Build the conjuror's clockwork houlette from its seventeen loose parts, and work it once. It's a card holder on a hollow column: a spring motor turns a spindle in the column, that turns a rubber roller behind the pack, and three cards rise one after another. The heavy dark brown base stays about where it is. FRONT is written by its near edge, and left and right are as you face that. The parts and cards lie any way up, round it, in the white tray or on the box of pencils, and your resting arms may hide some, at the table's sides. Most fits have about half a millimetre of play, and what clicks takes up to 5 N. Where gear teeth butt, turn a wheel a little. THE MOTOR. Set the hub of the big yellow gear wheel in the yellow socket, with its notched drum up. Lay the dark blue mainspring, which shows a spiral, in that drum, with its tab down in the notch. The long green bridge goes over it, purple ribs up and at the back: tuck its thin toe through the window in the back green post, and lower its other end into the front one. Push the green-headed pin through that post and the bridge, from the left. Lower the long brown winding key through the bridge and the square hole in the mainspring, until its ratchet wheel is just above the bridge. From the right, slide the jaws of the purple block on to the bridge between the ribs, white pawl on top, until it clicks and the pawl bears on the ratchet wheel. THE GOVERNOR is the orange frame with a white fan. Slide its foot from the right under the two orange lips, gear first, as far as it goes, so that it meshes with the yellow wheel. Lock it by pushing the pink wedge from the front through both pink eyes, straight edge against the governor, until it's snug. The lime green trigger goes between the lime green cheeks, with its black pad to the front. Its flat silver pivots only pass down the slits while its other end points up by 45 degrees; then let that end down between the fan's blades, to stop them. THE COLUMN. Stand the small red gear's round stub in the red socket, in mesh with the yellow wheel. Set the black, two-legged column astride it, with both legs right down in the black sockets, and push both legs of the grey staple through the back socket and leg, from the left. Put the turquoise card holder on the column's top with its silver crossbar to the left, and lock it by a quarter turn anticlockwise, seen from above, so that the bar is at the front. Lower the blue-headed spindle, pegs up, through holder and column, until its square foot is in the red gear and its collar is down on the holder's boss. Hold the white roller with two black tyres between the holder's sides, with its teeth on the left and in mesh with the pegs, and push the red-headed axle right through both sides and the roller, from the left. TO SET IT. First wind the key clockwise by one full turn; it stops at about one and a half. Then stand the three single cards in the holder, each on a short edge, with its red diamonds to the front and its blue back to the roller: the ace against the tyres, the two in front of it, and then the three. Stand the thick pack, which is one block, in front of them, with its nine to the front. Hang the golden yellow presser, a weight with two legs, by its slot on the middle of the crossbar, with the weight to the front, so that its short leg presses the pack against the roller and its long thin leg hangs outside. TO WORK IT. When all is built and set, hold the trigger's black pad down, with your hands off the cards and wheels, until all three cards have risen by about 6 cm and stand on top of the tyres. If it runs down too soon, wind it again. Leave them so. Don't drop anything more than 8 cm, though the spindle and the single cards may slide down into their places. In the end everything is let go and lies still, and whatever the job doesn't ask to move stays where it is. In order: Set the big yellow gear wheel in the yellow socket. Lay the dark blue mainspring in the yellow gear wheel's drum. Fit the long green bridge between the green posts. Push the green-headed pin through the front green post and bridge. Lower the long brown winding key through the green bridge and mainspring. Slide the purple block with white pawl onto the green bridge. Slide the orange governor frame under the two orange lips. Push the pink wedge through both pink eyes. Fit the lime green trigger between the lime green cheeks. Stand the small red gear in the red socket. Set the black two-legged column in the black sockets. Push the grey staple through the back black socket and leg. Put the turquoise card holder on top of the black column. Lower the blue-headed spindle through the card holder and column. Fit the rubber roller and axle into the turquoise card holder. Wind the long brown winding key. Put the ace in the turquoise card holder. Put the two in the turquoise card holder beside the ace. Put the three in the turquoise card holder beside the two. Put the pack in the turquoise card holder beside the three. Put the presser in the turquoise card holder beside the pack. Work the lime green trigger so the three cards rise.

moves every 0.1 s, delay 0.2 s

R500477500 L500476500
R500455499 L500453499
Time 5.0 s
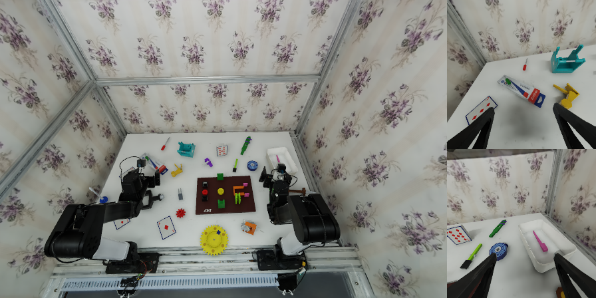C549 R564686376515514598599506484089 L406689375491534594599514505090

R497442498495498499500 L504437496495502499500
R493450497487496498500 L508439491488503499500
R490482493473494497500 L512466482475505498500
R488506489464492495500 L515489475465506497500
R486514486461491495500 L516499470461506497500
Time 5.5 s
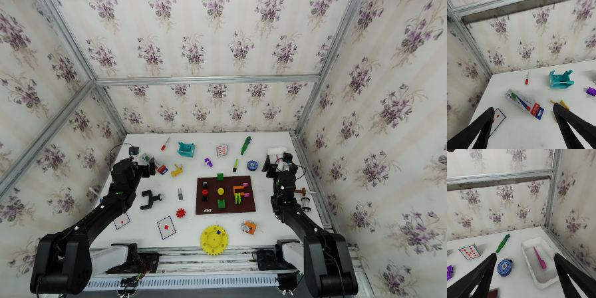C549 R564661376514508599599507486089 L407664376491530595599514505090

R485509483462491495500 L517497467461506497500
R485501481465490496500 L516495466461505497500
R485497479466490497500 L516495465461505497500
R486499478466490497500 L515493463461504497500
R485499477466490497500 L515490460462504497500
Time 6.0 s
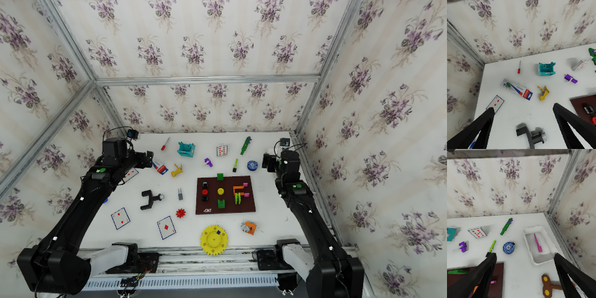C549 R560654374507542591600498493089 L412650372498561579599511494090

R485496475467490498500 L515487459462503497500
R486493474467490499500 L514486457462503497500
R487493473469491499500 L509497462470502498500
R488495473472491499500 L504508466478501499500
R489499473475492500500 L501515470484500499500
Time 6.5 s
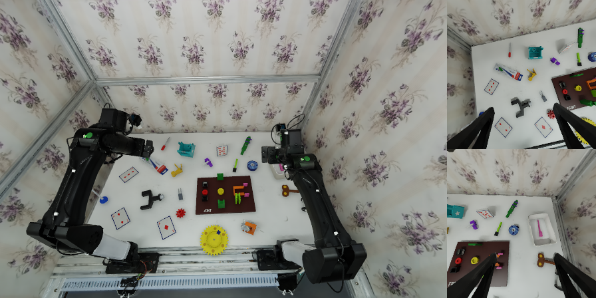C549 R555646371500570572600496505089 L418637366504584554599504486090

R492503476481494500500 L502510481490500499500
R493501479484495500500 L502505489494500499500
R494500482486495500500 L502503493496500499500
R493495486488495500500 L502502496
R493495487489496500500 L502501499
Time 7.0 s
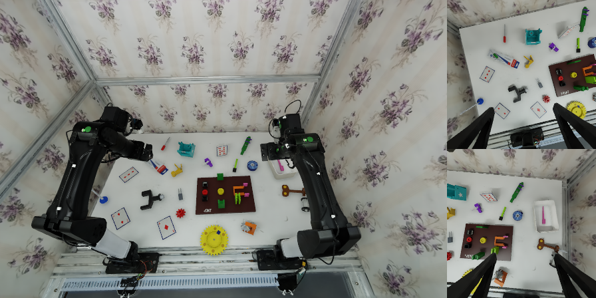C549 R553643366496584554599497511089 L418639359504591540599502485090

R493495486489496500500
R493495487489496501500
R495497488491496501500
R496500489493497501500
R497502489494497500500
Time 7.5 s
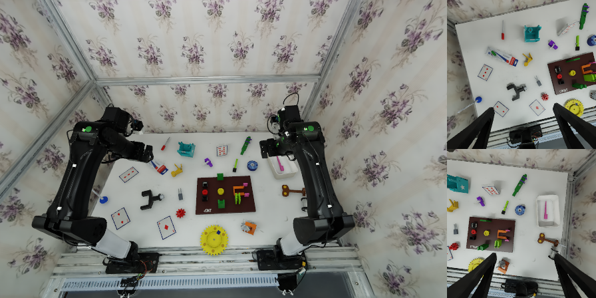C549 R551640365495589545599499514089 L419640358505592539599501485090

R497500492496498500500
R497499495498498500500
R497499496
R497500496
R498499498
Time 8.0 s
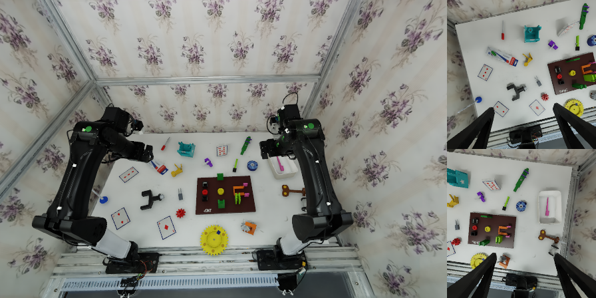C549 R551640363494591541599499516089 L419640358505592539599501485090

hold
hold
hold
hold
hold
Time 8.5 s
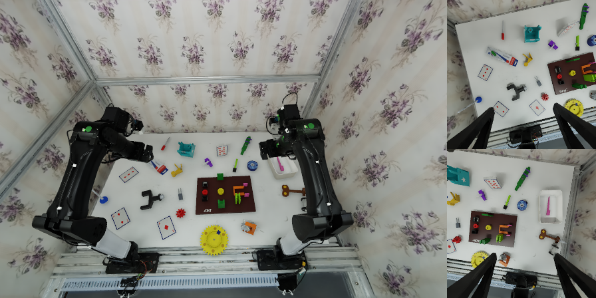C549 R551640362493591540599500517089 L419640358505592539599501485090

L509507492500504500500
L518516483499507500500
L526523474498511500500
L519514478500508500500
L518511480502508499500
L520514480501508499500
L525521475499510499500
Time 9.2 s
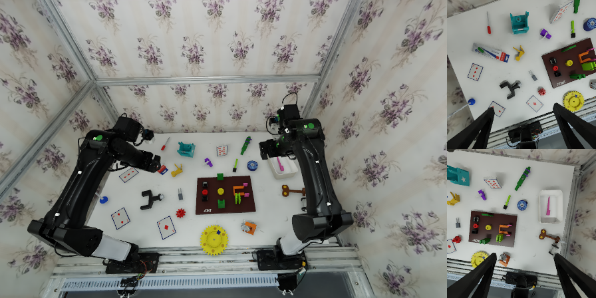C549 R551640362493591540599500517089 L427647352508593535597501475090

L520515480500508499500
L519515481501507499500
L521517479501508499500
L524522474500509500500
L518516480500507500500
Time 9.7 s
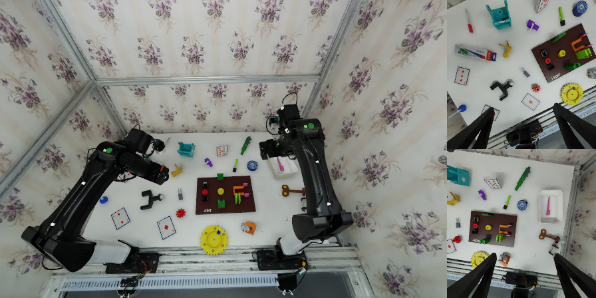C549 R551640362493591540599500517089 L436654344513594532593500462090

L516515482500506500500
L518517481500507500500
L522523475499509501500
L516517480500506501500
L515516482501505501500
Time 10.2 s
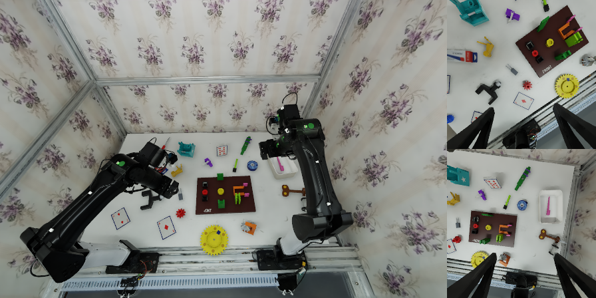C549 R551640362493591540599500517089 L446662335518595527586499449090

L517517482501506501500
L520522477501508502500
L514518483501506502500
L514518484501505502500
L516518484502506501500
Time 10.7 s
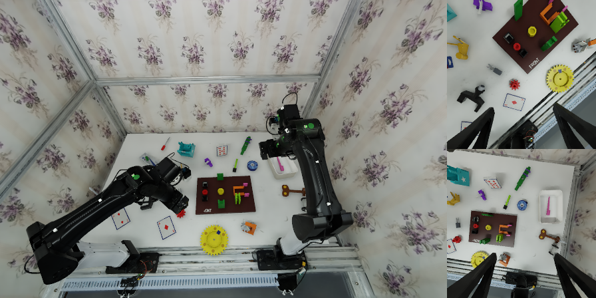C549 R551640362493591540599500517089 L457670326520595522577498437090

L520524479501508502500
L514520484501506502500
L515520486501505502500
L517522485501506503500
L521528480500508504500
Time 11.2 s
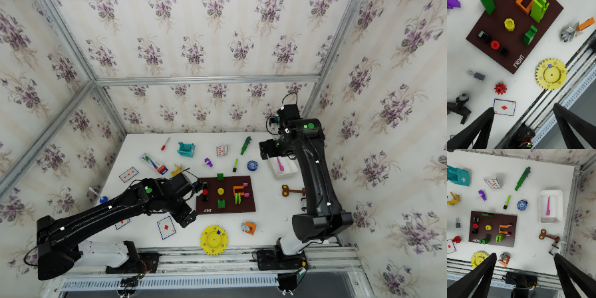C549 R551640362493591540599500517089 L466676318523596519569498427090

L515523485500506504500
L515522486501505503500
L517522485502506502500
L519526481501508503500
L514523485501506504500
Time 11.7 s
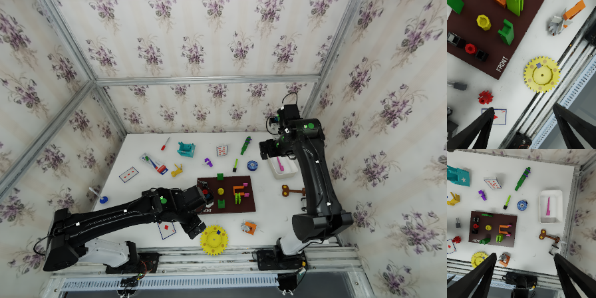C549 R551640362493591540599500517089 L475684310523596515560498420090

L511520489501504503500
L509517491502504502500
L508516492502504503500
L505516493502503503500
L503514495502502503500
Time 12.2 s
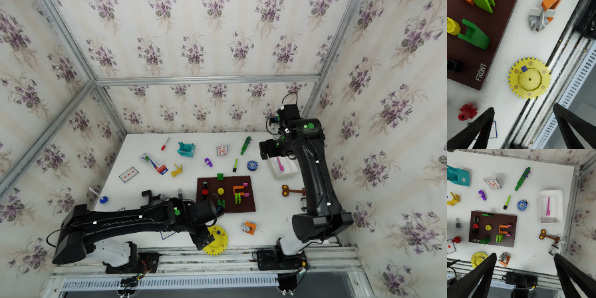C549 R551640362493591540599500517089 L483691303523597512550498414090

L501511497502501503500
L500511498502501503500
L499511498502501504500
L499510498502501503500
L499509498502501503500
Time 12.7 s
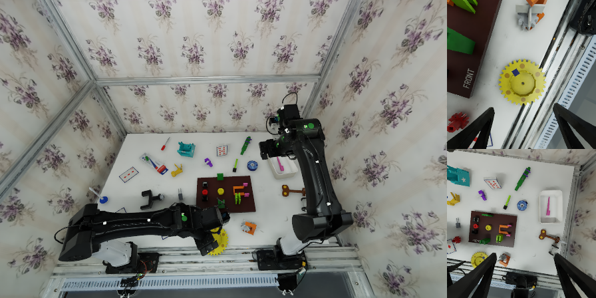C549 R551640362493591540599500517089 L487694300523597511546499411090

L498507500502500503500
L496506502502500503500
L495504503502499502500
L494503504
L494503504
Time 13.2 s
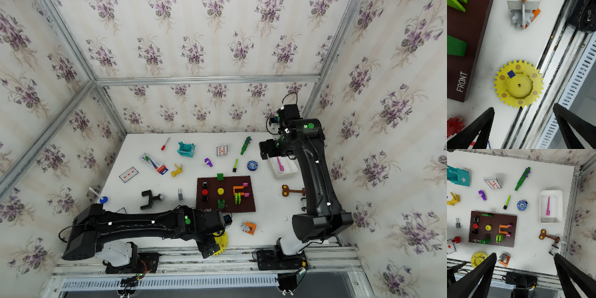C549 R551640362493591540599500517089 L488696298523597510544499410090

L493503503502499503500
L493503503501499503500
L494503502
L494503501
L495503499
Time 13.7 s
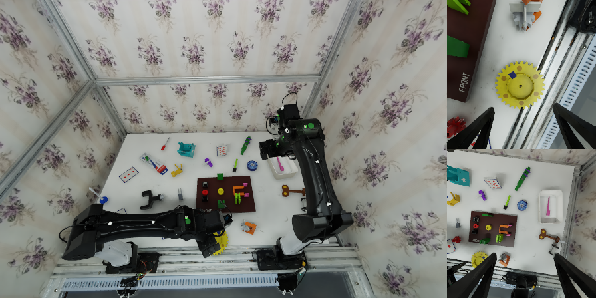C549 R551640362493591540599500517089 L488696299523597511545500411090

L496502499
L498501499
hold
hold
hold
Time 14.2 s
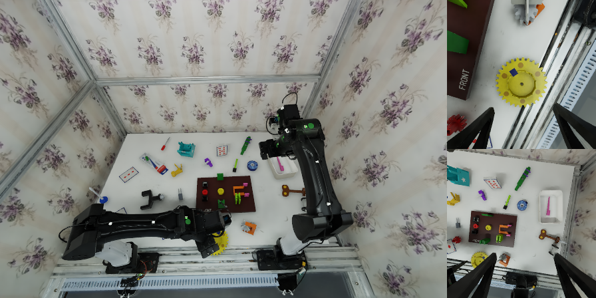C549 R551640362493591540599500517089 L487697299520597512545501411090

hold
L504511503
L507519505
L509523506
L510522507
L512516507501500497500
L512513506501500496500
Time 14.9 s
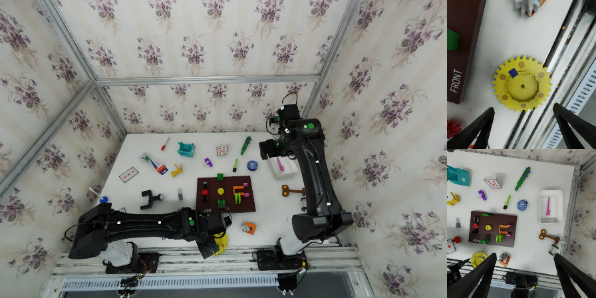C549 R551640362493591540599500517089 L487702299517598511545502411090

L510510505501501497500
L508508505501500497500
L508508505
L507509504
L506510504
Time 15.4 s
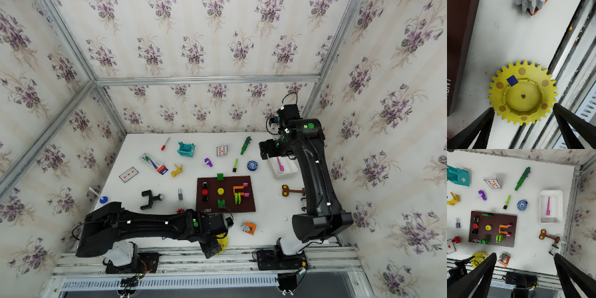C549 R551640362493591540599500517089 L489707300519598511546501411090

L506509504
L505506504
L505504504
L504502504
L503502504
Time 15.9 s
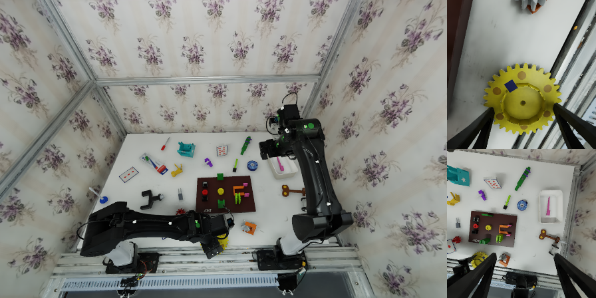C549 R551640362493591540599500517089 L490710300519597511546501411090

L502502504
L502501503
L502501503
L501501501
hold
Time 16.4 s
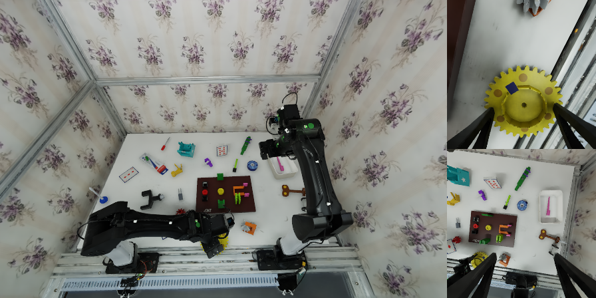C549 R551640362493591540599500517089 L491710301520597512546501411090

hold
hold
hold
L500500500500501500463
L500500500500501500463
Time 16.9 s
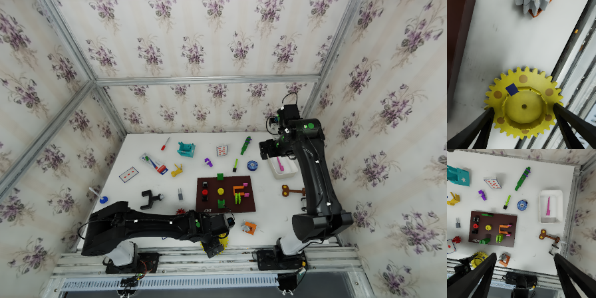C549 R551640362493591540599500517089 L491711301521597512546501411090

L500500500500500500480
L500500500500500500488
L500500500500500500488
L500500500500500500488
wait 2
L500486500
L500472500
L500472500
L503474501
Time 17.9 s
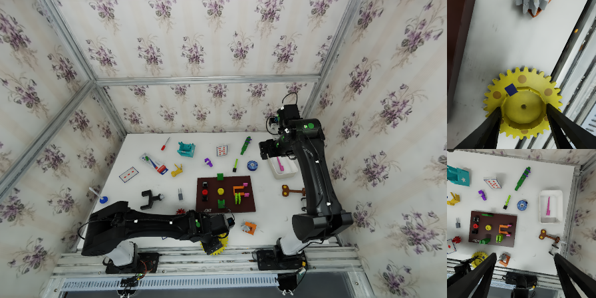C549 R551640362493591540599500517089 L490710301520597512545502411067

L503481500
L502486500
L504486501500500497490
L505486501501500496490
L505489501501500497490
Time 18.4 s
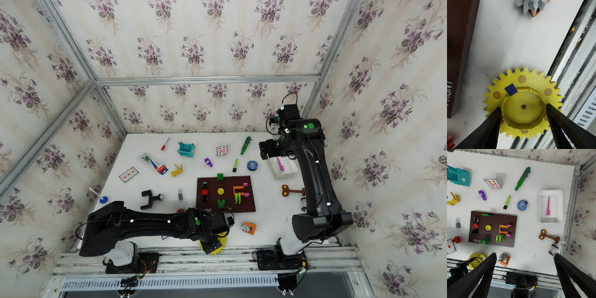C549 R551640362493591540599500517089 L490707301517598511545502411067

L503495500
hold
hold
L500502500
L500502500
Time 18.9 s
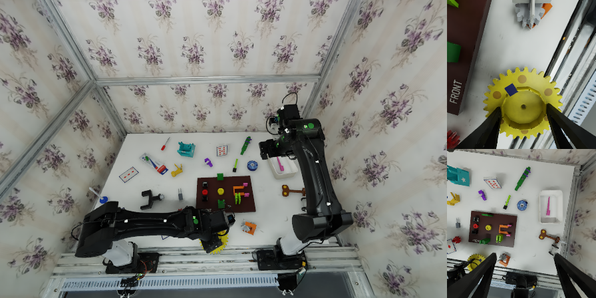C549 R551640362493591540599500517089 L491703301521597512545502411067

L500502500
L500502500
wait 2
L500502500
L500502500
R508504489499496497500 L501490509499503501490
R516508479498492494500 L502478518499505501490
R522509471498489492500 L503468524499507502490
R521503470500486491500 L501470528498510502490
R516501473501485490500 L498477527497513505490
R512505475499483489500 L495483528496514506490
R510508477498484488500 L496487529495516506490
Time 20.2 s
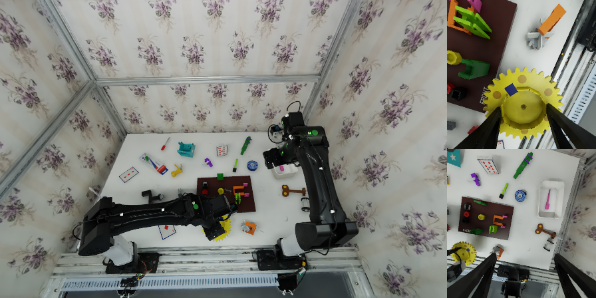C549 R555645355496593535596494527089 L494692312523596514542504409067

R509508479498484488500 L498487530495517505490
R507507479499484488500 L499488531495517504490
R506506480500484488500 L500492532495518502490
R503506481500484488500 L500496532494518502490
R502506483500484488500 L501498532494518501490
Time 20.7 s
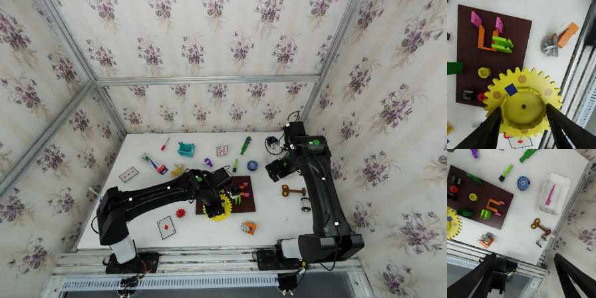C549 R558650347501595531588484545089 L495685329521597511529505404067

R501506485500484488500 L503503532494518500490
R501507486499484488500 L503506531495519499490
R501506486500484488500 L503509532495518498490
R500507486500484488500 L504518529495517498490
R499508485500483487500 L505526526495516497490
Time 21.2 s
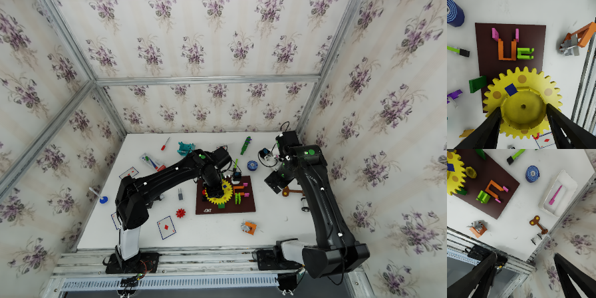C549 R557654341507595530574475562089 L496684347521598507512504401067

R499506487500485489500 L504527517495514497490
R498508487500484487500 L505529507495510497490
R496509487500483486500 L507528501497507496490
R494512485499480484500 L508530497497504495490
R494511486499480484500 L505536495497503496490
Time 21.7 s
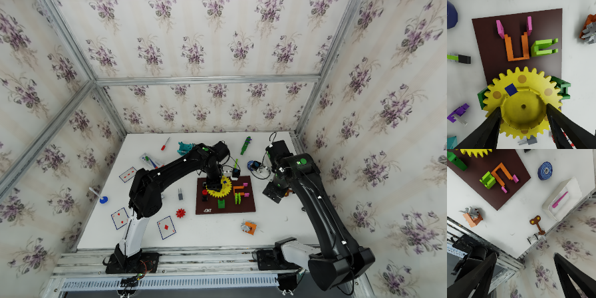C549 R554659335514595530555468577089 L496693357521598502499502400067

R494511487500480483500 L506526496497502496490
R493511488500480483500 L507514497497502496490
R492511489501480483500 L507506498497501495490
R492510491501481483500 L506505496497501496490
R491510492501481483500 L504505495496501497490
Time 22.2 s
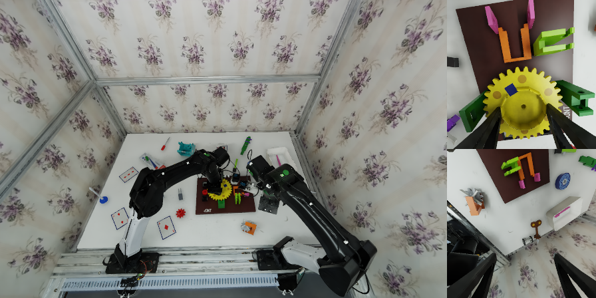C549 R548666330522592532523463590089 L496701357522598502497503400067

R490510493501481483500 L503506494496501497490
R488512494501481482500 L502506494496501498490
R487512495501481482500 L500506495496501499490
R486511497502481482500 L500503498
R485511498502481482500
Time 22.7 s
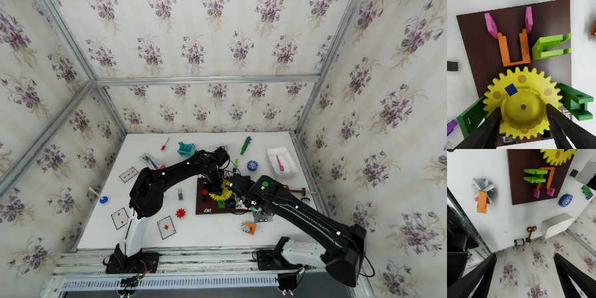C549 R540672326528587539489462592089 L497702357524597500496501400067

R484511499502481482500
R482511499502480481500
R481510501503480481500
R479510501503480481500
R477510503503480481500
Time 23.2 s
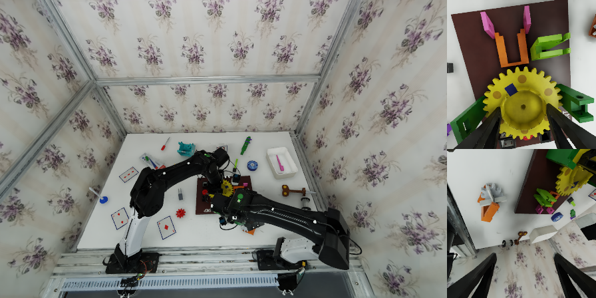C549 R530679323533581548457467584089 L497703356525597498495499400067

R476509504503479481500
R473508506504478481500
R469506508504478482500
R464505510505478482500 L501498501
R460504511505478482500 L501498501
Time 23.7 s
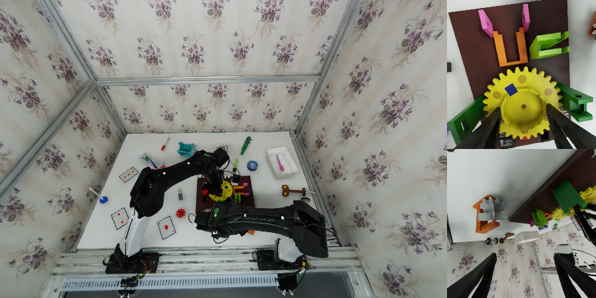C549 R519686323536573559431479569089 L497703356525597497495499400067

R459504513505478482500
R460503514505480483500
R468500513505483486500
R472497513505486488500
R477495512504488489500
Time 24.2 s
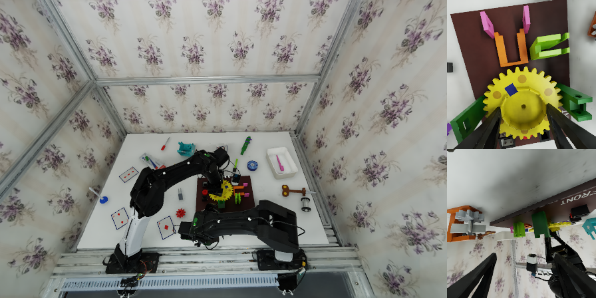C549 R503692325532564570413491548089 L497702356525597498495499400067

R480494512504490490500
R484495510504492490500
R488494509503493491500
R490494508503494491500
R492494507503495492500
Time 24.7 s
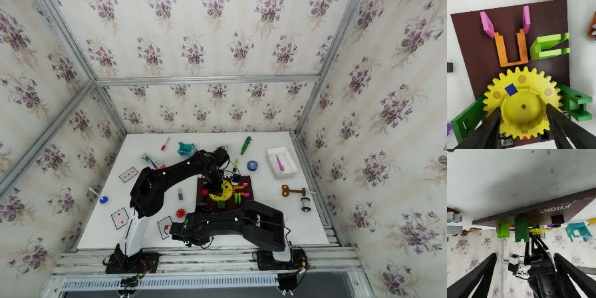C549 R493694328528560575408496538089 L497702356525597498495499400067

R493494507503496492500
R494495507503496492500
R494494507503496493500
R497494506503496493500
R499493505502497494500
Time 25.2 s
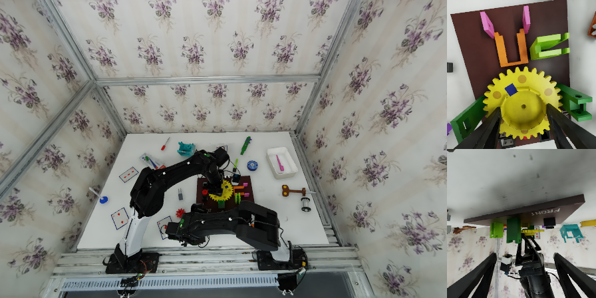C549 R489695329527559576406498534089 L497702356525597498495499400067

R501493504502498494500
R502493504502498494500
R502493504502499495500
R503494503502499494500
R503494503502499495500
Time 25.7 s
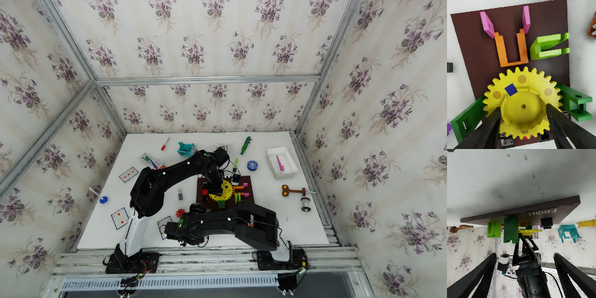C549 R488695330526558577405499532089 L497702356525597498495499400067

R505496502501499495500
R505497501501500496500
R503498500
hold
hold
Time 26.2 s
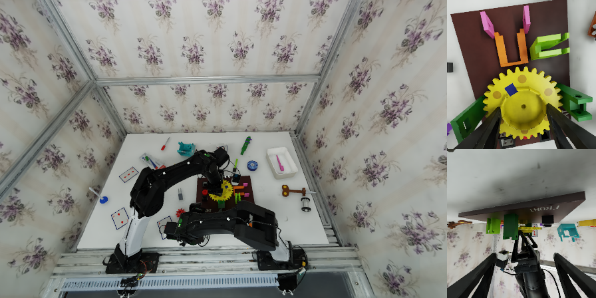C549 R488693331527556579405503531089 L497702356525597498495499400067

hold
hold
hold
L501502502501500501490
L501504503502500502490
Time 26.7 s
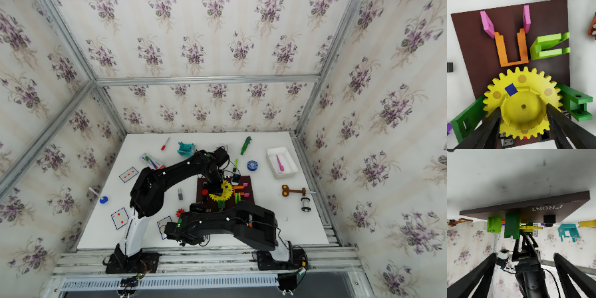C549 R489693331528555579405504531089 L497702356525597498495499400067

L501504503
L500506502
L500506500
L500505500
L501505499
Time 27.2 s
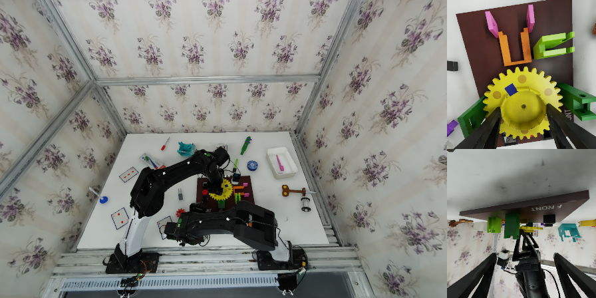C549 R489693331528555579405503531089 L497702358524597500496501400067

L501505499
L501504499
L501503500
hold
hold
hold
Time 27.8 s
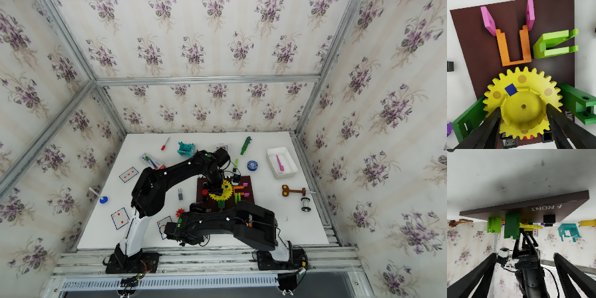C549 R489693331528555579405503531089 L497703357523597499495500400067

hold
L499501501
L498502502
L498504502499499499490
L498506501
L499506499
L498506498
L497506497
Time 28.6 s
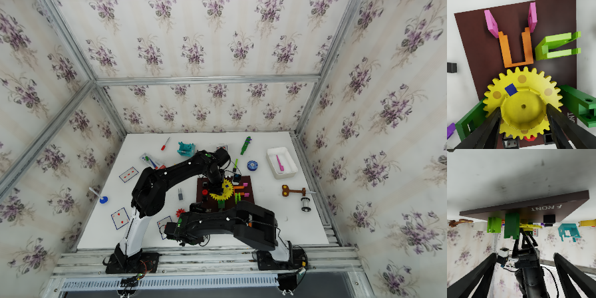C549 R489693331528555579405503531089 L498703358524597501496502400067

L497505497
L496505497
L496505497
L496505497
L497505497
L497504497
L497504497
L497505497
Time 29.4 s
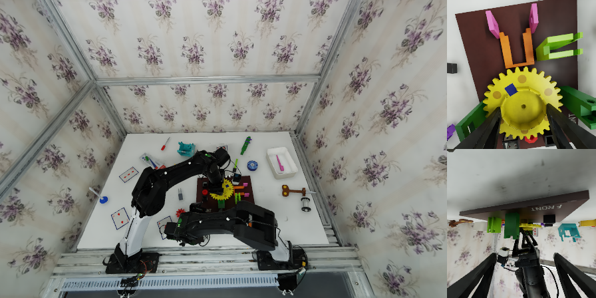C549 R489693331528555579405503531089 L498704358525597500496501400067

L497504497
L497504497
L497504497
L497501497
L497498497
L497494497
L497491497
L498491497
L498491498
L499491499
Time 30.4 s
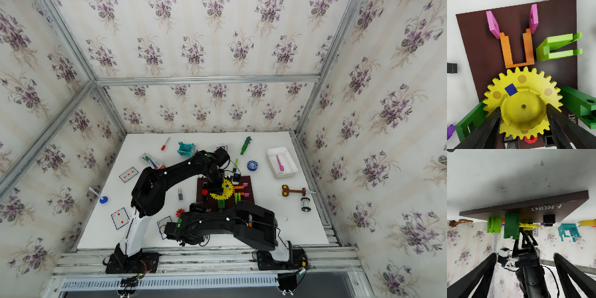C549 R489693331528555579405503531089 L498704358525597500496501400067

L499491499
L500491500
L501491502
L502491502
L503492503
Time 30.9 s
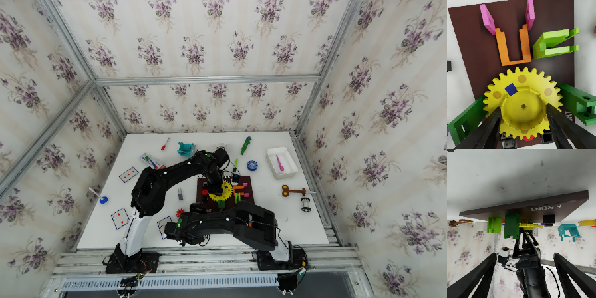C549 R489693331528555579405503531089 L497704357523597498496499400067

L503494503
L502496502
L501498502
L501498501
L501499501
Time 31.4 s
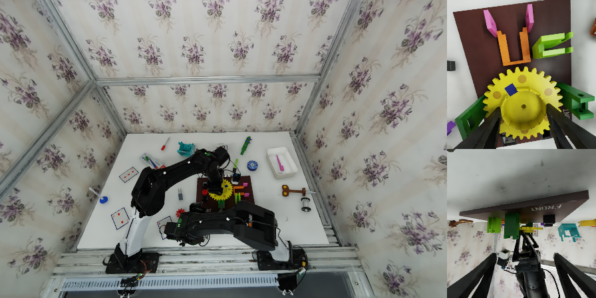C549 R489693331528555579405503531089 L497702357523597498496499400067

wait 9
L501501498
L502504497501501500490
L502506497
L500505496
L500503496
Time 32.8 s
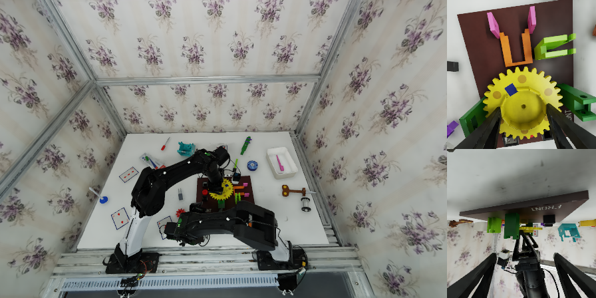C549 R489693331528555579405503531089 L497702358524597500496501400067

L499502497
L499501497
L498501497
L498501497
L498501497
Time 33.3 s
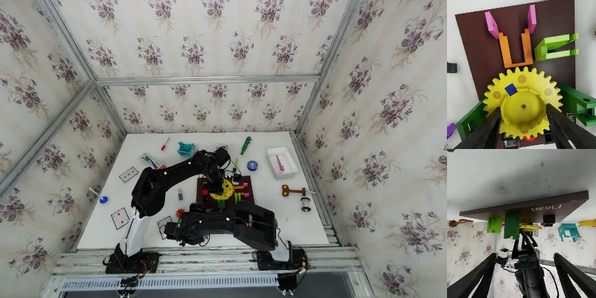C549 R489693331528555579405503531089 L498703358524597500496501400067

L499499498
L500498499
L501496500
L500496500
L500496500
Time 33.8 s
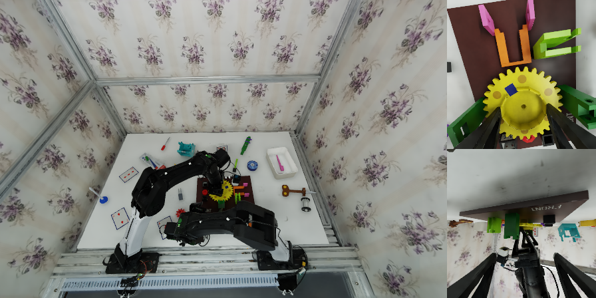C549 R489693331528555579405503531089 L497704357523597499496500400067

L500496500
L500497500
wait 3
L499502501
L498503502
L498505503
L498506502
L499506501
L499506501
L500505502
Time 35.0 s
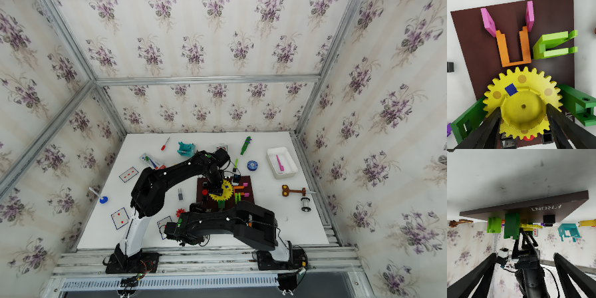C549 R489693331528555579405503531089 L497704357523597500496501400067

L500504502
L500504502
L499504501
L499504501
L499503501
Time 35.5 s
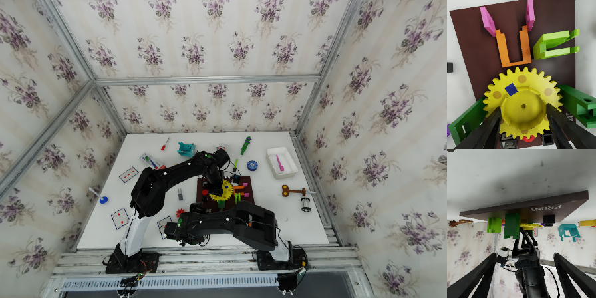C549 R489693331528555579405503531089 L497704357524597500496501400067

L499502501
L499502501
hold
hold
hold
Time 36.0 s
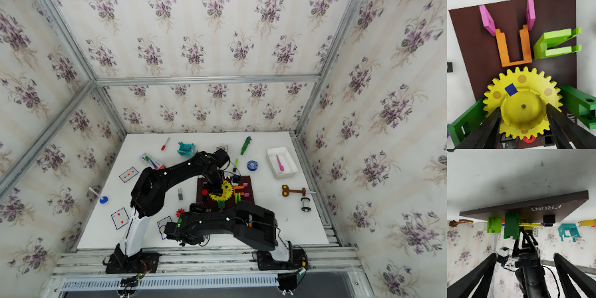C549 R489693331528555579405503531089 L497704357524597500495501400067

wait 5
L500499500
L500496500
L500496500
L500496500
L500497500
L501497500
L501497500
L501497500
L501498500
hold
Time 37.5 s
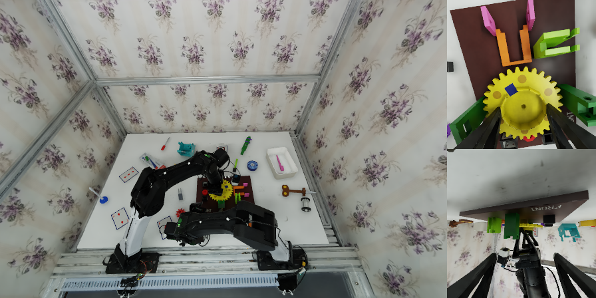C549 R489693331528555579405503531089 L497704357524597500495501400067

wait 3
L502503498
L504504497500501501490
L504504496500502501490
L502504497500503501490
L500503498500503501490
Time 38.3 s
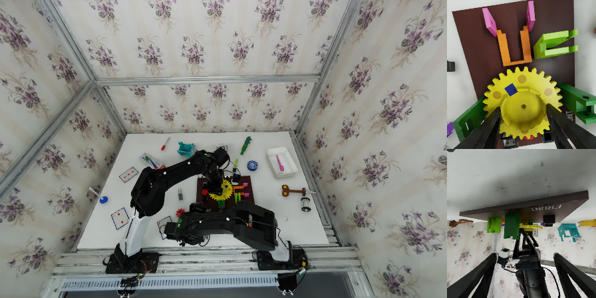C549 R489693331528555579405503531089 L497703358524597499495501400067

L498501499500503501490
L498501500
L498501500500501500490
L499501500500499500490
L499502500500497500490
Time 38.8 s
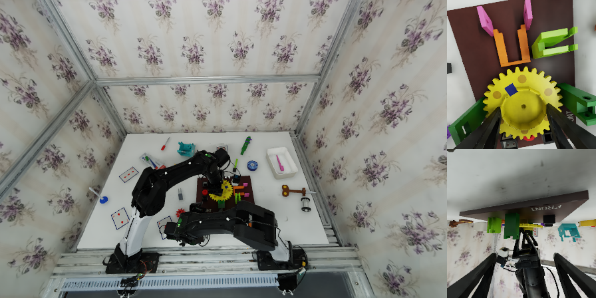C549 R489693331528555579405503531089 L497704357523597499493500400067

L499502501500496500490
L500502501500495500490
L501502500500495500490
L502502499500496500490
L503502499
L503503499501499500490
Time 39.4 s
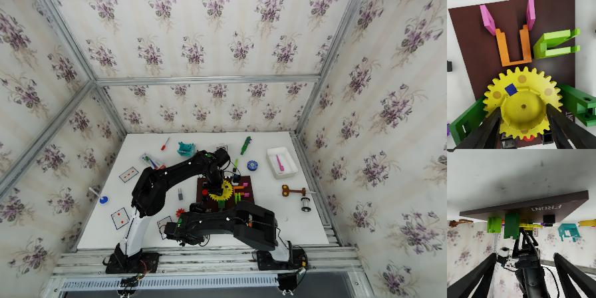C549 R489693331528555579405503531089 L497704357523597499496500400067

L502502499501501500490
L502503499501503500490
L500504500
L499504501
L499504501
L500504499
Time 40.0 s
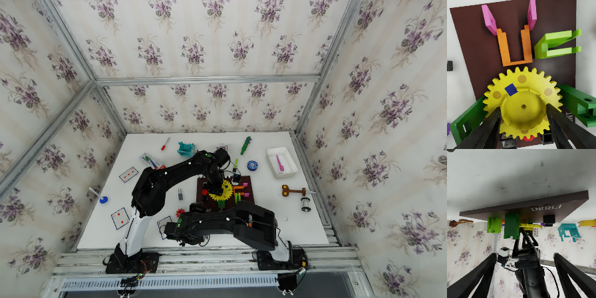C549 R489693331528555579405503531089 L497704357523597499497500400067

L500504499
L500504499
L500504499
L499504498
L499504499
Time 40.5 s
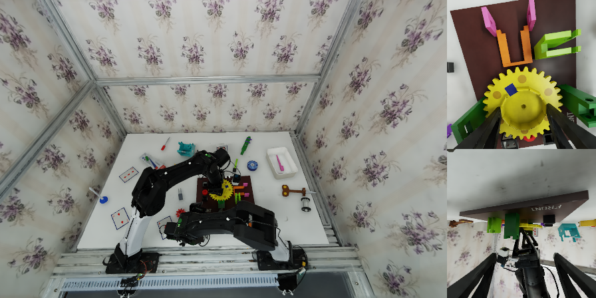C549 R489693331528555579405503531089 L497704358523597499495501400067

L499503499
hold
hold
hold
hold
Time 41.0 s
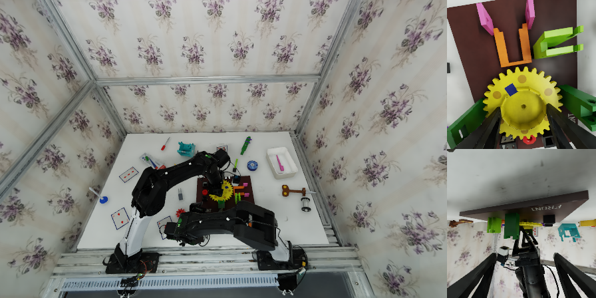C549 R489693331528555579405503531089 L497705357523597499495500400067

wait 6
L500502500
L500504500
L500504500
L499503500
L500502500
L500502500
L500502500
L500502500
L500502500
L500502500
hold
hold
L500502500
hold
hold
L500501500500499500517
L500501500500500500517
L500500500500500500514
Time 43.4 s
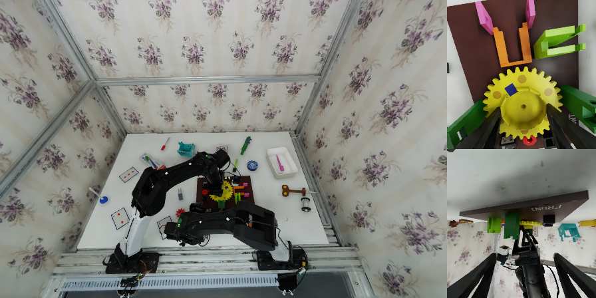C549 R489693331528555579405503531089 L497706357523597499495501400068

hold
hold
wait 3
R513499493499502501500 L498492499
R526497485498503502500 L496485499
R538496478496505502500 L495478499
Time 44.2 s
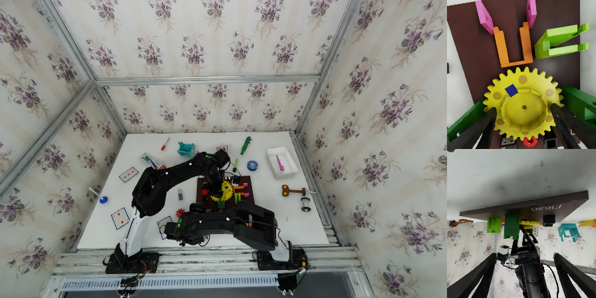C549 R489693331528555579405503532089 L497706357523597500495501400083

R531492481497504503500 L496478501
R532490482496506504500 L497472503
R538493483495508503500 L496467504502500498500
R547494480494510503500 L495462504502500497500
R537494484495508502500 L496465504503501497500
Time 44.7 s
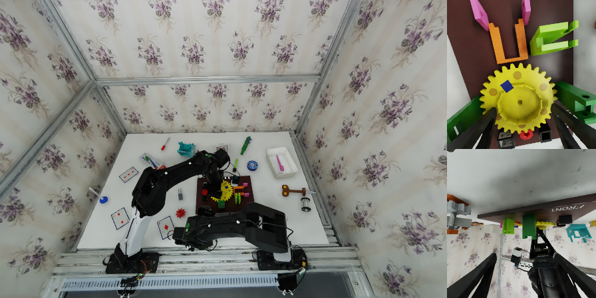C549 R499693325530558575407502536089 L496704356521598497495498400083

R537494486495510503500 L497471503503501497500
R541496488494511503500 L499475502503501497500
R550496487493514504500 L500475504504501496500
R539495490494511503500 L501475505504501495500
R540495493493513504500 L502475505504500495500
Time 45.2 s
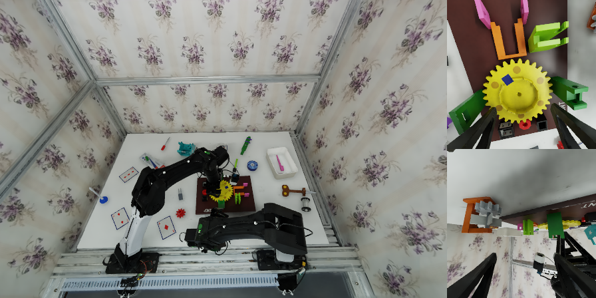C549 R513691320535564568411500546089 L494701356519598495495496400083

R543498495492514504500 L502477505504500496500
R545499496492514504500 L502482503503500496500
R546498498491516506500 L501492501
R546499500490517507500
R537501500491513505500 L500506498
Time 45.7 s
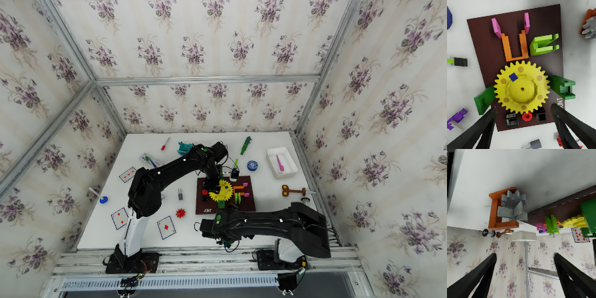C549 R527690320541571557421496561089 L495694358523597500495501400083

R535501502491513505500 L500506498
R534503506490513506500 L500506498
R538504513489517509500 L500506498
R535504517490517512500 L500506498
R526506522491515514500 L500505499
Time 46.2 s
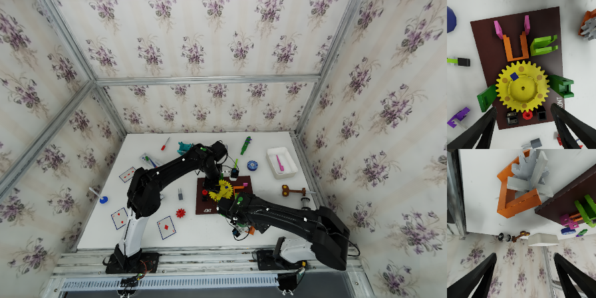C549 R543689324546580539440496580089 L495694358524597500495501400083

R520506526492513515500 L501503500
R512505534494513517500 L501503500
R508504541496513518500 L501503500
R503505546497513518500 L501503500
R501505547498513517500 L500502500
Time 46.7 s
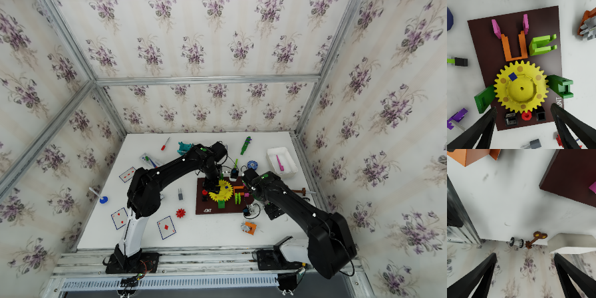C549 R557690333542589516467499594089 L494694357524597499494501400083

R496503537500508514500 L500502500
R495503537501508514500 L500503500
R494503538501510514500 L500502500
R495503540500511513500 L500502500
R493504541500512512500 L500502500
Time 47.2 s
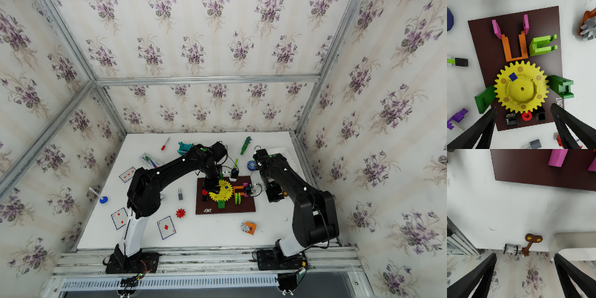C549 R560692349530595506485499599089 L495694357524597499494501400083

R490504540501512513500 L500502500
R489504542501513513500
R491503528500510510500
R489503527499510510500
R486503528499510510500
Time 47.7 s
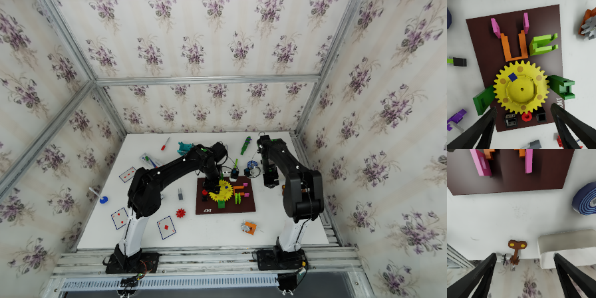C549 R558694367519598503500497600089 L495695357523597499494500400083

R485503538500511511500
R488504527500509509500
R486504525499509508500
R484503526498509508500
R481504534499509508500
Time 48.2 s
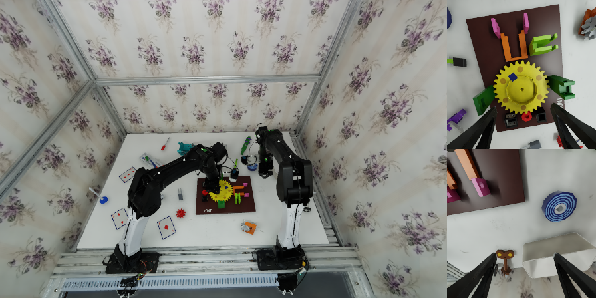C549 R554695380511599502511497599089 L494695357523597499494500400083

R483505525499507507500
R484505517498506506500
R483502513498505506500
R482502515499504506500
R482503512498503505500
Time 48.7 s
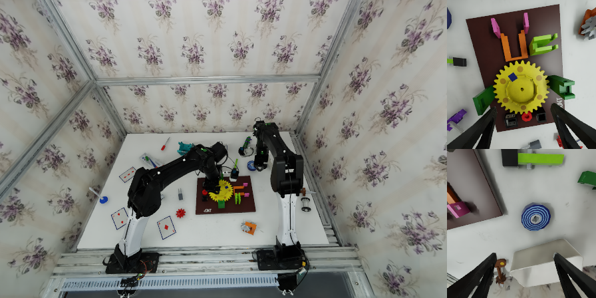C549 R550697392506600502520497598089 L494695357523597499494500400083

R484504508497502505500
R486503506498501504500
R487503503498501504500
R487502503498501504500
R487503505499501504500
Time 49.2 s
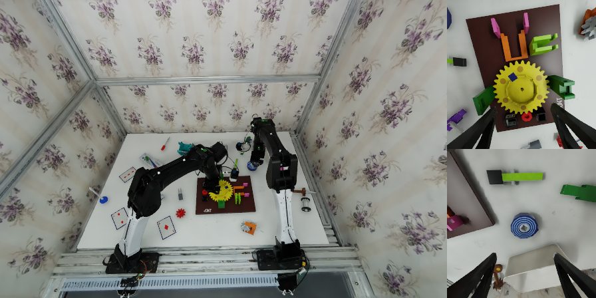C549 R547697398504600502523497597089 L495695357523597499494500400083

R487504506499501504500
R488504503498501503500
R490503501498501503500
R491503499498500503500
R492502497498500503500
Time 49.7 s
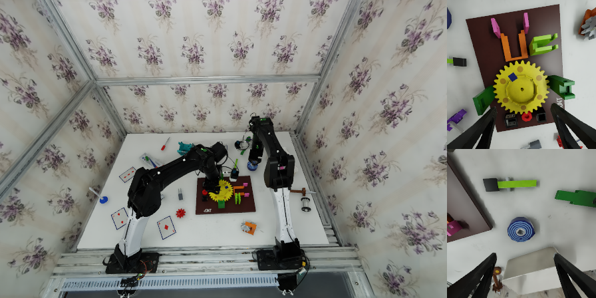C549 R545697400503600502525497597089 L495695357523597499494500400083

R492502499499500503500
R492502500499500503500
R493502500
R495502500
R498501499
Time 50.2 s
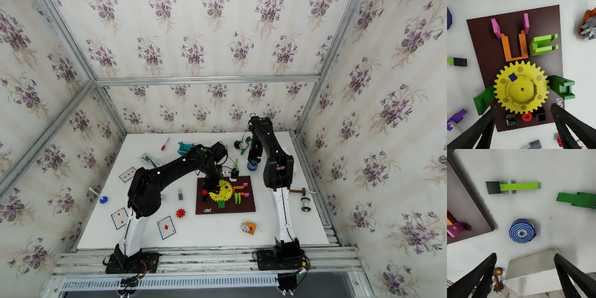C549 R544698400502600500525499597089 L495695357523597499494500400083

hold
hold
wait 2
R501513499
R502523498500499500500
R502525499
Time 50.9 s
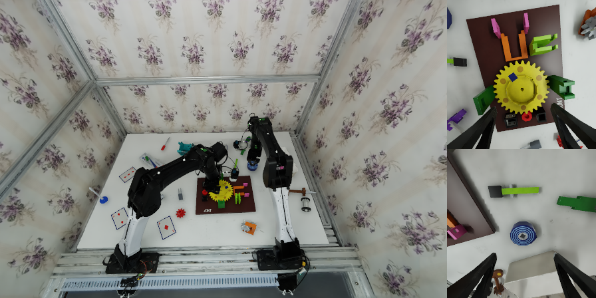C549 R543698400500600500525500597089 L495695357523597499494500400083

R500512507506499500500
R499500514510499501500
R499495514510499501500
R500491511509499501500
R500489510509499501500
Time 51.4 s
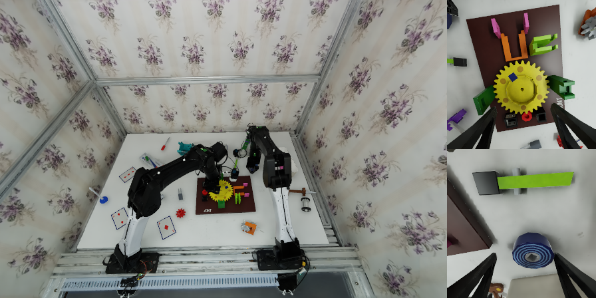C549 R543713396501600492525507597089 L495695357523597499494500400083

R500489509508499501500
R500489509508499501500
R500490510507499501500
R500492509507499501500
R500492508506499501500
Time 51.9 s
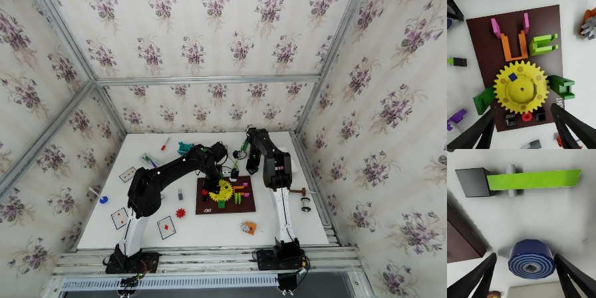C549 R543716397501600495525505597089 L495695357523597499494500400083

R501492506505499500500
R501492506505499500500
R501491505505499500500
R501491505504499500500
R501491505504499500500
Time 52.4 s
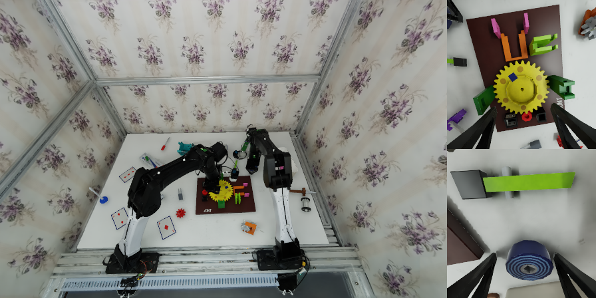C549 R543716398501600497525503597089 L495695357523597499494500400083

R501491505504499500500
R501491504503499500500
R501492503
R501493502
R501495502
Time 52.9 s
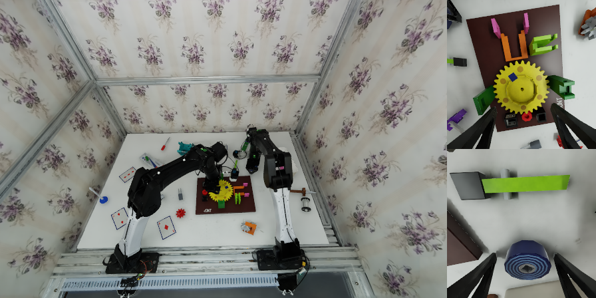C549 R543715398500600499524501597089 L495695357523597499494500400083

R501497501
R501498501
hold
hold
hold
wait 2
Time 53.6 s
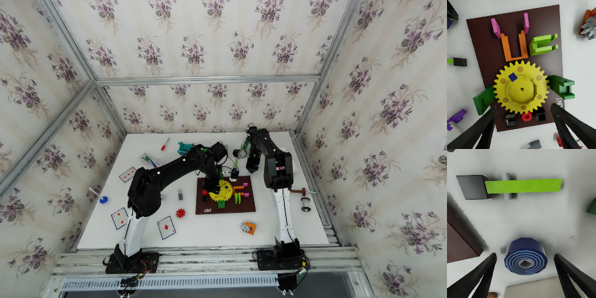C549 R543714399500600500524500597089 L495695357523597499494500400083

hold
hold
hold
hold
hold
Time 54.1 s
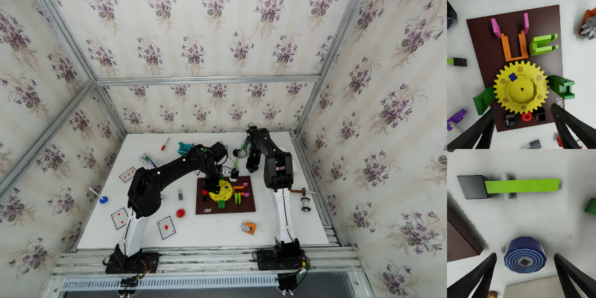C549 R543713399500600500524500597089 L495695357523597499494500400083

R500501500500500500460
R500501500500500500460
R500501500500500500475
R500501500500500500487
R500501500500500500487
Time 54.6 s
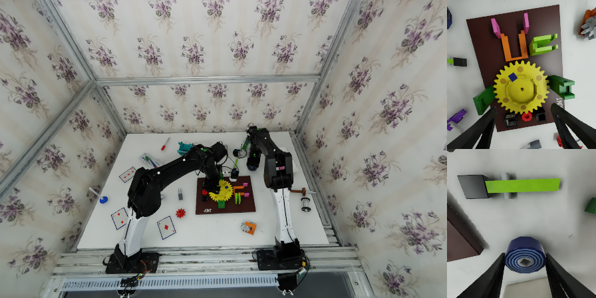C549 R543713399501600500524500597059 L495695357523597499494500400083

R500501500500500500487
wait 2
R500493500
R500485500
R500477500
R500473499
R500481496
R501490494
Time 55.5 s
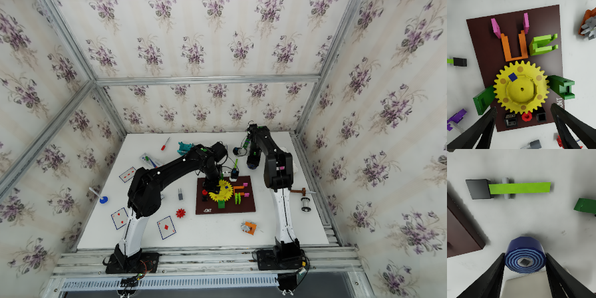C549 R543709400500600501524499597059 L495695357523597499494500400083

R501496494
R501496497
R500496498
R500496499
R500498499
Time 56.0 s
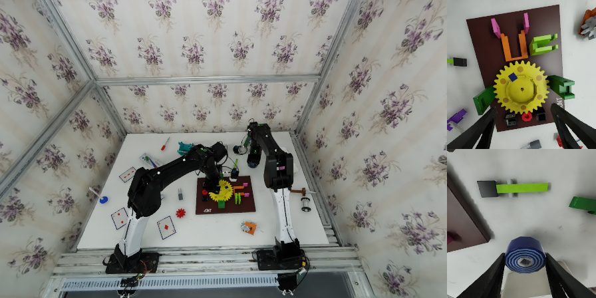C549 R543706399500600500524500597059 L495695357523597499494500400083

R500498500
R500498501
R500498501
R500498501
hold
hold
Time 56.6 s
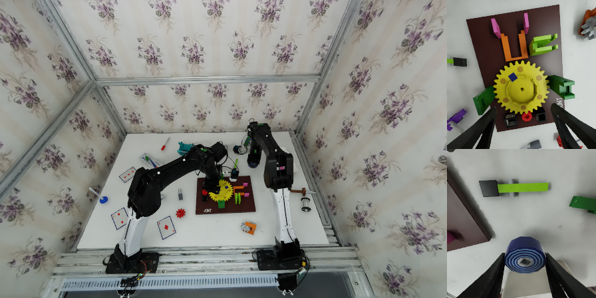C549 R543706399501600500524500597059 L495695357523597499494500400083

hold
L498487495506506499500
L496475490512511497500
L492468487517516495500
L492460488522518493500
L495461492525519492506
L495469494525519492506
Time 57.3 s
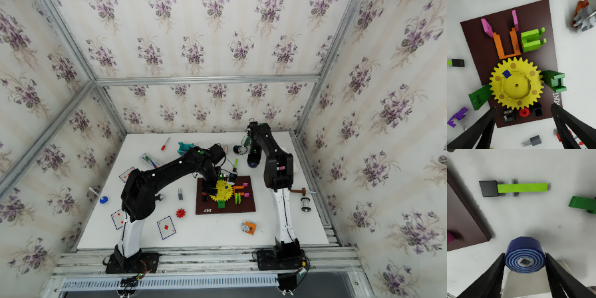C549 R543706399501600500524500597059 L492692354524597503486506401083

L495478495525519494500
L494481496526518494500
R493488493500502500490 L496482498525516494500
R485477486500503500490 L498481499523514494500
R478468480500505500490 L500481501522513494500
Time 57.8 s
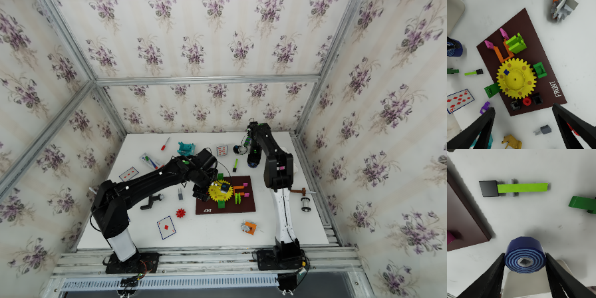C549 R543705399501600500524500597059 L488684348533592519466531411088

R480475481499504500490 L502485503517509495500
R477483477498505500490 L500488501517509496500
R477490473496507500490 L500488500518509496500
R473490469495508500490 L497489496519509496500
R477492475496507500490 L499486499516507496500
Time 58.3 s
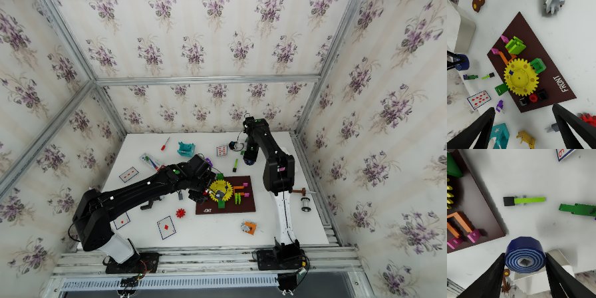C549 R536693394500600504527496596059 L486682346540587530456547424088

R475493475497508500490 L500486501517507495500
R474495472497509500490 L499488501518507495500
R469496467496510500490 L496491497519508496500
R474497474497508500490 L498489498516507496500
R474499475498509500490 L500487500517507495500
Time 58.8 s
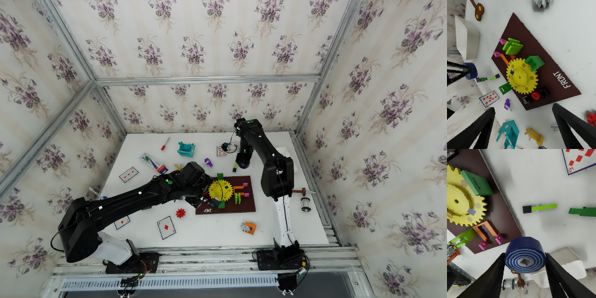C549 R526687384500600503533498594059 L484682343544581539450558436088

R474503473497510500490 L500490500518507495500
R469504469497511500490 L497493497519507496500
R473504477498509500490 L499491499517505496500
R472507477499509501490 L500490500518505495500
R472511476499510501490 L499491500519506495500
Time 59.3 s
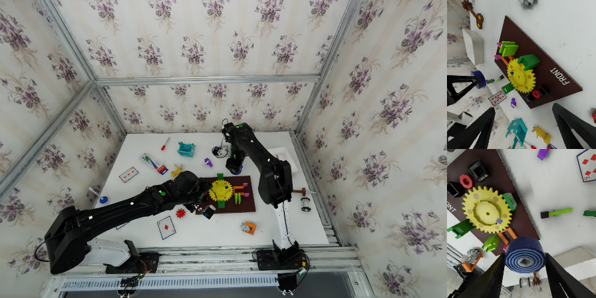C549 R515685373501600501540499592059 L481684340549574545444567450088

R468514472499511501490 L497496498520506495500
R471512480500509501490 L499492500517505495500
R473518484500509502490 L500495501518504495500
R479523488500509501490 L500496501519504494500
R481527488500508501490 L499500499518504495500
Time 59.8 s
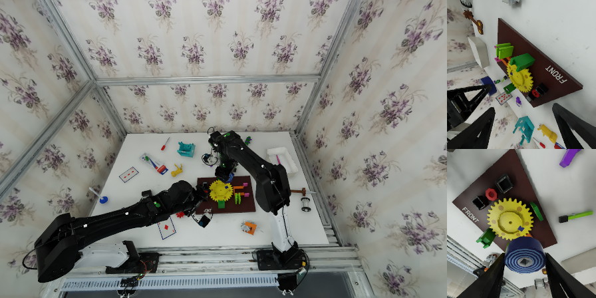C549 R504686363501600501547499588059 L479687337554567551442573465088

R481524490500507502490 L499498500517503495500
R482519492501505502490 L502490503516502493500
R487517497501504502490 L503486504513501493500
R491516500501503502490 L503484505510500493500
R494517500 L503483505508500494500
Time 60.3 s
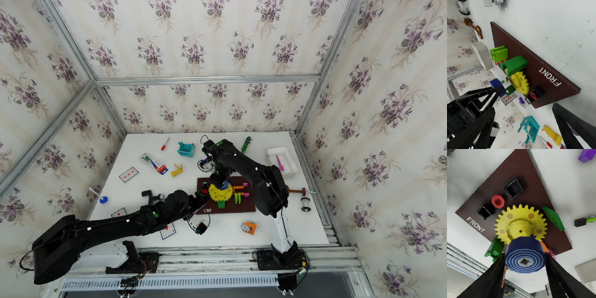C549 R499693358502600500553499585059 L478692335557560556440577478088

R495517500 L502486504506499495500
R495517500 L500489503505499496500
R495516500 L500490502505499496500
R495516499 L500492502504499497500
R495514499 L500495501503500498500
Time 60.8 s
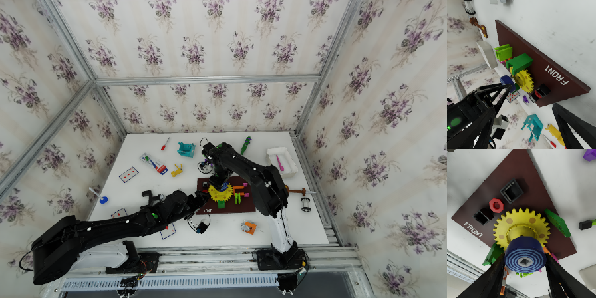C549 R499697358502600501554499584059 L479690336559556559442580482088

R495511499 L500497501
R495509499
R496509498
R496509498
R496509498
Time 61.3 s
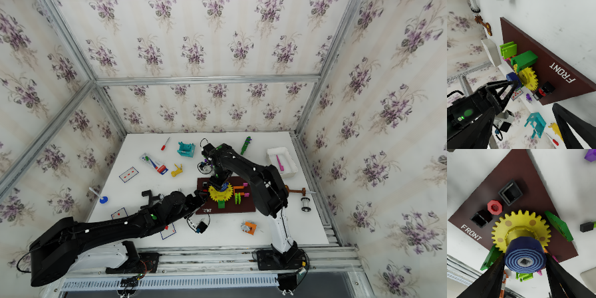C549 R499698359501600501554498584059 L479688336560552561444582485088

R497508498
R498507498
R499506498
R499505499
R500504499
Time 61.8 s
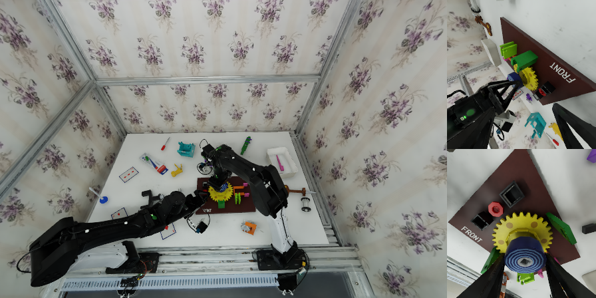C549 R498699358500600502555499584059 L479688336560552561444582485088

R500504499
R501504499
R501504500
R501503499
R501503500
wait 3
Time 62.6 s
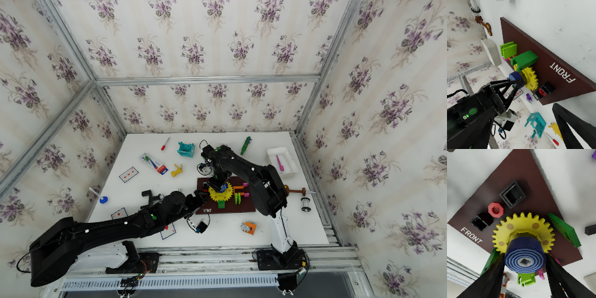C549 R498700358500600501555499584059 L479688336560552561444582485088

hold
R500502499500499500490
R500504497499498500490
R501506497499497500490
R501507497499496500490
R500504498500496500490
R499502500
hold
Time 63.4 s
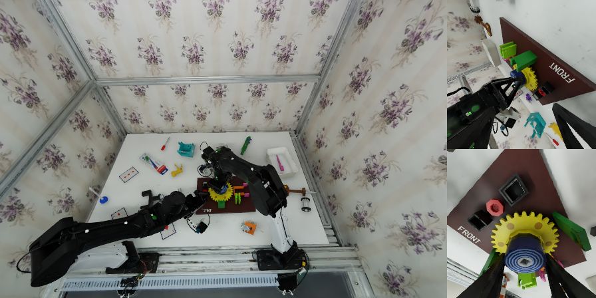C549 R498702357501600499554500584059 L479688336560552561444581485088

R498499501
R498499501
R498499501
hold
hold
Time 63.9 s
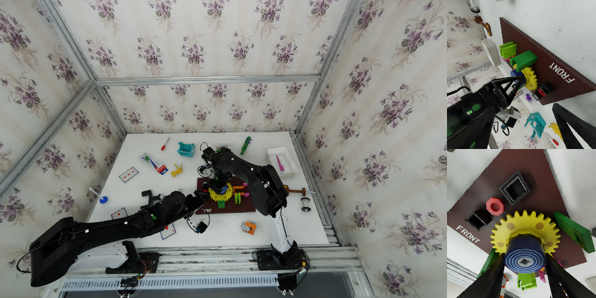C549 R498703357501600499553500585059 L479688336560552561444581485088

hold
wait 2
R502501501
R502502502
R503504502
R503505501500501501490
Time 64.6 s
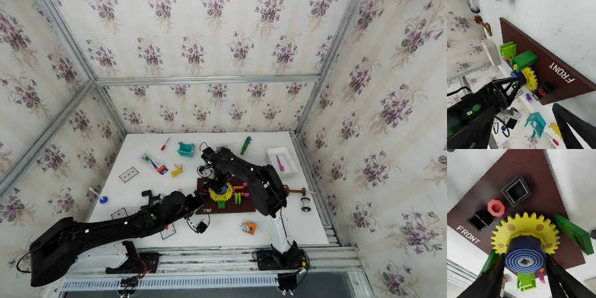C549 R498703357501600500551500586059 L479688336560552561444581485088

R504505501
R503503501
R502500501
R502499501
R502499501
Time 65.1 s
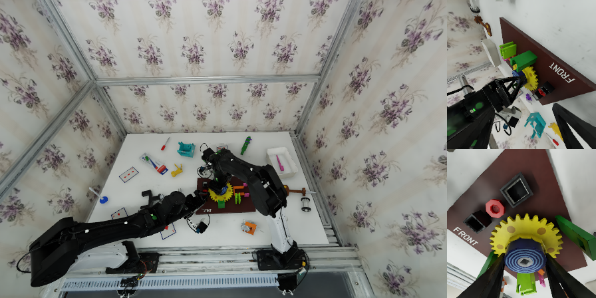C549 R498704357500600500551500586059 L479688336560552561444581485088

R501498501
R501498500
R501498501
R501499500
R501499500
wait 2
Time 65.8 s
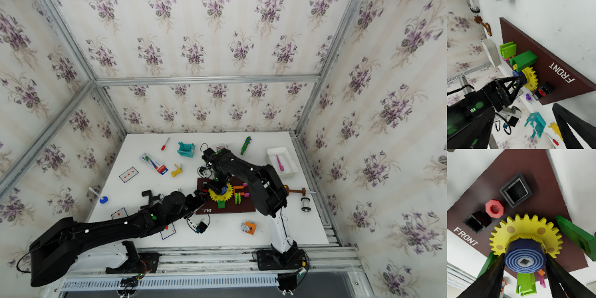C549 R498704357500600499551501586059 L479688336560552561444581485088

hold
R501501500
R501504500
R501504500
R501503500
R501503500
R501503500
R501503500
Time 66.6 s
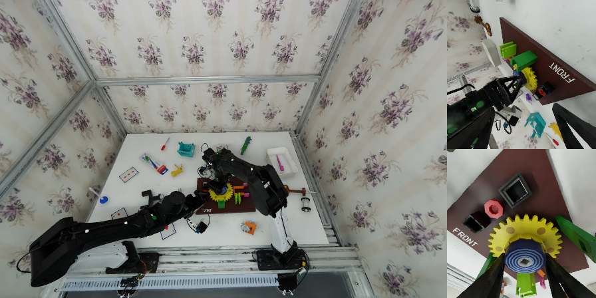C549 R498705357499600500551500586059 L479688336560552561444581485088

R501503500
R501503500
R501503500
R501503500
R501503500
R501503499
R501503499
R501502499
R501502499
hold
R500501500
R500501500500500500517
R500501500500500500517
R500500500500500500514
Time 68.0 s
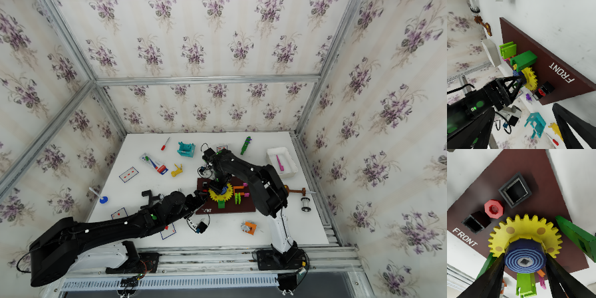C549 R498705357499600500551500586060 L479688336560552561444581485088

R498497503
R497495504
R497495504
R497495504
R498496503
R499497502
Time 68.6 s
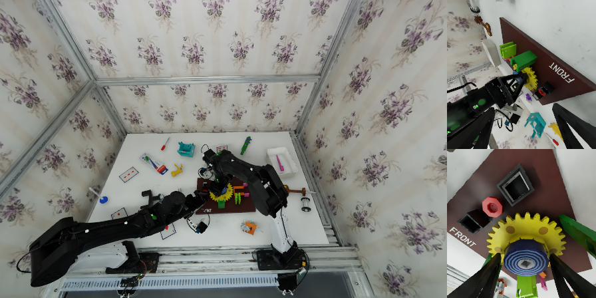C549 R498706357500600499551501586075 L479688336560552561444581485088

hold
hold
hold
hold
hold
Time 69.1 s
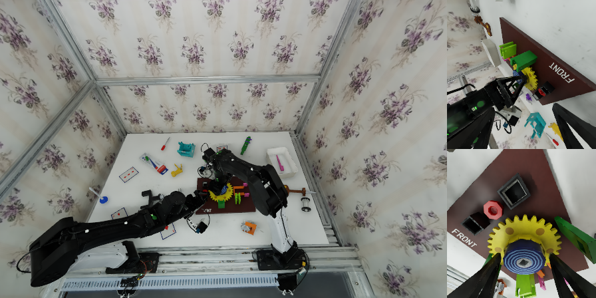C549 R498705357499600500552500586075 L479688336560552561444581485088

R500487498
R500474498
R505463509503505500500
R511459517504511500500
R519465526506518500500
R523471531507522499500
R518484520505517499500
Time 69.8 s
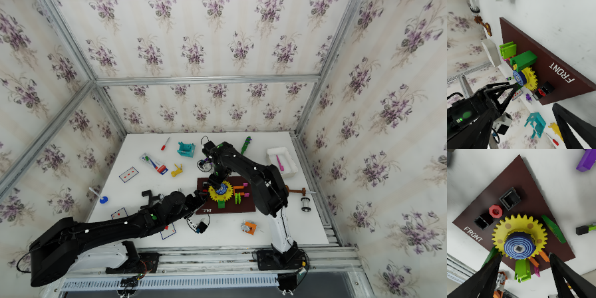C549 R498695362497600503556499583075 L479688336560552561444581485088

R515490521505518499481
R515494525505520499481
R517494534508523500489
R520494540509526500500
R521497540510526501500
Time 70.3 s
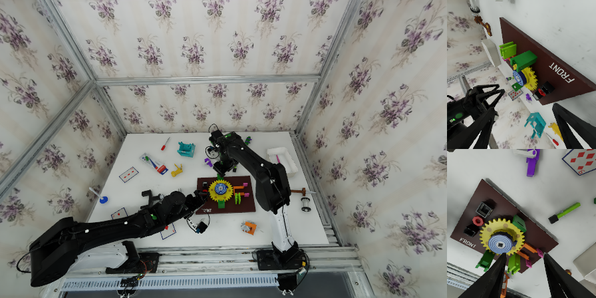C549 R505688373498599511574494567057 L479688336560552561444581485088

R519499541510526501500
R518501541511526502500
R517501544512526502500
R516503545513526502500
R516503546513526503500
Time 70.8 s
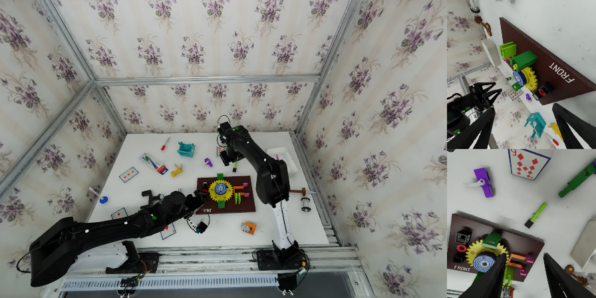C549 R513687387503598520591489540057 L479688336560552561444581485088

R517505546514527503500
R517506546514527503500
R518508546515527503500
R517510547515527504500
R517512546515526504500
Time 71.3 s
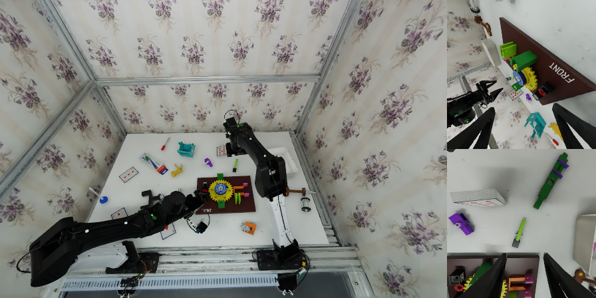C549 R520691402508595529599489509057 L479688336560552561444581485088

R515511543515524504500
R512509536513520503500
R509508530512516502500
R506506526511513502500
R506506523510511501500
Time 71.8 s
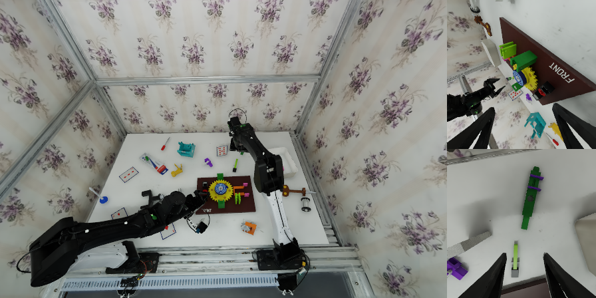C549 R526697415514592536598493480057 L479688336560552561444581485088

R505505521509509501500
R505504520508508501500
R504503518508507501500
R504502517508507500500
R504503516507506500500
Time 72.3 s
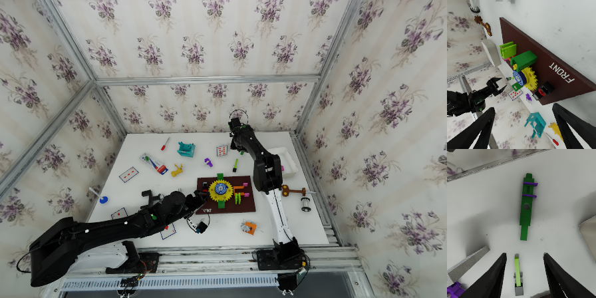C549 R528701420516590539595496470057 L479688336560552561444581485088

R504504516507506500500
R504503514506505500500
R503500512506504500500
R502497511506503500500
R501496510506503499500
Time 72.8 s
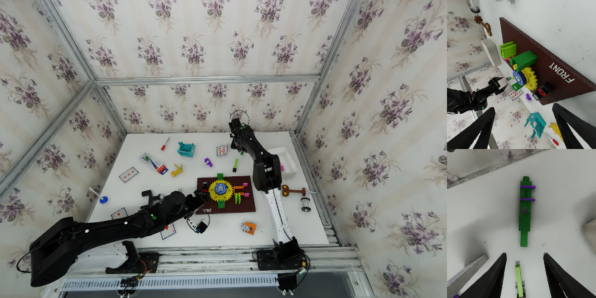C549 R529703422517590541594497466057 L479688336560552561444581485088

R501497509505502499500
R501497508505502499500
R500498507504502500500
R500499505
hold
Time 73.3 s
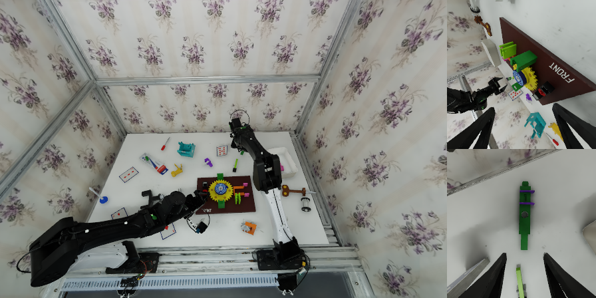C549 R529702424518588543593499464057 L479688336560552561444581485088

hold
hold
R500502499
hold
hold
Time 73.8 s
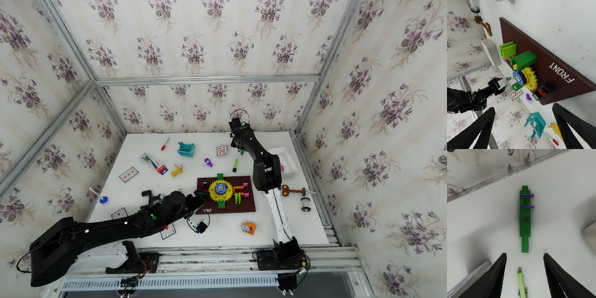C549 R530702425519587545593499463057 L479688336560552561444581485088

hold
R504510505500500500495
R507518510500500499495
R509522512
R510521513
R508513512
R505505513
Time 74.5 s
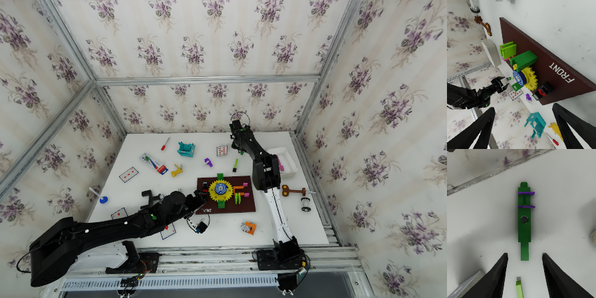C549 R531709427520588543592498462053 L479688336560552561444581485088

R502500511503499501500
R501501510
R501502508
R502504508
R502505507
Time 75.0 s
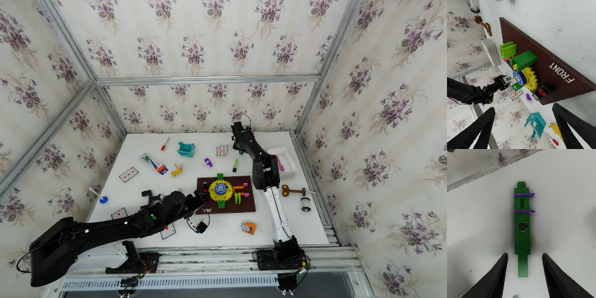C549 R533713430520587544592499461053 L479688336560552561444581485088

R502505507
R501502506
R500499505
R500498503
R500499502
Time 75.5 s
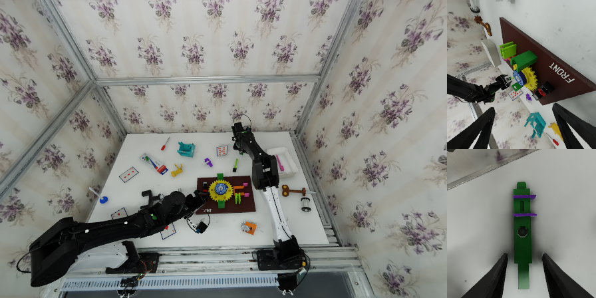C549 R534716432520587545592499460053 L479688336560552561444581485088

R500498502
R500499502
hold
hold
hold
hold
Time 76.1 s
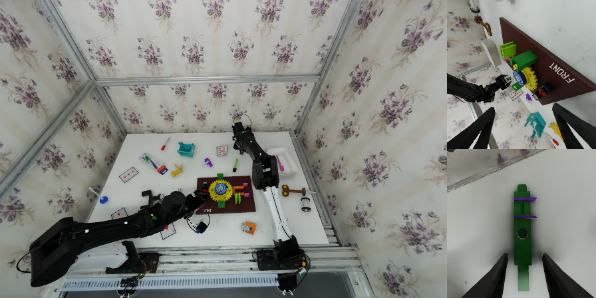C549 R534715432520587545592499461053 L479688336560552561444581485088

hold
hold
hold
R500500500500500500460
R500499500500500499460
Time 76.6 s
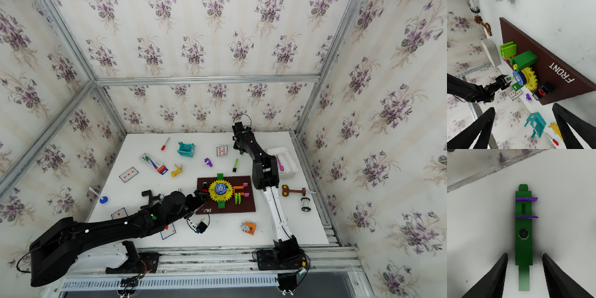C549 R534715432519587545592499462053 L479688336560552561444581485088

R500499500500500499478
R500499499500500499488
R500499498499500499488
R501499498499500499488
hold
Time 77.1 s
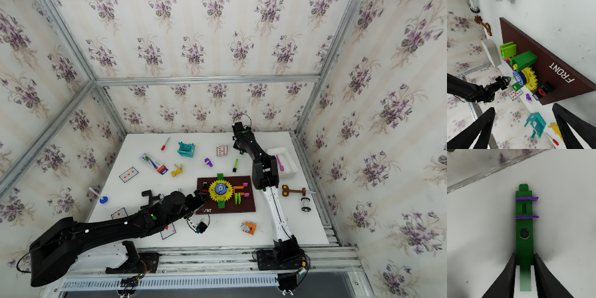C549 R534715433519587545592500462025 L479688336560552561444581485088

hold
R500486499
R500472500
R500473500
R501484498
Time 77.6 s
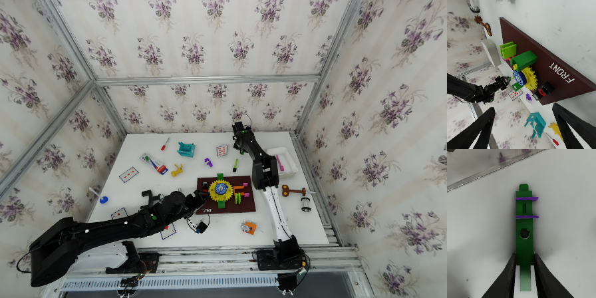C549 R534714433519587545593499462026 L479688336560552561444581485088

R503501492497500499490
R503504493497500499490
R501502496
R500493500
R500492501
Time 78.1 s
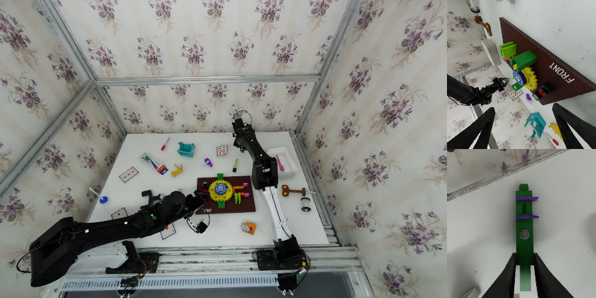C549 R534710432519588544593498462026 L479688336560552561444581485088

R500492501
R499489503
R499486504503500501490
R499486504503500501490
R499487504503500501490
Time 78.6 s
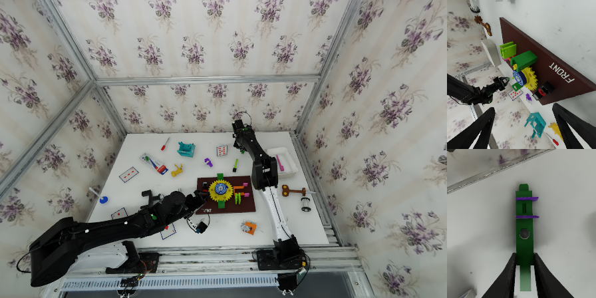C549 R534712431520588542593497462026 L479688336560552561444581485088

R499490503
R500494502
hold
R500503499
R501505498
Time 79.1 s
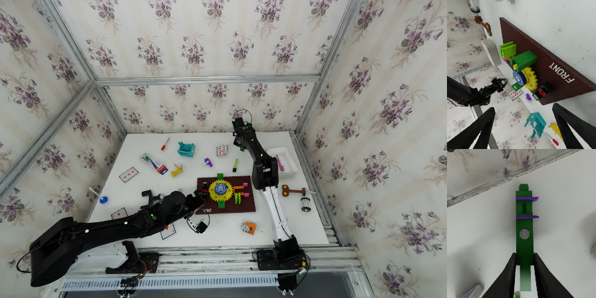C549 R534707433519587546593500462026 L479688336560552561444581485088

R501506498
R501505498
R501505498
R500505498
R500505499
R500505499
R500504499
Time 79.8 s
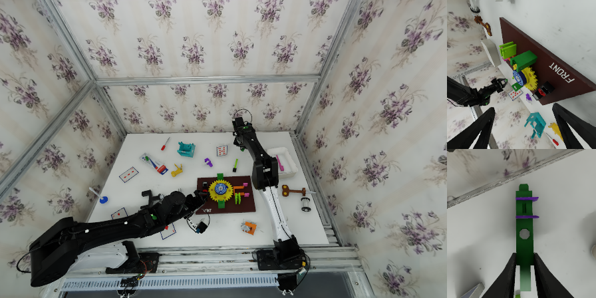C549 R534707433519587545593500462026 L479688336560552561444581485088

R499504499 L500500502495495495500
R498504499 L500500505490491490500
R498504499 L500501506486488485500
R499504499 L501501508484487483500
R498504500 L502501508483487481500
R498504500 L503501507482487480500
R498504500 L504500506481488479500
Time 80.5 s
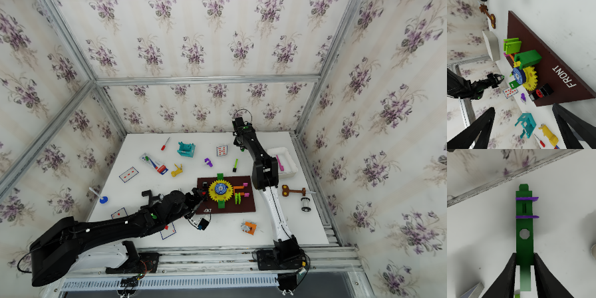C549 R534707432519587545593499462026 L478688338559552562456585470088

R499504500 L504500505481488479500
R499503500 L505501505481488480500
R499504500 L505501504481488480500
R500503500 L505500505481488479500
R500503500 L505499506481488479500
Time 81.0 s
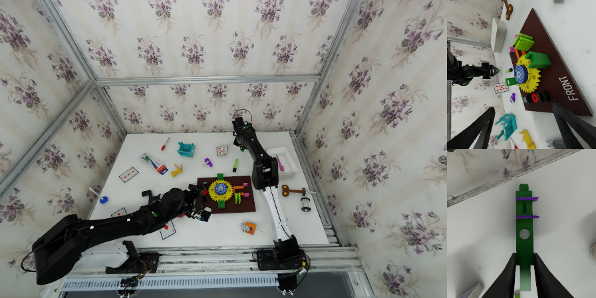C549 R534707432519587545593499462026 L478689340560551561482583447088

R500503500 L505498507481488479500
R500503500 L505499506481488479500
R500504500 L505498506481488479500
R500504499 L506497507481489479500
R500503499 L506498507481489479500
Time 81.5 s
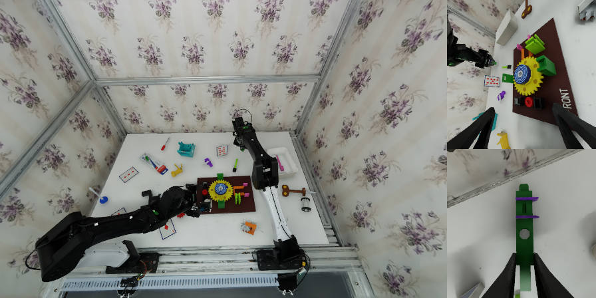C549 R534707433519587545593499462026 L478690342562551560510571430088

L506497507481489479500
L507496507482489479500
L506495507482489479500
L506495508482489479500
L506495508482489479500
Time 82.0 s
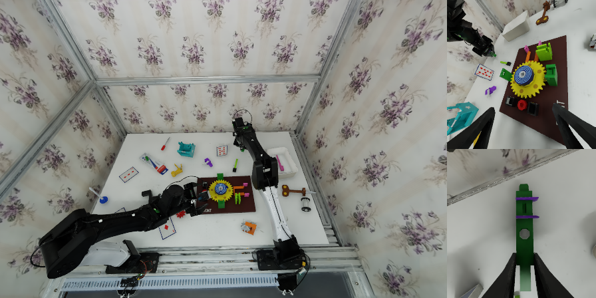C549 R534708432519587544593499462026 L478690343563550559536548420088

R500497501 L507495508482489479500
R500496502 L507494508482489479500
R499495502 L507494509482489479500
R499495501 L506493510482489479500
R500495501 L506493510481489479500
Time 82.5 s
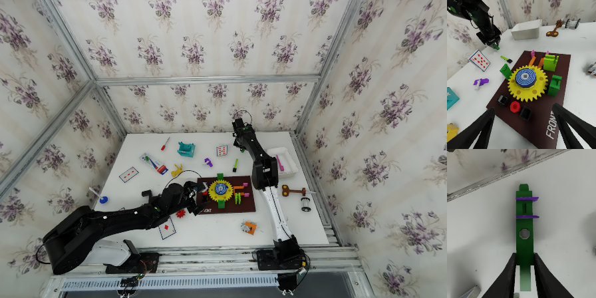C549 R534710432519588544593498462026 L479691345565549558556520420088

R500495501 L507492510482489479500
R500495501 L507492508487493484500
R500495501 L506493506493496489500
R500495501 L506493505497499493500
R500495501 L505493504499500496500
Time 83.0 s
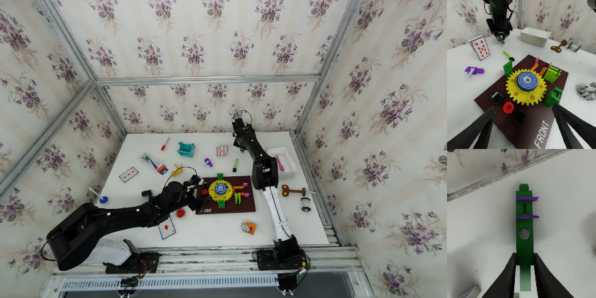C549 R534710432519588544593498462026 L479691347567548557568491427088

R499495501 L505495504
R499495501 L504495504
R500496501 L503496504
L502498502
L501499501
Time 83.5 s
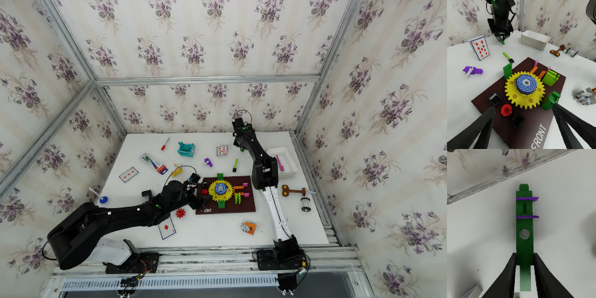C549 R534709433519587545593499462026 L480690348568546557568487428088

hold
hold
hold
L501499502495497495500
L501500504489493490500
L501500505485491486500
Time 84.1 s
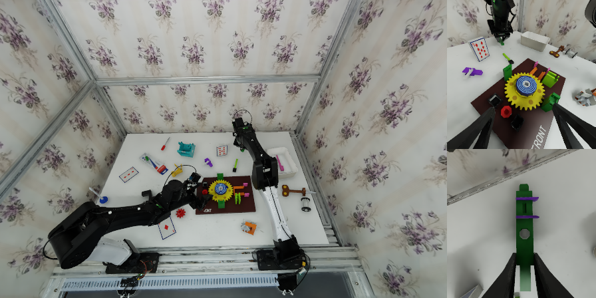C549 R534708432519587545593499462026 L480690348569546556568486428088

L500500506482490483500
R495490489500498500490 L500499505483490484500
R491480478500497500490 L501499504485491485500
R488471470500496501490 L502498503486492487500
R485468484504496502490 L501499502490494490500
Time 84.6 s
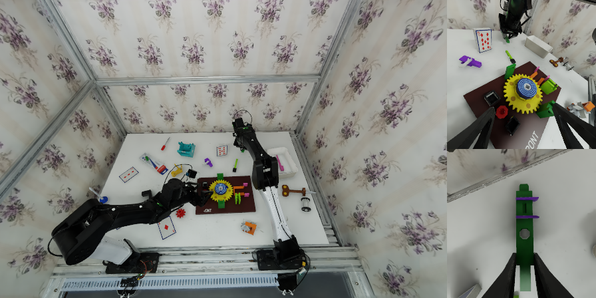C549 R534709430520588542593497462026 L480690350570544556571463440088

R481472484504495502490 L501499503490495491500
R481483476502494502490 L500500503489494490500
R482491464498494501490 L500501503488494490500
R484492473499495501490 L500500502491495492500
R482486476501495502490 L501500502491495491500
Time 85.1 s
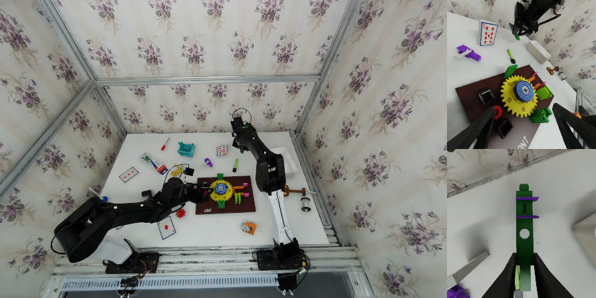C549 R531698419517589543594498467026 L481690352571543556570447452088

R482487473501495502490 L501500502490495491500
R482489463499494502490 L500500503488494490500
R484491472499495502490 L500500502490495492500
R483491472500495502490 L500500503490495491500
R483494469499495501490 L500501503489495491500
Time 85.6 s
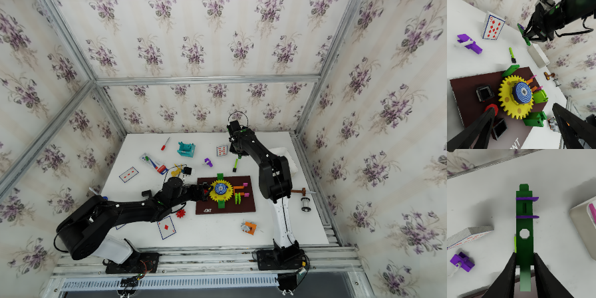C549 R525692406514589543596498473026 L481690352572542555566434464088

R482497459497494501490 L500501503488494490500
R484497469498495501490 L501500502491495492500
R485497468498495501490 L501500502490495491500
R486499465498496501490 L501501503489495491500
R484502456497495500490 L500501503488494490500
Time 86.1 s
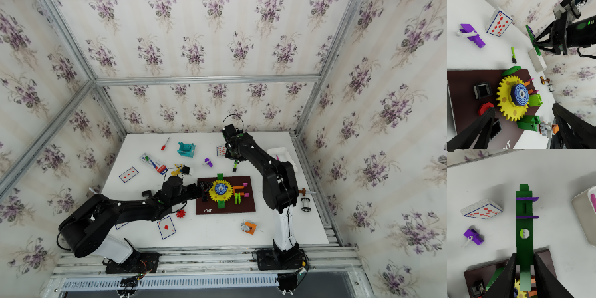C549 R519687395509590544598500480026 L481690354573541555560424477088

R486501466498496500490 L500500502491495492500
R486501467498496500490 L500500502490495492500
R488503465497496500490 L500501502489495491500
R487506456496495499490 L500502503488494490500
R489505465496496499490 L500502502490495492500
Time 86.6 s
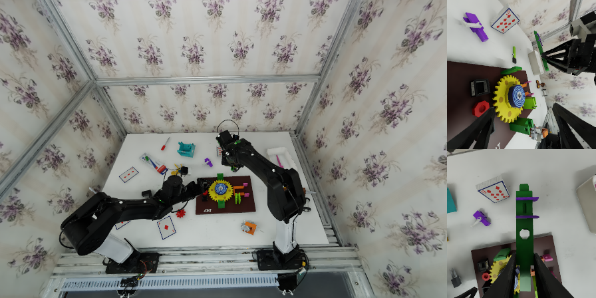C549 R513684382506590543599501486026 L481690355574540555553416490088

R489505465497496499490 L500501502490495492500
R490508463496496499490 L500500503489495491500
R489511455496495498490 L500500504488495490500
R490508464496496498490 L500501503490496492500
R491510465497497498490 L500502502490496492500
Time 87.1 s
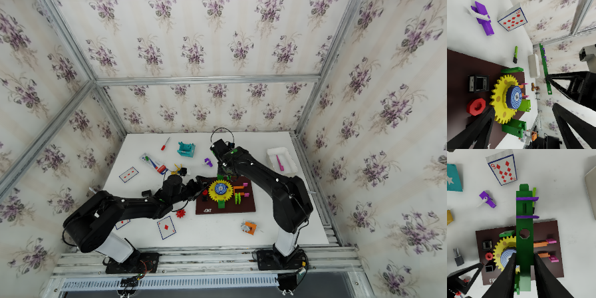C549 R508683368502591542600501493026 L482690356575538555543410504088

R492513464497497498490 L500501502489495491500
R491517456496496497490 L500501503487494490500
R492513466497497497490 L500501502490495492500
R495515472498498497490 L500501502490495492500
R498519476498499497490 L500502502489496492500
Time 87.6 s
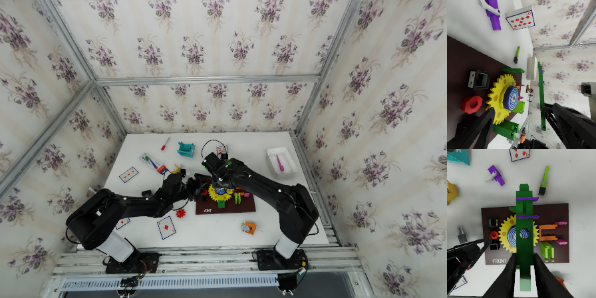C549 R501685353498592539600501502026 L482690357575537554533407518088

R499522475499499497490 L500502502489496492500
R497518479 L500502502490496493500
R499517489 L500502501490496493500
R501516498 L500502502490496493500
R503517502502501498490 L499502502491496493500
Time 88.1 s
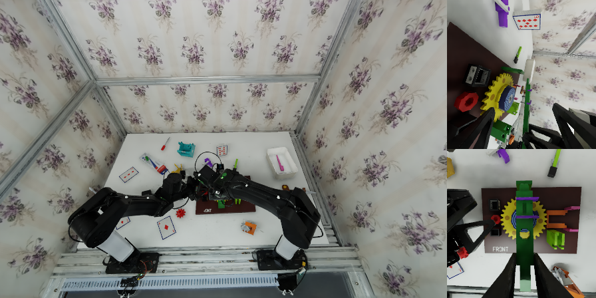C549 R498689343498593536600500505026 L482690358576536554522407530088

R503517503502501498490 L499502502492497494500
R504518503501500497490 L499502501493497495500
R504519502501500497490 L500503500493498495500
R505518502501500496490 L500502500495498497500
R505516501500500496490 L500503502490496493500
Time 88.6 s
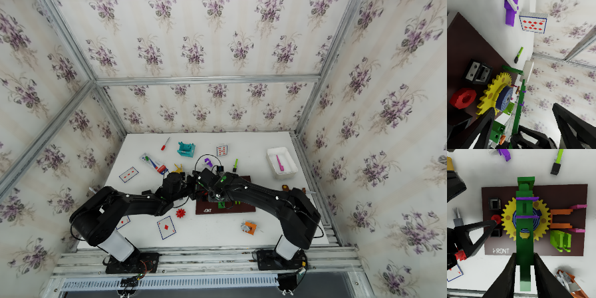C549 R498692343496593538600502505026 L482690359577535554514409540088

R505514501500501496490 L500502504486494490500
R506514501500501495490 L500503503488495491500
R506514500500500495490 L499503501491497494500
R507514500500500495490 L499502499495499497500
R506513500499500495490 L499502499497499499500
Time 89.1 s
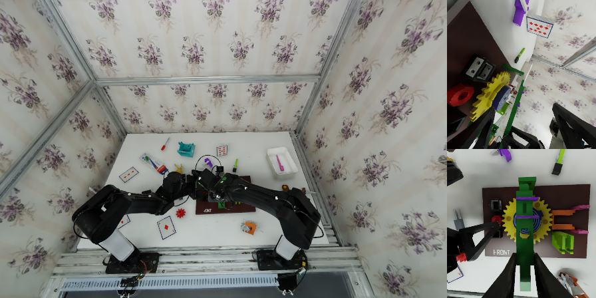C549 R497693344496592538600503505026 L482690360577534554504413550088

R504509500499500497490 L499502499
R502504500 L499502499
L499502499
L499502499
L499502499
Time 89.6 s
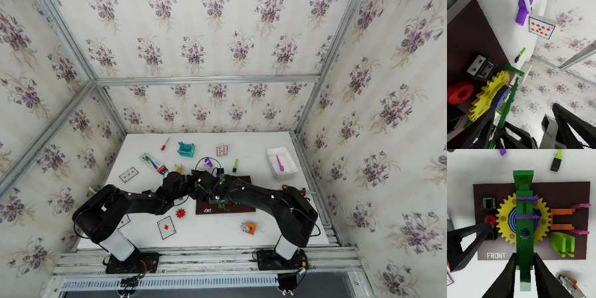C549 R499697343499593538600499504026 L482690360577534553501415552088

L499502499
L499502499
L499502499
L499502499
R500500503501500500490 L499502499
R499501506503500501490
R499502508504500501490
R499501507503500501490
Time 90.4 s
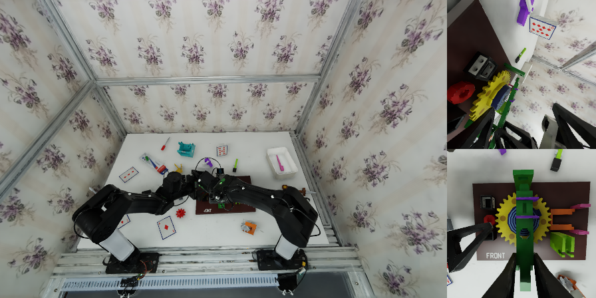C549 R499697344499592538600499505026 L482690360577534553501415553088

R499499506
R499498505
R500499504
R501499503
R501499503
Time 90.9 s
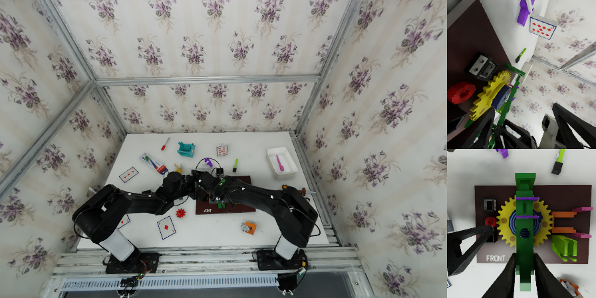C549 R498697345499592540600499506026 L482690360577534553501415553088

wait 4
R499500501
R499500503
R499500505
R499500506
R498500505
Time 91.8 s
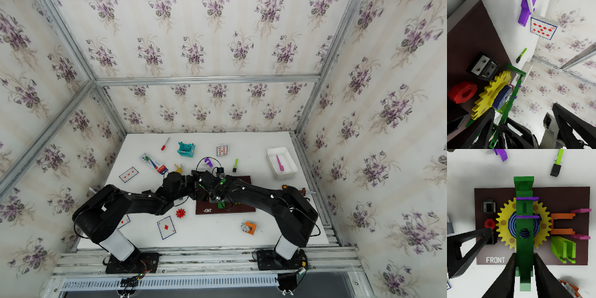C549 R499697346499591541600499505026 L482691360577535553502415553088

R497501504
R497501504
R497501503
R498500503
R498500503
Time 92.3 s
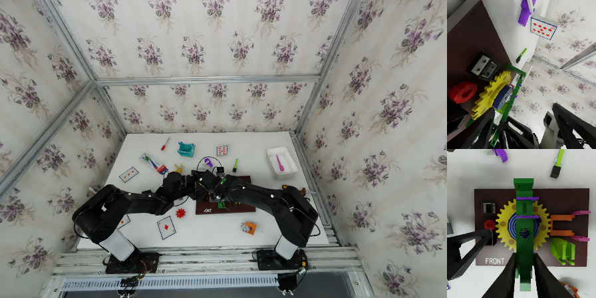C549 R499697346499591541600499506026 L482691360577535553502415553088

R498500503
R498500502
hold
hold
hold
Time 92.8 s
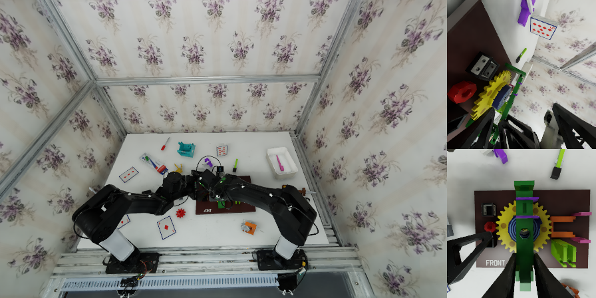C549 R498697347499591541600499505026 L482691360577535553501415553088

hold
R499500501
R499500503
R500500504
R500500505
R500500504
R500500503
hold
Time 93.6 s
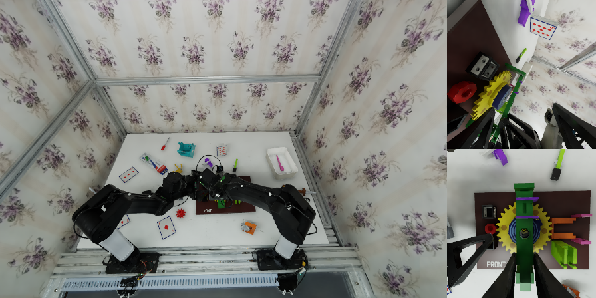C549 R498697348499591541600499504026 L482691360577535553502415553088

hold
hold
R499502500503499500490
R498504499504499500490
R498506499506499500490
R499507499508500500490
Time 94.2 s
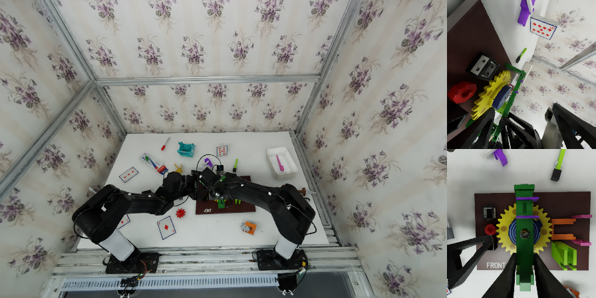C549 R498698349499591541600500504026 L482691360577535553502415553088

R500507498508500500490
R500507498507500501490
R500505498505500502490
R499503498503500502490
R499502497
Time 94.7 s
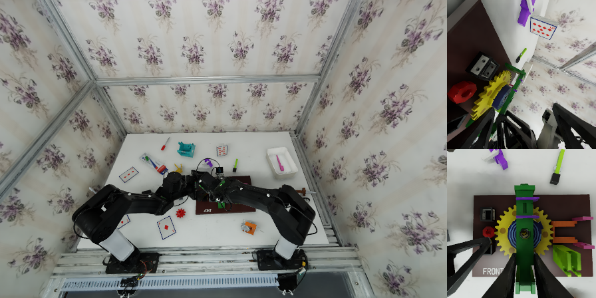C549 R498700349499588547600498505026 L482691360577535553502415553088

R499501497
R499501497
R499502497
R499501497
R500501498
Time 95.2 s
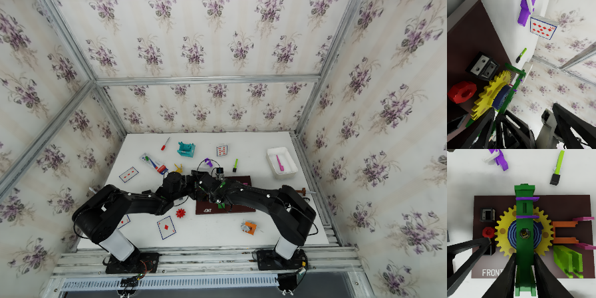C549 R498700349499587549600499505026 L482691360577535553502415553088

hold
hold
hold
hold
hold
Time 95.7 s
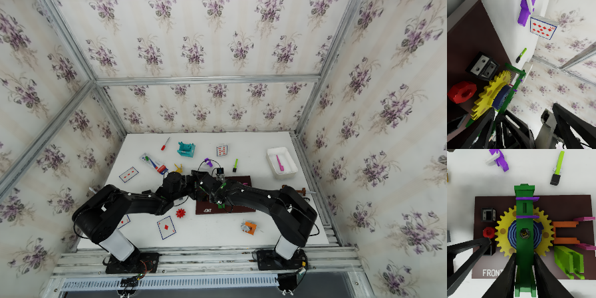C549 R498700349498587550600500505026 L482691360577535553502415553088

hold
hold
hold
hold
R500500498
R500500498
R500500498
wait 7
R500500499500500500517
R500500499500500500518
R500499500500500500514
R502499503
R502499504
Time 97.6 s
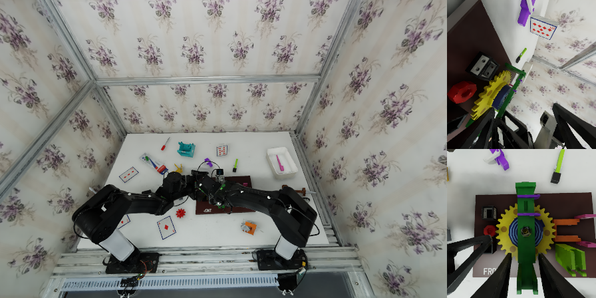C549 R498700348498587550600500504041 L482691360577535553502415553088

R501498504
R501499503
R501499503
R501499503
R500499502
R499498502
R499499501
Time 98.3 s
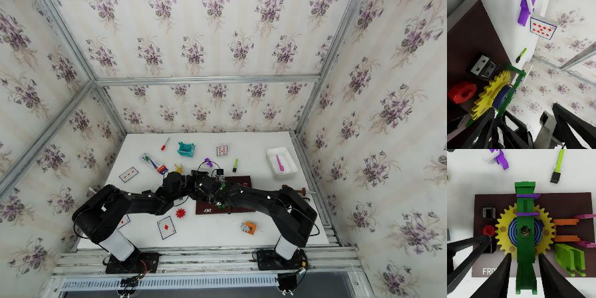C549 R498700348498587549600499504042 L482691360577535553502415553088

hold
R499499501
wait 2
R500489495 L487496507504497506500
R500480489 L474492513507494511500
R501471484 L462492519509491517500
R500466482 L455497522509489521500
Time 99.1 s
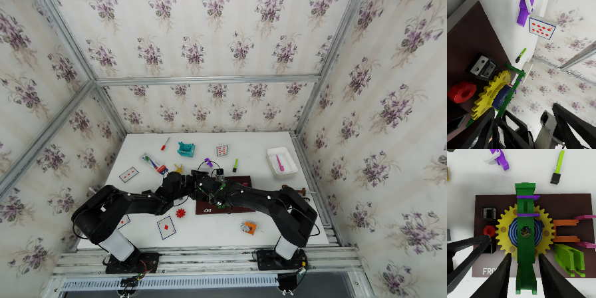C549 R498700348498587550600500505042 L481689360576535554503414551088

R500475486 L454505522508489524460
R502487490 L455508523507490526460
R504497494499501497500 L455506524506491527473
R503499496500501497500 L454503525506491527494
R501498497 L454503524505492527500
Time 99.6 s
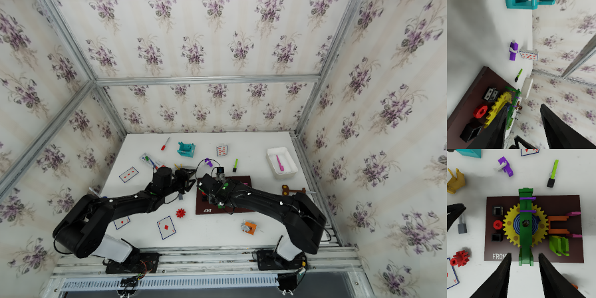C549 R498691344496587550600502505042 L465687367560543568517411541049

R500498498 L453504522504492528500
R500497499 L453506522503493528500
R500497501 L453505522502493528500
R500498501 L453505522501494529500
L453507522499494529500
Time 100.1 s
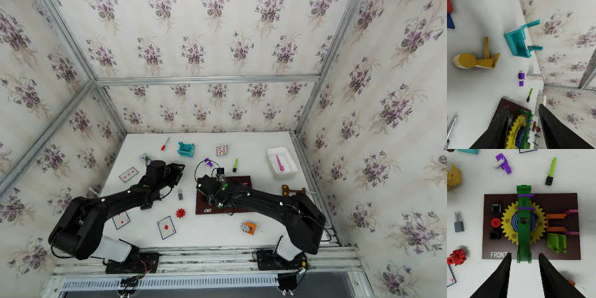C549 R499691343498587549600500505042 L448687376538553576540416538045

L452511521497494529500
L451515520495495530500
L451517520493495530500
L452516520492496530500
L452515520491496529500
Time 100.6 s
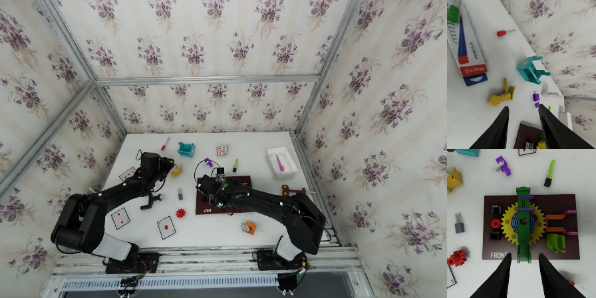C549 R499690343498586550600499504042 L431687384514559580561432540045

L451515519490496529500
L451516518489496528500
L451518517487497528500
L453519515486497527500
L458518513486498524500
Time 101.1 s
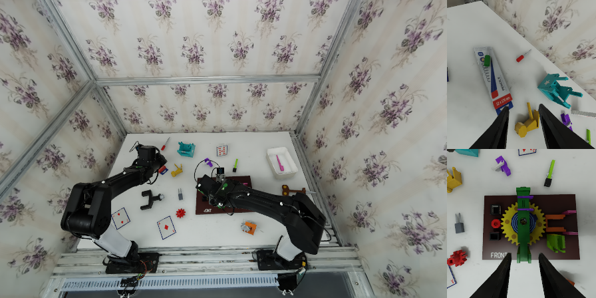C549 R499690343498586550600499504042 L415690393490565575577457547045

L464517510487498521500
L475513505490499514500
L479513503491498512500
L480513503492498510500
L480514505492498510500
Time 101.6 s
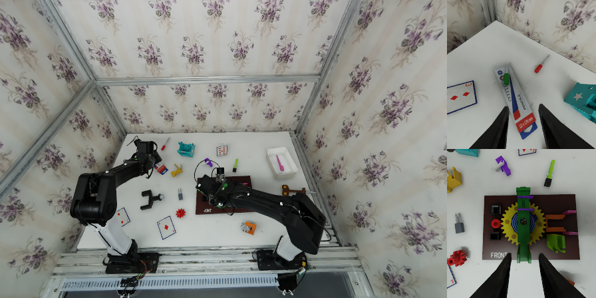C549 R499690343498586550600499504042 L403693398474568568584481551045

L481514504492498509500
L483513503493498508500
L485512503493498507500
L485511503494498506500
L484511503494497506500
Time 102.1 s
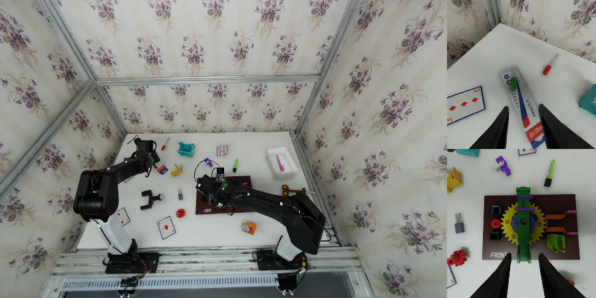C549 R499690343498586550600499504042 L398696400468569565585491551045

L486511502494497505500
L489510501495497504500
L492510500495498503500
L493509500496498503500
L493509500496498503500
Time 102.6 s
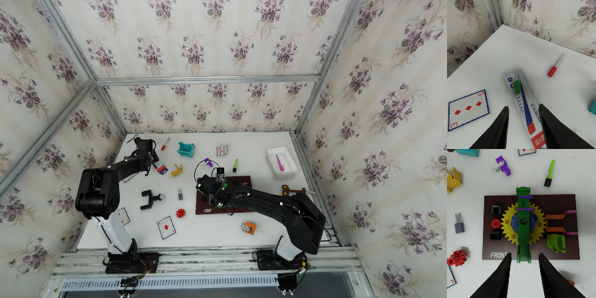C549 R499690343498586550600499504042 L396696401465569563585496552045

L493509500496498502500
L494508499496498502500
L495505499498498501500
L498501499
hold
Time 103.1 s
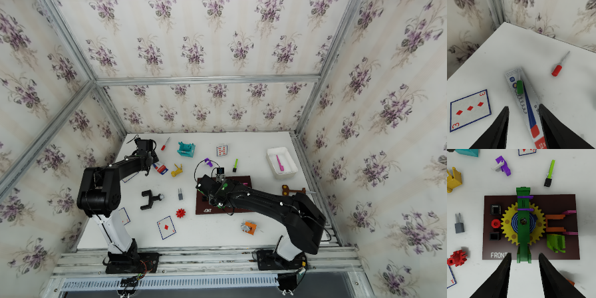C549 R499690343498586550600499504042 L394698401463571560585499553045

hold
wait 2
L496508507
L492515512500498499500
L490518515
L491516514
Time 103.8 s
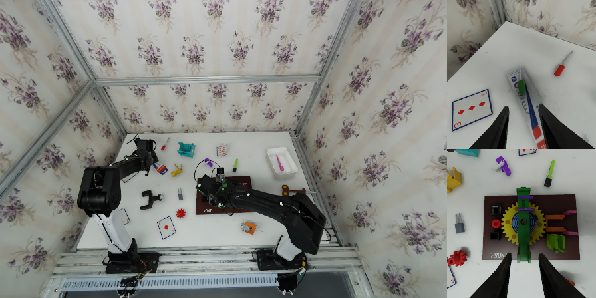C549 R499690343498586550600500504042 L393700401462571559584500554045

L494510514
L496506514503500499500
L498503513503501499500
L499503511503501499500
L499504509503501499500
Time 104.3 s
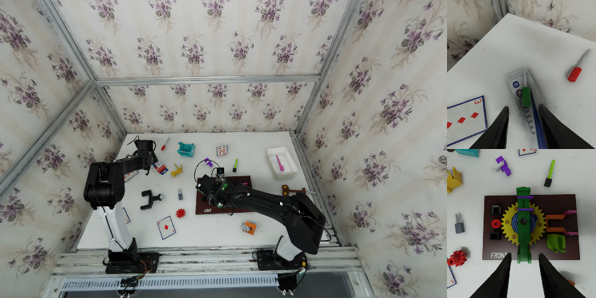C549 R499690343498586550600500504042 L390707405460572556582501557045

L499505510
L499506510
L499505510
L500502509502502500500
L501500507502502499500
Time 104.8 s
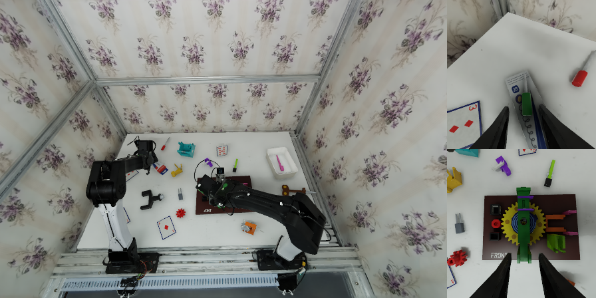C549 R499690343498586550600500504042 L388709407459572557582501557045

L502499506502503499500
L502499505502502499500
L502500504
L503500504
L503500503
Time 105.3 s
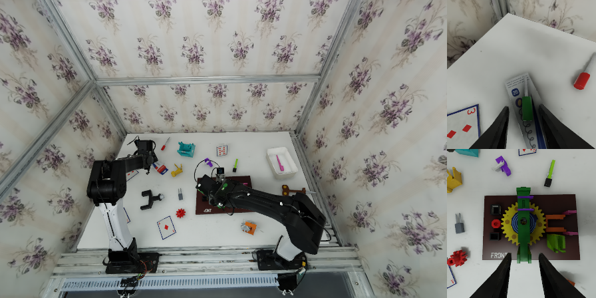C549 R499690343498586550600500504042 L388709408459571557582501557045

L503501502
L502502501
L501502500
hold
hold
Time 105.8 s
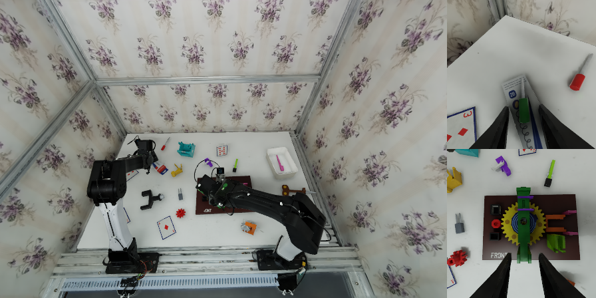C549 R499690343498586550600500504042 L388709409461571559583499556045

hold
L500500499499500500460
L500500499499500500460
L500500499499500500477
L500500499499500500488
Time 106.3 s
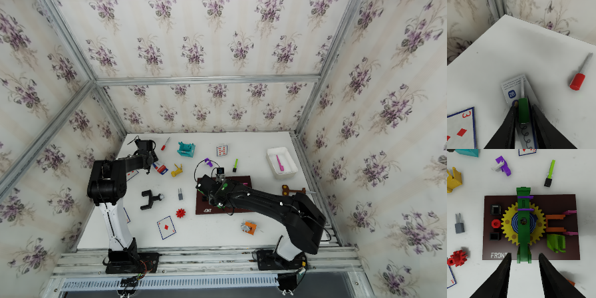C549 R499690343498586550600500504042 L388709409461571559583499556019

L500500499499500500488
L500500499500500500488
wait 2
L500493499
L500485499
L499478499
L500471499
L500471499
L500473501
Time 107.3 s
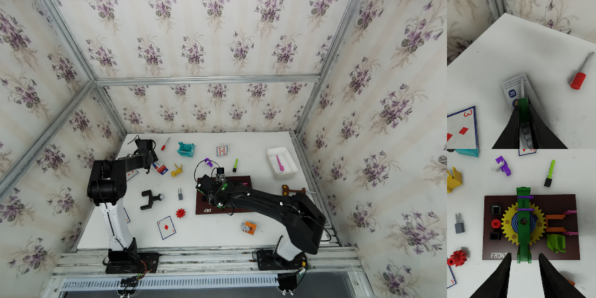C549 R499690343498586550600500504042 L388709409461572557583501556013

L500476502504500500490
L500480503504500500490
L500480503504500500490
L499479504504500500490
L499480504505500500490
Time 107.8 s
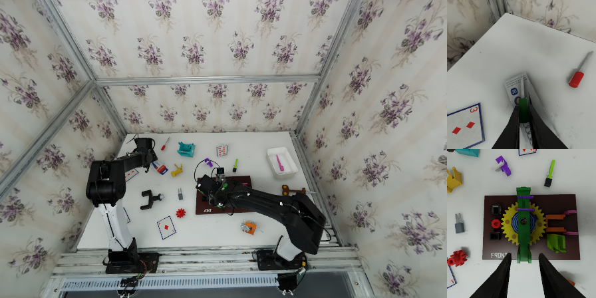C549 R499690343498586550600500504042 L388707408461573556583502556013

L499485503504500501490
L500494501
hold
L500504500
L500504500
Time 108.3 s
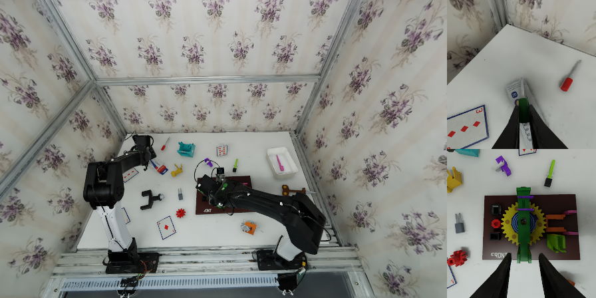C549 R499690343498586550600500504042 L388701409461571559583499556013

L500504500
L500504499
L500505498
L500505498
L500506498
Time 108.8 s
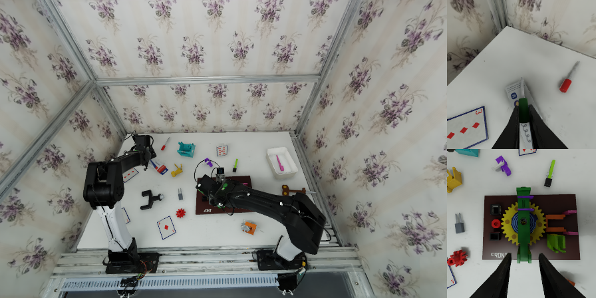C549 R499690343498586550600500504042 L388700409461570560583499555013

L500506498
R501495493506498496500 L510502491494507499490
R501490486512495492500 L520497484490513498490
R503489480518494490540 L528494478487519497490
R507487482523494490540 L533488475487523496490
R510486486526495492529 L537485474487525495490
R509486489529496494509 L538489473486526494490
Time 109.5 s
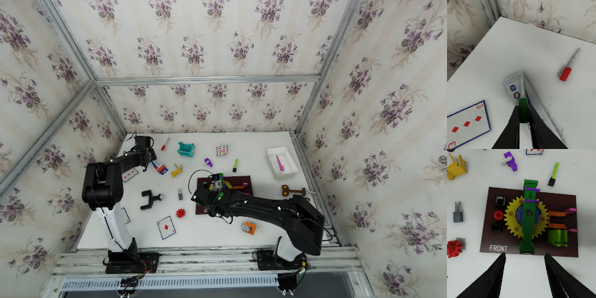C549 R497692336500583556599491513070 L391701405467575557588503547013

R506488490530496496505 L539494471485527494490
R504488490530495498500 L539496469485527493490
R503490490530495501500 L539495468486527493490
R502490490531495503500 L540493468486527492490
R501492490531494506500 L540493467487527491490
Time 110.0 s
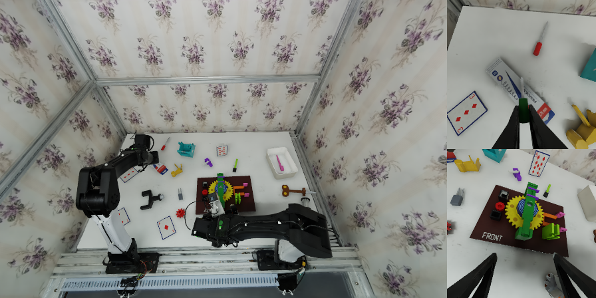C549 R499694327500564577594474522088 L403698397486584552598504520013

R499495489531494507500 L541493467487527491490
R499503488530493507500 L541491468488527490490
R497508487529493508500 L542488469489527489490
R497501493522496509500 L542486470489527488490
R495491499515500511500 L542484470490526488490
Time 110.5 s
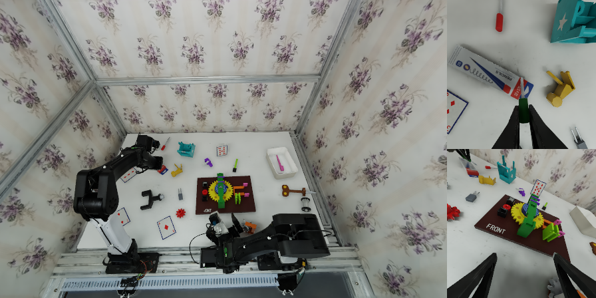C549 R501700319487537592590465527088 L415699387506592538599498489013

R494483503509502511500 L542484468491526487490
R497485503507502508500 L543486466490526486490
R499488502506502505500 L543486465490526485490
R500489502505502503500 L543484466491525484490
R500492502504501502500 L544486465490525483490
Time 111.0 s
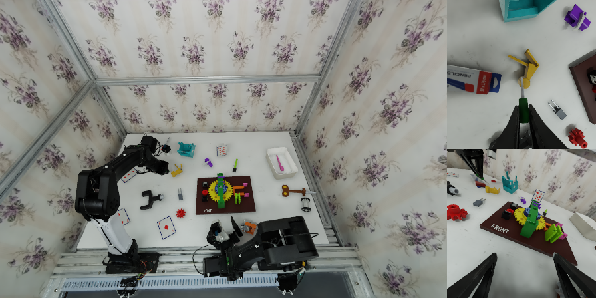C549 R500701318482525595591468526088 L427698377524594522591485461013

R499494501 L544488463489525483490
R499496500 L545490463489524482490
R500498500 L545493462488524481490
L545496460487523480490
L545496460487522479490
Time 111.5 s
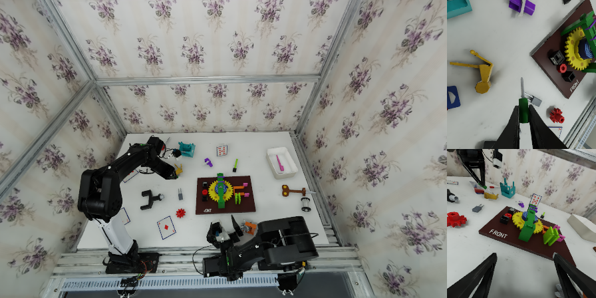C549 R500699318483520596592470523088 L441695367541591505573470438013

L546494460487521478490
L546494459486520477490
L534494467488514482490
L533495467488513482490
L535494465487513480490
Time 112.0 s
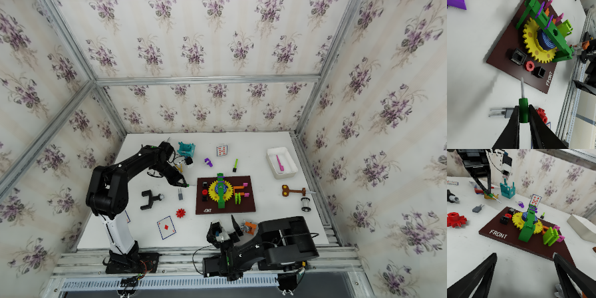C549 R500699318483520596592469523088 L456697357556582484547453425013

L530496468487510483490
L531498466486510483490
L529496468487509483490
L528496470487508483490
L524496474488506485490
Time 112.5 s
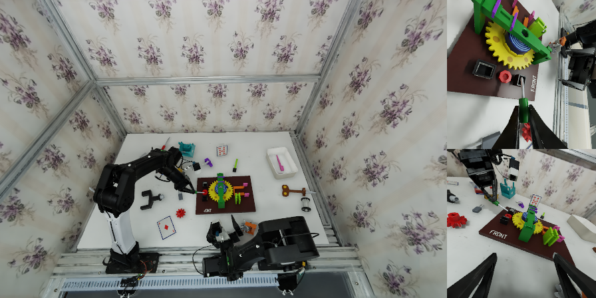C549 R500698318483520596592469523088 L466698349563571470527444422013

L521496479489504487490
L519495483490502488490
L517495485490502489490
L515496485490502490490
L514495486490501491490
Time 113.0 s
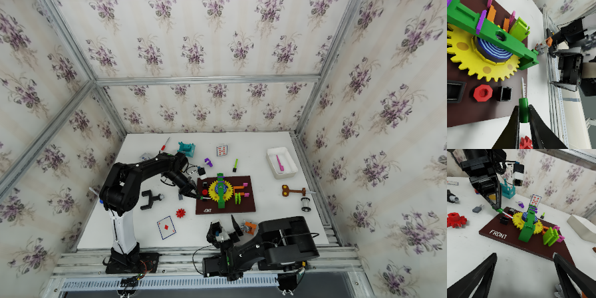C549 R500698318483520596592469523088 L473699343568563462514438423013

L513495486491501491490
L513495486491501492490
L513495487490501492490
L510495488490500493490
L507495490491499494490
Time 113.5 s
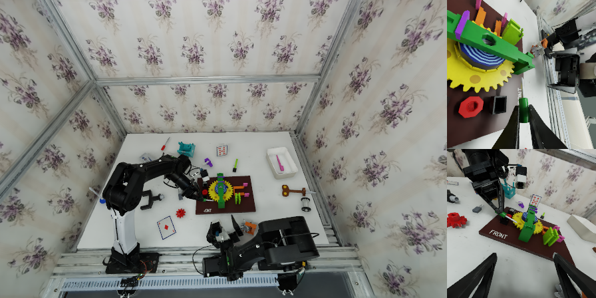C549 R500698318483520596592469523088 L477700341570559459508436423013

L505493491491499495490
L505493492491499495490
L505492492491499495490
L505492492491499496490
L504493492492499496490
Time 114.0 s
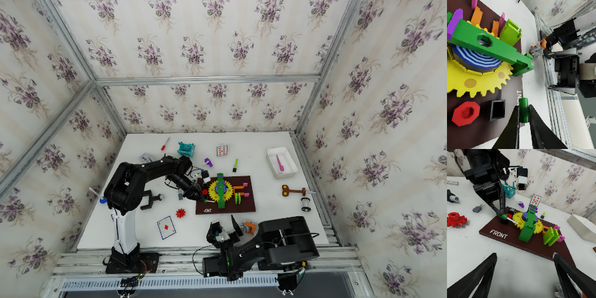C549 R500699318482521596592470523088 L478700340571557458506436424013

L503494494494499497490
L502495496496500498490
L501498498
hold
hold
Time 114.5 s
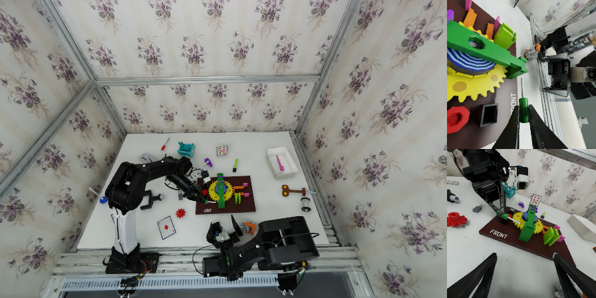C549 R500699318482521596592470523088 L479699338573551454504430429013

L500499502
L500499502
hold
hold
hold
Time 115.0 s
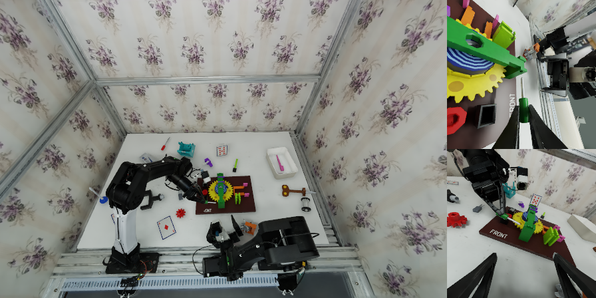C549 R500699318482521596592470523088 L479699338573550454504429429013

L503500501
L505499501
L506499501
L504500501
L502501502
L501501503
L501501502
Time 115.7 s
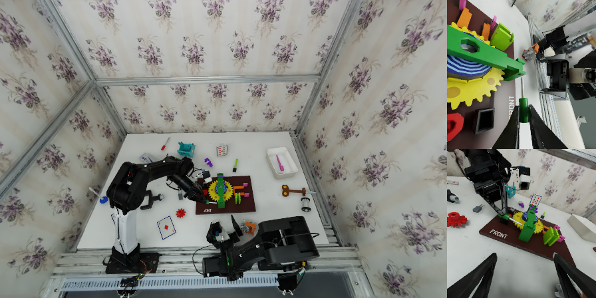C549 R500699318482521596592470523088 L480698338573551453503430429013

L501501502
L500501502
hold
hold
hold
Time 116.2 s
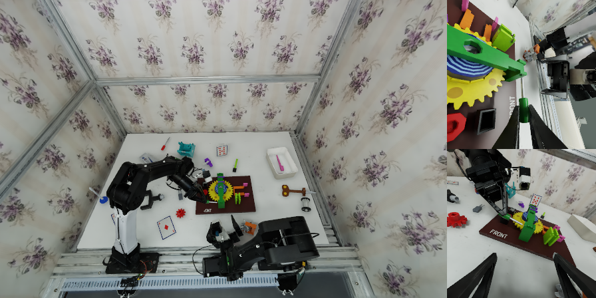C549 R500699318482521596592470523088 L480698338573551454504430429013

L498501501501499500490
L497501502
L497501501
L497501499
L497501499
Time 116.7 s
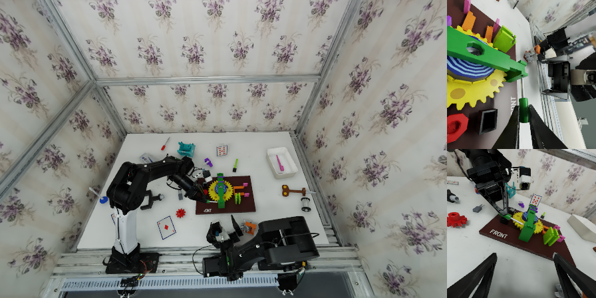C549 R500699318482521596592470523088 L481698339573551455504430428013

L497501499
L497501499
L497501499
L497501499
L498501499
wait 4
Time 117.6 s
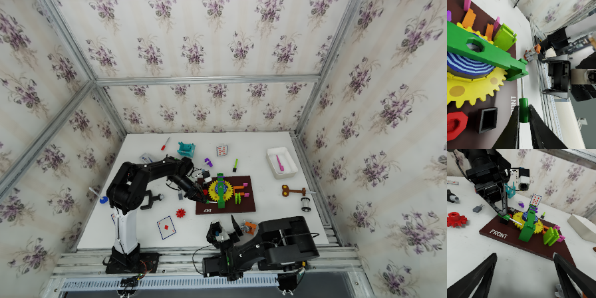C549 R500699318482521596592470523088 L480699338573551454504430429013

L500498500
L500498500
hold
L500498500
hold
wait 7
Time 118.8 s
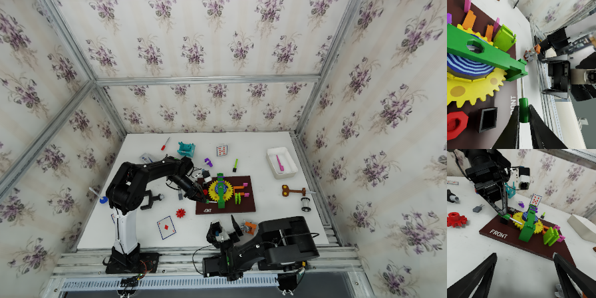C549 R500699318482521596592470523088 L480698338573551455504431428013

L502500499
L504500498
L506500498
L507501499
L506500499
L505500499
L503500499
L502500500
L502500499
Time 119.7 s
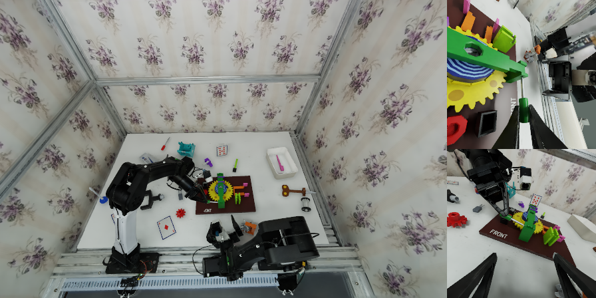C549 R500699318482521596592470523088 L481699338573551455504431428013

L502500499
L502500499
hold
hold
hold
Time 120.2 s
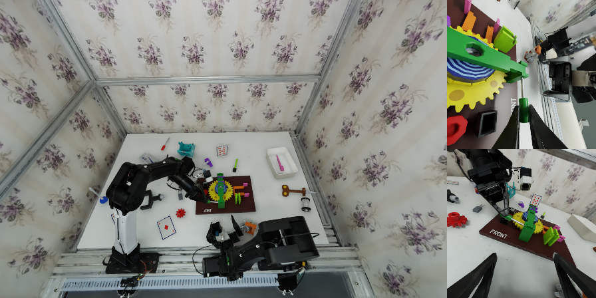C549 R500699318482521596592470523088 L481699338573551455505431428013

L504500500
L507500500
L507500500
L510500500
L512501499
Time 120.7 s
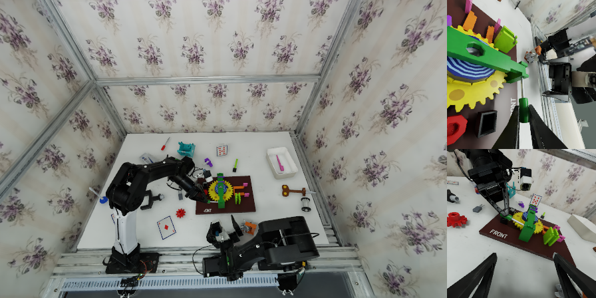C549 R500699318482521596592470523088 L481698338573551455506430429013

L512501499
L510501499
L504501499
L504501499
L504501499
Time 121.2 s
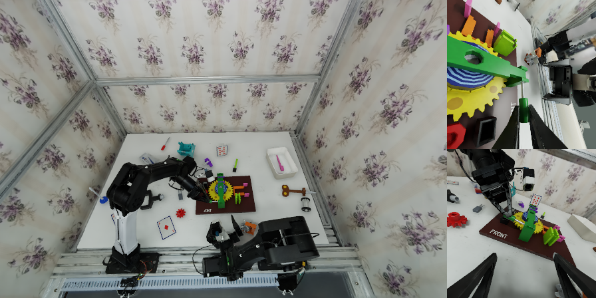C549 R500699318482521596592470523088 L484698339574551456505431428013

L504501499
L504501499
L504501499
L504501499
L504502499
L504502499
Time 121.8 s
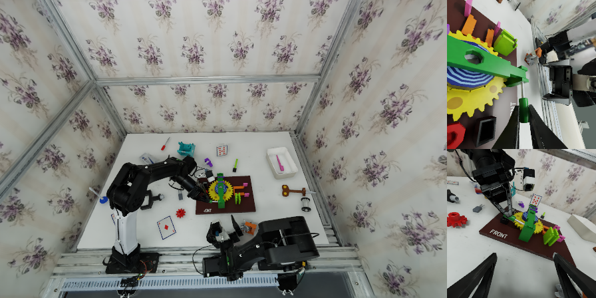C549 R500699318482521596592470523088 L484698339573552456506430428013

L504502499
L504502499
L503502499
L501502500
L498502501
L497502501
L497502501
L497502501
L497502500
L497502500
L498501500
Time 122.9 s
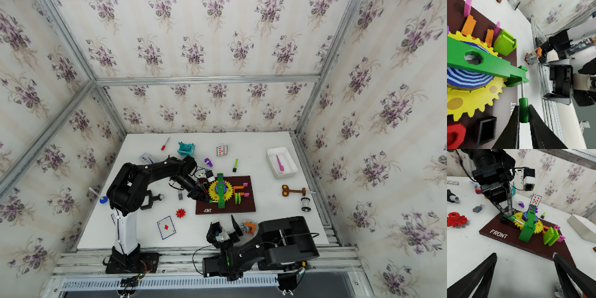C549 R500699318482521596592470523088 L484698339573552456505431428013

L498502500
L498501500
L498501500
L498501500497499500490
L498501500
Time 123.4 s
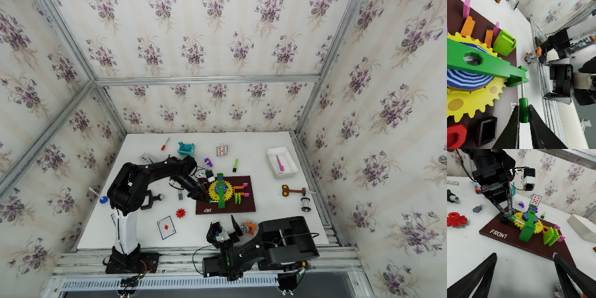C549 R500699318482521596592470523088 L484698339573552456504432427013

L498501500
L498501500
hold
hold
hold
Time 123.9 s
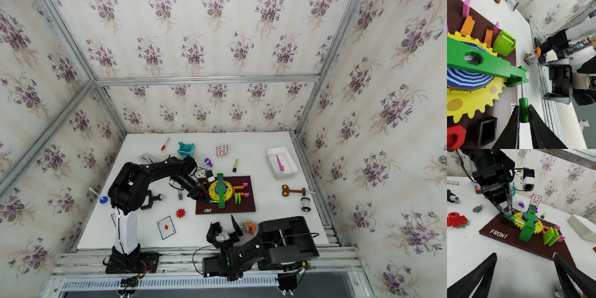C549 R500699318482521596592470523088 L484698339574551455504431428013

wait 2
L501501497
L503501495
L502501496501500501490
L502502497502500501490
L502502498504500501490
L502502498504500501490
L501502500504500501490
L500502501504500501490
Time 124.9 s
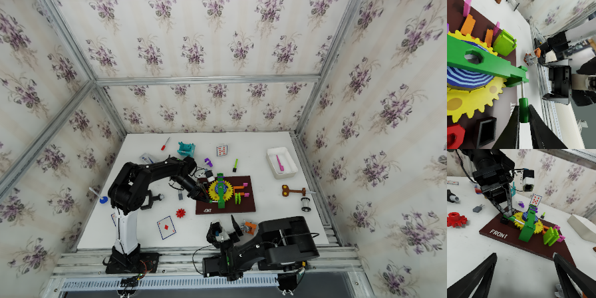C549 R500699318482521596592470523088 L484698339574550455505430429013

L500501501502501501490
L501501501501501501490
L501500501500501501490
L501500501499501501490
L501500500499501500490
hold
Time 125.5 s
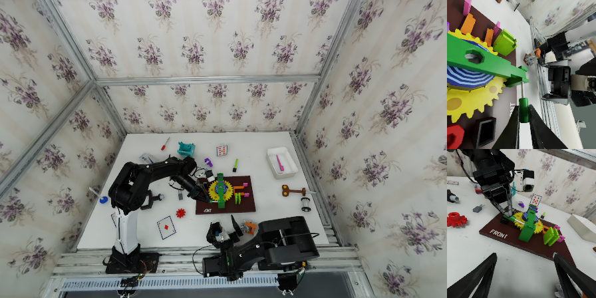C549 R500699318482521596592470523088 L484698339574550454505428430013

L502501498
L503501497
L503501497503501500490
L503502497504501500490
L503502498504501500490
L504501498504501500490
L504501498504501500490
L504501498504501500490
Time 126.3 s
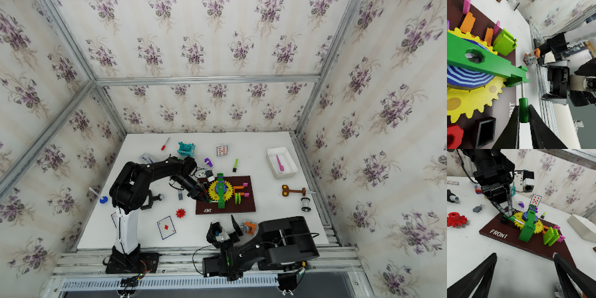C549 R500699318482521596592470523088 L484698339574549454505427431013

L504501498504501500490
L504501499504501500490
L504501499504501500490
L504501499504502500490
L504501499504502500490
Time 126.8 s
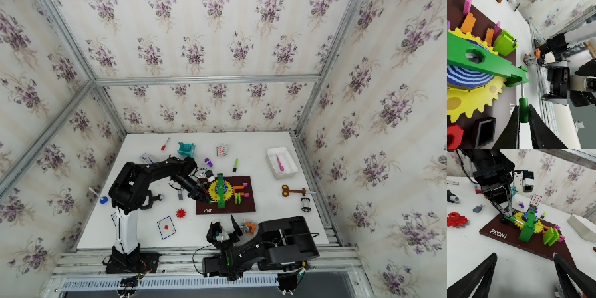C549 R500699318482521596592470523088 L484698339574549454505428431013

L504501499503502500490
L503501499503502500490
L503501499
L503501499
L503501499
L503501499
L503501499503502500490
L503501499503502500490
L503501499503502500490
L503501499
L503501499
L503501499
L503501499
L503501499
L503501499
L503501499
L503501499
L503501499
L503501499
L503501499
L503501499
L500501500
L497501500
L497501501503501500490
L498501501
L498501500
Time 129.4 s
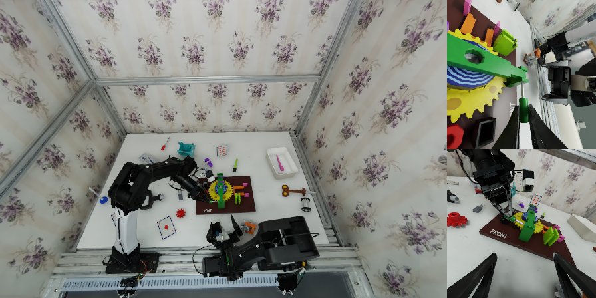C549 R500699318482521596592470523088 L484698339574550455505429430013

L498501501
L498501501
L498501500
L497501500
L498501500
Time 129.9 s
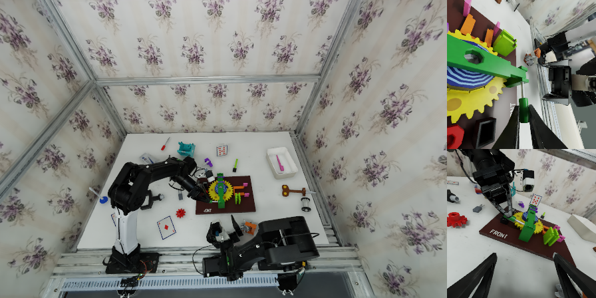C549 R500699318482521596592470523088 L484699339574550455505429430013

L498501500
L498501500
L498501500
L498501500
L498501500
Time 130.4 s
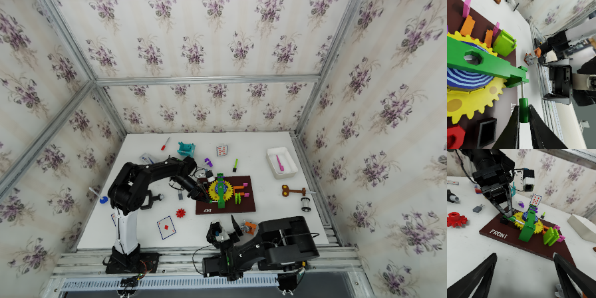C549 R500699318482521596592470523088 L484699339574550455504430428013

L498501500
L500501497
L502501495499501501490
L502501495501501501490
L502502496502501502490
L502502496503501501490
L502502497502500501490
L501502498
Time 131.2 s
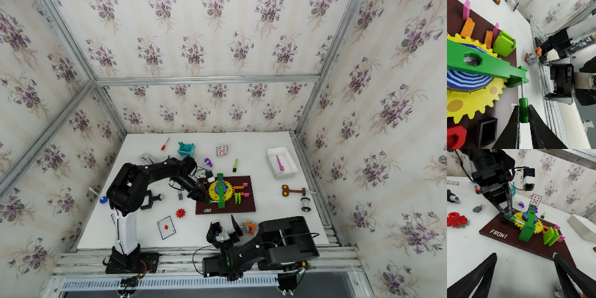C549 R500699318482521596592470523088 L484699339574552457503433425013

L501502500497499501490
L501501500494499501490
L501501500491499501490
L501500499489499501490
L501499499487499500490
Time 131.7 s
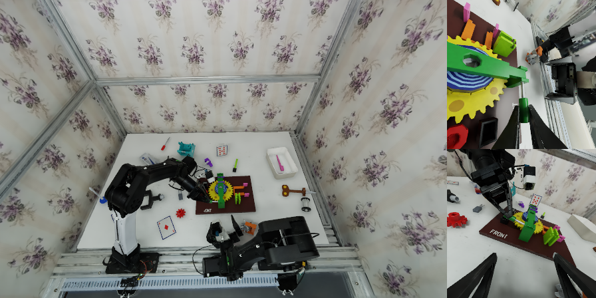C549 R500699318482521596592470523088 L484699339573553458503435424013

L501500498488499499490
L502500498489499499490
L502500496491499498490
L503500495493500498490
L503501495496500498490
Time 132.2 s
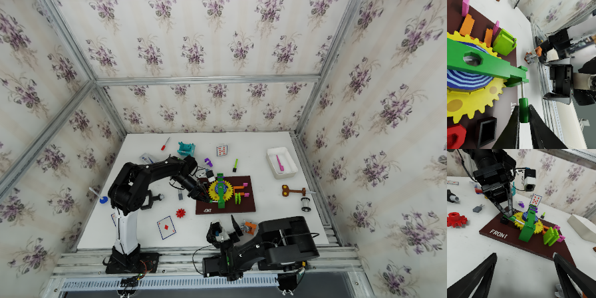C549 R500699318482521596592470523088 L484698339572552455505431428013

L503502495499500499490
L504502495
L505501497
L505501497497500500490
L505501497497500500490
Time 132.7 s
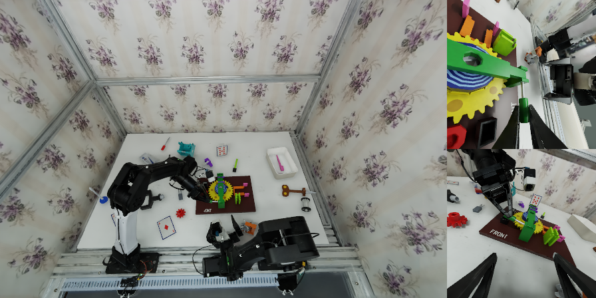C549 R500699318482521596592470523088 L484698339573552456504432427013

L505501497497500500490
L505501497497500500490
L505501497497500500490
L505501497497500500490
L505501497
L505501497
L505501497
L505501497
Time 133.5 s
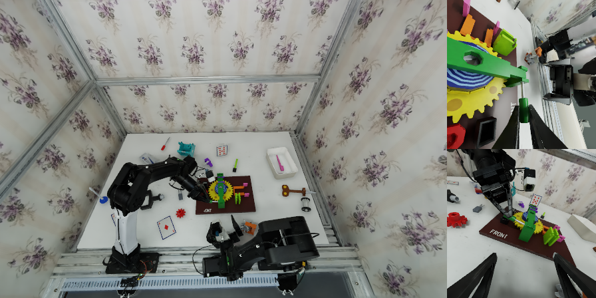C549 R500699318482521596592470523088 L484698339573552456505431428013

L504501497
L504501497
L504501497
L504501497
L504501498
L504501498
L504501498
L504501498
L504501498
L504501498
L504501497
L504501497
L504501498
L504501498
L504501498
L504501498
L504501498
L504501498
L501501498
L498501499
L497501499
L498501499
L498501499
L498501499
L498501499
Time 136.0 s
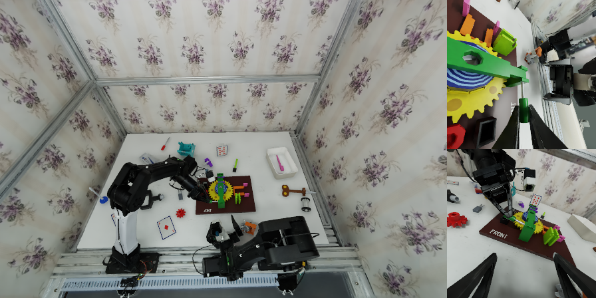C549 R500699318482521596592470523088 L484698339573552455505431428013

L498501499
L498501499
L498501499
L498501498497499500490
L498501498497499500490
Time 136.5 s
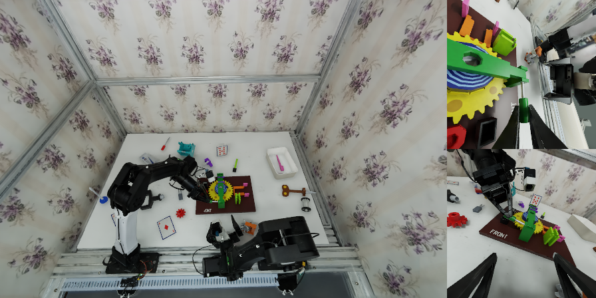C549 R500699318482521596592470523088 L484699339573552455504432427013

L498500498
L498501498
L498500498
L498500498
L498500498
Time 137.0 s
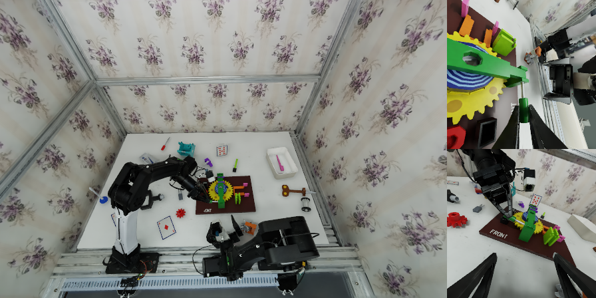C549 R500699318482521596592470523088 L484699339573551455504431427013

L500501496
L502501494
L503502495503500501490
L503502496507501501490
L503502497509501502490
L503502498510502503490
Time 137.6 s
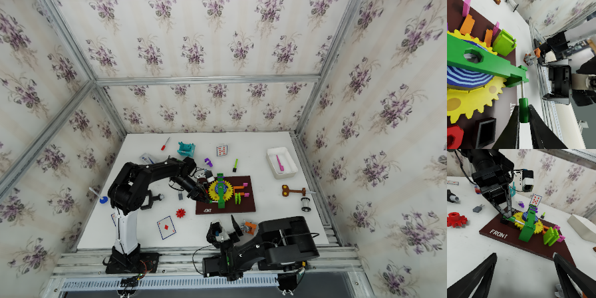C549 R500699318482521596592470523088 L484699338575549455504430429013

L502502500507502504490
L501501501504502504490
L502500502500502504490
L502499502497502503490
L502499501494502502490
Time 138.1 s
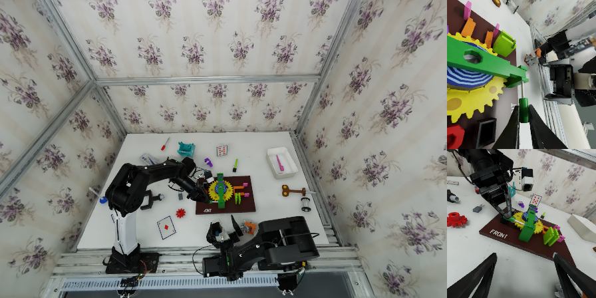C549 R500699318482521596592470523088 L484699338575550457504432427013

L502499500493502501490
L502498500494501500490
L502498499496501500490
L503499497500502500490
L504499496503502500490
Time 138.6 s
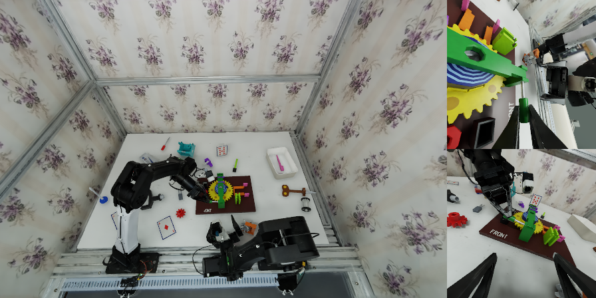C549 R500699318482521596592470523088 L484699338574547452505425434013

L504500496507502500490
L504501495510502500490
L505501497510502501490
L506500498508503502490
L506500498506503503490
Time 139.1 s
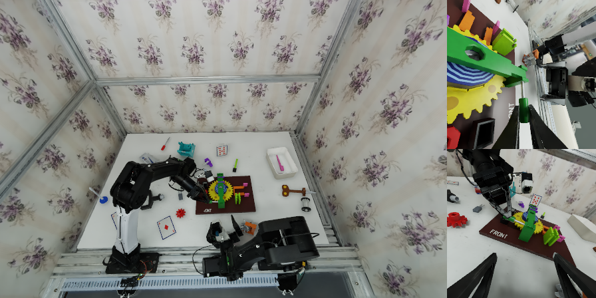C549 R500699318482521596592470523088 L484699338576546453504426433013

L505500498506503503490
L506500498506503503490
L505500498506503503490
L505500499506503503490
L505499498506503502490
L504499498505503502490
L504499498505503502490
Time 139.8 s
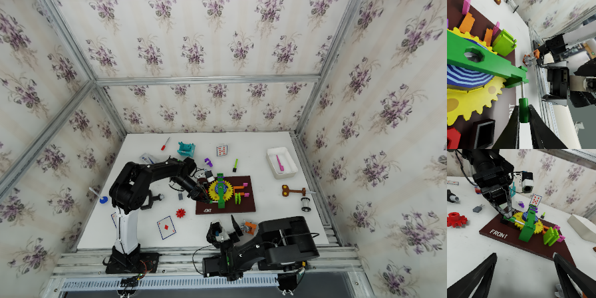C549 R500699318482521596592470523088 L484699338575547454504427432013

L504499498505502502490
L503500498505502502490
L502500498504502502490
L502500498
L502500498
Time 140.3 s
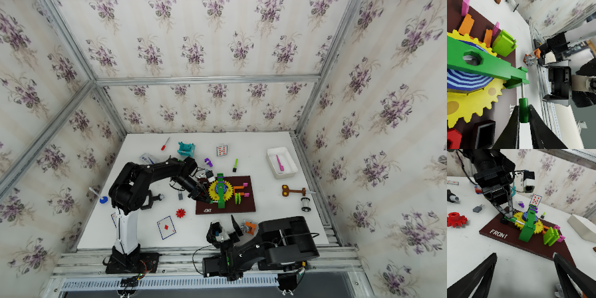C549 R500699318482521596592470523088 L485699338574549455504429430013

L502500498
L501500498
L501500498
L502500498
L501500498
L501500498
L501500498
L501500498
L502500498
L501500498
L501500498
L501500498
L501500498
L502500498
L501500498
L501500498
L501500498
L501500498
L501500498
L502500498
L501500498
L501500498
L501500498
L501500498
L501500498
L505500499
L509500500500500500490
L512500500
L514500500
L515500500
L518500500503502499490
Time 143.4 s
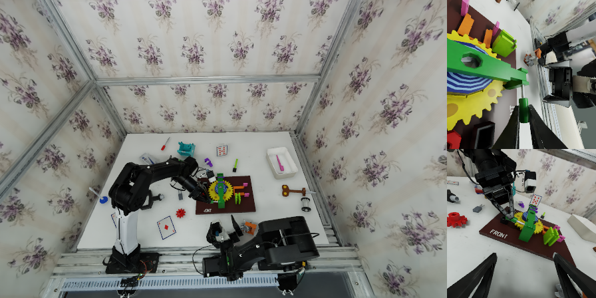C549 R500699318482521596592470523088 L485699338574550455505429430013

L520500500504502498490
L522500501504503498490
L522500501505503497490
L521500502505503496490
L521499502505503495490
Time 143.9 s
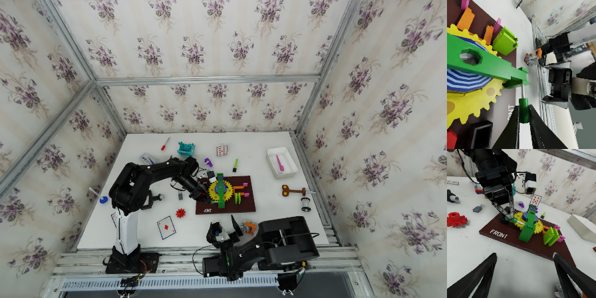C549 R500699318482521596592470523088 L485699338572552454509427432013

L521499502505503494490
L521499502505503494490
L521499503505502494490
L521499503505502494490
L521499503505502494490
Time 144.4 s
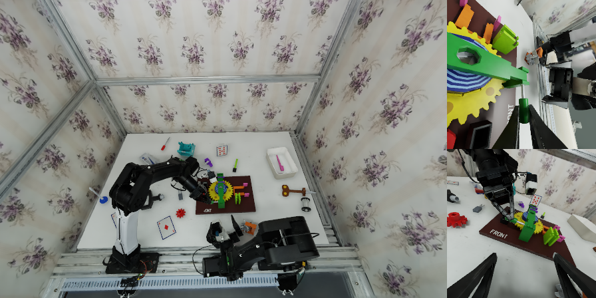C549 R500699318482521596592470523088 L485699337571553454510427432013

L521498503505503493490
L521498504505503493490
L521498504505503493490
L520498504505502493490
L520498504505502492490
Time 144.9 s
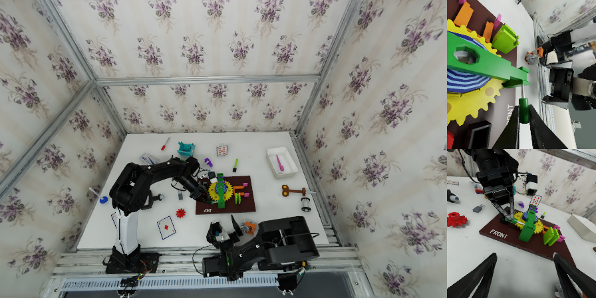C549 R500699318482521596592470523088 L486699337571553453510427432013

L500500500500500500490
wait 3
L500499503503501495490
L498499505506502491490
L499499505505502491490
L499498504503501493490
L499498504502500495490
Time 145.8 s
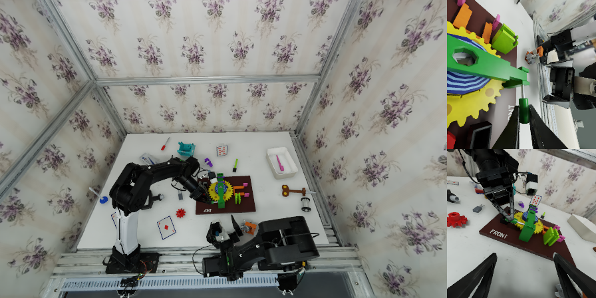C549 R500699318482521596592470523088 L486699337571553454508429430013

L499497504501499495490
L499497504500499496490
L499497504500499496490
L499497503500499496490
L499497503500499497490
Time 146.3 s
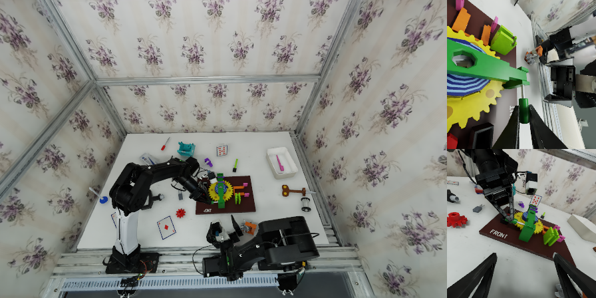C549 R500699318482521596592470523088 L486700337571553454505430428013

L499497503500499497490
L500497503
L501497503
L501497503
L501497502
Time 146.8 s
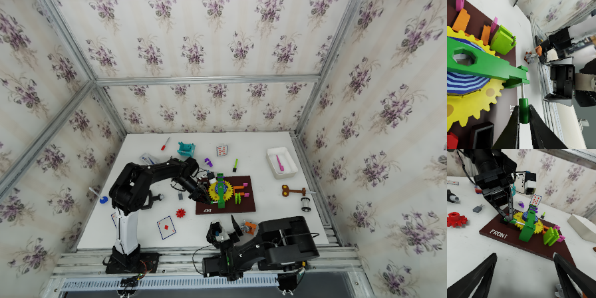C549 R500699318482521596592470523088 L485700337572552454504430428013

L504498501
L506498499
L506499499502500499490
L505499500503500499490
L504499501504500500490
L504499501505500500490
L503499503504500501490
L502498504503500501490
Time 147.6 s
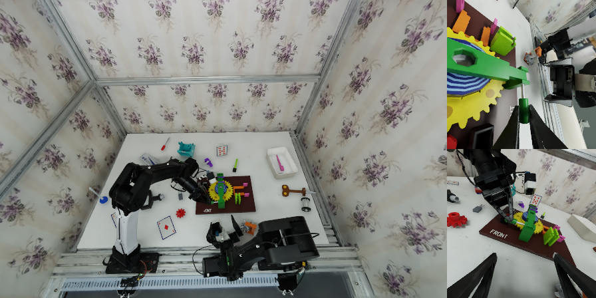C549 R500699318482521596592470523088 L485700337573550454504430428013

L502498504502500501490
L502497504500500501490
L502497504499500501490
L503497504498500501490
L503497503
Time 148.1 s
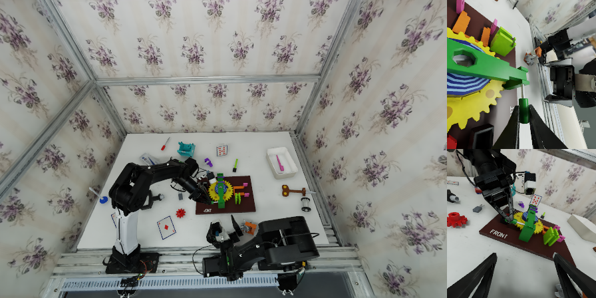C549 R500699318482521596592470523088 L486700337573550454504430429013

L503497503498500500490
L504497502500500500490
L504497500
L505498500503500499490
L505499500504500499490
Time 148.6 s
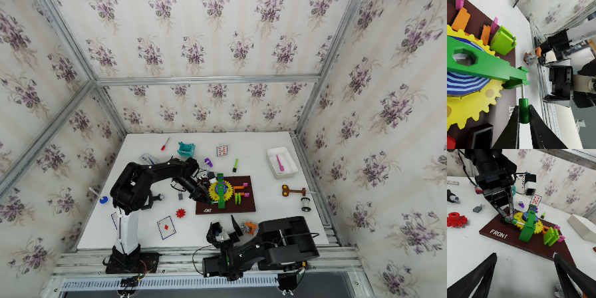C549 R500699318482521596592470523088 L485700337573550453505428430013

L505498501504501499490
L505498502504501500490
L505498502504501501490
L505498502504501501490
L505498502504501501490
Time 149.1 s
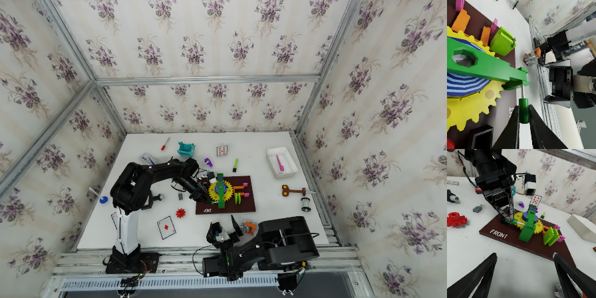C549 R500699318482521596592470523088 L486700337574549453504428430013

L505498502504501501490
L505498502504501501490
L504498502504501501490
L503498502503500501490
L501498501
L501498501
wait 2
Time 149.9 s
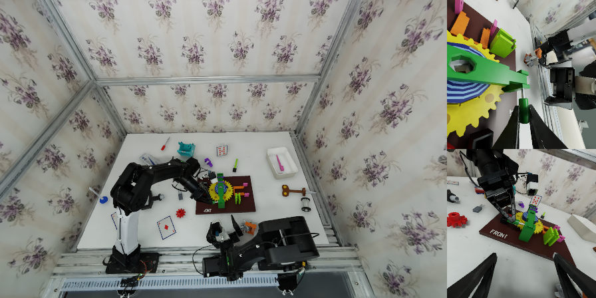C549 R500699318482521596592470523088 L487700337573551454504430429013

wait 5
L503499501
L506499501
L508499501
L510499501
L512499501
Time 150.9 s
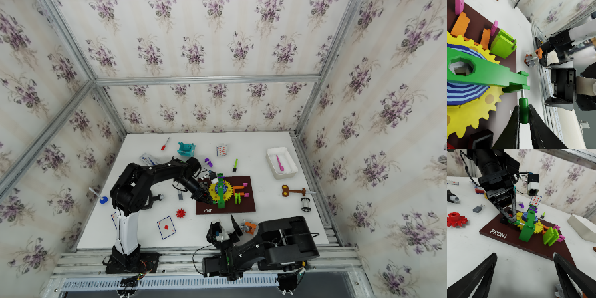C549 R500699318482521596592470523088 L488700337573552455505430429013

L515499501
L514499501
L514499502502502498490
L514499501502502498490
L514499502502502497490
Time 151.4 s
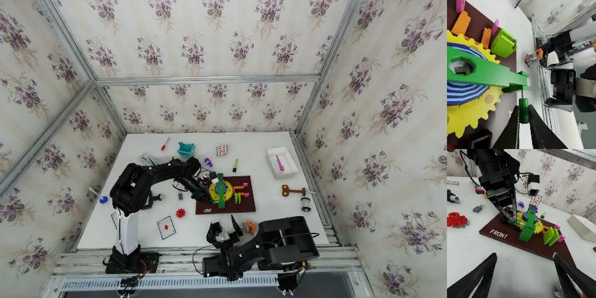C549 R500699318482521596592470523088 L488700337572552455507429429013

L514499501501502497490
L514499501502502497490
L514499501502502497490
L514499501502502497490
L514499501502502497490
L514499502502502497490
L514499501502502497490
L514499501502502497490
L514499501502502497490
L511499502502501497490
L508499503502501497490
L506499503502501497490
L503499503502501497490
L500499502501501497490
L499499502501501497490
L500499503502501497490
L500499503501501497490
L500499502501500497490
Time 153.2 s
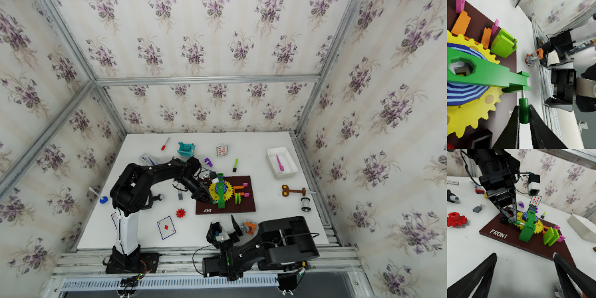C549 R500699318482521596592470523088 L488700337572553455506430429013

L500499502
L500499502
hold
hold
L502499499
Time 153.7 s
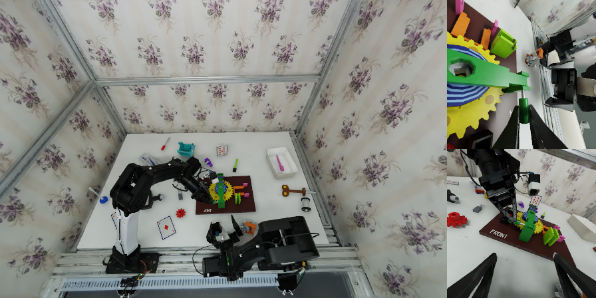C549 R500699318482521596592470523088 L488700337572553455505431428013

L504499498499501498490
L504499498502501499490
L504500499504501499490
L503500500505500499490
L503500501505500500490
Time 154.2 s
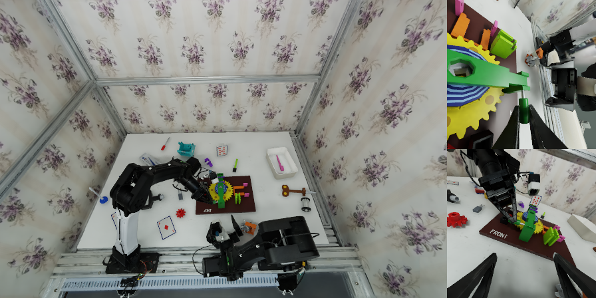C549 R500699318482521596592470523088 L488700337572552455505431428013

L502500502503500500490
L502500504500500500490
L502499503498500500490
L502498504496500500490
L503498503493500499490
L503497502491500499490
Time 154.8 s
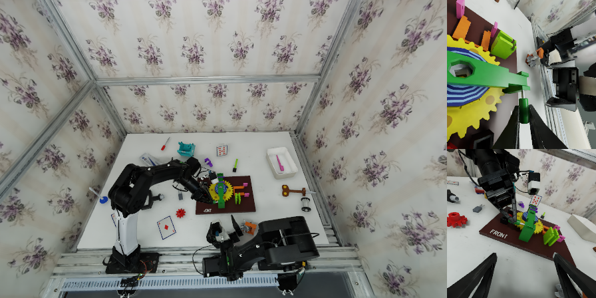C549 R500699318482521596592470523088 L488700337573553456505433426013

L504497501492500498490
L504497501492500498490
L505498499494500498490
L505498498496500498490
L505499498499500498490
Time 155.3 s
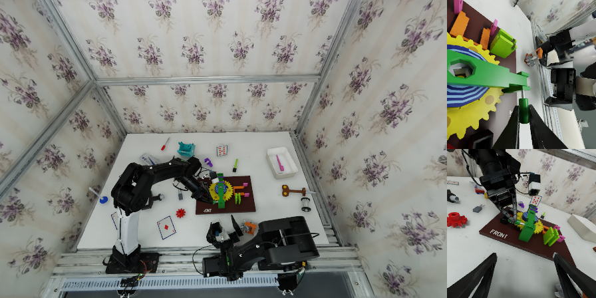C549 R500699318482521596592470523088 L488700338571552454505430429013

L505500498502500498490
L505500500
L505499501
L505499501
L505499500
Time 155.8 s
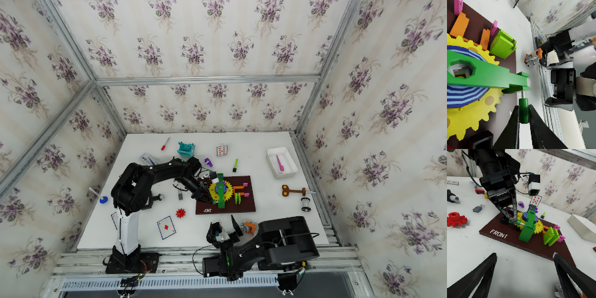C549 R500699318482521596592470523088 L488700338572552454504430429013

L505499500
L505499500
L505499500
L505499500
L504499500
L504499500
L504499500
L504499500
L504499500
L504499500
L504499500
L507499500
L510499501
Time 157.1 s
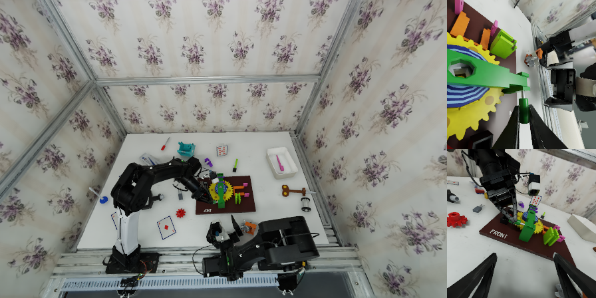C549 R500699318482521596592470523088 L488700337572552454505430429013

L513499501
L513499501
L512499501
L512499501
L512499501
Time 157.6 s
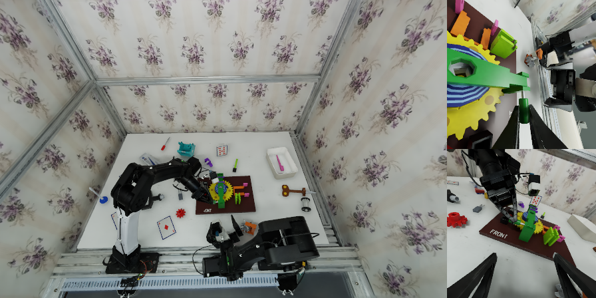C549 R500699318482521596592470523088 L488700337572552454506429430013

L512499501
L512499501502501498490
L512499501
L512499501502501498490
L512499501502501498490
L513499501502501498490
L512499501502501498490
L512499501502501498490
L512499501502501498490
L510499502502501498490
L507499502502501498490
L505499503
L502499503502500498490
L499499502
L499499502
L499499502
L499499502
L499499502
L499499502
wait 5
L502499499501501499490
L505499496
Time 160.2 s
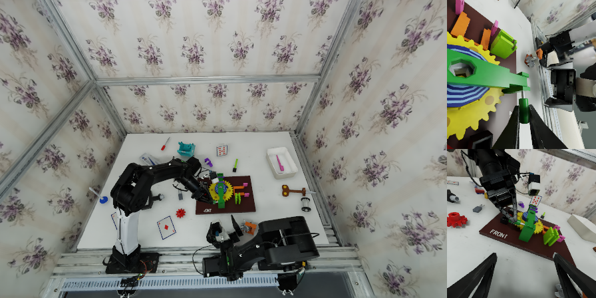C549 R500699318482521596592470523088 L488700338572552454505430429013

L505500497504501499490
L504501498507501499490
L504501499508501500490
L505502500507501500490
L504501502503501501490
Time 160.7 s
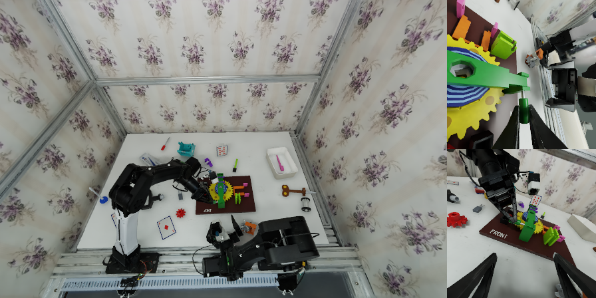C549 R500699318482521596592470523088 L488700338573553457505433426013

L503501503500501500490
L503500503497501500490
L504499503493501500490
L504498503490501500490
L504497502487500499490
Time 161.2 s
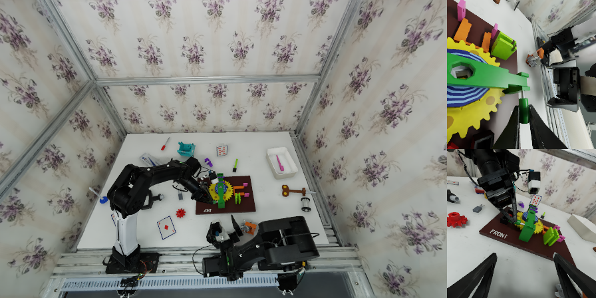C549 R500699318482521596592470523088 L488700338573554457504434425013

L503497500488500499490
L502497499489500499490
L502497497493500499490
L503498496495500499490
L503499496499499499490
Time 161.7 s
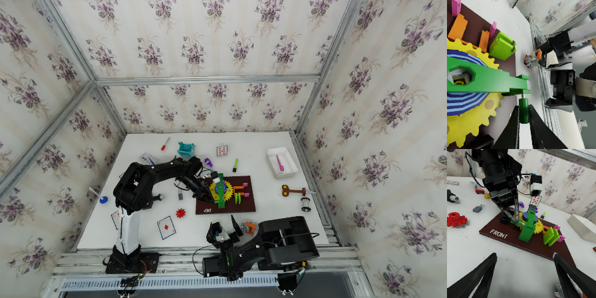C549 R500699318482521596592470523088 L489700338572551453503429429013

L502500496502499499490
L502499498
L502499499
L502499499
L502499499
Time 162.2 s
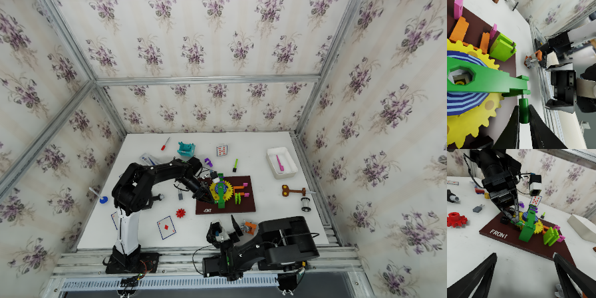C549 R500699318482521596592470523088 L489700338573550454503430428013

L502499499
L502499499
L502499499
L502499499
L502499499
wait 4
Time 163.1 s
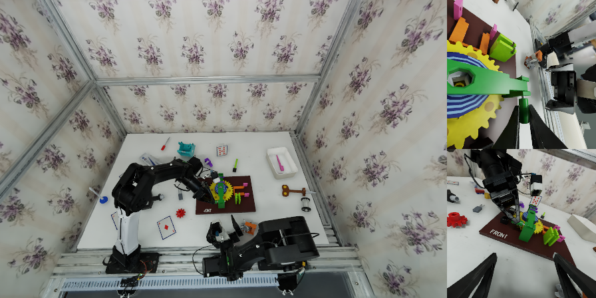C549 R500699318482521596592470523088 L490700338573551454503430428013

L502500500
L504499500
L505499500
L504500500
L503500500
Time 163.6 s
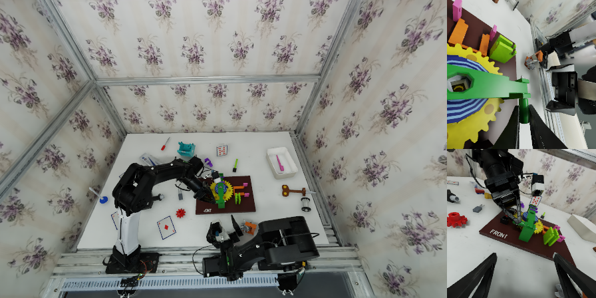C549 R500699318482521596592470523088 L491700338573552455504431428013

L503500499
L503500499
L503500499
L503500499
L503500499
L503500500
L503500500
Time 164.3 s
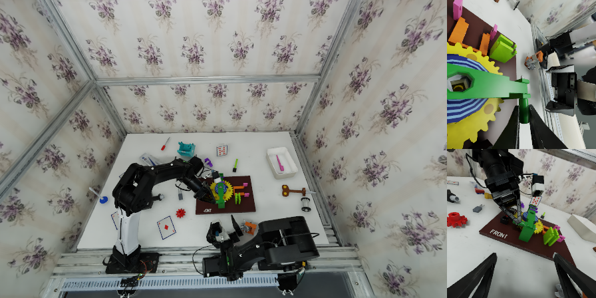C549 R500699318482521596592470523088 L491699338572552454505430429013

L503500500
L503500500
L503500500
L503500500
L502500501500500499518
L500500502500500499518
L500500502500500499515
L492506505500498503500
L491507505500498503500
L491507505500498503500
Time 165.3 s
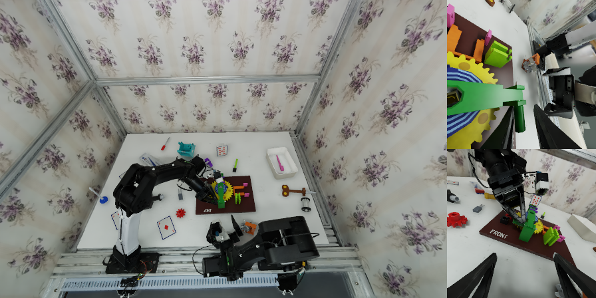C549 R500699318482521596592470523088 L493698337573550453501430428029

L491507505500498503500
L491507505500498503500
L492507505500498503500
L493506503500498503500
L493506503500498503500
L494506501499499503500
L495506499499499503500
L496506498
L497506498
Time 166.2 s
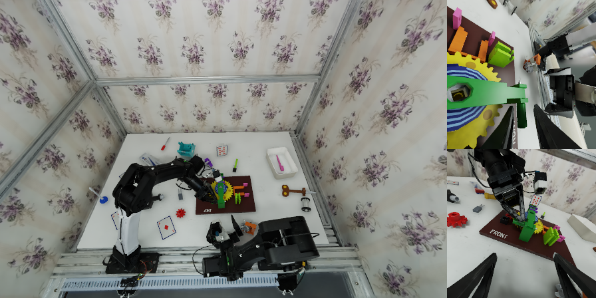C549 R500699318482521596592470523088 L492698338574550455502431428029

L498504499
L499502500
hold
hold
hold
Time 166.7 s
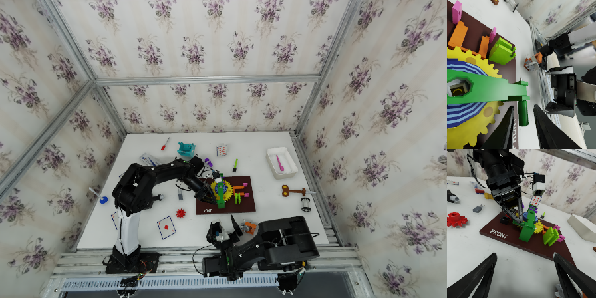C549 R500699318482521596592470523088 L492699338573551455504431428029

hold
R509488504499503493500 L492495504
R518477508497506485500 L484489509
R516478507497505487500 L485489509
R522479509495507483500 L484485512
R529485511494507478500 L482483510
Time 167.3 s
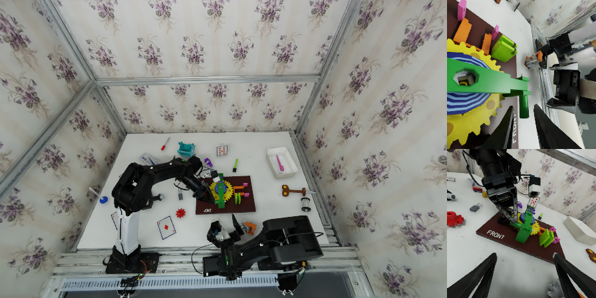C549 R501695319485522596591464522088 L489698339573551455506430429029

R533484513491509474500 L486487507
R535483513490509474500 L491493503
R536485512488508472500 L497499497499503501500
R537487511487507471500 L500500496499503501500
R537488511486507471460 L501500498
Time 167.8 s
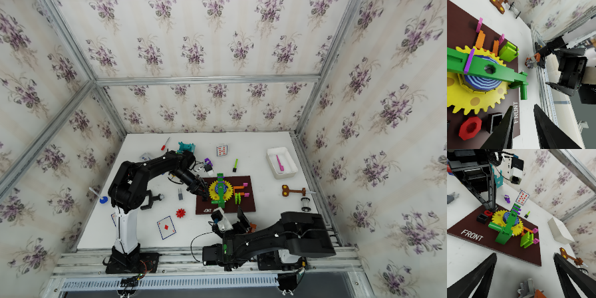C549 R510687324501530596583446516088 L483693344574551457506431428029

R536489511484506472460 L502500499
R536491511483506473472
R535491510482505474493 L501501499
R534492509480504475500
R534493509479503476500
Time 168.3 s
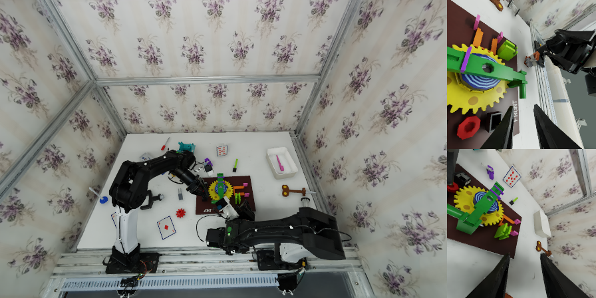C549 R523682330522540589564426518045 L483693343573552455505431428029

R534495509477502478500
R533496509476502479500
R532497509475501480500
R531497510474500482500
R531498509473499484500
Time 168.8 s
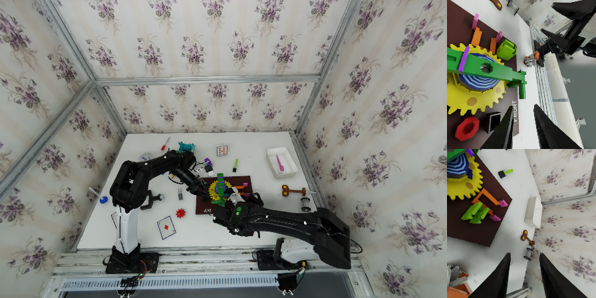C549 R536680335541551576545417532044 L483693343573552455504431428029

R531499510472498486500
R530500510471497488500
R530502511471496490500
R529503512470495493500
R528505513470494494500
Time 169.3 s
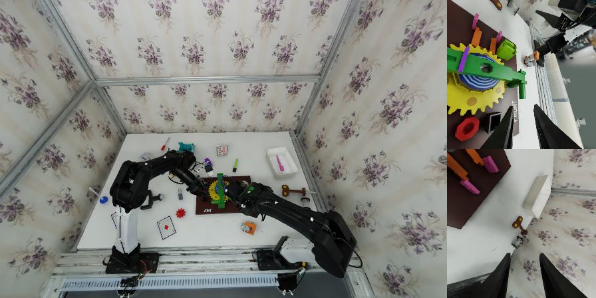C549 R551679341556561556531422554044 L483693343573552455504431428029

R527508515470493497500
R527511516470492499500
R528513518470492502500
R528513519470491504500
R527516520472490507500
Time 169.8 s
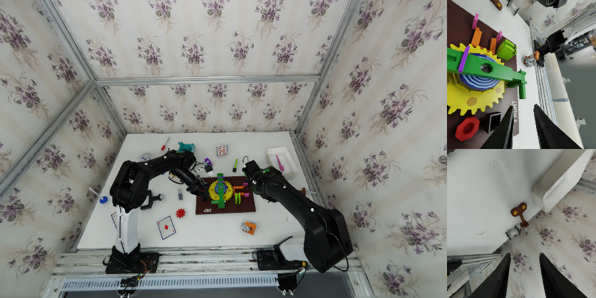C549 R566681346562572532526443578044 L483693343573552455504431428029

R528518520473489510500
R517514514480490509500
R517517515482490510500
R517519514483491511500
R518519515485492511500
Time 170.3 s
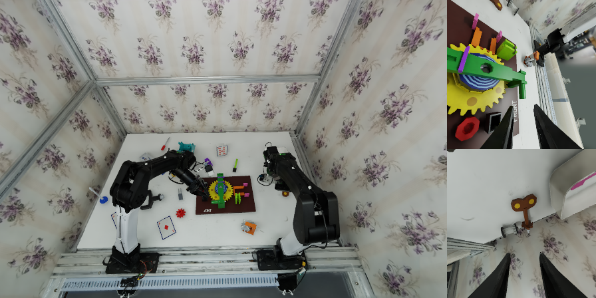C549 R580686352558581509524472593044 L483693343573552455504431428029

R516520513487493511500
R509518511491493510500
R506517511493494510500
R506516509494495509500
R504514509495496508500
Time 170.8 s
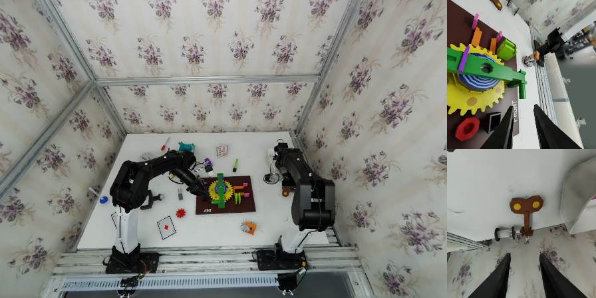C549 R588693356550586498520490597044 L483693343573552455504431428029

R503512507496497507500
R502510507497498506500
R503509506498498506500
R503509506498498506500
R503509505497498506500
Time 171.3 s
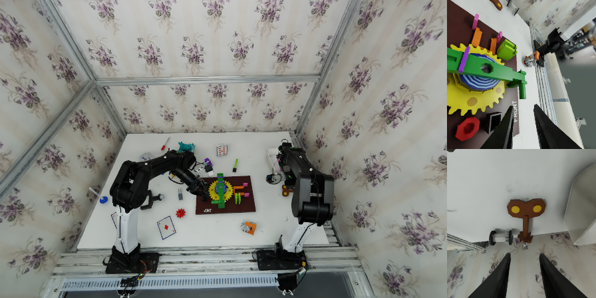C549 R591697358546588495517497598044 L483693343573552455504431428029

R501508505498499505500
R499506504499499505500
R498504503499499504500
R498504503499500504500
R498503502499500504500
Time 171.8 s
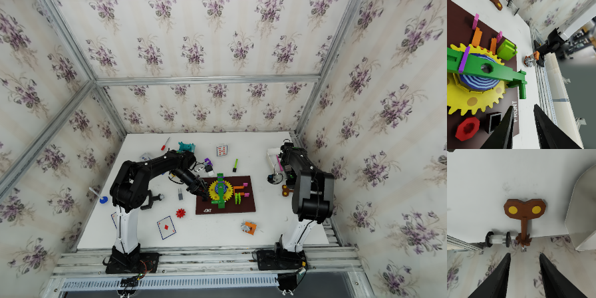C549 R592698359545589494516499599044 L483693343573552455504431428030

R498503502499500504500
R498503500499500503500
R498502499
R499502499
hold
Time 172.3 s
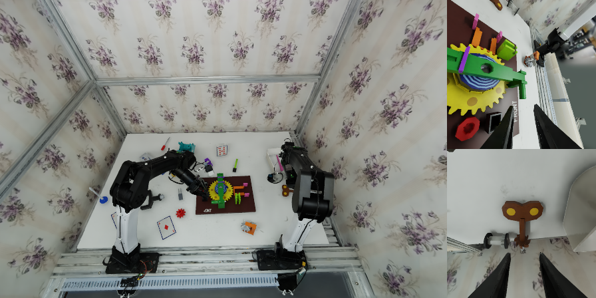C549 R592699359543590494516499599044 L483693343573552455504431428030

hold
hold
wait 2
R506510498500500500495
R512518496500501500495
R514523496
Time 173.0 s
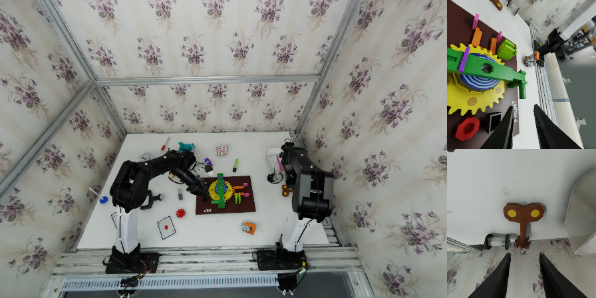C549 R592699359542591493516500599043 L483693343573552455504431428030

R511525496
R508522500
R507519501
R505515501
R504514500
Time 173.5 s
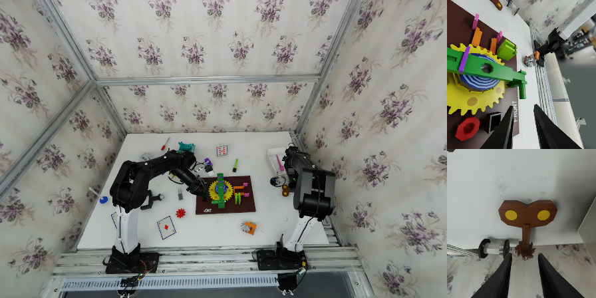C549 R596706358541591491517501598040 L483693343573552455504431428030

R503513500
R503514499
R504514499
R504514498
R502511498
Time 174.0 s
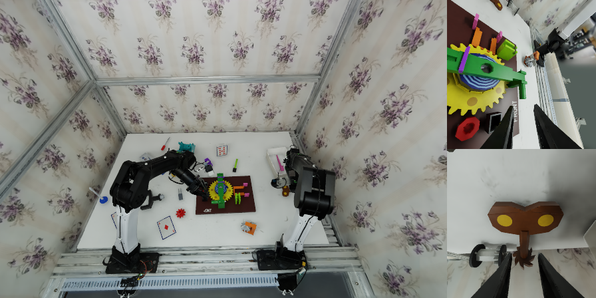C549 R598710358542591492517500599040 L483693343573552455504431428030

R501509498
R500506499
R499506498
R499506497
R499506497
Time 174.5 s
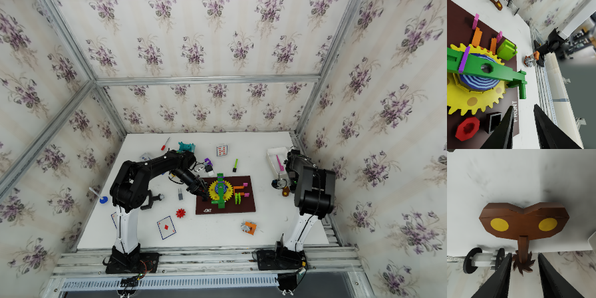C549 R599711358542591493517500599040 L483693343573552455504431428030

R499505498
R500502500
hold
hold
hold
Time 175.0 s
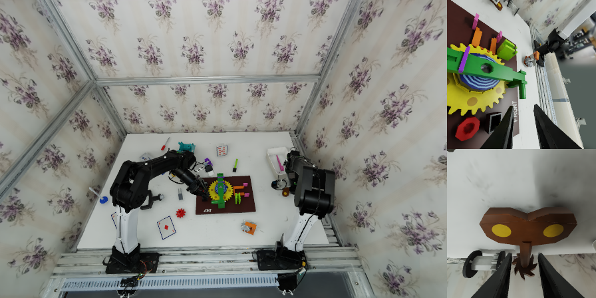C549 R599713357542591493517500599040 L483693343573552455504431428030

hold
R500500499500500500461
R500500499500500500461
R500500500500500500483
R500500500500500500489
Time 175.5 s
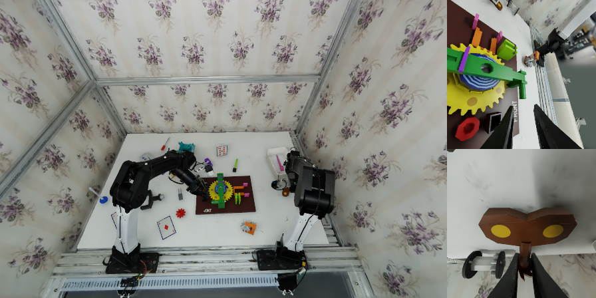C549 R599713357542591493517500599015 L483693343573552455504431428030

R500500500500500500489
R500500500500500500489
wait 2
R500492500
R500485500
R500477500
R500470500
R501472503
R501476503503500499490
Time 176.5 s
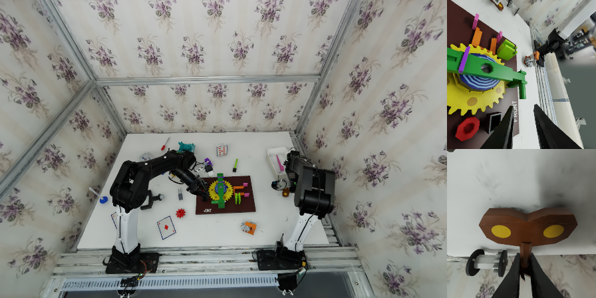C549 R599712357541591491517502599013 L483693343573552455504431428030

R500482502
R501485503
R501485504503500499490
R501485504503500499490
R501487505503500499490
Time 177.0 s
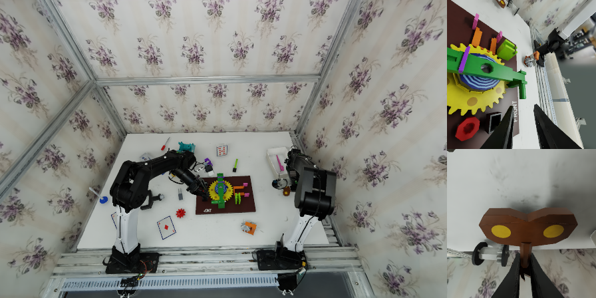C549 R599709356541591490517503599013 L483694343573552455504431428030

R501491503
R500497501
hold
hold
hold
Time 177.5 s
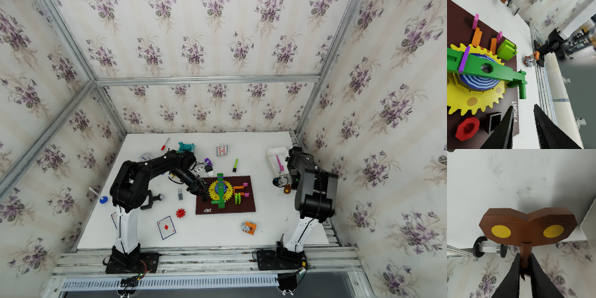C549 R599705357542591493517500599013 L483694343573552455504431428030

hold
R490490501506501499490 L498496502507501496500
R480479501512503499490 L496491505515502493500
R470472501518505499490 L495489506521503490500
R463472501521506500490 L495484507525504489500
R470485499516506501490 L495483509523504490500
R470490499516507503490 L495485510524504490500
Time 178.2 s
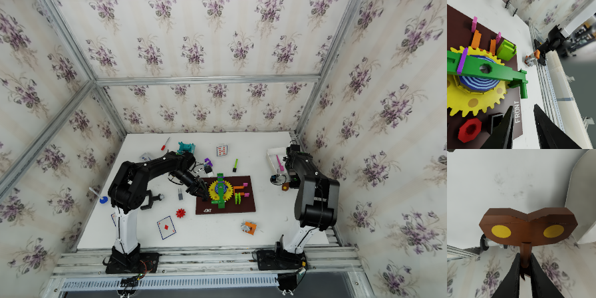C549 R593697358543590504517487598013 L483694343574552457500437423030

R468490500519508504490 L494489509525504490500
R473493501516506504490 L494491506521503493500
R470489504519507505490 L495488509524503492521
R468489507521508507490 L495487511527504491521
R460488507523507509490 L494488511530504490540
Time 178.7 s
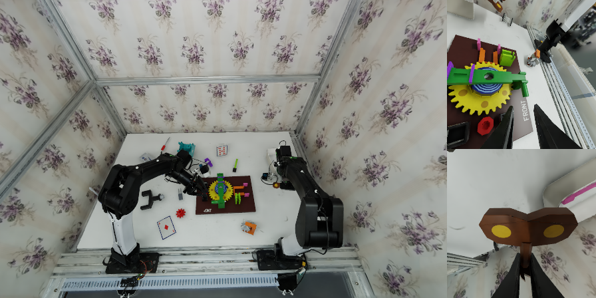C549 R582689356542589520522468592013 L481691345578553466491456411034

R458486507526508511490 L493488512531504490539
R459486509526508513490 L494488513533505490526
R459487509526508515490 L495488514534505490507
R459487510525508517490 L495489515534505490500
R458487511525508518490 L494489515534504491500
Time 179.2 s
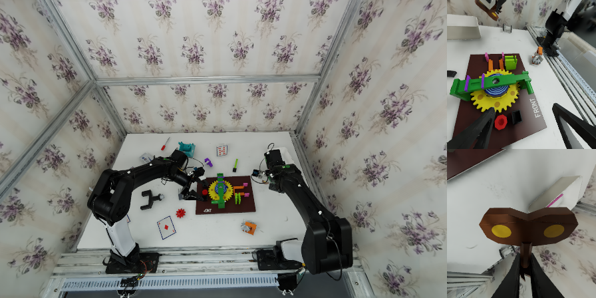C549 R567683356535584541530448580013 L479690347581554478484484403088

R458487512525508520490 L494488515535504491500
R458487512524507521490 L494488515535504491500
R458487512524507523490 L495487515536504492500
R458485513523507524490 L495487516536503492500
R458485514522506525490 L495487516536503493500
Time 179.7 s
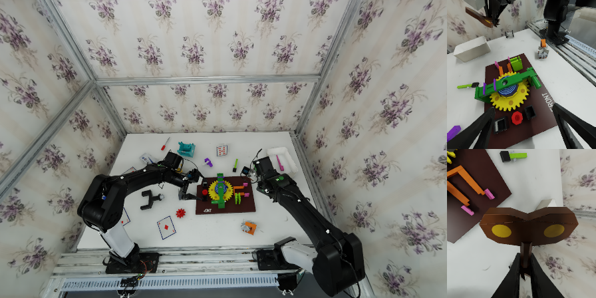C549 R551678356520577560544438565013 L477690349585551491478518404088

R458484514522506526490 L495487516537503493500
R458485514521505527490 L495487517537502494500
R458484513520505529490 L494487516537502494500
R458482514519504530490 L494486516537502494500
R457481514519503531490 L494486517538501494500
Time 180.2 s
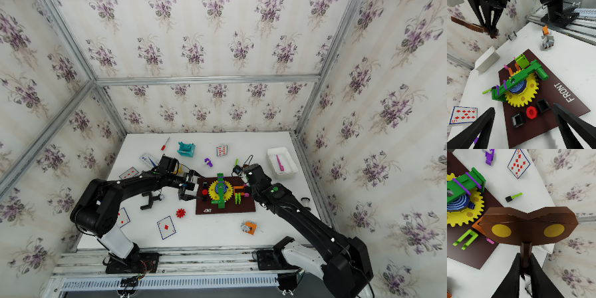C549 R535676356503568573561441553013 L476690352588546503477551417088

R455481513518502532490 L494486516538501495500
R454482512516501533490 L494485516538501495500
R454481512515500534490 L494484517538500495500
R454482511514499535490 L494484517538500496500
R453486510512498535490 L494487516538500496500
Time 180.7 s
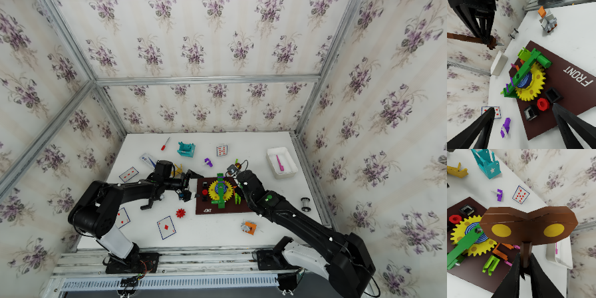C549 R521674357485556582577454545013 L474691354591539516477577440088

R453487509510496535490 L494490516537499497500
R464485508509497528490 L495493513528499498500
R466484507509497527490 L494493512526498498500
R468485506508497526490 L495491512525498498500
R468489505507496525490 L494495510524498498500
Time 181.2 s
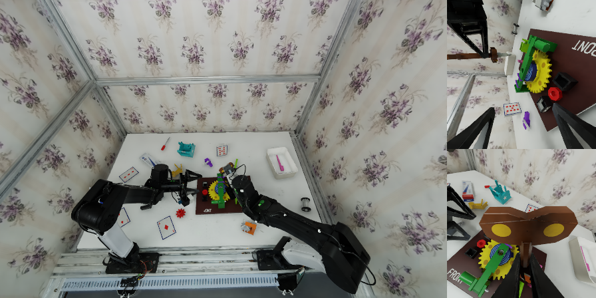C549 R509674358469543585586475544013 L472691357592529525479593471088

R475490504506497521490 L494495508519498499500
R480490503506497518490 L494494508518497499500
R483491503506497516490 L495493507516497499500
R485495502505497514490 L495497507515497499500
R486497502505498512490 L494498506513497499500
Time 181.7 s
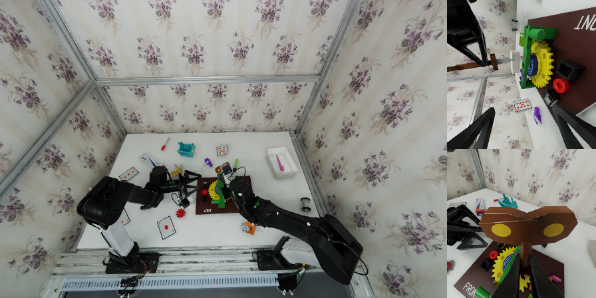C549 R502675359460535585588489546013 L472691359593522530480597490088

R486496501505498512490 L494498506513497499500
R486496501505498512490 L494496506513497499500
R488495501505498511490 L494496505513497499500
R490493501505498510490 L495495505510497499500
R491490501505498509490 L495495504508497499500
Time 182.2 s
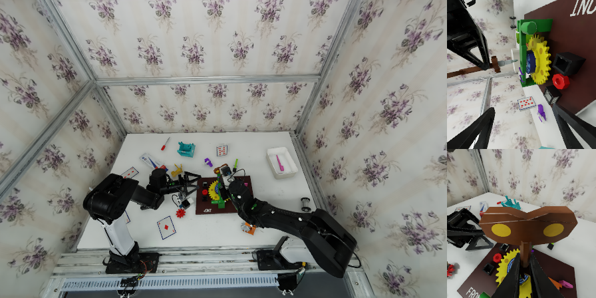C549 R499678359457533584588494547013 L471693360593518533481598500088

R492490500504498508490 L495494504506497499500
R492492500504498507490 L495495503505497500500
R493493500503499507490 L495497503504497500500
R494493500503499506490 L496497502503498500500
R495491501503499506490 L498497502
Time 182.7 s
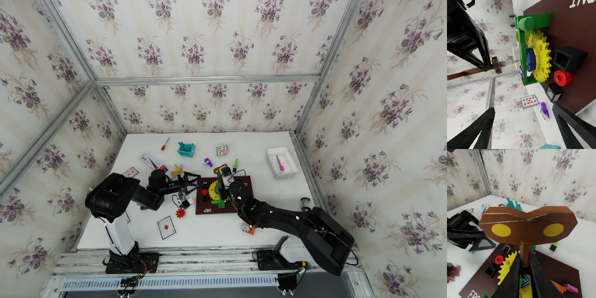C549 R498678359455530584588496548013 L471692361593516534481598505088

R497490501503500505490 L499497501
R498493501503500503490
R499496501
R500499501
hold
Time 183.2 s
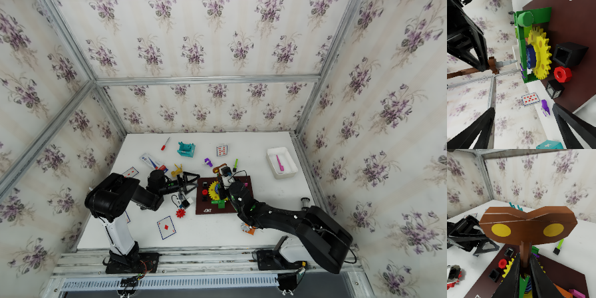C549 R497676359453526584587500549013 L470692362592515536481598507088

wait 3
R501505500
R501508499
R501508499
R501507499500502500490
R501505500
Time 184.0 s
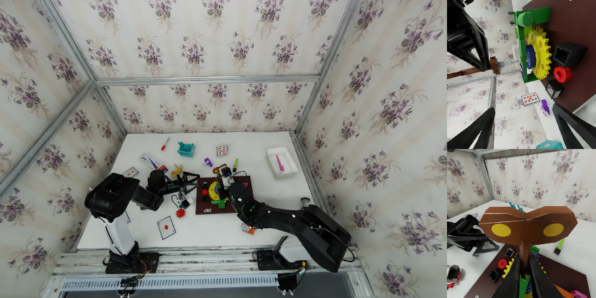C549 R497677359453526584587500549013 L470692362592515536481598507088

R501504501
R503506501500503500490
R503505501500503501490
R502505501
R502503501
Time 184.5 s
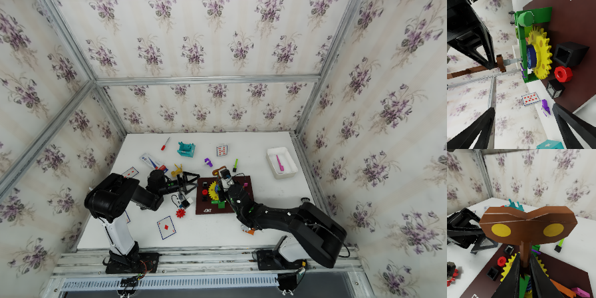C549 R496680358454527585588499548013 L470691362592515536481598507088

R502501501
R502498500
R502499500
hold
R502499500
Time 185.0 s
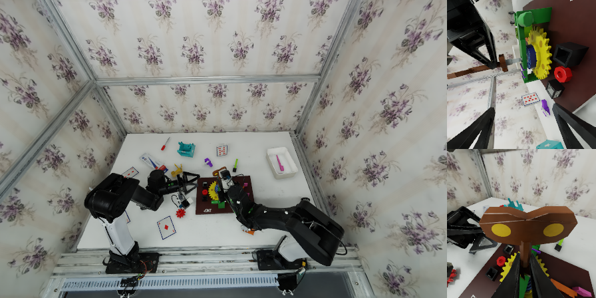C549 R497682359455527585588499547012 L470691361592515536481598507088

hold
hold
hold
hold
hold
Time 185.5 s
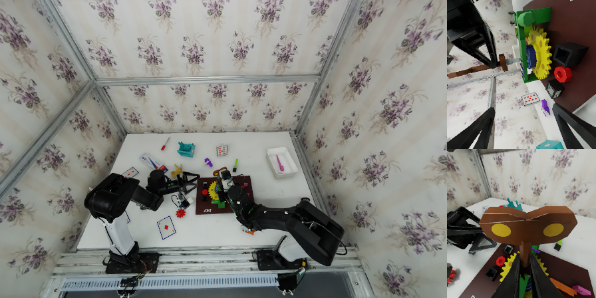C549 R497682359456527586589500546012 L470691361592515536481598507088

hold
R500500500
R500502500
R500503501
R500504501500501499490
R500505501
R500505501
R500505501
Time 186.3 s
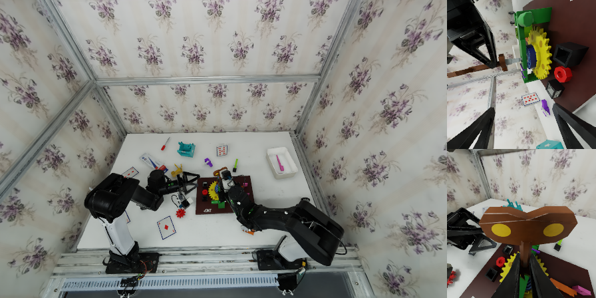C549 R497682359456526586589500546012 L470691361592515536481598507088

R500505501
R499505501
R499504500
hold
hold
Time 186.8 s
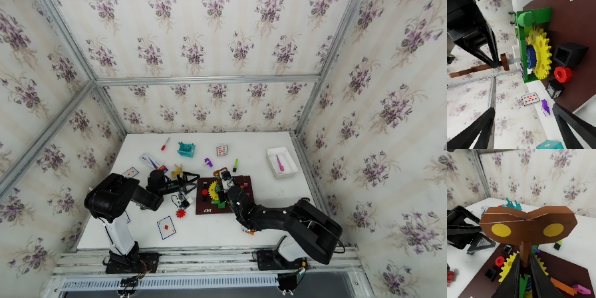C549 R497683359457527586589499545012 L470691361592515536481598507088

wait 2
R500502500
R500505500
R501508501
R502509501
R503506501
R502505501
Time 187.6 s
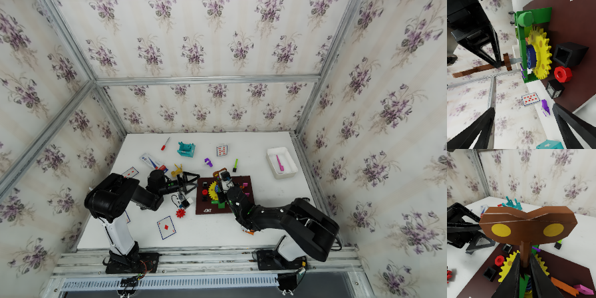C549 R497685359457527586589499545013 L470691361592515536481598507088

R502505501
R501505501
R502504500
hold
hold
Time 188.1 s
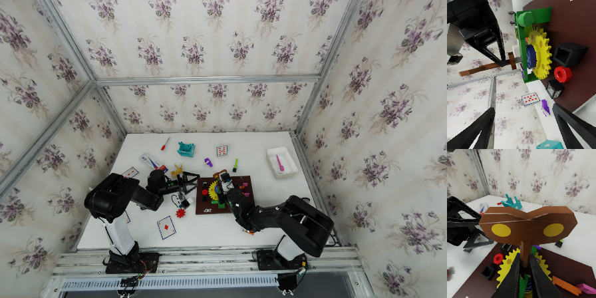C549 R497687359457527586589499545012 L470691361592515536481598507088

hold
R501502500
hold
hold
hold
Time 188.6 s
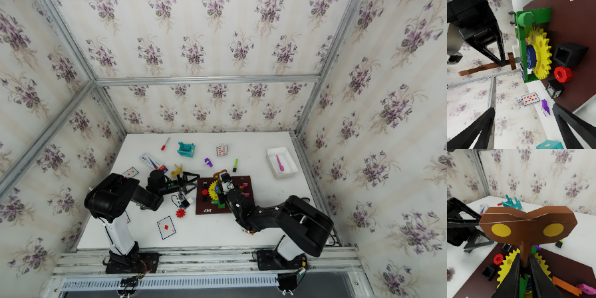C549 R497687359456526586589499545012 L470691361592515536481598507088

R500504500
R499507500
R499508499
R499508500
R500507500
R501508501
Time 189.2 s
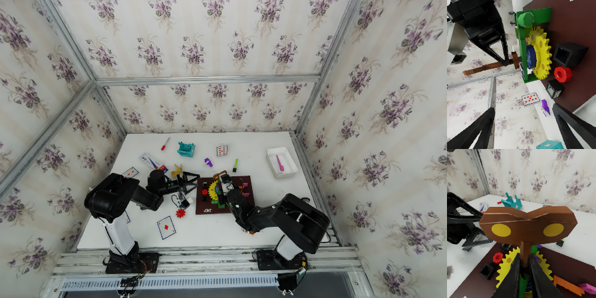C549 R497689359456527586589499546012 L470691361592515536481598507088

R501505501
hold
hold
hold
hold
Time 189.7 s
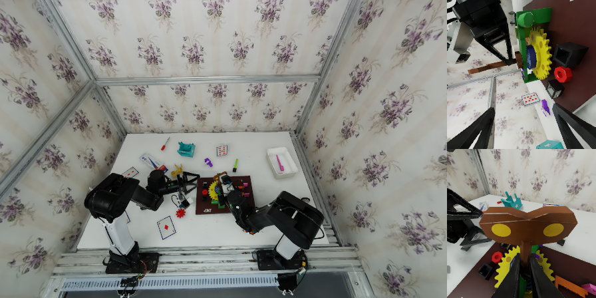C549 R497691359456526586589500546013 L470691361592515536481598507088

R500501500500500500518
R500500500500500500518
R500500500500500500515
hold
hold
hold
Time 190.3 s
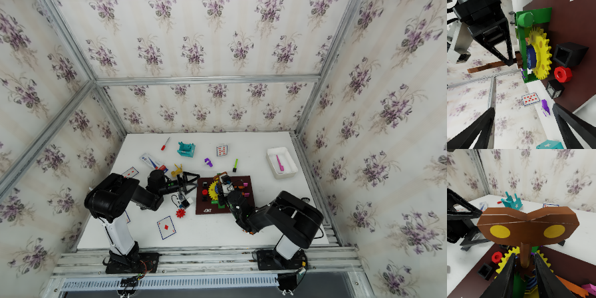C549 R497691359456526586589500546029 L470691361592515536481598507088

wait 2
R500500499500500500481
R499500499500500500481
R499500499500500500489
hold
R500500499500507500500
R501500500500515500500
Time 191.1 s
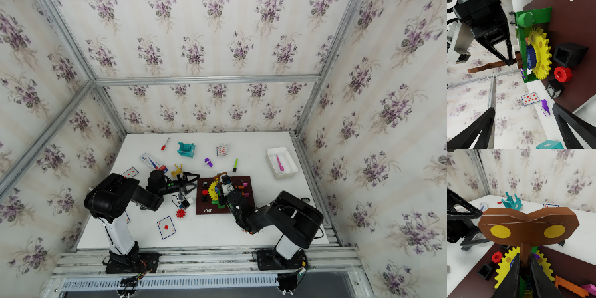C549 R497691359456526586589500546013 L470691361592515536481598507088

R502500501500522500500
R503501502499525500500
R504501502499527500500
R505501502499528501500
R504501501499528501500
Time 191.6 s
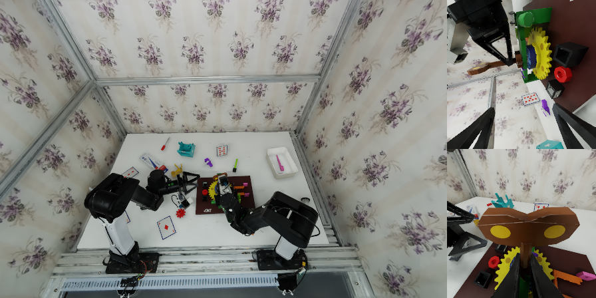C549 R497691359473525593596499528013 L470691361592515536481598507088

R504500501499527501500
R504500500499527501500
R504500499500527501500
R504501499500520501500
R503501499501512501500
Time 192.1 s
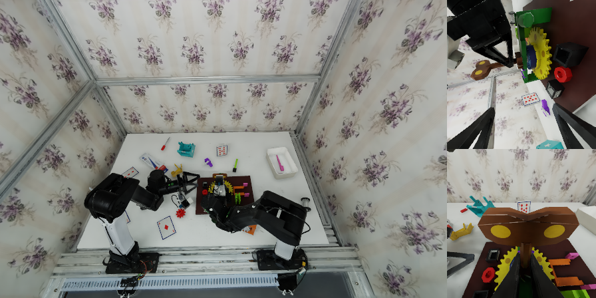C549 R498691359504526596600498496013 L470691361592515536481598507088

R503501498500505501500
R502501498500503500500
hold
hold
hold
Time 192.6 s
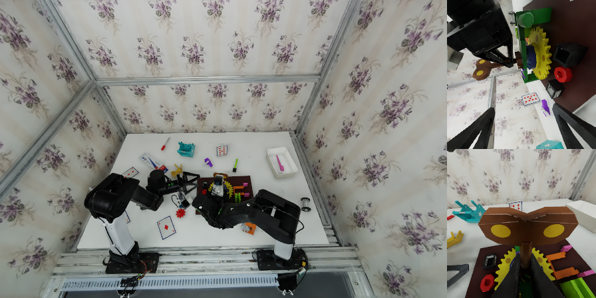C549 R498691359515526595599501484013 L470691361592515536481598507088

hold
hold
R501500500500500499517
R501500501500499500517
R501500502500499500511
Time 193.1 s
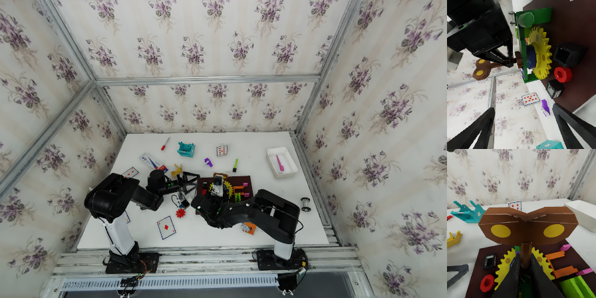C549 R498691359517526595598500483015 L470691361592515536481598507088

hold
hold
hold
hold
hold
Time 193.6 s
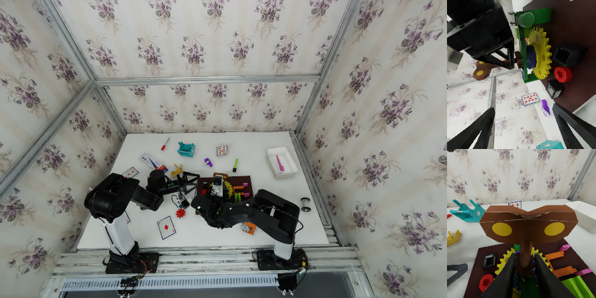C549 R498691359517526595599499483028 L470691361592515536481598507088

hold
hold
hold
hold
hold
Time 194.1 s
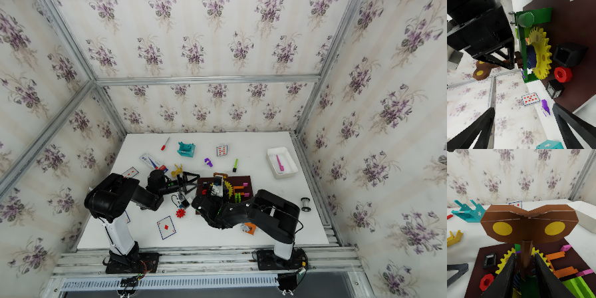C549 R498691359516526595599500484029 L470691361592515536481598507088

hold
hold
R499496488
R496492476
R496482469
R494468467501500501500
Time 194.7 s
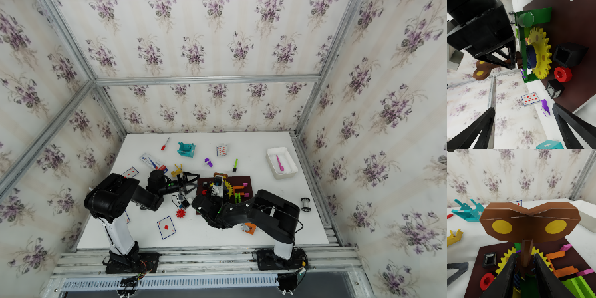C549 R498692358515527595599499484029 L470691361592515536481598507088

R499447483500502500500
R504433496498502497500
R506428505495501494500
R507431509491500492500
R507437513486497488500
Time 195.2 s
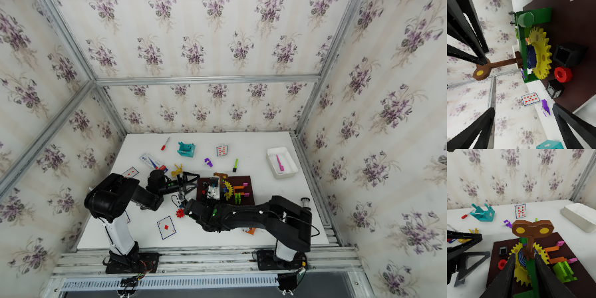C549 R494677351512530595599502487029 L470691361592515536481598507088

R505440514483494486500
R505444517479491485517
R503447519476488484517
R501463521474486483510
R498482521472483482500
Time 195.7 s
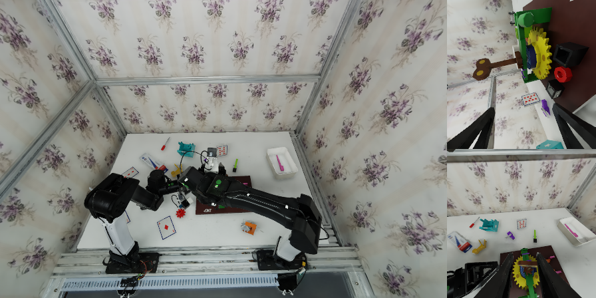C549 R493647359510541591599498490040 L470691361592515536481598507088

R497502520471480483500
R496510520472478485500
R495521521474477489500
R492528521476475492500
R491539518479476495500
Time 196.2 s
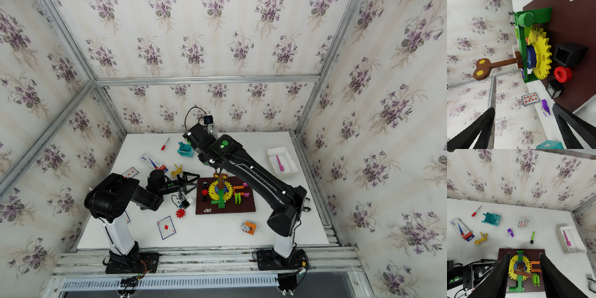C549 R493635373502562578599486508045 L470691361592515536481598507088

R488543517482477498500
R486541515486479500500
R484542516490481502500
R483544517492483504500
R484545518494484505500
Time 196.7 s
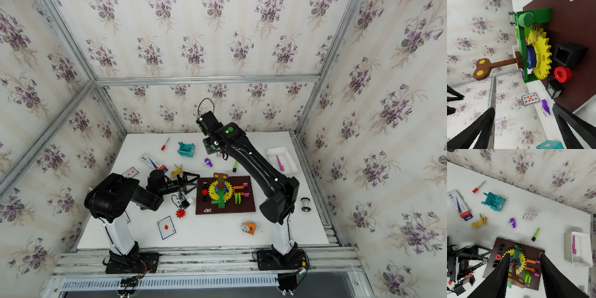C549 R493648382491579561593485534045 L470691361592515536481598507088

R485528515497488505500
R485528515499489505500
R484531514500489506500
R487541514499489505500
R489528512500492505500
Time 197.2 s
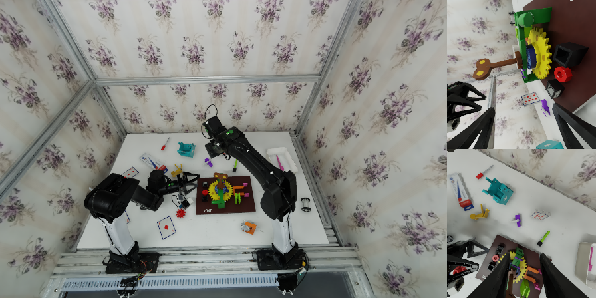C549 R491664386481584551588491547045 L470691361592515536481598507088

R488524515502493506500
R487529515502493506500
R489541514500492505500
R491532511500494504500
R490532511501494504500
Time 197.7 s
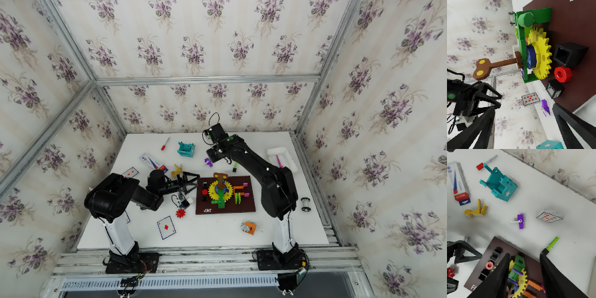C549 R490677389474584548584494554045 L470691361592515536481598507088

R489529510502494505500
R489531510501494504500
R491531510500495504500
R492521508501496503500
R493516506501497503500
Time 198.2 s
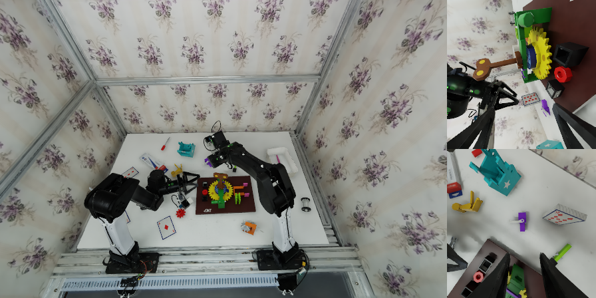C549 R490691392470584546581497559045 L470691361592515536481598507088

R493513505501497503500
R494515505501498503500
R495518503
R495517503
R495515503
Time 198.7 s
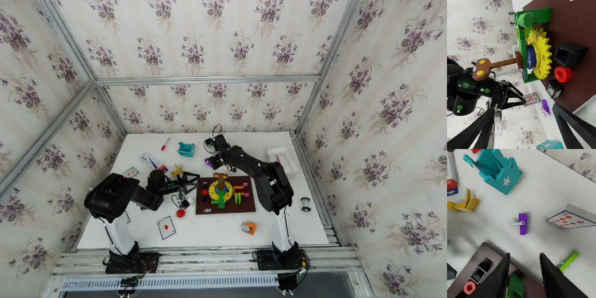C549 R489696393468583546580498560045 L470691361592515536481598507088

R495514503499498502500
R496515502
R496513502
R497511501
R496507501
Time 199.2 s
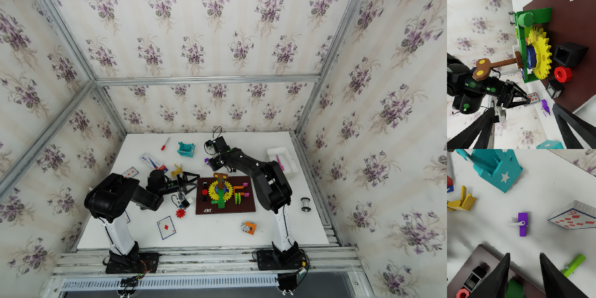C549 R489700394467582546579498561045 L470691361592515536481598507088

R496506501
R497507500
R497507500
R497506500
R498504500
hold
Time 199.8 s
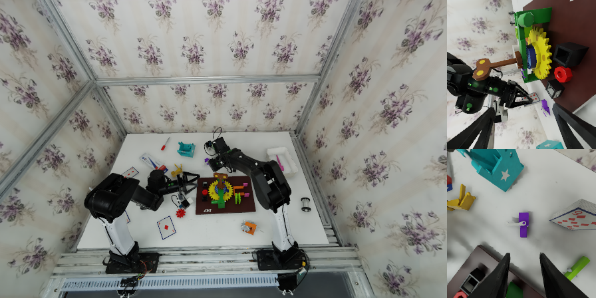C549 R488702394466583545579499561045 L470691361592515536481598507088

hold
hold
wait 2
R496508506
R492516510501501500500
R490519512
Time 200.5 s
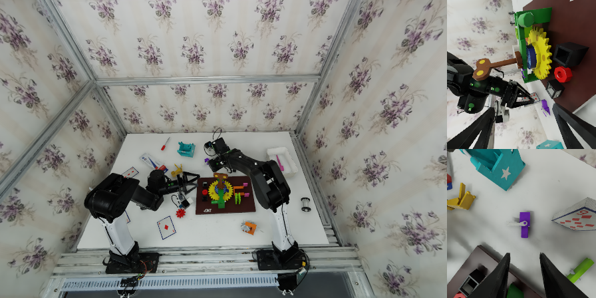C549 R488703394465583544579500562045 L470691361592515536481598507088

R489515513
R489506514503502501500
R489499515504502501500
R491497512504502501500
R492498510503502501500
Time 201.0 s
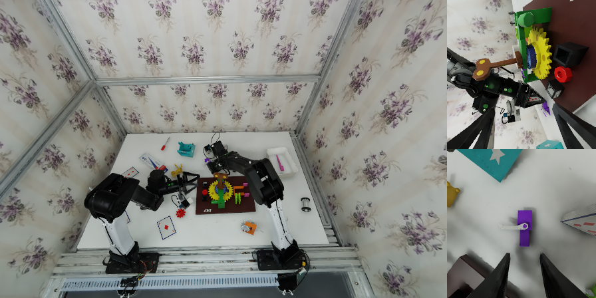C549 R486712397466584543579500562045 L470691361592515536481598507088

R493500508
R492501509
R492501509
R492501509
R493498507
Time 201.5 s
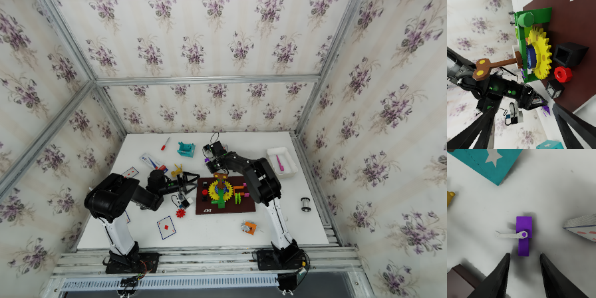C549 R485714399466583543579500562045 L470691361592515536481598507088

R494496505
R495495503
R495495503
R495496503
R496497501
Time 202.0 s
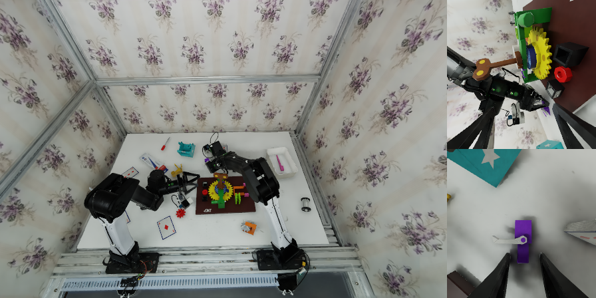C549 R484715401466583544579500561045 L470691361592515536481598507088

hold
hold
hold
hold
R501501500499500500460
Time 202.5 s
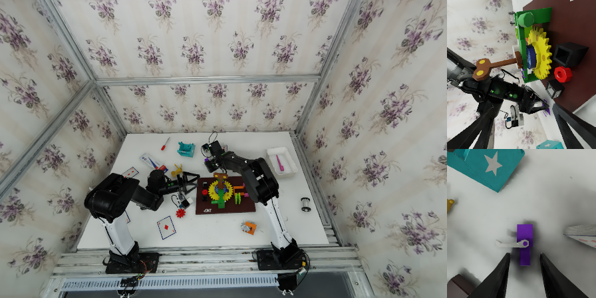C549 R483714401466582546580499560045 L470691361592515536481598507088

R501501500499500500460
R501501500499500500480
R501501499499500500492
R501501499499500500492
R501500499499500500492
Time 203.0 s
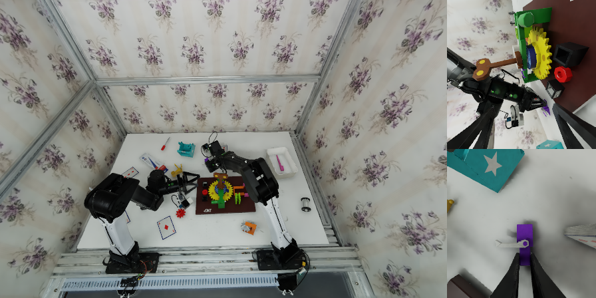C549 R483714401466582546580499560015 L470691361592515536481598507088

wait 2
R501493500
R501486500
R500479500
R500473500
R500476499
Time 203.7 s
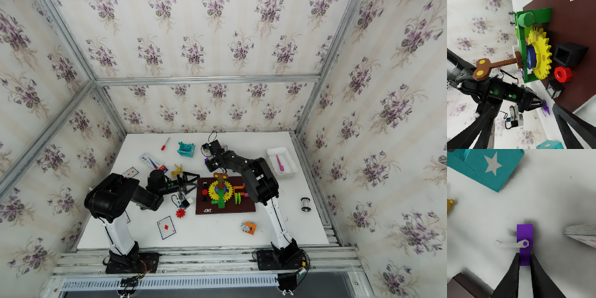C549 R483713401467583545580499560015 L470691361592515536481598507088

R500479500
R500481500
R500480501503500502490
R499480502504500502490
R498479503504500502490
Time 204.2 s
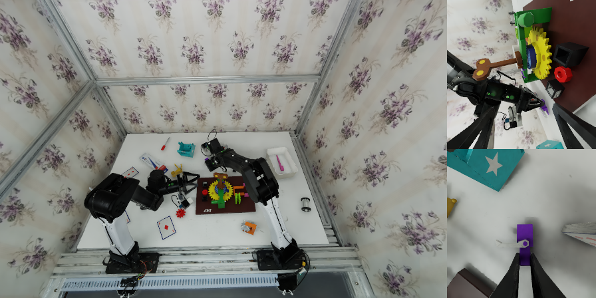C549 R483712400468585542580500560015 L470691361592515536481598507088

R499480502504500502490
R499484502503500502490
R499491501
R500500500
R500505499
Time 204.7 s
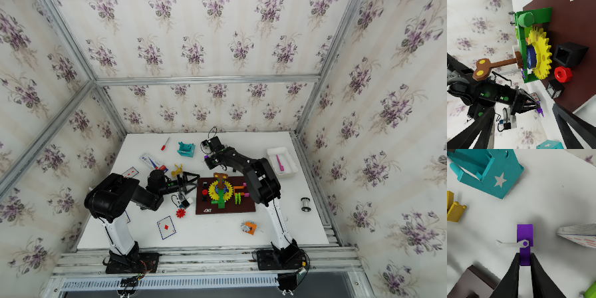C549 R483707401466583545580499560015 L470691361592515536481598507088

R501505500
R501505500
R501505500
R500505499
R500505499
R500505499
R501505499
R501505499
R500504500
R500503500
R500502500
R500502501
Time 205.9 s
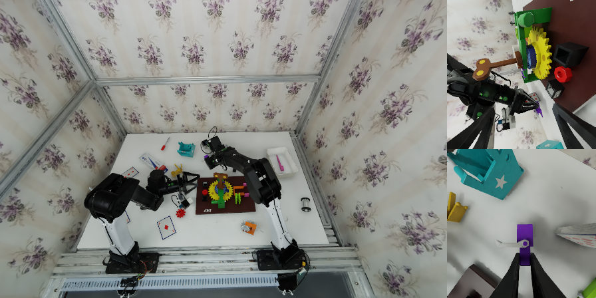C549 R483706401466582545580499560015 L470691361592515536481598507088

R513497504499496498490 L488498493497504496500
R527492507498492496490 L475496487495508491500
R526491506498492496490 L476496486495508492500
R533485503497488495490 L489497492493513490500
R533480497497483495490 L502497499490517489500
R524479493497483496490 L505499502491516491500
R524476491498482497490 L511496512491515492500
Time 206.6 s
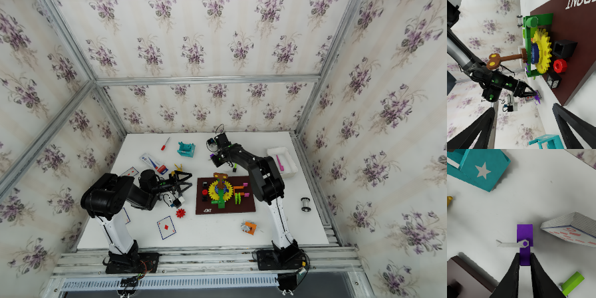C549 R492707403468585541576497565015 L463689361595508530490599505088

R522472488499480498490 L518494519491516493500
R520469487499479499490 L522496524490515494500
R522468485499479499490 L526500524489514496500
R522469483499478500490 L529503522488512497500
R519472481499479501490 L528505522489510499500
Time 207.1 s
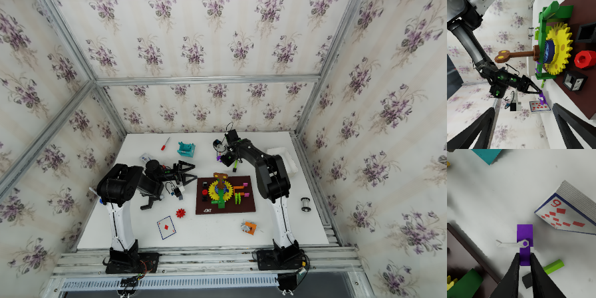C549 R503706401466589530563497578015 L467685371599499513501600501088

R520474476498476502490 L526507521489507500500
R522474471498474503490 L524509519489505501500
R522476464498472504490 L517513513489503501500
R521477459499471506490 L510517507490502501500
R517483451498470508490 L504518502490501502500
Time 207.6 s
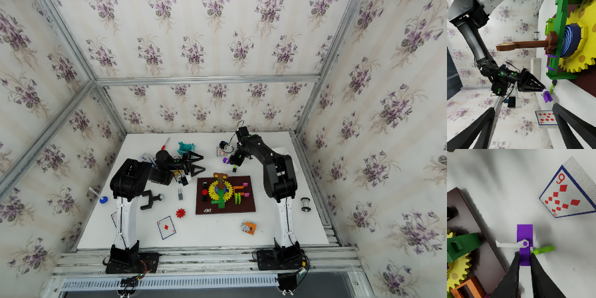C549 R513702397462590519543499590015 L477681380600496501504600499088

R513488446498470510490 L503516501492500501500
R505489457498477508490 L503513501493500501500
R499490460500481509490 L503512501494500501500
R495489464501483509490 L502511501496500501500
R495490463501485510490 L502507501497500501500
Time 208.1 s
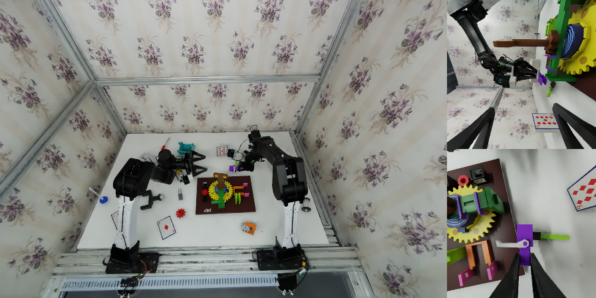C549 R521701384453588506515501599015 L478683381600497500503600493088

R496489469501487509490 L502504500
R497488478501491508490
R494488483501493507490
R492488485500495506490
R491489484500496506490
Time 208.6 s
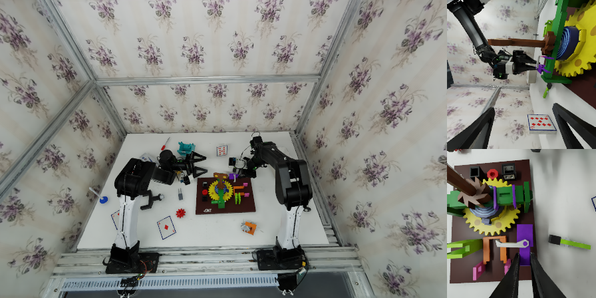C549 R521702374448585500500500600015 L479685381600497500502599489088

R490489483500496506490
R490489484500496506490
R488489484499496506490
R488489485499496505490
R489489486499497505490
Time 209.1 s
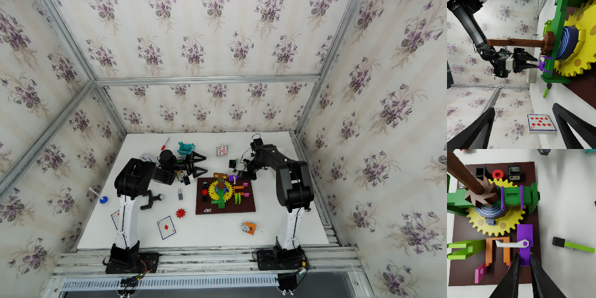C549 R520703372446584500498499600015 L479685381600498500502599489088

R491488488499497504490
R493487489499498504490
R494487490498498504490
R494487489498498504490
R494487489498498504490
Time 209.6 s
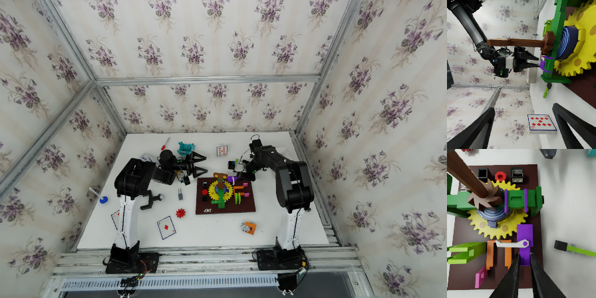C549 R519703371445584500497498600015 L479685381600498500502599490088

R495489489498498503490
R496493491498498502490
R498499493497499501490
R500502496
R501502498
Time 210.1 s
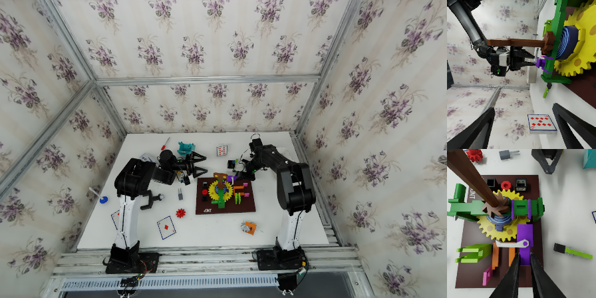C549 R517699369442582499495498600015 L479685381600498500502599490088

R501503500
R501503501
R501502501
R501502501
R501502501
R501502501
R501502501
R501502501
R501502501
R498503500
R495503500500500499490
R494504500
R494503500
R497504500
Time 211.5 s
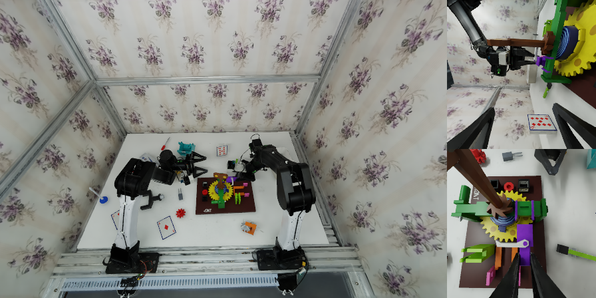C549 R517699368442582497495500600015 L479685381600498500502599490088

R499503501
R499503501
R499503501
R499503501
R500503500
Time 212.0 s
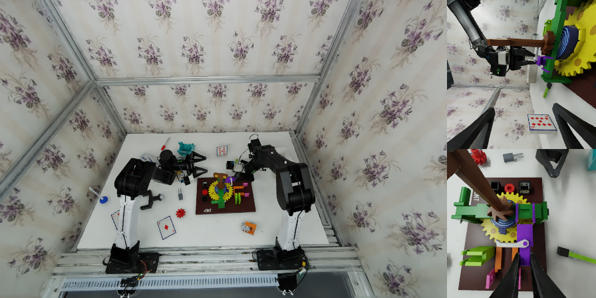C549 R516699368442581497494499600015 L479685381600498500502599490088

R501503500
R501502500
hold
hold
hold
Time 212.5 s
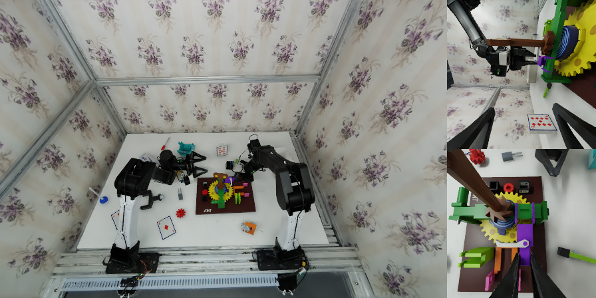C549 R515700368443582497495500600015 L479685381600498500502599490088

hold
R499500500
R497500500
R496500500
R496500500
R497500501
hold
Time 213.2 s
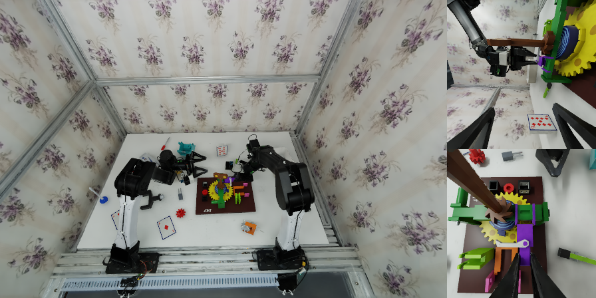C549 R515700368443582497495500600015 L479685381600498500502599490088

hold
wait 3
R496500501
R492500500
R489500500
R488499500
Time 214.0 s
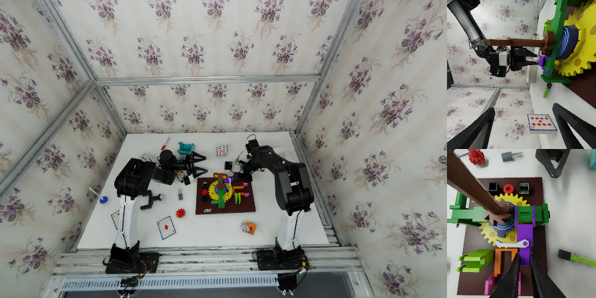C549 R514700368443582497495500600015 L479685381600498500502599490088

R488499500
R485499499
R484499499
R481499499
R478499500502498501490
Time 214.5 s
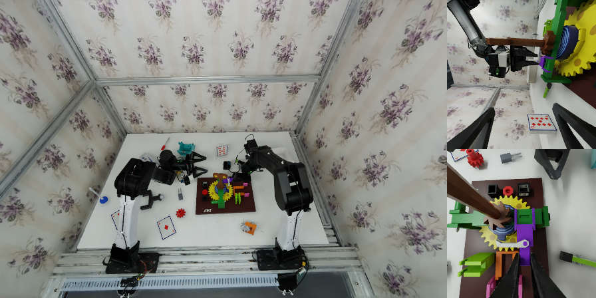C549 R513700368444583497497502600015 L479685381600498500502599490088

R476499500503497501490
R477498500503497502490
R477498500503496504490
R477497501504495504490
R477497501504495504490
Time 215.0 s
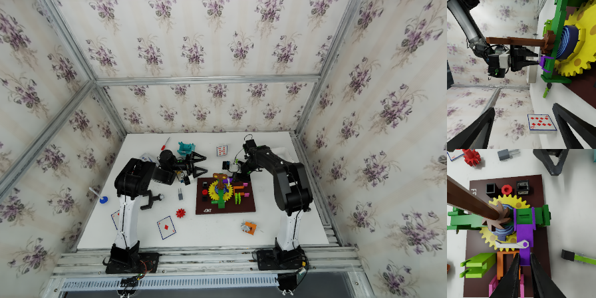C549 R513701367446584497500504600015 L479685381600498500502599490088

R477497501504495504490
R477498501504495504490
R477498501504495504490
R477497501504495504490
R477497501504495504490
R477497501504495504490
R477497501504495505490
R477497501504495505490
R477497501504494505490
R500500500500500500490
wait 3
R500498501502497503490
R503496502504494505490
R502496502504495505490
R501496501503496505490
R501497500502497504490
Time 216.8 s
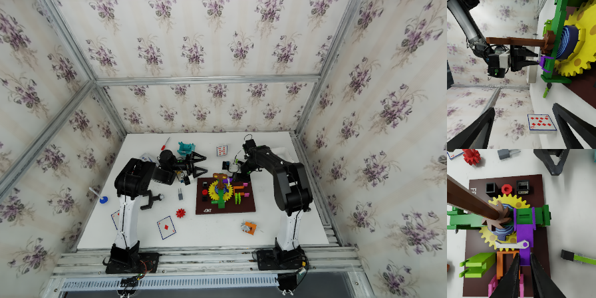C549 R513701368446584497498502600015 L479685381600498500502599490088

R501498500501498504490
R502498500500499503490
R502498500500500503490
R502498499
hold
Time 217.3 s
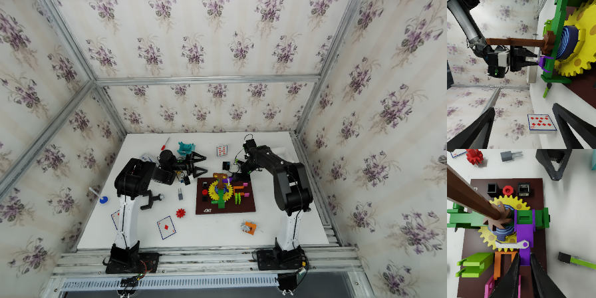C549 R512700368444583498495500600015 L479685381600498500502599490088

R500498500
R499497500
R500498500
R500498500
R500498500
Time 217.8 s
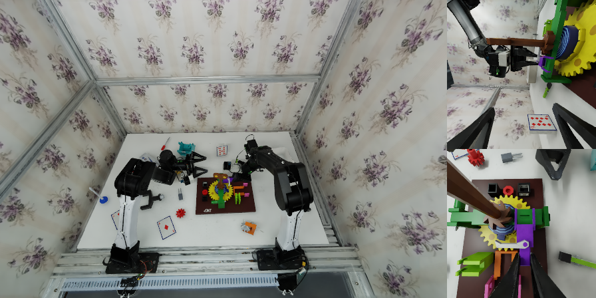C549 R513701368443582497495500600015 L479685381600498500502599490088

R497498500500499498490
R495499500501499497490
R497499500499499497490
R499500501498500497490
R499500501497500497490
R499501501497500497490
R497501500498500497490
R496501499500499497490
R496500499502499497490
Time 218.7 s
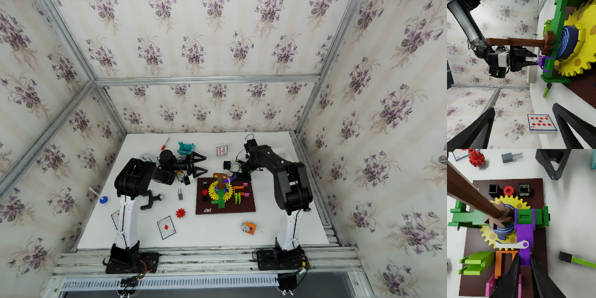C549 R513700368444582496495502600015 L479685381600498500502599490088

R497500499503499497490
R497500499504500498490
R498499499505500498490
R498497499505500498490
R498497500504500497490
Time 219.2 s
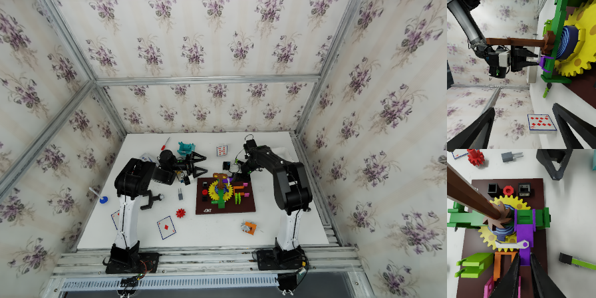C549 R512701368443582497494500600015 L479685381600498500502599490088

R498497500502500497490
R498497500501500497490
R500497500500501497490
R501498501498501497490
R500498500498500498490
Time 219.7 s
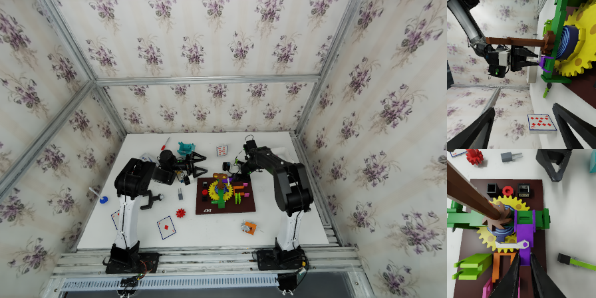C549 R512701368443582499494498600015 L479685381600498500502599490088

R498498499
R498500499
R498500499
R498500499
hold
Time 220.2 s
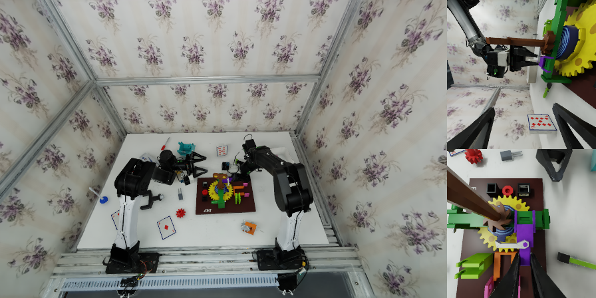C549 R512700368445584499495498600015 L479685381600498500502599490088

hold
hold
hold
hold
hold
hold
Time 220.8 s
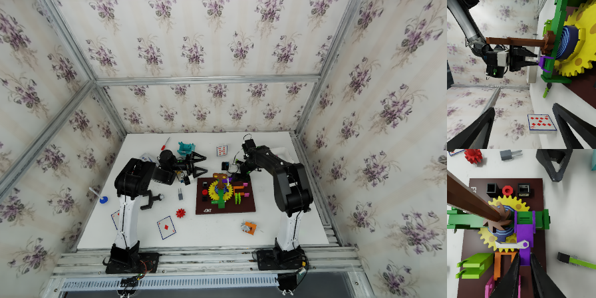C549 R512700368446584499495498600015 L479685381600498500502599490088

R495501500
R492500499500500501490
R492500499
R490500500
R488500500
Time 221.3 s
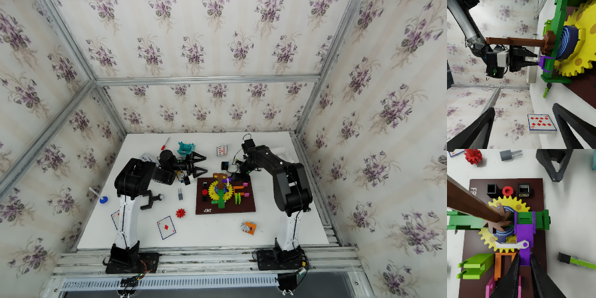C549 R511700368446584498495499600015 L479685381600498500502599490088

R489500500
R488500500
R486500500
R486500500
R487501500
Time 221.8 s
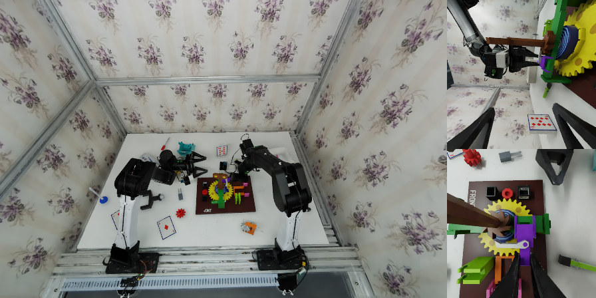C549 R510700368447585498496500600015 L479685381600498500502599490088

R488501500501498502490
R490501500501498503490
R491501500500498503490
R492501500500498502490
R493501500
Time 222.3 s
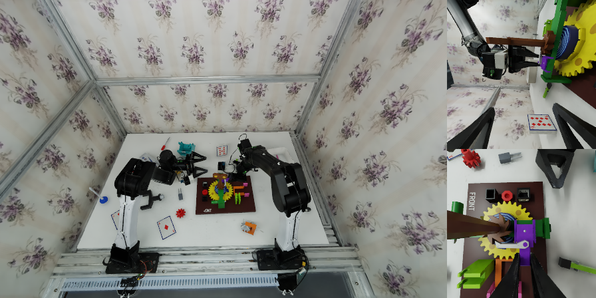C549 R508700368447585498496500600015 L479685381600498500502599490088

R495500500
R496500500
R497500500
R497500499
R497500499
R497500499
R497500499
R497500499
R497500499
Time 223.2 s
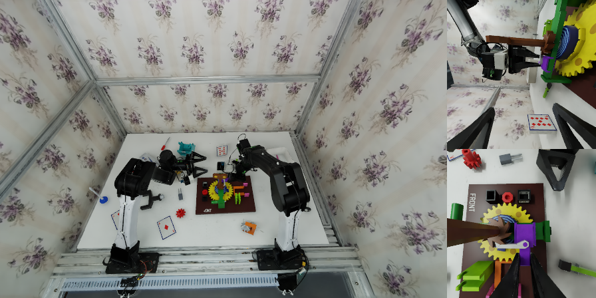C549 R507700368447585498495500600015 L479685381600498500502599490088

R497500499
R497500499
R498500499500500501518
R498500499500500501518
R499500499500500500514
R507501504501502498500
R507501504501502498500
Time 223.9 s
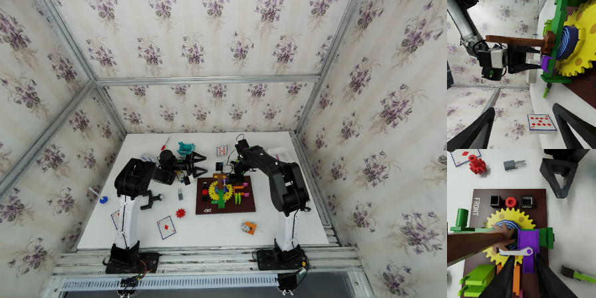C549 R505700366445583496493501600031 L479685381600498500502599490088

R507501504501502498500
R507501503
R507501503
R506501503
R505501502
R504501502
R504501502
R504501501
R504502500
R504501500
R502501499
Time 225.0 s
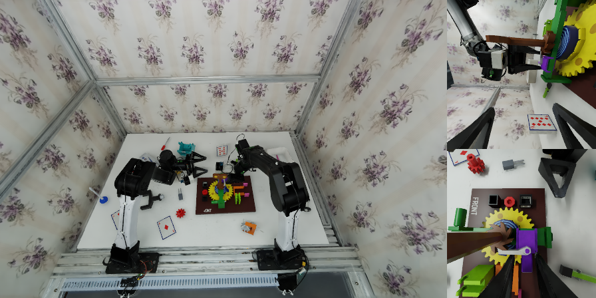C549 R505700367445584496494500600031 L479685381600498500502599490089

R501499500
hold
hold
hold
R507488500
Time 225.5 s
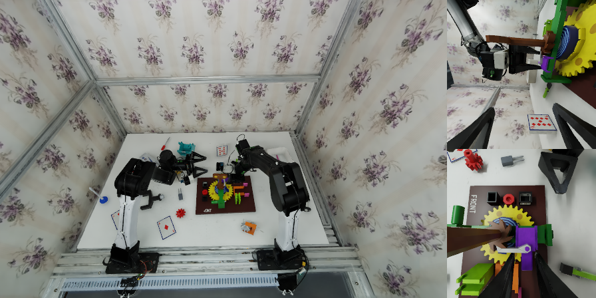C549 R506701367446584497494500600031 L479685381600498500502599490089

R514478501
R519468502
R519459503
R519456487502500499500
R520458471500502497500
R519469457498505496517
R518481451497507495517
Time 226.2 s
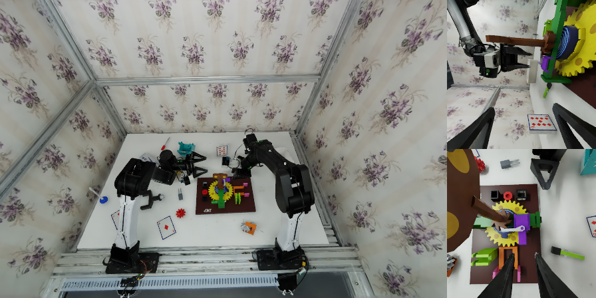C549 R513691368447585500498499600031 L479685381600498500502599490089

R517493450495509494510
R516499454496510494500
R515500456497511495500
R514500457498511495500
R512501458498511496500
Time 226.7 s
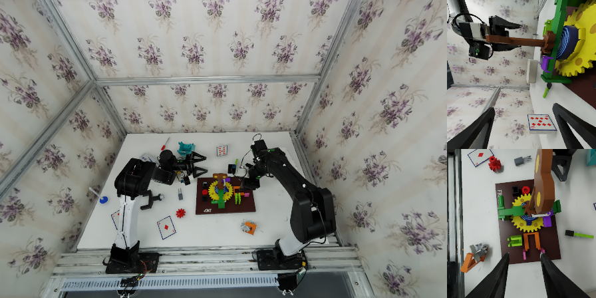C549 R521684350452588503507500600048 L479685381600498500502599490089

R512503458499511496500
R512505458498511496500
R513507458498511496500
R513509459498511496500
R512511461498511497500
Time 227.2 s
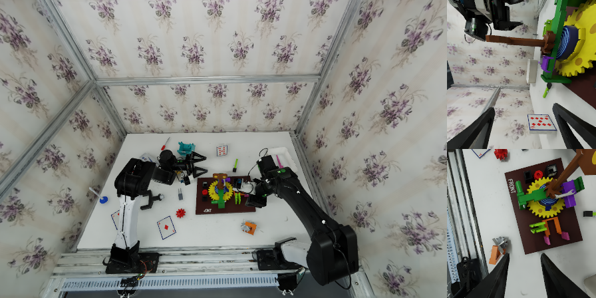C549 R527684332457590509521500598048 L479685381600498500502599490089

R509508472498509497500
R507509477498508498500
R506510481498507498500
R506512481498506498500
R505509484499505499500
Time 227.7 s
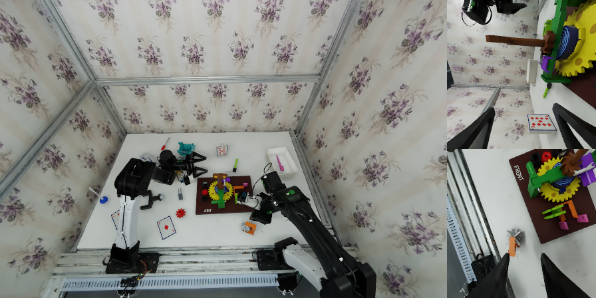C549 R532687319461591514532500595048 L479685381600498500502599490089

R504507488499504499500
R503506489499503499500
R502505490
R502505490499502499500
R502506491
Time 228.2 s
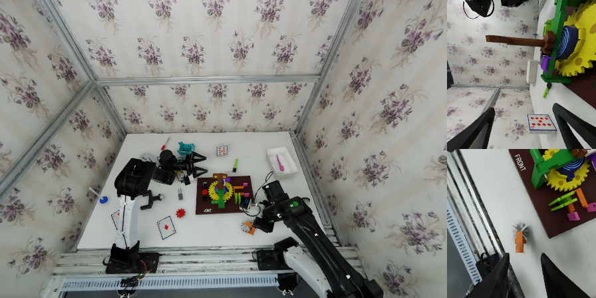C549 R534690314462591516537500593048 L479685381600498500502599490089

R502506491
R502504494
R501502496
R500502498
hold
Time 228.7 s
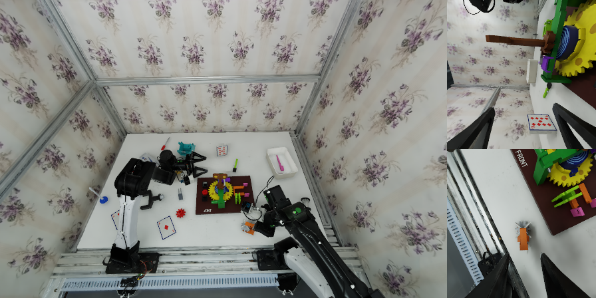C549 R535691311462591517539499592048 L479685381600498500502599490089

hold
hold
hold
hold
hold
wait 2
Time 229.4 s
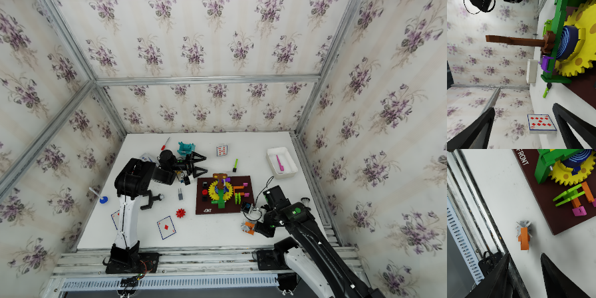C549 R535692311463591516539499592048 L479685381600498500502599490089

R499512501
R499521502500498500500
R499524503500497500500
R498519507502497501500
R496514509504497502500
R496512508504497502500
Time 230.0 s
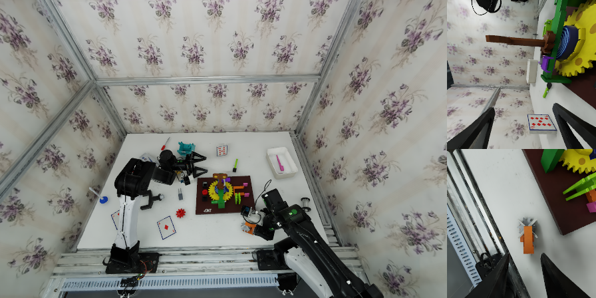C549 R535699309464593513538502592048 L479685381600498500502599490089

R496507508504498503500
R496505507504498503500
R497505507503499502500
R497506505502499502500
R497506505502499502500
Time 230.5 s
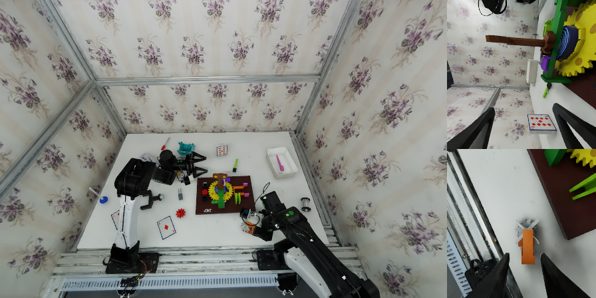C549 R535704310464592513536501593048 L479685381600498500502599490089

R497507505502499502500
R497505505502499502500
R497502505502499502500
R497499505502499502500
R497498504
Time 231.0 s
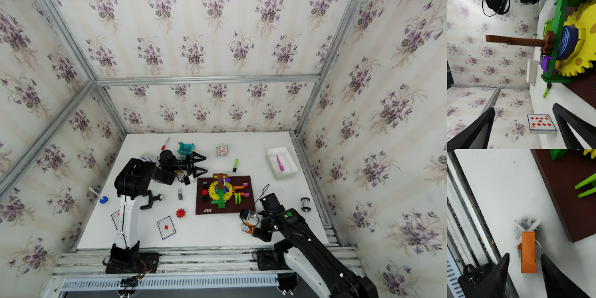C549 R535707310464592513536500593048 L479685381600498500502599490089

R498498503
R498498503
R498499502
R498499501
R498499500
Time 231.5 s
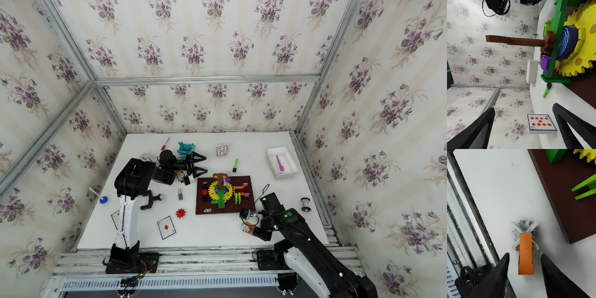C549 R535707311463592515536499593048 L479685381600498500502599490089

hold
hold
hold
R500499500500500500460
R500499500500500500460
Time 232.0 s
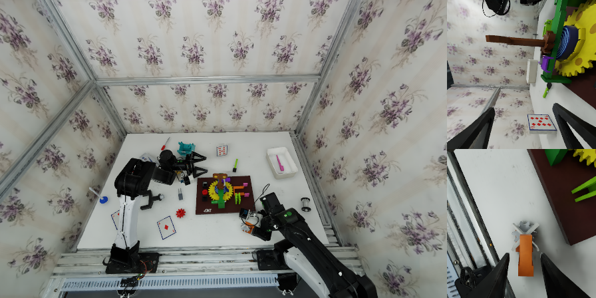C549 R534707311463592514535500594048 L479685381600498500502599490089

R500499500500500500478
R500499500500500500491
R500499500500500500491
R500499500500500500491
hold
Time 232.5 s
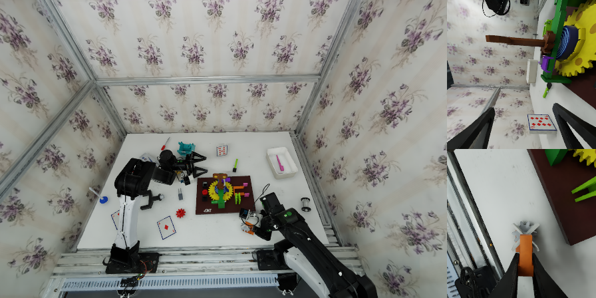C549 R534707311462592514535500594018 L479685381600498500502599490089

hold
R500492500
R500484500
R500477501
R500473501
R501482499
R501491497
R502498497
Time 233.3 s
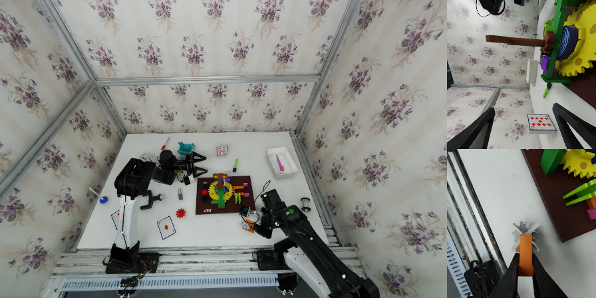C549 R534701312462591515535499594018 L479685381600498500502599490089

R501498498
R500498500
R500497501
R500497501
R500498502
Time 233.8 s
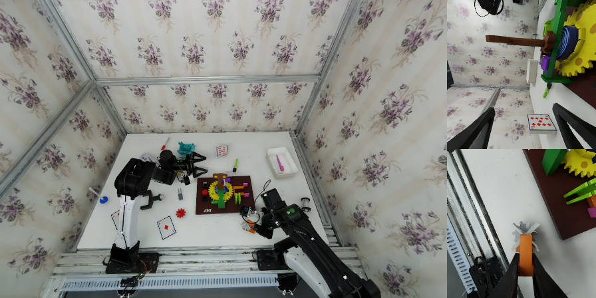C549 R534700311463592513535501594018 L479685381600498500502599490089

R500499501
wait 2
R502480509500498500490 L492485488494496500500
R504461518500495499490 L485470476489492501500
R506453527501493499490 L485462470486490501500
R507463525498489497490 L488455477489489501500
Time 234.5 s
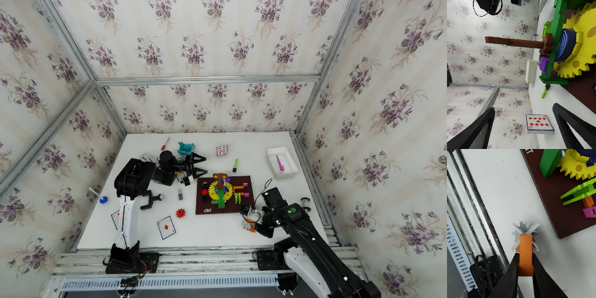C549 R535696313463592515536499593018 L478686378600498501502599484089

R508476518496488497490 L491466485489488501500
R509482519495487497490 L494484486485488503500
R510485524496486498490 L496491485483487504500
R510486526497486499490 L498490485484487504500
R509493529498485499490 L500490483485488504500
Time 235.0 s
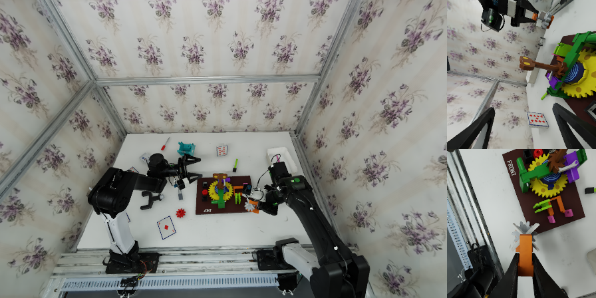C549 R538681327465593512528498596018 L474673367599501513502596471089

R509500530497484500490 L501492484485487505500
R509504530497485500490 L500496485485487505500
R509512531497486501490 L501498485485487506500
R508517529498486502490 L502500485485486507500
R507521528498487503490 L502502485486486507500
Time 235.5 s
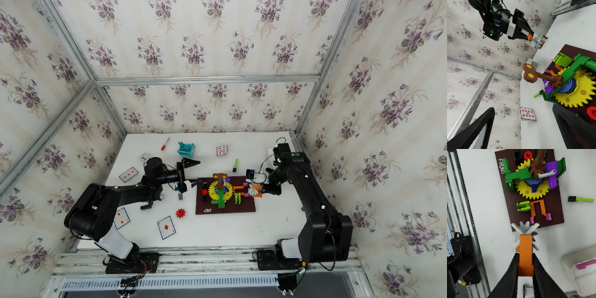C549 R542678343465593507513498599018 L475669359596510526503590456089

R506527527499488503490 L503504484486485508500
R505532527500489503490 L503507485486484509500
R503531522500491503490 L502508487487485509500
R501533518500493503490 L504510485488482511500
R499535514501494502490 L505514483488480513500
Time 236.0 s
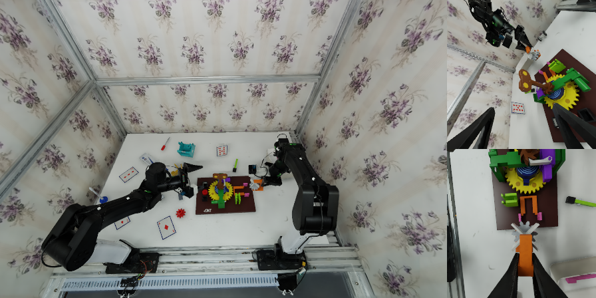C549 R546687355463593500500500600018 L478668351590523537502583444089

R495535508500496502490 L510517480490478515500
R491538501499498502490 L510520483492476516500
R491529496497499502490 L511523489495473517500
R493519495497499501490 L513521493499472516500
R493512495497499501490 L507510503501477511500
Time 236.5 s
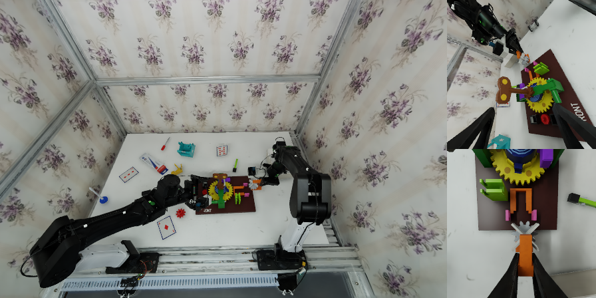C549 R546698361462592501495497600018 L486675340577544547498575434089

R493510492496499501490 L508512507504478509500
R494510490495499501490 L509511510506479507500
R494510489494500501490 L517512505507482507500
R495509490495500501490 L513502504506487503500
R497506493496500501490 L510497510506488499500
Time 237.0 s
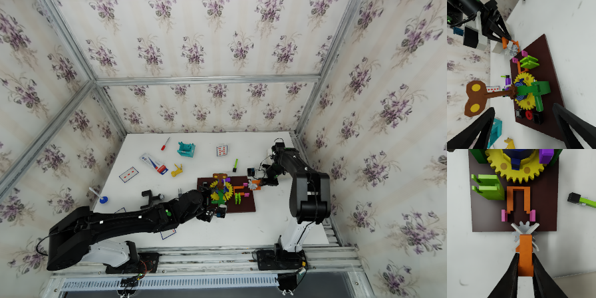C549 R546700362461592502494495600018 L493687335556558560496574433089

R499503496 L509495511506490497500
L513499509506492498500
L515497506505494497500
L515492506505495496500
L515489507505496494500
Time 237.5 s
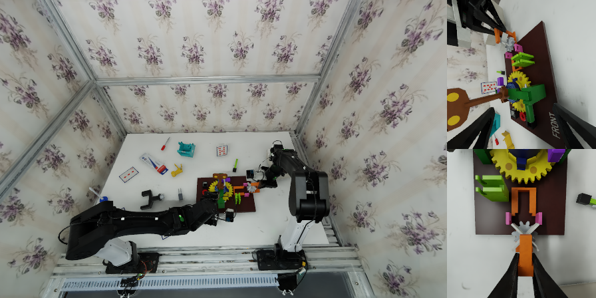C549 R545702360461592499494499600018 L495694334544560567496576435089

L514490506505496494500
L514492506504497495500
L514492505504497495500
L514490505504497495500
L512488505504497495500
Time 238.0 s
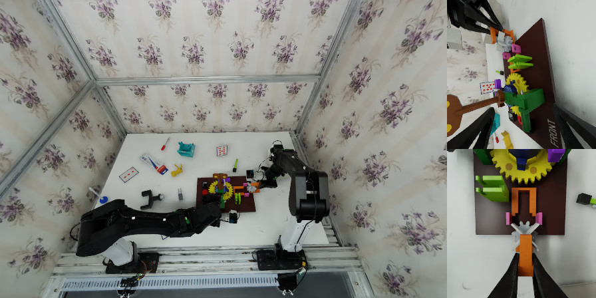C549 R545702360461592499494499600018 L498696335541559570496577437089

L510487505503498495500
L508486505503498494500
L508487505503499494500
L508487505503499495500
L507488504502499495500
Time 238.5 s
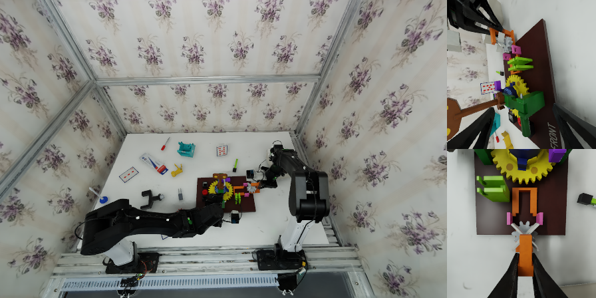C549 R545702360461592498494499600018 L499697335541558571497578438089

L506490503502499496500
L505492503501499497500
L502495502
L501498501
hold
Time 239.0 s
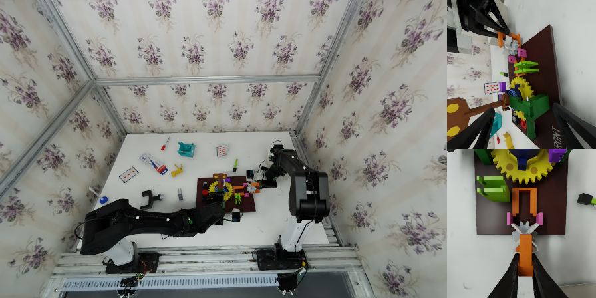C549 R545702360461592498494499600018 L501694336542555572501579439089

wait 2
R495501500
R491502500
R491502500
R490503500
R490503501
R490503501
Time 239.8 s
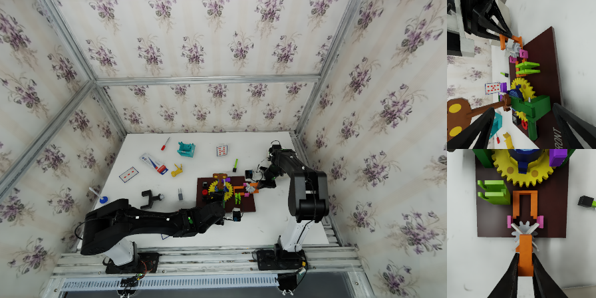C549 R543702359461592497494500600018 L501694336542554572501580439089

R489503501
R490504501
R490504501
R492503502
R495501502
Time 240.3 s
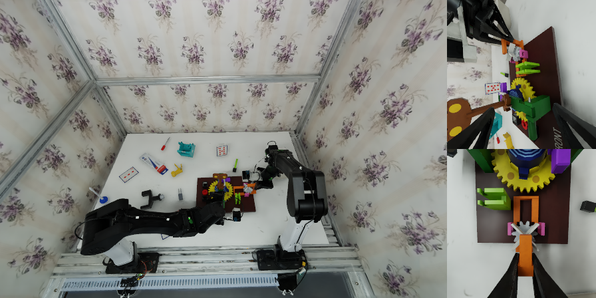C549 R540703359461592497494501600018 L501694336542554572501580439089

R497501502
R497501502
R497501502
R497501502
R498500501
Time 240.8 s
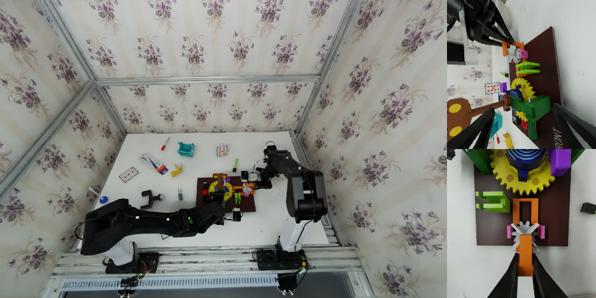C549 R539704359461592497494501600018 L501694336542554572501579439089

hold
hold
hold
hold
R499500500
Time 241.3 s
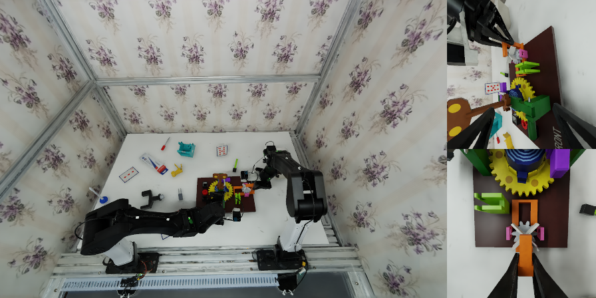C549 R538704359460592498494500600018 L501694336542555572501579439089

R497500500
R496500500
R496499500500501500490
hold
hold
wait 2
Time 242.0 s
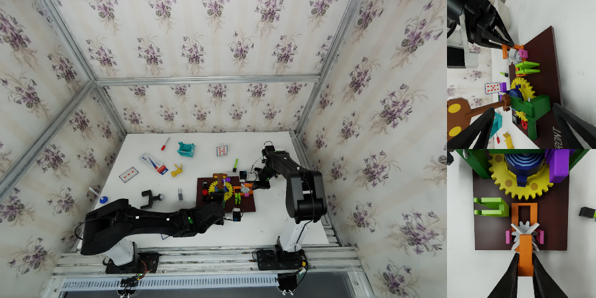C549 R537704359460592498495500600018 L501694336542555572501579439089

R497500500
R493500500
R490500500
R489500500
R490500500
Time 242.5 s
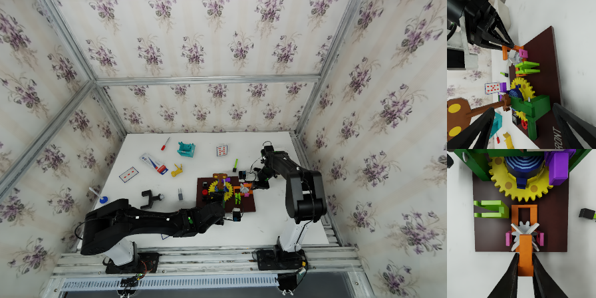C549 R535704359460592498495500600018 L501694336542555572501579439089

R490500500
R490500500
R490500500
R494500500
R495500500
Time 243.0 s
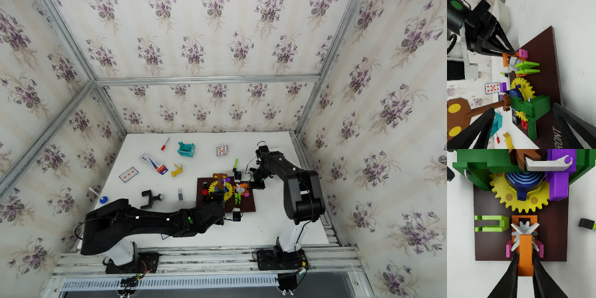C549 R530704359460591498494500600018 L501694336542555572501579439089

R495500500
R494500500
R494500500
R494500500
R494500500
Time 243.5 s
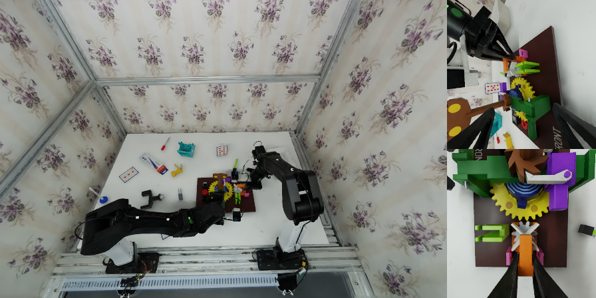C549 R527704359460591498495499600018 L501694336542555572501579439089

R496500501
R498500501
R498500501
R498500501
R498500501
R498500501
R498500501
R498500501
R498500501
R498500501
R498500501
R498500501
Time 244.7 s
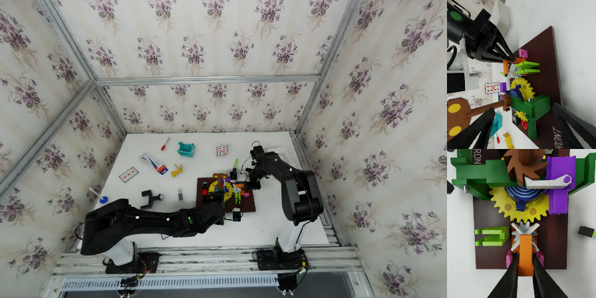C549 R526704359460592499495500600018 L501694336542555572501579439089

hold
hold
R500500501500500500518
R501500501500501500518
R502500501500500500514
R507499503
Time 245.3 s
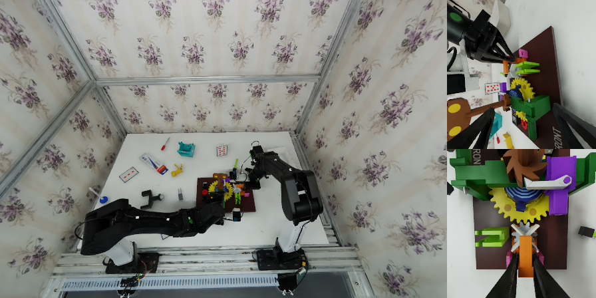C549 R525704358461592498495500600027 L501694336542555572501579439089

R507500503
R507499502
R507499502
R507499502
R507499502
R505500501
R505500500
R504500500
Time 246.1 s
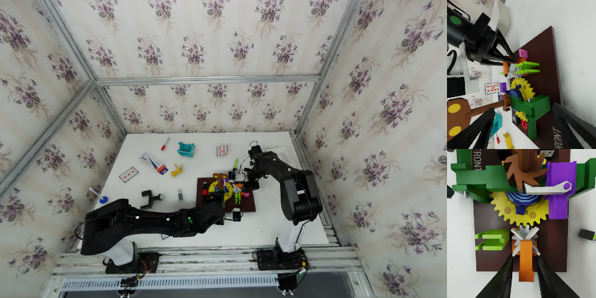C549 R525704359461592498495500600034 L501694336542555572501579439089

R502500499
hold
hold
hold
R505489499
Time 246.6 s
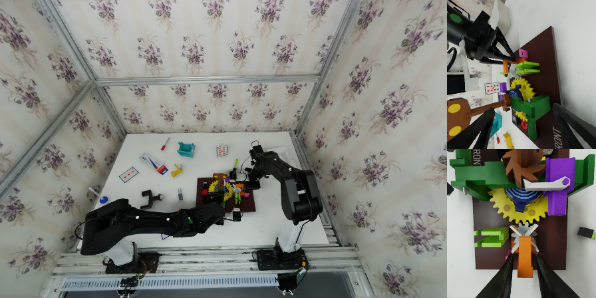C549 R526704359461592498495500600034 L501694336542555572501579439089

R509478499
R513468500
R515462499
R519461500500505499500
R523463501499510498500
R527474504498516496500
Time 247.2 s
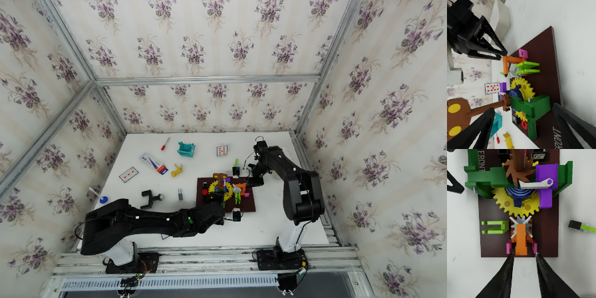C549 R530696361461592498496500600034 L501694336542555572501579439089

R529483507497521495500
R530490509496524494508
R531492513497526493508
R531495515497527493511
R531498516497527493507
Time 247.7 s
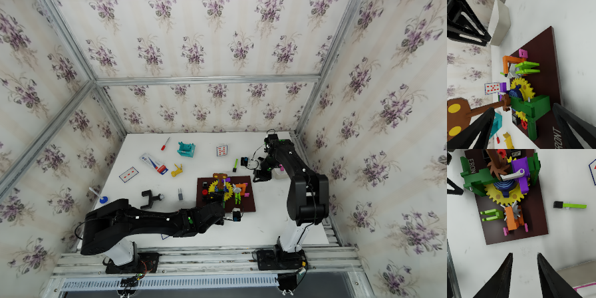C549 R539688364463593504517503599039 L501694336542555572501579439089

R532501516497528494500
R532504517496528494500
R533506519497528494500
R532506521498528494500
R532507522499528494500
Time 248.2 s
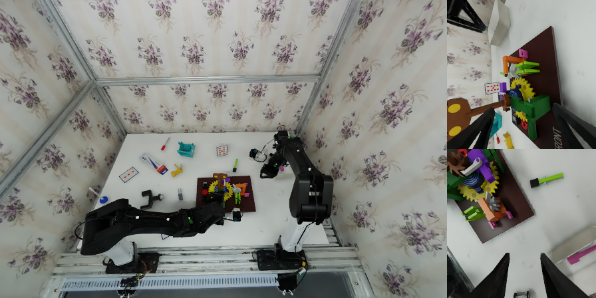C549 R550687370470595510547505588047 L501694336542555572501579439089

R533506523500529494500
R533507523501529494500
R534507524501529494500
R534508524502529495500
R534509525502529495500
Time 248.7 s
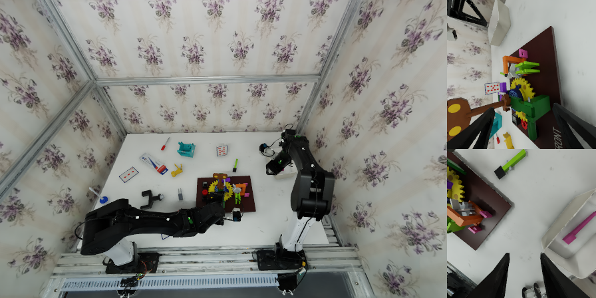C549 R561690375478596514573507568047 L501694336542555572501579439089

R534510525502529495500
R534510526503529495500
R533510525503528495500
R531509522503526495500
R527508521504522495500
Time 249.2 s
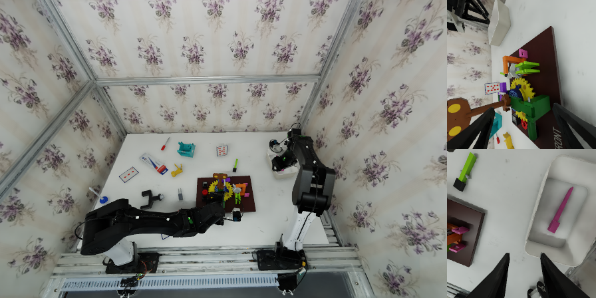C549 R572694382486597519591505541047 L501694336542555572501579439089

R523507519504519495500
R520506516504516495500
R517506515504513495500
R516505514504511496500
R516505514503510496500
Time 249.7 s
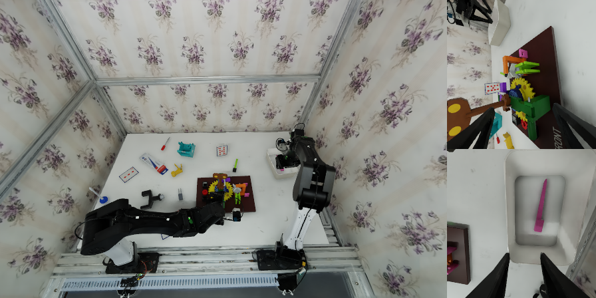C549 R578698386492597521598504520047 L501694336542555572501579439089

R516506513503510496500
R516505513503510496500
R513503512504508496500
R511501511504506496500
R510500510503505496500
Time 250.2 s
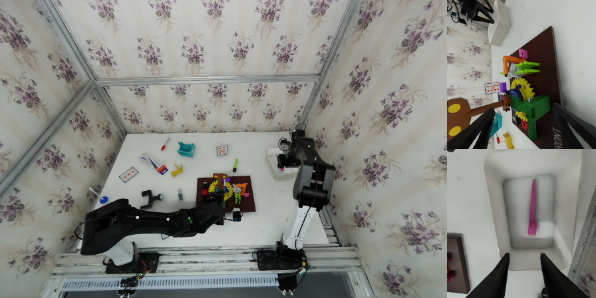C549 R581700388494597522599503511047 L501694336542555572501579439089

R509500508503504496500
R508500508503504496500
R507500507502503496500
R505501504502502497500
R502501502
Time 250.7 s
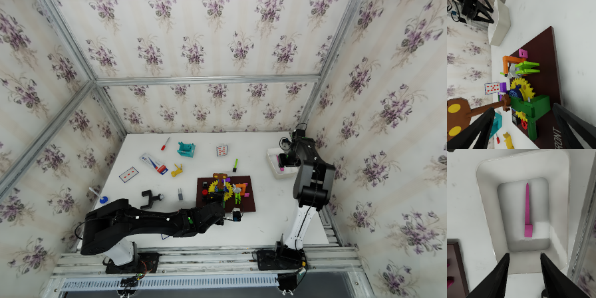C549 R583700389497597524600501507047 L501694336542555572501579439089

hold
hold
R498501498
R498501497
R498501497
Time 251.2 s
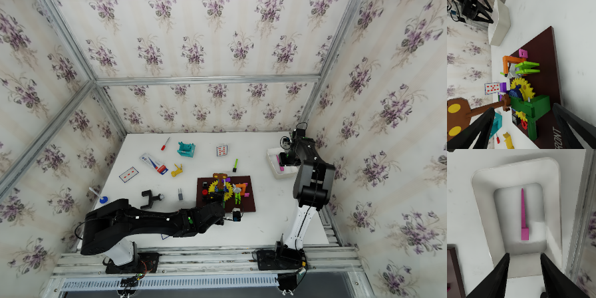C549 R584700391500597526600499505047 L501694336542555572501579439089

R498501497
R499501498
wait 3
R501511502
R503521504
R504525505
R503527507
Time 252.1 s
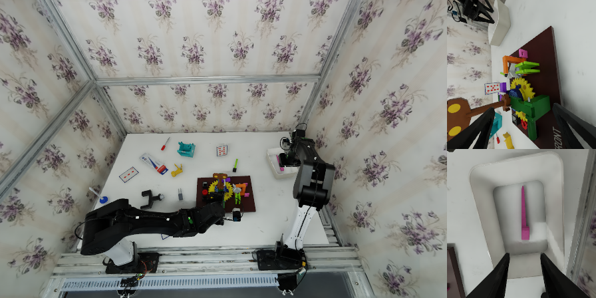C549 R584701390499597525600499505047 L501694336542555572501579439089

R502524508
R502520509
R501515508
R501513507
R501513505
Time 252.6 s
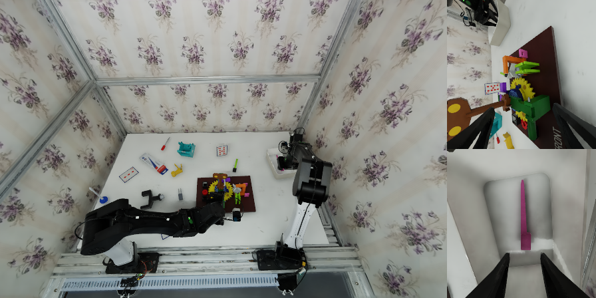C549 R584709391499597525600499505047 L501694336542555572501579439089

R501514505
R500516504
R500516504
R500513503
R501509503
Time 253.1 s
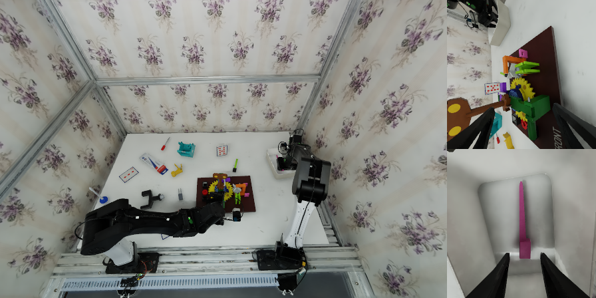C549 R584712393500597526600499505047 L501694336542555572501579439089

R501507502
R501506502
R500506501
R500506501
R500505501
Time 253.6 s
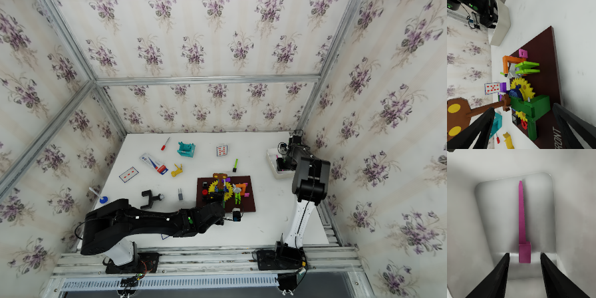C549 R585714393500597526600499505047 L501694336542555572501579439089

R500503501
hold
hold
hold
R500500501500500501460
R500500501500500501460
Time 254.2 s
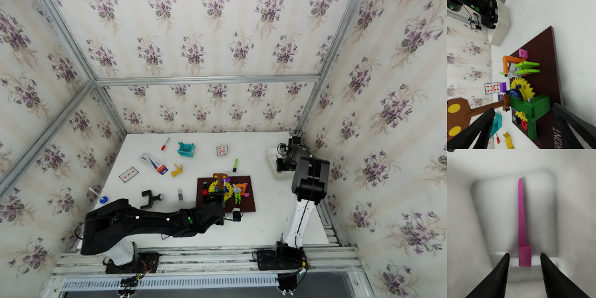C549 R585715393499597525600499505047 L501694336542555572501579439089

R501500501500500500479
R500501499499500500491
R500501499499500500491
R500500499499500500491
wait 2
R500492499
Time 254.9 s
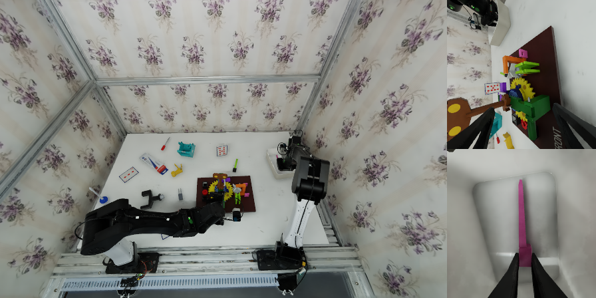C549 R584715394499597526600500505017 L501694336542555572501579439089

R500484498
R500476499
R500470500
R500474501
R500479500
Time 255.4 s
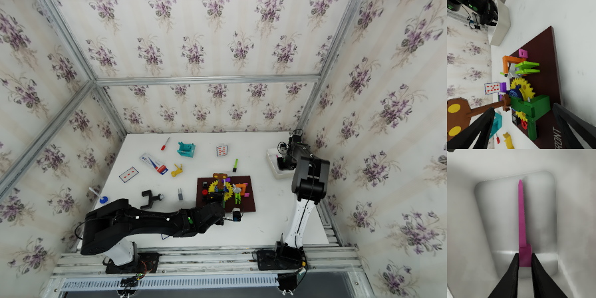C549 R584713394498597523600500505017 L501694336542555572501579439089

R500483499
R500483501503500499490
R500483503504500499490
R501482503504500499490
R501483504505500499490
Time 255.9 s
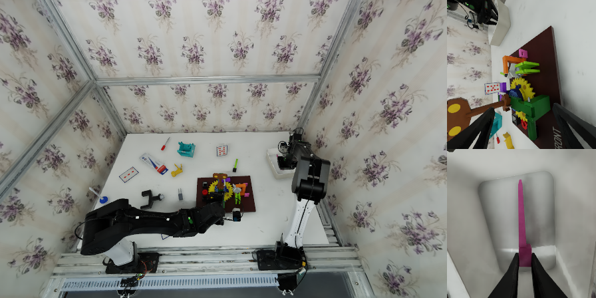C549 R584711393498598521600501505017 L501694336542555572501579439089

R501484504504500499490
R501489503503500499490
R500496502
hold
hold
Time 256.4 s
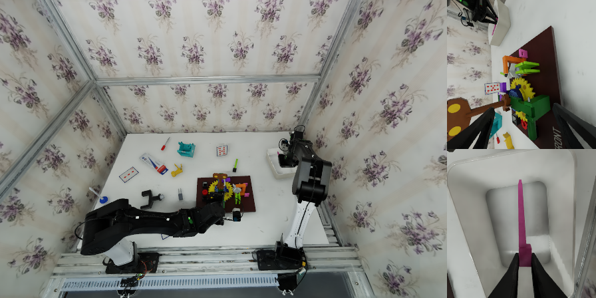C549 R584707394499597525600500505017 L501694336542555572501579439089

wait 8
R495494493 L501500495507504504500
R491486486 L502500491513507507500
R483478478 L503499490517509510500
R475472471 L504495493520508510500
R475476472 L504493498518506508500
R473480470497500501490 L503494499519505508500
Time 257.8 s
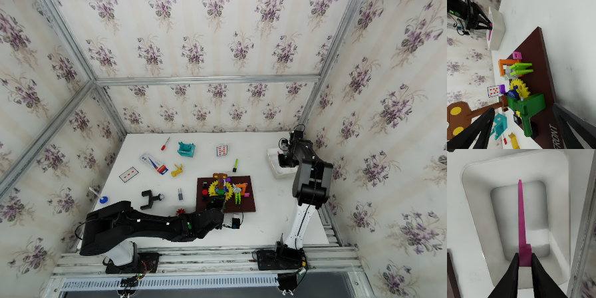C549 R582702391500597526600499505017 L501695332544552573490584447089

R473485468495501501490 L503494498519504509500
R474488468495501502490 L503494497518504508500
R473488466495501501490 L503493497517504508500
R473487465496502501490 L501493497517503508500
R471487463496502500490 L502493497518503509500
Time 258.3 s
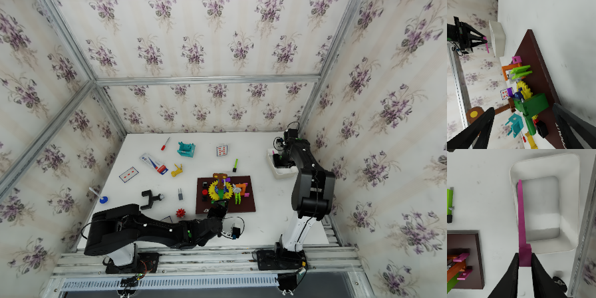C549 R572692382499596527600500506017 L503696329546542578476591466089

R470488462496502500490 L502495496518502509500
R471490462496502500490 L501495496518502510500
R473492462495502500490 L501494496518501509500
R474494460495502500490 L501493496518501509500
R474496459495502500490 L501493495518501509500
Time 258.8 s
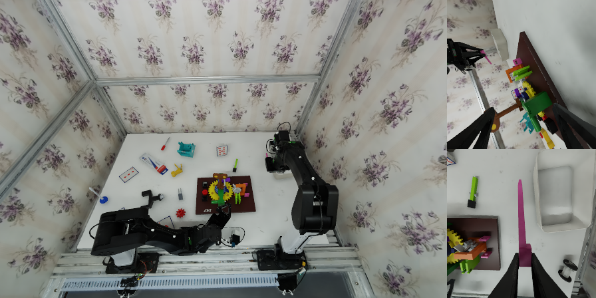C549 R559684371498596526600500507017 L503696326547533582462591485089

R475497458496503499490 L500493495517500510500
R476499457496503499490 L499493498513499506500
R477501457496503499490 L499493501508498503500
R480502457496503498490 L498494503505498501500
R482506457496504498490 L498496503503498500500
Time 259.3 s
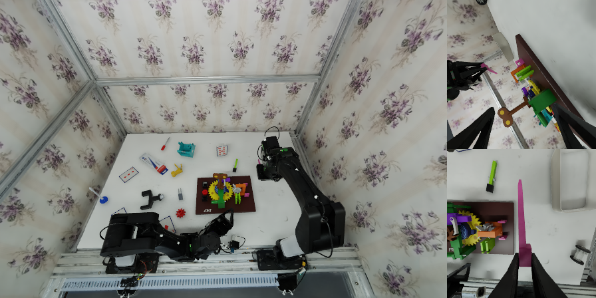C549 R547679357497597526600501508017 L504695323547524585451587503089

R483508456497504498490 L498497502502498500500
R485511456497504498490 L498498502
R487515456497504498490 L498499501
R490519457498505497490 L499500501
R492522459498505497490
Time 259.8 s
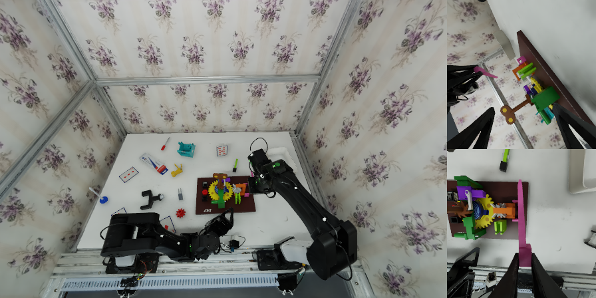C549 R537679341497597525600501509017 L504694324546522586451587505089

R496527463499505497490
R499532467500505498490
R501536471501505498490
R501538481502505499490
R502537492503505499490
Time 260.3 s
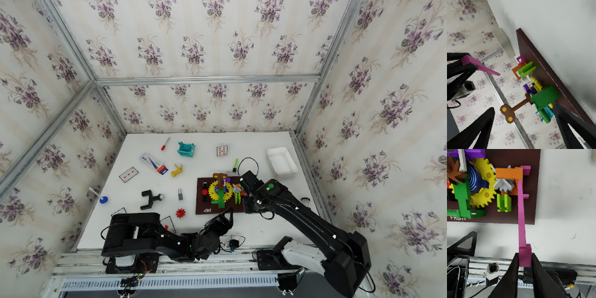C549 R533688324498597523600500509017 L504694324546521586451587505089

R502535498504504500490
R501529501504503500490
R500521502504502500490
R500516506504501500490
R501515508503501500490
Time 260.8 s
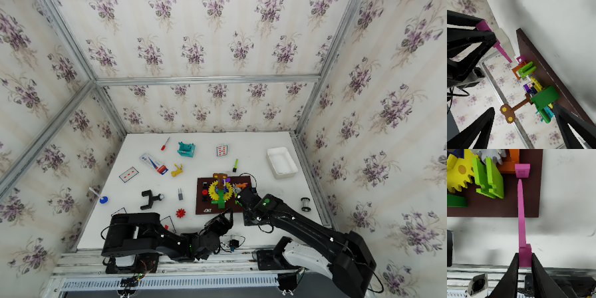C549 R533701319499597523600499506017 L504694324546521586451587505089

R503516508
R504516507
R505516507
R505515506501499497490
R505515505500499497490
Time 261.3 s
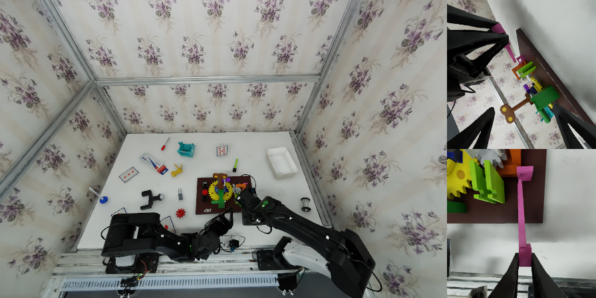C549 R532704321497597526600501505017 L504694324546521586451587505089

R505513503500499497490
R506511502500499497490
R506509501500499497490
R507509500499499497490
R507508499499499497490
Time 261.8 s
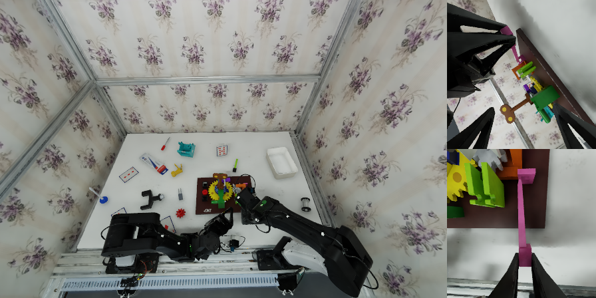C549 R531706323497596527600502505017 L504694324546521586451587505089

R507508499499499497490
R506507498499499497490
R504504499
R502502500
hold
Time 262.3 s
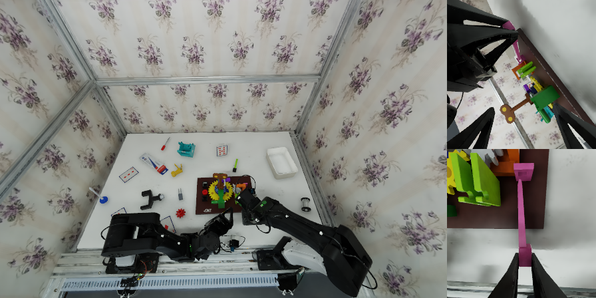C549 R533708322498597526600500506017 L504694324546521586451587505089

hold
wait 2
R501501503501501500490
R501501506502501501490
R501501505
R500500504
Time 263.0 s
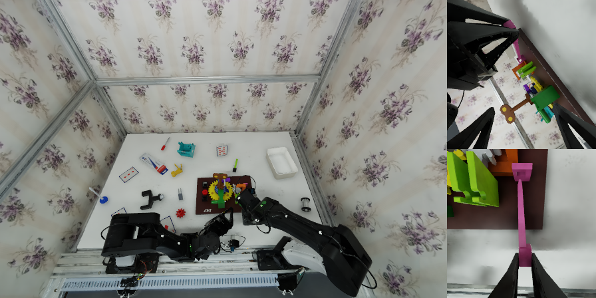C549 R533709323499596527600499506017 L504694324546521586451587505089

R498499502
R499499501
hold
hold
R498499500501500500490
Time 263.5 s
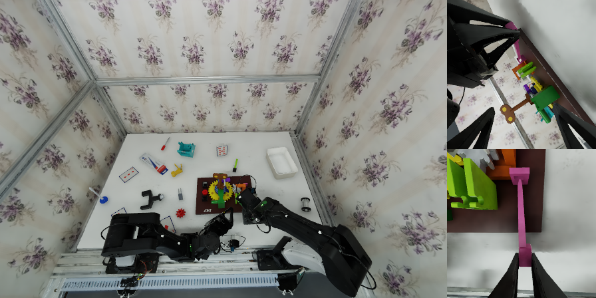C549 R534709324499596528600499505017 L504694324546521586451587504089

R497500499502499500490
R498500499
R498500499
R498498500
R497498500
R497498500
R497498500
R498499500
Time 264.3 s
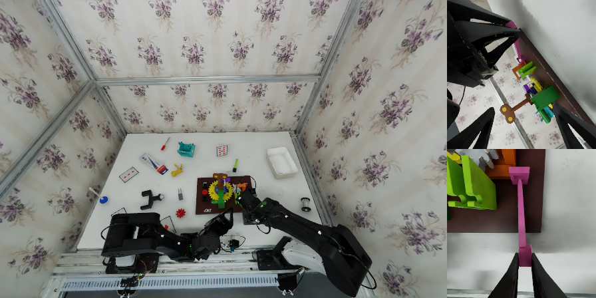C549 R534709324500596529600499506017 L504694324546521586451587504089

hold
hold
hold
R500499502
R501499503500501500490
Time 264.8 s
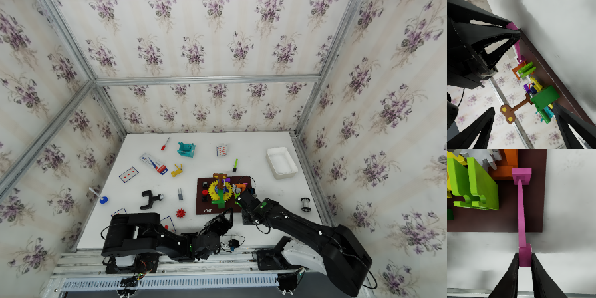C549 R533709324499596529600499506017 L504694324546521586451587504089

R501499504
R500499505
R500500505
R500501505
R500501505
R500501504
R501501504
R501501503
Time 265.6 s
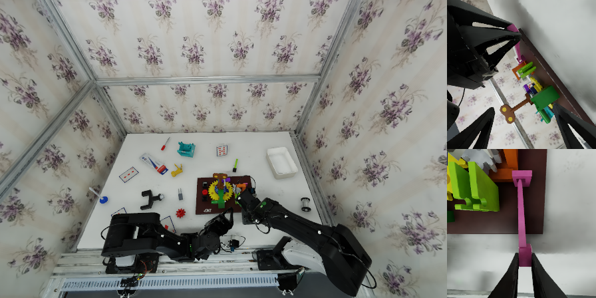C549 R533709324499595530600500505017 L504694324546521586451587504089

R501502503
R500501503
R499500503
R500499503
R500498503
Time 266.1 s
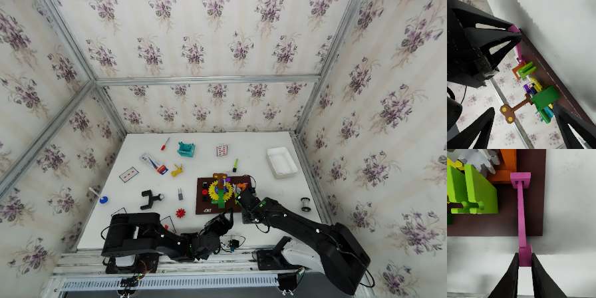C549 R533710325499595530600499505017 L504694324546521586451587504089

R500498503
R499498502
R498498501
R498498501
R498498501
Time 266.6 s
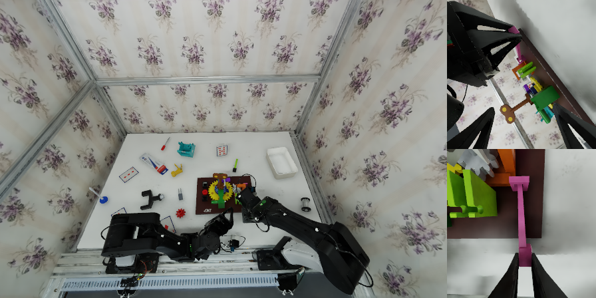C549 R533710326500595530600499505017 L504694324546521586451587504089

R499498500
hold
hold
hold
R498499505
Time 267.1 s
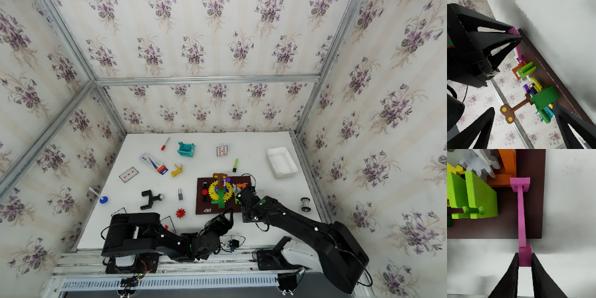C549 R533710326500596530600499505017 L504694324546521586451587504089

R498499510
R498499514
R497500516
R496500517
R496500518503499501490
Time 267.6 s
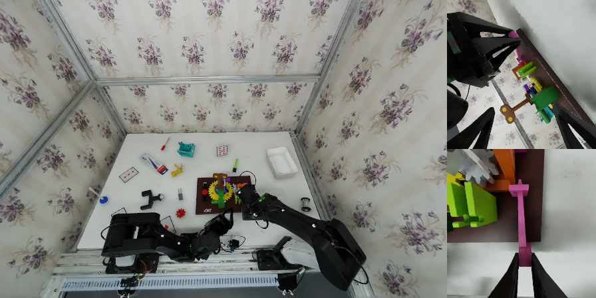C549 R533709329500596528600499505017 L504694324546521586451587504089

R496501518503499501490
R496501518503499501490
R496501518503500501490
R497500517503499501490
R497500513503499501490
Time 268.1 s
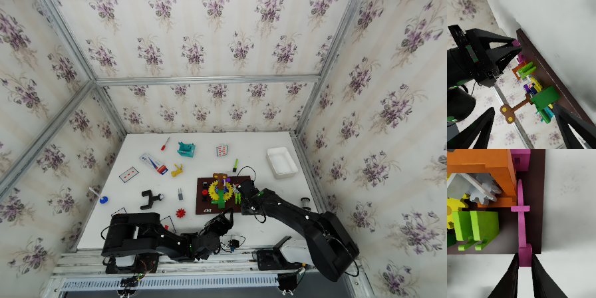C549 R533709335500596529600499505017 L504694324546521586451587504089

R497500511
R497500510
R497499510
R498499508500500501490
R498499507
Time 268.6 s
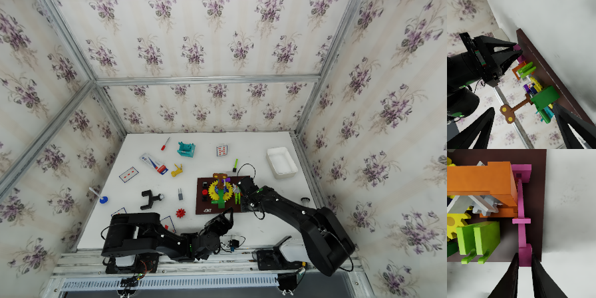C549 R532710338500595530600499505017 L504694324546521586451587504089

R498498505499500501490
R498498504498500501490
R498498503
R498499504498500500490
R498499504
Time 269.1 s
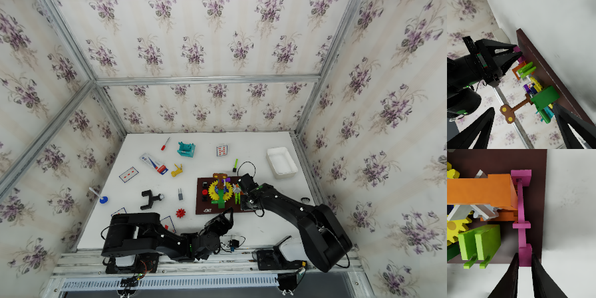C549 R532709339499596528600499505017 L504694324546521586451587504089

R497499504501499500490
R497500505503499501490
R497501506504499501490
R497501507505500501490
R497501507505500501490
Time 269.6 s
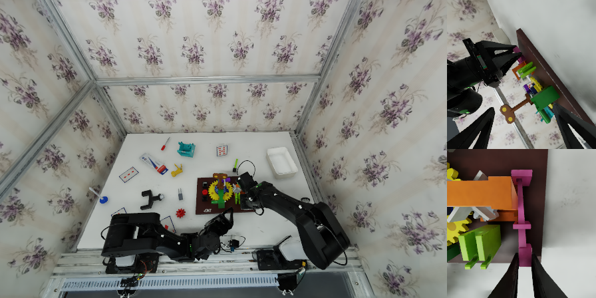C549 R532709339500597526600499505017 L504694324546521586451587504089

R497501507505500501490
R497501507505500501490
R497501507505500501490
R497501507505500501490
R497501507505500501490
R498500507504500501490
R498500507504500501490
R498500507504500501490
R498500507504500501490
R498500507503500500490
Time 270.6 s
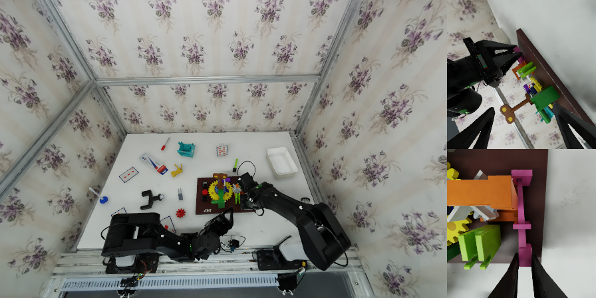C549 R532709339499596527600499505017 L504694324546521586451587504089

R498500507
R498500507
R498499502501500500490
R499498497500500500490
R499498496
R499498499
R500498501499501501490
R499499501500501501490
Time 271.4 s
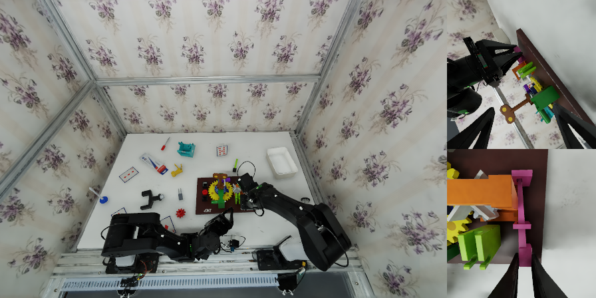C549 R532709339500596527600499506017 L504694324546521586451587504089

R498499501501500501490
R497500501503500501490
R498500502504500501490
R498500502505501501490
R498500502504501501490
R499500501504501501490
R499501501504501501490
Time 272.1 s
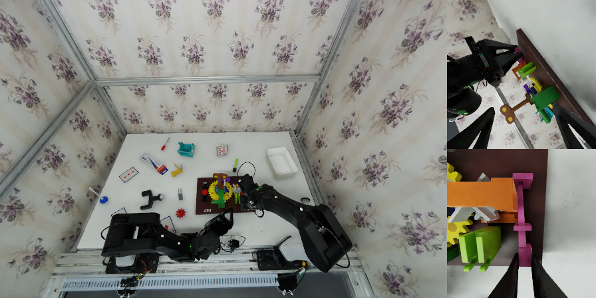C549 R532710340499595530600499506017 L504694324546521586451587504089

R500500502502501501490
R500499504499501500490
R500499504
R499498505497501500490
R499498504497501500490
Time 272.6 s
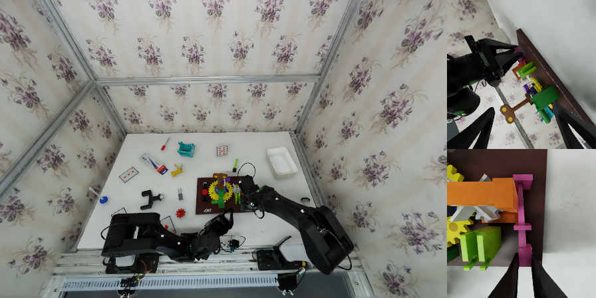C549 R532710340499595532600499506017 L504694324546521586451587504089

R499498503497501501490
R500499499497500501490
R500499498497500501490
R500498498497500501490
R500499498497500500490
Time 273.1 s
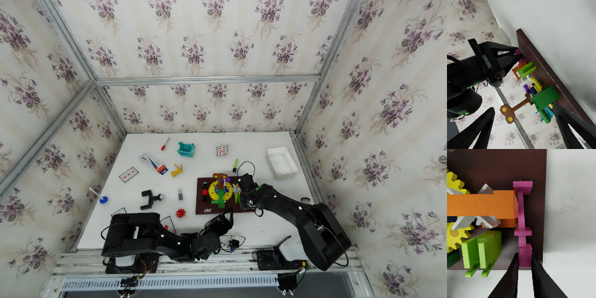C549 R532710342499595532600499505017 L504694324546521586451587504089

R500499497497500500490
R500499496497500500490
R500499495
R500499495
R500499495
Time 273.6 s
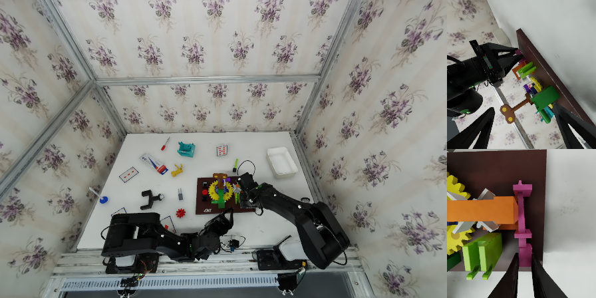C549 R532710342499595532600500505017 L504694324546521586451587504089

R500500496
R500500497
R500500497
R500500497
R500500500
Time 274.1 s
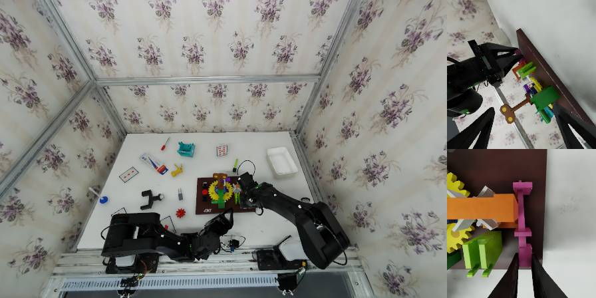C549 R532709342499595530600499505017 L504694324546521586451587504089

R500500503
R500500506
R500500508
R499499511
R499500513
R499500516
R499500519503500501490
R498499518504500501490
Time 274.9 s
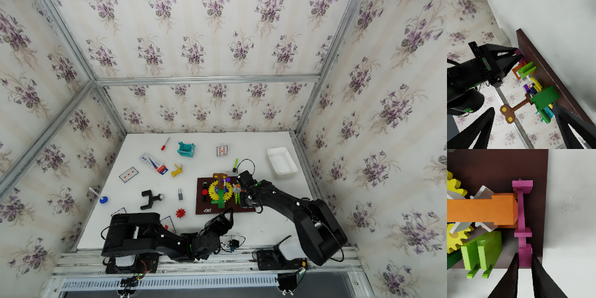C549 R532709342500596526600499505017 L504694324546521586451587504089

R498499516505500501490
R499499514505500500490
R499499513505500500490
R499499513505500500490
R499499512505500500490
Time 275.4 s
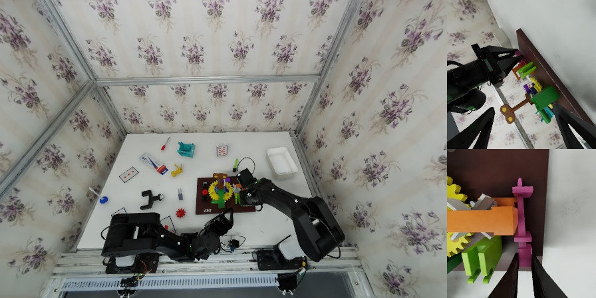C549 R532709343499597526600499505017 L504694324546521586451587504089

R499499511504500500490
R499499508504500500490
R499498507503500500490
R499498506
R499498505
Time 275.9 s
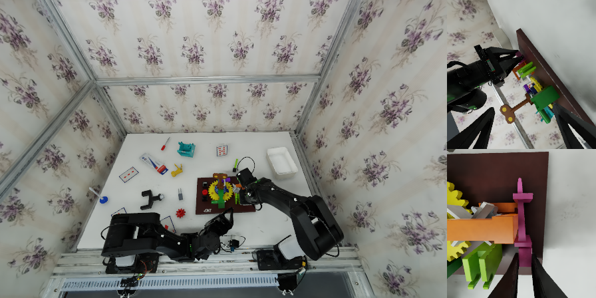C549 R532710345499596527600499505017 L504694324546521586451587504089

R499499505
R499499505
R499499505
R499499505
R499499505
R499499505
R499499504
R499499504
R499499504
R499499504
R499499504
R499499504
R499499504
R499499504
R499499504
R499499504
R499499502
R498499500501499500490
R498499500501499500518
R499499501501500500518
R500500499500500500514
R505507481491500498500
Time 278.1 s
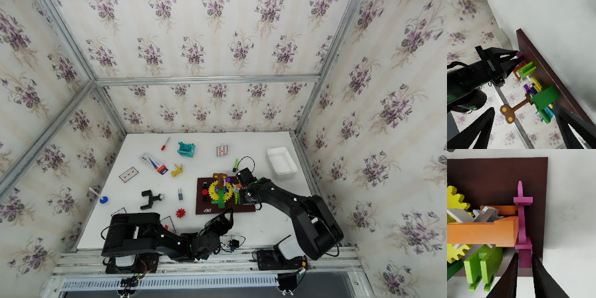C549 R531709348499595532600500505026 L504694324546521586451587504089

R508512472486499497500
R509512471486499497500
R508512472486499497500
R508511474488499497500
R508510477489500497500
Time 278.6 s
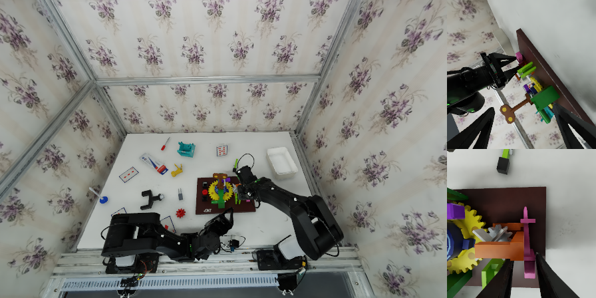C549 R529707352497592538600502505033 L504694324546521586451587504089

R508508481491500497500
R507506486494500497500
R505504490496500498500
R504503494
R502501498
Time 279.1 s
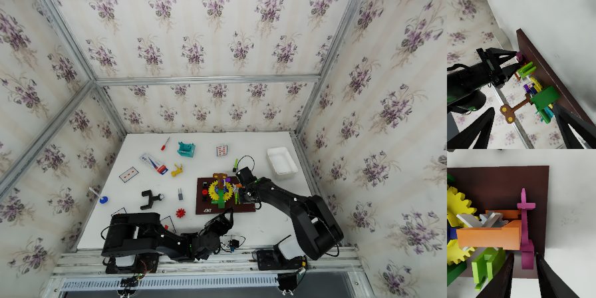C549 R531709347498595530600500505033 L504694324546521586451587504089

hold
R499498502
R499498502
R500498502
R500498502
R499498502
R499498502
R499498502
R500499502
R500499502
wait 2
R500488498
R501477494
R501467490
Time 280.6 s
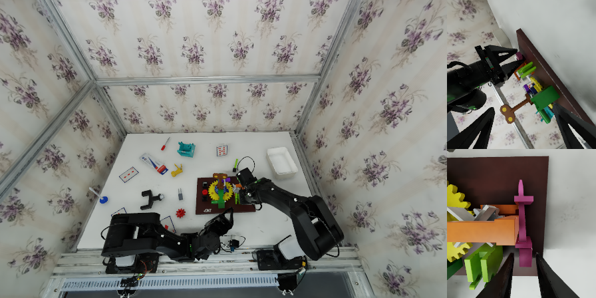C549 R531709346499596528600500505033 L504694324546521586451587504089

R501462489499501499500
R499458497496502498500
R499456504493504498500
R496464517491505498517
R496479524488506497517
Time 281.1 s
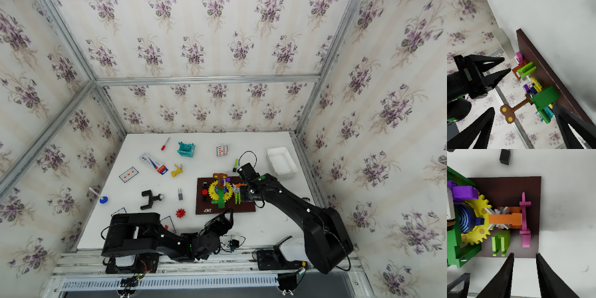C549 R530695346497595532600502506033 L504694324546521586451587504089

R496491526486507497509
R495498528485507498500
R493499530487508499500
R492501532487508500500
R492507532487508500500
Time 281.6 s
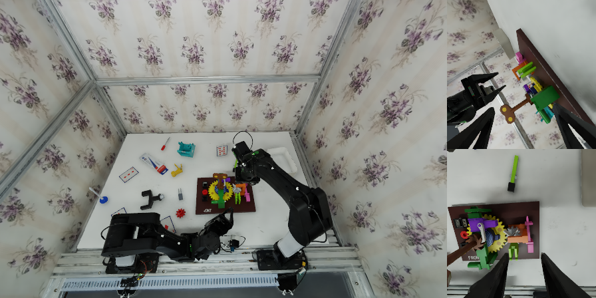C549 R526684360500597524600501499049 L504694324546521586451587504089

R492511532486508500500
R493514528487508500500
R493519527487508500500
R493522525487508500500
R494524524487508500500
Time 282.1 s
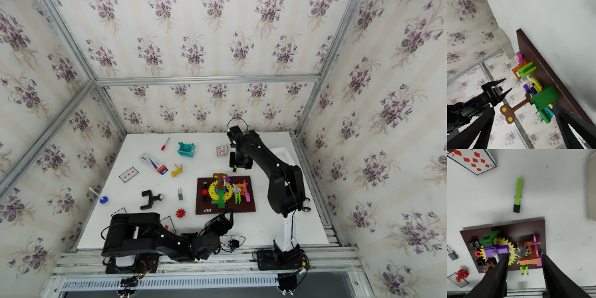C549 R521685377500599516600501490049 L504694324546521586451587504089

R497521514488506500500
R499522507489505500500
R501521502490504500500
R500522504491504500500
R500523504492504500500
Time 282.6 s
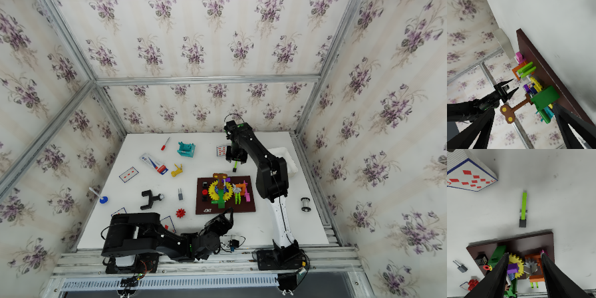C549 R517691388500600509599501484049 L504694324546521586451587504089

R500521503492504500500
R501519501493503500500
R501516501493503500500
R502517500493503499500
R501517501493503499500
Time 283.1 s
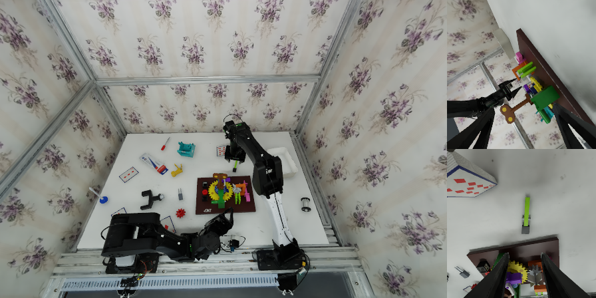C549 R516696392500600506598501482049 L504694324546521586451587504089

R502518499493503499500
R503516497493503499500
R504513495494502499500
R504511495494502499500
R503511495494502499500
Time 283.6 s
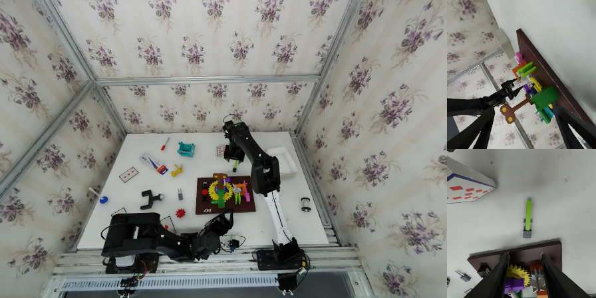C549 R515698394500600504598501481049 L504694324546521586451587504089

R503511495495502499500
R504512495494502500500
R503511495495502500500
R503509495496501499500
R501504497
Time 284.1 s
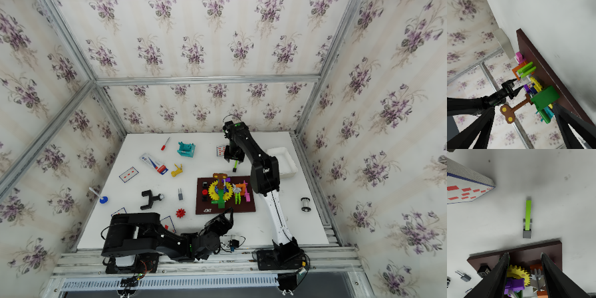C549 R516699393500600502598501480049 L504694324546521586451587504089

R499500498
hold
hold
hold
hold
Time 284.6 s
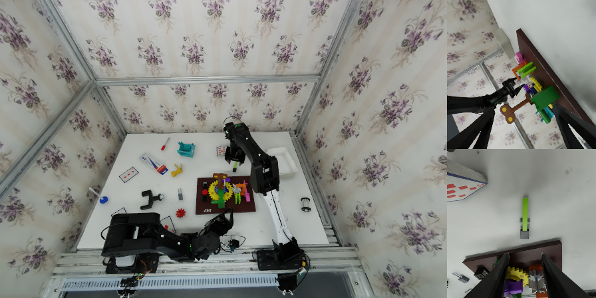C549 R517701392501600500598499478049 L504694324546521586451587504089

R501512500
R503522500
R503525501500501500500
R499515506504500502500
R497508511507500503500
R498508509506500503500
R498501510506500503500
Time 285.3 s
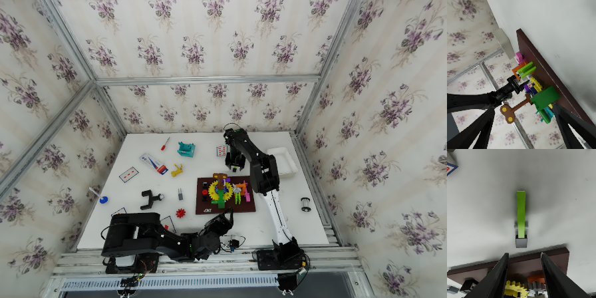C549 R518711390503600494598496479049 L504694324546521586451587504089

R497496511506500503500
R498495510506500502500
R499498507505500502500
R499501506504500502500
R499500506504500502500
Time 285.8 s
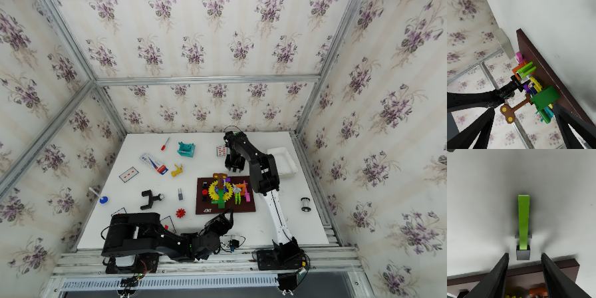C549 R517715391502600496598497479049 L504694324546521586451587504089

R499499506504500501500
R500499505503500501500
R500499505503500501500
R500499505503500501500
R500498505503500501500
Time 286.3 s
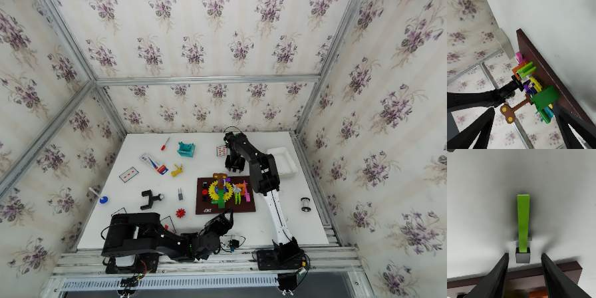C549 R517716390502600496598497478049 L504694324546521586451587504089

R500499505503500501500
R500499505503500501500
R500499505
R500498505
R500498504
R500498502
R501498499
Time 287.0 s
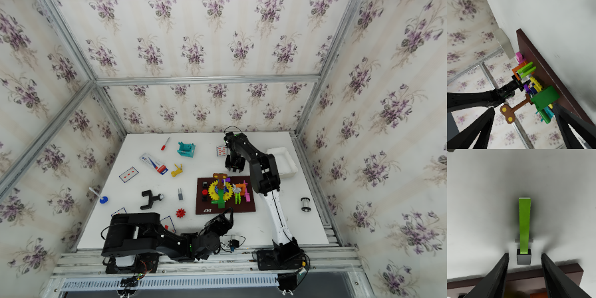C549 R517716392501600498598499478049 L504694324546521586451587504089

R501498499
R501498499
R501498499
R501498499
R501498499
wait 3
R500498500500500500460
R500498500500500500460
R500498500500500500477
R500498500500500500490
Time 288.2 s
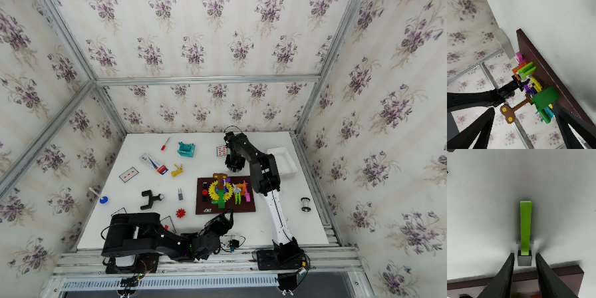C549 R517716392500600499598499478025 L504694324546521586451587504089

R500498500500500500490
R500498500500500500490
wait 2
R500491500
R500483500
R500477500
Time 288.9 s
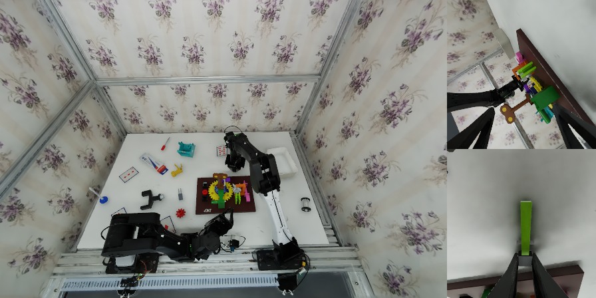C549 R517716392501600499598499478019 L504694324546521586451587504089

R500475499
R501482498
R501488497
R501494497
R501496498
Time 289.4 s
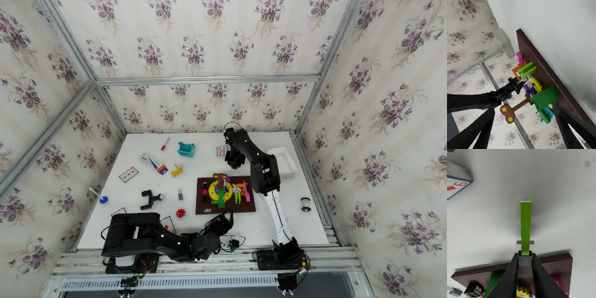C549 R517710393500600500598500478019 L504694324546521586451587504089

R500496500
R500496500
R499496501
R499497501
R500497501
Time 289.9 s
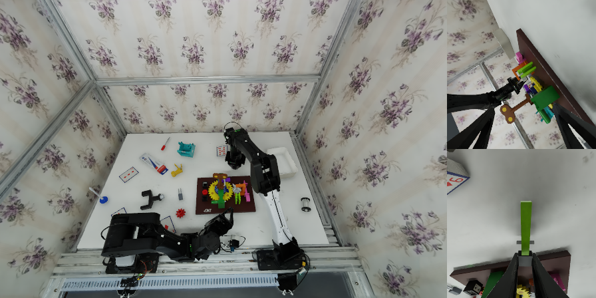C549 R517709392501600498598499478019 L504694324546521586451587504089

R500497501
R500498501
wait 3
R499501500 L500500499496499493500
L499499498492498486500
L499499497489497479500
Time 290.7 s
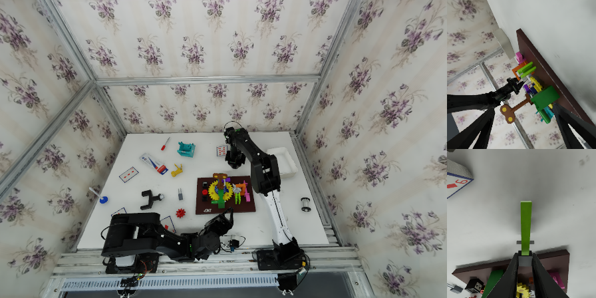C549 R517708392500600499598499478019 L504694324546521586451587504089

L499499496487497476500
L498499495486497474500
L499498495485497473500
L499497495485497472500
L499495495484497471500
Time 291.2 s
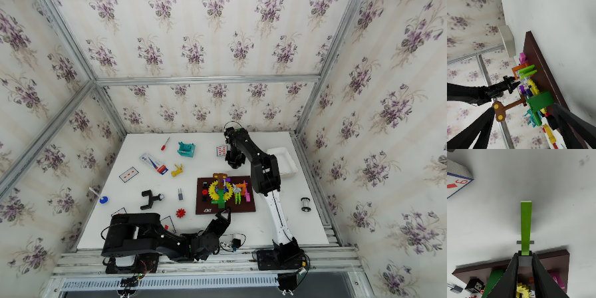C549 R517708392500600499598499478019 L503695323546522586471595491089

L499494495484497471500
L500493494484497471500
L500491494484497470500
L500491494484498470500
L499491495484497470500
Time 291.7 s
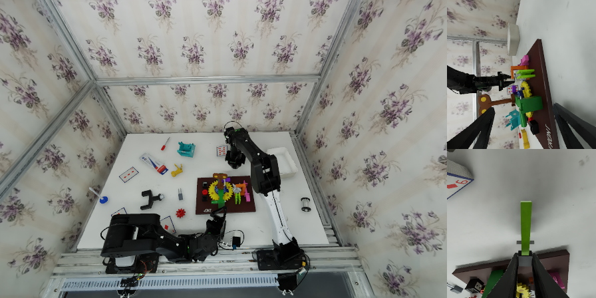C549 R517708392500600499598499478019 L503696322549523584500596474089

L500491495483497470500
L500490495483497470500
L500490495483497470500
L500491495483497471500
L500491494483498471500
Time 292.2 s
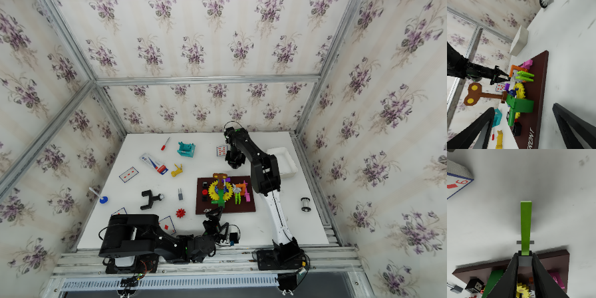C549 R517708392500600499598499478019 L502696321551523583530585458089

L500491494483498472500
L499491494483498472500
L500491495482497472500
L499492495482497472500
L500492494482497472500
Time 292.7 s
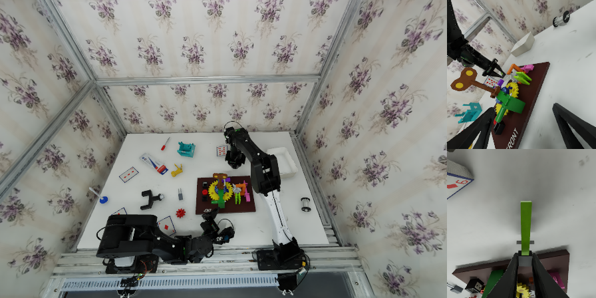C549 R517708392500600499598499478019 L502695319555523581555563445089

L499493494482498472500
L499492494482498473500
L499491495482498473500
L500491496487498479500
L500492497492499486500
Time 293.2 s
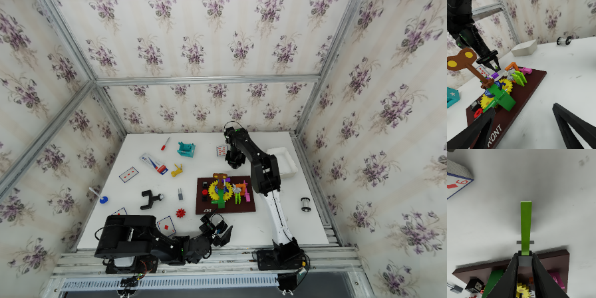C549 R517708392500600499598499478019 L501695318558523579572532438089

L500494497496500492500
L499495498498500495500
L499495498499501496500
L499495498
L499496499
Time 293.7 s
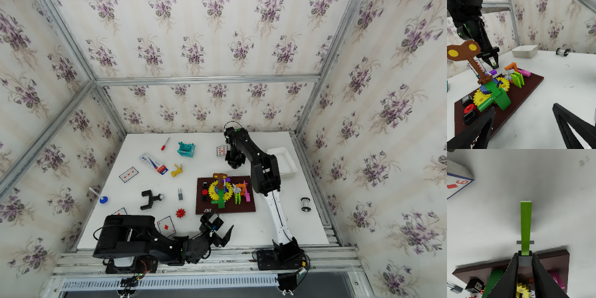C549 R517708392500600499598499478019 L502694317559522578576517438089

L500496499
L501497500
hold
hold
hold
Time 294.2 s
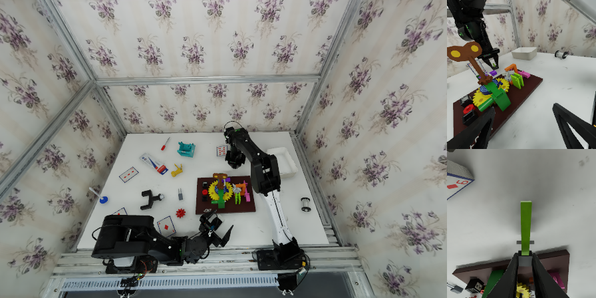C549 R517708392500600499598499478019 L502693317560520577576514437089

L499500499495499494500
L499500498490498488500
L498500497485497483500
L499500496483497480500
L499500496482497479500
L499502496481497479500
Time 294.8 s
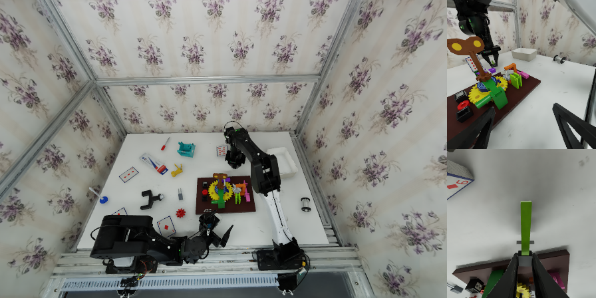C549 R517708392500600499598499478019 L501693316561520576578500437089

R506487499502498499490 L499502496483498480500
R514474499505497497490 L499501497484498482500
R520461498507495496490 L499501497486498483500
R518463497506496497490 L500500498490499488500
R520461491509495496490 L500500497490499488500
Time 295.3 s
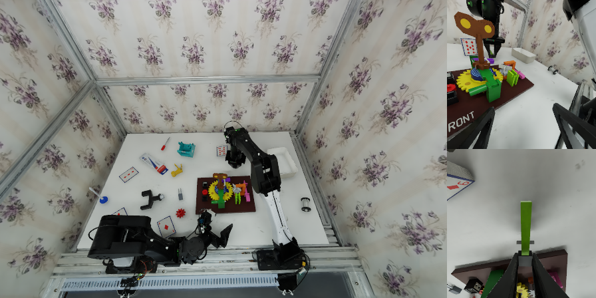C549 R518706392502600501598499479019 L501693315564520574576469443089

R521465482510494495490 L500501497489499488500
R521467478511493494490 L499501497488498488500
R517464478517491495490 L499501497487498486500
R513465478521490495490 L499501497485498484500
R510475481518492495490 L499503497487498487500
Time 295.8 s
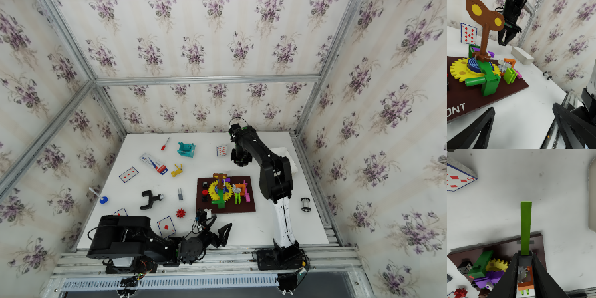C549 R526693386506599511599495484019 L501692314565520573571450450089

R502480481520491496490 L499502497487498486500
R499486478522491497490 L499501497486498485500
R500491476518492498490 L499501497488499487500
R497490477520493500490 L499502498487499487500
R494491479522494501490 L499501497487499487500
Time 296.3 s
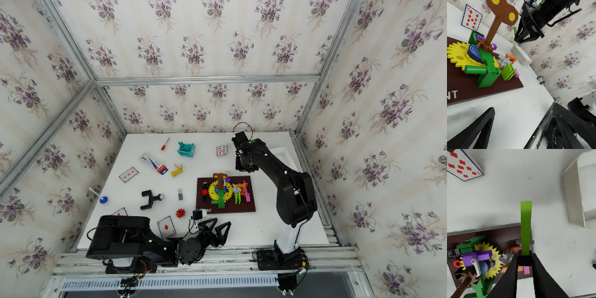C549 R530686373509595531599492493019 L500692313567519572561431462089

R493498473521494501490 L499501497487499487500
R490501471520495502490 L499501498487498487500
R488503474520497503490 L499501497487498487500
R487507473520498504490 L499501497487498487500
R491504485515500504490 L499502498490499491500
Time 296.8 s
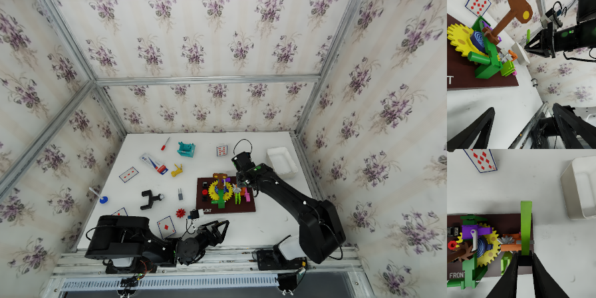C549 R529686358505587550600493502019 L500692313569519570549416474089

R491506486514502505490 L499502498490499491500
R488509485514502506490 L499501498489499490500
R487515475514501505490 L499502498488499489500
R491510483511502505490 L499502498491499492500
R492506490510504505490 L499502498490499491500
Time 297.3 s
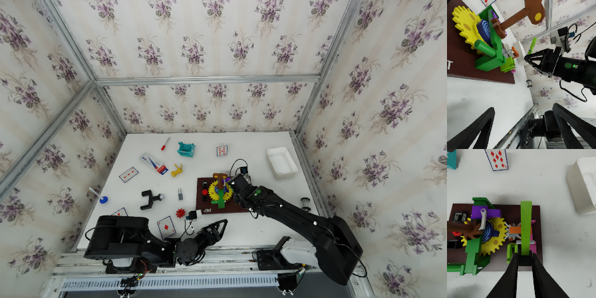C549 R524692346500579562600495507019 L500692312570518569536408487089

R492506494509504505490 L499502498489499490500
R493510491508503504490 L499502498488499490500
R496509493506503504490 L500502498491499492500
R499508498506503503490 L500501498492499492500
R499507500505503503490 L499503498492499493500
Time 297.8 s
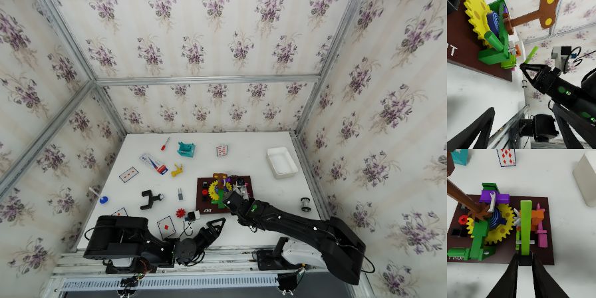C549 R520696340497574567600497508019 L499691311571518568524403500089

R499509500504502502490 L499504498492500494500
R499510499503502501490 L499505499493500495500
R499511499503502501490 L499504499493500496500
R500512498503502501490 L499504499494499496500
R501509499503502501490 L499504499495499497500
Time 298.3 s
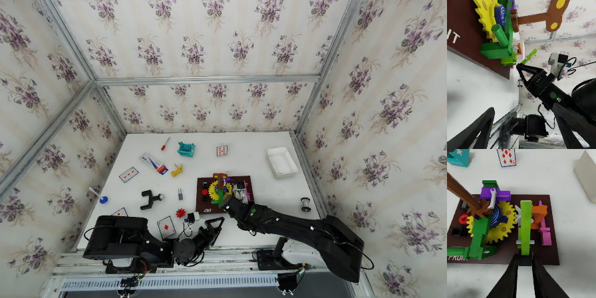C549 R519699339496572569600499506019 L499691311573517567515401509089

R501506500503501501490 L499504499491499494500
R501503501503501501490 L498504497487499489500
R502503501 L499504498489499491500
R502503500 L499503498492500494500
R503503500 L500503499496500498500
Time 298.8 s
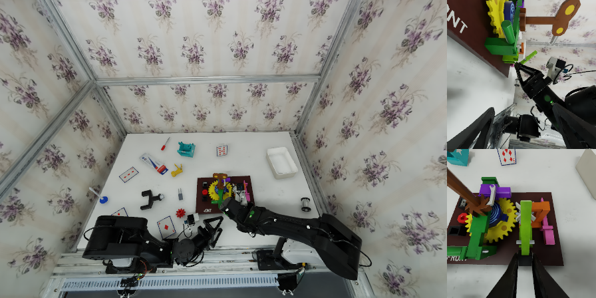C549 R519701338496572570600500506019 L499691310573516566505402519089

R502502500 L500504499
L500504500
L500503500
L500503500
L500503500
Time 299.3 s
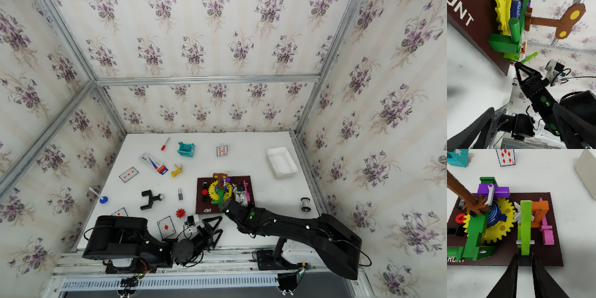C549 R519701338496570571600500505019 L499691310574516565500403524089

L500503500
L500503500
L500503500
L500502500
hold
hold
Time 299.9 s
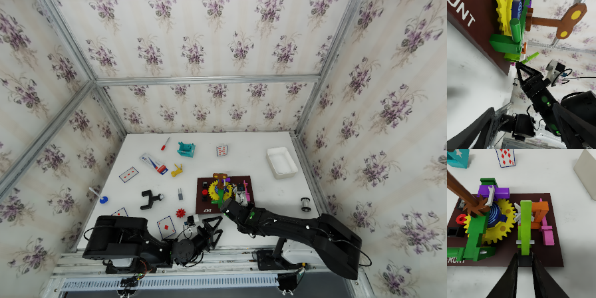C549 R519701338496570571600500505019 L499691310574517565501403524089

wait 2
R500504499
R499507499499500499490
R499507499
R498504500
R498501501
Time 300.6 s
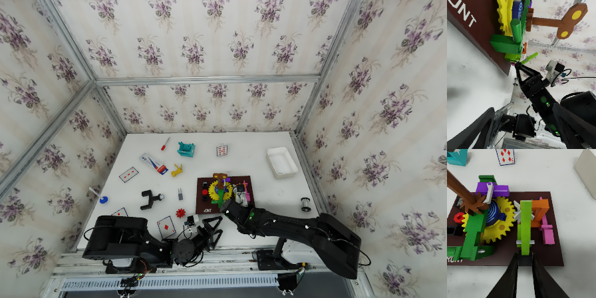C549 R519703338497571571600499505019 L499692310574517565501403524089

hold
hold
hold
hold
hold
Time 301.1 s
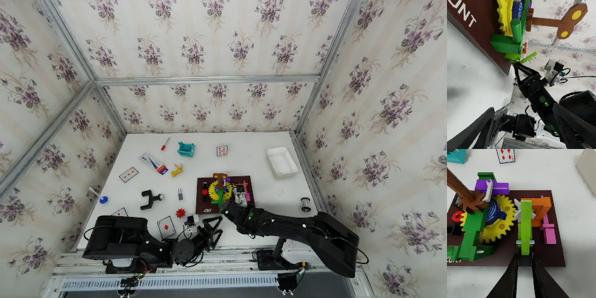C549 R519703338497571570600499505019 L499692310574517565501403524089

hold
R501500500
R503500501500501500490
R503500501
R502499501
R501499501
R501499501
R502499501
R502499501
R501499501
hold
R501500501
R501502501
R501504501
R500505501
R500504501
R500503501
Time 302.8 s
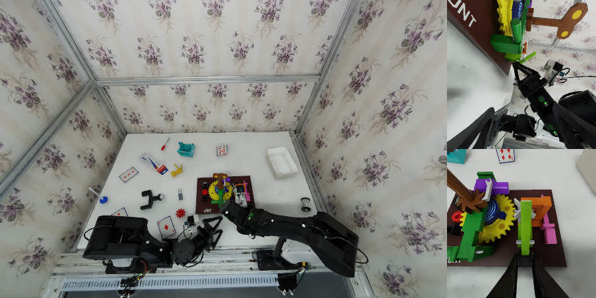C549 R519704338497571571600499505019 L499692310574517565502403524089

hold
hold
hold
R500503500
R499504499
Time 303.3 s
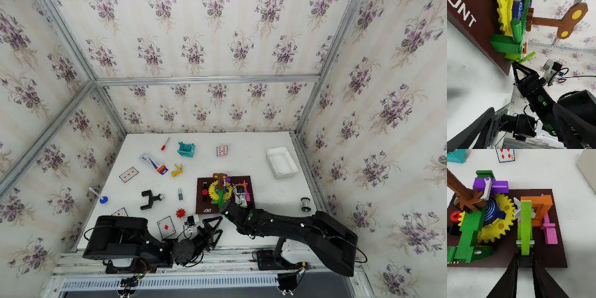C549 R519705338497571571600499505019 L499692310574517565502403524089

R499505499
R499505499
R500505500
R500505501
R500504500
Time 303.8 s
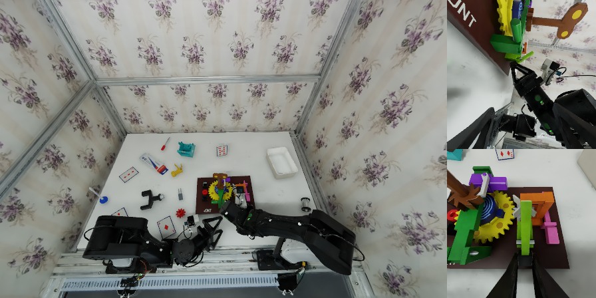C549 R519706338497571570600499505019 L499692310574517565502403524089

R500502500
hold
hold
hold
R500502500
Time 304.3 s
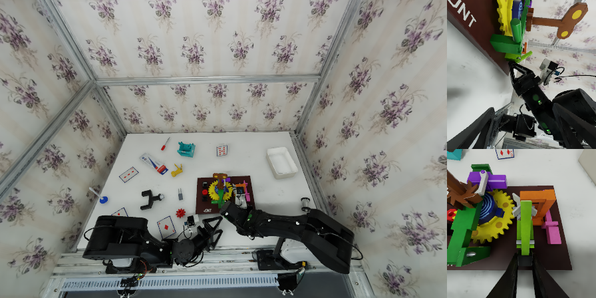C549 R519707338497571571600500505019 L499692310574517565502403524089

R500504500
R500506500
R500506500
R500504500
hold
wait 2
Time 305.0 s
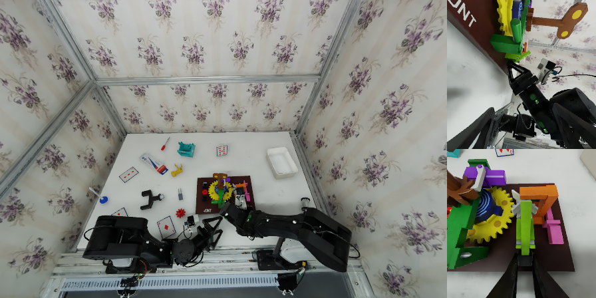C549 R519709338497571571600499504019 L499692310574517565502403524089

hold
R500499499494500500490
R500498498489500500490
R500496497484500499490
R500496496482500499490
R500496496481499499490
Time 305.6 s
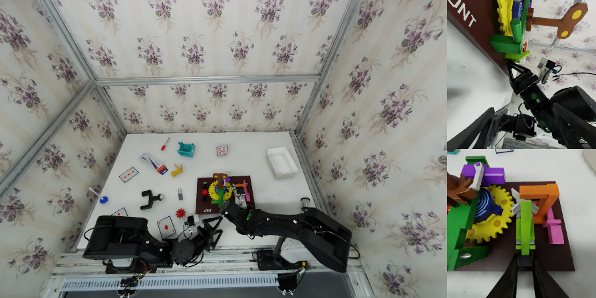C549 R519709338497574567600500504019 L499692310574517565502403524089

R500496496482499499490
R501495496482499499490
R501495496482500499490
R500495496481500499490
R500495496481500499490
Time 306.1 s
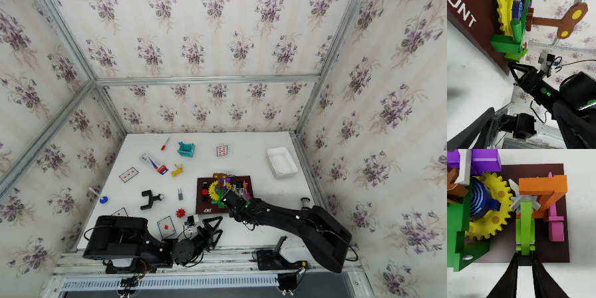C549 R519708337498587549600500505019 L499692310574517565502403524089

R500496497487499499490
R500497498493499500490
R500498499497499500490
R500498499
R500498499
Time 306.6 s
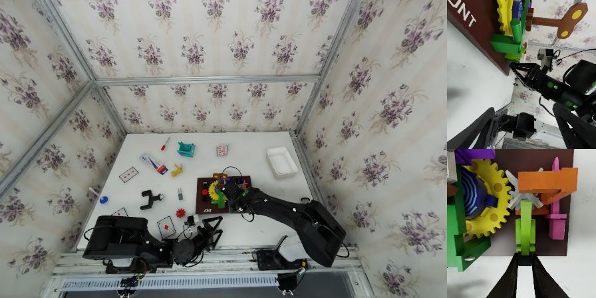C549 R519707336499594534600499504019 L499692310574517565502403524089

R500498499
hold
hold
hold
hold
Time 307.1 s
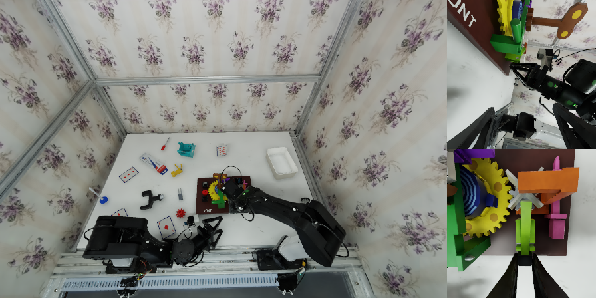C549 R519707336499594533600500505019 L499692310574517565502403524089

hold
hold
hold
R500500500500500500518
R500500500500500500518
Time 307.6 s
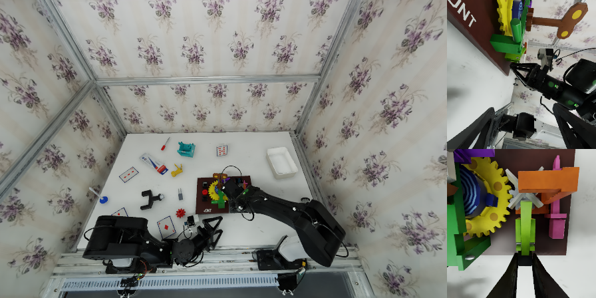C549 R519706336499595532600499505019 L499692310574517565502403524089

R500500500500500500514
hold
hold
hold
hold
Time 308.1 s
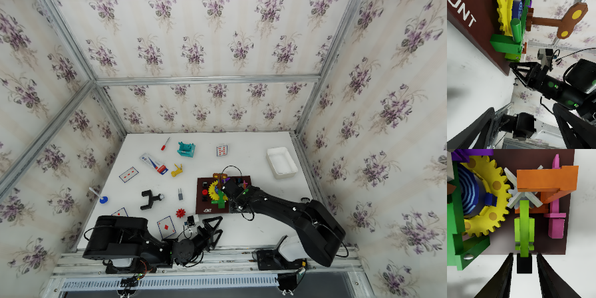C549 R520706335499595532600499505035 L499692310574517565502403524089

hold
R499492498 L491501504499499507500
R498485495 L482502509499499515500
R499478492 L474502512497498521500
R500474490 L469507514496498526500
R501481490 L466520513493498531492
R503491492 L465526511491499534492
R504498493 L463528510488499534464
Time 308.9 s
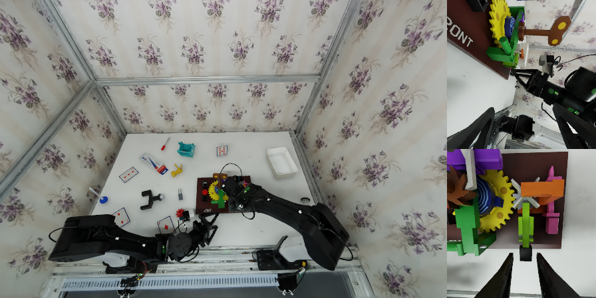C549 R519700335498595533600500505036 L494686313570526566512404526088

R503499495 L461526509486499533468
R502499496 L459524508483499531483
R501499497 L458523507482499529500
R500499498 L457521505480499527500
R500499498 L457519503478499525500
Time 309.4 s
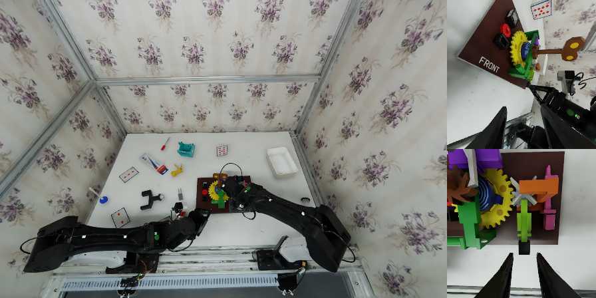C549 R519699334499595532600499505036 L484689319556555562539416539051

L458516502477499523500
L459513500476499520500
L460514498475499518500
L460515496473499517500
L461514495472498515500
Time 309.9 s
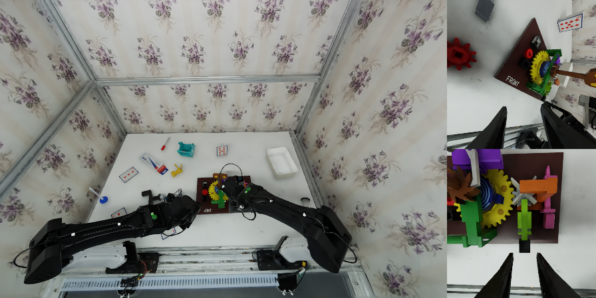C549 R519699333499595532600499504036 L472691325538579548552438559051

L462511495471498512500
L463509493471498510500
L464508492471497508500
L474506487478499506500
L476505486479499504500
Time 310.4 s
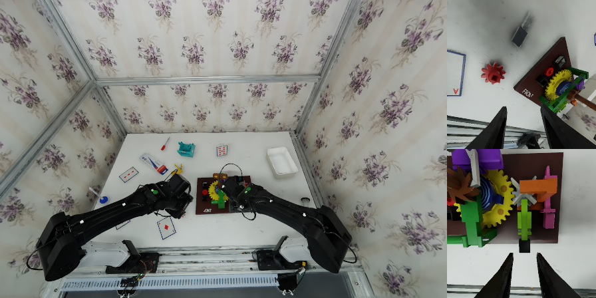C549 R519698333499595532600499504036 L460693331526594524553465577051

L478503486480499503500
L478502491481497502500
L482502490485498502500
L485501487486498502500
L486500487487498501500
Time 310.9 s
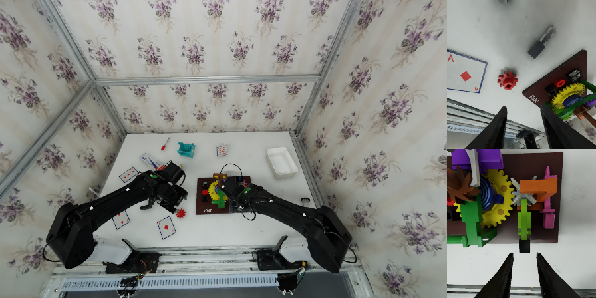C549 R519699333499595532600499504036 L454694333523597507550482585051

L485500490487497501500
L484500491487497501500
L485500490486497501500
L487499490487497501500
L489499488489498501500
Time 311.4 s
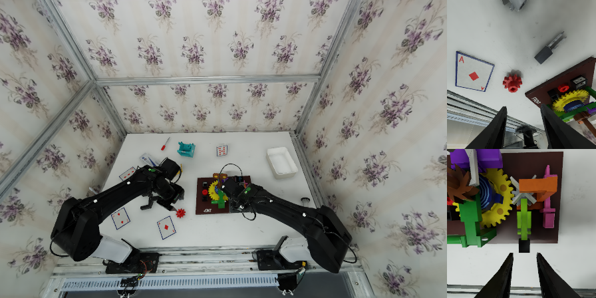C549 R519699333499595532600499504036 L450695333525597498547490588051

L492499486492499502500
L493498486493499502500
L493498487494499502500
L493498487494499502500
L494498490495499502500
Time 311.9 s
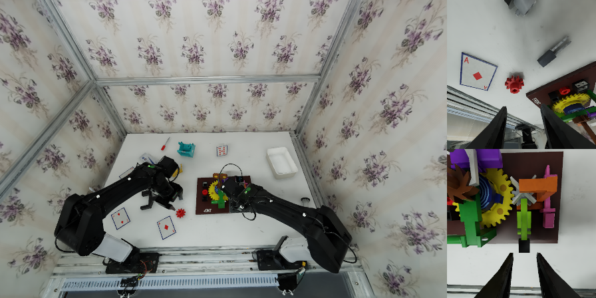C549 R519699333499595532600499504036 L449695333525597493546494589051

L495499493496499502500
L497498496
L499499498
hold
hold
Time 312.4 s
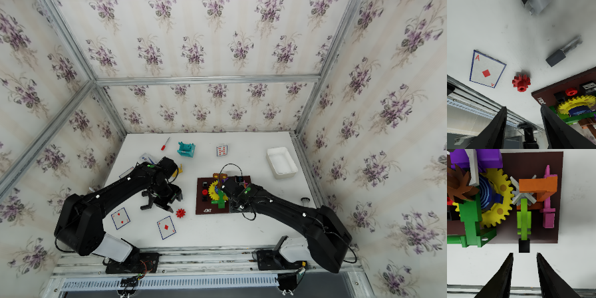C549 R519699333499595532600499504036 L447695331523596488545500589051

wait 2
L503512500501501500495
L505521499501501500495
L506526498
L506528497
L507525499500501500500
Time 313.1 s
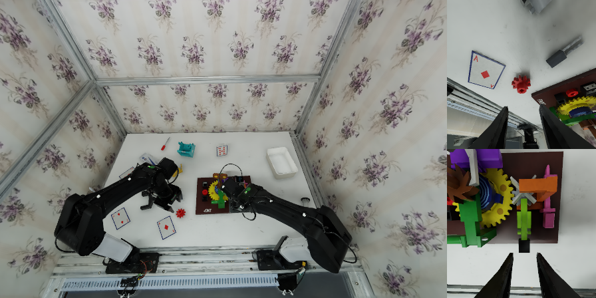C549 R519699333499595532600499504036 L448697330524596488546499589047

L506522500
L504517500
L503515499
L503514498
L503516496
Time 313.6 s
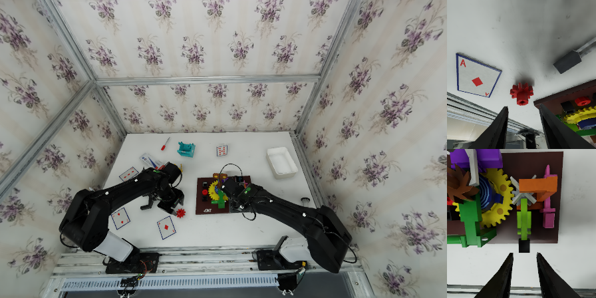C549 R519699333499595532600499504036 L449703330524596488546499589047

L503517495
L503517495
L502513496
L501510497
L501508497
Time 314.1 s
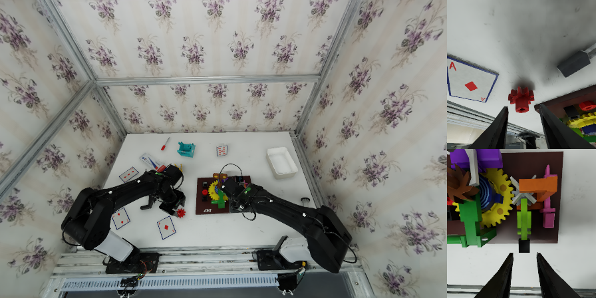C549 R519699333499595532600499504036 L450707330524596489547499588047

L500507496
L500507496
L500507495
L500507496
L500504497
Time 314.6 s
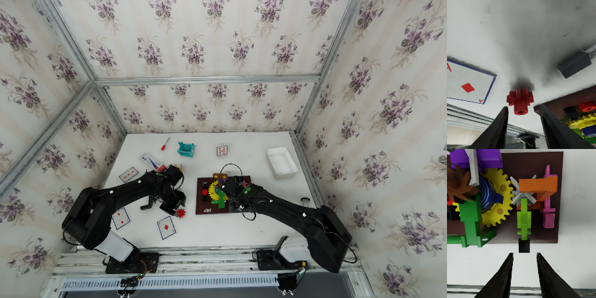C549 R519699333499595532600499504036 L451708330524596489546499589047

hold
hold
hold
L499500500500500500462
L499500500500500500462
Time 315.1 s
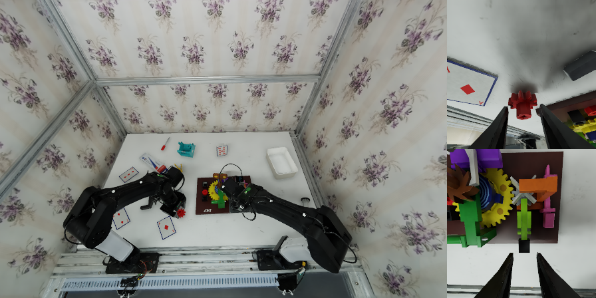C549 R519699333499595532600499504036 L451709329523596488546500589047

L499500500500500500480
L499500500500500500490
L500500500500500500490
L500500500500500500490
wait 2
L500485500
L500470500
L500471500
L501475502
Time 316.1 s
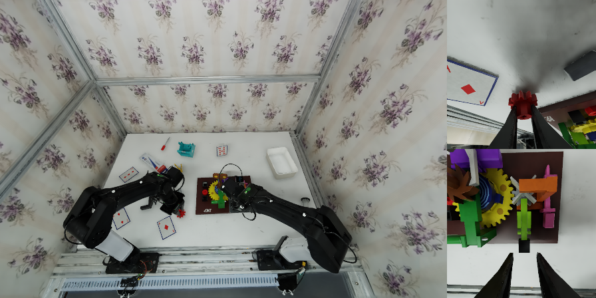C549 R519699333499595532600499504036 L450708329523596487546501589020

L499486499
L499491498
L500492500
L501492502
L502492503
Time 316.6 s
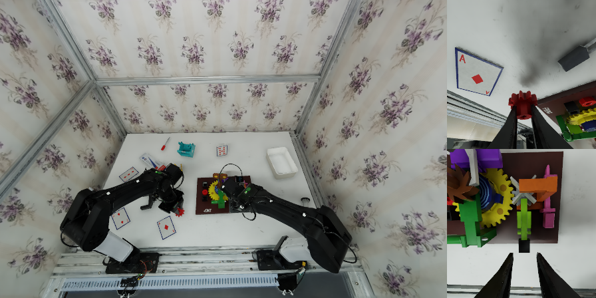C549 R519699333499595532600499504036 L450704328523596486546502589020

L502493503
L501496502
hold
hold
hold
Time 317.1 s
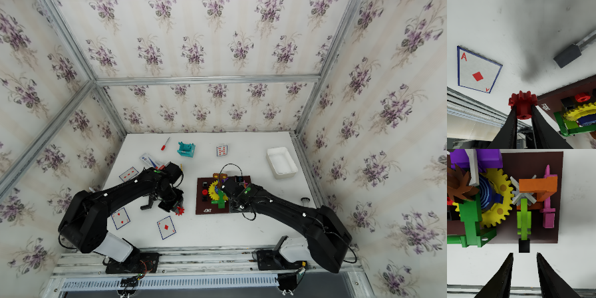C549 R519699333499595532600499504036 L450702329523596488546500589020

hold
R499493501502495498500 L510496511501501500490
R497486501504491495500 L519491522501502500490
R497482501505489493500 L523490528
R496478503507487492500 L525495528498503501490
R497478505508486491500 L523499524496503502490
R498480505508487491500 L522500521496502502490
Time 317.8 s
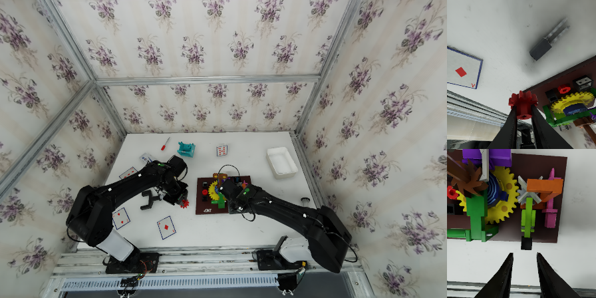C549 R518697332500594534599496512036 L457697337525596491548495588020

R498481505508486489500 L525501521497503502490
R497482505509485489500 L526502521496503502490
R497483505509486489500 L525504519496502502490
R497484505509486489540 L526507519496502503490
R497483506510485488540 L527509518496502503490
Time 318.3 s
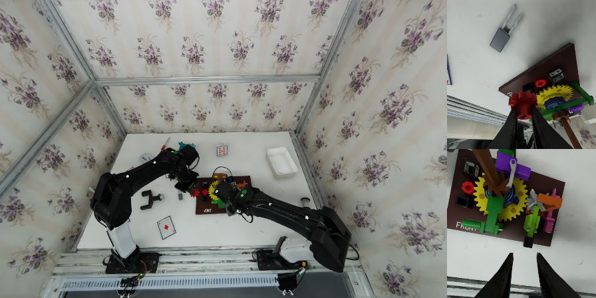C549 R516692332502591542594484529036 L468693349525596490552495585020

R497485506508487490535 L523510515496502503490
R496485506509486488515 L513521508496501503490
R495485506510484487508 L504530501495500503490
R493485506512482484500 L500528498496500503490
R493486507512481483500 L500524499497500503490
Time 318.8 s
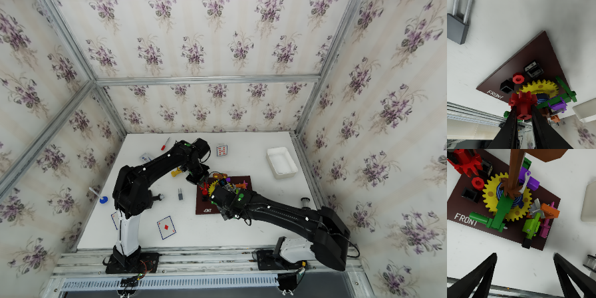C549 R514689332504586551585470543088 L478694357525596489555495583020

R492488508513482483500 L500519499497499502490
R491489509513482483500 L500516499498499502490
R491491509513482482500 L500516499497500502490
R491493508513482481500 L500516498497500502490
R492496508513483480500 L499514498497500502490
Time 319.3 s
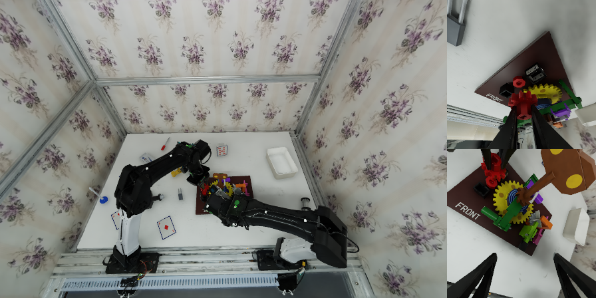C549 R511686332505578562566450557088 L478696357524596488555496584019

R493499507513483480500 L499509498
R493501507513484480500 L500503499
R493500507514484480500
R491501507514485480500
R491502507515485479500
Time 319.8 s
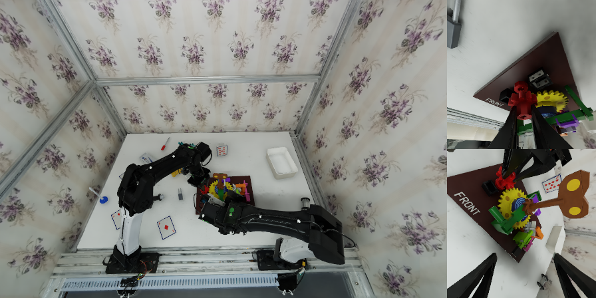C549 R507686333505567574539431561088 L478700356523596486555499584020

R490504507515486479500
R490504506515486479500
R489506506515487480500
R489507506515487480500
R491505506512491485500
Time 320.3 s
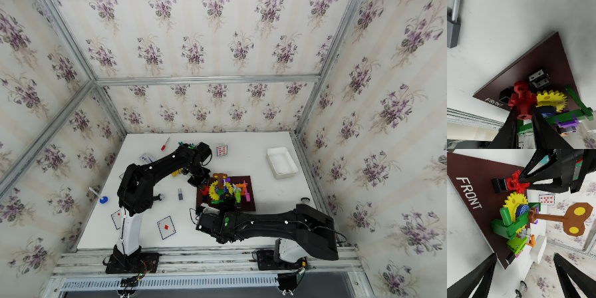C549 R504689334504555584508416554088 L478700356523596486555499584020

R493504506510494489500
R493502505509496492500
R495505504508496493500
R496507503507497492500
R496506503507497493500
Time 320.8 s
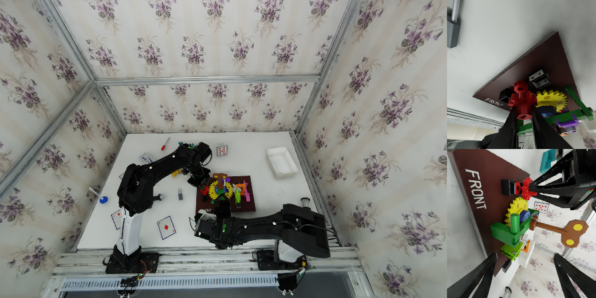C549 R501693334501545589489411545088 L478700356523596486555499584020

R495506503507497493500
R497505503506498494500
R498503503505499496500
R499500503504500497500
R500499502503500498500
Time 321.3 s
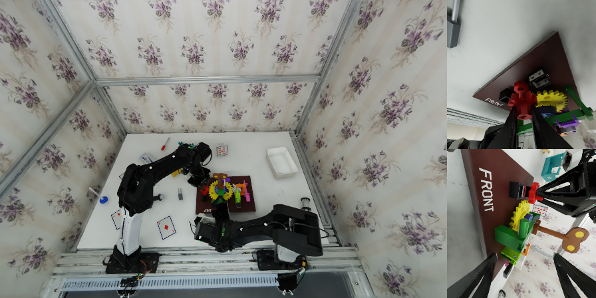C549 R500696335500540592480410539088 L478700356523596486555499584020

R501500502503501498500
R501500501502501498500
R501500501502501498500
hold
hold
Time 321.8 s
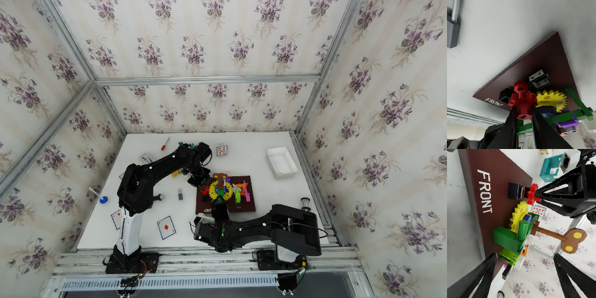C549 R500696335500538592480410538088 L478700356523596486555499584020

hold
hold
hold
hold
L500503500500494500490
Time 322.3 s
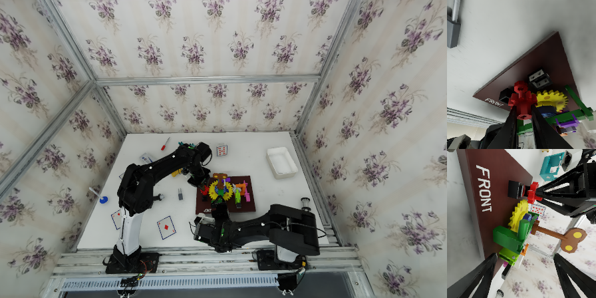C549 R500696335501537593479409537088 L478700356523596486555499584020

L500505499500489500490
L500505500500489499490
L503498504502492498490
L503497504503496498490
L503497504503498498490
L503497504503499498490
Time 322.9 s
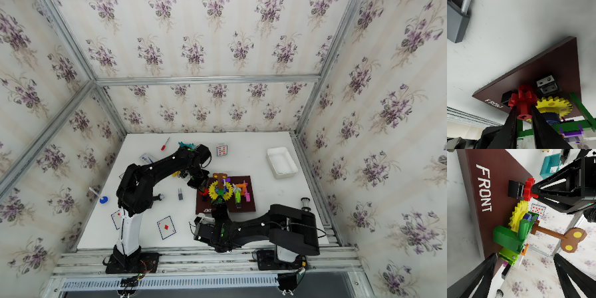C549 R500696335501537593478409537088 L477703355522596485547503588020

L503497504503499498490
L503497504503499498490
L502497503
L502497503
L502497503
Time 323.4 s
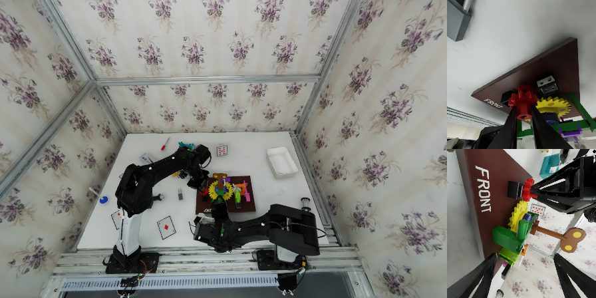C549 R500696335501537593479409537088 L477703355523596486545502589020

L501497503
L500497501
L499497499
L499497499
L499497499
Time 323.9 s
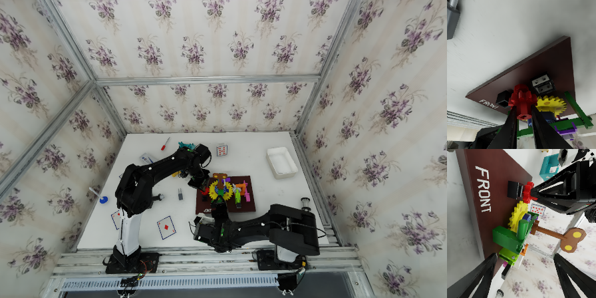C549 R500696335501537593479409537088 L478703356525596488545499589020

L498497499
L499497499
L500497500
L500497501
L501497501
L501498501
hold
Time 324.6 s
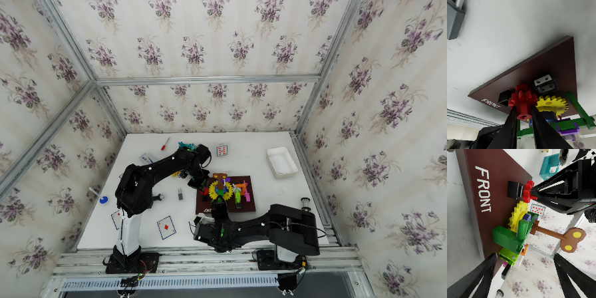C549 R500696335501537593479409537088 L478702356524596487545500589020

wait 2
L500500501
L500502501501501500490
L500504501
L500505501501502500490
L500505501
L499505501
L499505501
L499505501
L499505500
L498505500
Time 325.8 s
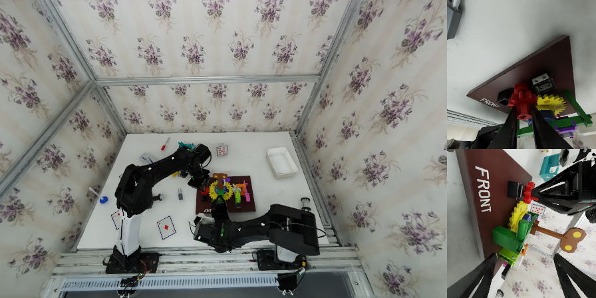C549 R500696335501537593479409537088 L478702356525596488546499589020

L498505499
L498504499
L499503499
L499502500
L499502499
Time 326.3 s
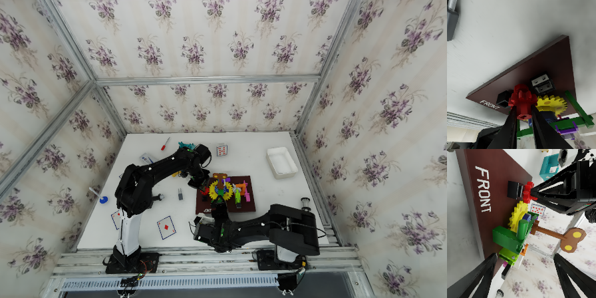C549 R500696335501537593479409537088 L478703356525596489547498588020

L499502499
L500502499
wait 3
L500504501
L500507501
L500507500
L500507499
L500505500
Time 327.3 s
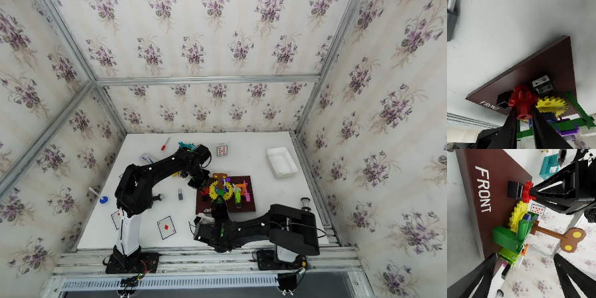C549 R500696335501537593479409537088 L478703356524596489547499588020

L501504500
L501503500
L501503500
L500503501
L501503500
L501503500
L501503500
L500503500
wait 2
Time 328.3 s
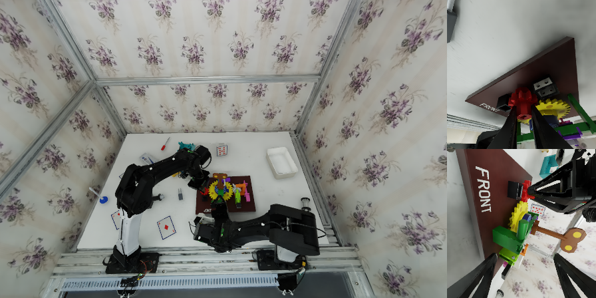C549 R500696335501537593479409537088 L478704356524596488547499588020

hold
hold
L500500500500500500517
L500500500500500500517
L500499500500500500514
hold
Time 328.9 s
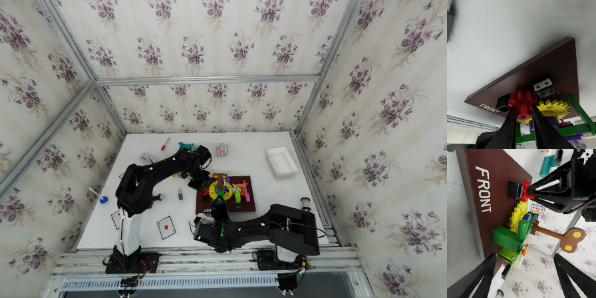C549 R500696335501537593479409537088 L478705356524596489547499588028

hold
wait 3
L495488501
L491475503
L488466505502503500500
L484461507504507499500
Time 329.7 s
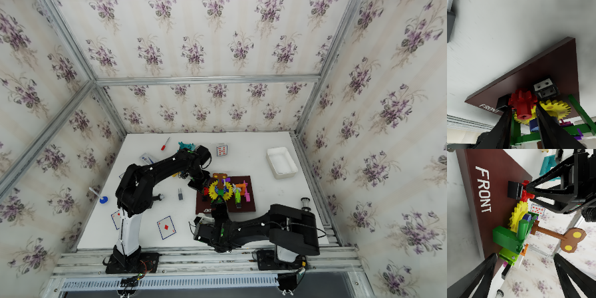C549 R500696335501537593479409537088 L477704356524596488547500588036

L480470502506515500500
L478476499509521500500
L478480498511525500500
L477484498511527500500
L476488500511528501500
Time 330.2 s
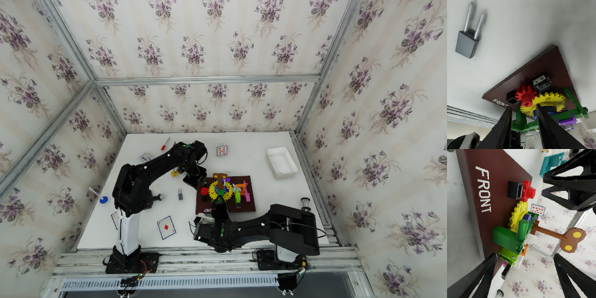C549 R500696335501537593479409537088 L472698356521597487558499582036

L475489501511529501500
L476489501511529501505
L476488501512530501505
L477488502512530501514
L477488503511530501512
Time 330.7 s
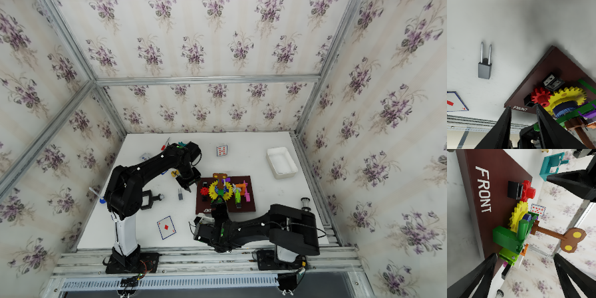C549 R500696335501537593479409537088 L464698354516598487581495559039

L478488505511530501507
L478489504511530501500
L477490503510530502500
L477489503510530501500
L478489505510530501500
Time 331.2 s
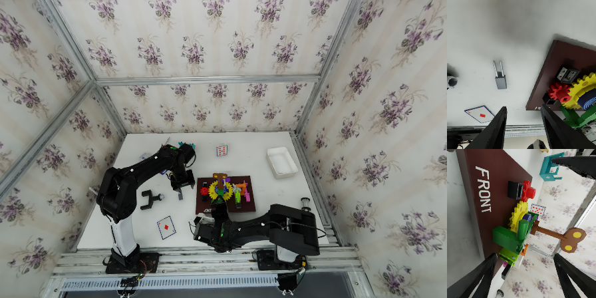C549 R500696335501537593479409537088 L455698353510599489596494528051

L478489504509530502500
L478489505509531502500
L478490504509531502500
L477491504508531502500
L477490504508530502500
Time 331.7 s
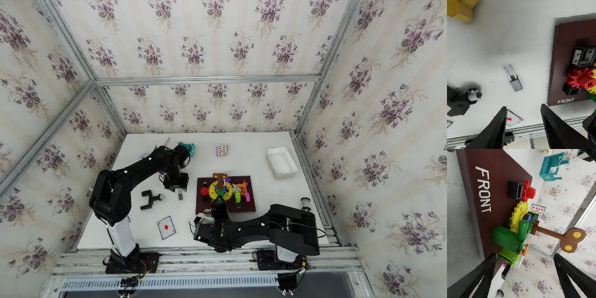C549 R500696335501537593479409537088 L447698351504599490600496493051

L478490505507531502500
L478490505507531502500
L479490505506531502500
L478491504506531503500
L478491503505530503500
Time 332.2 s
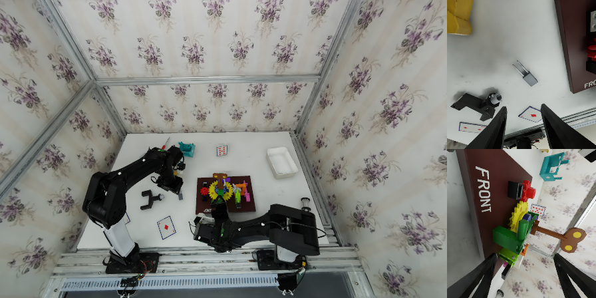C549 R500696335501537593479409537088 L439699350498600491591498459051

L478491503505530503500
L478491504504530502500
L478491504504531502500
L478491504503531502500
L479491503503531503500
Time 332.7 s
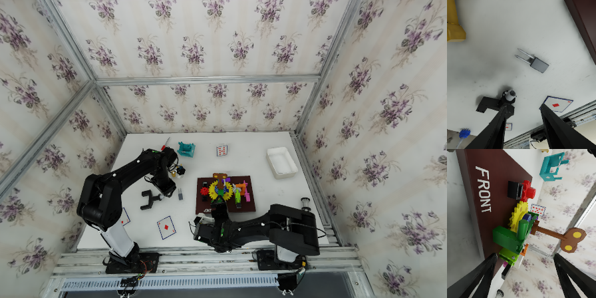C549 R500696335501537593479409537088 L431699349492599492572500431051

L485491504504523502500
L486492504503521502500
L487492505503519501500
L487492504503519501500
L490492504504514500500
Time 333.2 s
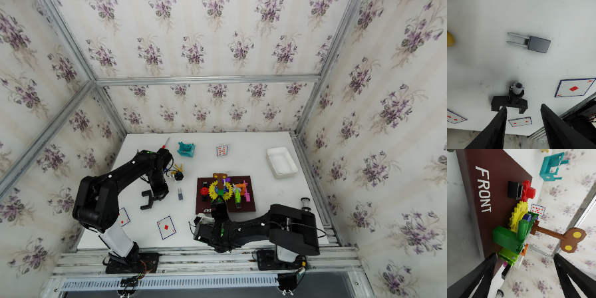C549 R500696335501537593479409537088 L425699348487599492548500412051

L492491504504513500500
L491491505504512500500
L490491505503513501500
L489492504503514501500
L491492504503512500500
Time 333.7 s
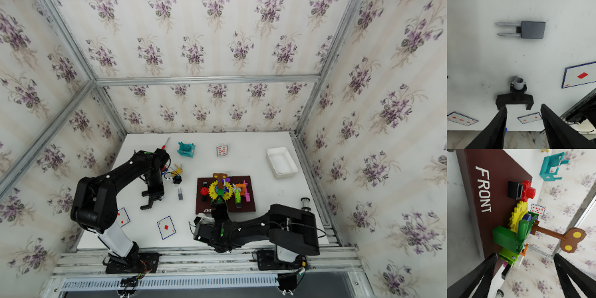C549 R500696335501537593479409537088 L421699348484598493533498406051

L494492503504508500500
L497491504505505499500
L498491504505503499500
L499491505505501499500
L499492505505501499500
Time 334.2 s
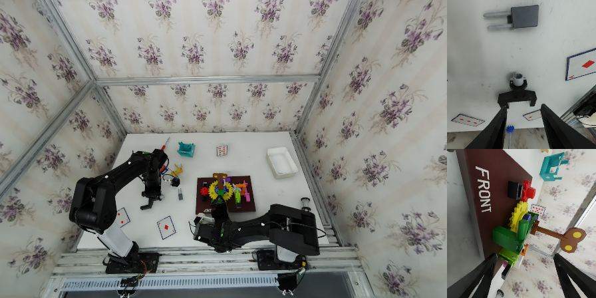C549 R500696335501537593479409537088 L419699347483598493523497403051

L499493504504500499500
L499496503
L500499502
hold
hold
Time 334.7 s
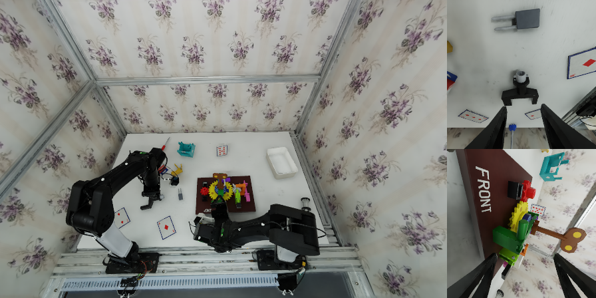C549 R500696335501537593479409537088 L418697348484599497522501402051

hold
L498512500
L497521500500501500500
L496525500
L497524502
L498522504
L498522503
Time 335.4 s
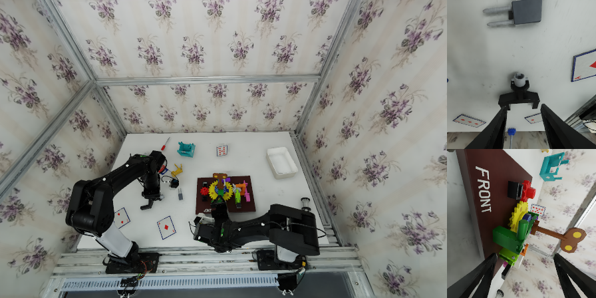C549 R500696335501537593479409537088 L417701348484599497522501402051

L498518501
L498515501
L498514501
L498515500
L498516499
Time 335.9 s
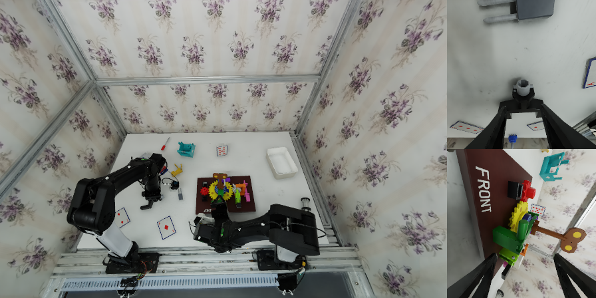C549 R500696335501537593479409537088 L417706349484599499521502402051

L498516498
L498513498
L498510498
L499508498
L499507498
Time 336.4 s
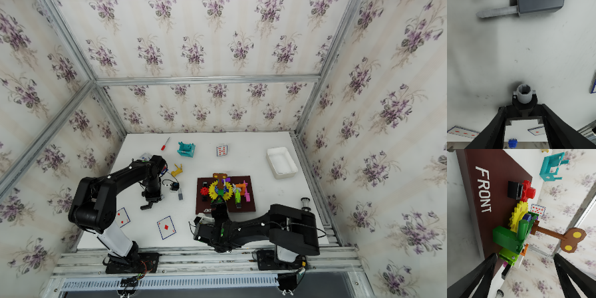C549 R500696335501537593479409537088 L416709349484599499521503402051

L499507497
L499507497
L499506497
L499504498
hold
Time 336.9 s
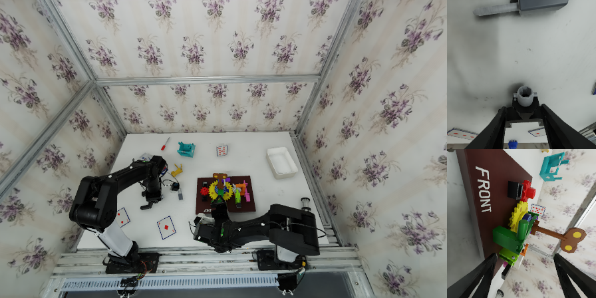C549 R500696335501537593479409537088 L416711349484599498521502402051

hold
hold
hold
L500500500500500500460
L500500500500500500460
L500500500500500500475
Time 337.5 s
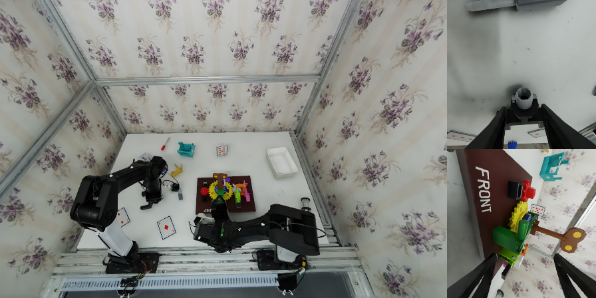C549 R500696335501537593479409537088 L416711348484599497521501402043

L500500500500500500488
L500500500500500500488
L500500500500500500488
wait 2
L500486500
L500472499
L500472500
L501475502
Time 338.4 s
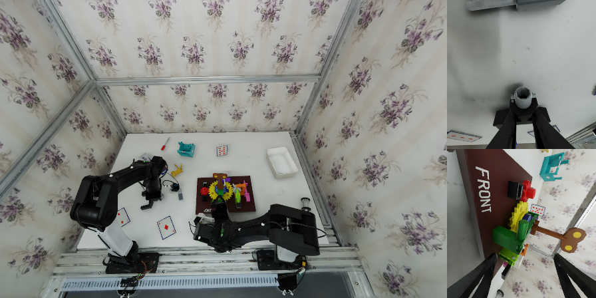C549 R500696335501537593479409537088 L416711348483599497521500402022

L501482501
L500486500
L501487502
L501487503503500499490
L501488504503500499490
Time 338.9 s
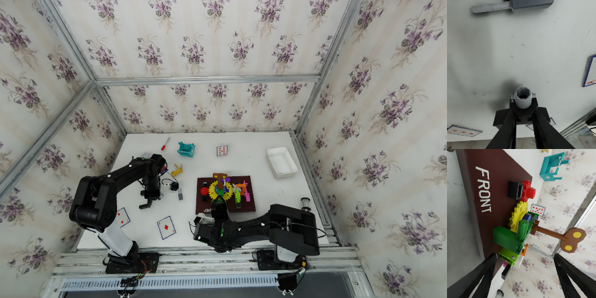C549 R500696335501537593479409537088 L416707347483598494521498402022

L501492503
L500497501
hold
hold
hold
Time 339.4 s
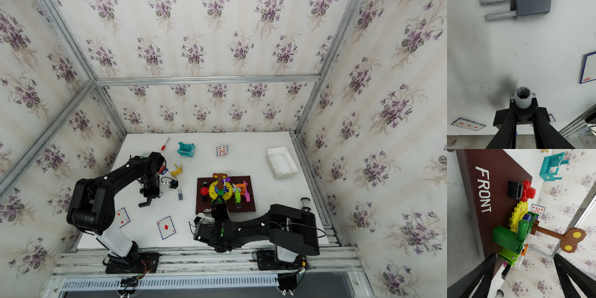C549 R500696335501537593479409537088 L416704348483599497521501402022

hold
L508479501503499496490
L516457501505498491490
L526440503509496484490
L533435502510495479490
L537446497507494476490
L539456495505494475490
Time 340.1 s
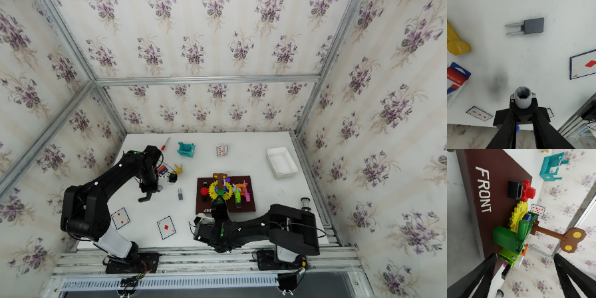C549 R500696335501537593479409537088 L419691351491599506523508403022

L541465496504495473490
L543467499505496472490
L545468502506497471490
L546469505507498470490
L548471507508500469490
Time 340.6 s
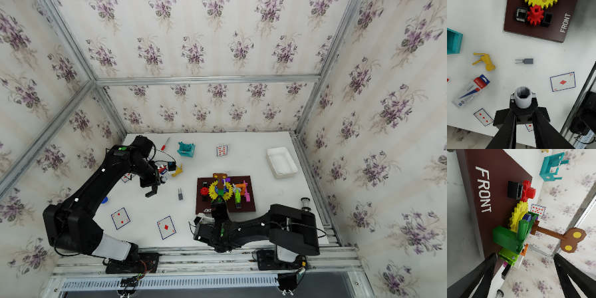C549 R500696335501537593479409537088 L430674350518597516531510405022

L549473510509501468490
L549478510508503467490
L549483509507504467490
L550486510507506467490
L551487510508508467490
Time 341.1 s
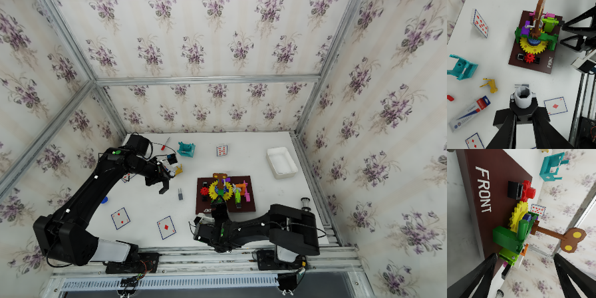C549 R500696335501537593479409537088 L443666351547585524535507407022

L551488510508510467490
L550490510508511467490
L550494510509513468490
L550498510509514468490
L549507510508516469490
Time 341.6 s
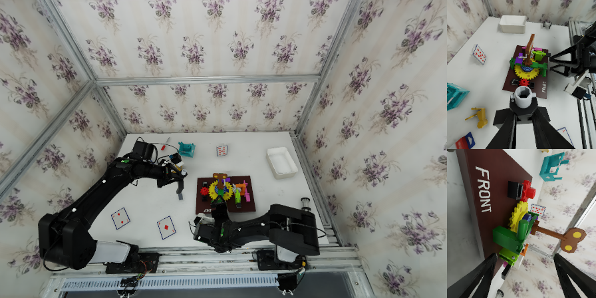C549 R500696335501537593479409537088 L457667352572565523530500405022

L546514510507516471490
L537509509507514476490
L530508506508513480490
L525505504509511483490
L521510501508511485490
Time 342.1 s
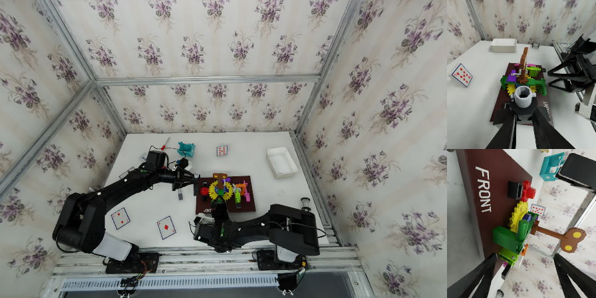C549 R500696335501537593479409537088 L470677355589543514518495402022

L518513499506510487490
L514507498505508489490
L511504497505507491490
L509503496505506493490
L508506496504506494490
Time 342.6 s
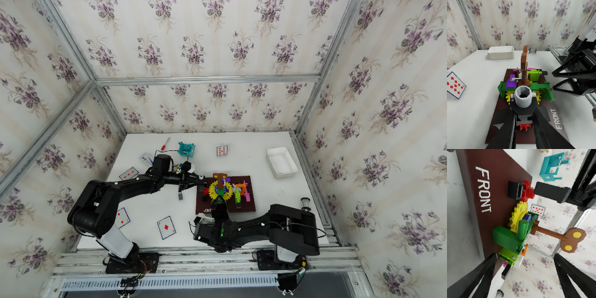C549 R500696335501537593479409537088 L475683357594532510511498401022

L507509494502505495490
L507510494501505496490
L506509493501505496490
L506509494501505496490
L506507493501505496490
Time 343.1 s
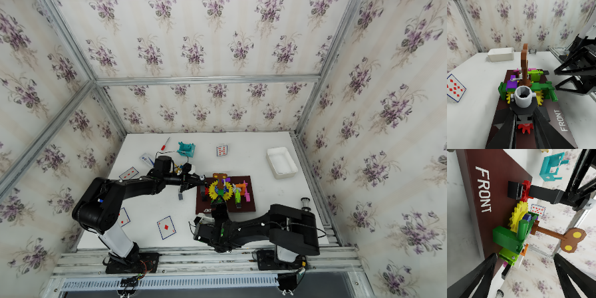C549 R500696335501537593479409537088 L476685357595529510510500401022

L505505493501505496490
L505502493501504496490
L505502493501504497490
L505502493501504497490
L505502493500504497490
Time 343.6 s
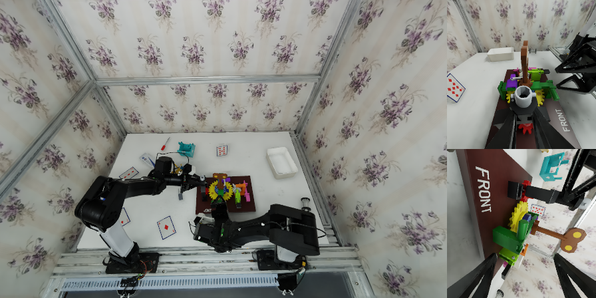C549 R500696335501537593479409537088 L476687358595529509510501400022

L504502494500504497490
L503501496500503498490
L502499498
L501498499
hold
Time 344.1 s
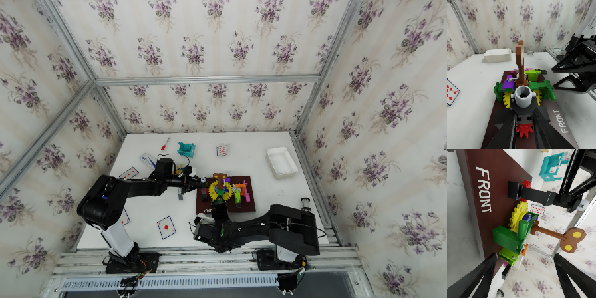C549 R500696335501537593479409537088 L477688356596527506506500400022

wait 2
L498503501
L497506502
L496507502499499500490
L497506502
L498503502
L498501502
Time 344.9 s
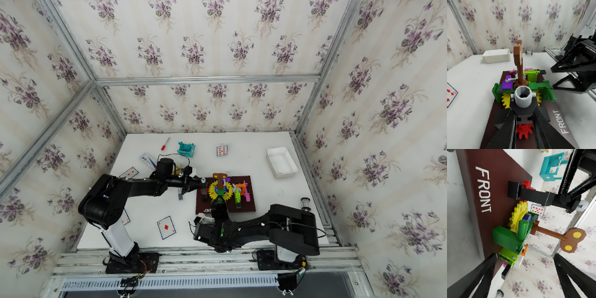C549 R500696335501537593479409537088 L477689356596526505505500400022

L498501502
L498501502
L498501502
L498501502
hold
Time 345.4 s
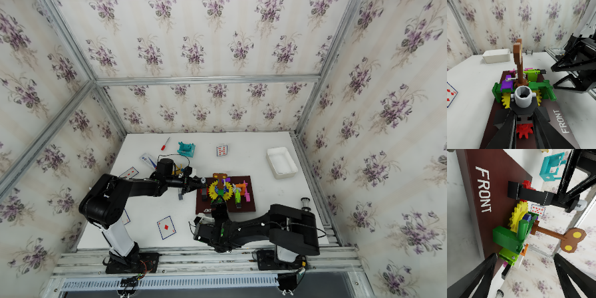C549 R500696335501537593479409537088 L477689356596526505505500400022

hold
hold
hold
L500500499
L500500499500499500490
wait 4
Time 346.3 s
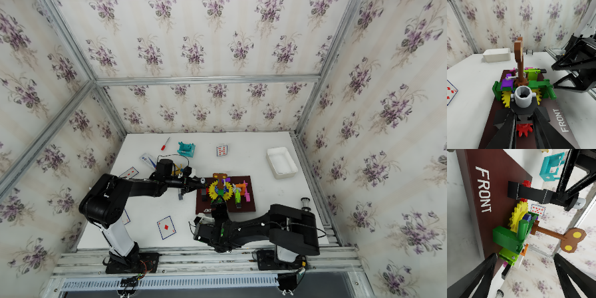C549 R500696335501537593479409537088 L477689356596526506506499400022

L501501499
L502502499
L502504499
L502505500
L501505501
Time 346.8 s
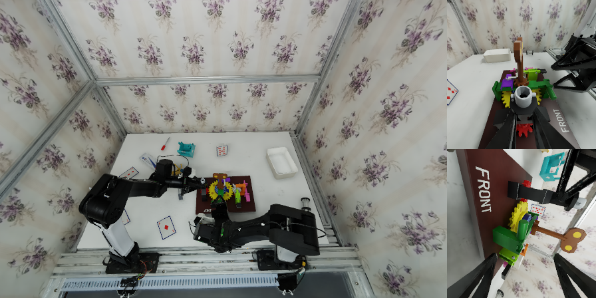C549 R500696335501537593479409537088 L477689356597525506506500400022

L501505501
L501504501
L501504501
L501504501
L501504501
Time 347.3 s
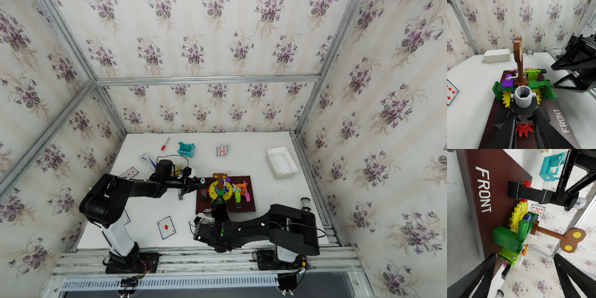C549 R500696335501537593479409537088 L477690356597525506507500400022

L501504500
L501502500
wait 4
L500505500
L500508500
L500509500
L500512500
L501515499
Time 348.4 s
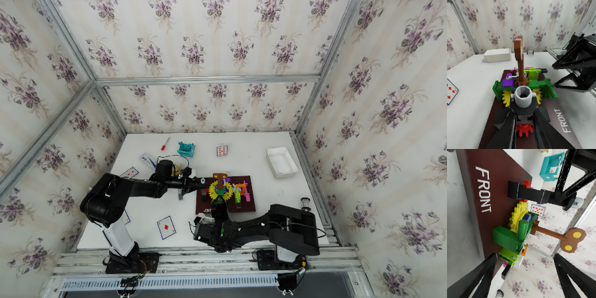C549 R500696335501537593479409537088 L477690356597525507507500400022

L501516499
L500511500
L499505499
L499504499
L500504499
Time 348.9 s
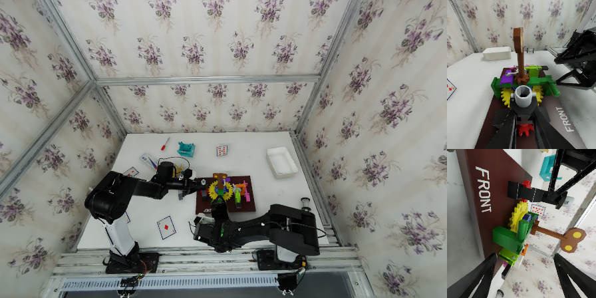C549 R500696335501537593479409537088 L477694356597525507507500400022

L500504500
L499504500
L499504500
L500503500
L500503500
L500503500
L500503499
L500503499
L500503499
L500502499
L500501500500500500490
L500501500500500500517
L500501500500500500517
L500500500500500500514
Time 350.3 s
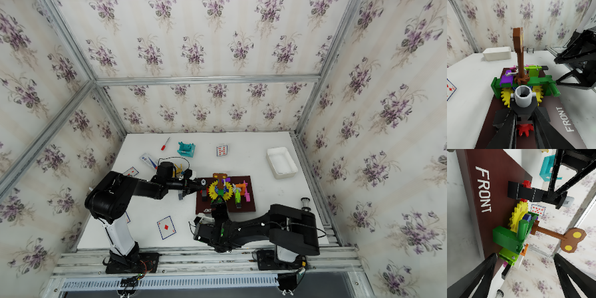C549 R500696335501537593479409537088 L477694356597525507507500400023

L499494500
L499494500
L499494500
L499495500
L499495500
L500495499
L500495499
L500495499
L500495499
L500495500
L500496500
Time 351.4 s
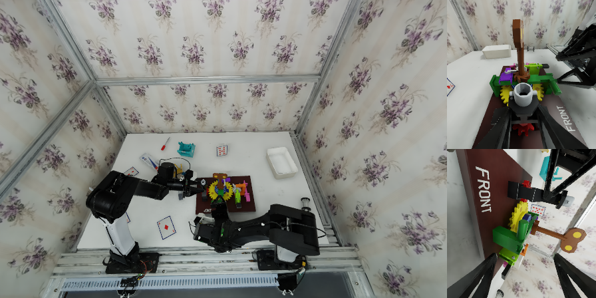C549 R500696335501537593479409537088 L477695356596527507508500400038

L500496500
L500497500
L500498501
hold
hold
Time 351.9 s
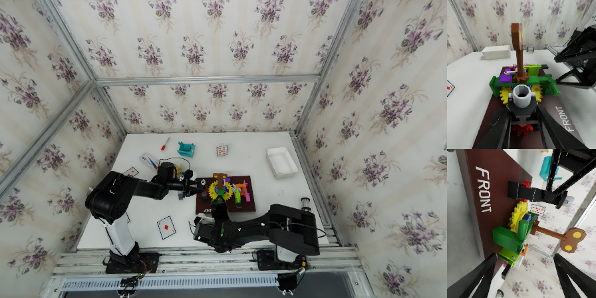C549 R500696335501537593479409537088 L477695355596526507507500400038

hold
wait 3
R515497496497503502500 L491497501
R529493492494507504500 L481495501
R538491489492510506500 L476494499
R545490489490513507500 L475494495497499503500
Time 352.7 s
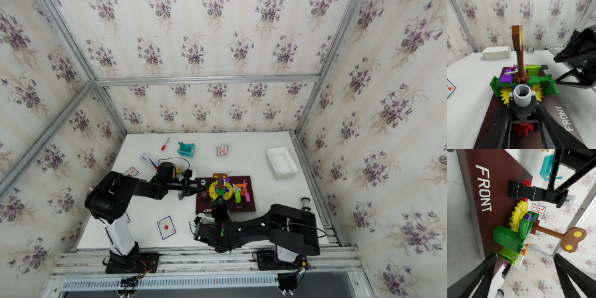C549 R501695335502538592480410538088 L476694356596525507507500400038

R550493489488515507500 L477497491493499505500
R543495491489513505500 L482500490492499505500
R545493493488516507500 L488505490487496508500
R547492494487517509500 L493508490483494510500
R537493495489514507500 L496507493486494509500
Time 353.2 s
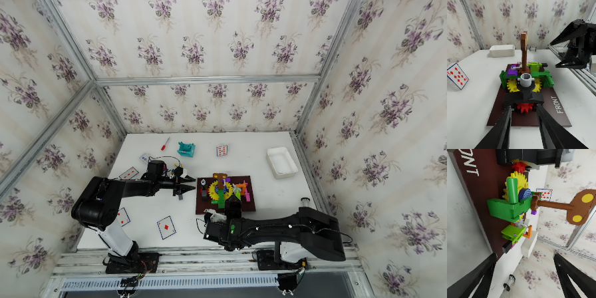C549 R514690332509548587496413548088 L466691356595528511512497401038

R536490495490515509500 L496508495484491512500
R537490494488516510500 L495510496482489514500
R541486496488519513500 L494510496480486516500
R542484495488520515500 L494510495479484517500
R540485495488519515500 L493512494479483518500
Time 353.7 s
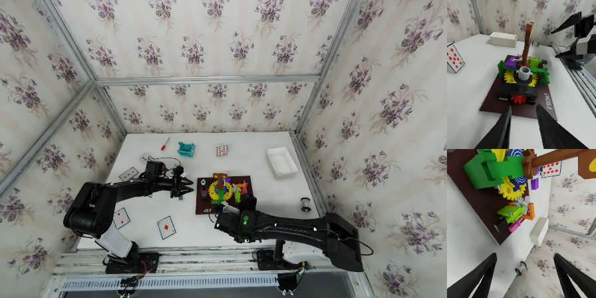C549 R528686331518560578518420557088 L464691354591539513521483404038

R538487495487519514500 L492514494478481518500
R535487496488518515500 L490514495479480518508
R532487496489517516500 L489514495480479519508
R530488496490516516500 L489512496482478519509
R527487497490515517500 L488511496484477519505
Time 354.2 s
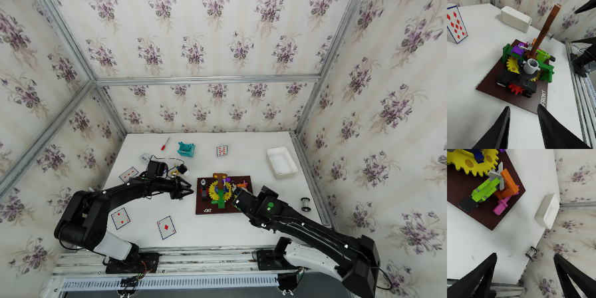C549 R545679333526572564550433555088 L463693351580558518542468415043

R523486499491514517500 L487511496485476519500
R521486501493514518500 L486512496487475519500
R518485502494513519500 L485511496489474519500
R516485503495513520500 L484510496490473519500
R514485505496513520500 L483509497493471519500
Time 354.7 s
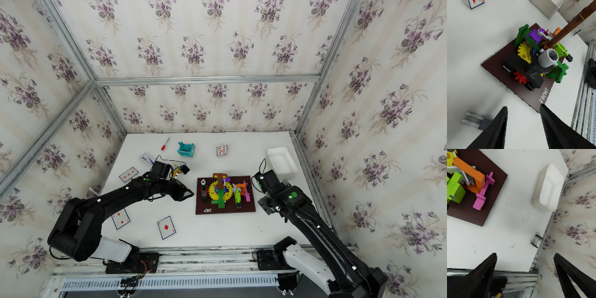C549 R558673334526582551577450541088 L461696348562575523567465434049

R512486507497513520500 L482508498495471518500
R510486508498513520500 L482507499497470518500
R509485510499513521500 L480507499499470518500
R507484512500514521500 L480506499502469517500
R505482514502515521500 L479504500505469517500
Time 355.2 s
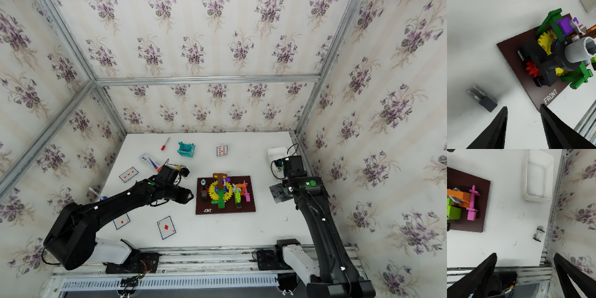C549 R568667338519588543593470520088 L459699345540586530588474459049

R499483517503515520500 L479503500507470515500
R496485517503514519500 L478504500508472514500
R494487516503512517500 L478504500508476512500
R494491510502509513500 L479504500506482510500
R494494504502505509500 L478506499508481511500
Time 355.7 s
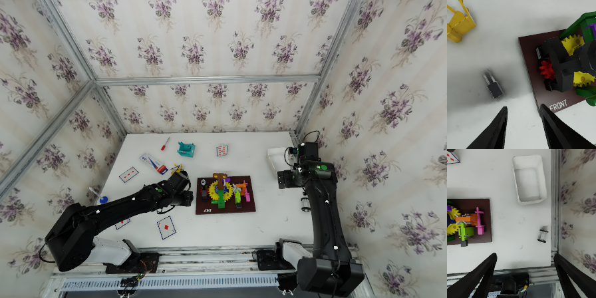C549 R572661345510591541599489501088 L458700343518589542598487486049

R495496500501503506500 L478506497511478512500
R496496500501502504500 L481506496509482511500
R497496500501501504500 L480505498511481511500
R497496500501500503500 L477506499513480511500
R498497500 L477507498513482511500
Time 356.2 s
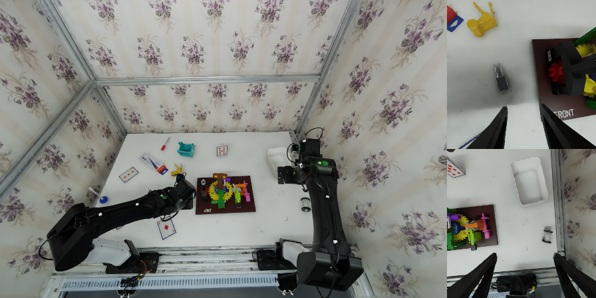C549 R571660346506591541600496495088 L456701342505586552600492503049

R499498500 L478507497515483511500
L479504500517482510500
L481503501517483509500
L482501502513487508500
L483499504510491507500
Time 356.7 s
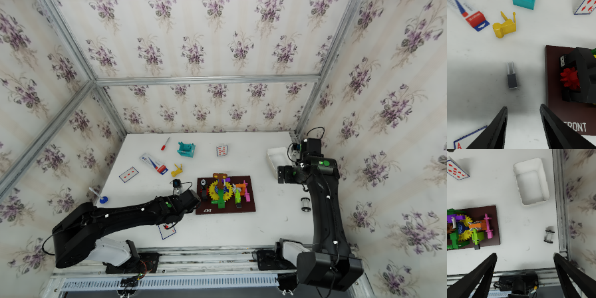C549 R570659346504591542600499494088 L453703340491578562598496520049

L485498504507494507500
L487500502505496508500
L487500501504497508500
L487501501503498508500
L488501500503498508500
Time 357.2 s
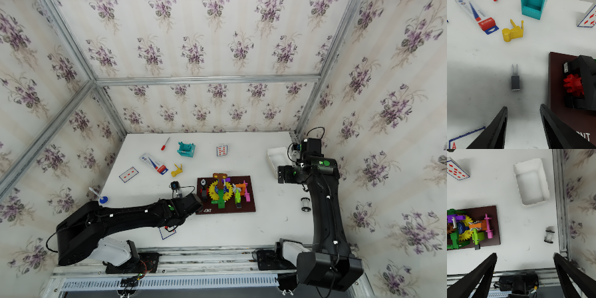C549 R570659346503591542600499494088 L452703340486574566596494527049

L490501500502499507500
L494500500501499505500
L496500499
hold
hold
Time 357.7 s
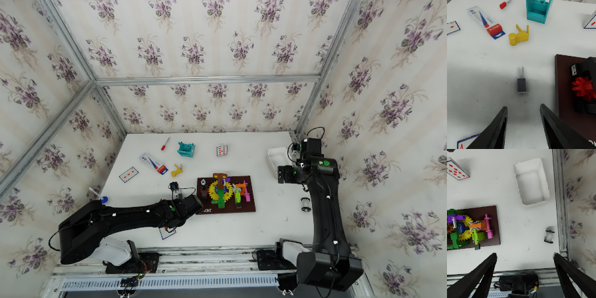C549 R570659346503591542600499494088 L449703340480571568596500529049

hold
hold
L500508509
L499514515500502499500
L499517518
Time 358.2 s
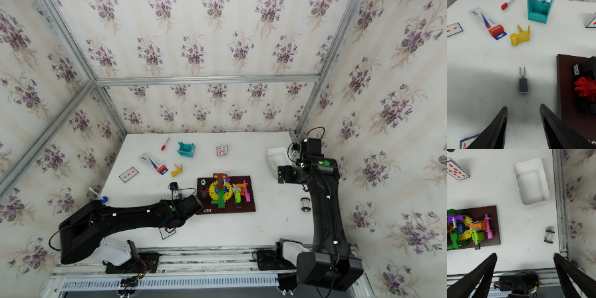C549 R570659346503591542600499494088 L449703340479571568596501529049

L500516518500503498500
L506512517500504496500
L507511515500504496500
L507508512499504496500
L507507510499503496500
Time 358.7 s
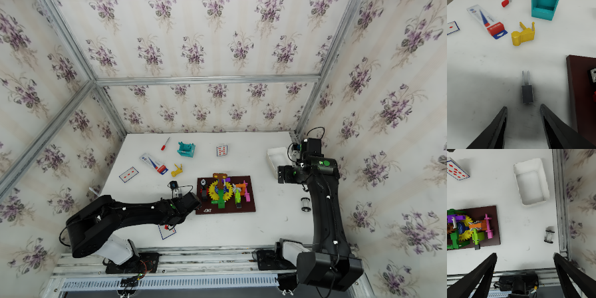C549 R570659346503591542600499494088 L446709345477570568595503530049

L506507509499503496500
L505508508499503497500
L504509508499503497500
L504509509499502497500
L505506507499502497500
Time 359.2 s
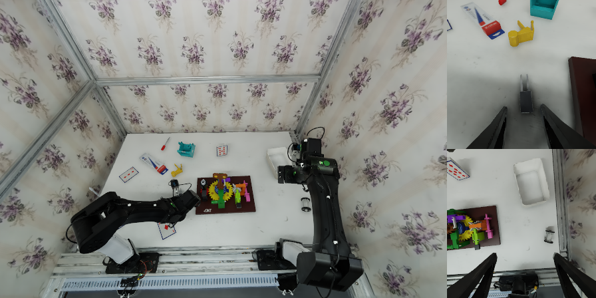C549 R570659346503591542600499494088 L446711349478570568596502529049

L506504505499502497500
L507501503499503496500
L506501503499503496500
L506501503499502497500
L505501502499502497500
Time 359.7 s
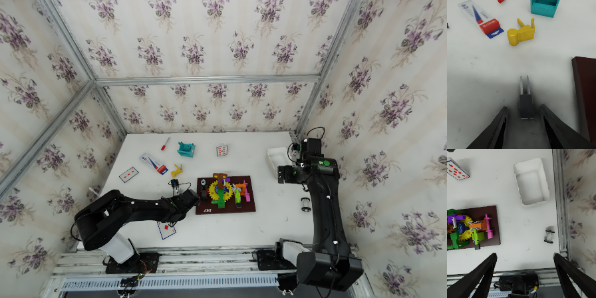C549 R570659346503591542600499494088 L445713350478570568596502529049

L504501502499502497500
L503501502
L502500501
hold
hold
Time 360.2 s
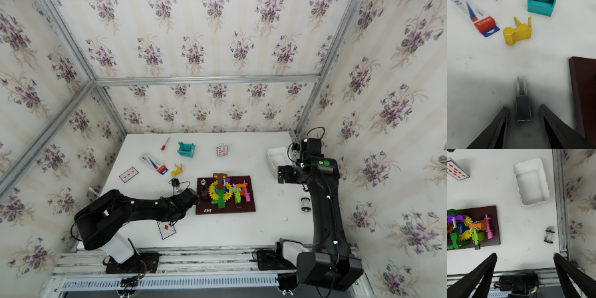C549 R570659346503591542600499494088 L447713351481571568596500527049

hold
hold
L500499500501500500460
L500499500501500500460
L500499500501500500477
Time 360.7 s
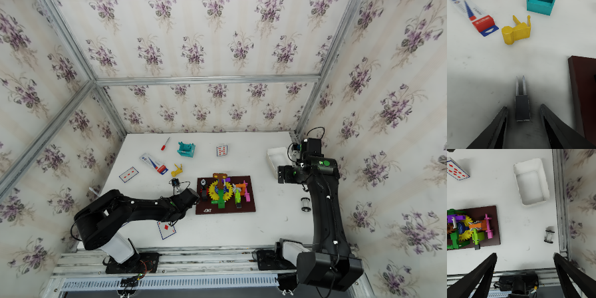C549 R570659346503591542600499494088 L447714350482572567596499527040

L500499500501500501490
L500499500500500501490
L499499500500499501490
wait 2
L499484500
L499469500
L500470501
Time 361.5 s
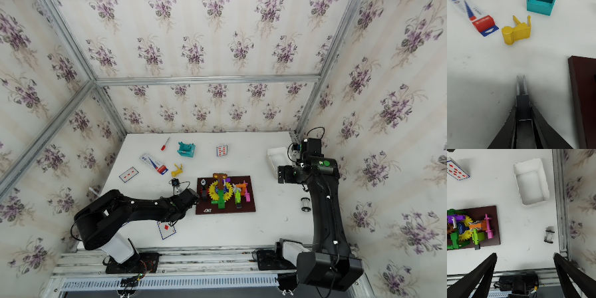C549 R570659346503591542600499494088 L447714350482572567596500527019

L501478502
L498494500
L497500499
hold
L501498502
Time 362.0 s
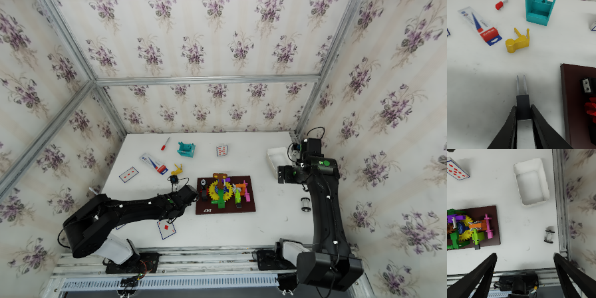C549 R570659346503591542600499494088 L447706350481572567596500527019

L502497502
L502497502
L501498502
hold
hold
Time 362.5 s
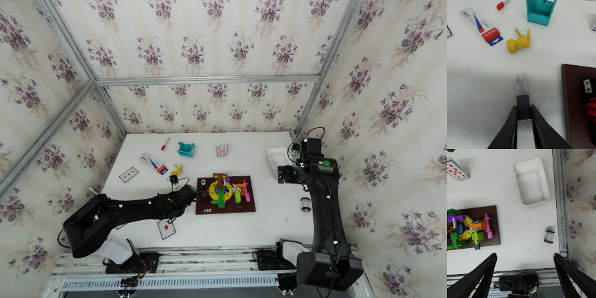C549 R570659346503591542600499494088 L446706350480571567596500527019

hold
R489496499498494496500 L502496502496506502490
R479492498497488492500 L503492504490512505490
R470491497495482489500 L505491504486517506490
R469494494494481487500 L505492503483521507490
R472500491493481485500 L505497499481524507490
R474503490492482484500 L505500497480526507490
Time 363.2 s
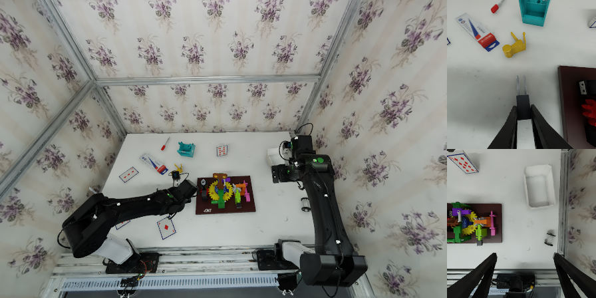C549 R563657347503591542599493508088 L447703353482574564598506520019

R475503491493482484500 L506501497480528505490
R476503493494482483500 L508501497480529504490
R476504493495482483500 L509503496481530503490
R477504493495481483500 L510505496482530502490
R477504493496481483500 L510508495482531501490
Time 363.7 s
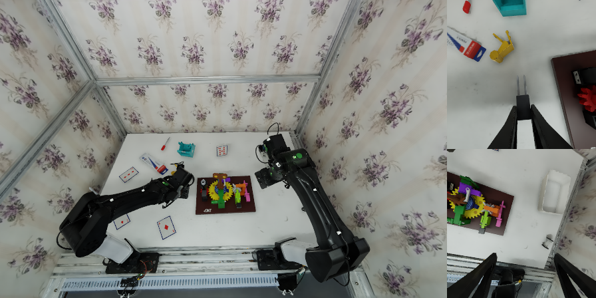C549 R549657346508592537590477536088 L447700356491585553599514493019

R477504494497481483500 L510509495483531499490
R477505494497481482500 L511507496484532497490
R478505495497481482500 L511506496486533496490
R478506496498481482500 L513506497488533494490
R478506496498481482500 L513506497489533492490
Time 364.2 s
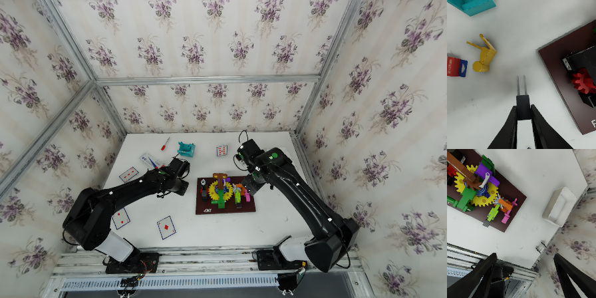C549 R536660344515592537571464560088 L448700358504592538591512461019

R477506496499480482500 L514506497490533491490
R477506496499480482500 L514505498492533489490
R477507496500480482500 L515504498494533488490
R477507497500480481500 L516504497495533486490
R477507497500479481500 L517503498497533484490
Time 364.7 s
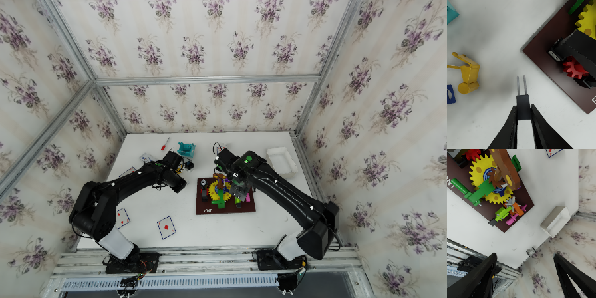C549 R524664343521589540545455577088 L449702360519595525574503433019

R476507498501479481500 L517503498498532483490
R476507498501479482500 L517503498500531482490
R475507499502479482500 L517503499502531481490
R474508500503479482500 L518503499504530479490
R474509500503478482500 L518503501506529478490
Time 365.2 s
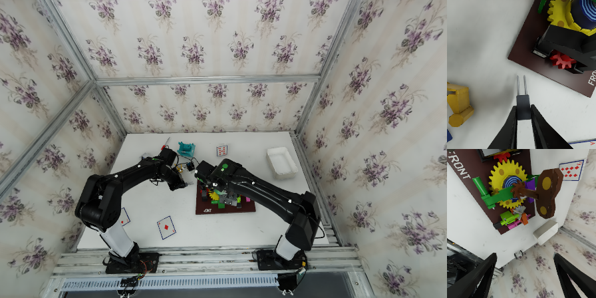C549 R512668341527585546512450586088 L450704362536592514549494413019

R473510500503478482500 L518502502509528477490
R473509500504478482500 L518502503511527476490
R471510501505478482500 L522502503511524477490
R471511500505478481500 L526503502510521478490
R471511501505478481500 L524501499507516482490
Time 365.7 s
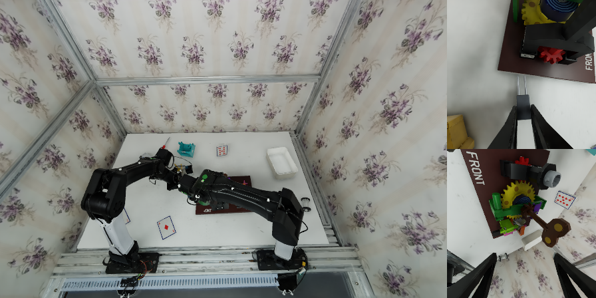C549 R500673340528579555479449583088 L452708364554584507521495402019

R471512501506478481500 L518497497504511485490
R471512501506478481500 L514495495502507488490
R470513500507478481500 L512495494501505490490
R469514500507478482500 L510496493499505491490
R469515500508478482500 L509497492498504491490
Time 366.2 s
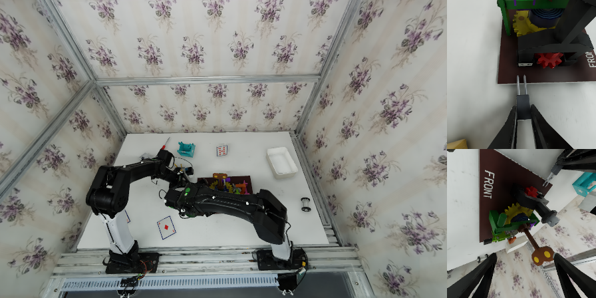C549 R488680340526571566448453571088 L455709366563578507509502400019

R470516500508479482500 L508498491498504492490
R473516500508481483500 L506499492497502494490
R478513500507484485500 L504500495498501496490
R483511500507487487500 L502499498
R487509500507489489500
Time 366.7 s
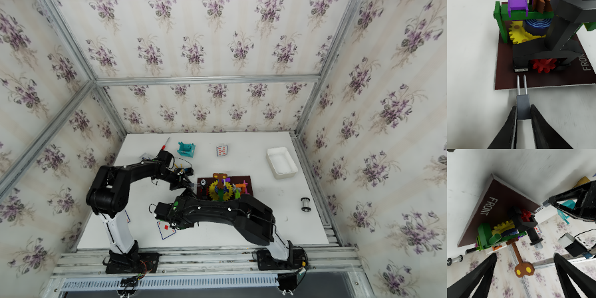C549 R476688339520562576425460553088 L457709365568574504505501400019

R491510500506491490500
R494510499505492490500
R497511498504493490500
R498512497504494490500
R499512496504494490500
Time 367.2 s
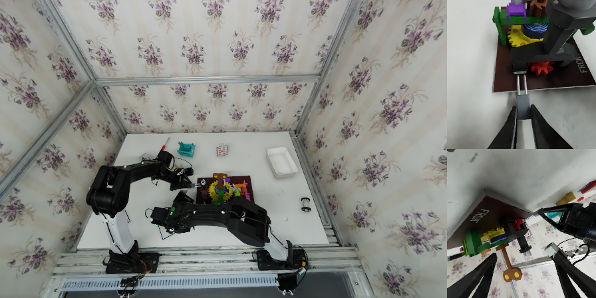C549 R470690340514558581417462542088 L458708364569572504505500400019

R499513496504495490500
R501511497503496491500
R503508497503497492500
R505506497503498493500
R506505497503498493500
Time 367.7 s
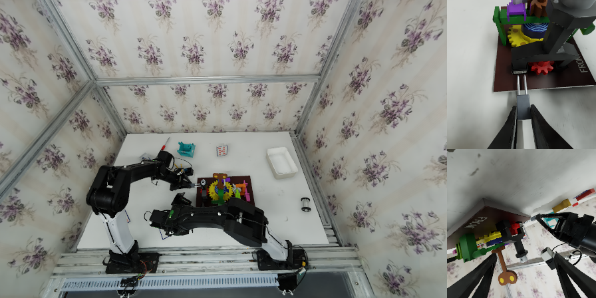C549 R467693340512556582414464537088 L458708365569572504505500400019

R507505496502498493500
R507505496502499493500
R505504497502499494500
R504502498501500495500
R504502500501500497500
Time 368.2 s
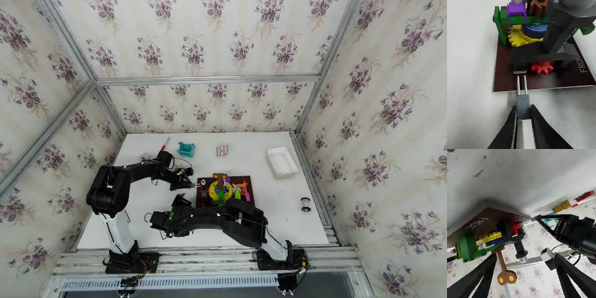C549 R467694339512554583413466535088 L458708365569572504505500400019

R504500500
hold
hold
hold
hold
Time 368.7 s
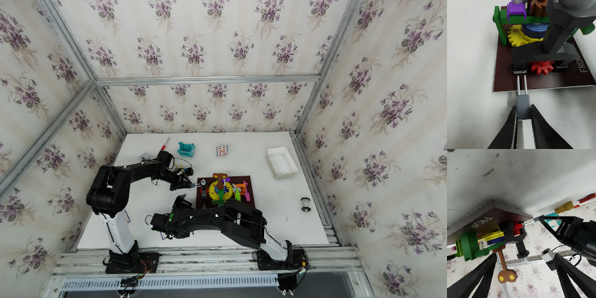C549 R468695339514552584411469534088 L458708365569572504505500400019

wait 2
L503500500
L506501501
L506501501
L505501500
L504501500
L504501499
L504501499
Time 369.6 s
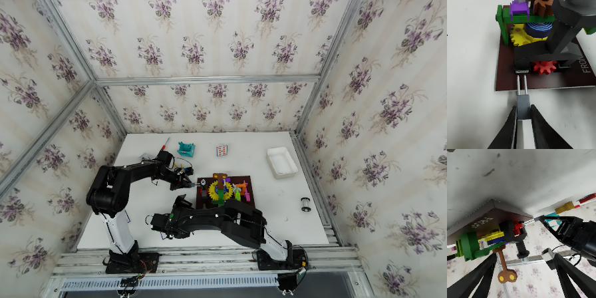C549 R469695339514552584411469534088 L458708365569573505506501400019

L504501499
L504501499
L502501500
hold
hold
hold
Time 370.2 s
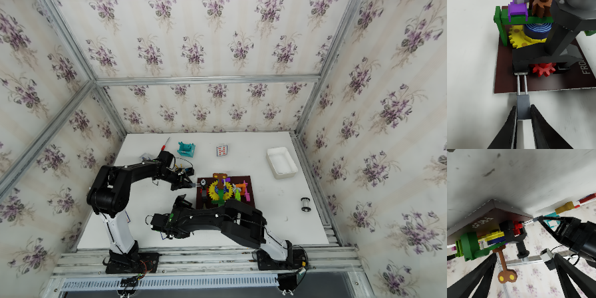C549 R469695339514552584411469534088 L459709365569573504506501400019

hold
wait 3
L501499501
L501499501501499499490
hold
hold
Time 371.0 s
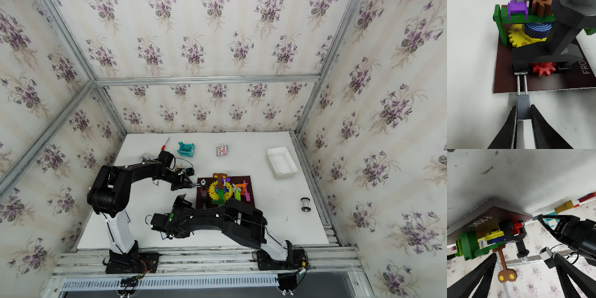C549 R469694339514552584411469534088 L459709365569573504506500400019

L500500498
L500500497
L500500497
L500499498
L500498499
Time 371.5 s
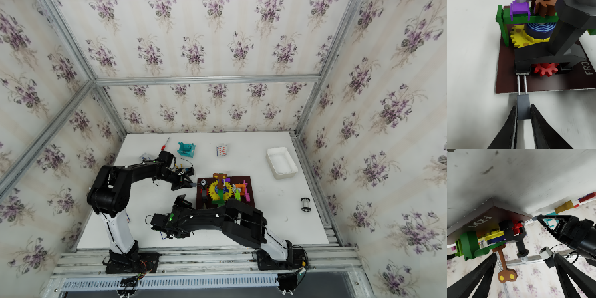C549 R469694339514552584411469534088 L459709365569572505507501400019

L501498500
L501498500
L501497500
L501497500
L501497500
L501497500
L500497501
L498496501
L498496501
L499496501
L500497500
L500497500
L499497500
L499497501
L500498500
L500498501
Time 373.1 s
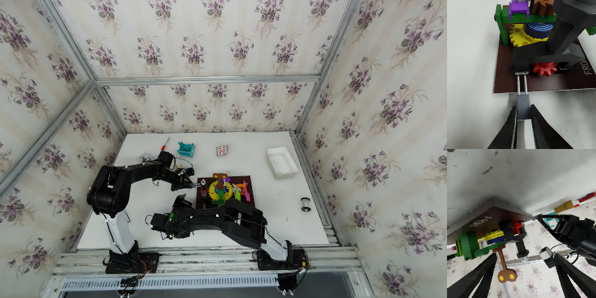C549 R468694339514552584411469534088 L459709365569572505507501400019

L500498501
L500498502
L500497502
L501498502
L500498502
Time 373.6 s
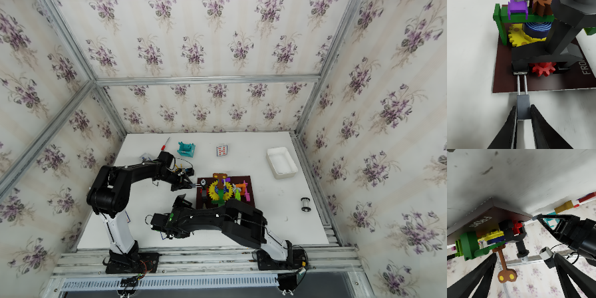C549 R468694339514552584411469534088 L459709365569573504507500400019

hold
hold
hold
hold
hold
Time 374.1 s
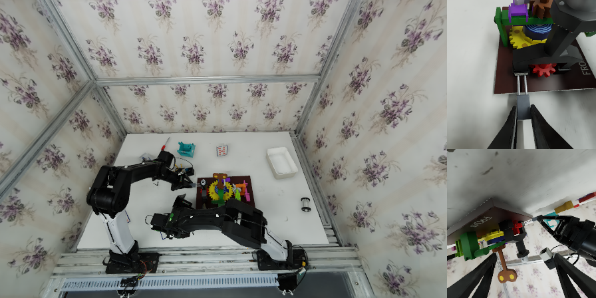C549 R468694339514552584411469534088 L459708365569572505506501400019

L502501500500500499490
L505501499
L507501499
L508501499
L506502499
L505502499
L504502499
L504502499
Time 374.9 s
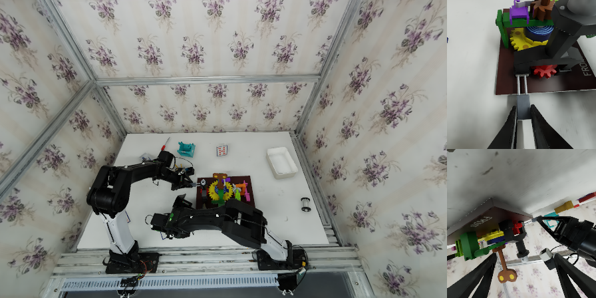C549 R468694339514552584411469534088 L459708365570572505506501400019

L505502499
L504502499
L504502499
L504502499
L504502499
L504502499
L504501499
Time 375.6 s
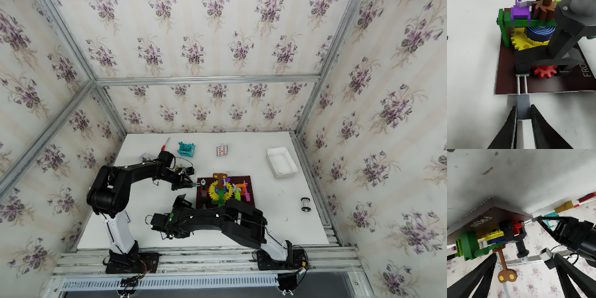C549 R468694339514552584411469534088 L459708365569572505508500400019

hold
L496500500
L496500500
L497500499
L499500499
L502500499
L504500499
L506500499
L506500499
L504500500
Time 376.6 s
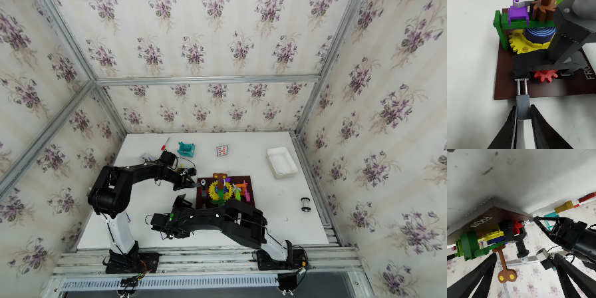C549 R468694339514552584411469534088 L462709365569572506506502400019

L504500500
L504500501
L504500501
L504500500
L503500501
L503500501
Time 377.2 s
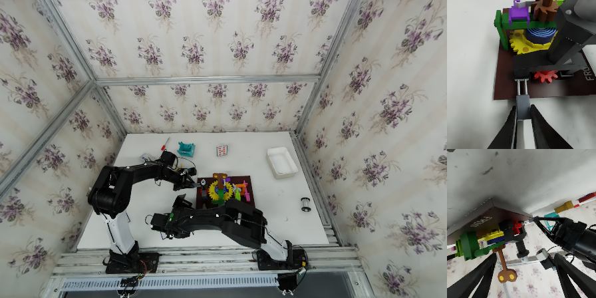C549 R468694339514552584411469534088 L462709365569572506507501400019

L502500501
hold
hold
hold
hold
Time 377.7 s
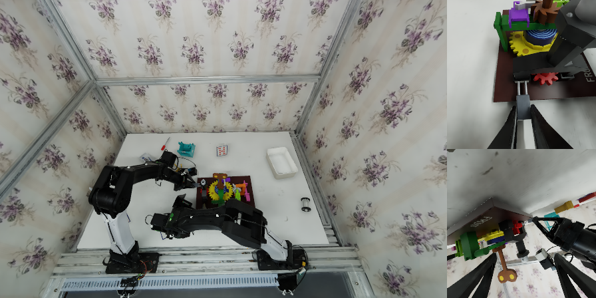C549 R468694339514552584411469534088 L463709365570571505507501400019

L504499500
L507499501
L510499501
L511499501
L509499501
L508499501
L509499501
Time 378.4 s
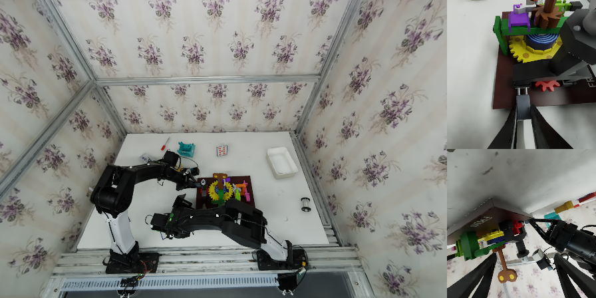C549 R468694339514552584411469534088 L466709365570571505506501400019

L509499501
L506499501
L503499501
hold
L502499501
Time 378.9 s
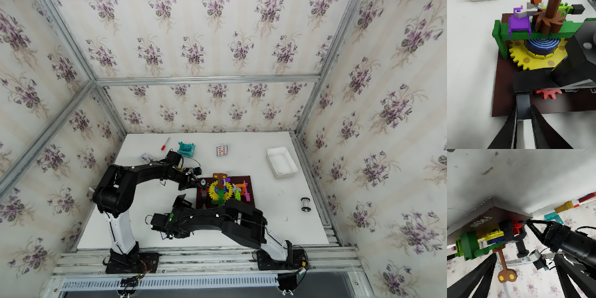C549 R468694339514552584411469534089 L468709365570571505506500400019

L502499501
hold
hold
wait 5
L500499501501500499518
L498499502500500499518
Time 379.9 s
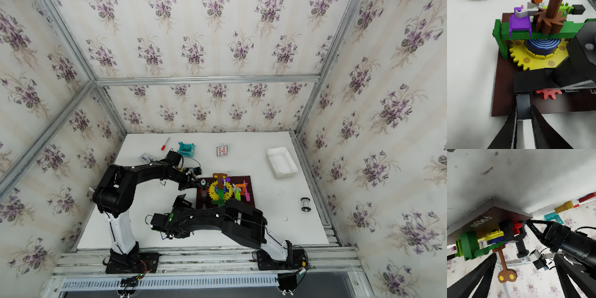C549 R468694339514552584411469534088 L468709365570572505507500400019

L498499501500499500514
L490503501498498501500
L487507500497497502500
L486507499497497503500
L486507500497496503500
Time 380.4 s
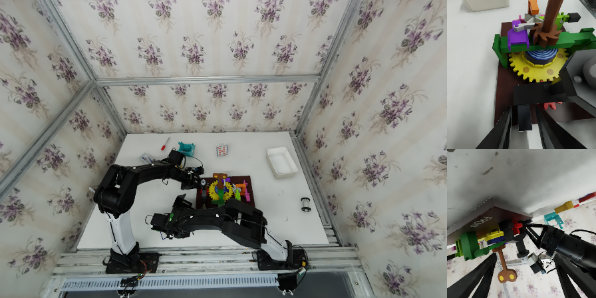C549 R468694339514552584411469534089 L472707366572569505504503400036

L486508499497496503500
L486508499497497503500
L488507498497497503500
L492507496497498503500
L496506495497499503500
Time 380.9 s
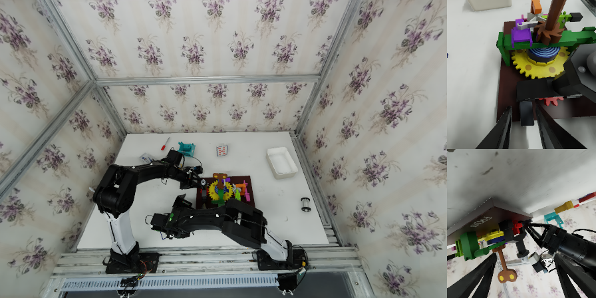C549 R468694339514552584411469534089 L470707367572569506506502400036

L497504497
L499502499
hold
hold
hold
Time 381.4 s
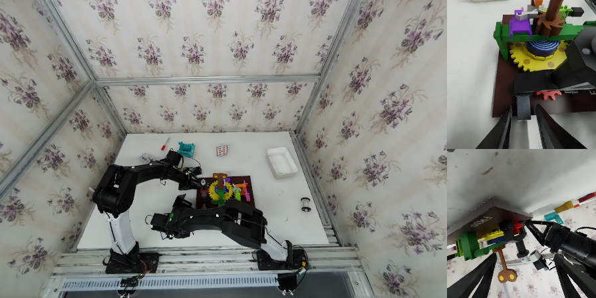C549 R468694339514552584411469534089 L468708366570571505507500400036

hold
L493491499
L484482498
L477471502501499500500
L473461507502497501500
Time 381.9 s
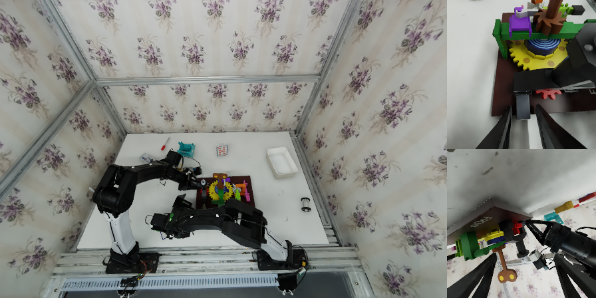C549 R468694339514552584411469534089 L467709365569572504507498400036

L479459517503491503500
L485463524502485506500
L488472527501480507540
L487477531500476508540
L487480533501474507535
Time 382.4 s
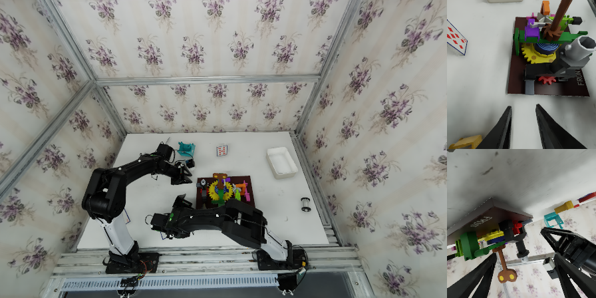C549 R468694339514552584411469534089 L459698370565575512518500402045

L487479535503473506515
L488478537505472504508
L489476539507472502500
L490475541509472501500
L490474542510471500500
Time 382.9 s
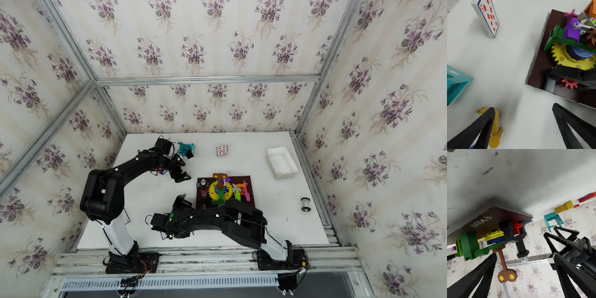C549 R468694339514552584411469534089 L454695379551581527547500412088

L490474542511471498500
L491474543512471497500
L491475543513472495500
L491476543514472494500
L491479543514472493500
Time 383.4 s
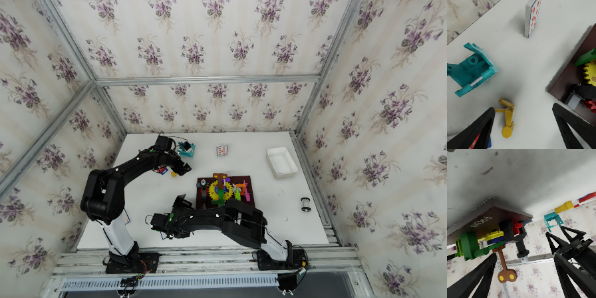C549 R468694339514552584411469534089 L449693389537581545573504432088

L491483541514472493500
L491489539513474492500
L492494535512476492500
L492498530510479493500
L494500525509483494500
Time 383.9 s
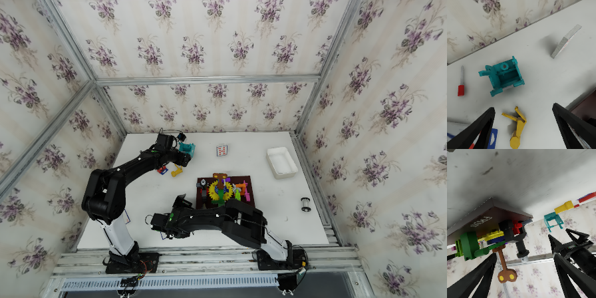C549 R468694339514552584411469534089 L446688400525573564590505458088

L495500521508486495500
L496501519508488495500
L496502518507489496500
L497503517507490496500
L497503516507491497500
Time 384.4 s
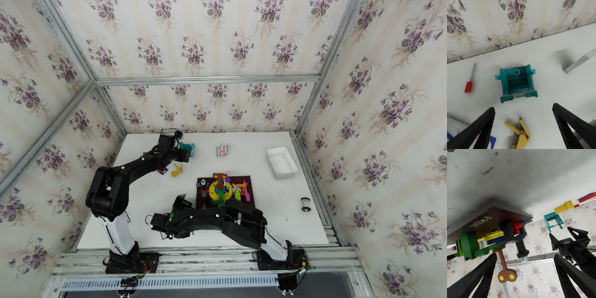C549 R468694339514552584411469534089 L444689406517567572597502475088

L498501513506493498500
L499500510505495498500
L500499509504497499500
L501499508504498499500
L500500507504498500500
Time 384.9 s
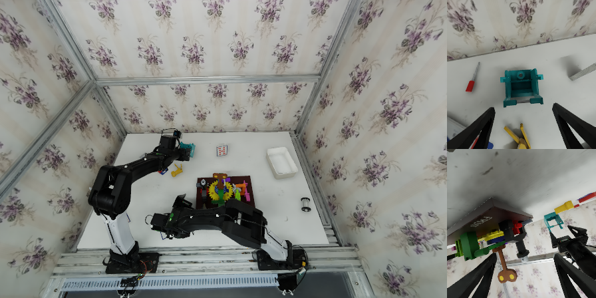C549 R468694339514552584411469534089 L443690408514565575598499482088

L501500507504498500500
L500501506
L500501504
L499500502
hold
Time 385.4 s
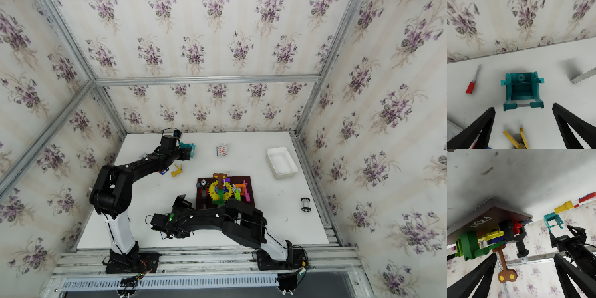C549 R468694339514552584411469534089 L443690410513563577599500484088

hold
hold
hold
L502511504
L504519507
L505523509
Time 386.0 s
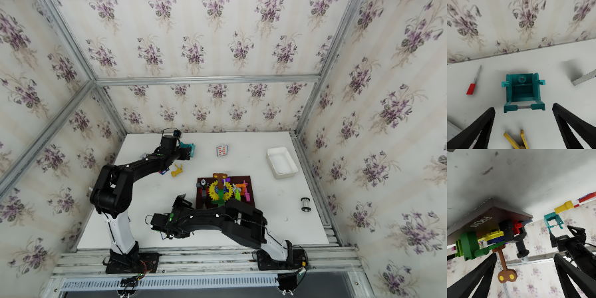C549 R468694339514552584411469534089 L443690410513562578599500484088

L503521509
L502512510
L501506511
L501502510
L501501510
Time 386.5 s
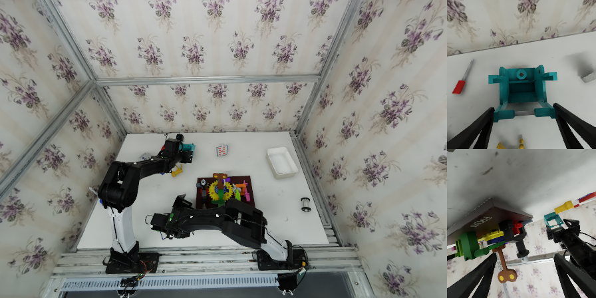C549 R468694339514552584411469534089 L444700412512564576599500484088

L502499510
L502499510
L503499511
L503499511
L502496511
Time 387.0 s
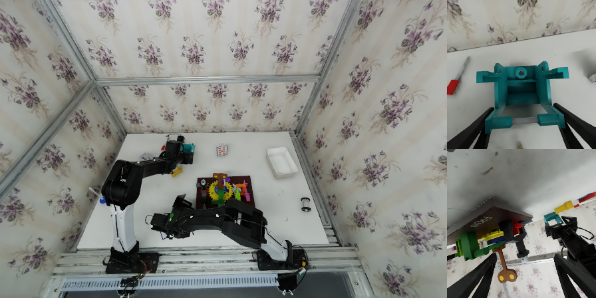C549 R468694339514552584411469534089 L444704413512564576599500484088

L502493509
L502491508
L501490508
L501491508
L501491507
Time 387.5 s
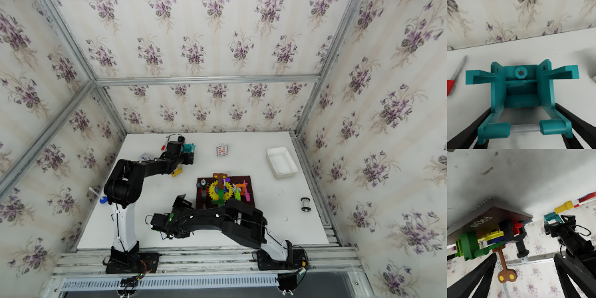C549 R468694339514552584411469534089 L445706414512564576599500484088

L501492506
L500497503
hold
hold
hold
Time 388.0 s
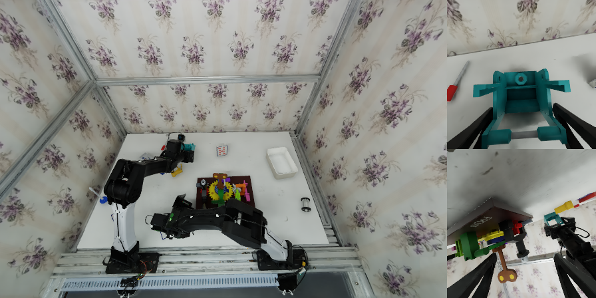C549 R468694339514552584411469534089 L445703416513562578599500484088

hold
L500501500499500501472
L500500500500501501472
L500500499500500501484
L500501499499500501487
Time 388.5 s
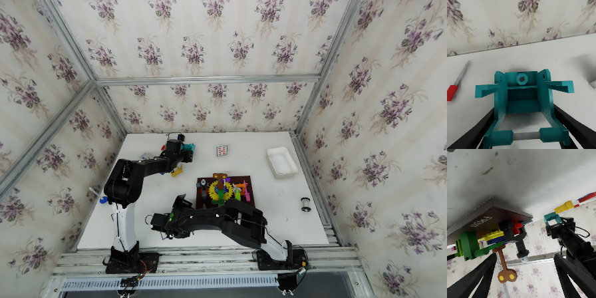C549 R468694339514552584411469534089 L445703416512562578599500485075

L500501499499500501487
L500501499499501500487
L501501499
hold
L500486499
L500471498
L500472498
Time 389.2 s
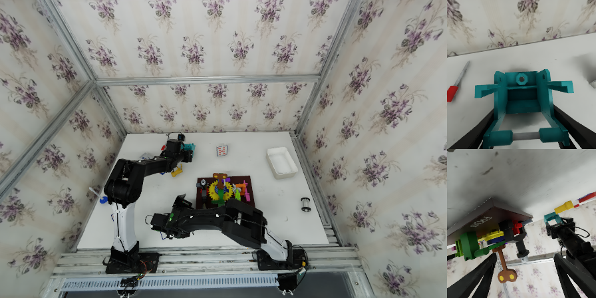C549 R468694339514552584411469534089 L445703416512562577599500484074

L500474498
L500475500504500499490
L500475501505500499490
L501476503505500498490
L501480504505500498490
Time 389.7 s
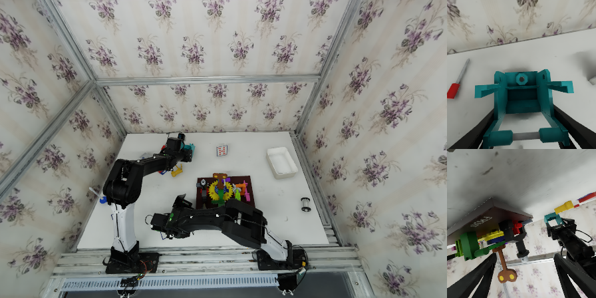C549 R468694339514552584411469534089 L444702415512566574599501484074

L501487504504500499490
L501495503
L500498503
L501498503
L500498503
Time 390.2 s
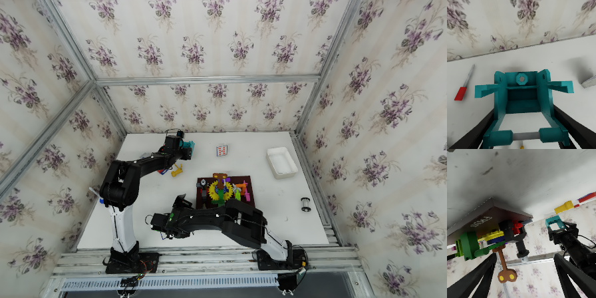C549 R468694339514552584411469534089 L445697415512564576599501484074

L500499502
hold
hold
hold
L500502500
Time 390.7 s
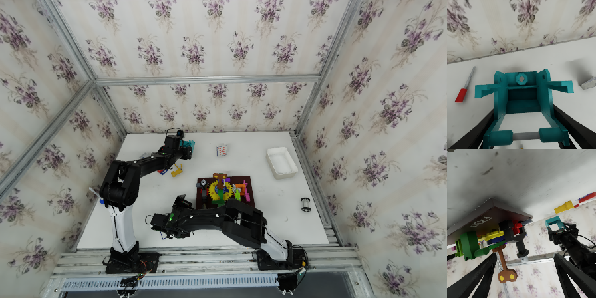C549 R468694339514552584411469534089 L445696416513562577599500484074

L500503500
L500503500
R499500499501502506500 L505492490497506503490
R499500498503504513500 L510482479494512506490
R499500498503504514500 L510480478494512506490
R500498497505506519500 L512472472494516508490
R497493497506507524500 L514470468493519509490
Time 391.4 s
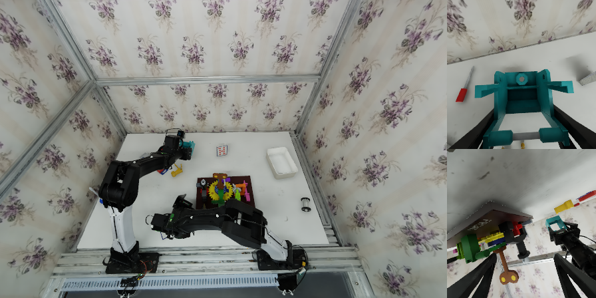C549 R469695339513552584413465535089 L445695414514565575598503479074

R496491497507508528500 L515475461490522510490
R496490497508509530500 L517477457488524511490
R495490498508509531500 L518481454487525511490
R495490498508509531500 L517484452487526510490
R495490499508509532500 L517486449487527510490
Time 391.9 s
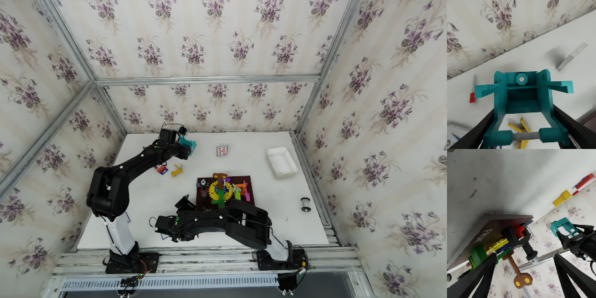C549 R470696338508552585427445541089 L448681405522570568590511459074

R495489499508510532500 L516487448487527509490
R495489499508510533500 L516486448487528508490
R494489499507510533500 L517486447487528507490
R495489499507509533500 L516486445487528506490
R495488499507509534500 L516487443487529506490
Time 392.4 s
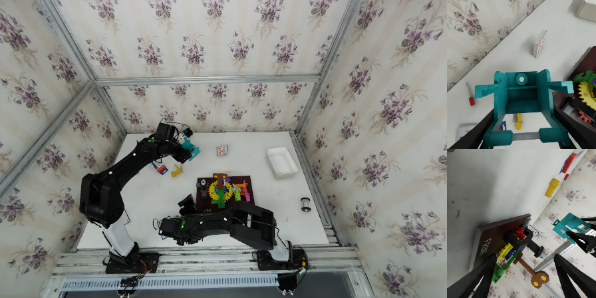C549 R470697337502548588453423543089 L454673392532578553573515433074

R495488499507509534500 L516488442487529505490
R494488499506509535500 L516488441487529504490
R494487499506509535500 L515490440487529502490
R494487499506509535500 L514490440487529501490
R494487499505507528500 L510494450488522501490
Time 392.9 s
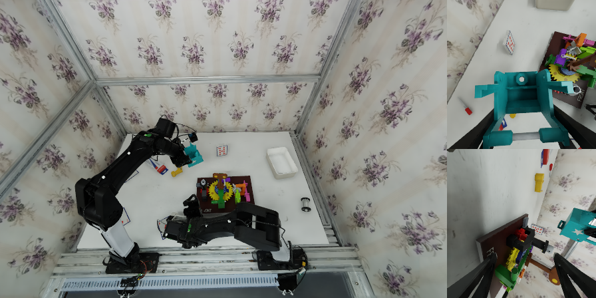C549 R471697336496544590484411543089 L459665379540584535547514413074

R494487499505507526500 L510495453489520500490
R495487499504506524500 L510497455489518499490
R496488499504506523500 L510497456489517499490
R497488499504505520500 L508495461490514498490
R496488500504505519500 L507499466491512498490
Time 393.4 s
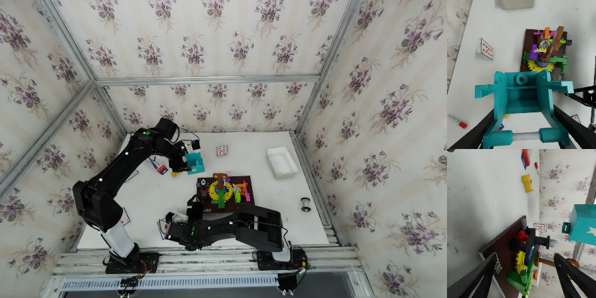C549 R470696335492541591511410541089 L462663367545587519524509403074

R497488500504504518500 L506503469491510498490
R497488499503504518500 L506506471491509498490
R497488499503504517500 L505509471491508498490
R497488499503504517500 L504511471490507498490
R497489499503503516500 L504510473490506499490
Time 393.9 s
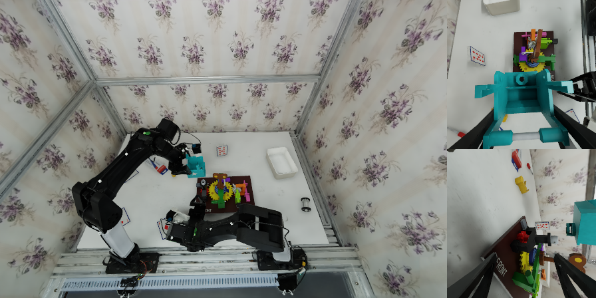C549 R470696335490539592525412540089 L464662362548587514513508401074

R498489499503504520500 L505507477491505498490
R498488498504506526500 L504505478491504498490
R497487498504507531500 L503505479491504498490
R496487498504508534500 L503505480491503499490
R496486499503506528500 L503505480491503499490
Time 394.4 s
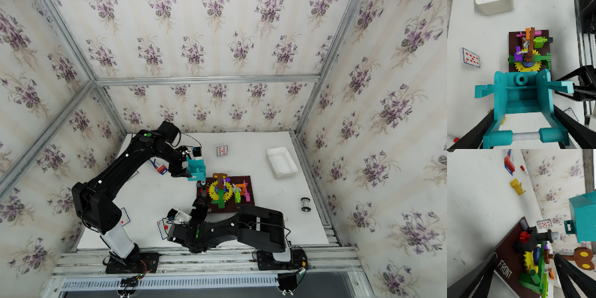C549 R470696335488536592540417538089 L465663360548587511509507401074

R496486500503504521500 L502505480491502499490
R496486500503503515500 L502505482492502499490
R497487500503502511500 L500504486494501500490
R497488499503502509500 L500501492497501500490
R498489499502502508500 L500500496
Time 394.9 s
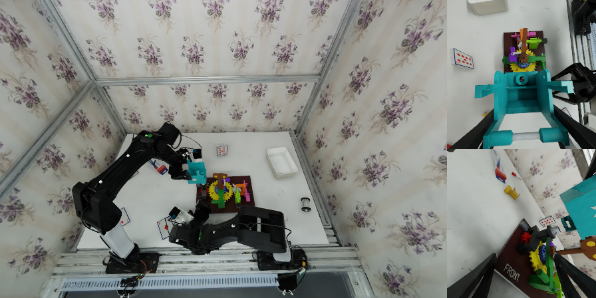C549 R470696334486533593557426535089 L465665357549587505507502400074

R498491500502501506500
R499494500501501504500
R500497500
hold
hold
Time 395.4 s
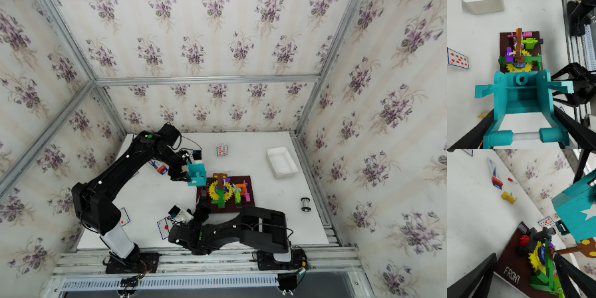C549 R469693334485530594563430533089 L466665355550587503506500400074

hold
R500500499500501507500
R501500498500503515500
R501500498500504522500
R499499498500505526500
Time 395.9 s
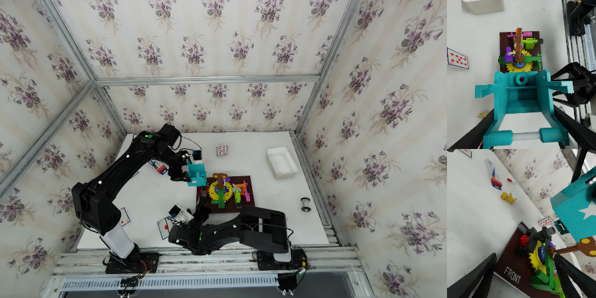C549 R469693334484530594565432532089 L466665355550587503506499400074

R498497499500506529500
R497496499500506530500
R498497499499505530500
R499498499499505530500
R499499498499505530500
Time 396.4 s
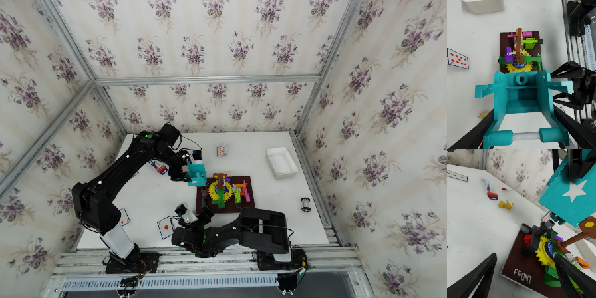C549 R470693333482525595584454528089 L466665355550587503506500400074

R498498498499505530500
R498499498499505530500
R499501499499504529500
R499503499498504529500
R499505499498504528500
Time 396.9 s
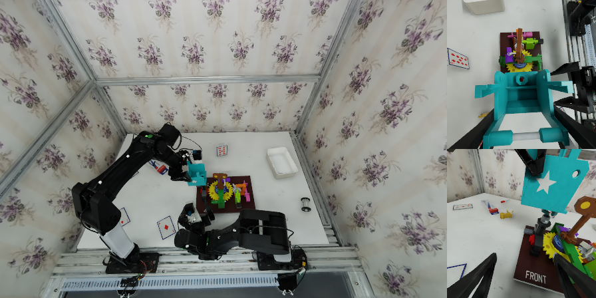C549 R470691332480519596597488523089 L466665355550587503506500400074

R498506498498504528500
R499508498498504527500
R500510498498503526500
R500509498497503526500
R500509498497503526500
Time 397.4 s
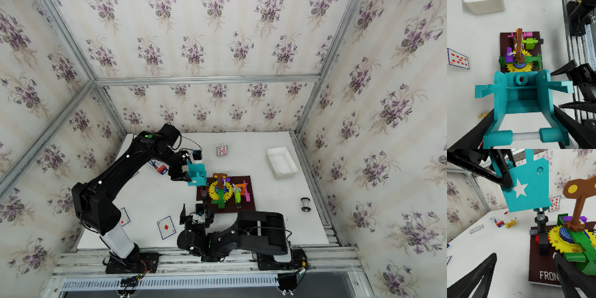C549 R470689332479514597595525517089 L466665355550587503506500400074

R499508498497502527500
R500510498497502526500
R500511499497502526500
R499509498497502526500
R499509498497502526500
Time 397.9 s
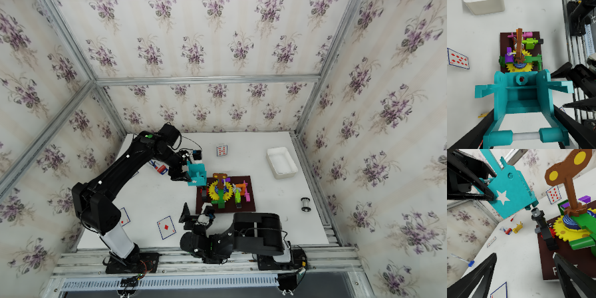C549 R471689331478509597581557512089 L466665355550587503506500400074

R500509498497501525500
R500510498497501525500
R500511499498501517500
R499511499499500509500
R499511500
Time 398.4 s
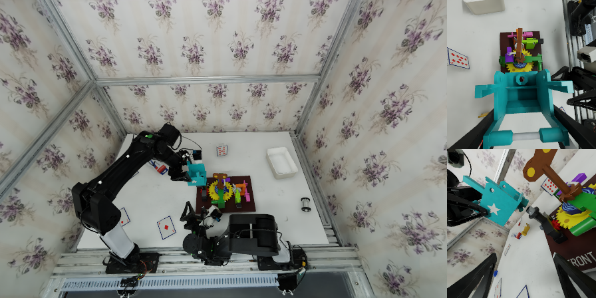C549 R471688330479505598557582508089 L466665355550587503506500400074

R499511500
R499512500500499496500
R499513500499499495500
R499512500499499495500
R499507500500498496500
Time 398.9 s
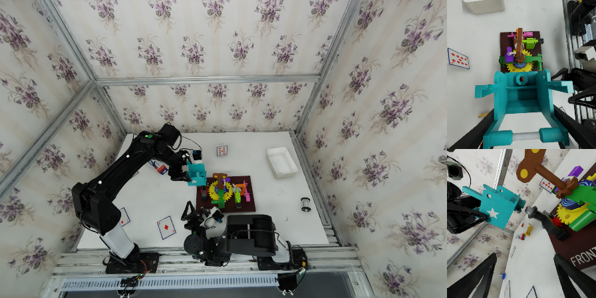C549 R471688330480504598549587507089 L466665355550587503506500400074

R499505500500499496500
R498504500500498497500
R497500500
R497499500
hold
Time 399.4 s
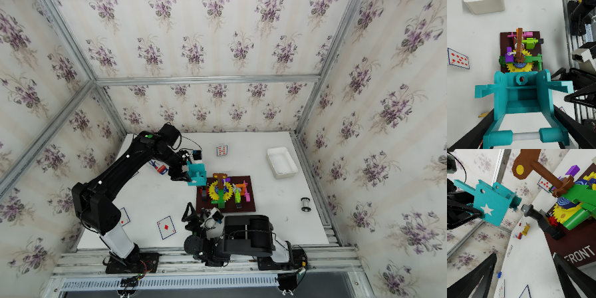C549 R471691330479505598552585507089 L466665355549587503506500400074

hold
hold
hold
hold
L500503500
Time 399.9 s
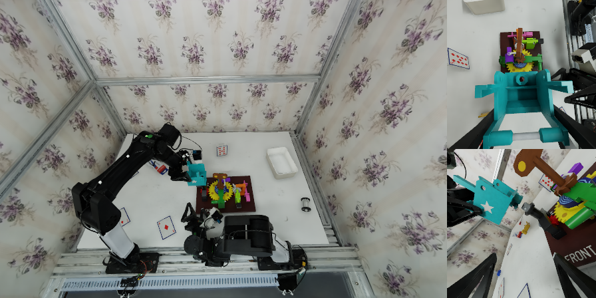C549 R471691330478505597553584508089 L466665355549587503506500400074

L500506500
L500506500
L500503500
hold
L500498501
L500497501
L500497500
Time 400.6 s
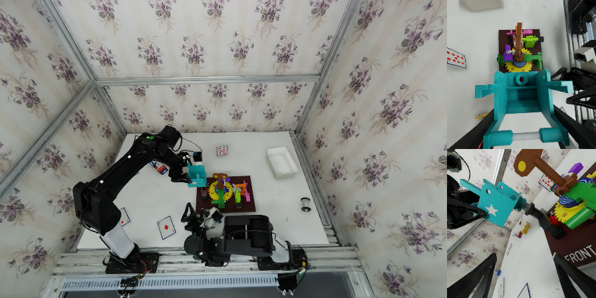C549 R471691330478505597553584508089 L465667355549587502506499400074

L500497500
L500497500
L500497500
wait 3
L500501500
L500502500
L500504500
L500506500501499500490
L500505500
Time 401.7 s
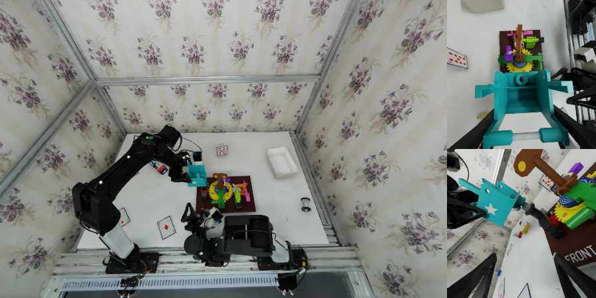C549 R471691330478505597553584508089 L465667355550587503506500400074

L500503501
L501502501
L501502501
L500502500
hold
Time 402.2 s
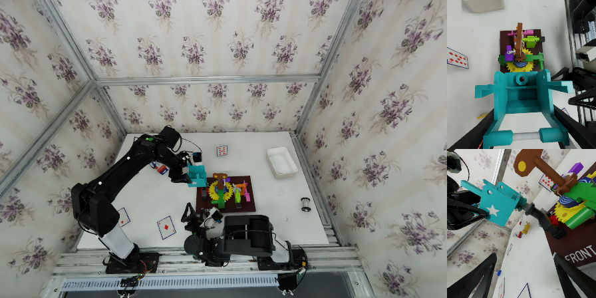C549 R471691330478505597553584508089 L465667355550587504506501400074

hold
hold
hold
hold
L500503500
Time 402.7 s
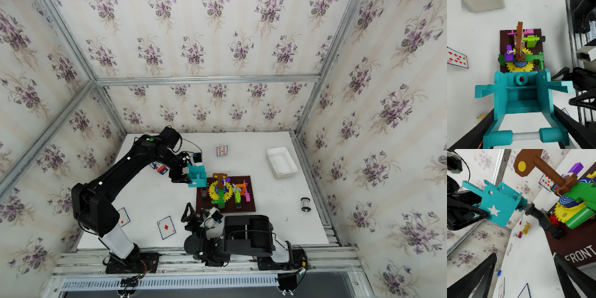C549 R471691330478505597553584508089 L465668355549587504507501400074

L500506500
L500507500
L500507501
L501507501
L500506501
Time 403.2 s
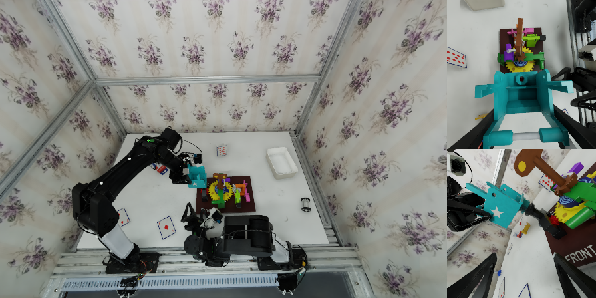C549 R471691330478505597553585508089 L465670355549587504507501400074

L500503500
hold
hold
hold
hold
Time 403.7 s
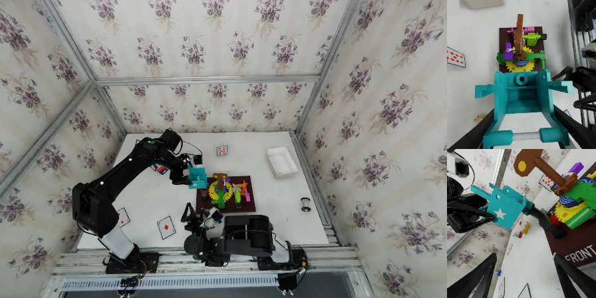C549 R471691330478505597553585508089 L465671355550587505507501400074

L500500498500493500490
L500499495500485499490
L501499493500478500490
L502499493499474500490
L504499493498473499490
L502499493498472499490
L503499493498472499490
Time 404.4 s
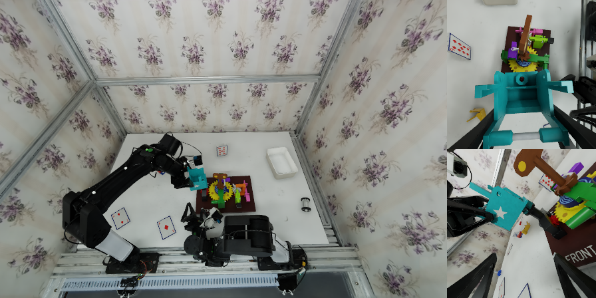C549 R471691330478505597553585508089 L466671352548586515526502404074

L504499494498471499490
L505499494498471499490
L505499494498471499490
L505499495498471499490
L505499495499471499490
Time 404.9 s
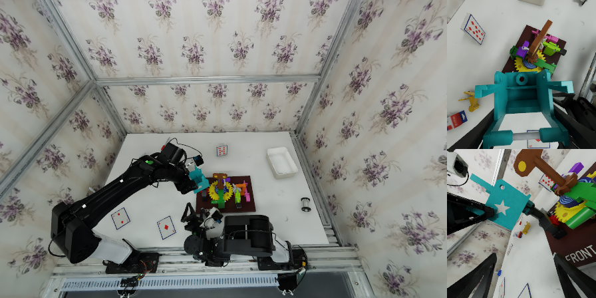C549 R471691330478505597553585508089 L468671349540586530556502417074

L506499495499471498490
L506499496499470498490
L506499496499470498490
L507499497499470498490
L508499498499470499490
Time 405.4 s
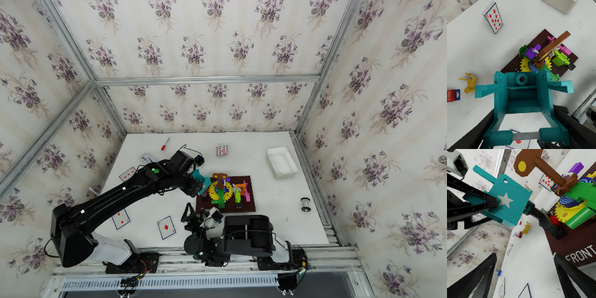C549 R471691330478505597553585508089 L470671346528587541580502441074

L508499499499471499490
L508499500499470499490
L508499500499470499490
L505499501499478500490
L505499501499479500490
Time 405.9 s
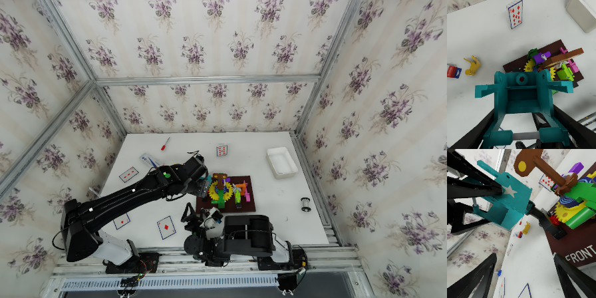C549 R471691330478505597553585508089 L474671345514586548596501470074

L505499501499478500490
L506499501500481501490
L506500501500480501490
L506500500500478500490
L505500501500481501490
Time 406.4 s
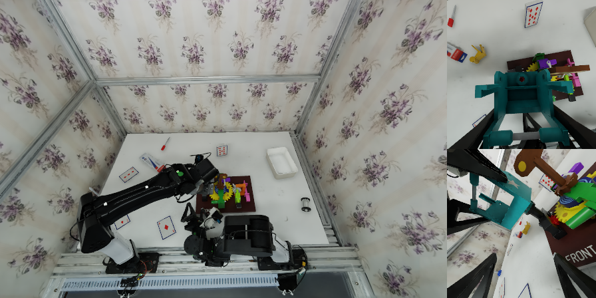C549 R471691330478505597553585508089 L477671345503587549600500494074

L503500501500487501490
L501500500500492501490
L501500500501496501490
L500500501501496502490
L500500500501496502490
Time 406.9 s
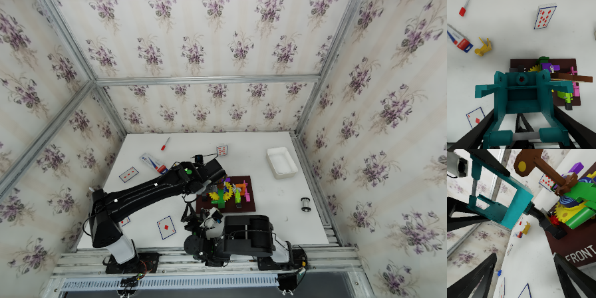C549 R471691330478505597553585508089 L478671345496587549600499510074

L500500501501497501490
L499500501500497500490
L499500501500497499490
hold
hold
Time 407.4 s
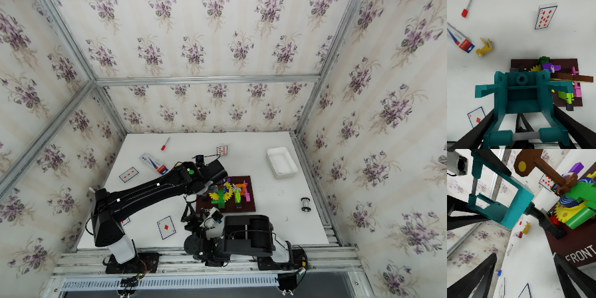C549 R471691330478505597553585508089 L479671344494587549599501510074

hold
L499500501500498499516
L500499500500499500516
L500500501500501500513
L499502500500506504500
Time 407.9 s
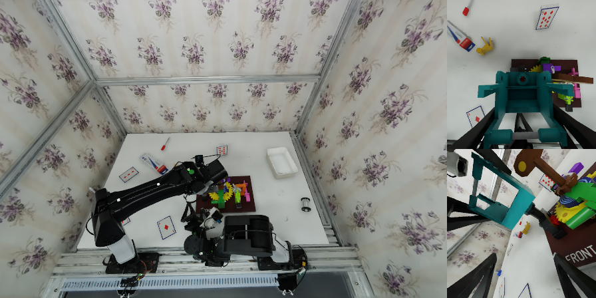C549 R471691330478505597553585508089 L479671344494587549599499514082

L498505500499508506500
L498505500499509506500
L498505500499508506500
L498504499499508506500
L499504499499507505500
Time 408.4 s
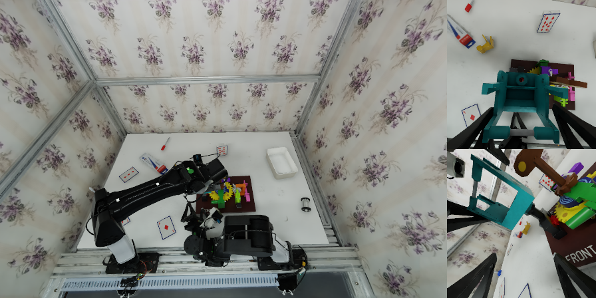C549 R471691330478505597553585508089 L479670345494587549598496518088

L499503500499506504500
L500502500500504502500
hold
hold
hold
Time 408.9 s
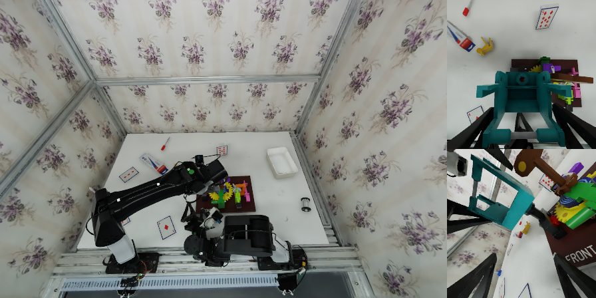C549 R471691330478505597553585508089 L478671344493587549599501512088

hold
hold
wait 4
L500487493
L501476487
L501466481
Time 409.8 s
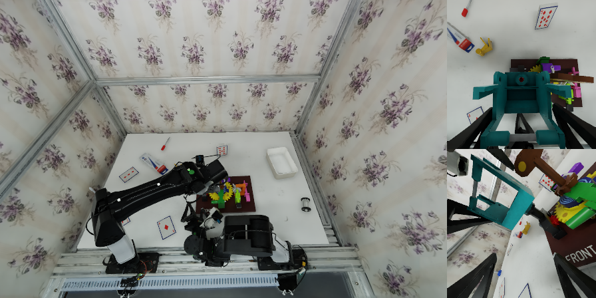C549 R471691330478505597553585508089 L479671344494587549599501511088

L500460479
L493462476500499502500
L487464475499499504500
L472480477499501510500
L458495481499502515500
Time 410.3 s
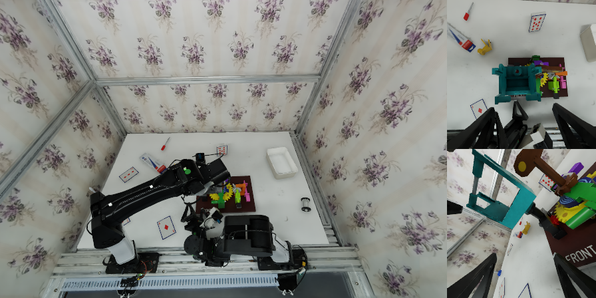C549 R471691330478505597553585508089 L482659337498587550600498509088

L448506483499504518500
L459506488500504515500
L461505492500506515500
L460506495499507516500
L455509496498508518500
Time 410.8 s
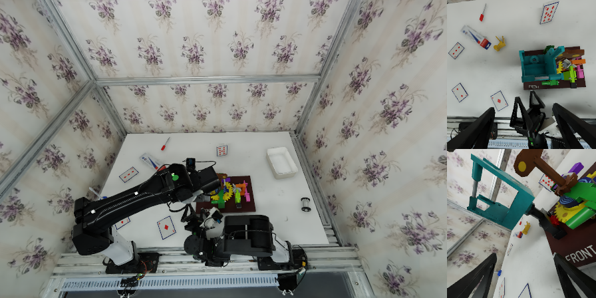C549 R471691330478505597553585508089 L469657330488587548599511505088

L452509497497508518460
L450508499496509519460
L453508499496509519466
L453508500494510520487
L453509500493510520493
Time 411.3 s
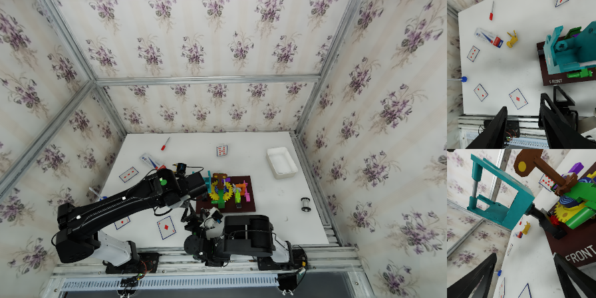C549 R471691330478505597553585508089 L454662327477586545596528496047

L456508500493510519500
L455508500492510519500
L454508501490511519500
L458508502491510517500
L458508502489511517500
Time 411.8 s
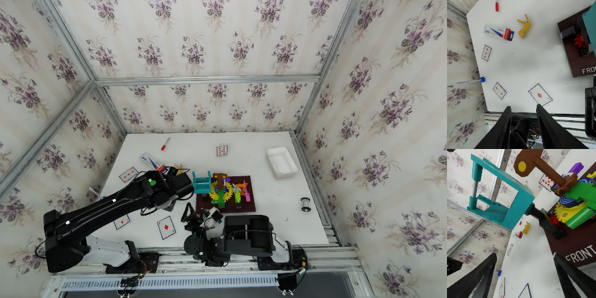C549 R471691330478505597553585508089 L437667327465585540588544484038

L458509503488512517500
L462508504489511515500
L462508505487511515500
L461508507486512515500
L465507506487511514500
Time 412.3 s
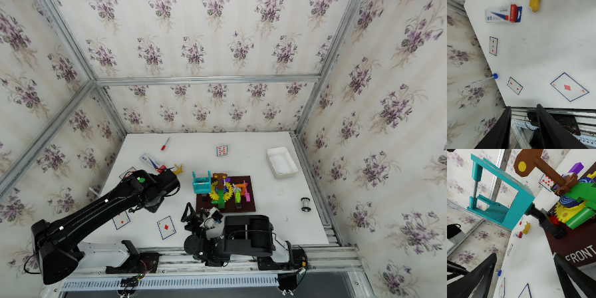C549 R471691330478505597553585508089 L421671327453583531578555469038

L464508507486512513500
L462509508484513513500
L466508508486511511500
L465508509484512511500
L464508511483513511500
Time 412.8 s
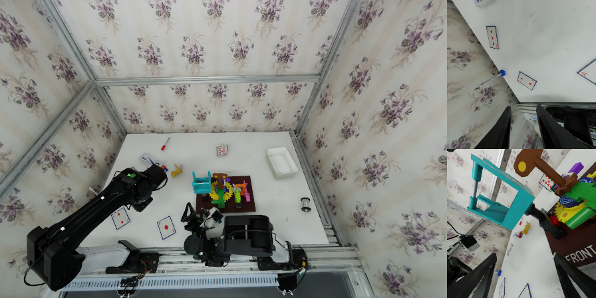C549 R471691330478505597553585508089 L406675329445581521567558453038

L468508510484511510500
L467510511482511509500
L465512513479512509500
L469511511482510507500
L467512512480511507500
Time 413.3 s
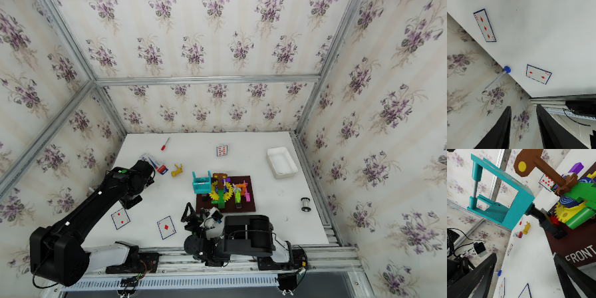C549 R471691330478505597553585508089 L393679331439578512556553437038

L466512514479512506500
L470510512481509505500
L468509516481509504500
L467507520480510503500
L471505518484508503500
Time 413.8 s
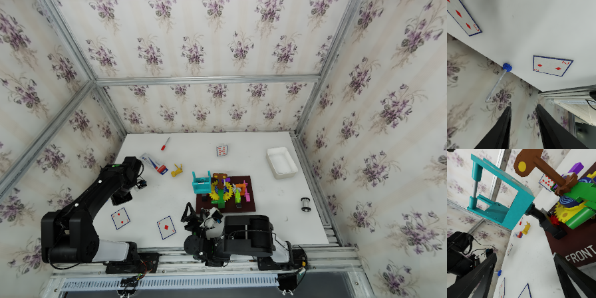C549 R471691330478505597553585508089 L380684334435576498548539421038

L470506519483509502500
L473506518482509501500
L472506519483507501500
L476506517484506501500
L482505514486506500500
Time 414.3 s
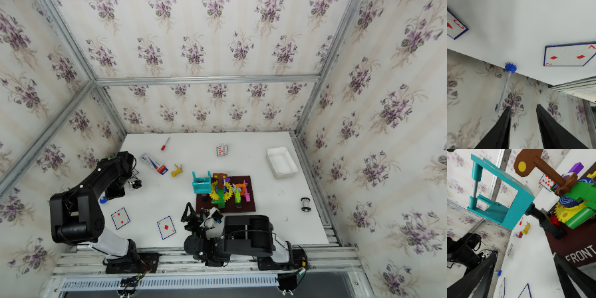C549 R471691330478505597553585508089 L369688341434574488541522411038

L485503513488505500500
L488503510489504499500
L490503507490503499500
L491503504490502499500
L491504503490502500500
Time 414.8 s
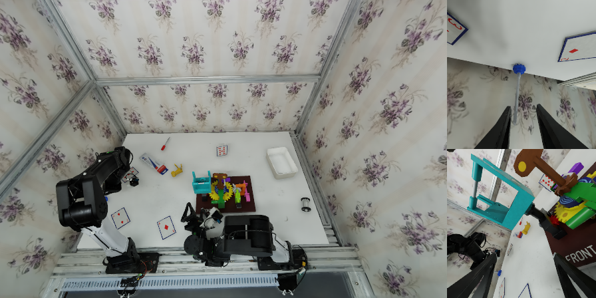C549 R471691330478505597553585508089 L363689347433572483536512407038

L491504502490501500500
L492504502491501500500
L494503500492501499500
L496502498494501499500
L497501496494500500500
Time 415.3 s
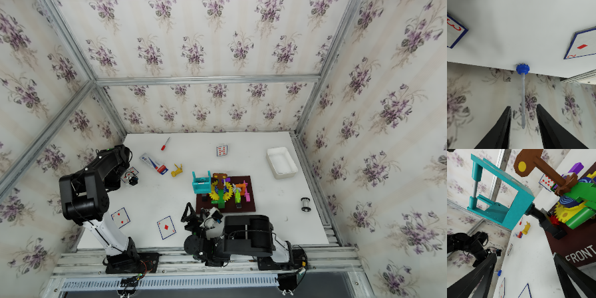C549 R471691330478505597553585508089 L360690350433572480534506406038

L497502496495500500500
L497502497495500500500
L497502497495500500500
L498502498496500500500
L499501498
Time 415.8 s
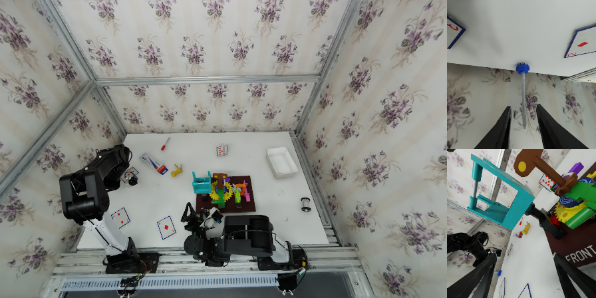C549 R471691330478505597553585508089 L360690350433571479533504406038

hold
hold
hold
hold
hold
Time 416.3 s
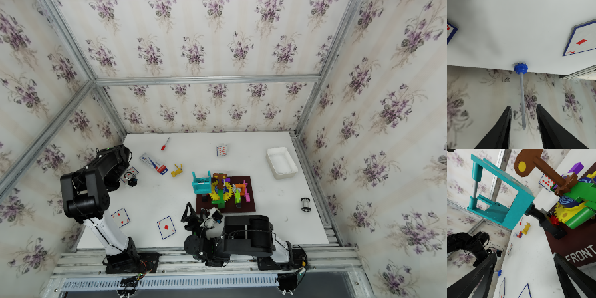C549 R471691330478505597553585508089 L359691349433571477533501406038

L492509498500499500500
L486515496500498500500
L484519495500497500500
L487520495
L490518497
L492515498
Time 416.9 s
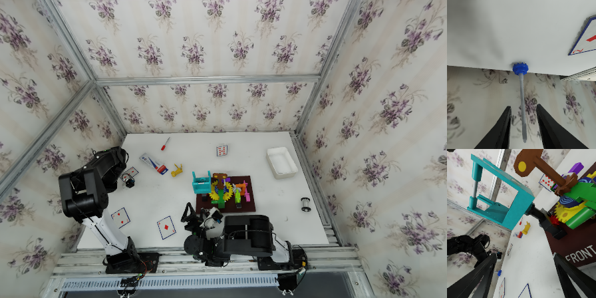C549 R471691330478505597553585508089 L355694348434570474536500407038

L493512499
L494511499
L495511499
L495511498
L495511497
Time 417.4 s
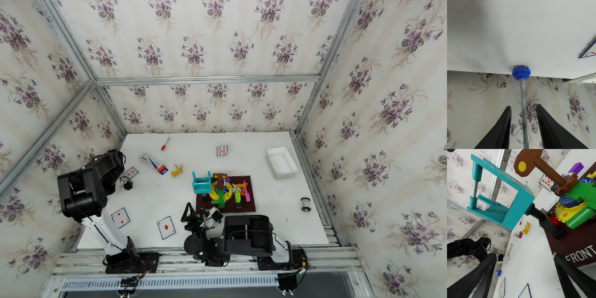C549 R471691330478505597553585508089 L352698347434571474536500407038

L495511497
L497509498
L498507499
L500506500
L501505499
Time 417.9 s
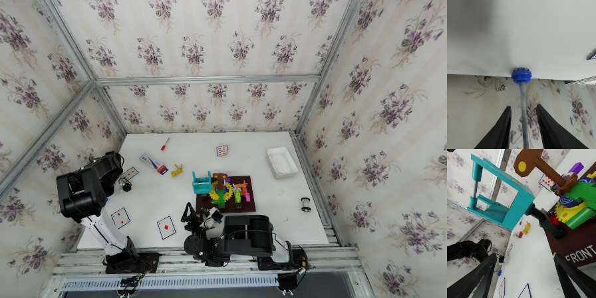C549 R471691330478505597553585508089 L350700346434571474536500407038

L501505498
L501505498
L501504498
L500502500
hold
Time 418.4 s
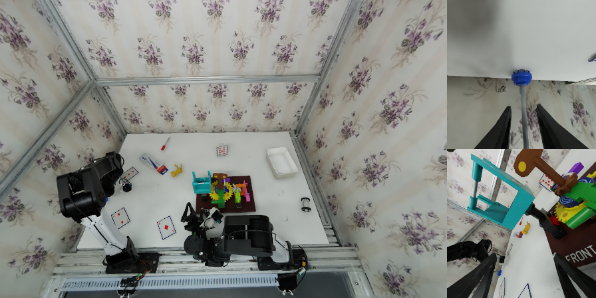C549 R471691330478505597553585508089 L350701346434571475536500407038

hold
hold
hold
L500500500500500500463
L500500500500500500463
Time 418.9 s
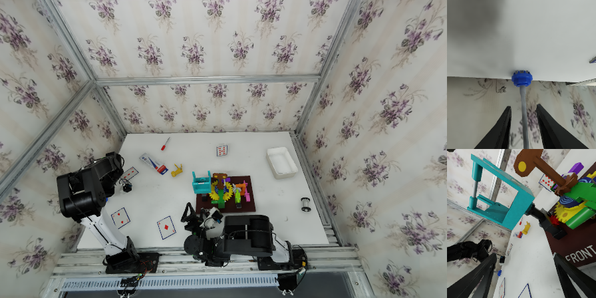C549 R471691330478505597553585508089 L350701346434571475536501407038

L501500499500500500484
L501500499500500500495
L500500500500500500495
L500500500500500500495
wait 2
L501486500
L500471499
L500471500
L500474502
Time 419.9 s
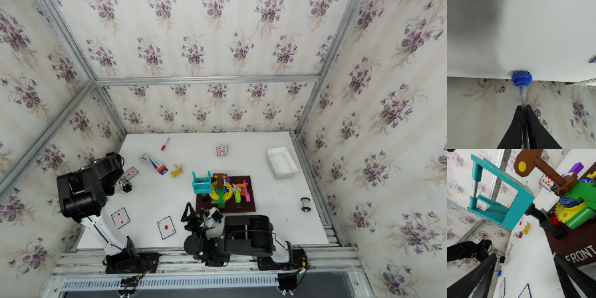C549 R471691330478505597553585508089 L350701346434570474536500407006

L500481501
L500485500
L500485502
L499485502503500501495
L499487503503500501495
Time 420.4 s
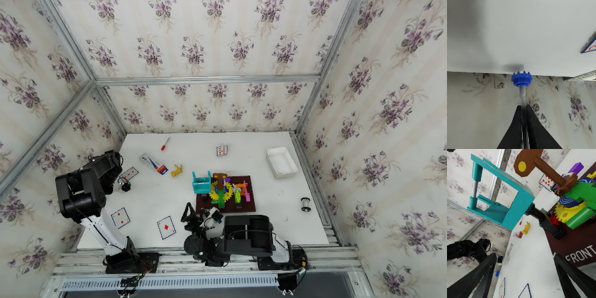C549 R471691330478505597553585508089 L350698345434570473536497407006

L499491503
L500497501
hold
hold
hold
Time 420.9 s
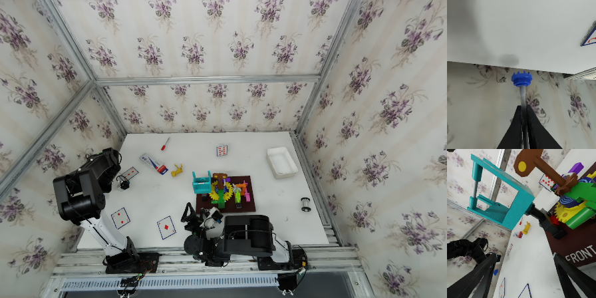C549 R471691330478505597553585508089 L350694346434570475536500407006

hold
R514494499499498499500 L509497503505499498495
R527488498498496497500 L517493505510499496495
R537482496497493496500 L524490507514498494495
R535479498496490495500 L530490508517498492495
R532481502495487493500 L533494507518497490495
R527487504494487491500 L531498504516497490495
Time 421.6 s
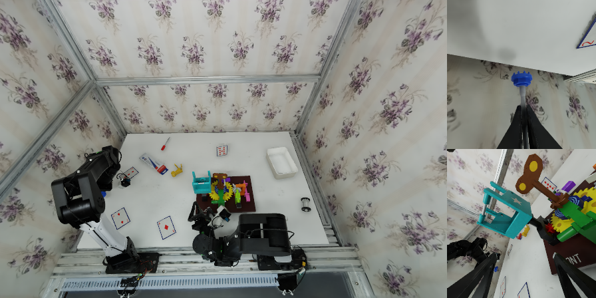C549 R480685329475506597553584508089 L353690348435573481536508407006

R524487507493484488474 L533498505516497489495
R521488508491481485474 L536496507518497487495
R516496506492482484485 L532498507515497488495
R511499507490479482500 L534496508517497487495
R508504508488476479500 L538496509518497485495
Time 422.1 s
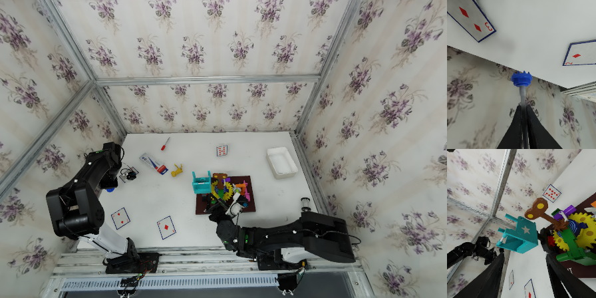C549 R493670333463511592551586510064 L364684350442581497539525411006

R507496514485474480500 L543493511520497483495
R500484512484471485500 L546490513522497481495
R491486510481469487500 L547490513521497479495
R486492508479467488500 L548491513520498478495
R481493509478467491500 L548491514520499477495
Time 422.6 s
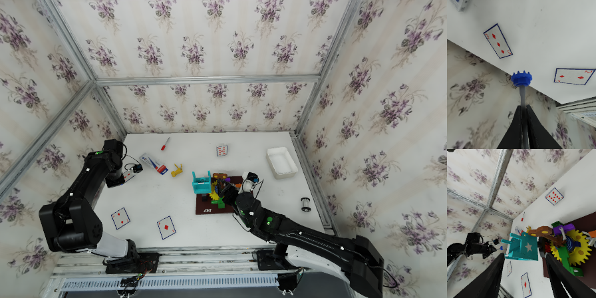C549 R501660343449526582559580511063 L377678353454587516545539419006

R478491509478467495500 L549490515519499476495
R474488510478468499500 L549488517519500476495
R473484512479470502500 L550486519519500475495
R477490503485477503500 L537491517515500480495
R477490504486479505500 L536491517514501480495
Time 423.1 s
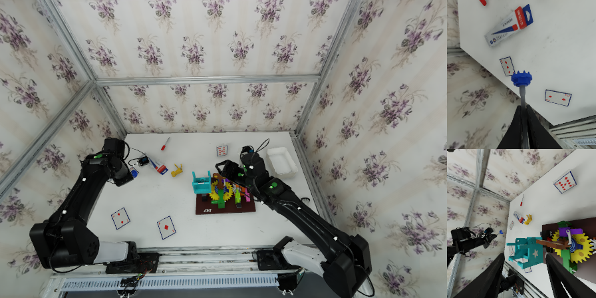C549 R498652355433548557563578508063 L392671356473589536554545429006

R476489507485480506500 L538490517514502480495
R478485514487483506500 L535491517512502482495
R475485517488484507500 L537488517513503481495
R473487514487484508500 L537486518512503480495
R472487517487486509500 L536486517512504480495
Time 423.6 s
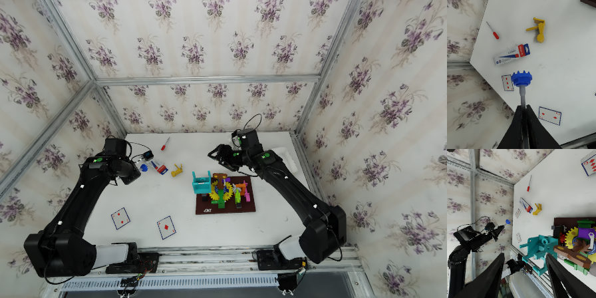C549 R490647362422552534557582506063 L404667358490587548562543434006

R470490519488487509500 L537485517512505480495
R468491519487488509500 L538483517512505480495
R465490521487488510500 L540483517512506479495
R462492521488489510500 L540482517511506479495
R460496518488490509500 L540482517511507479495
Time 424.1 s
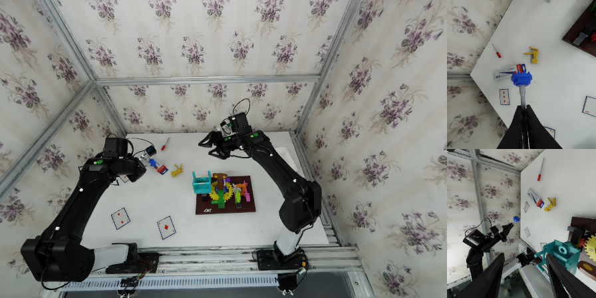C549 R479641372414549516550587503063 L414662361507582557567538437006

R459498517489491508500 L540481517510507479495
R469500507491493506500 L545477517511509476495
R481502499493495504500 L549474517511510474495
R492503495494496503500 L540478515509509479495
R495501496496496503500 L540479514508510479495
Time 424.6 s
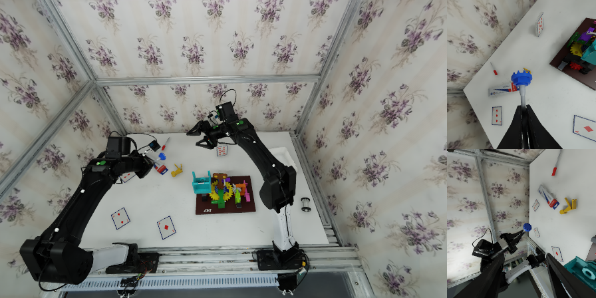C549 R467639381410543506543590498063 L425657365527573563570530436006

R495501497497496503500 L538480514507510480495
R495502498498497502500 L539480514507511480495
R495502499498497502500 L531485513506509484495
R496503500 L527487512505508486495
R497502500 L525488511504508488495
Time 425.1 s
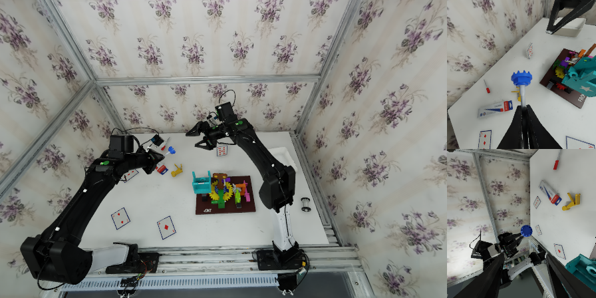C549 R466639380409541503541591496063 L436651367545562564570520431006

L525489511504508488495
L523489511504508489495
L521487510505507490495
L520487509505507490495
L520487509505507490495
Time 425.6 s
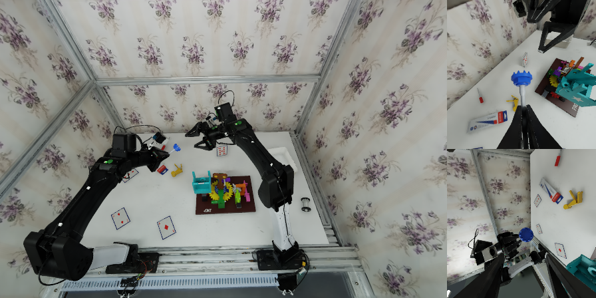C549 R465640380409541501541591495063 L442649369554557562568514428006

L520488510504507491495
L518490509504506492495
L515490508504506493495
L512489507505505494495
L511490507505505495495
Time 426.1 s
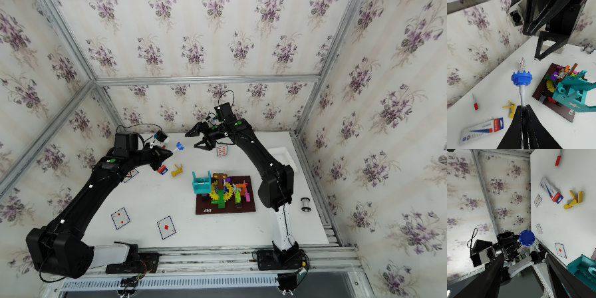C549 R465640380409541501540591495063 L445648370558554561567511426006

L510490507504504495495
L510491507504504495495
L508492507504503496495
L506492505504503497495
L504493503503502499495
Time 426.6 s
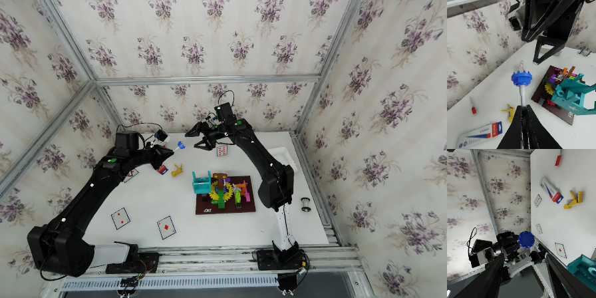C549 R465640380409541501540591495063 L447648371561551560566509425006

L502496502
L500498501
hold
L499502500
L499502500
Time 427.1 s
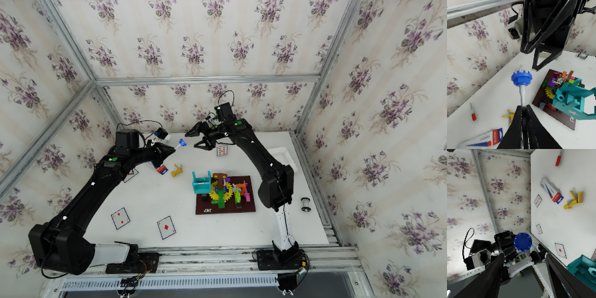C549 R465640380409540501540591495063 L448645372564548560564511424006

L499502500
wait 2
L499502499
L499502499
L499502499
R493502501501501499500
R487504502
R485504502501501498500
R485508503
R489509504
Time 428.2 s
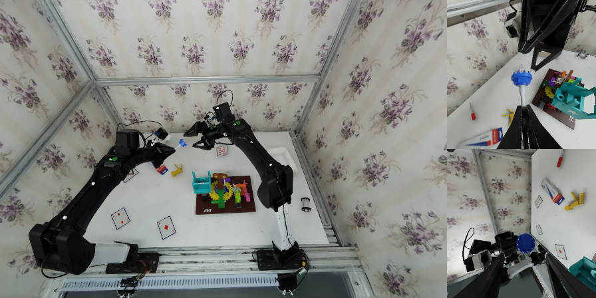C549 R463639379409541502541591497063 L448646372564548560564510424006

R491510503
R494507503
R494506502
R493506503
R492507503
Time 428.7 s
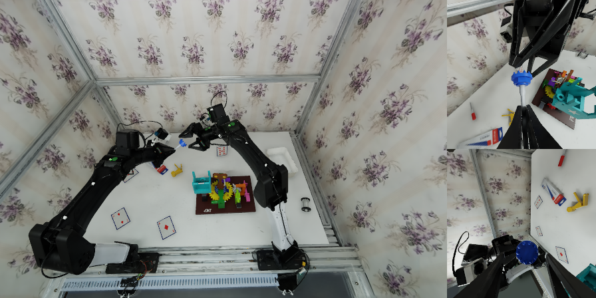C549 R459641380409542502542591497063 L448646372564548560564510424006

R492507502
R495506502
R497504502
R499503502
R499503502
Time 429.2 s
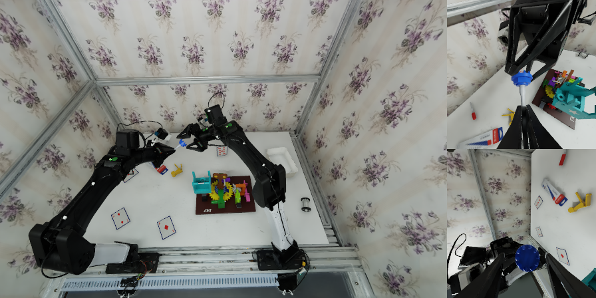C549 R456642380409542502542591497063 L448646372563548560564511424006

R499504502
R500504502
R499504502
R500503501
hold
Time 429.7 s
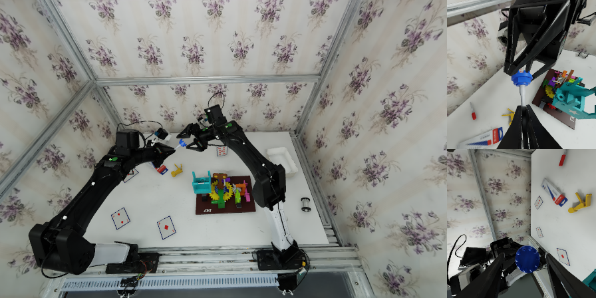C549 R456643380409542502542591497063 L448646372563548560564511424006

hold
hold
R500500500500500500460
R500500500500500500460
R501500500500500500478
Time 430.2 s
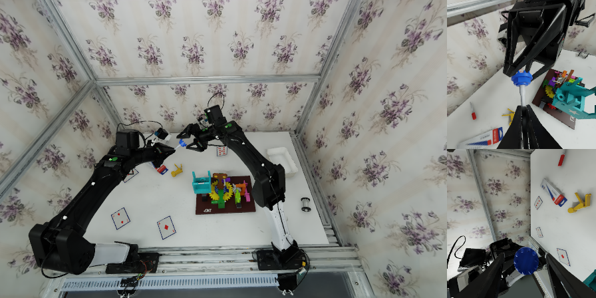C549 R456643380409542502542591496054 L448646372563548560564511424006

R500499499501499500488
R500499499501499500488
R500499499501499500488
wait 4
L500501500500500499528
L499501500500499499528
L494497495500500500520
L490491491
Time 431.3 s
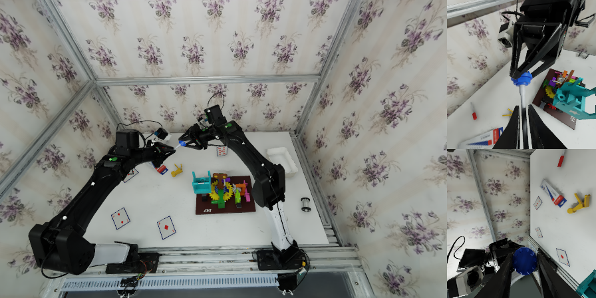C549 R456643381409542503542591497036 L448646372563548560564511424022

L488487488
L490489491
L493490492
L494491493
L493490493
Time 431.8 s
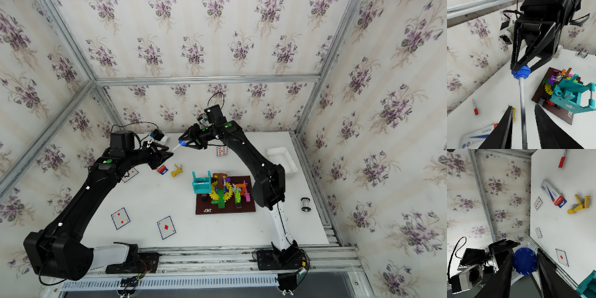C549 R456643381409542503542591498036 L445645369563549561565511425032

L493488493
L494486494
L494486494
L495487495
L497488496
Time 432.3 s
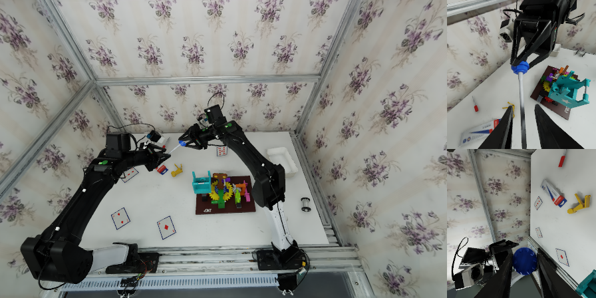C549 R456643380409542503542591498036 L442644366563550560565510424032

L499489498
L499490500
L499490500
L499489501
L500491501
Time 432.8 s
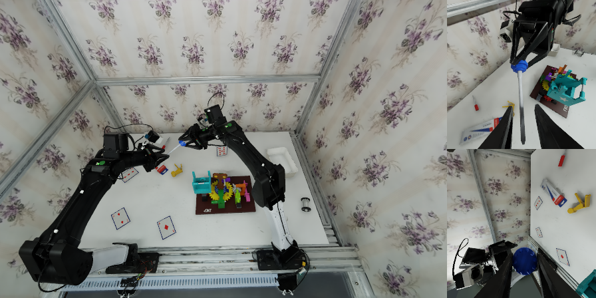C549 R456643380409542502542591497036 L441643365563550560564510424032

L500495500
hold
hold
hold
hold
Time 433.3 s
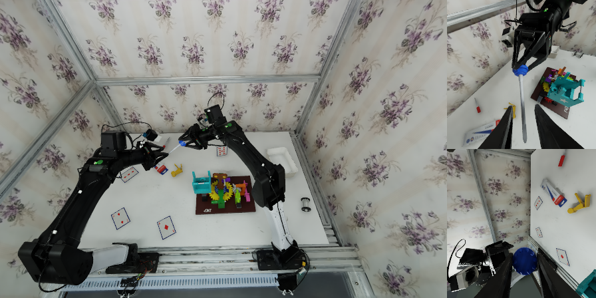C549 R456643380409542502542591497036 L441641365564548560564511424032

R513500493501500500490
R526499486503499500490
R529494484505499501490
R535472483513498504490
R539460483518498506490
R540462480519497505490
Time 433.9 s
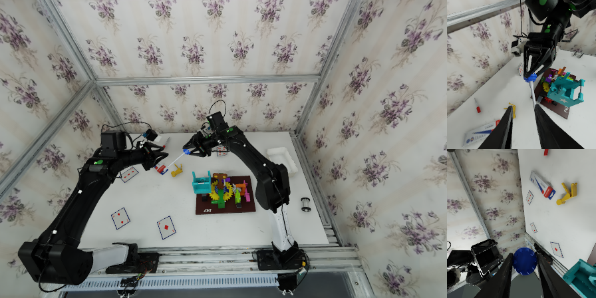C549 R461651376412547498547588491036 L441641365564548560564511424032

R540467479520496504490 L501504499495499497500
R539472478520495503490 L502507498490499495500
R541476476520494502490 L504509497487499493500
R532480481517495502490 L503508499488500494500
R533479479518495501490 L505509500486500493500
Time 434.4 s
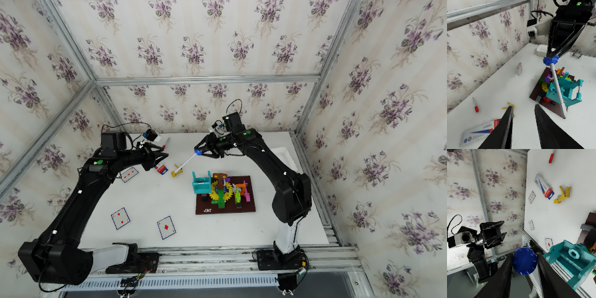C549 R475644368410544503544589507036 L441641365564549559564507424032

R534480477519494500490 L505510499484499492500
R537481475519494499490 L506511498483499492500
R539478473523493499490 L507513496480499490500
R539477470526491499490 L508514496478499489500
R530483475520492499490 L507511497482499491500
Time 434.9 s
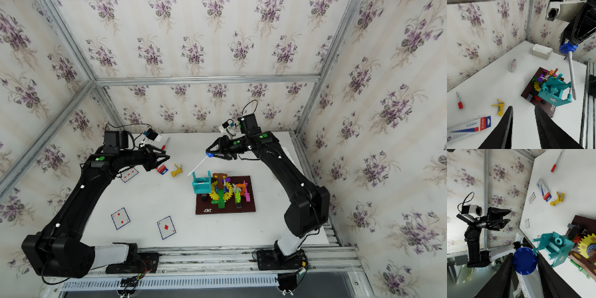C549 R488639362410543507543586526036 L443644364568552551564491424032

R527483476521492499490 L507512497480499491540
R526484477523491498490 L507511496479499490540
R527482477526491497490 L509513495475498489539
R526478476528490497490 L509516494473498488518
R520477478529489497490 L509516493472497488510
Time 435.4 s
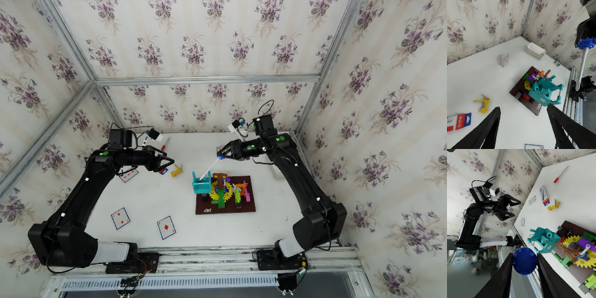C549 R499633355410543510542576550036 L445648363573555540563468429075

R516475480530489497490 L510515493472497488500
R511473484530490497490 L511514493472497489500
R508472486531490497490 L512513492472498489500
R504471489531491497490 L512514492472498489500
R501472493531491496490 L512514491471498489500
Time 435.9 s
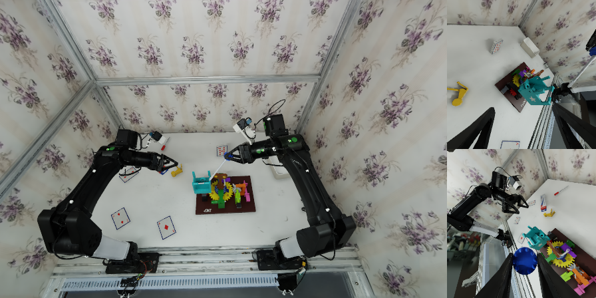C549 R504628351411543513537554575036 L447654361579556526560441446088

R495473496531492496490 L511514492471497489500
R491474500531492495490 L511513492471497490500
R484476505531492494490 L511513492471497490500
R480475512532493494490 L512513492471497490500
R473478519531494494490 L512512492471497491500
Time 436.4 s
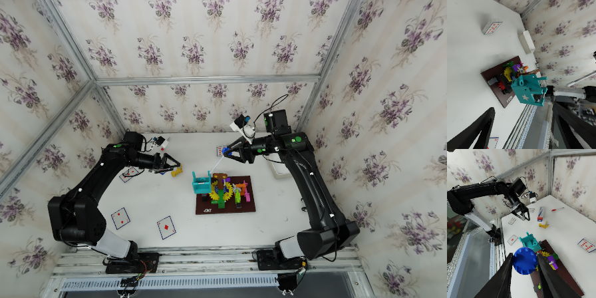C549 R502620349410541516528525593036 L450659359584552513554421469088

R469480524529496494490 L512512491472497491500
R476483521524498496490 L510509492477497493500
R476483523521499496490 L509509492478498494500
R474483524520500497490 L509511492478498494500
R467481526520499497490 L509514492476498494500
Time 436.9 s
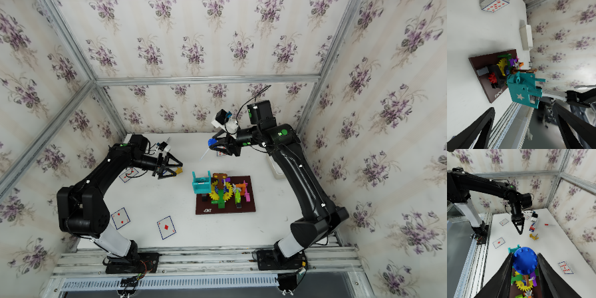C549 R490615354410541518518496598036 L452662358588547505547412493088

R477487520516500498490 L508512493480499495500
R478488521514501498490 L508512492480499495500
R476487522513502498490 L508512491480499495500
R468483525513501499490 L508514490478498495500
R476490519509501498490 L507513491480498496500
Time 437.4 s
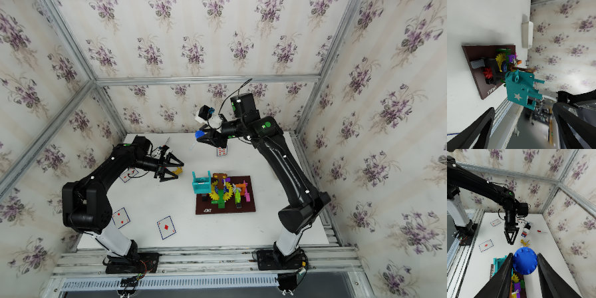C549 R478612362411540521513479597036 L454664357590543500543410509088

R491512508501503493490 L508514491477498495500
R504529497494505487490 L509515491475498494500
R507528493493504488490 L509515491476498495500
R510534490491504486490 L507513491481499496500
R512540490489504484490 L505508493487500497500
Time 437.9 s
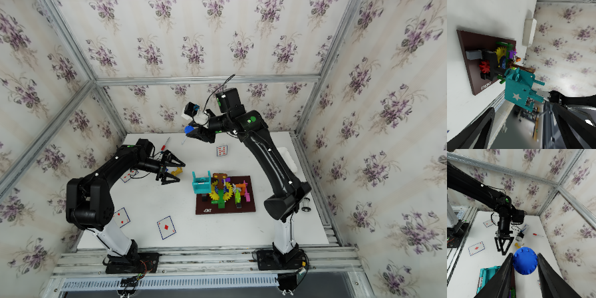C549 R469613366413544522511474596036 L455667356592538496538411526088

R512538490489504485490 L504506494490500498500
R513538488489503484490 L504507494490500498500
R513543487488503482490 L504507494491500498500
R512538490490502484490 L503507495492500499500
R511539490490502484490 L502504496495501499500
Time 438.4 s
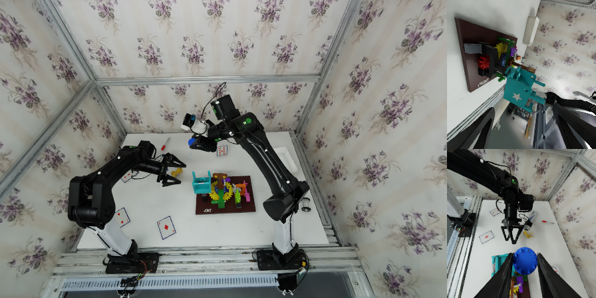C549 R472625362422560517510485598036 L456668356593535494535413533088

R511536491491502485490 L501501498
R511533491492501486490
R510527493494501489490
R509523495495501491490
R508520496497501493490
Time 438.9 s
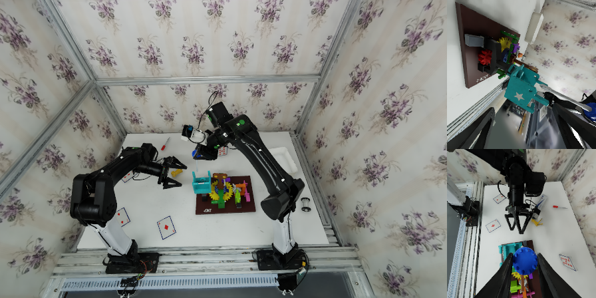C549 R474637359432573510509495599036 L457670354594534491535415540088

R506515496498500494490
R505512497499500495490 L500499501
R505506497501500497490 L500499501
R505509497500500496490 L500499501
R505508498500500496490
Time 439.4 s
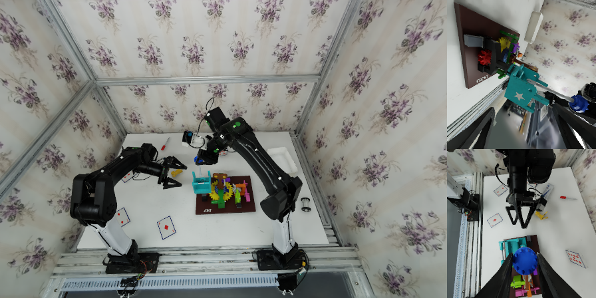C549 R475645357438578506509500600036 L457670354594534491535414538088

R504501498
R504500499
R504499499
R504497499
R504497499
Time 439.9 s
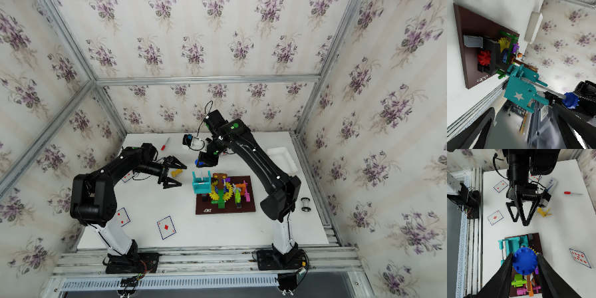C549 R476648357440580504509502600036 L457670354594534491535414538088

R504497499
R503497499
R503496499
R502495498
R502495498
R502495498
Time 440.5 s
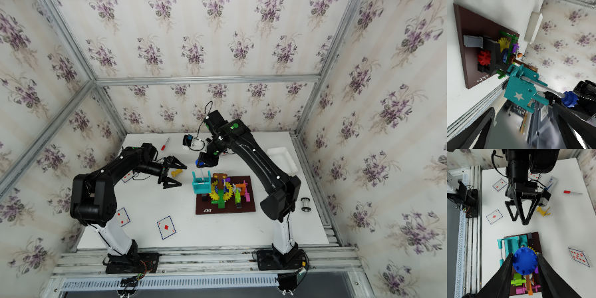C549 R476649357441581505509501600036 L457670354594534491535414538088

R501497498
hold
hold
hold
hold
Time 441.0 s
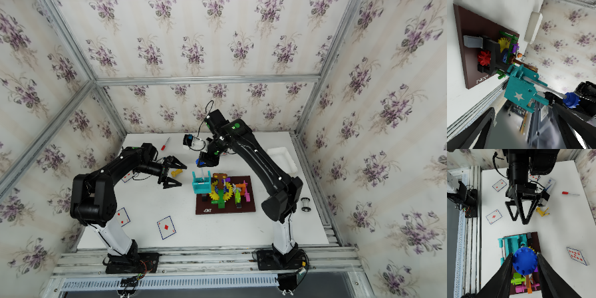C549 R477647357441580506509499600036 L457670354594534491535414538088

R499502499502499502490
R498502498504499503490
R497502499505499503490
R496502502504499503490
R495504505503499502490
R496507506
R496509506
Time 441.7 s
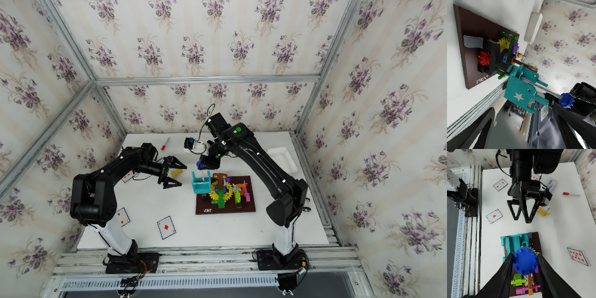C549 R477648355439579507508498600036 L457670354594534491535414538088

R496512505
R497511506
R497512506
R497512507
R498512506
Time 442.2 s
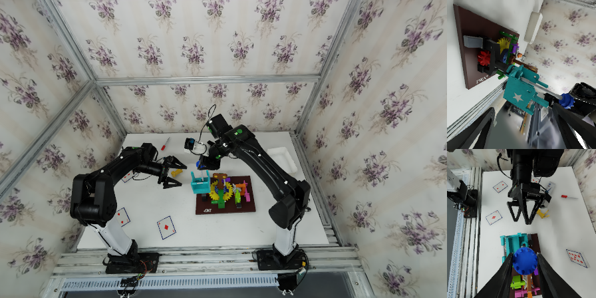C549 R477648355437578508508496600036 L457670354594534491535414538088

R498512506
R498512506
R499511505
R499511504
R499506503
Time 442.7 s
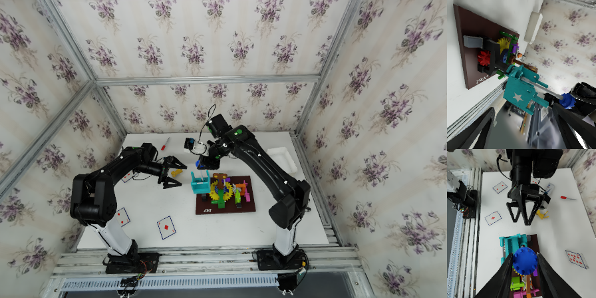C549 R476649355437577509507495600036 L457670354594534491535414538088

hold
R500496499
R500495499
R500495499
R500495499
R500495499
R500495499
R500495499
R500496499
R500496499
R500497499
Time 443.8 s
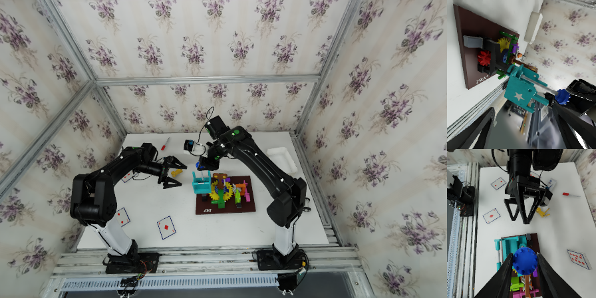C549 R476652356439579508507496600036 L457670354594534491535414538088

R500497499
R500498500
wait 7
R500505500
R500512500
R500519500
R500523500
R499525500
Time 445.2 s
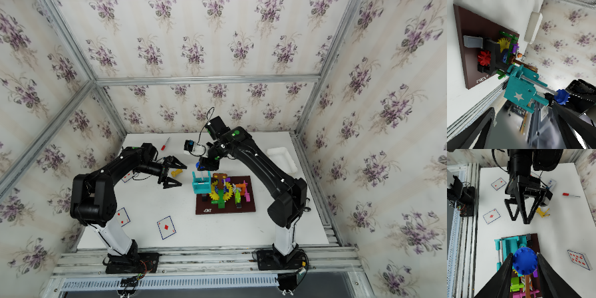C549 R476653356439579508507496600036 L457670354594534491535414538088

R499525500
R499522500
R499518501
R499515501
R499510501
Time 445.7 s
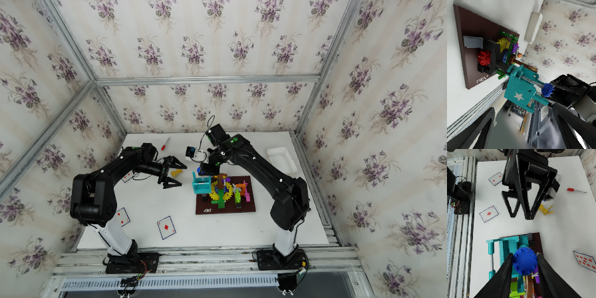C549 R476662356439579507507497600036 L457670354594534491535414538088

R499509501
R500509501
R500511500
R500512500
R499510500
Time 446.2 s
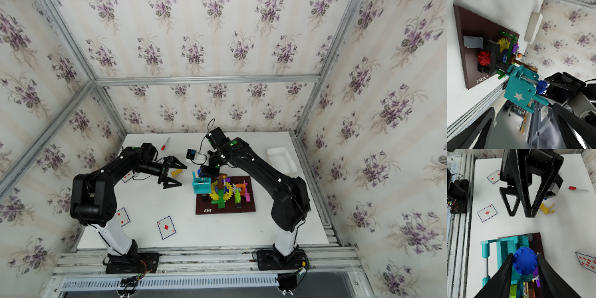C549 R476666356439579507507496600036 L457670354594534491535414538088

R500507500
R500504500
R500503500
R500503500
R500504500
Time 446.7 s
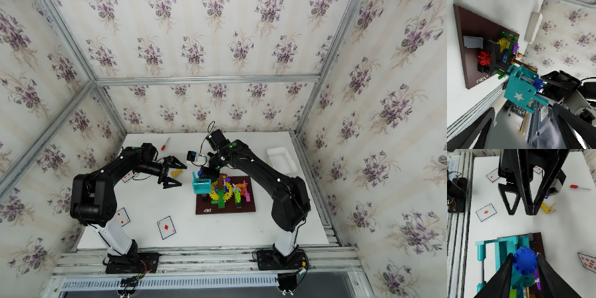C549 R476668356439579508508496600036 L457670354594534491535414538088

R500503500
R500502500
hold
hold
hold
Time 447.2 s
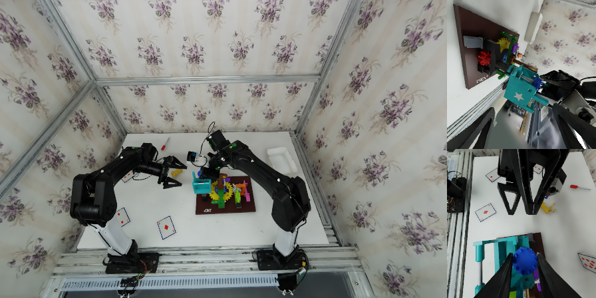C549 R476669356439579508508496600036 L457670354594534491535414538088

hold
R500500500500500500518
R500500500500500500518
R500500500500500500513
hold
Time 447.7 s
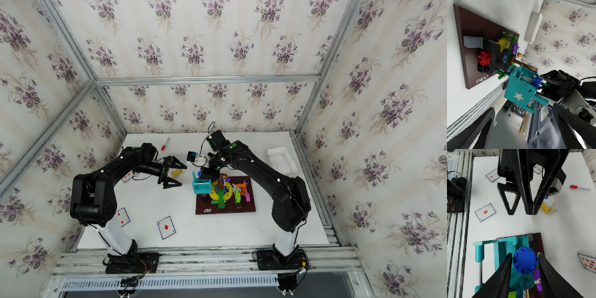C549 R476668356438578508508496600045 L457670354594534491535414538088

hold
hold
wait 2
R509491499 L491505512506499505500
R517482498 L482510523512499509500
R516482497 L483510522512500508500
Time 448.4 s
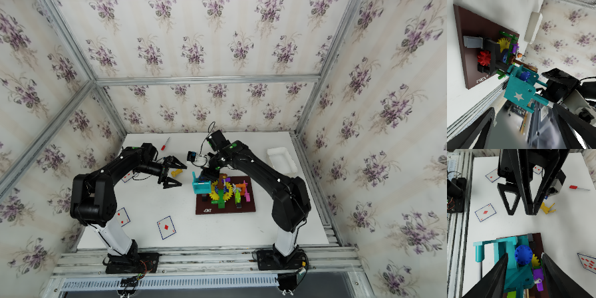C549 R476668356438578508507496600052 L457670354594534491535414538088

R520474498 L478518526514500510500
R521470498 L476525526514501512500
R527468496500500499500 L472527532517501515500
R533467494499501499500 L470527536520501517500
R539483491497507496500 L470527535520501517460
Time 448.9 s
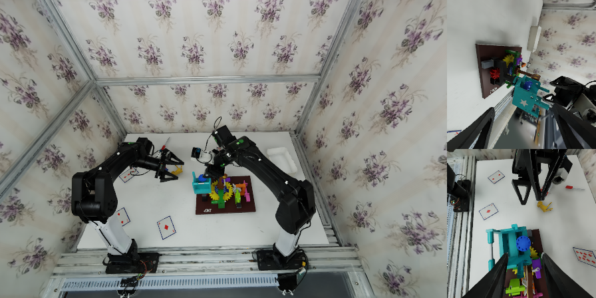C549 R482661356438578509509496600052 L451672363589545499544413523088

R543500490495512494500 L471527535520501517460
R537510490495512493500 L476524528516501514474
R539519493493516491500 L476523530516501514495
R541522497494519490500 L475523531516500514500
R538520499494518491500 L477521529514500513500
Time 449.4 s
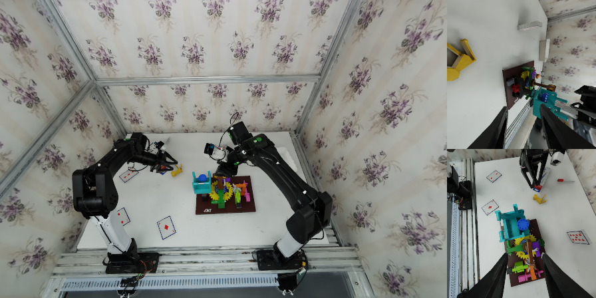C549 R495655353440579513518498598052 L442678374580559510559419504047

R540518500495519491500 L475522531515500514500
R541517501495520491500 L474522534516500515500
R538518500495518491500 L476520531515500513500
R540518499495519491500 L474521533515499514500
R543519498495519490500 L473521535516499515500
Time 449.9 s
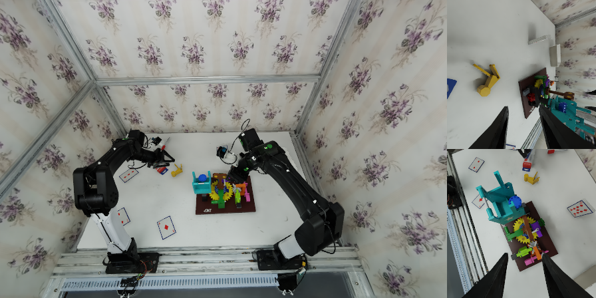C549 R509661351450585519539502592052 L435682383571568520570429492046

R539518498495517491500 L475519532514499514500
R541517497494518491500 L474520534515498515500
R543519496493519490500 L471520537516498516500
R540518495493518491500 L474518534515498515500
R542519494493518491500 L472521535515497516500
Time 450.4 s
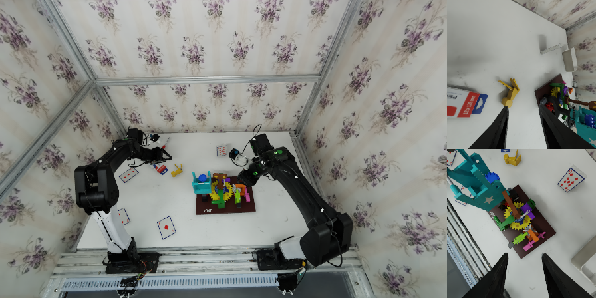C549 R522666351461589525558503582052 L428687392560573532580442483046

R543519494493519491500 L470521537515497517500
R540518494493517491500 L473520533514497515500
R541518493493518491500 L470522534513497516500
R543519492492518491500 L469522535514496517500
R540518492493517491500 L471520532513496516500
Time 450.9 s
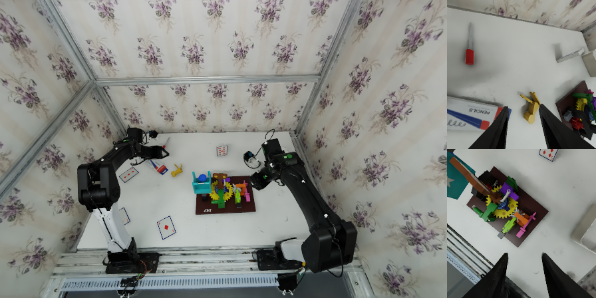C549 R536672349473593526575503566052 L420691402547576545588459477046

R542518492492517491500 L470520534514496517500
R543518491492518491500 L468521535514495518500
R540517491492517492500 L470520532512495516500
R541517490491517492500 L469522533512494517500
R543518489491517492500 L467520535513493518500
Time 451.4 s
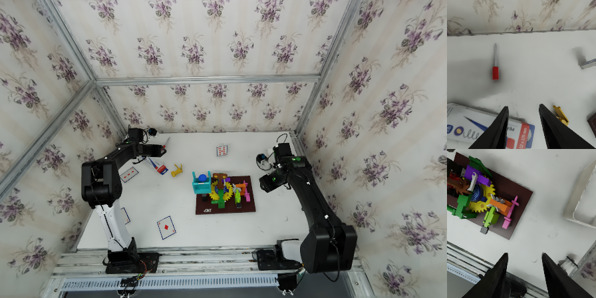C549 R551678348484596525588502548052 L413696412532575558595478476046

R540517490491516492500 L469516533513494517500
R541519489490516492500 L476511525510496513500
R542520490490517492500 L483504518508497509500
R540520490490516493500 L487501513506498506500
R541522490489517492500 L489501511505498504500
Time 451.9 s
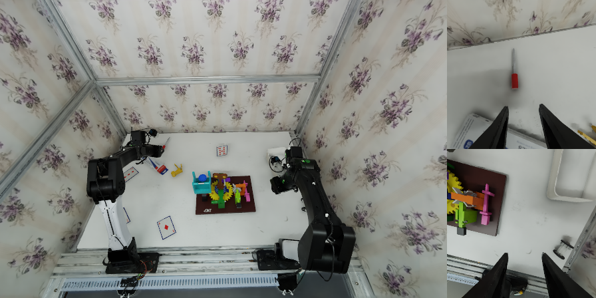C549 R564682346494598521596500528052 L406702420518574565598495479046

R543521491489517492500 L490503509504498504500
R540520492490515493500 L491503509504499503500
R542520491490516493500 L492504507503499503500
R540519490490515493500 L494504504
R539519490490515493500 L497502502
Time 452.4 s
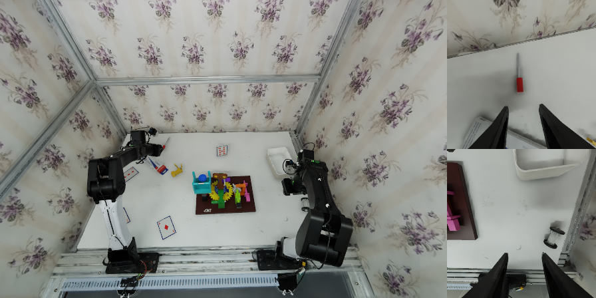C549 R579688344503599513600496507052 L404702422514572568598499480046

R528515492491511495500
R524513492492509495500
R522511493492508496500
R523510493492508496500
R522509493492507496500
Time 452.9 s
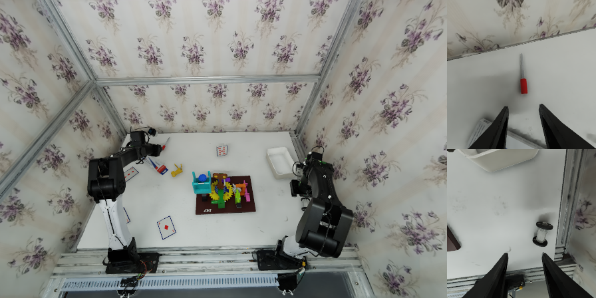C549 R589693342509599506599492491052 L403702423513571570598501481046

R519506495494506496500
R518504496495505496500
R518504497495505496500
R518504497494505496500
R517504497494505496500
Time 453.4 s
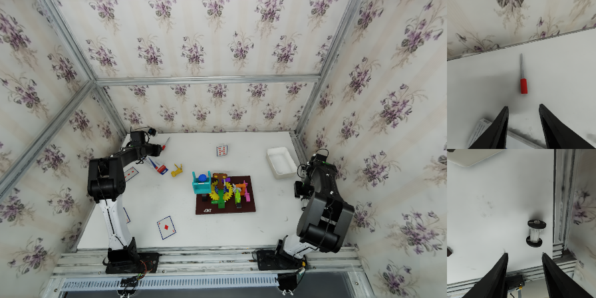C549 R594696341510599502598490484052 L403702423513571570598501481046

R514503497495504496500
R512502497495502497500
R510501497495501497500
R509501497495501497500
R508501497495501498500
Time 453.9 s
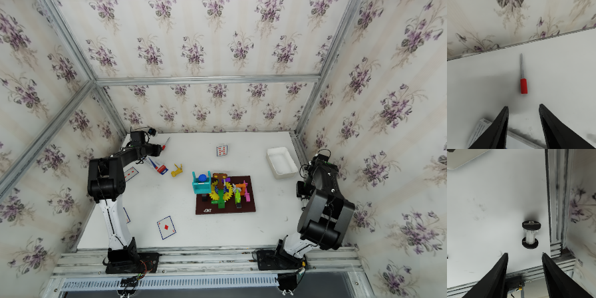C549 R596697341512599500597489480052 L403702423513571570598501481046

R508501497495501498500
R507501496496501498500
R504501496497500499500
R501500496
R500500497
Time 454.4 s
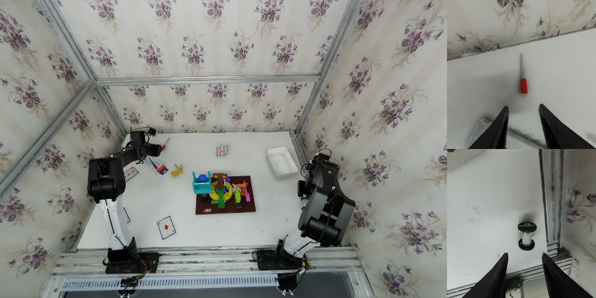C549 R599697341514599498597486480052 L403702423513571570598501481046

R499500498
hold
hold
hold
hold
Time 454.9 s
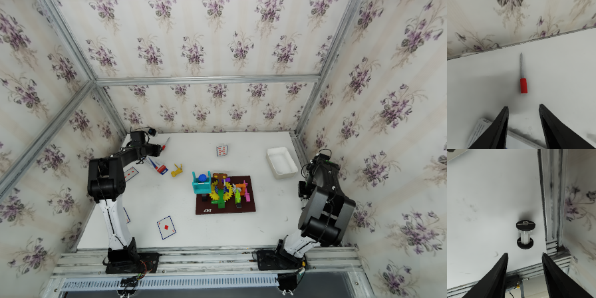C549 R599697340514599496597485480052 L403703423513571569598501481046

hold
R503512500 L505508508
R505521499500501500500 L508515514
R506526498 L508518517500500499500
R505527498 L508516517
R504523500 L505509517
R504520501 L502502518503499500500
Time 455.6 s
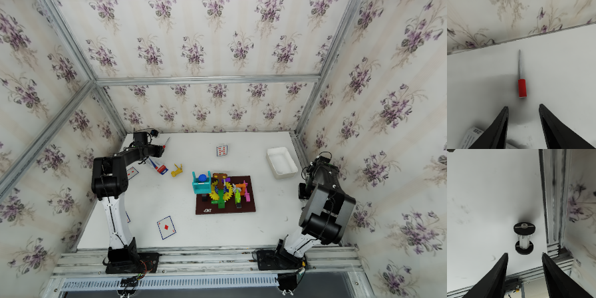C549 R600702340513599495597486479052 L404708425514573567598500480046

R502516501 L500499516503499500500
R502514501 L500500514503499501500
R501514500 L501502511
R501515499 L501504511
R500515498 L501504512
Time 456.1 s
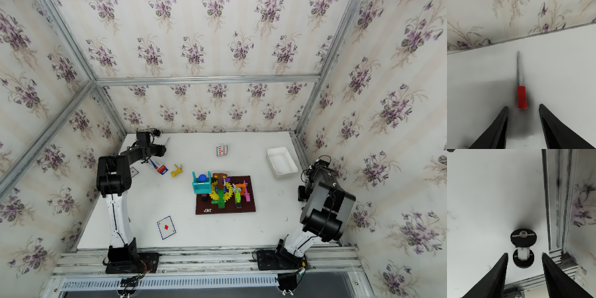C549 R602707340514599496597485479052 L405711429514572567598499480046

R500514498 L501503512
R500511498 L500501510
R499509498 L500499508
R499507498 L499498507
R498506497 L499498506
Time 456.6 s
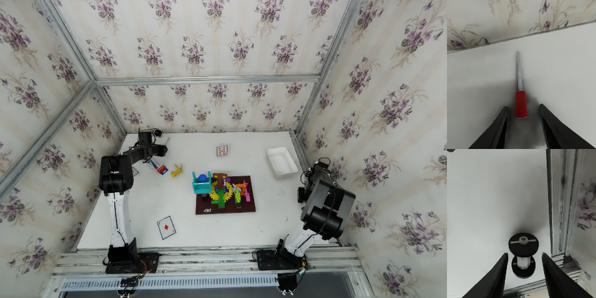C549 R602710340514599495597485479052 L406713431514573567598499479046

R497506497 L499498506
R497506496 L499498506
R498505497 L499498505
R499503499 L499498504
L500498502
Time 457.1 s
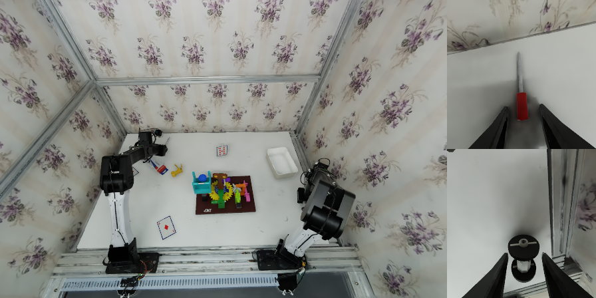C549 R602712339514599496597485479052 L406713432514572568598500480046

L500499502
hold
hold
hold
hold
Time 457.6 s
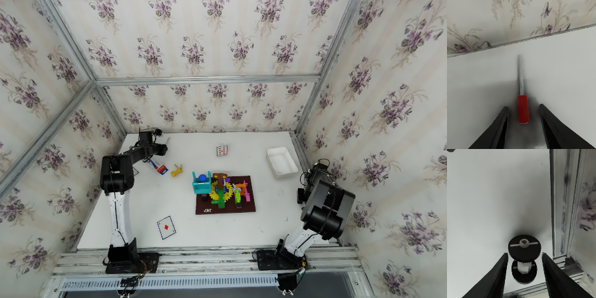C549 R602712339514599496597485479052 L406713432513571569598501481046

R499500500500500500460 L500500499500500499460
R500500500500500500460 L500500499500500499460
R500500500500500500475 L500500499500500500480
R500499500500500500488 L500500499500500500493
R500499500500500500488 L500500499500500500493
R500499501500500500488 L500501499500500500493
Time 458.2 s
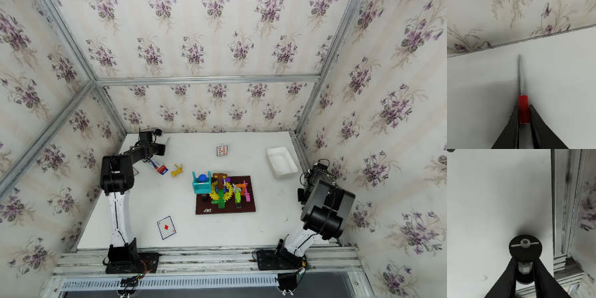C549 R602712339514599496597485479022 L406713433513571569598500481014

hold
hold
hold
hold
R500492501 L500494498
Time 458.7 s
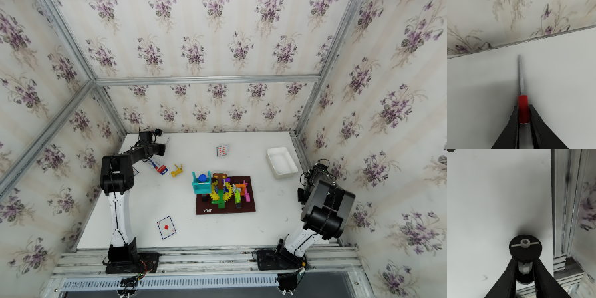C549 R602712339514599496597485479022 L406713433513571569598501481014

R500484501 L500486498
R501477501 L500478499
R501471501 L500470499
R500476500 L500470499
R499482499 L500471500
R499488498 L500472501
R500490499 L500472502
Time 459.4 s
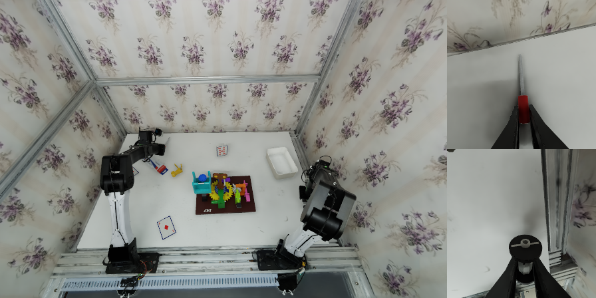C549 R602707340514599495597486479022 L406713432513573567598500481014

R500490501 L500472502
R501490502 L500473502
R501491502 L500474503503500500490
R501493502 L499480504503500500490
R500497500 L500490503
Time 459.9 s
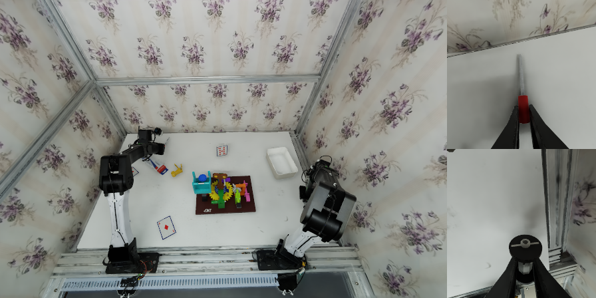C549 R602706339513599495597486479022 L406709431513573567598500481014

hold
L500507498
L500506499
L500506499
L500506499
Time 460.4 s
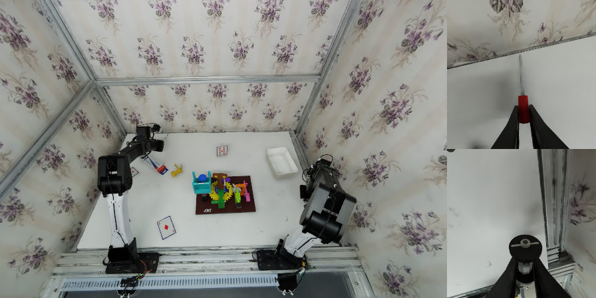C549 R602704339514599496597485479022 L406704433513571569598501481014

L500506499
L500506499
L500505499
L500505499
L500505499
R495492512501494499490 L504501490502505502490
R490484524501489498490 L508497480503510504490
R486478532501485497490 L511490474505514505490
R482478535500482497490 L512470477511516507490
R480484530497482498490 L512457482516518507490
R480489525495483499490 L511457484516517507490
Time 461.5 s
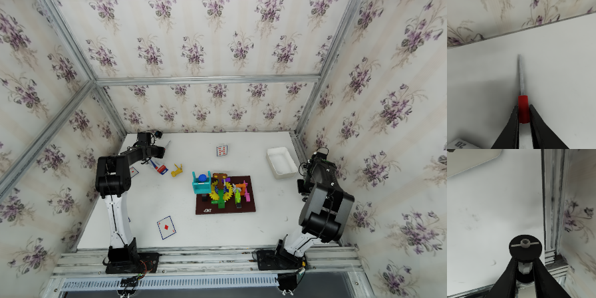C549 R599698347517599502598483488022 L408711424516575564597501474014

R478492525495483498490 L511463483515518508490
R476491525495482498490 L512469480514518508490
R476491525496482497490 L512473478513517508490
R474491525496482497490 L512472478514517508490
R472492524496482497490 L512470478515518508490
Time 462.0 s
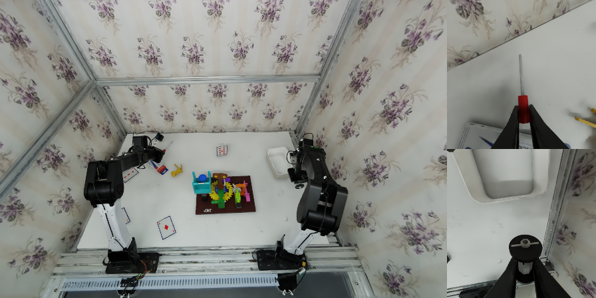C549 R590690360519598507598481510022 L412702414524568569590512457014

R472494523496483497490 L512470479514517508490
R470494522496483497490 L512471478514517508490
R469494521496483496490 L512472478515517508490
R468495520496483496490 L512474477514517508490
R466495519497482496490 L513475476514517508490
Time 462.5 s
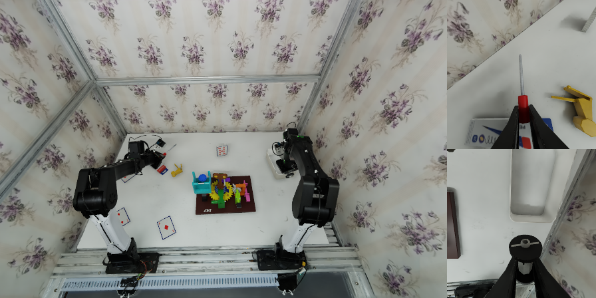C549 R578684370520597513592477531022 L417696403531563571579524444014

R465496518497483496490 L512474476514517508490
R464496517497483496490 L513475475514517508490
R462497516497483496490 L514476475515516508490
R461497514497483495490 L514478475515516508490
R461498513498483495490 L515479474514517508490
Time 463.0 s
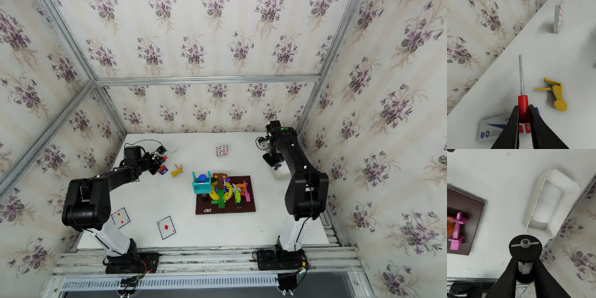C549 R562678378519596518582474551022 L421690393539557572565538434014

R460498511498483495490 L516478475514517508490
R460499509498483495490 L516478474515516508490
R459499509498483495490 L515480473514516507490
R472503506498488496490 L511485481511512505490
R471504505498488496490 L512485481511512505490
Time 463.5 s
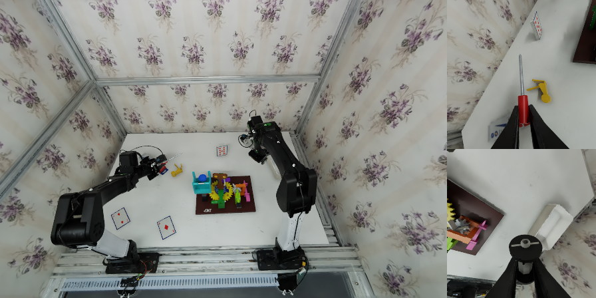C549 R545674382517595524568470567022 L425685383546551573550553431014

R469503503498487495490 L513486478511513506490
R460501505499484495490 L514484473512514507490
R467503503499487496490 L512485480510512505490
R469505501498488496490 L513488479510512505490
R468505500498488495490 L513492475509513506490
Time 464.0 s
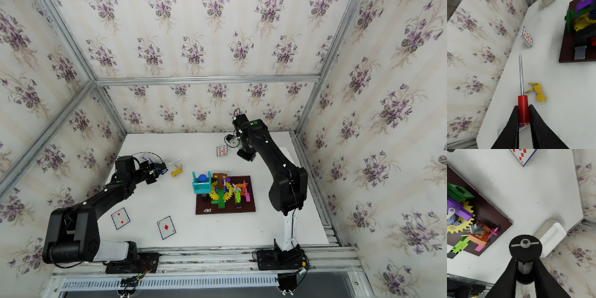C549 R531670383515595529555468577022 L428679375551545573537565434014

R461503500499486495490 L515491470510514507490
R467506499499488495490 L512490477508511505490
R468506496499488495490 L513490477508511505490
R468506496499487495490 L513494475508512505490
R461504496500486495490 L514494470509513506490
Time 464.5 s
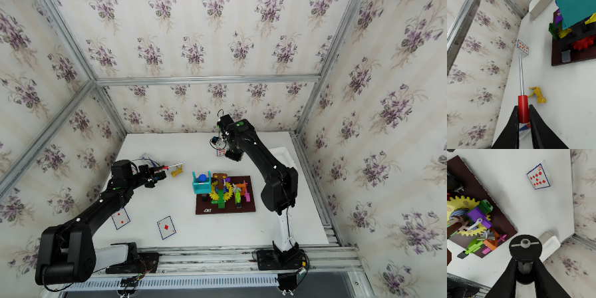C549 R517668381511594533541466584022 L431675368556540572524575439014

R468507497500488496490 L512495476507511505490
R468508494500488496490 L512493476508511505490
R468508492500488495490 L513494473509512506490
R463507492501487495490 L514494469509513506490
R457507489501485495490 L511496476506510504490
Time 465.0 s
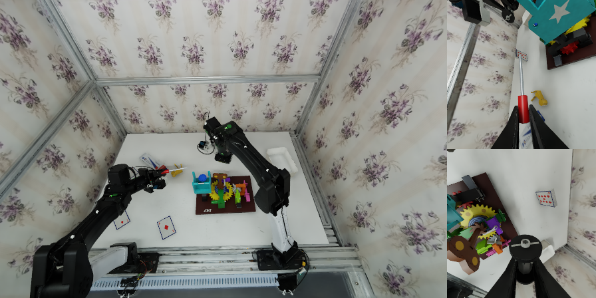C549 R504666378508593536527463589022 L434671360561536570513584446014

R456508486501484495490 L508500486503507502490
R470510490500489495490 L505506492499505501490
R474510491500490495490 L504507494498504501490
R476511492501491495490 L504505494498503500490
R482511496501493496490 L504505495498503500490
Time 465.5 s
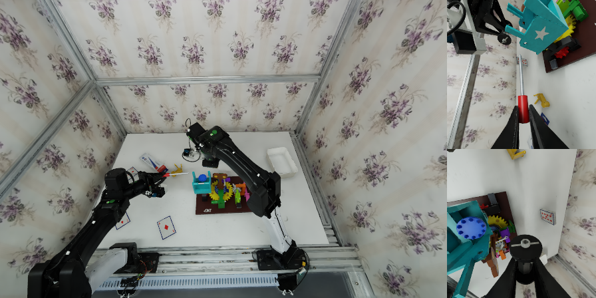C549 R489664372502592539510461591022 L437668355565533569505588453014

R480512494500493496490 L503504496
R481512496501493497490 L502503497
R480512496501493497490 L501502498
R483512497501494497490 L500502499
R486513497501496497490
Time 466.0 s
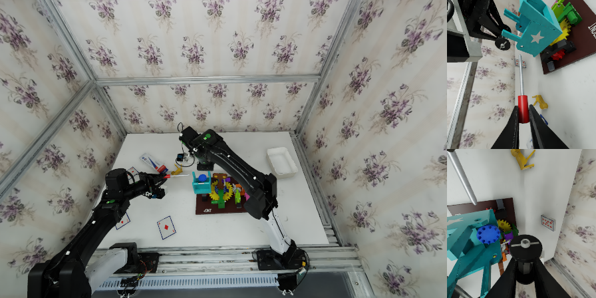C549 R483664368500591540502460591022 L437669353567534566503588452014

R489514498501497497490
R490514497501497497490
R490514496501498498490
R490510496501498499490
R491507495
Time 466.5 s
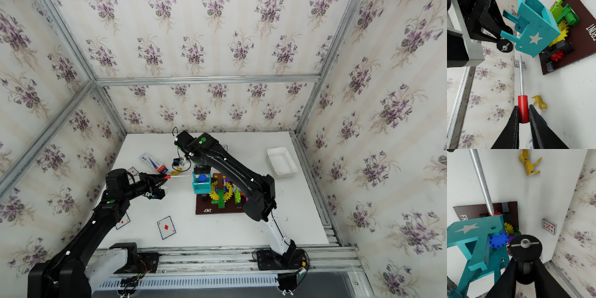C549 R480666365500592540497460591022 L438669353567534566503587451014

R492506494
R493506494
R494505494
R494505494
R494506494
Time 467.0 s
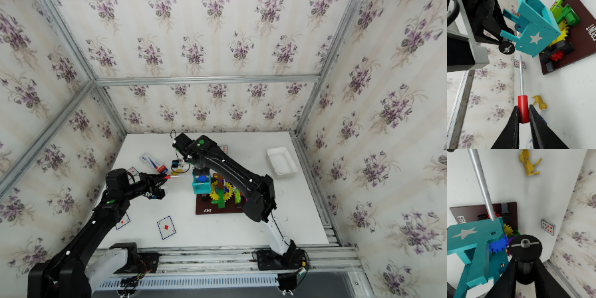C549 R479667365501590543496457590022 L438670353567534566503587451014

R494506493
R495506494
R496506494
R497506494
R498506494497499499490
R498506494497499499490
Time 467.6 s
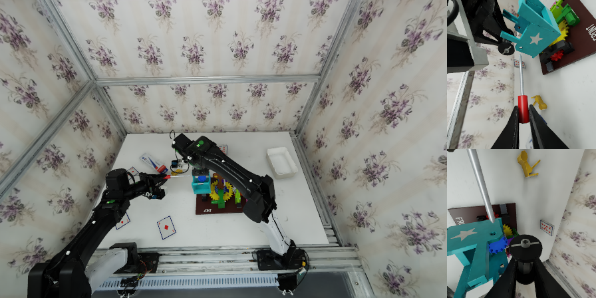C549 R478667365500590544496456590022 L438670353567534566503587451014

R499506495497499499490
R499506495497499499490
R499506495497499499490
R499506495
R499506495
R499506495
R499506495
R499506495497499499490
R499506495
R499506495
R499504498
R500503500498500500490
R500502503
R500501505499500500490
R500502505498500499490
R500504507
R500504509
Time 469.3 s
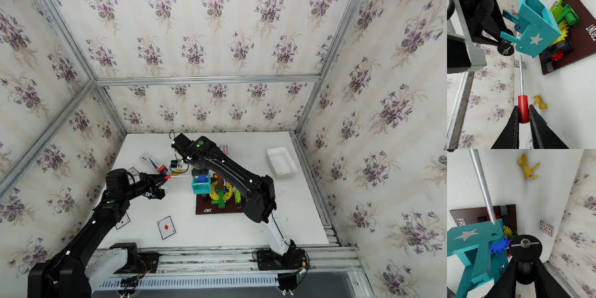C549 R478666364499590544496456590022 L438670353567534566503587451014

R502498516503501499490
R504493519505501500490
R504491520506501500490
R505492521507501500490
R505491521507502500490
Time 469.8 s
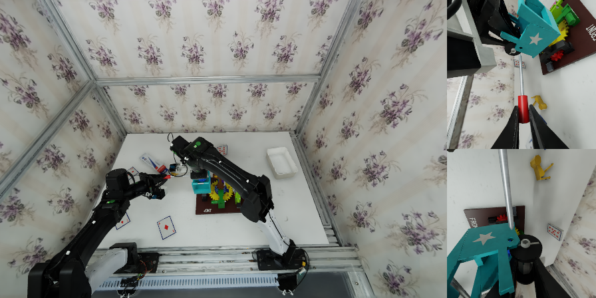C549 R477670361500593536493464593022 L438670353567534566503587451014

R503492519507501500490
R503494517506501500490
R503497513504501499490
R502499507
R500500503
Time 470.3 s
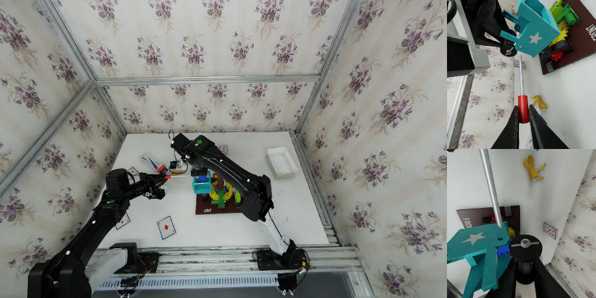C549 R477668364499592540494460591022 L438670353567534566503587451014

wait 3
R499501496
R499501493
R499502491
R500502489
R500499487
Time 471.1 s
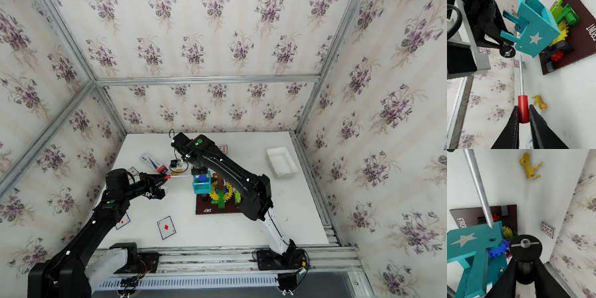C549 R477668366501591541494459591022 L438670353567534566503587451014

R500498487
R500498487
R499499488
R500499488
R500499488
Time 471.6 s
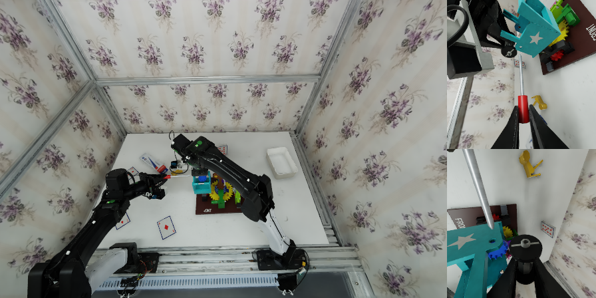C549 R478669366501590543494457590022 L438670353567534566503587451014

R500499488
R499499488
R500498491
R501496496
R503495500
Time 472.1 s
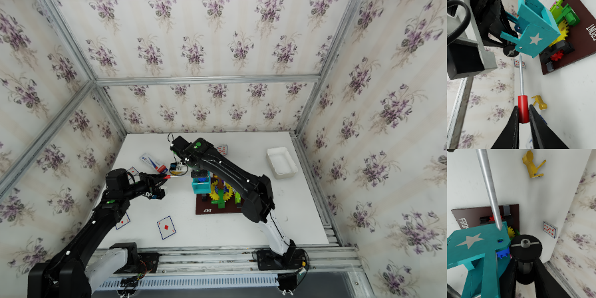C549 R477669363501591542494458591022 L438670353567534566503587451014

R502494502
R502495502
R500497502
R500499502
R499500502
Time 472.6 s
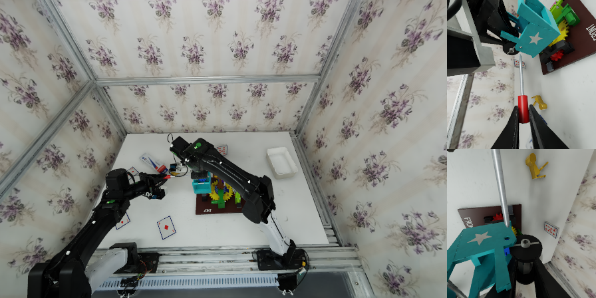C549 R477669362501591541494459591022 L438670353567534566503587451014

R499500502
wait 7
R501500500501499501490
R503500499501499502490
R504500498
R503498499
R501497500
hold
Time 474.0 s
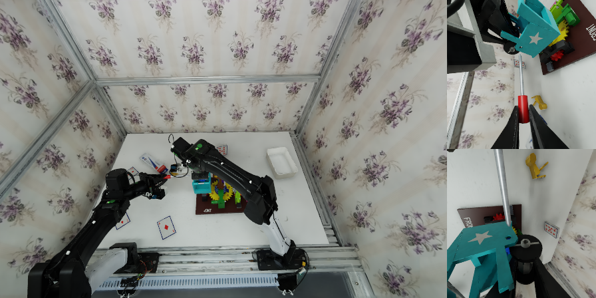C549 R478669361499591542494458591022 L438670353567534566503587451014

R502501499
R502501499
R502501499
R502500499
hold
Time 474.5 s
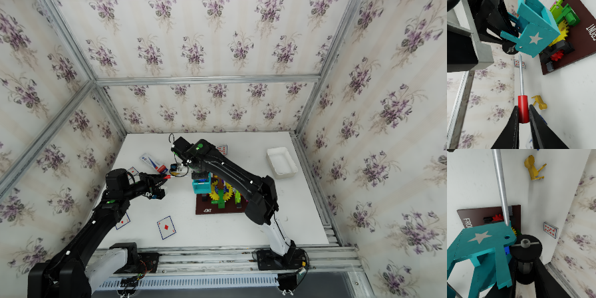C549 R478668362499591542494458591022 L438670353567534566503587451014

hold
hold
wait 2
R500501498
R500501496
R500501494
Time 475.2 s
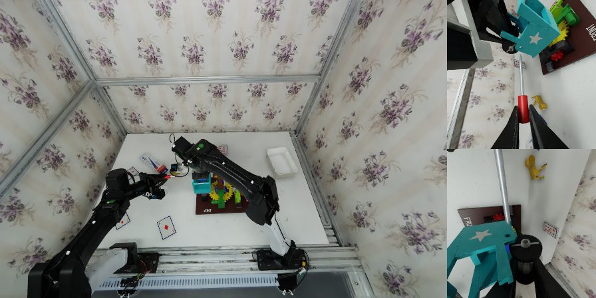C549 R478668361498591542494458591022 L438670353567534566503587451014

R500500493
R499500493
R498501494
R497502494
R497504493
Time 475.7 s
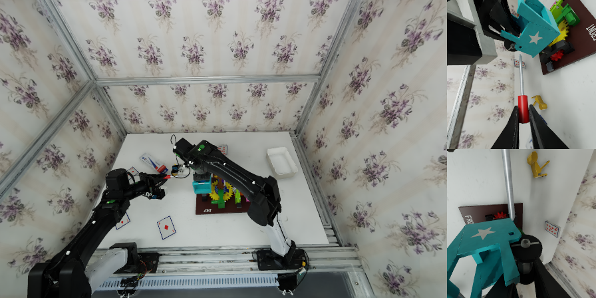C549 R479669360499591541494459591022 L438670353567534566503587451014

R497506493
R497508493
R497508494
R496510493
R496509493
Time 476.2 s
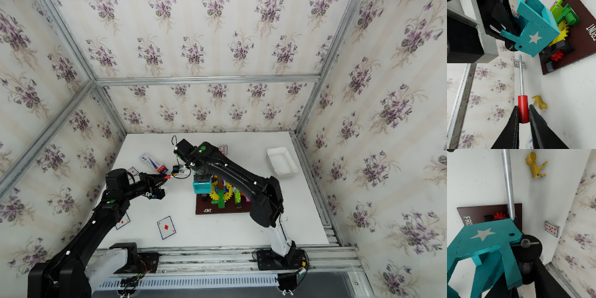C549 R480670360498590543495457590022 L438670353567534566503587451014

R496509492
R497507492
R497507492
R497506492
R497506492
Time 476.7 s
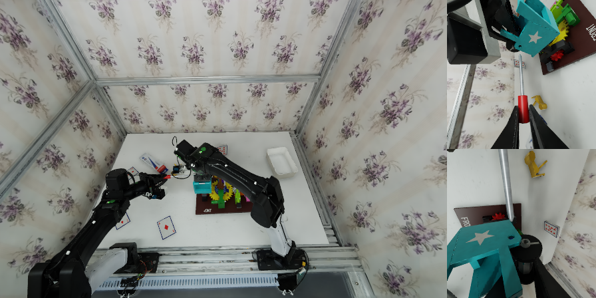C549 R480670361498590544495456590022 L438670353567534566503587451014

R498506493
R500505497
R502504500
R501503501
R501503501
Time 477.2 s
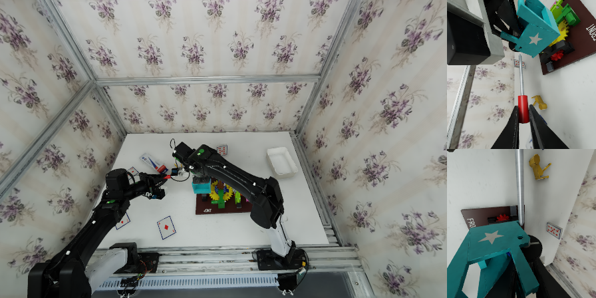C549 R478671358498591542494458590022 L438670353567534566503587451014

R501503501
R501502501
R501502501
R501502501
R500502501
R500502501
R500502501
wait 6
R500502499
R500502497
R500502497
R501502496
R501502496
R501502496
R502502496
R501502496
R502502496
R502502496
R502502497
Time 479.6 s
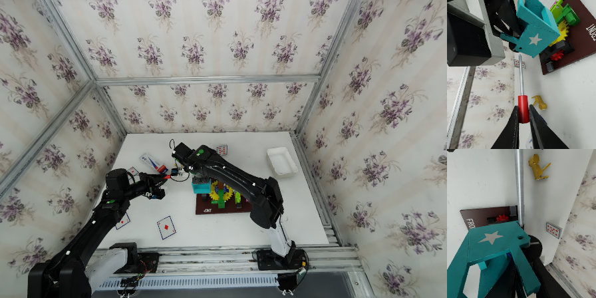C549 R478671358498590543495457590022 L438670353567534566503587451014

R502502497
R502501498
R502501498
R501501498
R502501498
R502501498
R501501498
R501501498
R501501498
R501501498
R501502499498501499490
R502503501497502498490
R500503499497502498490
R497503498
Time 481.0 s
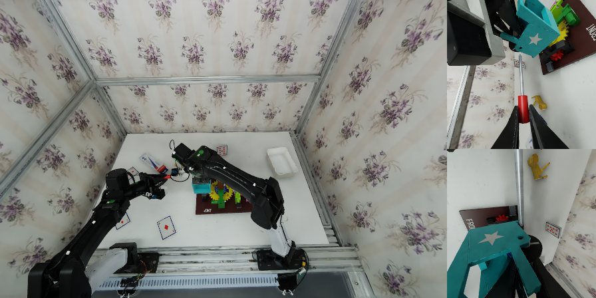C549 R479671358498590543495457590022 L438670353567534566503587451014

R494499500
R496499501
R496499501
R496498501
R496499502
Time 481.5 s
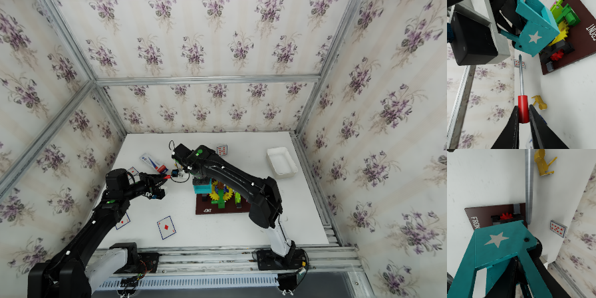C549 R479673357501592540496460592022 L438670353567534566503587451014

R496498502
R496499502
R496498502
R496499502
R496499502
R497499503
R497499503
R497499503
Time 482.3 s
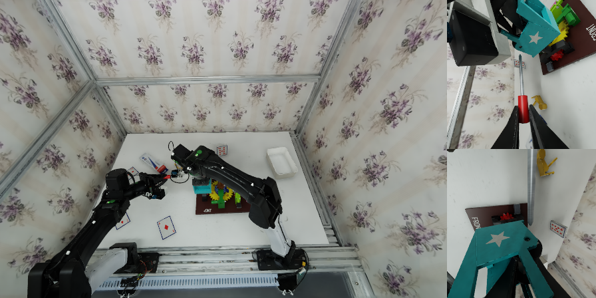C549 R479673356501592540496460592022 L438670353567534566503587451014

R497499503
R498499503
R498499502
R498499502
R498499502
R498499502
R498499502
R499499501
hold
R501499502 L503500500
R501498504 L506500500
R502498504 L507500500
R501498503 L507500500
R501498502 L507500501
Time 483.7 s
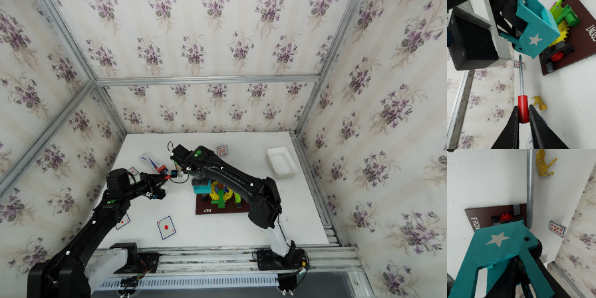C549 R478673356501591541495460591022 L439670353567534566503587451014

R501498502 L506501501499499500490
R501498502 L503501501
R501498502
R501498502
R501498502
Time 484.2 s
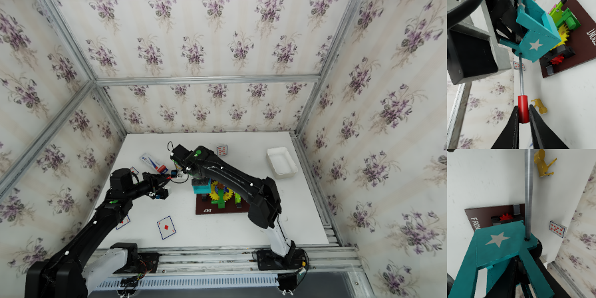C549 R478673356501591541495460591022 L441669353567535565503587451014

R501498502
R501498502
R501498502
R501498502
R500498502
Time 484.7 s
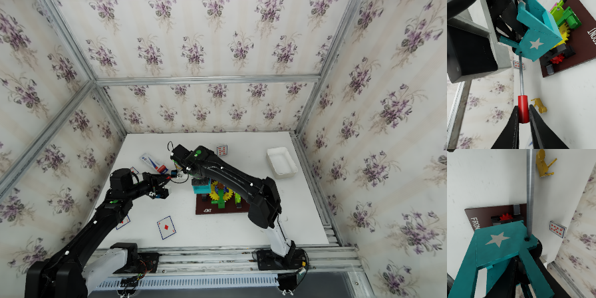C549 R478673356501591540495460591022 L441670353567535566503587450014

R500498501
hold
hold
hold
hold
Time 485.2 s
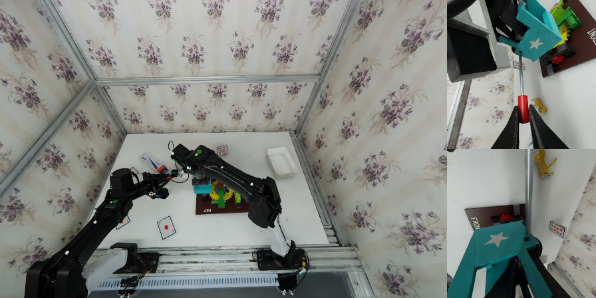C549 R479672357501592540495460592022 L441670353567535566503587450014

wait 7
L502500500
L504500500
L506500500
L505501501
L504501501
L504501501501499500490
L505501501
L505501501
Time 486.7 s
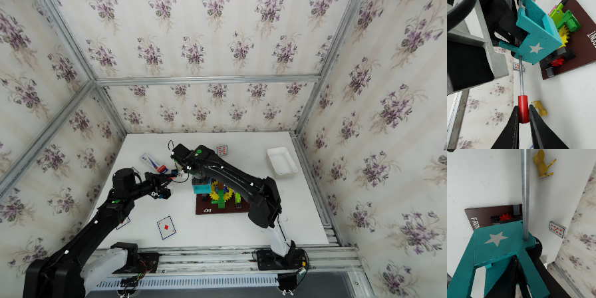C549 R479672357501592540495460592022 L444670353567535565503587450014

L503501501
hold
hold
hold
hold
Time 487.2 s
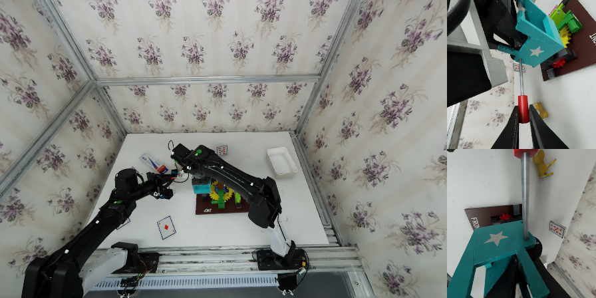C549 R479672357501592540495460591022 L445670353567535565502587451014

L502500500
L505500500
L508500501
L509500501
L506500501
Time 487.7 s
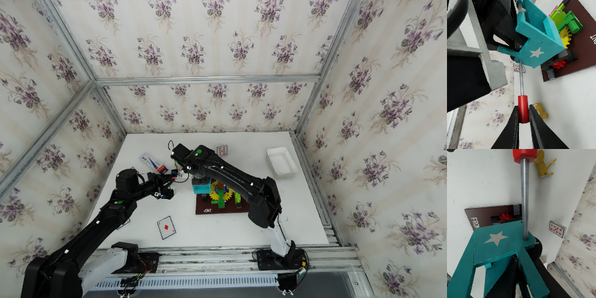C549 R479672357501592540495460591022 L446670353567534566503587451014

L506500501
R498501499 L508500500
R497501499 L508500500
R497501499 L506501500
R496501499 L505501499
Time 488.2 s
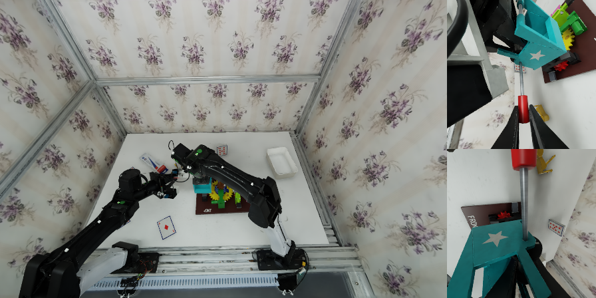C549 R480672358503591542495459591022 L448670354566534567503587452014

R496501499 L505502499
R496501499 L505502499
R496501499 L505502499
R496501499 L505502499
R496501499 L505502499
R496501499 L505502499
R496501499 L505502499
R496501499 L505502499
R496501499 L505502499
R497501499 L505502499
R497501499 L505501499
R497501499 L502502499
R497501499 L499502499
R497501499 L497502499
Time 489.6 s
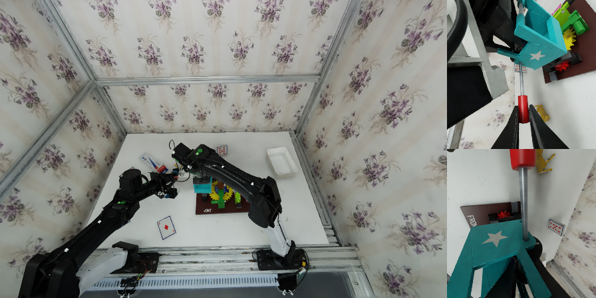C549 R480672358503591541496459591021 L449669354566534567504588452014

R498501499 L498502499
L501501498
L502501498
R502500498 L502501498
R502500498 L502501498
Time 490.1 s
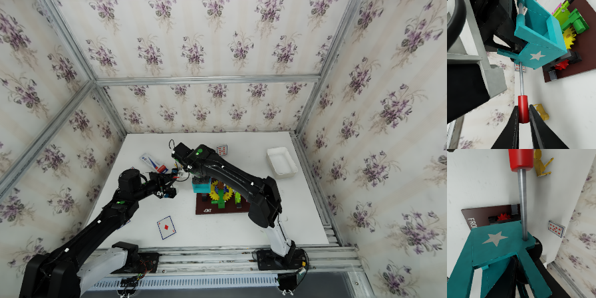C549 R479672358501591541496459591021 L448670354566534567504587451014

R502500498 L502501498
R502500498 L502501498
R502500499 L502501499
R502499499
R503499500
R505499502
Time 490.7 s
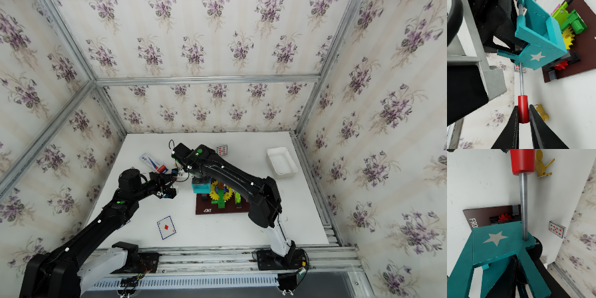C549 R478672357500592540496460591021 L448670354567534566503587451014

R506499502
R506499502
R506499502 L502499499
R506499502 L505500499
R506499502 L505500499
R505499502 L503500499502499500490
R504499502 L501501500502499500490
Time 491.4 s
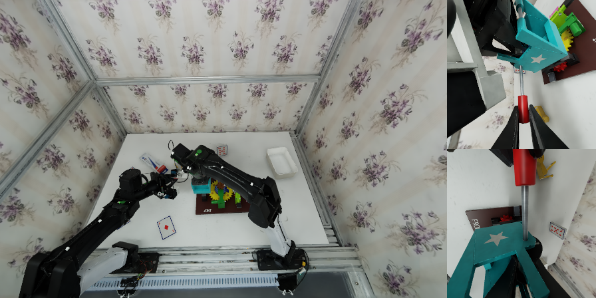C549 R478673357499592540496460592022 L449670354567534566502587452014

R504499502 L500501500503499499490
R504499502
R504499502 L500501501
R503499502
R503499502 L499500501498499500490
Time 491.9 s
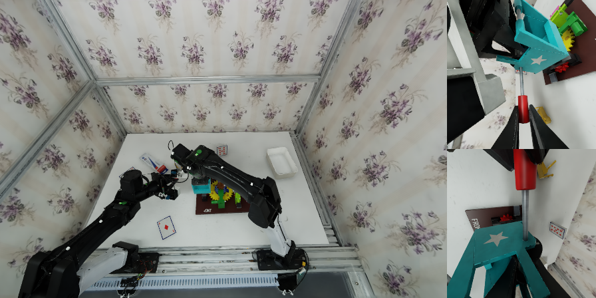C549 R478673357500592540495460592022 L450670354567533566502589454014

R502499501 L498500502497498500490
L498500502495498500490
L498499501494498500490
L498499501494499500490
L498499501494499499490
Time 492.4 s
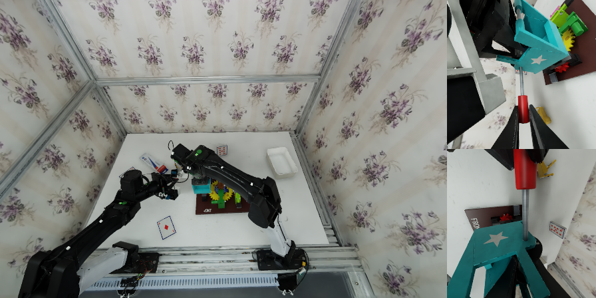C549 R478673357500592540495460592022 L450670354567533566502588453014

L500499500496499499490
L502499498
L501500498499500500490
L500500499501499500490
L501500499
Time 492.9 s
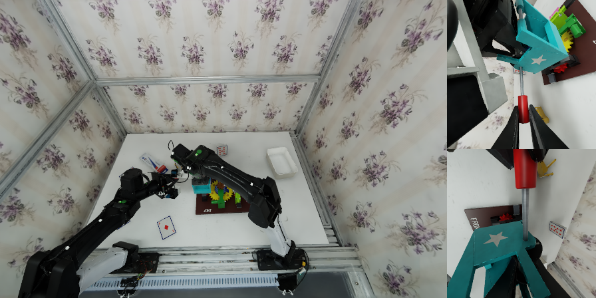C549 R478672357501592540495460591022 L450670354567535565503587451014

L501500500
hold
hold
hold
hold
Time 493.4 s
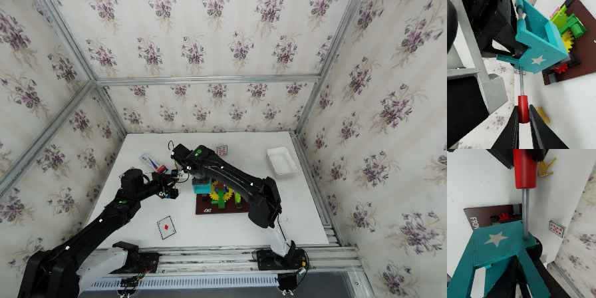C549 R479672357501591541495460591021 L450670354567534566503587452014

hold
L500500500
hold
hold
hold
hold
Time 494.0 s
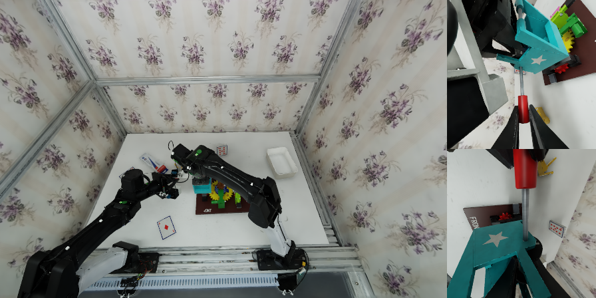C549 R479672357501591541495459591021 L450670354567534566503588452014

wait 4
R498500499500500501514
R498500498500499500509
R498500499500499500506
hold
hold
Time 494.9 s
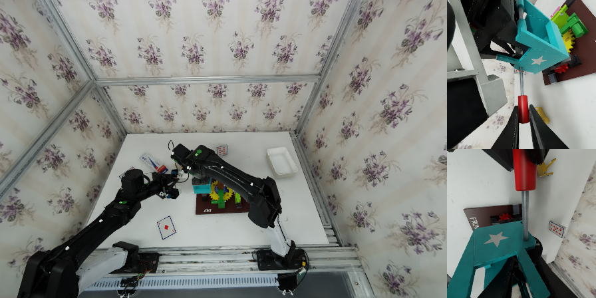C549 R479672357501591541495460591031 L450670354567534566503587452014

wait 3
R500488495503500502500
R500476490505500505500
R500465485508500508500
R501457482510500509500
R502457482510501509500
R502461485510502508500
R503477492507503504500
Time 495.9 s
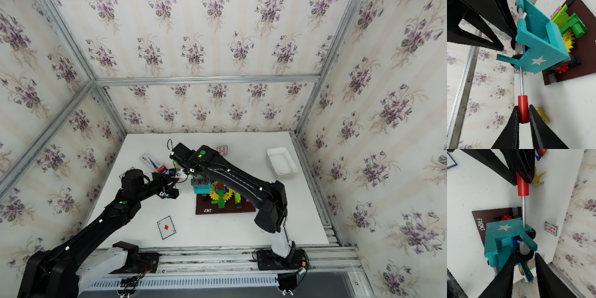C549 R478662352492589546497454589030 L450670354567534566503587452014

R504488497505503502500
R504495501503503500500
R504497501503502500500
R504497501502502500500
R503497501502502500500
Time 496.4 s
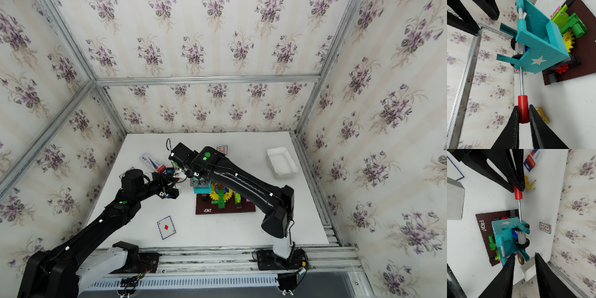C549 R477655349488586550500450586030 L450670354567534566503587452014

R503497500
R502498500
R502499499
hold
hold
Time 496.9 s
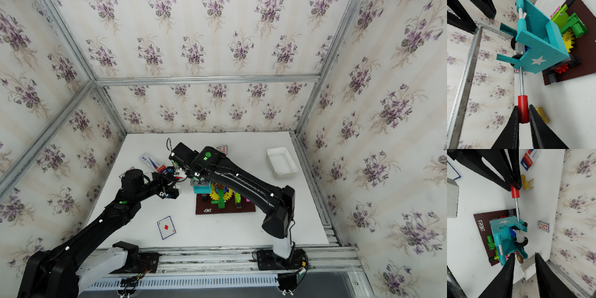C549 R478654349488585552502448585030 L450670354567534566503587452014

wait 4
L504499500500501500490
L508499501500502501490
L510498502500502502490
L513498503500503502490
L513499503501502503490
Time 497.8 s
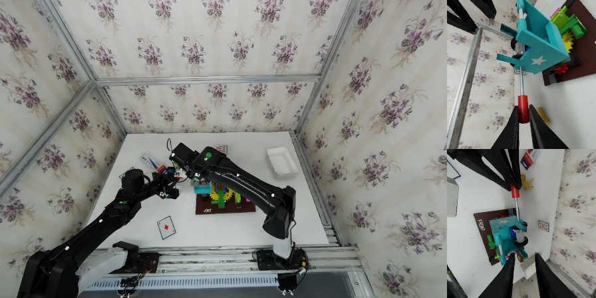C549 R478654349489585552502448585030 L451670354567534566503587452014

L513499503501503503490
L513499503501502502490
L513499502
L514499502
L514499502500500501490
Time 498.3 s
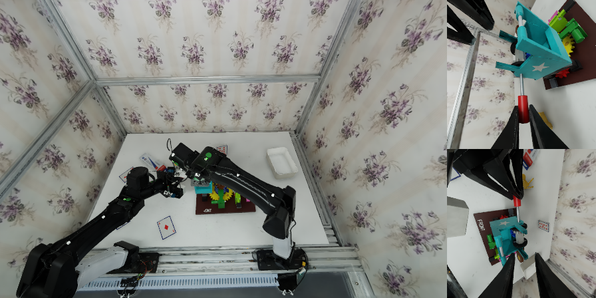C549 R478654349489585552502448585030 L456669354568536564499588452014

L515499502
L515500501500500501490
L514500501
L515500501
L511500501
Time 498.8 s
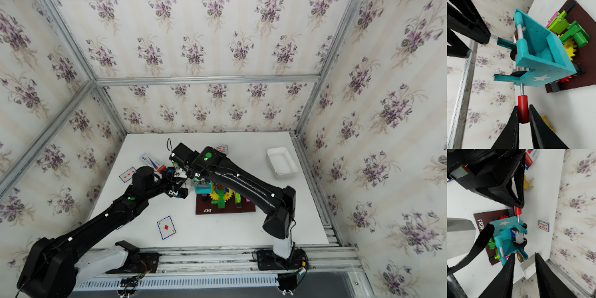C549 R478654349489585552502448585030 L460669355567537564496588453014

L512500501
L512501500
L513501500
L514501500
L515500500
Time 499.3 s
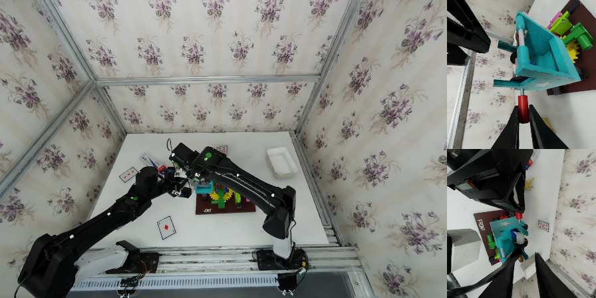C549 R478654349489585552502448585030 L463669355566537565497588452014

L513500500
L511500500
L509500500
L508500500
L508500500
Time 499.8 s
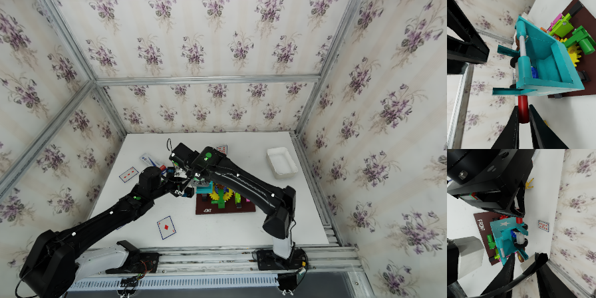C549 R478654349489585552502448585030 L465669355566538565498588452014

L508500500
L508500500
L508500500
L508500500
L508500500
L508500500
L508500500
L508500500
L508500500
L505500500500501500490
L502500501
L501500501
L499499501500500500490
L497499501
L497499501
L497500501
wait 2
L500499499500500500518
L501500499500500500518
L501499499500500500514
L500497501
L499497502
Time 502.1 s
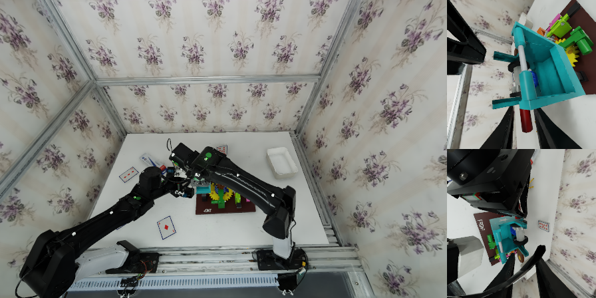C549 R478654349489585552502448585030 L465670355566539564497587451030

L499496503
L499495503
L499495503
L499496503
L499496503
L499496503
L499496503
L499496503
L499497502
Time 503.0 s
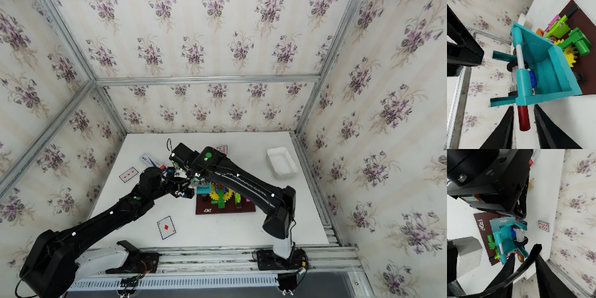C549 R478654349489585552502448585030 L465670354567539564496587451030

L499497502
L499498501
hold
hold
R511492506494501500489 L492494493
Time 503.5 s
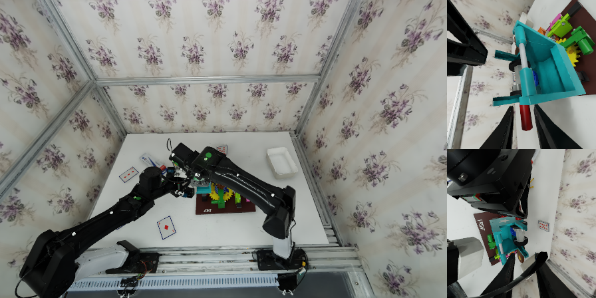C549 R478654349489585552502448585030 L465670355566538565497587452030

R523485511488502500489 L484490485
R524483511488502500494 L484491484
R536491511484503500500 L480496479
R540503505479501499500 L479506475495503503500
R541516505477501501500 L476509471493503504500
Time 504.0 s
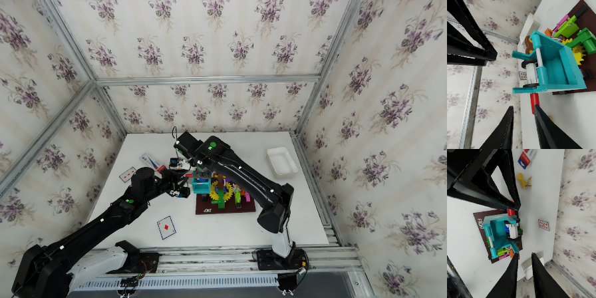C549 R482650354488588546505454589020 L461662353566532568501590457030

R539522507478501503500 L478510470493504504500
R530522501481500503500 L484516473492504504500
R517519495485498503500 L492521480491504504500
R508515493489498502500 L498523487491504503500
R506516493490498500500 L501523491492504503500
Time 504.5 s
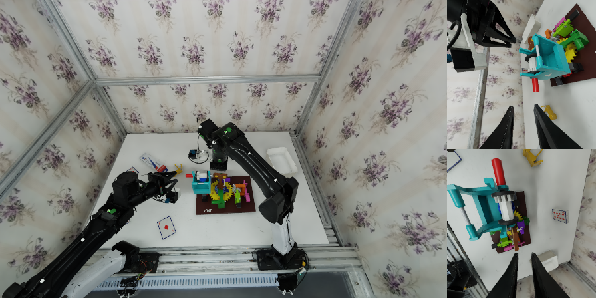C549 R496658360490596525511476597020 L452656345565531570501591459030

R504513496493499500500 L501520494493503502500
R505512498493500499500 L501519494494503502500
R505512499494500498500 L500518495494503502500
R505511499494500497500 L500516495495502502500
R506510498494500497500 L500511497497502502500
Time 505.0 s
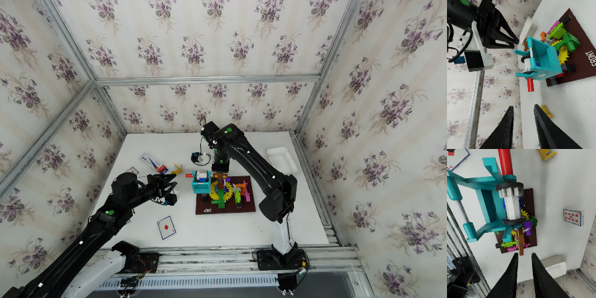C549 R497663358490598516508485599020 L452658343566534567500590455030

R506509497494501497500 L501506498
R506508497494501497500 L501502499
R506504497495501498500
R507501497496501499500
R506497497
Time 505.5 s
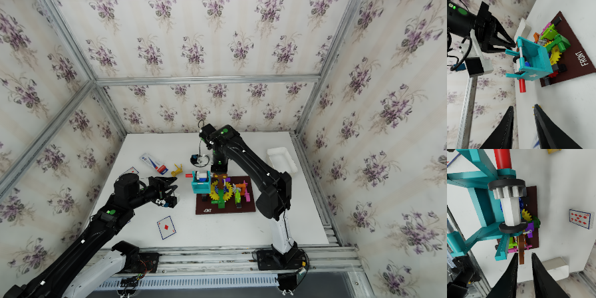C549 R496668359493599512508489599020 L452662342567538564497588452030

R506496497
R507495497
R507495497
R506495497
R503496498
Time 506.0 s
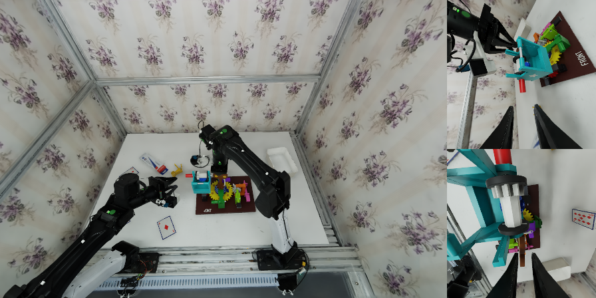C549 R497669359494599510508491599020 L452662342567538564497588452030

R501497498
R500498499
hold
hold
hold
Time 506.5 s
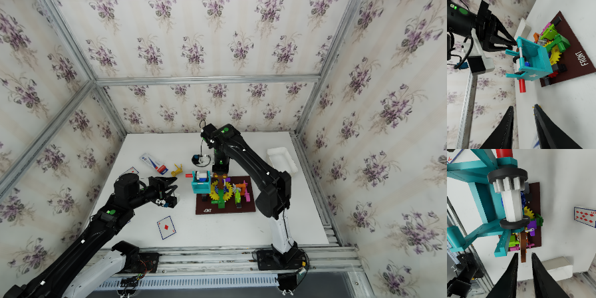C549 R498668358494599508508492599020 L452662342567538564497588452030

R501504500499500499512
R502509500498500498512
R503511500497500497508
R503514500496500497500
R502517500495500496500
R502519499495500495500
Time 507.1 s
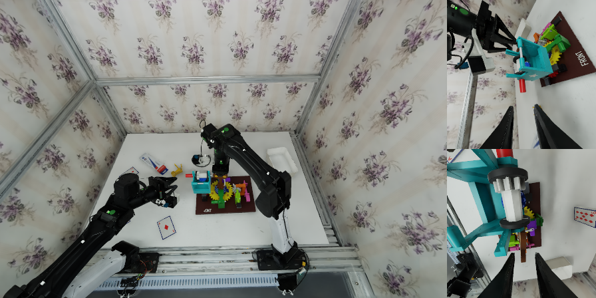C549 R498668358494599508508492599031 L452662342567538564497588452030

R502520499494500495500
R502519499495500495500
R502516498495500496500
R502513498496500497500
R502511498497500497500
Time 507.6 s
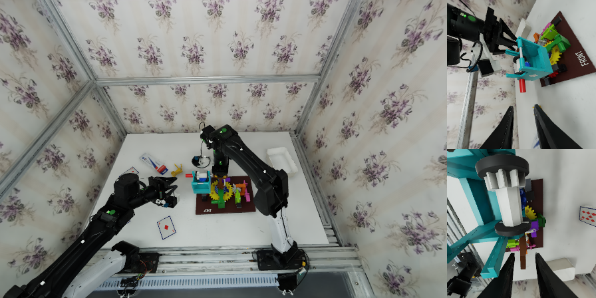C549 R498672359497600505508496600031 L452662342567538564497588452030

R502510498497500497500
R502510498497500497500
R502510498497500497500
R502509498497500498500
R502506499
R501503499
hold
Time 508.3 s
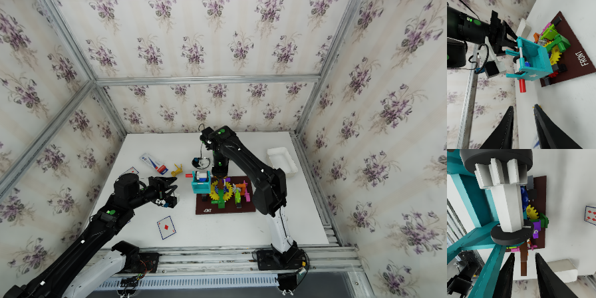C549 R498674358499600502508498600031 L452662342567538564497588452030

hold
hold
R500500500500500500477
R500499500500500500477
R500500500500500500487
hold
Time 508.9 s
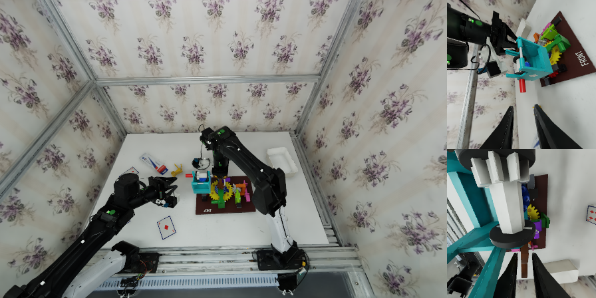C549 R498675358499600501508499600015 L452662342567538564497588452030

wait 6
R500500501501515500500
R500499501501530500500
R500500501500542500500
R500499501500549500500
R500500502501553501500
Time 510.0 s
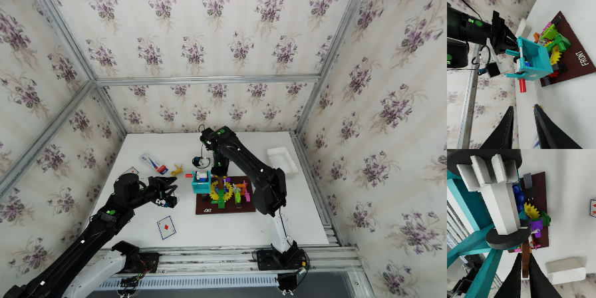C549 R499675358500600501521499598009 L452662342566537565497588452030

R500499502501556501500
R500500502501558501500
R500500502501560501500
R500500502501561500500
R500500502501561500500
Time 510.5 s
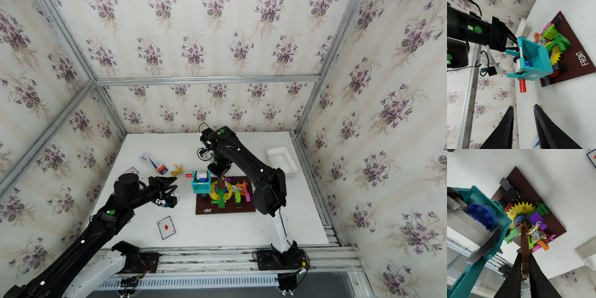C549 R499675357500600500570500572009 L452662342566537565497588452030

R500500502501561501500
R499500502501561501500
R499499502501561501500
R500500502501561501500
R500500502501561501500
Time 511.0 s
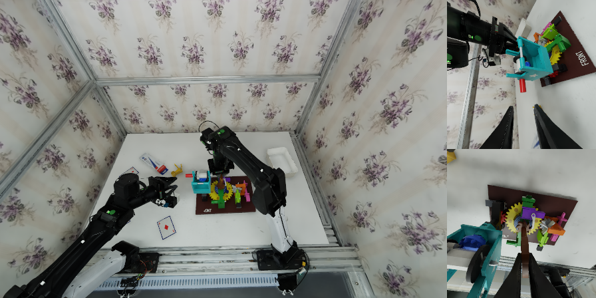C549 R498675357500600499599501516009 L452662342566537565497588452030

R500500503501561500500
R500500502501561500500
R500500503501562500500
R500500503501562500500
R500500503501562500500
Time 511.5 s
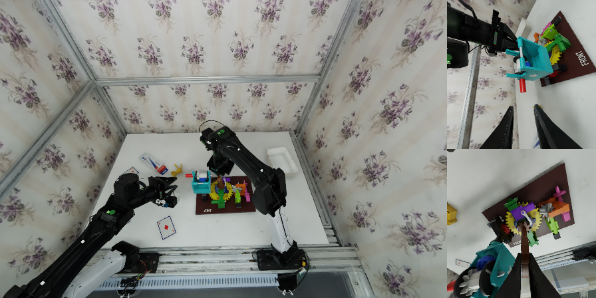C549 R498675357499600499588500453009 L452662342566537565497588452030

R501499503501546500500
R501499503502532500500
R501499502502506499500
R501499502502487499500
R501499502502474499500
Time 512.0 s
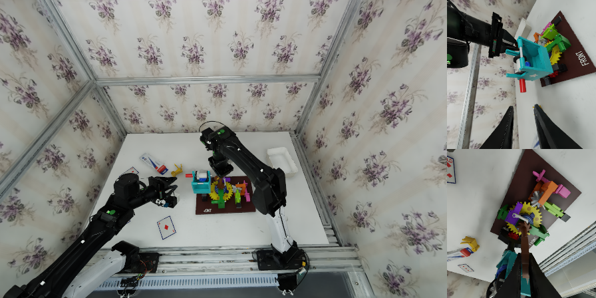C549 R498675358499600499556500417009 L452662342566537565497588452030

R501500502502468499500
R501500502502476499500
R501499502502486499500
R501500502502494499500
R501499503502498499500
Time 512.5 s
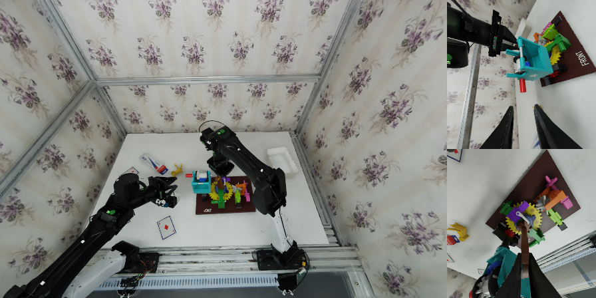C549 R498675357499600499576500435009 L452662342566537565497588452030

R501499503
R501499504
R501499504
R501499504
R501499504
R501499503
R501499503
R501499503
R501500503
R502499502502501499510
R502500502502501499510
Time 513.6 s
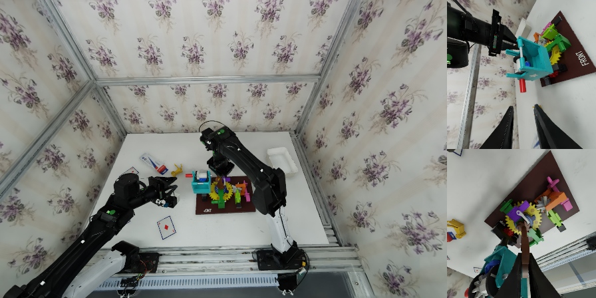C549 R498675357499600499579500438009 L452662342566537565497588452030

R501500500500500500507
R499500495
R498500494497499502500
R498500494497499502500
R498493494499499503500
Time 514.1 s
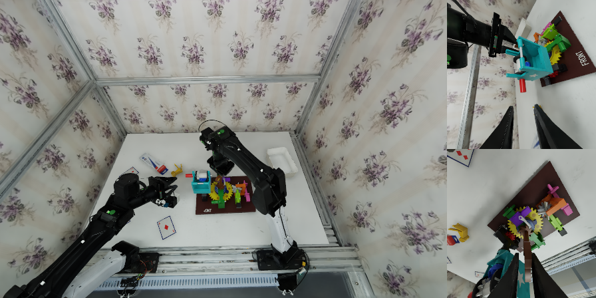C549 R498675360501600503578501438018 L452662342566537565497588452030

R499486495501498505500
R499479496504497506500
R500473496506496507500
R500475497506496506500
R499481498504497505500
R499489499503498503500
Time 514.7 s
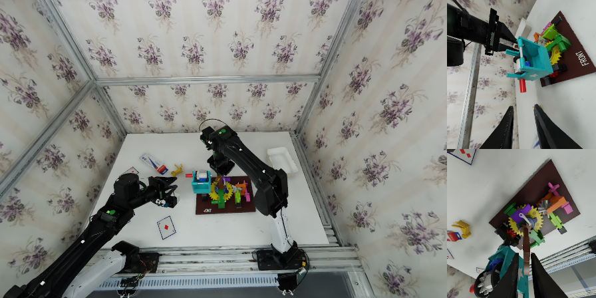C549 R498672359498600505579505439018 L452662342566537565497588452030

R498492500502498503500
R498492500502498503500
R499492500502498503500
R499492500502498503500
R499493500
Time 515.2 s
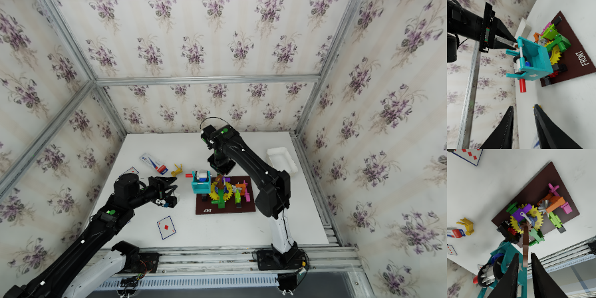C549 R498670358496600506580507440018 L452662342566537565497588452030

R500495500
hold
hold
hold
hold
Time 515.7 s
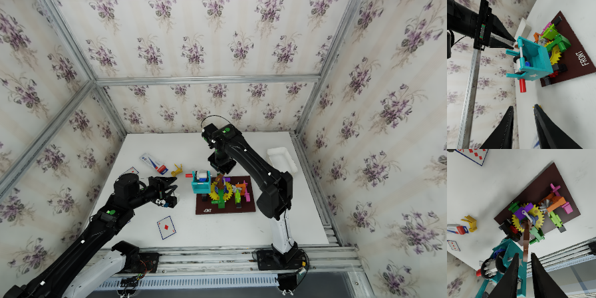C549 R498668358493600507580510441018 L452662342566537565497588452030

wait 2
R500501500501478497500
R500501500502456495500
R499501500504437494500
R499501501505428494500
R499501501505423493500
R499501501505421493500
R500501500505419492500
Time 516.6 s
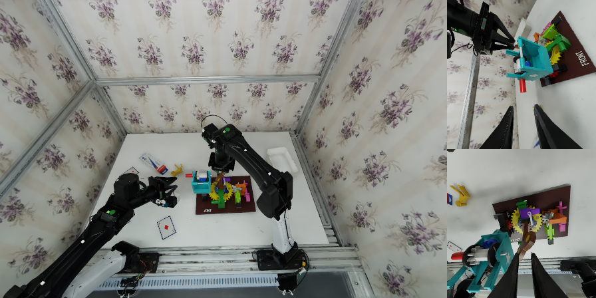C549 R498668358493600508600507494018 L452662342566537565497588452030

R499501500505419492500
R499501501505418492500
R499501501505418492500
R499501501505418493500
R499501501505418493500
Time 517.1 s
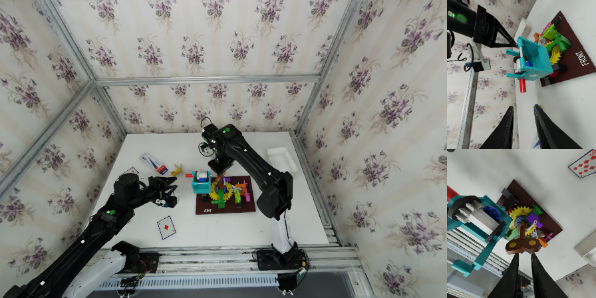C549 R498668358493599508562498578018 L452662342566537565497588452030

R499501501505418493500
R499501502505418493500
R499501502505418493500
R499501502505418493500
R499501502504441495500
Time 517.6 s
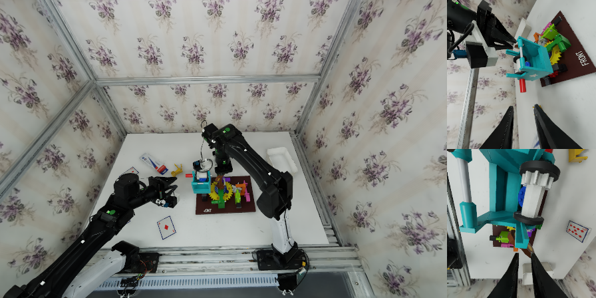C549 R499668358493599508470490595018 L452662342566537565497588452030

R499501502503463496500
R499501502501481498500
R499501501500491499500
R499501501500495499500
hold
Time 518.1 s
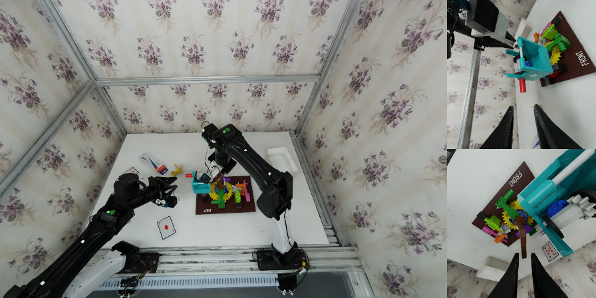C549 R499668358493599508422489562018 L452662342566537565497588452030

hold
hold
R499502500
R500503499
R500504499
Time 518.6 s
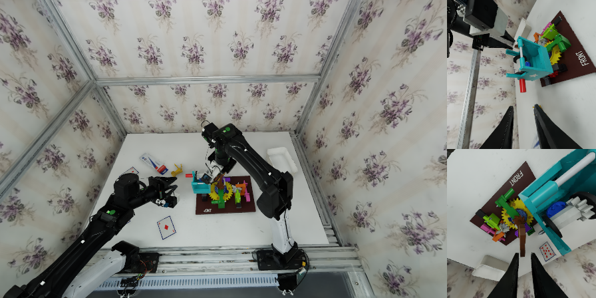C549 R498667359493599509420488558018 L452662342566537565497588452030

R500504499
R500503499
hold
hold
hold
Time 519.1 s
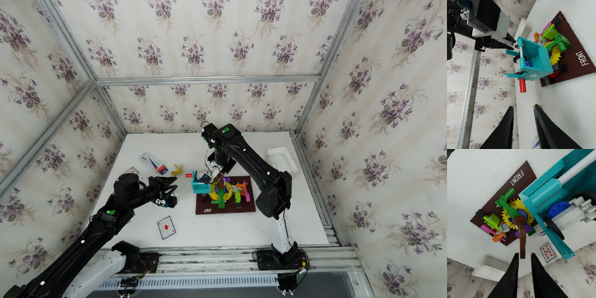C549 R498668359494599508420490559018 L452662342566537565497588452030

R500499499499520502500
R500499499498540504500
R500499499497556505500
R500499500496564506500
R500499500496568506500
R500499500496570506500
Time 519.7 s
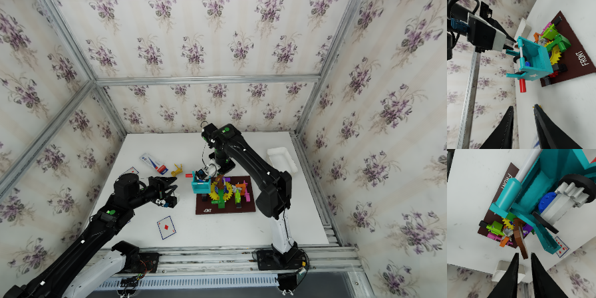C549 R499668359494599508445490583018 L452662342566537565497588452030

R499499500496571506500
R499499500496571507500
R499499501497572507500
R498499501497572507500
R498499501497572507500
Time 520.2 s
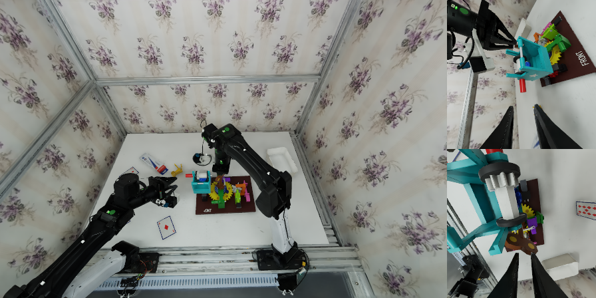C549 R499668358495600508524494597018 L452662342566537565497588452030

R499499501497572507500
R499499501497572507500
R499499501497572507500
R498499501498552506500
R498499501499533504500
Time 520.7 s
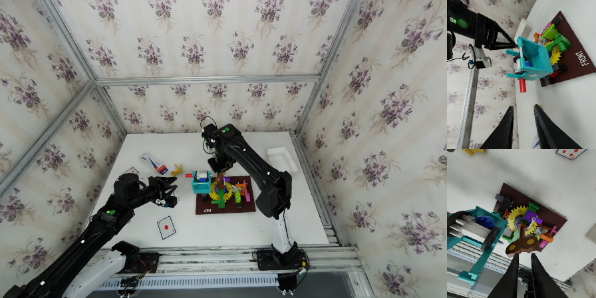C549 R499668358495600507589501545018 L452662342566537565497588452030

R498499501500517503500
R498499500500508502500
R498499501500504502500
R498499501
R498499501
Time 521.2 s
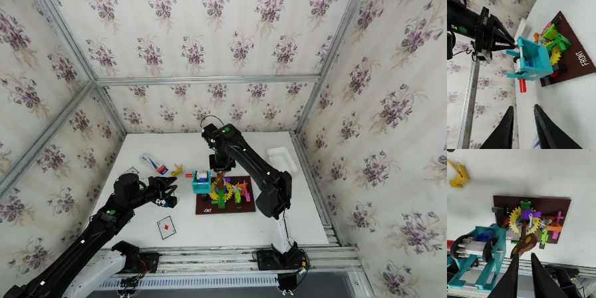C549 R499668358495600507599504511018 L452662342566537565497588452030

R498499501
hold
hold
R500500500502477498500
R500500500504454496500
R500500500505435495500
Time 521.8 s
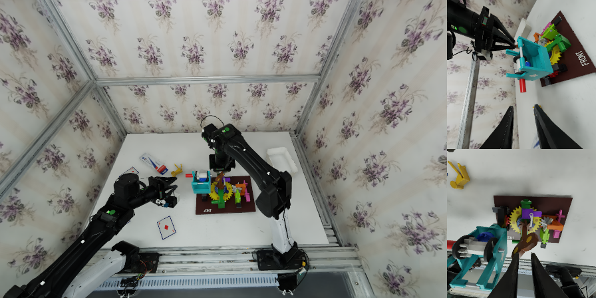C549 R498668358494600506599505511018 L452662342566537565497588452030

R501500501505424494500
R501499501506419494500
R500499500506417493500
R500499500506416493500
R501499501506415493500
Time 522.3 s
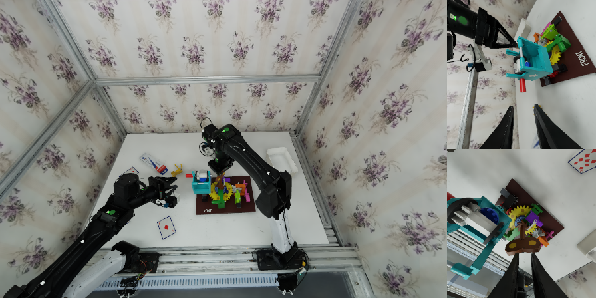C549 R498668358494600507566499575018 L452662342566537565497588452030

R501499501506415493500
R501498501506415493500
R501499501506415493500
R501499501506415493500
R500498501505437495500
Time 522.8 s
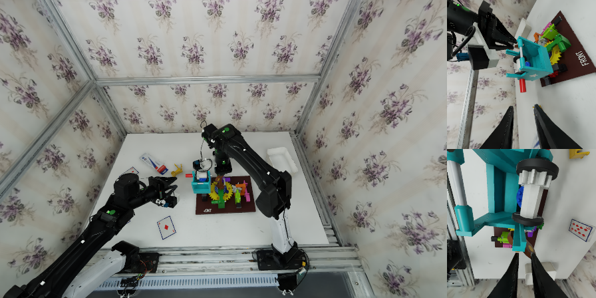C549 R499668358494600507473492596018 L452662342566537565497588452030

R500498501504460497500
R501499501502479498500
R501499501502488499500
R501499500501493499500
R502499499501496499500
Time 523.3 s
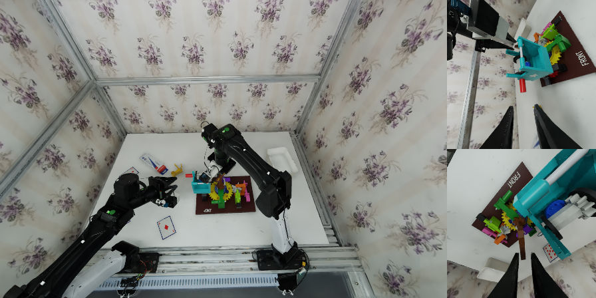C549 R498668359493599508423490563018 L452662342566537565497588452030

R502499499
R502499499
R502499499
R502499499
R501499499
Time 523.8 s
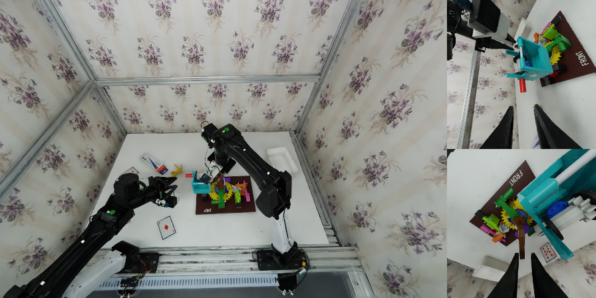C549 R498668359493599509420490559018 L452662342566537565497588452030

R501499498
R501498498
R501498499
R501498499
R500498499
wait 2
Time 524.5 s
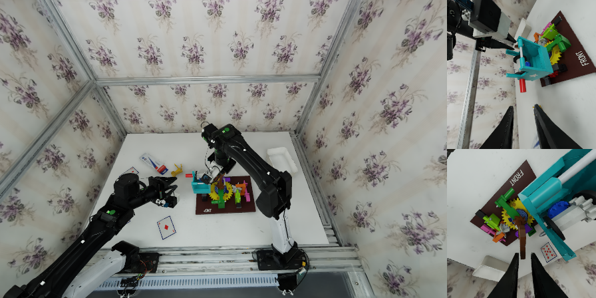C549 R499668359494599509420490559018 L452662342566537565497588452030

hold
hold
R499505498498499499514
R498509497497498498514
R497511497496498497508
R497514498495498497500
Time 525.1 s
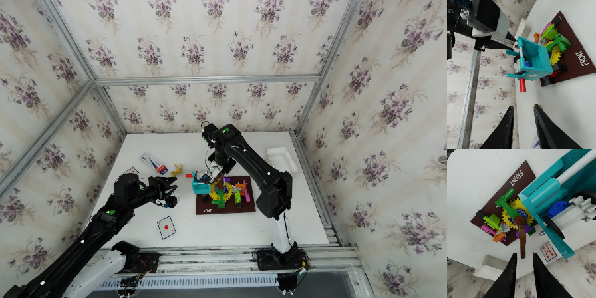C549 R499668359494599509420490560028 L452662342566537565497588452030

R497517498495498496500
R496520499494498496500
R496522500494498496500
R496523499494498496500
R496519499495498496500
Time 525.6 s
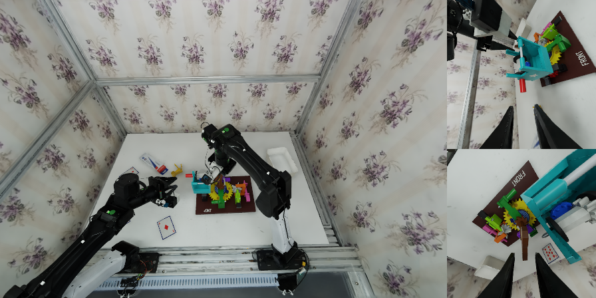C549 R499669358495600507420492560031 L452662342566537565497588452030

R496517499495498497500
R496516499496498497500
R497514499496499497500
R497513499496499498500
R497513499496499498500
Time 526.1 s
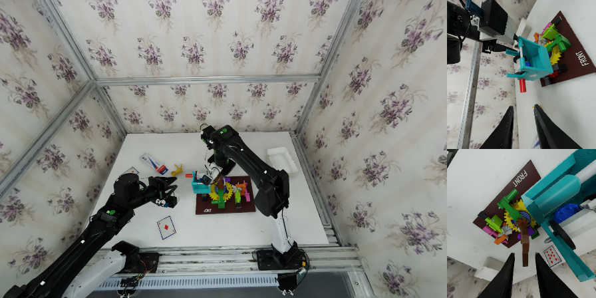C549 R499671358497600505420495560031 L452662342566537565497588452030

R497511499497499498500
R497507499
R498502499
hold
hold
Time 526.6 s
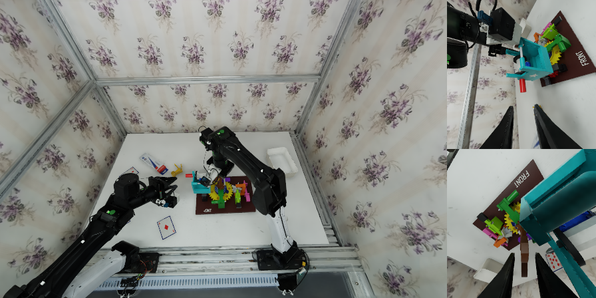C549 R498675358499600502420498559031 L452662342566537565497588452030

hold
R500500500500499500477
R500500500500500500477
R500500500500500500487
hold
hold
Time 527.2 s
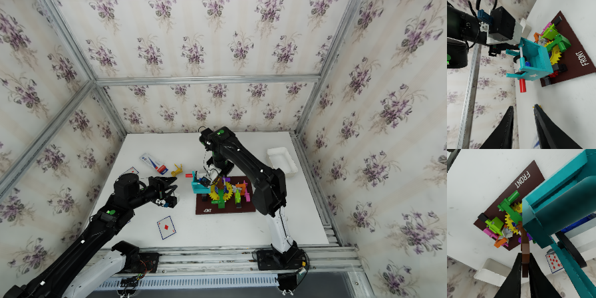C549 R498675358499600501419499559009 L452662342566537565497588452030

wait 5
R499500501500515501500
R499500501500531501500
R499500501500545501500
R499500501500555501500
R499499501500560502500
R499500501500562502500
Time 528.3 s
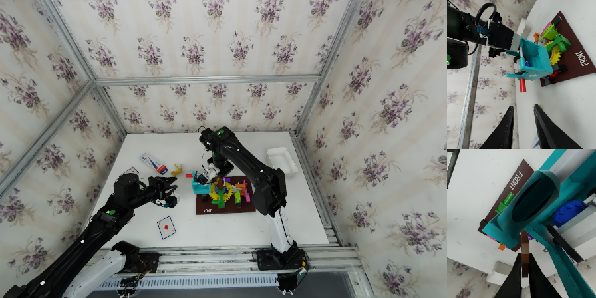C549 R498675358500600501434499575009 L452662342566537565497588452030

R499500501500564502500
R499500502500564502500
R499500502500565502500
R498500502500565502500
R498499502500565502500
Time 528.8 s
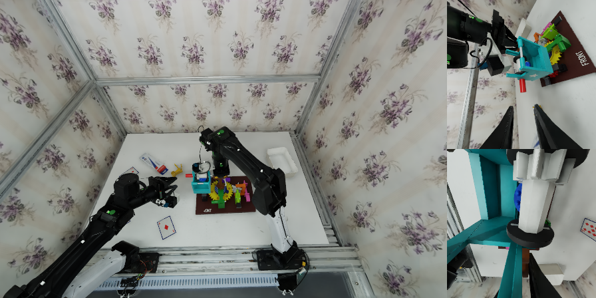C549 R499675357500600501494499600009 L452662342566537565497588452030

R498500502500565502500
R498500502500565502500
R498500503500566502500
R498500503501566502500
R499500503501566502500
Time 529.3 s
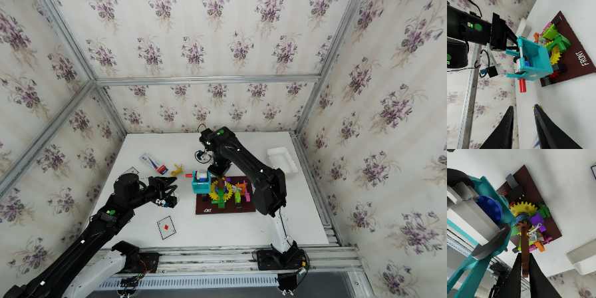C549 R498675357501600501559499581009 L452662342566537565497588452030

R499500503501565502500
R499500504501565502500
R499500504501565502500
R499500504501566502500
R499500504501566502500
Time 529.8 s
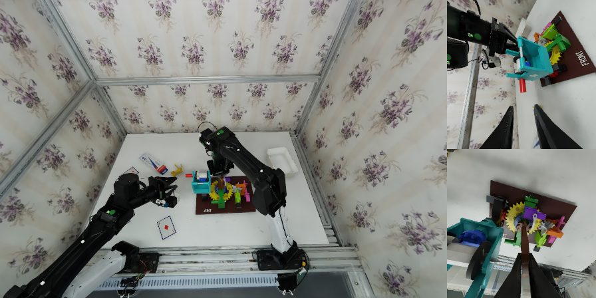C549 R498675357500600500597500525009 L452662342566537565497588452030

R500500504501566501500
R500500504501566501500
R500500504501566501500
R500500504501566501500
R501500504501565501500
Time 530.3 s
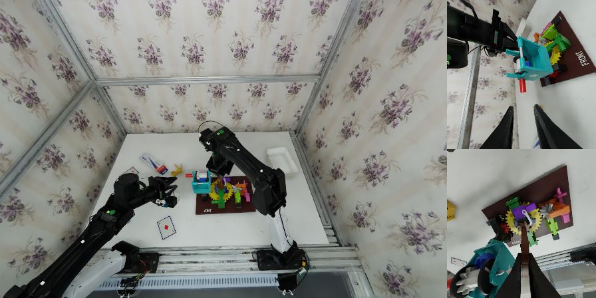C549 R498675357500600500590500457009 L452662342566537565497588452030

R501500503501550501500
R501499503501534501500
R501500503501508500500
R501500503501488500500
R501500503501475500500
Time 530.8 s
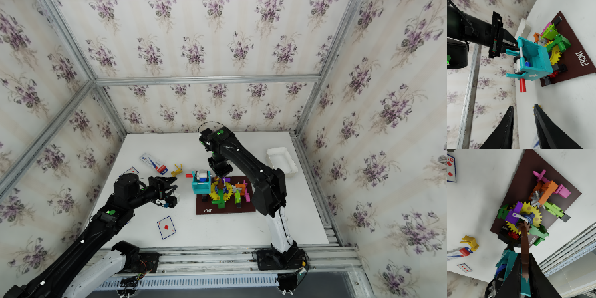C549 R497675357499600500557500418009 L452662342566537565497588452030

R501500502501468500500
R501500503501477500500
R501500503501486500500
R501500503501495500500
R501499503
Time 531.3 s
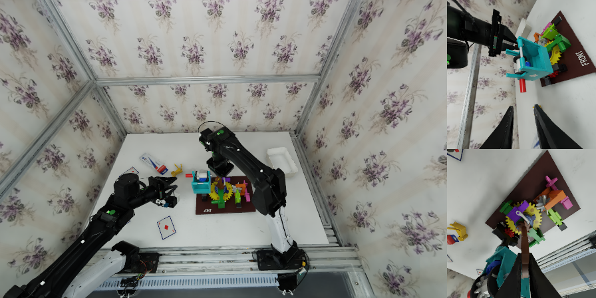C549 R497675357499600500577500436009 L452662342566537565497588452030

R501500503
R501499503
R501500503
R500499502
R500500502
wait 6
R500500501501500500510
R500500501501500500510
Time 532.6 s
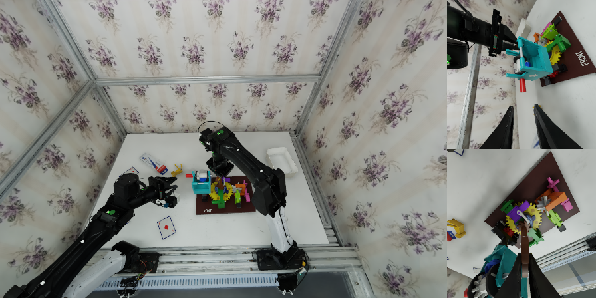C549 R497675357499600500579500439009 L452662342566537565497588452030

R500500500500500500507
R502500498
R502500498
R502500498
R502493498502499501500
R502486498504498502500
R502480499506497504500
R501472500508496506500
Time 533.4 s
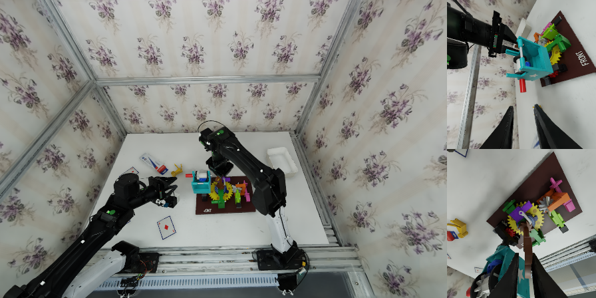C549 R497675358498600501579502439018 L452662342566537565497588452030

R501474499507497505500
R501480499506497504500
R501486500504498502500
R501488500504498502500
R501488500503498502500
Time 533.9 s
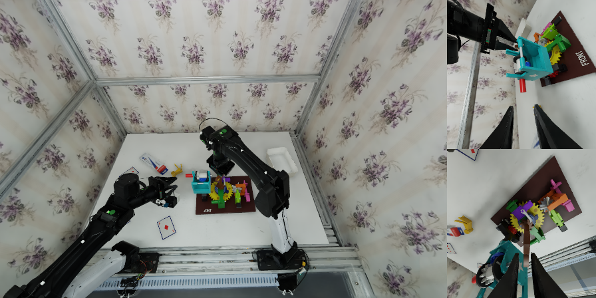C549 R497671357495600504580506440018 L452662342566537565497588452030

R501488500503498502500
R501489500503499502500
R500491501503499502500
R500494501
R500498502
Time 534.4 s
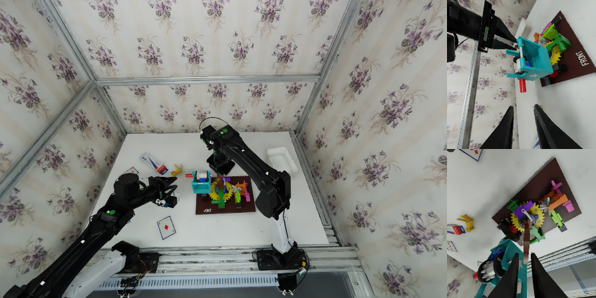C549 R497669357494600506581508441018 L452662342566537565497588452030

hold
hold
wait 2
R500501501501478497500
R500501500503456495500
R500502500504437494500
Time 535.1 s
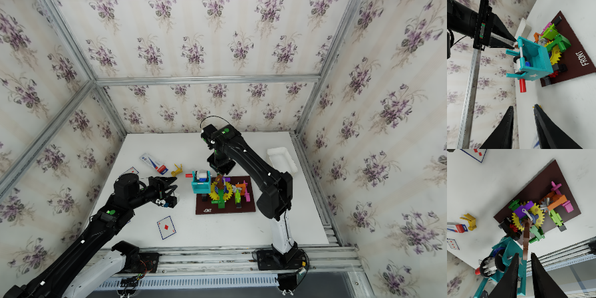C549 R497668357493600507582510444018 L452662342566537565497588452030

R500504500504428492500
R501504499505423492500
R501504500505421492500
R500504500505419492500
R501504499505419491500
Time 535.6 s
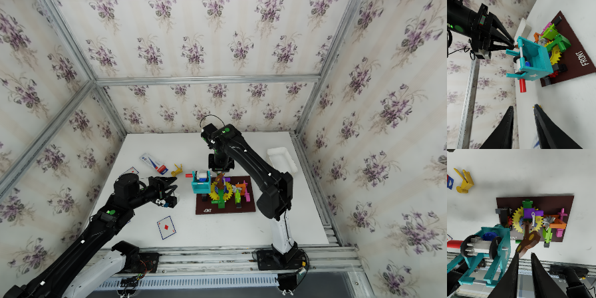C549 R497667357492599508599506514018 L452662342566537565497588452030

R501504499504418491500
R501504498504418491500
R500504498504418491500
R499505498504418491500
R499505498504418492500
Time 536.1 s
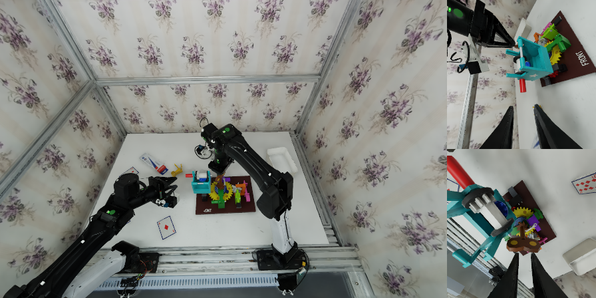C549 R498667358493599509545495589018 L452662342566537565497588452030

R498505498503418492500
R498505498503418492500
R498505497503418492500
R498506498502441494500
R498506498500463496500
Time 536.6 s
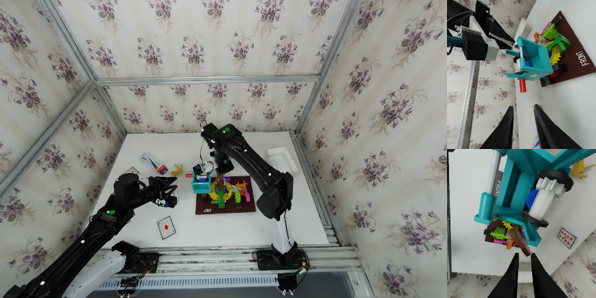C549 R498667358493599510451488586018 L452662342566537565497588452030

R498506497499481498500
R498506497498490499500
R498506496497495499500
R499506496497497499500
R499506496497499499500
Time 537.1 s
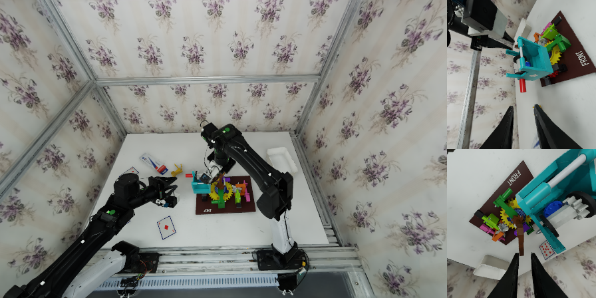C549 R498667359493599511420487559018 L452662342566537565497588452030

R499506496497500499500
R499506496497500499500
R499506496497500499500
R500505497497501499500
R500504497
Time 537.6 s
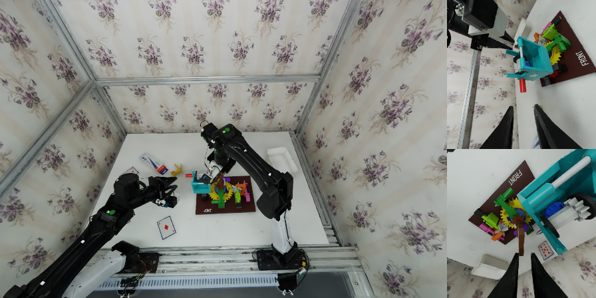C549 R498667359493599511419488558018 L452662342566537565497588452030

R500504498
hold
hold
hold
hold
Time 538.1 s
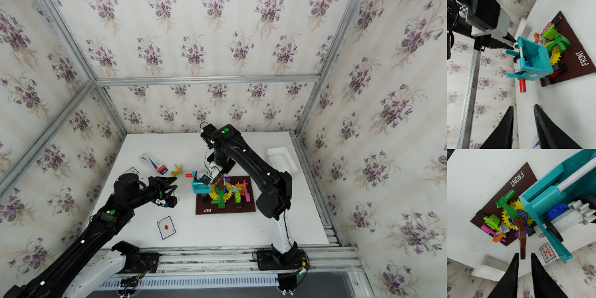C549 R498668358494599509419490558018 L452662342566537565497588452030

R501505501498501499514
R503509502497502498514
R503511502497502498508
R502510502497501498500
R501508502497501498500
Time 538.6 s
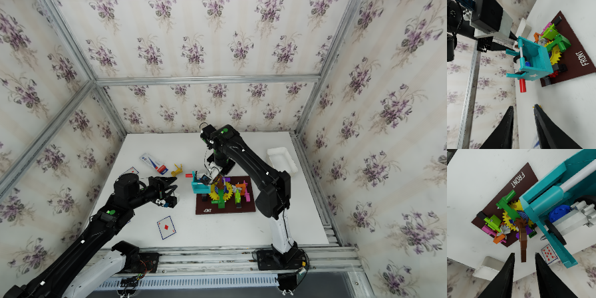C549 R498670358495600507420492559031 L452662342566537565497588452030

R501508502
R501507502498500499500
R501505502498500499500
R501504503
R501503503
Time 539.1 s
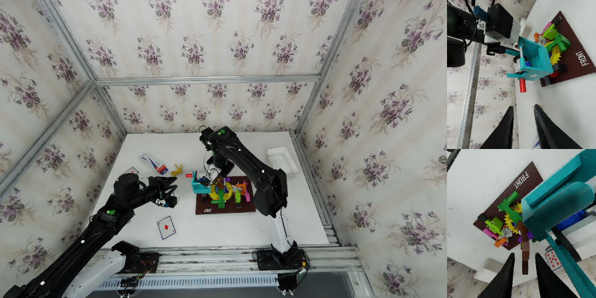C549 R498674358498600502420497560031 L452662342566537565497588452030

R501499503
R502496503
R502495503
R501495502
R500496502
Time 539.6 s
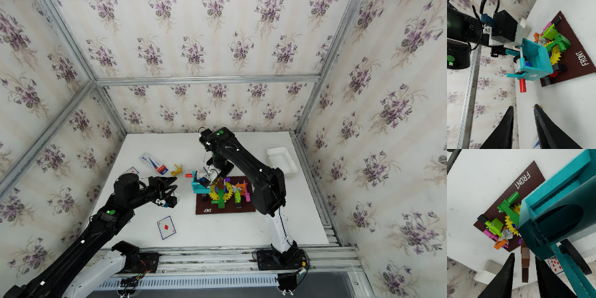C549 R498676358500600500420500560031 L452662342566537565497588452030

R500497501
hold
hold
R500499500501500500477
R500499500501500500477
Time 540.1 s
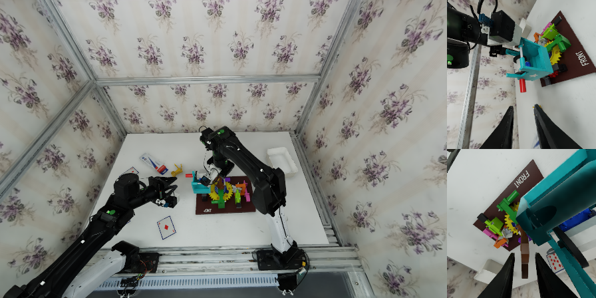C549 R498675358499600501420499560031 L452662342566537565497588452030

R500499500501500500488
hold
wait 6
R500499501501515500500
R500499501500529501500
R500499501500542501500
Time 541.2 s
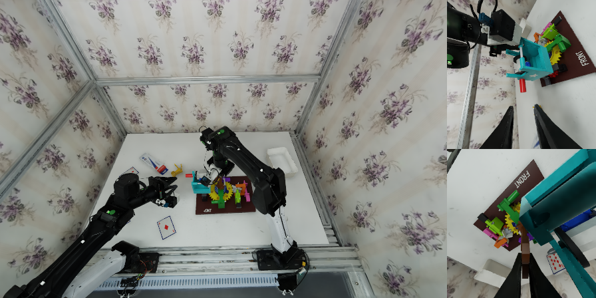C549 R499675358499600501420499561009 L452662342566537565497588452030

R499499500500550501500
R499499500500554501500
R499499500500557501500
R499499500500558501500
R499499500500559501500
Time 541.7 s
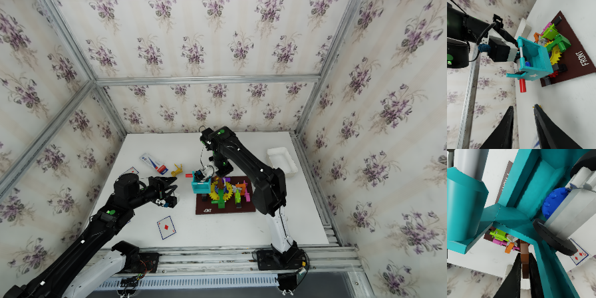C549 R499675358499600501453499588010 L452662342566537565497588452030

R499499501500559501500
R499499501500559501500
R499499501500559501500
R498499501500559502500
R498499502501560502500
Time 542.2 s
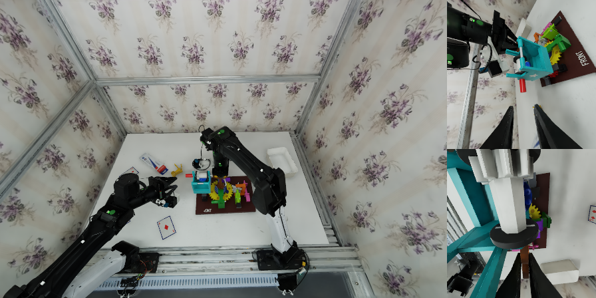C549 R499675358500600500513499599010 L452662342566537565497588452030

R498499502501560502500
R499499502500560501500
R499499502500560501500
R499499502500545501500
R499499503501531501500
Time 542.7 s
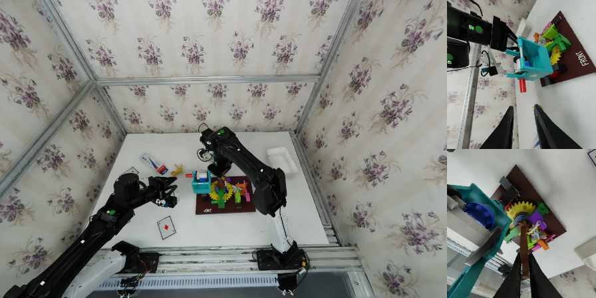C549 R499675357501600500569500572010 L452662342566537565497588452030

R499499504501506501500
R499499504501487501500
R499499504501474501500
R499499504501468501500
R499499504501476501500
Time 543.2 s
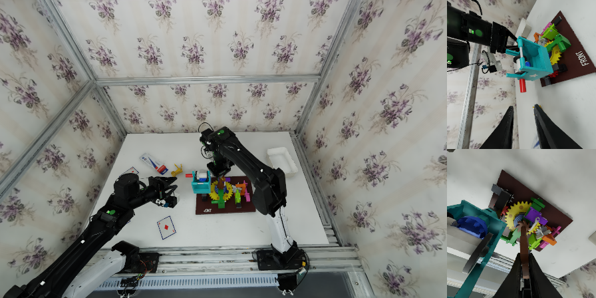C549 R499675357501600500580500560010 L452662342566537565497588452030

R499499504501486501500
R499499504501494501500
R499499505502497501500
R499499505
R500499504
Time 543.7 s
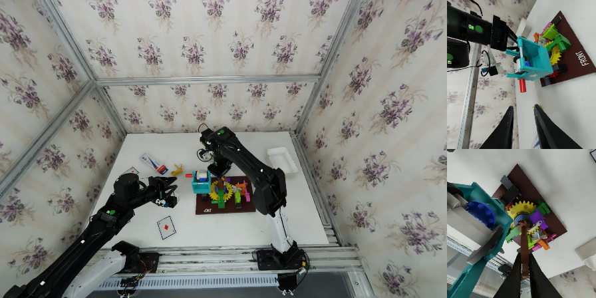C549 R499675357500600499564500577010 L452662342566537565497588452030

R500499504
R499499504
R499499503
R499499503
R499499503
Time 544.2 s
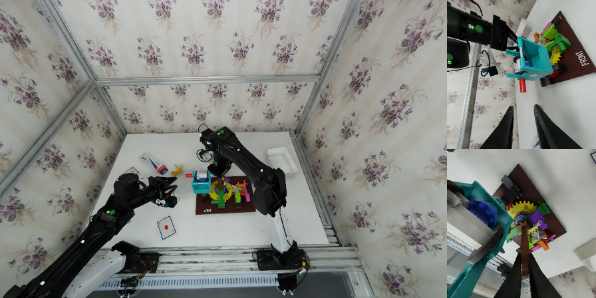C549 R499675357500600499562500578009 L452662342566537565497588452030

R499499503
R499499503
R499499503
R499499503
R499499503
R499499503501500501510
R499499502501500501510
R500499500500500500506
R502500495
R502500495
R502500495
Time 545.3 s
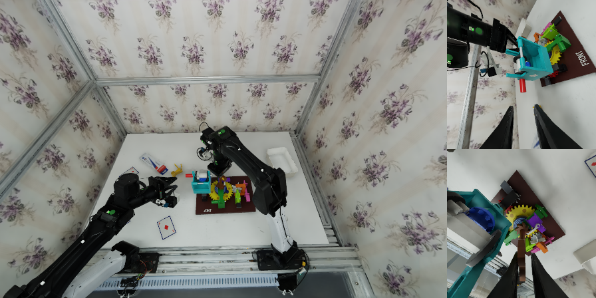C549 R498675359498600501563500578018 L452662342566537565497588452030

R502493495500499500500
R502486496502498501500
R501480497505497503500
R500476498506496504500
R500483498504496503500
R500492498502497501500
R500500497
R500503497
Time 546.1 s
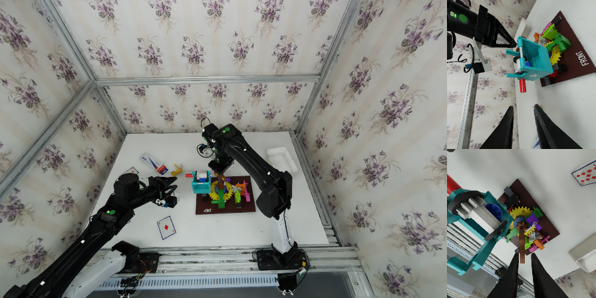C549 R498668358493599508561498579018 L452662342566537565497588452030

R500503497
R500503497
R500503497
R500503498
R501503498
R501503498
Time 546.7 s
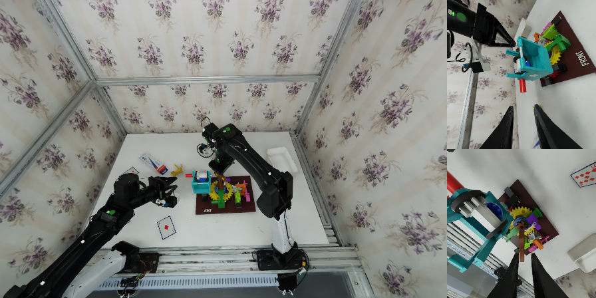C549 R498668358493599508561498580018 L452662342566537565497588452030

R501503499
R501502499
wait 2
R499492500502500502500 L499504497492497497500
R499483501506500505500 L498507495485494494500
R499474501509500507500 L496510493479491492500
R499467501511500509500 L494510492477489491500
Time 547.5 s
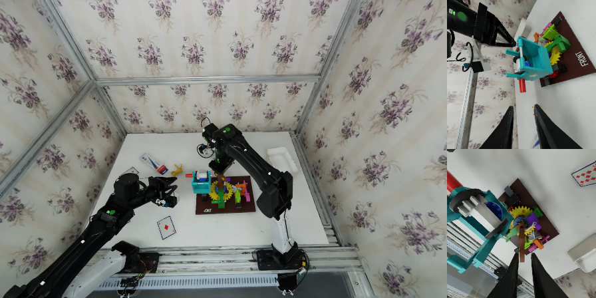C549 R499668358493599508560498580018 L452662342566538564498586450030

R498473502509500508500 L494510491475488491500
R497485503506500505500 L494512491475487491500
R496495504503500503500 L494512490474486491500
R496499504 L494513490474486492500
R497499504 L493513490474485492500
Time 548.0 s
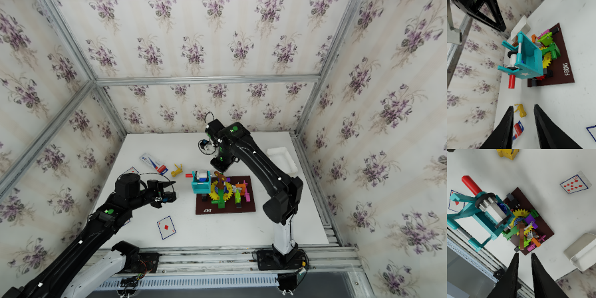C549 R499660357487598516561495579018 L451666339563548560514570430030

R497499504 L493514491474484493500
R497498503 L493515490474483493540
R498498502 L493515490474483494540
R499498501 L493514490475483494540
L492514490475482495520
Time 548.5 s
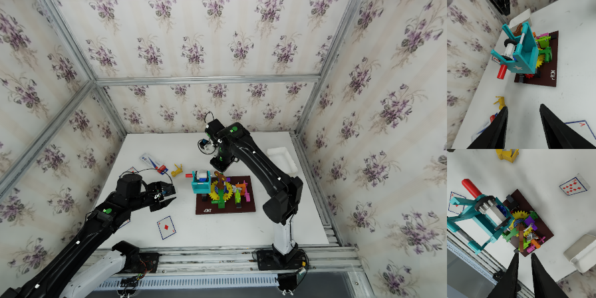C549 R498660358486597517561495579018 L449670336559559555533545417059

L492514490475481495511
L492514490476481496500
L492514490476480496500
L492513489477480497500
L492513489477479497500
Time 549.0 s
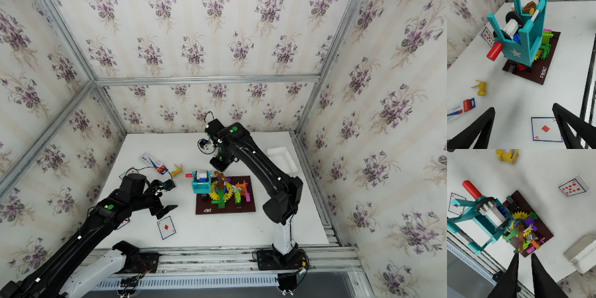C549 R498660358485597518560495579018 L447676333553571547552517416088

L492513489478479498500
L491514489478478499500
L491513489479478500500
L490513490479477500500
L490513489480477501500
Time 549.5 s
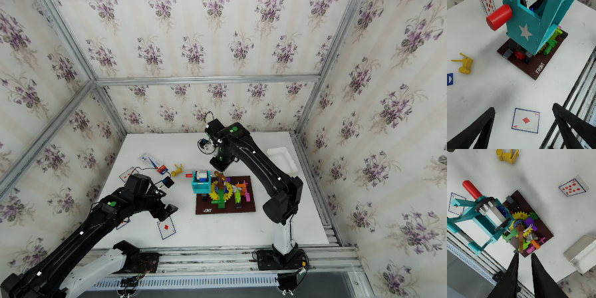C549 R498660358485597518560495579018 L445680329546580539571493430088

L490513489480476501500
L490513488480476502500
L490513489481475503500
L490513489482475504500
L489513488482475505500
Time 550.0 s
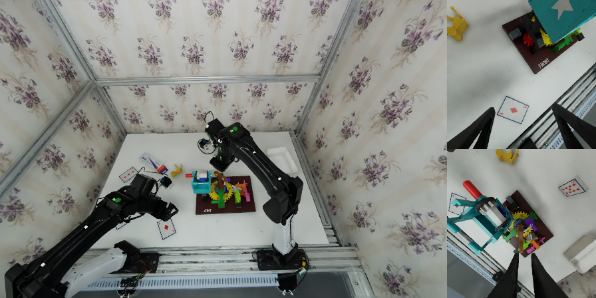C549 R498660358485597518560495579018 L443685325537588529586479454088

L488513488483474505500
L488513488484474506500
L488513488484474507500
L488514488484474508500
L487514488485473509500
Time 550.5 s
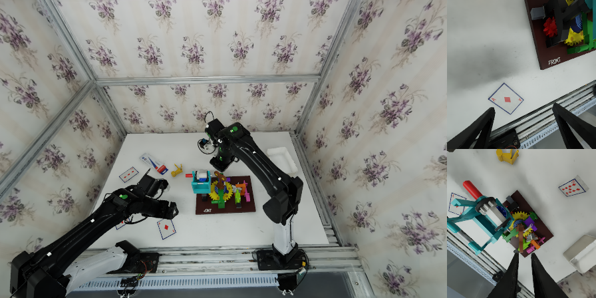C549 R498660358485597518560495579018 L442690321528594519596475485088

L487513487486473509500
L486512487487473510500
L486512487488474511500
L486511488490476511500
L487509489491479511500
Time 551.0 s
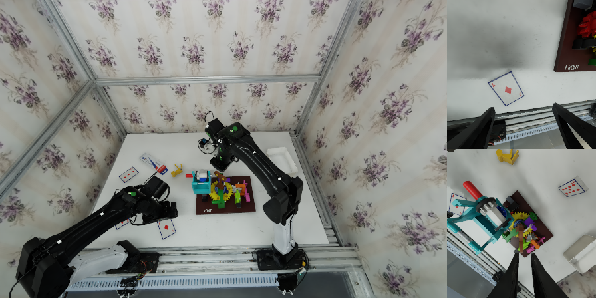C549 R498659358485597518560495579018 L440695318517598509597481518088

L486508490493481510500
L486508490493483510500
L486508490493484510500
L487508490493486511500
L488506491494490509500
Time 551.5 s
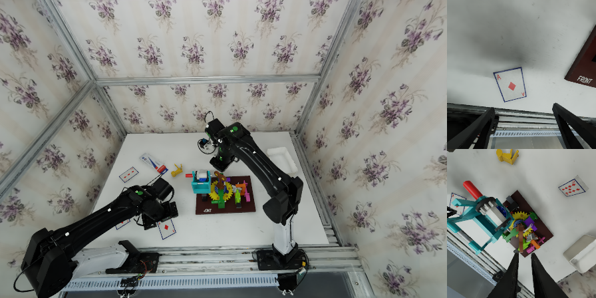C549 R498659358485597518560495579018 L439698316510599504591489540088

L488503492496494508500
L489501494497496507500
L489501494497498506500
L489501494497499506500
L489501494497499506500
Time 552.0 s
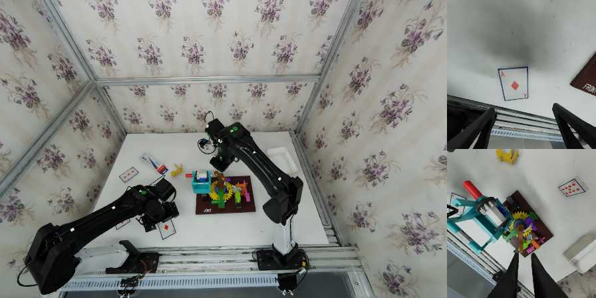C549 R498659358485597518560495579018 L438699315506600502587494549088

L491501494498499505500
L494500496499500504500
L496500498
hold
hold
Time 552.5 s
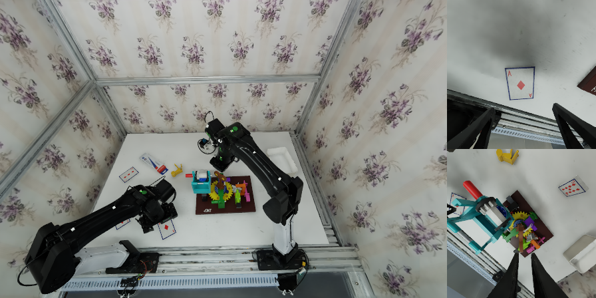C549 R498659358485597518560495579018 L436700314501600499586499550088

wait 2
L501510502
L500519503
L500523503
L499524502
L501520504
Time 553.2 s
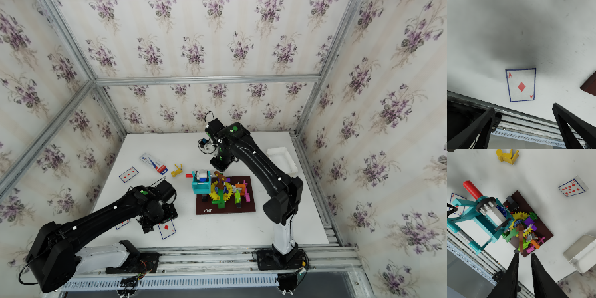C549 R498659358485597518560495579018 L436702314500600499587500550088

L501518504
L500515503
L499514502501500499487
L499513502501500499487
L499514501500500499492
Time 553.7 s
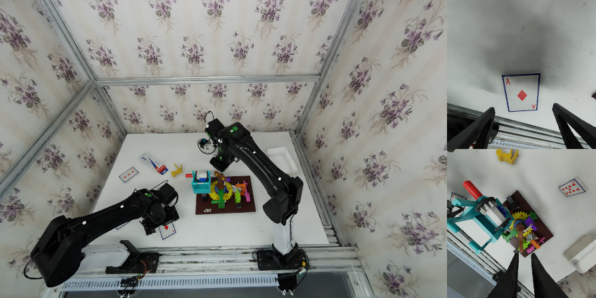C549 R498659358485597518560495579018 L436708314500600499587500550086

L498514500
L498512500
L499509499
L499506500
L499505499
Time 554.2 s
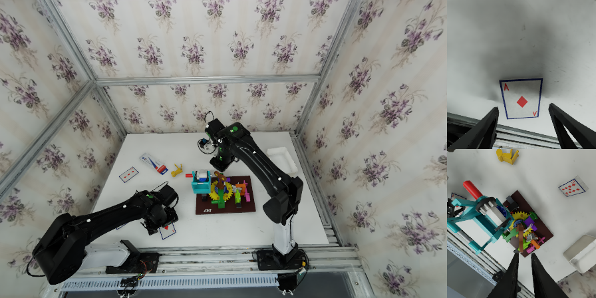C549 R498659358485597518560495579018 L436711314500600500586500551076

L498505498
L498505498
L498505498
L499503498
hold
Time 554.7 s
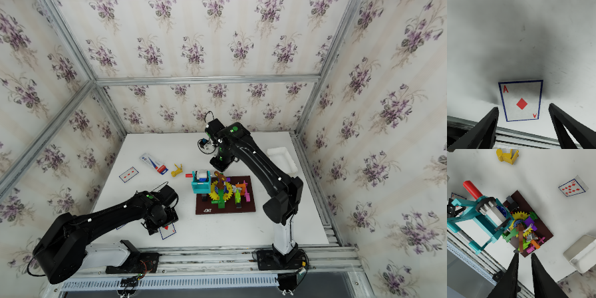C549 R498659358485597518560495579018 L436712315501600500586500551076

hold
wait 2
L501501498
L502503497
L501504498
L502505499
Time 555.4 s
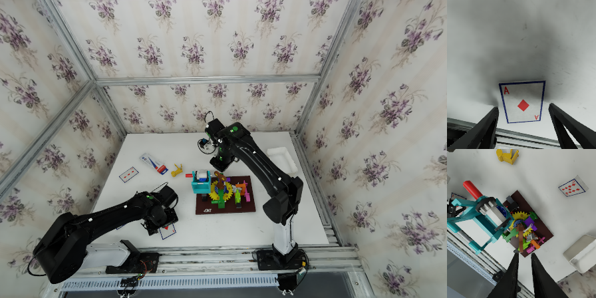C549 R498659358485597518560495579018 L435713314501600500587500550076

L502505500
L502506500
L502504500
L502502500
L502502499
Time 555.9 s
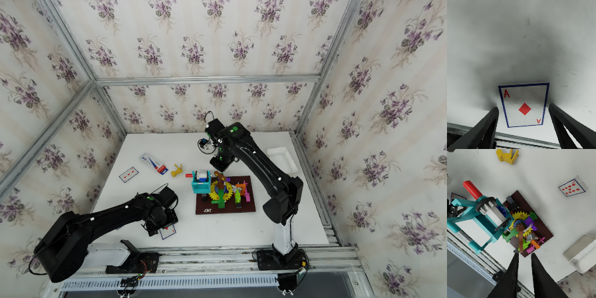C549 R498659358485597518560495579018 L435715314501600499587500550076

L502502499
L502502499
L501502499
L501502499
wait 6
L501502499499500500495
L501502499499500500495
L501501500500500500490
L501501500500500500490
L501501500500500500490
L501501500500500500490
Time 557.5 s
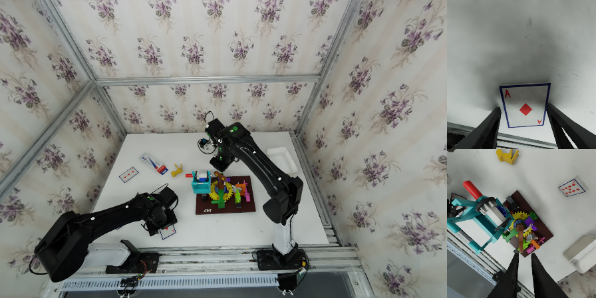C549 R498659358485597518560495579018 L435715314500600499587500550067

L501501500500500500490
L501501500500500500495
L501501500500500500495
L501501500500500500495
L501501500500500500505
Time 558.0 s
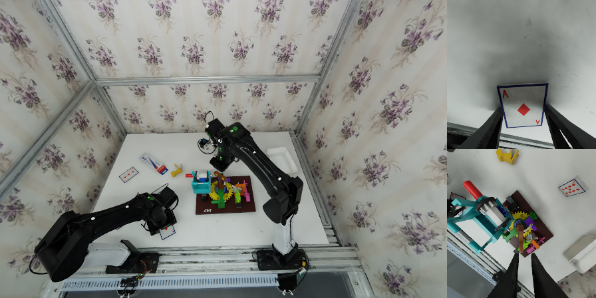C549 R498659358485597518560495579018 L435715314500600499587500550062

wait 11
L501493500
L501485500
L501478500
L501470501
L501474501
L499481499
L498489497
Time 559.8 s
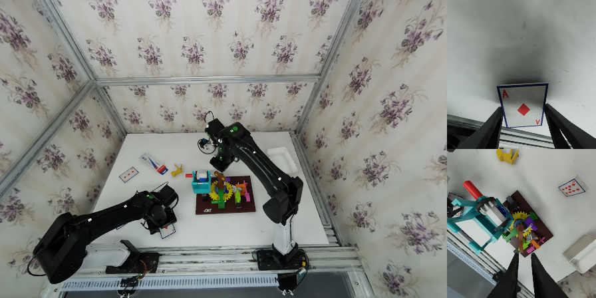C549 R498659358485597518560495579018 L436711314501600499587500550062

L498491498
L500491500
L500491501
L501491502
L501494502
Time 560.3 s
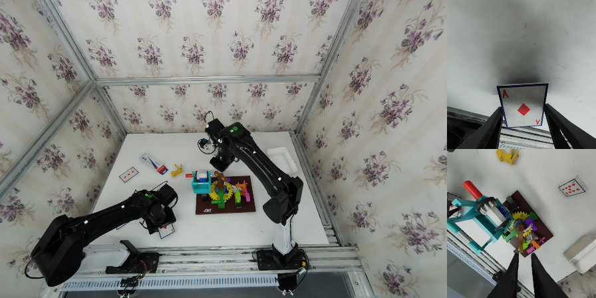C549 R498659358485597518560495579018 L435709313500600498587501550062

L500497501
hold
hold
hold
hold
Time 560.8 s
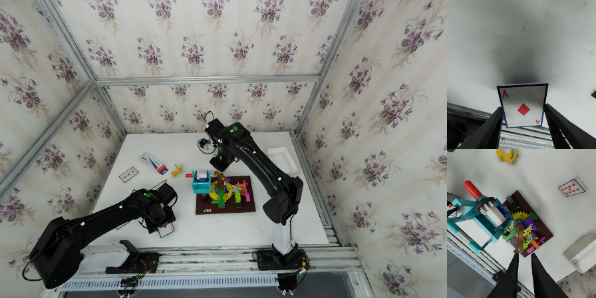C549 R498659358485597518560495579018 L436707314500600499587500550062

R493486498507501502500 L503486510501495494500
R487471496515501504500 L506471518502490488500
R482462495521502508500 L509459524503486482500
R479459496525503510500 L510456524503486480500
R482467500523506511510 L510460518501488480500
R482477505522507510510 L511462516500490480500
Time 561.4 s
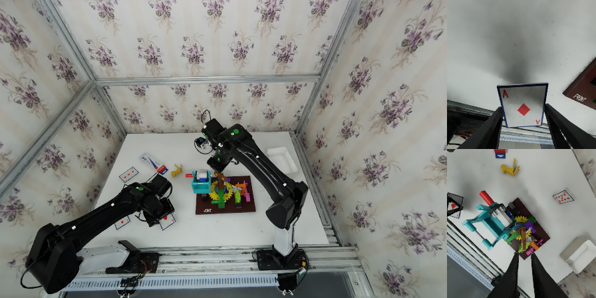C549 R495651356480593530560487579018 L437698321512599505580487559062

R484487509517507509506 L510471511499493484500
R483487509516507510500 L511470513500493483500
R482483509517508512500 L512468515501493482500
R483483507516507512500 L511470515501493484500
R482481506517507513500 L512467517502493483500
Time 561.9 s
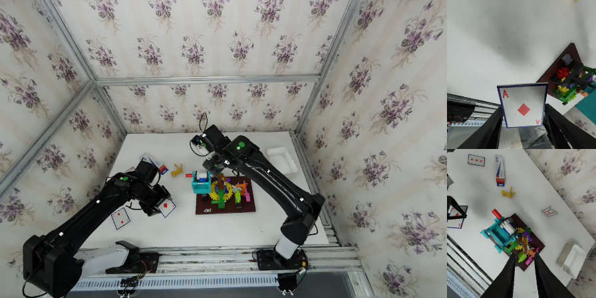C549 R490643353472582550564477573028 L439684328531594511566470569062

R482481507517507515500 L512466518502493482500
R483483507515507514500 L511468518502494483500
R482482506515507515500 L512467520502494482500
R482481506515508517500 L513466521502495481500
R483483505515507517500 L512466522502495482500
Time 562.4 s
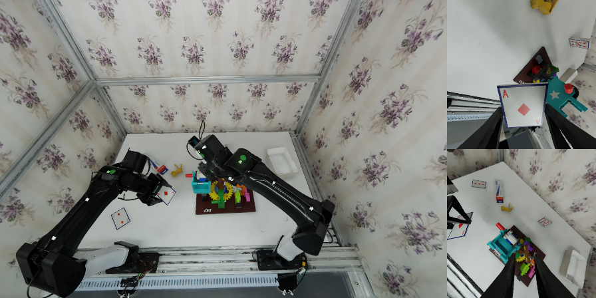C549 R485639352465569564570474566028 L441670335547586520551455573062

R483482505514507518500 L513464523503495482500
R483480506514508519500 L514462524504495481500
R483480505514507519500 L513461525505495481500
R484481504513507519500 L513459528506496481500
R485481503512507520500 L513457530507497481500
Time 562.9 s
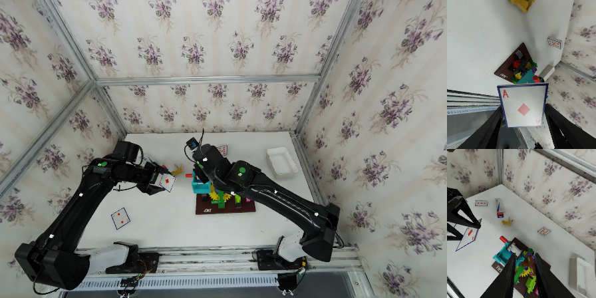C549 R480635351459553574577476559028 L444657342560575527535444575062

R485480503512507521500 L513455531508497480500
R489483503509506517500 L510467524506499485500
R489484503509506517500 L510466523507499485500
R489484502508506519500 L510463525508500485500
R488486500509506520500 L511456529509499483500
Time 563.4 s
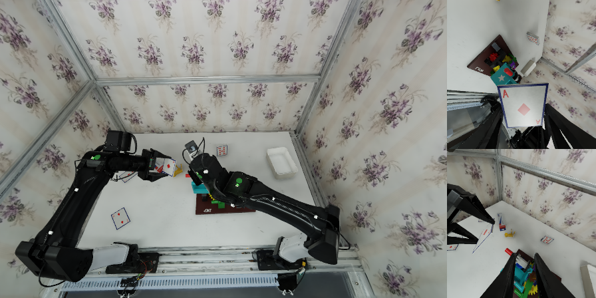C549 R475632351455538581583483554028 L447643350571561535519435574062

R490487500507505517500 L509464525508500486500
R489485500508506520500 L506476518507501490500
R487483499509507525500 L504487511505501494500
R485486497509507528500 L502492509504501496500
R483486497509507530500 L502493509504501497500
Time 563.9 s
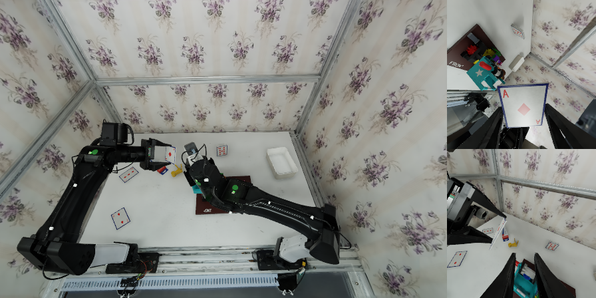C549 R471630350454524585587492549028 L450633356577550540509430571062

R483487498508507532500 L502494508504502497500
R482492498507507532500 L502494508504502497500
R483497498505506532500 L502494508504502498500
R485498498504505530500 L501495505504501498500
R490497498503504525500 L501496503503501499500
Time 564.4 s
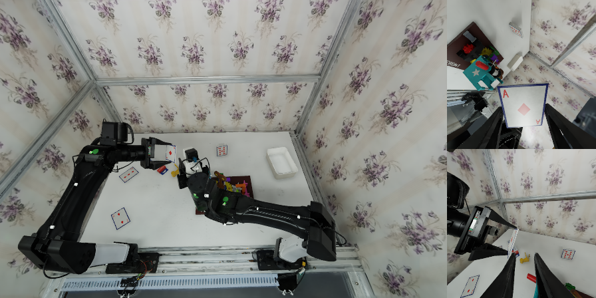C549 R465627347454503589588514545028 L450632357578548540508429570062

R494500498502504521500
R495503498501503518500
R494509498500503516500 L499502499
R493513498500502514500 L499502499
R492515498500502513500 L499502499
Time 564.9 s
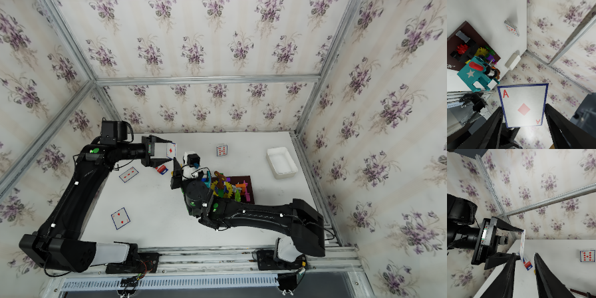C549 R461625347459489590584534542028 L450631358579545541507427568062

R494513498500501510500 L500502499
R496511498500501508500 L500502499
R498509498499500505500 L500502499
R498510499499500503500 L500502499
R497512499 L500502499
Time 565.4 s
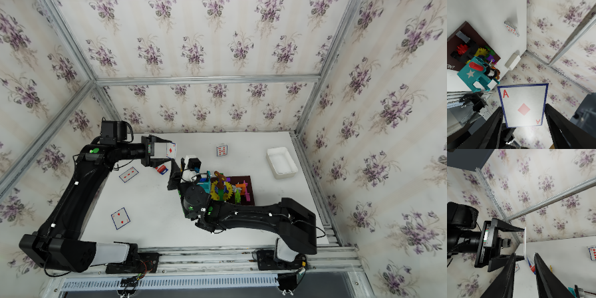C549 R460627346462484591580544541028 L450631359579545541507427567062

R496512499 L500502499
R496511499 L500502499
R497509500 L500502499
R499504500 L500502499
hold
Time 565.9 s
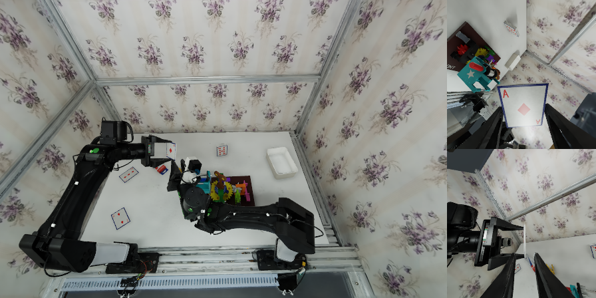C549 R459629346462484591579546541028 L450631359579545541507426567062

hold
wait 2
R497499508
R496498515
R495496518
R495492519
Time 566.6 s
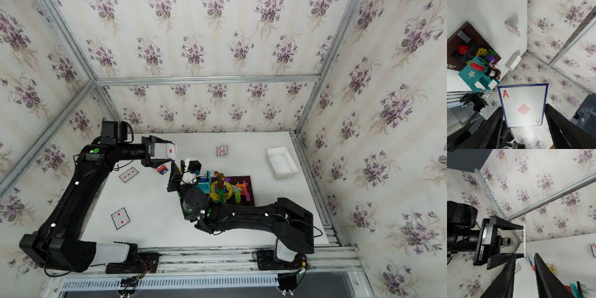C549 R459630346462484591579546540028 L450631358579546541507427568062

R495490517
R494491514
R494493511
R494494511
R495493511
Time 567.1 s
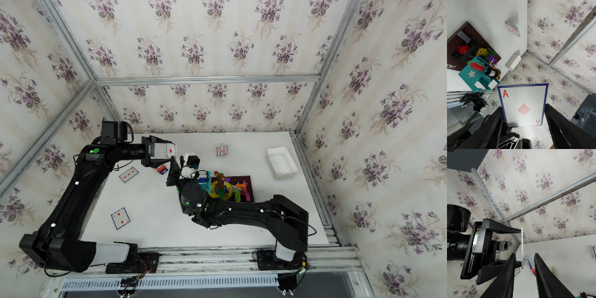C549 R458630351464484592579546539028 L450631358579546540507427568062

R495493513
R495493512
R496493509
R497494507
R498494505
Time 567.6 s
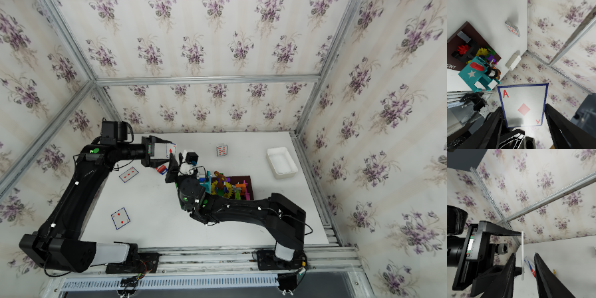C549 R456629354463485592579546540028 L450631358579546541507427568062

R498494505
R499494505
R499494505
R499495504
R499497502
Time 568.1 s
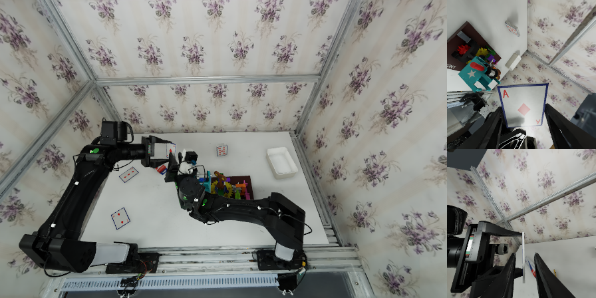C549 R456629355463485592579546540028 L450631358579546541507427568062

hold
hold
hold
hold
hold
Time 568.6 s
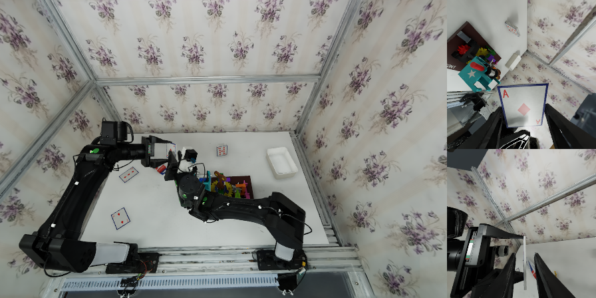C549 R455628356462485591579546541028 L450631358579546541507427568062

R500500501500501500472
R500500501500501500472
R501500500500501500489
hold
hold
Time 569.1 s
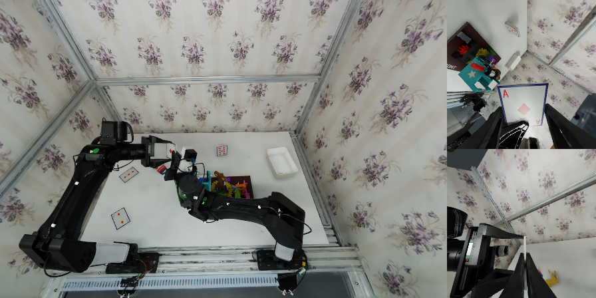C549 R455628356462485591579546541002 L450631358579546541507427568062

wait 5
L500500500500500500527
L500500500500500500527
L500500500500500500517
hold
hold
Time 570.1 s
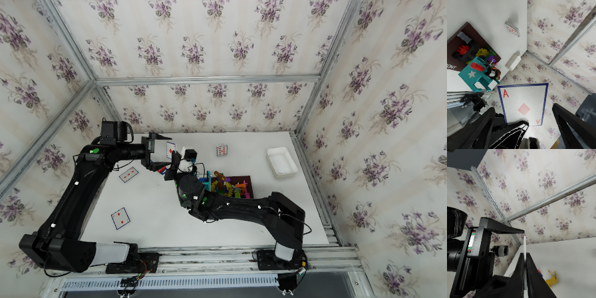C549 R455628356462485591579546540002 L450631358579546541507427568088

hold
L494496496
L488493493
L485490491
L490488492
L493486492502502499500
L494488492502502499500
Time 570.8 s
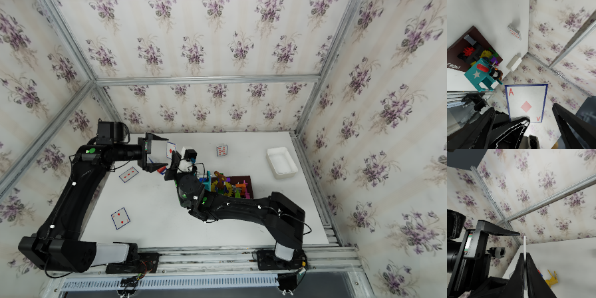C549 R455628356462485591579545540002 L447631357578547542507428569088

L493488493
L493488493
L494487493502502499500
L494487493502502499500
L495489494501503498500
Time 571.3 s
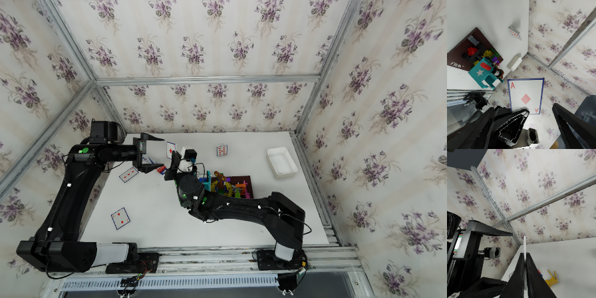C549 R455628356462485591579545540002 L444630356577548542507428569088

L498491496501503498500
L500493497501502498500
L501495499
L501495500
L501495500
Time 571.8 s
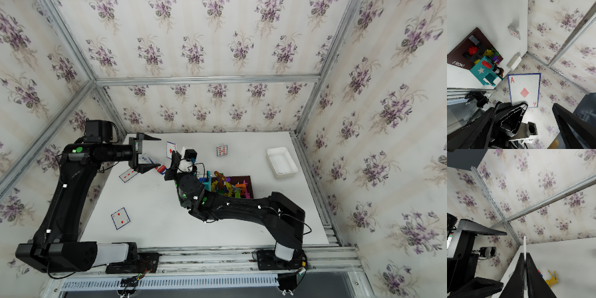C549 R455628356462485591579546540002 L442627354578547542507428569088

L501496500
L500497501
L500499501
L499499501
hold
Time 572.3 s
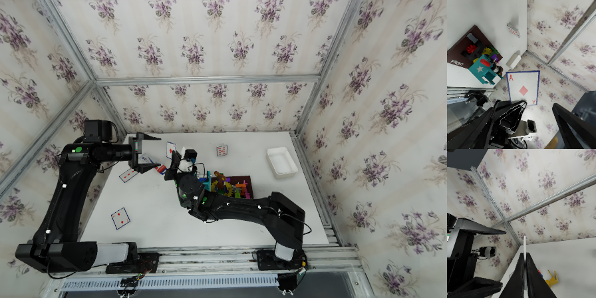C549 R455628356462484591579546540002 L442626353579546541507427568088

hold
L500502501
L500502501
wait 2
R501501499501498495499 L487507496500500503500
R503502498501496490499 L474512491501500506500
R505502497501495486499 L464517487502500507500
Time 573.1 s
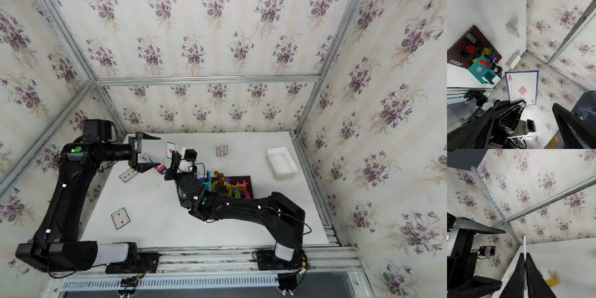C549 R455628356462485591579545540002 L442626354579546541507427568088

R507498497501493484499 L465522484504502510500
R508497498501493482499 L469528482505504512500
R506501498500492481499 L474532482505505514500
R505506497499491478499 L478538482507503516500
R506510497499489475499 L480540483511502520500
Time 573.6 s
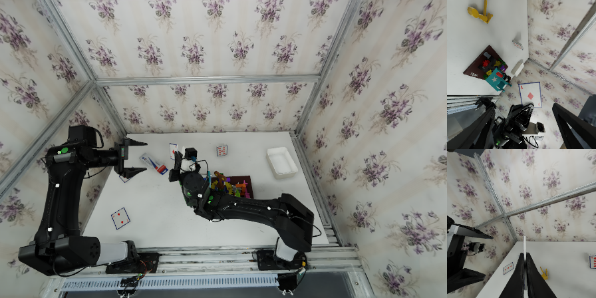C549 R458627355456489589583533545002 L427633351572552546512425565088

R504510497499491480499 L487529487510501517500
R505511497498490479499 L490526493514500518500
R505512495497489478499 L493529498516498519500
R508511495496488475499 L500535495519495520500
R510506494496486475499 L505530495522494520500
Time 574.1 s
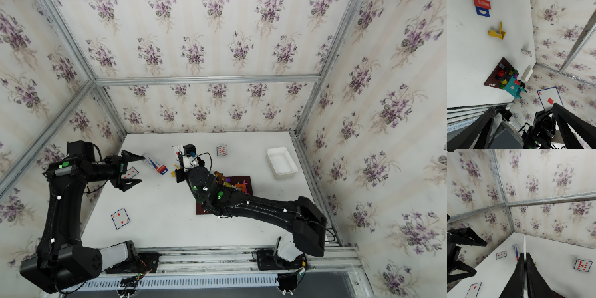C549 R460629354447501585584513553002 L422645345564558550526422558088

R510502494495485476499 L512522496525491517500
R510501493494484477499 L514516498526488514500
R510503491493484478499 L518511498526486509500
R510506490492483478499 L519505498526483505500
R508505490494486483499 L509498504521482501500
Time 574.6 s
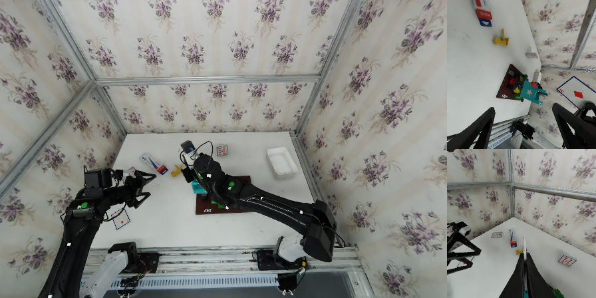C549 R464632354438521576576493564002 L431660336553557563543418538088

R509505490493486485499 L507495504520479497500
R509504489492486486499 L506494503519475495500
R509501491493487487499 L511496497519478494500
R509500491492487488499 L509494498518475491500
R508507491491486487499 L504491503518470488500
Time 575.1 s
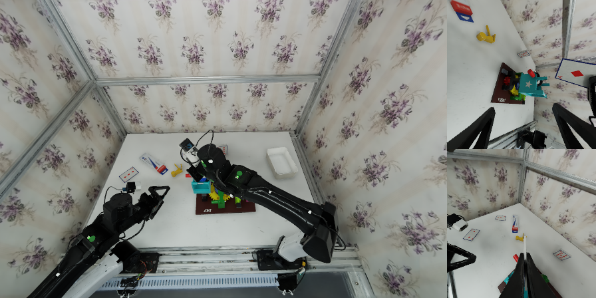C549 R468634352434540563563484576002 L446665328552543574546413518088

R507511492489486487499 L506490501518470487500
R507513492488486488499 L511491502516471485500
R508513490487485488499 L513490504515471483500
R509512489487485489499 L516488503515474480500
R510511488486484490499 L522487505513478479500
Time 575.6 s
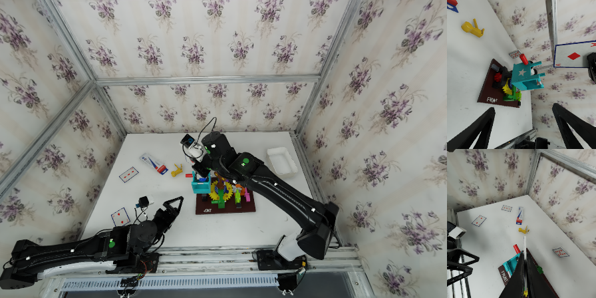C549 R472633351432553550549483585002 L459668322543528586542409509088

R510512487484483491499 L525485508511481479500
R509512487485485492499 L520483508508484480500
R508516487485486494499 L519480509506488481500
R507520485486487495499 L518475509506490482500
R505517488489490497499 L513481507504492486500
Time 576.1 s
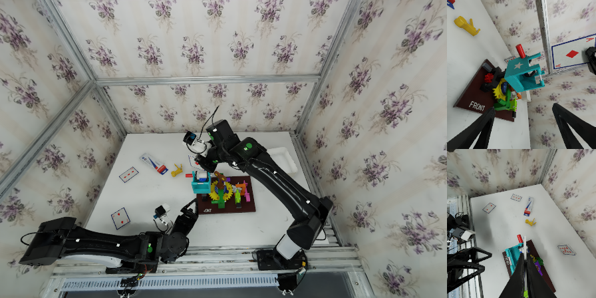C549 R475635351432566532534490593002 L472672323530515594534406504088

R502516490492493498499 L503486506503493491500
R500516492494495499499 L495488504503494493500
R500516494495497499499 L492490503502494495500
R500514496496498500499 L492493503502495497500
R499508498498498502499 L492495503502495498500
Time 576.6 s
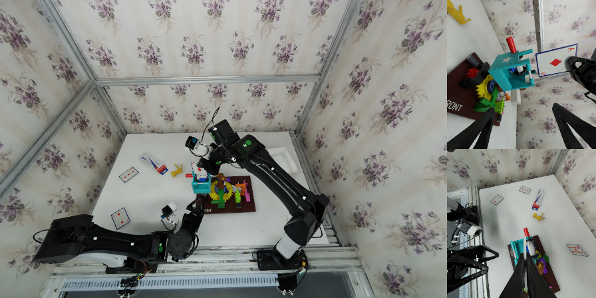C549 R477642348433571520526497596002 L478668324528509596522403503088

R499506498499499503499 L492495502501495498500
R499503498499499503499 L493497502501496499500
R500500498500505503499 L495499501501497500500
R500498498501511504499 L497499501
R501498498501514503499
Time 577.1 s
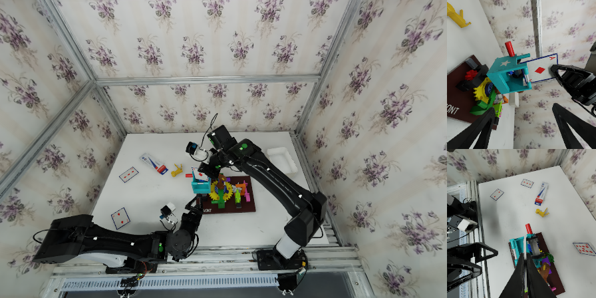C549 R477648348435573518526499597002 L477666325525507597520402502088

R499495499501511503499
R498492501501507503499
R499494502500504503499
R500495500499503502499
R500496498
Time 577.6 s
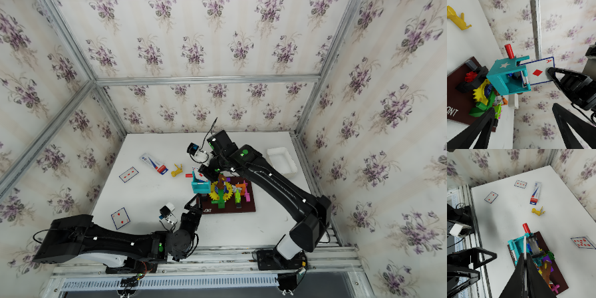C549 R477649348436572526536498593002 L477666325524506597520402502088

R500495498
R500495498
R500496498
R500497498
R499498498
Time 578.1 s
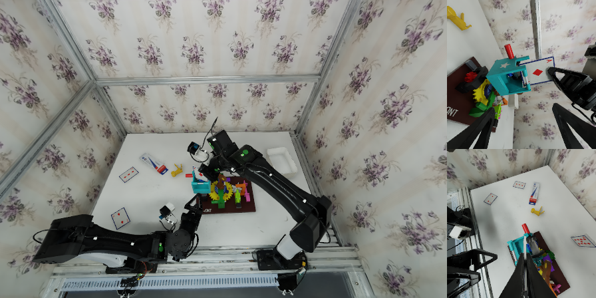C549 R478649348436572527538500593002 L476666325524506597520402502088

hold
hold
hold
hold
R499502499501501500499
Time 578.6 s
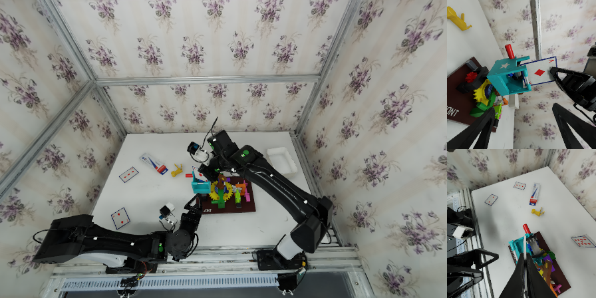C549 R477648348435571527538500593002 L476666325524506597520402502088

R497504498501503500499
R497504498501503500499
R498504500
R500503502
R501503501
R501502501
R501503500
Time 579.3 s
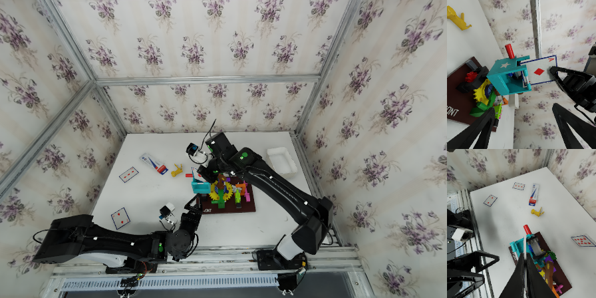C549 R476649347436571529540499592002 L476666325524506597520402502088

R500502500
hold
hold
hold
R500501500
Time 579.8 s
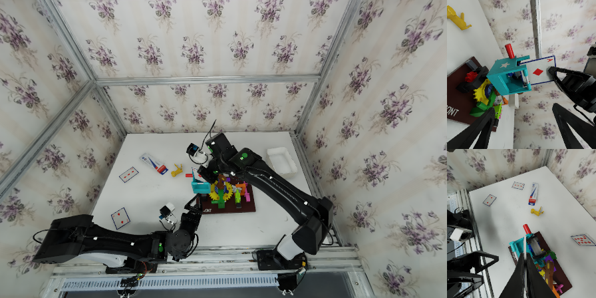C549 R477649347436571529540499591002 L477666325524507597520402502088

R500503500
R500504500500501500499
R500504500
R500503501
R500503501
R501502501
hold
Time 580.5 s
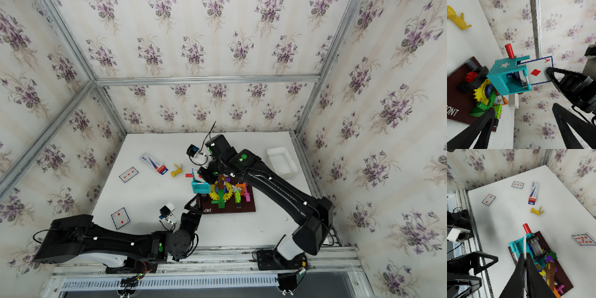C549 R477651347436571529541499591002 L477666325524507597520402502088

hold
hold
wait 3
R501502502499493501499
R501504504497486501499
R499506504495478501499
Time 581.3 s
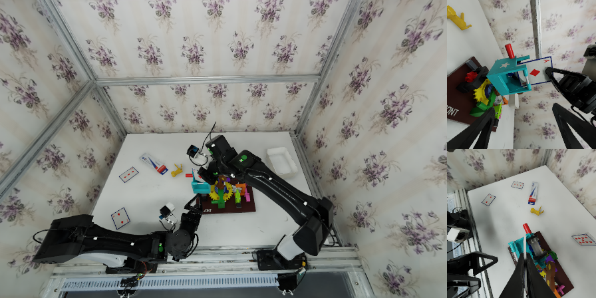C549 R477651347436571529541499591002 L477666325524507597520402502088

R497508503493473500499
R495510499492470500499
R497511497492469499499
R500514497490475499499
R501517496489482499499
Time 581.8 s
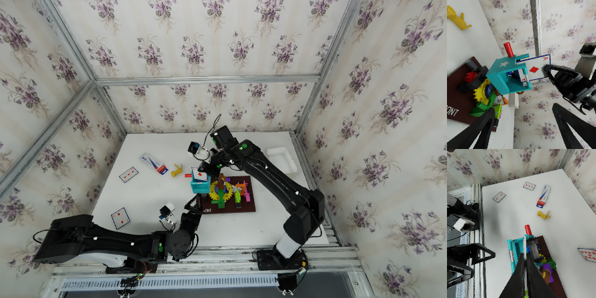C549 R476651351430570511519503598002 L477666325524507597520402502088

R502518495489488499499
R502517496489492499499
R501513497489494500499
R500511499490496501499
R500511499489497501499
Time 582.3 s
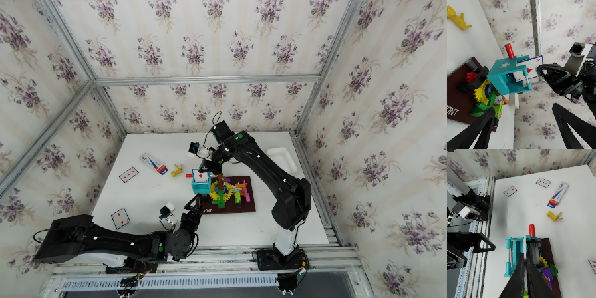C549 R476656352430571494503511599002 L477666325524507597520402502088

R499509498491497501499
R499506498492497500499
R499504497494497500499
R499503497494497501499
R500505496494498500499
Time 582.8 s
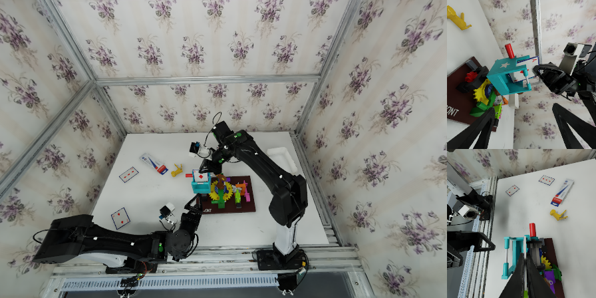C549 R476658352430571490501516599002 L477666325524507597520402502088

R500505496494498500499
R500505497495498500499
R500502498496499500499
hold
hold
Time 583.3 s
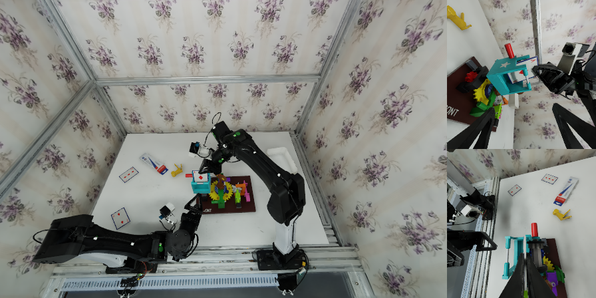C549 R476659352430570486500520598002 L477666325524507597520402502088

hold
hold
hold
hold
R500500501501500500518
R500500501500500500518
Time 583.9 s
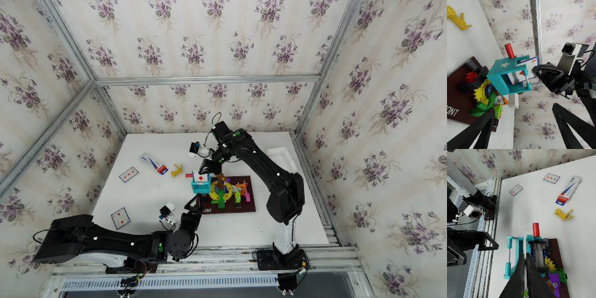C549 R476658351430570484499522598002 L477666325524507597520402502088

R500500501500500500513
hold
hold
hold
hold
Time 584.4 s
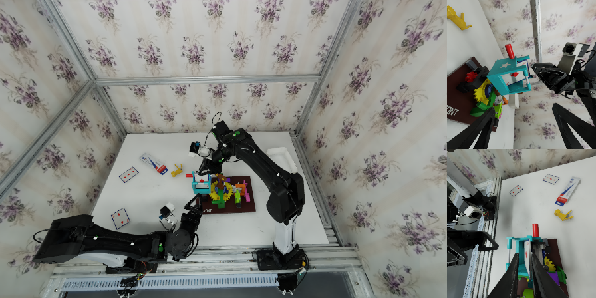C549 R476658351430570484499521598018 L477666325524507597520402502088

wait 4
R507494501 L487496507499498507500
R514487503 L475492515499496514500
R514487503 L476492515499496514500
R516485501 L476496513498497519500
R517486498 L477502511497498525500
R520483498 L471501512495497528500
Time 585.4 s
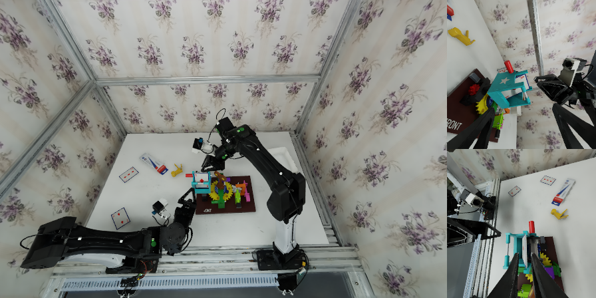C549 R480655354430570486500520598018 L469663329518508598526404503088

R522481499 L469498511494496528500
R516489496 L469501509492496529500
R509496494497498499500 L468506508490497530500
R503503492497498499500 L466509507488497530500
R501503494 L465509506487497529500
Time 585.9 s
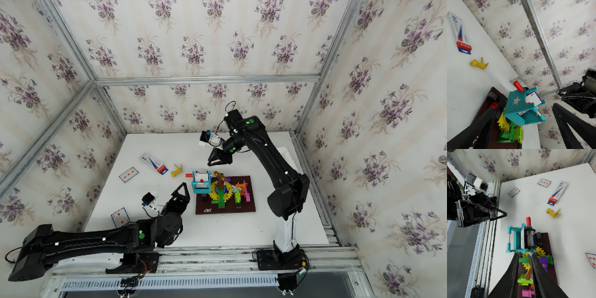C549 R487647356429569487500519598018 L457662334507518598551415512088

R500502496 L466508504485497528500
R500502496 L465508503484498527500
R500502496 L465509502482498526500
R500502497 L464510501481498525500
R500500497 L465510500480499523500
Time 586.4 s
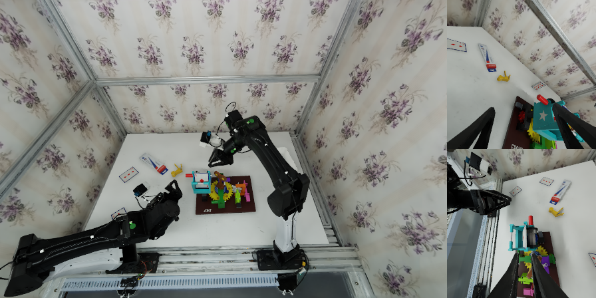C549 R487648355430569485499520598018 L443665338492534594573437529088

R500499498 L465511499479499521500
R500499498 L465512498477500520500
L466511497476500518500
R500498499 L467512496474501515500
R500497500 L467513495473501513500
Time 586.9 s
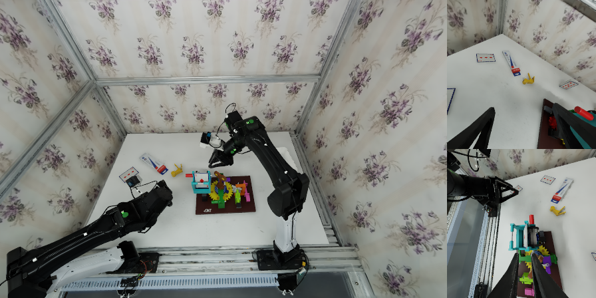C549 R487649354430570484499522598018 L427668339475551582581465546088

R500497500 L468515494472502511500
R500497500 L469515494472503509500
R500497500 L470516493472503505500
R500497500 L470516492472503503500
R500497500 L471517492472504499500
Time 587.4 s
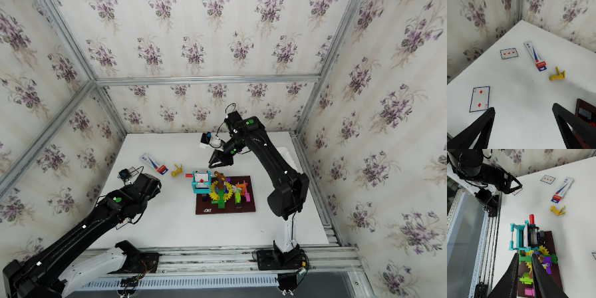C549 R487649354430570484499522598018 L412674339462571560581493559088

R500497500 L472518491473504496500
R500497500 L473519490474504492500
R500497500 L474519490475505490500
R500498500 L475520489477505487500
L475521489479504484500
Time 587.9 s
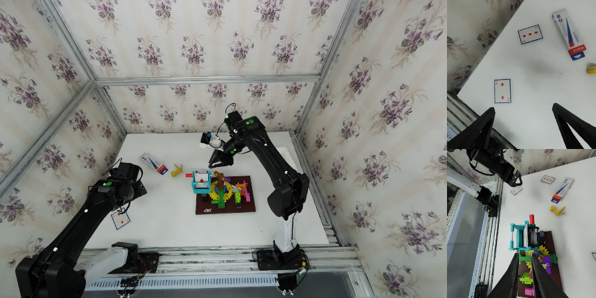C549 R487649354430570484499522598018 L396682335463588530577511563088

L478523487482504482500
L482522488486504482500
L488517491490504484500
L493513493494504487500
L496511494497504489500
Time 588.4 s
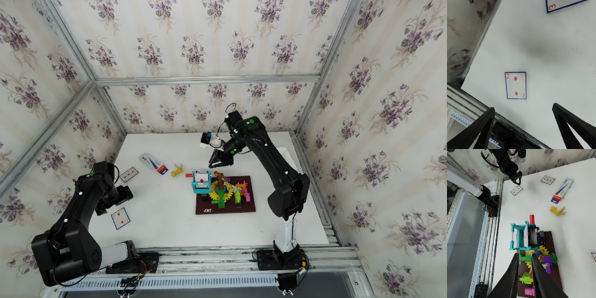C549 R487648354430570484499522598018 L383692329481598505576512564088

L498509494498503491500
L499510494498502492500
L500511494497502493500
L500511494497501493500
L500510495497501494500
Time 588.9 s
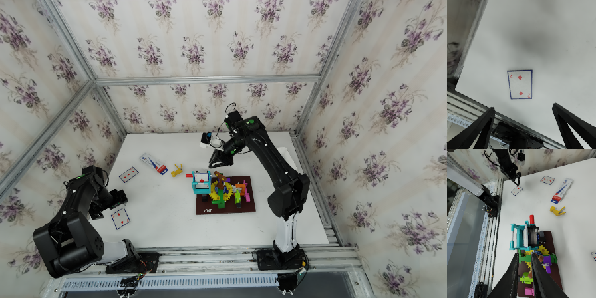C549 R487648354430570484499522598018 L380696326491600501578506563088

L500509495498501494500
L500509494498501494500
L501508495498501495500
L502506497498501496500
L504504499498501497500
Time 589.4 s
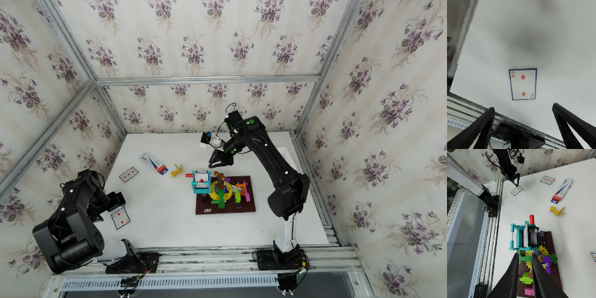C549 R487648354430569484499521598018 L378699324497600499577503563088

L504503499
L503503499
L503503499
L503502499
L502501499
hold
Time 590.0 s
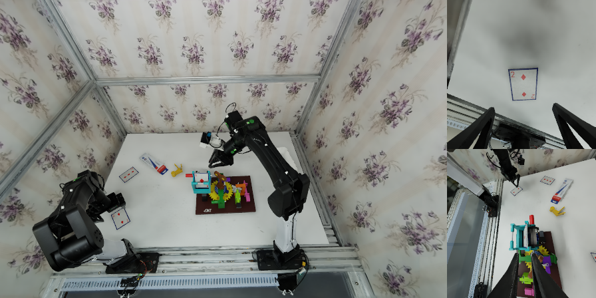C549 R487648354430569484499521598018 L378700324499600498578502563088

hold
L501510500
L502518501
L502521501501500500500
L500519503
L498515506503500501500
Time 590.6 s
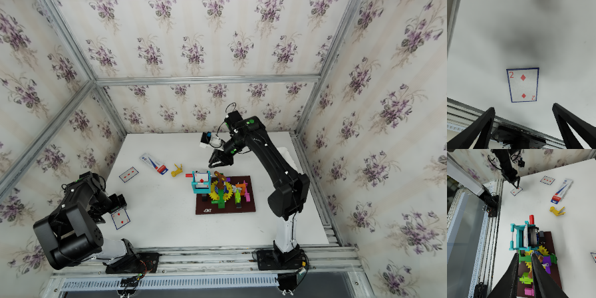C549 R487648354430569484499521598018 L379703323500600497578502563088

L497514507503500501500
L498511506
L498510504502500501495
L498509503502499501495
L498510502502499501490
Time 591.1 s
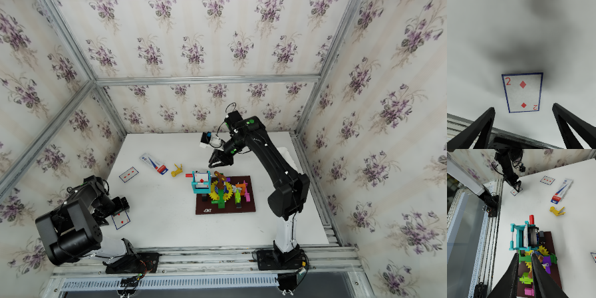C549 R487648354430569484499521598018 L379709323501600498578501563087

L498510502501499501491
L498507502501500501494
L498504503
L498501502
L499501501
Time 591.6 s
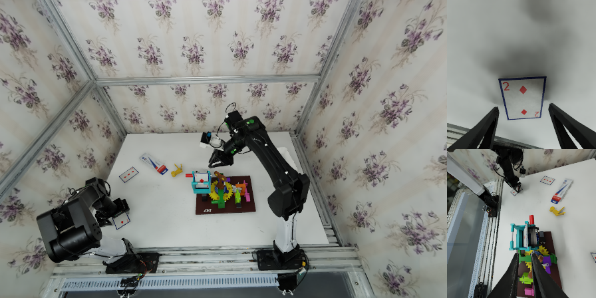C549 R487648354430569484499521598018 L379712323501600498578500563076

hold
hold
hold
hold
hold
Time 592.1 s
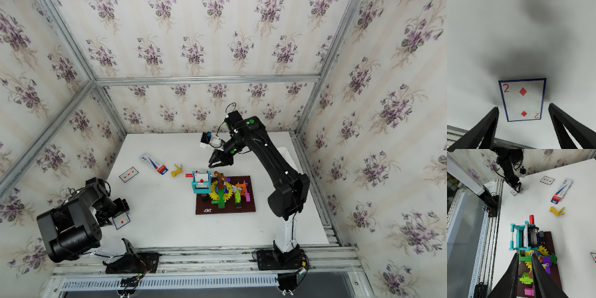C549 R487648354430569484499521598018 L379713324500600499578500563076

L499501500
L498502501501499500500
L498504501
L499505500
L499506500
L499506500
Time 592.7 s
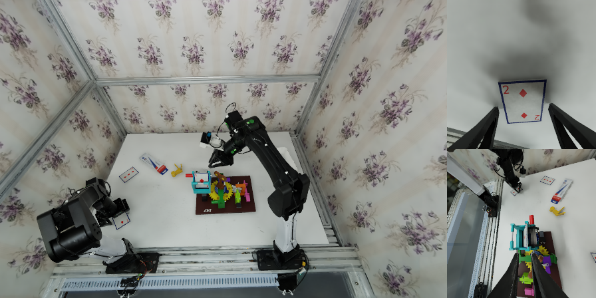C549 R487648354430569484499521598018 L379713324500600499578500563076

L499504501
L499502501
L499501501
L499501501
L499501500
L499501501
L499501501
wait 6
L499501501500499500495
L499501501500499500495
L499501501500500500490
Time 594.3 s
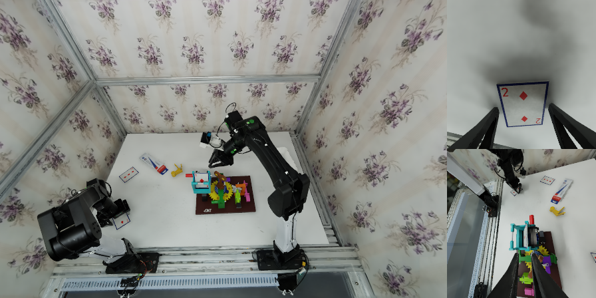C549 R487648354430569484499521598018 L379715324500600499578500563075

L500501500500500500490
L500501500500500500490
L501501499500500500490
L501501499499500500490
L501501499499500500495
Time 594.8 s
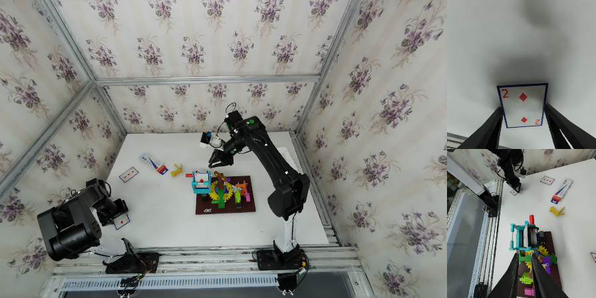C549 R487648354430569484499521598018 L378715324500600500578500563063

L501501499499500499495
L501501499499500500495
L501501499499500500505
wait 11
L502493499
L502486500
L502478500
L501470501
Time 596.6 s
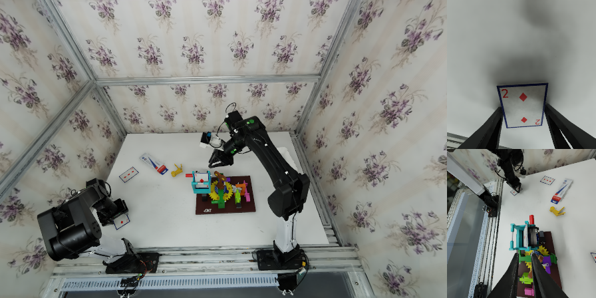C549 R487648354430569484499521598018 L379715324500600500578500563062

L499473502
L500479501
L502486499
L501489499
L500489501
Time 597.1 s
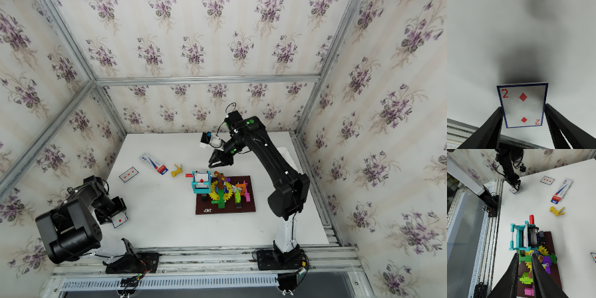C549 R487648354430569484499521598018 L378710324500600499577501563062

L499490502
L499493503
L499497501
hold
hold
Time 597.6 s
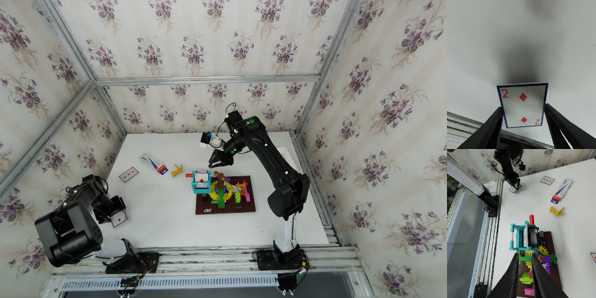C549 R487648354430569484499521598018 L379707324500600500577500563062

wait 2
R513495494503501498500 L509490505505498499500
R525491487506503496500 L519480510509495497500
R536488480509504494500 L526472513512492496500
R538487481513506493500 L531469514513490493500
R533490485514507492500 L533470514512489490500
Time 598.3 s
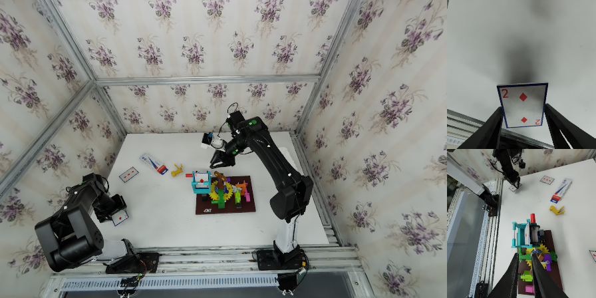C549 R490646352430570487501519598018 L381704326499600505576498565062

R528497489514507492500 L533471514512490489500
R522500495513509493511 L534471514511490488500
R517501498513511495511 L534470514511490487500
R514498501514512496506 L534469515511490486500
R510497502514513498500 L534469515510491485500
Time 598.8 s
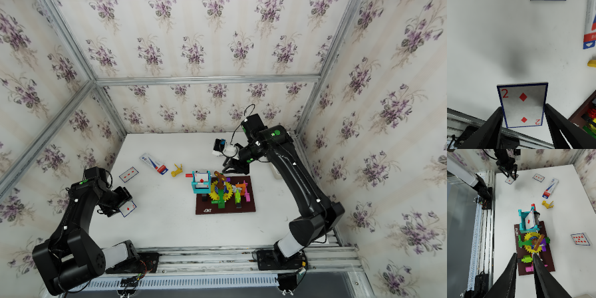C549 R502640343434575505509501600026 L393691331506597522569480570062

R506495503515513500500 L534468515510492484500
R504496504514514501500 L534468516510492484500
R501496507514514503500 L534468516509493483500
R499494509514515505500 L534467516508494482500
R498494510513515506500 L534466517508494482500
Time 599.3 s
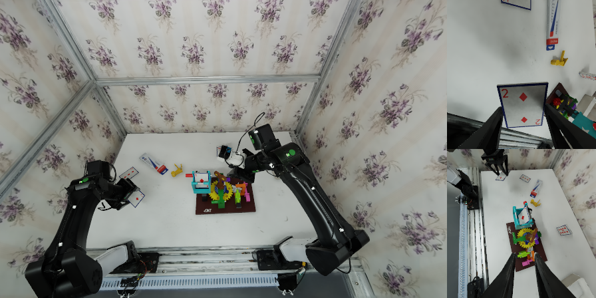C549 R506637339436572526522484596028 L405679337518591536558460571062

R496492511513516508500 L534466517507495481500
R495491512513516509500 L535465517507496481500
R494491512512516510500 L533465518507497481500
R493490513512516512500 L534464519506498480500
R492489514511516513500 L534464520506499480500
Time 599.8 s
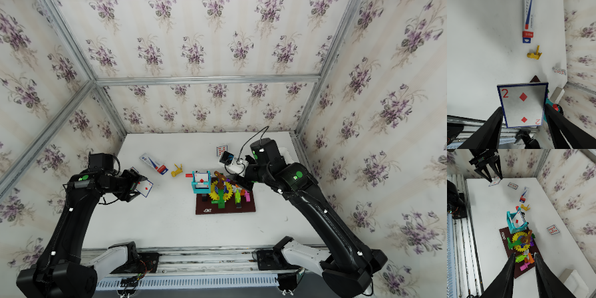C549 R506636337435562544536474590028 L417666342533583545544444570062

R492488514511516514500 L533464521505499480500
R490486514511516515500 L534465522504501479500
R490486514511517516500 L534464522503501479500
R490486514510516517500 L534464522503502480500
R490485515509516518500 L534463521502503480500
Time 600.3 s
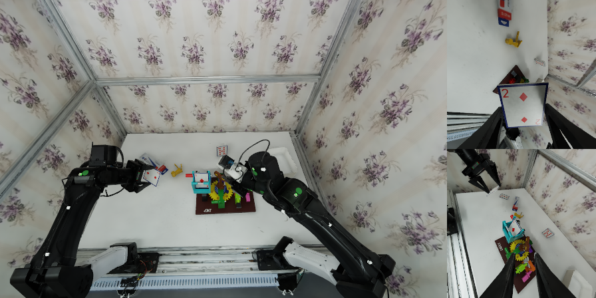C549 R502635336434549557550472582029 L429654347550572549530433568062

R489484515509517519500 L534462521502504479500
R489484513509516519500 L533464520501505480500
R489484513508516520500 L534464519500506480500
R490483513507516521500 L535462519499507480500
R490482513507515521500 L533463518499508481500
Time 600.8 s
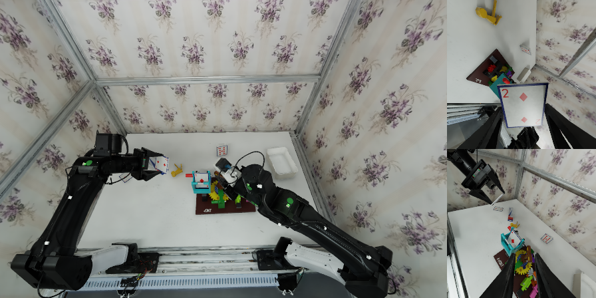C549 R497634336435535568564476573029 L441641352565559547516428568062

R486483512507515524500 L523474513500506486500
R482486513506516526500 L514485508501504491500
R477488513505516528500 L508492505502503494500
R477486514504517530500 L506494505503502496500
R477483514503517532500 L505495506503502497500
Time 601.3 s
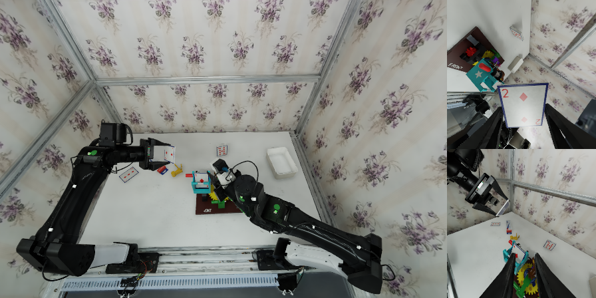C549 R490632338438518576576488564029 L449633356576550542508429570062

R477482513503517534500 L504496505503503497500
R475484513502516535500 L503497505503502498500
R473487513501515535500 L502499504
R474488513500513533500 L501501503
R477483512500511530500 L500502501
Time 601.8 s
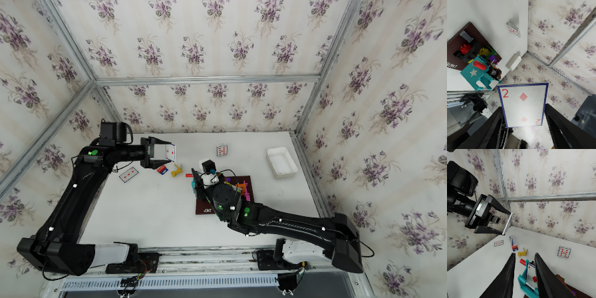C549 R476632341446500584584511553029 L450631357578546542507427568062

R482478510500510528500 L500503501
R489479507501508524500 L500504500
R491486506500507519500 L500504500
R492493505500506514500 L499503499
R491495505500505511500
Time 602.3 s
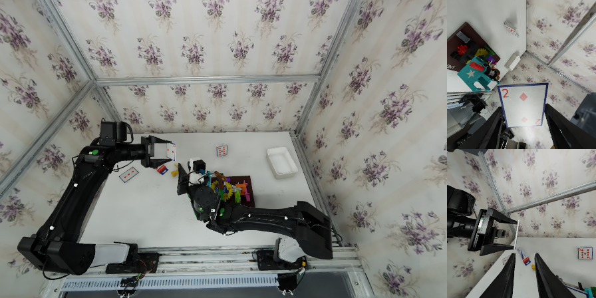C549 R465630344455489589583533545029 L450631358579545542507426567062

R492497503500504509500
R492498503500503508500
R492499503499503507500
R492500503499503507500
R493500502499503506500
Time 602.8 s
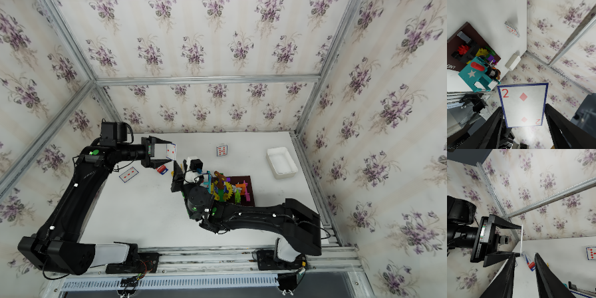C549 R461629346459486590581540543029 L450631358579546542507427567062

R495502501500503505500
R497502501500503504500
R499501501500503504500
R500501501500503503500
R500500500500502503500
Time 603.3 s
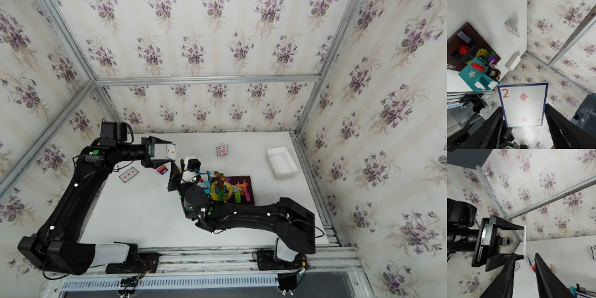C549 R459629346460485590580543542029 L450631358579546542507427568062

R499501500500502503500
hold
hold
hold
hold
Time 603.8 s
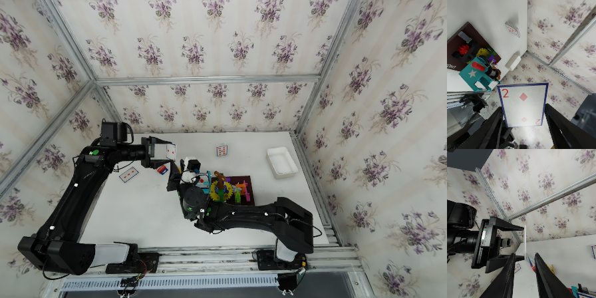C549 R459629347462484591579545541029 L450631358579546541507427568062

hold
hold
hold
R497500509
R495499515
R495499518
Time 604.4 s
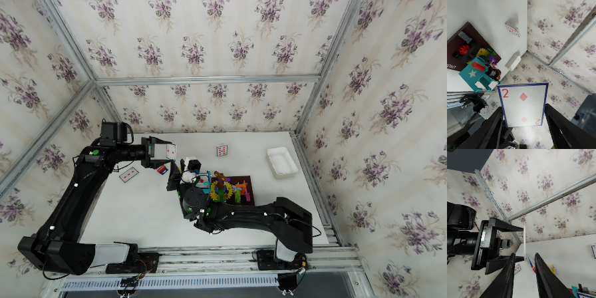C549 R459629347463483591579546541029 L450631358579546541507427568062

R495501519
R495503517499499496500
R494504515499498496500
R495505511499498496500
R495506511499498496500
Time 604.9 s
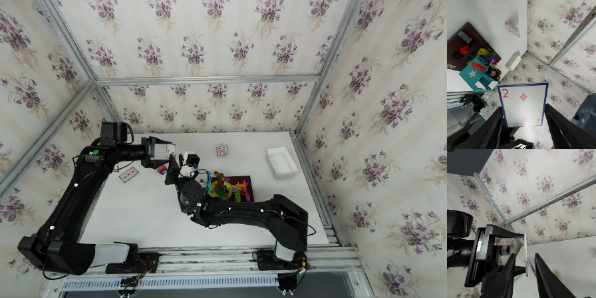C549 R457626351464482592578548540029 L450631358579546541507427568062

R495506511500499496500
R495505513500499496500
R495505513500499496500
R497504510500499497500
R498504507499499497500
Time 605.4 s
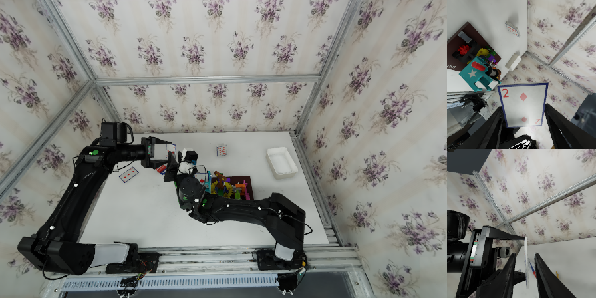C549 R456627354463483591578547540029 L450631358579546541507427568062

R498505505499499497500
R499505505499499497500
R499505505500499497500
R499505505500499497500
R499505504
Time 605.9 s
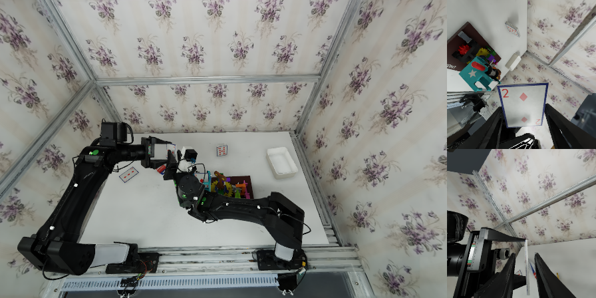C549 R455626355463483591578547541029 L450631358579546541507427568062

R499504502
R499503501
R500502500
hold
hold
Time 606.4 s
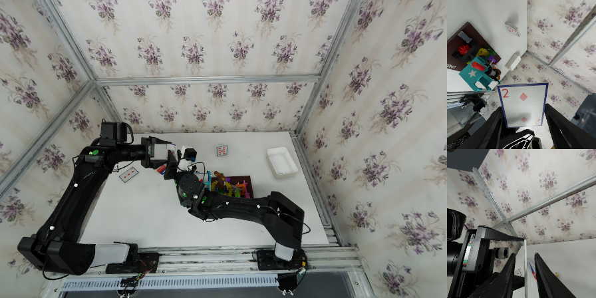C549 R455627356462484591579546541029 L450631358579546541507427568062

R501501500500501499471
R501501500500501499471
R501501500500501499489
hold
hold
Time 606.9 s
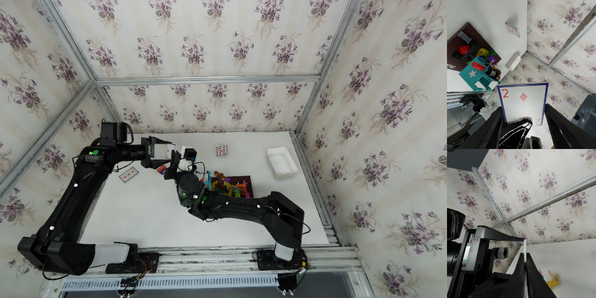C549 R455627356462484591579546541002 L450631358579546542507427568062

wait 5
L501500500500500500527
L501500500500500500527
L500500501500500500517
hold
hold
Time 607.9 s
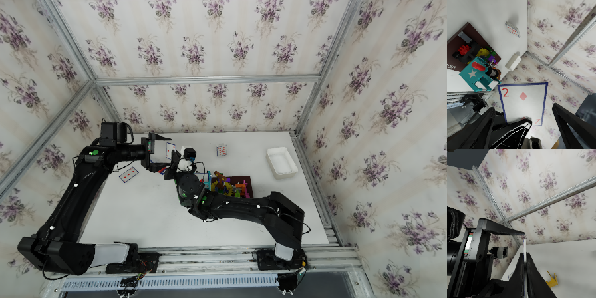C549 R455627356462484591580544541002 L450631358578546542507427568088

hold
L494496497
L488493494
L486491492
L490488492
L494487490501503499500
L495488489501503498500
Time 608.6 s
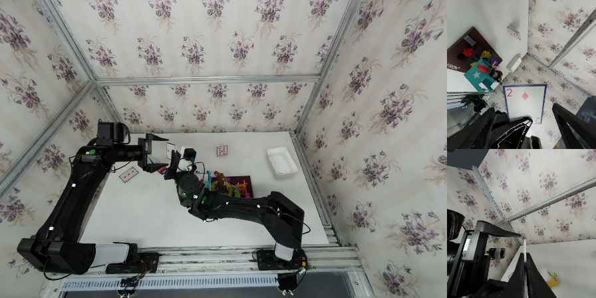C549 R455627356462484591579544541002 L447631357577547543507428569088

L493487490501503498500
L493488491501503498500
L495488491501503498500
L495489491501503498500
L496491492500502498500
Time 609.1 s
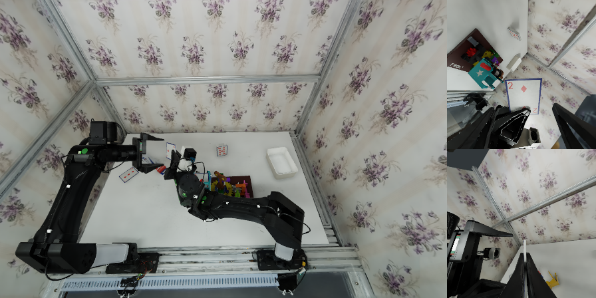C549 R455627356462484591579545541002 L444629355577547543507427568088

L498491494
L501492495500503498500
L502493496501503498500
L501493497501502498500
L501494498
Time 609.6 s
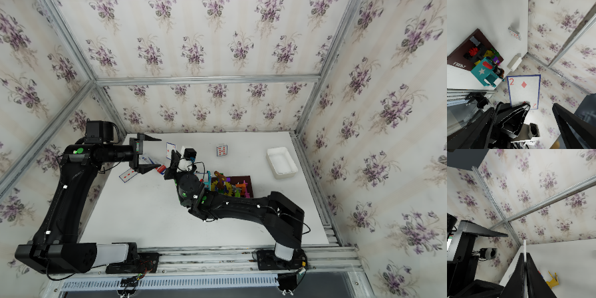C549 R455627356462484591579545541002 L442628354577548542508427568088

L501495499
L501496499
hold
hold
hold
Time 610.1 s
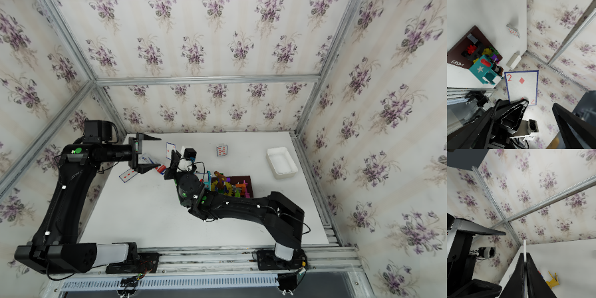C549 R455627356462484591579545541002 L442626353579546541508427567088

hold
R501501499500498495499 L486506497500500503500
R503502498500496490499 L473512492501500505500
R505502496500495486499 L464517488502500507500
R508497496501493485499 L466525485503502510500
R510491496502493485499 L470530483504504512500
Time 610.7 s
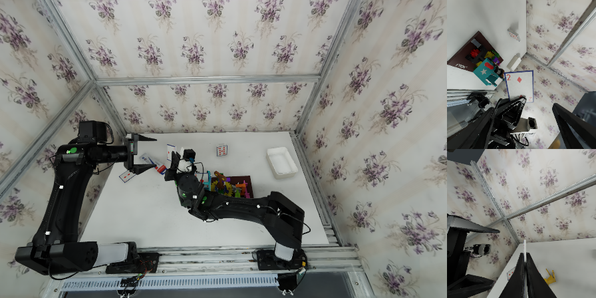C549 R454630356460487591581541542002 L436627353576547544508426567088

R510491496502493485499 L473534483504504513500
R509495495502491482499 L477539484506503516500
R509499495501490479499 L479542485510502519500
R508498496501491483499 L486532488509502517500
R508498495500490482499 L489530493512499518500
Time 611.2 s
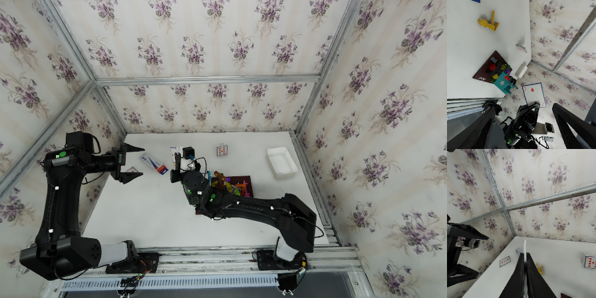C549 R457631355452495587584524548002 L424638348570554547517424563088

R508500494499489480499 L492531498515498519500
R510499493498487478499 L499537495518496520500
R511496492498486478499 L504532496521494520500
R511491491497485480499 L511525497524492517500
R511491490497484480499 L514520499525489514500
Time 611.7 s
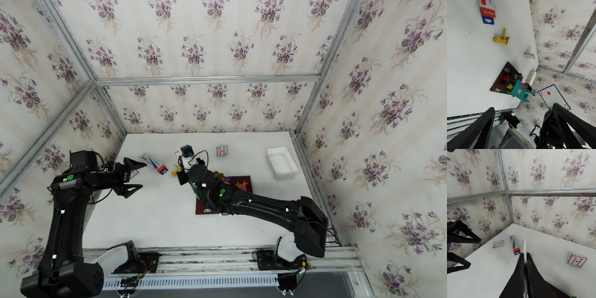C549 R461635355443512581582504557002 L423651342559559555532421551088

R511492490496484481499 L517514498525486509500
R512494489495483481499 L519509498525483505500
R509494490496486486499 L509501505520482502500
R510494489496487488499 L507497505519479498500
R510494488495486488499 L506498504518476496500
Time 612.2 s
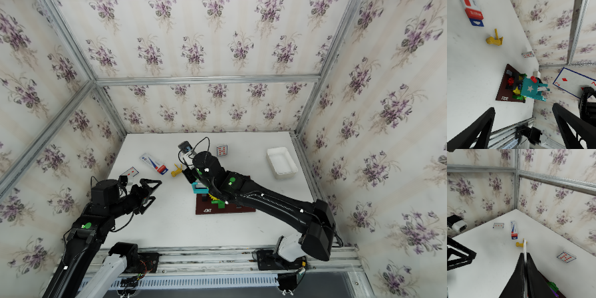C549 R464636354436532570571488570002 L437662332553550569545415526088

R510490490496487490499 L509499498518478495500
R510488491495487491499 L508497498517475492500
R509494490494486491499 L504495503517470489500
R508498491493486490499 L506494500517471488500
R507502491492486490499 L510495503516471486500
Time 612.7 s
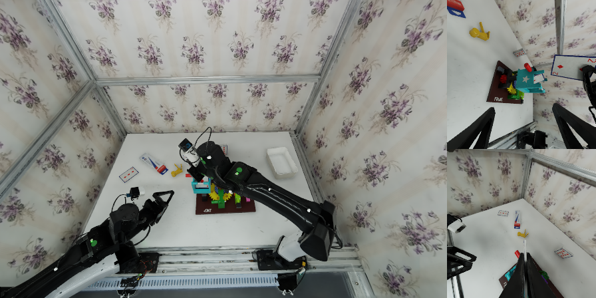C549 R468636352433546558558484580002 L450665325550536578544411513088

R507504490491486490499 L512493505515471484500
R508504490490485491499 L516492503515473482500
R509502489489484492499 L521490504513477480500
R510502488487483492499 L524487507511480479500
R509502487488485494499 L519486508508484480500
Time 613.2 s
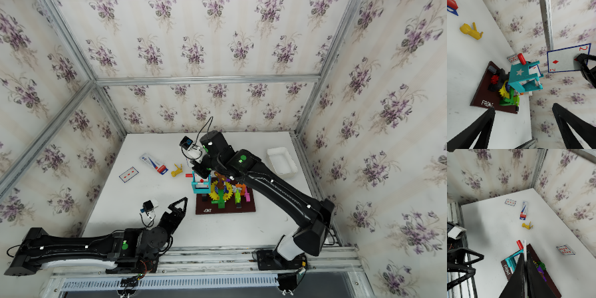C549 R471637351433560543545486588002 L463669321537522590539408506088

R508507485489486495499 L520483509507487481500
R507511485490487496499 L519478509506490482500
R505509488492489498499 L515481507505492486500
R502508492495492500499 L504486505503493490500
R500507494497495502499 L495489503502494493500
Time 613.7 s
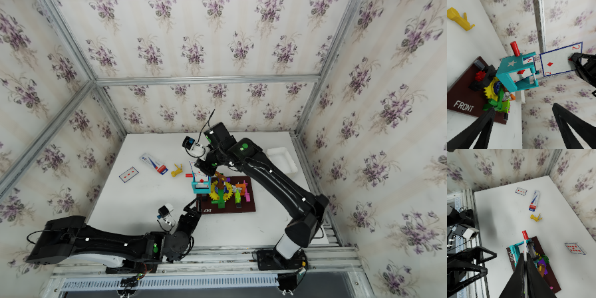C549 R475641349434571526531495595002 L476670324529511595528404503088

R499506495499496502499 L492492503502494496500
R500505496500497502499 L491495503502494497500
R499498498502498504499 L491496503502494498500
R498497499502498505499 L492497502501495498500
R499494498503498505499 L493499502501496500500
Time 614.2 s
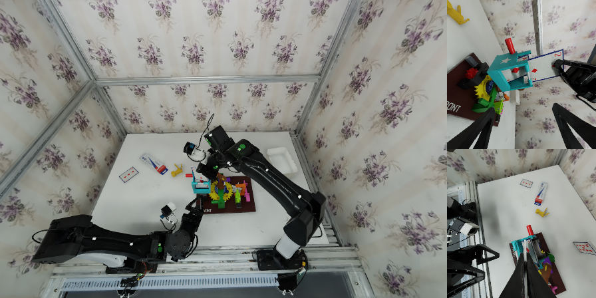C549 R476648347436574519528499596002 L478667324528508596521402502088

R499491498503502506499 L495500501
R499490499504507506499 L497501501
R499491499503511505499 L498501500
R500492501503510504499
R499492500502506504499 L500502500
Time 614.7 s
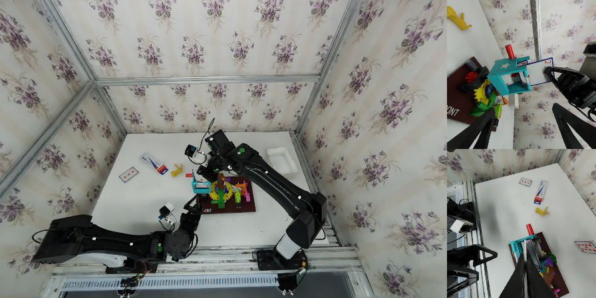C549 R476651347436574521530499595002 L476666325524506597520402501088

R500492500501504503499 L500502499
R500492499501502503499 L500502500
R499492499 L500502500
R499492498 L500502500
R500493498
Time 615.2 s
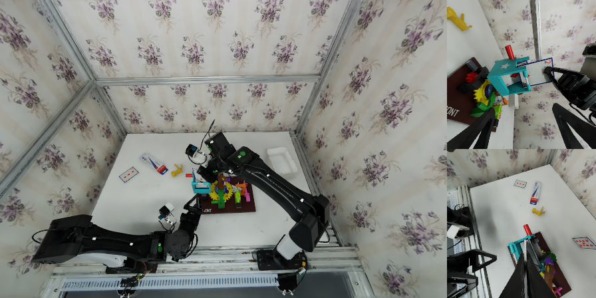C549 R476651348436572526537499593002 L476666325524506597520402501088

R499493498
R499493499
R499495499
R499497500
hold
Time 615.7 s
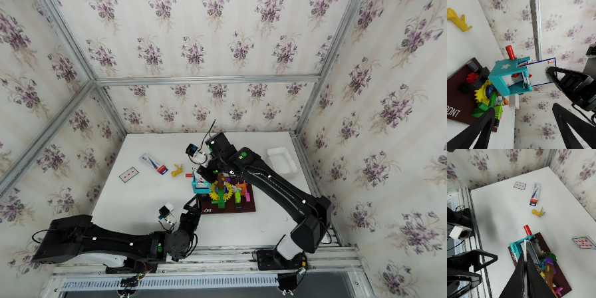C549 R476650348435571527537499593002 L476666325524506597521402501088

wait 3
R499500501
R499501501
hold
hold
R500503500
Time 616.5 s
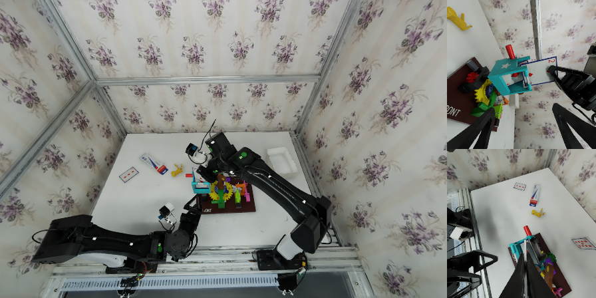C549 R476649348435571528537498593002 L476666325524507597521402501088

R500503500
R501503500
R501503500
R501503499
R501502500
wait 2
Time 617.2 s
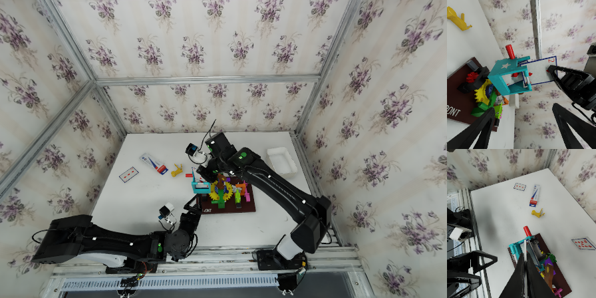C549 R476650348435571528537498593002 L476666325524507597521402501088

hold
R500502499
R500503499
R500504499
R499503500
R499502500501499502499
R499501500
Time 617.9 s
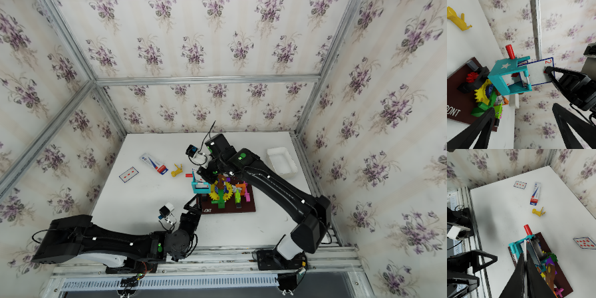C549 R476652348435571527537499593002 L476666325524507597521402501088

hold
R499497500
R499497500
R500498500
R500498499
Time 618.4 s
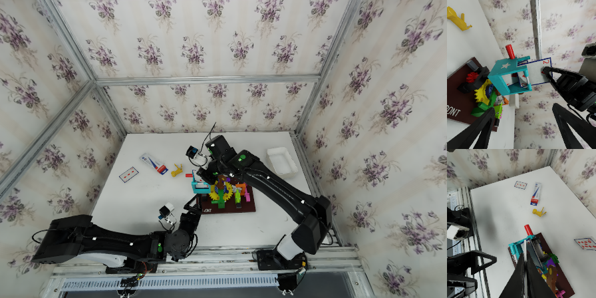C549 R475653347434571527537499593002 L476666325524507597521402501088

hold
hold
hold
R499503500498493500499
R499504500496487500499
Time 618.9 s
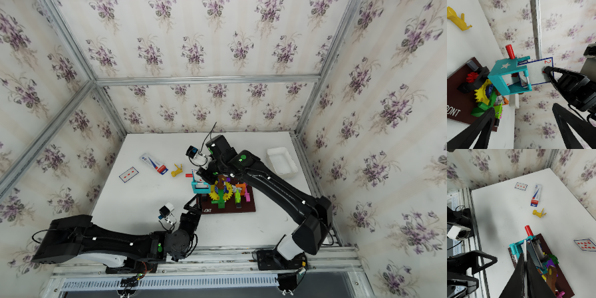C549 R475652347434570527536499593002 L476666325524507597521402501088

R499506501494482500499
R498509501493479499499
R497511499492477498499
R498512497492476498499
R499512497490479499499
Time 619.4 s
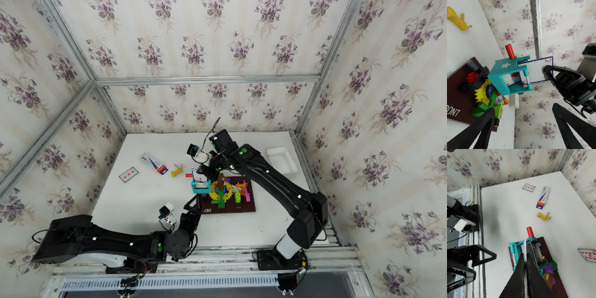C549 R475652349429569514521502598002 L476666325524507597521402501088

R501513496488483499499
R502512495489488498499
R502512496488493498499
R502512497487496498499
R502512501486498498499
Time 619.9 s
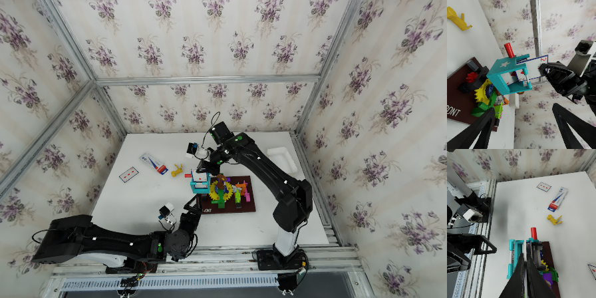C549 R474654350428569494501509600002 L476666325524507597521402501088

R502512502488499498499
R502510500490499498499
R502508498493499498499
R501506498494499498499
R501506499495500498499
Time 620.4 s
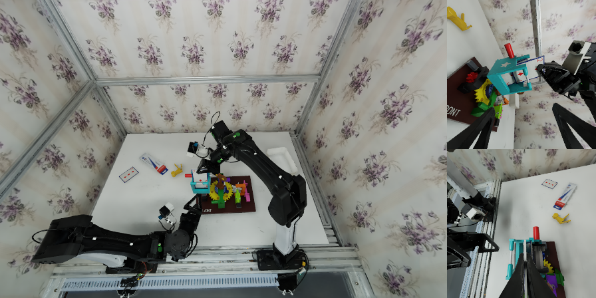C549 R475656350429569487498517599002 L476666325524507597521402501088

R501507500495500498499
R501507500495500498499
R501505500497500499499
R501502500
hold
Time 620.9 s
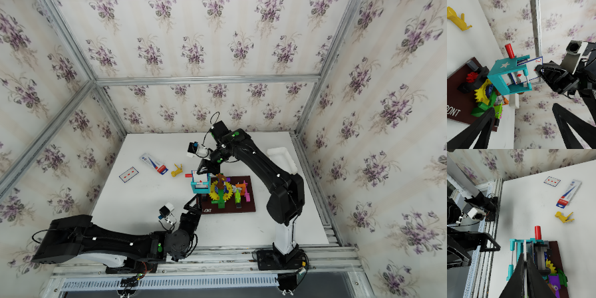C549 R475657350430569484498521598002 L476666325524507597521402501088

hold
hold
R500500500500500500518
R500500500500500500518
R500500500500500500513
hold
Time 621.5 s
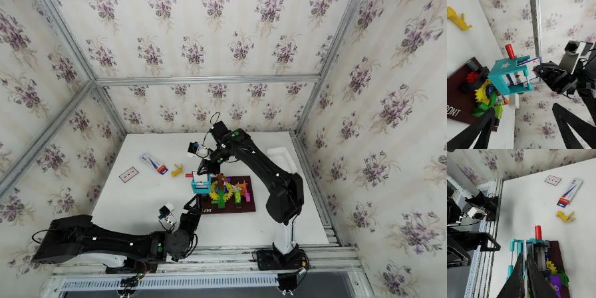C549 R475657350430569483498522598012 L476666325524507597521402501088

hold
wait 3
R507494502 L486502506500499507500
R514488504 L473505512501498514500
R514486504 L473504512501498515500
R515484503 L473506512500499520500
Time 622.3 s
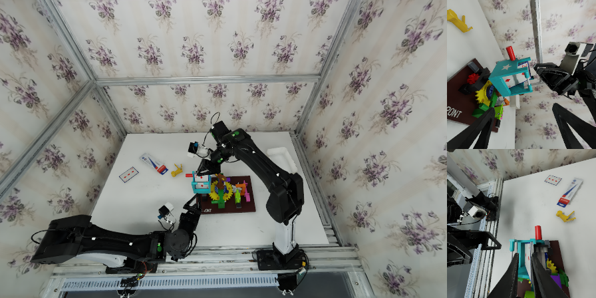C549 R476657351430569483498522598018 L474667326523507597523403502088

R517485500 L475509512499500524500
R520483500 L469512515498500528500
R522483501497499499500 L468514515498501531500
R515491498497499498500 L470515515496502532500
R507499495496498498500 L472516514495503533500
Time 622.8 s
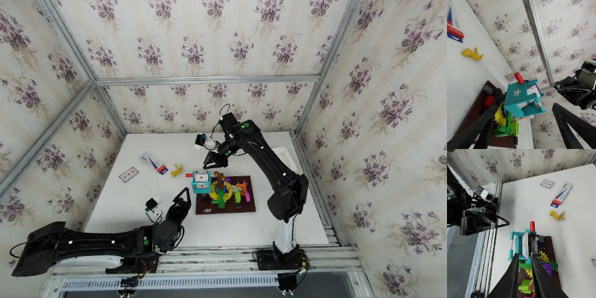C549 R483648354428568486499519598018 L460667333515511598543410503088

R502505493496498498500 L473516514494503533500
R500505495497499499500 L474517513493504533500
R499503497 L474517513492504533500
R499503498 L475516513491505532500
R499503498 L476516514490505532500
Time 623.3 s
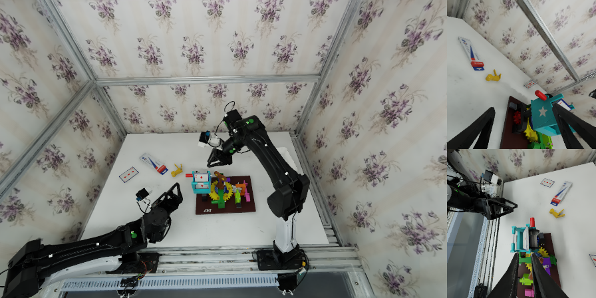C549 R486646354429569485499520598018 L445670340505520598571430510088

R499503498 L477515514489506531500
R499503499 L478512514488507529500
R499503499 L479508514488508527500
R500503500 L481503516489508525500
R500502500 L482501517489509524500
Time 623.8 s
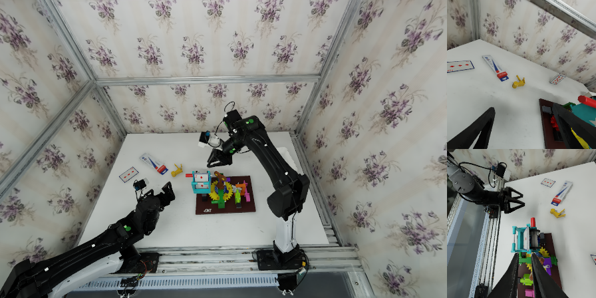C549 R486646353429569484499521598018 L431677346493534594591464519088

L482501518488509524500
L481502518486509524500
L481501519485510522500
L480500519485510521500
L480501520485511520500
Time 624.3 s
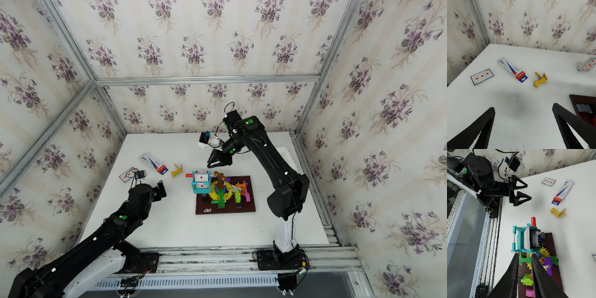C549 R486647353429569484499522598018 L418681352483548586598497521088

L480501520484511520500
L479502521483511518500
L478502521482511517500
L477502521482511516500
L477503521481512515500
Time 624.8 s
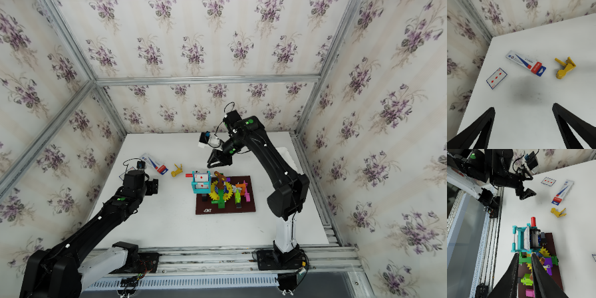C549 R486647353429569484499522598018 L406685358474563574596526511088

L476504521479512513500
L475505521478512512500
L475506521478513510500
L475508519477513508500
L474509518476513505500
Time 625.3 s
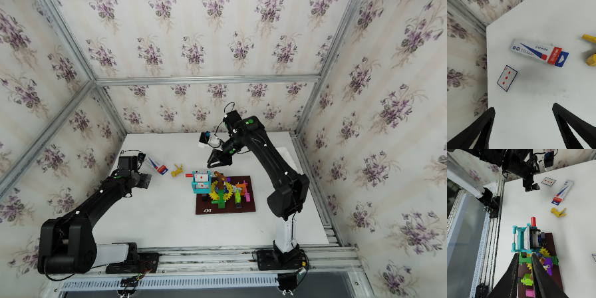C549 R486647353429569484499522598018 L393688366468576557590543493088

L474510518475513503500
L475511517475514500500
L476513515474514498500
L478514514474515494500
L481515512475514492500
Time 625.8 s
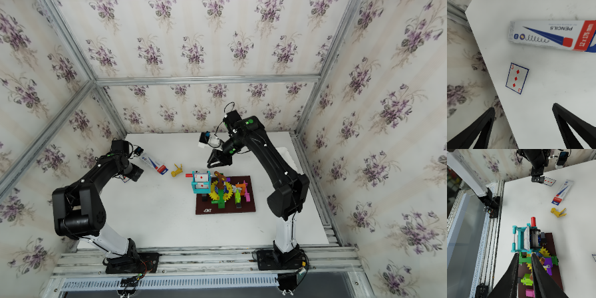C549 R486647353429569484499522598018 L380691375469588536585543469088

L490512505481512492500
L495512500483511491500
L498511499485510490500
L496510504487508490500
L496510503488507490500
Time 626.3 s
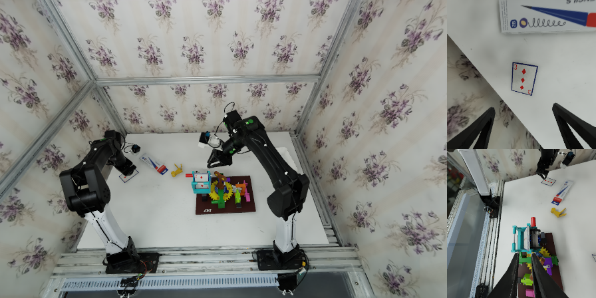C549 R486647353429569484499522598018 L371695381478596517581528449088

L501509498491505492500
L504508498492505491500
L506508499492505490500
L503509504492505489500
L503511504492504489500
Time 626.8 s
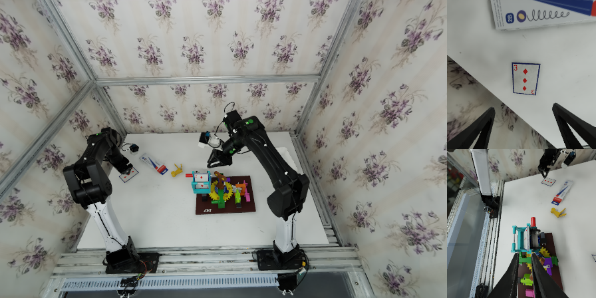C549 R486647353429569484499522598018 L367696383485599508579516441088

L503511501491504488500
L506509497493503490500
L508507495494502492500
L509505493495501494500
L509504497497501495500
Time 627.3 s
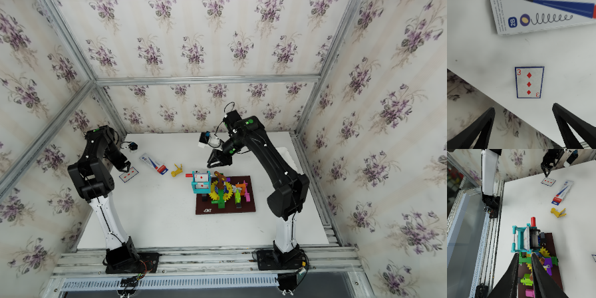C549 R486647353429569484499522598018 L365698386494600503577507437088

L507505499498501496500
L506505500498500496500
L505505500499500497500
L504503500
L503501500
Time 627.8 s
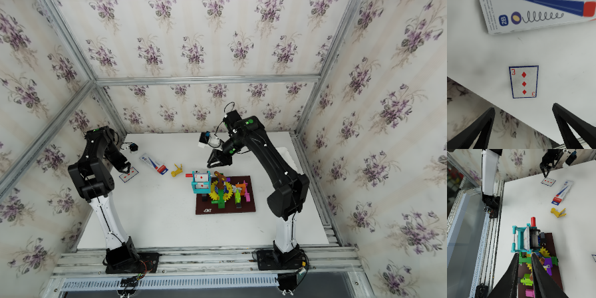C549 R486647353429569484499522598018 L366699385497600500577503436088

L502501499
hold
hold
L502511499
L503519499
L502520501501500500500
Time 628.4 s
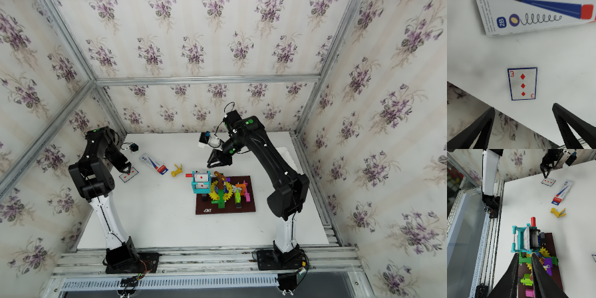C549 R486647353429569484499522598018 L367700385499600500577501436088

L500515505
L498510509504500501500
L498509508504500501500
L499507507504500501500
L499510504502500501495
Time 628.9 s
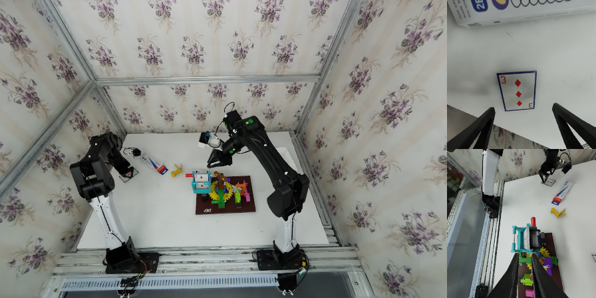C549 R486647353429569484499522598018 L368708383500600497577498436088

L499508505502500501495
L498507506503500501490
L499510504502500501491
L500509503501500500494
L499505504
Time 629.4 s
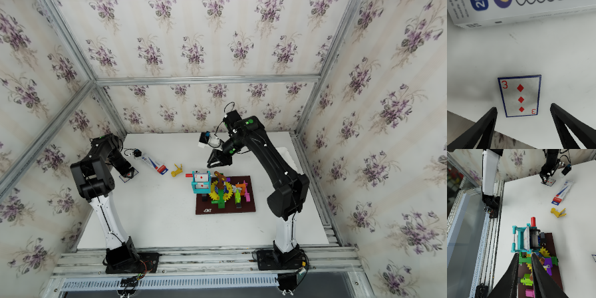C549 R486647353429569484499522598018 L368711384500600499577500436079

L499503504
L499503504
L499503504
L499503503
L499502503
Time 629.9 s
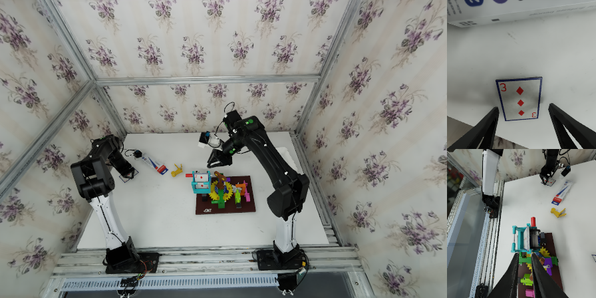C549 R486647353429569484499522598018 L368712384500600499577500436076

L499501502
hold
hold
hold
hold
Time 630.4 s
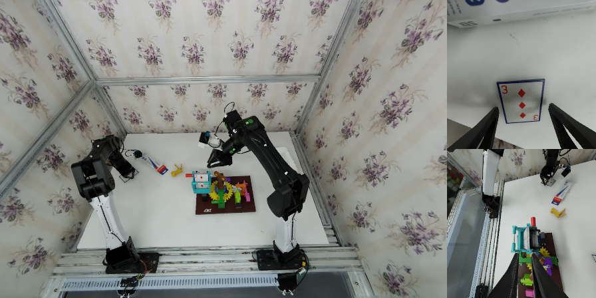C549 R486647353429569484499522598018 L368713384500600500577500436076

hold
L500500501501500501500
L500500502
L500502501
L501504499
L501506498
L501506498
L501504499
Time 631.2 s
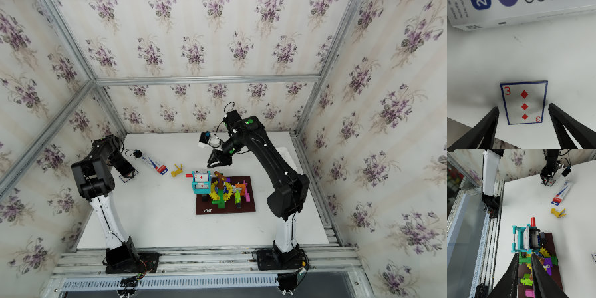C549 R486647353429569484499522598018 L368713385499600501577502436076

L501503499
L501503498
L501503497
L501503497
L501503497
L501502498
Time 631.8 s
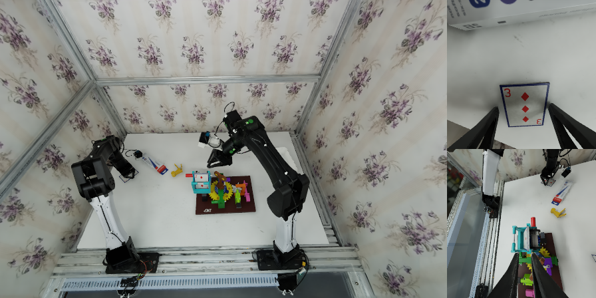C549 R486647353429569484499522598018 L368714385499600502577502436076

L501501498
L501502498
L501501498
L501501498
L501501498
L501501498
L501501499
L501501499
L500501499
L500501499499501500495
L501501499499501500495
L500501499499500500490
L499501500500500501490
L498501500500500501490
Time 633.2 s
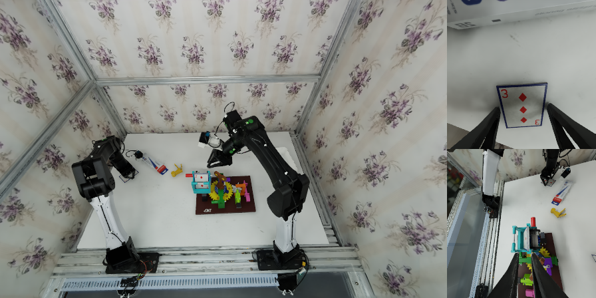C549 R486647353429569484499522598018 L368714385499600501577501436070

L497501500500500501490
L498501500500500500490
L498501500500500500495
L498501500500500500495
L499501500500500500495
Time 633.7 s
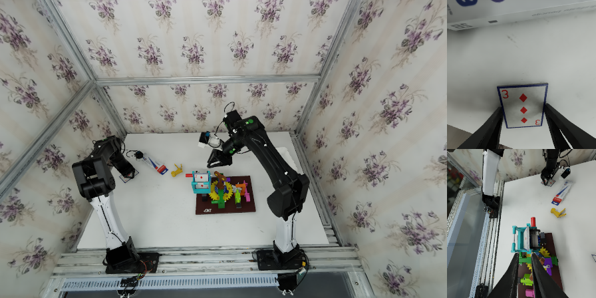C549 R486647353429569484499522598018 L369714385499600500576501435062

L499501500500500500505
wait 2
L500493500
L500485500
L500477500
L499469501
L499472502
L500478501
L501484499
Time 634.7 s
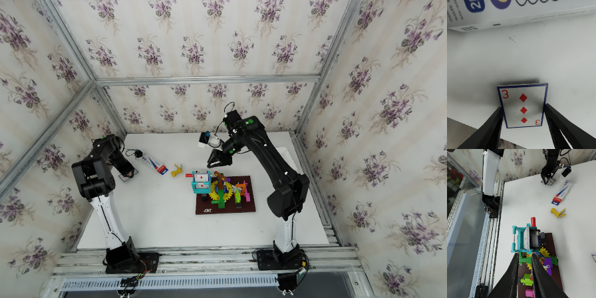C549 R486647353429569484499522598018 L368712385499600500576501435062

L500485500
L499485501
L499486503
L499488503
L500490502
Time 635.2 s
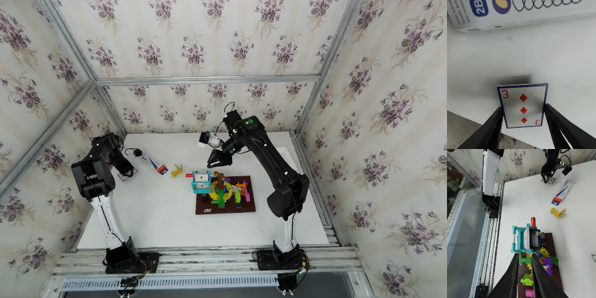C549 R486647353429569484499522598018 L368709384500600499576499435062

L500492501
L500493501
L500493502
L500494502
L500496501
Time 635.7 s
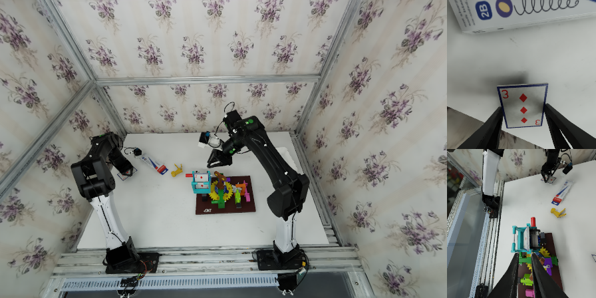C549 R486647353429569484499522598018 L368708385499600499576500435062

hold
hold
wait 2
R513496494503501498500 L506496498502495499500
R526492487506502496500 L512490496505490498500
R536488480509503494500 L517485494507486496500
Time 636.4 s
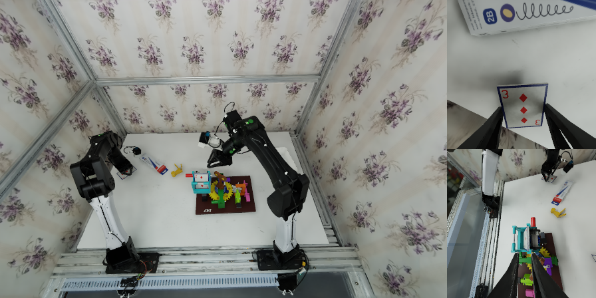C549 R486647353429569484499522598018 L368706385499600500576501435062

R543480477516506493500 L524479495509481493500
R543477476521509493500 L529477497511478491500
R536481480523512494511 L533478497511476489500
R529484487524515495511 L535478496511474487500
R520488496523517498506 L535478497510474486500
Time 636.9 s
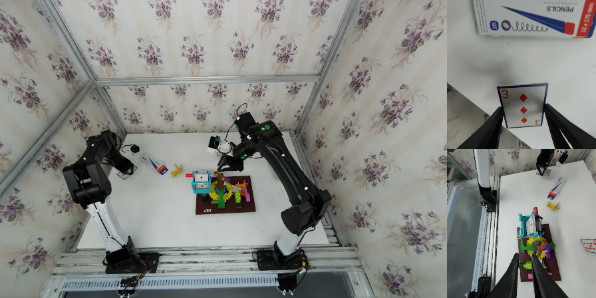C549 R498642345432574497505509599021 L375698380502600508586503449062

R514489501522519501500 L535478497510474484500
R506488503521520505500 L535477498509474483500
R502485505521521508500 L535478497508474482500
R499482508521522511500 L536477497507475480500
R497481510520523514500 L536477496506475479500
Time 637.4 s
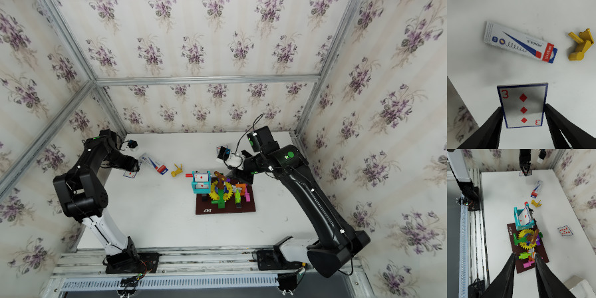C549 R505638338435571527523485596029 L387687376511597522597495476062

R494480513519523517500 L536476496504476478500
R492479513518523519500 L537476496504477477500
R491477515516523522500 L537476496502478477500
R490475515515523524500 L537476495501478476500
R489473515514523526500 L537475496500479475500
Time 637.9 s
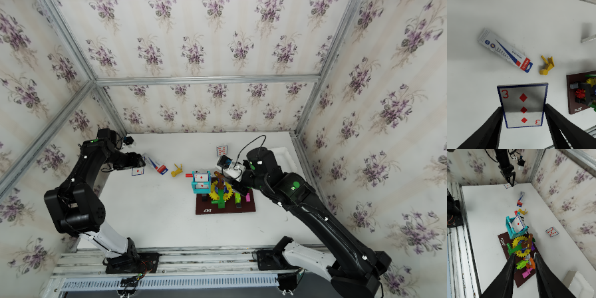C549 R502637336434555551543473586029 L400675372523591535597475501062

R488472515514523528500 L537476494499480474500
R488472515512523530500 L537475494498481473500
R489471515511523531500 L537475495497482473500
R488469514510522532500 L537474495495483472500
R486470514509521533500 L537474495494484472500
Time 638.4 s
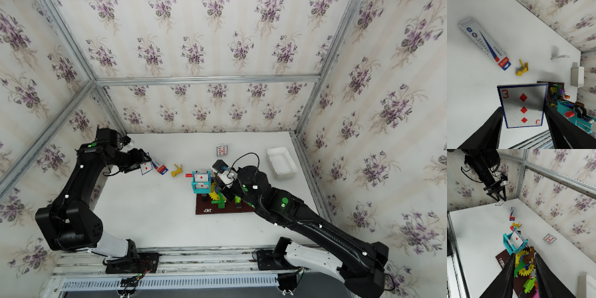C549 R494636336434535567564478574029 L413664368537582543584450522062

R484474514507520534500 L537474495492485472500
R484476514506519534500 L538473495492486472500
R483475513505518535500 L538473495490487471500
R483474512504517536500 L537471495490488471500
R480476512503516537500 L536471495488489471500
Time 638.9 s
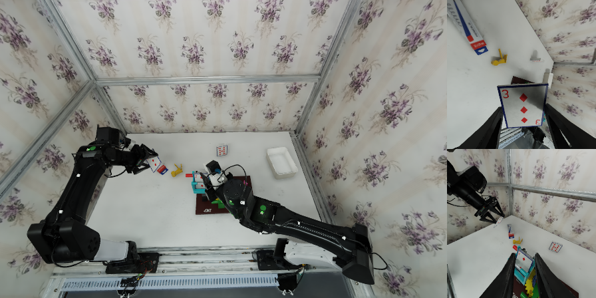C549 R483634339440513579579495561029 L427652363552571547560430539062

R479479511502515537500 L536470495488490472500
R478480511501514535500 L534470497488492474500
R481475510501512533500 L530472499489493477500
R486469509501511531500 L525474501491495480500
R495470506501509526500 L518479503494496485500
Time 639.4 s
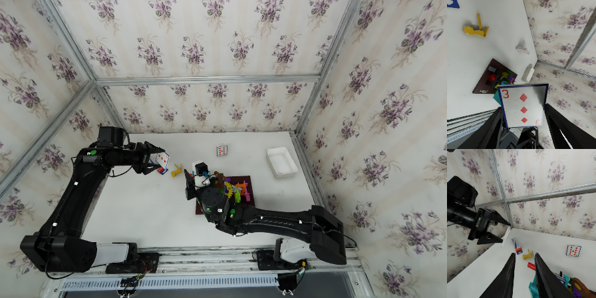C549 R468636343450498586585519550029 L440642359566560545532423555062

R498476504501507521500 L516481503495497487500
R499482503501506516500 L515482504496498488500
R497486503500505513500 L514482504497499489500
R497489502500504511500 L513483504498500490500
R498489502500504510500 L512484504499500491500
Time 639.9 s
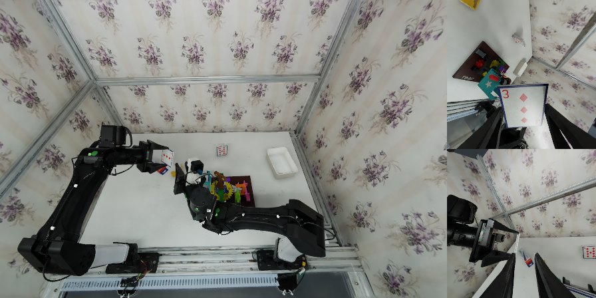C549 R462632345457488589582536545029 L446637357573554542518425564062

R498490502500504509500 L512485504499500492500
R498490501500504509500 L511486504499500492500
R498491501500504508500 L511486504499500492500
R500492500501503507500 L508488505500500494500
R503492500501503507500 L507489506501500495500
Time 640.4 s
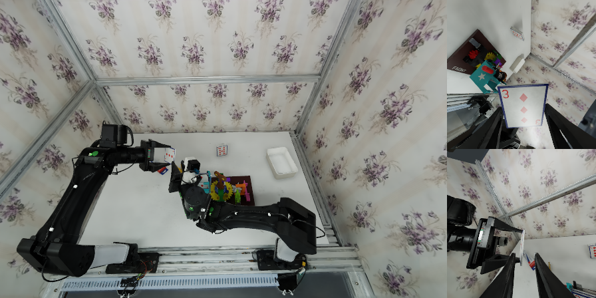C549 R459631346459487590581541543029 L449634356576550541511428568062

R505492499501503506500 L505491506502501496500
R505491499501503506500 L504492506502501497500
R505493499500503505500 L504492506503501497500
R505493499500503504500 L504492507503501497500
R504494499500502504500 L503494506502501498500
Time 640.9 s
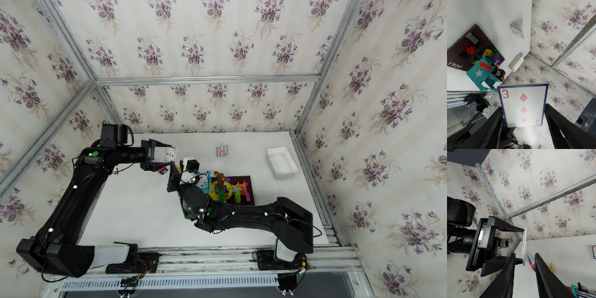C549 R458631347460485590580543543029 L450633356577549541509428569062

R503495500500501503500 L503497505
R502496500 L502500504
R501498500 L501504503
L500505502
L500504501
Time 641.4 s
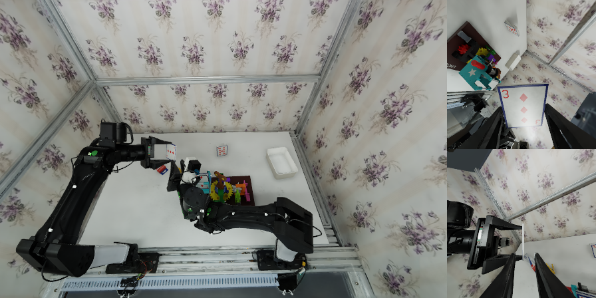C549 R459629346462484591579546541029 L451630357579546541508426567062

L499502500
L499502500
L500502500
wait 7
R499497508
R497495514501501500500
R496495516
R494500518
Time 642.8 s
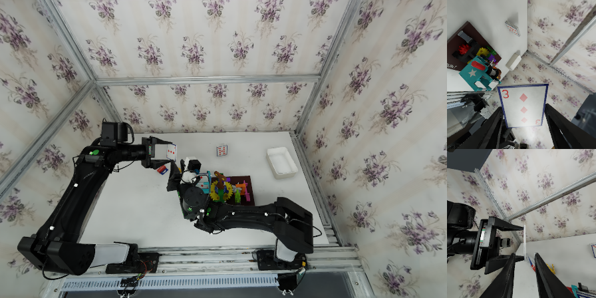C549 R459628347462484591579546541029 L451631357579546541508427567062

R491508517500499497500
R489511515499499496500
R490511511499498496500
R490510511499498496500
R491510512499498496500
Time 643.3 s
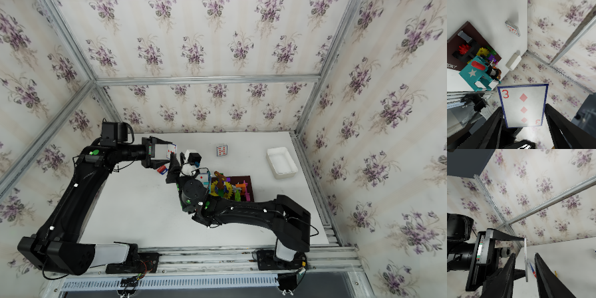C549 R459625351464482592578548540029 L451631357579546541508427567062

R490510514499499497500
R490511512499499497500
R491512509500499496500
R493512507500499496500
R494511506500499496500
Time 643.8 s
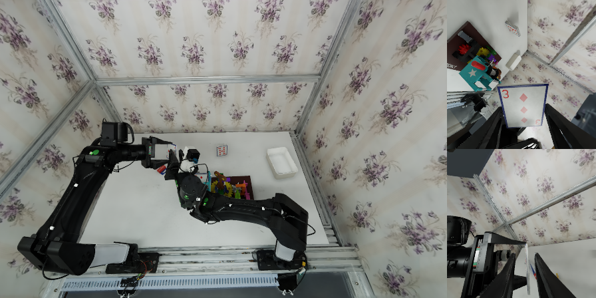C549 R457624354464482592578548540029 L451631357579546541508427567062

R494511506500499497500
R495511506500499497500
R496509505500499497500
R497505503
R499501500
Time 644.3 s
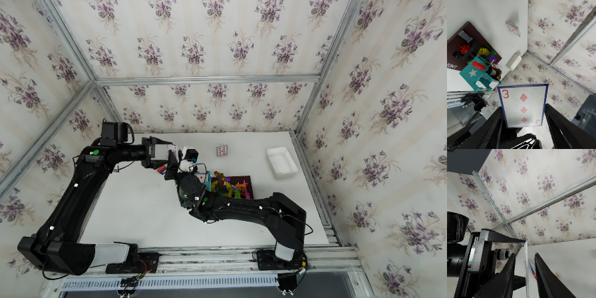C549 R456626355463483591579547540029 L451631357579546541508427568062

hold
hold
hold
R500501500500501500471
R500501500500501500471
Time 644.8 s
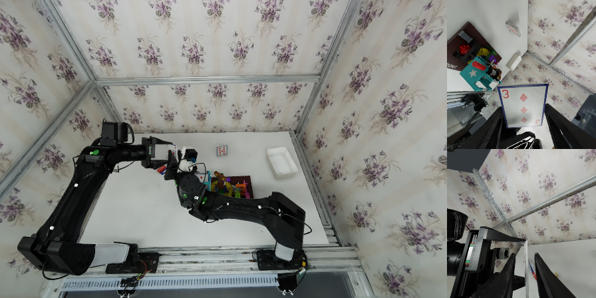C549 R455627356462483591579546541029 L451631357579546541508427568062

R500501500500501500489
hold
hold
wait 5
L500500499500500499527
L500500499500500499527
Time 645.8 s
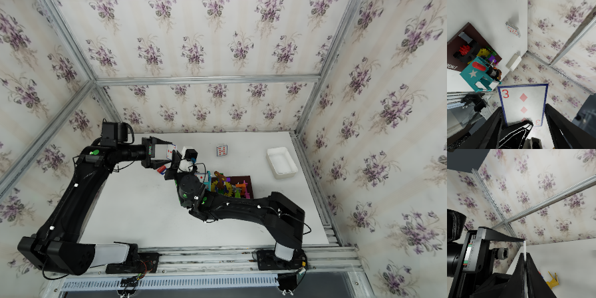C549 R456627356463483591579546540002 L451631357578547541508427568062

L500499500500500499517
R501498500 L500496500
R501498500 L500496500
R501498500 L500496500
R501498500 L493492496
R501498500 L488489494
R501498500 L485487491
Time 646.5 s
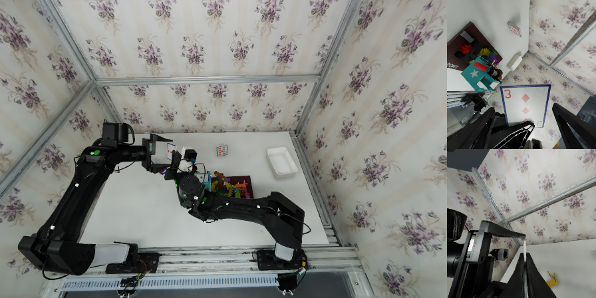C549 R456627356463483591580545540002 L451632357578547540508428569088

R501498500 L489488492
L492489490502502501500
L493491490502502501500
L491490491
L491491491
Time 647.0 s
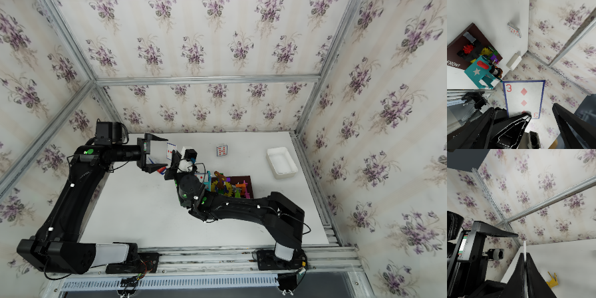C549 R455627356463483591579545540002 L447630356579546541507428569088

L491491491
L492490491
L493491492
L496493493
L498495494
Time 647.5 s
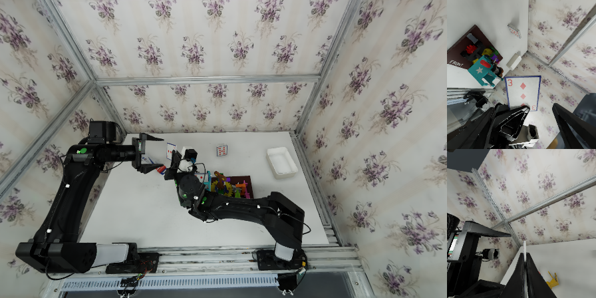C549 R455627356463483591579546540002 L444628354579546541507428569088

L498495495
L498495496
L498495497
L499495497
L500497498
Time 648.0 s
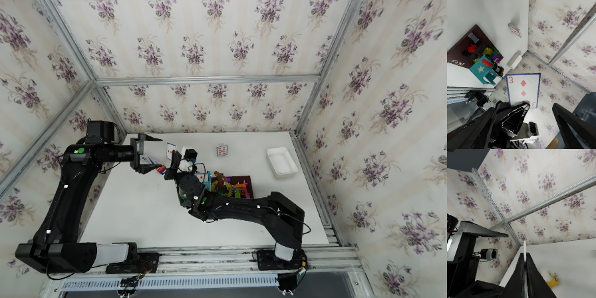C549 R455627356463483591579546540002 L443628353579546540507428569088

L500498498
hold
hold
hold
hold
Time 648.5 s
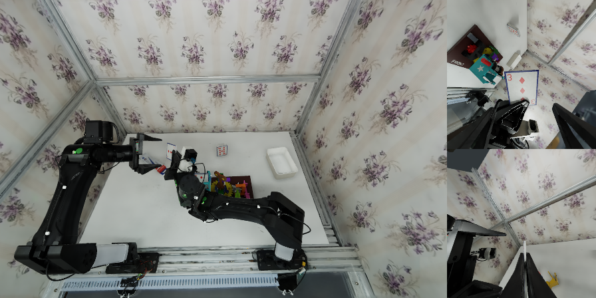C549 R455627356463483591579545540002 L443627353579546541508427567088

hold
R503500498500497493499 L488503491505503504500
R505502497501495486499 L477506482511506508500
R504502496501494486499 L478506481511506508500
R505509497501493481499 L483508477514510509500
R503520499500492476499 L487511476516513511500
R503526498499490471499 L485515477518513512500
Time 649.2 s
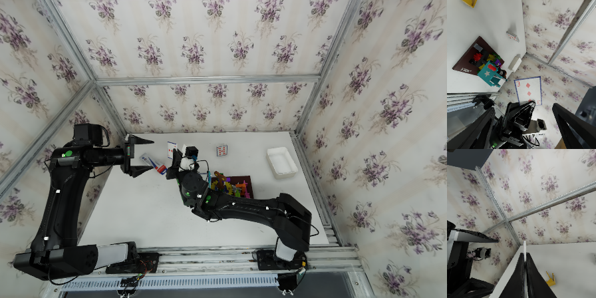C549 R458623354459484590580541544002 L436627349576547544514421560088

R503525497499489469499 L486516478519514513500
R504524496498487469499 L489515479519515514500
R504526496497487469499 L491514480520516514500
R504527496496486469499 L492514481520516514500
R503526495496485470499 L493515481520515513500
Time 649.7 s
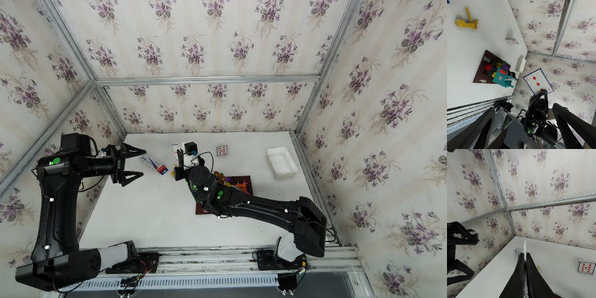C549 R461624354448496585583518552002 L429629342574548546534413537088

R504521494495484472499 L495514482521515513500
R505518493495483473499 L496513483521515513500
R506517492494483474499 L497512485521515514500
R507518491493482474499 L497512486521515513500
R507520491491481475499 L498512487521515513500
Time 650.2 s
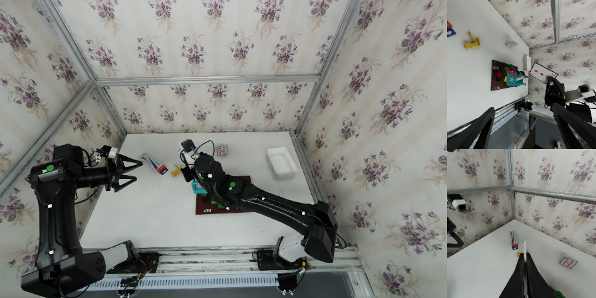C549 R464629353437519576576495564002 L425633336572550548553416508088

R508522490490480476499 L499512488521515513500
R509524489489480477499 L500512488521515513500
R508528488487479477499 L501511489521515513500
R507531489485478478499 L501511489521514513500
R506534489483478479499 L502511490521514512500
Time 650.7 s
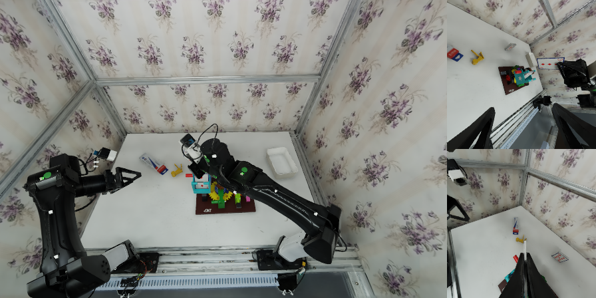C549 R469628351431540561560483578002 L423637332570550551567429477088

R508536488481477481499 L502511491521514512500
R508534485479476483499 L503511491521514512500
R508534485481479486499 L503510493520513511500
R505534485483482490499 L504508493518512509500
R504534485485485492499 L504507495515510508500
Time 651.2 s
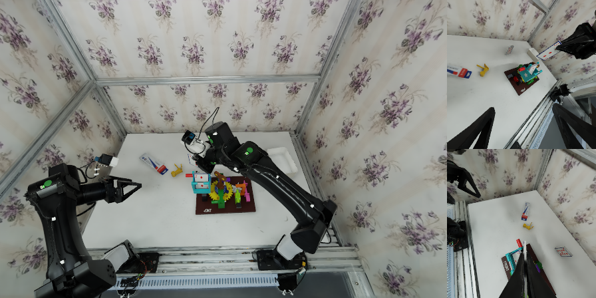C549 R474631350430561538538487592002 L423641328569549553573452450088

R500527490488489495499 L504505497509507504500
R498522495492492497499 L504505497508506503500
R496520497495494498499 L503505498508506503500
R496521499496496498499 L503506498509506503500
R496524500496497498499 L503506498509506503500
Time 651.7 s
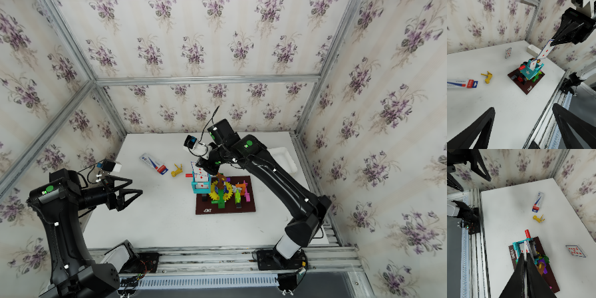C549 R476637347431569522526495597002 L423643326568548555572471437088

R496522500496498499499 L503504498507505502500
R496516501497498500499 L503503499504503500500
R496510501498498501499 L502502500
R496507501498498501499 L502502500500501497500
R496508501498498501499 L502502500499501497500
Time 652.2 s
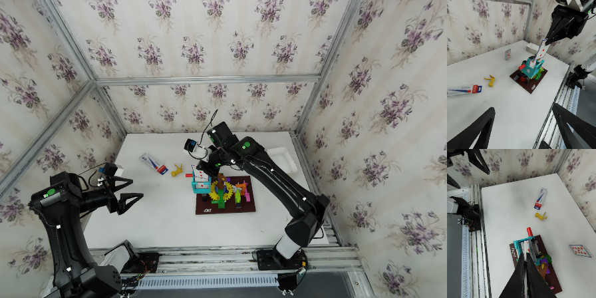C549 R476642346433571519525497597002 L424644326568547556570482431088

R496508501498498501499 L502502500499501496500
R497508501 L502502500498501497500
R498506501 L501501500498500497500
R498504501
R499504501
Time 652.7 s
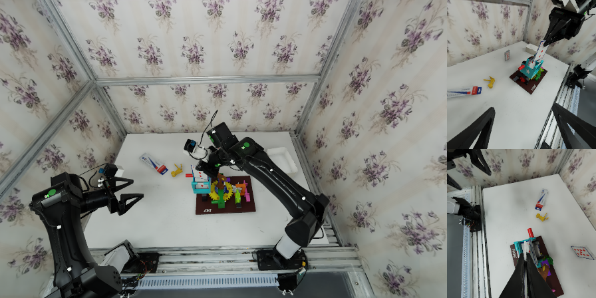C549 R476642346432571518524498597002 L424644326569546556569483430088

R499504501
R500504501
R500503501
R500503501
hold
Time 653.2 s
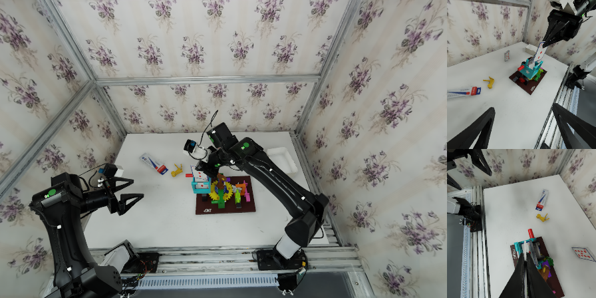C549 R475643346431570517523499597002 L424644325569545556569482430088

hold
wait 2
R500506500 L501504499507503505500
R500513500 L503506497513506509500
R500515500500506500499 L504508497519508512500
R501511501501512501499 L504505497524510515500
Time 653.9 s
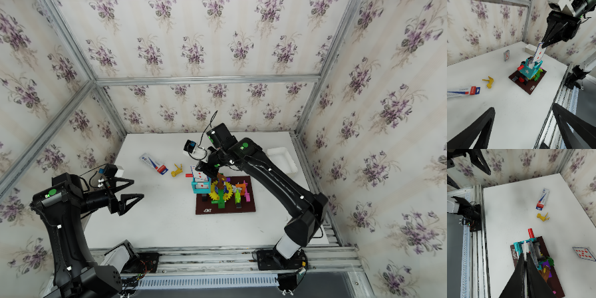C549 R475645347432571517523499597002 L424645325570545555568481429088

R501499501503511502499 L505504498526511517500
R501487500505509503499 L505504500527511517500
R499482500505505504499 L506505501527511518500
R500484499504503503499 L506505501527511518500
R501487498503503502499 L507504502528511518500
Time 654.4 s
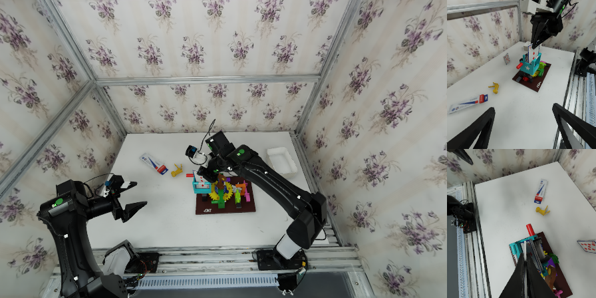C549 R476653348435573520531501595002 L427649323569543559561508422088

R501488498503502502499 L507504503528510517500
R501488498503502502499 L508504504527510517500
R500491498 L509502505528510518500
R500497499 L509501507528509518500
L509501508528507518500
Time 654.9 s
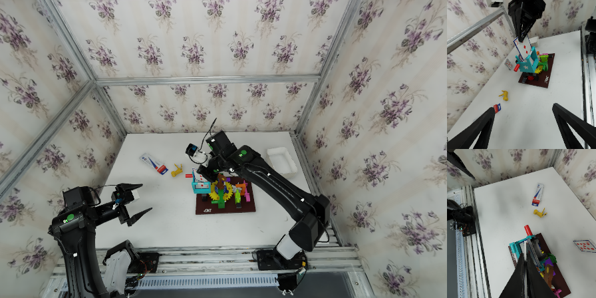C549 R476649348434571524533499594002 L431653322569538561546542422088

L508502511527505518500
L507501513527503518500
L506500516527501518500
L506499518528499517500
L508497520529498517500
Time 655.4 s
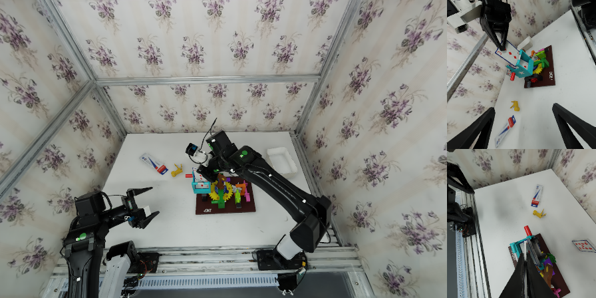C549 R476649347434571525534498594002 L438657320573533560524570433088

L509495522530497516500
L510493524531496515500
L510491527532494514500
L514489529534494514500
L515486530534493513500
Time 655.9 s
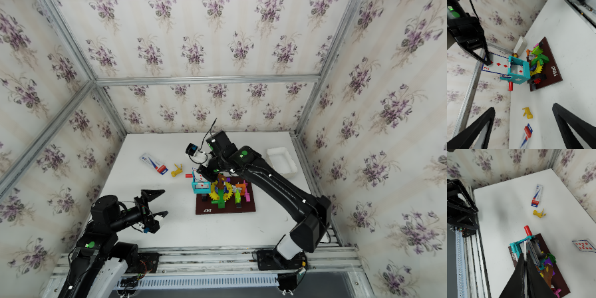C549 R476649347434571525534498594002 L446663322575531559502587451088

L509482529529491509500
L505480530525490506500
L504477528522490503500
L507478523519492502500
L508480519517494501500
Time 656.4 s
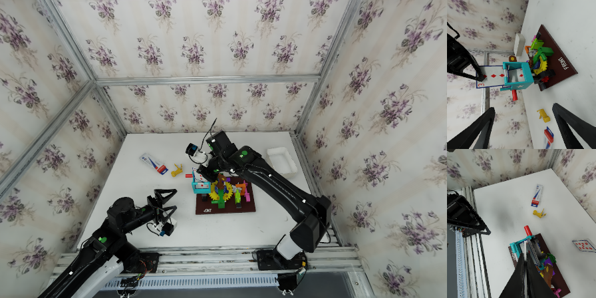C549 R476649347434571525534498594002 L454667327572528563486595474088

L505479518516494499500
L503479517515494499500
L504480515514495499500
L505480513513495498500
L505481512513496498500
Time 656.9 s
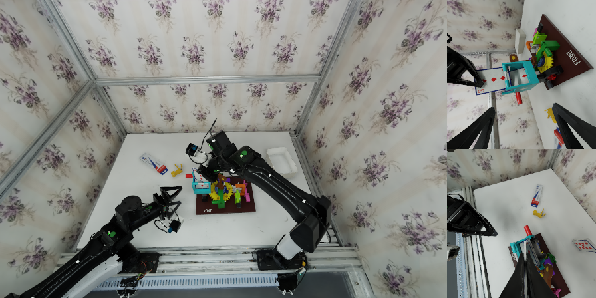C549 R476649347434571525534498594002 L458667330571526566481597482088

L502481511512495498500
L499480510511495497500
L498479509509495496500
L497481508508495496500
L497482507508495497500
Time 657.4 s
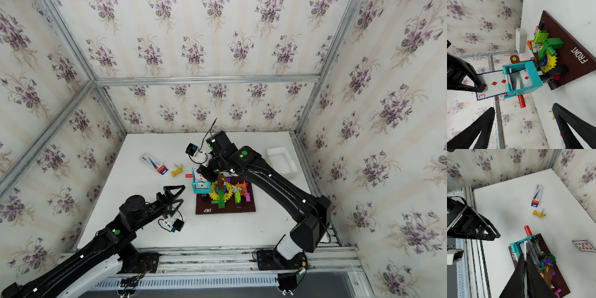C549 R476649347434571525534498594002 L460667332570524567479597487088

L497482507507495497500
L498484506507496497500
L499487505505497497500
L499490503504499498500
L500494501
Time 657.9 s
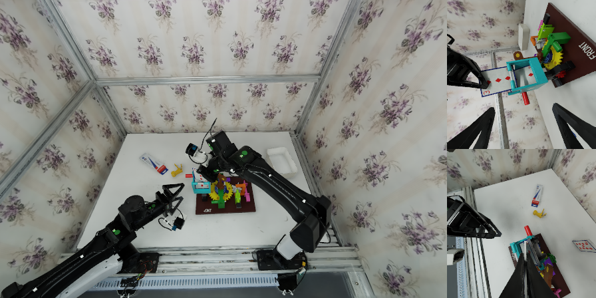C549 R476649347434571525534499594002 L460664333568520570480598491088

L500498500
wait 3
R499501500500499500499
R498502501500498501499
R499502501
hold
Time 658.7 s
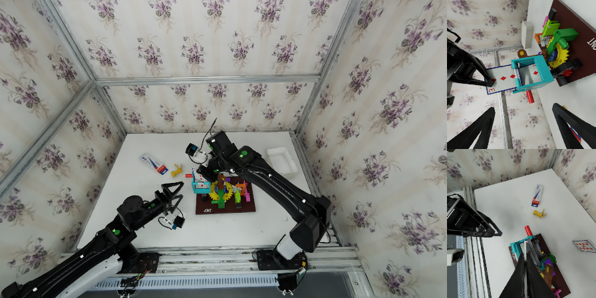C549 R476649347434571524533499594002 L460662334568517571482598494088

hold
hold
hold
R499501499
R499503498
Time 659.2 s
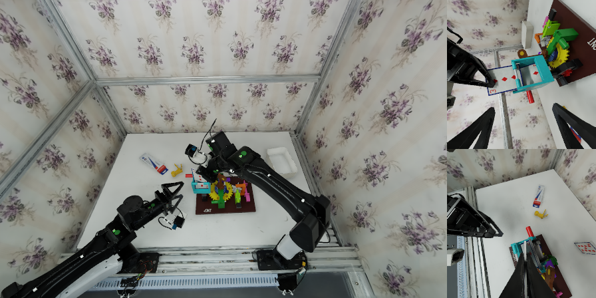C549 R475650347433570523532499595002 L460662334568517571482598494088

R499504499
R499503499
R500501499
R500501499
hold
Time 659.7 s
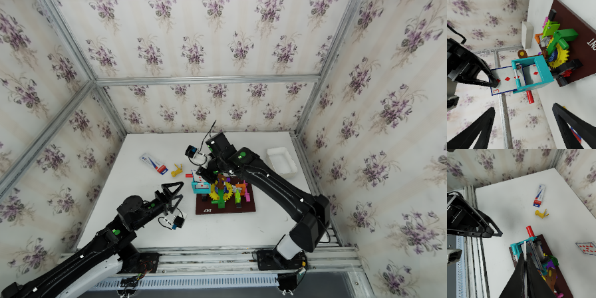C549 R475652347433571523531499595002 L460662334568517571482598494088

R500498499
R500496499
R500496499
R500496499
R500496499
R500496499
R501496500
R501496500
R501496500
R501496500
R501497500
R501497500
R501499501499494500499
R501503502496487500499
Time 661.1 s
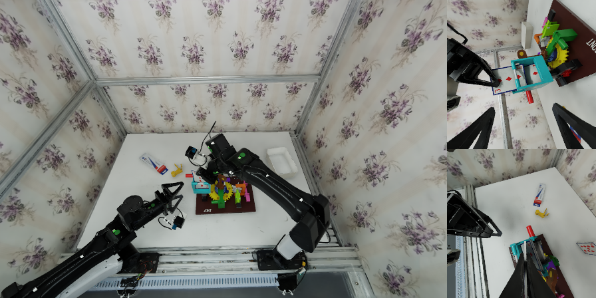C549 R475652347433571523531500595002 L460663334568518571482598494088

R500505500494479500499
R499510500491475499499
R498517497488474499499
R499518495487476499499
R500516493489482499499
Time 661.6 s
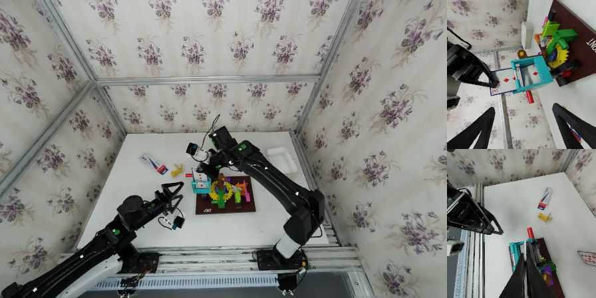C549 R475651349429570510516502599002 L460662334568517571482598494088

R501514494488488499499
R502512495488492499499
R501512499486495500499
R501513500486497499499
R501512499488497499499
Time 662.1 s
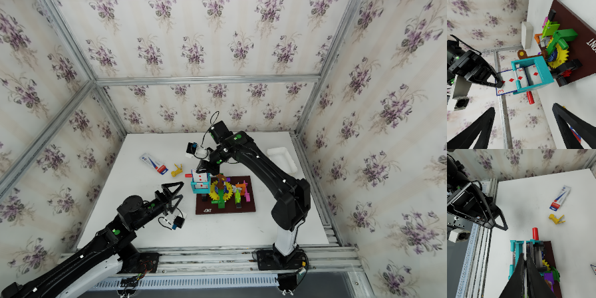C549 R474654350429570492500511599002 L460662334568517571482598494088

R500509497491498499499
R501507495493498500499
R500506496493498500499
R500506496494498500499
R501506497494498500499
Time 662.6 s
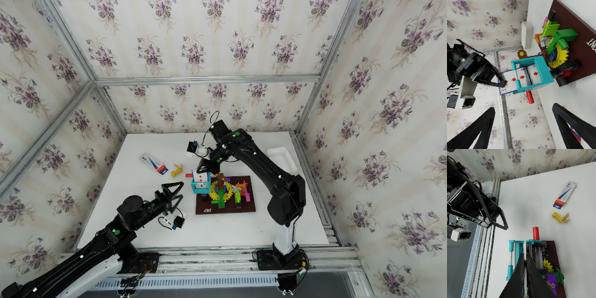C549 R474655351429570488500517598002 L460662334568517571482598494088

R501506498495499499499
R500505499496499499499
R500502499
hold
hold
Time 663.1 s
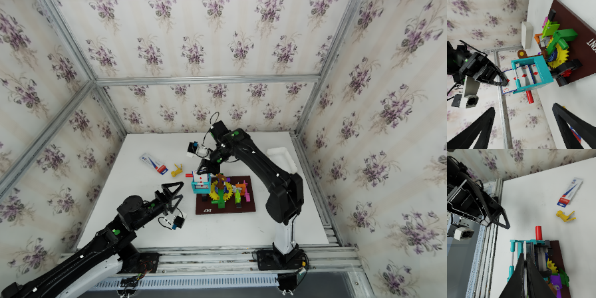C549 R475657350430569483499523597002 L460662334568517571482598494088

hold
hold
hold
R500500501501500500518
R500500500500500500518
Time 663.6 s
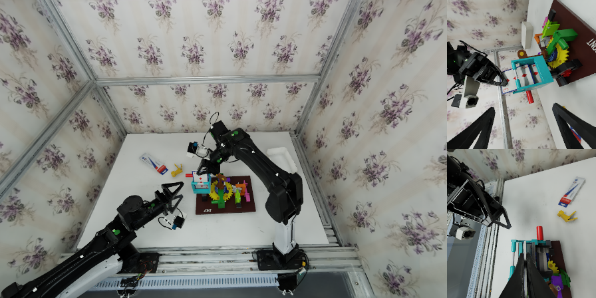C549 R475657350430569482498523597002 L460662334568517571482598494088

R500500500500500500513
hold
hold
hold
hold
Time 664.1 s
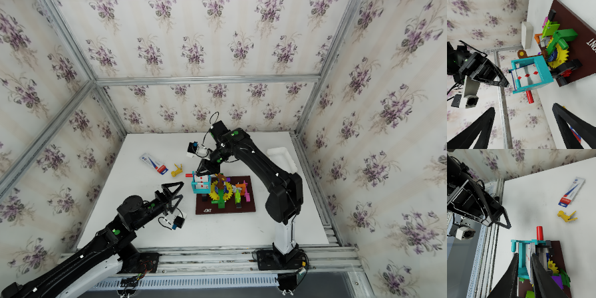C549 R475657350430569482498523597018 L460662334568517571482598494088

hold
R510492503
R519483505
R527475506
R530474503
R526492509498505494500
R522510517497510489500
R518527525497516486500
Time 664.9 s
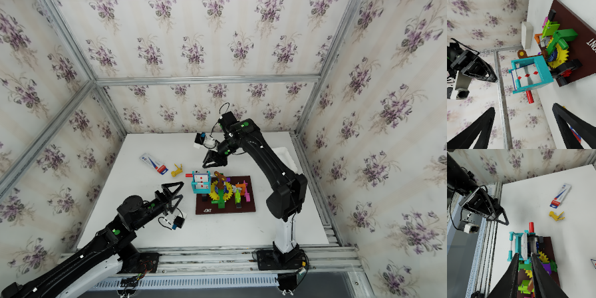C549 R482647355428568487500519598018 L460662334568517571482598494088

R516534534499521484500
R512527529500518488500
R511528533502520488540
R511529537504522489540
R509526531503519491540
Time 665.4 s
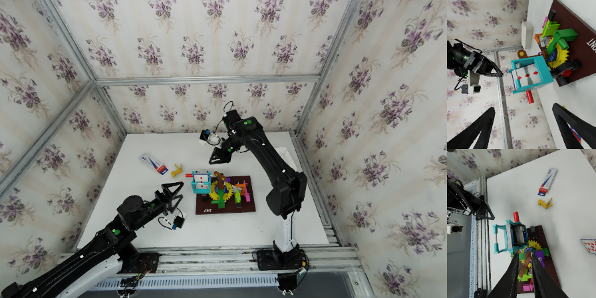C549 R488653363435576497518519596027 L460662334568517571482598494088

R510525535504521491532
R511523539506524492523
R513528544507528492508
R514531546507530492500
R514527549509531494500
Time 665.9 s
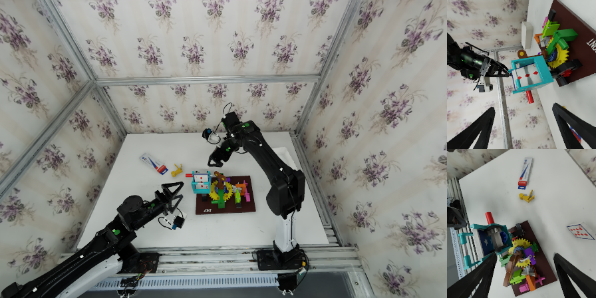C549 R490662373444582512540514590088 L460662334568517571482598494088

R513523551511532496500
R514525551511532497500
R514526550512532498500
R514525550512532499500
R513524549513532500500
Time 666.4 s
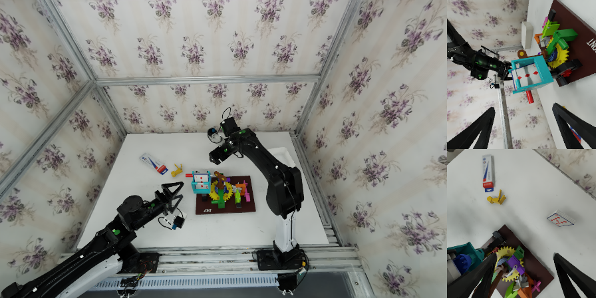C549 R494673387457584534568505573088 L460662334568517571482598494088

R510515538511525501500
R509512535511523502500
R508510532511522502500
R508511531510521502500
R507511523508516501500
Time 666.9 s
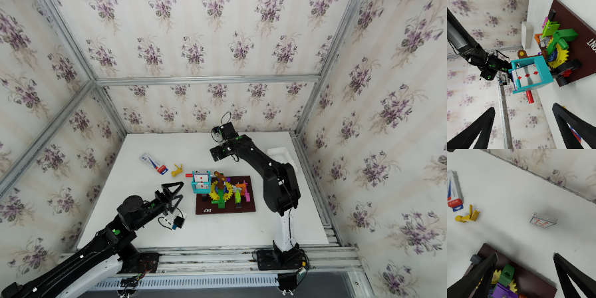C549 R497681399469580551586501551088 L460662334568517571482598494088

R507510520507515501500
R506508517507513501500
R505507517507513501500
R505509515506512501500
R505509514506511500500
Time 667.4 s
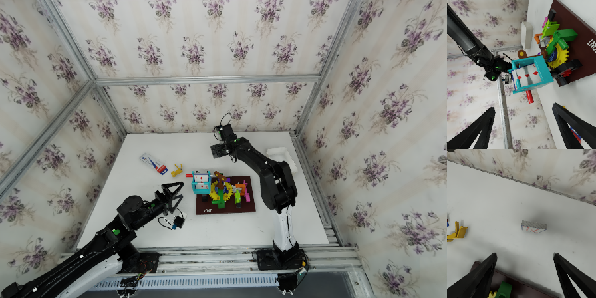C549 R499684406475576560593500538088 L460662334568517571482598494088

R506509514506511500500
R506508513506511500500
R505507511505510500500
R504506508505508500500
R503504506504506499500
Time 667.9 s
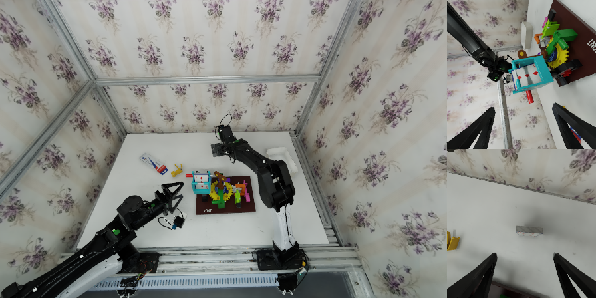C549 R500686410480574564595501530088 L460662334568517571482598494088

R503504505504505499500
R503503505504505499500
R503503505503505499500
R503503504502504499500
R501502502
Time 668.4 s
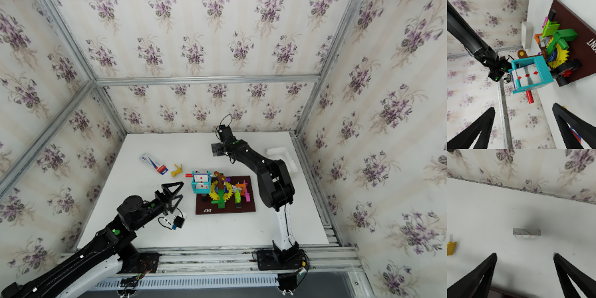C549 R500687411482572566597500526088 L460662334568517571482598494088

hold
hold
R498500499
R498500498
R498500498
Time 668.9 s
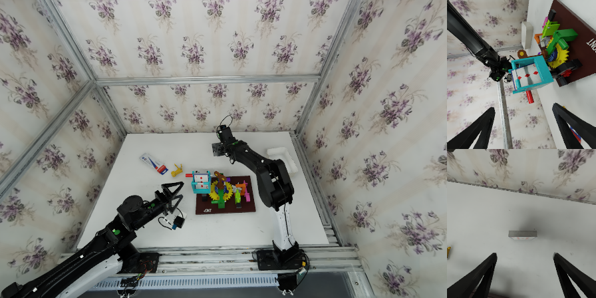C549 R501687412485571568597499523088 L460662334568517571482598494088

R499500499
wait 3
R499508508
R498514514501501500500
R497517518
R497512520
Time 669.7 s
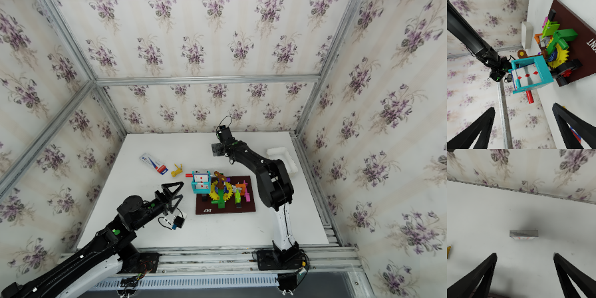C549 R501689412485572568597499523088 L460662334568517571482598494088

R497501521504501502500
R497494521505501503500
R498492518505501502500
R499494516504500502500
R500496515503500502500
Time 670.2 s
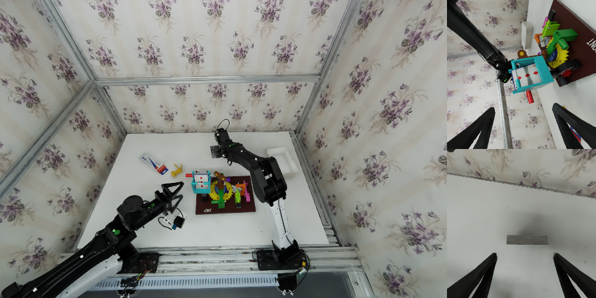C549 R499697416486573567597498523088 L460662334568517571482598494088

R500498515
R501498516
R501498515
R502495513
R502493511
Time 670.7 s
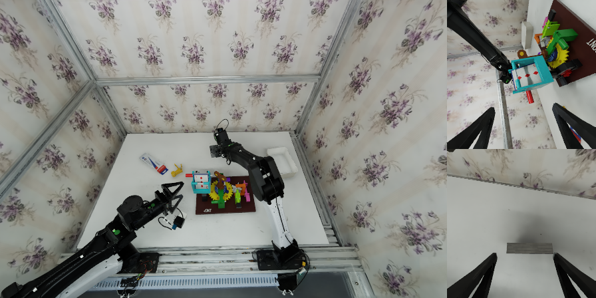C549 R498699418485573567597499523088 L460662334568517571482598494088

R502491510
R502491510503500501500
R502491510
R502492509
R502494507
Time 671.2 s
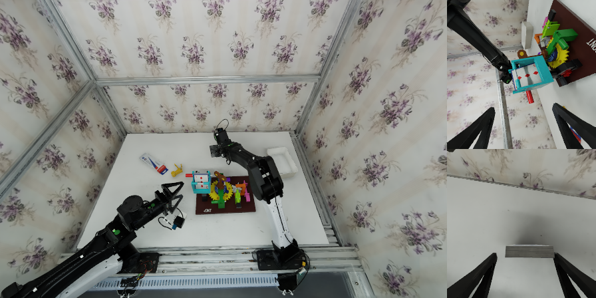C549 R498699419485572567597499523088 L460662334568517571482598494088

R502496504
R500499502
hold
hold
hold
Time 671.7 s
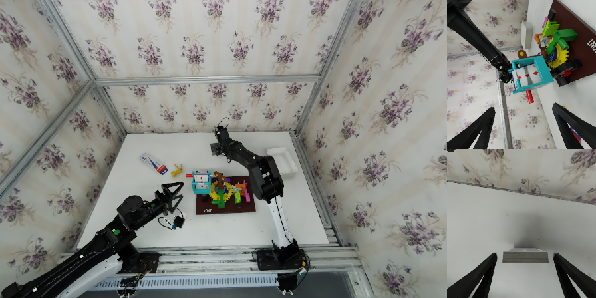C549 R498698422485571569597499522088 L460662334568517571482598494088

hold
R500500500500500501461
R500499500500500501461
R500500500500500500478
R500500500500501500488
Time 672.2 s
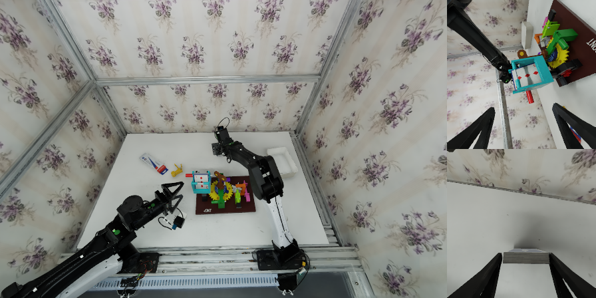C549 R498698422485571569597499523067 L460662334568517571482598494088

R500500500500501500488
R500500500500501500488
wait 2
R500486499
R500472499
R500472500
R500477499
R502487497
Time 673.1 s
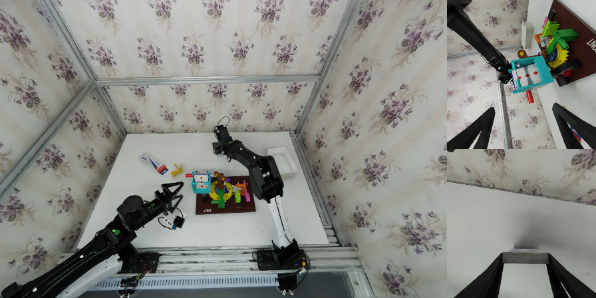C549 R498695422485571569597499523063 L460662334568517571482598494088

R502491495
R502490497
R501488498
R501488499
R501488499
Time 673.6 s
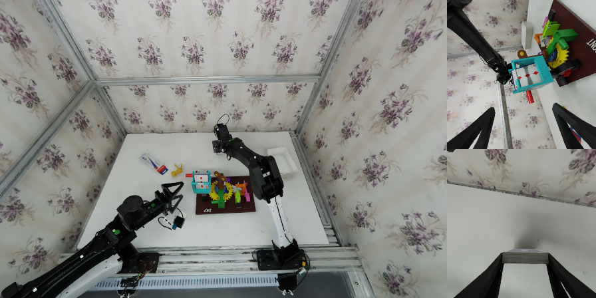C549 R498694422485572568597499523063 L460662334568517571482598494088

R501487500
R500488500
R500490500
R500495500
hold
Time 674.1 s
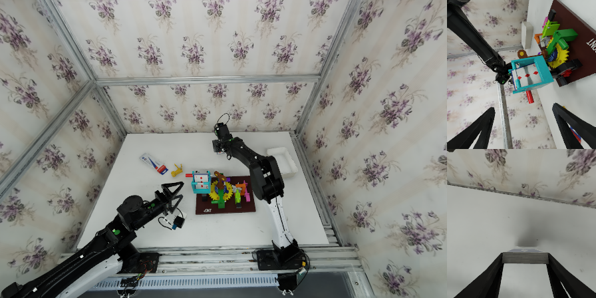C549 R498692422485571569598499522063 L460662334568517571482598494088

R500503500
R500503500
R500503500
R500503500
R500503500
R500503500
R500503500
R500503500
R500503500
R497490493499500500490 L502499493496496500500
R495476487498500501490 L504499486493492501500
R495463482 L505499481490488501500
R494459484 L498502489491487502500
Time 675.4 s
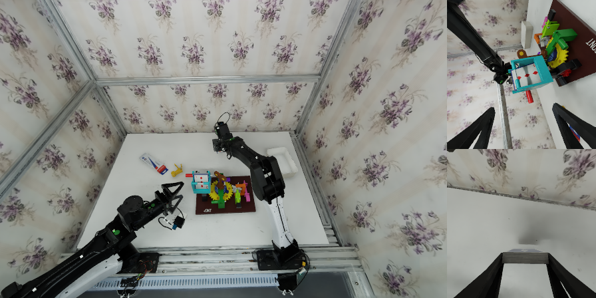C549 R499690421485571569598499522063 L461662332568519571481598492088

R491451482501501502490 L492506492492481503500
R491451478500502502490 L491509491494478504500
R492453474498503501490 L497508483495478504500
R495463478498503501490 L492505492497478503500
R496464475498503501490 L487503497502476501500
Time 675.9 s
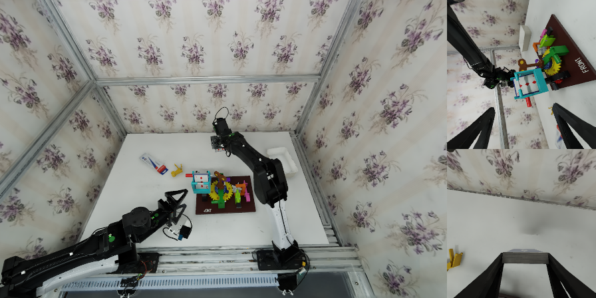C549 R497678415485572568598501521063 L466660322563525574481597484088

R497465472498504500490 L486500496507476498500
R495461468498504500490 L491498488510479497500
R495464474499503501490 L492497492509482497500
R495463473499503501490 L489495501506485496500
R498465471499504500490 L488492507504488495500
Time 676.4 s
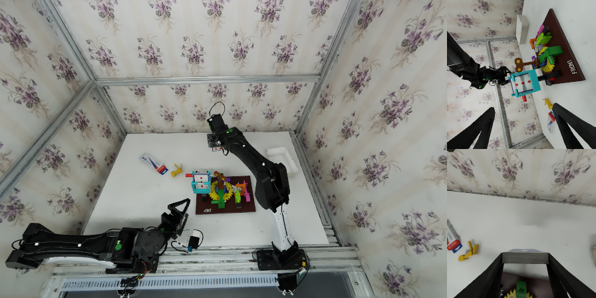C549 R493666406486574566598502518063 L468662314550524583480597484088

R497464466498505500490 L490491505502492495500
R497470470498504500490 L494493503502495496500
R497468469499504500490 L495495502501496497500
R500469467499505500490 L496496501501497498500
R499468462499505500490 L497497501
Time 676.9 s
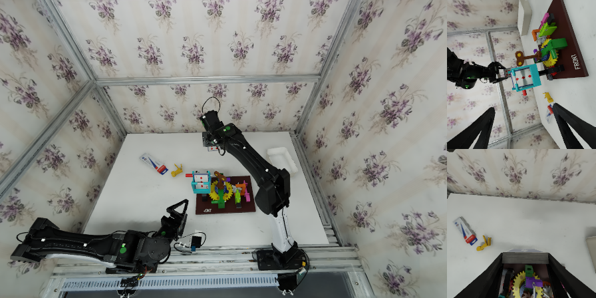C549 R490654396487574566599504515063 L466662315542520589483598486088

R499473468499504500490 L498498500
R500473467500505500490
R501474466500505499490
R499474461500506499490
R500477467500505499490
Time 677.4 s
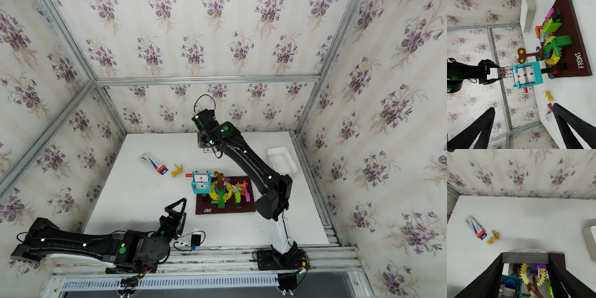C549 R487645385488574566599506512063 L465661316539518590486598486088

R502478466500505499490
R503482464500506499490
R502482459500506498490
R501485465500505498490
R502487465502506499490
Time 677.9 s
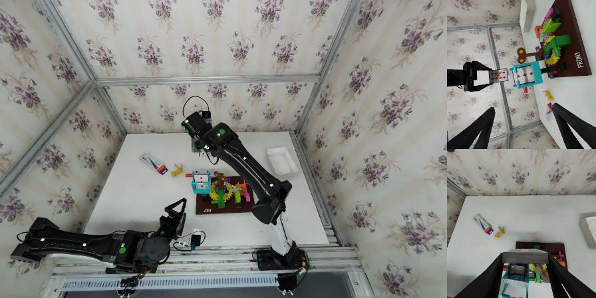C549 R483637372488573567599508509063 L465661316539519590485598486088

R503495464502507498490
R502499459502507497490
R502497467502505498490
R503505470503506499490
R505514474503506498490
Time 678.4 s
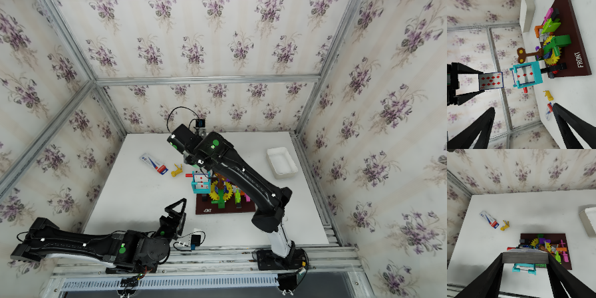C549 R478632357488572569599510507063 L465661315539519590485598486088

R504519475503506499490
R499508484504505501490
R499506495505504502490
R502508503505504502490
R504508503504503500490
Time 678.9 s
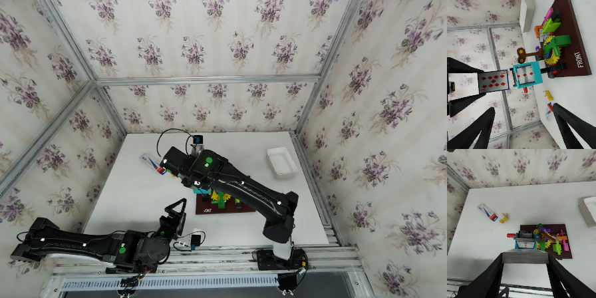C549 R478638345491572569600508504063 L465661315539519590485598486088

R504507504503503500490
R502505504504502500490
R504507503503502499490
R504504503503502499490
R504502503503502500490
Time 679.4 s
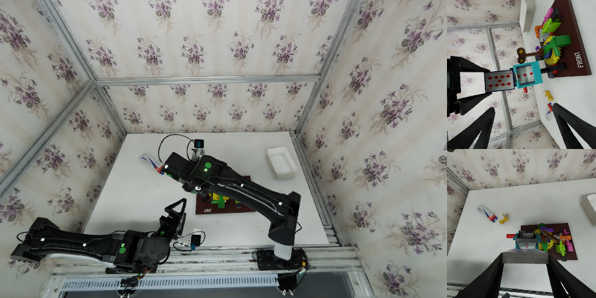C549 R478643346491571570599510503063 L465661315539519590485598486088

R505503503503502500490
R506505502503502500490
R506507502
R506507502502501498490
R505506502501501497490
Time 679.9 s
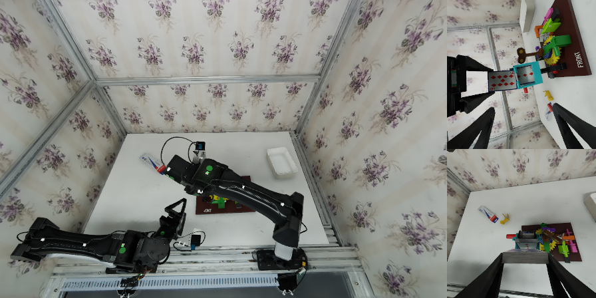C549 R478645346489570571599513502063 L465661315539519590485598486088

R504503502501501497490
R504499501
R504499501
R504499501
R504499501
R504500501
R504500501
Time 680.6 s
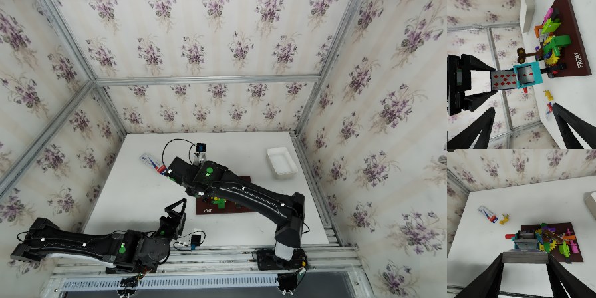C549 R478647346489570571599513502063 L465661315539519590485598486088

R503500500
R502500500
hold
hold
hold
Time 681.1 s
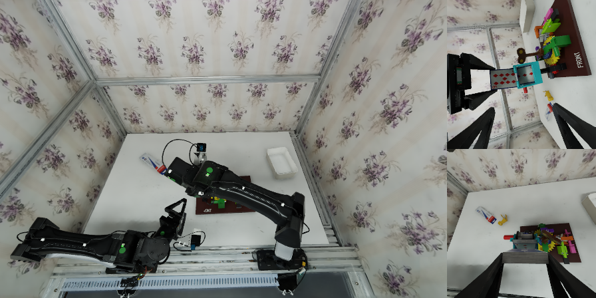C549 R479647346491569572599511501063 L465661315540519590485598486088

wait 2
R499502501
R500503503500501501490
R499503502
R499503502
R499503502
R500503502
R500503502
R500503502
R500503502
R500501502
hold
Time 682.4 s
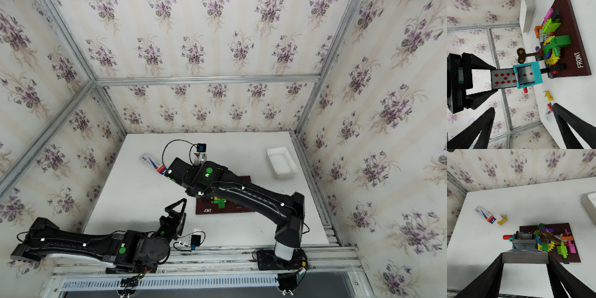C549 R479647346492569572599511501063 L465661315540519590485598486088

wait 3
R499500498
R498501497499499500490
R498501497
R498501497
R498501497
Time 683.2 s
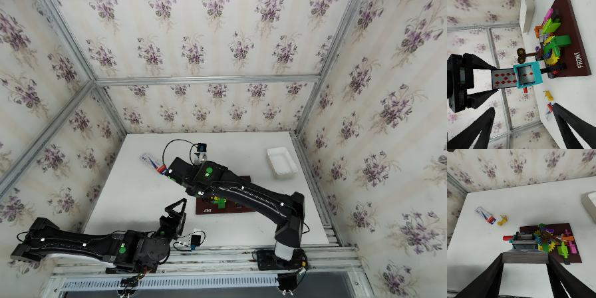C549 R479648347492569572599511501063 L465661315540519590485598486088

R498501497
R498501497
R499501497
R499501498
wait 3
R500502499
R500504499
R500506499
R500507499
R499505499
R498501500
R498499500
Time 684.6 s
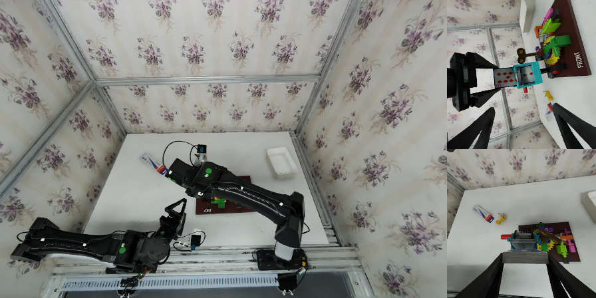C549 R480650346493570571600510501063 L465661315540519590485598486088

R498499500
R498499500
R498499500
hold
R499498500
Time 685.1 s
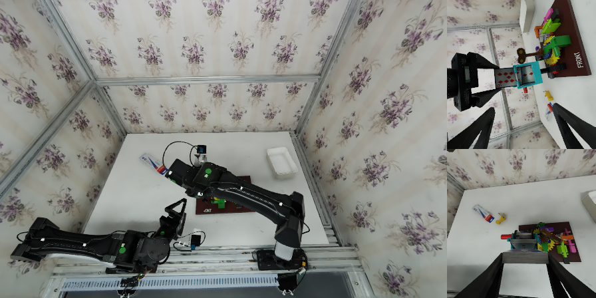C549 R479650346492570571600510501063 L465661315540519590485598486088

R500497499
R500498500
hold
hold
hold
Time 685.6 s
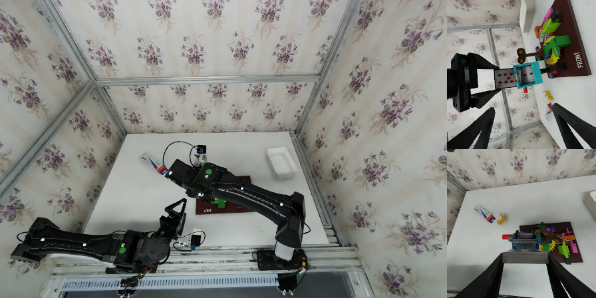C549 R479650346491570571599511501063 L465661315540519590485598486088

hold
R503500501
R506500502
R508500502
R508499502
R505499502
R503500503
R502501503
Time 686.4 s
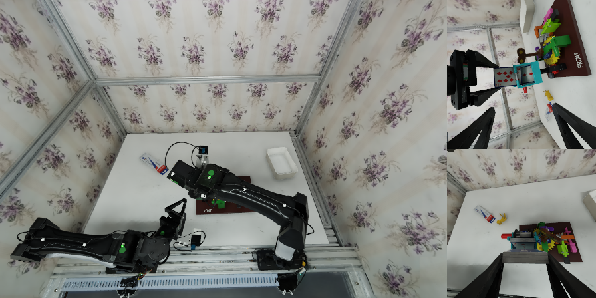C549 R480650346491569571599512501063 L465661315540519590485598486088

R502501503
R503501503
R503501503
R502501502
hold
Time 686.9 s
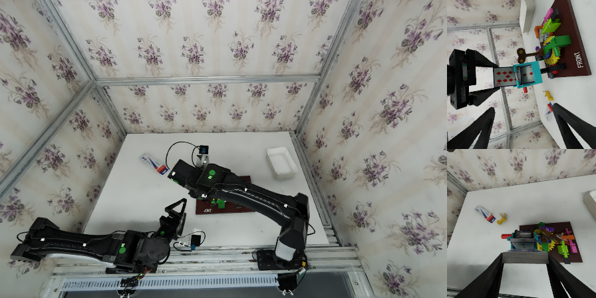C549 R480649346490569571599512501063 L465661315540519590485598486088

hold
hold
R498501499500501497490
R496502498500500495490
R494502499499500493490
R493504500500501492490
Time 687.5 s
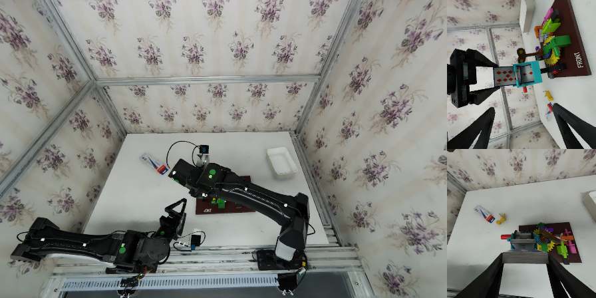C549 R481649346491570571599511502063 L465661315540519590485598486088

R494506500499501491490
R495508499500501491490
R496506499500501491490
R496506499500501492490
R497504500501501494490
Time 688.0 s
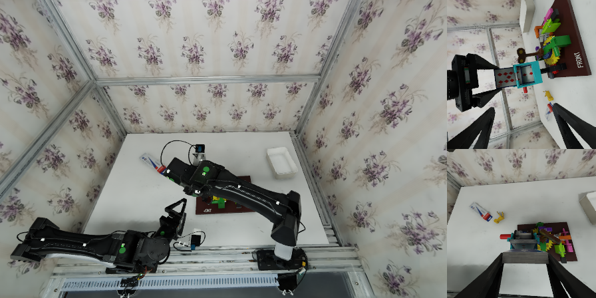C549 R479650347495572570600505502063 L465661315540519590485598486088

R498503499501501495490
R498502499501501496490
R498502499502501496490
R497503500502501497490
R497503500502501497490
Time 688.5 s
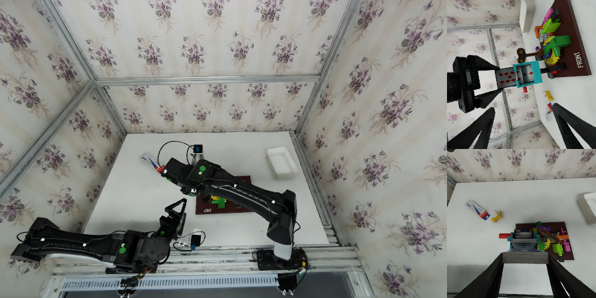C549 R479651347497573569600502502063 L465661315540519590485598486088

R498502500501501497490
hold
hold
hold
hold
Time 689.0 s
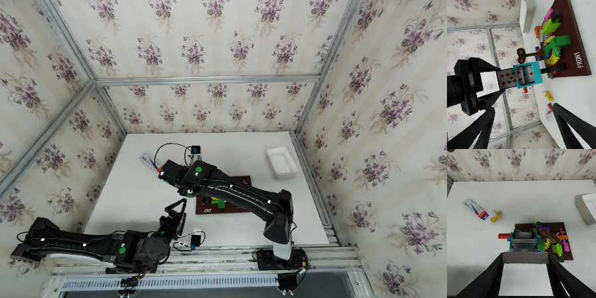C549 R478652347500572569600499501063 L465661315540519590485598486088

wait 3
R499505502497500501490
R498511504494500501490
R498516505492500501490
R497521504490500501490
R498523504490500501490
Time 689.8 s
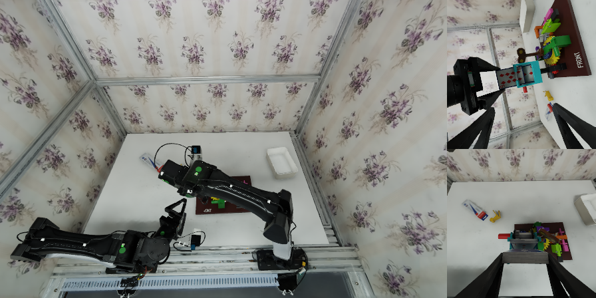C549 R478652347501572569600499501063 L465661315540519590485598486088

R498521503491499501490
R498520502493499501490
R498521501496499500490
R498521500498499500490
R498519500500498500490
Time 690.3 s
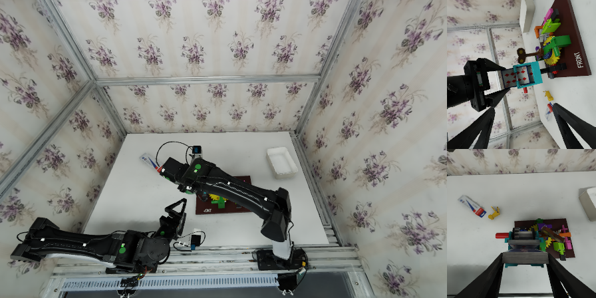C549 R478657348501576564600499500063 L465661315540519590485598486088

R498513499
R499506500
R501502499
R501502499
R501502499
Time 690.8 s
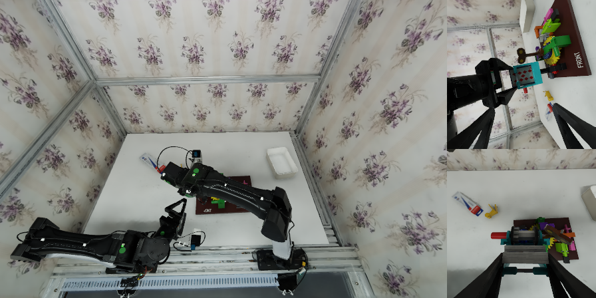C549 R477662348502576565600498500063 L465661315540519590485598486088

R501502499
R502502499
R501501499
R500501499
R500501498
R500501498
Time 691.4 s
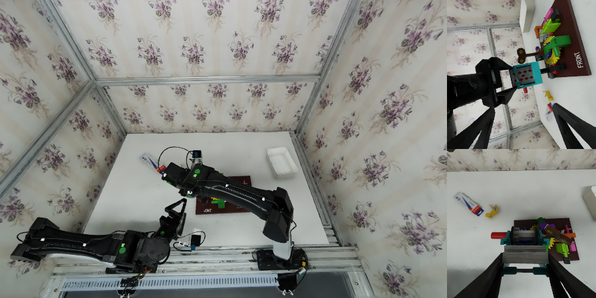C549 R477662348501576565600499501063 L465661315540519590485598486088

R500501498
R500501498
R500501498
R501501499499499501490
R502502501500498500490
R502502501500496500490
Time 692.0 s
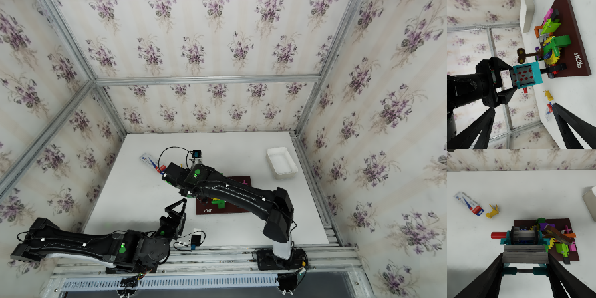C549 R477662348500576565600498501063 L465661315540519590485598486088

R502502502499495500490
R502502502499496500490
R501502502
R500502502
R500502502
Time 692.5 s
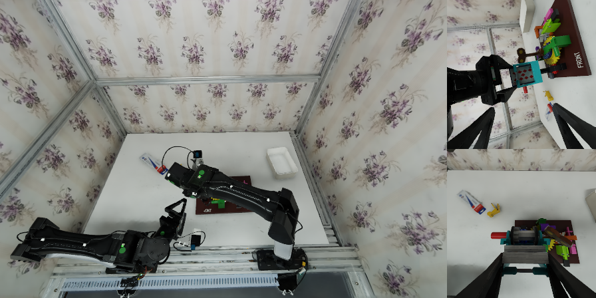C549 R478662348497576565600499506063 L465661315540519590485598486088

R500502502
R500502502
R500502501
R500502501
R500502501
R500502501
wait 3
R499501499
R499500498500499500490
R499500498500499500518
R499500498500499500518
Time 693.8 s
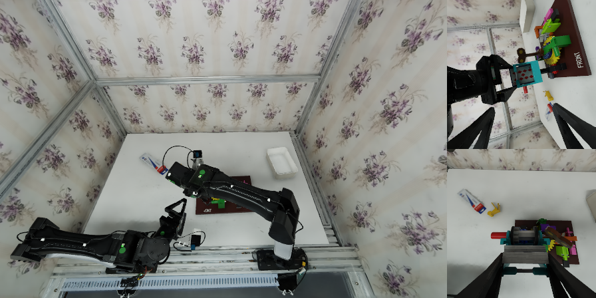C549 R478662348496576565600499507063 L465661315540519590485598486088

R499500498500500500513
R499497499
R499497499
R499497499
R499497499
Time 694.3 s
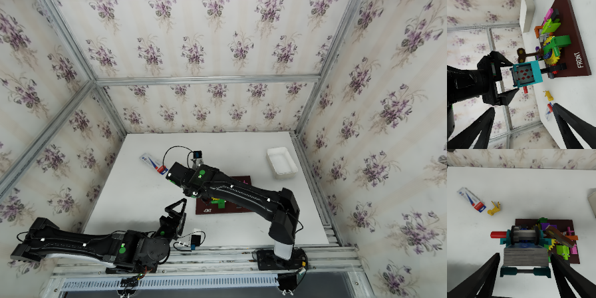C549 R478663348496577564600499507079 L465661315540519590485598486088

R500497500
R501497501
R501497501
R501497501
R500497501
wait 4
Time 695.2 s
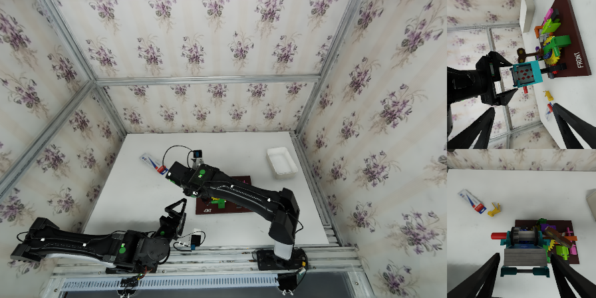C549 R478662348496576565600500507079 L465661315540519590485598486088

R500502499
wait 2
R500496495 L486503496498499502500
R500491490 L472507492497498504500
R501485486 L459509489496497506500
R501487489 L463507494497495505500
R504488489 L457512502496493508500
R505487488500500499500 L451517507494491511500
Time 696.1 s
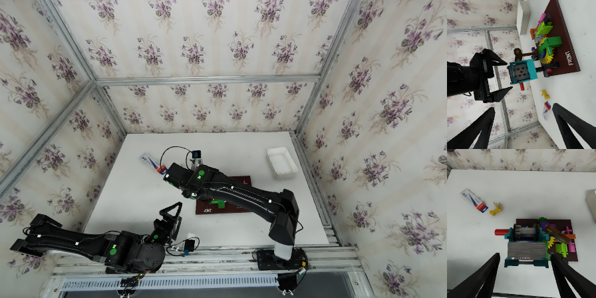C549 R477659345495576565600500507079 L461662311542523588484597482088

R505483486 L445519507492491512500
R504486489 L457514505494493510500
R505491494 L457517508491493510495
R506496498 L455520513488492512495
R505497499 L457519513487492511490
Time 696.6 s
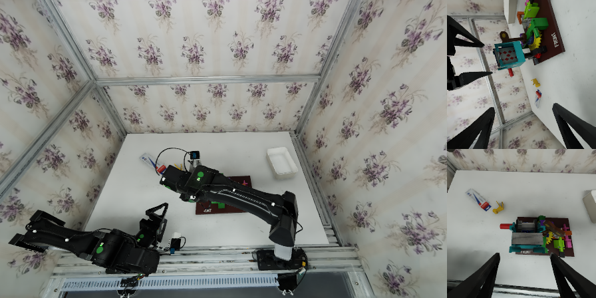C549 R477655341495576565600500508079 L447666312534534588478594473088

R503497499 L460521515484494512490
R502496500 L466526515481497515490
R501496500 L478523511484500512490
R501496500 L491524511482507510490
R501497500 L500526514479510507490
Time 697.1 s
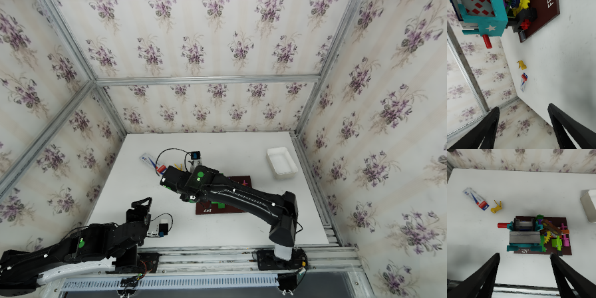C549 R478655341497576565600498508079 L427670320510551586482586451072

R501497500 L492527523477504504490
R501497500 L500527526476506501491
R501498500 L508523529477507496494
L508515533480504492500
L506511537482499490500
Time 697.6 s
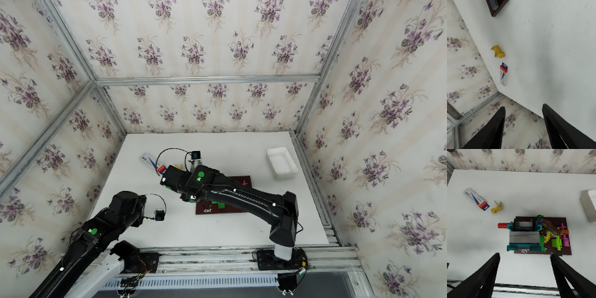C549 R478654341496576565600499507079 L417681328496574567483565426055

L503510538483495489500
L505511538483493488500
L504512537483490488500
L506511537484488487500
L507513537483486486500
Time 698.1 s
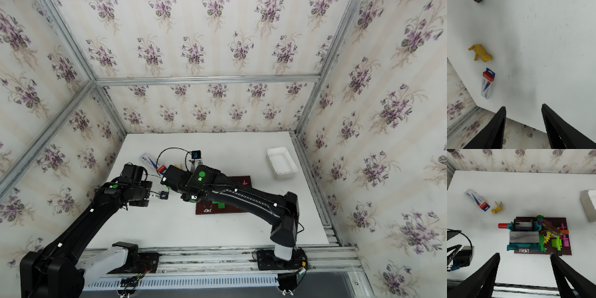C549 R479654341496576565600499507079 L416688344498591542493542409054

L507510522487489488500
L509511518486488488500
L511511518485488487500
L510510518485489488500
L511513519485488488500
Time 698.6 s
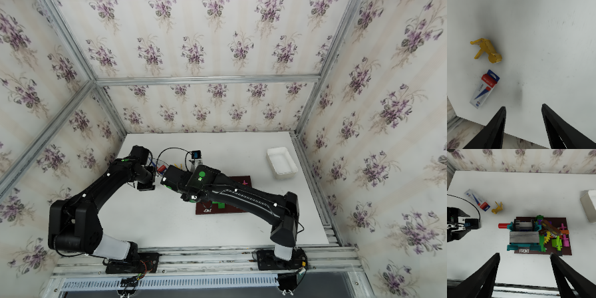C549 R479654341496576565600499507079 L417691361504596529511528405054

L514512517484488487500
L516511520484488487500
L517511516486489488500
L516510508487491490500
L515507502488492491500
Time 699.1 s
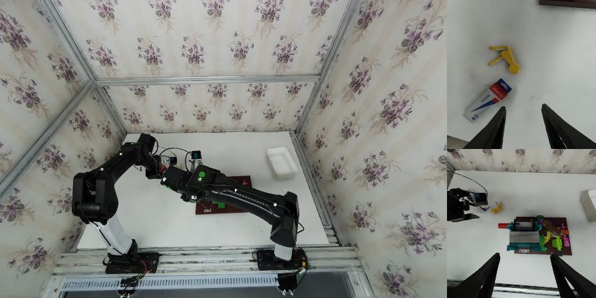C549 R479654341496576565600499507079 L421695376512597520526516405054

L514506500489494492500
L513507498489495493500
L512507495490497494500
L512507494490497495500
L511507493491498495500
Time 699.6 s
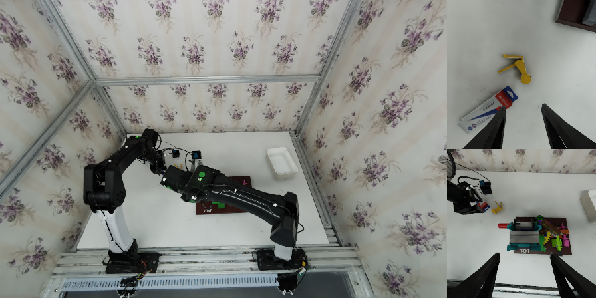C549 R479654341496576565600499507079 L424696383517597516535509407054

L510507494491498495500
L510507495491498495500
L509507493492498495500
L508506490492499496500
L506506488492500496500
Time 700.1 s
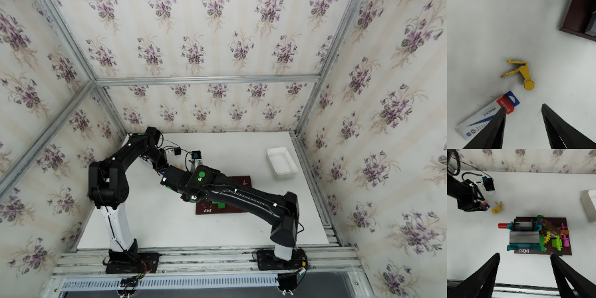C549 R479654341496576565600499507079 L426696386519597514538506408054

L506506488493500497500
L505506488493500497500
L505506488493500497500
L504506490494500497500
L503505493495500498500
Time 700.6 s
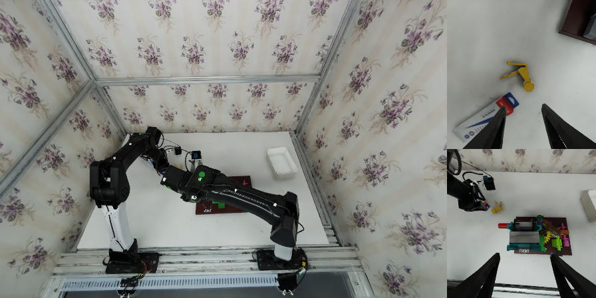C549 R479654341496576565600499507079 L427697385520597512538504408054

L502502496
hold
L500498500
L500498501
L500498501
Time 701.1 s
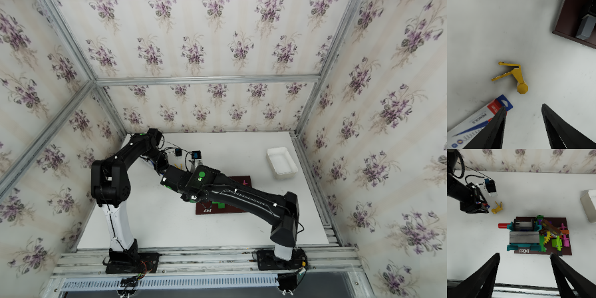C549 R479654341496576565600499507079 L428698383522597507538498408054

L500498501
L500499501
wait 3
L504510501501499500495
L507520501
L508525500
L507526501500498501500
L504525503
L502524503
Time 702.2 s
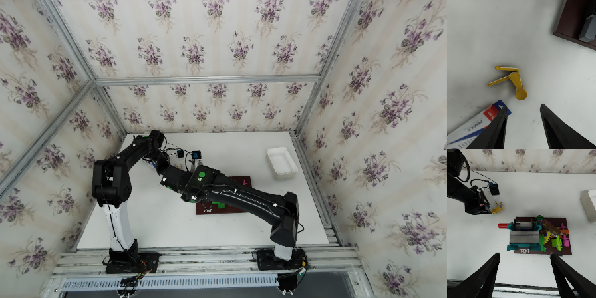C549 R479654341496576565600499507079 L430702383523597508538499408050

L500521501
L499519500
L499518500
L499519499
L499520499
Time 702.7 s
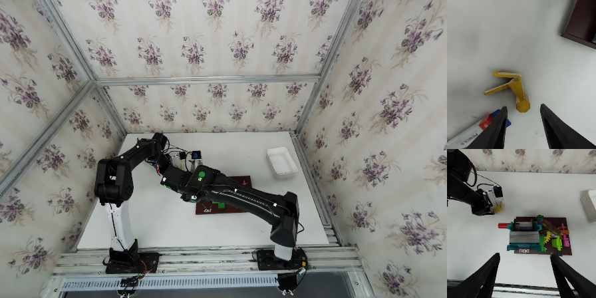C549 R479654341496576565600499507079 L432706384523597509540500408050

L499520498
L499517497
L498513497
L498511497
L497510497
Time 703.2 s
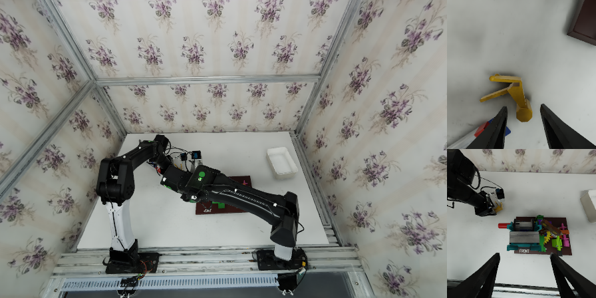C549 R479654341496576565600499507079 L433710385523597510540500408050

L497510497
L497511496
L497510496
L497507498
L498502500
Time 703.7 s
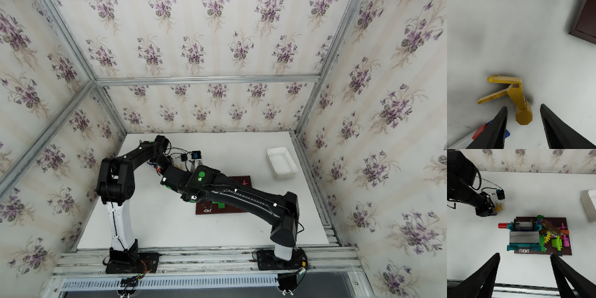C549 R479654341496576565600499507079 L433711384523597509540499408050

hold
hold
hold
hold
L500499500500500500460
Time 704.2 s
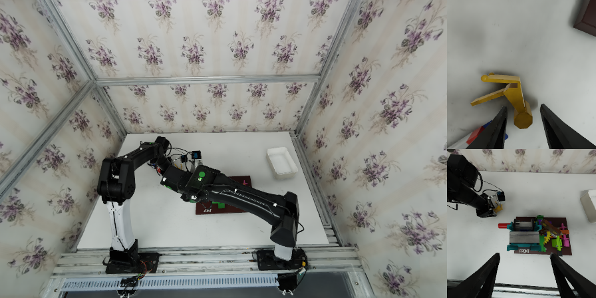C549 R479654341496576565600499507079 L432713384521597508540499408050

L500499500500500500460
L500499500500500500479
L500499500500500500488
L500499500500500500488
L500499500500500500488
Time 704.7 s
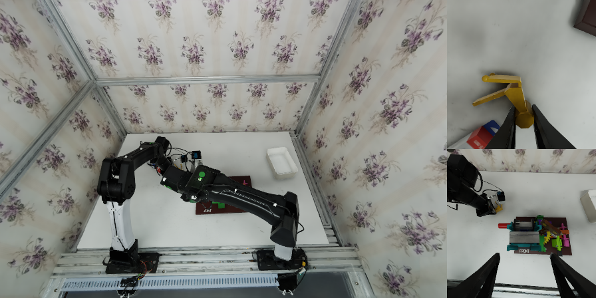C549 R479654341496576565600499507079 L432713384521597508540499408023

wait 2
L500491500
L500484500
L500476501
L500470502
L501474503
L501479502
L501482502503500499490
L501483503504500499490
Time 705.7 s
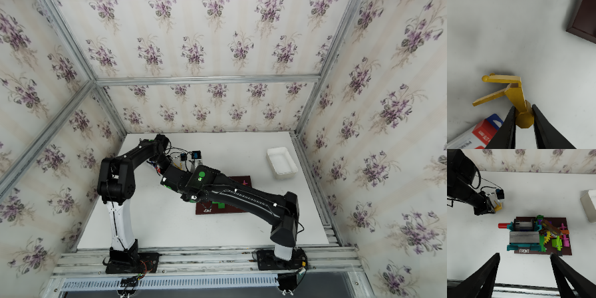C549 R479654341496576565600499507079 L432709383521598506540497408023

L501483505504500499490
L501483505505500499490
L501486505504500499490
L501492503
L501498501
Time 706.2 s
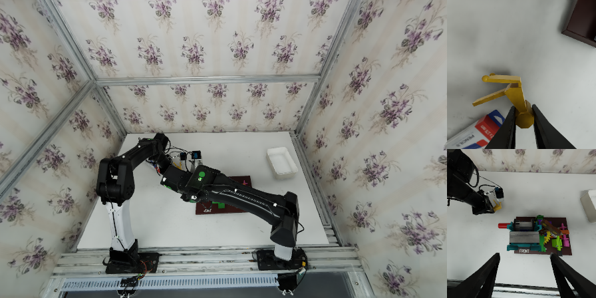C549 R479654341496576565600499507079 L432706383521598507540498408023

L500503500
L500503499
L500503500
L500503500
L500503500
L501503499
L501503499
L501503499
L500503500
R502500499500495498500 L503488496501497498490
R504501499500490497500 L505474493502494496490
R506501498501486496500 L507460489503491495490
R503495498501488499500 L507462489503492496490
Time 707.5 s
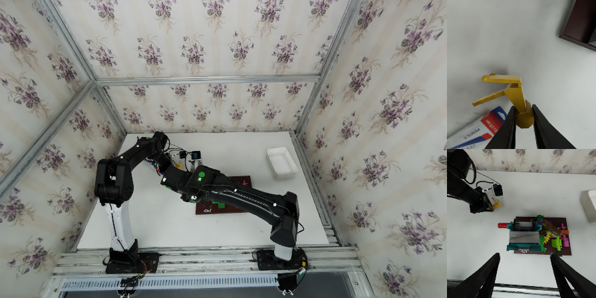C549 R479655341496576565600497509079 L432704384521597509541499409023

R502491499502487501500 L510461486503491494490
R501492499502485501500 L512464483502489492490
R503496498502483499500 L513462480502487491490
R502494498503481499500 L515457478503485489490
R500493498504479499500 L516454479504484488490
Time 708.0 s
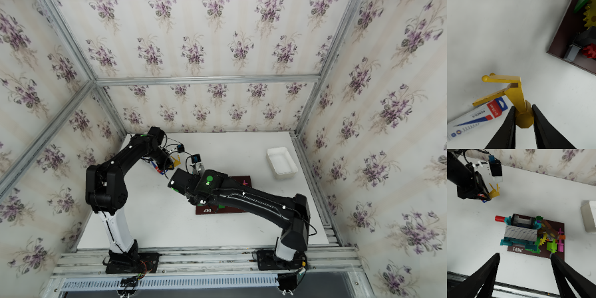C549 R482657339491576565597491524079 L434690381525595517551502414023

R499494498504481500500 L515462481504485488490
R498494498505480499509 L515465481503484487490
R498494498506478499509 L516466481502483485490
R497494498506481500506 L515471487502486487490
R498492498507480500500 L517467487504486484490
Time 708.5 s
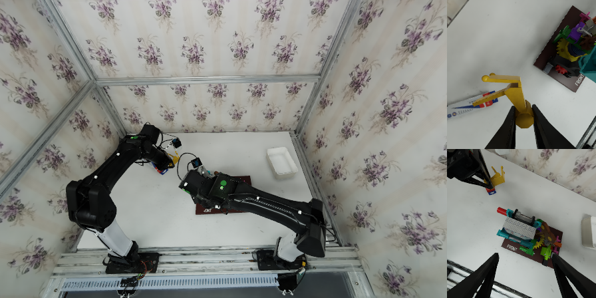C549 R485658338482574565588484544084 L439675373533591527566498425023

R497491498509478500500 L518466486504485482490
R497492499507482500500 L515474489503488485490
R497491498509481500500 L517469489503487483490
R495490498511479500500 L519468489503486481490
R499494496513477498500 L521467484502485478490
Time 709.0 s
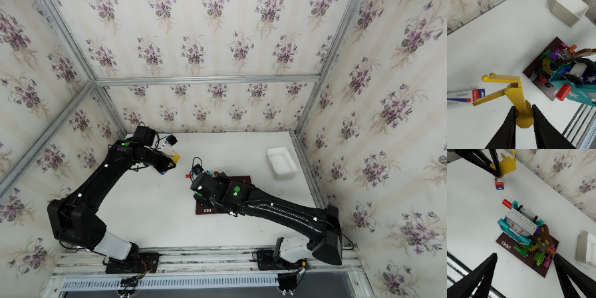C549 R487659337472571565576475561087 L445663366542584534577487437023

R499491497514476498500 L522463482502485476490
R497489498516475498500 L523463484502486474490
R496488498517475498500 L523465485500487473490
R495489497519476498500 L523468485499488472490
R495488497519476498500 L523469486498489472490
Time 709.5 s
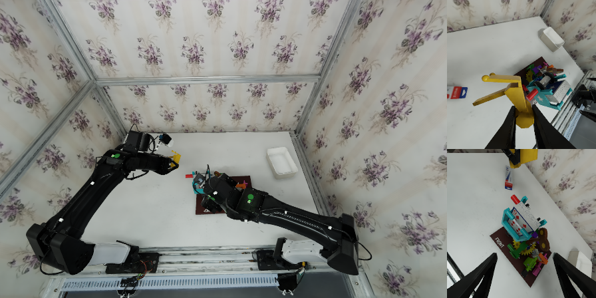C549 R491660335461565565556461573087 L451653357554573542581468451023

R495487497520477498500 L523470485498490471490
R495486497521477498500 L524469486497491471490
R495486497522478498500 L523470486496493471490
R496486496523478498500 L524470486496494471490
R496485497524479498500 L523473486495495471490
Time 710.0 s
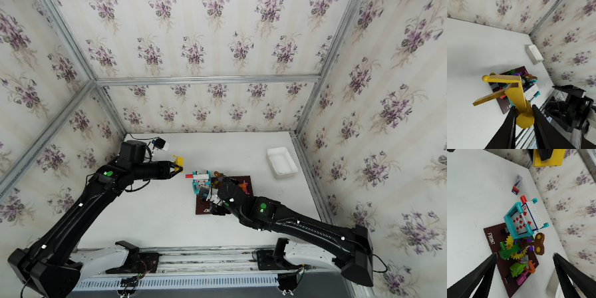C549 R494662334449555566532441574087 L459646347569557545572440466023

R496484496525480498500 L523474485495497471490
R496483496525481498500 L522475486495498471490
R496484496526481498500 L522476486494499470490
R497483496526482498500 L522478485494500471490
R497484495527483498500 L521478484493501471490
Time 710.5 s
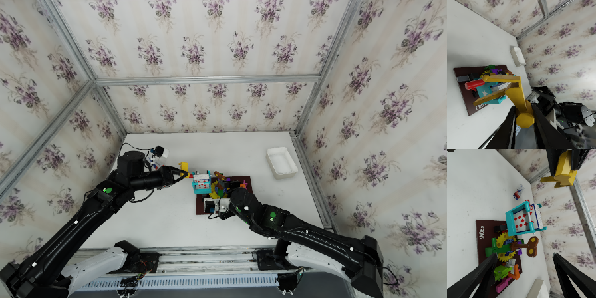C549 R496663332440544567511422561087 L466643339581541542552417479023

R494482496521487500500 L521480484493502471490
R493481497514490502500 L520482483493503471490
R492481499509494504500 L519488484493504473490
R493484499506495505500 L516489486495504475490
R494485498504496505500 L513487489497503477490
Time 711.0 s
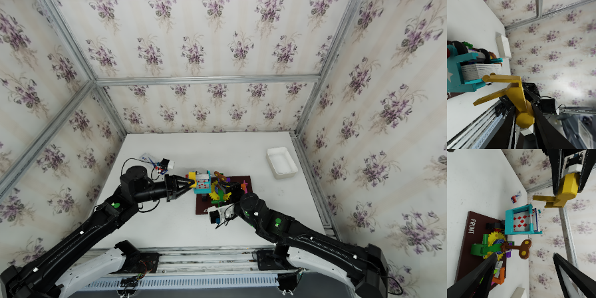C549 R498663332433534566498410544087 L474646330591524534527404496023

R495487498503496505500 L508480494502502482490
R496489498502497504500 L505480498505501485490
R497492499502498503500 L503482501506500487490
R498496499 L503491502505500490490
R499498500 L503495502504501491490
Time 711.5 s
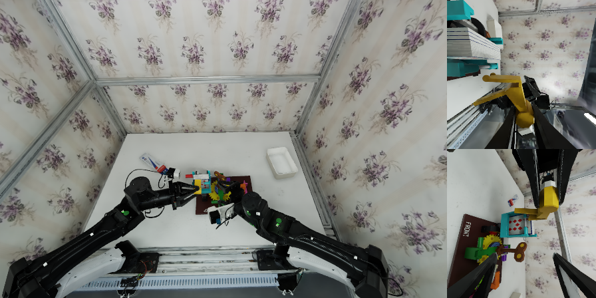C549 R496660331430529565500409540087 L478648326595511529510401506023

L503495502505501492490
L502494501505501492490
L502494501505500492490
L501492501506500493490
L501490501506499494490
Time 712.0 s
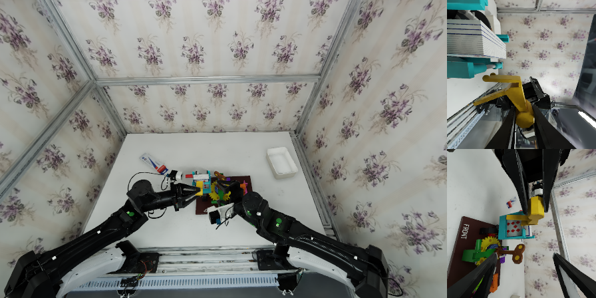C549 R496658331429527565501408539087 L479652326596508527505401509023

L500488501507499494490
L500488501507499495490
L500489501506499495490
L500490502506499496490
L500491502505499496490
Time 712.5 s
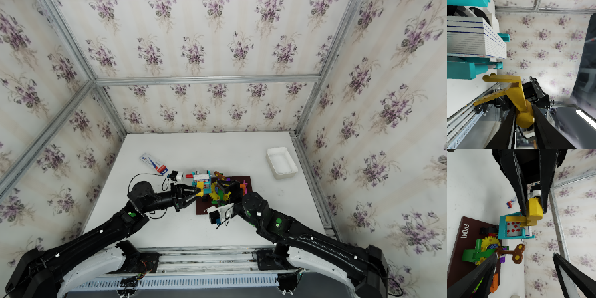C549 R496658331429527565501408539087 L480652326596505527503400508023

L500492502504499497490
L499494501503499498490
L499496501
hold
hold
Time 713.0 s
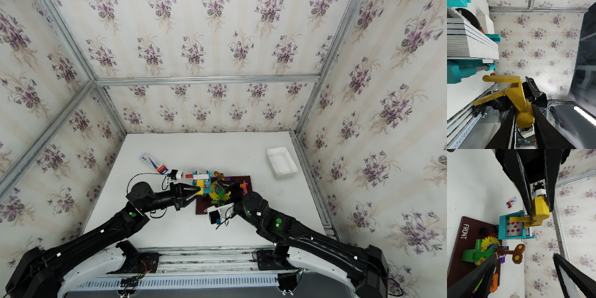C549 R496658331429527565501408539087 L480650326596501527500400504023

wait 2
L499502503
L499503506500498500490
L500504506
L500504505
L500502504
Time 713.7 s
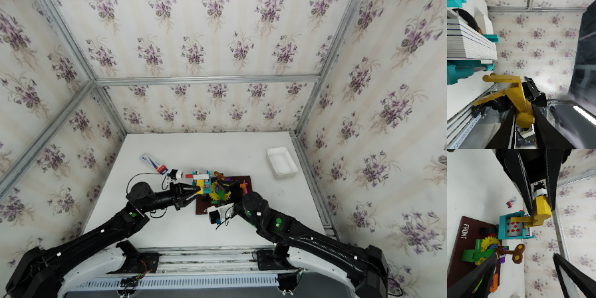C549 R496658331429527565501408539087 L480650326596500527499400503023

L499500503
L499500503
L499500503
L499501503
L499500503
L500500502
hold
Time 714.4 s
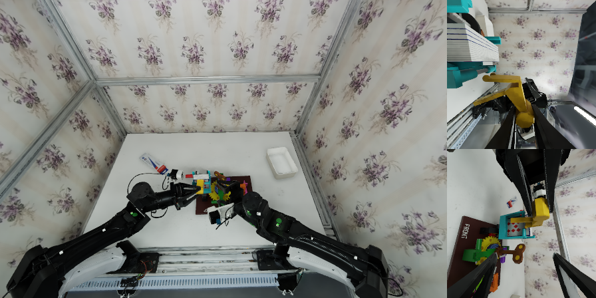C549 R496659331429528565500408540087 L480650327596500527499400503023

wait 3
L500499503
L500500506
L500500508
L500499508
L500502506
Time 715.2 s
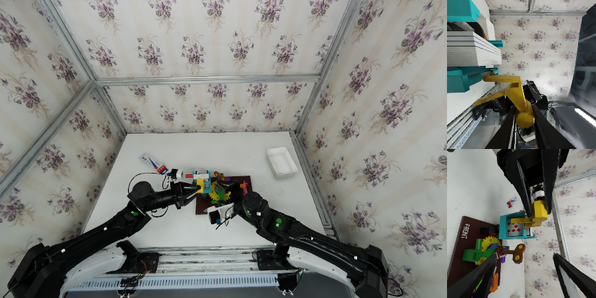C549 R496659331429528565500408540087 L480651329596500529499400503023

L501502501
L501499498502502499490
L501501497502502499490
L500505498
L500506498
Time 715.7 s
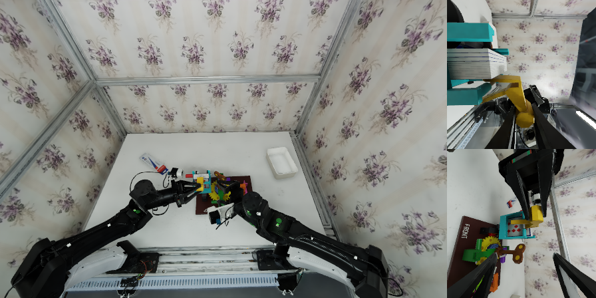C549 R496659331429528565500408540087 L479653331595501530500400504023

L500505498
L500502498
L500502498
L500502498
L500502498
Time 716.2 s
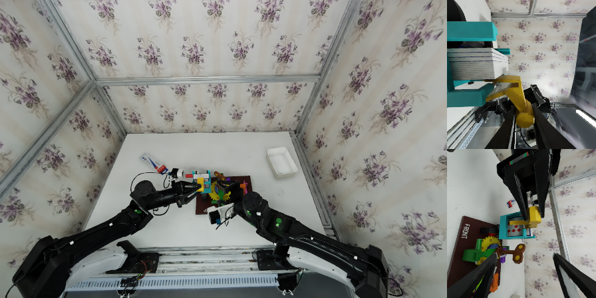C549 R496659331429528565500408540087 L480654331596500529499400503023

L500501498
hold
hold
hold
hold
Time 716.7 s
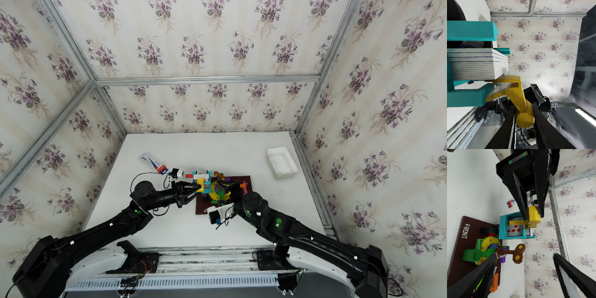C549 R496659331429528565500408540087 L480654331596500529499400503023

L500506500
L500511500
L500513501
L500511501
L500506500
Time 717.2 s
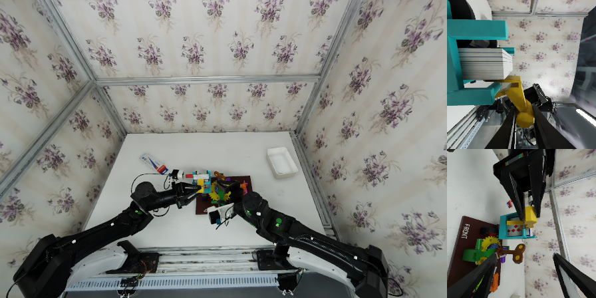C549 R496659331429528565500408540087 L479657331596501529500400504023

L500504499503500498490
L501504500
L501504500
L501502500
L500502500
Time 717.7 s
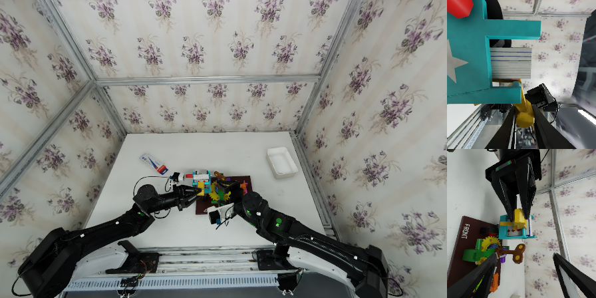C549 R496659331429528565500408540087 L479661331596501528500400504023

hold
L501502500
L501502500
L501502501
hold
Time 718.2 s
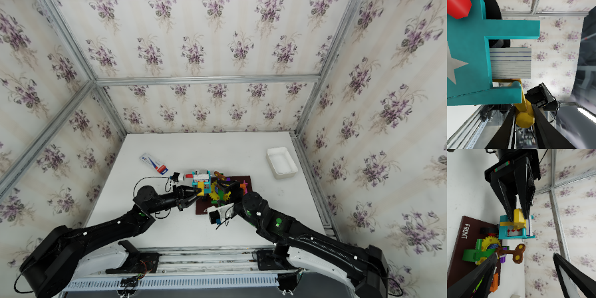C549 R496659331429528565500408540087 L479661331596500528499400502023

hold
hold
hold
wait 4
L500501500499500500517
L500500500500500500517
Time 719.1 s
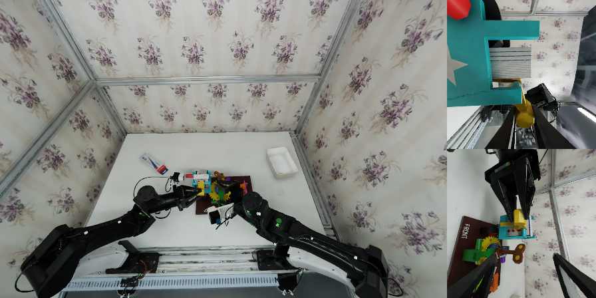C549 R496659331429528565500408540087 L479661331596499528499400502023

L500500500500500500513
hold
hold
hold
hold
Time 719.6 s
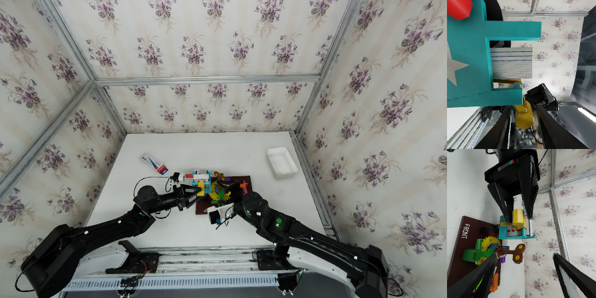C549 R496659331429528565500408540087 L479661331596499528499400502038

hold
R500505489492503501500 L489500496
R501510478485506503500 L478500492
R503513474479509504500 L468499488500498500500
R507509479477513505500 L466499485500496501500
R511508487477516505500 L476500484497491503500
R512510489476517504500 L484504486495486504500
R513515491476518503460 L489508492493480506500
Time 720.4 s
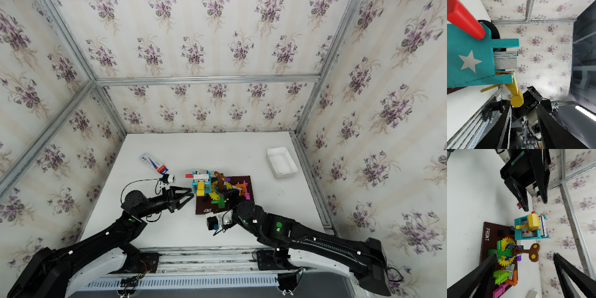C549 R495663323431539561505418557087 L470658328594496534496400497038

R513515492476518503460 L488515499491475509500
R513514493477518503464 L485518505491470511500
R513514493477518503485 L483516509492467512500
R512512493478519504492 L479509510496466512500
R512511493479519504500 L476503512500464512500
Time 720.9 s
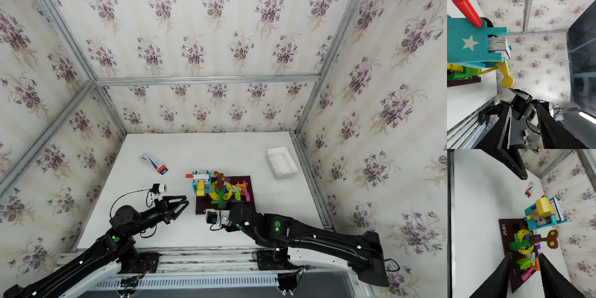C549 R499669320442555560520439576039 L468655319587498549499400497038

R512512494479519503500 L472501512502463512500
R512512495480520503500 L471498511504463512500
R512512496480520503500 L469495512506463511500
R511512496480520503500 L469494511508463511500
R512512498480520503500 L472494512506471508500
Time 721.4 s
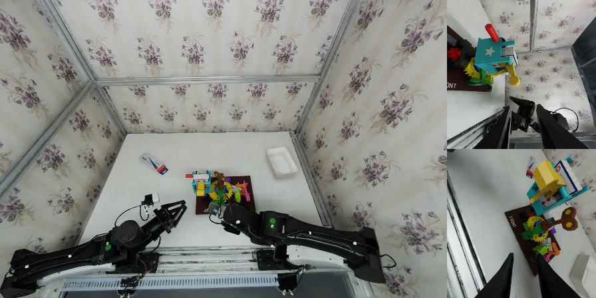C549 R502675318454569556541461583035 L466656316569507572511401499038

R512511499480521502500 L476493512505478504500
R512511499481521502500 L480490512503485500500
R511511499481521502500 L487492507502491500500
R512512499482521501500 L493494504501495500500
R513511500483522501500 L495494502501497500500
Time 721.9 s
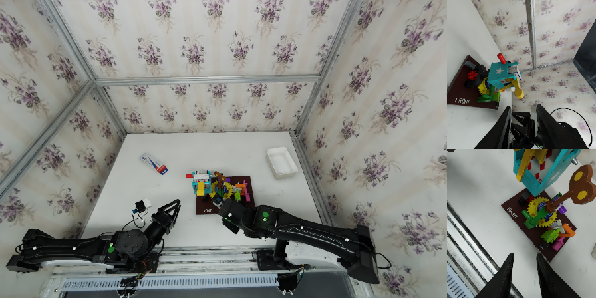C549 R506681319466581548563481576035 L460656317549507587519402497038

R512511501483522500500 L497495501
R513511502484522500500 L498497501
R513511504484522500500
R513511504485522499500
R513510505485522498500
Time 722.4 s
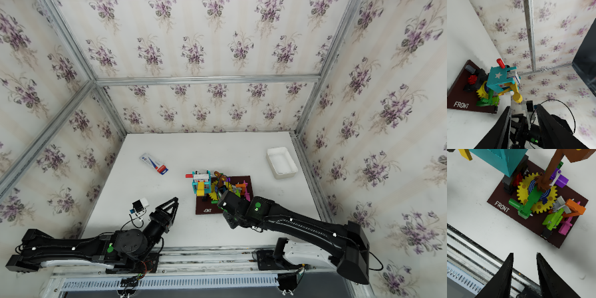C549 R510686321479590539582495556035 L459654318546506589519402497038

R512510506486522498500
R514510508486523498500
R514509509487521497500
R511506506490515497500
R508503504492511498500
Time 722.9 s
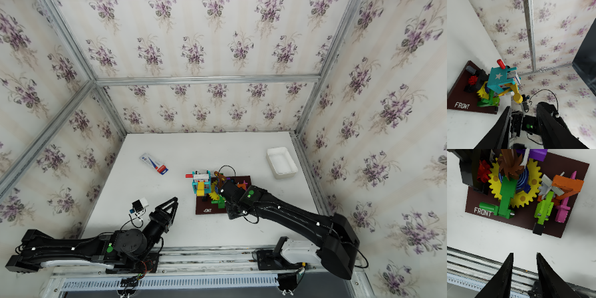C549 R515691326491596528596501529035 L458654318545506589520402497038

R508502503494508498500
R508501504495507497500
R507501504495506497500
R506501504495505497500
R507501504495505497500
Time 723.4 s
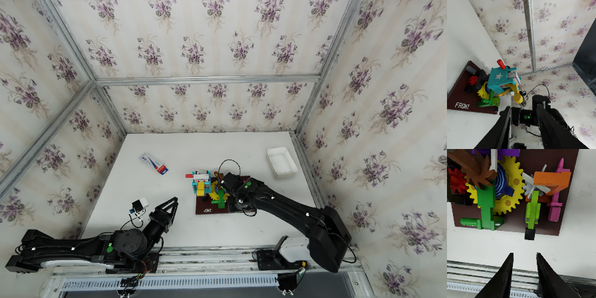C549 R517694330496598521599502513035 L458654319545506589520402497038

R507501503495505497500
R506500501496503497500
R505499498497502498500
R504499497497500498500
R504499496497500498500
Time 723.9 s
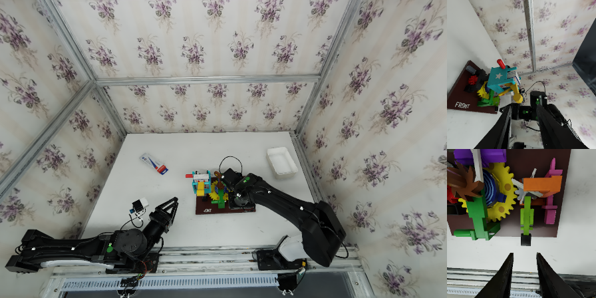C549 R519695333498598519600501506035 L458654318545506589520402497038

R504498496498499498500
R503499496498499498500
R503499497498499498500
R502499498
hold
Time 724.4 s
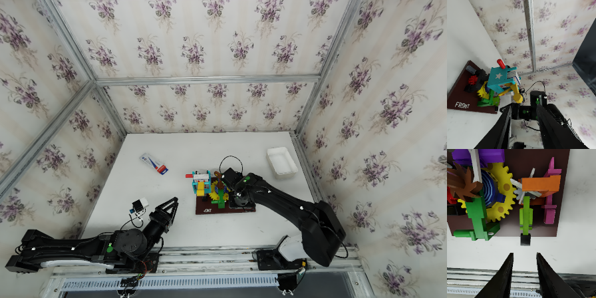C549 R519694333498598518600501505035 L458654318545506589520402497038

hold
hold
hold
hold
R499506502
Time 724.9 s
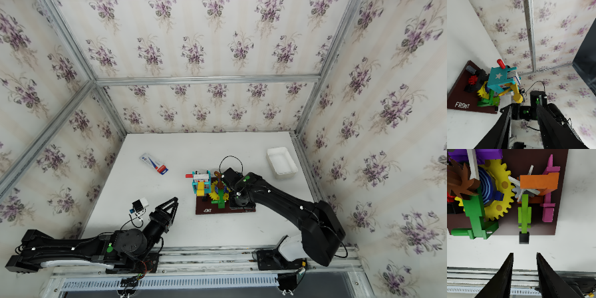C549 R519694332499599517600500505035 L458654318545506589520402497038

R500512503
R501512503
R501515502500501500500
R501516501
R501517501
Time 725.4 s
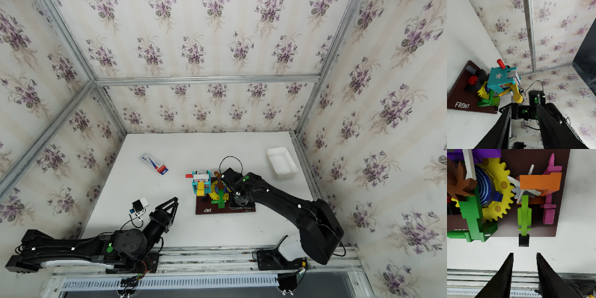C549 R519696333500599516600499506035 L458654318545506589520402497038

R501514501
R500512502
R500512501
R501514501
R502515500
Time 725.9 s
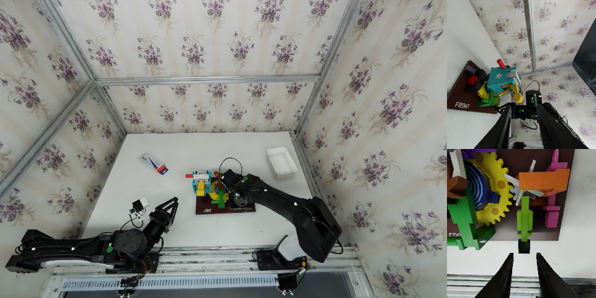C549 R519699334500599516600499505035 L458654318545506589520402497038

R501513500
R501510500
R501507499
R501506499
R502506498
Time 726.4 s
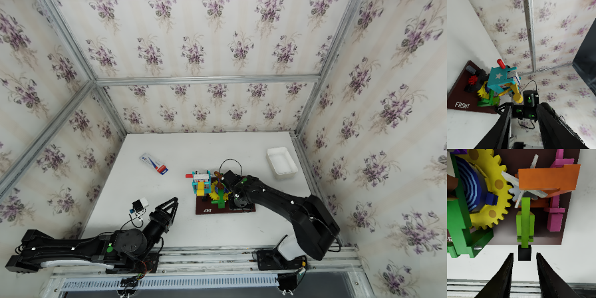C549 R519702334500599516600499505035 L458654318545506589520402497038

R502506498
R502505498
R501503499
hold
hold
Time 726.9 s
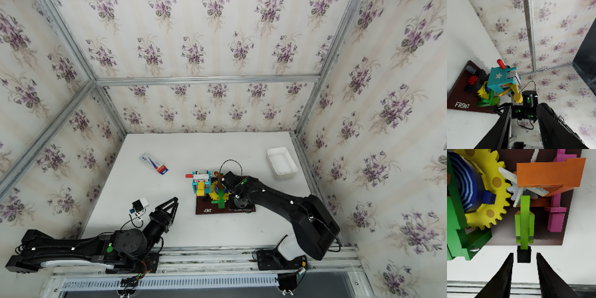C549 R520704334500599516600499505035 L458654318545506589520402497038

hold
hold
R501500500500501499465
R501500500500501499465
R501500500500501499482
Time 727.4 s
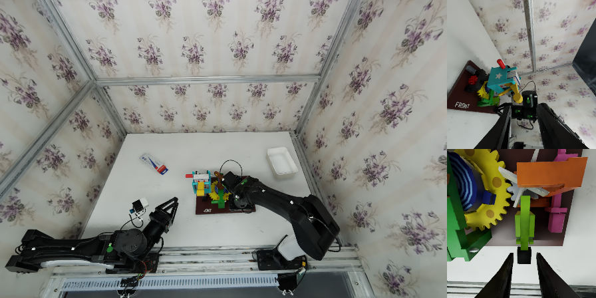C549 R519704334500599516600500505027 L458654318545506589520402497038

R501500500500501499482
R501500500500501499482
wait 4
R500503501509500500490
R500506502517500500490
R502506501516500500490
R501507503517500501490
R500507503517500501490
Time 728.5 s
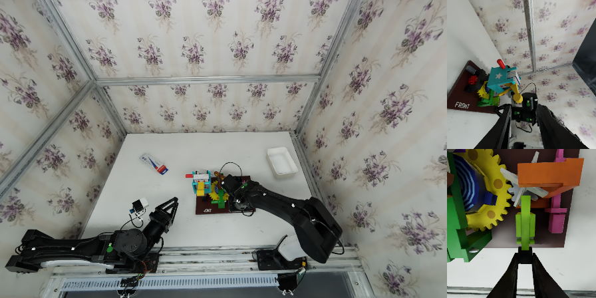C549 R519705334500597525600499505019 L458654318545506589520402497038

R502508502517500500490
R502509503518501500490
R502510503519501500490
R502510503516500501490
R502508502510500501490
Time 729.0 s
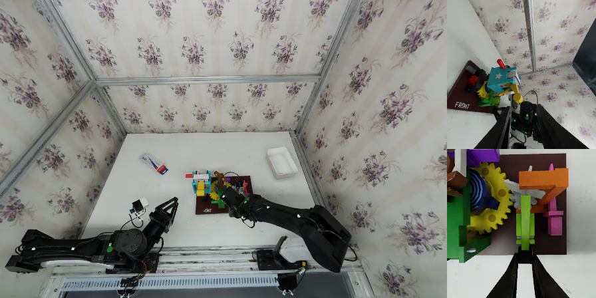C549 R519707335499589546600499504019 L458654318545506589520402497038

R501506500504500501490
R501505499
R501505499
R501505499
R501505499
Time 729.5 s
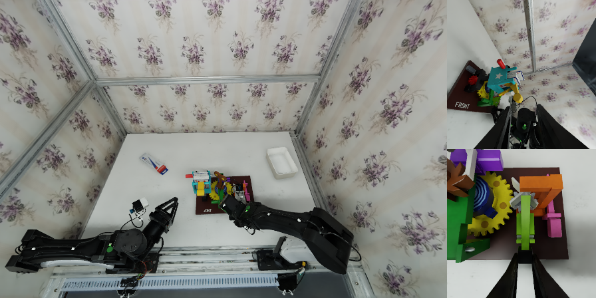C549 R519707335499583556600498504019 L458654318545506589520402497038

R501505499
R501505499
R501505499
R501505499
R501505499
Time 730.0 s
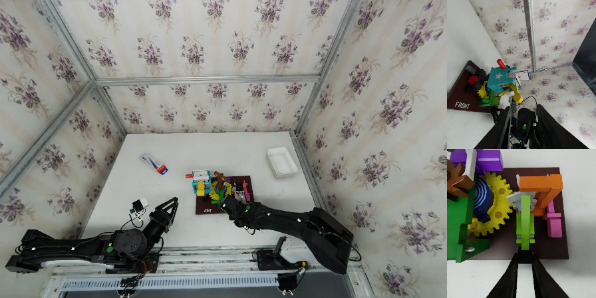C549 R519707335499583556600498504019 L458654318545506589520402497038

R501505499
R501505499
R501505499
R501505499
R501505499
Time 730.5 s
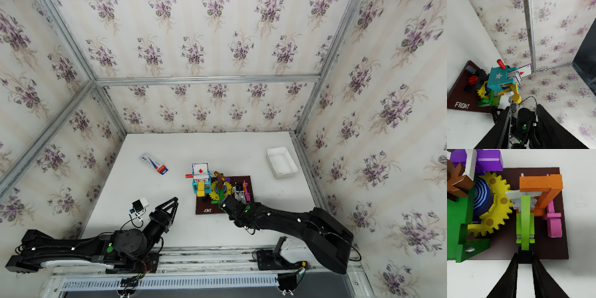C549 R519708335499583556600498504019 L458654318545506589520402497038

R501505499
R501505499
R501505499
R501505499
R501505499
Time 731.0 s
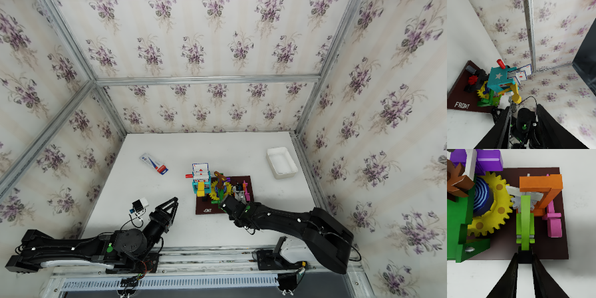C549 R519708335499583556600498504019 L458654318545506589520402497038

R501505499
R501505499
R501505499
R501505499
R501505499
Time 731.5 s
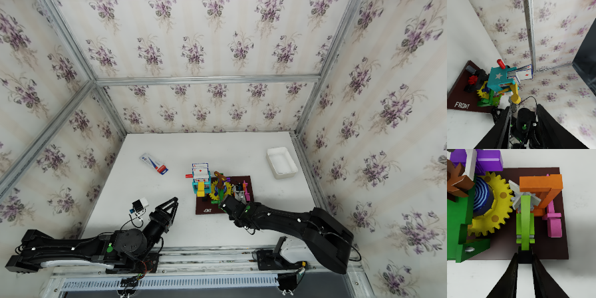C549 R519708335499583556600498504019 L458654318545506589520402497038

R501505499
R501505499
R501505499
R501505499
R501505499
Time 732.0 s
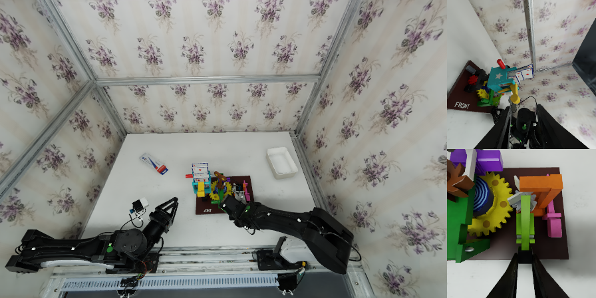C549 R519708335499583556600498504019 L458654318545506589520402497038

R501505499
R501505499
R501505499
R501505499
R501505499
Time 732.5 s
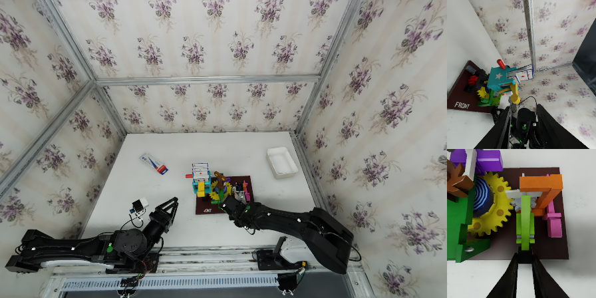C549 R519708335499583556600498504019 L458654318545506589520402497038

R501505499
R501505499
R501505499
R501505499
R501505499
R501505499
R501505499
R501505499
R501505499
R501505499
R501505499
R501505499
R501505499
R501505499
R501505499
R501505499
R501505499
R501505499
R501505499
R501505499
R501505499
R501505499
R501505499
R501505499
R501505499
R501505499
R501505499
R501505499
R501505499
R501505499
R501505499
R501505499
R501500498493499500490
R501495497487499500490
R501494496480499500490
R501493496478499500490
R501493496477499500490
R501492496477499500490
R501493497484499500490
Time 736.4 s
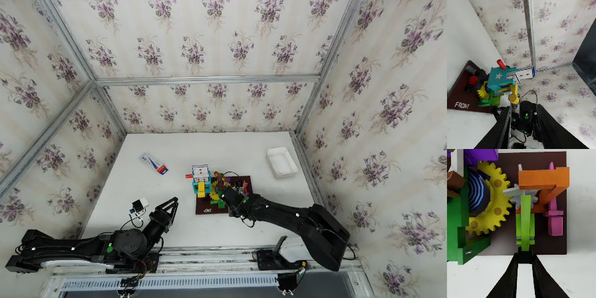C549 R519706334500592539600498504019 L458654318545506589520402497038

R501493497491499501490
R501493498497498501490
R499492499
R500492499
R499492500
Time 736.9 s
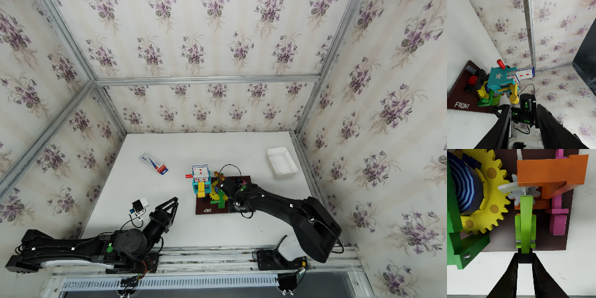C549 R519706334501597525600498504019 L458654318545506589520402497038

R500492500
R499493500
R499493500
R499493500
R499493500
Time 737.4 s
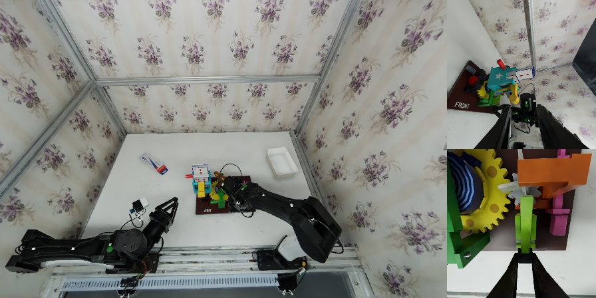C549 R519706334500597523600499505019 L458654318545506589520402497038

R500493500
R500494500
R500495500
R500495500
R500495501
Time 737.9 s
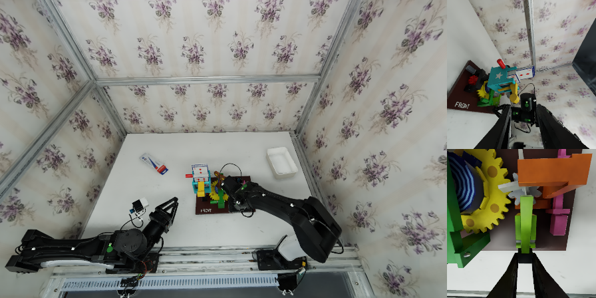C549 R519706334500597523600499504019 L458654318545506589520402497038

R500495501
R500495500
R500495501
R500495501
R500495501
R500495501
R500497500
R500498500500500500490
R500498500500500500516
R500498500500500500516
R500498500501500500513
R499507501
R500513500
R500513500
R500510501
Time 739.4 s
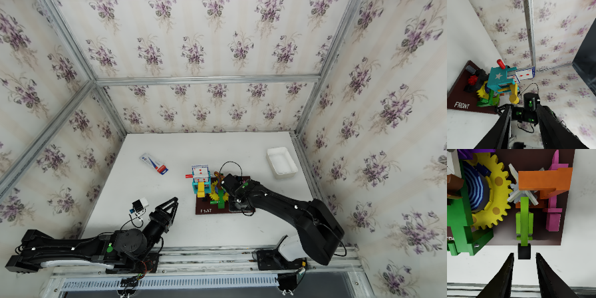C549 R519702333500597522600499505033 L458654318545506589520402497038

R498506503
R498504503
R499502502
hold
hold
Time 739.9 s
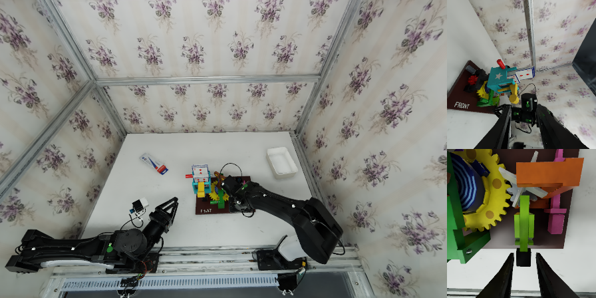C549 R519705334500597523600499505033 L458654318545506589520402497038

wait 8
R501490496
R500479493
R500468492
R497457493
R497465496502499502500
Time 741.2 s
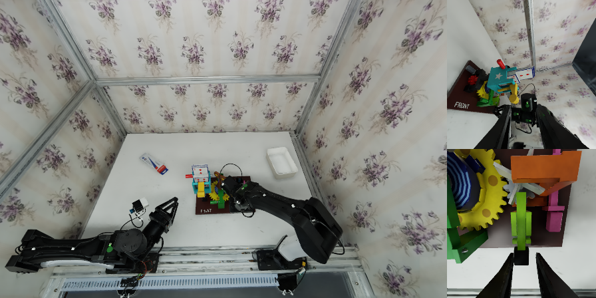C549 R520704332502598521600497504033 L458654318545506589520402497038

R499478497
R500490497
R499492499
R497491501
R496491502502499502500
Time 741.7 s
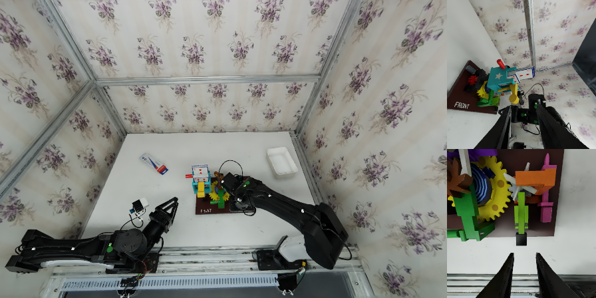C549 R521697331502598521600497504033 L458654318545506589520402497038

R496493502502499502500
R497496502
R498498501
hold
hold
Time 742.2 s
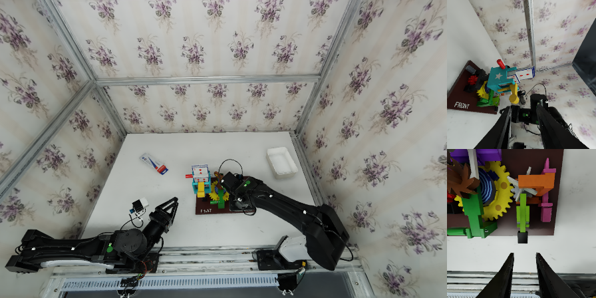C549 R520695331501597522600498505033 L458654318545506589520402497038

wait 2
R513494500500501500519 L501500500500500500540
R525489499500501500519 L500500500500500500540
R524490499500500500511 L500500500500500500533
R527492497499499499519 L500500500500500500512
R526497494497498498519 L501500500500500500507
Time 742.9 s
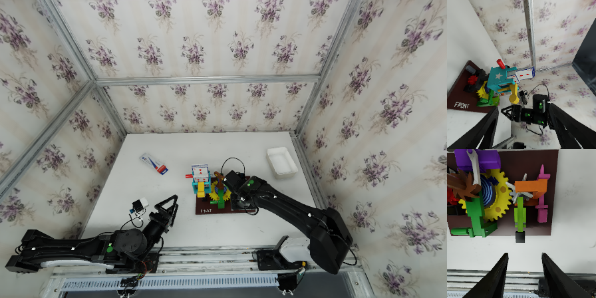C549 R522691332499597525600500503051 L458654318545506589519402497080

R527498493496498498510
R520501492496498498500
R516503491495497498519
R514505491495498499519
R515504493495499499511
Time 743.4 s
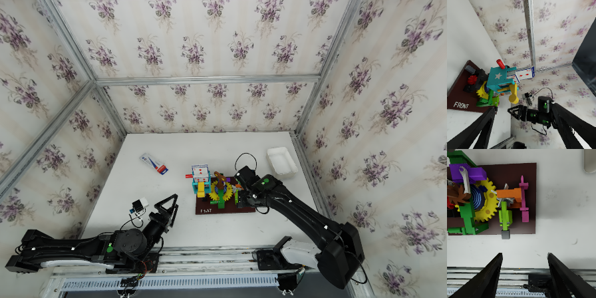C549 R531686332500596527600499503074 L458654318546506589519402497088

R513503493496499500500
R511504493495498500500
R510504493496498500500
R509504494496498500500
R508503494496498501500
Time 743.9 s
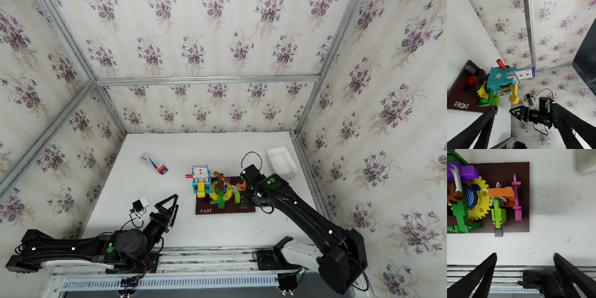C549 R536685332501597526600498503088 L459654318546506589519402497088

R506505494496499501500
R503505495496499501500
R501506495497499501500
R500506496497499501500
R501506496497499501500
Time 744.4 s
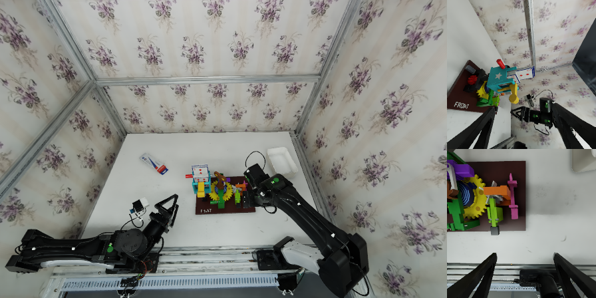C549 R538684331501597525600498504088 L459654318546506589519402497088

R501506496497499501500
R501506496
R500505497
R500503498
hold
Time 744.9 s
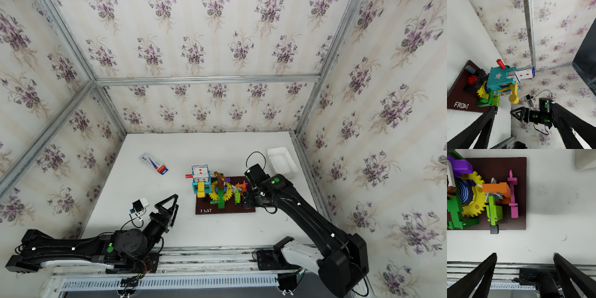C549 R538685330500597523600499505088 L459654318546506589519402497088

hold
hold
hold
hold
hold
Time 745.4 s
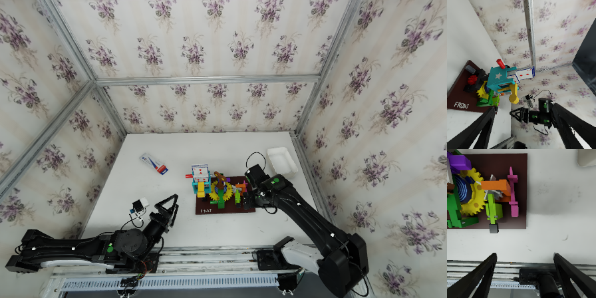C549 R538686330500597522600499505088 L459654318546506589519402497088

hold
hold
hold
hold
hold
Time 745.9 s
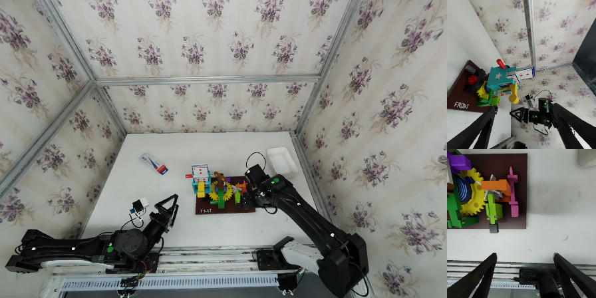C549 R538686330500597522600499505088 L459654318546506589519402497088

hold
hold
hold
hold
hold
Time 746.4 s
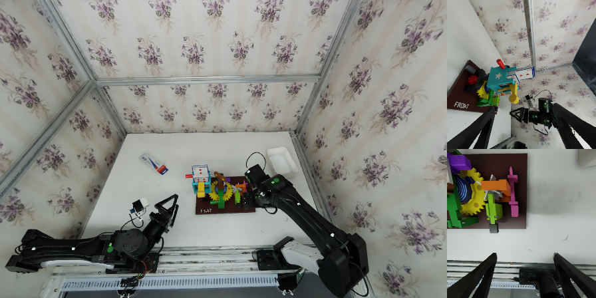C549 R538686330500597522600499505088 L459654318546506589519402497088

done
